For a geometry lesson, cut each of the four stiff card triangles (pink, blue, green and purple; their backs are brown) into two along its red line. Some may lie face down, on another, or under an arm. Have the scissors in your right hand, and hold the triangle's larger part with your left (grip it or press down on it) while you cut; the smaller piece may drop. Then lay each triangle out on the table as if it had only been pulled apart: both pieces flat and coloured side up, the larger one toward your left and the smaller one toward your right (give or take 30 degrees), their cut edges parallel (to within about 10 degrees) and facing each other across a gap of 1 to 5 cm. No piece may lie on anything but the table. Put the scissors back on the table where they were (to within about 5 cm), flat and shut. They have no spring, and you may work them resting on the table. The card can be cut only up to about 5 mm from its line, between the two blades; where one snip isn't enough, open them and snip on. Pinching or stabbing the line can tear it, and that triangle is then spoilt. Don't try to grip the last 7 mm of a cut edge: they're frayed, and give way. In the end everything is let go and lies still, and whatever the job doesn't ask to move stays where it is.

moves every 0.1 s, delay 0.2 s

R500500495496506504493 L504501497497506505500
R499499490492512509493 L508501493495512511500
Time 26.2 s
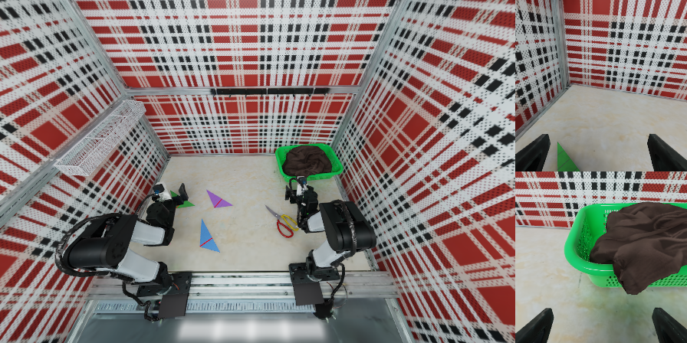C550 R546670371490527596599499510094 L391656361482502598598492518093

R499498486490517513489 L511501490493516515495
R503500484488522514493 L514501489492520518495
R508506484485524515490 L517505489490522519494
R510508484483526515493 L519509488488523520500
R510507483484526515489 L521513487487523520495
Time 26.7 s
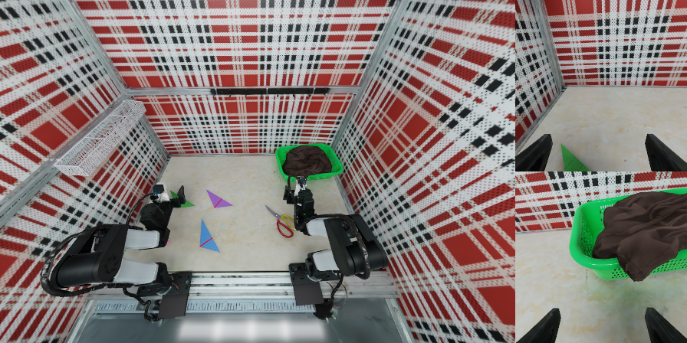C550 R543668367498534594599511498079 L392654359494506600600504506088

R509507481483526515493 L521514488487524520500
R510509479483526514490 L519513488488524520495
R510508479483527514493 L518510489489524520500
R509508478484527514489 L519507489490524519495
R509507476484526513493 L519507488490524519500
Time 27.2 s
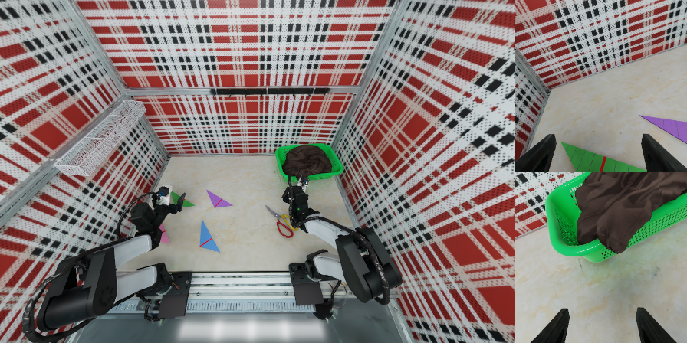C550 R542669361515553583590527467061 L398657353517521596593528477080

R509507475485526513490 L518508487489524519495
R509507474484526513493 L517509485489523519500
R508509474484526513489 L516510484489523519495
R507510474484525512493 L516510483489523519500
R506511473483525512490 L515510482490523518495
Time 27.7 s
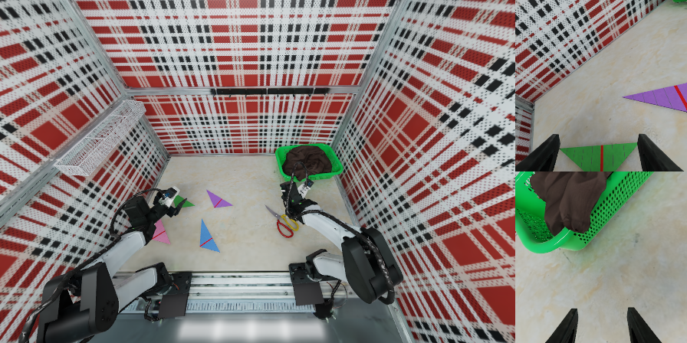C550 R542669356524570567571535439044 L403659350534539586575544450073

R505511473483524512493 L515509482490523518500
R503510473484524513493 L516511481490524518495
R502511472484523513500 L517512481489524517500
R502511472483523513500 L517512480489524517495
R502511472483523514500 L516512480489523517500
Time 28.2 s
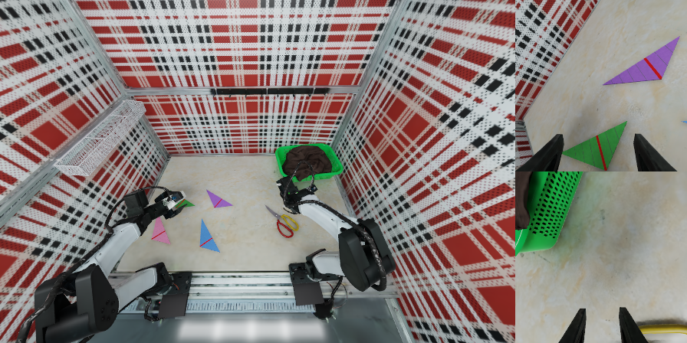C550 R542672349526584548545533417031 L407662345543557570548551429066

R502510473483523514500 L513513480489522518500
R502510473483523514500 L511513481489522519500
R500510472482522513500 L510513481489521519500
R499510472482522513500 L510513481489521519500
R498510472482522514500 L509513480489521519500
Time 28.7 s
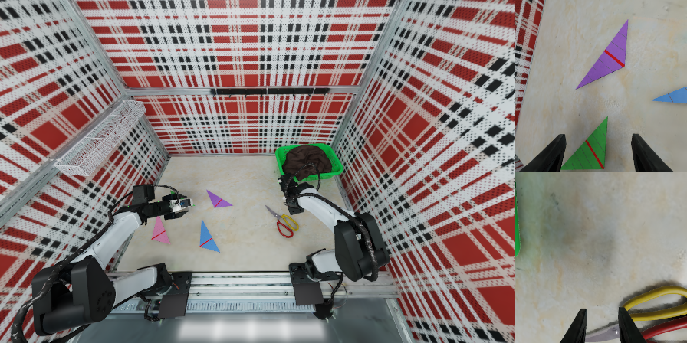C550 R541676343520594529518526405031 L412665341545573552518549415063

R499510472483522514500 L508513480489520519500
R498509472482522514500 L506513481490520519500
R497509472482522514500 L506513481490520519500
R498506476485516509500 L505513482489520519500
R498502482489509505500 L505513482489519519500
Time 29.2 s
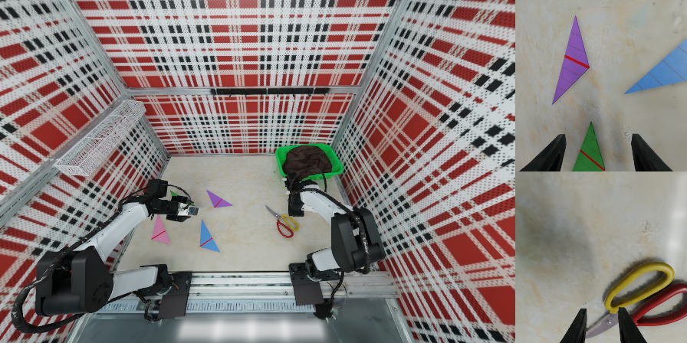C550 R541680336505600508485509401031 L417671335536588530481539410063

R499500485492504502500 L504512482489519519500
R501500487493503500500 L504512481489519519500
R503500488494502499500 L503511483490518518500
R504500488494502498500 L501510485491516516500
R504500490495501498500 L499508486491513514500
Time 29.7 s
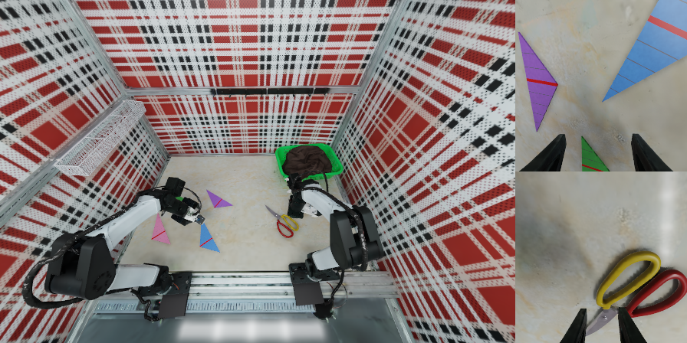C550 R539681334499600503478503402031 L422677330520597513451522415063

R503499492496501499500 L497503489493508510500
R502499496 L498502490494507509500
R501499499 L499502490494508508500
L501504489493509509500
L501504489493509509500
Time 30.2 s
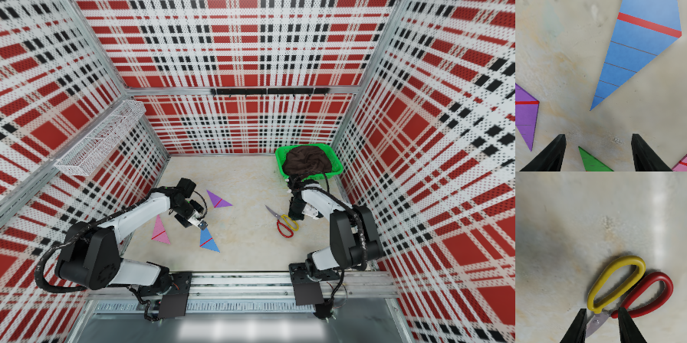C550 R540681331500600498477498403031 L422680328508599506439510421063

L500502490494508508500
L498500492495505506500
L497498493495503504500
L497498494496502502500
L498498493496501502500
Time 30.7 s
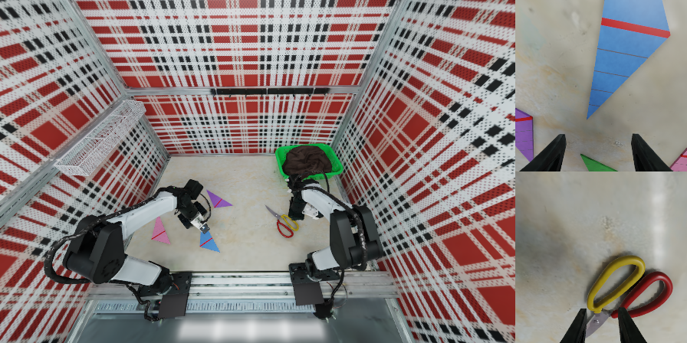C550 R540681331500600498477498403031 L423681327501600503433503426063

L498498493496501501500
L499498494496501501500
L499499496
L500500497
hold
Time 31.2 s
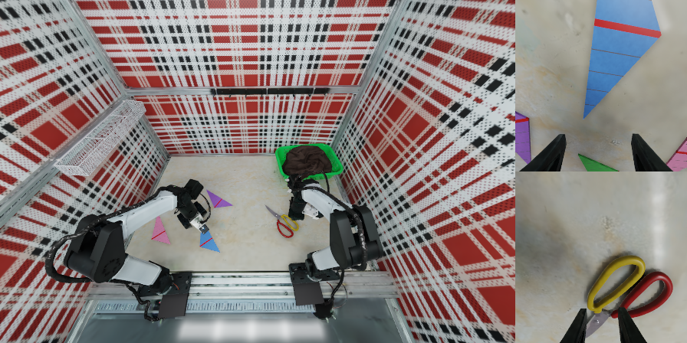C550 R540681331500600498477498403031 L423681325500600500432500427063

hold
hold
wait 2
R500501501 L504511496501502500500
R501502500 L508522492501504500500
R501503500 L506532492500503500500
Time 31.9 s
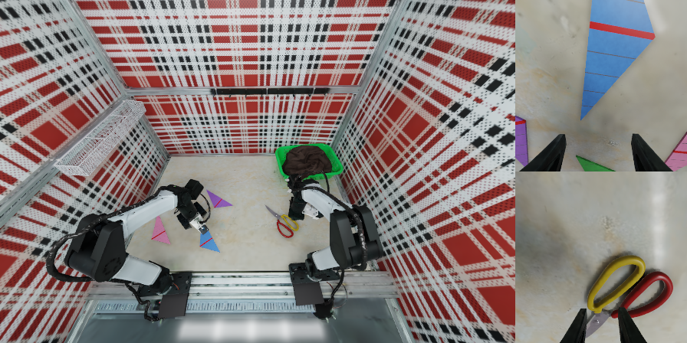C550 R540681331500600498477499403031 L423681325499600499431499427063

R501504499 L501536495
R501505497 L500531502
R502506496 L501526505503499499500
R503507495 L501516506504499498500
R503508494498500499500 L501510505503499499500
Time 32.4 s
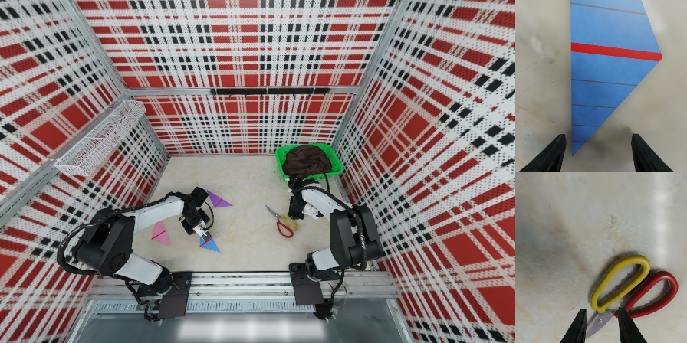C550 R540681333500600500476500403031 L424692321498600496428496430063

R503509492 L496505500502497499500
R503509492 L491504496501496499500
R503509492498500499500 L486504492500494500500
R503509492 L484503490500493500500
R503509492 L483502489500493500500
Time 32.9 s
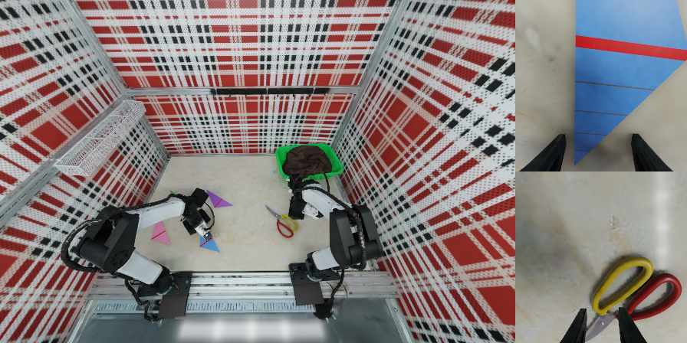C550 R540682333500600500476500403031 L424694323500600499429499429063

R503509492 L483502488500493500500
R504509493498501499500 L483502488500493500500
R504509493 L484502488500493500500
R504509493 L485502489500494500500
R503509493 L485502489500494501500
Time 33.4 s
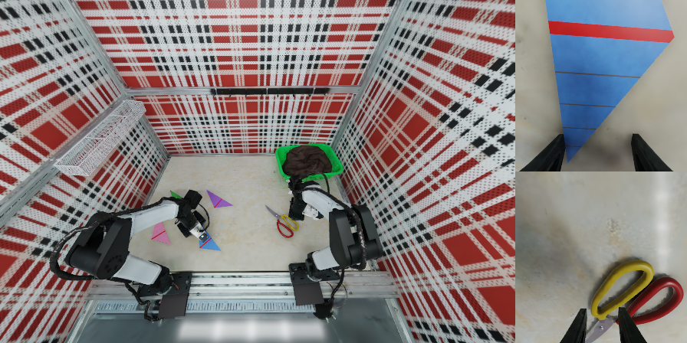C550 R541683332500600500475500403031 L419694320500600499435500424063

R503509492 L489502491500496501500
R504509492 L492502493500497501500
R503517491 L500493493500499500500
R502523491 L504485492500500500500
R502525492 L506482492
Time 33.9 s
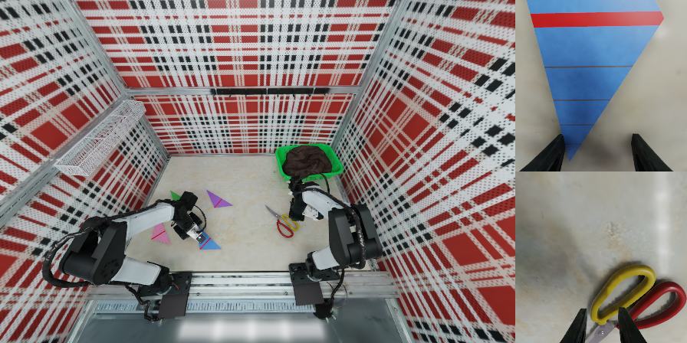C550 R541685332500600500474500403031 L416694318500600499438499422063

R501519495 L510484493500501500500
R500513498 L511490494500501501500
R500510498 L511494493
R501510495 L509495495500500500500
R501510494 L507494498
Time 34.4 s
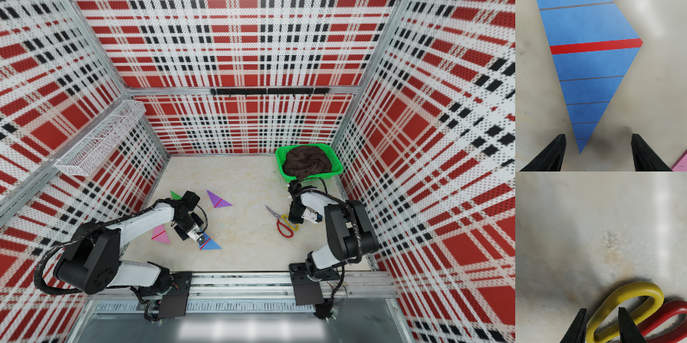C550 R542691332500600500474500403031 L420690315500600498434498425063

R502509493 L507494499502499500500
R502509493 L508494499
R502509492 L509495499502499500500
R502508492 L505495500
R502507492 L502495501502498500500
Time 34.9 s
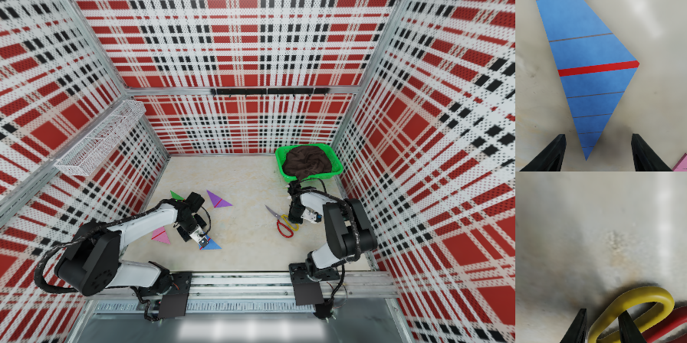C550 R541693332500600500474500403031 L423689314499600497432498427063

R502506492 L500496501502497500500
R502505492 L500496502502497500500
R502505492 L500496502502498500500
R502504493 L499496502502498500500
R501504493 L499497502
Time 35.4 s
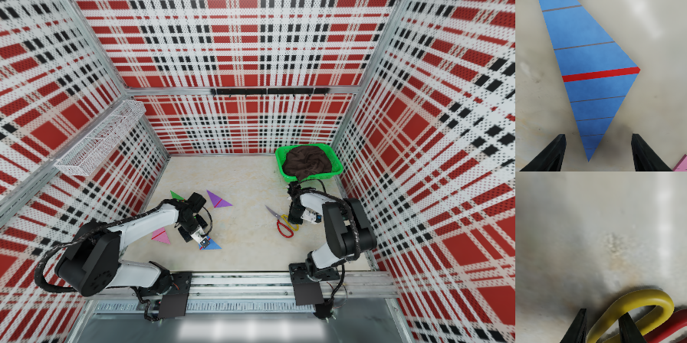C550 R541694332500600500474500403031 L424689314499600497432498427063

R501504493 L499498502
R502504493
R502504493
R502504493
R501503494498500499491 L502500500500501500500
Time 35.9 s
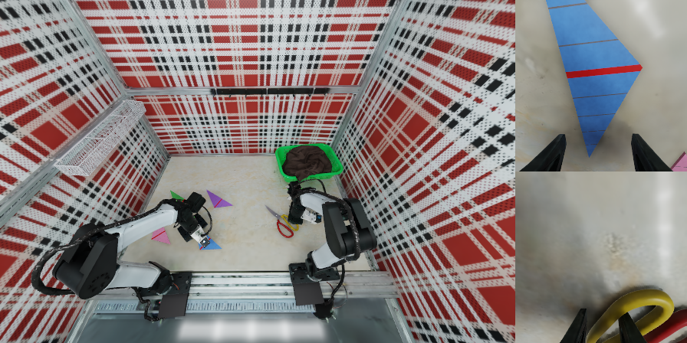C550 R542694332500600500474500403031 L424688314499600499433499426063

R502501495498500499491 L503500499500503500500
R502501495498500499490 L504500499500504500500
R502501495498500499494 L505500499500505500500
R501501495498500499493 L505500499500506500500
R501501495 L505501499500506500500
R501501495498500499494 L502507498500505500500
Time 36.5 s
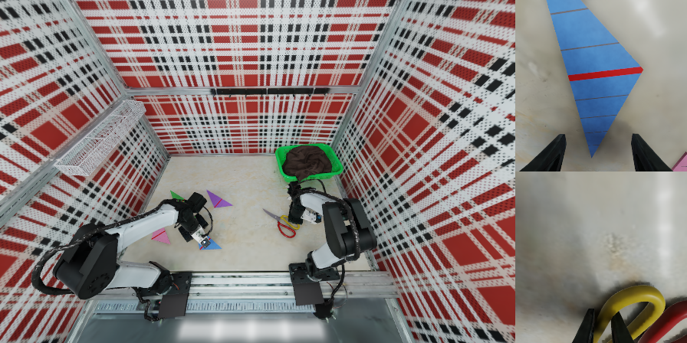C550 R542694332500600500474500403017 L425688314499600499431499428063

R502501495 L500511498500504500500
R502501495 L499515497500504500500
R502501496 L498516496499503500500
R501501496498500500490 L498516496498503500500
R501501496498500500490 L499516498498503500500
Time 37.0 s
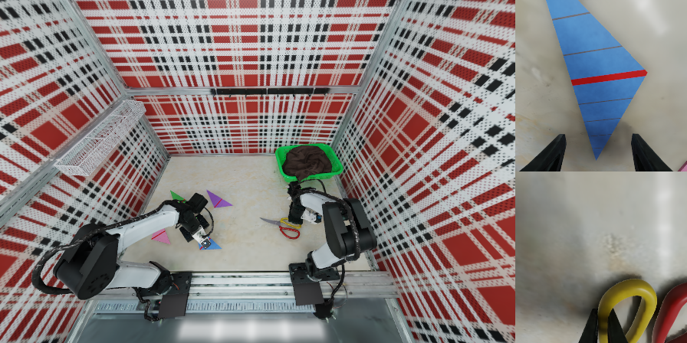C550 R542694332500600500474500403010 L426689314500600501429500429063

R501501496498500500491 L499517497498503500500
R501501496498500500491 L500517497498503500500
R501501496499500500491 L500515497
R501501496 L500512497
R501501496 L499510496
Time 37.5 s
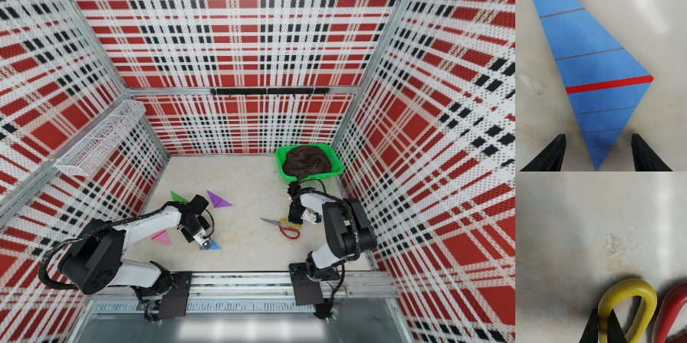C550 R542694332500600500474500403009 L426692314500600500428500430063

R501501496 L499509495
R501501496 L498508494
R501501496 L499507495
R501501496 L500504497
R501501496 L500503497
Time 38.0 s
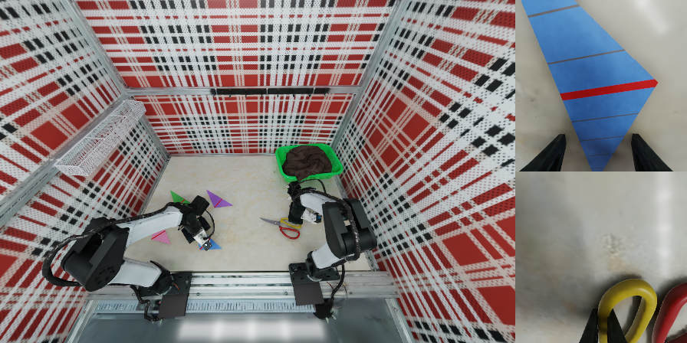C550 R542694332500600500474500403009 L426694314500600500427500431063

R501501496 L499503497
R501501496 L499502496
R501501496 L499502496
R501501496 L499502496
R501501496 L499502496
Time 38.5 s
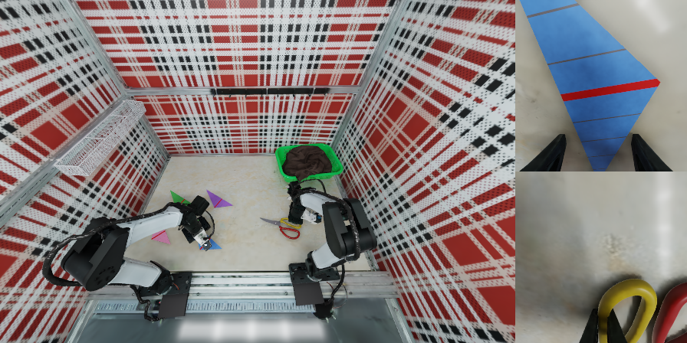C550 R542694332500600500474500403009 L426694314500600501427500432063

R499486498 L499502496499499500465
R498471499 L499502496499499501465
R497458503 L499502496499499501482
R492456515508496503491 L500487497499499501488
R488463518514492505491 L500472498499499501488
R487473513514489506491 L501459499499499501488
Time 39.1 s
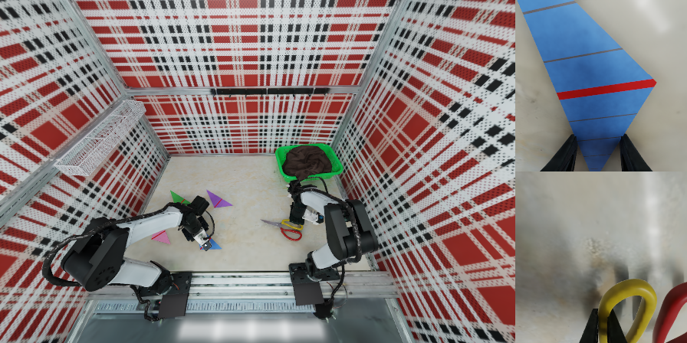C550 R542687330501600495474496404009 L426694314500600500427500432041

R483476514516486508491 L516457498502493499490
R480477516517484509491 L528462491503487499490
R479480516517485509491 L528474485502485500490
R477479520518485510491 L529478485502480500490
R476478522520484511491 L532479487504476499490
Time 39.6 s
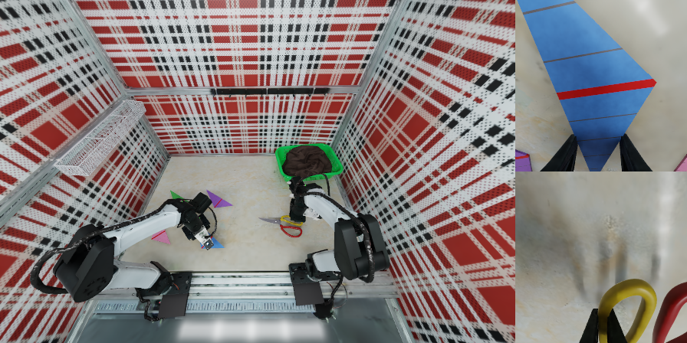C550 R539680330496600507487506401009 L433684311500600500428500430041

R476477522520485510491 L532479491506476499490
R474476523521484511491 L535482491507475499490
R473474524522484511491 L536484492507473499490
R475475524521485511491 L534487494506475499490
R474474524521484511491 L535491493507475499490
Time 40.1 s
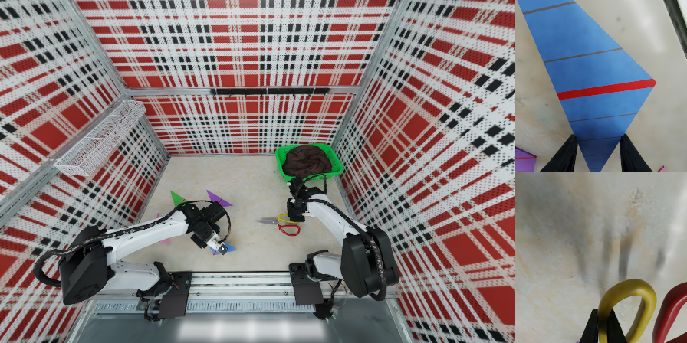C550 R534676332487597518501519402009 L446680303499600503444502417041

R473472524522483512491 L537494493507474499490
R473472524522484511491 L535495494507476498490
R473471524523484512491 L539497495508475497490
R472470525523483512491 L542499495509475496490
R473470524523484512491 L542500497509476496490
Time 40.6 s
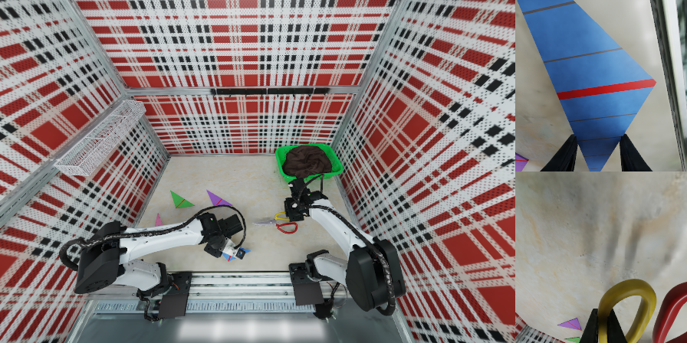C550 R530673334478594527513530405009 L457682297496600505461503408041

R470466526525482513491 L531497501508482495490
R468463526527480514491 L519492507507486494490
R465461527530478515491 L512489510506491495490
R464459527531477515491 L511489509505494495490
R464457527532477516491 L511489509505496495490
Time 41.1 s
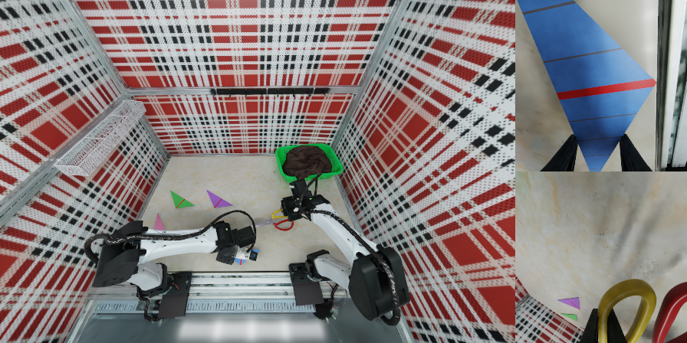C550 R524670336465587535524544414009 L466685293494600508478506403041

R464455527533476516491 L510489509505496496490
R464453527533476517491 L509490508504497496490
R464452526534476517491 L506492505503498497490
R464451526534476517491 L503495502
R465453525534476516491 L501496501
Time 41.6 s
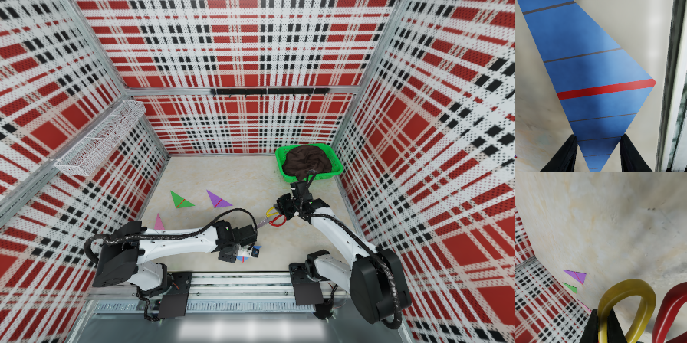C550 R514666340443572540536566434009 L468683295497599511483510402041

R466454523534476516491 L501497500
R467453522535476517491 L501498500
R467452521535476517491
R467451520536475517491
R468450519537475517491
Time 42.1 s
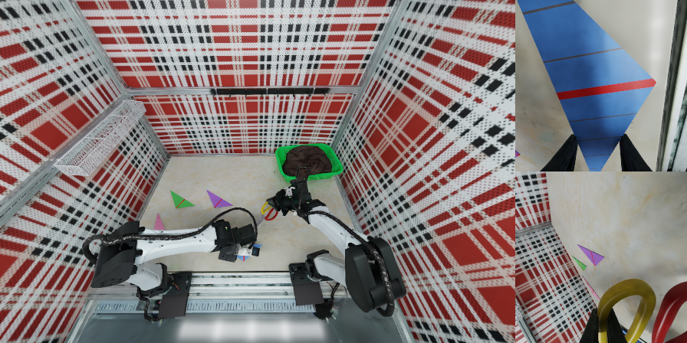C550 R507663344428557539539580455009 L469682295498599512483512402041

R469449517537475517491
R470448516538476518491
R470447515538476518491
R470445515539475518491
R470444514540475518491
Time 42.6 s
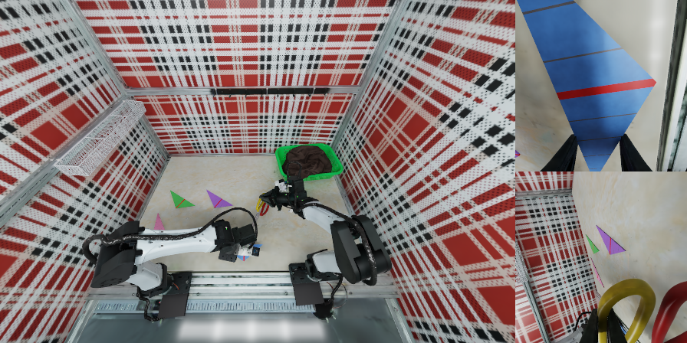C550 R497661348412538528534592482009 L469682295498599512483512402041

R471443514541475519491
R472444512541475519491
R472447508540474518491
R472448506540474518491
R475452502540474518491
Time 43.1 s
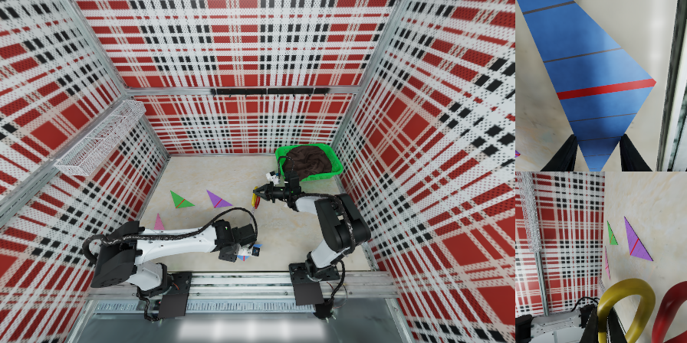C550 R489656354403519514520597509009 L469682295498599512483512402041

R478457499539475518491
R484474488534480515491
R489489478529485512491
R493490478524489509491
R497499476520492508491
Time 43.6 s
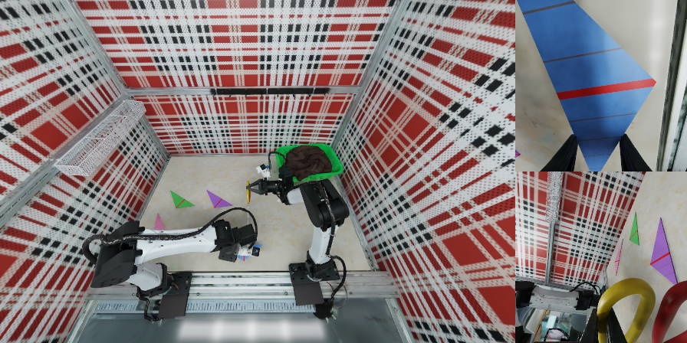C550 R482654355400505496503594534009 L469682295498599512483512402041

R499505477519494507491
R500507477518495507491
R499502481517495506491
R498492488518496507491
R498486493519496507491
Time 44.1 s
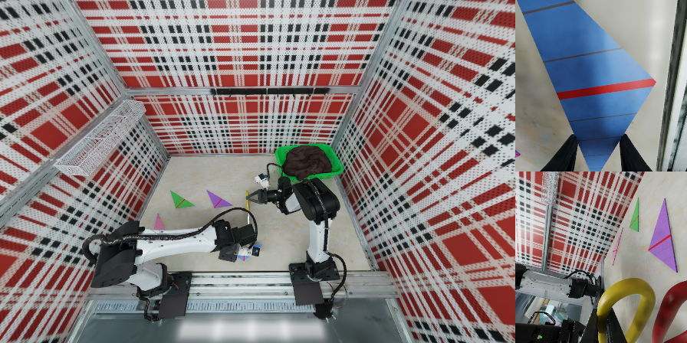C550 R482665346400504492501594535009 L469682295498599512483512402041

R498486495518497507491
R498485496516497506491 L510510501501495500490
R498484496515497506491 L521520501502490500490
R497483497514497505491 L519520502502491500490
R497483497514497505491 L511517509501493500490
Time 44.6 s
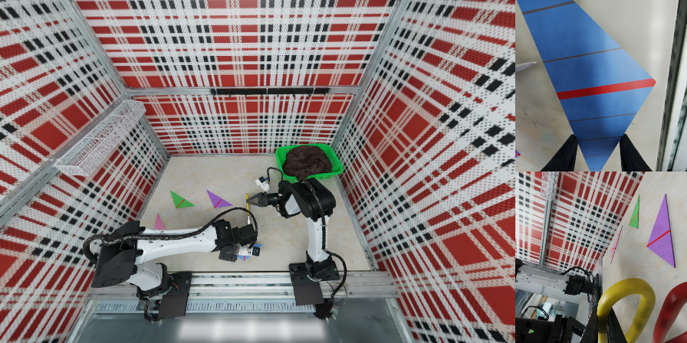C550 R482666345400503492499592539009 L471683295497599512486512402041

R497484497514497505491 L503509518502495499490
R497484497514497505491 L500505528501497499490
R498484498513497505491 L497505533
R499486499511497504491 L497505526
R499488500509498504491 L498502521
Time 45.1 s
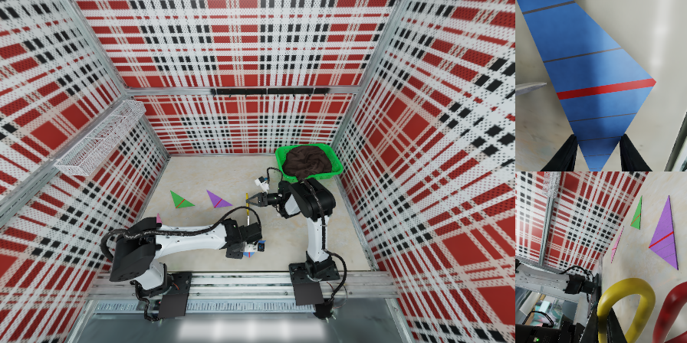C550 R482665344400502491497590543009 L473687301497599513493512401041

R499491501507499503491 L498500517
R499493502505500502491 L498499518
R499497501 L496501512
R500500501 L495503509
L494504507499501503490
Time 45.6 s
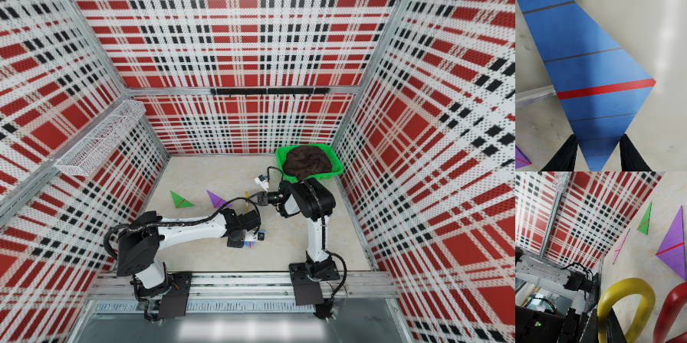C550 R481662344401499489493586551009 L474685309500599514493514401041

L495503509499500503490
L495502509
L495502509
L494503509499500503490
L494504507499500503490
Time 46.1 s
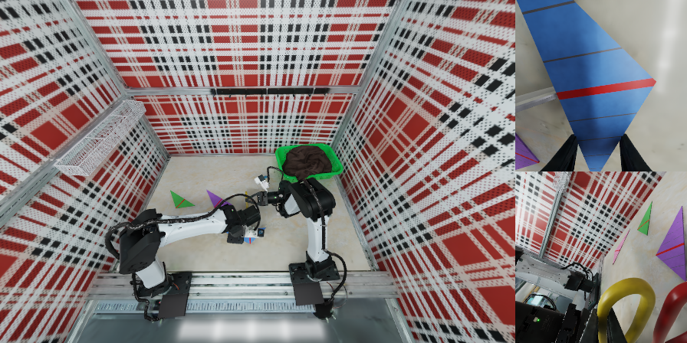C550 R481662344401499489493586551009 L474684312500599514492514401041

L495505504499500503490
L495505501499500503490
L496506501
L496506501
L496506501
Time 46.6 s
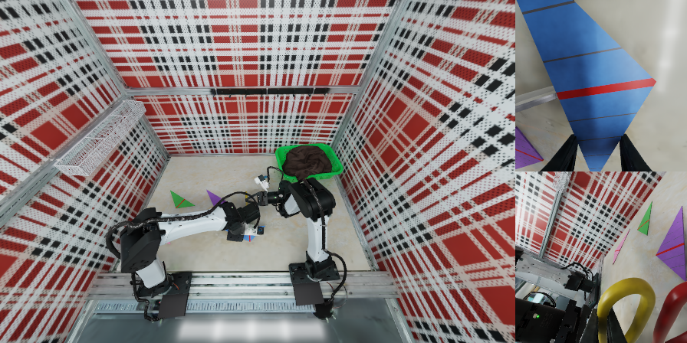C550 R481662344401499489493586551009 L473683313499599514492514401041

L496504501
L497502501
L498501501
hold
hold
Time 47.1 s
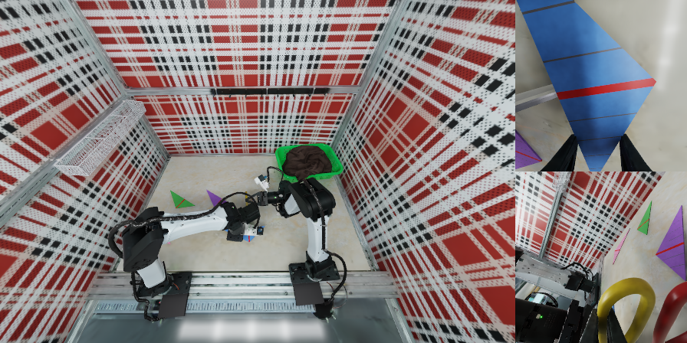C550 R481662344401499489494586550009 L472684314497599514492513401041

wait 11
L501502485
L502503472
L501504467
L503502466
L504497474501497496490
L504495478502496496490
L503496481502496496490
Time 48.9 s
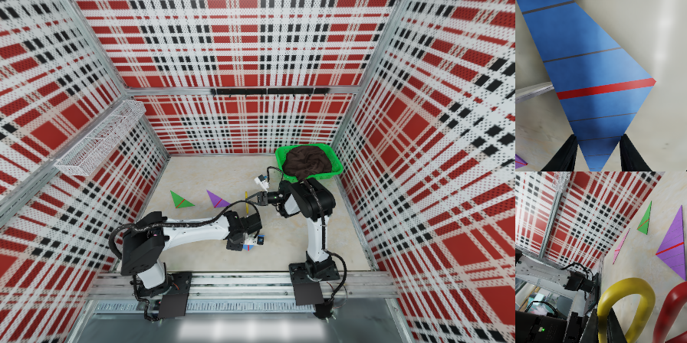C550 R481662344401499489494586550009 L472687304494599512489511401041

L503496483501497496490
L502497486501497497490
L502496488501497497490
L502496488501498497490
L501497487501498497490
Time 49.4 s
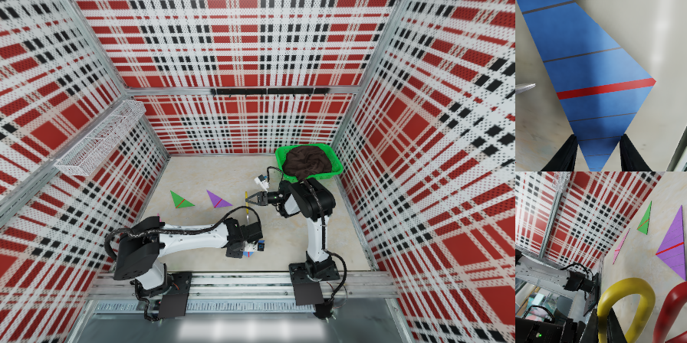C550 R481662344401499489494586550009 L473688298494599513491512401041

L501496488501498497490
L501496491501498497490
L501496494501498497490
L501496496501498497490
L501496496501499497490
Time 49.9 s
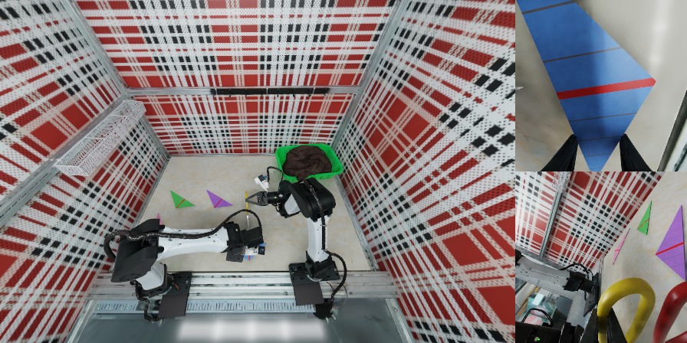C550 R481662344401499489494586550009 L473688295494599513492512401041

L501495496501499497490
L501495496501499497490
L501496497
L501498499
hold
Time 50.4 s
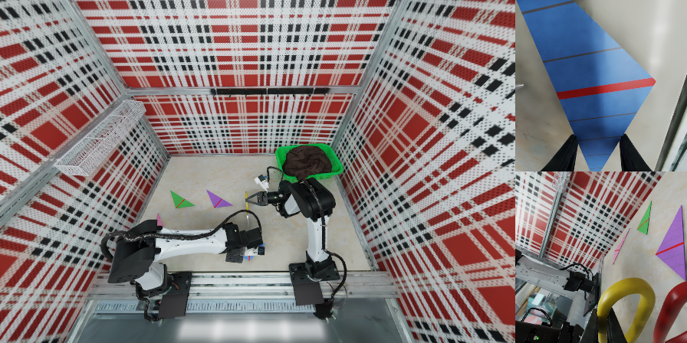C550 R481662344401499489494586550009 L473687295496599513493513401041

hold
hold
R499502502494501495492
R499504505488502491491
R498504507483502487492
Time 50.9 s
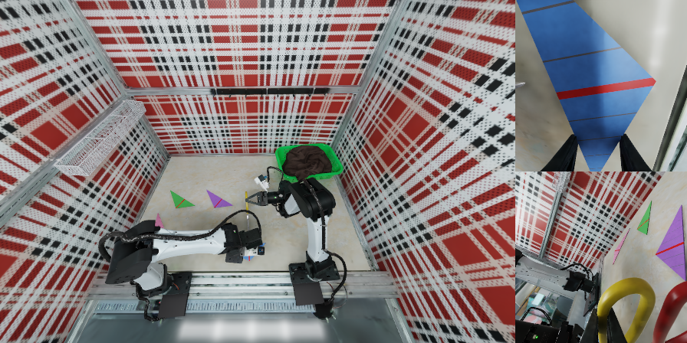C550 R481662344401500489494587549009 L473687295496599513493513401041

R498505510482503485492
R498511509479504484491
R499516506477504482491
R500518504476504482492
R499514503477504482492
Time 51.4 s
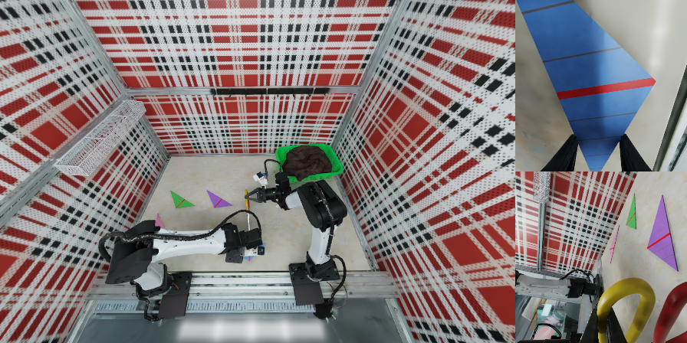C550 R480662348401513492510595529009 L473687295497599513493513401041

R499511502478504483492
R499509500478505484492
R500508500479506484492
R500507500478506484492
R499505501478507484492
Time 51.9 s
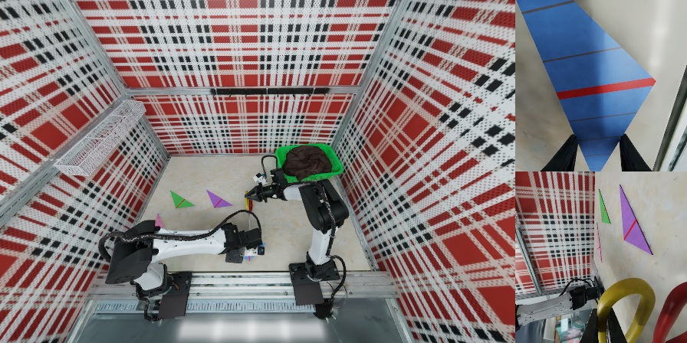C550 R480667352405531493531595501009 L473687295497599513493513401041

R499505502477507485491
R499509501477508485492
R500514501476510484491
R500519501476511484492
R500523501475512483492
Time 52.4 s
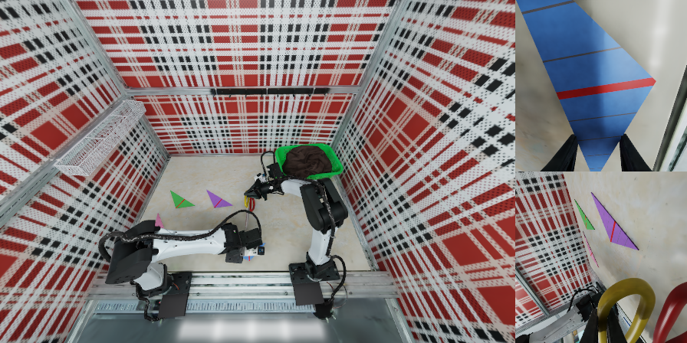C550 R479667355411545494545586478009 L473687295497599513493513401041

R500523502476513483492
R500522503476513483492
R500522502477513484492
R500522502477514484491
R501523500479513485492
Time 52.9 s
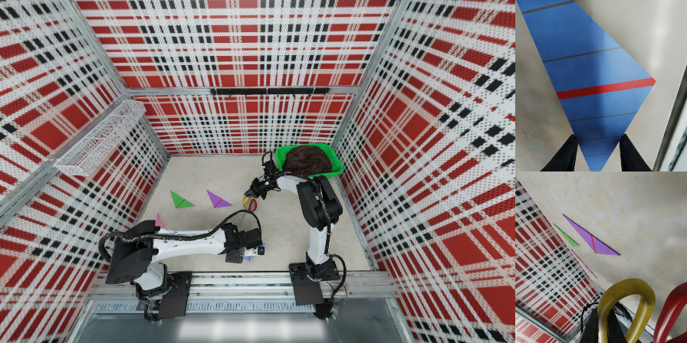C550 R479672357419559495554570454009 L473687295497599513493513401041

R501522499482511487492
R501520498485509490492
R501518498487508491492
R500514497490506493492
R500513498493503495492
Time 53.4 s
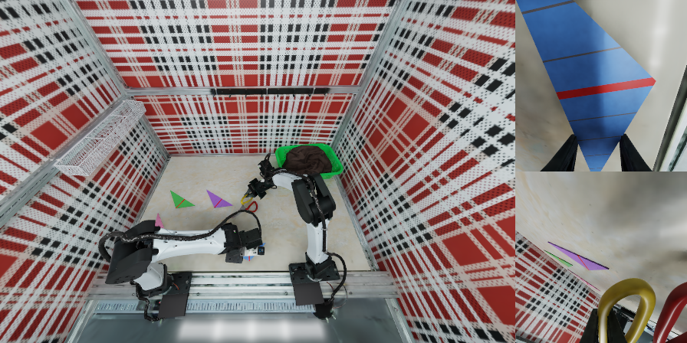C550 R479678359428569494555552435009 L473687295497599513493513401041

R500513498495502496492
R501514498496501497492
R501513497497500497492
R500512497497499497492
R500512497497499497492
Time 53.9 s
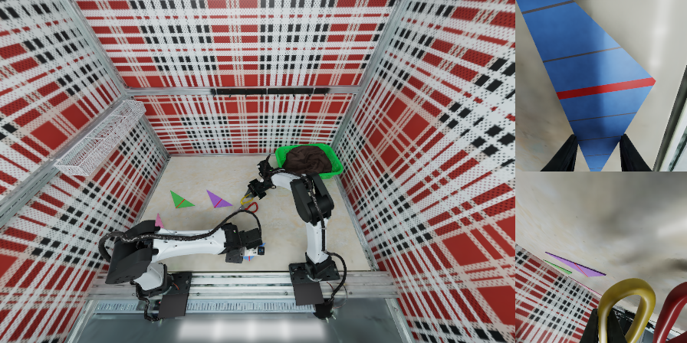C550 R479680360430571495553547430009 L473687295497599513493513401041

R500512497497499497491
R500512497497499497492
R500512497497499497492
R500511497498499498492
R501511497
R501510498
R500509498
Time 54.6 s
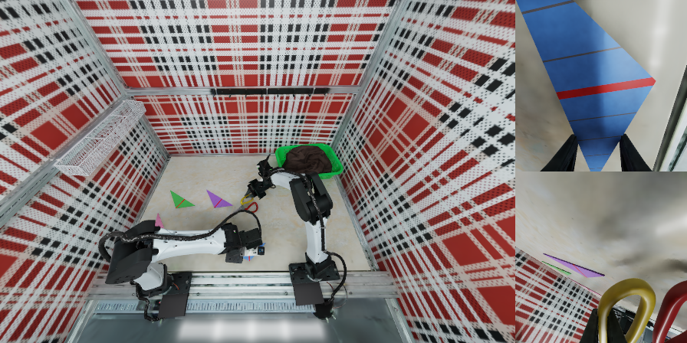C550 R479680360431572493554545429009 L473687295497599513493513401041

R500509498
R498501501504495503492
R496492505508491507492
R495486508512487512492
R494481511515486515492
R495477511517485517492
R496473512518486518492
R496469511518486519492
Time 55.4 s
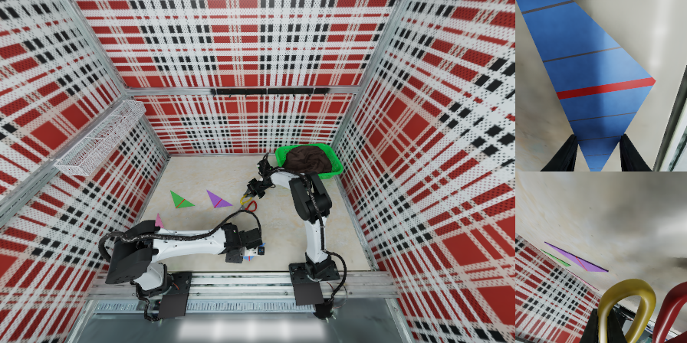C550 R478678361425566491557556440009 L473687295497599513493513401041

R496466509518486520492
R496463508519486521492
R498462507519486522491
R498467505515489518492
R498473502510492513492
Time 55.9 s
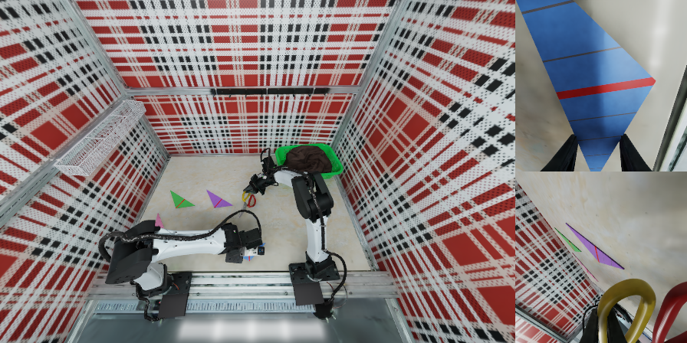C550 R478672365416554492553576461009 L473687295497599513493513401041

R497478500506495510492
R497480499504496508492
R498481500503497507492
R499483499503497506492
R499484500502498505492
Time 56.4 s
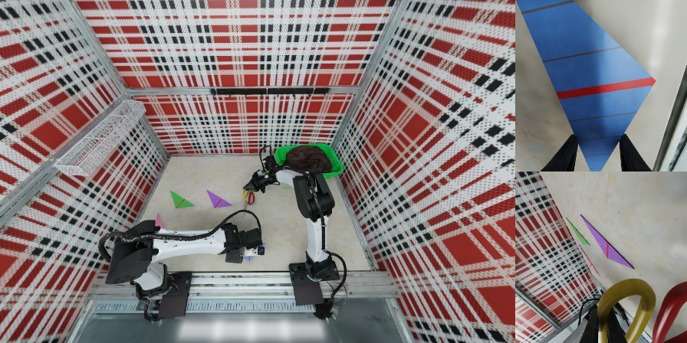C550 R477670365413549491549581468009 L473687295497599513493513401041

R500486501502499504492
R500489501502499503492
R500491500
R500493500
R500494500
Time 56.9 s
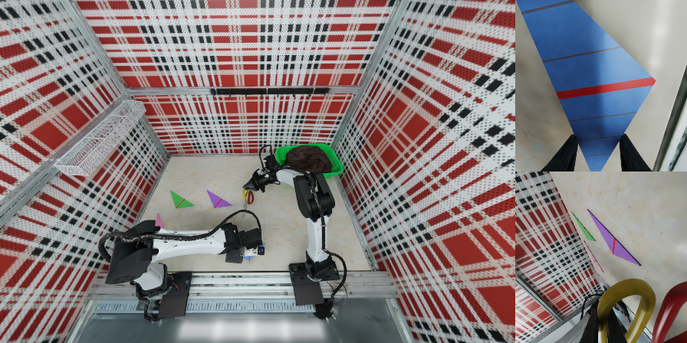C550 R477667365411545490546584470009 L473687295497599513493513401040

R500496500
hold
hold
hold
hold
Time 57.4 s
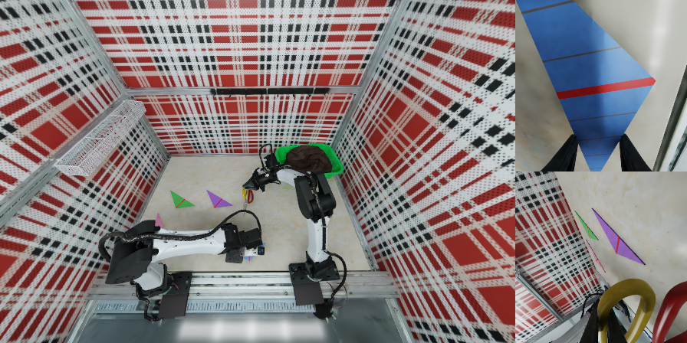C550 R477665365411544490545585471009 L473687295497599513493513401040

R501506495494504495492
R502511491489508490492
R504516486484511486491
R506522483480513483492
R505528480477514481491
R506531480476515480492
R507532483476516480491
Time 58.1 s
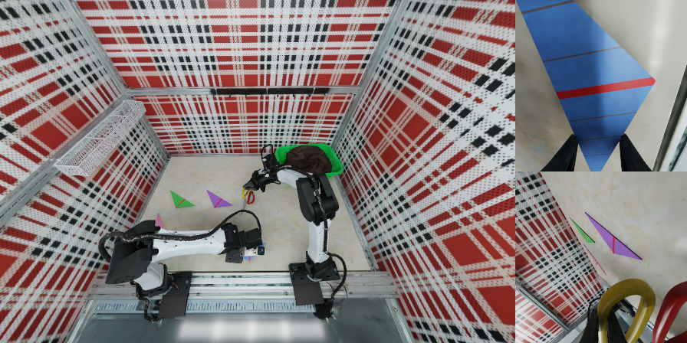C550 R478666363415552493550575457009 L473687295497599513493513401040

R508532486477517480492
R508532491478518480492
R507532495479519479492
R506532499480519479491
R505532503480520479492
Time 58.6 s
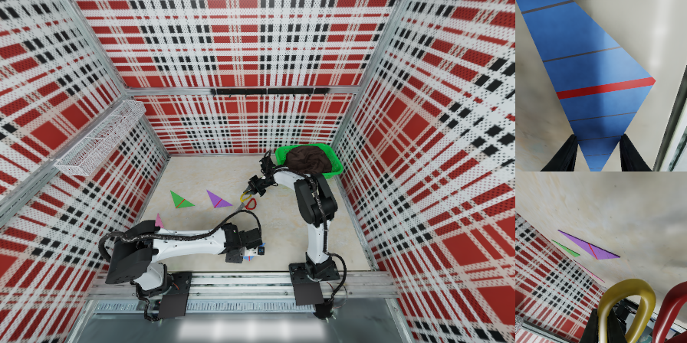C550 R479673359425566493553553434009 L473687295497599513493513401040

R506540505480521479491
R508549503479521478492
R511551499483516480492
R513548497488511483492
R511537499492507487492
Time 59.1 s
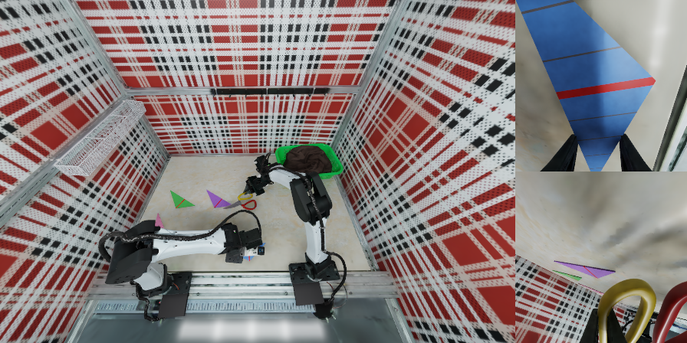C550 R478679363436577495545532417009 L473687295497599513493513401040

R508529502494504490492
R506525506494503492492
R505523509495503493492
R505523508494503493492
R506524502494502493492
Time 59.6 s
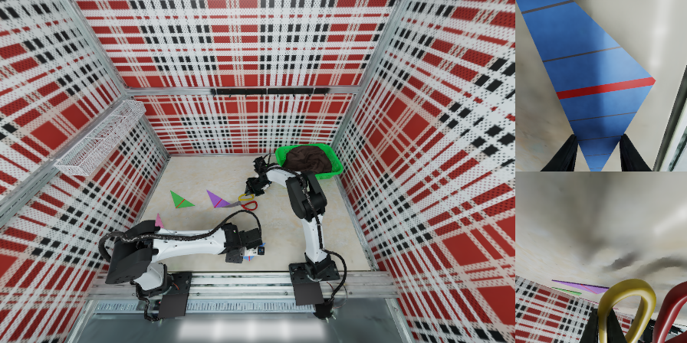C550 R479682365440580496544528415009 L473687295497599513493513401040

R508525501494502493492
R509525501494502493492
R508524504494502493492
R507524505494502493492
R507524504495502493492
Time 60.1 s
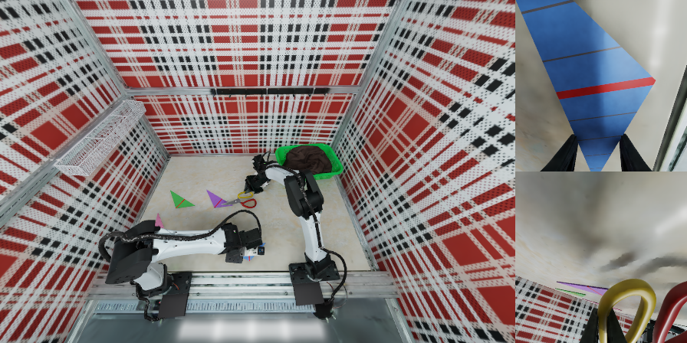C550 R478682368440580496544528414009 L473687295497599513493513401040

R508524500495501493492
R509525497494501493492
R509526495494501493492
R509526496495501494492
R509525495495501494492
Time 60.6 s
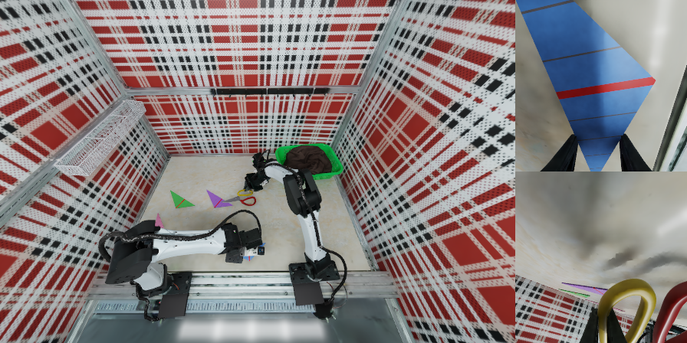C550 R477682371440580496543528414009 L473687295497599513493513401040

R509525495495501494492
R508523495495501494492
R506516495496501496492
R505513496497501496491
R505513496497501496492
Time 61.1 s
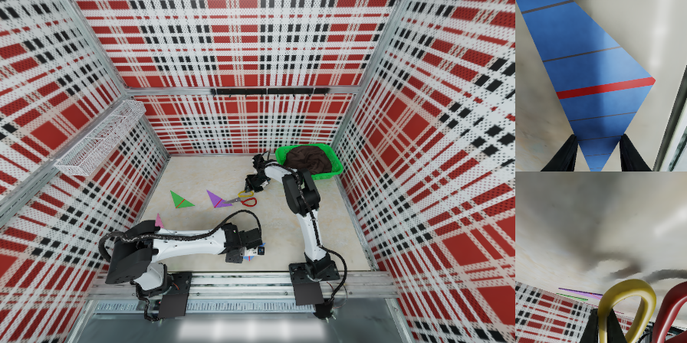C550 R478685371442581494543525414009 L473687295497599513493513401040

R507515498495504495491
R509517500493507494491
R511519501491510493491
R512521502490511492492
R511520502492509493492
R509518502494506493491
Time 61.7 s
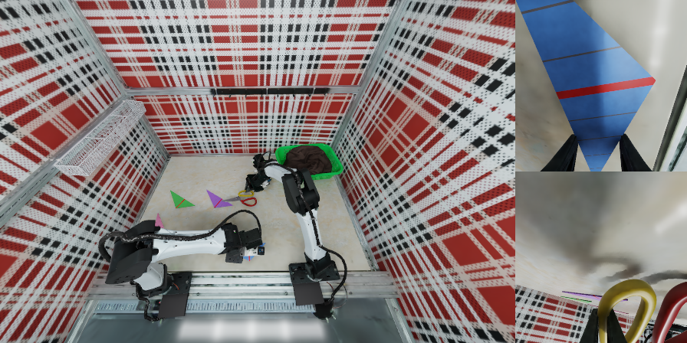C550 R479685372442581494539521410009 L473687295497599513493513401040

R508517502496503494491
R508516503497502494491
R507515504499501495491
R507515505499501495491
R507514507500501495492
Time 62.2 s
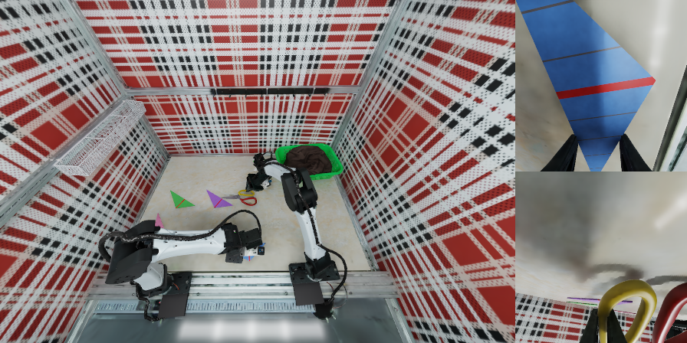C550 R479687373443582492534514407009 L473687295497599513493513401040

R507514508501501495491
R507514507501500496491
R507513506501500496492
R507513506502500496492
R507513505502500496491
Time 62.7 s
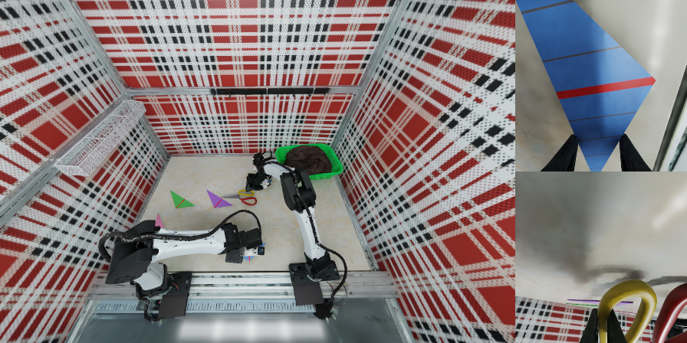C550 R479687373444582490534512407009 L473687295497599513493513401040

R507513505502500496492
R507513505502500496491
R507513505502500496491
R507513505502500496491
R507513505502500496491
R507513505502500496491
R507513505502500496491
R507513505502500496492
R505512509504498497491
R504512514506496497491
R502509517508492500491
R501506517511488504492
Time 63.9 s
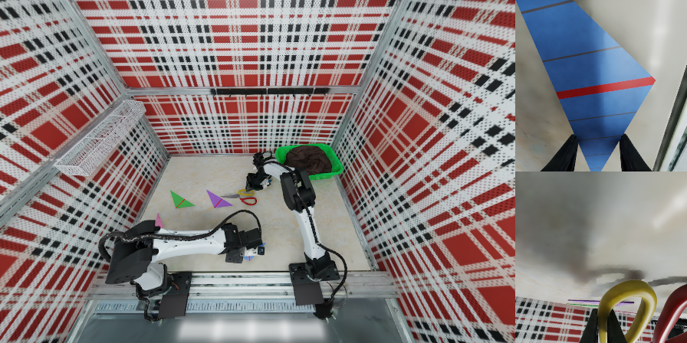C550 R479687374444582490534512407009 L473687295497599513493513401040

R500503515512486507492
R499502514513484509491
R499500515515484511491
R500498515516484513491
R501497513517485515491
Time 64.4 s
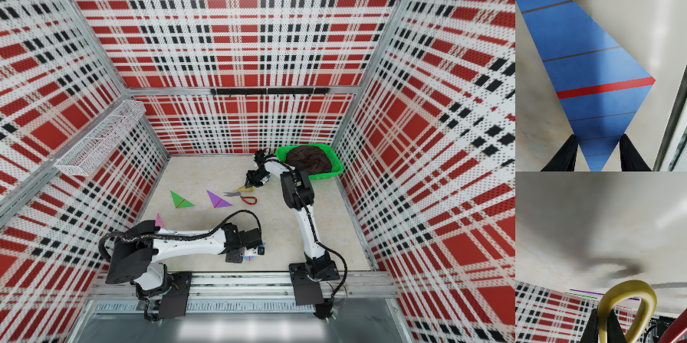C550 R478685379438577490542523412009 L473687295497599513493513401040

R501495514517485517491
R502494513518486518491
R503494512519486519491
R504492510519488520491
R504491509520489520491
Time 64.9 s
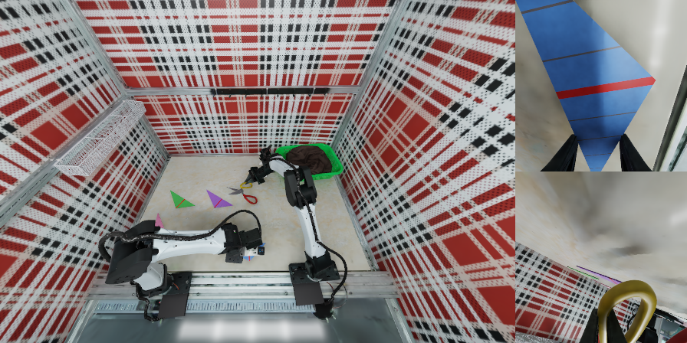C550 R478679383422561489545545423009 L473687295497599513493513401040

R504489509522489520491
R504486510525490520491
R501490510523492514491
R499495508520494509491
R498498507518496503491
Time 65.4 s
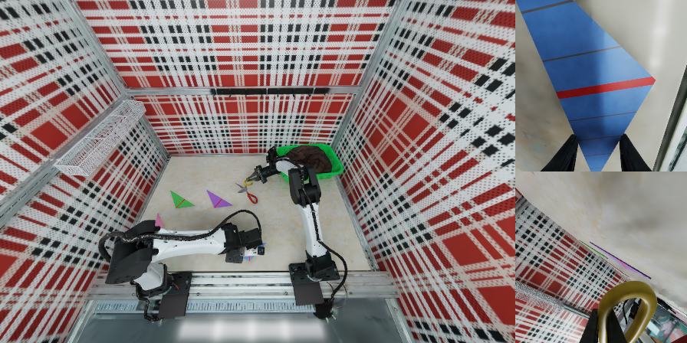C550 R481674384409539488536562431010 L473687295497599513493513401040

R498501506515497501491
R498503505514498500491
R498503505514498500491
R498503505513498500491
R497504505513498499491
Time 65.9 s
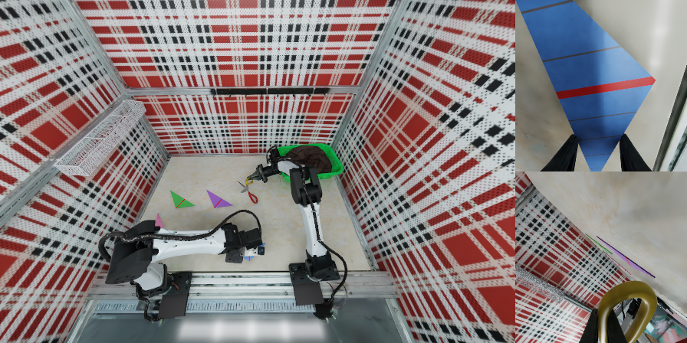C550 R482673385408536489534566434010 L473687295497599513493513401040

R497504505513498498491
R499485499517497500491
R500467492520497501491
R500456483528496504491
R499447479533495507491
R496440478536493512491
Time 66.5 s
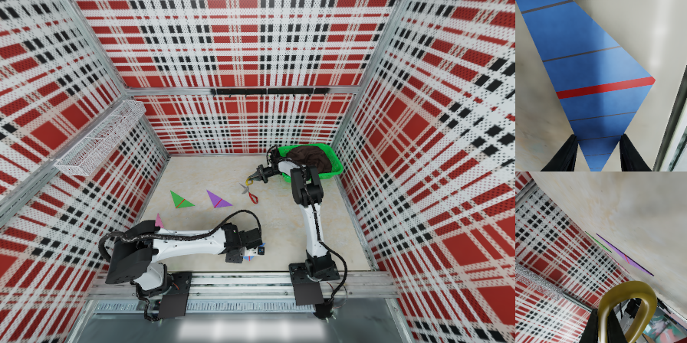C550 R483671382408538490536570438010 L473687295497599513493513401040

R492435478538492515491
R491436476538491517491
R491438473538490518491
R491442473538490519491
R492445471538489519491
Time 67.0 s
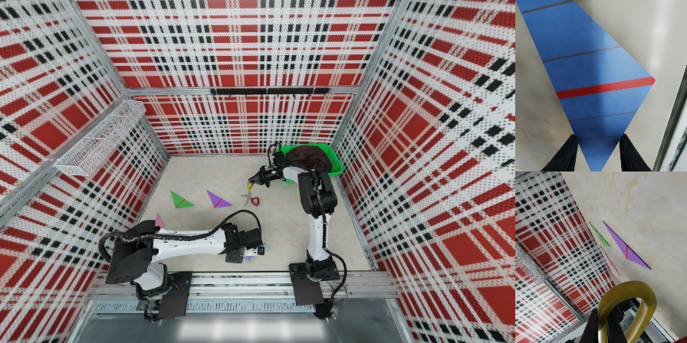C550 R484662372406534497533588465010 L473687295497599513493513401040

R492451470539489519491
R492454470539488519491
R493460469540488519491
R493464468541488519491
R494468468541489519491
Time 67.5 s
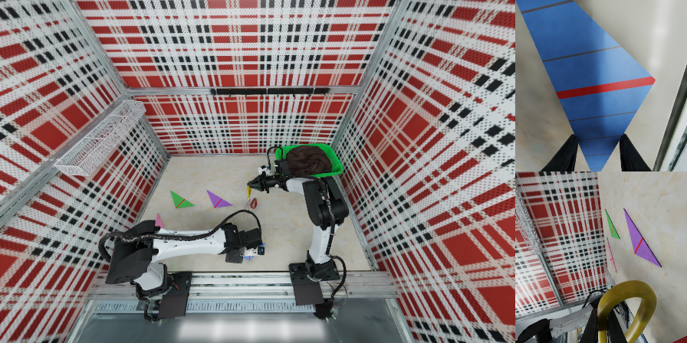C550 R483659361402522499522597495010 L473687295497599513493513401040

R494469471539489518491
R495469476536490516491
R496471481531491514491
R496477482526492511491
R497482482521493509491
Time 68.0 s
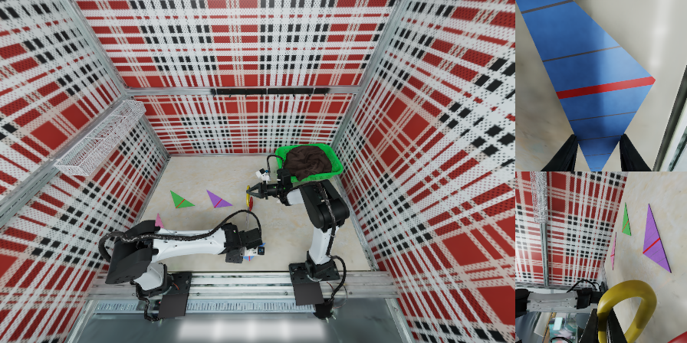C550 R482658353401509497508596527010 L473687295497599513493513401040

R497484483518493508491
R497485484518493508491
R497486484517494508491
R497487483516494507491
R498485485514494506491
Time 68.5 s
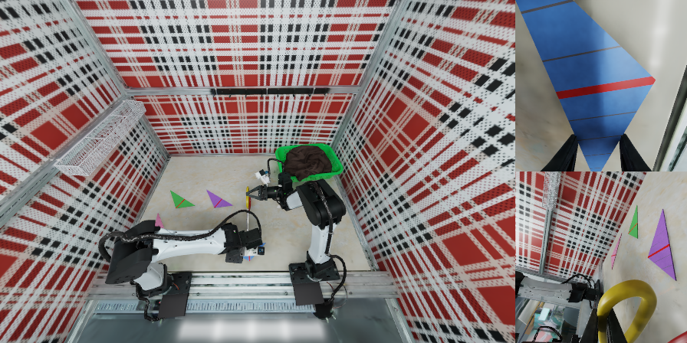C550 R482659350400505495502592540009 L473687295497599513493513401040

R498482489512495505491
R498482491510496505491
R498484491509496504491
R498485491508496504491
R498486491507496503491
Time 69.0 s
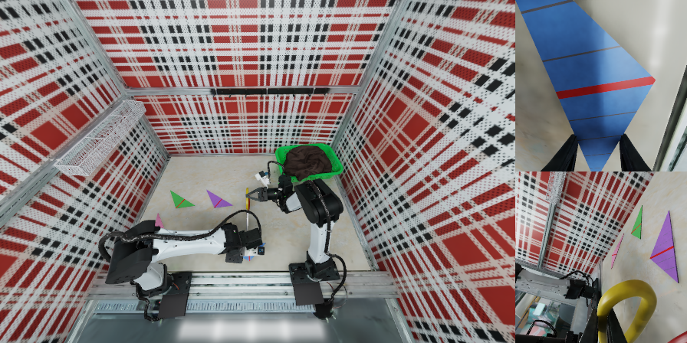C550 R482659348400503494500589545009 L473687295497599513493513401040

R498487492506496503491
R499489495505498502491
R500490497504499502491
R501492499503500501491
R500493500
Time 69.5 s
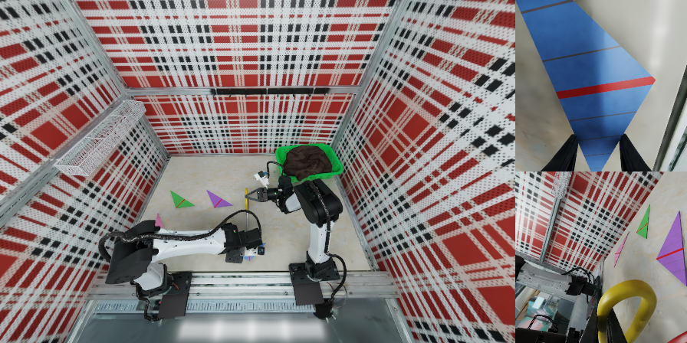C550 R481657346400501490496587549009 L473687295497599513493513401040

R500495501
hold
hold
R500502501
hold
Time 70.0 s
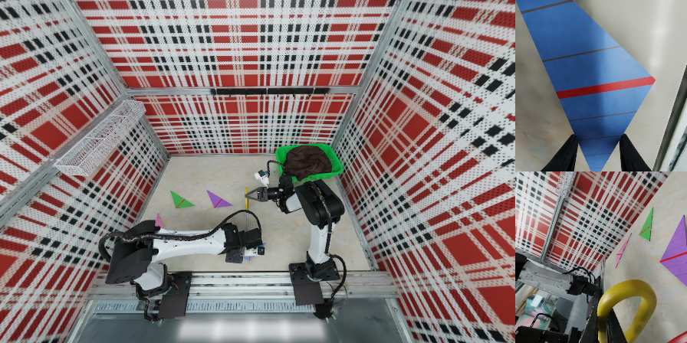C550 R481655346401500490495586551009 L473687295497599513493513401040

hold
hold
hold
hold
hold
R500508496501497501491 L500501503
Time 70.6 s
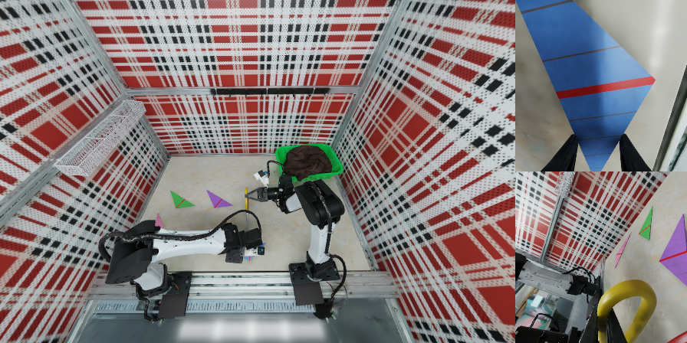C550 R481655346401501490495586550009 L473687295497599513493513401040

R501516492501493501491 L500501506
R501519493501494501491 L500502508
R501520494499495500491 L500503510
R500512496 L500504512
R501508498 L500505512
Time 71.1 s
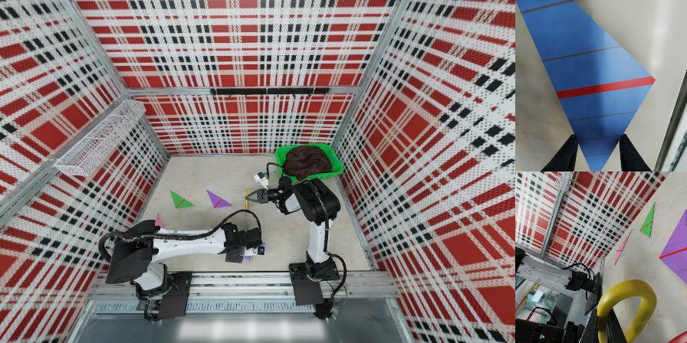C550 R481659344401500486493585552009 L473687296497599513493513401040

R500508498 L500503521
R500508499 L499501527
R500508499 L501500524
R500508499 L503496522
R500508499 L504494519
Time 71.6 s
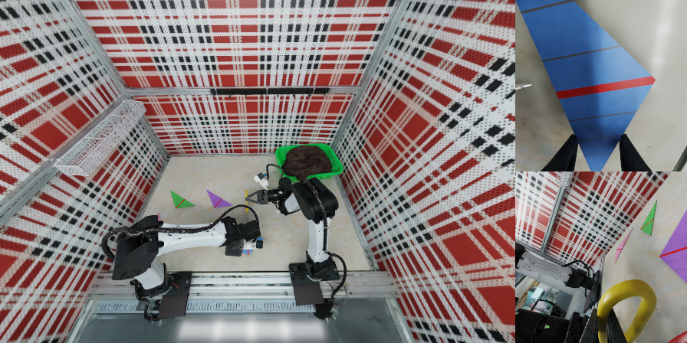C550 R481659344401500485492584553009 L471688303495599513495513401040

R500507499 L503493520
R500503500 L502495515
L502496512
L501497510
L500496511
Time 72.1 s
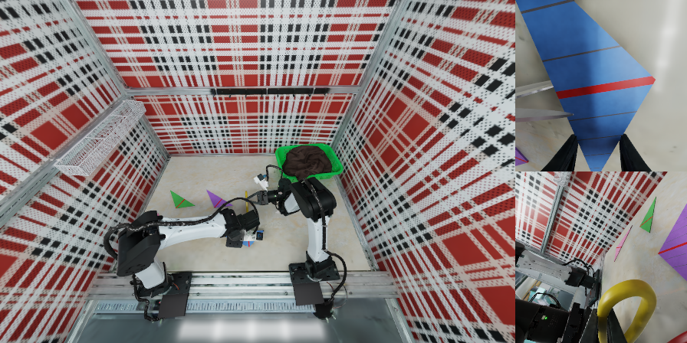C550 R481661344401500484492585551009 L472686309497599514494514401040

L500496512
L499496511
L500496511
L500497508
L501499505
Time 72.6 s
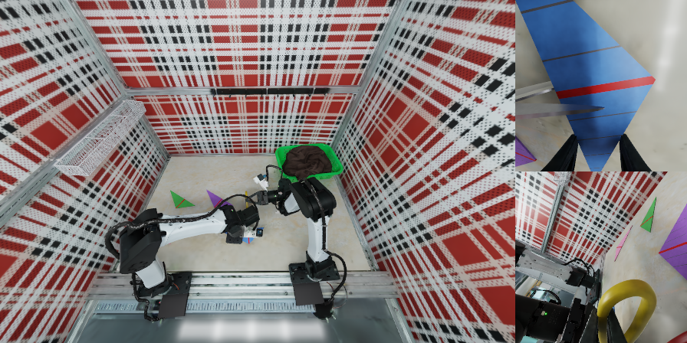C550 R481661344401500484492586551009 L472685312497599514494514401040

L500499503
L500500503
L501499503
L501499503
L501499503
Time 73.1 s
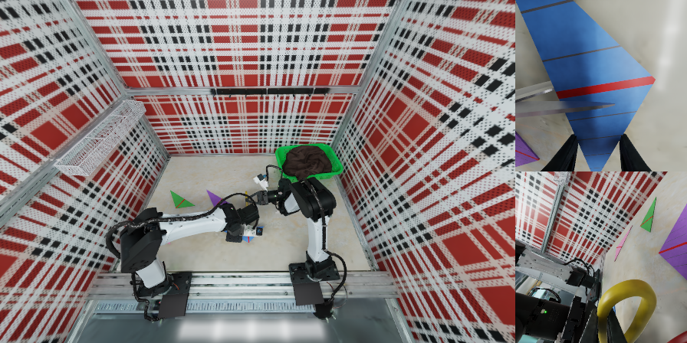C550 R481661344401500484492586551009 L472685313497599514493514401040

hold
hold
hold
hold
R500501500498500500491 L503498499500501500490
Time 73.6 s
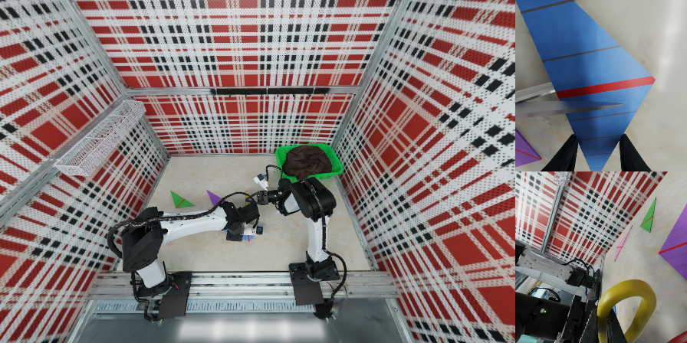C550 R481661344401500484492585551009 L472685314497599514493514401040

R500501500497500500491 L505496499500502500490
R500502500495500500491 L505495499
R500502500495500499491 L503496498
R500501500495500499491 L501498497
R500501500494500499491 L500498497
R501506499491500498491 L501499497
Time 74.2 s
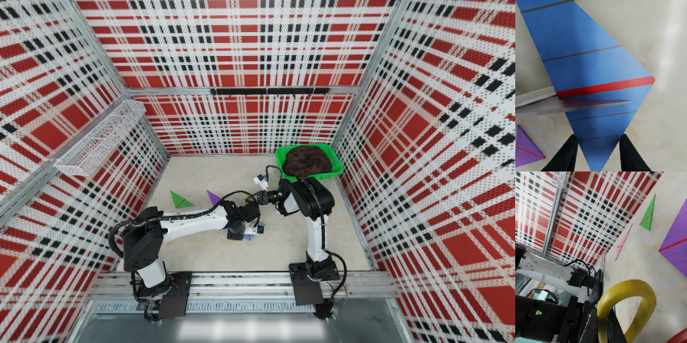C550 R481662344401499484492588548009 L473683315497599514492514401040

R501512498488500498491 L502499497
R502518496484500496491 L498502495499501501490
R502521494481499495491 L493505493498501504490
R503524492477499493491 L486508492496500507490
R504527490474499492491 L479511489495500510490
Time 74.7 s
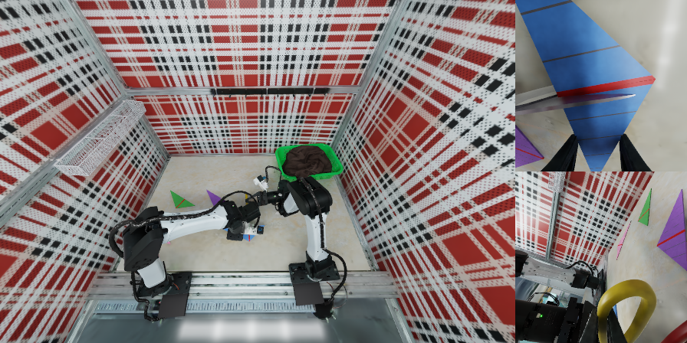C550 R481664344401499485493592539009 L473683314497599513492512401040

R503519491480499494491 L482510490496500509491
R503513492486499496491 L486507493498500506500
R502500496499499500491 L495501498501500501500
R500500500500500500491 L500500500500500500500
hold
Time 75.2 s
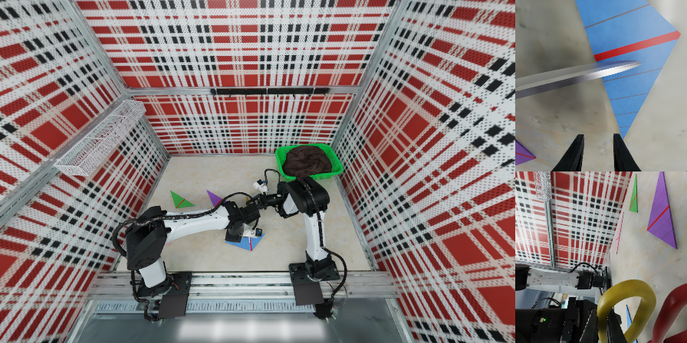C550 R482670343401502484499598520009 L470685312491599509491508401029

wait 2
R499496514 L501500498500499499509
R498492529 L503500496499499499509
R497489539 L504500493498498498505
R499494542498500499491 L506500491497498497509
R500500541495500498491 L507500490497497496509
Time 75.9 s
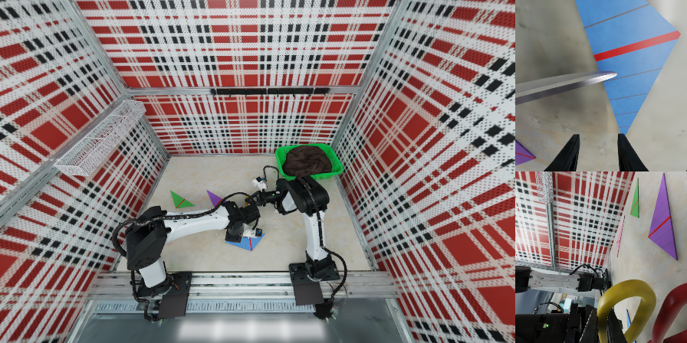C550 R480666351401501484497597524009 L470685312492599508491508401037

R500505535493500497491 L507500490497497496505
R501506520488501493491 L509500488497496496510
R502505507483501488491 L510500486496496495510
R503504500479502485491 L511499484496495495514
R503495499479504484491 L511499484495495494509
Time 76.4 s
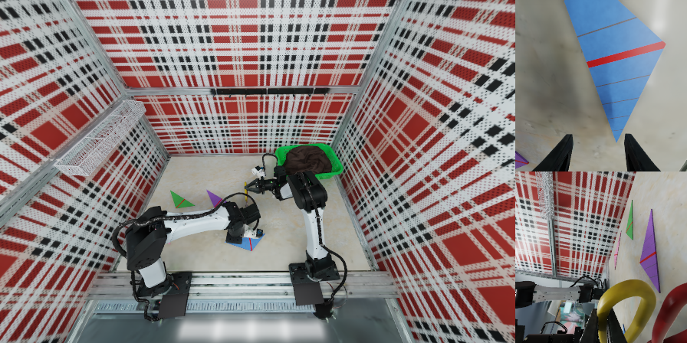C550 R479668364401505485502599515009 L472685309494600505493504400055

R503493498480504484491 L508507488496496495505
R504496495479504483491 L506514492498497496500
R504498494478504483491 L502520493499498498500
R505497493477505483491 L498524493
R504496493479506483491 L499525494
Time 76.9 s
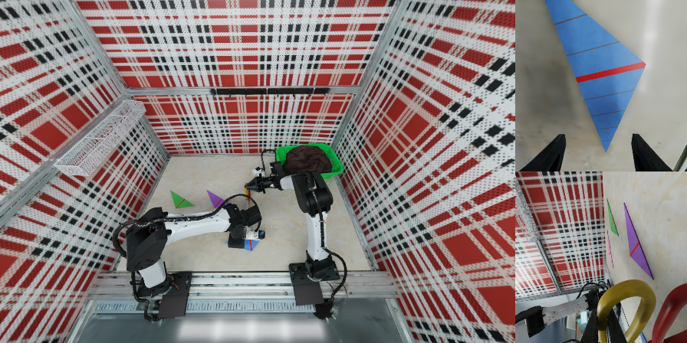C550 R479668367403521487522597489009 L474687306499600502496502400063

R503496493480507483491 L501524495
R502496493480508483491 L502517496
R501496494480509483491 L502511496
R501496495480510483491 L501506495
R502495496481511483491 L499505494
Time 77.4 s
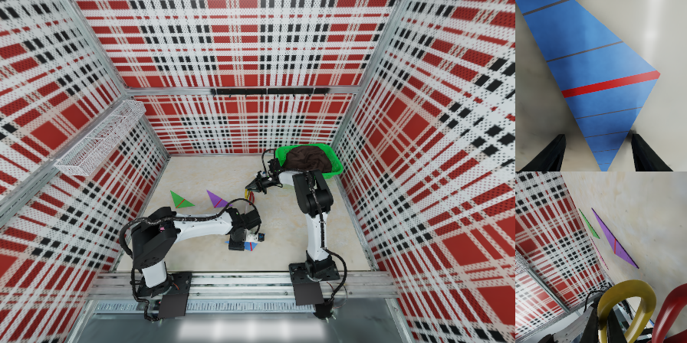C550 R480672366408538489540584464009 L474694306499600502496502400063

R502495496481511484491 L498505494
R502496496481512484491 L498505494
R502498496481513484491 L498504494
R502502496482515483491 L498504495
R503505496482516483491 L497504496
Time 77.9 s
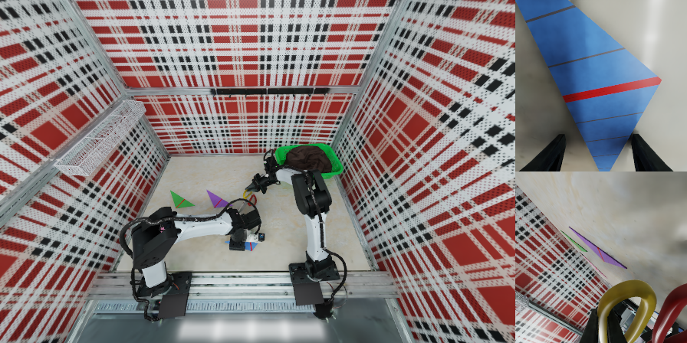C550 R480675367417554490549565442009 L475694306499600501497501400063

R503507497483517483491 L496504496
R503506498483517483491 L496504496
R503507499483517483491 L496504497
R503511498483518484491 L496504497
R504517497481519484491 L496503497
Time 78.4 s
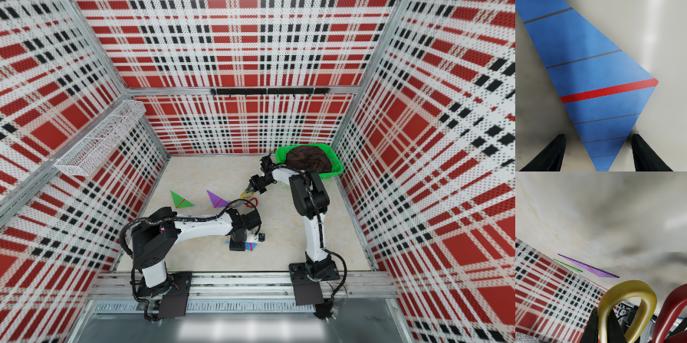C550 R480679367428569494548543423009 L475694306500600501498501400063

R505525495480521486491 L496503497
R505528495480522487491 L496504497
R508528494485516489491 L496504497
R511528494490510490491 L496504497
R510522496493506492491 L496504497
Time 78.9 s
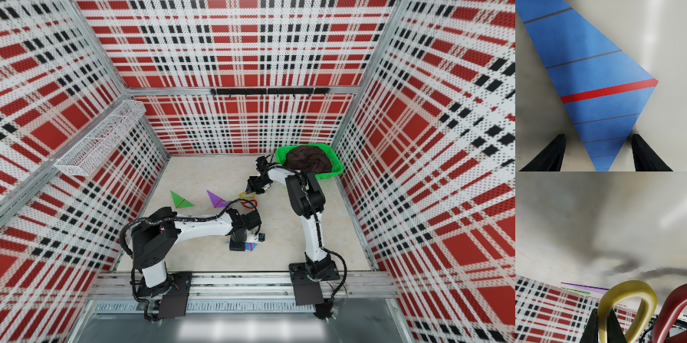C550 R480685368438578495534521408009 L475694306500600501498501400063

R508521497494503493491 L496504497
R507520498494502494491 L496504497
R507519499495501495491 L496504497
R507518501496501495491 L496504497
R507518501497501495491 L496504497
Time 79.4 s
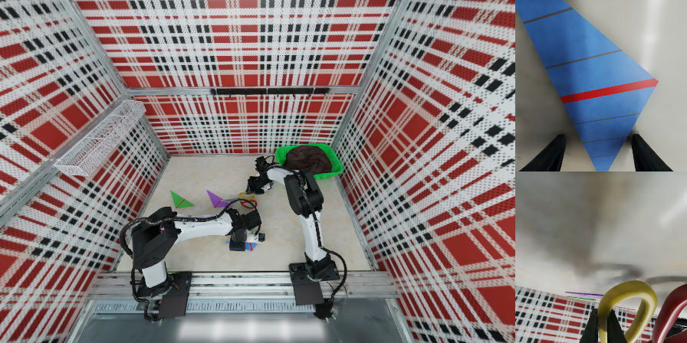C550 R480686369440580495531518406009 L475694306500600501498501400063

R504516505499497496491 L496504497
R502515508502494496491 L496504497
R501512510505489500491 L496504497
R500509508507486503491 L496504497
R500507505508484506491 L496504497
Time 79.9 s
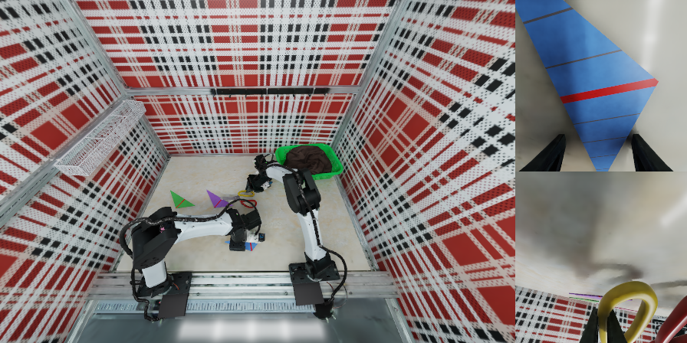C550 R479686373440580496532520407009 L475694306500600501498501400063

R498505504508483509491 L496504497
R499503504509483511491 L496504497
R499502504511483513491 L496504497
R500500504512483515491 L496504497
R501499505513484517491 L496504497
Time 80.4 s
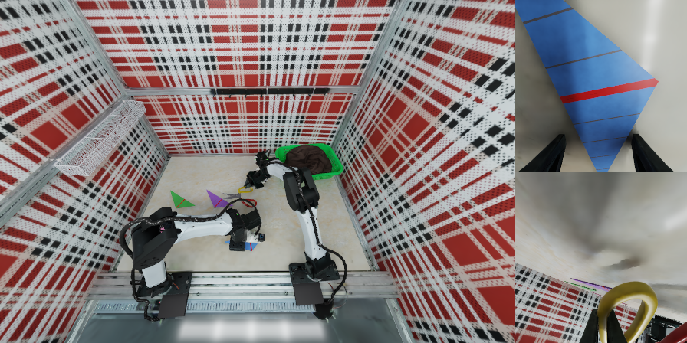C550 R477682376431572494543534416009 L475694306500600501498501400063

R502498505513485518491 L496504497
R503497505514486519491 L496503497
R504497503514487518491 L496504497
R504499500513489517491 L496504497
R503501498511491515491 L496504497
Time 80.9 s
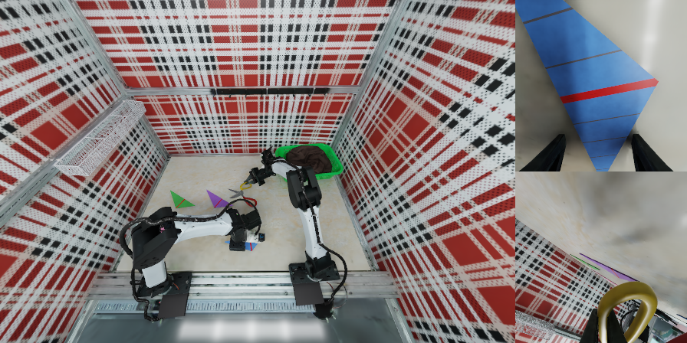C550 R478675380416554492543557430009 L475694306500600501498501400063

R502506496508493510491 L496504497
R503506499509494508491 L496504497
R502505499510494507491 L496504497
R503505499510494508491 L496504497
R504505498509494509491 L496504497
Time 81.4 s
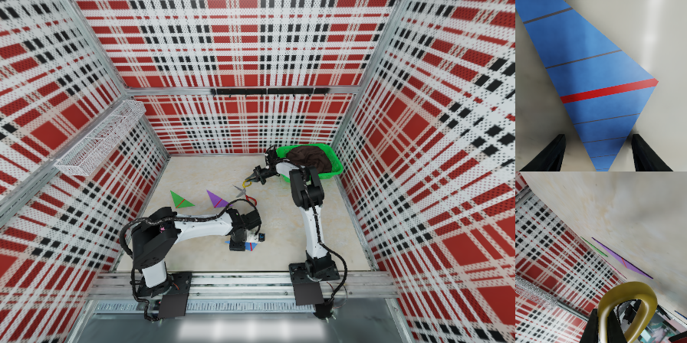C550 R479672381410542491538568437009 L475694306500600501498501400063

R503507497508495507491 L496504497
R502509497506496505491 L496504497
R502511497504497503491 L496504497
R502513497503498501491 L496503497
R502514496 L496504497
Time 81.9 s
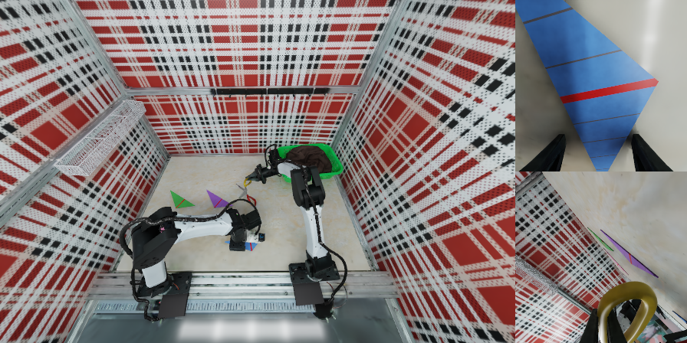C550 R480669382406534490533576444009 L475694306500600501498501400063

R502515496 L496504497
R502515496 L496504497
R502514497 L496504497
R501514499502499498491 L496504497
R501513501502500497491 L496504497
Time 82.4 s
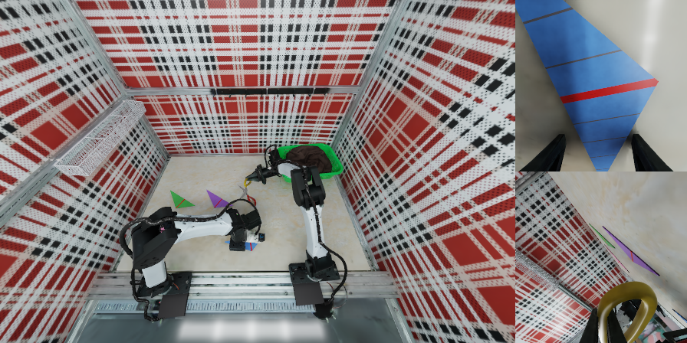C550 R480669381406531489532577444009 L475694306500600501498501400063

R501513501502500497491 L496504497
R501513502502501496491 L496503497
R501513502502501496491 L496504497
R501498500503501497491 L496503497499500501487
R501484498505500497491 L496502497499500501487
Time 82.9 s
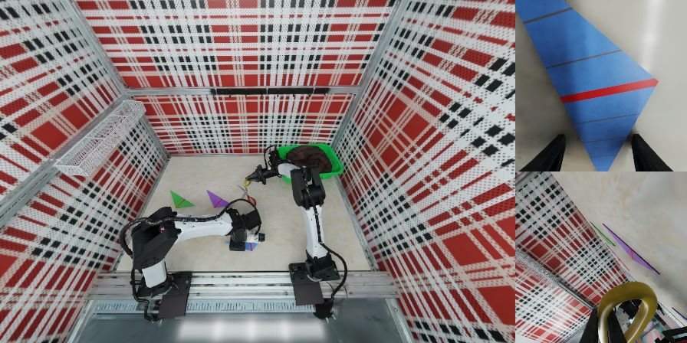C550 R480669380405530488531577444009 L475694306500600501498501400063

R500477497505500497491 L496502498500500501492
R501474492512499500491 L496502498500500501477
R501470489518498504491 L496502498500500501477
R502469487522498506491 L497487500500500502487
R501468489523497508491 L498472501500500502487
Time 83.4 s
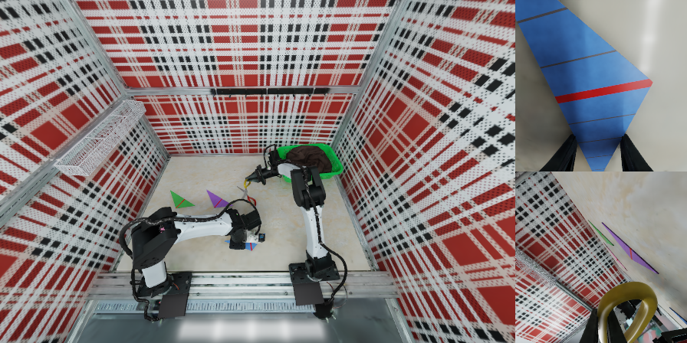C550 R480667378406531488532580450009 L475694305500600500497500400042

R499470492522497507491 L500462503500500501487
R498470491524496509491 L503461490506503500490
R498470489526496510491 L501465475511506501490
R497473492523497508491 L498475475510506502490
R496474492525496509491 L495485487507502502490
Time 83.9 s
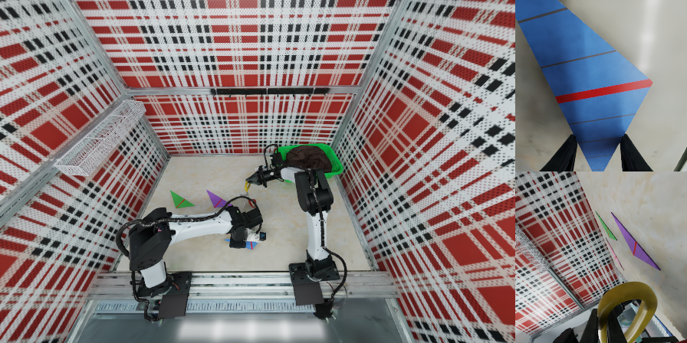C550 R481663372404525490527591467009 L476686302499600503494503400042

R496473492528496510491 L492492503505498502490
R497474488530496511491 L492494508504497502490
R498473487532496511491 L494494507503498501490
R497474489534496511491 L495493507503498501490
R497473489533497512491 L495493507503499500490
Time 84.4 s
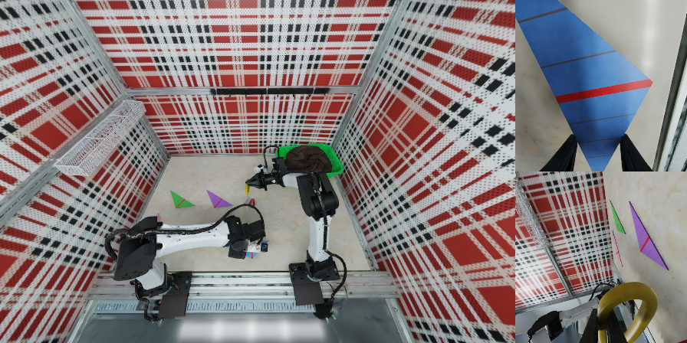C550 R481660366402516489517598491010 L477684296498600506490506401042

R498468487532495513491 L497494506
R498465484531494514491 L498494504
R498462483532493514491 L499497502
R498462480531492515491
R499466475529491514491
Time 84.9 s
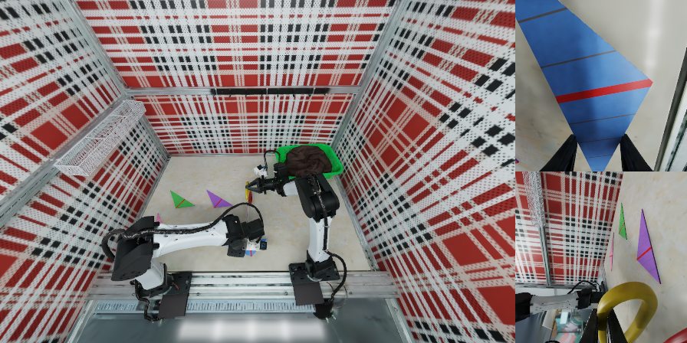C550 R481662362401511492509597520010 L476682298498600509491508401042

R499471472526491513491
R501484466518493509491
R502495461511495506491
R502500465505496503491
R501498477503497503491
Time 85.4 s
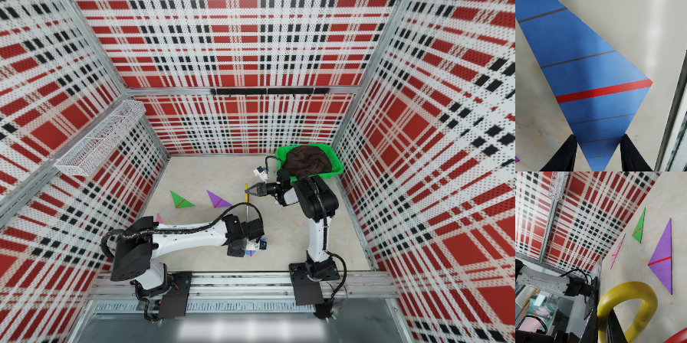C550 R481660350401502487495587549010 L475682298498600509491509401042

R500494490503498503491
R499494496502498502491
R499495497
R499493497 L500509495503502501490
R499492497 L500518490507505502490
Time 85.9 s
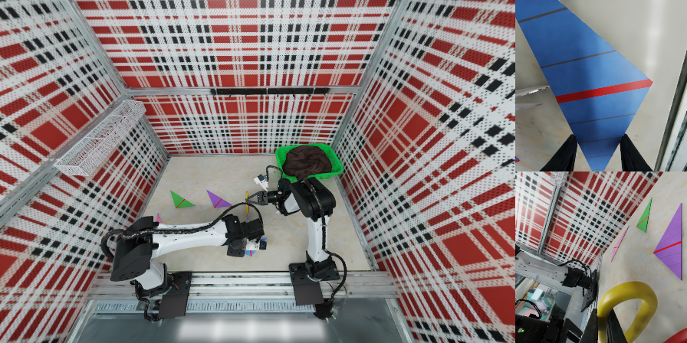C550 R482663345401501486493585552010 L475682298498600509491509401042

R499492497 L500518499506504501490
R499492498 L503512511505503499490
R499492498 L505504527503500498490
R499492498 L503503534
R499492498 L503503526
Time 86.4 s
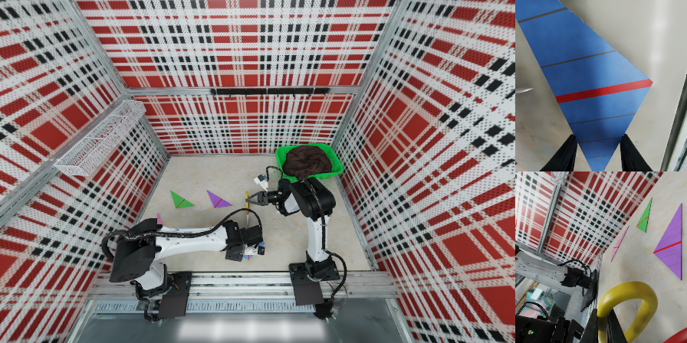C550 R482663344401501486493585552010 L473686297496599513487512402042

R499493499 L505500521
R499493500 L506497518501503500490
R499493501 L506495519
R499493501 L505498514
R499493502 L504499511
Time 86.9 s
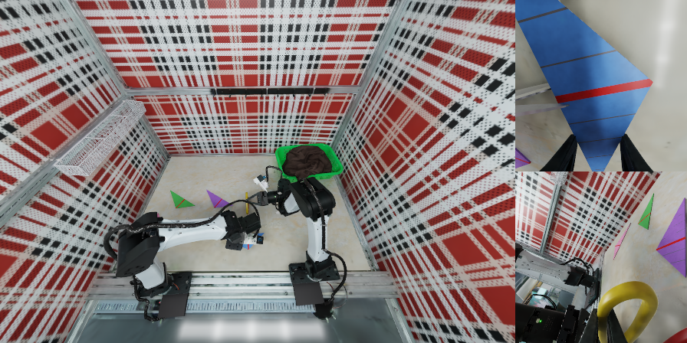C550 R481663344401501484493587549010 L473685308497599514489514402042

R499494502 L503500509
R500496502 L503500510
L503499511
L502500510
L502499510
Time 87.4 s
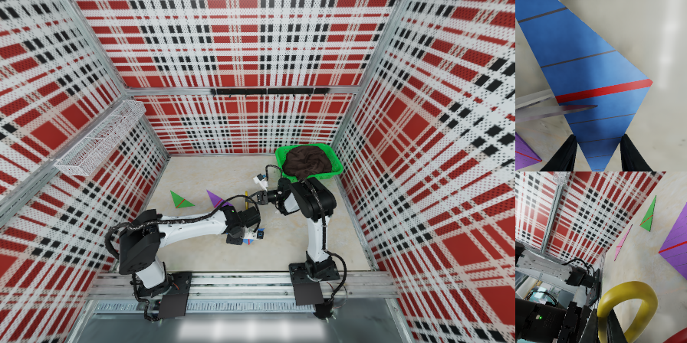C550 R481661344401500484492586551010 L473684312498599515488514402042

L503500508
L504501505
L504503503
L503503502
L504503502
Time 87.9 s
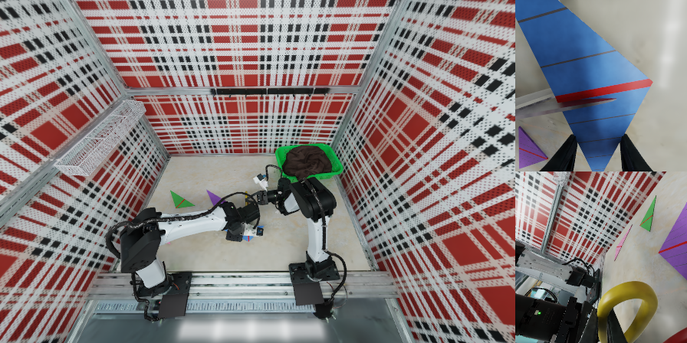C550 R481661344401500484492586551010 L472683314498599515488514402041

L503502502
L502501501
hold
hold
hold
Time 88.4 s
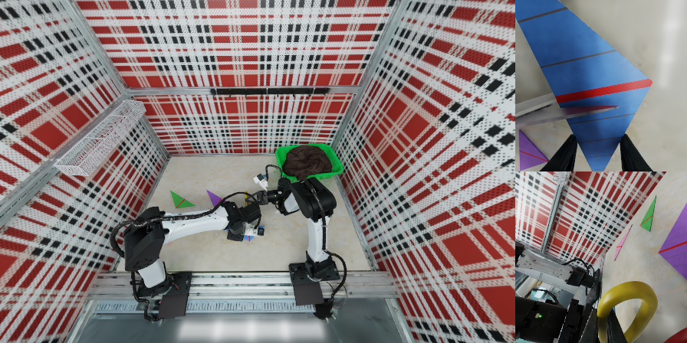C550 R481661344401500484492586551010 L473684314497599514487514402041

R500503499 L499504501505501500490
R500505499 L498508502509502500490
R500508499 L496512501513502501490
R500510499 L497511501515502500490
R501510497 L502502503512502498490
R501512495 L504495506509500496490
R501513491 L505490507507499495490
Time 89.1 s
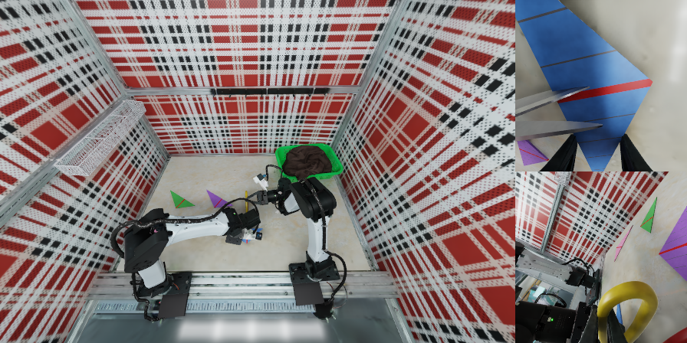C550 R481661344401500484491585553010 L470690314492597524482522404041

R501513488496501499491 L503489504505499495490
R501513487496501499491 L502489502503499496490
R500511487497500499491 L501490502503499497490
R500509490497501499491 L501491501502499497490
R500509490496501499491 L500491502502499497490
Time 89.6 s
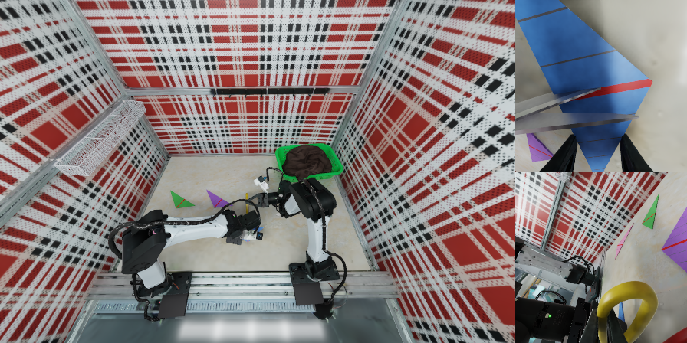C550 R482662341401500483491585553010 L472688315494596528483526405041

R500508489495500499491 L501490502502499497490
R499508490495500499491 L501490502502499497490
R499509491494500498491 L501490502502499497490
R499509493493500498491 L501490503502499497490
R500509494493499498491 L502491503502499497490
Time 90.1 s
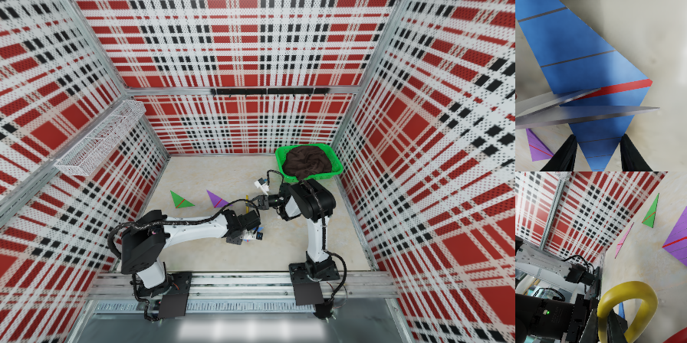C550 R482663339401499485491584553010 L471688315494596527483526405041

R500508495494499498491 L502492503502499497490
R500507496495500499491 L501495502
R500507496495500499491 L500498501
R500507496495500499491
R500508496496500499491
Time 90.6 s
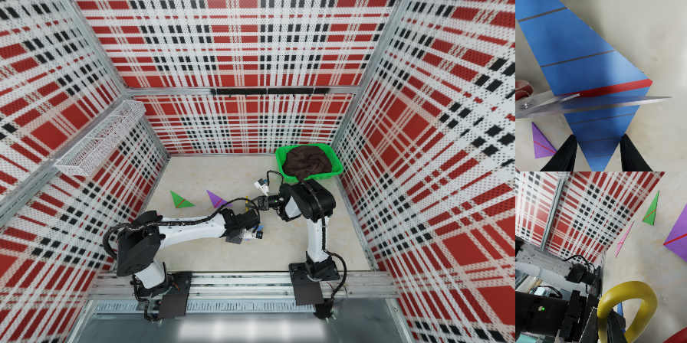C550 R482663338401499485492586551010 L472685316497596529484528405041

R499507498497500499491
R499506499
R500504500
R500503500
hold
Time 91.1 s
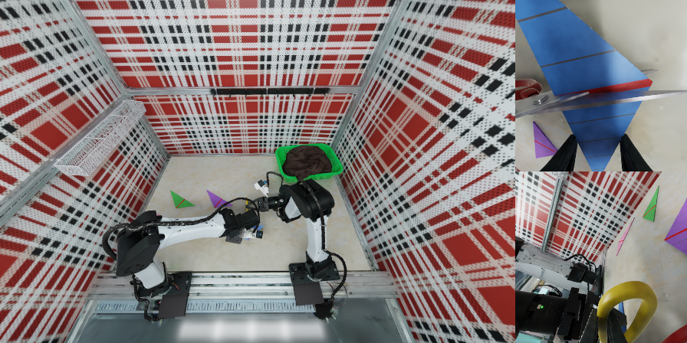C550 R482664337401500484492587548010 L472685316497596529484528405041

hold
hold
hold
hold
hold
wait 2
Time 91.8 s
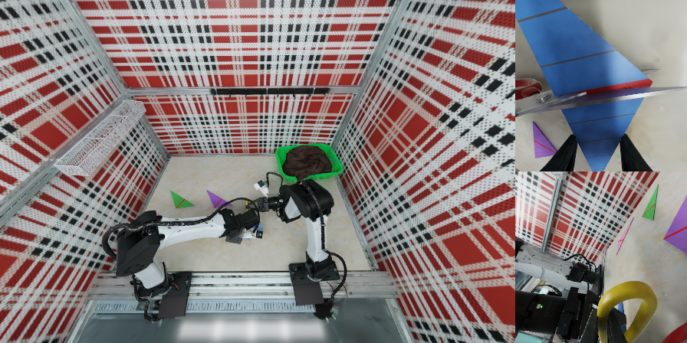C550 R482665337401500484492587548010 L472685316497596529484528405041

L501500500
R500500499 L502500500
R500501500499501500491 L502500500
R500502500 L502500500
R500505501496500499491 L502501500
R500508500494500499491 L502502500
R500511499492500498491 L502501500
R500513499491500497491 L503501500
R501514498490500496491 L503501500
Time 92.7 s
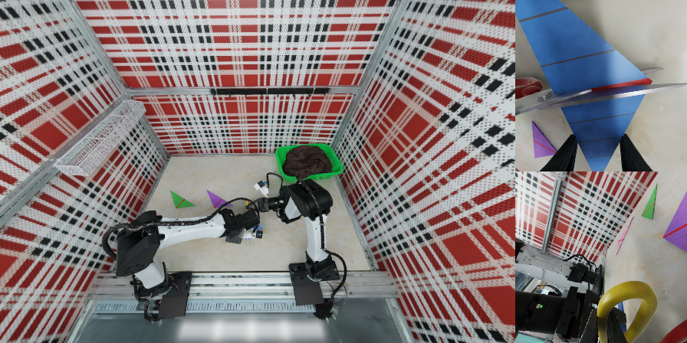C550 R482666337401499485492588546010 L472685316497596529484528405041

R501516497488499495491 L503501501
R501519496486499495491 L503501500
R501522495484499494491 L503501500
R501521495485499494491 L503501501
R502520495486499494491
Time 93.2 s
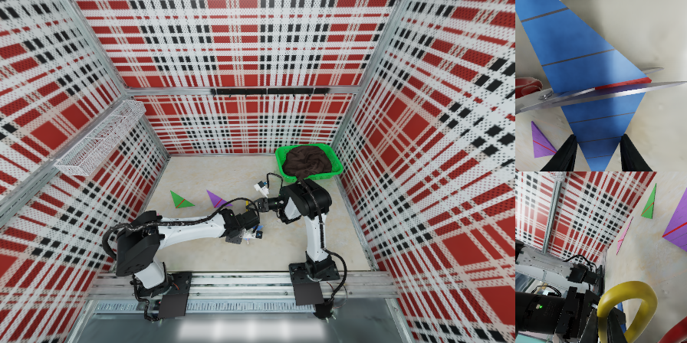C550 R482666337401499485493589545010 L472685316497596529484528405041

R502520495486499494491
R502520495486499494491
R502520495486499494491
R502520496486499494491
R501520496486499494491
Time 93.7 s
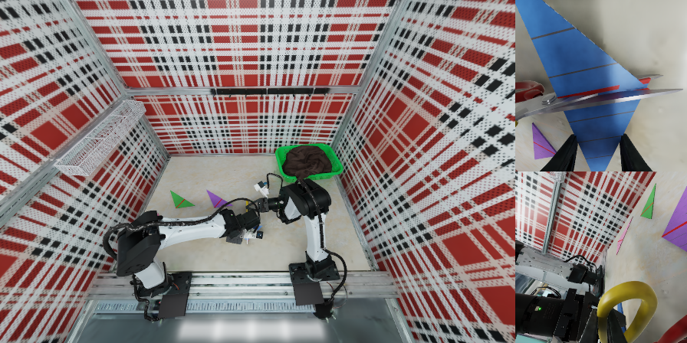C550 R482666337401499485492589545010 L472686316497596529484528405041

R501520496486500494491
R501520496486500494491
R501514497489500496491
R501510498492499497491
R500507499495499498491
R500505499496500498491
R500501500498500499491
R500495501503500501491
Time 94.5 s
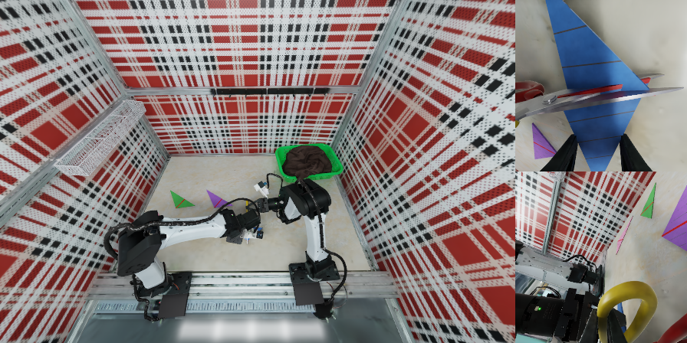C550 R482667337401500485493590543010 L472685316497595530484529406041

R499491501506500502491 L500501498
R499491501506500502491 L500501498
R499492501505500501491 L500501498
R500493501504500501491 L500501498
R500493501503500501491 L500501498
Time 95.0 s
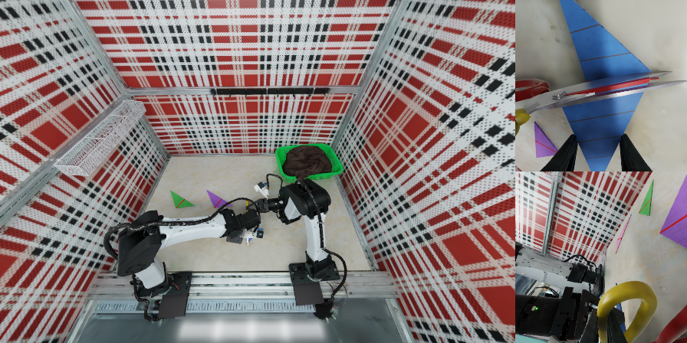C550 R482668336401500485493590543009 L472685316497595530485529406041

R499493501504500501491 L500501498
R499492501504500501491 L500501498
R500492501504500501491
R500492501504500501491
R500493501504500501491
R500494501503500501491
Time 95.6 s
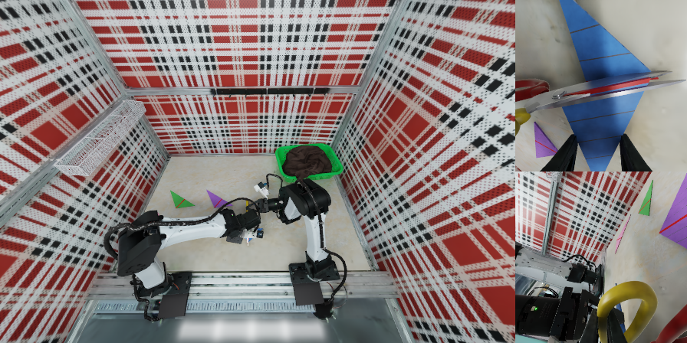C550 R482668337401500485494590543009 L472685316497595530485529406041

R500496500
R500497500
R500498501
hold
hold
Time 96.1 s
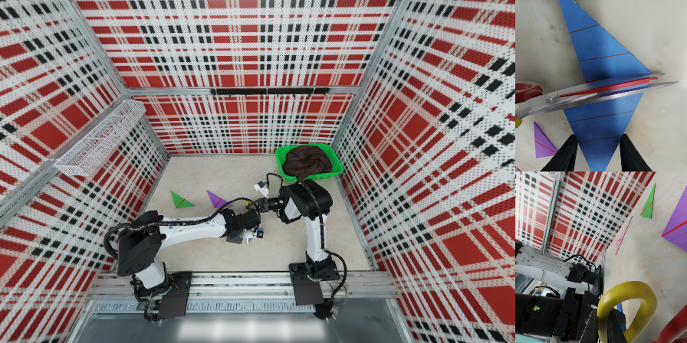C550 R482666337401500485493588546009 L472685316497595530485529406041

hold
R498495514 L495500499
R497490529 L490499499
R496487538 L487499498
R496491542 L487499499495500499490
R498499539495500499491 L490498500492501498490
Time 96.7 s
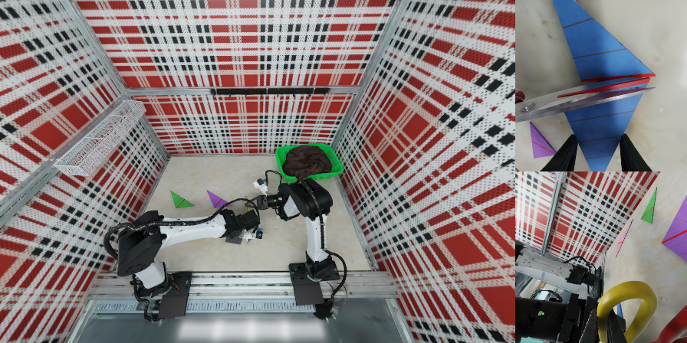C550 R480662343401499485491586550009 L470687315494596528485527405041

R498506534494499498491 L492500500490501497490
R499513529492499497491 L493500498490502498490
R500515518491499497491 L496499496492503498490
R501514510493499497491 L495503495488503498490
R502514504494499498491 L493506495486503498490
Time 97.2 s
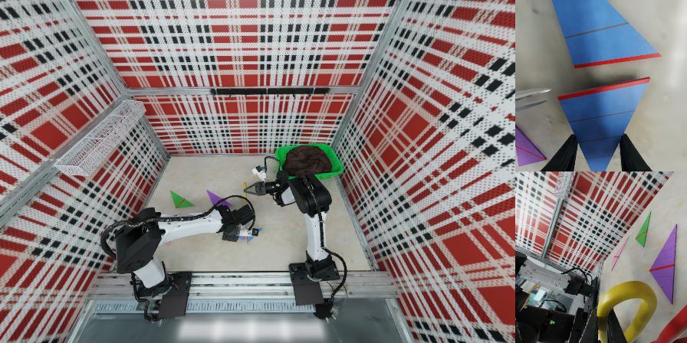C550 R479658356401498485491585551009 L467688316497598520487519403041

R502514503495499498491 L492507496484503498490
R502512503496500499491 L496506496487503499490
R502511504496500499491 L500505495491503499490
R501509503497500499491 L502505495495503499490
R501504502 L500506496496503499490
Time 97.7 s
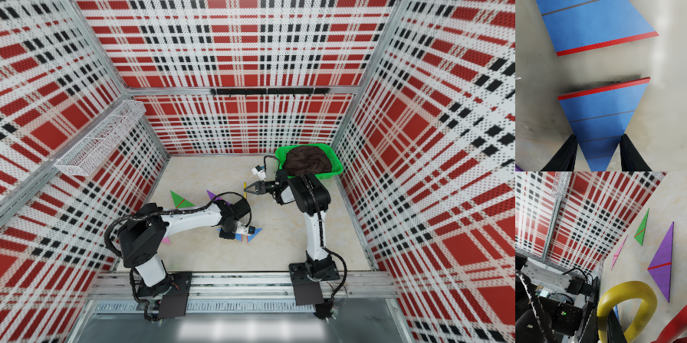C550 R479661357401499485492588547009 L464691316498600504487504401041

L499508498497502499490
L498508498497502499490
L498507498497502500490
L498505497
L498504497
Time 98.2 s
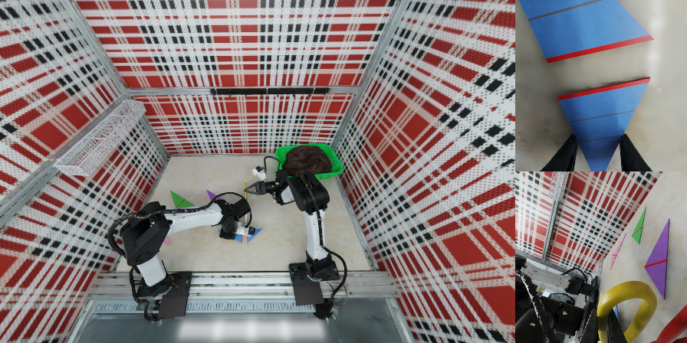C550 R479662358401499484492588546009 L464693315499600502486502401041

L498503498
L498503498
L498503498
L498502498
L498502498
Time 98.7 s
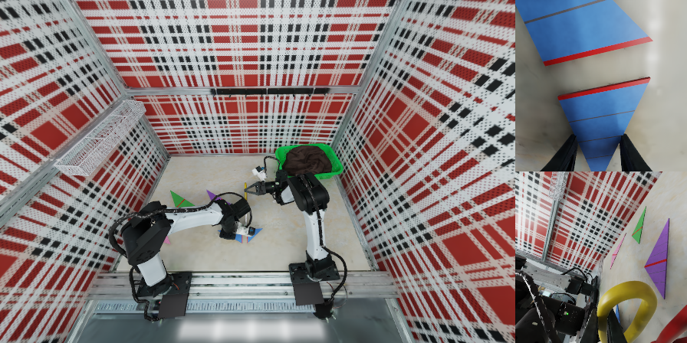C550 R479662358401499484492588546009 L464693315500600500485500401041

L498502499
L497502499
L497502499
L498501499
L498501499
L498501499
L498501499
hold
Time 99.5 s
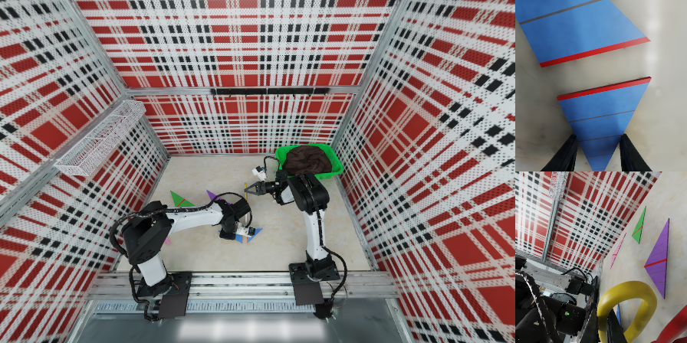C550 R479662358401499484492589546009 L464694315500600500484500401040

hold
R499500502494501496491 L498500500500500501514
R499500504487501491491 L498500500500499501513
R499498504484502489491 L497485500500499500510
R499492504485502488491 L496470501501498500500
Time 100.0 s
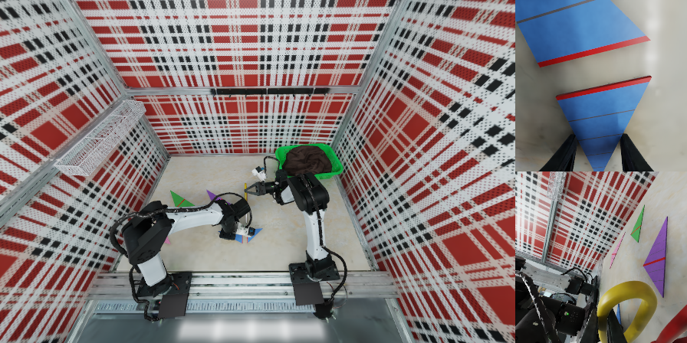C550 R479664358401501484494590542009 L464694315500600499484499401047

R500492502486502489491 L495457501
R500497500483502487491 L488455505503490498500
R501500498480502486491 L481460509504482497500
R501498497478502485491 L470471508503475498500
R501495496478501484491 L464480505502472499500
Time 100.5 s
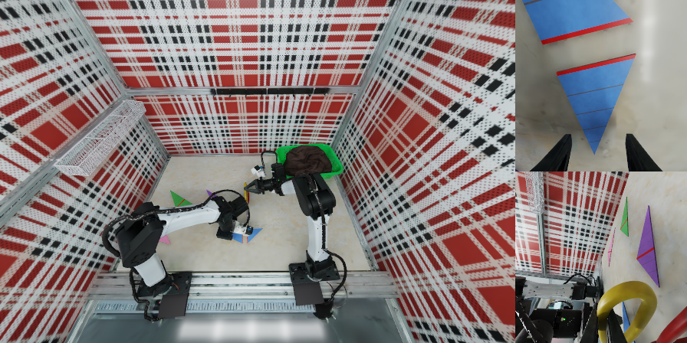C550 R479665362402514486510597521009 L460685315498600498490498401052

R501495496478503484491 L463483503502471499500
R501497495478504484491 L465482504503471498500
R502502494477507484491 L466482506503471498506
R501503495476508484491 L466483506503471498506
R500502497476509484491 L466485506503471498500
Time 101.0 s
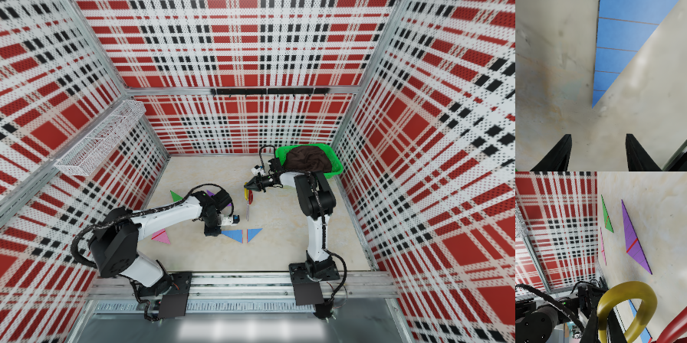C550 R479666364405529486529595496009 L444681316498600498525498403054

R498500498477509485491 L466486505503471499500
R497502498477510485491 L466487505503471499500
R498505497475510484491 L466488505503472499500
R498509497475511484491 L465489505504472499500
R498511498475512484491 L465489506504472499500
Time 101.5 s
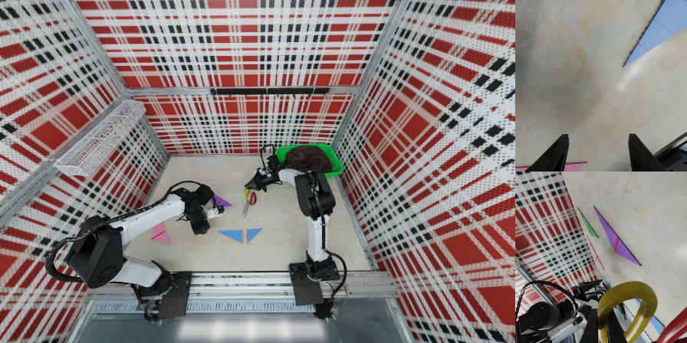C550 R479667366410543489544585470009 L428679318498600497558498419057

R499516497476514484491 L465490506504472499505
R499519497476516484491 L466490506504472499505
R498519498477516484491 L466492506504472499500
R498518500478517484491 L466492506504473499500
R498517501479517484491 L466494507504473500500
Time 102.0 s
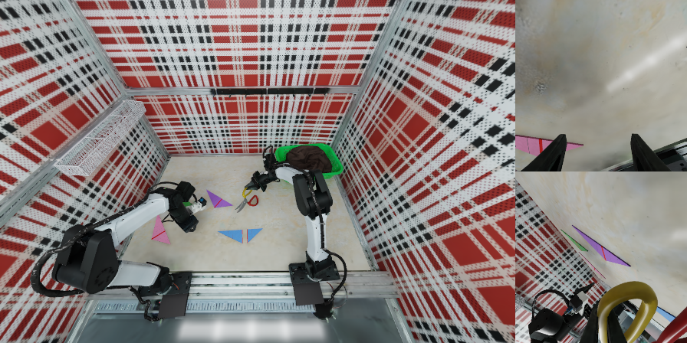C550 R479673368418557491552565444009 L413679320499600497583499445062

R498517500479518484491 L466494507504473500500
R499518500479518485491 L466496507504473500500
R499520499479519486491 L465497508504473500500
R499521499479520488491 L465499510504473500500
R499521500479521490491 L465500511504473500500
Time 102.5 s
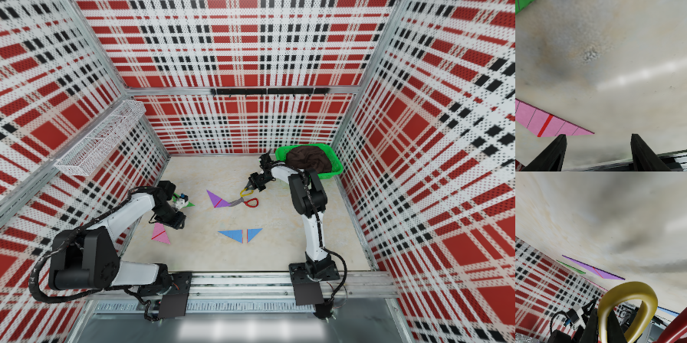C550 R479678370427568493549545425009 L399679320499600496597500474062

R499517498484516493491 L465500514505473501500
R498513498489511496491 L464498516506472501500
R499514496494505496491 L465496519507474502500
R500516495496503496491 L468495519508477502500
R501518494497501495491 L473494519507481502500
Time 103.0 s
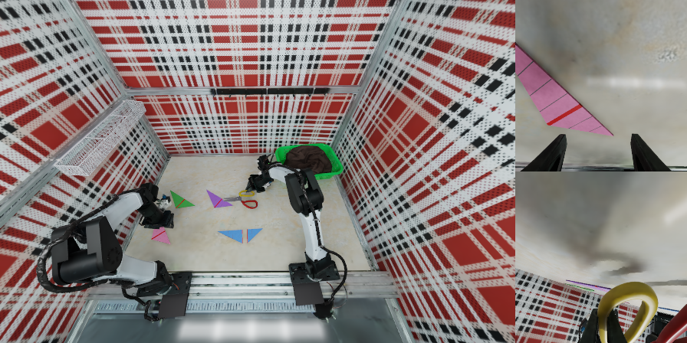C550 R480684371433574495536526410009 L383683320501600493599500512062

R501518494497500495491 L482493517507486502500
R501518495497500496491 L484492517507488502500
R500517495497500496491 L486492516507489502500
R500517496497500496491 L484493515506489502500
R500517496497500496491 L485493515506490502500
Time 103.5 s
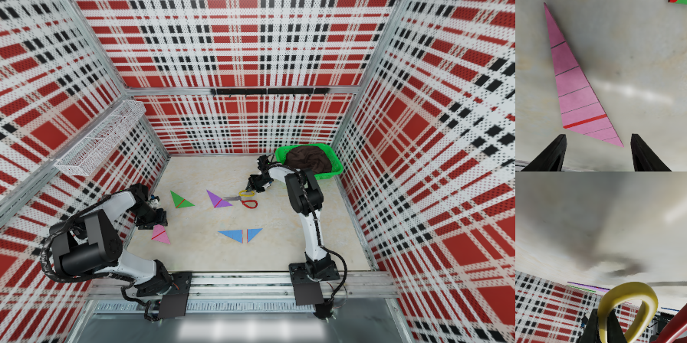C550 R480684371433574495535526410009 L376684321502600494596500529062

R500517497498500496491 L486492515506491502500
R500516497498500496491 L486492515506491503500
R500516497498500496491 L486492515506491503500
R501516497498500496491 L487492515506493503500
R501516496498500496491 L490491514506494503500
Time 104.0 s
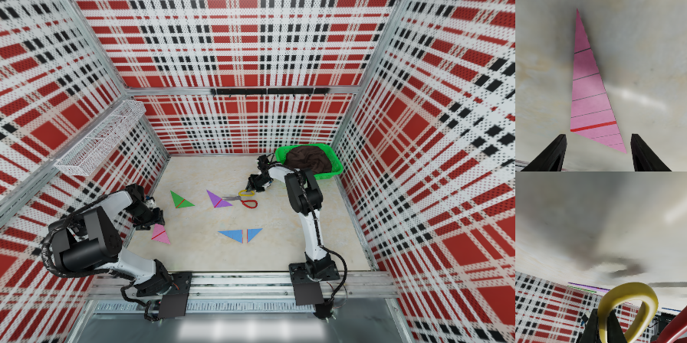C550 R479685372433574495535525410009 L373685322502600494592500538062

R501517496497499496491 L492490514506496503500
R501516496497499496491 L493490513506497502500
R501516495498499497491 L493490513506497502500
R502515494498499497491 L493490513506497502500
R502515494498499497491 L495491511505498502500
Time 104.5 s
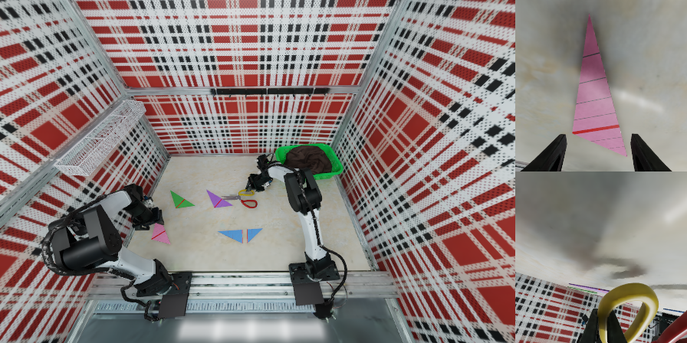C550 R479685373434575494535525410009 L371685322502600495591500541062

R502515494498499497491 L497494507503499502500
R502514494498499497491 L499496503
R502514494499499497491 L500497502
R502514494499500497491 L500497501
R502514494499500497491 L500497501
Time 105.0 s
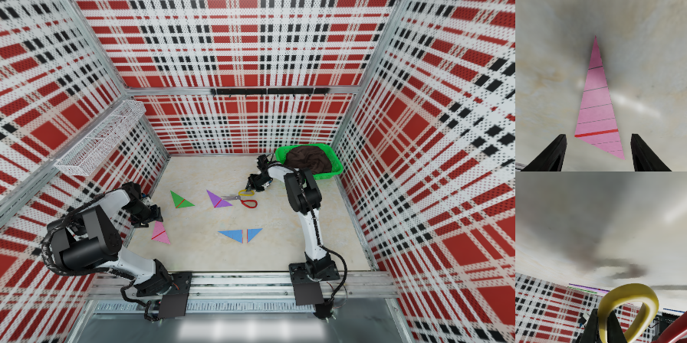C550 R479685373433574494535524410009 L370684325500600498590500543062

R502514494499499497491 L500498501
R502513494499499497491
R502513494499499497491
R502513494499499497491
R502513497499499497491 L499501500
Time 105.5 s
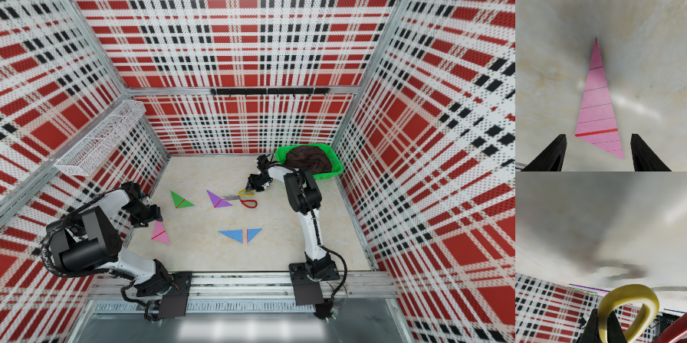C550 R479685373433574494535524409009 L370683325500600499590500543062

R502513500499499496491 L499502501
R500512503500497497491 L499503501
R500511506501496497491 L499504502
R500506507504493502491 L499505501
R500501507507490507491 L499506501
R501496506508488513491 L499507501
R500494507510487516491 L499508501
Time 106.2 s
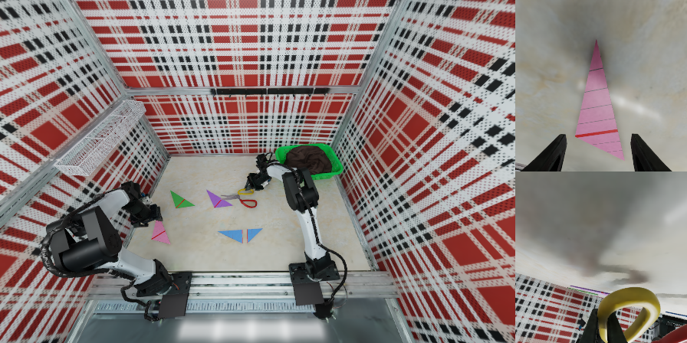C550 R478686375433574493538526411010 L370683325499600500590500543062

R501492508511488519491 L499509501
R502490508512488520491 L499510501
R503490507513489521491 L499510501
R504491505513489522491 L499510501
R504490503514490521491 L499509501
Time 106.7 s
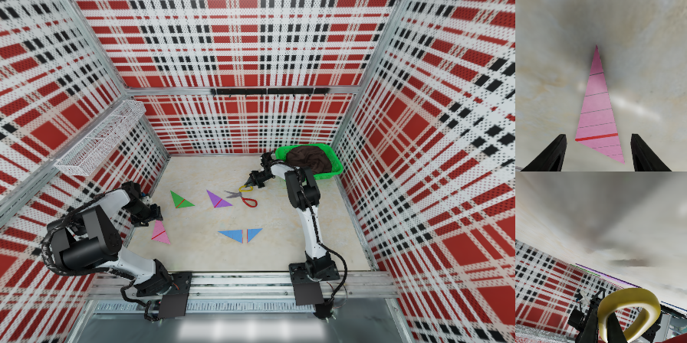C550 R478681379418556491539544419010 L369684326499600500590500543062

R504489502515490521491 L499509501
R504489501516491521491 L501518498
R504489501517491519491 L502526497
R503492500515493515491 L503527495498501498500
R501491500512495510491 L504525493497501498500
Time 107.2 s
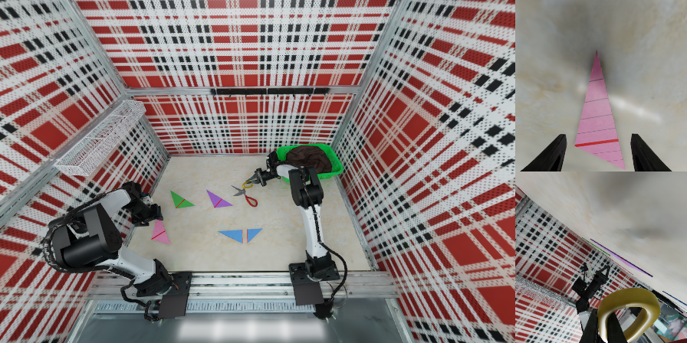C550 R481675381407534490531562428010 L368686328499600502590501543062

R500490499509497505491 L502519495497501498500
R499489498507497503491 L502516495498501498500
R499488498506498502491 L503516494497501498500
R499485499506498502491 L503515493497501498500
R499483499506498501491 L503515492496501498500
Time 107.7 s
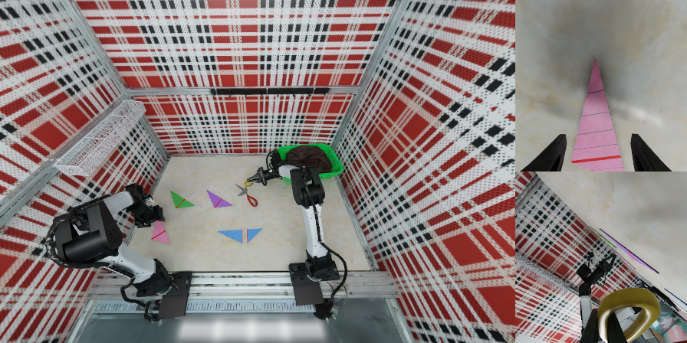C550 R481673381405528489528568433010 L368690328498600502590501543062

R500480499506498501491 L504516491496501498500
R499477499505499501491 L504516491496501498500
R499478499504499502491 L504515491496501498500
R499478499504499502491 L504513491496501498500
R499478499504499502491 L504512491496501497500
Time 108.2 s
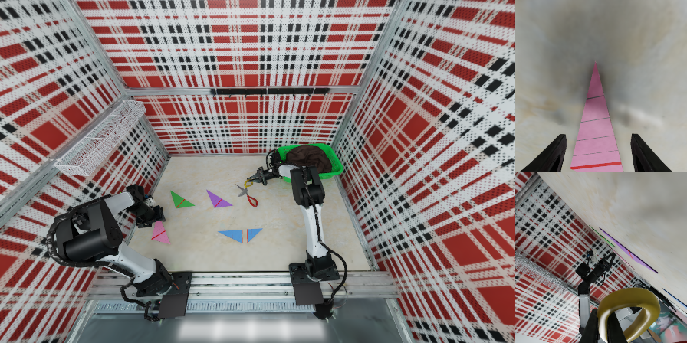C550 R481672381405529489529569434010 L368692328498600503590501543062

R499478499504499502491 L505512490495501497500
R499478499504499502491 L505512490495501497500
R499478499504499502491 L504510491496501498500
R499479499504499502491 L502506494
R499480499503499502491 L500502498
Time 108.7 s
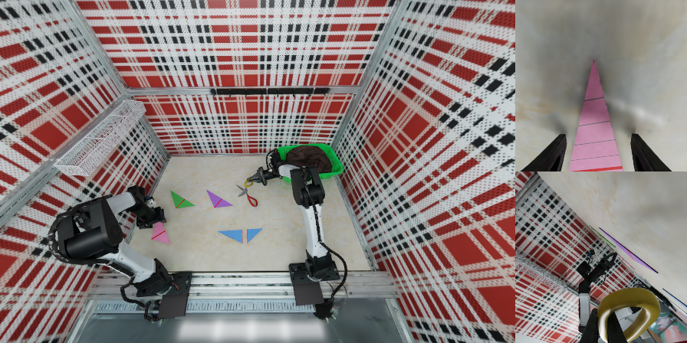C550 R481672381405529489529569434010 L369694327499600500590500543062

R499482499502499502491 L500501498
R499489499 L500501498
R499496499 L500502498
R499500498 L500501498
R499501498 L500501498
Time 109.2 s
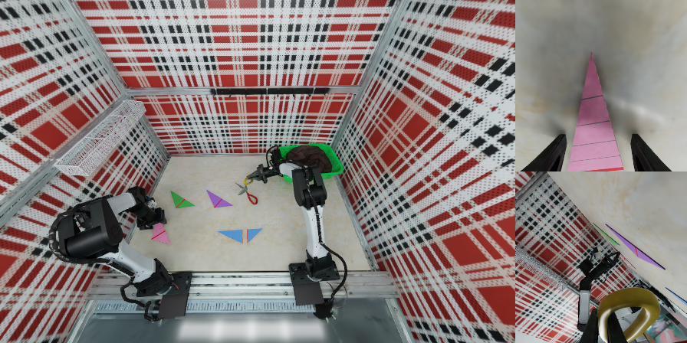C550 R481667382405529490529573437010 L369694327500600499591500542062

L500501498
L500502498
L500501498
L500501498
L500501498
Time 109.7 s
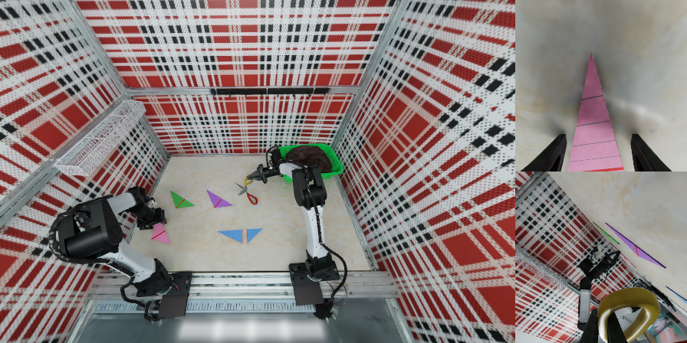C550 R481667381405528489528572437010 L369694327500600499591500542062

R500502500 L500501498
R500502500 L500501498
R495496496506498503491 L500501498499500500488
R490489492512496507491 L501500498500500500488
R485483488518494509491 L500500499500500500471
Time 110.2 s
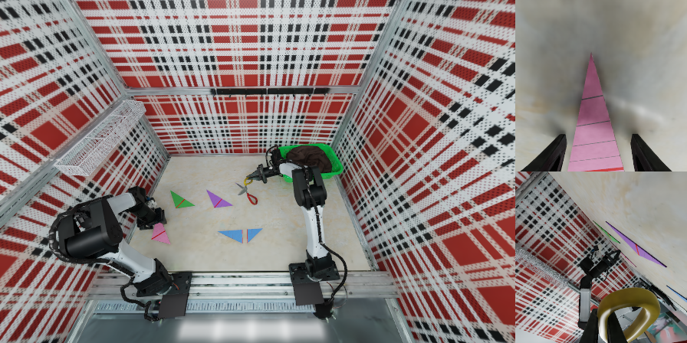C550 R481666381404528489528573438010 L369694327500600500591500542057

R484477486522493511491 L500500499500500500477
R484471488525493512491 L504486498499496500488
R485470490527493513491 L507473497499493500489
R485473490527493513491 L515470495500486500489
R485475489527493513491 L519470495502479501490
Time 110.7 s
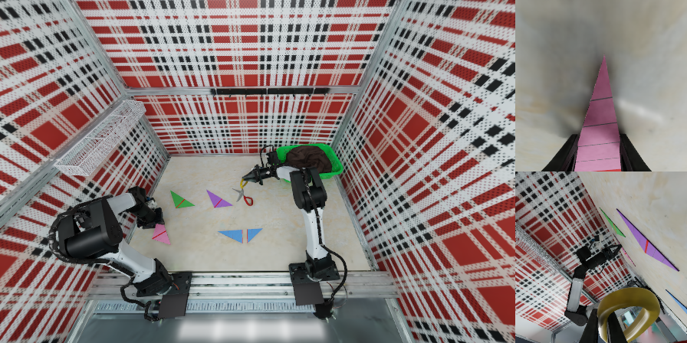C550 R474661376403519485524587457010 L370694325501600498590500544040

R485477488527493513491 L523476494502475501490
R485477488527493513491 L526484490500473500490
R485477489528494513491 L528490487499471500490
R485478489528494514491 L527491488500470500490
R486480489528495514491 L526492489501470501490
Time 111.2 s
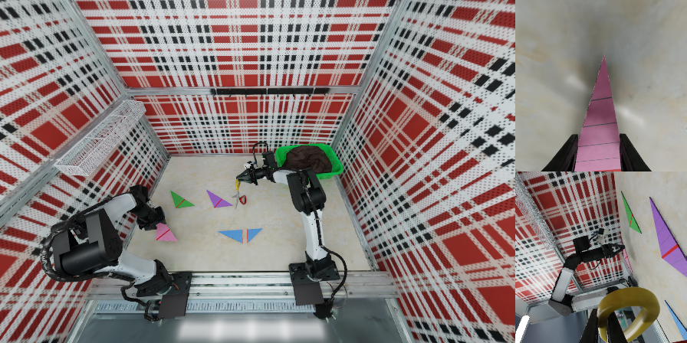C550 R468656371403510479514597482010 L377687323500600499579500562040

R486482489528495514491 L525494490501469501490
R486486490527495513491 L525497490501469501490
R485491490526495513491 L525499489501469501490
R485498491525496512491 L523501490501469501490
R486503493523497511491 L521501494502471501490
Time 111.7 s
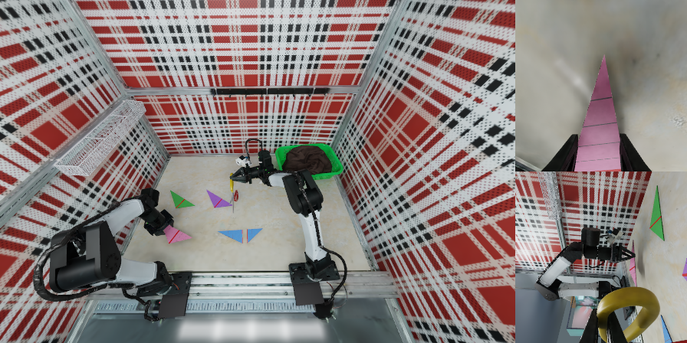C550 R461647365405502469497599516010 L389687316501600497553502585040

R488505498519499509491 L515500498503476501490
R491504501516500508491 L509503501503482501490
R492503504514502508491 L505504503503487501490
R493504505512502507491 L504505504503491501490
R493505505511503506491 L503505505503494501490
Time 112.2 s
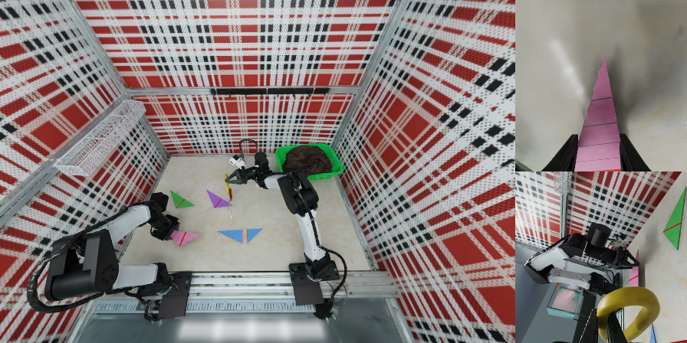C550 R457646360408499461485593534010 L395690313501600497530503595040

R492504505509503505491 L503506505502495501490
R492504506508503505491 L503506504502496501490
R492504506508504505491 L503506503502496501490
R493506507507504504491 L502504503502497501490
R495507508505505503491 L501501504
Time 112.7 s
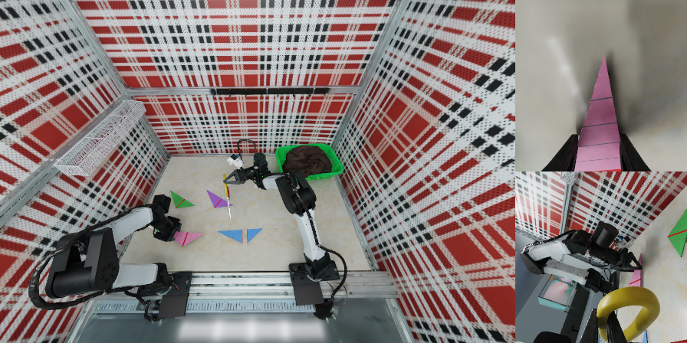C550 R456645359409498458479588542010 L396694312500600498526502597040

R496507509504505503491 L501499505
R496507509502505502491 L501499504
R496507509502505502491 L501499503
R496507510501506502491 L501499502
R496506509501506501491 L500499502
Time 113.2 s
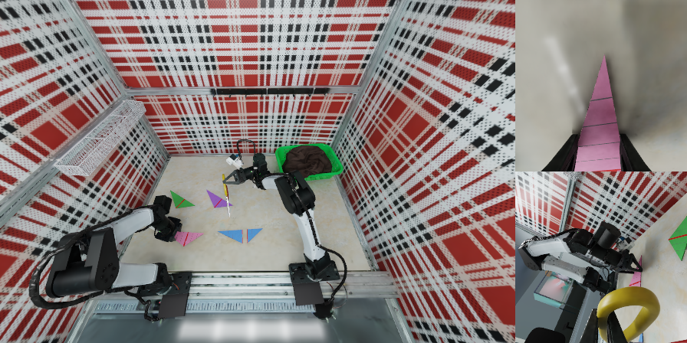C550 R455645358410498457477587545010 L396694313500600499524501597040

R497503507500505501491 L500499502
R498501505500503501491 L499499501
R499500503 L499499501
L499499501
L499499501
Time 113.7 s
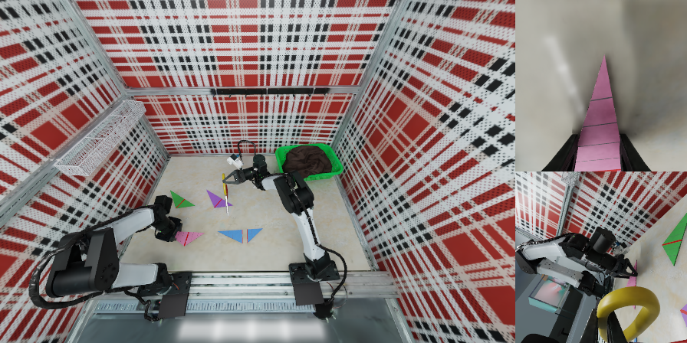C550 R454647361408498461478586547010 L396694313500600499524501597040

hold
hold
hold
hold
hold
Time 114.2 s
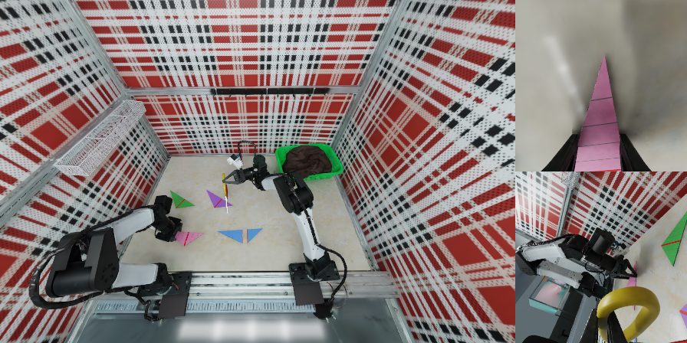C550 R454647361408497461478586546010 L396694313500600499524501597040

hold
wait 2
L500499501500500500525
L500499501500500500525
L500500500500500499518
hold
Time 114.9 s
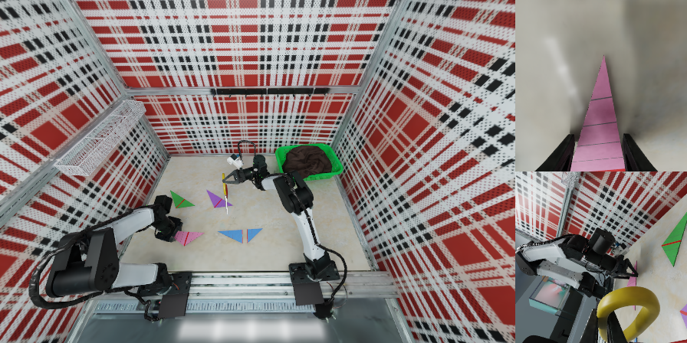C550 R454647361408497461478586546010 L396694314499600500524500597063

hold
L502500499
L503490499
L504479499
L504480499500523499500
L503486498500545499500
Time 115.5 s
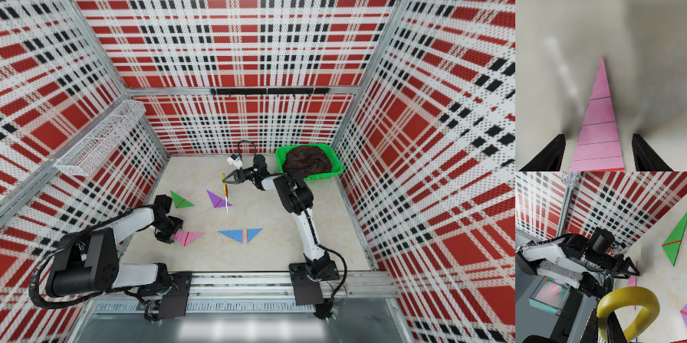C550 R454647361408497461478586546010 L396692314499600499524501597064

L503495494498564499500
L503498495498574499500
L502498498499579499500
L502498499500582499500
L502498500500583499500
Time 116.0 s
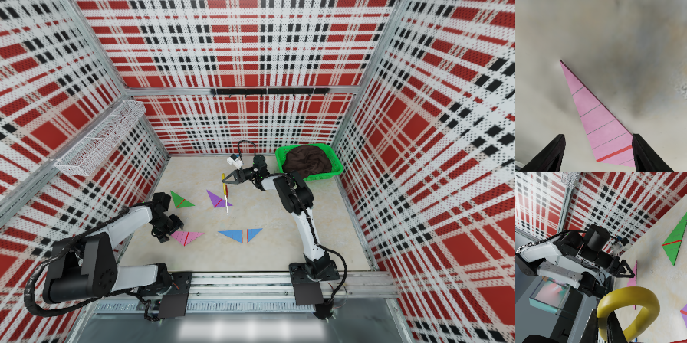C550 R454647361408497461478586546010 L396689314499600499578501562064

L502498501500584499500
L502498501501584499500
L502498501501584499500
L501498502501584499500
L501498502501584499500
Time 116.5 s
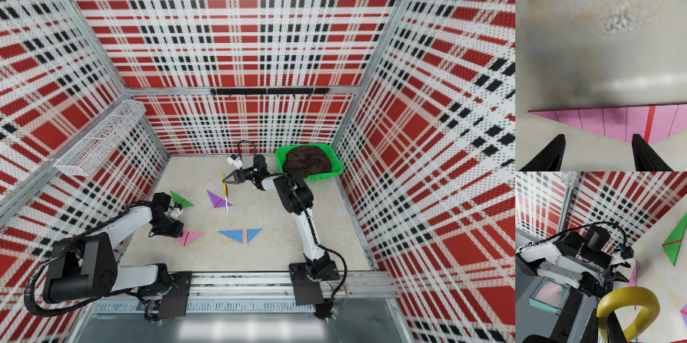C550 R454647361408497461478586546010 L396689313500600499598500479064

L501498502501584499500
L502498502501584499500
L502498502501584499500
L502498502501584499500
L502498502501562499500
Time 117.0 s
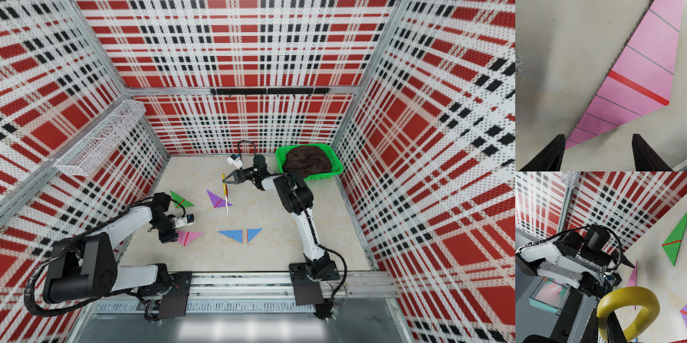C550 R454647361408497461478586546010 L396689313499600498536499407064

L502498502501539498500
L502498502501520498500
L502498502501511498500
L503498502501506498500
L503498501501504498500
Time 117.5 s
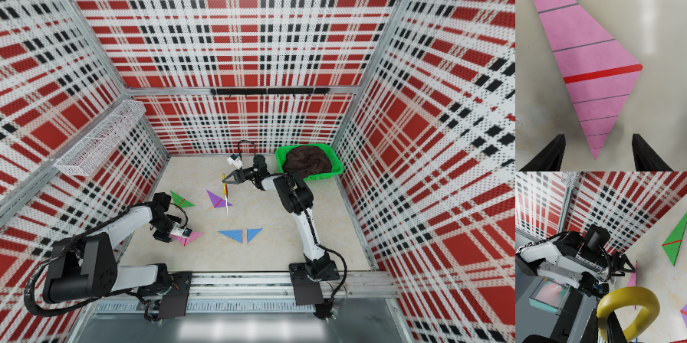C550 R454647361408497461478586546010 L396689313499600498477498403064

L503498501
L503499501
L503499501
L502499500
hold
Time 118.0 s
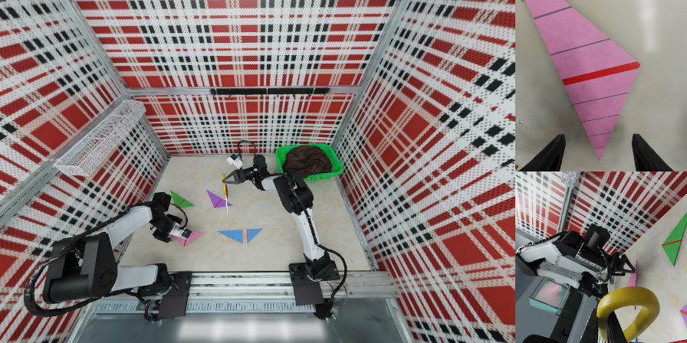C550 R454647361408497461478586546010 L396689314500600499472499404064

hold
hold
hold
hold
L501505498
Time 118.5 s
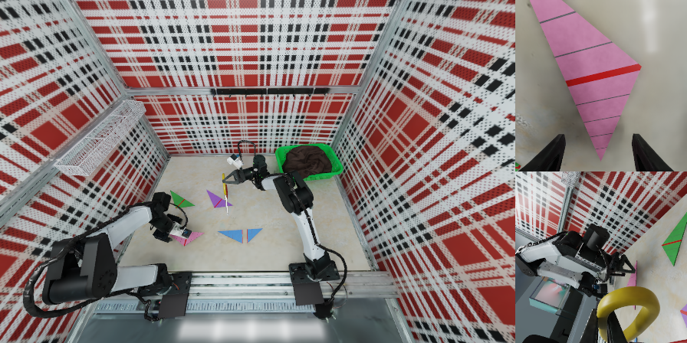C550 R454647361408497461478586546010 L397689314501600499472500404064

L502508497
L502511495
L502512494
L502513495
L501513498
L501515499
L501516498
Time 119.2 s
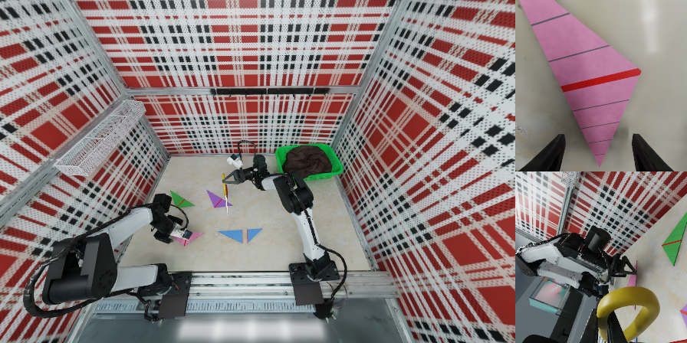C550 R454647361408497461478586546010 L397691314500600500472500404064

L501513497
L500510497
L500508496
L501508495
L501508494
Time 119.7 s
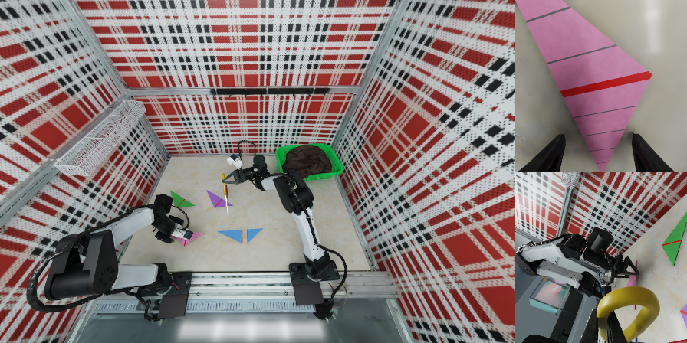C550 R454647361408497461478586546010 L397693314500600501472501404064

L501507494
L501506495
L500503498
hold
L500502499
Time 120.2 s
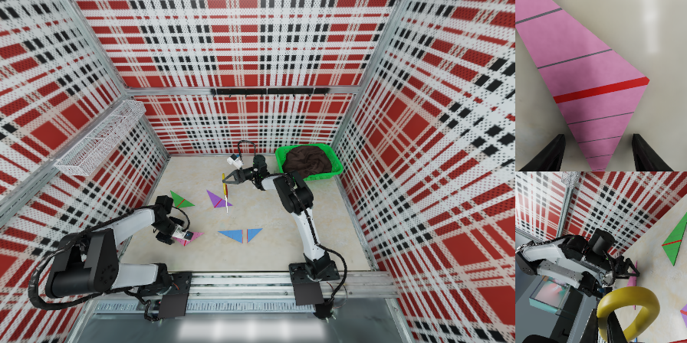C550 R454647361408497461478586546010 L397694313501600500472500404064

L500502498
L500502498
R486498497 L500501498
R471495495 L500501498
R464493493 L500501498
R458496492 L500501498
R457502493 L500501498
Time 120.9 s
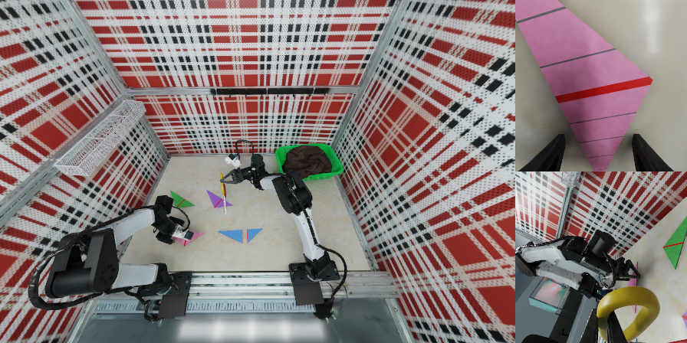C550 R448645360409497460477585547010 L397694314501600500473500404064

R462506497498504499491 L500501498
R461511498498504499491 L500501498
R460514497499504499491 L500501498
R463512498500503500491 L500501498
R467519494 L500501498499500501486
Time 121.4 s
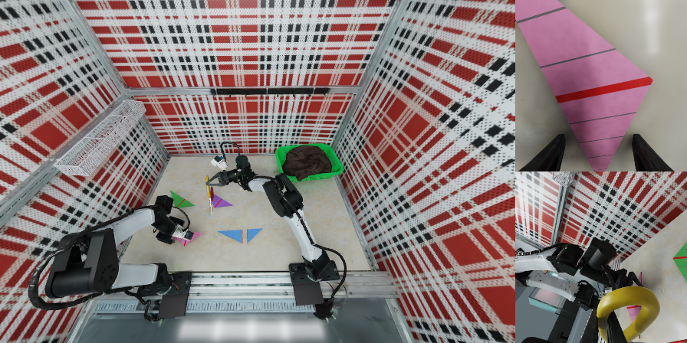C550 R433647356409498460477586546010 L397694314501600500473500404064

R471526491 L500501498499500501486
R479523493 L499501498499499501492
R487519495 L499501498499499501476
R494510497502502502491 L499501497499500501476
R498504499503502503491 L500486497500499501486
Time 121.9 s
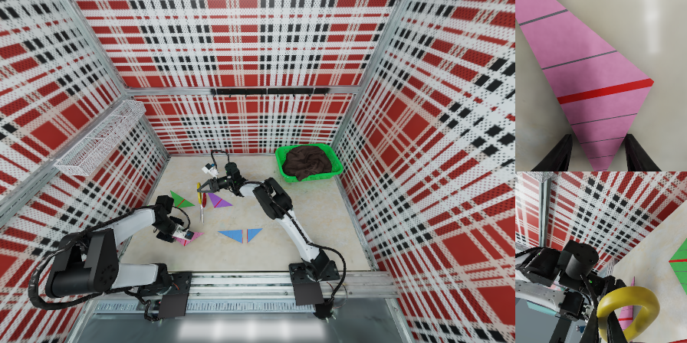C550 R422659353408499460480588544010 L398694314501600500473500404042

R499504499503502503491 L502472497501499501486
R499506497502501502491 L502464498501499501486
R500507497 L513465498508496501490
R500508496 L525472492513492502490
R500508496 L523481489512492501490
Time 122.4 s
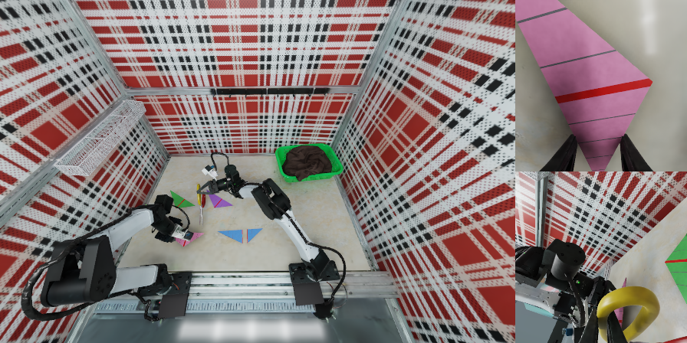C550 R422659353408499462480586546010 L399688313500600501474501404042

R500509496 L524491486513488501490
R500509495 L525497488514485501490
R500508495 L522498492513487501490
R500508495 L518501507515485500490
R500508496 L514505519516483500490
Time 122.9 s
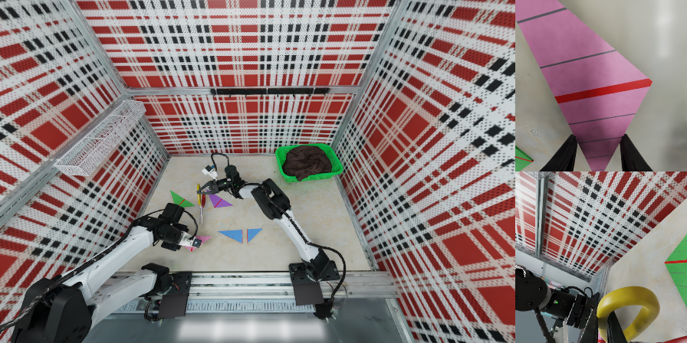C550 R422660353408498462479586547010 L413687303499599515475514404042

R500508496 L510503530514488500490
R500506496 L504497539512490499490
R500504498 L500491540511493498490
L501484540511496498490
L503479540512499497490
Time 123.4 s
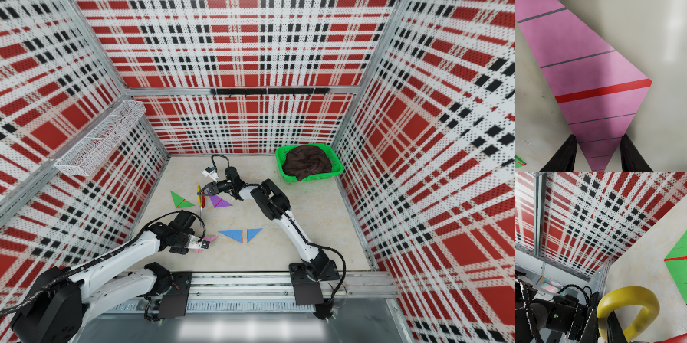C550 R422662352408498462479586546010 L415692305494598518486517402041

L503479537510500498490
L502481532509501498490
L502483527508501499490
L502483526508501498490
L502482526507502498490
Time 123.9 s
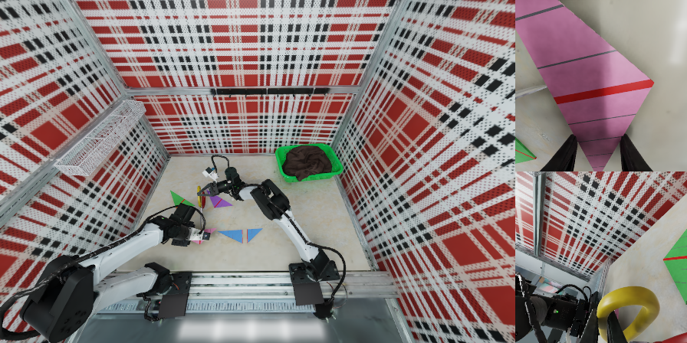C550 R422662352408498462479586546010 L414690313493597521490521403041

L502482527507501498490
L503482525507502498490
L504484521507502498490
L504485518507502498490
L504486517507501498490
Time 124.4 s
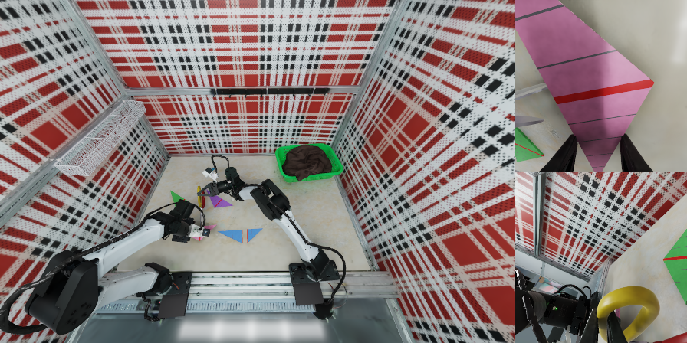C550 R422662352408498462479586546010 L413689316493597522490521403041

L503486517507501498490
L503486517507501498490
L504486517507501498490
L503488515506501498490
L502491510505500498490
L501495505
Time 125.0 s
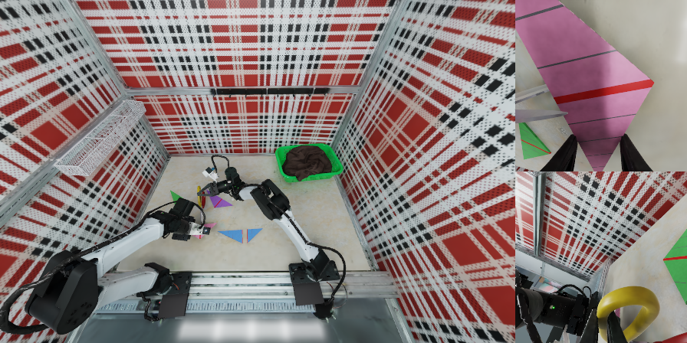C550 R422662352408498462479586547010 L414687319494597525489524404041

L501497502
hold
hold
hold
R500501499502500501491 L501504501500498502490
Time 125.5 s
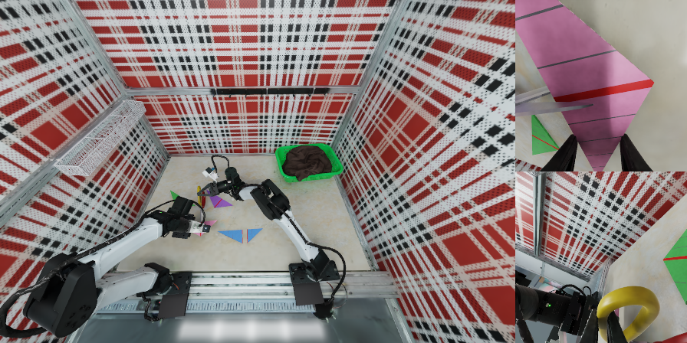C550 R422662352408498462479586547010 L414685321495596528490527404041

R500502498 L502507502501496503490
R501504497503500501491 L502509502501494505490
R501505497503500500491 L501509501501493505490
R500505497501500500491 L498507501501494504490
R500504496 L496505501501495503490
R500504496498500499491 L496504500500496503490
R500505496497500499491 L496504499499497503490
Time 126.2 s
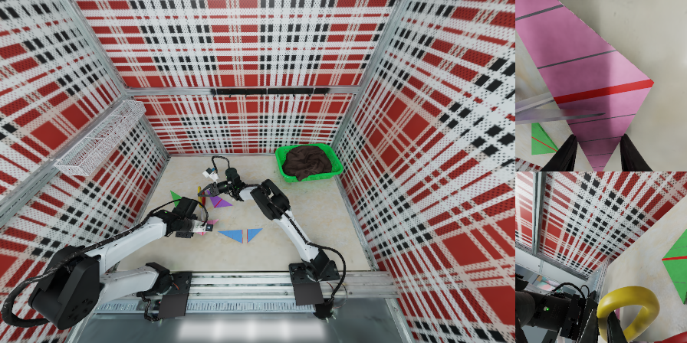C550 R422663352408498462478585549010 L416687322493595529492528404041

R499506496496500498491 L497504499499498502490
R499507496495500498491 L497503499
R499507497496500498491 L498503499
R498507497496500498491 L498503499
R498506498497500498491 L498503499
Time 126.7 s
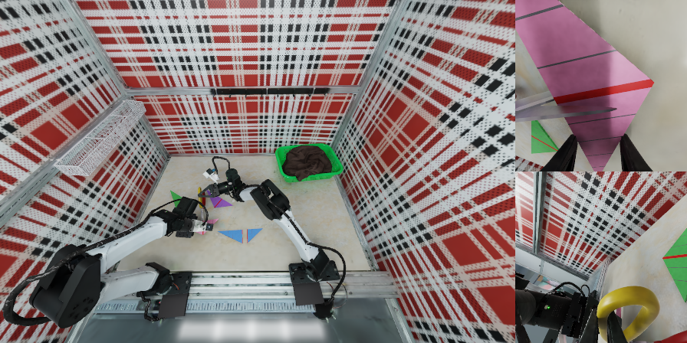C550 R423663351408498462478585548010 L416687322492595529493529404041

R498506498497500498491 L498503499
R498506498497500498491 L498502499
R498506498497500498491 L498502499
R499505498497500498491 L499501499
R499504499 L499501498
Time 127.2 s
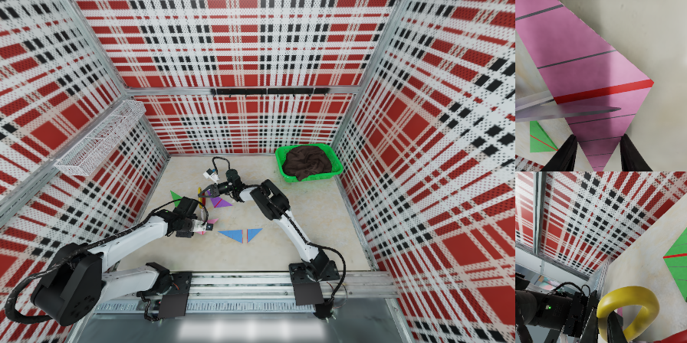C550 R422664351408498462478586547010 L415688322490595529494528404041

R500502500 L499501498
L500501498
L500501498
L500501498
L500501498
L500501498
L500501498
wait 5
R500507500497500498491 L499501500
R501513500495500497491 L500502500500502500490
R502523499492500494491
R502532497490499492491
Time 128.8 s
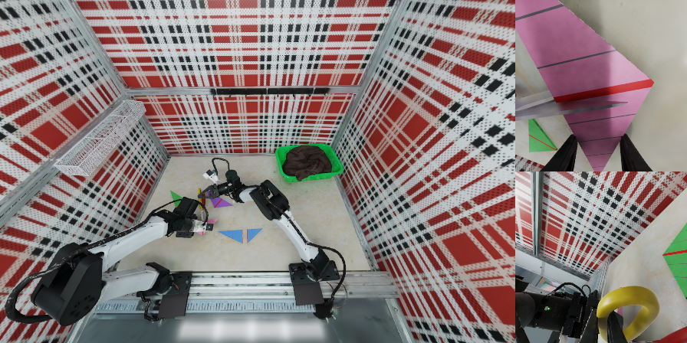C550 R422665350408498462480587545010 L415688322490595529494528404041

R504540496488499489491
R506547495486498487491 L500500503
R505539494490498490491 L500499503
R505533494494498493491 L501499503
R505532494494498493491 L501500502
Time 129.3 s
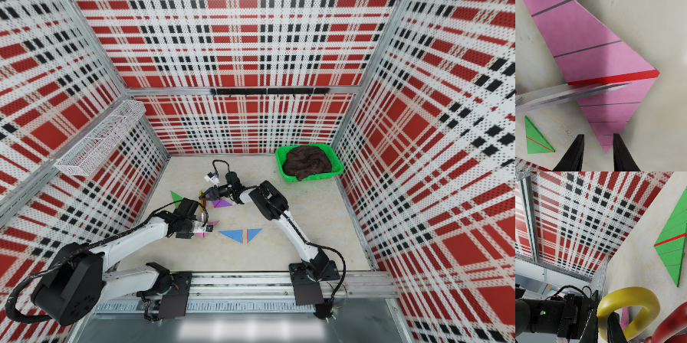C550 R422669351407500464486592537010 L415689322490595528493528404027

R505533494494498493491
R500500500500500500491 L500500500
hold
hold
hold
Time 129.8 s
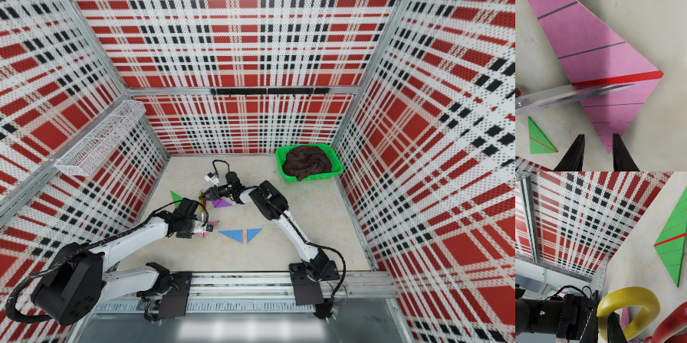C550 R422669351407500464486592537010 L415689322490595529492528404027

R500502499 L500501499495500497511
L501502498490499495511
L502503497485499492517
L505502497483500490512
L507502494482501489517
L508503491481501489512
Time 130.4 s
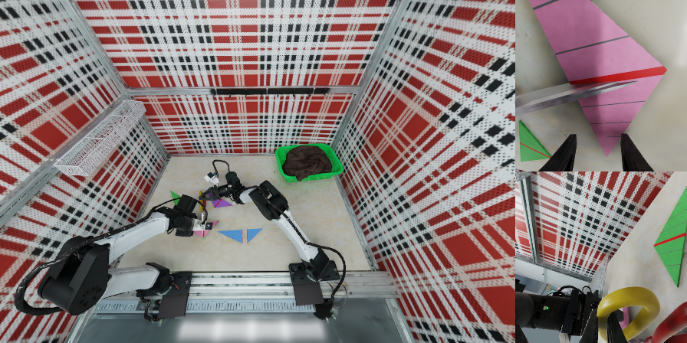C550 R422669351407500464486592537010 L414690323494598519496519402049

L507505491486502491500
L506506490491502494500
L505507491494502496500
L504509493496501497500
L503511493496500498500
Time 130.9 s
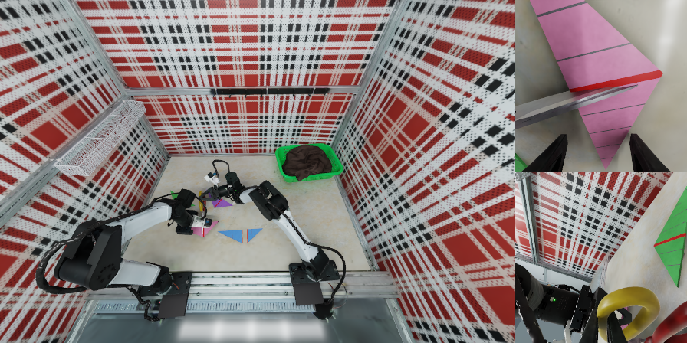C550 R422669351407500464486592537010 L415691323501600507496507400060

L503510493496500498500
L503507494497500498500
L503504494497500498500
L503503494497500498500
L503503493497500498500
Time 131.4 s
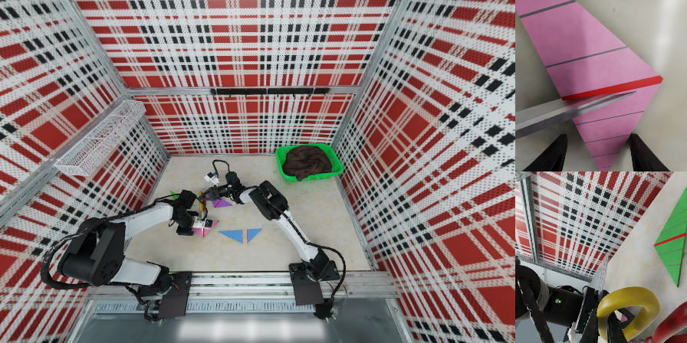C550 R422669351407500464486592537010 L416693323502600506496506400060

L503503493497500498500
L502503494497500498500
L501502495
L500501496
L500501496
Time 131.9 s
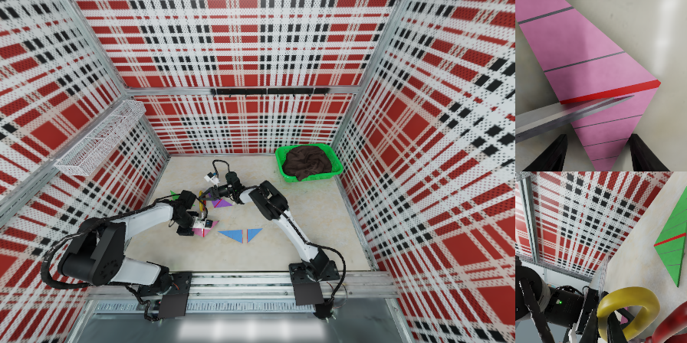C550 R422669351407500464486592537010 L416694322503600505496505400060

L500501496498500499493
L500501495498500499493
L500501494498500500493
L499500495
L499500495499500500475
L499500496499500501476
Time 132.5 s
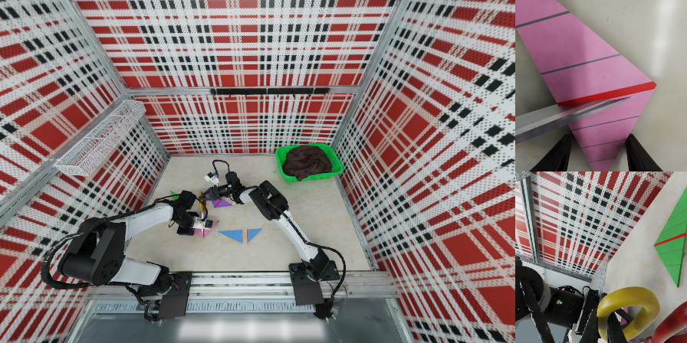C550 R422669351407500464486592537010 L417694321504600504496504400051

L499500498500500501485
L499500498500500501485
L499500498500500501485
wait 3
L499500499
L498500499
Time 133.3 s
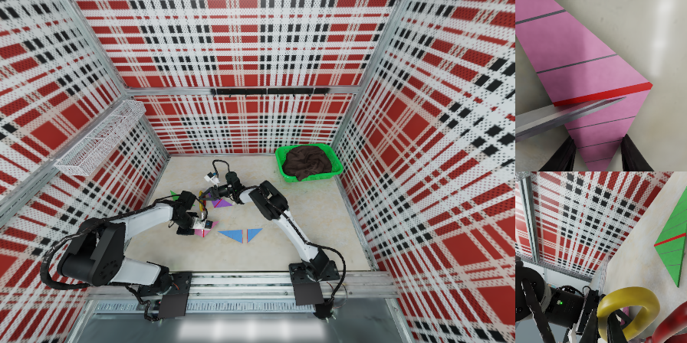C550 R422669351407500463486592537010 L416694321504600504496504400043

L498500499
L498500499
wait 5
R501499500 L499499499
R501497500 L500498499
R500497500
R500497500 L501498502
R501496500 L502498504
R501496500 L503498504
R501496500 L503498504
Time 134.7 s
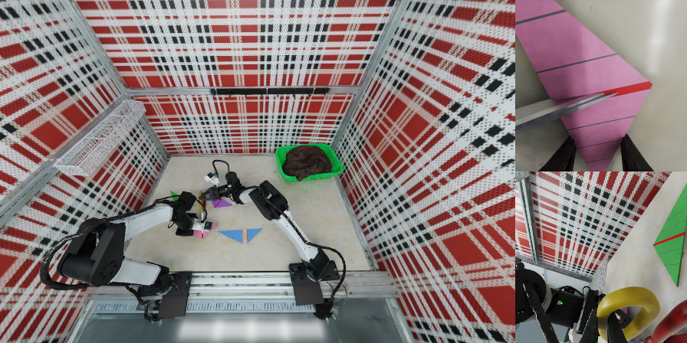C550 R422670351407500464486592536010 L415694319502600502496502400043

R501496500 L503498504
R501496500 L503498504
R501496500 L503498504
R501496500 L503498504
R501496500 L503498504
R501497500 L502498504
R501497500 L502498504
R501497500 L502498504
R501497500 L503498504
R501497500 L503498504
R501497500 L503498504
R501497500 L502498504
R501497500 L502498504
R501497500 L502498503
R501497500 L502499503
R500497500 L502499502
R500497500 L502499502
R500497500 L501499502
R500497500 L501499502
R500497500 L501500502
R500497500 L501500502
R499490501501501502491
R498485502502502503491
R498481503502502503491
R498478503503502504491
R498478503503502504491
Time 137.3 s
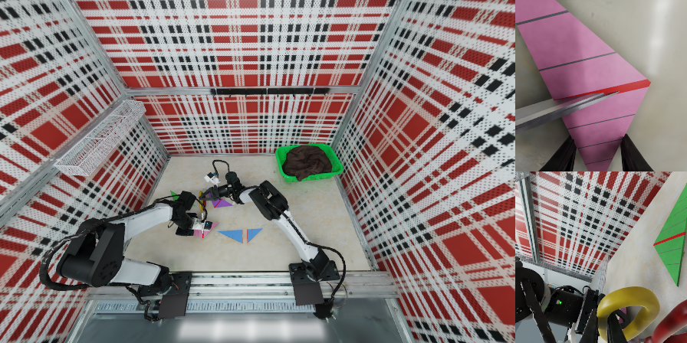C550 R422670351407500463486592536010 L416694319503600502496502400042

R498475503504502505491 L498501500
R498472503504502505491 L498502500
R497470503505502506491 L498502500
R497470503505502506491 L498501501
R498470503505502506491 L498501502
R498470503505502506491 L498502503
R497470503505502506491 L498502504
R498470503505502506491 L498502503
R498470503505502506491 L498502502
R498471502505501506491 L497503500
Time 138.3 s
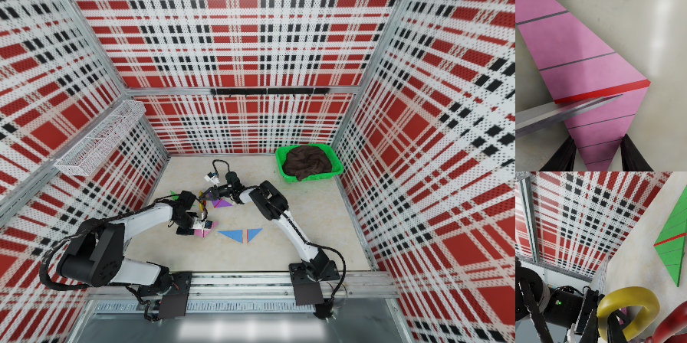C550 R422669351407500464486592537010 L417693321504600503496503400042

R498473501504501506491 L496504497
R498477501504501505491 L496505494497500502490
R499480501503501504491 L496506493496500502490
R499481501503500504491 L496505492497500502490
R499484500502500503491 L496505493497500502490
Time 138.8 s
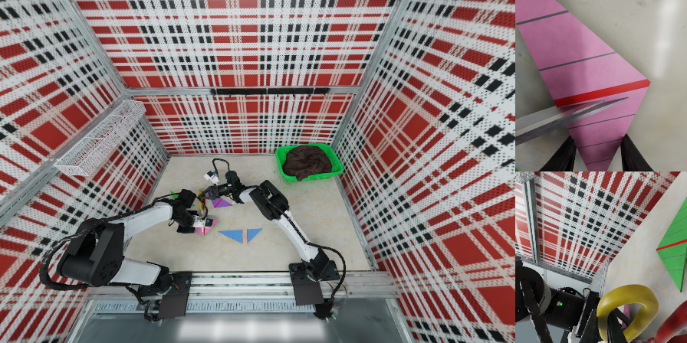C550 R422667351406499465485591539010 L417693322505600505496506400042

R499489500 L496503494
R499498500 L496503494
R499511501 L497502494
R500517501 L498502495
R500517501 L498501496
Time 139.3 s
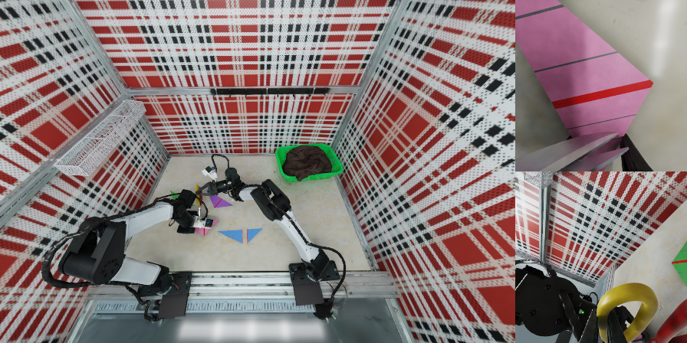C550 R421658351406496465480589542010 L417693322504600504496505400042

R500517501 L499500497
R500516501 L500500498
R500516501 L500500498
R500514501 L500500498
R501510500 L500500498
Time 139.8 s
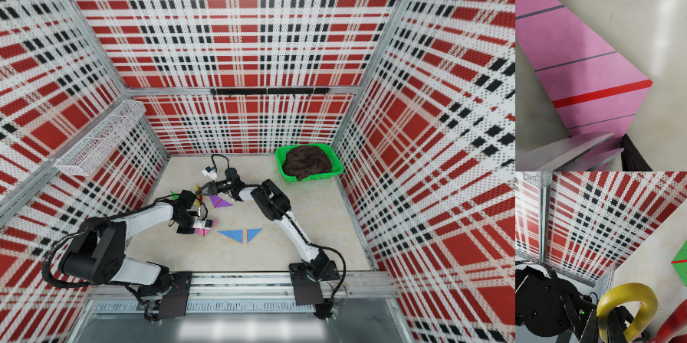C550 R421659351406496465481589542010 L416694322503600504496504400042

R501504500
hold
hold
hold
hold
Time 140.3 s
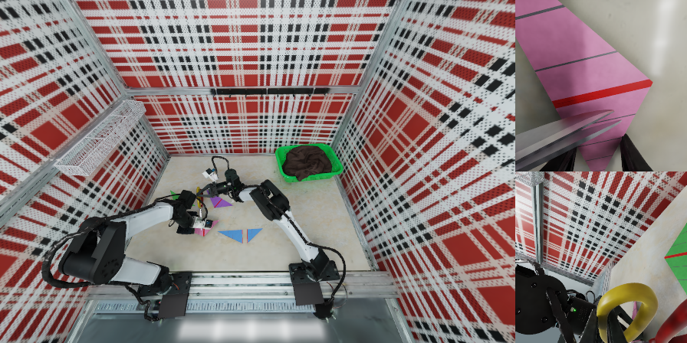C550 R421662351406498465483590541010 L416694321503600504496504400042

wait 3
R500501500 L500499486501505502490
R500503500 L499498475501510503490
R500504500 L499497476502510504490
R500506500 L500496483503507504490
R500508500 L501495492506504504490
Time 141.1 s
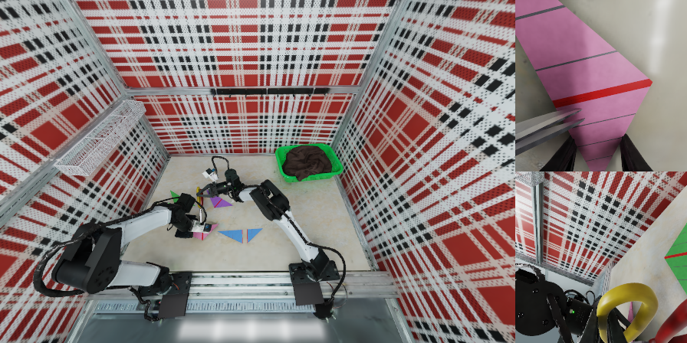C550 R421662351406497465482590541010 L415694314502600502491502400042

R500508500 L500494504509502504490
R500506500 L499493514509500503490
R500503500 L498494521509499502490
L499493524510499502490
R500502500 L501493525511500502490
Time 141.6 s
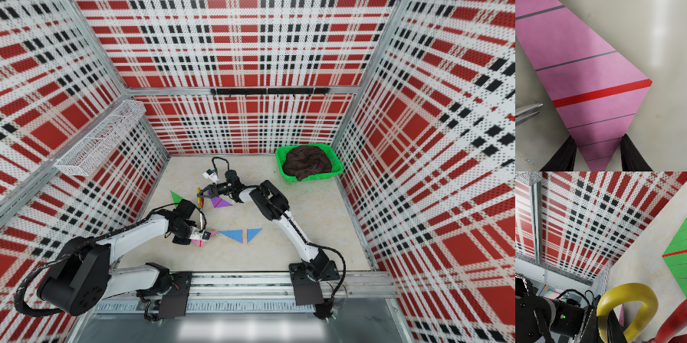C550 R421664351406498465483590541010 L415693311498600506486506401042

L501492525511500502490
L501492526511500501490
L501491528511500501490
L501491530511500501490
L501491529510499501490
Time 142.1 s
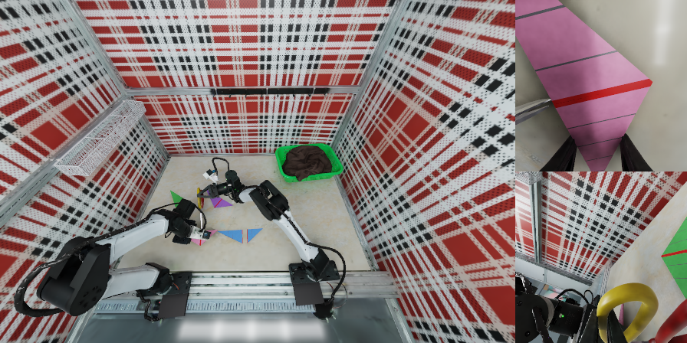C550 R421664351406497465482589541010 L415693313498600508486508401042

L501491525509500501490
L502492521507500501490
L502492519507500500490
L502492518507500500490
L502493518506500500490
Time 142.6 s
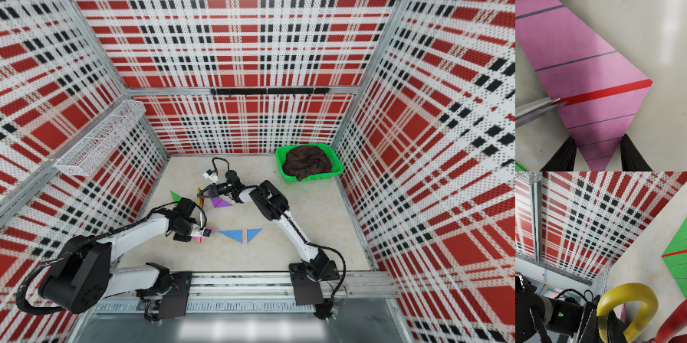C550 R421664351406497465482589541010 L414693316496599512487511401042

L502494515505500500490
L501496510504500500490
L500499504
hold
hold
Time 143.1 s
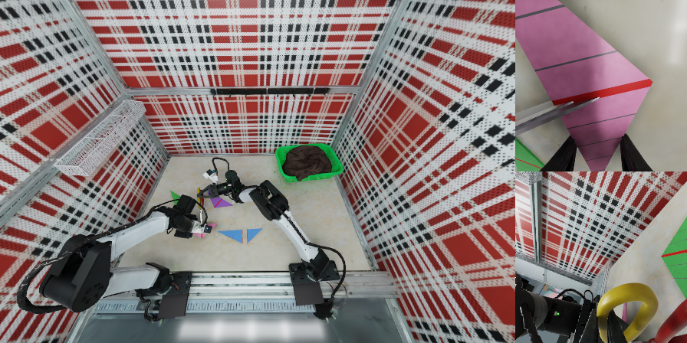C550 R421664351406497465482589541010 L415691320496598517487516402042

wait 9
L499500500
L499501502
L499500503
L499500504
L500499505
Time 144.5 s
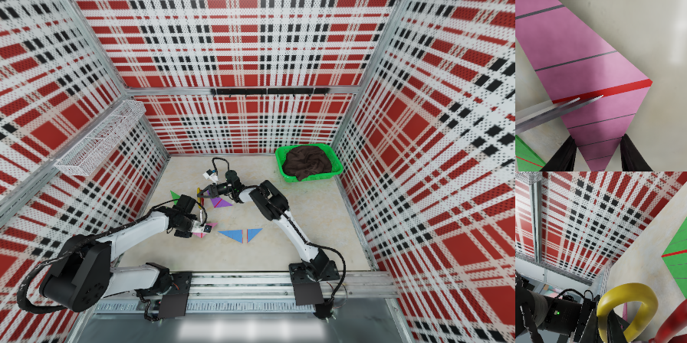C550 R421664351406497465482589541010 L415691321496598518487517402042

L500499506
L501498508
L502497509
L503497509
L502497506
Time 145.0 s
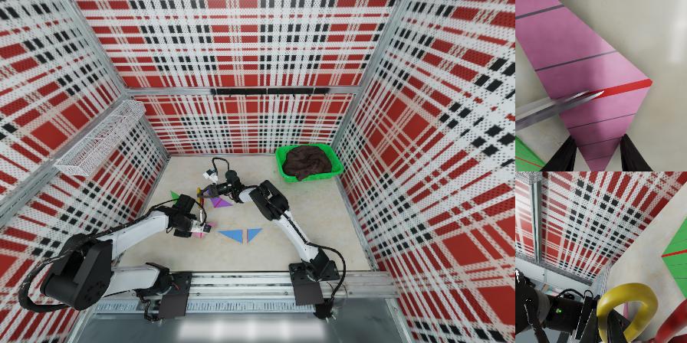C550 R421664351406497465482589541010 L414691321495598517487516402042

L502498505
L502498505
L502498505
L502498504
L502499502
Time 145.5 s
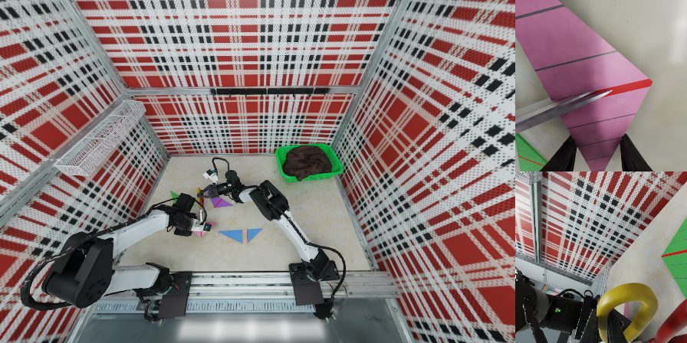C550 R421664351406497465482589541010 L414690322496598518487517402042

hold
hold
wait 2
R500501500 L500500502
R500502500 L500499505500500500490
R500503500 L500498508502500501490
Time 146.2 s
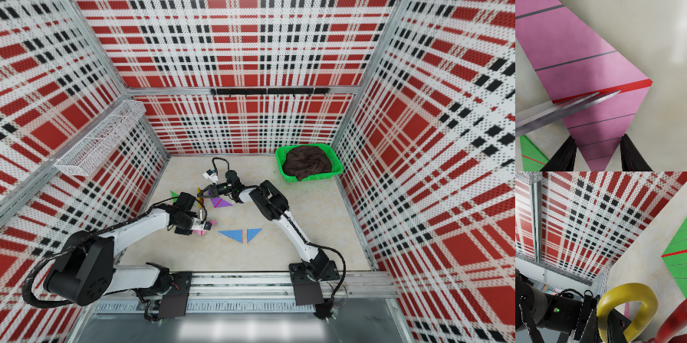C550 R421664351406497465482589541010 L414690323496598518487517402042

R500503500 L499497512503499501490
R500503500501500501491 L498496515505499501490
R500503500 L498495517506499501490
R500502499 L497495515506499501490
R500501499502500501491 L497495513506500502490
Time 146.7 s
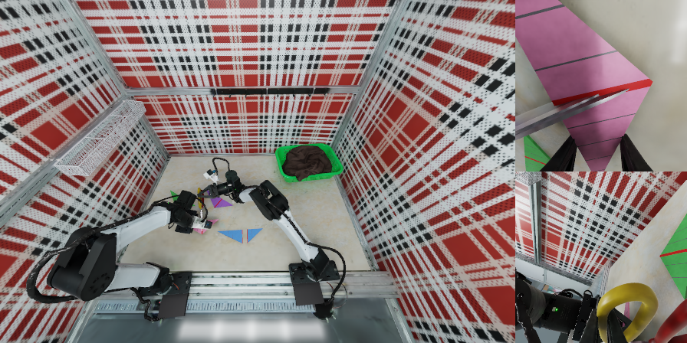C550 R421665352406497465482590541010 L415690325496598518487517402042

L497495513505500502490
L497495513505500502490
L497495515505500501490
R500501499502500500491 L497495515505500501490
L498496513504499501490
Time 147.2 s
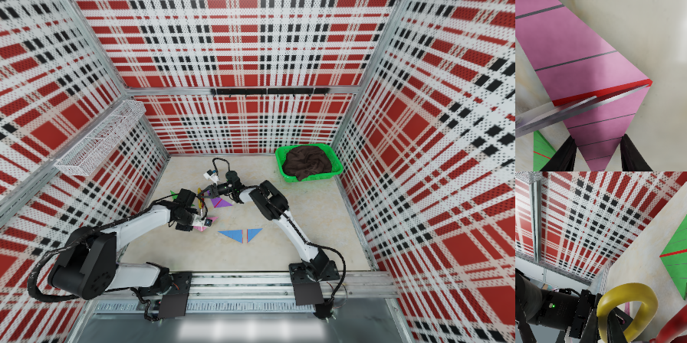C550 R421665352406497465482589542010 L414689328496598520487520403042

L499496511504499501490
L499497509503500501490
L499497508503500501490
L499498507503500501490
L499498506503500501490
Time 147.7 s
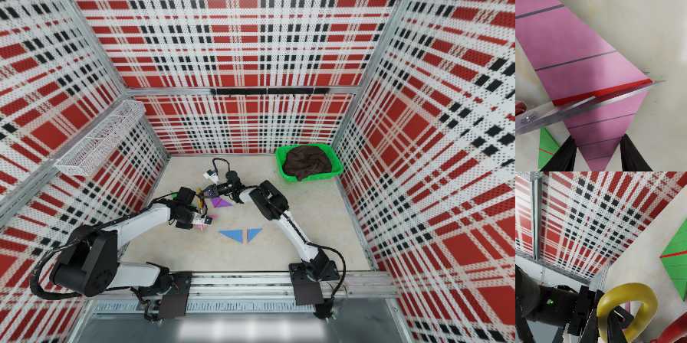C550 R421665352406497465481588544010 L414688330495598521487521403042

L499498506
L499498505
L499498505
L499498504
L499499503
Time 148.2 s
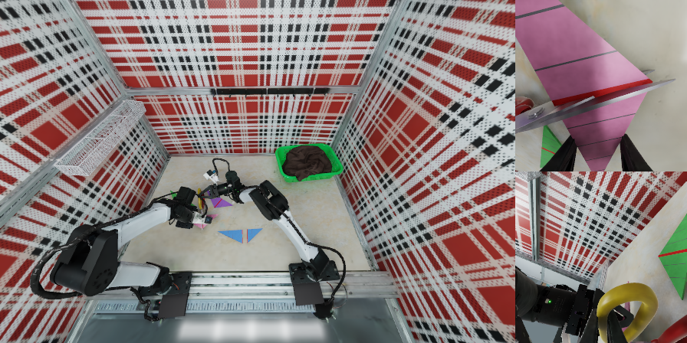C550 R421666352406498465482588543010 L414688331495597523487522403042

hold
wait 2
R500499500 L499500499500496500490
R500500500499500500491 L498500497501492500490
R500506499497500499491 L498500497501492500490
R500512499495500497491 L498500497501493500490
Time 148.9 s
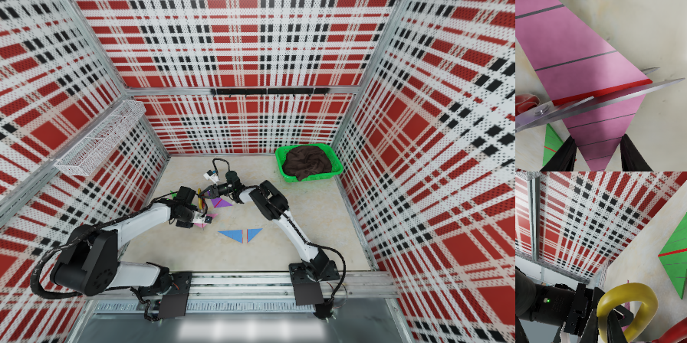C550 R421666352406498465482588543010 L414688331495597523487523403042

R501523497492499494491 L498500498501495500490
R502534496489499491491 L499501498501496500490
R504545494485498488491 L499501498501497500490
R505555493482498485491 L499501498
R505554493483498485491 L499501498
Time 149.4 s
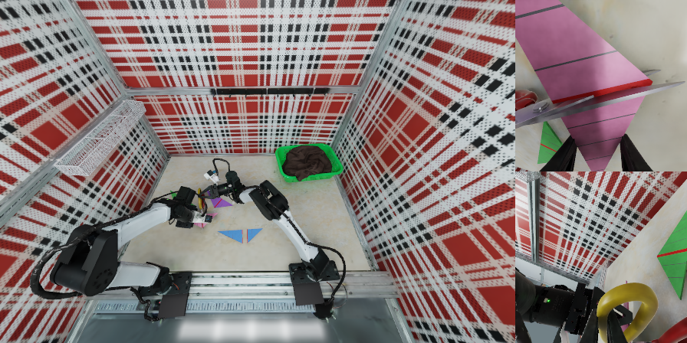C550 R421666352406498466483589543010 L413688331494597523491522403042

R505552492484498486491
R505551492485498487491
R505541493490497491491 L500502496
R504537493493497492491 L500503494497501500490
R504537493493497492491 L501503494497501500490
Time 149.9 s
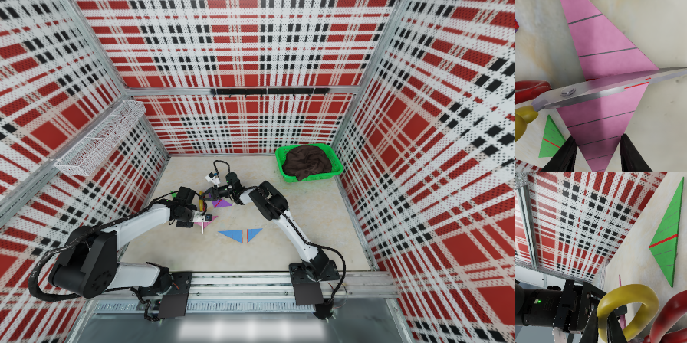C550 R422670352406500467488593535010 L413687332492596526494526404041

R503524495496498496491 L501502495
R502513496500498499491 L501501495
R502513496 L500501496
R501504497502498501491 L501501497
R500497498504498503491 L501500499
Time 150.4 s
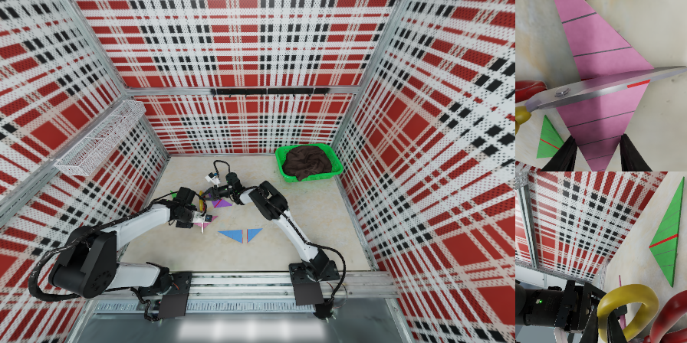C550 R422670352406500467488593535010 L413687331492597525494524403041

R500492499506498504491
R499490499507498505491
R499486499508499506491
R499483500509499507491 L501499502
R499480500509499508491
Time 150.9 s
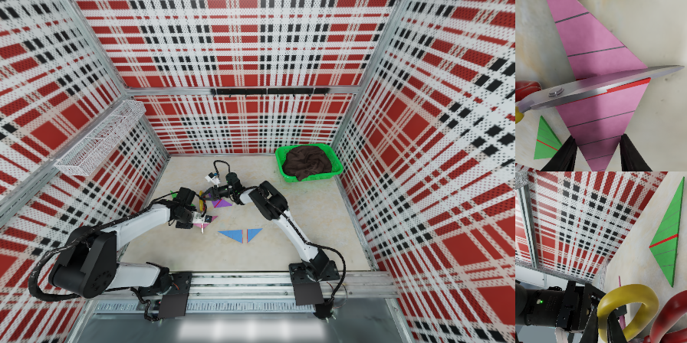C550 R422670352406500467488593535010 L413688330492597524494523403041

R499478501510499508491
R498477501510499508491 L500499502
R499480502509500507491 L500499502
R499482502508500506491 L500499501
R499483502508500506491 L501499501
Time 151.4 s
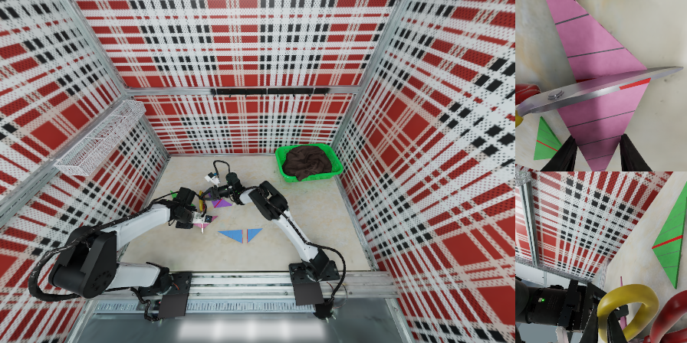C550 R422670351406499466486592537010 L413688330492597524494523403041

R498483502508500506491 L501499501
R498482502508500506491 L500499502
R499482502508500506491
R499482502508500506491
R499482502508500506491
R499483502507500506491
R499485503506500505491
R499487503504501504491
R499490503502501502491
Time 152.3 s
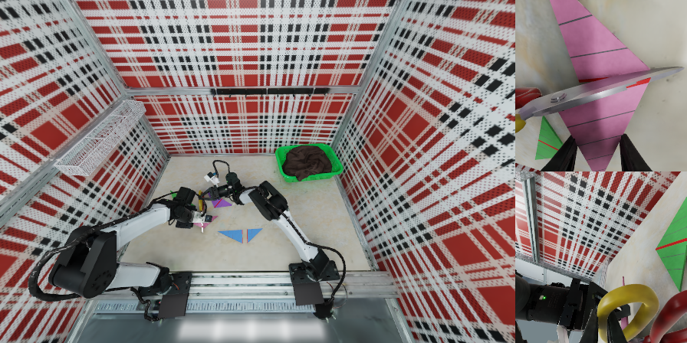C550 R421668351407498465482590541010 L413687331493597524494523403041

R500493503
R500494503
R500495502
R500495502
R500495502
R500495502
R500496501
R500497501
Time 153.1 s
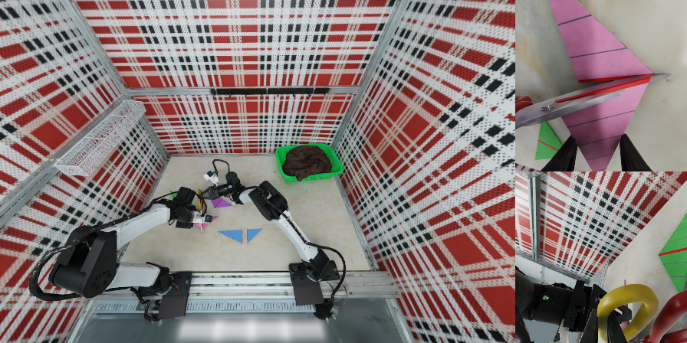C550 R421667351406497465481588543010 L413687331493597524493523403041

R500498501
hold
hold
hold
hold
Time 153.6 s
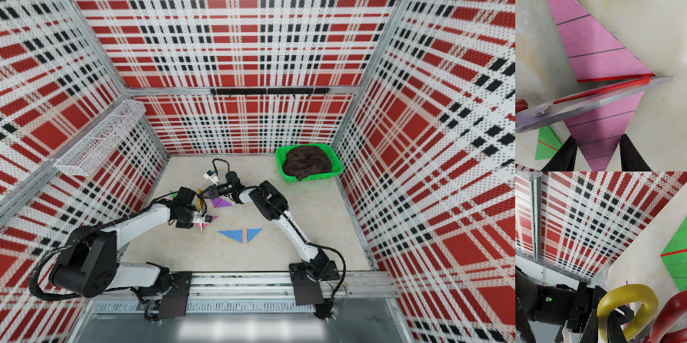C550 R421666351406497465481589542009 L413687331492597524493523403041

hold
R498491512 L497499500
R497481523 L492498499
R495473531 L489498498
R499486525 L491498498
R511498519495499497491 L491500496496502498490
R521509514491498495491 L491503495491502497490
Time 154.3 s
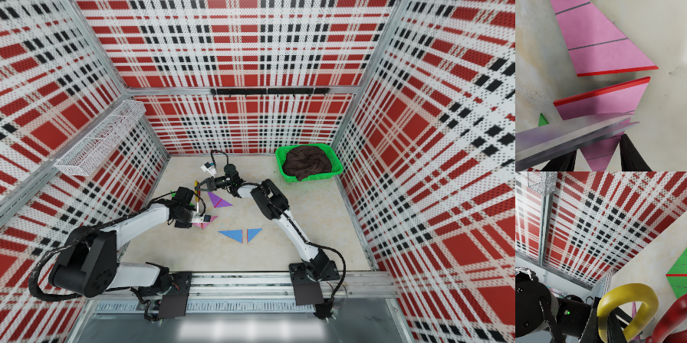C550 R419651360406493467477585548009 L411687331492597523494523403041

R526504514490497496491 L489506494488502496490
R534496511491498498491 L491509493485503496490
R539489507492498500491 L492511489483504495490
R540484501493498501491 L493510488483505495490
R530486497496497501491 L494508487486504496490
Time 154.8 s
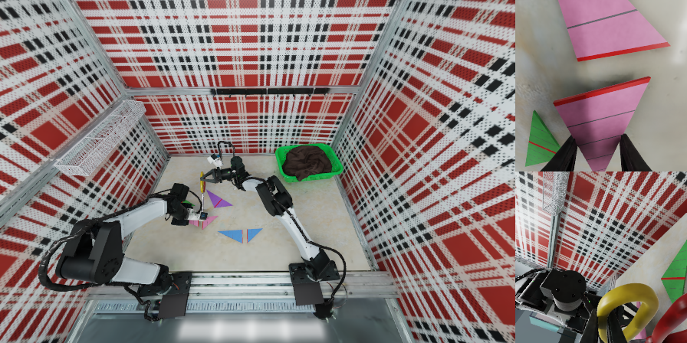C550 R427649367405493469480589540009 L407689332496599515494514401041

R525489496497497501491 L497507487490503497490
R522495496497497501491 L499507488493502498494
R520500496496497500491 L500507489494502499500
R518502496496497499491 L499507491495501499500
R500500500500500500491 L500500500500500500500
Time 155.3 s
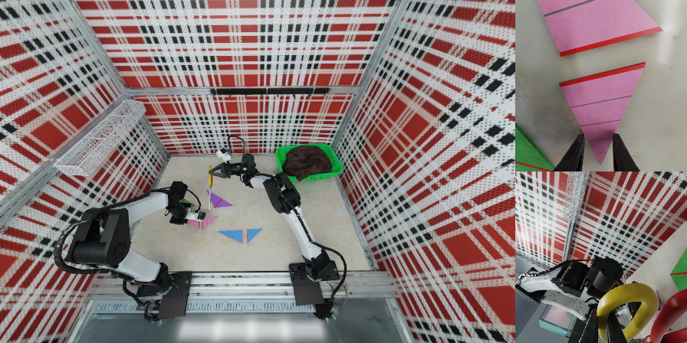C550 R439640369405488470477591536009 L405692331499600503491503400028

R500500500500500500491 L500500500
R498502500
R499504500
R499504500 L500500497
R499504500 L500500496
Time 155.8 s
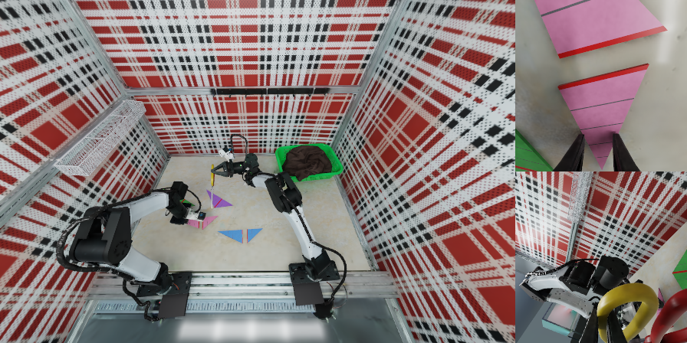C550 R441639370405487470477591535009 L406692332499600504490504401028

R499504500 L500500496
R499504500 L502480501499501497500
R499504500 L505461505499501494500
R499504500 L511451517501502486495
R499504500 L516452522502503480495
R499504500 L520462520500505475494
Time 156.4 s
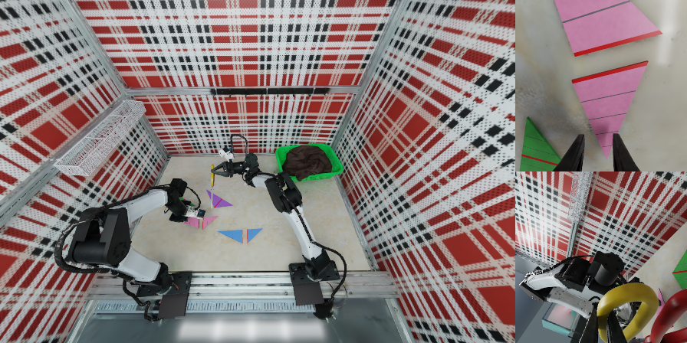C550 R441639370405487470477591535009 L407683337503600507490507401026

R499504500 L525467519499506473500
R499504500 L527472520498507471495
R500503500 L528472521499507470500
R499504500 L528473523500507469494
R499503500 L529473524501507469500
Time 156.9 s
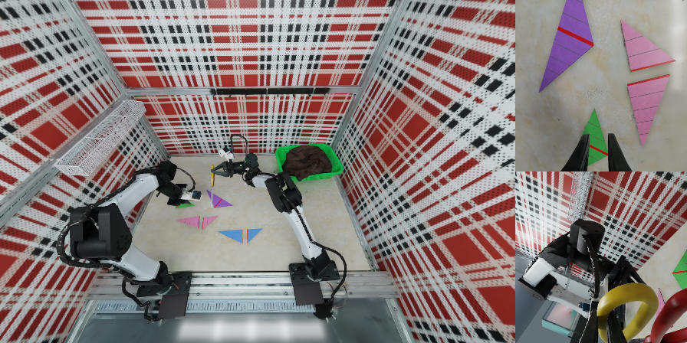C550 R441639370405487470477591535009 L412669348529595511489515402018

R500503500 L529475525501507469495
R500503500 L529476525502507469500
R500503500 L528478526502506468500
R500503500 L527480526502506468500
R500503500 L520485517501504476500
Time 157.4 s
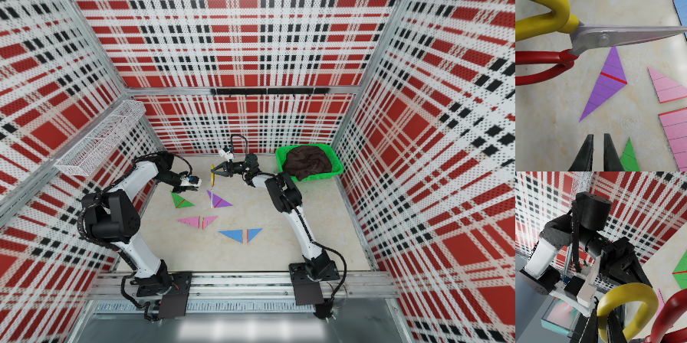C550 R441639370405487471477590536009 L422660362562577511488524404011

R500503500 L518486515501504477500
R500503500 L516486514501503479500
R500503500 L515487518501503479500
R500503500 L511492512500502483500
R500503500 L509493508499502485500
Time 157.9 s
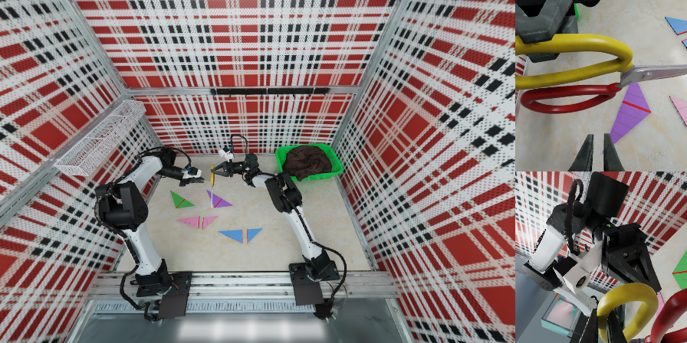C550 R441639370405487471477590536009 L429655370580559510490530405011

R500503500 L508492507500502486500
R500503500 L508493509500501487500
R500502500 L507495508499501488500
L507496507499501489500
L507496508500501489500
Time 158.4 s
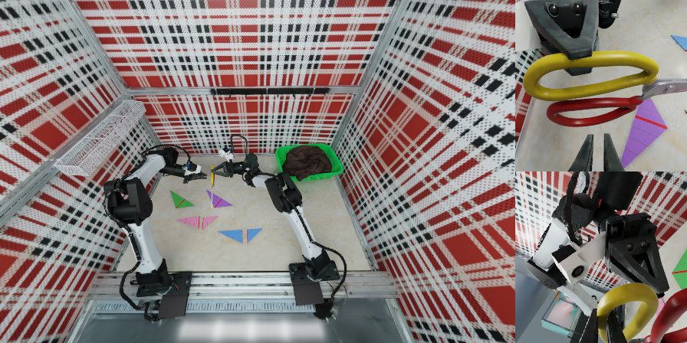C550 R441639370405487471477591535009 L432653374587548509492532406011

L507496507499501489500
L506497506499501490500
L505498504499501492500
L504499501498501494500
L503499500498501495500
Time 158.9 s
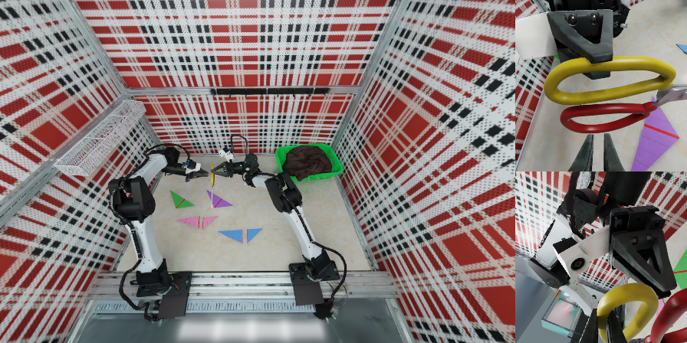C550 R441639370405487471477591535009 L433652376591541509494534406011

L503500500498501496500
L503501500498501496500
L502501499498500497500
hold
hold
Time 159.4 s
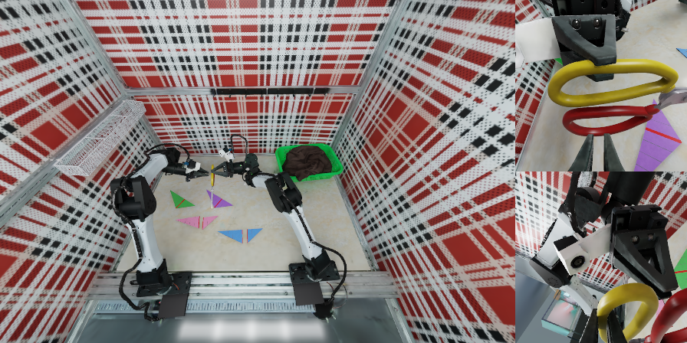C550 R441639370405487471477591535009 L433652377592539508494533406011

hold
hold
hold
L506507499
L512514499
L517514501
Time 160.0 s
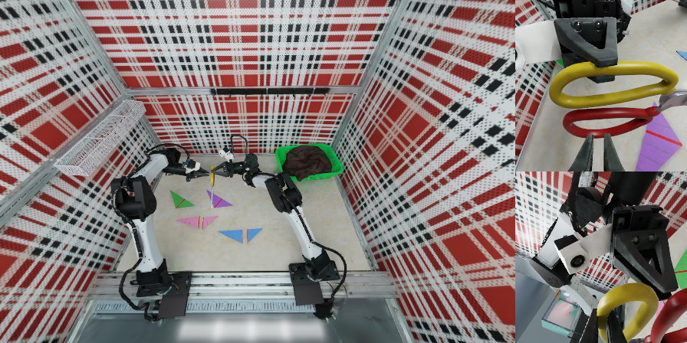C550 R441639370405487471477591535009 L434653377592538508495532406011

L523507504
L516498506505500501500
L507492507506499501500
L499501505505499501500
L497514500504499501500
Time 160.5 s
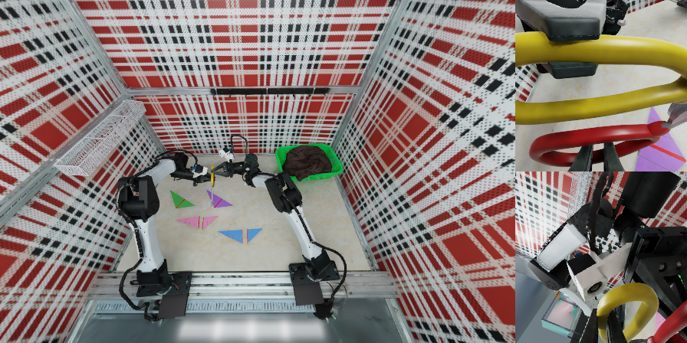C550 R441639370405487471477591535009 L440660376593537506494529404011

L496522494503499501500
L496526491504499501500
R499497501 L496515495505500502500
R499496501 L496503501507500503500
R499495501 L484488504508501503500
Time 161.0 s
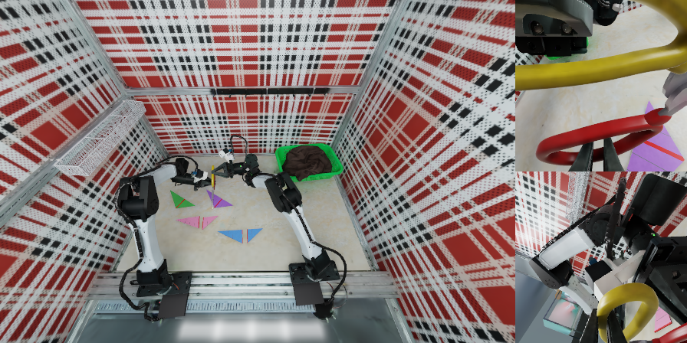C550 R441641370405488470478591534009 L439669372593536506497525403010

R499495501 L471481503508501503500
R500495501 L469479502506501503500
R514498504504501499491 L485490499504502508509
R529501508506502497491 L508505493500504513509
R537502509507503495491 L520512493500506517506
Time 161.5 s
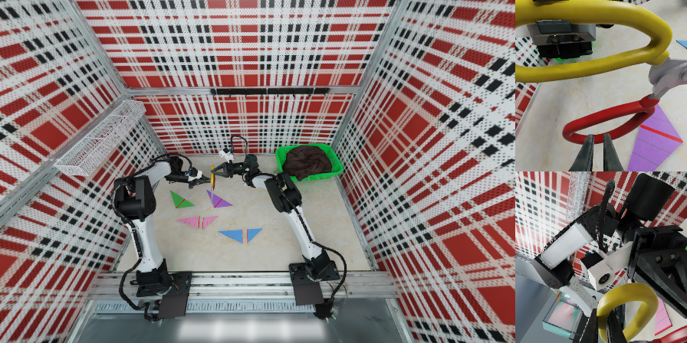C550 R440641370405487472477591534009 L431662375593536510497534406014

R545503511509503494491 L524511494501506520511
R546500510511502495491 L520507498503505522510
R541501505511500496491 L514503501505503521505
R538511501510499495491 L511502503506503522510
R537518500509499495491 L510501505506503522510
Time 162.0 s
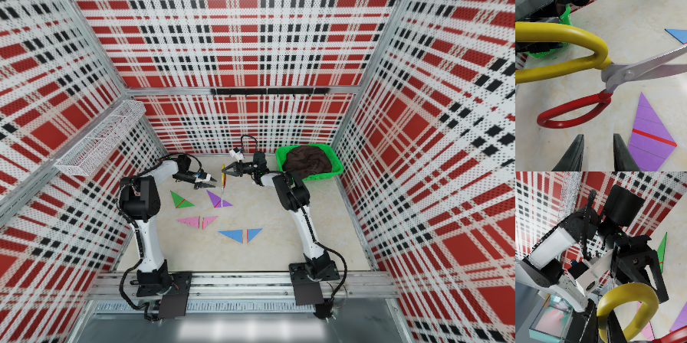C550 R453645376403494478486590541009 L441667371586551500482530406029

R535518499508498495491 L508500507507503521506
R526509497506497497491 L507501505507504524510
R516499493505496499491 L505505503506504526510
R509492489504495500491 L501507501506505529515
R506488487503495501491 L496510500505505530511
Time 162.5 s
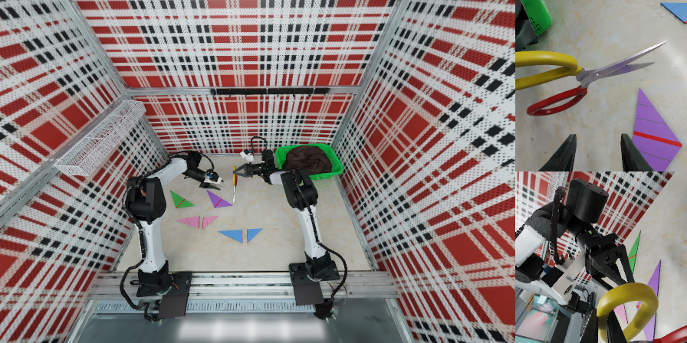C550 R465655381401502484494588547009 L449670370571570496466529411048

R506486488502495501491 L487514499505505531512
R506486488502495501491 L480518499504505531507
R505487491502495501491 L473522498504505531500
R504492494501496501491 L469522499504506531500
R502499497 L465522499505507531500
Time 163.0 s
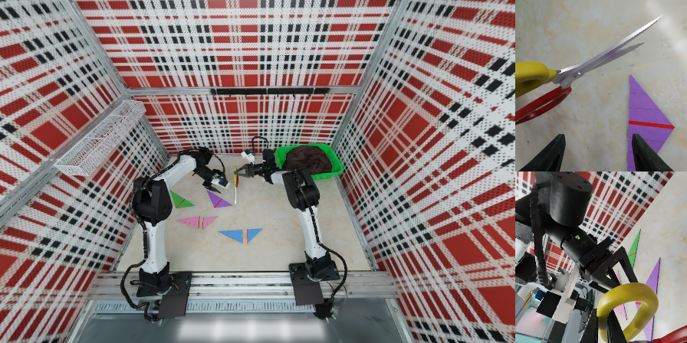C550 R466652378402502481492586550009 L449673368545589495450521416064

R501503499 L464520499504507528500
R500503501 L467518499504507525500
R500503502 L470516498502506521500
R500503502 L474514497502505518500
R500503501 L477511498502504515500
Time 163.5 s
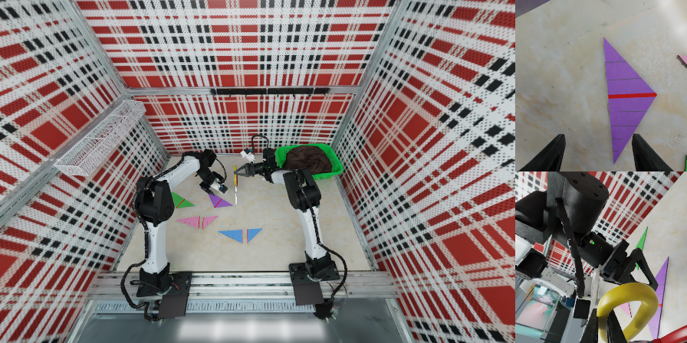C550 R466650377403502478490586550009 L440679367520598496440509421064

R499503501 L480510498502504514500
R499503501 L482506502503504512500
R500503501 L484504503504503512500
R500503502 L484504503504503511500
R500503501 L486503502504503510500
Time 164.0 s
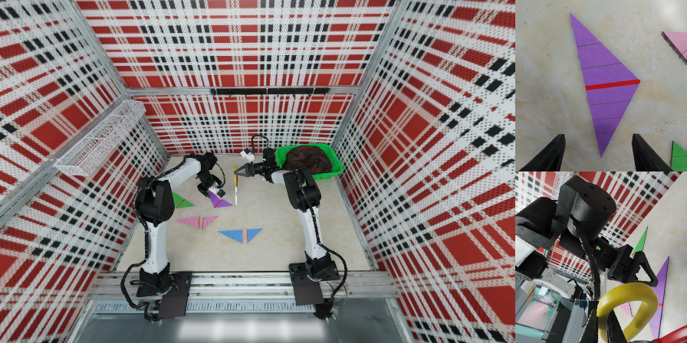C550 R466650377403502478490587549009 L436682366509599495436502423064

R499503501 L489501503504502508500
R499503501 L491498505504502506500
R500503501 L493496505504502505500
R500503501 L493496505504501505500
R500503501 L493496505504501505500
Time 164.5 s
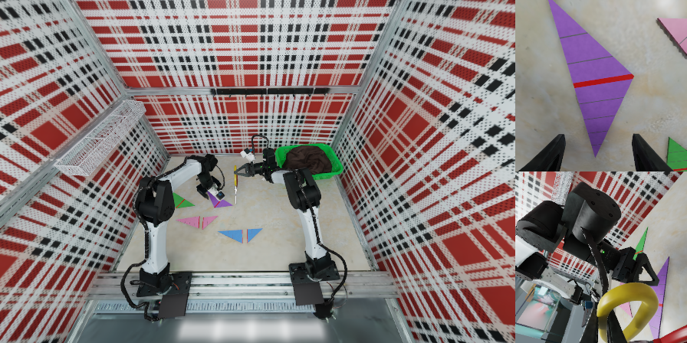C550 R466650377403502478490586550009 L433684365504600495435499424064

R499503501 L495496504503501504500
R500503501 L497496502502501502500
R500503501 L498496501
L499496501
L500496501
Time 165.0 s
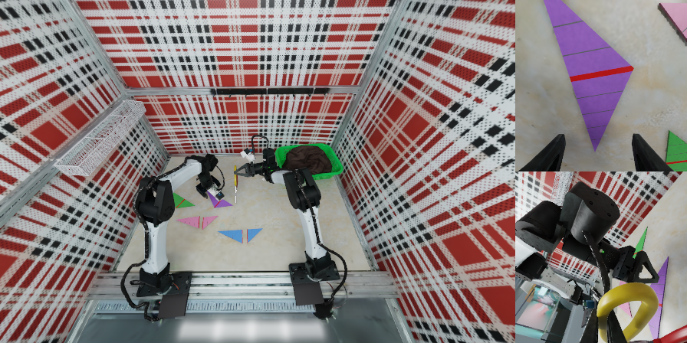C550 R466651377402502478490586549009 L432684366499600497434498425064

L500498500
hold
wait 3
L501509499
L501517498500502500500
L501521498
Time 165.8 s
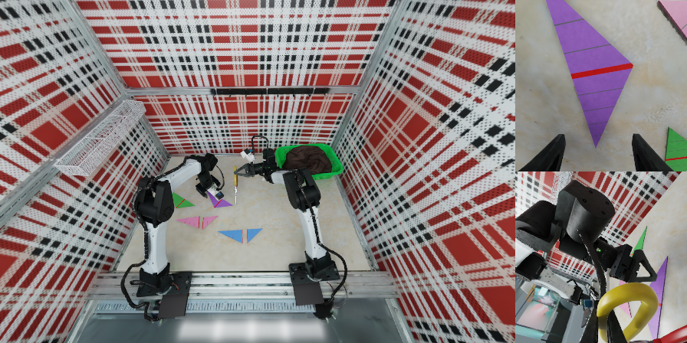C550 R466651377402502478491587549009 L432684366499600498434498425064

L501520501
L502516504502502499500
L502515504
L501512502
L502512502
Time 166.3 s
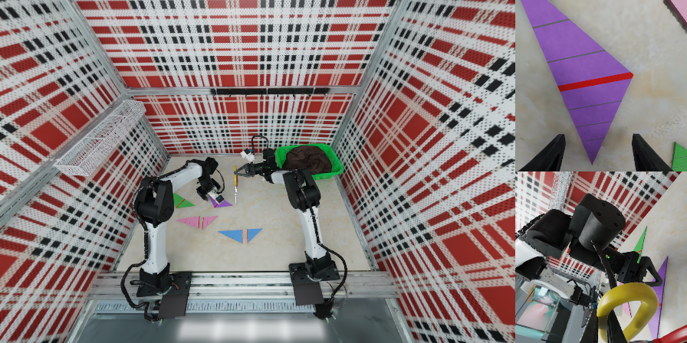C550 R466651377402502478491587549009 L431690365499600498432498426064

L501513502
L502514502
L501516501
L501514500
L501514499
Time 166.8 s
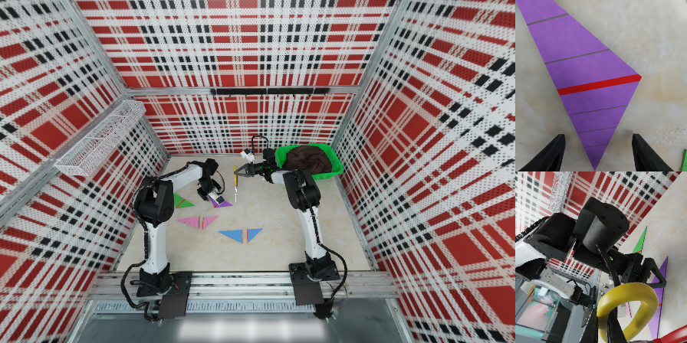C550 R466651377402502478491587549009 L432691366500600501432501427064

L500513498497501501500
L500513498497501501500
L500513497497501501500
L500513497497500501500
L500512498497500501500
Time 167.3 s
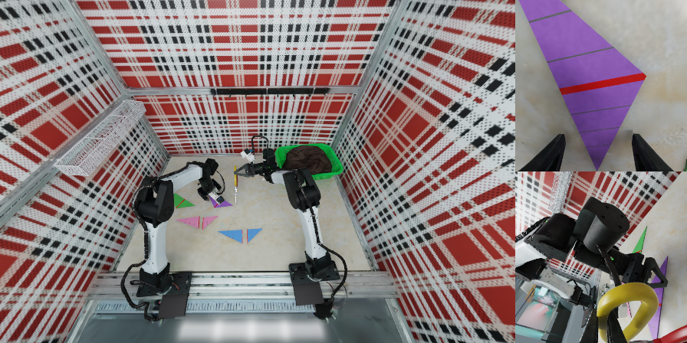C550 R466651377402502478491587549009 L432692366500600501432501427064

L500510498
L501505499
L501503499
L501503499
L501503500499500500493
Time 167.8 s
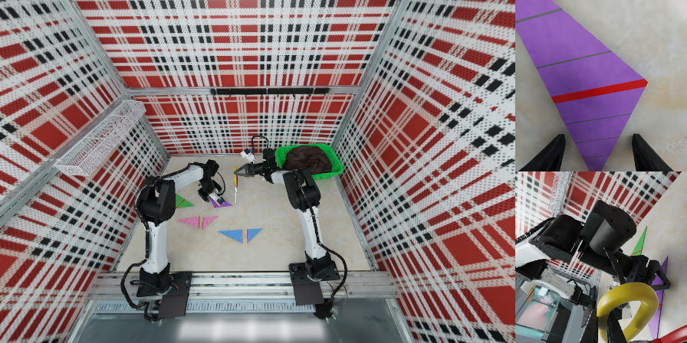C550 R466651377402502478491587549009 L432694366500600499432499427064

L501502500499500500493
L502502500499500500488
L501501500499500500491
L500501499498500500473
L499501498498499500477
L499501498498499500486
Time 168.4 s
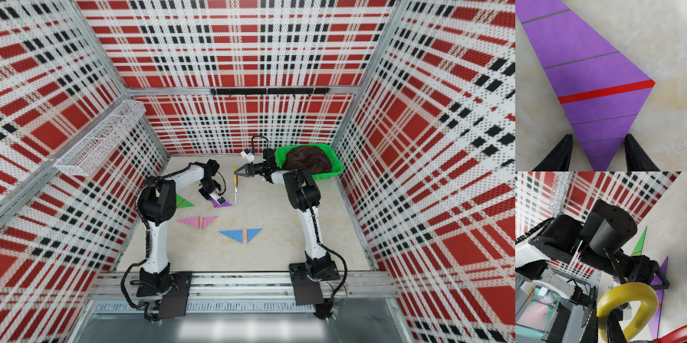C550 R466651377402502478491587549009 L432694367500600500431500427042

L499501497498499500486
L499501498498499500486
L499502498
L499501498
L499501497
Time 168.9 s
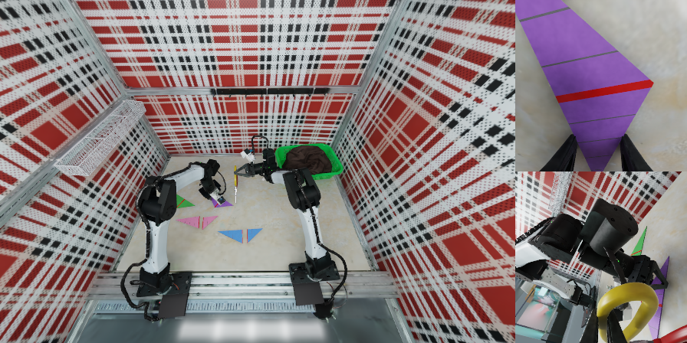C550 R466651377402502478491587549009 L433694367500600500431500427042

L500501497
L500502497
L500501497
L500501498
L500501497
L500501498
L500501498
L500501498
L500497498
L500493498
L502488484500497500490
L503483472501494500490
L503482469502493499490
L508481469505490498490
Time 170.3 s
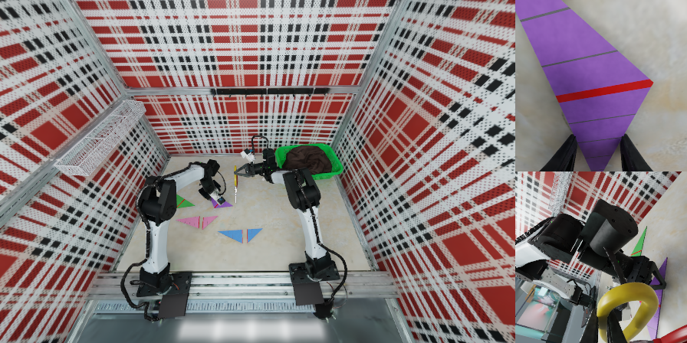C550 R466651377402502478491587549009 L432694362499600496433497426042

L512481473509487497490
L513481479511487497490
R499505500501501500491 L520480483513484496490
R498511500 L525481486515482495490
R498512500 L523481491515483495490
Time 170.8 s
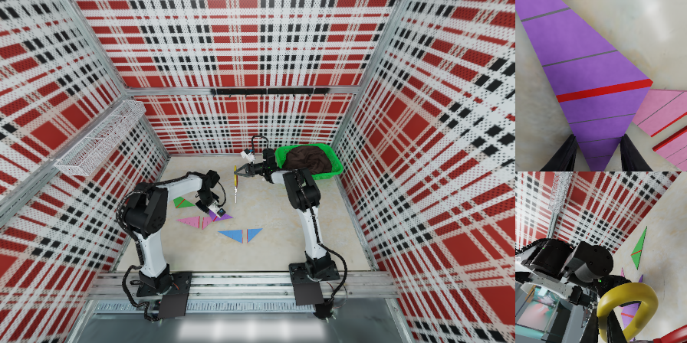C550 R466651377402502478491586549009 L434693343498600492443492418042

R498516500501503500491 L529480495516480495490
R498517499502503500491 L535480499516477495490
R498514499502503501491 L529482504515480495490
R497516498 L532482502515479495490
R496517497501502501491 L532482502515477495490
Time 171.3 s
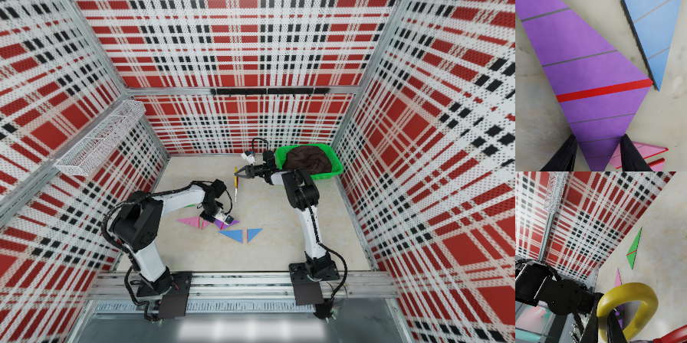C550 R466656378402502481492586550009 L444692332499600498459497409042

R496514496 L529481505515480495490
R497509496 L522482513515486495490
R498504496 L511483523515490495490
R499502496 L506484530516493495490
R499502496 L505484533517496495490
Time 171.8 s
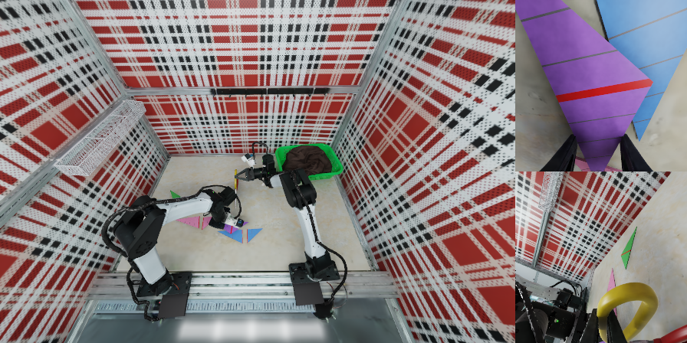C550 R465660378402502482492585552009 L452692328498600503476502403041

R499503496 L505484536517497496490
R499502496 L504484538517498496490
R499502497 L505484534516499496490
R498500498 L506483534515499496490
L506483532515500496490
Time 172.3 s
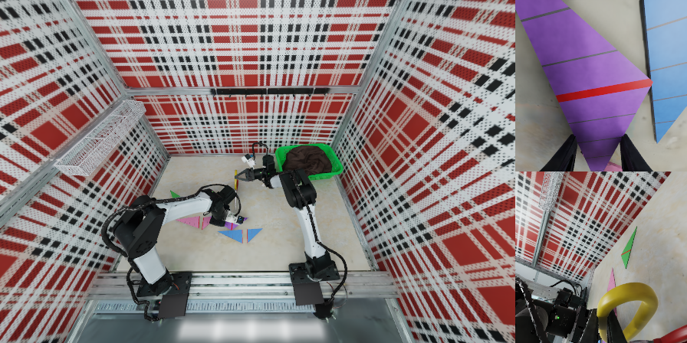C550 R465661377402502482492586551009 L451692332499600509479509403041

L506483532515500496490
L506483531514500496490
L506482531513500497490
L506481531513500497490
L507480533513501497490
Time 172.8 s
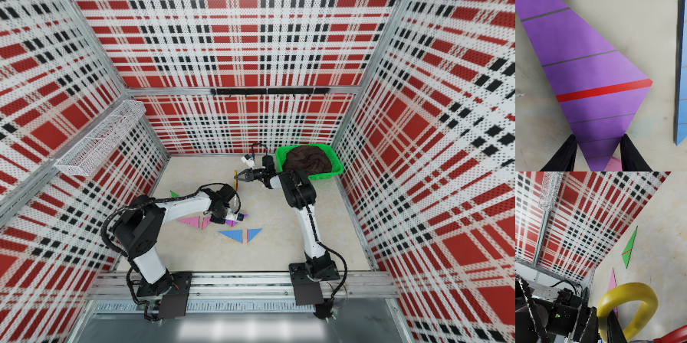C550 R465661377402502482492586551009 L451692335499599514480513403041

L507480531513501497490
L507481528512501496490
L507482525512501496490
L507482524511500496490
L507483524511500496490
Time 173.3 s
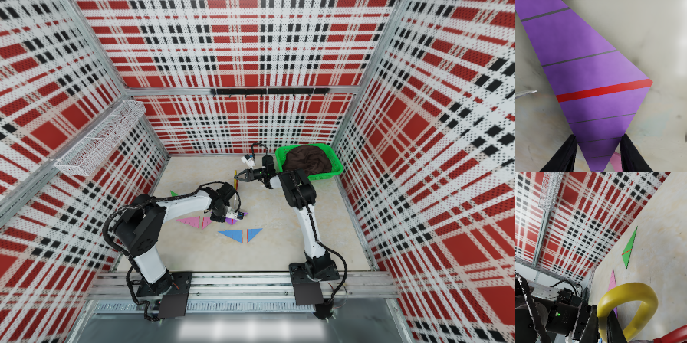C550 R465661377402502482492586551009 L451691338499599515479515403041

L507482523511500497490
L506483521510500497490
L505486516508500497490
L503489509505500498490
L502492505503500498490
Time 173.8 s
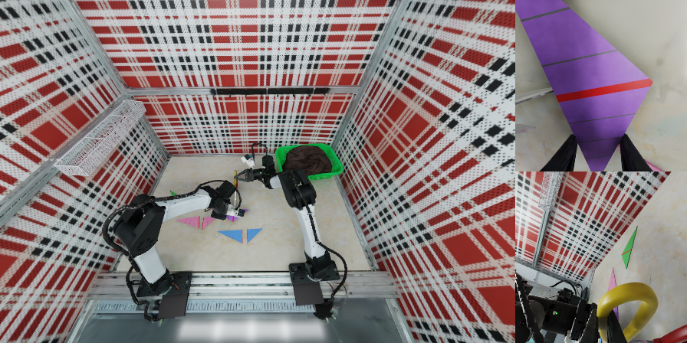C550 R465661377402502482492586551009 L452689342501598522480522404041

L502495502
L501498500
hold
hold
hold
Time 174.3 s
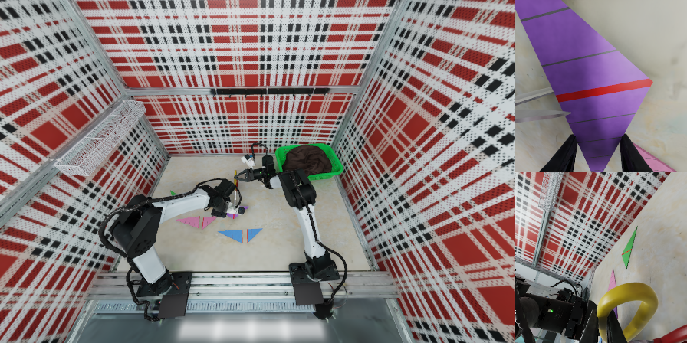C550 R465661377402502482492586551009 L453687344502597525480525405041

R500501500 L499502506500501498490
R500502500501500500491 L498503511501501497490
R500502500 L499504513501501496490
R500503500 L502505512501502495490
R500505500 L504506510500503495490
R500505500 L505507507499503496490
R500506500 L505509507499502497490
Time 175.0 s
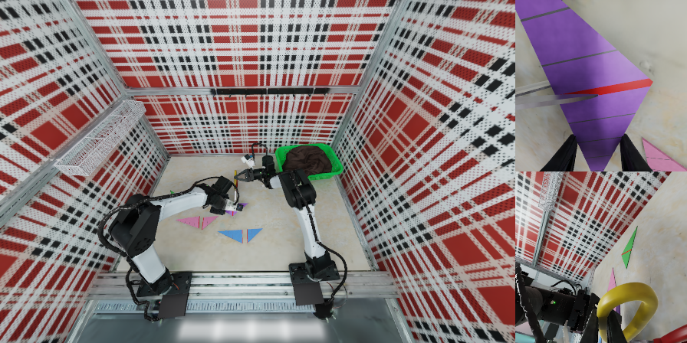C550 R465661377402502482492585552009 L451687348505596528481528406041

R500507500 L505510507499502497490
R500507500 L504511506499502497490
R500508500 L503512505498502497490
R500508500 L503512505498502497490
R500508500 L503513503498502498490
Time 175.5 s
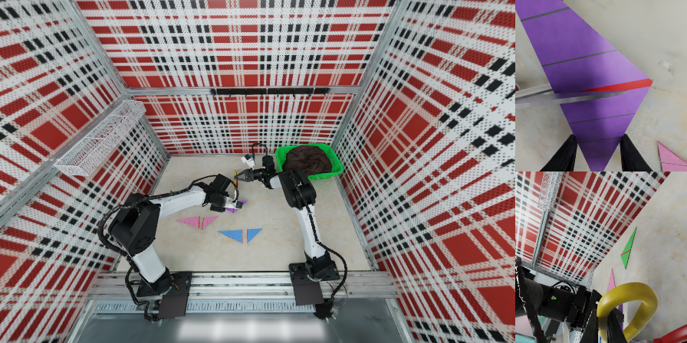C550 R465661377402502483492585552009 L452686352509595530481531407041

R500508500 L503512501
R500507499 L503511500
R500506499 L503512498497501500490
R500506499 L502512497497501500490
R500506499 L502512497496500500490
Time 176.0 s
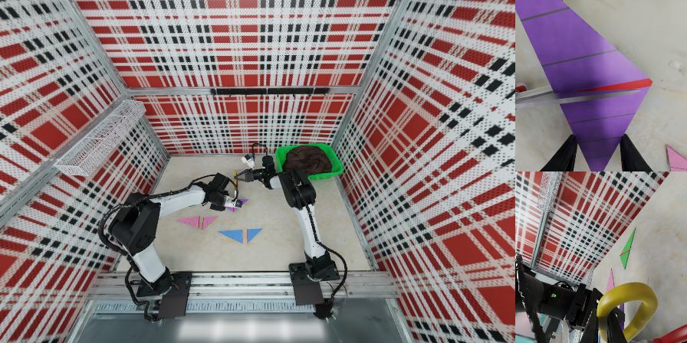C550 R465662377401502483493585552009 L452686353512594531481533407041

R500504499 L502510497497500500490
L501506498
L500503499
R500498499 L500502499
R500498499 L500502499
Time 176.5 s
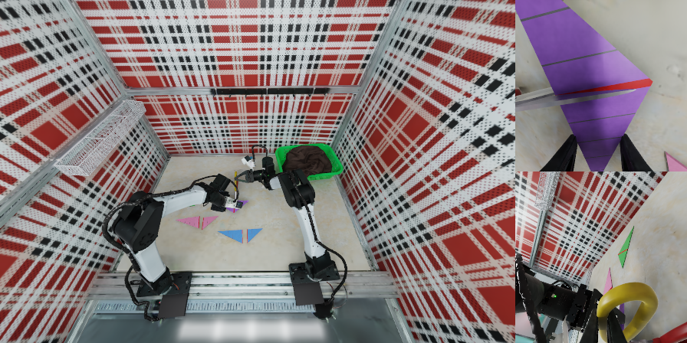C550 R465664377401502483493585552009 L452689353512595528480530407041

R500498500
R500498499
R500498500
R500498500
R500498500
R500498500
R500498499
hold
R500498500
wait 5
R500500500498500500491 L501502499502501498490
R500502500496500500491 L502503497505501496490
R500503500496500500491 L502504498507502494490
R500504500497501500491 L502501500508503493494
R500509502497502499491 L503496502507502493500
R500513502496502499491 L504496501505503495500
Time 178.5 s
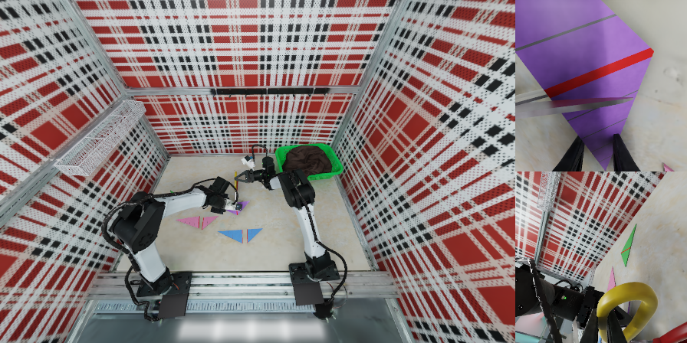C550 R465663376402501481492587549009 L452691352515594532481534408028

R500516502496503498491 L502496500503502497500
R500516503496503498491 L501496498502502498500
R500517502497503498491 L500496498501502498500
R500518502496503498491 L500496497
R500518502497503498491 L500496497
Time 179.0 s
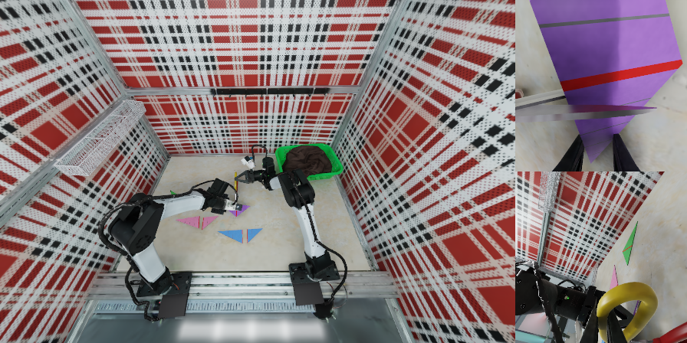C550 R465663376402501481492588546009 L453692353518592535482538409028

R500518502497503498491 L500496498
R500516502498503498491 L500496500
R500516503498503498491 L500497501
R500516503498503498491 L499497501
R500516502499503499491 L499497501
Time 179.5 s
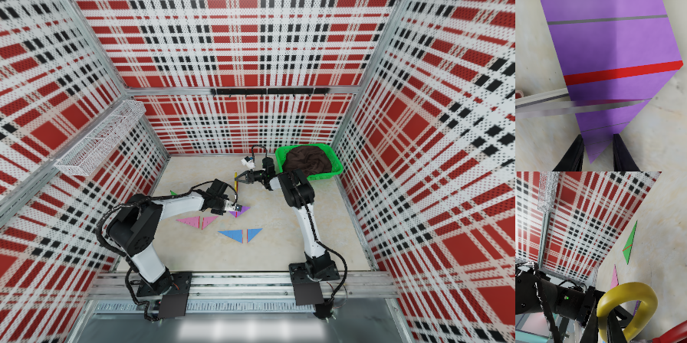C550 R465664376402501480492589544009 L453691352520592535481538410028

R500514502499503499491
R500510502500503499491
R499504502
R499499503502502500491
R499499502502502500491
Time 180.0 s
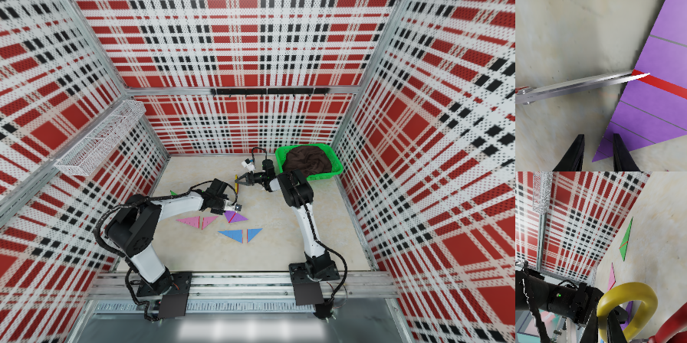C550 R465668376402502481494591541009 L453691352520592535481538410028

R499499502503502501491
R499498502503501501491
R499498502503501501491
R499498502503501501491
R500498501503501501491
R500498501
hold
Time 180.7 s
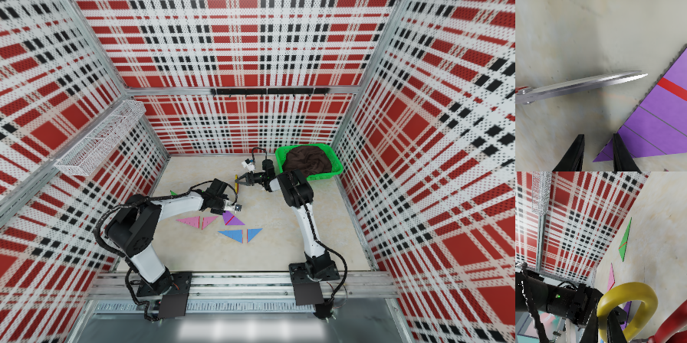C550 R465668376402502482495591541009 L453691352520592535481538410028

hold
hold
hold
hold
hold
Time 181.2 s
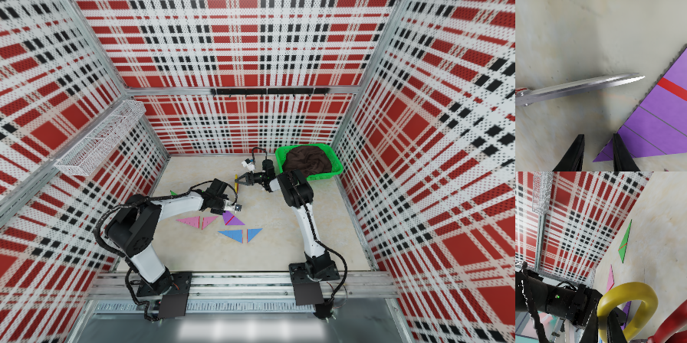C550 R465668376402502482494590543009 L453691352520592535481538410028

R506491501 L500495499498505503500
R511485501 L500492497497508504500
R513481501 L500489497496509505500
R511481499 L499494494494513506507
R509483500 L499499490491518508507
R507484498497498499491 L498503487489521510509
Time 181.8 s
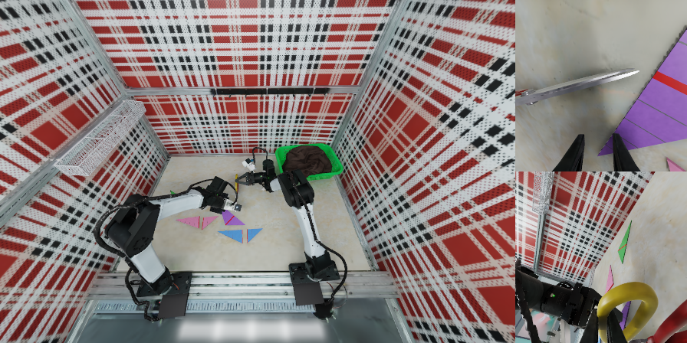C550 R466667376401502484495589545009 L453688352518593532472536411031

R504485497496497499491 L498508485487523511505
R504485497496497500491 L497513481485523512507
R504485497496497500491 L496515479485524513505
R504486497497497500491 L496513479485524512507
R503487497497497500491 L497512479485525512505
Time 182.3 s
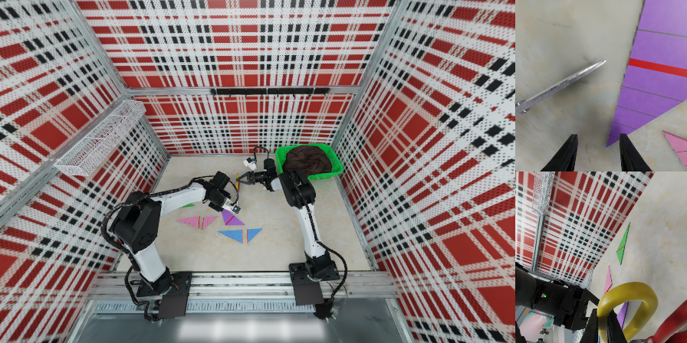C550 R467666377401503485496589545009 L453686350513597519447523418043

R502492497497498500491 L497511479485525513507
R500498497497498500491 L496511479485525513505
R499502498 L496511480487518511500
R499502500 L495510483490512508500
R499502500 L495509486493506506500
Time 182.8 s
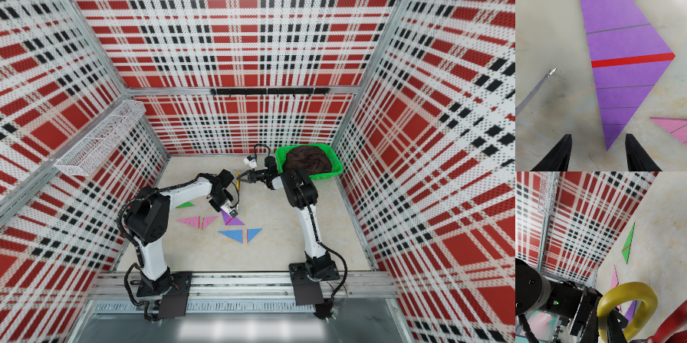C550 R468662376402502483494590543009 L453687347504600505426507433052

R499502501 L497508490494504504500
R499502501 L498508492495503504500
R499502501 L499508492496502503500
R499502501 L499507493496502503500
R500502501 L499504495498501502500
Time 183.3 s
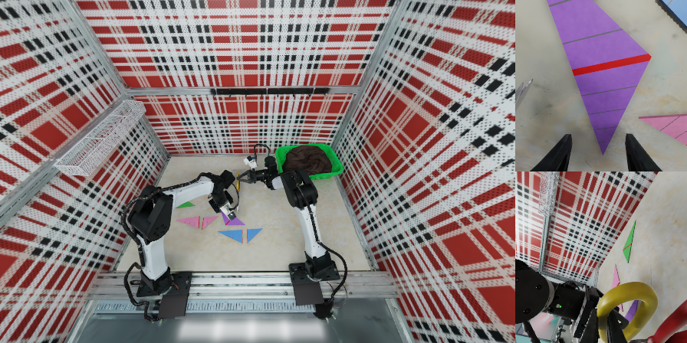C550 R468662376402502482494590542009 L452688345501600501423502436052

R500502501 L499503497
R500503501
R499503501
R500503501
R500503501
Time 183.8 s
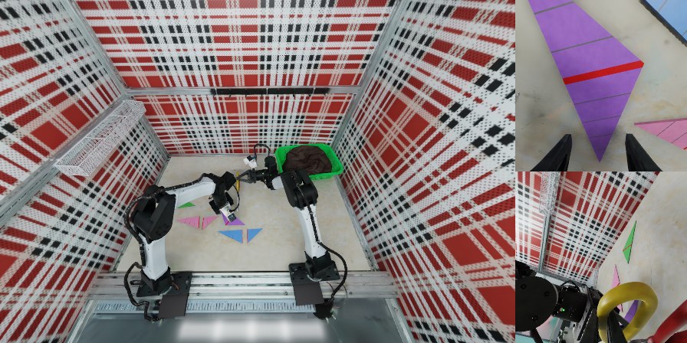C550 R468662376402502482494590543009 L451690344499600499422499438052

R500503501
R499503501
R499502500
R500502500
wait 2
L500504499
L500507498
L501510497
L501508498
L501508499
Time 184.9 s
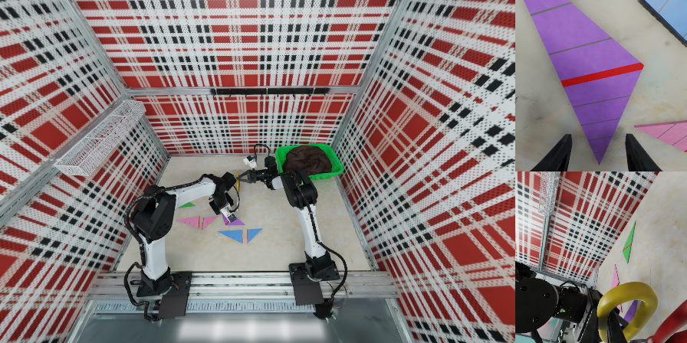C550 R468662376402502482494590543009 L451691343499600499422499438052

L500509500
L500509500
L500509500
L500506501
L500504501
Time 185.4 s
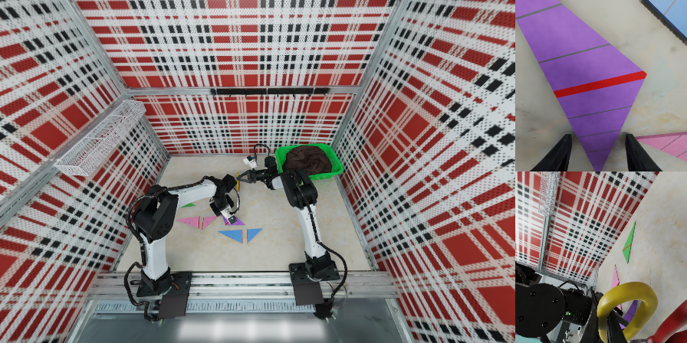C550 R468662376402502482494590543009 L452694343499600499421499438052

L500503500
L500503500
L500503500
L500503500
L499503500
L499502499
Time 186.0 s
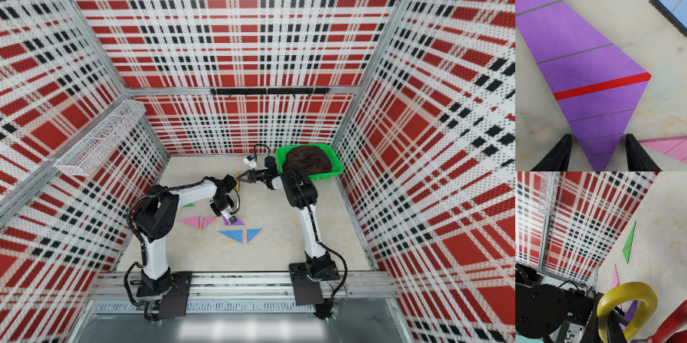C550 R468662376402502482494590543009 L452694343499600500421499438052

L499502499
L499501499
L499501499499499500474
L499501499499499500474
L498501498499500500486
L498500498499500500487
L499501498499500500487
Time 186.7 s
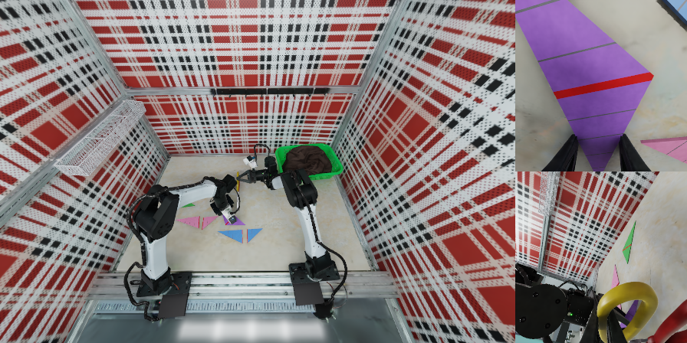C550 R468663376402502482494590543009 L452694343500600500422500438040

L499501497499500500487
L499500497
L499501497
L499500498
L499500498
L499500498
L499500497
L500501497
L500500497
L500494497
L500487497
L501484493502492499490
L501482489504485498490
L503481487506479497490
L507479490509475496490
L511480497512473495490
L512482501513472495490
L512484503513472495490
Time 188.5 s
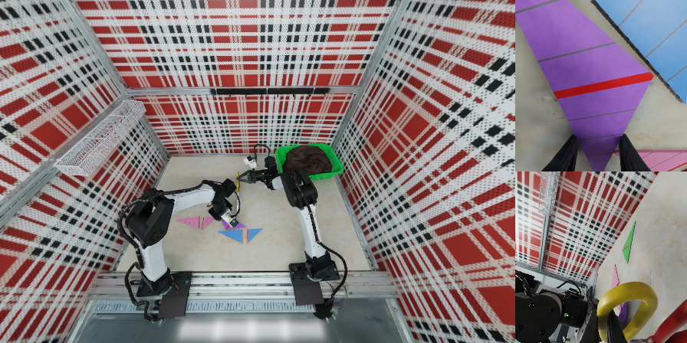C550 R468663376402502482494590543009 L451692335498600501437499422040

L512485505513474495490
L511485507512478495490
L511485508512479494490
L510486507512479494490
L510487506512480495490
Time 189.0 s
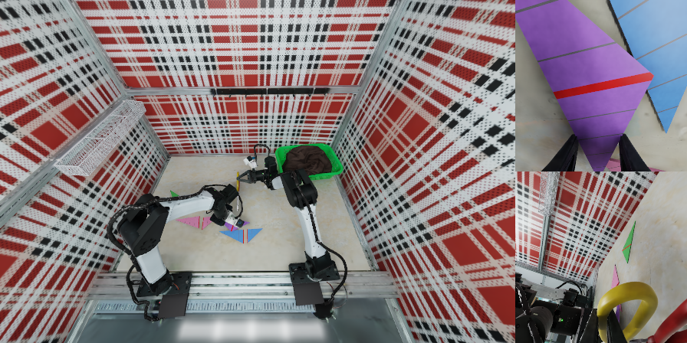C550 R468663376402502482494590543009 L453692332498600508461506408039

L510486508510486495490
L508487511509491496490
L506487512507494496490
L506487512507497497490
L505487511507498497490
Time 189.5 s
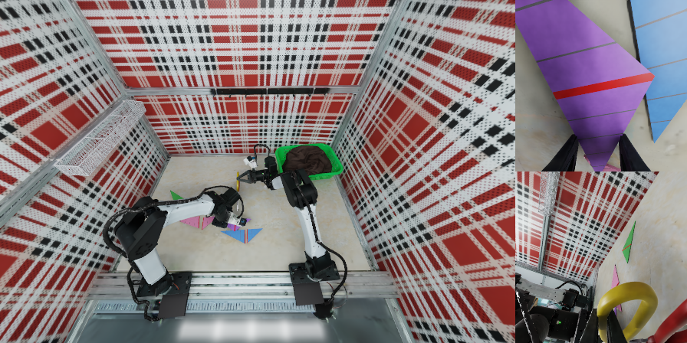C550 R468663376402502482494590543009 L454692330498599511475511404039

L506487511507499497490
L506488509506499497490
L505490507504500497490
L504494504
L503497502
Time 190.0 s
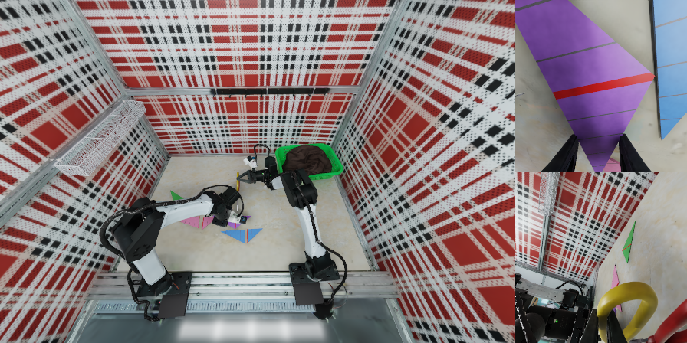C550 R468663376402502482494590543009 L455690333499599517478516404039

L502498502
L502498501
L502498501
L502498501
L502498501
L501499501
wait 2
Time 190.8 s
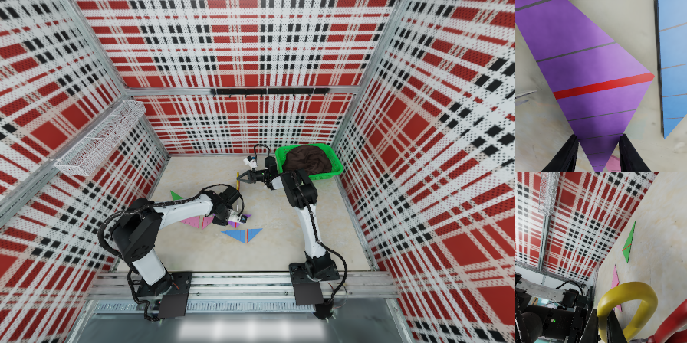C550 R468663376402502482494590543009 L455689333499598518478517404039

hold
L501501503
L501502506501500500490
L501503508502500501490
L500505508
L499506508502500502490
L498506509502500502490
L496507508502500503490
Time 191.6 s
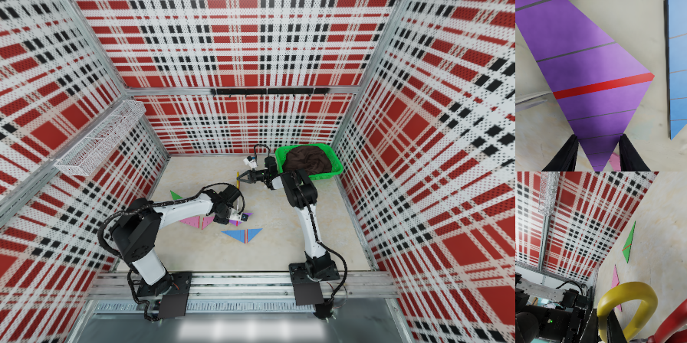C550 R468663376402502482494590543009 L457688335501598520478520404039

L495507509502500503490
L495507510501500503490
L495507511501499503490
L495507512501499503490
L494508511501499503490
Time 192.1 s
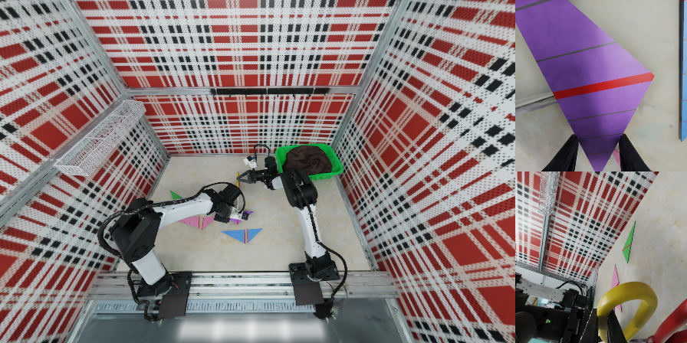C550 R468663376402502482494590543009 L458686338502597524477524405039

L493508510501499503490
L494507511501499503490
L494507511501499503490
L495506512501500503490
L494508509500500503490
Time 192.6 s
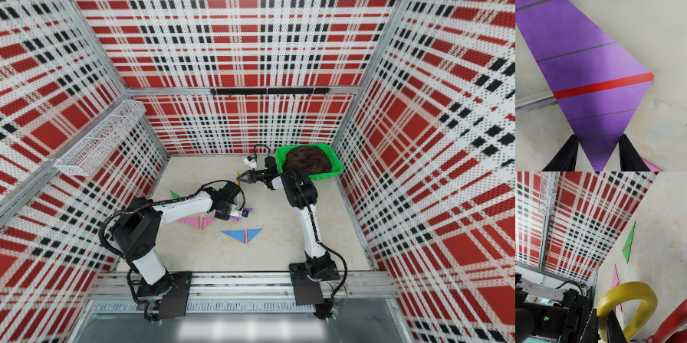C550 R468663376402502482494590543009 L458685341503596526478526406039

L494508509500499503490
L494508510499499504490
L494507510499499504490
L494508507498499504490
L492510502498499504490
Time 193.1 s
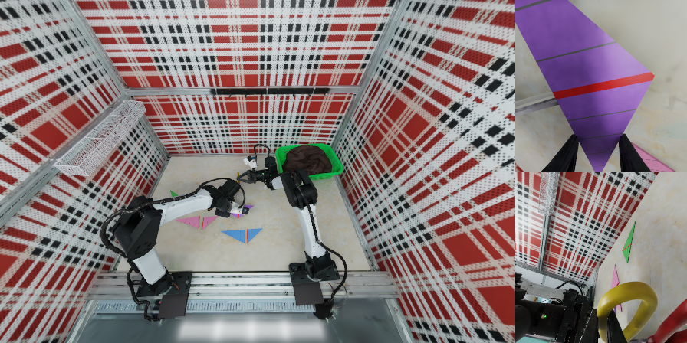C550 R468663376402502482494590543009 L458684345503596529478529407039

L491512499497499504490
L491512499497499504490
L491513499497499504490
L491513499497499504490
L492511499497499504490
L494507498498500503490
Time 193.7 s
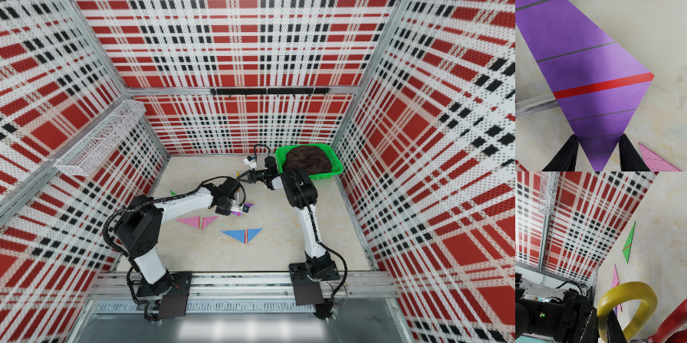C550 R468663376402502482494590543009 L458684346503596529478529407039

L496504498
L498502499
L499502499
hold
hold
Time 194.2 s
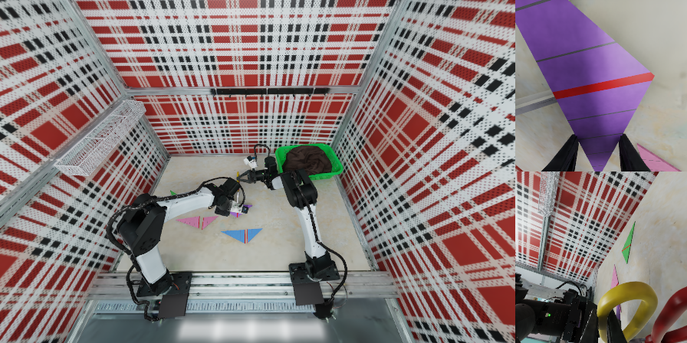C550 R468663377402502483494590543009 L456686346500596527477526406039

hold
R500497508 L500501496
R500495516 L500502493
R499492523 L500502489
R500490527 L500502487
R501487519 L502498491
R502484510 L505494496502499497490
R501489503 L508495499495501497490
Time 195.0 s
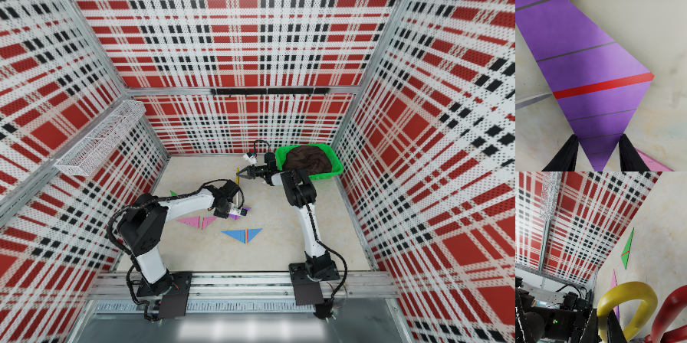C550 R467660383401502483494590544009 L454689343497597524476523406039

R500490501 L509499499488503497490
R500488502 L511503500481505497490
R500487502503500501492 L509507497477506498490
R500487502504500501492 L505506491480505498490
R500487502504500501492 L504505487486504498490
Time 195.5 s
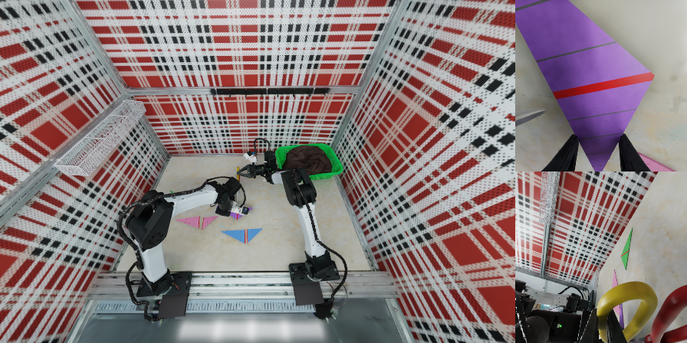C550 R468660384401502483495592540009 L457690346498599513474512404039

R500488501504500501492 L504504486491503498490
R501489501504500501492 L505505491494502497490
R501490500 L506506494495502497490
R501492500 L506504496496501497490
R501495500 L505502497497501497490
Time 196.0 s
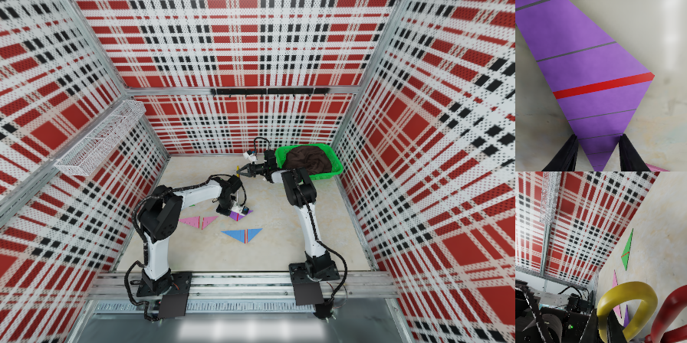C550 R468658384402502483495591542009 L457693343497600502472501404039

L505500498498501497490
L505500498498501497490
L505500498498500497490
L505500498498500497490
L505500498498500497490
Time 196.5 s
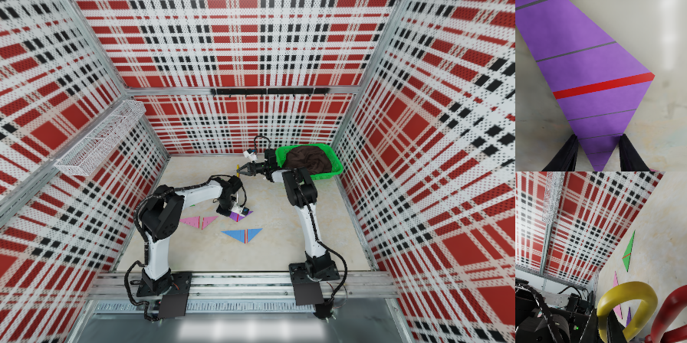C550 R468657385401502483495590544009 L457694343497600501471500404039

L505500498
L503500498
L502500498
hold
hold
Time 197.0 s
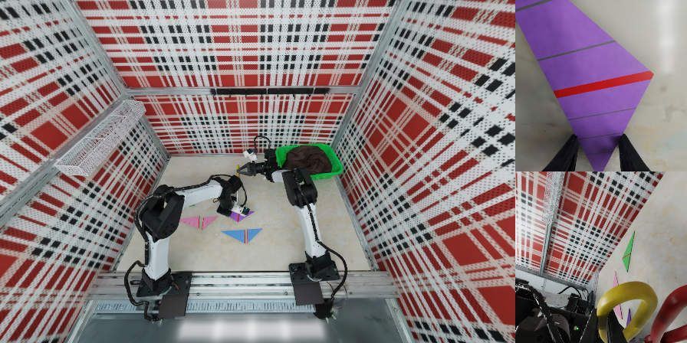C550 R468657385401502483495590544009 L458694343500600499471499404039

hold
L500500499500500500514
L500500499500500501513
L500500500500500501510
hold
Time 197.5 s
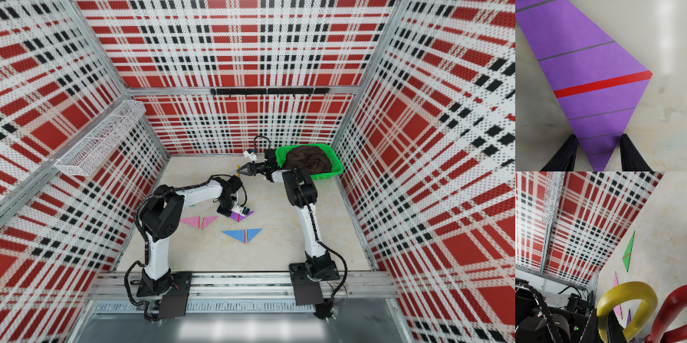C550 R468657385401502483495590544009 L458694342501600499471499404051

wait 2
L498485501
L497470503501500500500
L496457504
L497463502
L491459508502499491492
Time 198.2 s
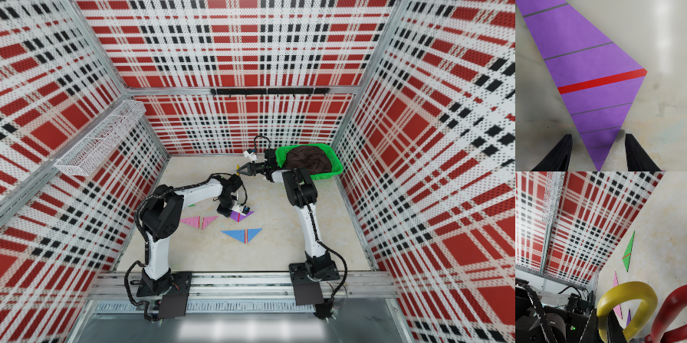C550 R468657385401502483495590544009 L459690343500600497471497404051

L485457514503499483492
L487463514503499484495
L489461516504500480491
L492462516504501477491
L497469511503502480495
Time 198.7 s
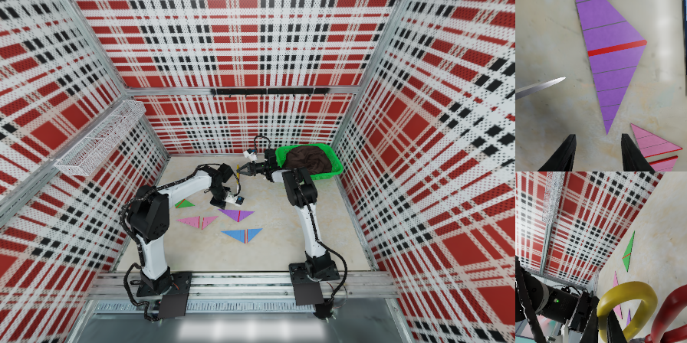C550 R468657385401502483495590544009 L453679348512599499475502403040

L494465516504501478491
L495461519505501475491
L494457523506501471487
L490454526507500469491
R490491494498498502492 L493457523508501470487
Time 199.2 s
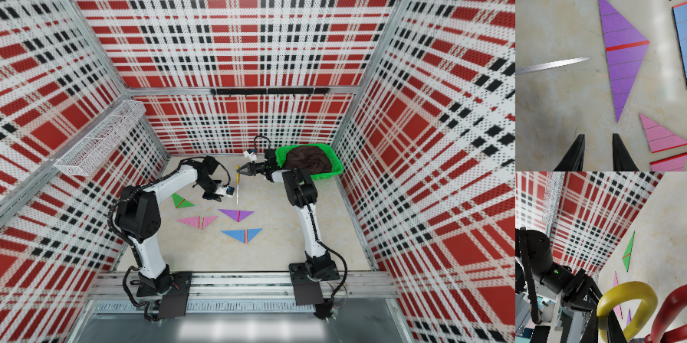C550 R468657385401502483495590544009 L448671355537593499480507402023

R480481487497496503492 L496460519507502471492
R477479486497496504492 L500467514506503475500
R471476482496495504492 L499471515506502476500
R467473481496496505492 L497477516505502475500
R472475485496497504492 L497481514504501478500
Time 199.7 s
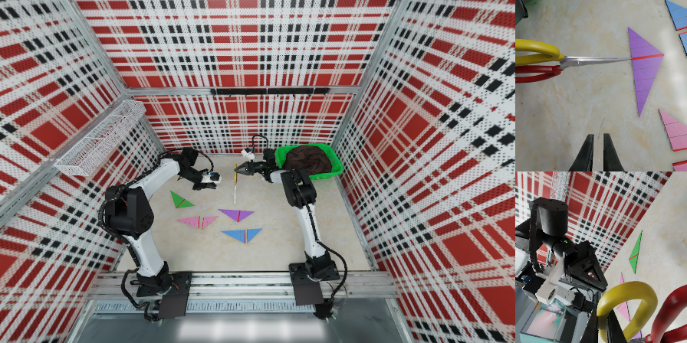C550 R464652382402499480491591541009 L442661363561579505486517402011

R471475487496498505492 L495481516504501477500
R473477490496498505492 L495479516505501478500
R474480491496499506492 L495479517505501478500
R480489496497500504492 L497483510504501483500
R482498498495501503492 L499484507504501485500
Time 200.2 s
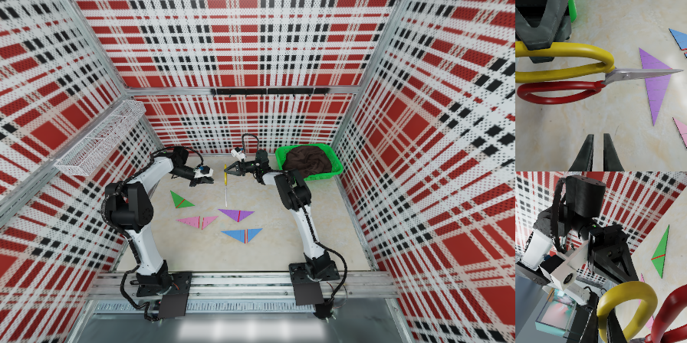C550 R453642374404493472483591537009 L438657370579561508493521403011

R483503500494501502492 L500485506504501487500
R483504501494502502492 L498485507504500487500
R483503500495501502492 L496487508503500488500
R484502500496502502492 L497488507503500490500
R485503502496502502492 L498488507503500490500
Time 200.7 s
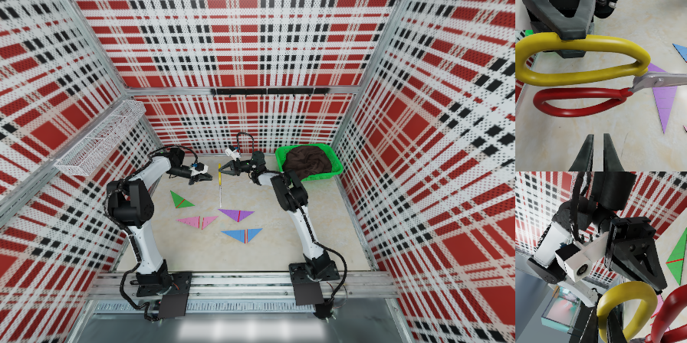C550 R448639370405491469479591535009 L437655373586550509496523403011

R486504503496502502492 L498488505503500491500
R485504503496502502492 L497488505503500491500
R487505503496502502492 L496489505503500492500
R489506504496503502492 L498490503502500494500
R491507505496503501492 L499491501502500495500
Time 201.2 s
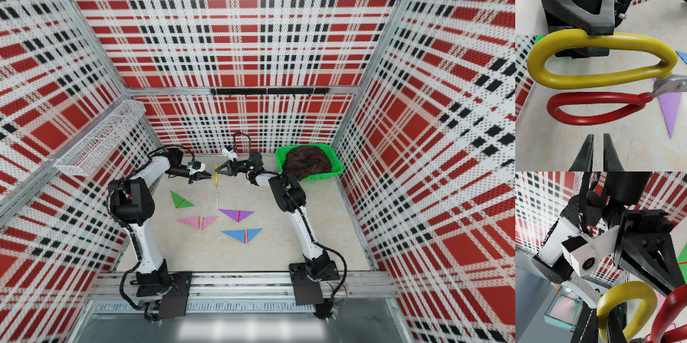C550 R446637369406489468477591534009 L436654375589544509498524403011

R492507507496503501492 L500491500502500496500
R492508507496503501492 L500492501502500496500
R492508507496503501492 L499492501502500496500
R493507505497503501492 L499493501502500497500
R496504502 L499495501
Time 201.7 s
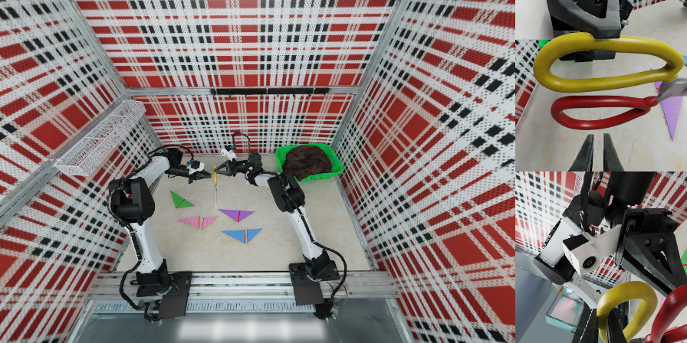C550 R444638369406488469477592533009 L436653375590542509499525403011

R498500501 L500496500
L500497500
L500498500
hold
hold
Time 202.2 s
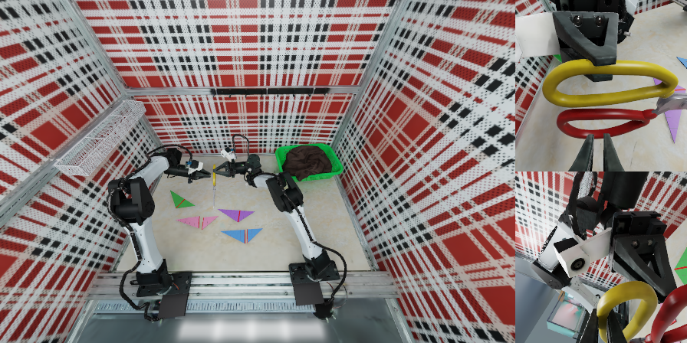C550 R443639370405486471477592531009 L436652375591540510499526403011

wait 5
L504503502
L509508504
L517511504
L523515503
L520513501
L513507501
L503511501
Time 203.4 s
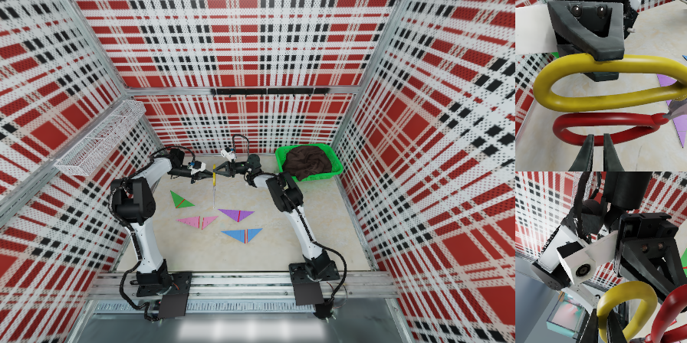C550 R443639370405486471477592532009 L441656376592539509499526403011

L499520498
L498525494
L497526493
L497518495
L496510498
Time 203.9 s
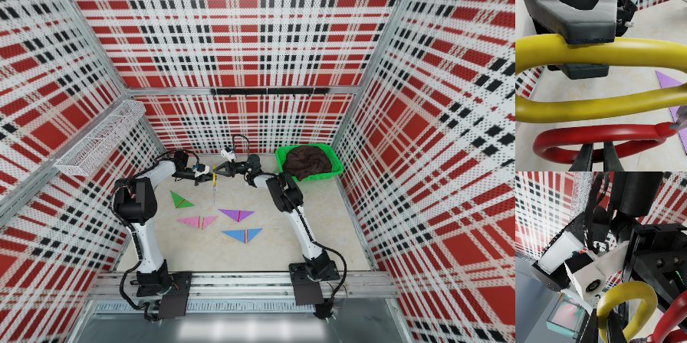C550 R443639370405486471477592532009 L441661375592539509499525403011

L484499498
L472491495
L470488495
R513502508501501498492 L486496488498501507510
R526504516503503496492 L506509479495503512510
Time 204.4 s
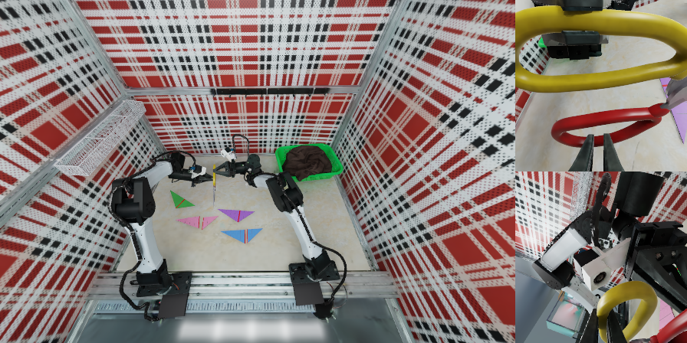C550 R443639370405486471477592532009 L434658376591540513501530405011

R531505518504504495492 L515514476494503516506
R539507523504505495492 L518513475495503520511
R540502520506505495491 L516511478496502522511
R535495514507503497491 L512514481496500521506
R533498512508503497491 L511518482496499522511
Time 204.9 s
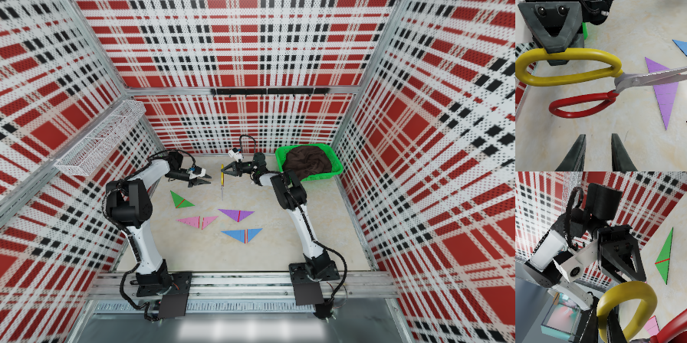C550 R454647378403493476485593534009 L437658370585553508493527404030

R532504512508502497491 L510521481495499523511
R530508510506502496491 L509519483496499523506
R531513511506502496491 L509519483497499523511
R531514511506502496491 L508521482497498524511
R529513509506502496491 L506521483497498523506
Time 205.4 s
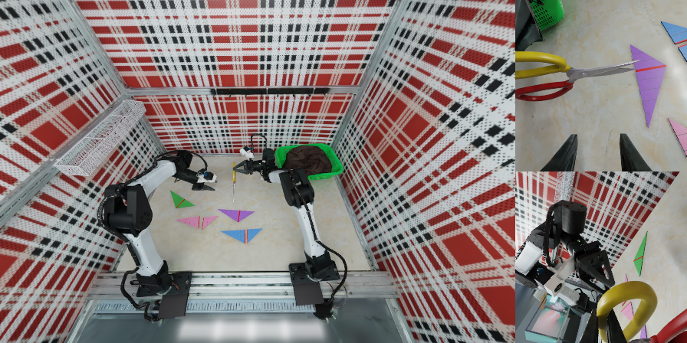C550 R466653385402499481491591541009 L444662363570571504483522404046

R520504503505501498491 L508525481498498526511
R511494498504499499491 L509528479498498528511
R504485495504498501491 L511532476498498531506
R501482494503497501492 L511533477499497532500
R501480494504497502492 L507534480500496531500
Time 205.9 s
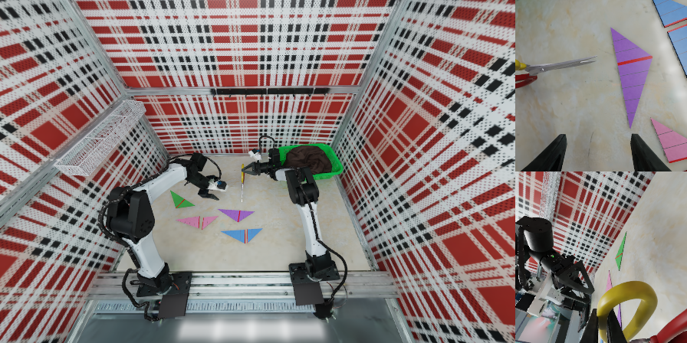C550 R474661389401504486497590543009 L451669354548588499474513404062

R501480494503497502492 L503533483500496529500
R501481495503497502492 L499532487500495526500
R501485496502498501492 L494528492499495519500
R500492498 L494526494499495517500
R500499499 L495523493499496515500
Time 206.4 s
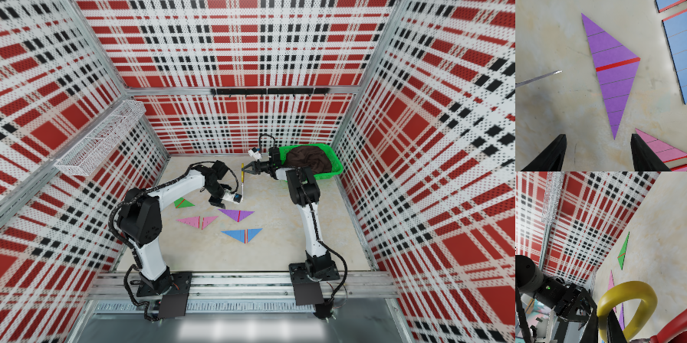C550 R474656388401503484495589546009 L458677347522598500469507405062

R500503500 L497523492499497515500
R500503501 L499521492499498514500
R500503501 L498518493499498512500
R500503501 L497516495499498511500
R500502501 L497514496500498511500
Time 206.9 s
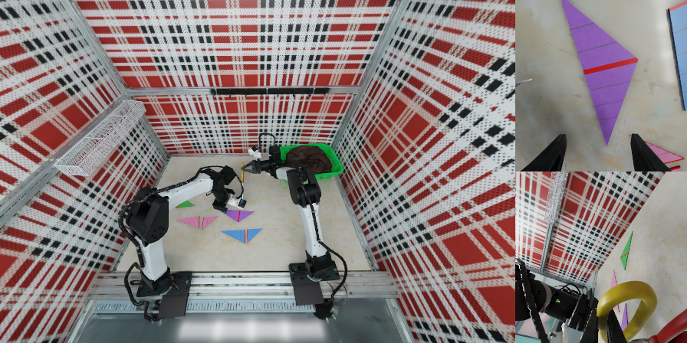C550 R474655387402503483495589545009 L458681344512599499470503405062

R500502501 L499514496500498511500
R500502501 L498513496500499510500
R499502501 L496511498500498508500
L495509499500498507500
L495508500500498506500
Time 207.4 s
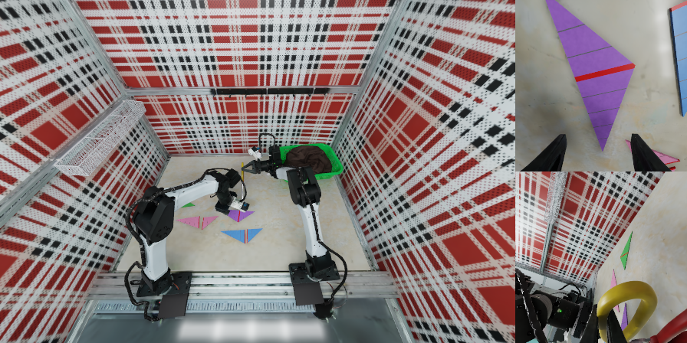C550 R474656387402503483495589545009 L459684343505600499469500405062

L495508500500499506500
L495509499500499505500
L496508499500499505500
R500502501 L498505499500499503500
L498503499
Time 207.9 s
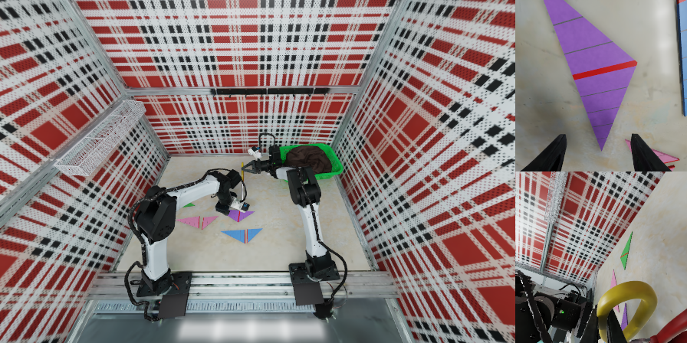C550 R474655387402503483495589546009 L459685343502600499470499404062

R500502500
R500502500
R500502500
R500502500
R500502500
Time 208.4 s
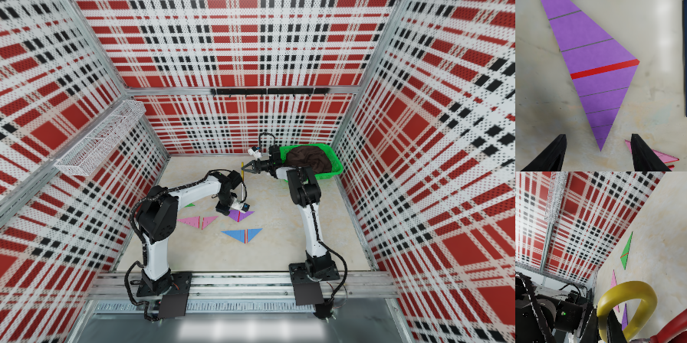C550 R474655388401503483495589546009 L458686343499600499471499404062

R500502500
R500502500
R500502500
hold
hold
hold
hold
R500502500
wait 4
L501506499
L501512497
L501515498
L503514500
L505512502
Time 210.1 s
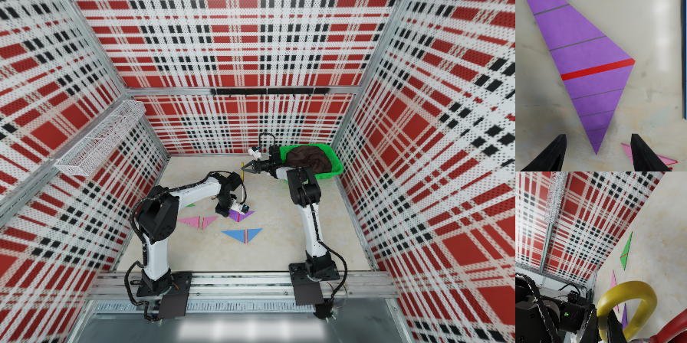C550 R474656388401503483495589546009 L457689341498600498471497404062

L505509502
L505510503
L504511503
L504513503
L504513502
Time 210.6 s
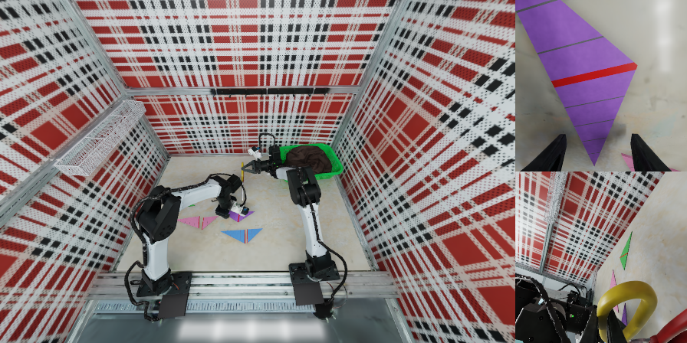C550 R474656388401503483495589546009 L457691341499600499471499404062

L504509502
L504506502
L503504501
L503504501
L503504501
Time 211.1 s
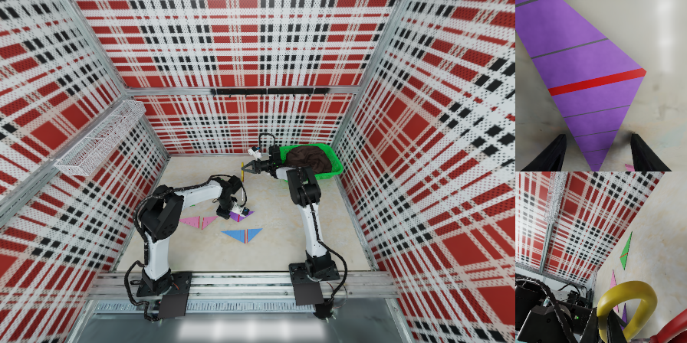C550 R474656388401503483495589546009 L458693342499600499471499404062

L503504500
L502503500
L502503500
L501502500
L500502500
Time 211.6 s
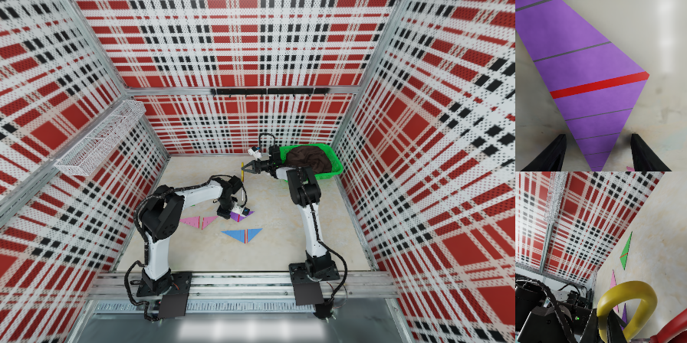C550 R474656388401503483495589546009 L458694342499600499471499404062

L500502499
L500502499
L500502500500501500494
L500502500500501500494
L500502500500501500489
L499502499499501501493
L499502499499501501474
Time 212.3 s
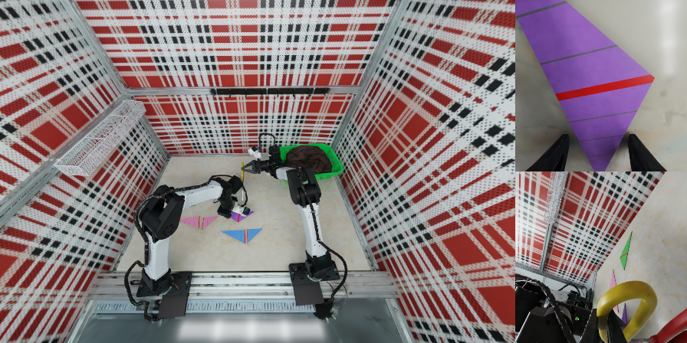C550 R474656388401503483495589546009 L459694343500600500471500404053

L498502499499501501477
L498502499499501501487
L498502499499501501487
L498502499499500501487
L498502499
L498502499
L498502499
L498502499
L498502499
L498502499
L498502499
L498502499
L498497498
L498492496500500500490
R493504490502500500492 L495491486501498501490
R486509480503500500492 L492490476502496502490
R482510474504500500492 L489490470503494502490
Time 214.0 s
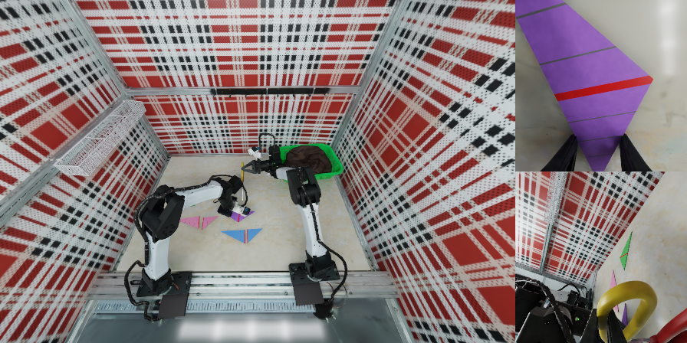C550 R474656387401503483495589546009 L459694342501600500472500404041

R481501476507500501492 L489489474504494503490
R484489483510501502492 L490489483505493502490
R492481494510502503492 L493489494506495502490
R497480498510502503492 L494490502505496501490
R500482498509502503492 L496490507505498501490
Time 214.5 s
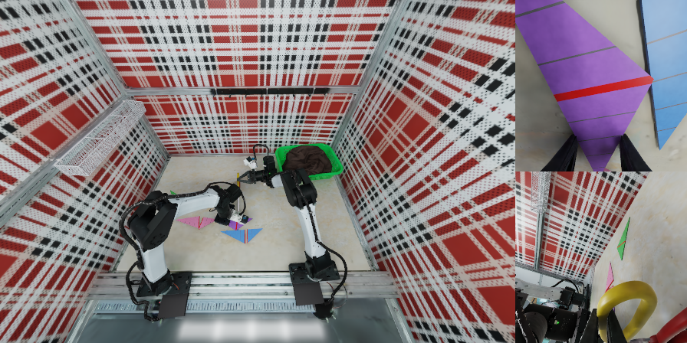C550 R467667377402505481497590543009 L456694330498600500476499403040

R501485497508501503492 L496491508505498501490
R500488496507501503492 L497491508505499501490
R500488497507501502492 L496491508505499501490
R499491496506501502492 L496492511505499500490
R499494496506501502492 L496492512505499500490
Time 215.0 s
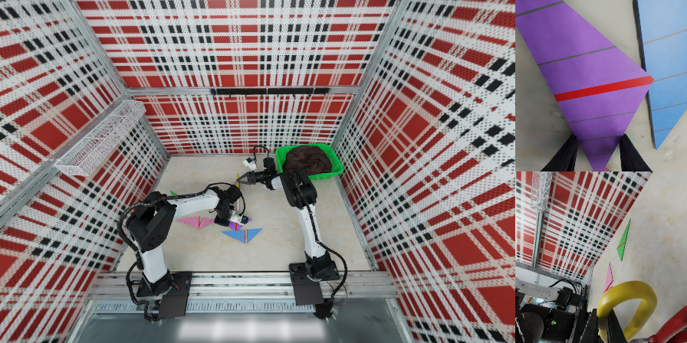C550 R467666376402504483496589545009 L456694330498600500477499403040

R499495496506500502492 L497493513505499500490
R499496496506500501492 L497493515504499501490
R498495497506500501492 L497493514504499501490
R498496497506500501492 L497493514504499501490
R498495497506500501492 L496493511504500501490
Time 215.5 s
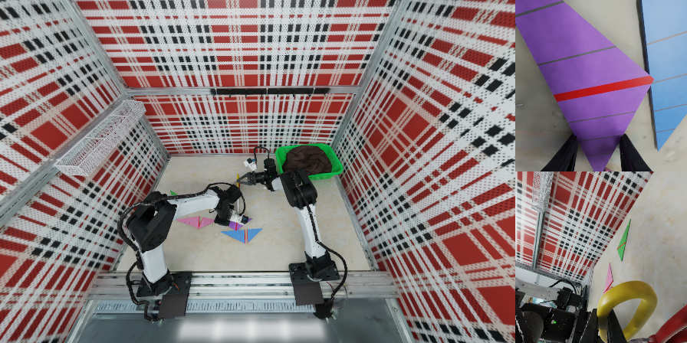C550 R468667376401504483496589546009 L456694331498600500478500403040

R498495497506500501492 L496493511504500501490
R498495497506500501492 L496493511504500501490
R498495497506500501492 L496493511504500501490
R498496498505500501492 L497493510504500500490
R499498499503500501492 L499494507503500500490
L501495504
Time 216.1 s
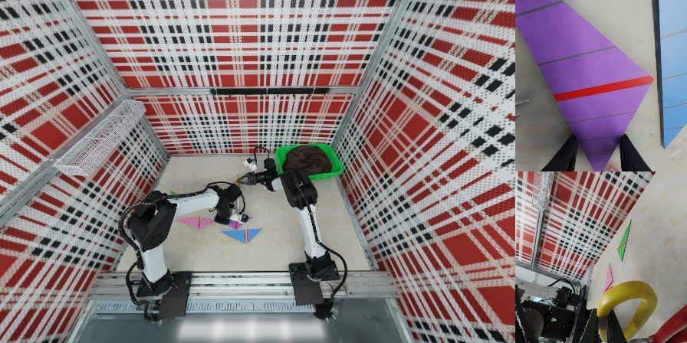C550 R467666375402504483495587549009 L455694333497600502478501402040

L502495503
L502496502
L501497500
L501497500
L501497500
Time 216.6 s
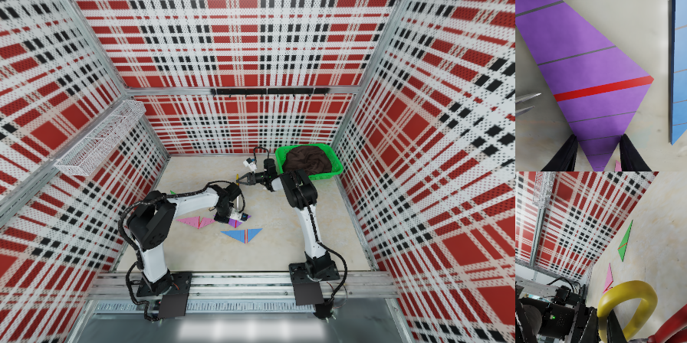C550 R467666374402504483495587550009 L455693334497600503478503402040

L501497500
L501497500
L501497500
L501498500
hold
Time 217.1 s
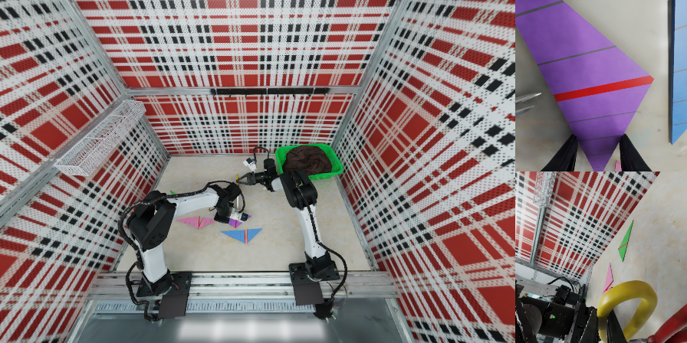C550 R467665374402503483494586550009 L455693334497600504478503402040

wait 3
L501500502
L501500505
L501500507
L500502508
L499505507
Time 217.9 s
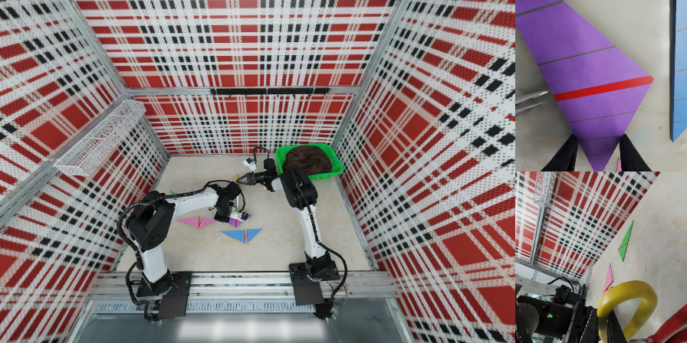C550 R467665374402503483494586550009 L456692335498600505478504402040

L498507506
L498510505497501502490
L497512504496501502490
L497512501496501502490
L498511499497500502490
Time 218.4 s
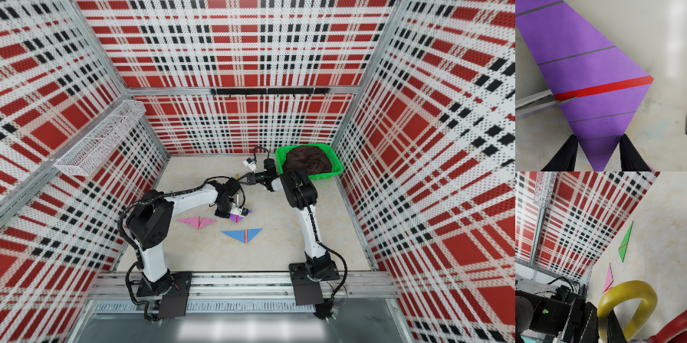C550 R467665374401503483494586550009 L456690340499600507478507403040

L499511497497500502490
L499511497497500502490
L499511497497500502490
L499511497497500502490
L499509497497500502490
L500505498
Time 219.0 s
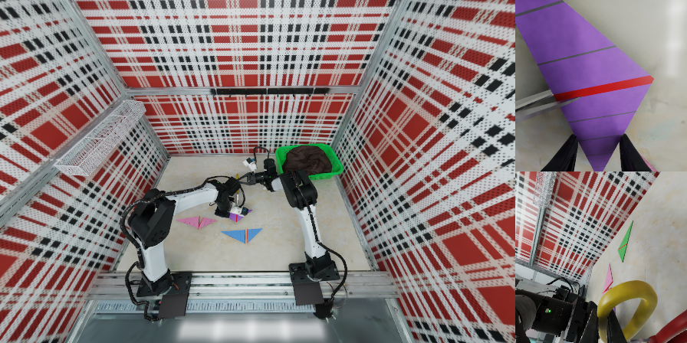C550 R467665374401503483494586550009 L456691340498600506478505402040

hold
hold
hold
hold
L499500500502500500490
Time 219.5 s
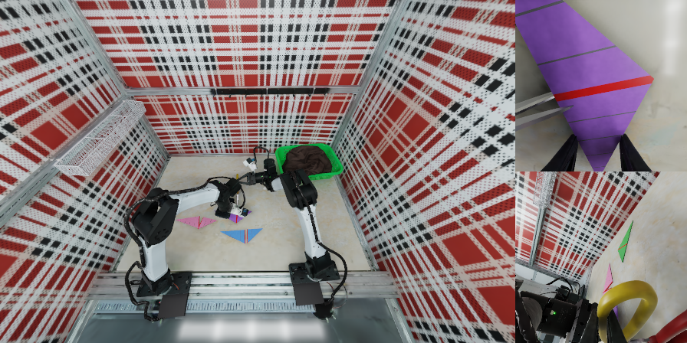C550 R467665374401503483495586550009 L456692340497600504478503402040

L497499501504500499490
L497499502506500499490
L497498502507500499490
L497497503508500500490
L497496505508500500490
L497495505509500501490
L497495506509499501490
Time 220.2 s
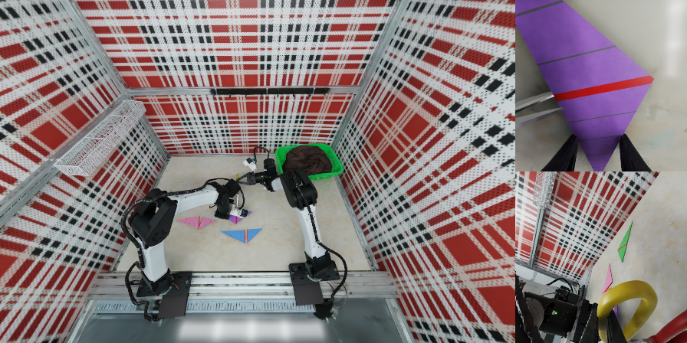C550 R467665375401504484495586550009 L455693339499600506478506403040

L497495507510499501490
L497495507510499501490
L497495507509499501490
L497495507509498501490
L497496508509498501490
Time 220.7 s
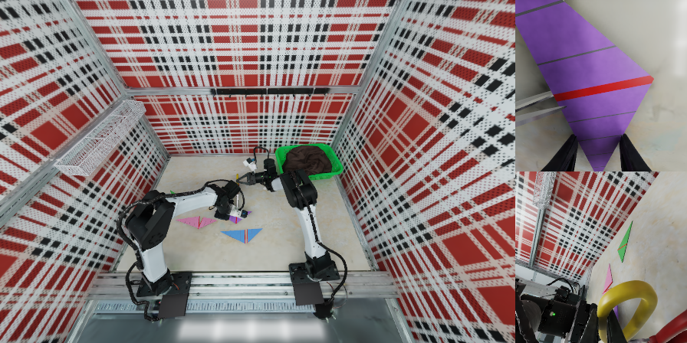C550 R467665375401504484495586550009 L455693340499599513477512403040

L496496507509498501490
L496496508509498501490
L496496508508498501490
L496496508508498501490
L496496508508498501490
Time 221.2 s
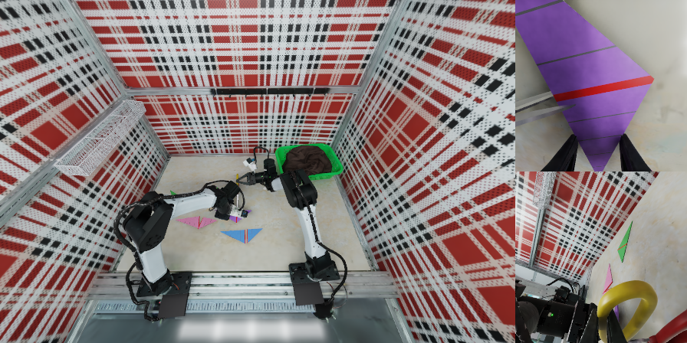C550 R467665375401504484495586550009 L456692342499598518477517404040

L495495508508498501490
L495494509508498501490
L496494511509498501490
L496493512509498501490
L496493511509498501490
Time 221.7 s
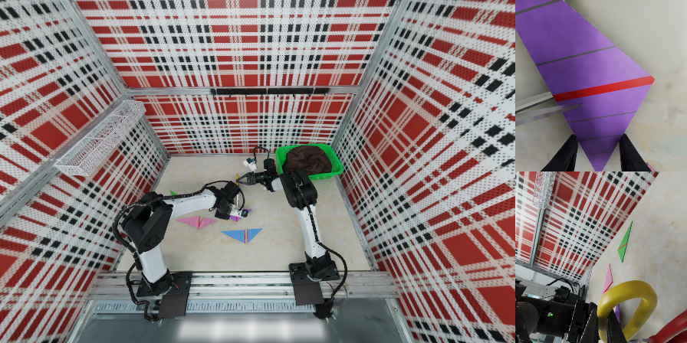C550 R467665375401504484495586550009 L456692342499598520477520405040

L496494511508498501490
L497494510507499501490
L497494509507499500490
L497494509507499500490
L497494509507499500490
L497495508506499501490
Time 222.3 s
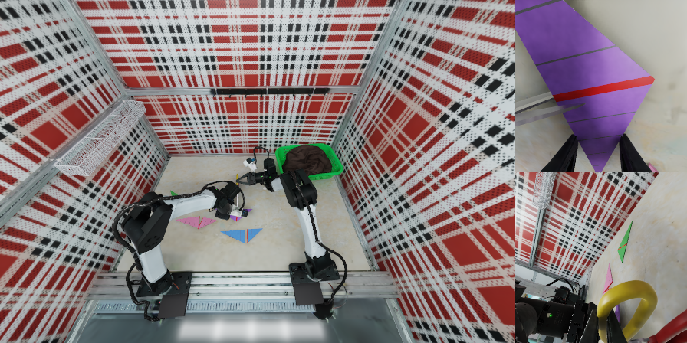C550 R467665375401504484495586550009 L456692343499597523477522405040

L498495507505499501490
L499497504
L499499502
hold
hold
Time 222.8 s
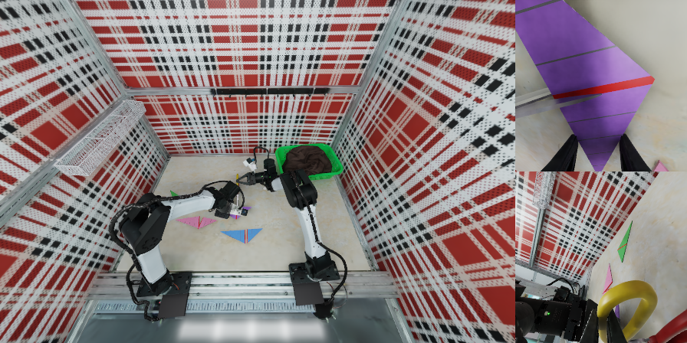C550 R467665375401504484495587550009 L455690345498596528477527406040

hold
R500500501
R500501502498500500492
R500502502
R500503502497500500492 L501501498
R500504501497500500492 L501501497
R500506501496500499492 L501502497
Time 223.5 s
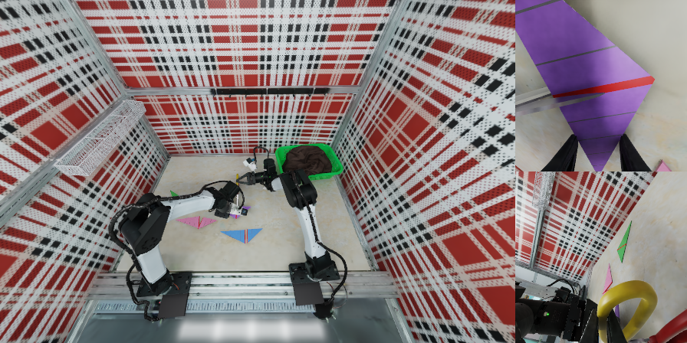C550 R467666375401504484495587548009 L455690346497596529478528407040

R500507500496500499492 L501502497
R501510499495500499492 L501502497
R501509499496500499492 L501501497
R501508498496500499492 L501501498
R500508498496500499492
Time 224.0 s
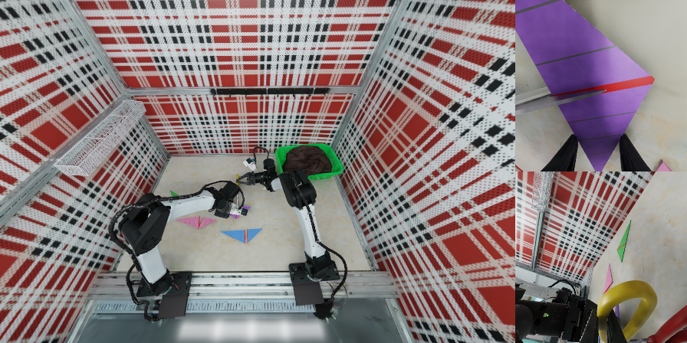C550 R467667376401503483495588546009 L455690346497596529478528407040

R500508498496500499492
R501508498496500499492
R501508499496500498492
R501508499497500498492
R500507498497500498492
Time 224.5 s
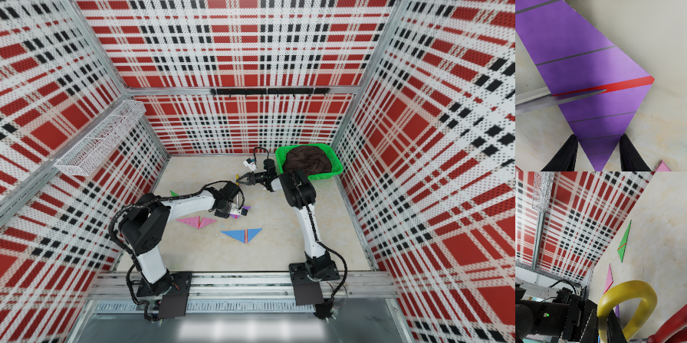C550 R467667376401503483495589546009 L455690346497596529478528407040

R500507498497500499492
R501506498
R501503499
hold
hold
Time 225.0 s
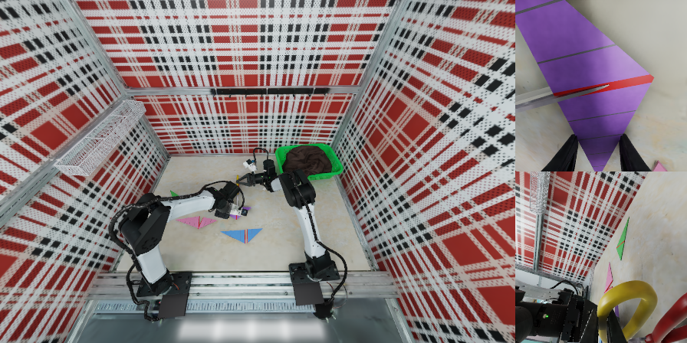C550 R467669375401504483497591542009 L455691345498596528478527406040

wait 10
R500498500 L501500497
R500496501 L502499494
R500495505 L501499487
R500494508 L500499480
R499493511 L499498474
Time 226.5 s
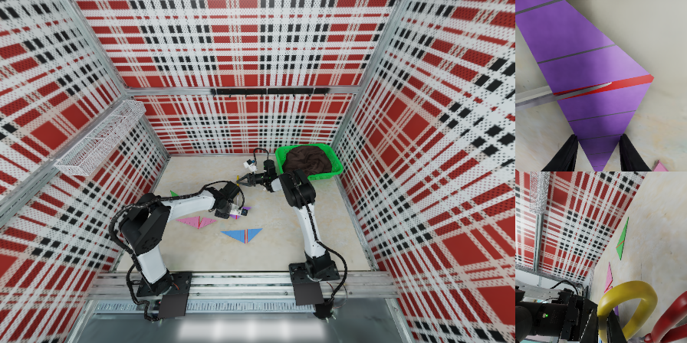C550 R467669375401504484497591542009 L455691345497596528478527406040

R498491514 L498497472
R498479519503500501492 L497497481
R499469523504501501492 L497497489
R500462524505502501492 L496497495
R500460522504501501492 L496496496
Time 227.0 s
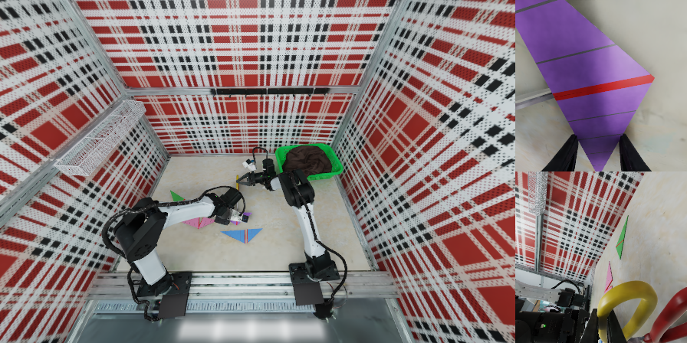C550 R467669377402504482496592540009 L456691337497596528477526406040

R500466515 L495497496
R499470510 L498498499493501499490
R500474506 L500499502485504499490
R500474505 L504500506479507499490
R500473506503500502492 L505505505476508499490
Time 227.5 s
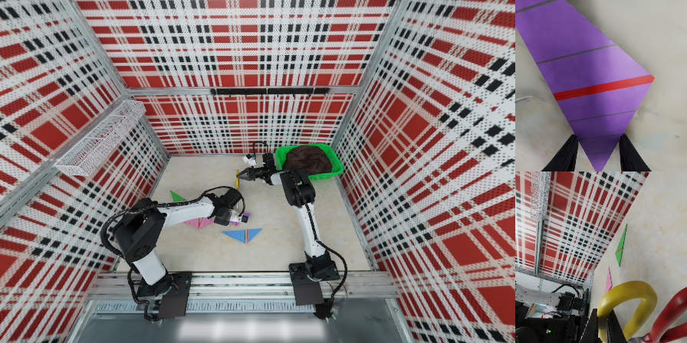C550 R467666383402505483498591541009 L456690337497597525477523405040

R500472506504500502492 L501509495478509500490
R500473505503500502492 L499511488482508501490
R500477503502500502492 L498512486486507501490
R500482500 L500513490489505500490
R500486499 L501512494491504499490
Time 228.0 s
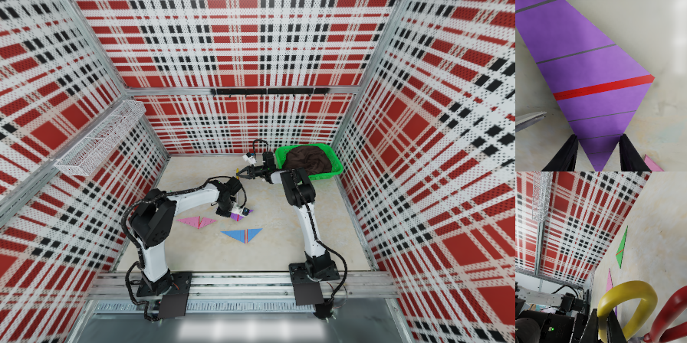C550 R467663384402505483498591542009 L458690341499600509473508404040

R500490500 L501509497493503499490
R500495500 L501506497494502499490
L501504497495502499490
L500504497495502499490
L500504497495502499490
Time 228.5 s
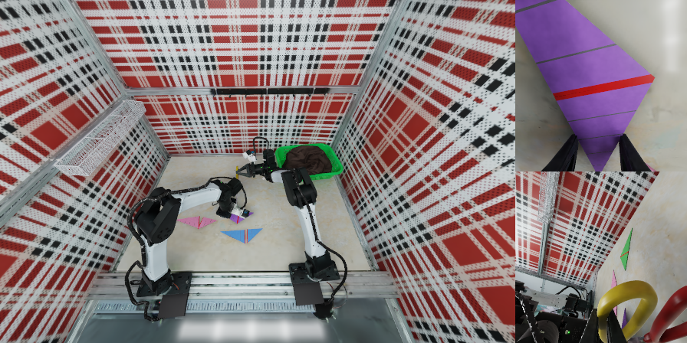C550 R467659384402504483496591542009 L458693340499600503471503404040

L500504497496502499490
L500504497497501499490
L500502497
L500502497
L500502498
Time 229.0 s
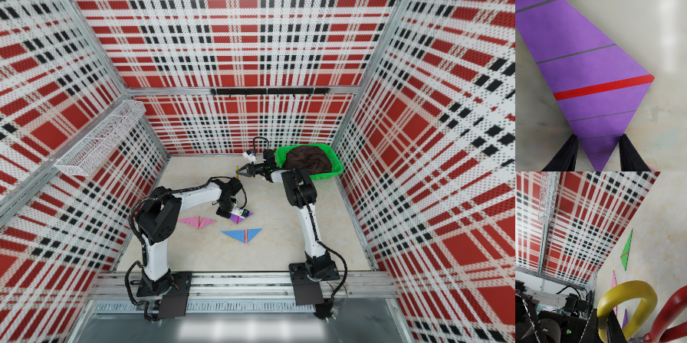C550 R467659384402504483496590543009 L458693340499600501469501405040

L500502498
L500502498
hold
hold
hold
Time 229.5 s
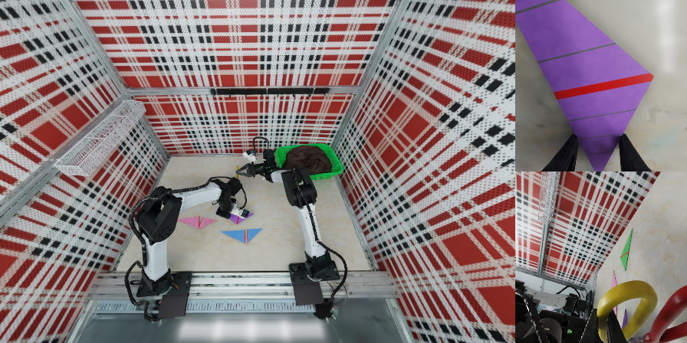C550 R467659384402504483496590543009 L458694340500600500469500405040

L500501499499500501514
L500501499499500501513
L500500500500500501510
hold
hold
hold
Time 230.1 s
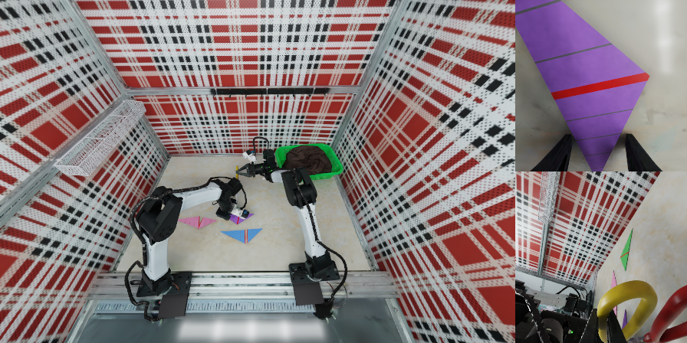C550 R467659384402504483496590543009 L458694339500600499469499405051

L499484503
L498470503501500500500
L498456504
L497463503
L491459509502499491491
L485458515503498483491
L487463514503499483495
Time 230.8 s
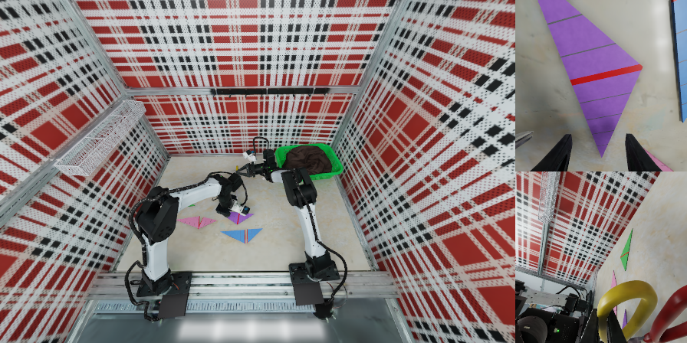C550 R467659384402504483496590543009 L458686341500600498469498405050

L490462516504500480491
L493463516503502477492
L498470512503502481495
L494465518504501478491
L496459521506502475491
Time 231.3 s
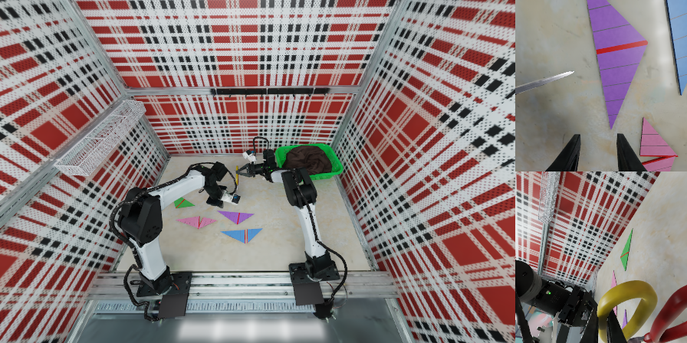C550 R467659384402504483496590543009 L450676348522598498476504403035

L495454524507502470487
L491453527507500469491
R490491494499499501492 L493456524507501470487
R481480488497497503492 L497460521507502471492
R479476486497496504492 L501468515506503475500
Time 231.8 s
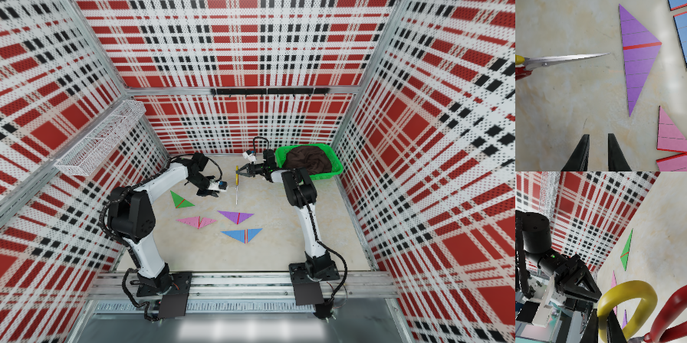C550 R467659384401504483496590543009 L444666358549587503483513402014

R472471481497495505492 L500475514504503476500
R469467479496495506492 L498479516504502476500
R473469482496496505492 L497481516504502478500
R473470483496496506492 L495480517504501477500
R474473486496496506492 L496479517505501478500
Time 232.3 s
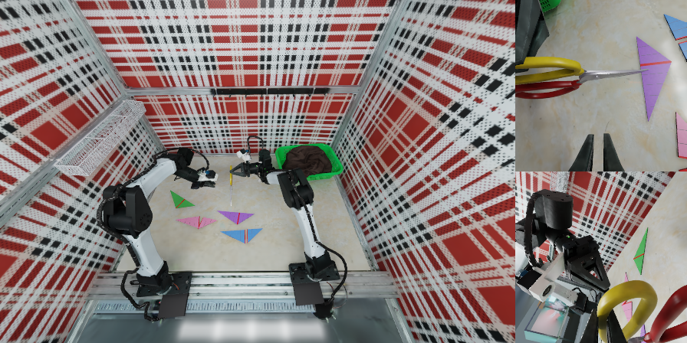C550 R458651378403498477489592539009 L440659365570571506489519402011

R476476487496497506492 L496479516505501478500
R481487492496498504492 L499482510504501484500
R484497494494499502492 L500483508504501485500
R485502497493500502492 L500483507504501487500
R484503497493500502492 L498485508504501487500
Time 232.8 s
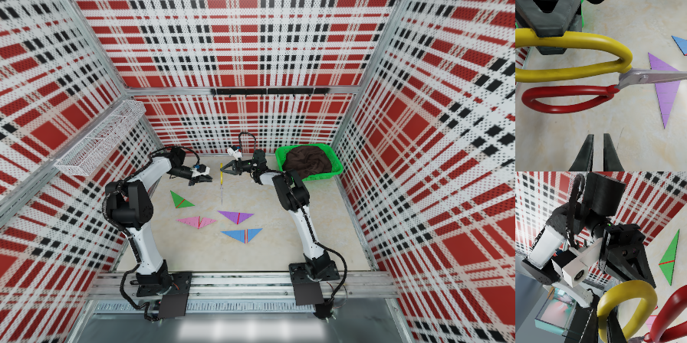C550 R450640372405492471481590538009 L438656371582556508494522403011

R484504497494500502492 L497487508503500489500
R485503497495500501492 L498488506503500490500
R486503498495500501492 L499487505503501490500
R487503499495501502492 L498487506503500491500
R486503499495501502492 L497488506503500491500
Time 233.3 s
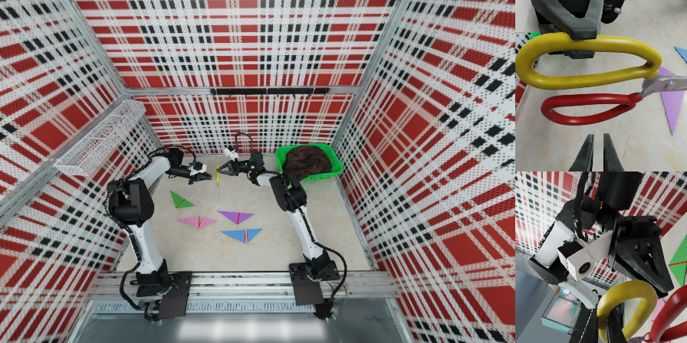C550 R447638370405490469478591535009 L437655373587548509497523403011

R488506500495501501492 L497489504503500492500
R490507501495501501492 L499489503503500494500
R492508503495502500492 L500490502503500495500
R493508504495502500492 L500490501503501496500
R493509504495502500492 L500491501503501496500
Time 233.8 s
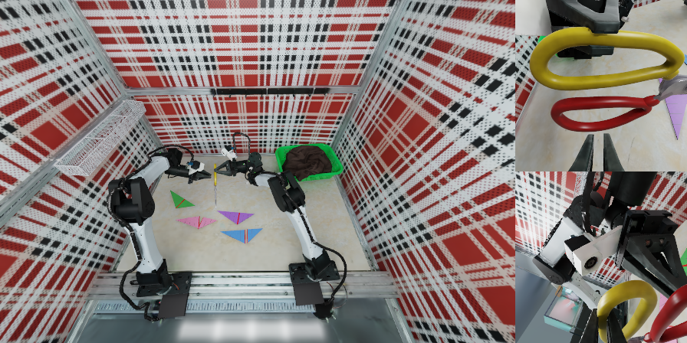C550 R445637369406488468477591535009 L436654375590543510499524403011

R493509504496502500492 L500491501502500496500
R494508503496501500492 L500493500502500497500
R496505502 L500496500
R498500501 L500497500
R500498500
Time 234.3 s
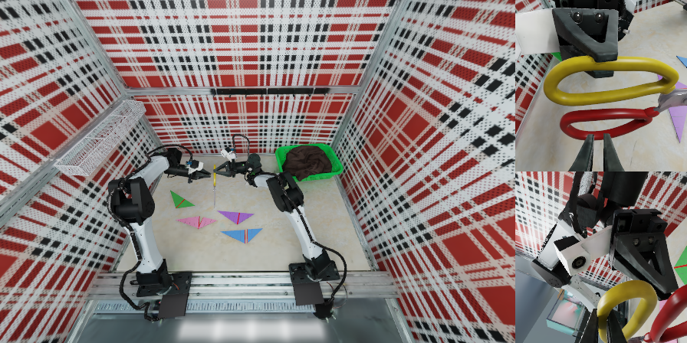C550 R443640370405487470478592531009 L436652375591540510499526403011

R500497500
hold
hold
hold
hold
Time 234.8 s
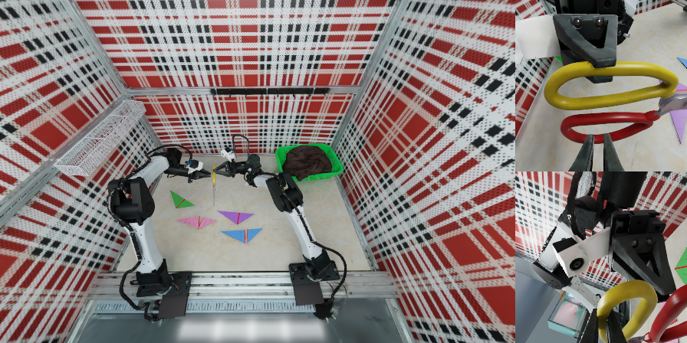C550 R443639370405486470477592531009 L436652375591539510499526403011

hold
L503506500
L506513500
L514515501
L521512503
L518505504
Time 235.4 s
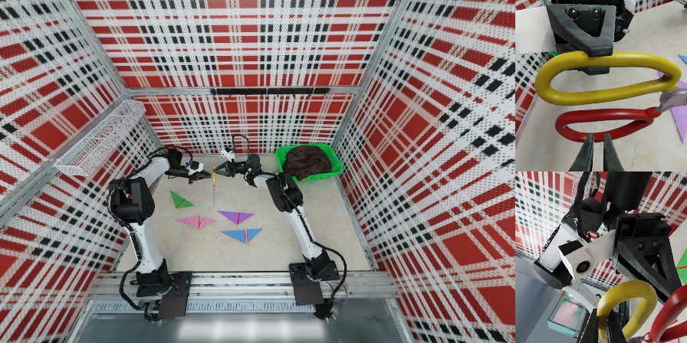C550 R443639370405486470477592531009 L436656375591539510500526403011

L513499504
L504503502
L501510499
L500517495
L499518494
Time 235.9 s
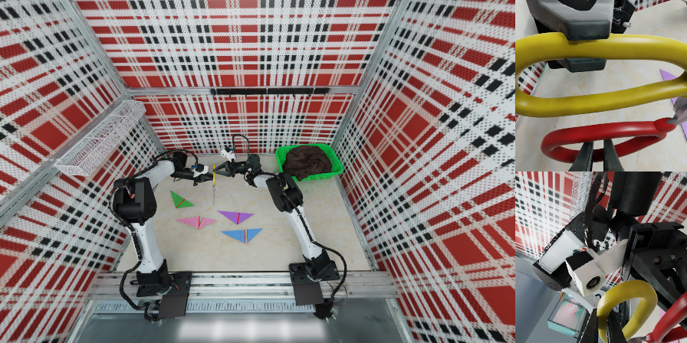C550 R443639370405486470477592531009 L440660375592539510499526403011

L498511497
L498502500
L486491501
L473484499
L470481499
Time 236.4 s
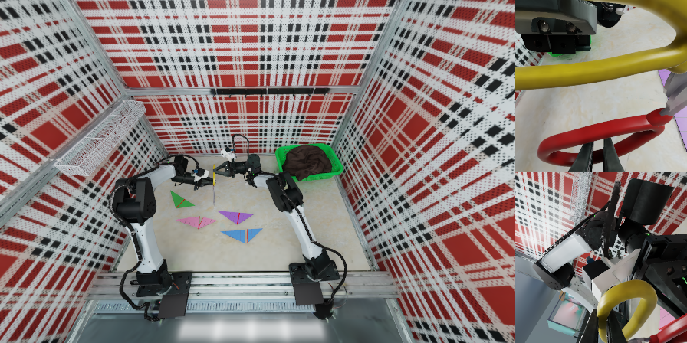C550 R443639370405487470477592531009 L440665373592539509500524403011

R513503507502502498492 L486489490499501507510
R526506514504504495492 L506502480496503513510
R532507517504505494492 L516507477495504516506
R539507520505506493492 L519506477497504520512
R541503519508506494492 L516507479497502523511
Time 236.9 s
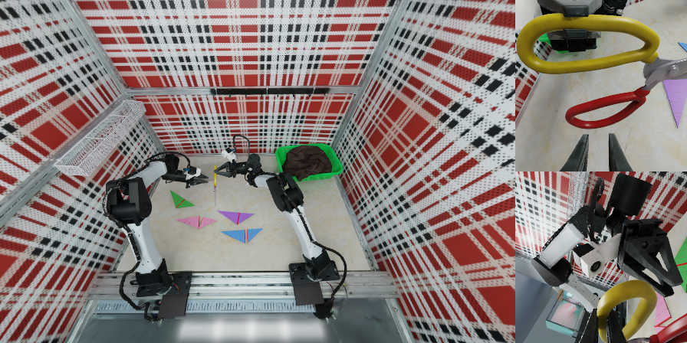C550 R447643373404490472482593531009 L433660371589545510497528404020

R536502512509504495492 L512510482496500522506
R534508510508503495492 L511513484497499523511
R533516509507502494492 L510515485497499524511
R531518507506502494492 L509515485497499523506
R532520507506502494492 L509515486498499523511
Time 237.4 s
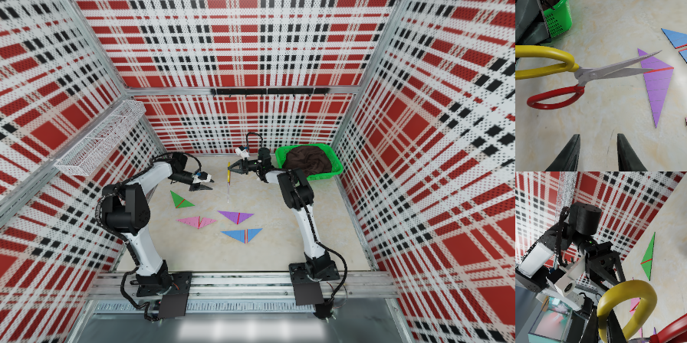C550 R460648382402499481491592539009 L440662363577564506487524404041

R533520507506502495492 L508516484498498524511
R530517504506501496492 L507516485498498523506
R521507499505499498492 L509518484499498526512
R512498495504497500492 L510522483499498528512
R506492493503496501492 L512527479499498531506
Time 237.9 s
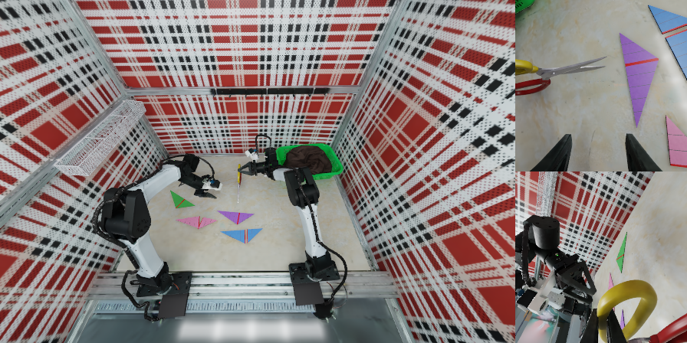C550 R471660387401508489502590543009 L447666355559581501478518404057

R503489492503496501492 L512529479500498532500
R503487493503496502492 L509529482501497531500
R503486494503496502492 L505527486501497529500
R502485494503497502492 L501526490501496526500
R502485496502498502492 L495522495500495519500
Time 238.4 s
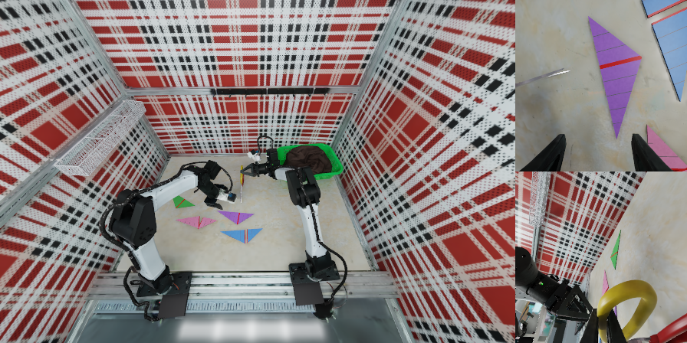C550 R472661387401509488503590543009 L456675345530595499468509406063

R501487497502498502492 L495519497501495517500
R501493498 L497516497501496515500
R500500500 L498517495500497515500
R500503501 L500517494499498513500
R500503502 L499514496500498512500
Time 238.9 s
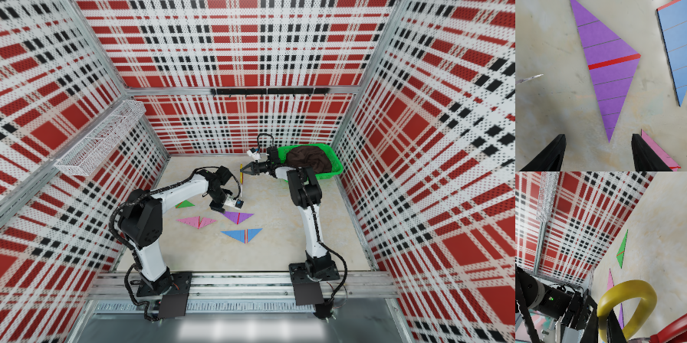C550 R472657385401507485499589546009 L457681342514599499468504405063

R500503501 L499511498501498511500
R500503501 L500510498501498511500
R500503501 L501510498501499511500
R500504501 L500508500501499509500
R500504501 L498506502501498507500
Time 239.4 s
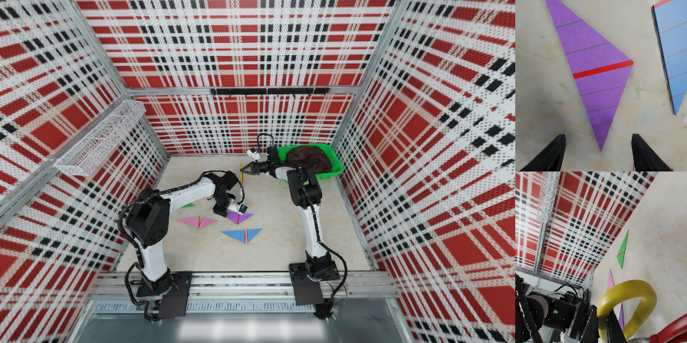C550 R472657385401507485499589546009 L458684340507600498468500405063

R500504501 L497504503502498506500
R500503501 L497503503502498506500
R500503501 L498503503501499505500
R500503500 L498503503501499505500
R500503500 L499503502501499504500
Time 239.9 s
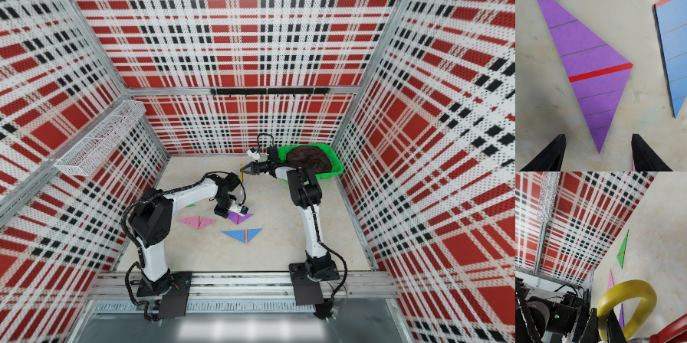C550 R472656385401507485499589546009 L458685339503600498468500405063

R500503500 L498502501501499503500
R500503500
R500503500
R500503500
R500503500
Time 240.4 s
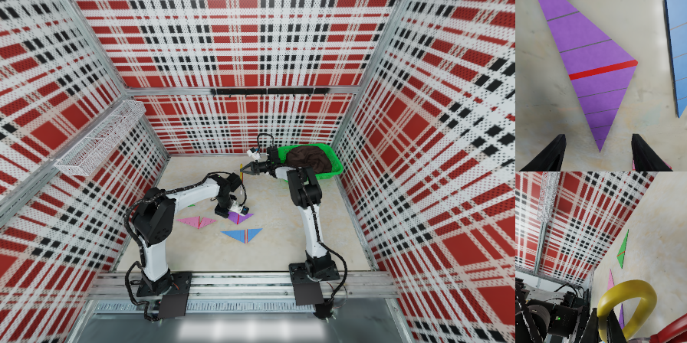C550 R472656386401507485499589546009 L458686340500600500469500405063

R500503500
R500503500
R500503500
R500503500
R500503500
R500502500
R500502500
R500502500
R500502501
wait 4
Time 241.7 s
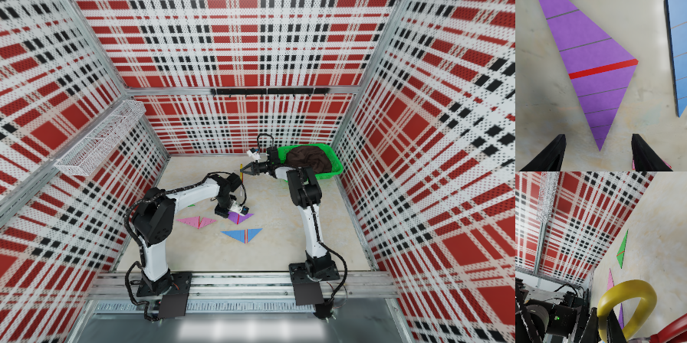C550 R472657386401507485499589545009 L458686340499600500469500405063

hold
L501507498
L501513497
L501517496
L500519494
L500517494
L500512496
L500511496
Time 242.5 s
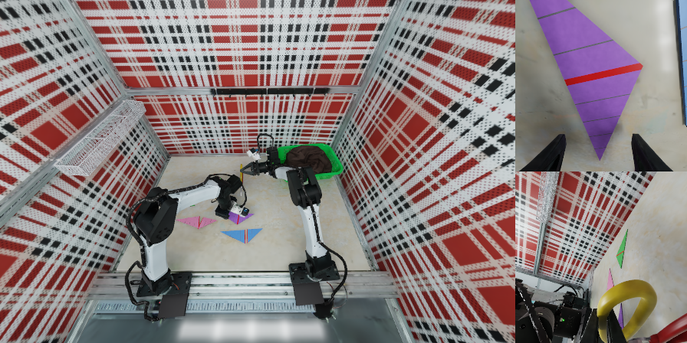C550 R472657386401507485499589545009 L458690340499600500469500405063

L500512497
L500514496
L500514496
L499511495
L499508495
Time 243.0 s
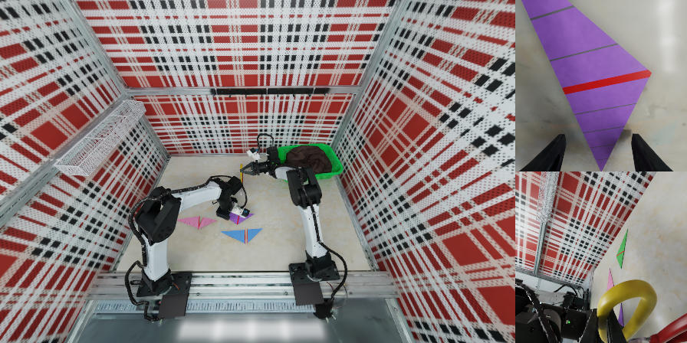C550 R472657386401507485499589545009 L458692340500600501469501405063

L499506495
L499505495
L498505494
L498504495
L499503497
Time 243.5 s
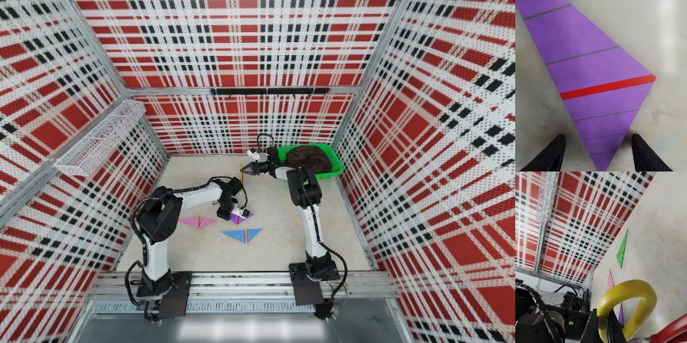C550 R472657386401507485499589545009 L458694340500600500469500405063

L499502497
L499502497499500500493
L499502497499500500493
L498501496499500501489
L498501496499500501492
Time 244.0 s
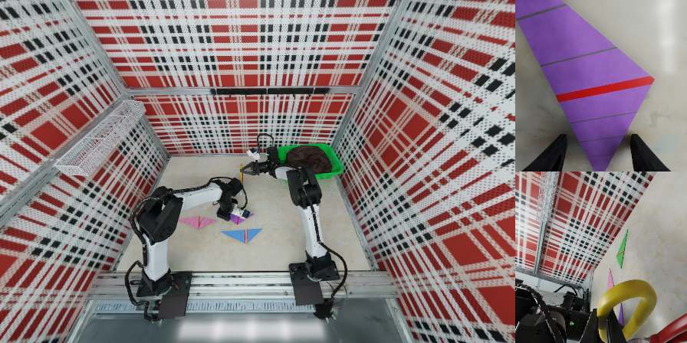C550 R472657386401507485499589545009 L458694340500600500469500405057

L498501497499500501474
L498501497499500501477
L497501497499501501486
L497501497499501501487
L497501497499500501487
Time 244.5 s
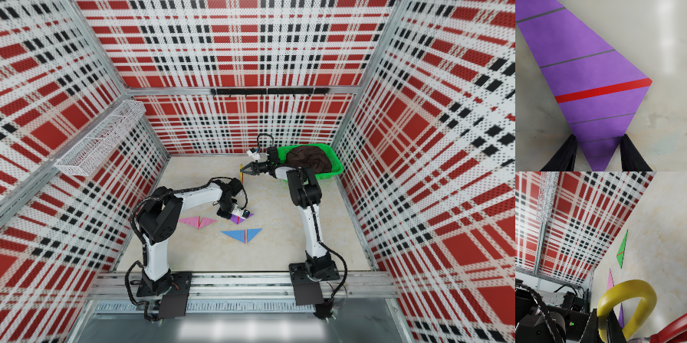C550 R472657386401507485499589545009 L459694339500600500469500405041

L497501497
L497501497
L497501497
L497501497
L497501497
L497501497
L497501497
L497501497
L499492498
L500483500500500500490
R494502491502501500492 L498479495501499500490
R489504482504501500492 L497476491503498500490
R487505477505501500492 L496480485509495500490
R484498475506500500492 L494486481512493501490
R486487479508500502492 L494492484514492502490
R491481487509500502492 L498493497513492500490
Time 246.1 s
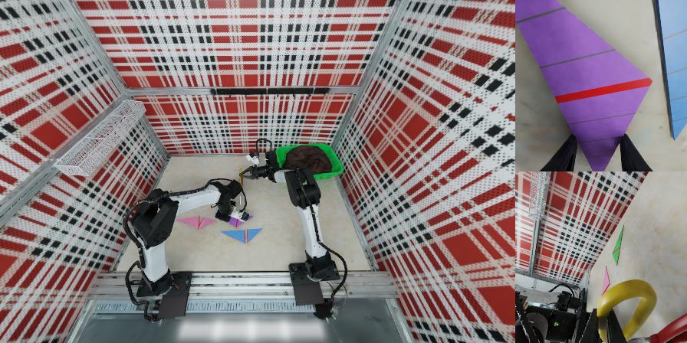C550 R469664380402509485502589545009 L456692331497600500471500404041

R497486490507501502492 L501492510512494499490
R499493492505501502492 L502492516509496498490
R500497490504501502492 L501493516508497499490
R500498490503500501492 L501493516507498500490
R499495492 L501493514507499500490
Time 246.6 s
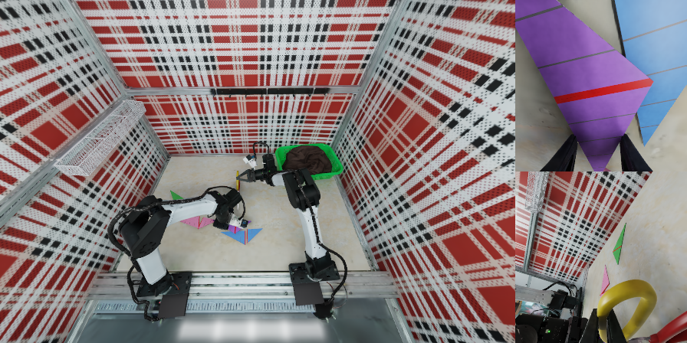C550 R468664377401509486501587550009 L456693327497600506476505403041

R499495492 L500494515506499500490
R499497491 L500494517506499500490
R499499490 L500495519506499500490
R499499491 L500495520506499500490
R499498492 L500495520506499501490
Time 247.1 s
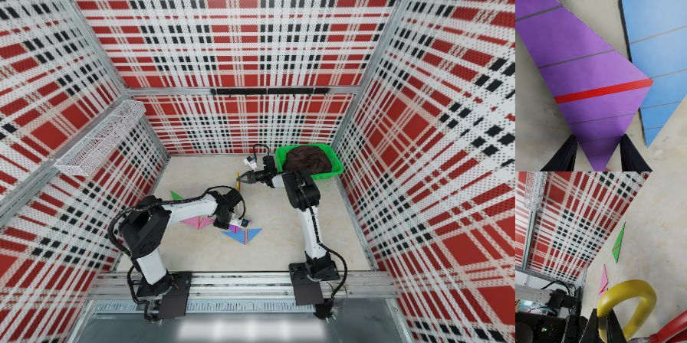C550 R468665376401509486501586550009 L456693328497600506476506403041

R499498492 L500495518506499501490
R498498492 L499495517505500501490
R499498492 L498495516505500501490
R498499493 L499495516505500501490
R499499496 L499496513504500500490
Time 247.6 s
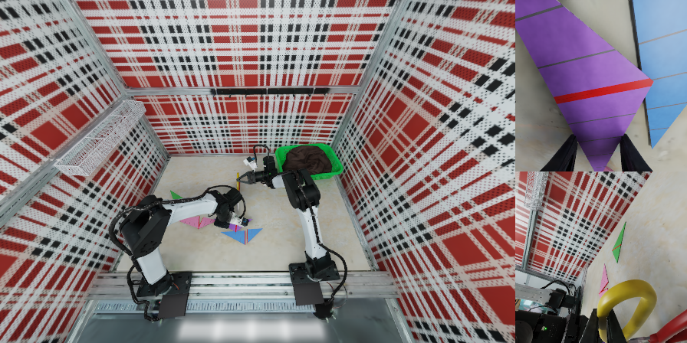C550 R468665376401509486501586551009 L456693329497600507477507403041

R499499499 L502495508503500499490
L502496504
L502497501
L502497500
L501497500
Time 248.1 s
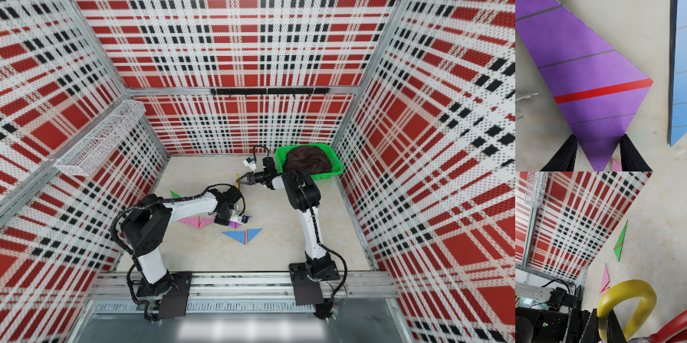C550 R467665374401509486500586551009 L456692333496599512478510403041

L501498500
L501498499
L501498499
L501498499
L501498499
L501498499
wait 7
L500500504501499500490
L501500508503497500490
L500499514506497500490
L500498520509498501490
L498498524511498501490
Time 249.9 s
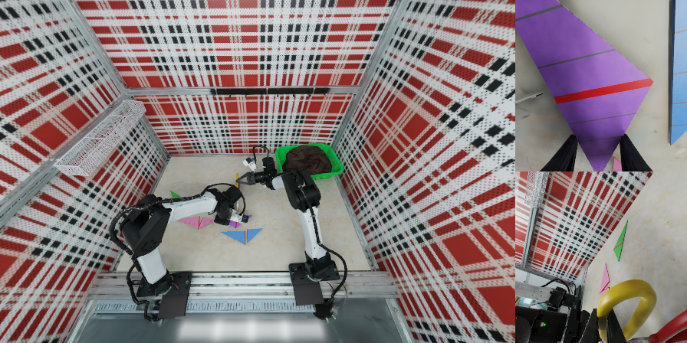C550 R467665374401509486500586552009 L456691334497599513478512403041

L497497526512498501490
L497497527512498501490
L497496527512499502490
L497496526510499502490
L496497525509500502490
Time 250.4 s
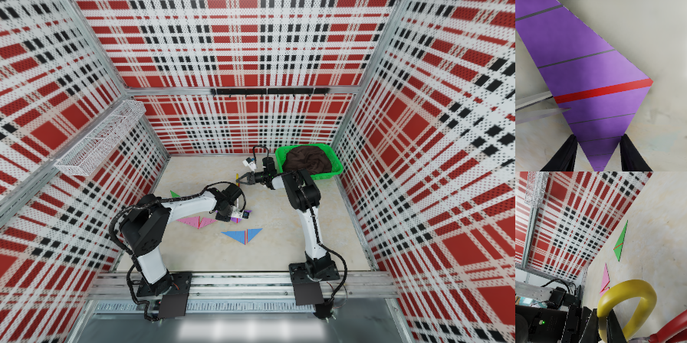C550 R467665374401509486500586552009 L457690341498597523480522405041

L497497526507500502490
L497498525505500502490
L498500519503500502490
L496505516501500503490
L495508513500500504490
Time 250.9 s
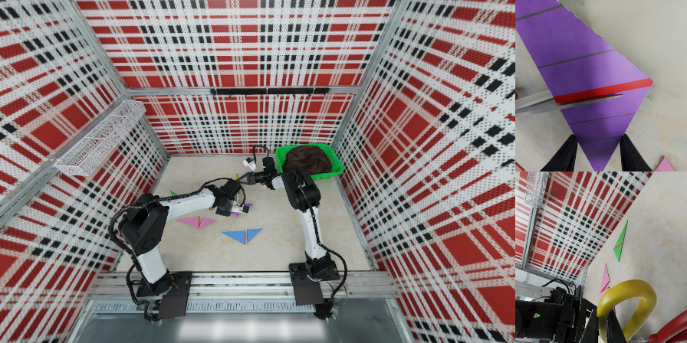C550 R467665374401509486500586552009 L457686349500595531481530407041

L495509511500500504490
L495508510499500504490
L495508510499500504490
L495508509499499504490
L495507508499499503490
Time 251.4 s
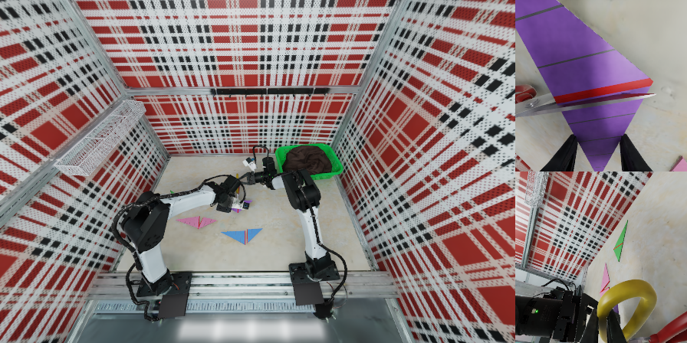C550 R467665374401509486500586552009 L457686352500595532480531407041

L495507507499500503490
L495507508500500503490
L495506509500499503490
L496507507500499503490
L497507506500499503490
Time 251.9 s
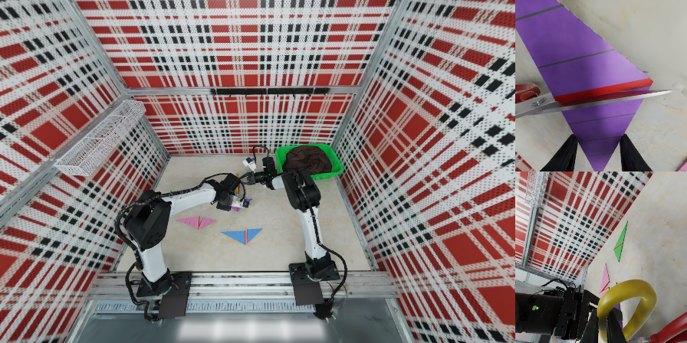C550 R467664374401509486500585552009 L457686353499595531480530407041

L497507506
L497507506
L497507505
L497507504
L497506502
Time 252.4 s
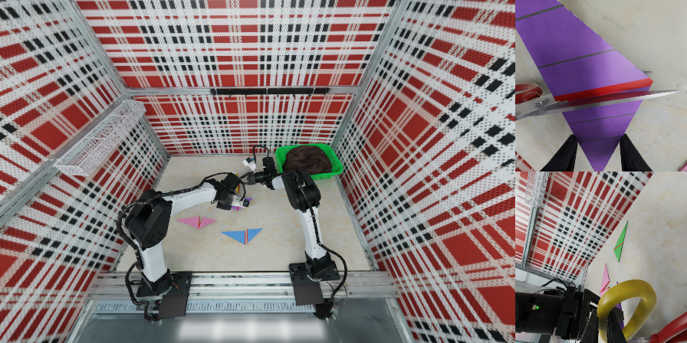C550 R467664374401509486500585552009 L457686355498595531480530407041

L498503502
hold
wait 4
R500501501
R500502502498500500492 L499501501
R500503503497500500492 L499502501
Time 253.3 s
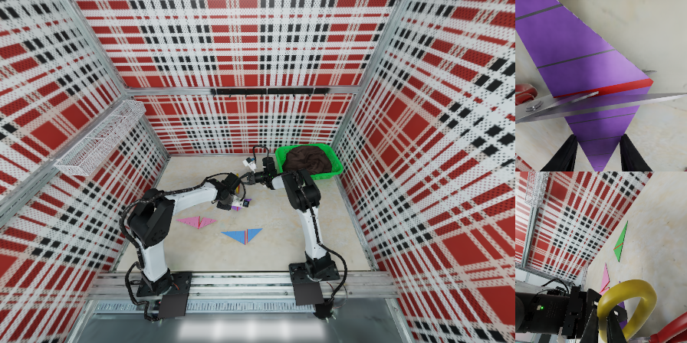C550 R467664374401509486500585552009 L456687355497595531479529407041

R500504504496500500492 L499502501
R500505505495500500492 L499502501
R500506505494500500492 L500502500
R500507505494499501492 L501502498
R500508504493499501492 L501502498
R500507503494498500492 L501502497
R500506502494498500492 L501502496
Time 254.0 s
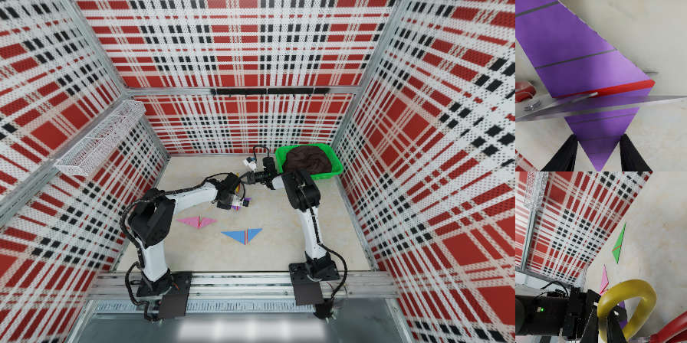C550 R467665376401508488501586551009 L456687356496595532480531407041

R500506501495498500492 L501501496
R500506501495498500492 L501502496
R500506501495498500492 L500502496
R500505500496498500492 L500501496
R500504499497498500492 L500501496
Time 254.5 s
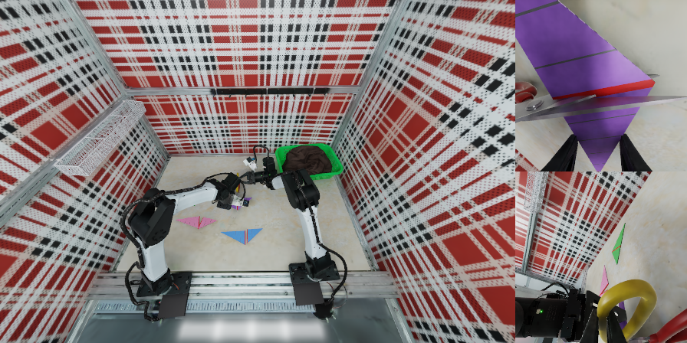C550 R467666376401508488501587549009 L456688356496595532480531407041

R500503498 L500500497
R501502497 L500500497
R501502497 L500500497
R501502497 L500500498
R500501497 L500500498
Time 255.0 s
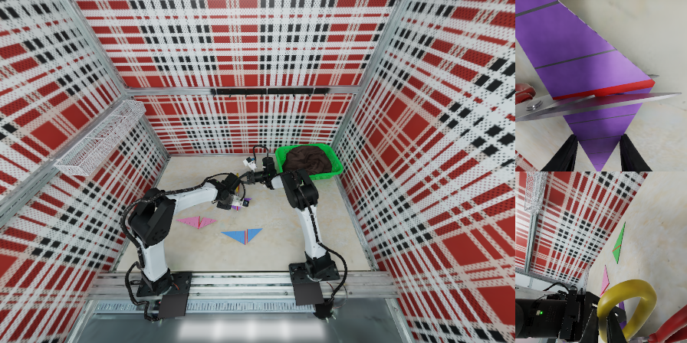C550 R467666377401508487501588547009 L456688356496595532480530407041

R500501497
R501501498
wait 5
R500502499
R500504500498500500492
R500505501
R500506501497500500492
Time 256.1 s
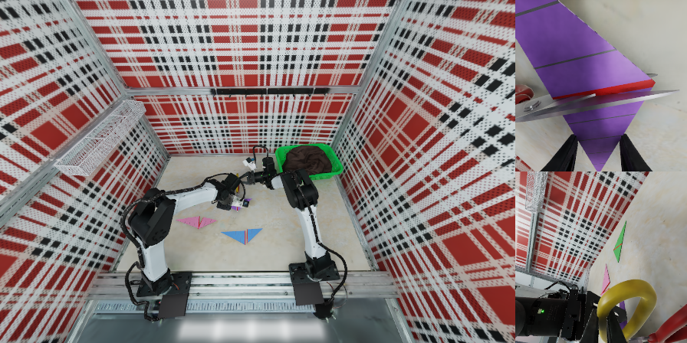C550 R467666376401507486500588547009 L456688355496595531480529407041

R500506501497500500492
R500505501
R500504501
R500504501
R499503501
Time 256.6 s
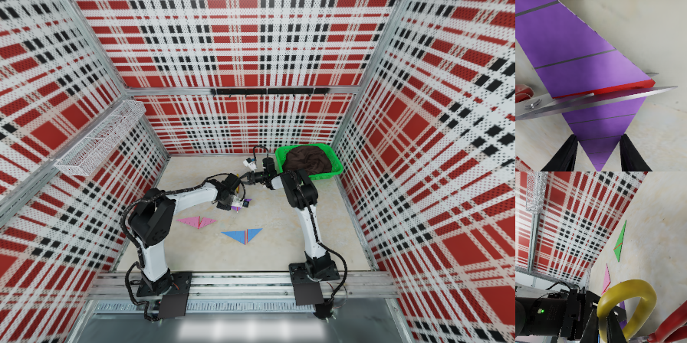C550 R467667376401507485500589545009 L456688355496595530480529407041

R499503501
R500503501
R500503502
R500503502
R500503501
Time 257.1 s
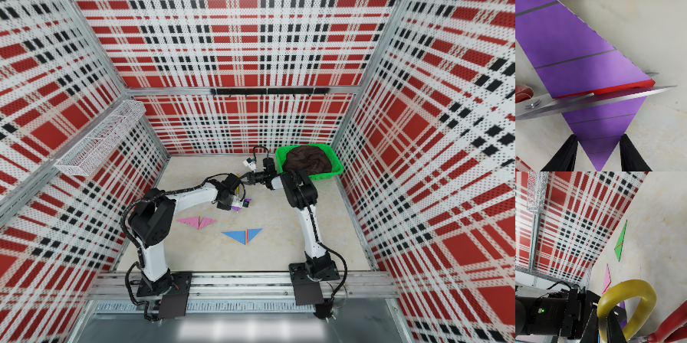C550 R467667376401506485499589545009 L456688355496595530479529407041

R500503501
R500503501
R500503501
R500503501
R500503501
R500503501
R500503501
R500503501
R500503501
R500506501498502498492
R500510501496502498492
R500513500495502497492
R501515500494502497492 L500500501
R501516500494502497492
R501515500494502497492
R501513500496502497492 L499500500500500500495
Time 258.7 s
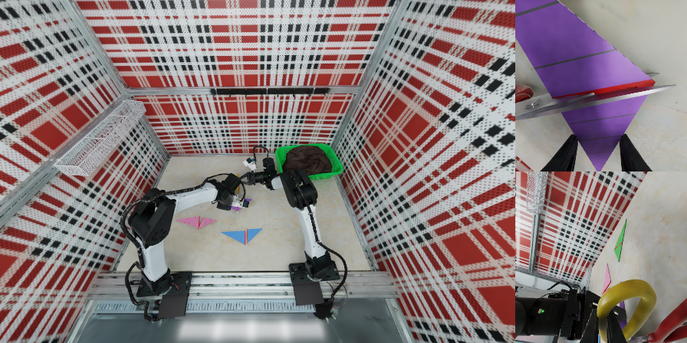C550 R467668376401507485500591543009 L456688355497595531480530407032

R500505499 L499501497
R500502499503501500492 L499501497
R500500500500500500492 L500500500500500500500
L500500500
hold
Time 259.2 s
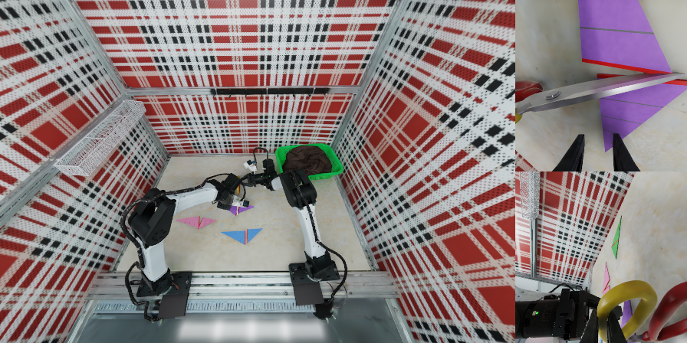C550 R467671376401508485502593537009 L456688356496595532480531407028

hold
R500496500 L500500500500500500518
R500491500 L500500500500500500518
R500487504 L500500500500500500528
R500482508 L500500500500500500519
R500476521 L500500498495502500510
R499470532 L500500496490505500500
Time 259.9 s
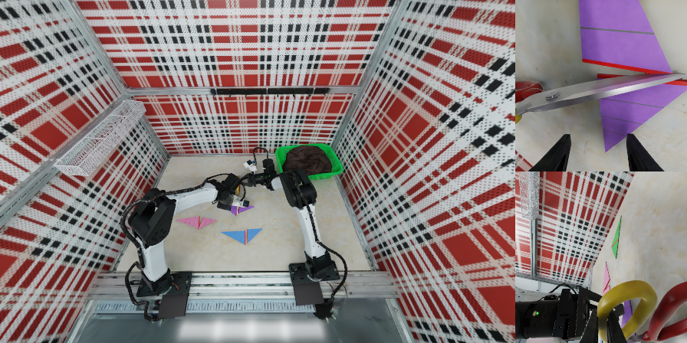C550 R467671377401508485503593536009 L456688356496595532480531407058

R499466537505500502492 L500500496487507500500
R505461537506499503492 L501502495483509500500
R508461532505498503492 L501507490480510500500
R508464524505498503492 L501509486480510501500
R512469512504497502492 L500508484478511500500
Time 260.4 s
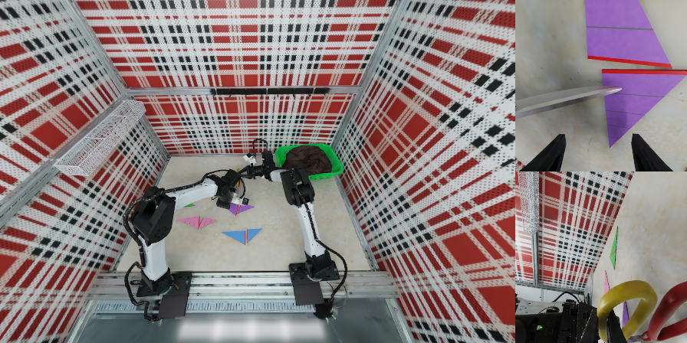C550 R467666391401510487505594533009 L456686357498597523476522406063

R515473502504497503492 L500506483476512500500
R511475498505497503492 L499511485481510500500
R507475498506497504492 L498515483485507500500
R503474497508497504492 L497518482489505500500
R501472497508496504492 L498518486491504500500
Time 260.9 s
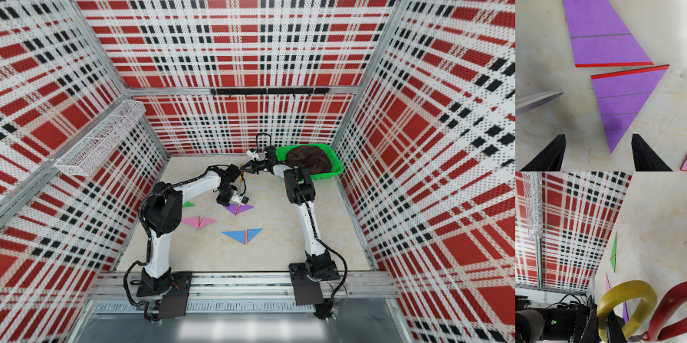C550 R471664395401511487507595529009 L457687356499600507467506406063

R501472497509497504492 L498519488493503500500
R501471498509497505492 L500519492494502500500
R500471499509497504492 L500519494494502500500
R500473500508498504492 L501518495495502500500
R500476501507499503492 L501516495495502500500
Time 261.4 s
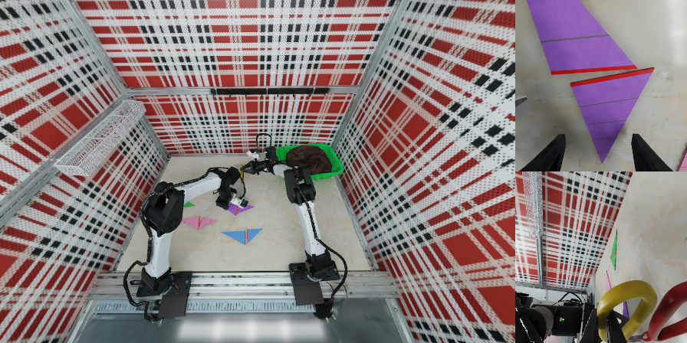C550 R471664394402510485505595531009 L456691354499600503465503406063

R501480501505500502492 L501512494495502499500
R501486501503500501492 L500511494495502499500
R500494501 L500510493495502500500
L500510493495502500500
R500504501 L499510493495502500500
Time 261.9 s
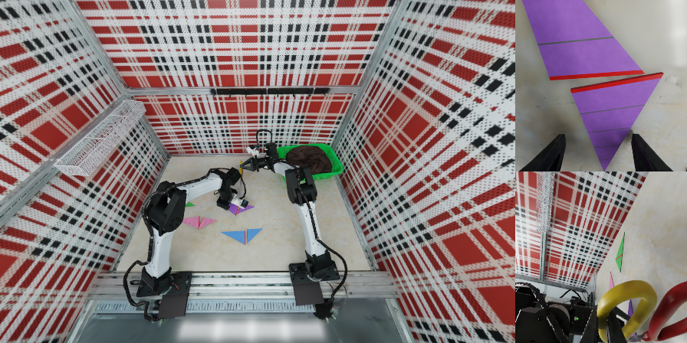C550 R471657394402507484501593538009 L457692354499600504465503406063

R500504500 L499509493495501500500
R500504500 L499505495496501500500
R500504500 L499503496
R500504501 L499503497
R500504501 L499503498
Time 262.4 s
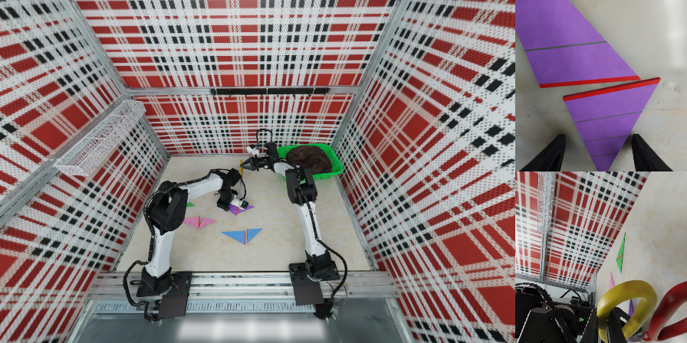C550 R471657394402508484501593537009 L457694353500600501464501407063

R500503501 L499502498
R500503501 L499503498
R500503501 L499503498
R500502501 L499502498
R500502501 L499502498
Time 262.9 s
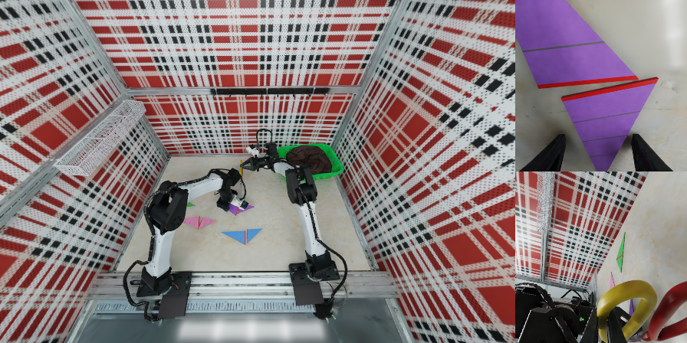C550 R472657394402508484501593536009 L457694353500600500464500407063

R500502501 L499502498
R500502501 L499502498
R500502501 L499503498
R500502501 L499502498
R500502501 L499502498
L499502498
L499503498
R500502500 L499502498
R500502500 L499503498
R500502500 L498502496499500501486
R500502500 L498501495499500500486
R500502500 L498501495499500501471
R500502500 L497501495499500501478
R500502500 L497501495499500501488
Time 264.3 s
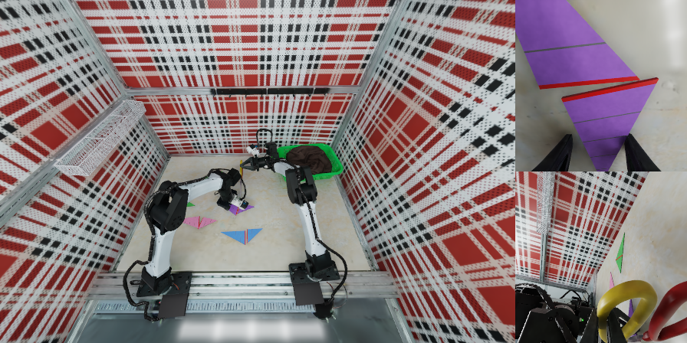C550 R472657394401508485502593537009 L457694353500600500464500407041

R500502500 L497501494499500501488
R500502500 L497501494499500501488
R500502500 L495497496
R500502500 L494493498
L491493501499502501490
L489494504499504501490
L489494507500505501490
L492495510501506500490
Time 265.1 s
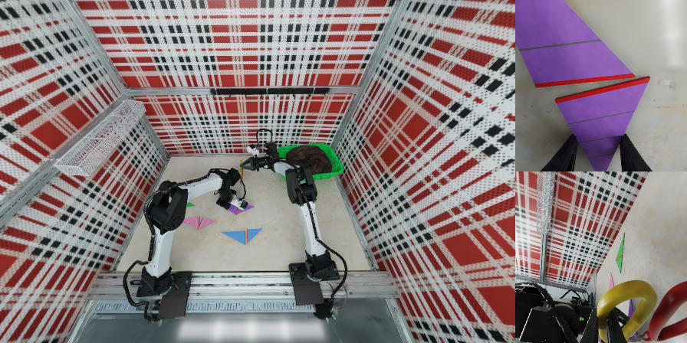C550 R472657394401508485502593537009 L455694353500600498462498407041

L494495512502506500490
L496495511503505500490
L498498510503503500490
L500500508503501500490
L500500508503500500490
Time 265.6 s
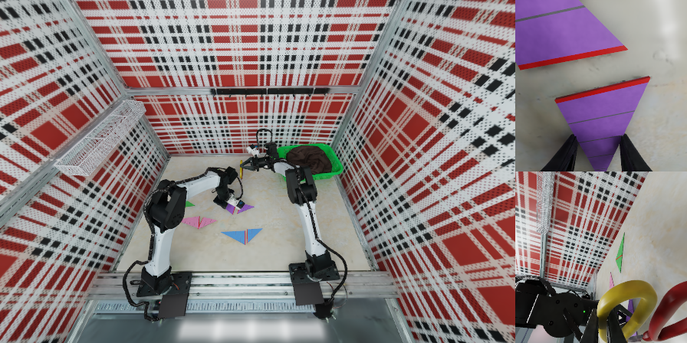C550 R472657394402508485502593537009 L453694354499600496457496410041

L500500508503500500490
L500500508503500500490
L500500508503500500490
L500500508503500500490
L500500508503500500490
L500500508503500500490
L500500508503499500490
L501500511503501500490
L501500514503502500490
L501500516504503500490
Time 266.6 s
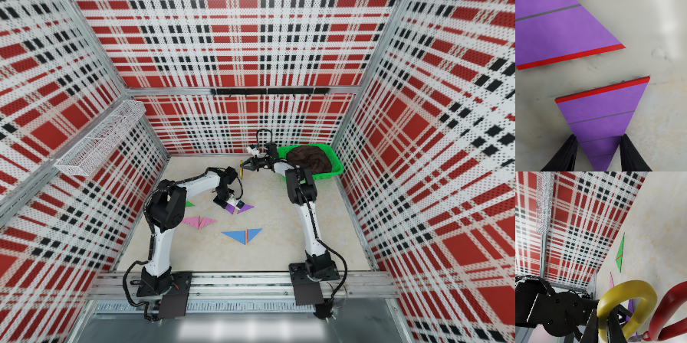C550 R472657394402508485502593537009 L453694354499600496456496410041

L501500516504504500490
L501500513503503500490
L501500511503502500490
L500500509503500500514
L500500508503500500513
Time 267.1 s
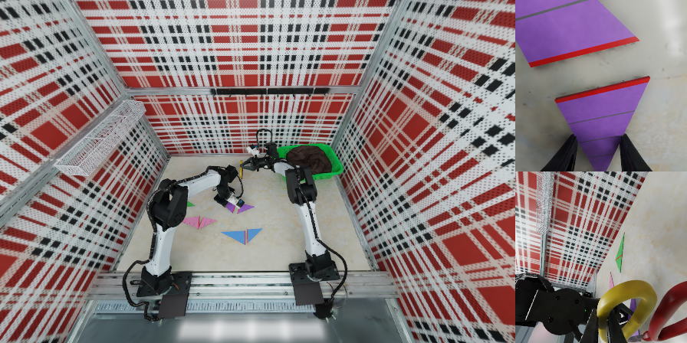C550 R472657394402508485502593537009 L453694357500600497452497412041

L500500508503500500510
L500500508503500500500
L500500508503500500500
L500500507
L498479503502498500500
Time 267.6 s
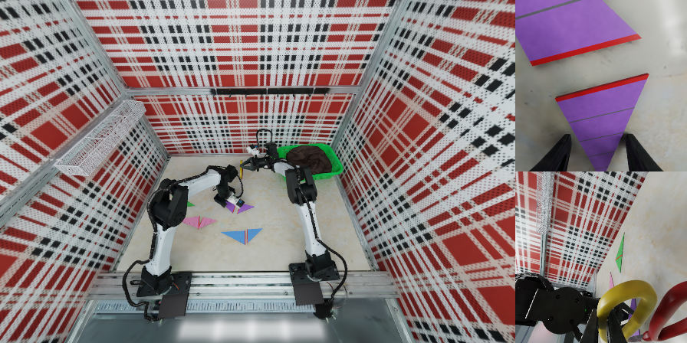C550 R472657394402508485502593537009 L453694357500600497452497412053

L496458499502497501500
L487455487502490501506
L479456477503483500506
L477463474503482500500
L476469473504479500505
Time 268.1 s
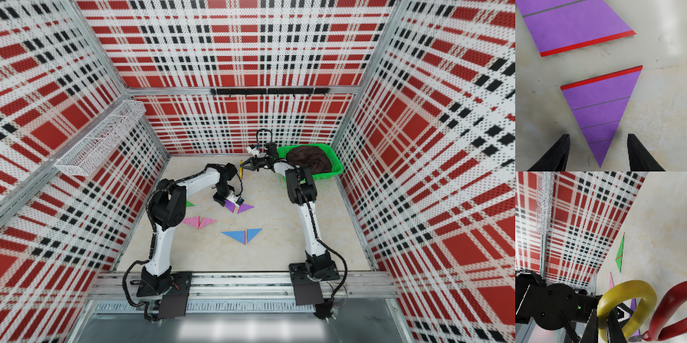C550 R472657394402508485502593537009 L451690356499600496455496411057

L476476473505477500505
L480480476505480500500
L480483480506479499500
L482486484508479498500
L481490482507480499500
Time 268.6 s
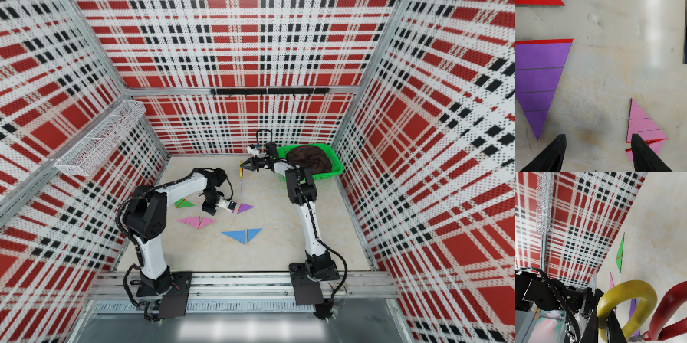C550 R472657394402508485502593537009 L441685342497600493477492403062

L485490486507482499500
L490490492508485498500
L492491495508487498500
L493491497507489498500
L495490499507490498500
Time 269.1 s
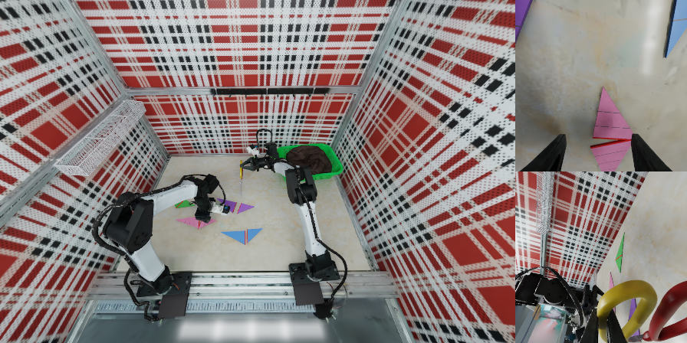C550 R472657394402508485502593537009 L434686334498600493496493400062

L496489500507492498500
L497489499507492499500
L497489499507493499500
L496490499506493499500
L497489501506494499500
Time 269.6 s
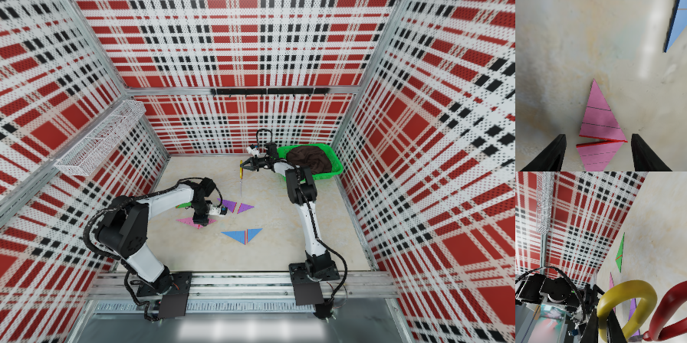C550 R472657394402508485502593537009 L431688330498600494506494400062

L498488503506495499500
L500487504506497499500
L500487504506497499500
L500487504506498499500
L500487504506498499500
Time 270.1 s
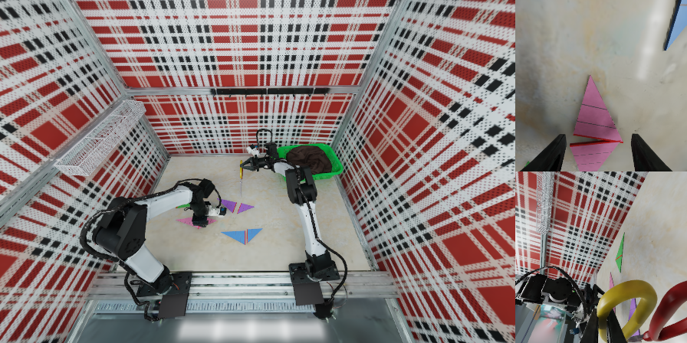C550 R472657394402508485502593537009 L430688330498600494509494401062

L500489504505498499500
L500494502503499499500
hold
hold
hold
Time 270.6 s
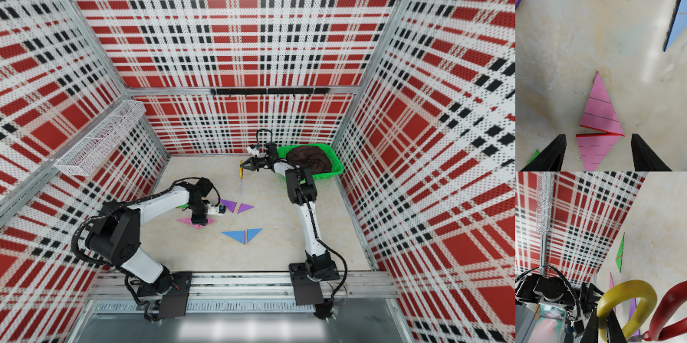C550 R472657394402508485502593537009 L430685331500600499510499401062

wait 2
L485502501500503500500
L470503501500506500500
L458505500500509500500
L471503500501511500500
L473503501501514500500
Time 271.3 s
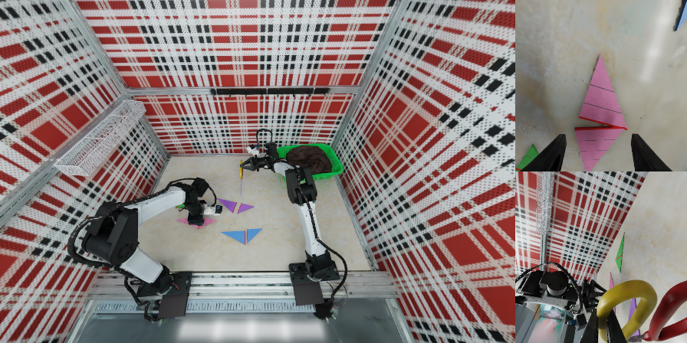C550 R472657394402508485502593537009 L422686331500600498512498401062

L473503502501514500500
L469504501501513500500
L472504501500513500500
L484502501500512500500
L493501501500510499500
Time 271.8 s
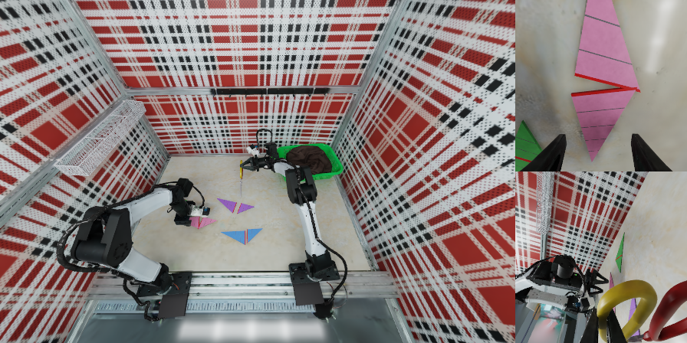C550 R472657394402508485502593537009 L409687331499600499503499400062

L499501500500507499500
L501507499500505499500
L502511498499504499500
L502513497499503499500
L502513498499503499500
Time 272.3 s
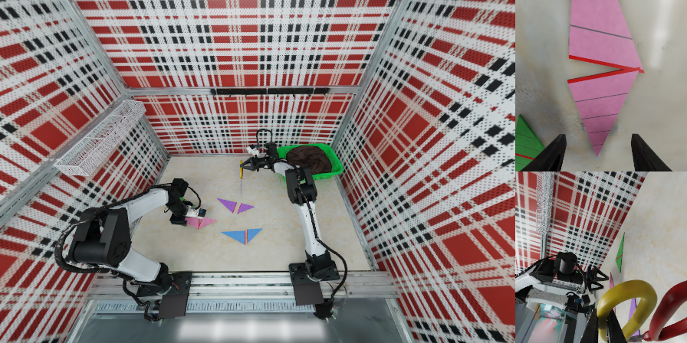C550 R472657394402508485502593537009 L407688331499600500497500400062

L502511499499503499500
L502511500499503499500
L502512500498503499500
L502515499498502500500
L502515499497502500500
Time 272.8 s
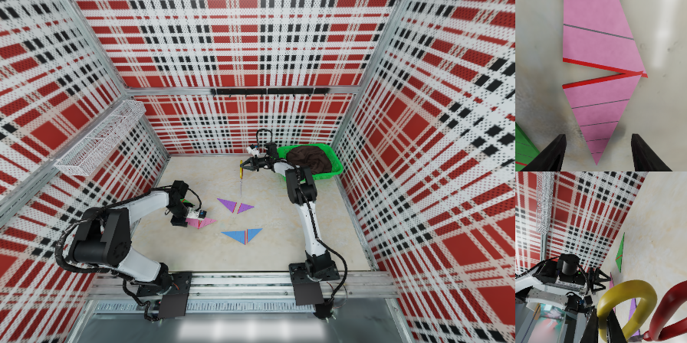C550 R472657394402508485502593537009 L407691331499600502496502400062

L502512499498502500500
L502508499498502499500
L502506498498502499500
L502506497497502500500
L502506497497502500500
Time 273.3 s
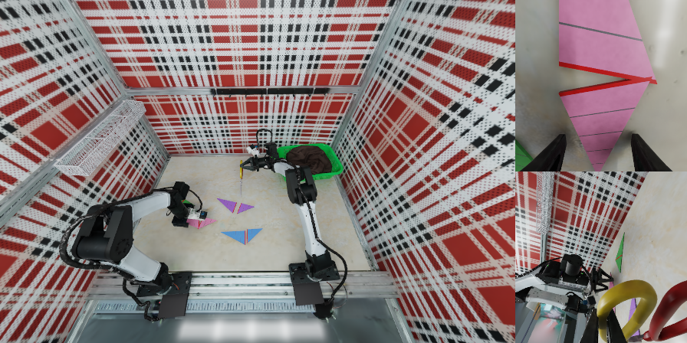C550 R472657394402508485502593537009 L407693332499600502496502400062

L502506497497502500500
L501505497498502499500
L502502498
L502502499
L501502499
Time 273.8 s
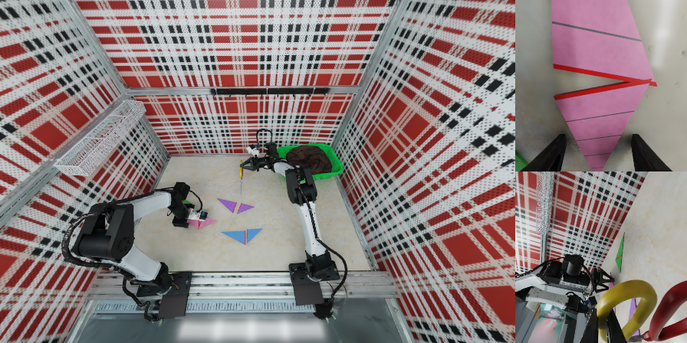C550 R472657394402508485502593537009 L407694331499600500496500400062

L501501499499501500494
L501501500499501500494
L501500501499501500489
L501500501499501500492
L501500501499501500475
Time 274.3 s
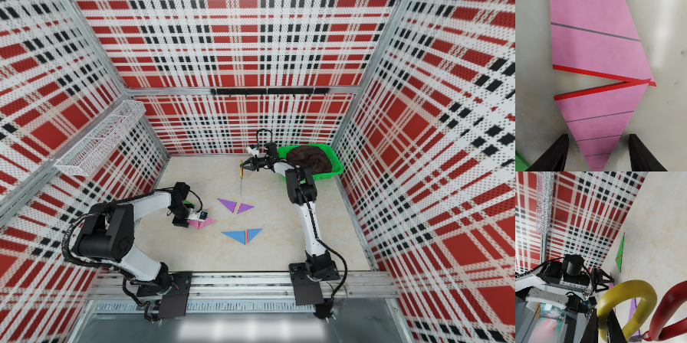C550 R472657394402508485502593537009 L407694331499600500495500400054

L501500501499501500478
L501500501499501500488
L501500501499501500489
L501500501499501500489
hold
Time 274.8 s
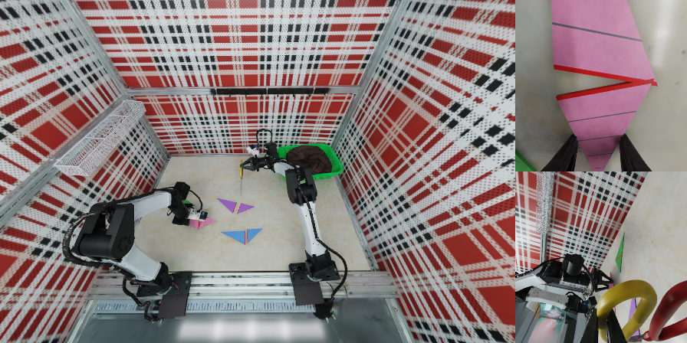C550 R472657394402508485502593537009 L407694331499600500495500400040

L500496502
L498492503
L496492506501507499490
L495493508501514499490
L493495509501519499490
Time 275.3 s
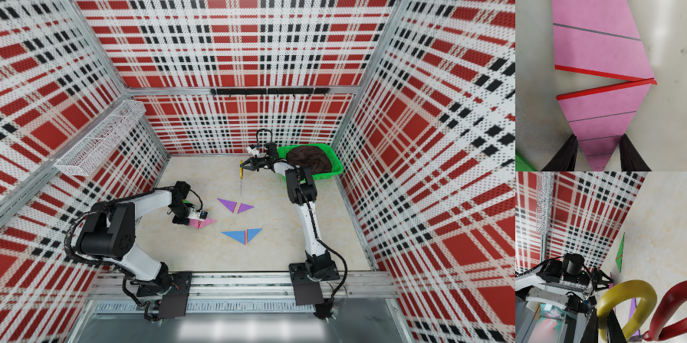C550 R472657394402508485502593537009 L407693332499600499492499400040

L493497509500521500490
L496497507500516500490
L496496506500516499490
L494496506501517499490
L494496506501515500490
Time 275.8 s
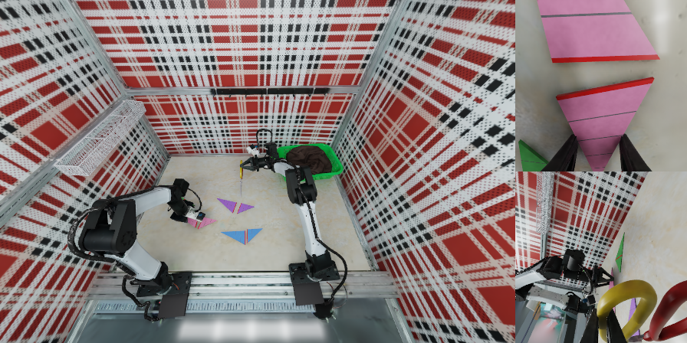C550 R472657394402508485502593537009 L405693335499600499471499404040

L496499504501511500490
L498502503501506499490
L498502503
L498501503
L499499502
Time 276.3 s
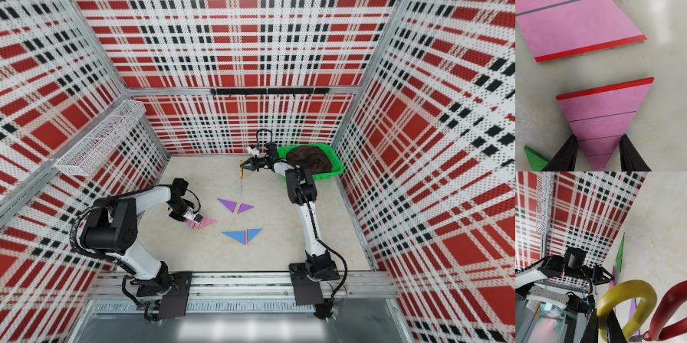C550 R472657394402508485502593537009 L404694336499600498459498409040

L499499502
hold
hold
hold
hold
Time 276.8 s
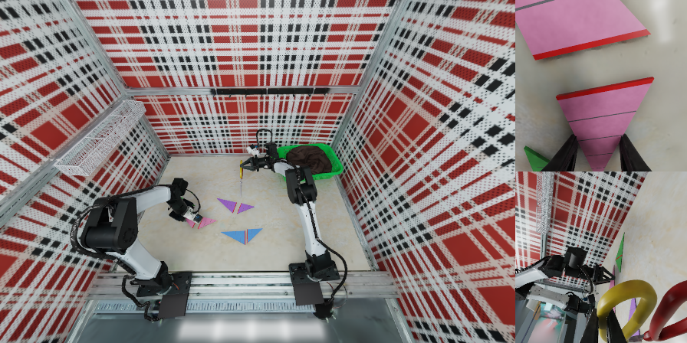C550 R472657394402508485502593537009 L404694336499600499459499409040

hold
hold
L501499499500500500514
L501499499500500500513
L501499500500500500510
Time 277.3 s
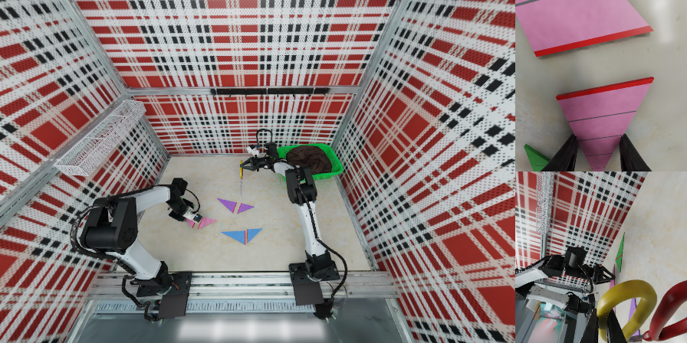C550 R472657394402508485502593537009 L404694337500600499459499409043

hold
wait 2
R495496496500500501492 L501484500
R490492491499499502492 L502469501
R486488488499498503492 L502455503500500499500
R488483491501498503492 L502463504
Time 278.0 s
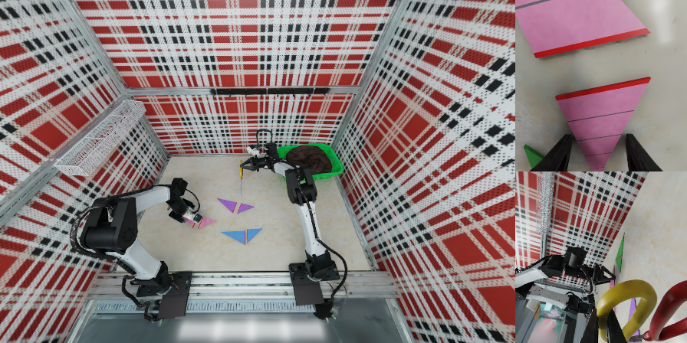C550 R472659394401507485502594535009 L404692336500600499459499409052

R483474488503497504492 L508468506499498492492
R481469485503497505492 L514472508497497485492
R483471485502498504492 L514475510497497485495
R481466483503498505492 L517475514497497482491
R480460483504498506492 L521477513496497480491
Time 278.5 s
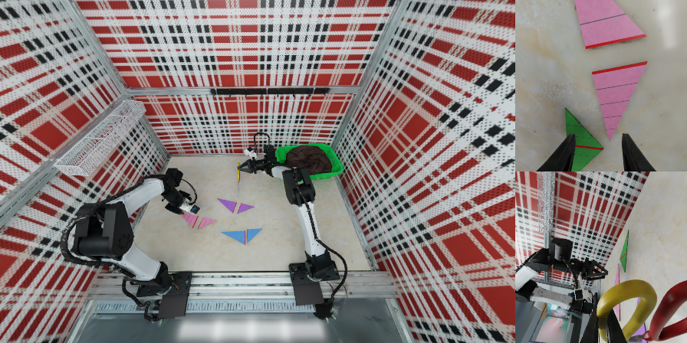C550 R467659390402504482498595531009 L406677343510599504461507408045

R484460487505499506492 L519482511496497482495
R482458485505498506492 L521479515497497480490
R480457483504499506492 L523477517497496478491
R484462486504499506492 L519481514497497482495
R482463484503499506492 L521480516497496479491
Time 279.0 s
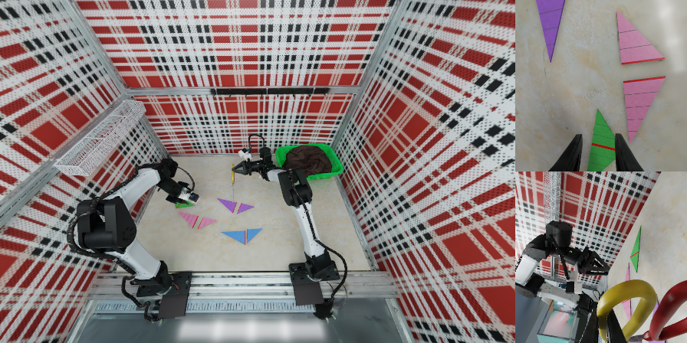C550 R460654385403500477493595531009 L413668350531595504466514407028

R481463484503499507492 L523479517496496477491
R479465482503500507492 L526477525497494473487
R476467480502499508492 L528476527498494471491
R475470480501499508492 L529478526497494470495
R475471481501500508492 L529479527497494470500
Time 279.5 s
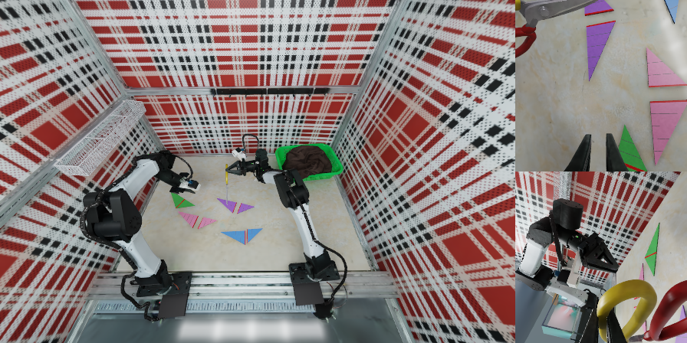C550 R453648378404495472487594531009 L420660359554584506475523406011

R483477489500502506492 L522485520497495477500
R484480492500502506492 L520486518497495478500
R485481494499502506492 L518487519498495479500
R485482494499502506492 L517487522499495480500
R486484496500503506492 L512491518500496485500
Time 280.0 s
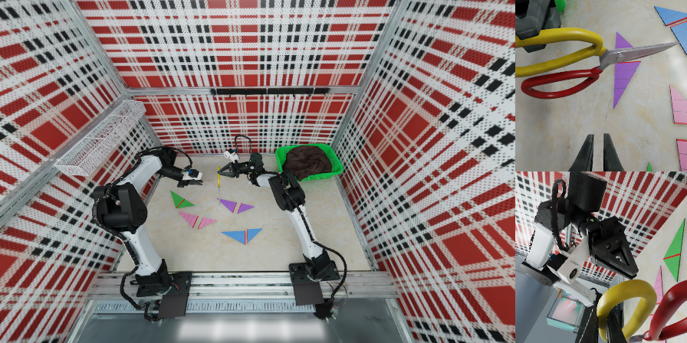C550 R447643371406491468481593531009 L428655366574566507486526404011

R489488500500503505492 L511492517500496487500
R493490504499504504492 L510492516500497488500
R495492506499504503492 L509494516500497488500
R495492506499504503492 L509496515500498489500
R495492506499504503492 L509495514500498489500
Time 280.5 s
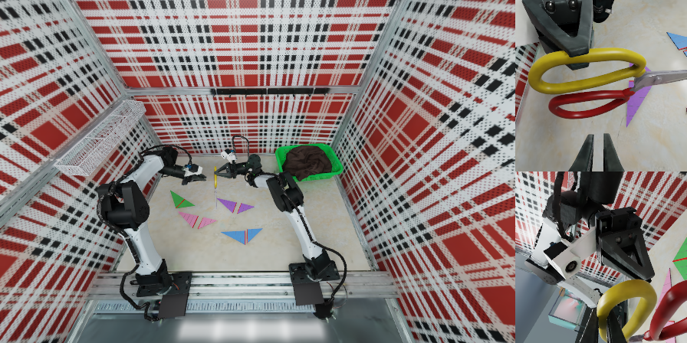C550 R444641368406489467478593531009 L432653370583555510494527404011

R495493505499503503492 L509495514500498490500
R496495502 L509496514500498490500
R497498500 L508497512500499492500
L506498509499499494500
L505499507499500495500
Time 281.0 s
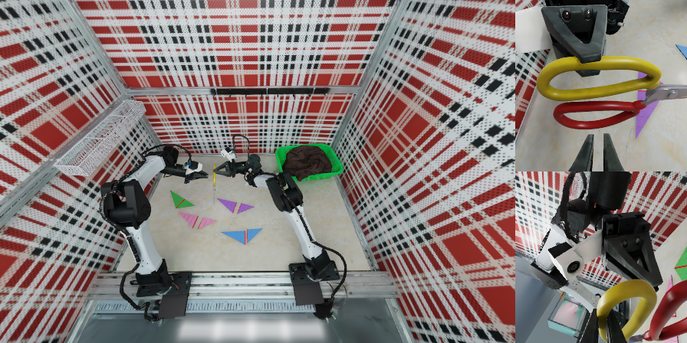C550 R443639370405486470477592531009 L433651374587548513499528404011

L504499506499500496500
L504500505500500497500
L504500505
L503500504
L502500503
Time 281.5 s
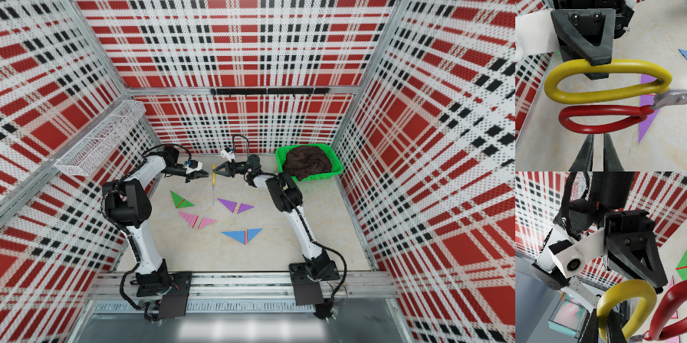C550 R443639370406486470477592530009 L434651375588545513500527404011

L502500501
hold
hold
hold
hold
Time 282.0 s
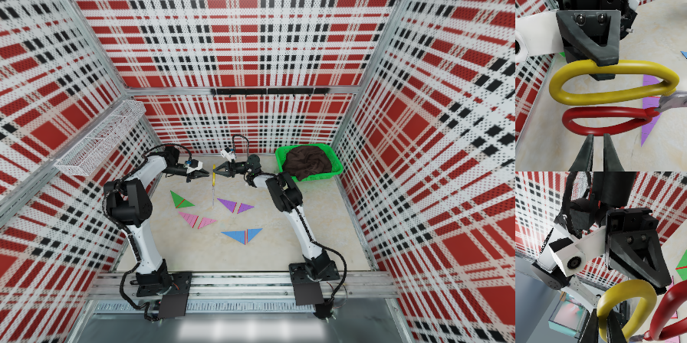C550 R443639370406486470477592530009 L434651376589544513501527404011

hold
L506506500
L512513501
L518516501
L521515502
L513508504
L505504504
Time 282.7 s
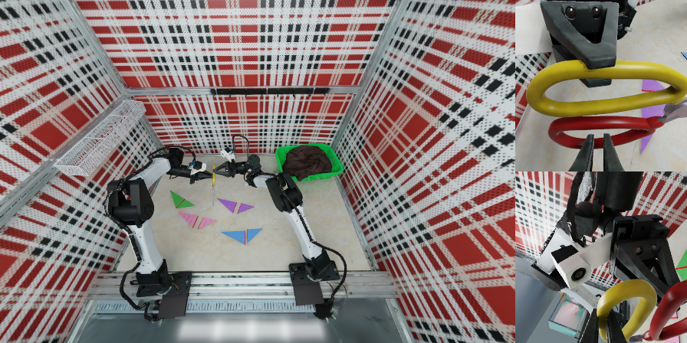C550 R443639370406486470477592530009 L440656375589544511499525403011

L498510501
L496519497
L494525493
L494525493
L495516495
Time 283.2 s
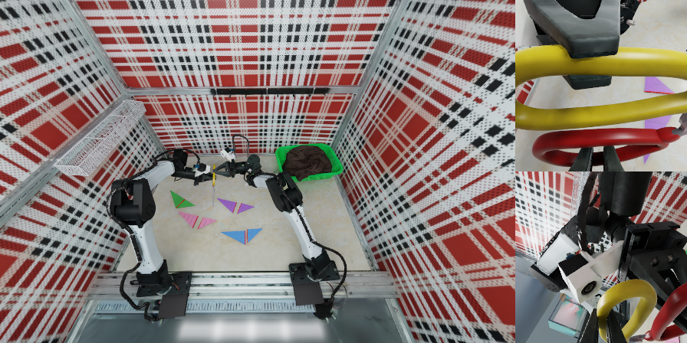C550 R443639370406486470477592531009 L441660375589544512500525403010

R500496502 L495509496
R500496502 L484496496
R500496502 L471488494
R500496502 L467485494
R507500514503503498492 L470490490499499506500
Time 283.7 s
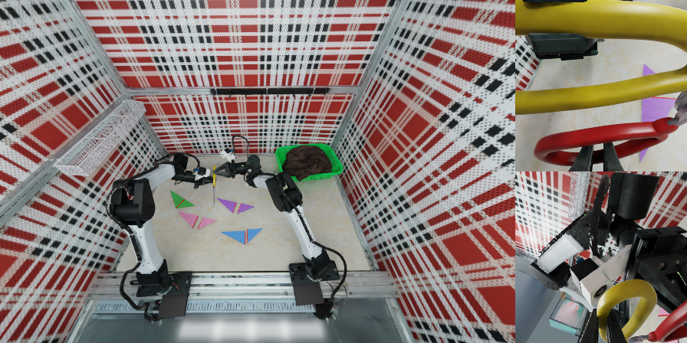C550 R443640370406487469477593530009 L439663374589544512500526403010

R513504527504505495492 L478501483495499512500
R515506530505505493492 L484506481494499515500
R520511535505505492492 L482506481495499519500
R521515534505504491492 L479503481496498522500
R517515526505502492492 L479503481497498521500
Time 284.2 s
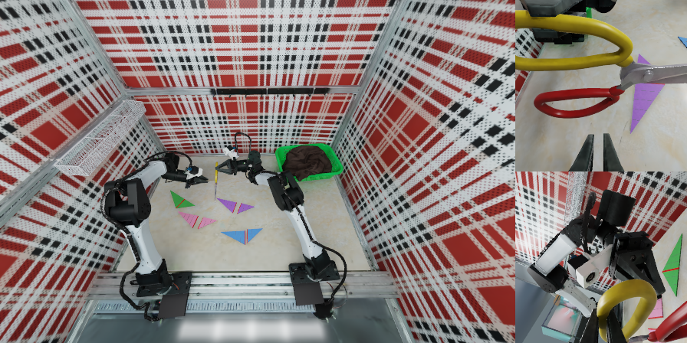C550 R446642379403491477484593534009 L430661372584552512500523403010

R516522523505501491492 L477506480496497522500
R516531523504500491492 L476510479494496523500
R515534520503500492492 L476511480494496522500
R516542521501500492492 L476512480493496522500
R517549521500500491492 L475512479493496523500
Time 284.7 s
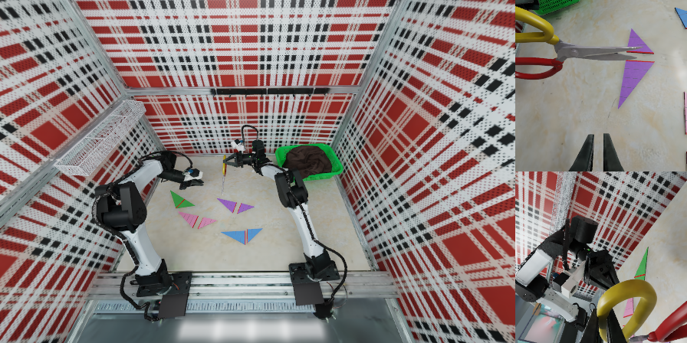C550 R452644391401500484493590543009 L425662368572568513498520402010

R515545518500500492492 L477512480493496522500
R511533509499499495492 L474514478493495524500
R507521499498497497492 L472517476492495527500
R503511494499496499492 L470521474492495529500
R502506493499496500492 L467523475492495531500
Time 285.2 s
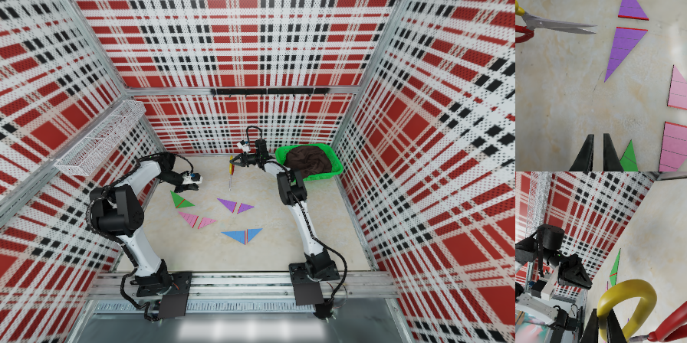C550 R458657401401510490504589545009 L417668362552585510499512401010

R502505493499496501492 L467523476493494530500
R501505493499496501492 L468520481495495528500
R501505493499496501492 L471516484497495525500
R501505494499496501492 L476508491499497519500
R501505495499497500492 L479505492499497516500
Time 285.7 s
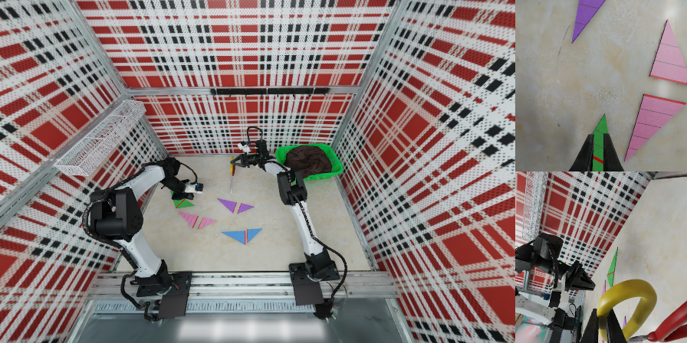C550 R458657401401510489504589545009 L410677354525597502501502400010

R501505497 L481504493500498514500
R500504498 L483505491499498514500
R500502499 L484505491499498513500
L485503492500498512500
L484503492500498512500
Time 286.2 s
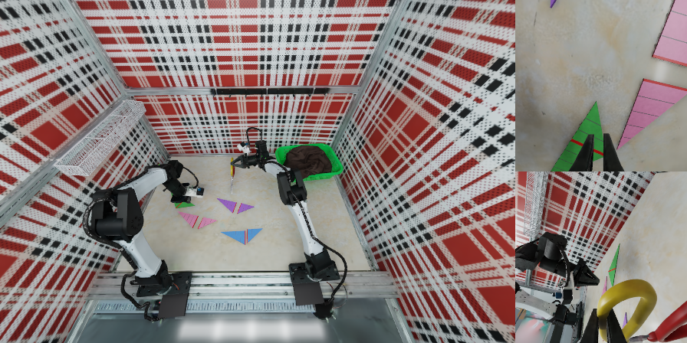C550 R458658399401510486503589545009 L406680352513599500503500400010

L485503492499498511500
L486501493500499510500
L488499494500499508500
L490498494500500507500
L491497495500500506500
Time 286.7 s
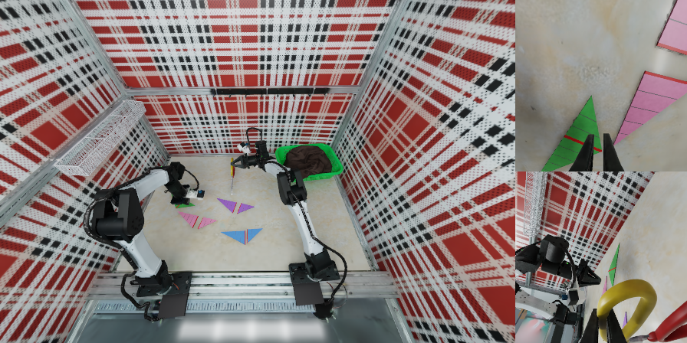C550 R458659399401510486503589545009 L404683351506600499504499400010

L492497495500500506500
L492497496500500505500
L494497496501500504500
L496497497
L497498498
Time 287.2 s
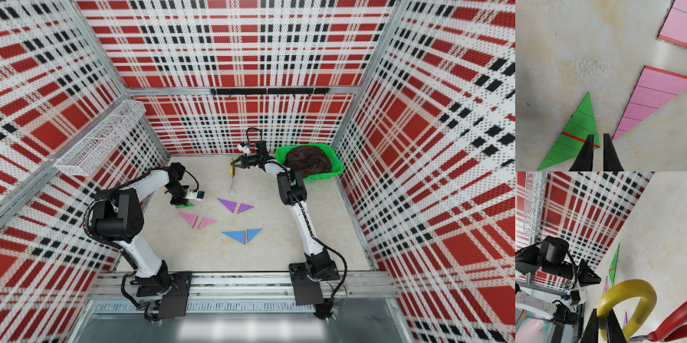C550 R458659399401510486503589545009 L402683350502600499504499400010

hold
hold
hold
hold
L504510498
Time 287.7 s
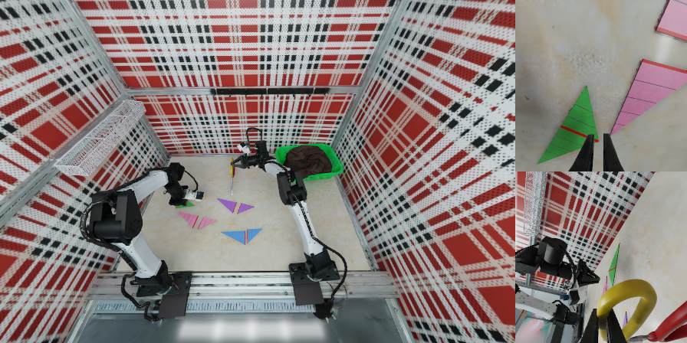C550 R458659399401510486503589545009 L401682349500600500504500400010

L507519495
L506528495
L504530498
L502527504
L501525506
L502519513
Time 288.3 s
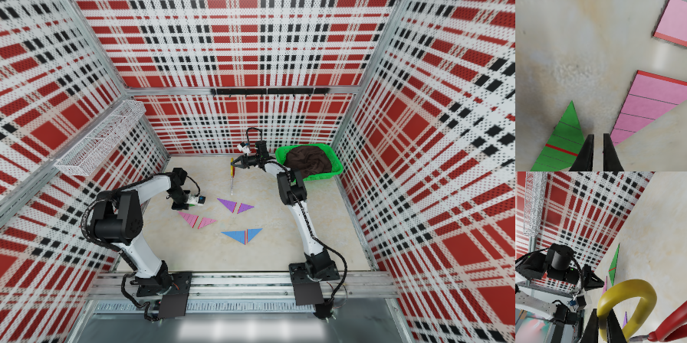C550 R458659399401510486503589545009 L403690347500600500504500400010

L503512519
L504507524499501500500
L505503528
L505502525
L504504520497502500500
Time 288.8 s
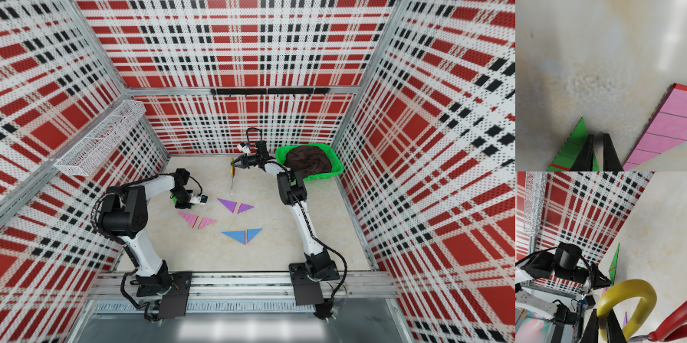C550 R458659399401510486503589545009 L403693354500600502504502400010

L503505519496502500500
L502505518496502500500
L500505518496502500500
L500505518496503500500
L498506518496503500500
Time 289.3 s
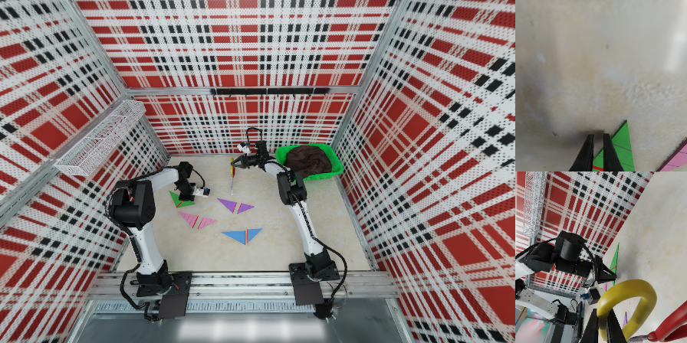C550 R458659399401510486503589545009 L404693364500600503503503400010

L496506518496504500500
L495507517496504500500
L494507516496504500500
L494507509496503500500
L494507501495502500500
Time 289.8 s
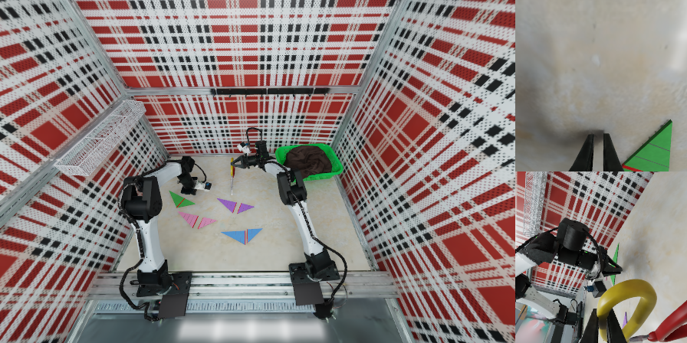C550 R458659399401510486503589545009 L404693374500600503500503400010

L484495493495502500506
L473483490496501500506
L460483490497501500527
L454484491498501500524
L456485494500503500513
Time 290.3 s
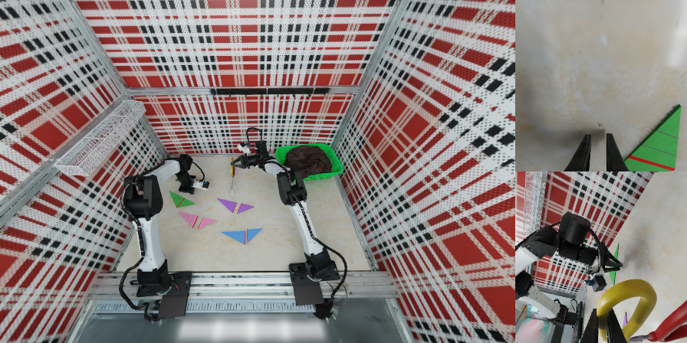C550 R458659399401510486503589545009 L398691373500600499500499400027

L469487497501504500500
L475488498501504500524
L478488499501504500524
L478488499501503500513
L479489499
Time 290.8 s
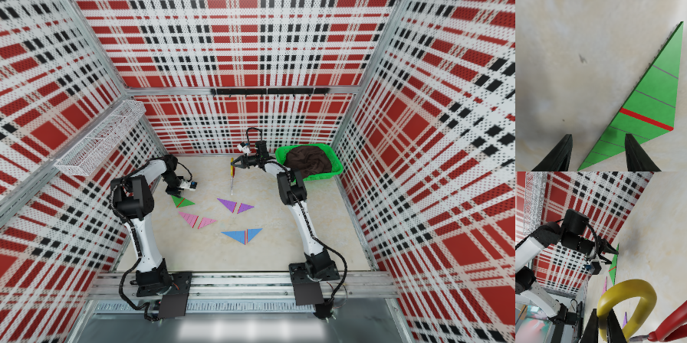C550 R458659399401510486503589545009 L385690370500600498500498400062

L482490499
L486491499
L488491500
L488492499
L488492500
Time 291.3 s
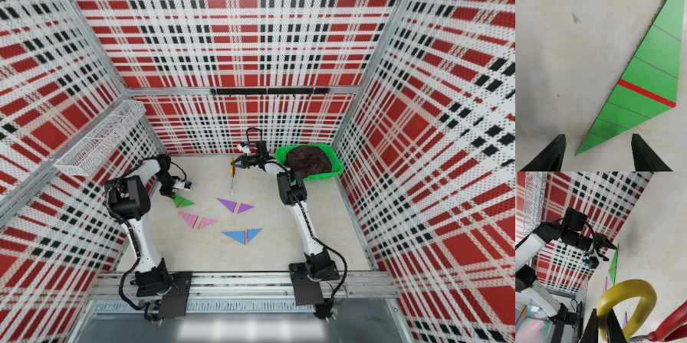C550 R458659399401510486503589545009 L379688370500600498499498400063

L487492500
L490493500
L493494500
L496495500
L497495500
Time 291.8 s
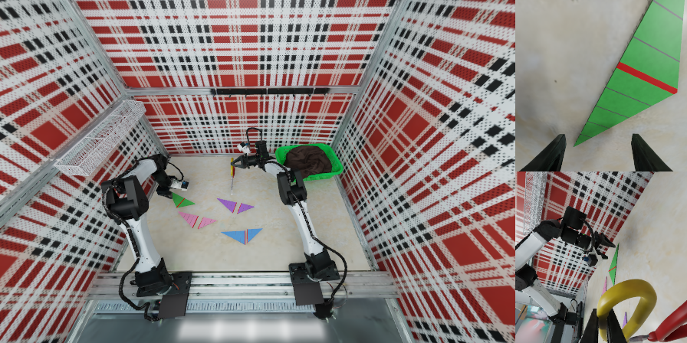C550 R458659399401510486503589545009 L376687370500600499499499400063

L497495500
L497495500
L497496500
L498497500
hold
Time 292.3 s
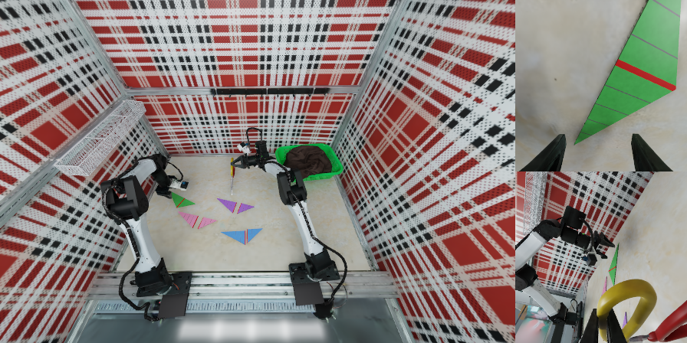C550 R458659399401510486503589545009 L375687370500600499498499400063

hold
hold
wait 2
L514501495500496500500
L528502490500493500500
L533503488500491500500
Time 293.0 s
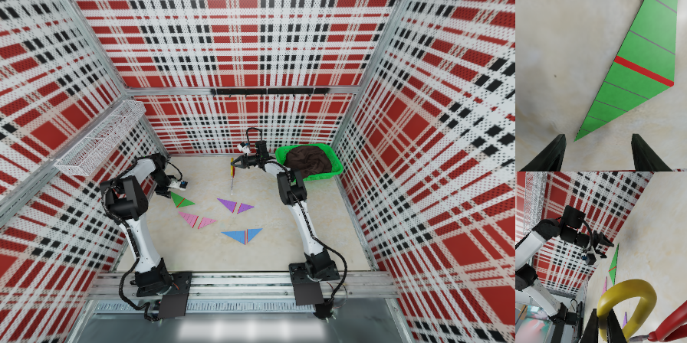C550 R458659399401510486503589545009 L375686369500600498498498400063

L540502489501489500500
L541503490503487500500
L535504489502487500500
L536504490502486500500
L538505491503485500500
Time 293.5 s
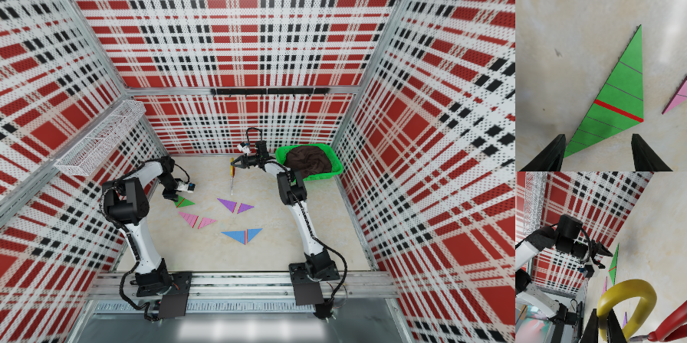C550 R458659399401510486503589545009 L387686363500600497506497400063

L535505490502486500500
L524513494502489500500
L511520499502492500500
L503525501502494500500
L501527503501495500500
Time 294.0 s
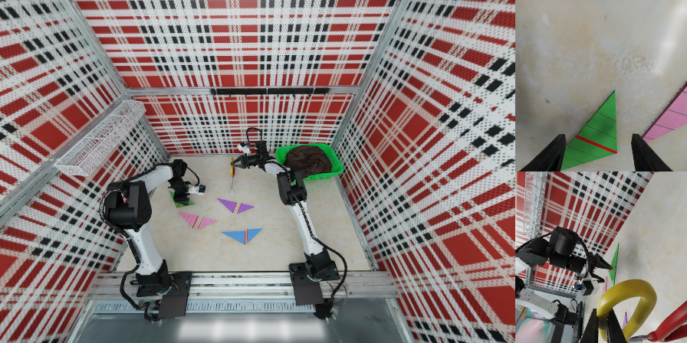C550 R458659399401510486503589545009 L400688359500600498518498402063

L501522503501497500500
L501519501
L501517502498498500500
L501515507498498500500
L501514511497498500500
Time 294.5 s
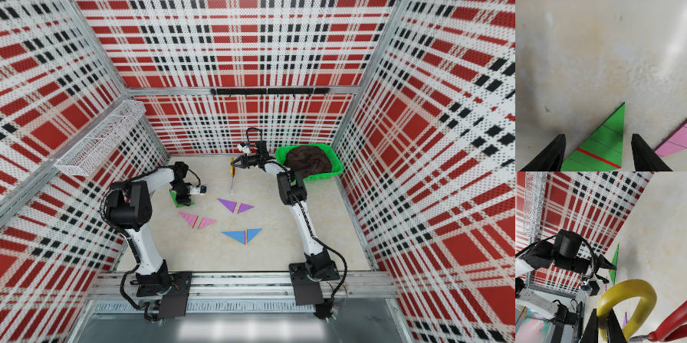C550 R458659399401510486503589545009 L400691360500600501519501402063

L501511514498498500500
L501509513498498500500
L502510511497498500500
L502511510496498499500
L501512510496498499500
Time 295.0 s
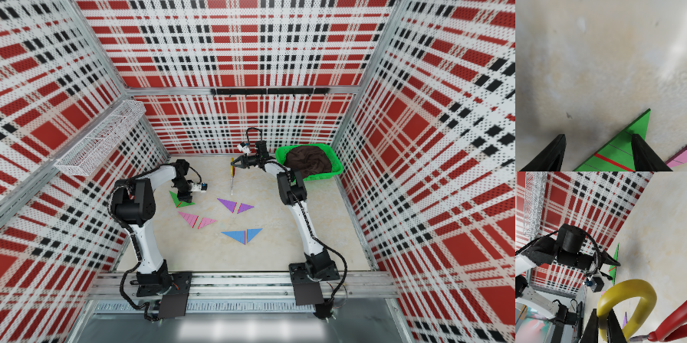C550 R458659399401510486503589545009 L400692367500600502519502402063

L501512509496498499500
L501512509496498499500
L500512509496498500500
L499512509496498500500
L498513509496498499500
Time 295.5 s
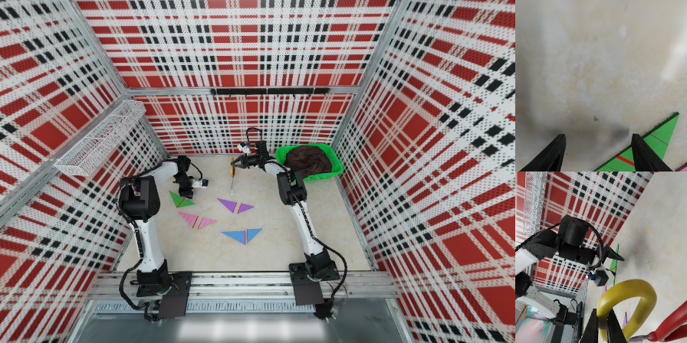C550 R458659399401510486503589545009 L400692373500600502519502402063

L496513509496498499500
L495513508496498499500
L496513507496498500500
L498513502496499499500
L500514498496499499500
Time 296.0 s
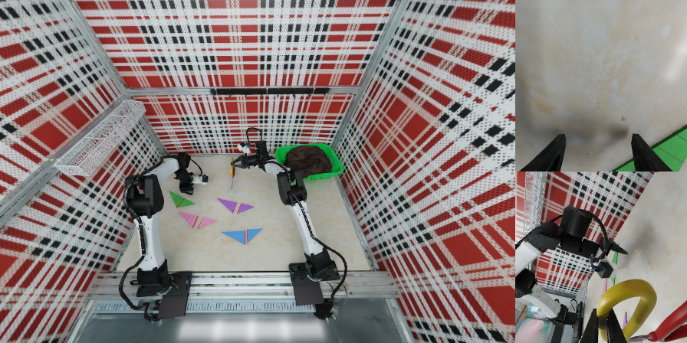C550 R458659399401510486503589545009 L398692379500600502521503402063

L501505494496499499500
L501495494496499499500
L488493489497503500500
L474494484498506500500
L470497481498507500500
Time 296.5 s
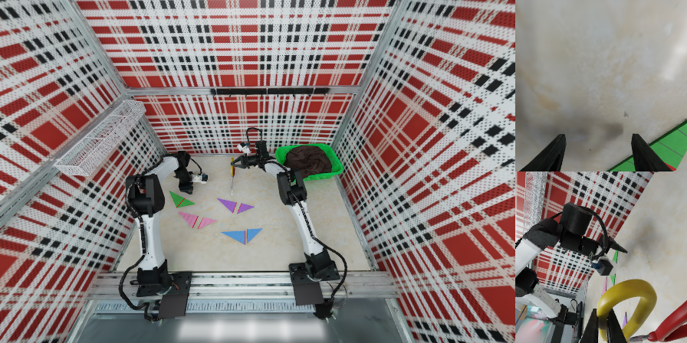C550 R458659399401510486503589545009 L398690379500600500520501402063

L466495479499509500500
L469495482500511500500
L473496483501512500500
L482498490501510500500
L486499492501509500500
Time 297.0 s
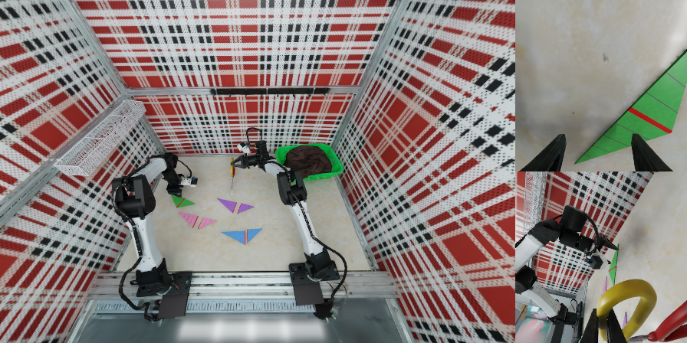C550 R458659399401510486503589545009 L385688372500600498514498401063

L489500494501508500500
L488500492501507500500
L488500493501506500500
L490500494501505500500
L492500495501504500500
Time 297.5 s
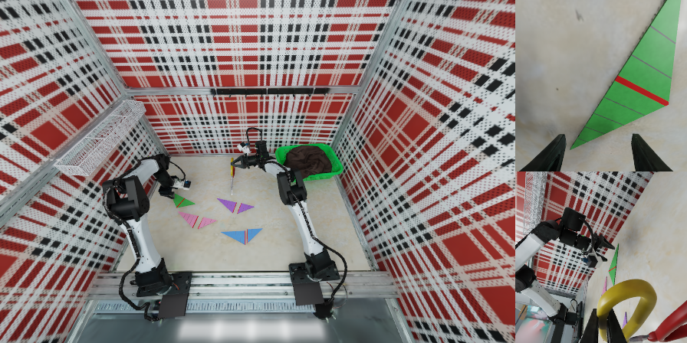C550 R458659399401510486503589545009 L377687368500600498504498400063

L493501495500504500500
L493501495500503499500
L493500494500503499500
L496500495
L499501496
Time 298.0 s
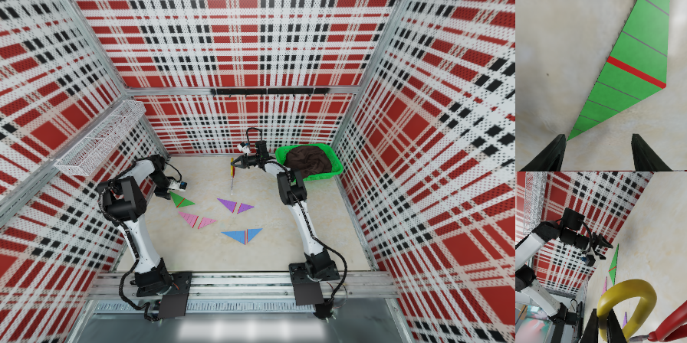C550 R458659399401510486503589545009 L374686367500600498501498400063

L502501497
L503501497
L503501497
L503501497
L502501498
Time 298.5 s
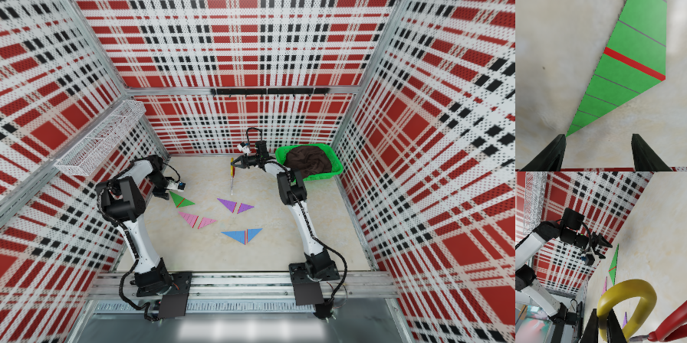C550 R458659399401510486503589545009 L373686367500600498499498400063

L502501499
hold
hold
hold
hold
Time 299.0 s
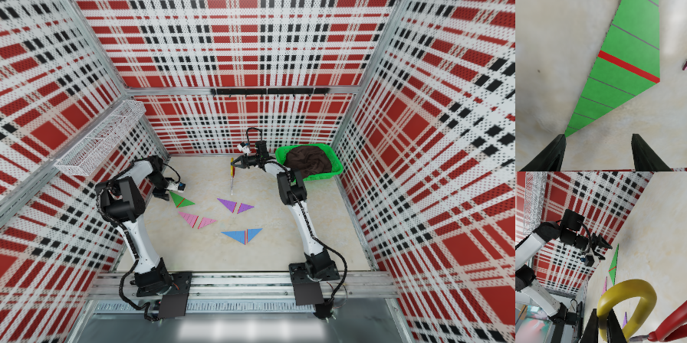C550 R458659399401510486503589545009 L373686366501600498499498400063

hold
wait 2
L494503508501502501500
L489504514501503501500
L488505516501503501500
L490514510
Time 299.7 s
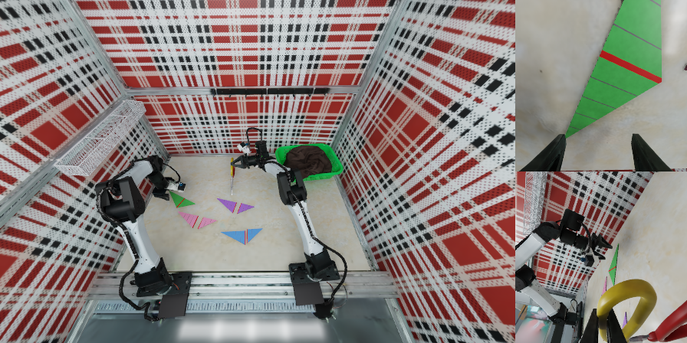C550 R458659399401510486503589545009 L373685367500600500498500400063

L496524499496502499500
L499528496495501499500
L499528496495501499500
L499525496496500499500
L499524498496500499500
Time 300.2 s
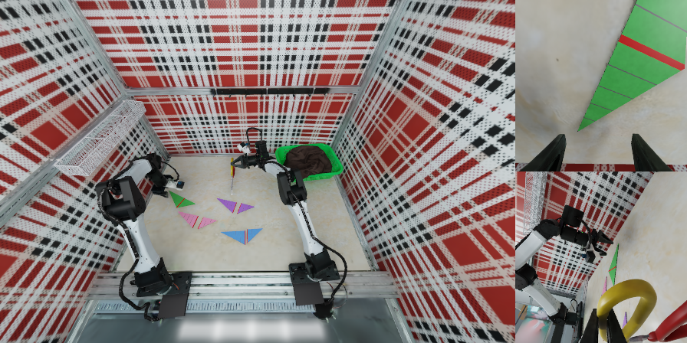C550 R458659399401510486503589545009 L371687370500600502496502400063

L499524498497500499500
L498524499497500499500
L499526498496500499500
L499523498496499499500
L499521497496499499500
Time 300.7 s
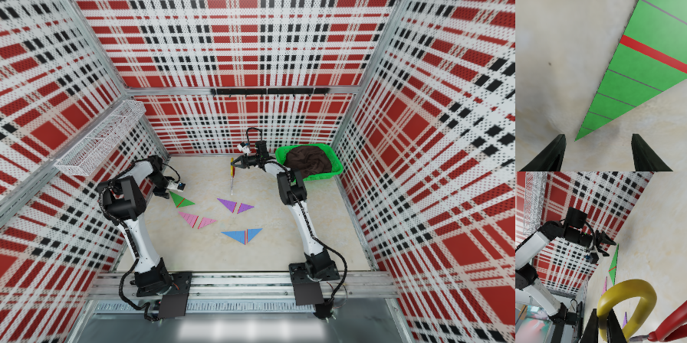C550 R458659399401510486503589545009 L371690371500600503495503400063

L499518496496499499500
L499517496496499499500
L500517496496499499500
L500517496496499499500
L500514496496499499500
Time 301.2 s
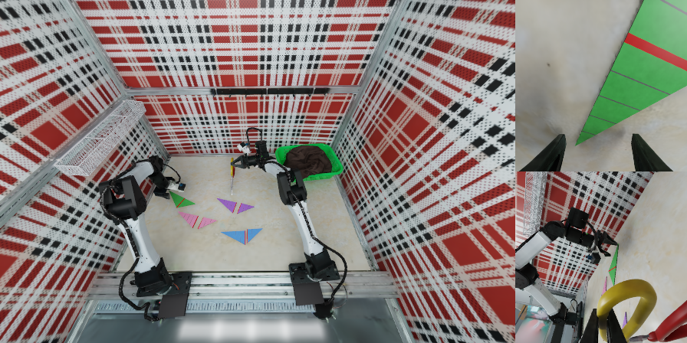C550 R458659399401510486503589545009 L371691371500600502495502400063

L499509497
L499502499
L499502499
L499502499
L498502494
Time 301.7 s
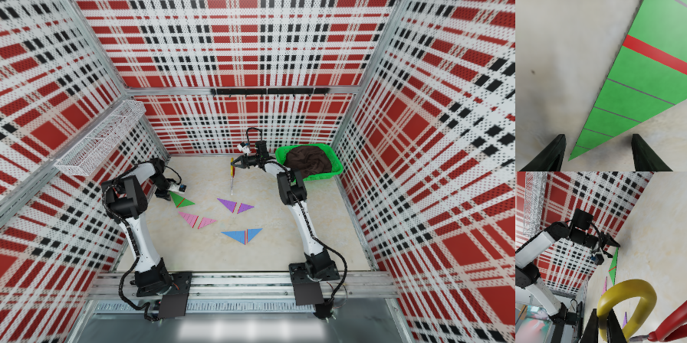C550 R458659399401510486503589545009 L371694370501600500495500400063

L497502489
L494502485
L492502482
L491502483
L491502483
L491502483
L492502482
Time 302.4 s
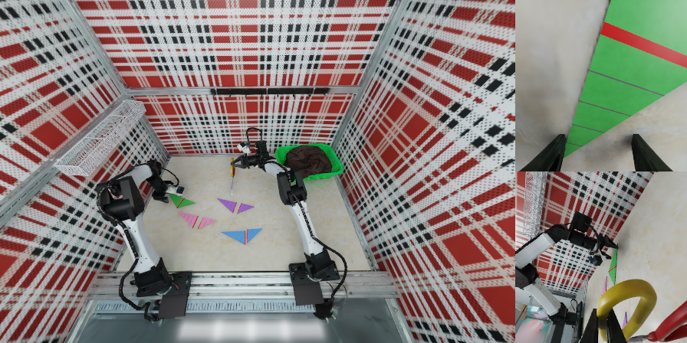C550 R458659399401510486503589545009 L368694366501600500497500400063

L492502482
L493502482
L494502483
L496502484
L497502485
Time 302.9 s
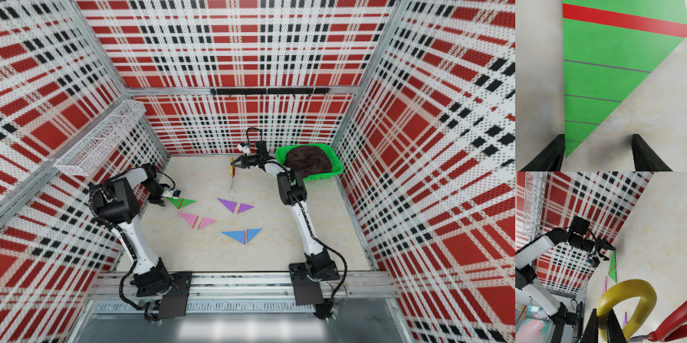C550 R458659399401510486503589545009 L365694360501600500497500400063

L497502486
L497502486
L497501486
L498502488
L499502491
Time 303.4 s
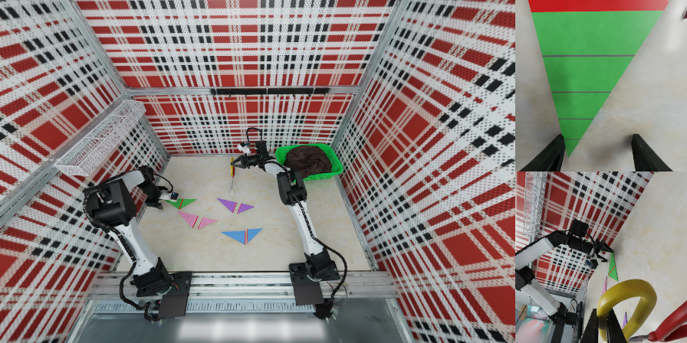C550 R458659399401510486503589545009 L364694357501600500497500400063

L500502493
L500501494
L500502494
L500502494
L500501494
L500501494
L500501494
L503495501
L505489507
L516489508499506501500
L524489509500510501500
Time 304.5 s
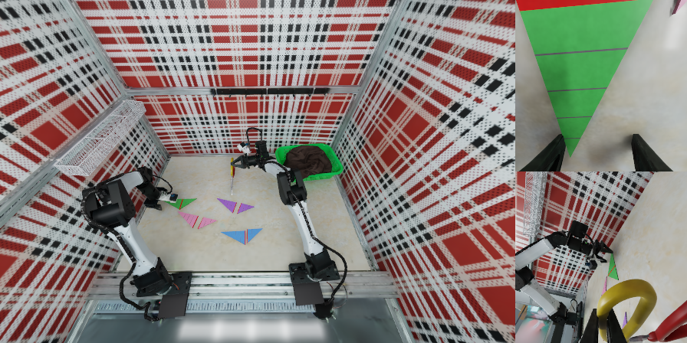C550 R458659399401510486503589545009 L364694356501600500497500400063

L524491505499509501500
L522491503500509501500
L519491501500508501500
L518491500500508502500
L516489502501508502500
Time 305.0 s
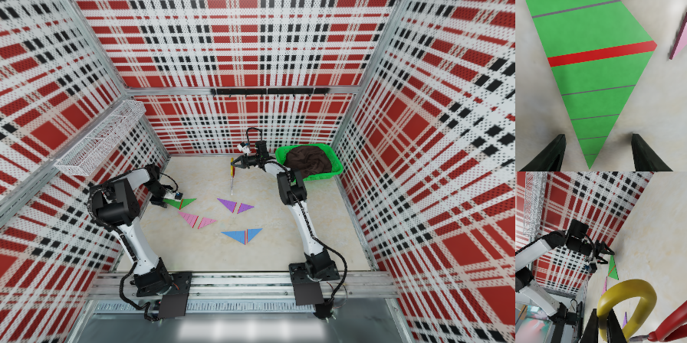C550 R458659399401510486503589545009 L371694359502600499489499401063

L513489501501507502500
L508491501501505502500
L504494500501503502500
L502497500501503502500
L502499500501503502500
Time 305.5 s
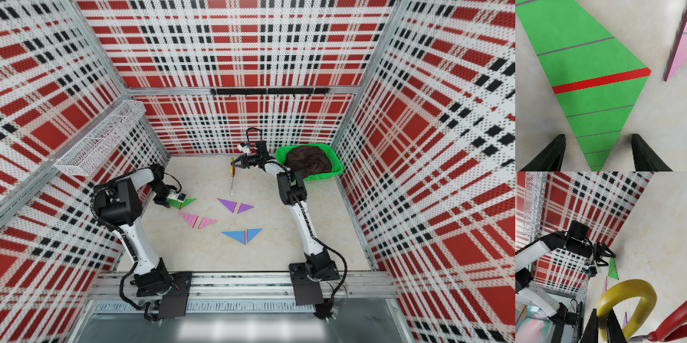C550 R458659399401510486503589545009 L375694359502600498483498401063

L502502501501503502500
L502503500501503502500
L503502500
L503502498
L503502498
L503502497
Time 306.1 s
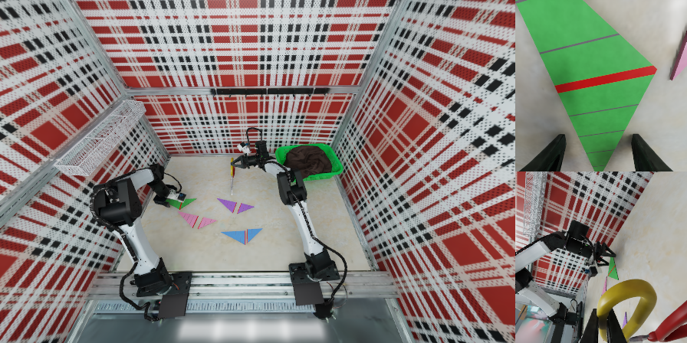C550 R458659399401510486503589545009 L374694360501600500483500401063

L503502497
L503502497
L503502497
L503502497
L504501497499502500493
L505501497499502500493
L506501497499501500489
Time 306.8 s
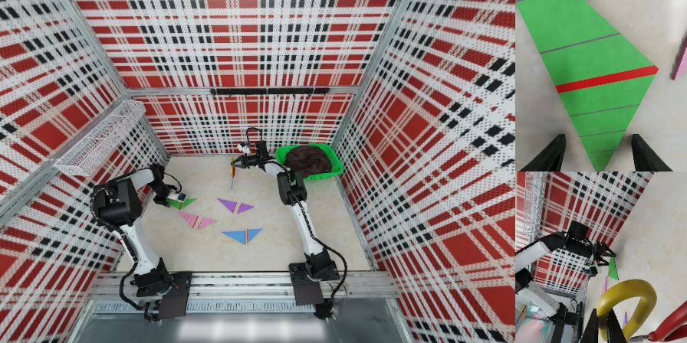C550 R458659399401510486503589545009 L374694360501600500482500402061

L507500497499501500492
L506500497499501500473
L506500497499501500477
L505500497499501500488
L505500497499501500490
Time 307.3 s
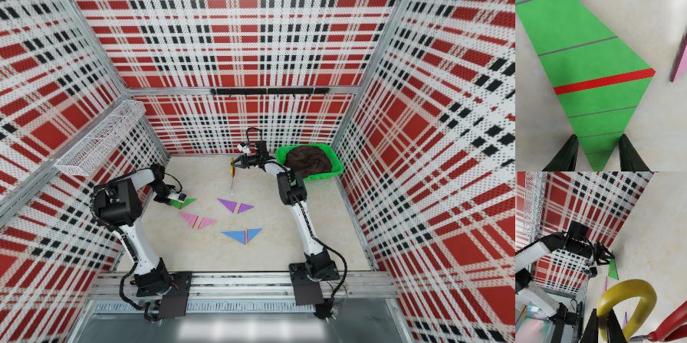C550 R458659399401510486503589545009 L375694360500600500482500402038

L505500497499501500490
L505500497499501500490
L505500497
L505500497
L505500497
L505500497
L505500497
L505500497
L505500497
L505500497
L502492499
L500483501500500500490
R500500501 L515482500
R499500502 L530481501
R499500502 L539481502
R498501503 L544480501503500501490
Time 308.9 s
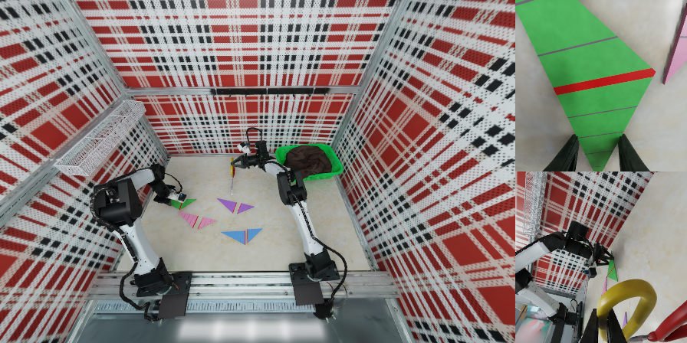C550 R458659399401510486503589545009 L378694359501600498481498402038

R498504503500500500492 L543479500503498501490
R498506503 L539480500504497501490
R499510504 L540483501504496501490
R499512504 L541486500503496502490
R499512504498500499492 L536487502504496502490
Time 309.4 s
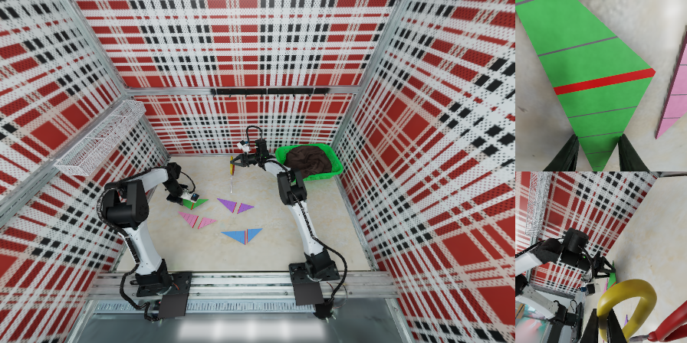C550 R458656400401509487502588547009 L396692358501600498477498403038

R498512503 L537487503504497502490
R498512503 L537487503505496502490
R498512503498500499492 L534486504505496501490
R499513503 L537487504505496501490
R499513503498500499492 L539488504505497501490
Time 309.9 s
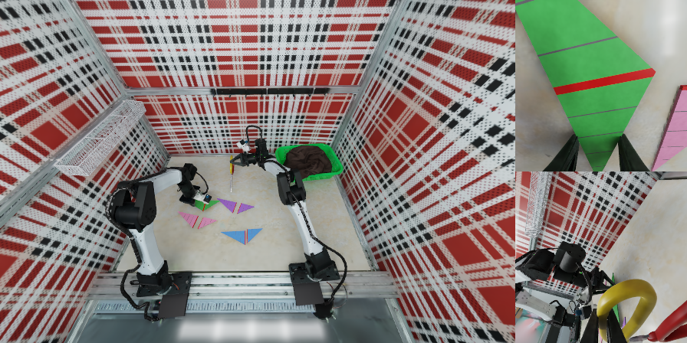C550 R457656401401509487501588548009 L412692357499600497477497403038

R499513503 L536488505505497501490
R498512503499500499492 L539488506505497501490
R498512503 L540489508505496501490
R498512503 L537490509505496501490
R498513503 L537494506503497501490
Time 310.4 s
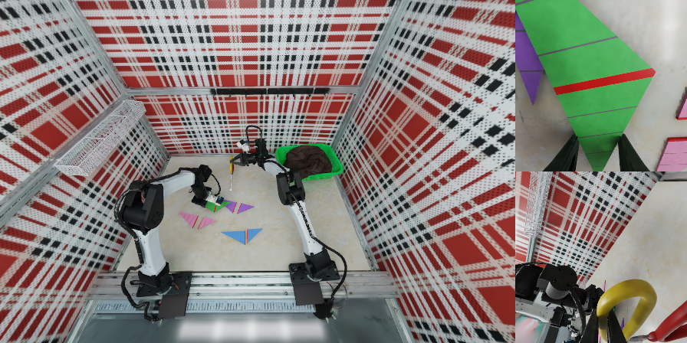C550 R457657402401509487501587549009 L428691356499600499476499403038

R498513503 L533495504502496501490
R498513503 L529494504502496501490
R498513502 L526493504502497501490
R499513502 L516492504502497501490
R499517498 L508493506502497501490
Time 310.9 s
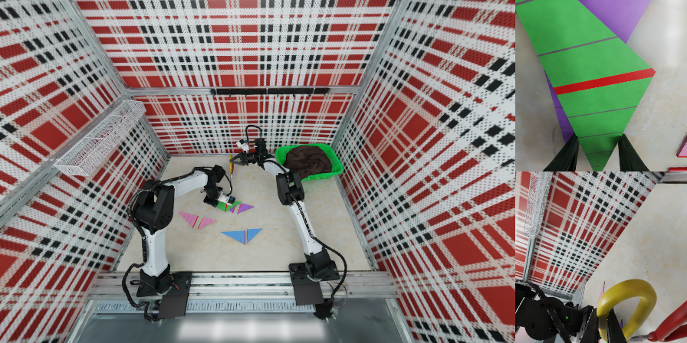C550 R456657403401509487501587549009 L440692356498600500476500403038

R499520496 L503494507502497501490
R499523494 L502495508502498501490
R499522494 L503495509503499500490
R498514495 L502494508
R498509496 L502494510503499500490
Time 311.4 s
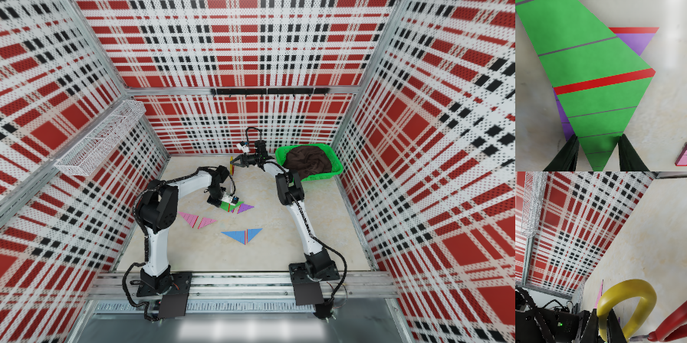C550 R457662402401509487502588547009 L443693356498600500477499403038

R497509495 L502495512503499500490
R497509494 L502495513
R497507495 L501495513
R497502496 L500495511
R497499497 L500495509
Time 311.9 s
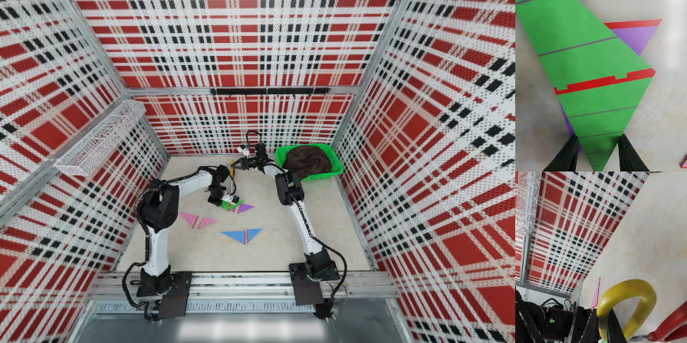C550 R457666401401510487502588547009 L444693357498600500477500403038

R497499497 L499495507
R497499497 L499495507
R498499497 L499495507
R498500497 L499495507
R498499498 L499495506
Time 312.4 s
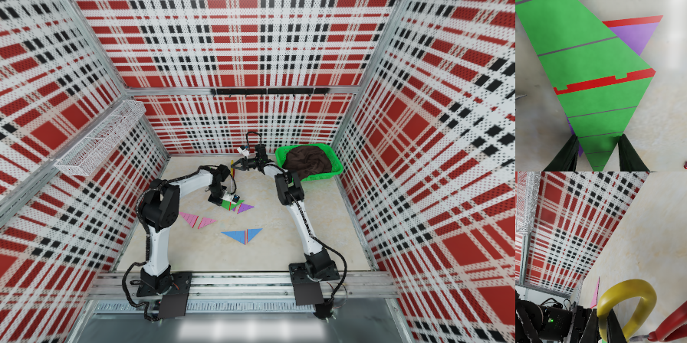C550 R457666401401509487502588547009 L444693358498600501477500403038

R498499499 L499496504
L500497502
hold
hold
hold
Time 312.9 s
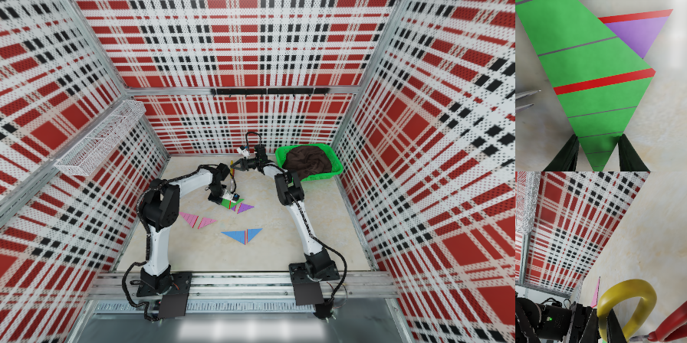C550 R456666400401509486502588547009 L444692360497600502478501403038

hold
L500500507500498498490
L499502513501497496490
L499503512500497496490
L500503509500498497490
L503501509501499497490
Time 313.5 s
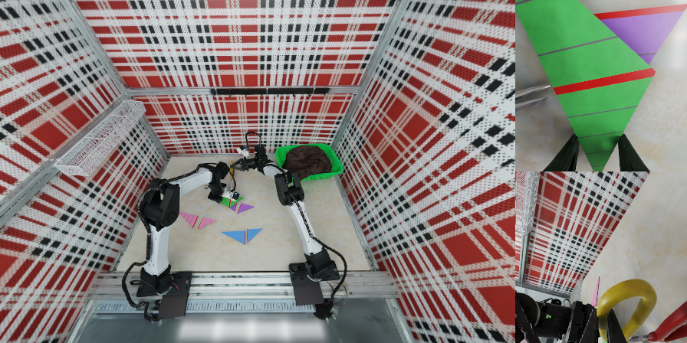C550 R456666400401510487502588547009 L443692362498600503479503402038

L505499509504500498490
L504499509507500498490
L503499509509500498490
L502499508510500499490
L502494509511500499490
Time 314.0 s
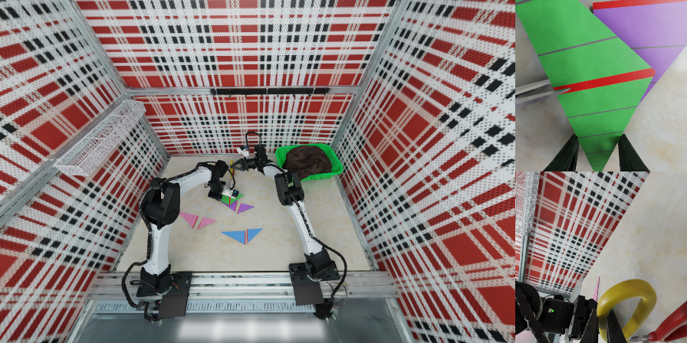C550 R456666400401510487502588547009 L443693366499600507481506402038

L502493509511500499490
L503493509511501500490
L503493509510501500490
L502493508508500500490
L502494506507500500490
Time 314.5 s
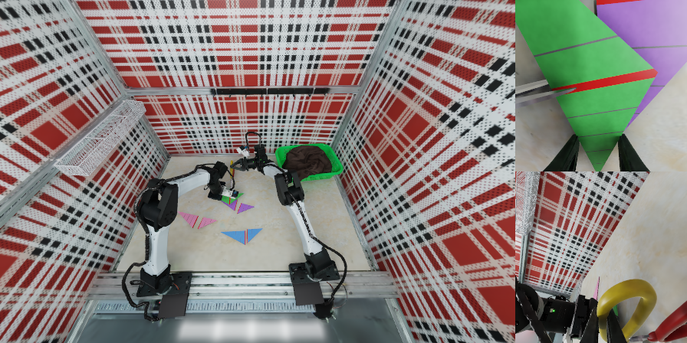C550 R456666400401510487502588547009 L442692367500599513481513403038

L502494504505500500490
L502494504505500500490
L502494504505500500490
L502494503505500500490
L502494503504500500490
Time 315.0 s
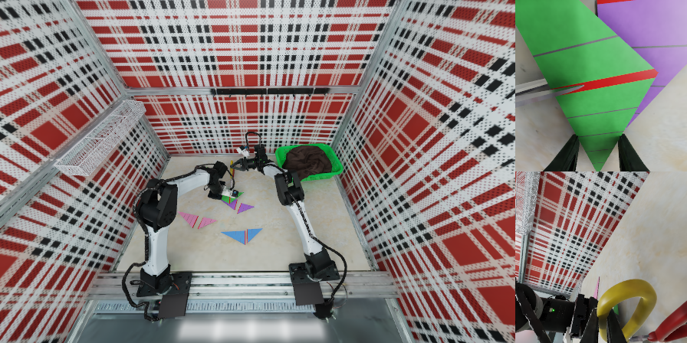C550 R456666400401510487502588547009 L442692368500599516481515403038

L502495502
L502496501
L501497500
L501498499
L501499498
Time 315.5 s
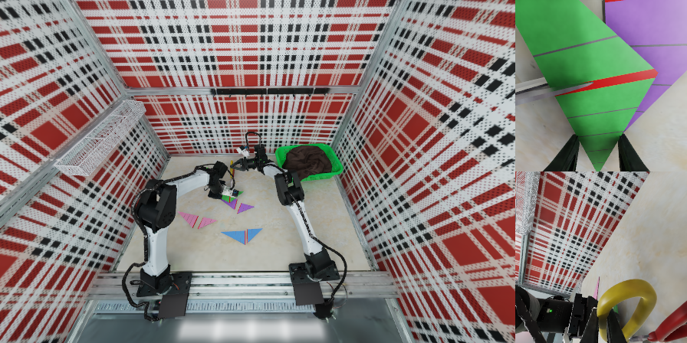C550 R456666400401510487502588547009 L442691369499598520481519404038

L501500498
L501501498
L501501498
L501501498
L501501498
L501501498
L501501498
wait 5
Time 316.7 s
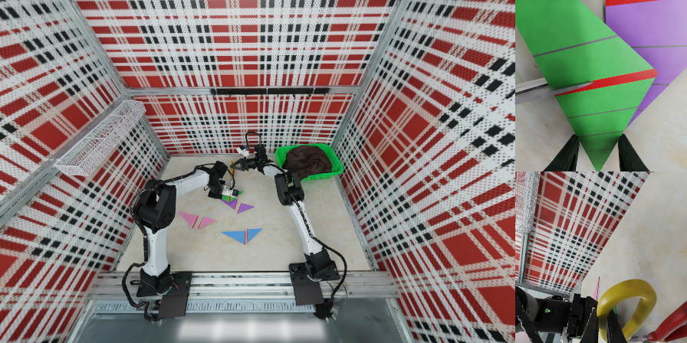C550 R456666400401510487502588548009 L442691369500598520481519404038

R499501499
R499501498
R499501498
R498501497
R498502497
R498502496
R497503496498500500492
R497504496
R497504496
R498505496497500499492
R499506496496500499492
R499506496496500499492
R499506496496500499492
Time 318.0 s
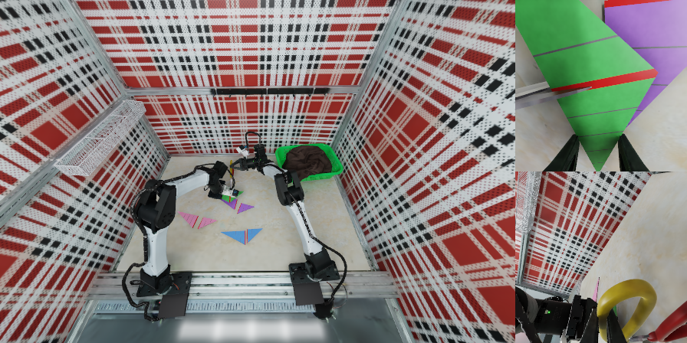C550 R456665400401509487502587549009 L442691369500598520481519404038

R499505496497499499492
R499504497
R499503498
R500502498
R500502498
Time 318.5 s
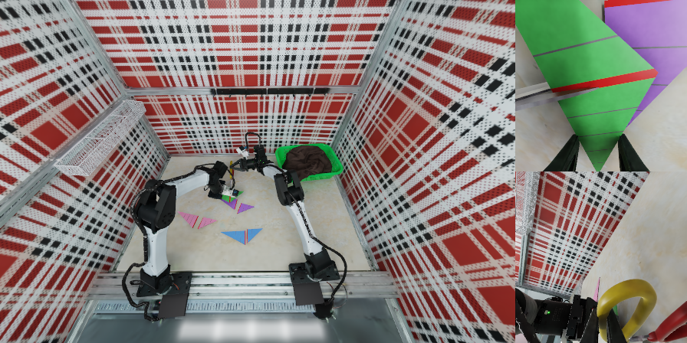C550 R456666400401510487502588547009 L442691369500598520481519404038

R500502499
hold
hold
hold
hold
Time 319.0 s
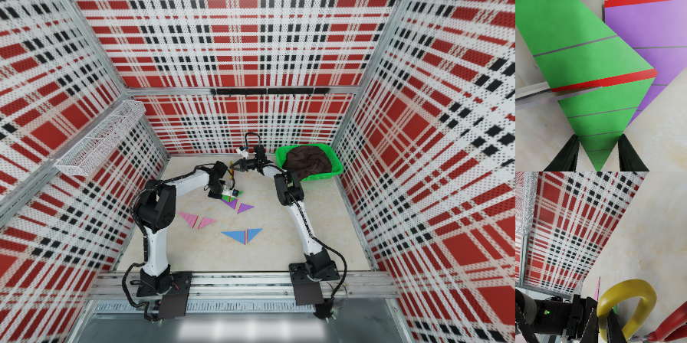C550 R456666400401510487503589546009 L442691369500598520481519404038

hold
hold
hold
R500502501
R500504501499501500492
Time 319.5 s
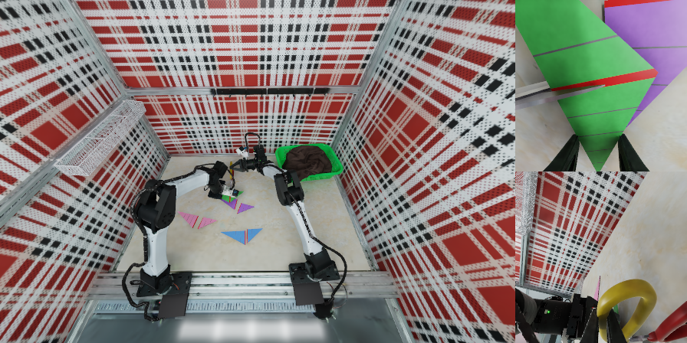C550 R455666399401510486503589546009 L442691369500598520481519404038

R500506501
R500508501498501499492
R501510501497501499492
R501512501496501498492
R501514500496502498492
R501516500495502498492
R501516500495502498492
R501516500495502498492
R501516501495502498492
R501516500495502498492
R501515501495502498492
R501515500496501498492
R501514500496501498492
R501513500497501498492
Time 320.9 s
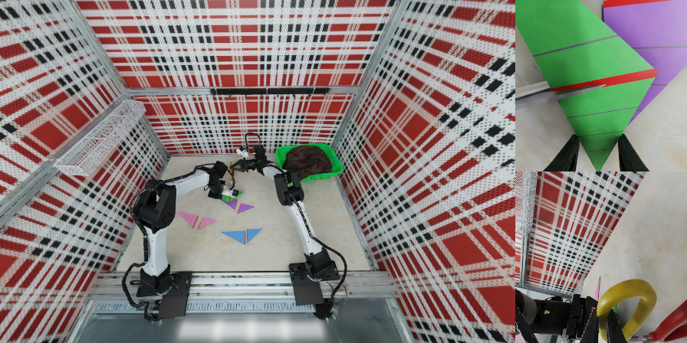C550 R456667399401510487503590544009 L442691369499598519481519404038

R501513500497501498492
R500512500497501498492
R500513500497501498492
R501512500497501498492
R501514499496501498492
R501516499496501498492
R501517499495501497492
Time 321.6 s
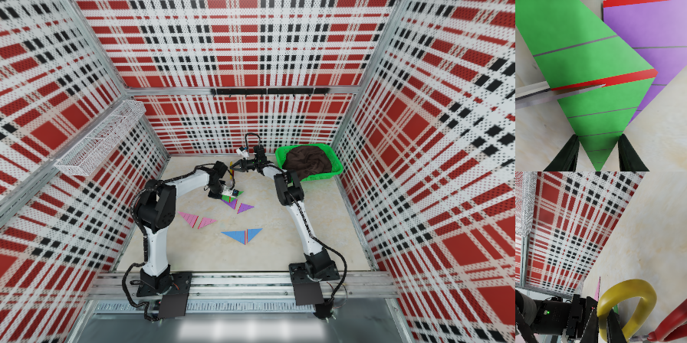C550 R456667399401510487503590544009 L442691369499598519481519404038

R501519499494501497492
R501521499494501496492
R501523498493501496492
R501524498493501496492
R501526498492501495492
R501526498492501495492
R501525498493501496492
R501525499493501496492
R501525499493501496492
R501525498492501496492
R501525499493501496492
R501525498493501496492
R501526498492501495492
R501526498492501495492
R501525499493501496492
R501528498492501495492
R501530498491502495492
R502533498490502494492
R502536498489502494492
R502538497488502493492
R502540497487502493492
R502542497487502493492
R502543497486503492492
R502543497486503492492
R502543497486503492492
R502543497487503493492
R502543497486503493492
R503543497486503492492
R502543497487502492492
R502543497487502492492
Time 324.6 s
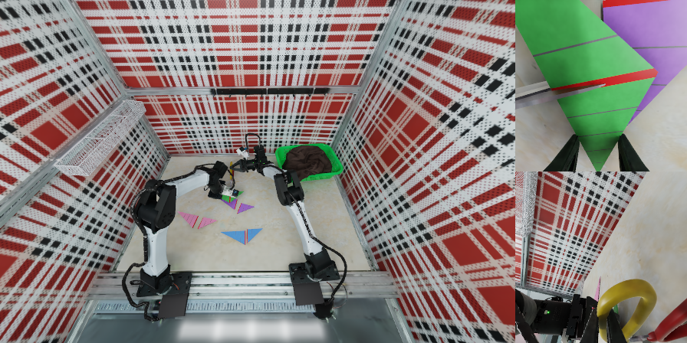C550 R456667399401510487503590544009 L442691369499598519481519404038

R502543497487502492492
R503543497487503493492
R503543497487503493492
R503543497486503493492
R503542497485502493492
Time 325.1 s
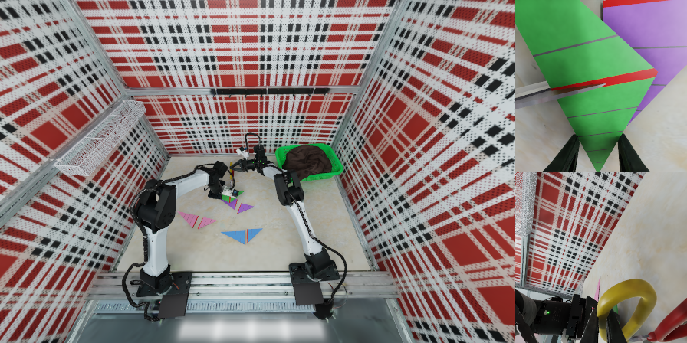C550 R456667399401510487503590544009 L442691369499598519481519404038

R503542497485502493492
R503542497484502492492
R502542497483502492492
R502542497483502493492
R503542496483502493492
R503541496484502493492 L497500500
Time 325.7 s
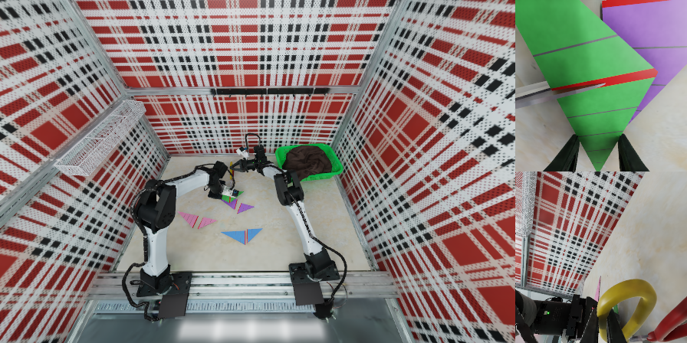C550 R456667399401510487503590543009 L443691369501598520481519404037

R502530497490502495492 L498500499
R502528497492502495491 L498500498
R502528497492502495491 L497500497
R502528497492502495491 L497500497
R502528497492502495491 L498500497
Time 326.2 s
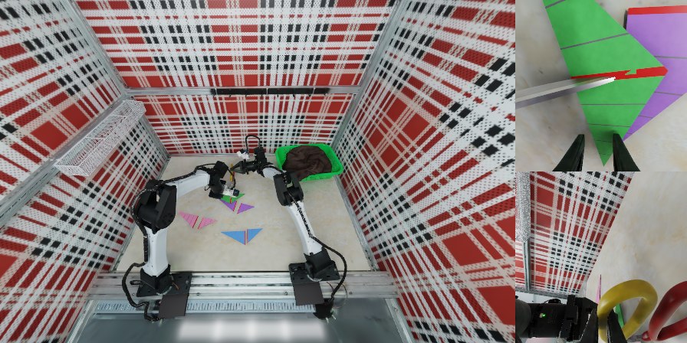C550 R456671399402511486505593536009 L444691369501598521481520404028

R502528497492502495491 L498500498
R502528497492502495491 L498500499
R502528497492502495491
R502528497492502495491
R502528497492502495491
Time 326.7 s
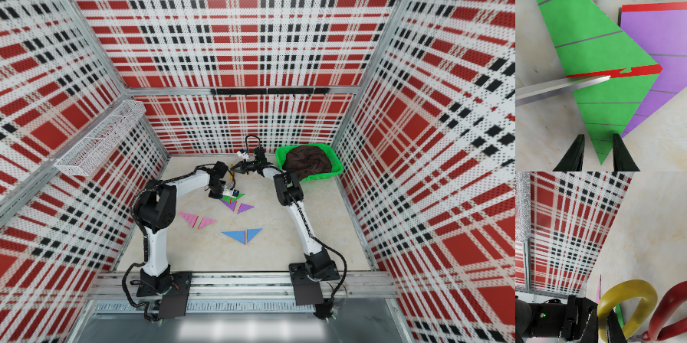C550 R456671399401511486505593536009 L443691368500598519481519404028

R502528497492502495491
R501511499496501497491
R500495500500500500491
R500485501
R500476501
R500468504
R500459508
R500461508
R500462506504499502492
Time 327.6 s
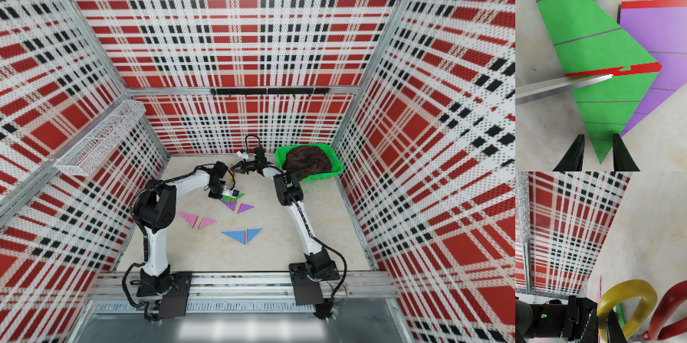C550 R456671400402513487508595532009 L443691368500598519481519404028

R501464504506499504492
R501464504508499504492
R501462504509499505492
R501462504509499505492
R501463504509499505492
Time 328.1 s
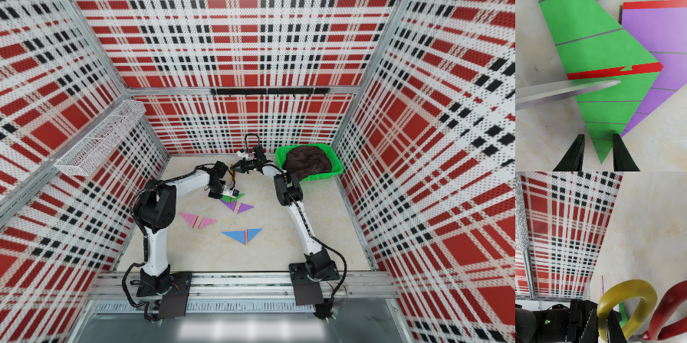C550 R456670400402515487511596527009 L443691369500598519481519404028

R500465503508499505492
R500469501507498504492
R500474500505498503492
R501478499504498503492
R501486498
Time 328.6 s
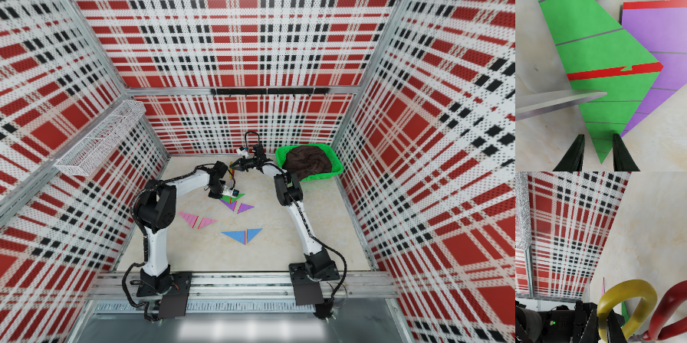C550 R455666401402513487508594532009 L443691369500598519481519404028

R500495498
R500503499
R500507500
R500507500
R500507500
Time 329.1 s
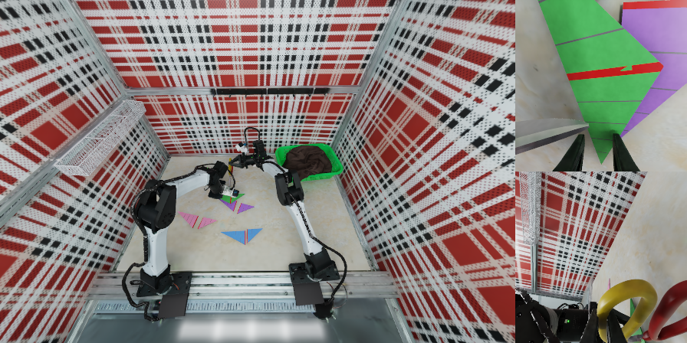C550 R455660401402511486505593536009 L443691369500598519481519404028

R500507500
R500507500
R500507500
R501506500
R500506500
R500506500
R500504501
R500503501
R500504500 L492488499500500499500
R500503500 L484475499500501498500
R500503501 L480467498
R497495492500499501492 L486459499501502489500
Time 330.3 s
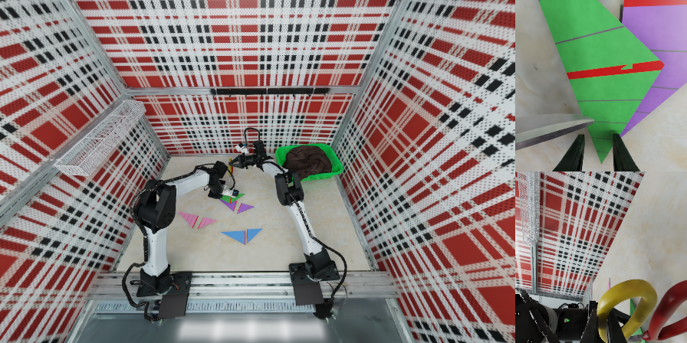C550 R455661401402511486505594535009 L441690369499598519481518403028

R493486482500498503492 L496456500501503482500
R491477475499497505492 L502458499500505476493
R488459472502496508492 L505461498499506474493
R484442471507495511492 L507462497499506473492
R484437469508494512492 L509462496499507472495
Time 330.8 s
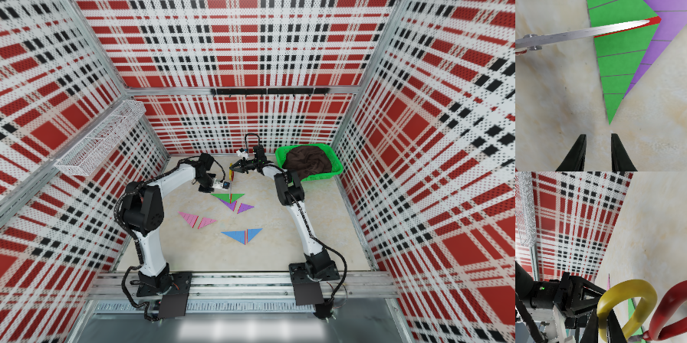C550 R454666395402510485505596527009 L434677372516597520486523404021

R487442469507494512492 L511461496499507471494
R488449469506495511492 L511461496500507470500
R489456470504495510492 L511462496500507470495
R489459470504495510492 L511463495500507469500
R489459470504496510492 L512464496500507469500
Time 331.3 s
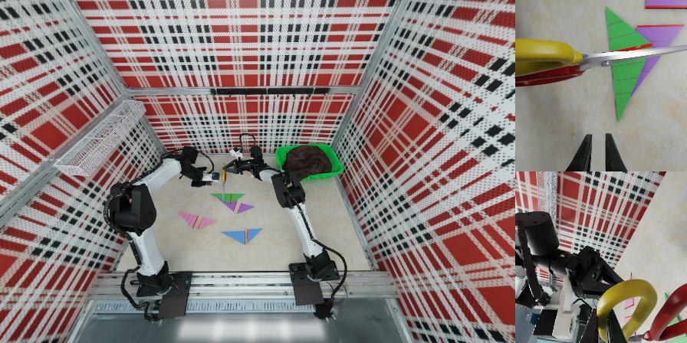C550 R449653384402499478493595529009 L433667374545587518491525404013

R491460471504496510492 L512469495499507471500
R494463478504498509492 L512478494499506477500
R495464482504499508492 L512485494498506479500
R496467485504500507492 L511490494497505481500
R496468486503500507492 L508491496497504482500
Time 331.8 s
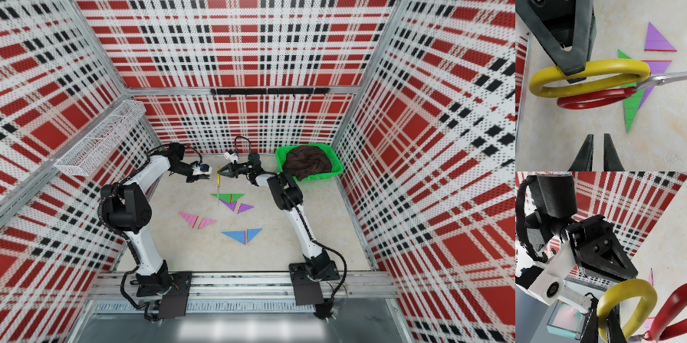C550 R445648375404493472485595528009 L433657375567572519495529405011

R495470488503500507492 L506490496497504484500
R495472490503501506492 L507490496498503486500
R497476494502502505492 L507489496498504485500
R498479498501503504492 L506489496498504483500
R498479500501503504492 L505488497498503481500
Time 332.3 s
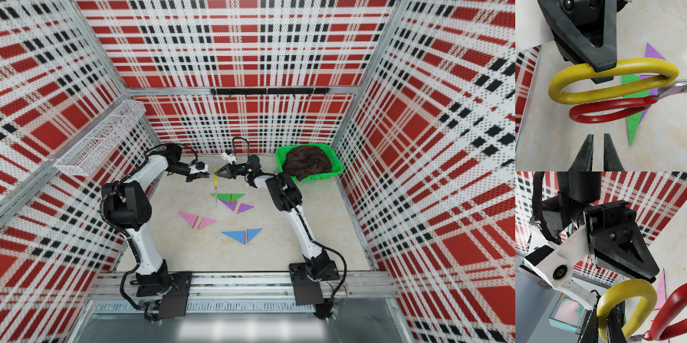C550 R444645370406490468480593529009 L434655376577562517497530405011

R498479501502503504492 L504490497497503483500
R498479501502503504492 L506491496498503487500
R498479501502503503492 L507493495498503490500
R498481501502503503492 L506495494498502492500
R499485501501503502492 L505496495497502494500
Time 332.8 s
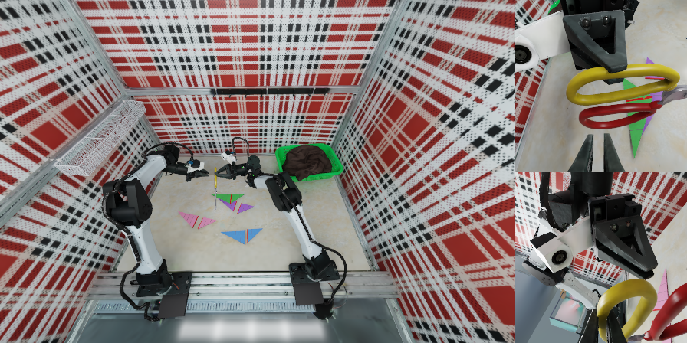C550 R444643370406488469479593529009 L433652377585551515499530405011

R499494502 L505497495497501495500
R499503502 L504499496498501496500
R499508502 L502499497498500497500
R499508501 L502501497
R500506500 L501502498
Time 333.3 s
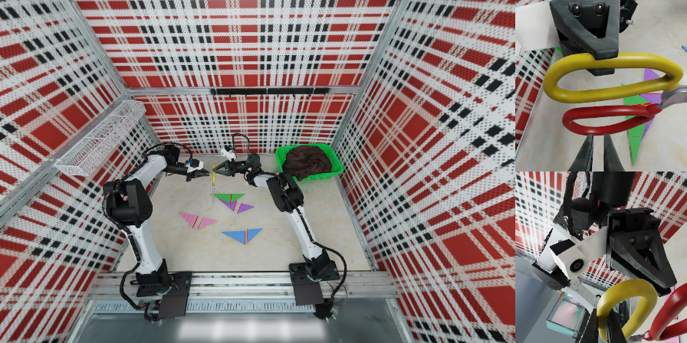C550 R443638370405487471477592532009 L435650376587547513499529404011

R500505500 L500503498
R500504500 L500503499
R500502500 L500503499
hold
hold
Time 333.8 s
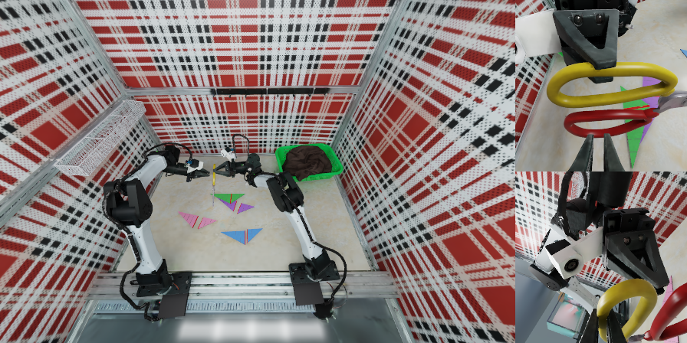C550 R443639370405487471478592531009 L435651375588546513499528404011

hold
hold
hold
hold
hold
hold
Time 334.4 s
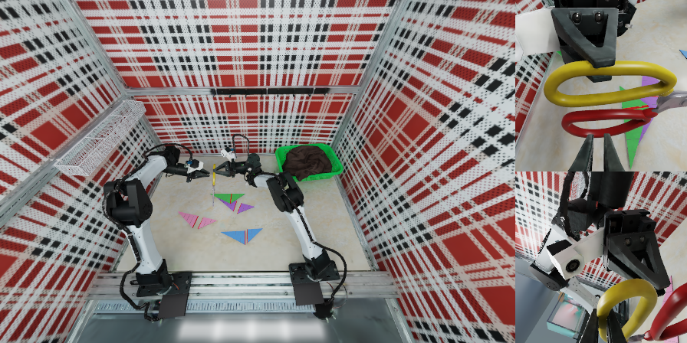C550 R443639370405487471478592531009 L435651375588546513500527404011

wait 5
L505507502
L510515503
L517518504
L522516506
L517509507
L509503507503500501500
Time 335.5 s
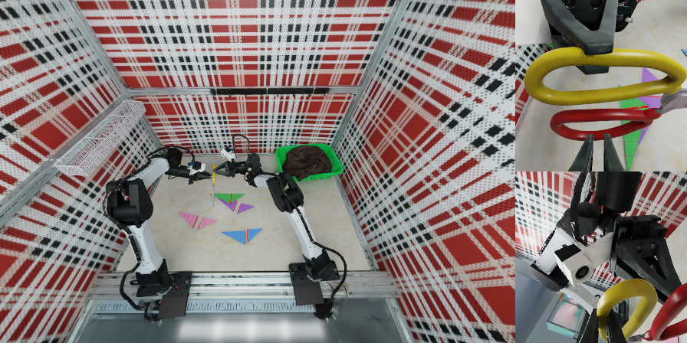C550 R443639370405487471478592531009 L438656375588546512500525403011

L500508505
L497516501
L496522497
L495523496
L495515499
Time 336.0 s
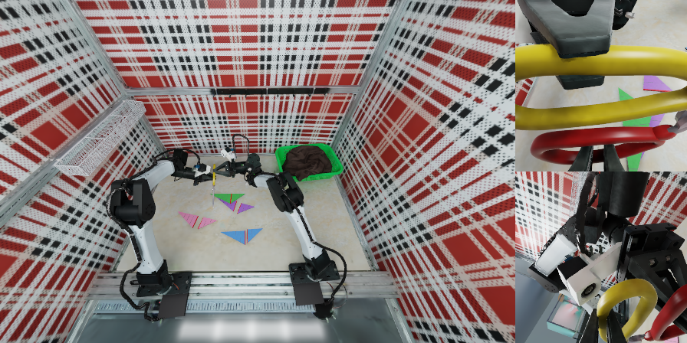C550 R443639370405487471478592531009 L441661375588546511500525403011

L496506501503500501500
L485493501504501501500
L473485499503501501500
L469481498503501501500
R511500510501502499492 L481488497501501506509
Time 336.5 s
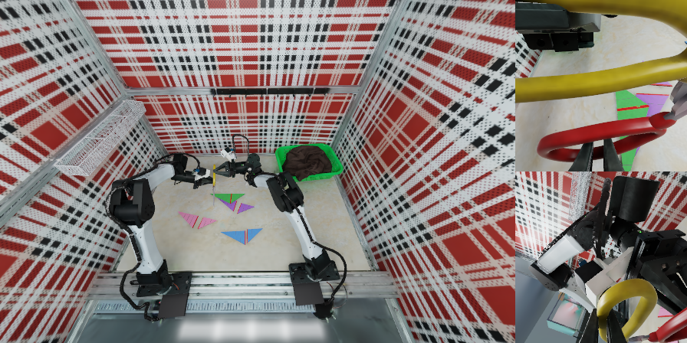C550 R443639370405487470478592531009 L437663374588546513500526403011

R524501519502503497492 L498499493499503511509
R530501524503504496492 L507506493498503515505
R538503528504504494492 L509505495499503518510
R540502526505504493492 L508503498500502520510
R536499519505502494492 L505499500500500519506
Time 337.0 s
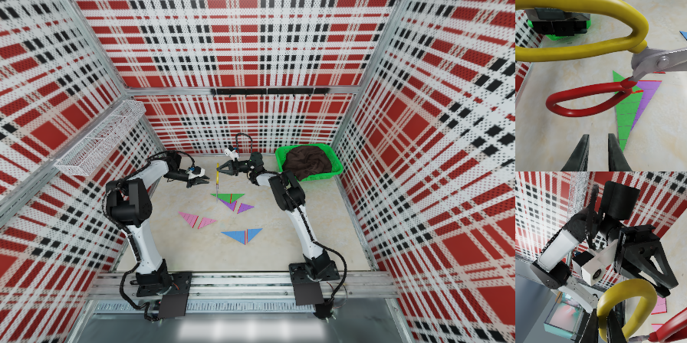C550 R450641377404490475482593533009 L433663372583555510496524403023

R535498515506501494492 L504497500500500520510
R535498513507500495492 L503497500501499520510
R533499512507500495492 L503496500501499520505
R534501513507500495492 L503497499501499520510
R534502514507500495492 L503498500501500521510
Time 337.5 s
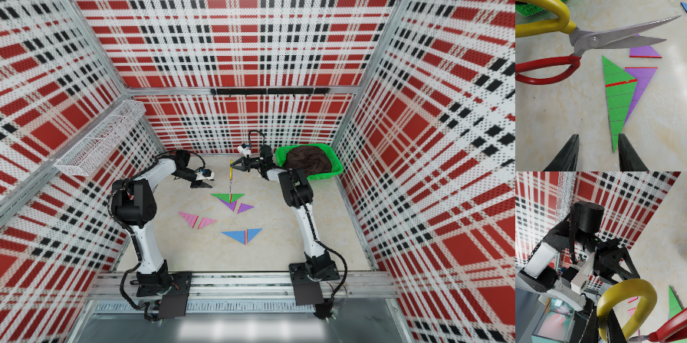C550 R463649387402499482492593536009 L437668371568573506489519402038

R532499512507499496492 L502498501501500520505
R532503510507499497492 L502500501501499520510
R532511509505498497492 L502504500500499520510
R530519506502498497492 L501507500499499520506
R521518499499497498492 L502510501499499522500
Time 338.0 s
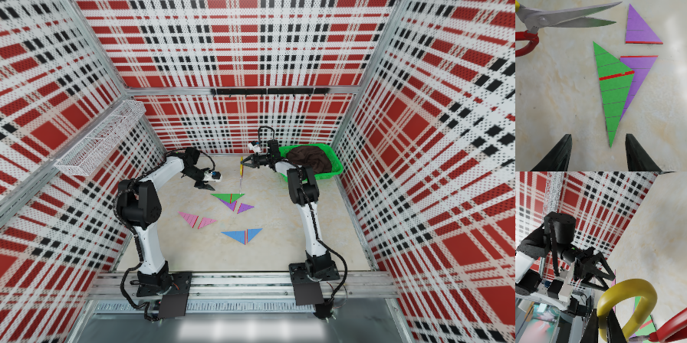C550 R475652397401508489502589545009 L440670370551586505484515402057

R513515491496496500492 L503517501498499525500
R506507488496496501492 L503523499497499526500
R503498490498496503492 L502522498497498525500
R502494492498496503492 L498517499498498522500
R502493493498496503492 L494508502499498516500
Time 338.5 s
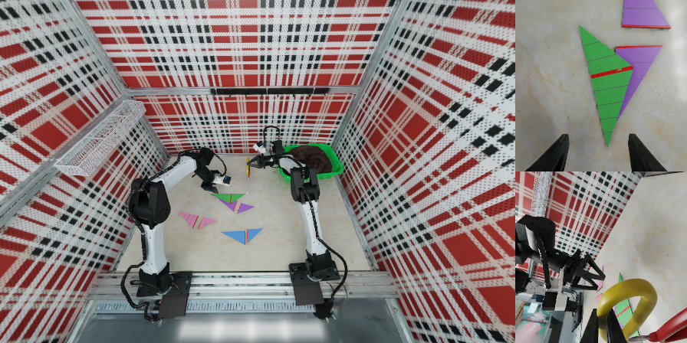C550 R481658399401512490506589546009 L445677369527596501479507402057

R502493493498496503492 L494505503500498513500
R501494495499497503492 L496505502500499512500
R501498496498498503492 L498507501500499512500
R501500498 L500508500499500512500
L501508500499500512500
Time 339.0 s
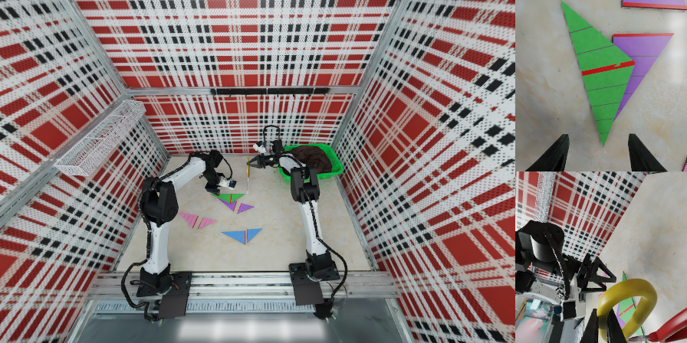C550 R481657398401511487504589546009 L444680369513599501480503402057

L500506501499500511500
L498503501500500509500
L497501500500500506500
L496499500500500505500
L497498501500500504500
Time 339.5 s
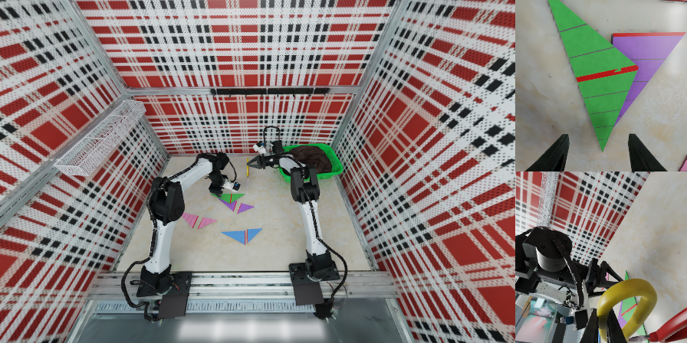C550 R481657397401509486502590544009 L446683368503600499479500402057

R500498500 L498498501500500503500
L499498502
R500498500
R500498500
R500497500
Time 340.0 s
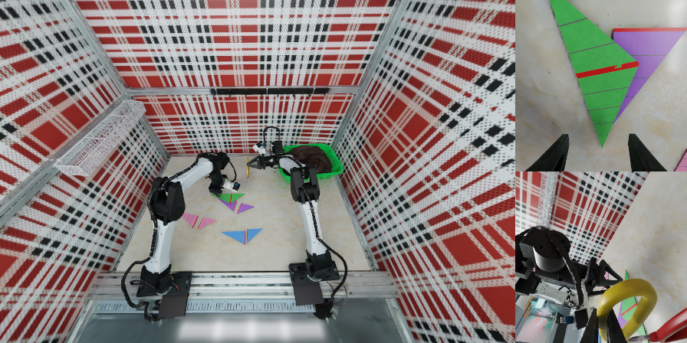C550 R481657397401509486502590544009 L445683369500600499480499402057

R500498500
R500498500
R500498500
R500498500
R500497500
R500497500
R500497501
R500497500
R500497500
R500497500
R500498501
R500497500
R500497500
R500498501
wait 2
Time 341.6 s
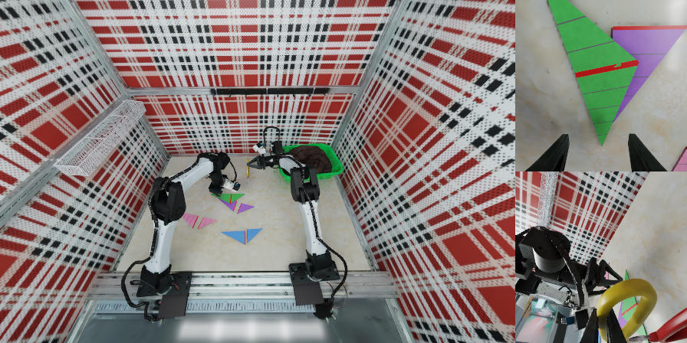C550 R481657397401509486502590544009 L445683369499600499479499402057

hold
L501508495501500500512
L501515490501500500512
L501514489500501500506
L501508495
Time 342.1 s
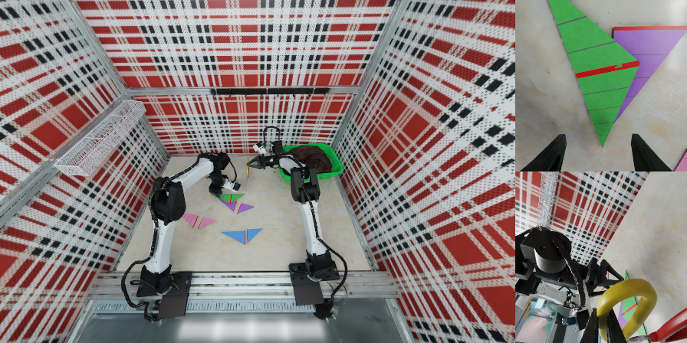C550 R481657397401509486502590544009 L445685368499600498480498402065

L502502504505500498500
L500504502504500498500
L500504501503500499500
L500501501503500499500
L500501502503500499500
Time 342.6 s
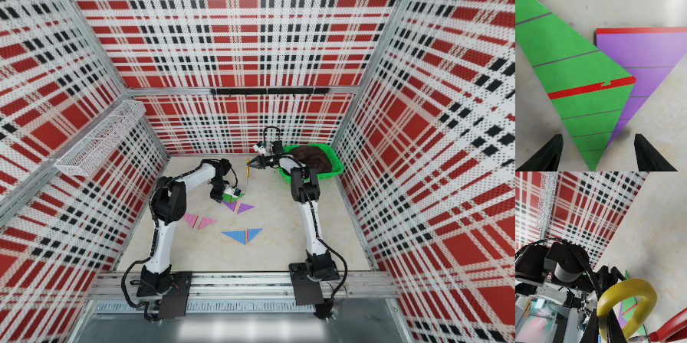C550 R481657397401509486502590544009 L445693365498600497479497402068

L499504500
L499505500
L499506500
L499504499
L498504497
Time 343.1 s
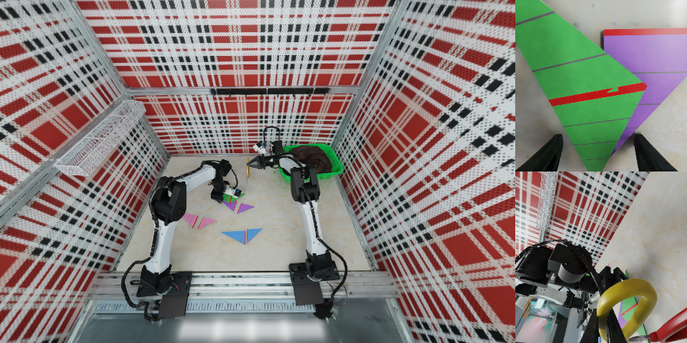C550 R481657397401509486502590544009 L446694367500600500479499402068

L497504496
L497504495
L497503495
L497504495
L497503495
L497503495
L497502495499500501488
L497501495499500501488
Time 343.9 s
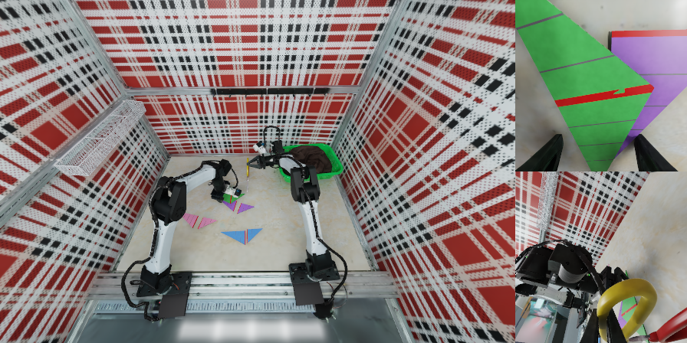C550 R481657397401509486502590544009 L446694367500600500479500402068

L497501495499500501488
L497501495499500501494
L497501496
L497501495
L497501496
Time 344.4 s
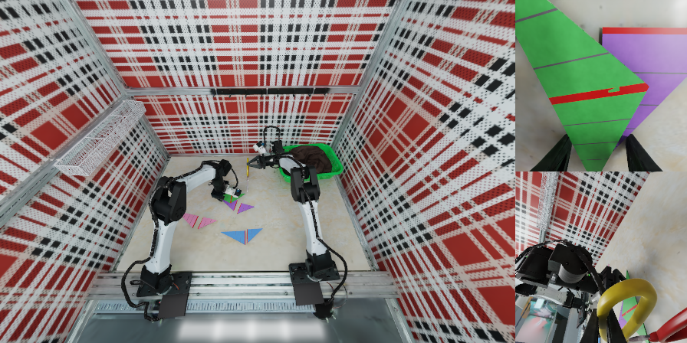C550 R481657397401509486502590544009 L446694367500600500479500402052

L497501496
L497501496499500501495
L498501497499500501494
L498501497
L498501498
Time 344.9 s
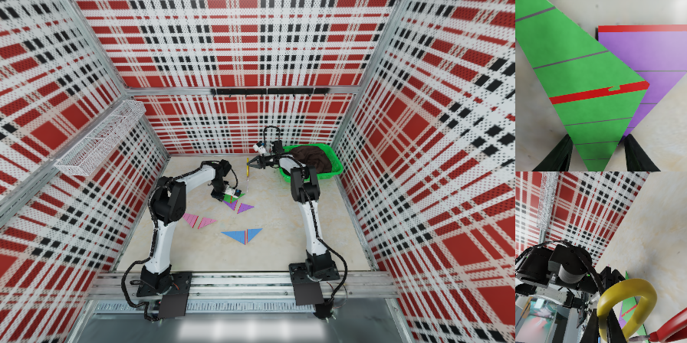C550 R481657397401509486502590544009 L446694367500600500479500402048

L498501498
L498501498
L498501498499500500481
L498501498499500500481
L499501498499500500487
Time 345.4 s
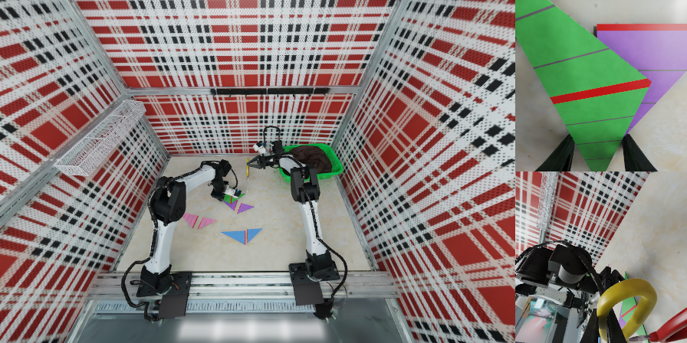C550 R481657397401509486502590544009 L446694367500600500479500402041

L500501498499500500487
L500501498499500500487
L500501498
L500501498
L500501498
L500501498
L500501498
L500501498
L500501498
L500501498
R497500505 L500493498
R495500511 L500484498501500500490
R482503516504500500492 L499484490504501500490
R470513517506500499492 L499484485508502500490
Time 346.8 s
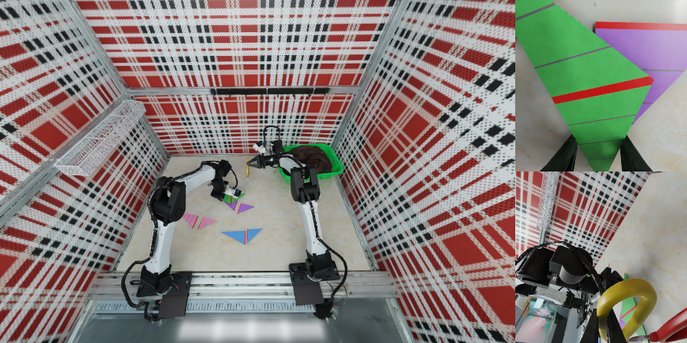C550 R480654399401509487501588547009 L445694366499600499479499402041

R471520511503500498492 L501485490510502499490
R467520505 L506484497514503498490
R469516503 L508485501518503497490
R468513504 L507484505516502497490
R467512505 L509484513513501496490
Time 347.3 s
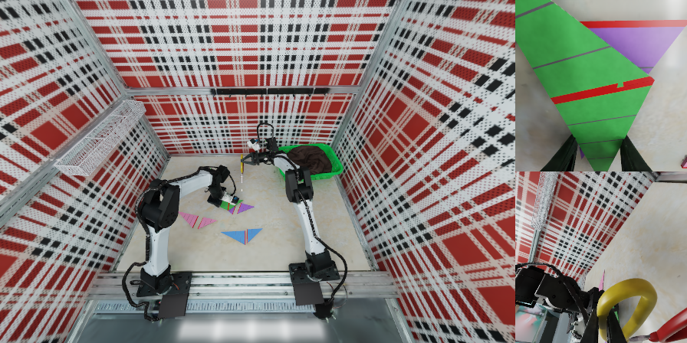C550 R471655402402510486501586551009 L443694356497600501476500403041

R467513504 L510484522512500496490
R471513504 L509485521510500496490
R476512504 L508485517508500496490
R485511505 L507485516508499496490
R492515504 L507486516507500497490
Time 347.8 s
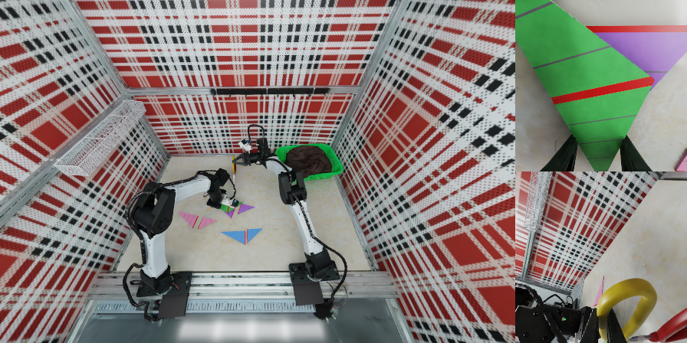C550 R458657402402510485501586551009 L443693354497600507474506404041

R496518502 L506487515506500497490
R497521501 L504491512504500498490
R498524500 L503494509
R498524499 L502495508
R497523498 L502496510
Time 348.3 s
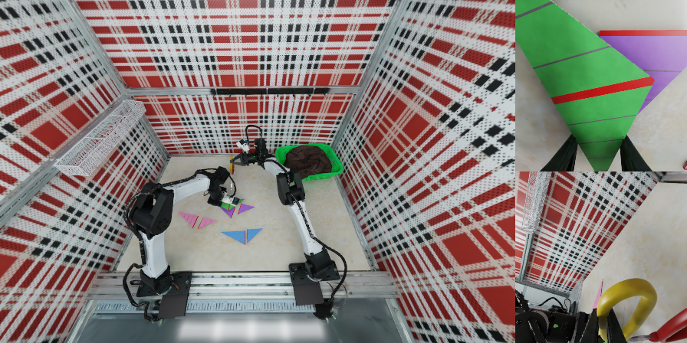C550 R457658402401510486501585552009 L444691357499599511474511404041

R497523498 L501497510
R497521497 L501499510
R497518498 L499501507
R497516498 L498504505
R497512499 L497506502
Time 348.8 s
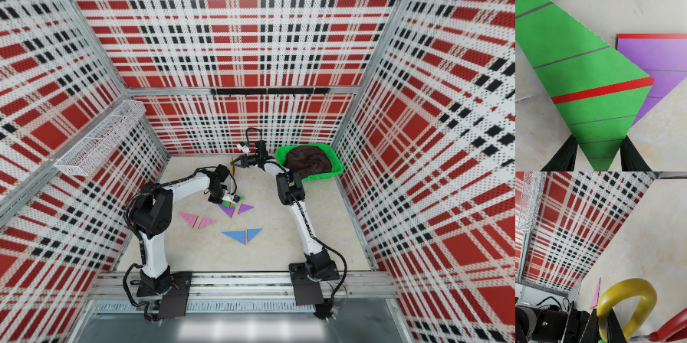C550 R457661401401510486502586552009 L446688360501599515475514404041

R497512499 L497506502
R497513499 L497506502
R497513499 L497506502
R497512499 L498506502
R498509499 L499505500
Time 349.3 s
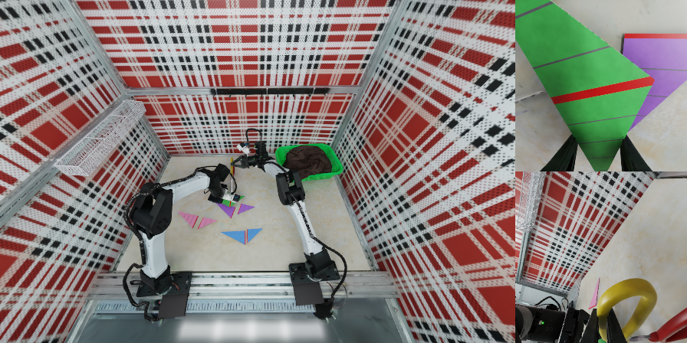C550 R457662401401510487502585552009 L446688361501599515475515404041

R499507500 L500503499
R500506501
R501505501
R501503500
R501500500
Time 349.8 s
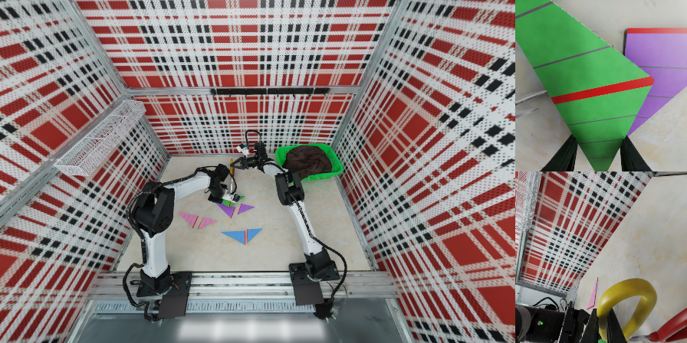C550 R456664401401511487503586551009 L445690361500599514475513404041

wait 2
L499500505502500500490
L498500511504500499490
L498500516506500500490
L499500520507500500490
L500500523508500500490
L500499524508500500490
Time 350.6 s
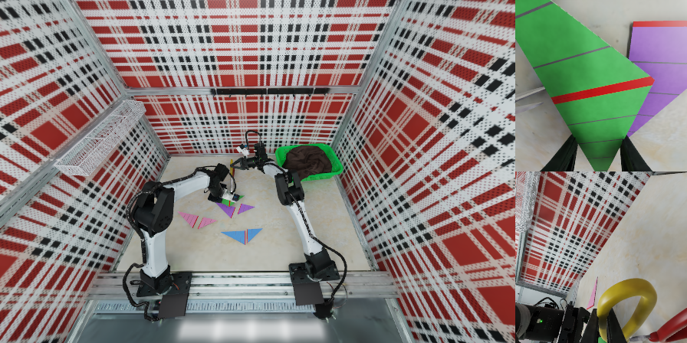C550 R456665401401511487503586551009 L445690362500599515475514404041

L499499525508499500490
L499499525509499500490
L499499524509500501490
L499498524509500501490
L499497524508500501490
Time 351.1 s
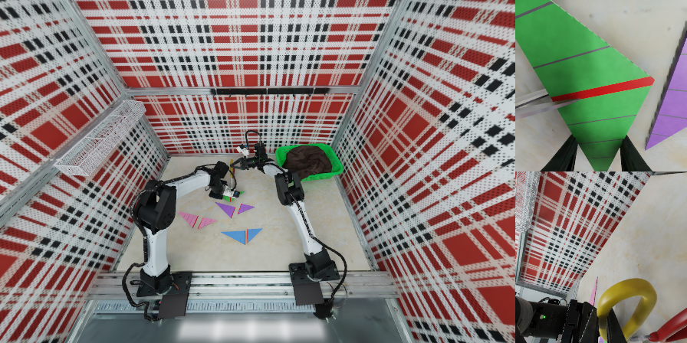C550 R456665401401511487503586551009 L445690370501597523475522406041

L499497524508499500490
L499497522508499500490
L499497519508500500490
L500497515507500501490
L500497515506500501490
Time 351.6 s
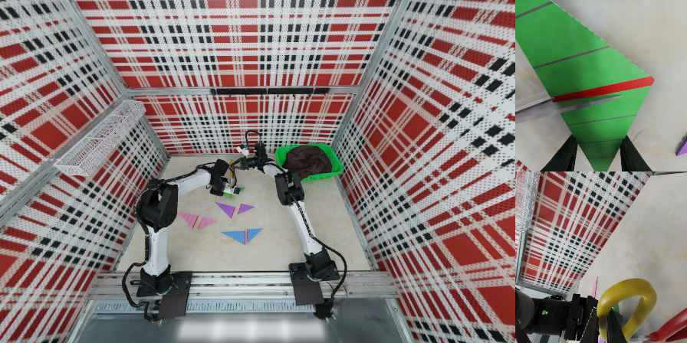C550 R456665401401511487503586551009 L445690376500596528475527407041

L500497515506499500490
L500497515506499500490
L499497514505499500490
L499497513505499500490
L499497512504499500490
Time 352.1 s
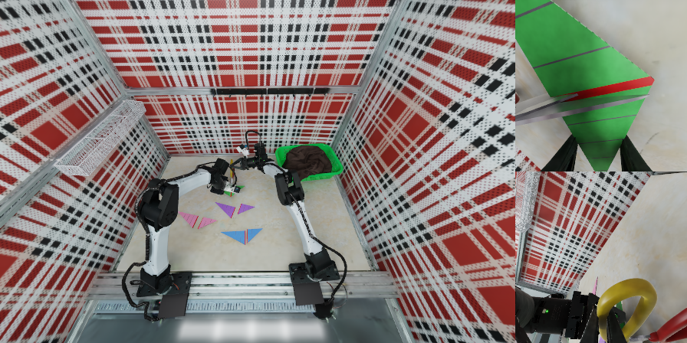C550 R456665401401511487503586551009 L445690379500595532474531409041

L499498510504499500490
L499498509503499500490
L499498507
L499498507
L499499505
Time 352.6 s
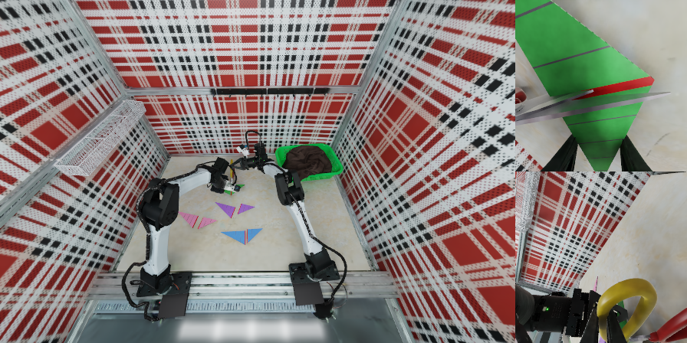C550 R456665401401511487503586551009 L445689381501594533474532409041

L499499505
L500499505
L500499505
L500499504
L500499504
L500499504
L500499504
L500499504
L500499503
L500500503
L500500502
hold
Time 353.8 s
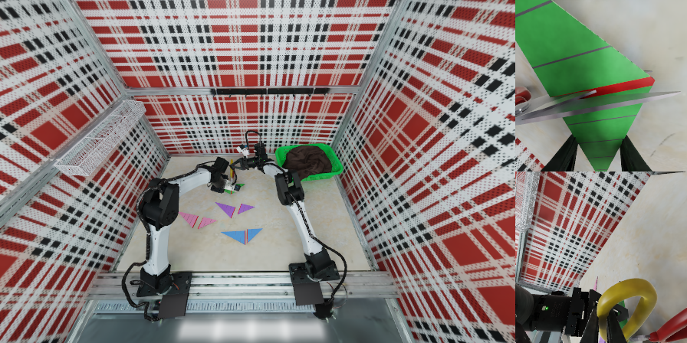C550 R456665401401511487503586551009 L445689382501594535474534409041

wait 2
R500500501
R500500502 L499500500
R500501502499500500492 L498500499
R499501502 L498500499
R499501502 L498500499
R499501502 L497500499
R499501502 L497500498
R499501502 L498500498
R499501502 L498500498
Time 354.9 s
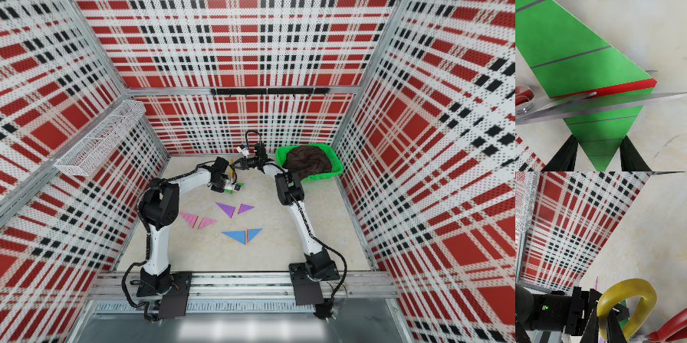C550 R456665401401511487503586551009 L445689382501593536475535410040

R499501502 L498501497
R500502501 L499501496
R500503500 L500502494
R500502500 L501502494
R500502500 L501502494
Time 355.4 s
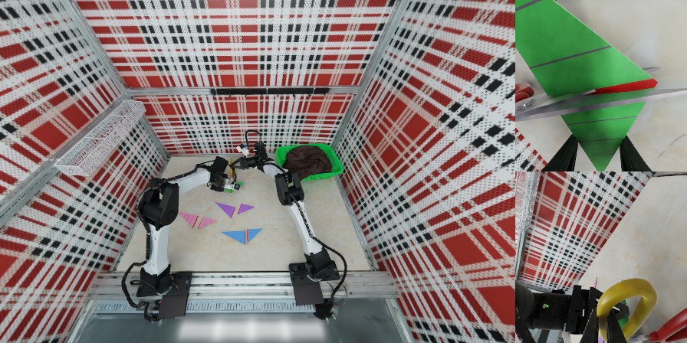C550 R456664401401511487503585552009 L444688383501593537475536410040

L501502494
L501502494
L501501495
L501501495
L501499497
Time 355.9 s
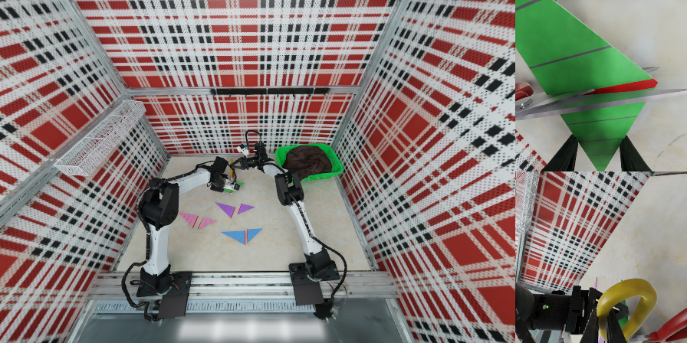C550 R456665402401511487503586550009 L444689383500593536475535410040

L501498499
L502497500
L502497501
L501497501
L501497502
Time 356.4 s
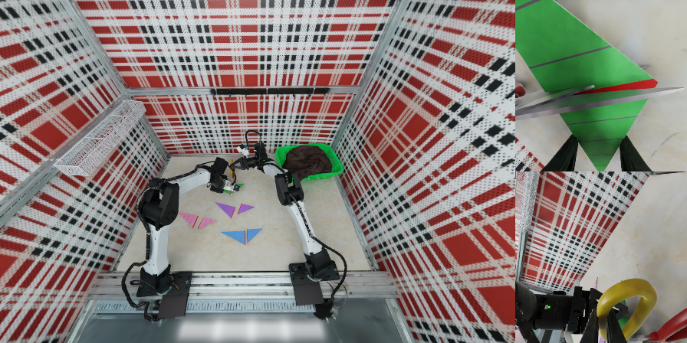C550 R456665401401511487502586550009 L444689382500594535475534409040

L501497502
L501497501
L501497502
L501497502
L501497502
L501498502
L501498501
R499500500 L501498502
R499500499 L501498502
R498500499 L500498502
L501498502
R498500500 L501498502
R497500499 L501498501
R497500500 L501498501
R497500500 L500498502
R497500500 L500498501
R497500500 L500498501
R497500500 L501498501
R498500500 L501498501
R498500500
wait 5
R500502501499501500492
R500505501498501499492
R500507501497501499492
R500509501496501498492
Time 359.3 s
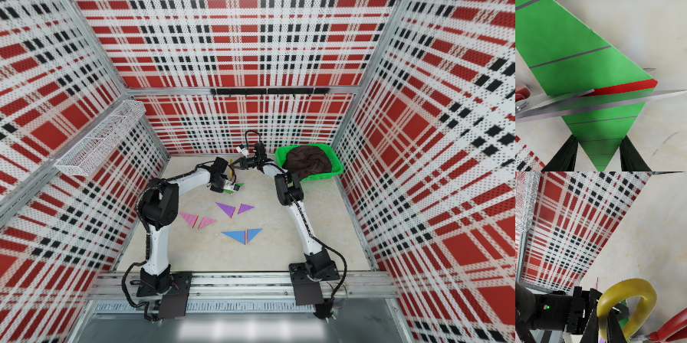C550 R456665401401510487502586550009 L444689382500594535475534409040

R501511502495501498492
R501513502495501498492
R501515502494501498492
R501516501493501498492
R501517502493501498492
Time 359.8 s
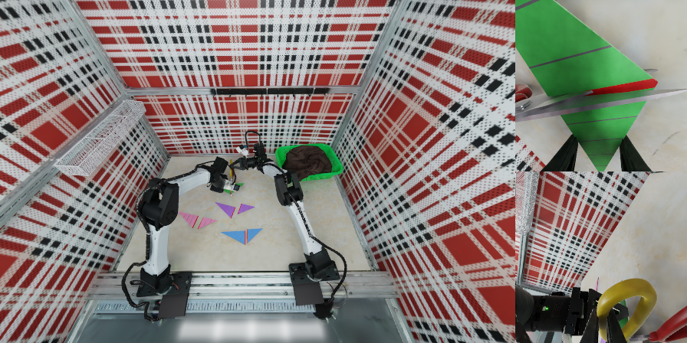C550 R456666402401510486503588548009 L444689382500594535475534409040

R502517502493501498492
R502517501494501498492
R502518501494501497492
R502518501494502497492
R502518501494502497492
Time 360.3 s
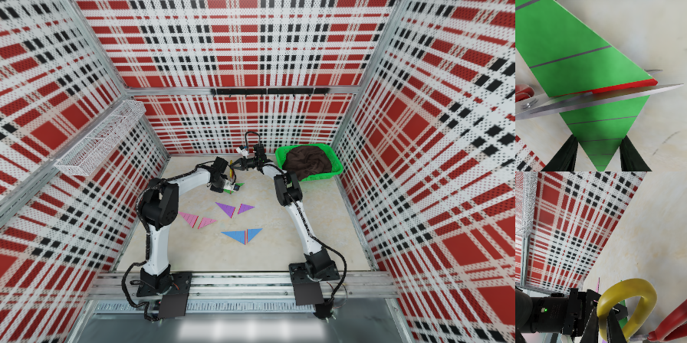C550 R455667402401510486502589545009 L444689382500594535475534409040

R503518501494502497492
R503518501494502497492
R502518501494502497492
R503518501494502497492
R503517501494502497492
R502517501494502497492
R502517500494501497492
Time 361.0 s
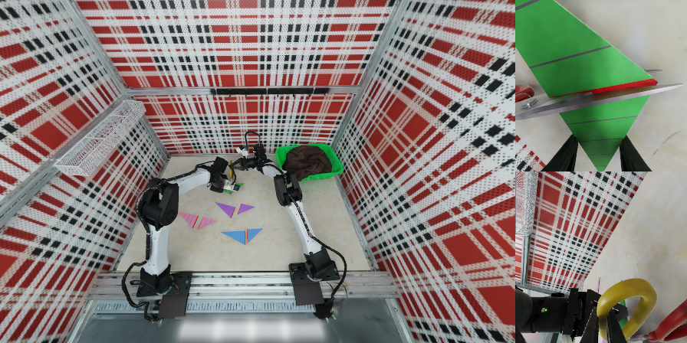C550 R455667402401509486502590544009 L444689382500594535475534409040

R502516500495501497492
R503517500494501497492 L499500500
R503519500494501497492 L499500499
R503520500493502496492 L499500499
R503523500492501496492 L498500498
R504524500492502496492 L498500498
R504526500491502496492 L499500498
R503528499491502495492 L498500498
R503529499490502495492 L498500498
R504531499490502495492 L499500498
R504533499489502494492 L499500498
R504533499489502494492 L498500499
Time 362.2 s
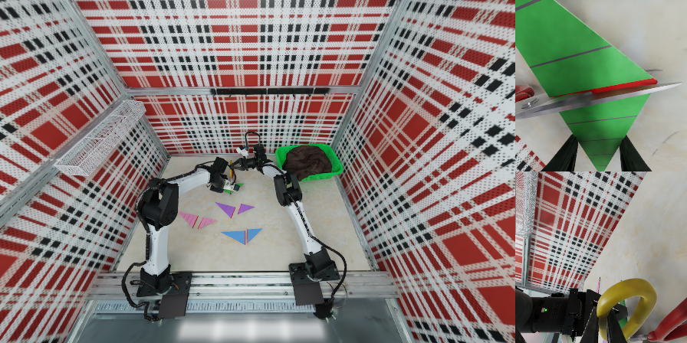C550 R455667402401509486502590544009 L444689382500593536475535410040

R504533499489502494492 L499501499
R504533499489502494492 L499501499
R504532499489502494492 L499501498
R504533499489502494492 L499501499
R504533498489502494492 L499501499
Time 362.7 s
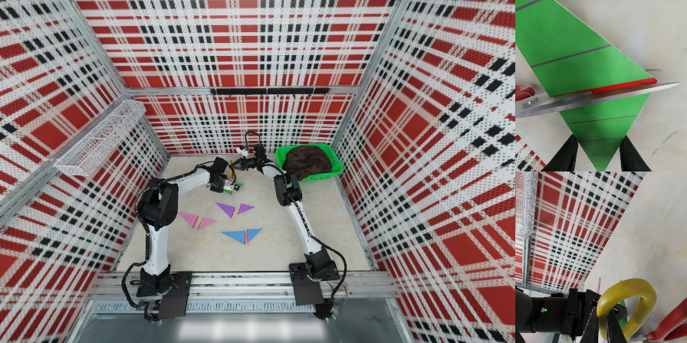C550 R455667402402509485502590544009 L444689382500593536475535410040

R504533498490502494492 L499501499
R504532498490502494492 L499501499
R504533498490502494492 L499501499
R504533498490502494492 L499501499
R504533499490502494492 L499501499
R504533499490502494492 L499501499
R504533498489502494492
R504533498490502494492
R504532499490503494492
R504533498490502494492
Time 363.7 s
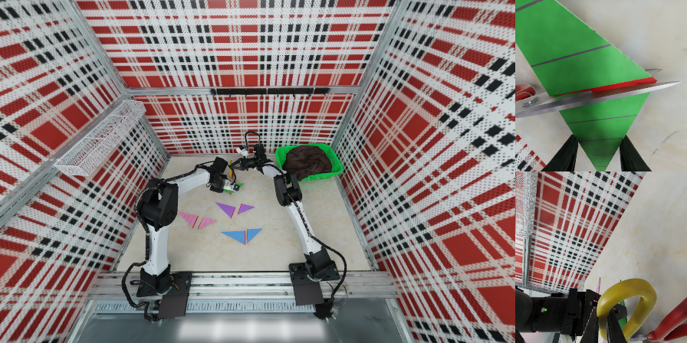C550 R455667402402509485502590543009 L444689382500593536475535410040

R504532498490502494492
R504533498490502494492
R504533499490503494492
R504535498488503494492
R504538498487503493492
R504540498487503493492
R504539498488503493492 L499500502501500501489
R503531498493502495492 L500499504502500501489
R504534498493502495492 L501499504502500500489
R503535498492503494492 L501499503
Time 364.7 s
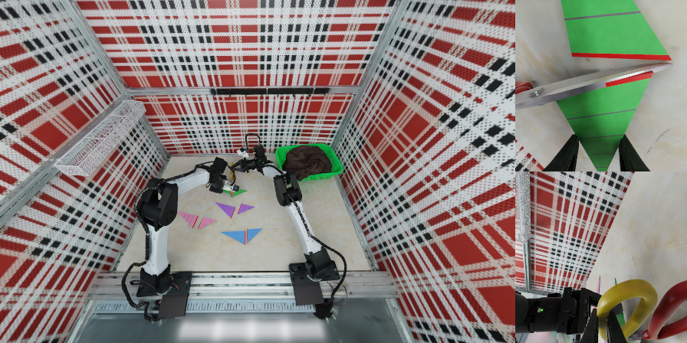C550 R456671402402511485505593536009 L443689381500594534474533409039

R503537498492503494492 L502499503
R503537498492503494492 L502499503
R504537498492503494492 L501500502
R504536498492503494492
R503537498492503494492
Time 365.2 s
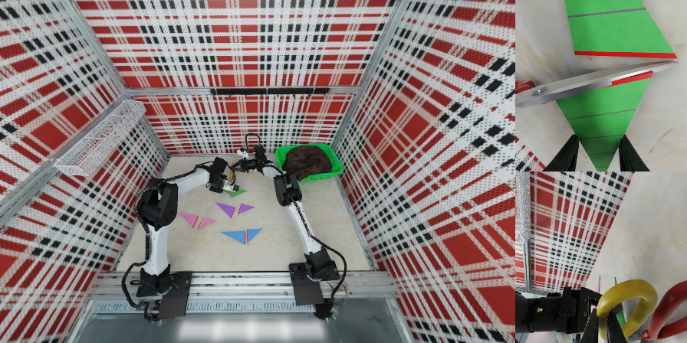C550 R456671402402511485505593536009 L443689381500594535475534409039

R503537498492503494492
R503537498492503494492
R504536498492503494492
R504536498492503494492
R503537498492503494492
R503537497492503494492
R502528498494502495492 L497500499
R502519499496501497492 L493499499
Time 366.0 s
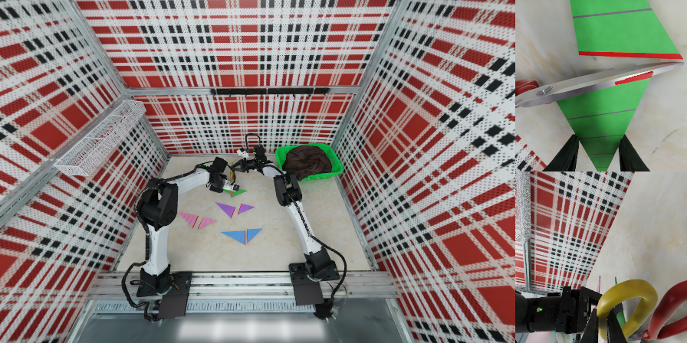C550 R456671402402511485505593536009 L443689382500593536475534410039

R501510500498501498492 L487498499
R500502501500500500492 L483496500
R500491501 L487496501
R501481501 L493497501
R502476502 L499500500
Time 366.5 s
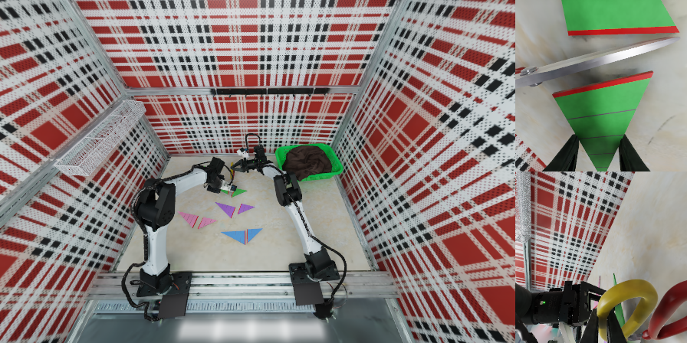C550 R456671402402510485504593536009 L438688381499594535475534409039

R503472504 L501501499
R517470505 L500500499
R531467506503499501492 L499499500
R531467505505499502492
R537460502505500502492
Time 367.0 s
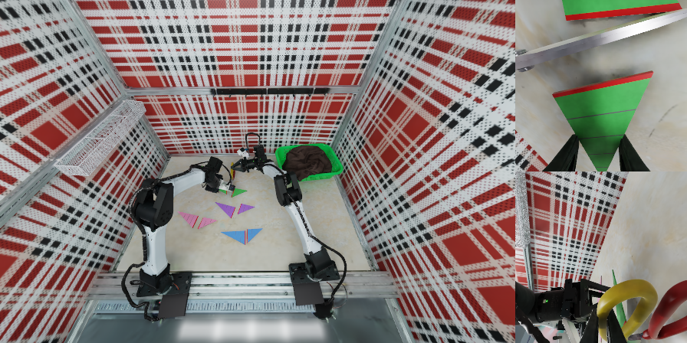C550 R458671402402512485507595531009 L437688381499593535475534409038

R540452497506501502492 L500500499
R540447492507500502492
R536445487503504501492 L501501500497502500490
R529444481500508499492 L503501501494504500490
R524441476498512498492 L504502501491506501490
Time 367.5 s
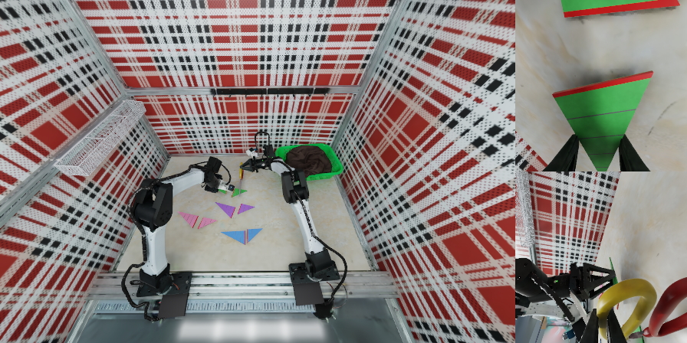C550 R473670403402515488512597523009 L437688381500594535474534409038

R521440482499514498492 L504506501489507501490
R519439487500516498492 L502516496485507503490
R519439490500516498492 L501522491483507504490
R521441490499517497492 L501521490483508504490
R523444491499517497492 L501519490483508503490
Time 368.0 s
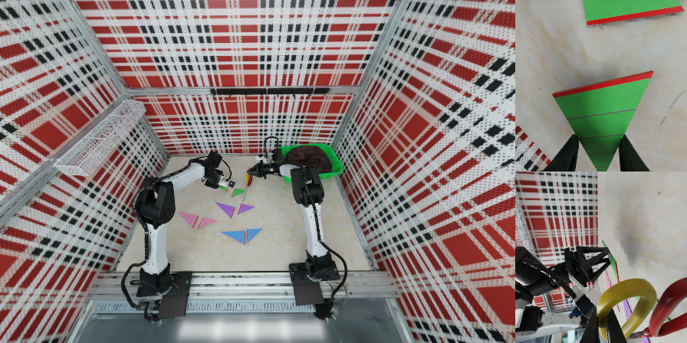C550 R482667390403525502525597498009 L439685385502596529468528410038

R523448489498518497492 L501518490483508503490
R523451488497518496492 L501518490483508503490
R523455487496518496492 L501519488482508504490
R523457487495517496492 L501519487482508504490
R524461485494518496492 L500519486481508504490
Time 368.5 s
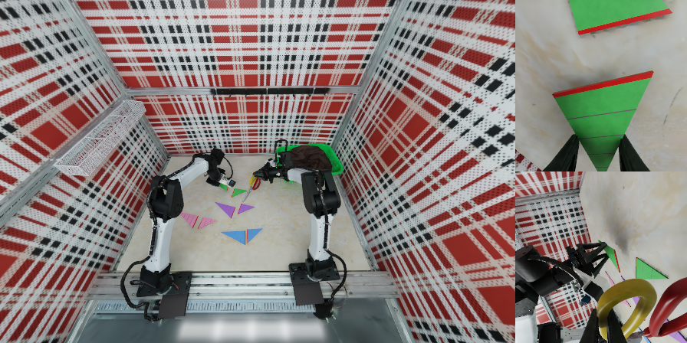C550 R491663383409538518533591474009 L441686386502598518459517411038

R524464484493518495492 L500519484481508504490
R524467483492518495492 L500522483483505503490
R524469483492518495492 L500525480486503503490
R525472482491518495492 L499525480488502503490
R526475481491518495492 L499523484491501502490
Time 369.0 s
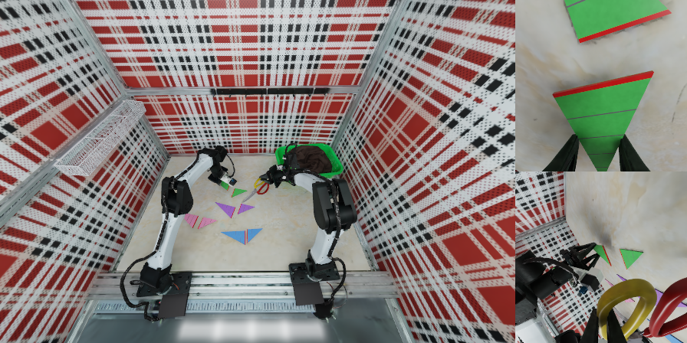C550 R501661376420553529534579449009 L442688387501600507452507412038

R525478481491518495492 L500524486491501502490
R525480481490518495492 L500524487492501502490
R525483480490518495492 L501520490493501501490
R525484480490519494492 L501520490493501501490
R526487479490519494492 L501520490493501502490
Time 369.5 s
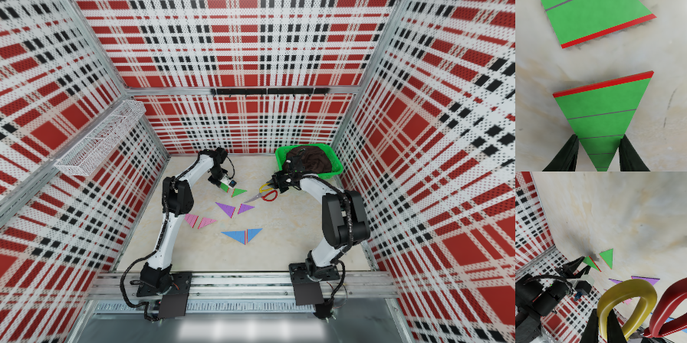C550 R510663367434568532528562426009 L442689386501600505452505412038

R526488480490519494492 L500520490493501502490
R526491480490519494492 L500520490493501502490
R526493480490519494492 L500516491494501502490
R525495479490519494492 L501508493496501501490
R525495479490519495492 L501501496
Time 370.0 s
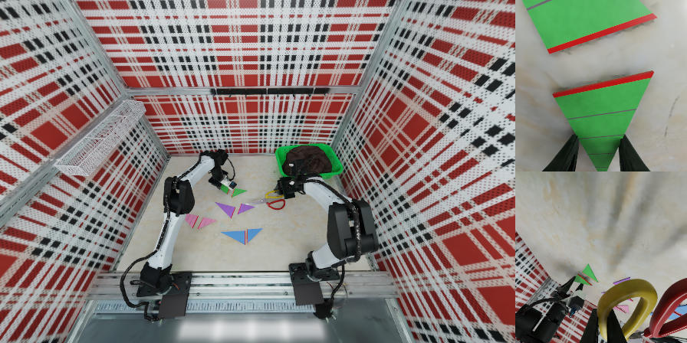C550 R520668358451582529515541410009 L441694384500600500452500412038

R525497479490519494492 L500501498
R525498480490519494492
R525500480490519494492
R525501479489519494492
R525502479489519494492
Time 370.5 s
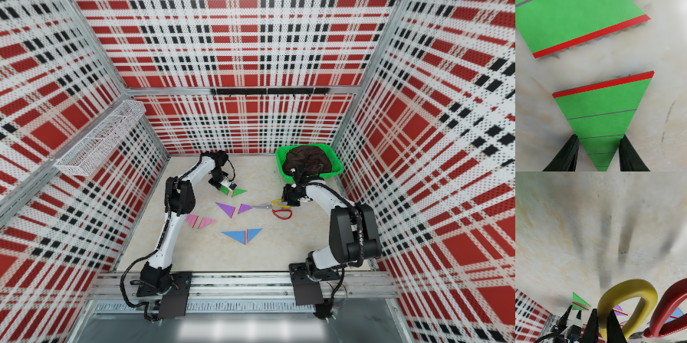C550 R529675349467592520496520402009 L441694383499600499451499413038

R525504479489519494492
R523506480489518494492
R520506482490516494492
R516505485492514495492
R511504490495510497492
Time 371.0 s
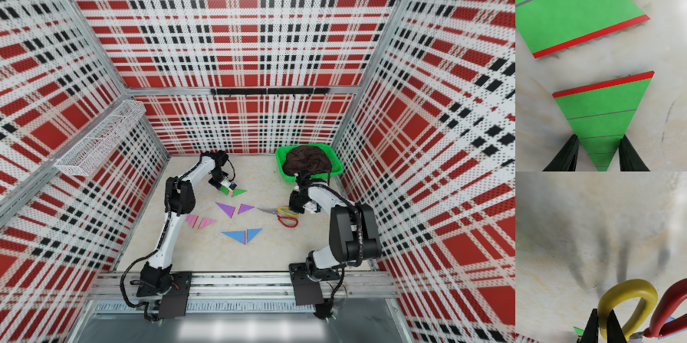C550 R538681342478597509477504403009 L441694383499600499451499413038

R507503494498507499492
R504501498501504500492
R502499501503502500492
R501498504504502500492
R501498506504502501492
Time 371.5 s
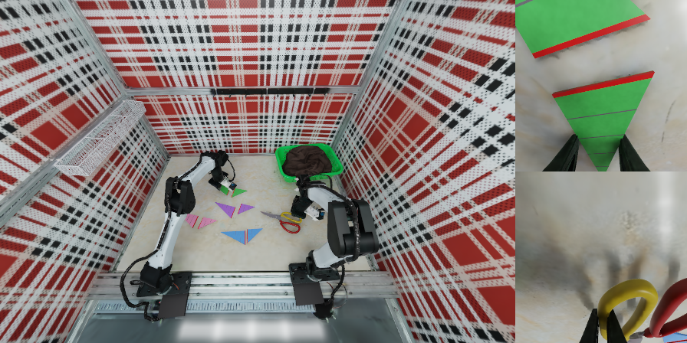C550 R541688336483599501467495406009 L441694383499600499451499413038

R501498505504501501492
R501497505504501501492
R500493505505501501492
R500491506505501501492
R500490506505501501492
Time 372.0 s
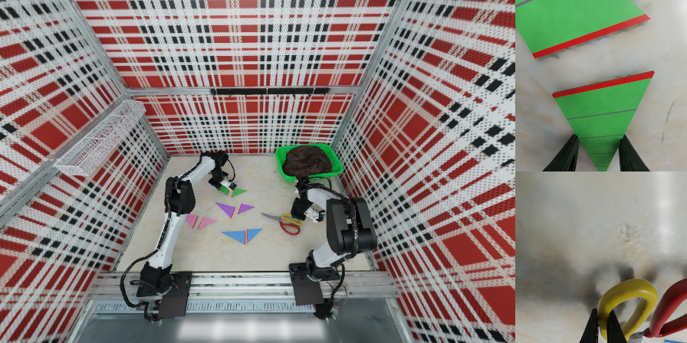C550 R542691336484599500466494406009 L441694383499600499451499413038

R499489506505500501492
R499489506504500501492
R499489505504500501492
R499489505504500501492
R499490505504500501492
R499491504503500501492
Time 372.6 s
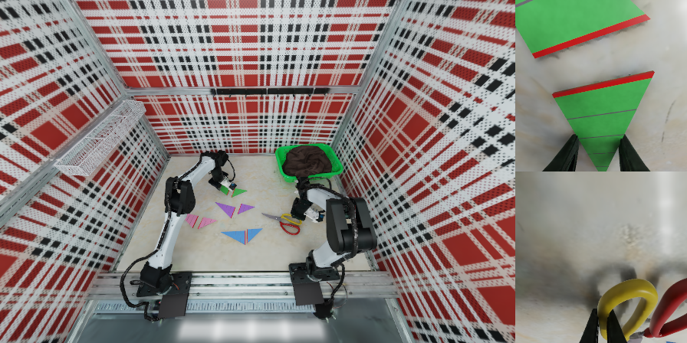C550 R542691336484599501465495406009 L441694383499600499451499413038

R500495502
R499497501
R499498502
R499498502
R499499502
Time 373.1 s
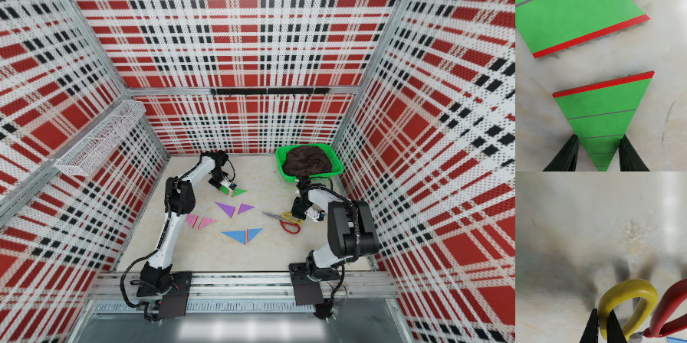C550 R542689337484599503465497406009 L441694383499600499451499413038

hold
hold
hold
R500503500 L501500499500500500514
R500507500
R500510500 L500500500500500500511
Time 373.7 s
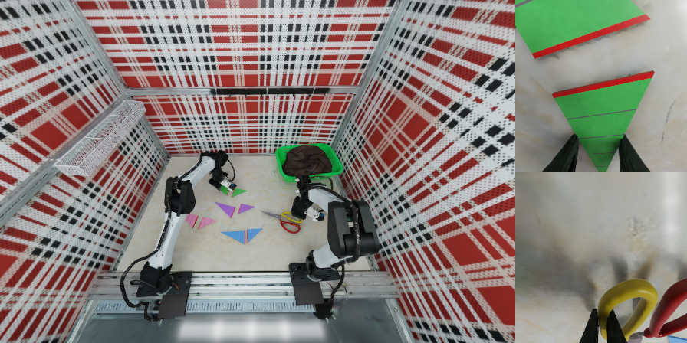C550 R542688337484599504465498406009 L441694383499600499451499413041

R500513500
R500515498 L502487495
R500516496 L504474488
R500515495 L505470486
R500513495 L509471475502499500506
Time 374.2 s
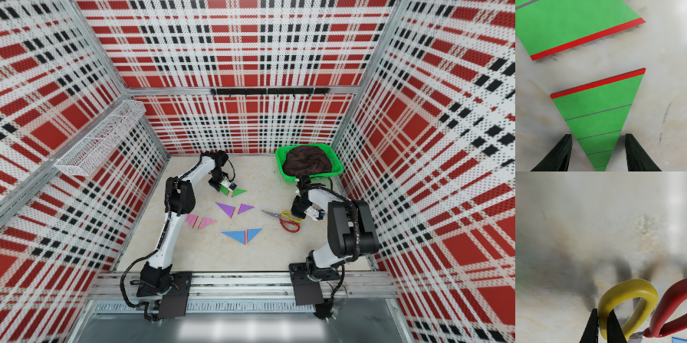C550 R542689339483598506465500406009 L441694382499600498451498413051

R500513495 L512471469504499499506
R500514494 L514471468506498499500
R500514494 L518472475510497498500
R500514494 L519474480512497497500
R500514494 L517475482511496497500
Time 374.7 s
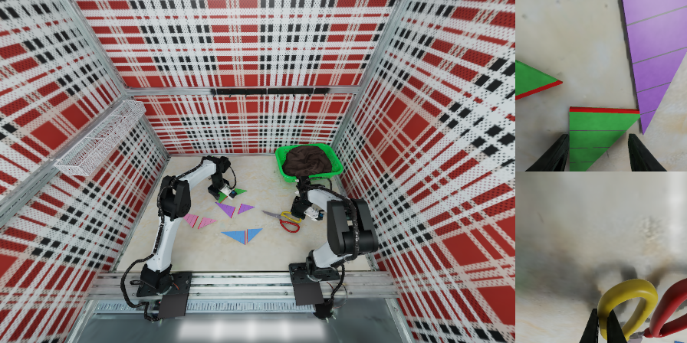C550 R542691339483598506465500406009 L444692365496599489449489415057

R500513494 L513476494512496496500
R500512493 L511477498511496496507
R500511493 L509478497510496496507
R500511494 L509478496510496497500
R500511494 L510477497510497497500
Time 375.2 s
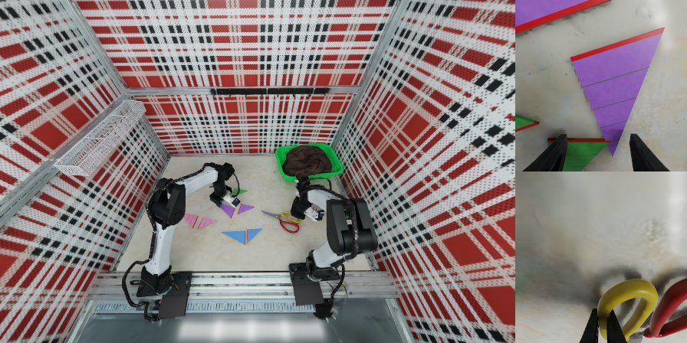C550 R542691339483598506465500406009 L448691355496600491449490414063

R500509495 L510477499510497497500
R501507496 L508478501509497497500
R502505496 L506479502509497497500
R502505496 L506479502509497497500
R502504497 L506479501509497497500
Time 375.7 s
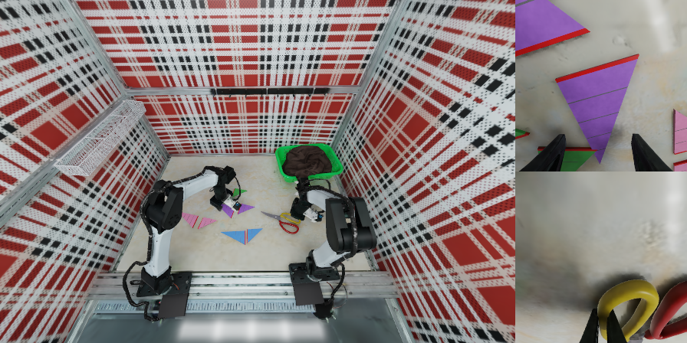C550 R541693338482598505465498406009 L450690350497600492450491414063

R502504497 L507479503509497497500
R502504497 L506479506508497497500
R502504497 L505480508508498497500
R502504497 L504480509508498497500
R503504497 L503480509508498497500
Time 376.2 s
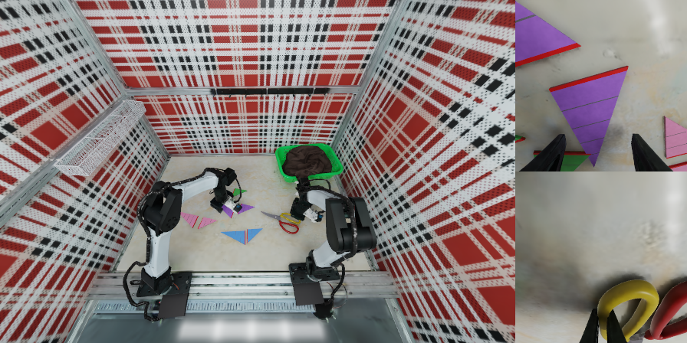C550 R541693338482598505465498406009 L451690348497600492450492414063

R503504497 L503480509508498497500
R503504497 L503480509508498497500
R502504497 L503482508507498498500
R502504497 L502488505505498499500
R502504497 L500496503
R503504497
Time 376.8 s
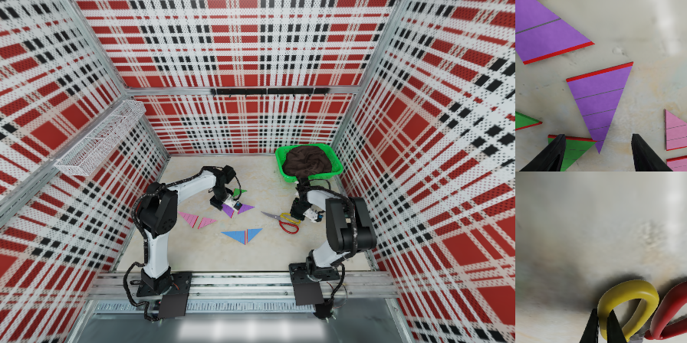C550 R541693338482598505465498406009 L452685350500600498452499412063

R503504497 L498501501
R503504497
R502504497
R502504497
R502504497
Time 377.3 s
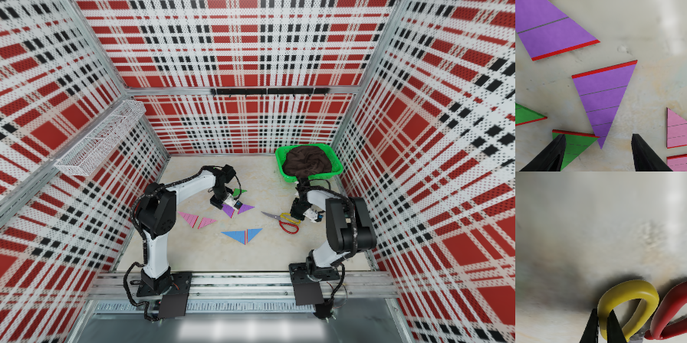C550 R541693338482598505465498406009 L452685350499600500452499412063

R502502498499500499514 L506501485500497500500
R502501499 L512501472500493500500
R501501500499500499496 L511499475500493499500
R502500501500500498493 L515495475501491498500
L516496474502488498500
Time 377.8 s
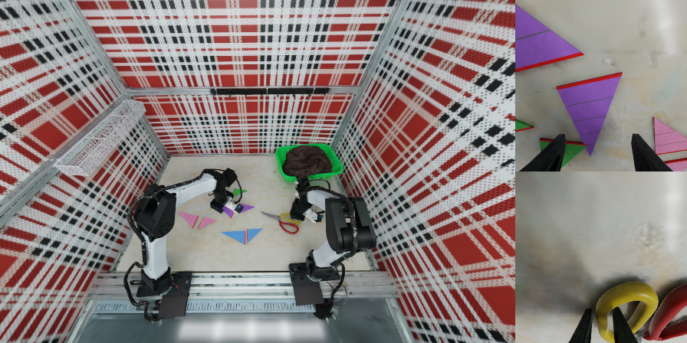C550 R541693338481598505465498406013 L454686342498600498454497411063

R503500499 L511498479501489499500
R503500499499500498507 L514498474501489499500
R503500500499500498507 L515498472501487498500
R503500500 L510499478501489499500
R503489500 L513497476501488499500
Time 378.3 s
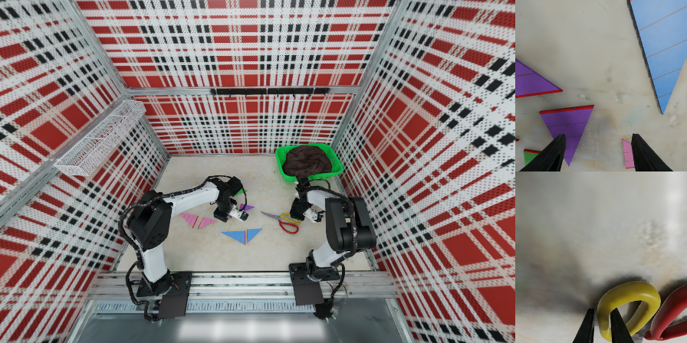C550 R541693338481598505465498406020 L458686332498600499465498406063

R503480500 L515498476501487498500
R502478500 L511499478501489499500
R500471503 L510498481501490499500
R499468503 L508498488501491499500
R499467503 L506499490501492499500
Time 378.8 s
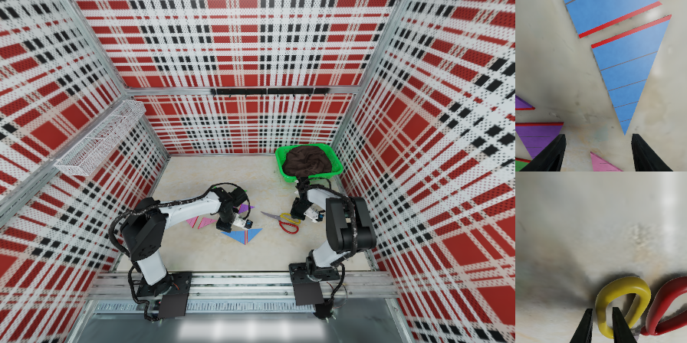C550 R542691337483599502465496406020 L462685322498600499474499404063

R499469502 L505499491500494499500
R499474500 L505499492500495499500
R499477500 L505499494500496499500
R499478501 L504499495500496499500
R499478502 L504499495500497499500
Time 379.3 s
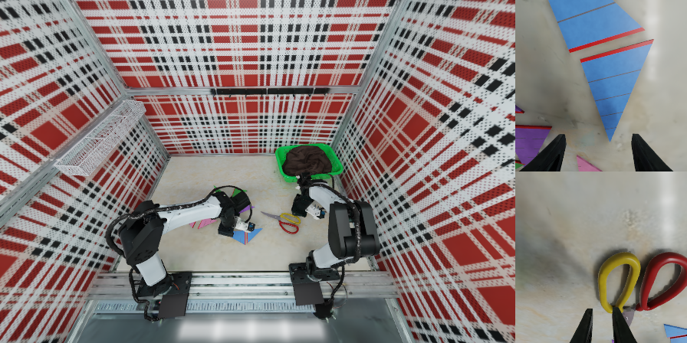C550 R542684338483599502465496406020 L464685318498600500481499402063

R499478503503500501500 L504499495501497499500
R499478503503500501500 L504498495
R499481503503500501500 L503499496
R499484503503500501500 L502499499
R499486503504500501500 L502499501
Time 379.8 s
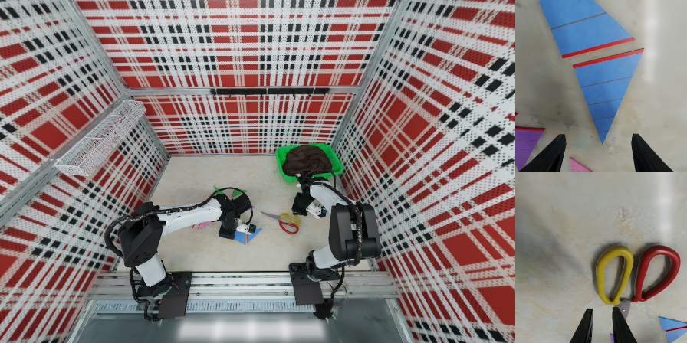C550 R542680337483599501465495407020 L465685315498600500484499401063

R498486504504500501500 L502499502
R498486505504500501500 L502499502
R498487504504500501500 L502499501
R499489504504500501500 L501499501
R499493502
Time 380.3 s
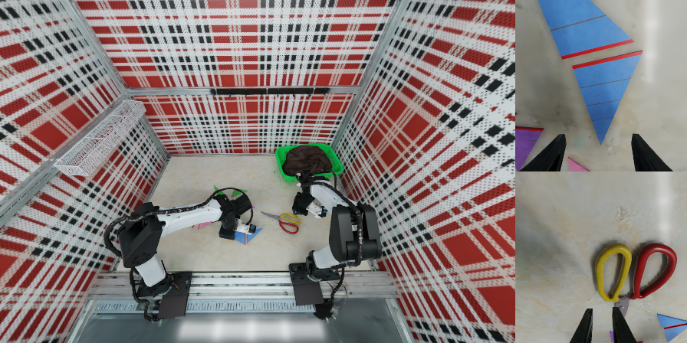C550 R542678338483599502465496406020 L465685315498600500485500401063

R499497501
hold
hold
hold
hold
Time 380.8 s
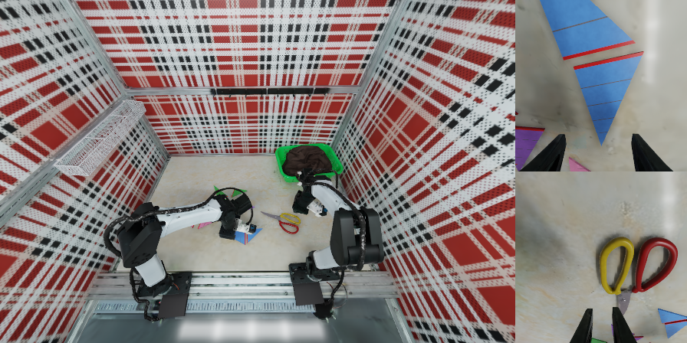C550 R542676338483598505465498406020 L465685315499600500485500401063

L506504496500501499500
L511508492499502499500
L509514492
L503519495
L498523497
L497523497498500502500
L497521497498500502500
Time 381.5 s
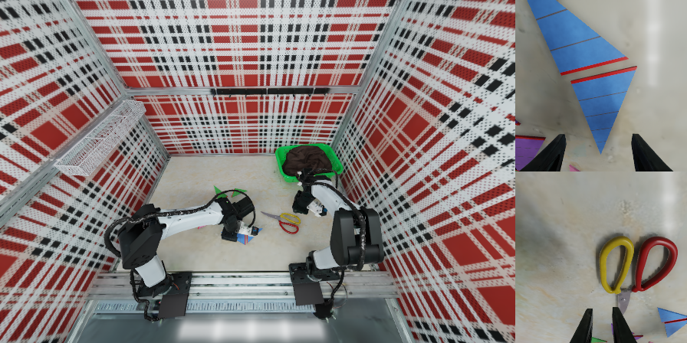C550 R542676338483598504465498406020 L468687313501600502482502402063

L498519498
L498519499498500502500
L498520499497500502500
L497520499497500503500
L497517498497500503500
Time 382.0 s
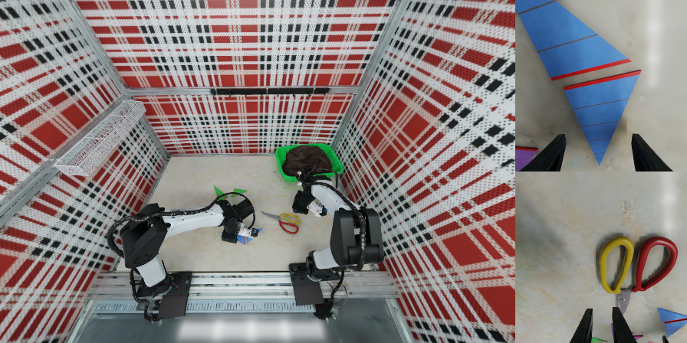C550 R542676338483598504465498406020 L468691313501600502482502402063

L497514497497500502500
L496512497497500502500
L496511497497500502500
L496511496497500503500
L496511496497500503500
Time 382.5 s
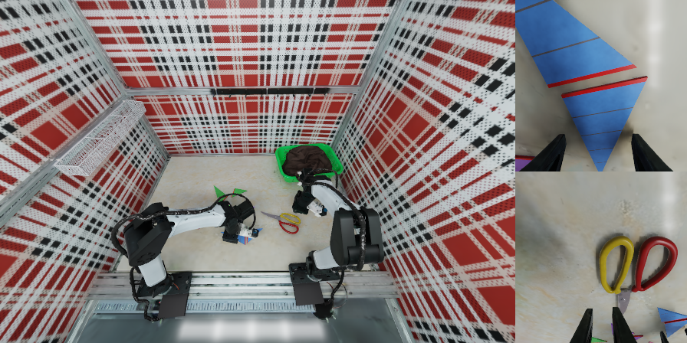C550 R542676338483598504465498406020 L469692314501600502482502402063

L496509496497500502500
L497506497
L499503498
L498503498
L498503499499500501493
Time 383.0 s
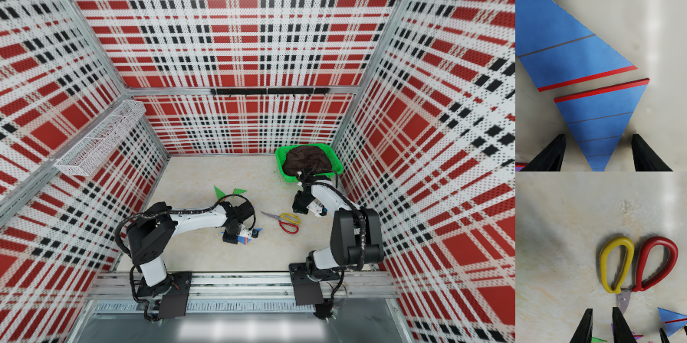C550 R542676338483598505465498406020 L468694313500600501482501402063

L498503500499500501493
L498502501499500501489
L498502502499500501492
L499502502500500501474
L499502502500500501477
L498502501500500501486
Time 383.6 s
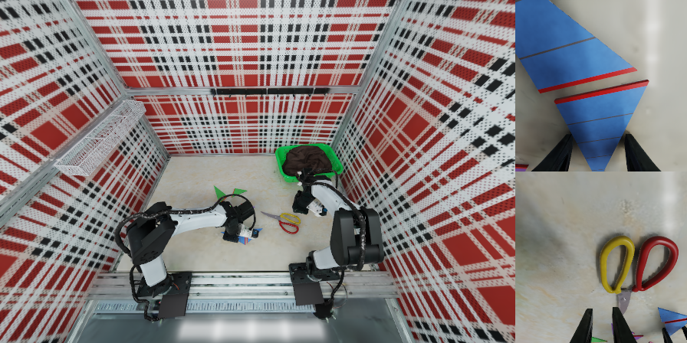C550 R542676338483598505465498406020 L469694313500600500482500402042

L498502501500500501486
L498502501500500501486
L499502501
L498502501
L498502501
L499502501
L498502501
L499502501
L499502501
L499502501
L498498501
L499495501
L494494502
L491493503
L491493502
L489493502
L488494501
L487495501
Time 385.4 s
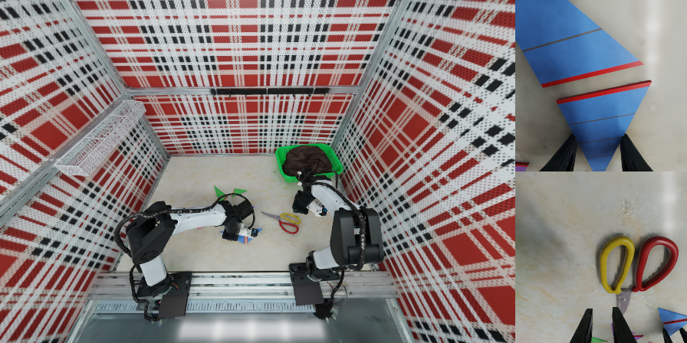C550 R542676338483598505465498406020 L467694314500600500483500401042

L490497500
L494499500
L495500500
L495501500
L495501499
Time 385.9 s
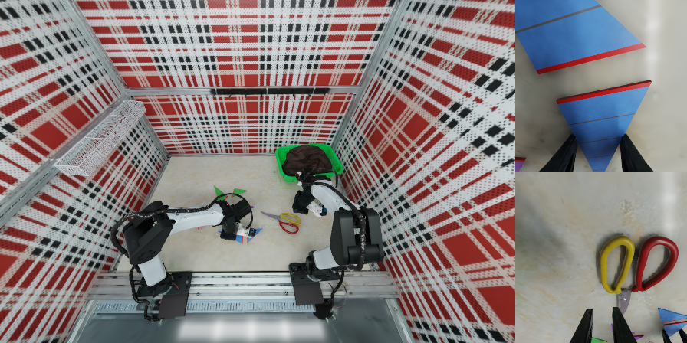C550 R542676338483598505465498406020 L465694314500600500483500401042

L495501499
L495501500
L495501500
L495501499
L495501499
L495501500
L495501500
L496500500500500501514
L497500500500500501509
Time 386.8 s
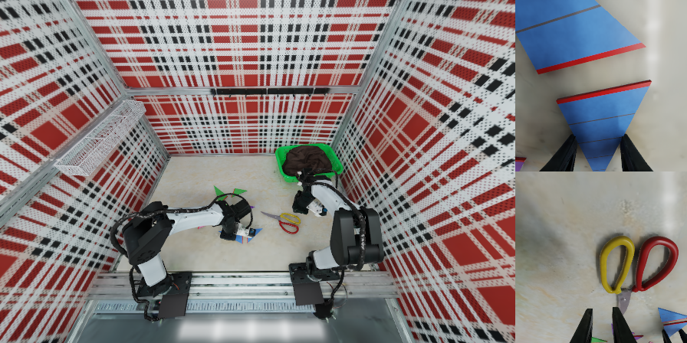C550 R542676338483598505465498406020 L465694314501600500483500402042

L497500500500500501515
L498500500500500501506
L498500500500500501505
L498500500
L498500500
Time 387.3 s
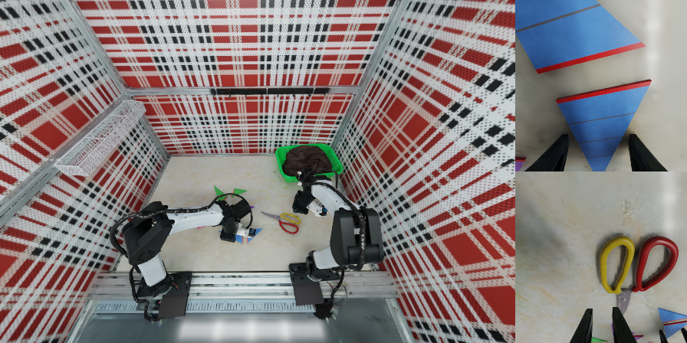C550 R542676338483598505465498406020 L465694314501600500483500402058

L497500500
L497492500
L498484500
L498471500
L499459501
L497460518502505499500
L491467532503509497500
L486477539502511498500
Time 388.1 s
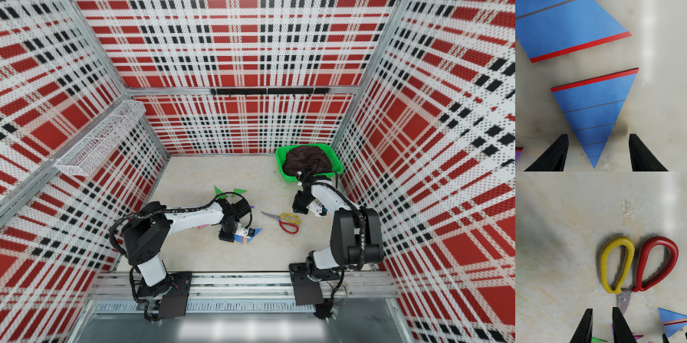C550 R542676338483598505465498406020 L464689314497600498482497402058

L483483540502514499500
L486486540502517499500
L487489539501518499500
L486489541501518499500
L486488542502519499500
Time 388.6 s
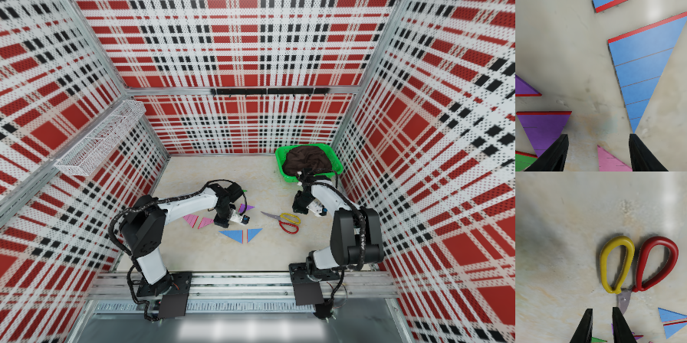C550 R542676338483598505465498406020 L457685330499600498471498404058

L487487540502518499500
L486487539502519499500
L486488540501519500500
L485488538501518500500
L484489539501518500500
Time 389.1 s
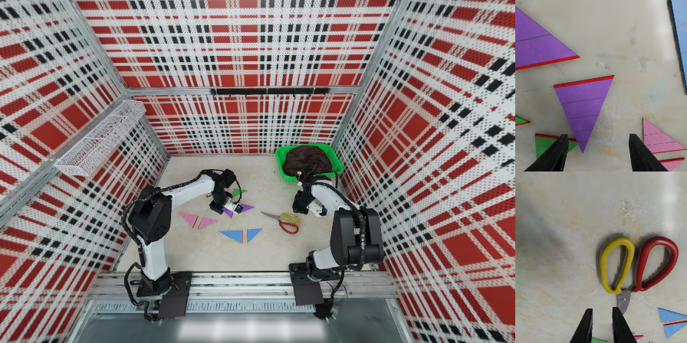C550 R542676338483598505465498406020 L451684347499600499455499411058

L483488537501517500500
L485488535500517500500
L489489523500513500500
L491490517500512500505
L493489514500511500505
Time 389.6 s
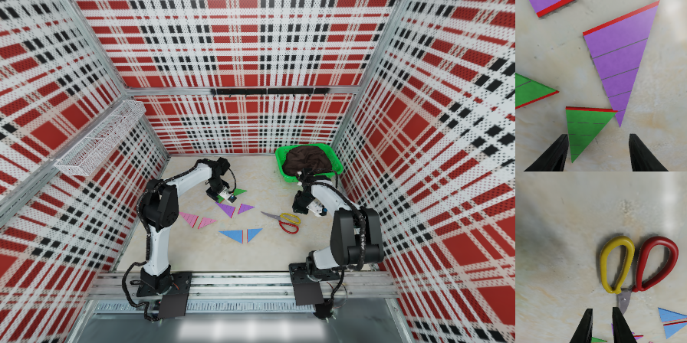C550 R542676338483598505465498406020 L445684363500600500441500419058

L494489517500510500500
L494489516500508500500
L494490512500506500500
L495491508500506500500
L495490508500505500500
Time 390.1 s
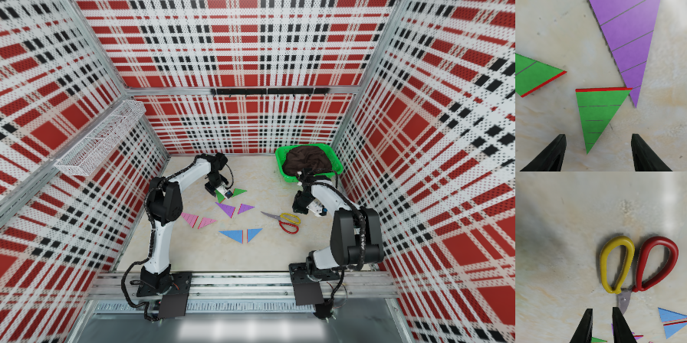C550 R542676338483598505465498406020 L442683369500600499434499425063

L496490509500505500500
L496490509501504500500
L496491507500504500500
L497491504
L498491503
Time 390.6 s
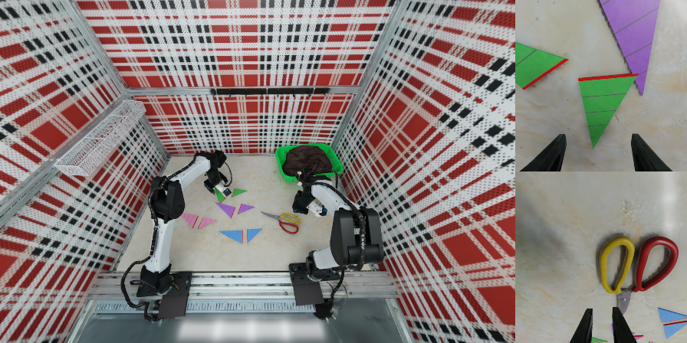C550 R542676338483598505465498406020 L441683372500600498430499428063

L499491501
L500491501
L500491502
L500491502
L500492501
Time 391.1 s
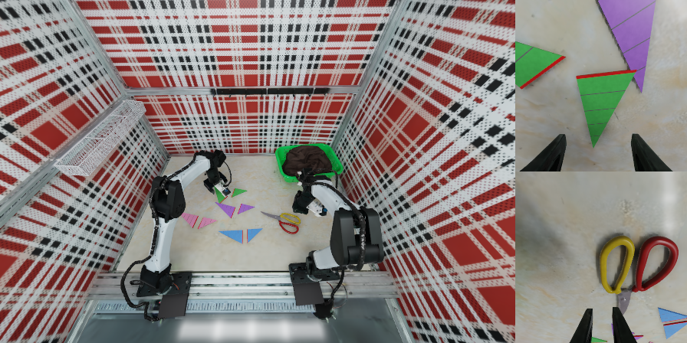C550 R542676338483598505465498406020 L440683372499600498429498429063

L499495500
L499497500
L500497501
L500498501
L500498501
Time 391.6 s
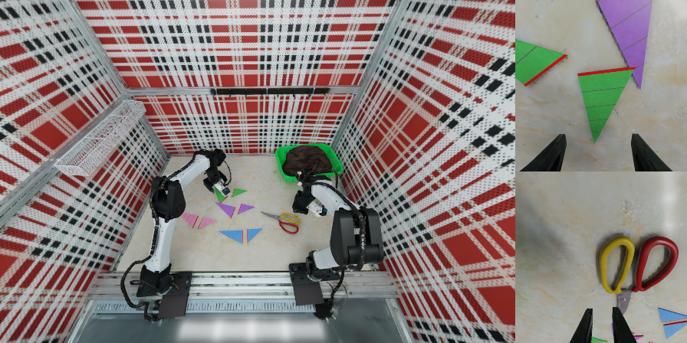C550 R542676338483598505465498406020 L440681372499600498429498430063

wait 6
L500510500
L499519500501501500500
L499520499
L499519501
L500515504503502499500
L499516503502502499500
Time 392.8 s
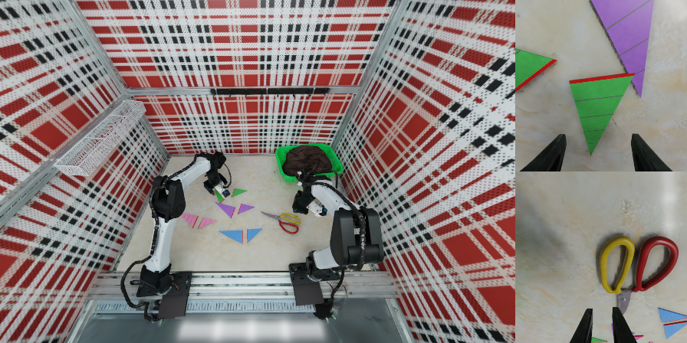C550 R542676338483598505465498406020 L440687371499600497428497430063

L499515502
L500512502
L500512501
L501513500
L501514500
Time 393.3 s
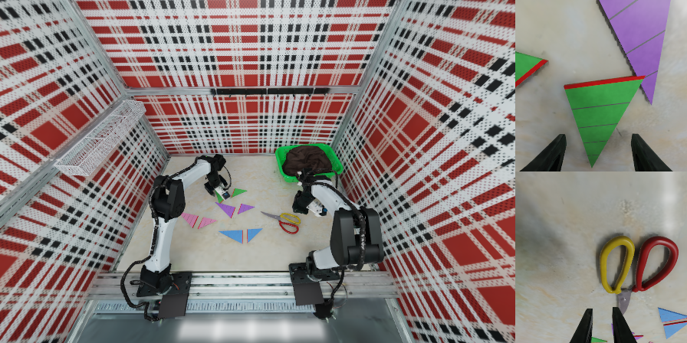C550 R542676338483598505465498406020 L439691372500600499427499431063

L500514499
L500513498
L500513497
L500511497
L499511496
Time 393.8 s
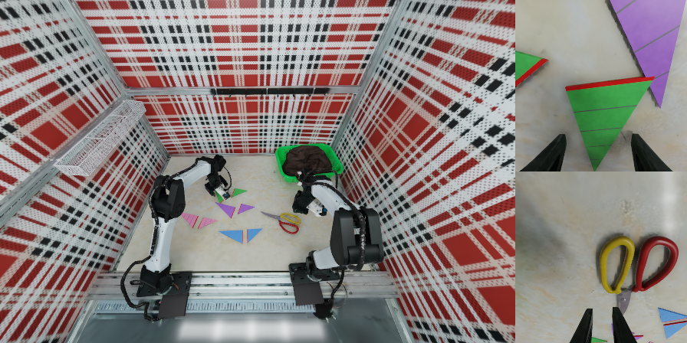C550 R542676338483598505465498406020 L440692373500600501427501431063

L499511496
L499511496
L499510496
L500508497
L500506498
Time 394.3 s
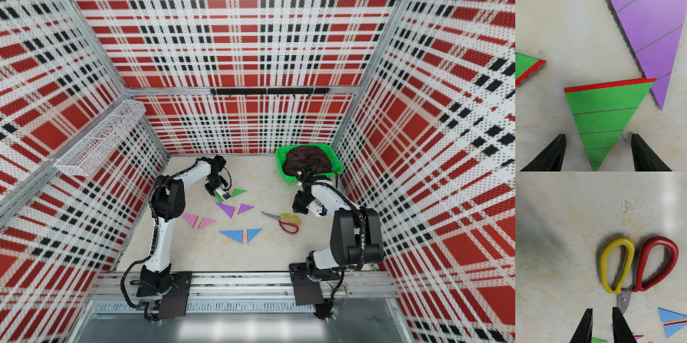C550 R542676338483598505465498406020 L440693373500600500427500431063

L500503499
L500503499
L501503499500500500494
L501502500500500500494
L501502499499500501489
L501501499499500501492
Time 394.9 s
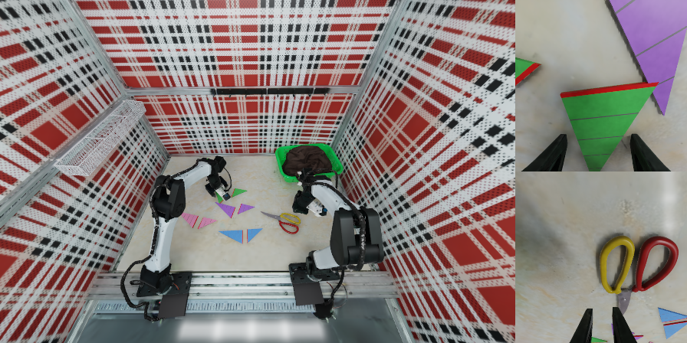C550 R542676338483598505465498406020 L440694373500600500427500431059

L500501499499500501473
L500501499499500501477
L500501499499500501487
L500501499499500501488
L500501499499500501488
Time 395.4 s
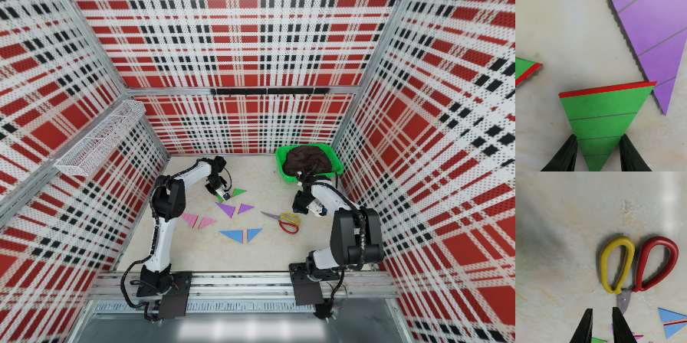C550 R542676338483598505465498406020 L440694373501600500427500431040

hold
hold
hold
hold
L500494499
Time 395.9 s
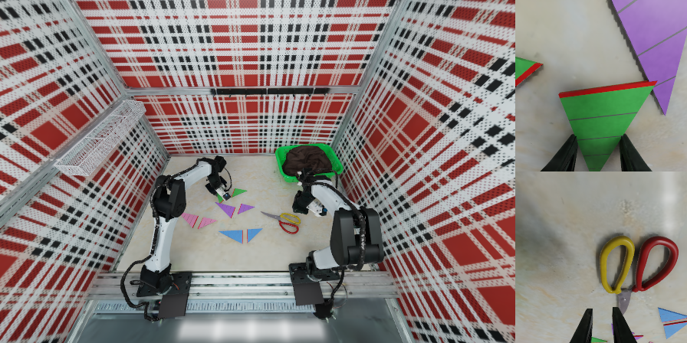C550 R542676338483598505465498406020 L440694373500600499427500431040

L500487499
L500487504500494501490
L500487509501488500490
L501487514502482499490
L502487515502479499490
L502486515502478499490
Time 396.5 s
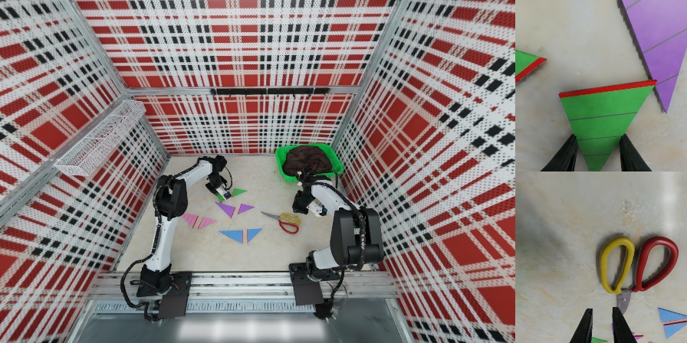C550 R542676338483598505465498406020 L440694374499600498432498427040

L501486516502477499490
L500486515502476499490
L499486515502476499490
L498486510502481499490
L497489506501487499490
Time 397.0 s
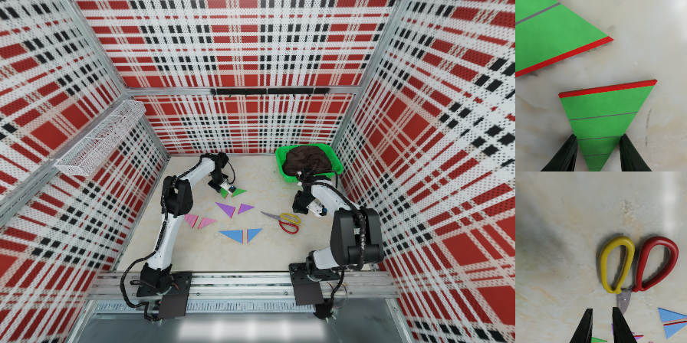C550 R542676338483598505465498406020 L442694380499600498452498412040

L497492503501492499490
L498493505502495499490
L498495505503497499490
L498498506503497499490
L498500506503497499490
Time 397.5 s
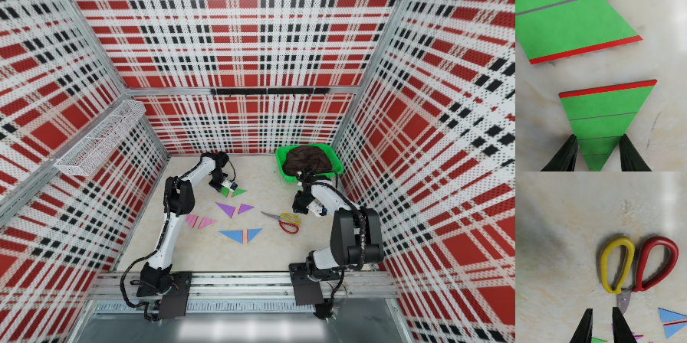C550 R542676338483598505465498406020 L441694380499600497460496408040

L498501506503497499490
L498501506503497499490
L498501505503498499490
L498501505503498499490
L497501505502498499490
L498501505502498499490
L498501505502498499490
L498501506503498499490
L498501506503498499490
L499500504503498499514
L499500502502498499511
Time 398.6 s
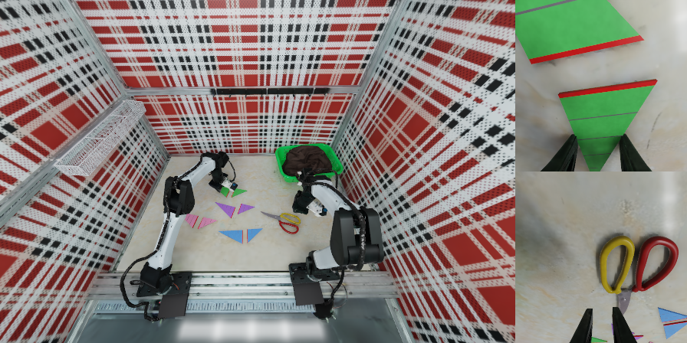C550 R542676338483598505465498406020 L441694380499600497460497408040

L499500502502498499518
L499500503502498499509
L499500503502498499506
L499500503502498499500
L499500503502498499500
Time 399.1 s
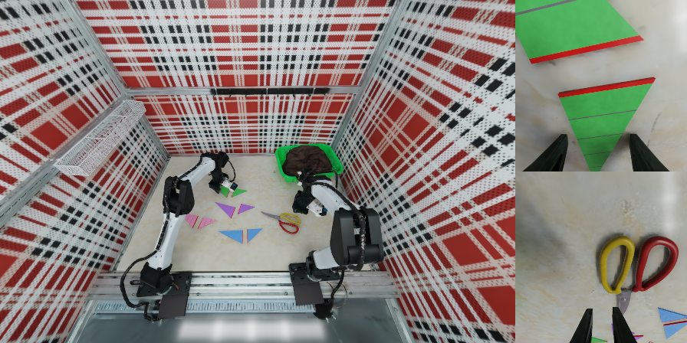C550 R542676338483598505465498406020 L441694380499600497460497408059

L499500502502498499500
L499492502502498499500
L499484502
L499471502
L499458502502498499500
L505461490503499499500
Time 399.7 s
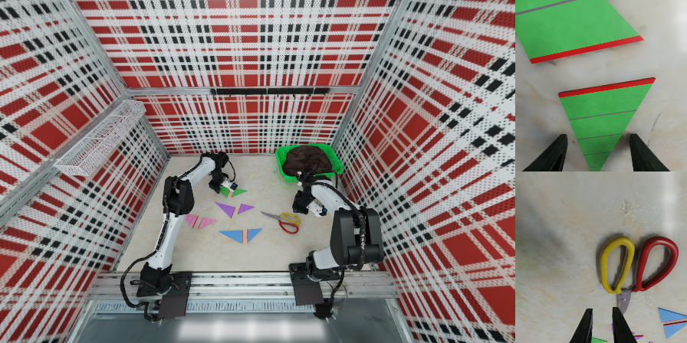C550 R542676338483598505465498406020 L441693380499600497461497408060

L509471472502501499500
L512479459501502499500
L521471465507503497500
L525466475512503495500
L523468479512502494500
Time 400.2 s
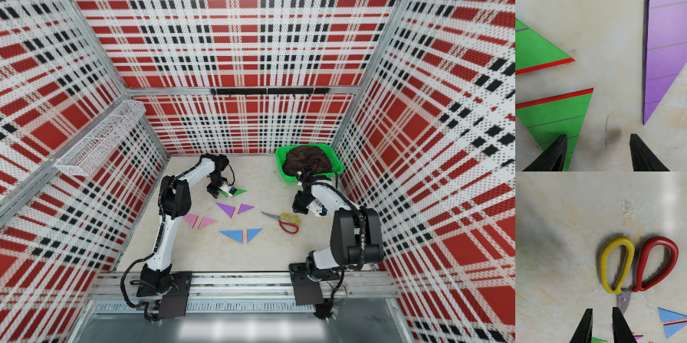C550 R542676338483598505465498406020 L441691368495599488459487410060

L517474489511501495500
L515477492510500495500
L513479493509500495500
L512478491509500495500
L513476493509500495500
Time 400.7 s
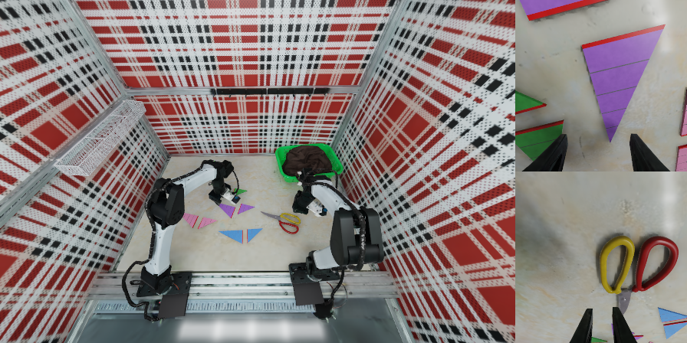C550 R542676338483598505465498406020 L447688356495600491454490411060

L512475496509500495500
L510477498508499495500
L509478498508499496500
L508479498507499496500
L509478498508500495500
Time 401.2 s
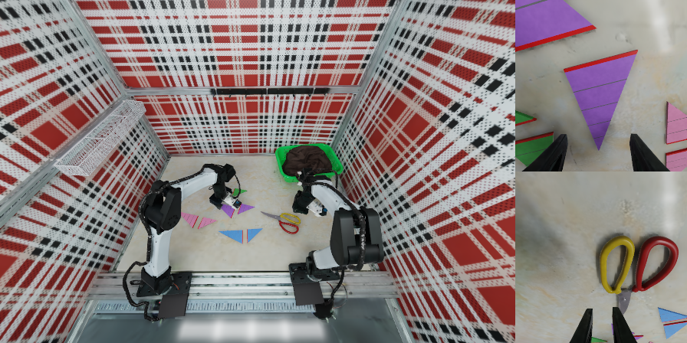C550 R542676338483598505465498406020 L449687351496600493453492412060

L508478498508500495500
L507478501507499495500
L507478504507499495500
L507479506507499495500
L506479506507499495500
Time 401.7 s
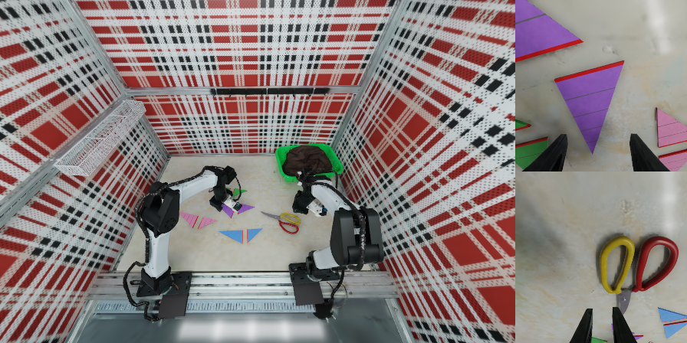C550 R542676338483598505465498406020 L450687348495600493452492413060

L506479506507499495500
L506479506507499495500
L506482505506499496500
L505488503504500497500
L503496501
hold
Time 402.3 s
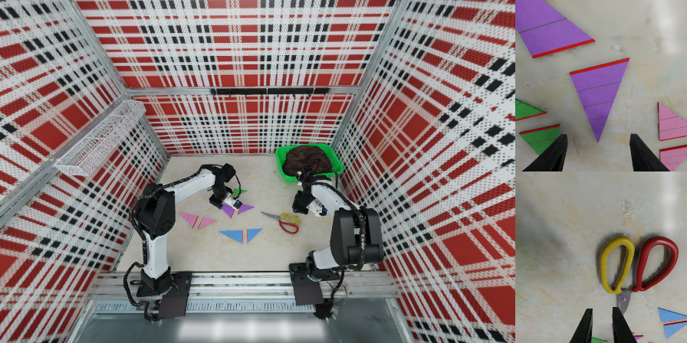C550 R542676338483598505465498406020 L452681350499600499453499412060

hold
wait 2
L500512498
L499521498
L499520498
L501519501
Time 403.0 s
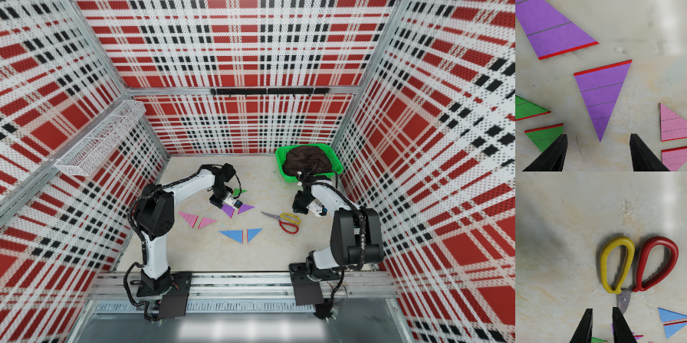C550 R542676338483598505465498406020 L452683349499600499453499412060

L502518503
L501520501
L501519501
L501518501
L501518501
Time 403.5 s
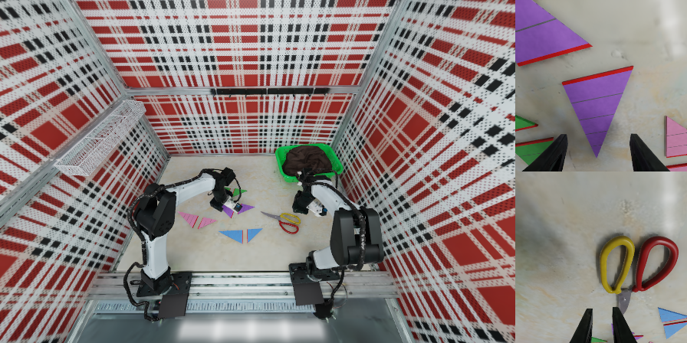C550 R542676338483598505465498406020 L451688349500600501453501412060

L501519500
L500520499
L500519500
L500517499
L500514499
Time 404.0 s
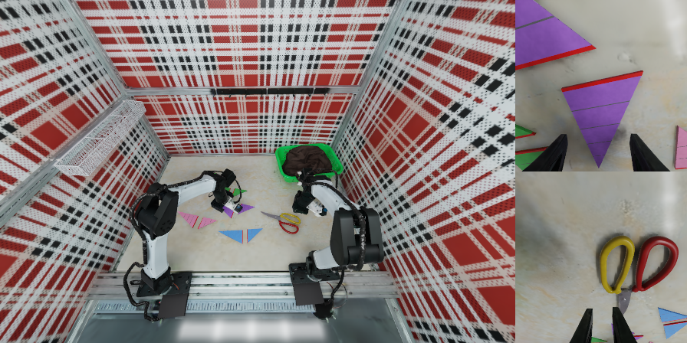C550 R542676338483598505465498406020 L452691349501600502453502412060

L499512498
L499511497497499501500
L499511497497499502500
L499509497497500501500
L499505498
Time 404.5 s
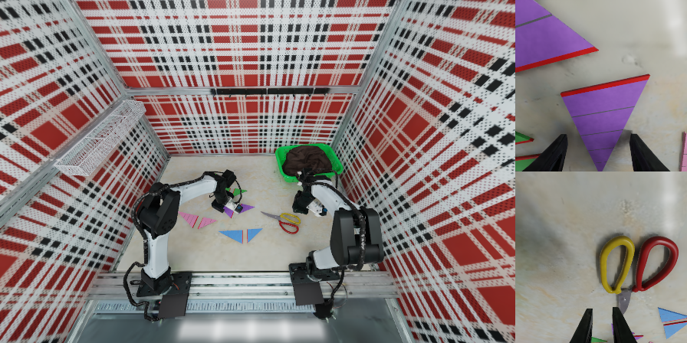C550 R542676338483598505465498406020 L452694349500600501453501412060

L499503499
L499503499
L500503499
L500502500
L500501500499500501489
L500501501499500501489
L500501501499500501472
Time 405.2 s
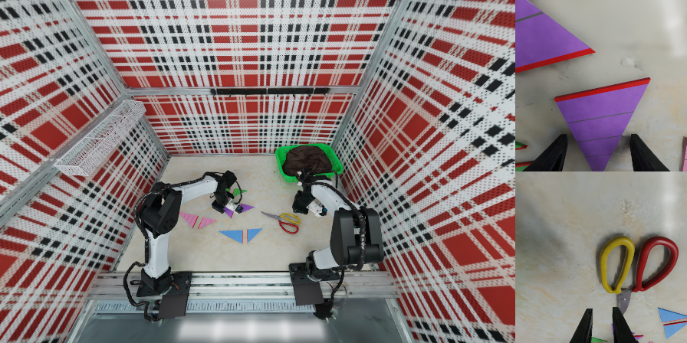C550 R542676338483598505465498406020 L452694349500600500453500412056

L500501500499500501478
L500501500499500501487
L500501500499500501487
L500501500499500501487
hold
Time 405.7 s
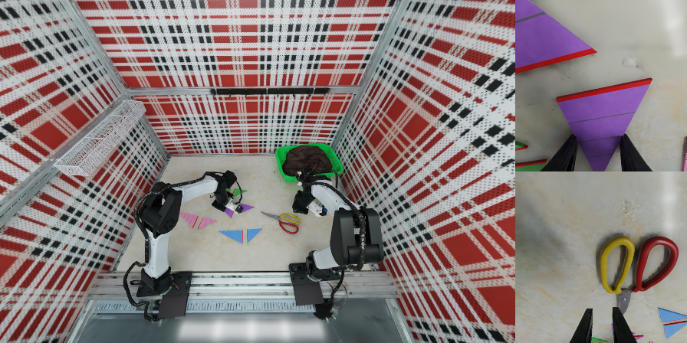C550 R542676338483598505465498406020 L452694350500600500453500412041

hold
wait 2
L499496499
L499491499
L501489505
L502488512
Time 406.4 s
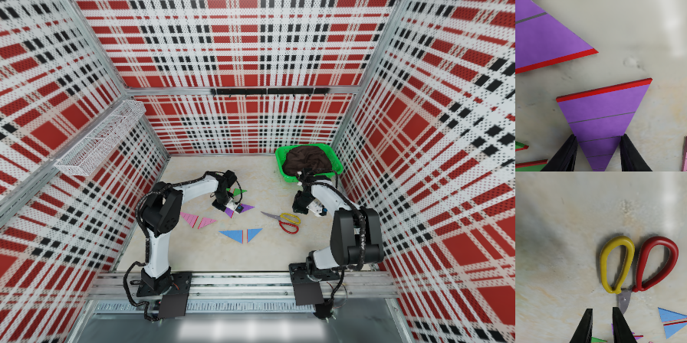C550 R542676338483598505465498406020 L452694349499600499453499412041

L503489513
L501491513
L500493511
L500493513
L499493511
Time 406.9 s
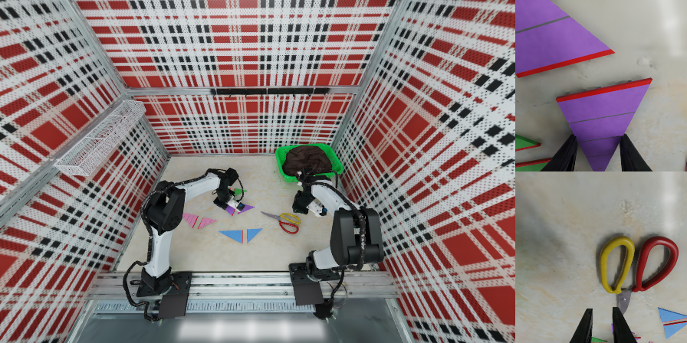C550 R542676338483598505465498406020 L454693352499600498453498412041

L498495508
L497497506
L497498506
L497499507
L497500507
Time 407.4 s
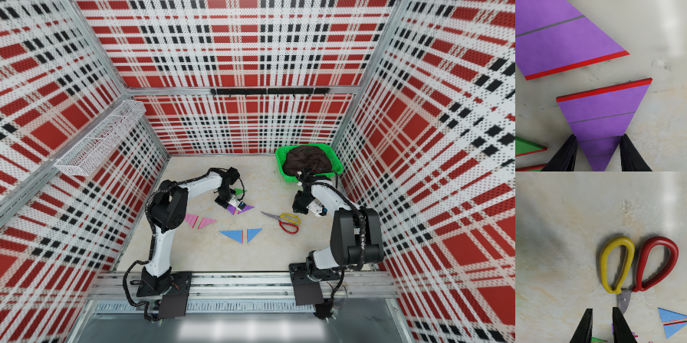C550 R542676338483598505465498406020 L455694354498600497453497412041

L497501507
L497501507
L497501506
L497501506
L497501506
L496501505
L497501503
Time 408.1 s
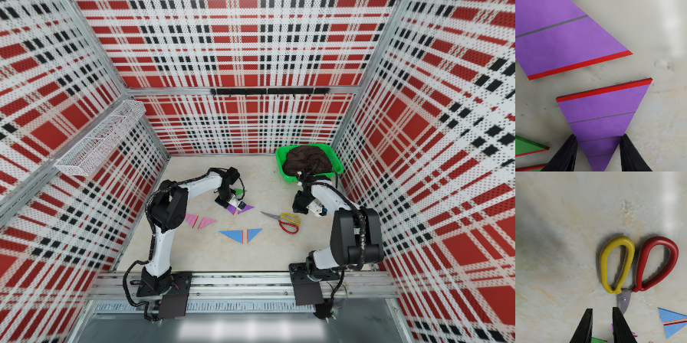C550 R542676338483598505465498406020 L455694354499600498453498412041

L497500501
L498500499
L498500499
L498500499500500500514
L499500499500500500508
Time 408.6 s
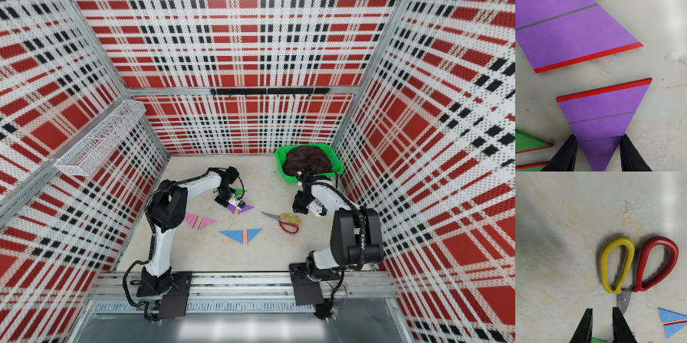C550 R542676338483598505465498406020 L454694356500600499453499412041

L499500499500500500510
hold
L499500498
L499500498
L499500498
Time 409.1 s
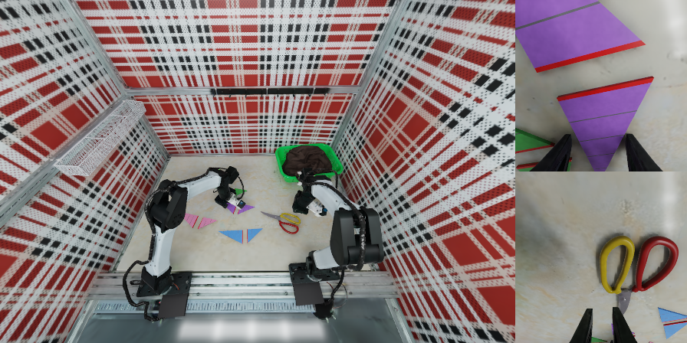C550 R542676338483598505465498406020 L454694356500600500453500412052

L499500498
L499492498
L499484498
L499469498
L499455498
L488451496501497500505
L476452491502494499505
L469458486502493499500
L466462483502491499500
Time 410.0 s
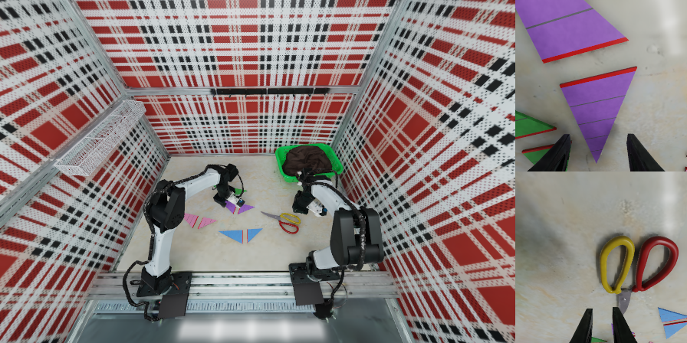C550 R542676338483598505465498406020 L452688355499600497454497411055

L467466483502491499500
L470470485502492499500
L469469485502491499507
L468468485503491499507
L470469484503491499500
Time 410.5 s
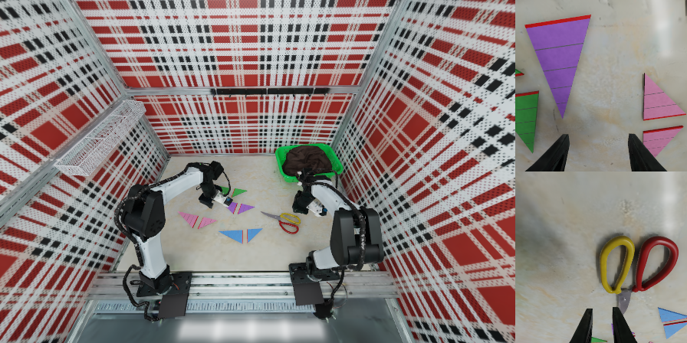C550 R542676338483598505465498406020 L437678349499600497464497407060

L469468483503491499500
L470470484502491499500
L471472484502492499500
L481477488501495500500
L485479488501496500507
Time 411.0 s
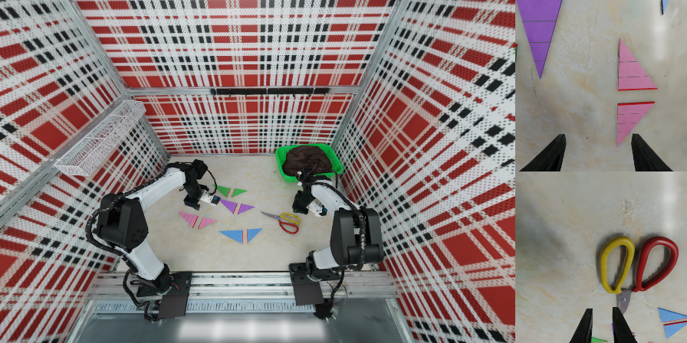C550 R542676338483598505465498406020 L423670344499600498477498403063

L487481489501497499507
L485481489502497499500
L487480490503497499500
L491481491503498499500
L493483493
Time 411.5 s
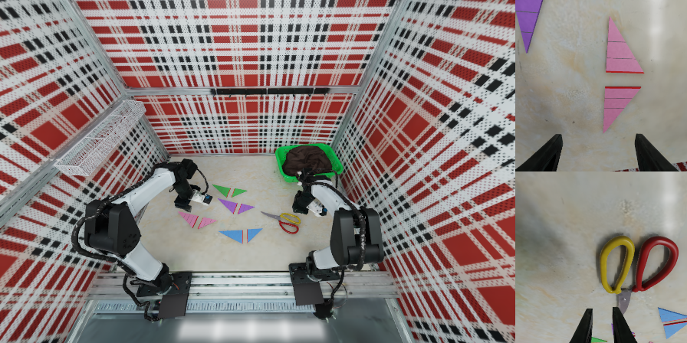C550 R542676338483598505465498406020 L417668341499600497482497402069

L493485493
L493485493502499500500
L494484492
L495484494502499499500
L497486495
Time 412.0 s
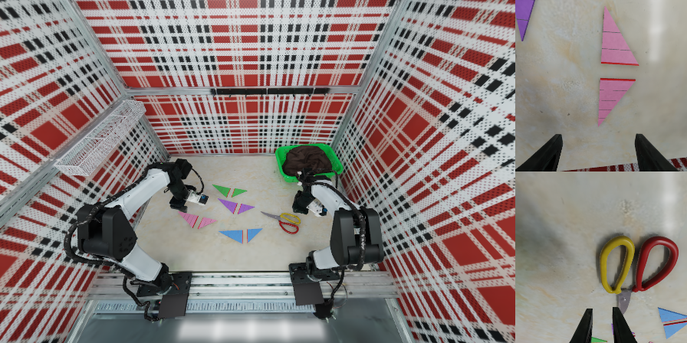C550 R542676338483598505465498406020 L414666339499600498485498401069

L499487496
L501488497
L501488497
L501488497
L501489498
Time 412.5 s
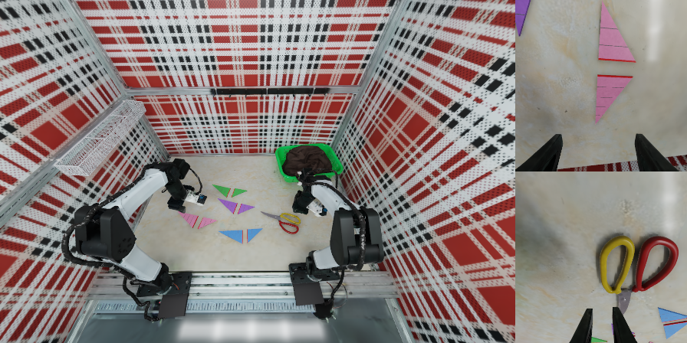C550 R542676338483598505465498406020 L412665338499600497485497401069

L501492499
L501496500
L502498502
L502498503
L502498503
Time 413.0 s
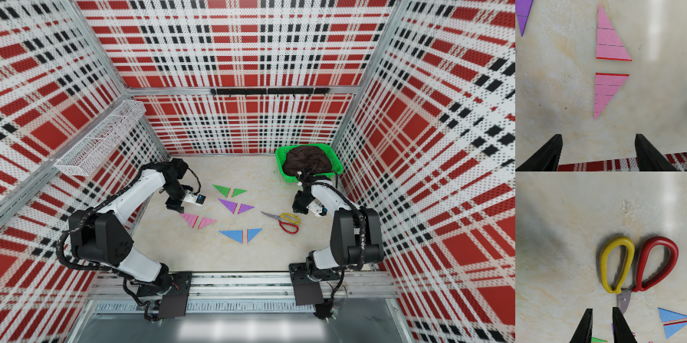C550 R542676338483598505465498406020 L412663337500600498485498401069

L501498502
hold
hold
hold
hold
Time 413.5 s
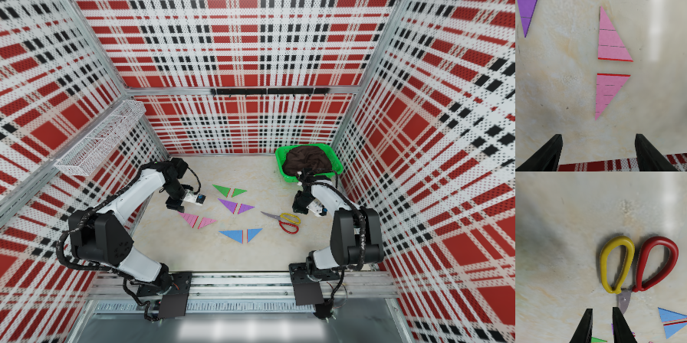C550 R542676338483598505465498406020 L412662338500600499485499401069

hold
hold
hold
hold
hold
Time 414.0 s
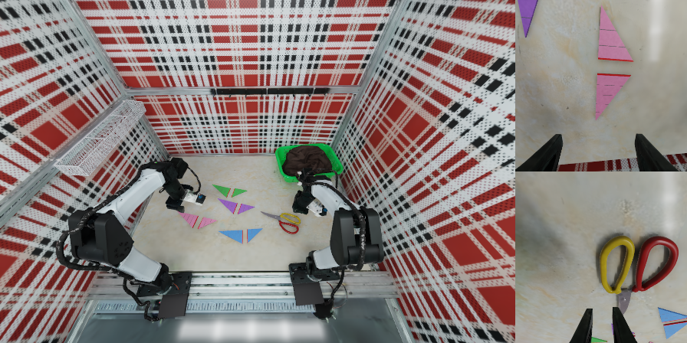C550 R542676338483598505465498406020 L413662338500600499485499401069

hold
hold
hold
hold
hold
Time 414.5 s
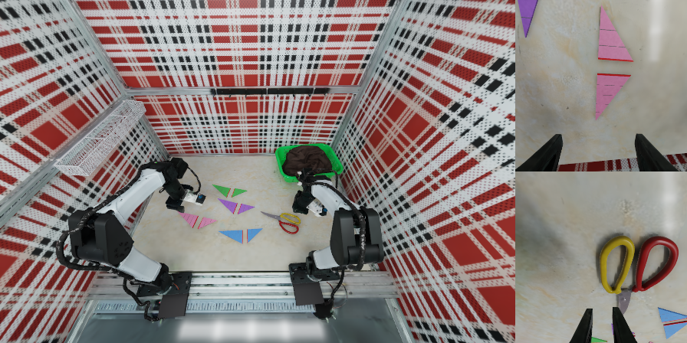C550 R542676338483598505465498406020 L413662338500600499485499401069

done
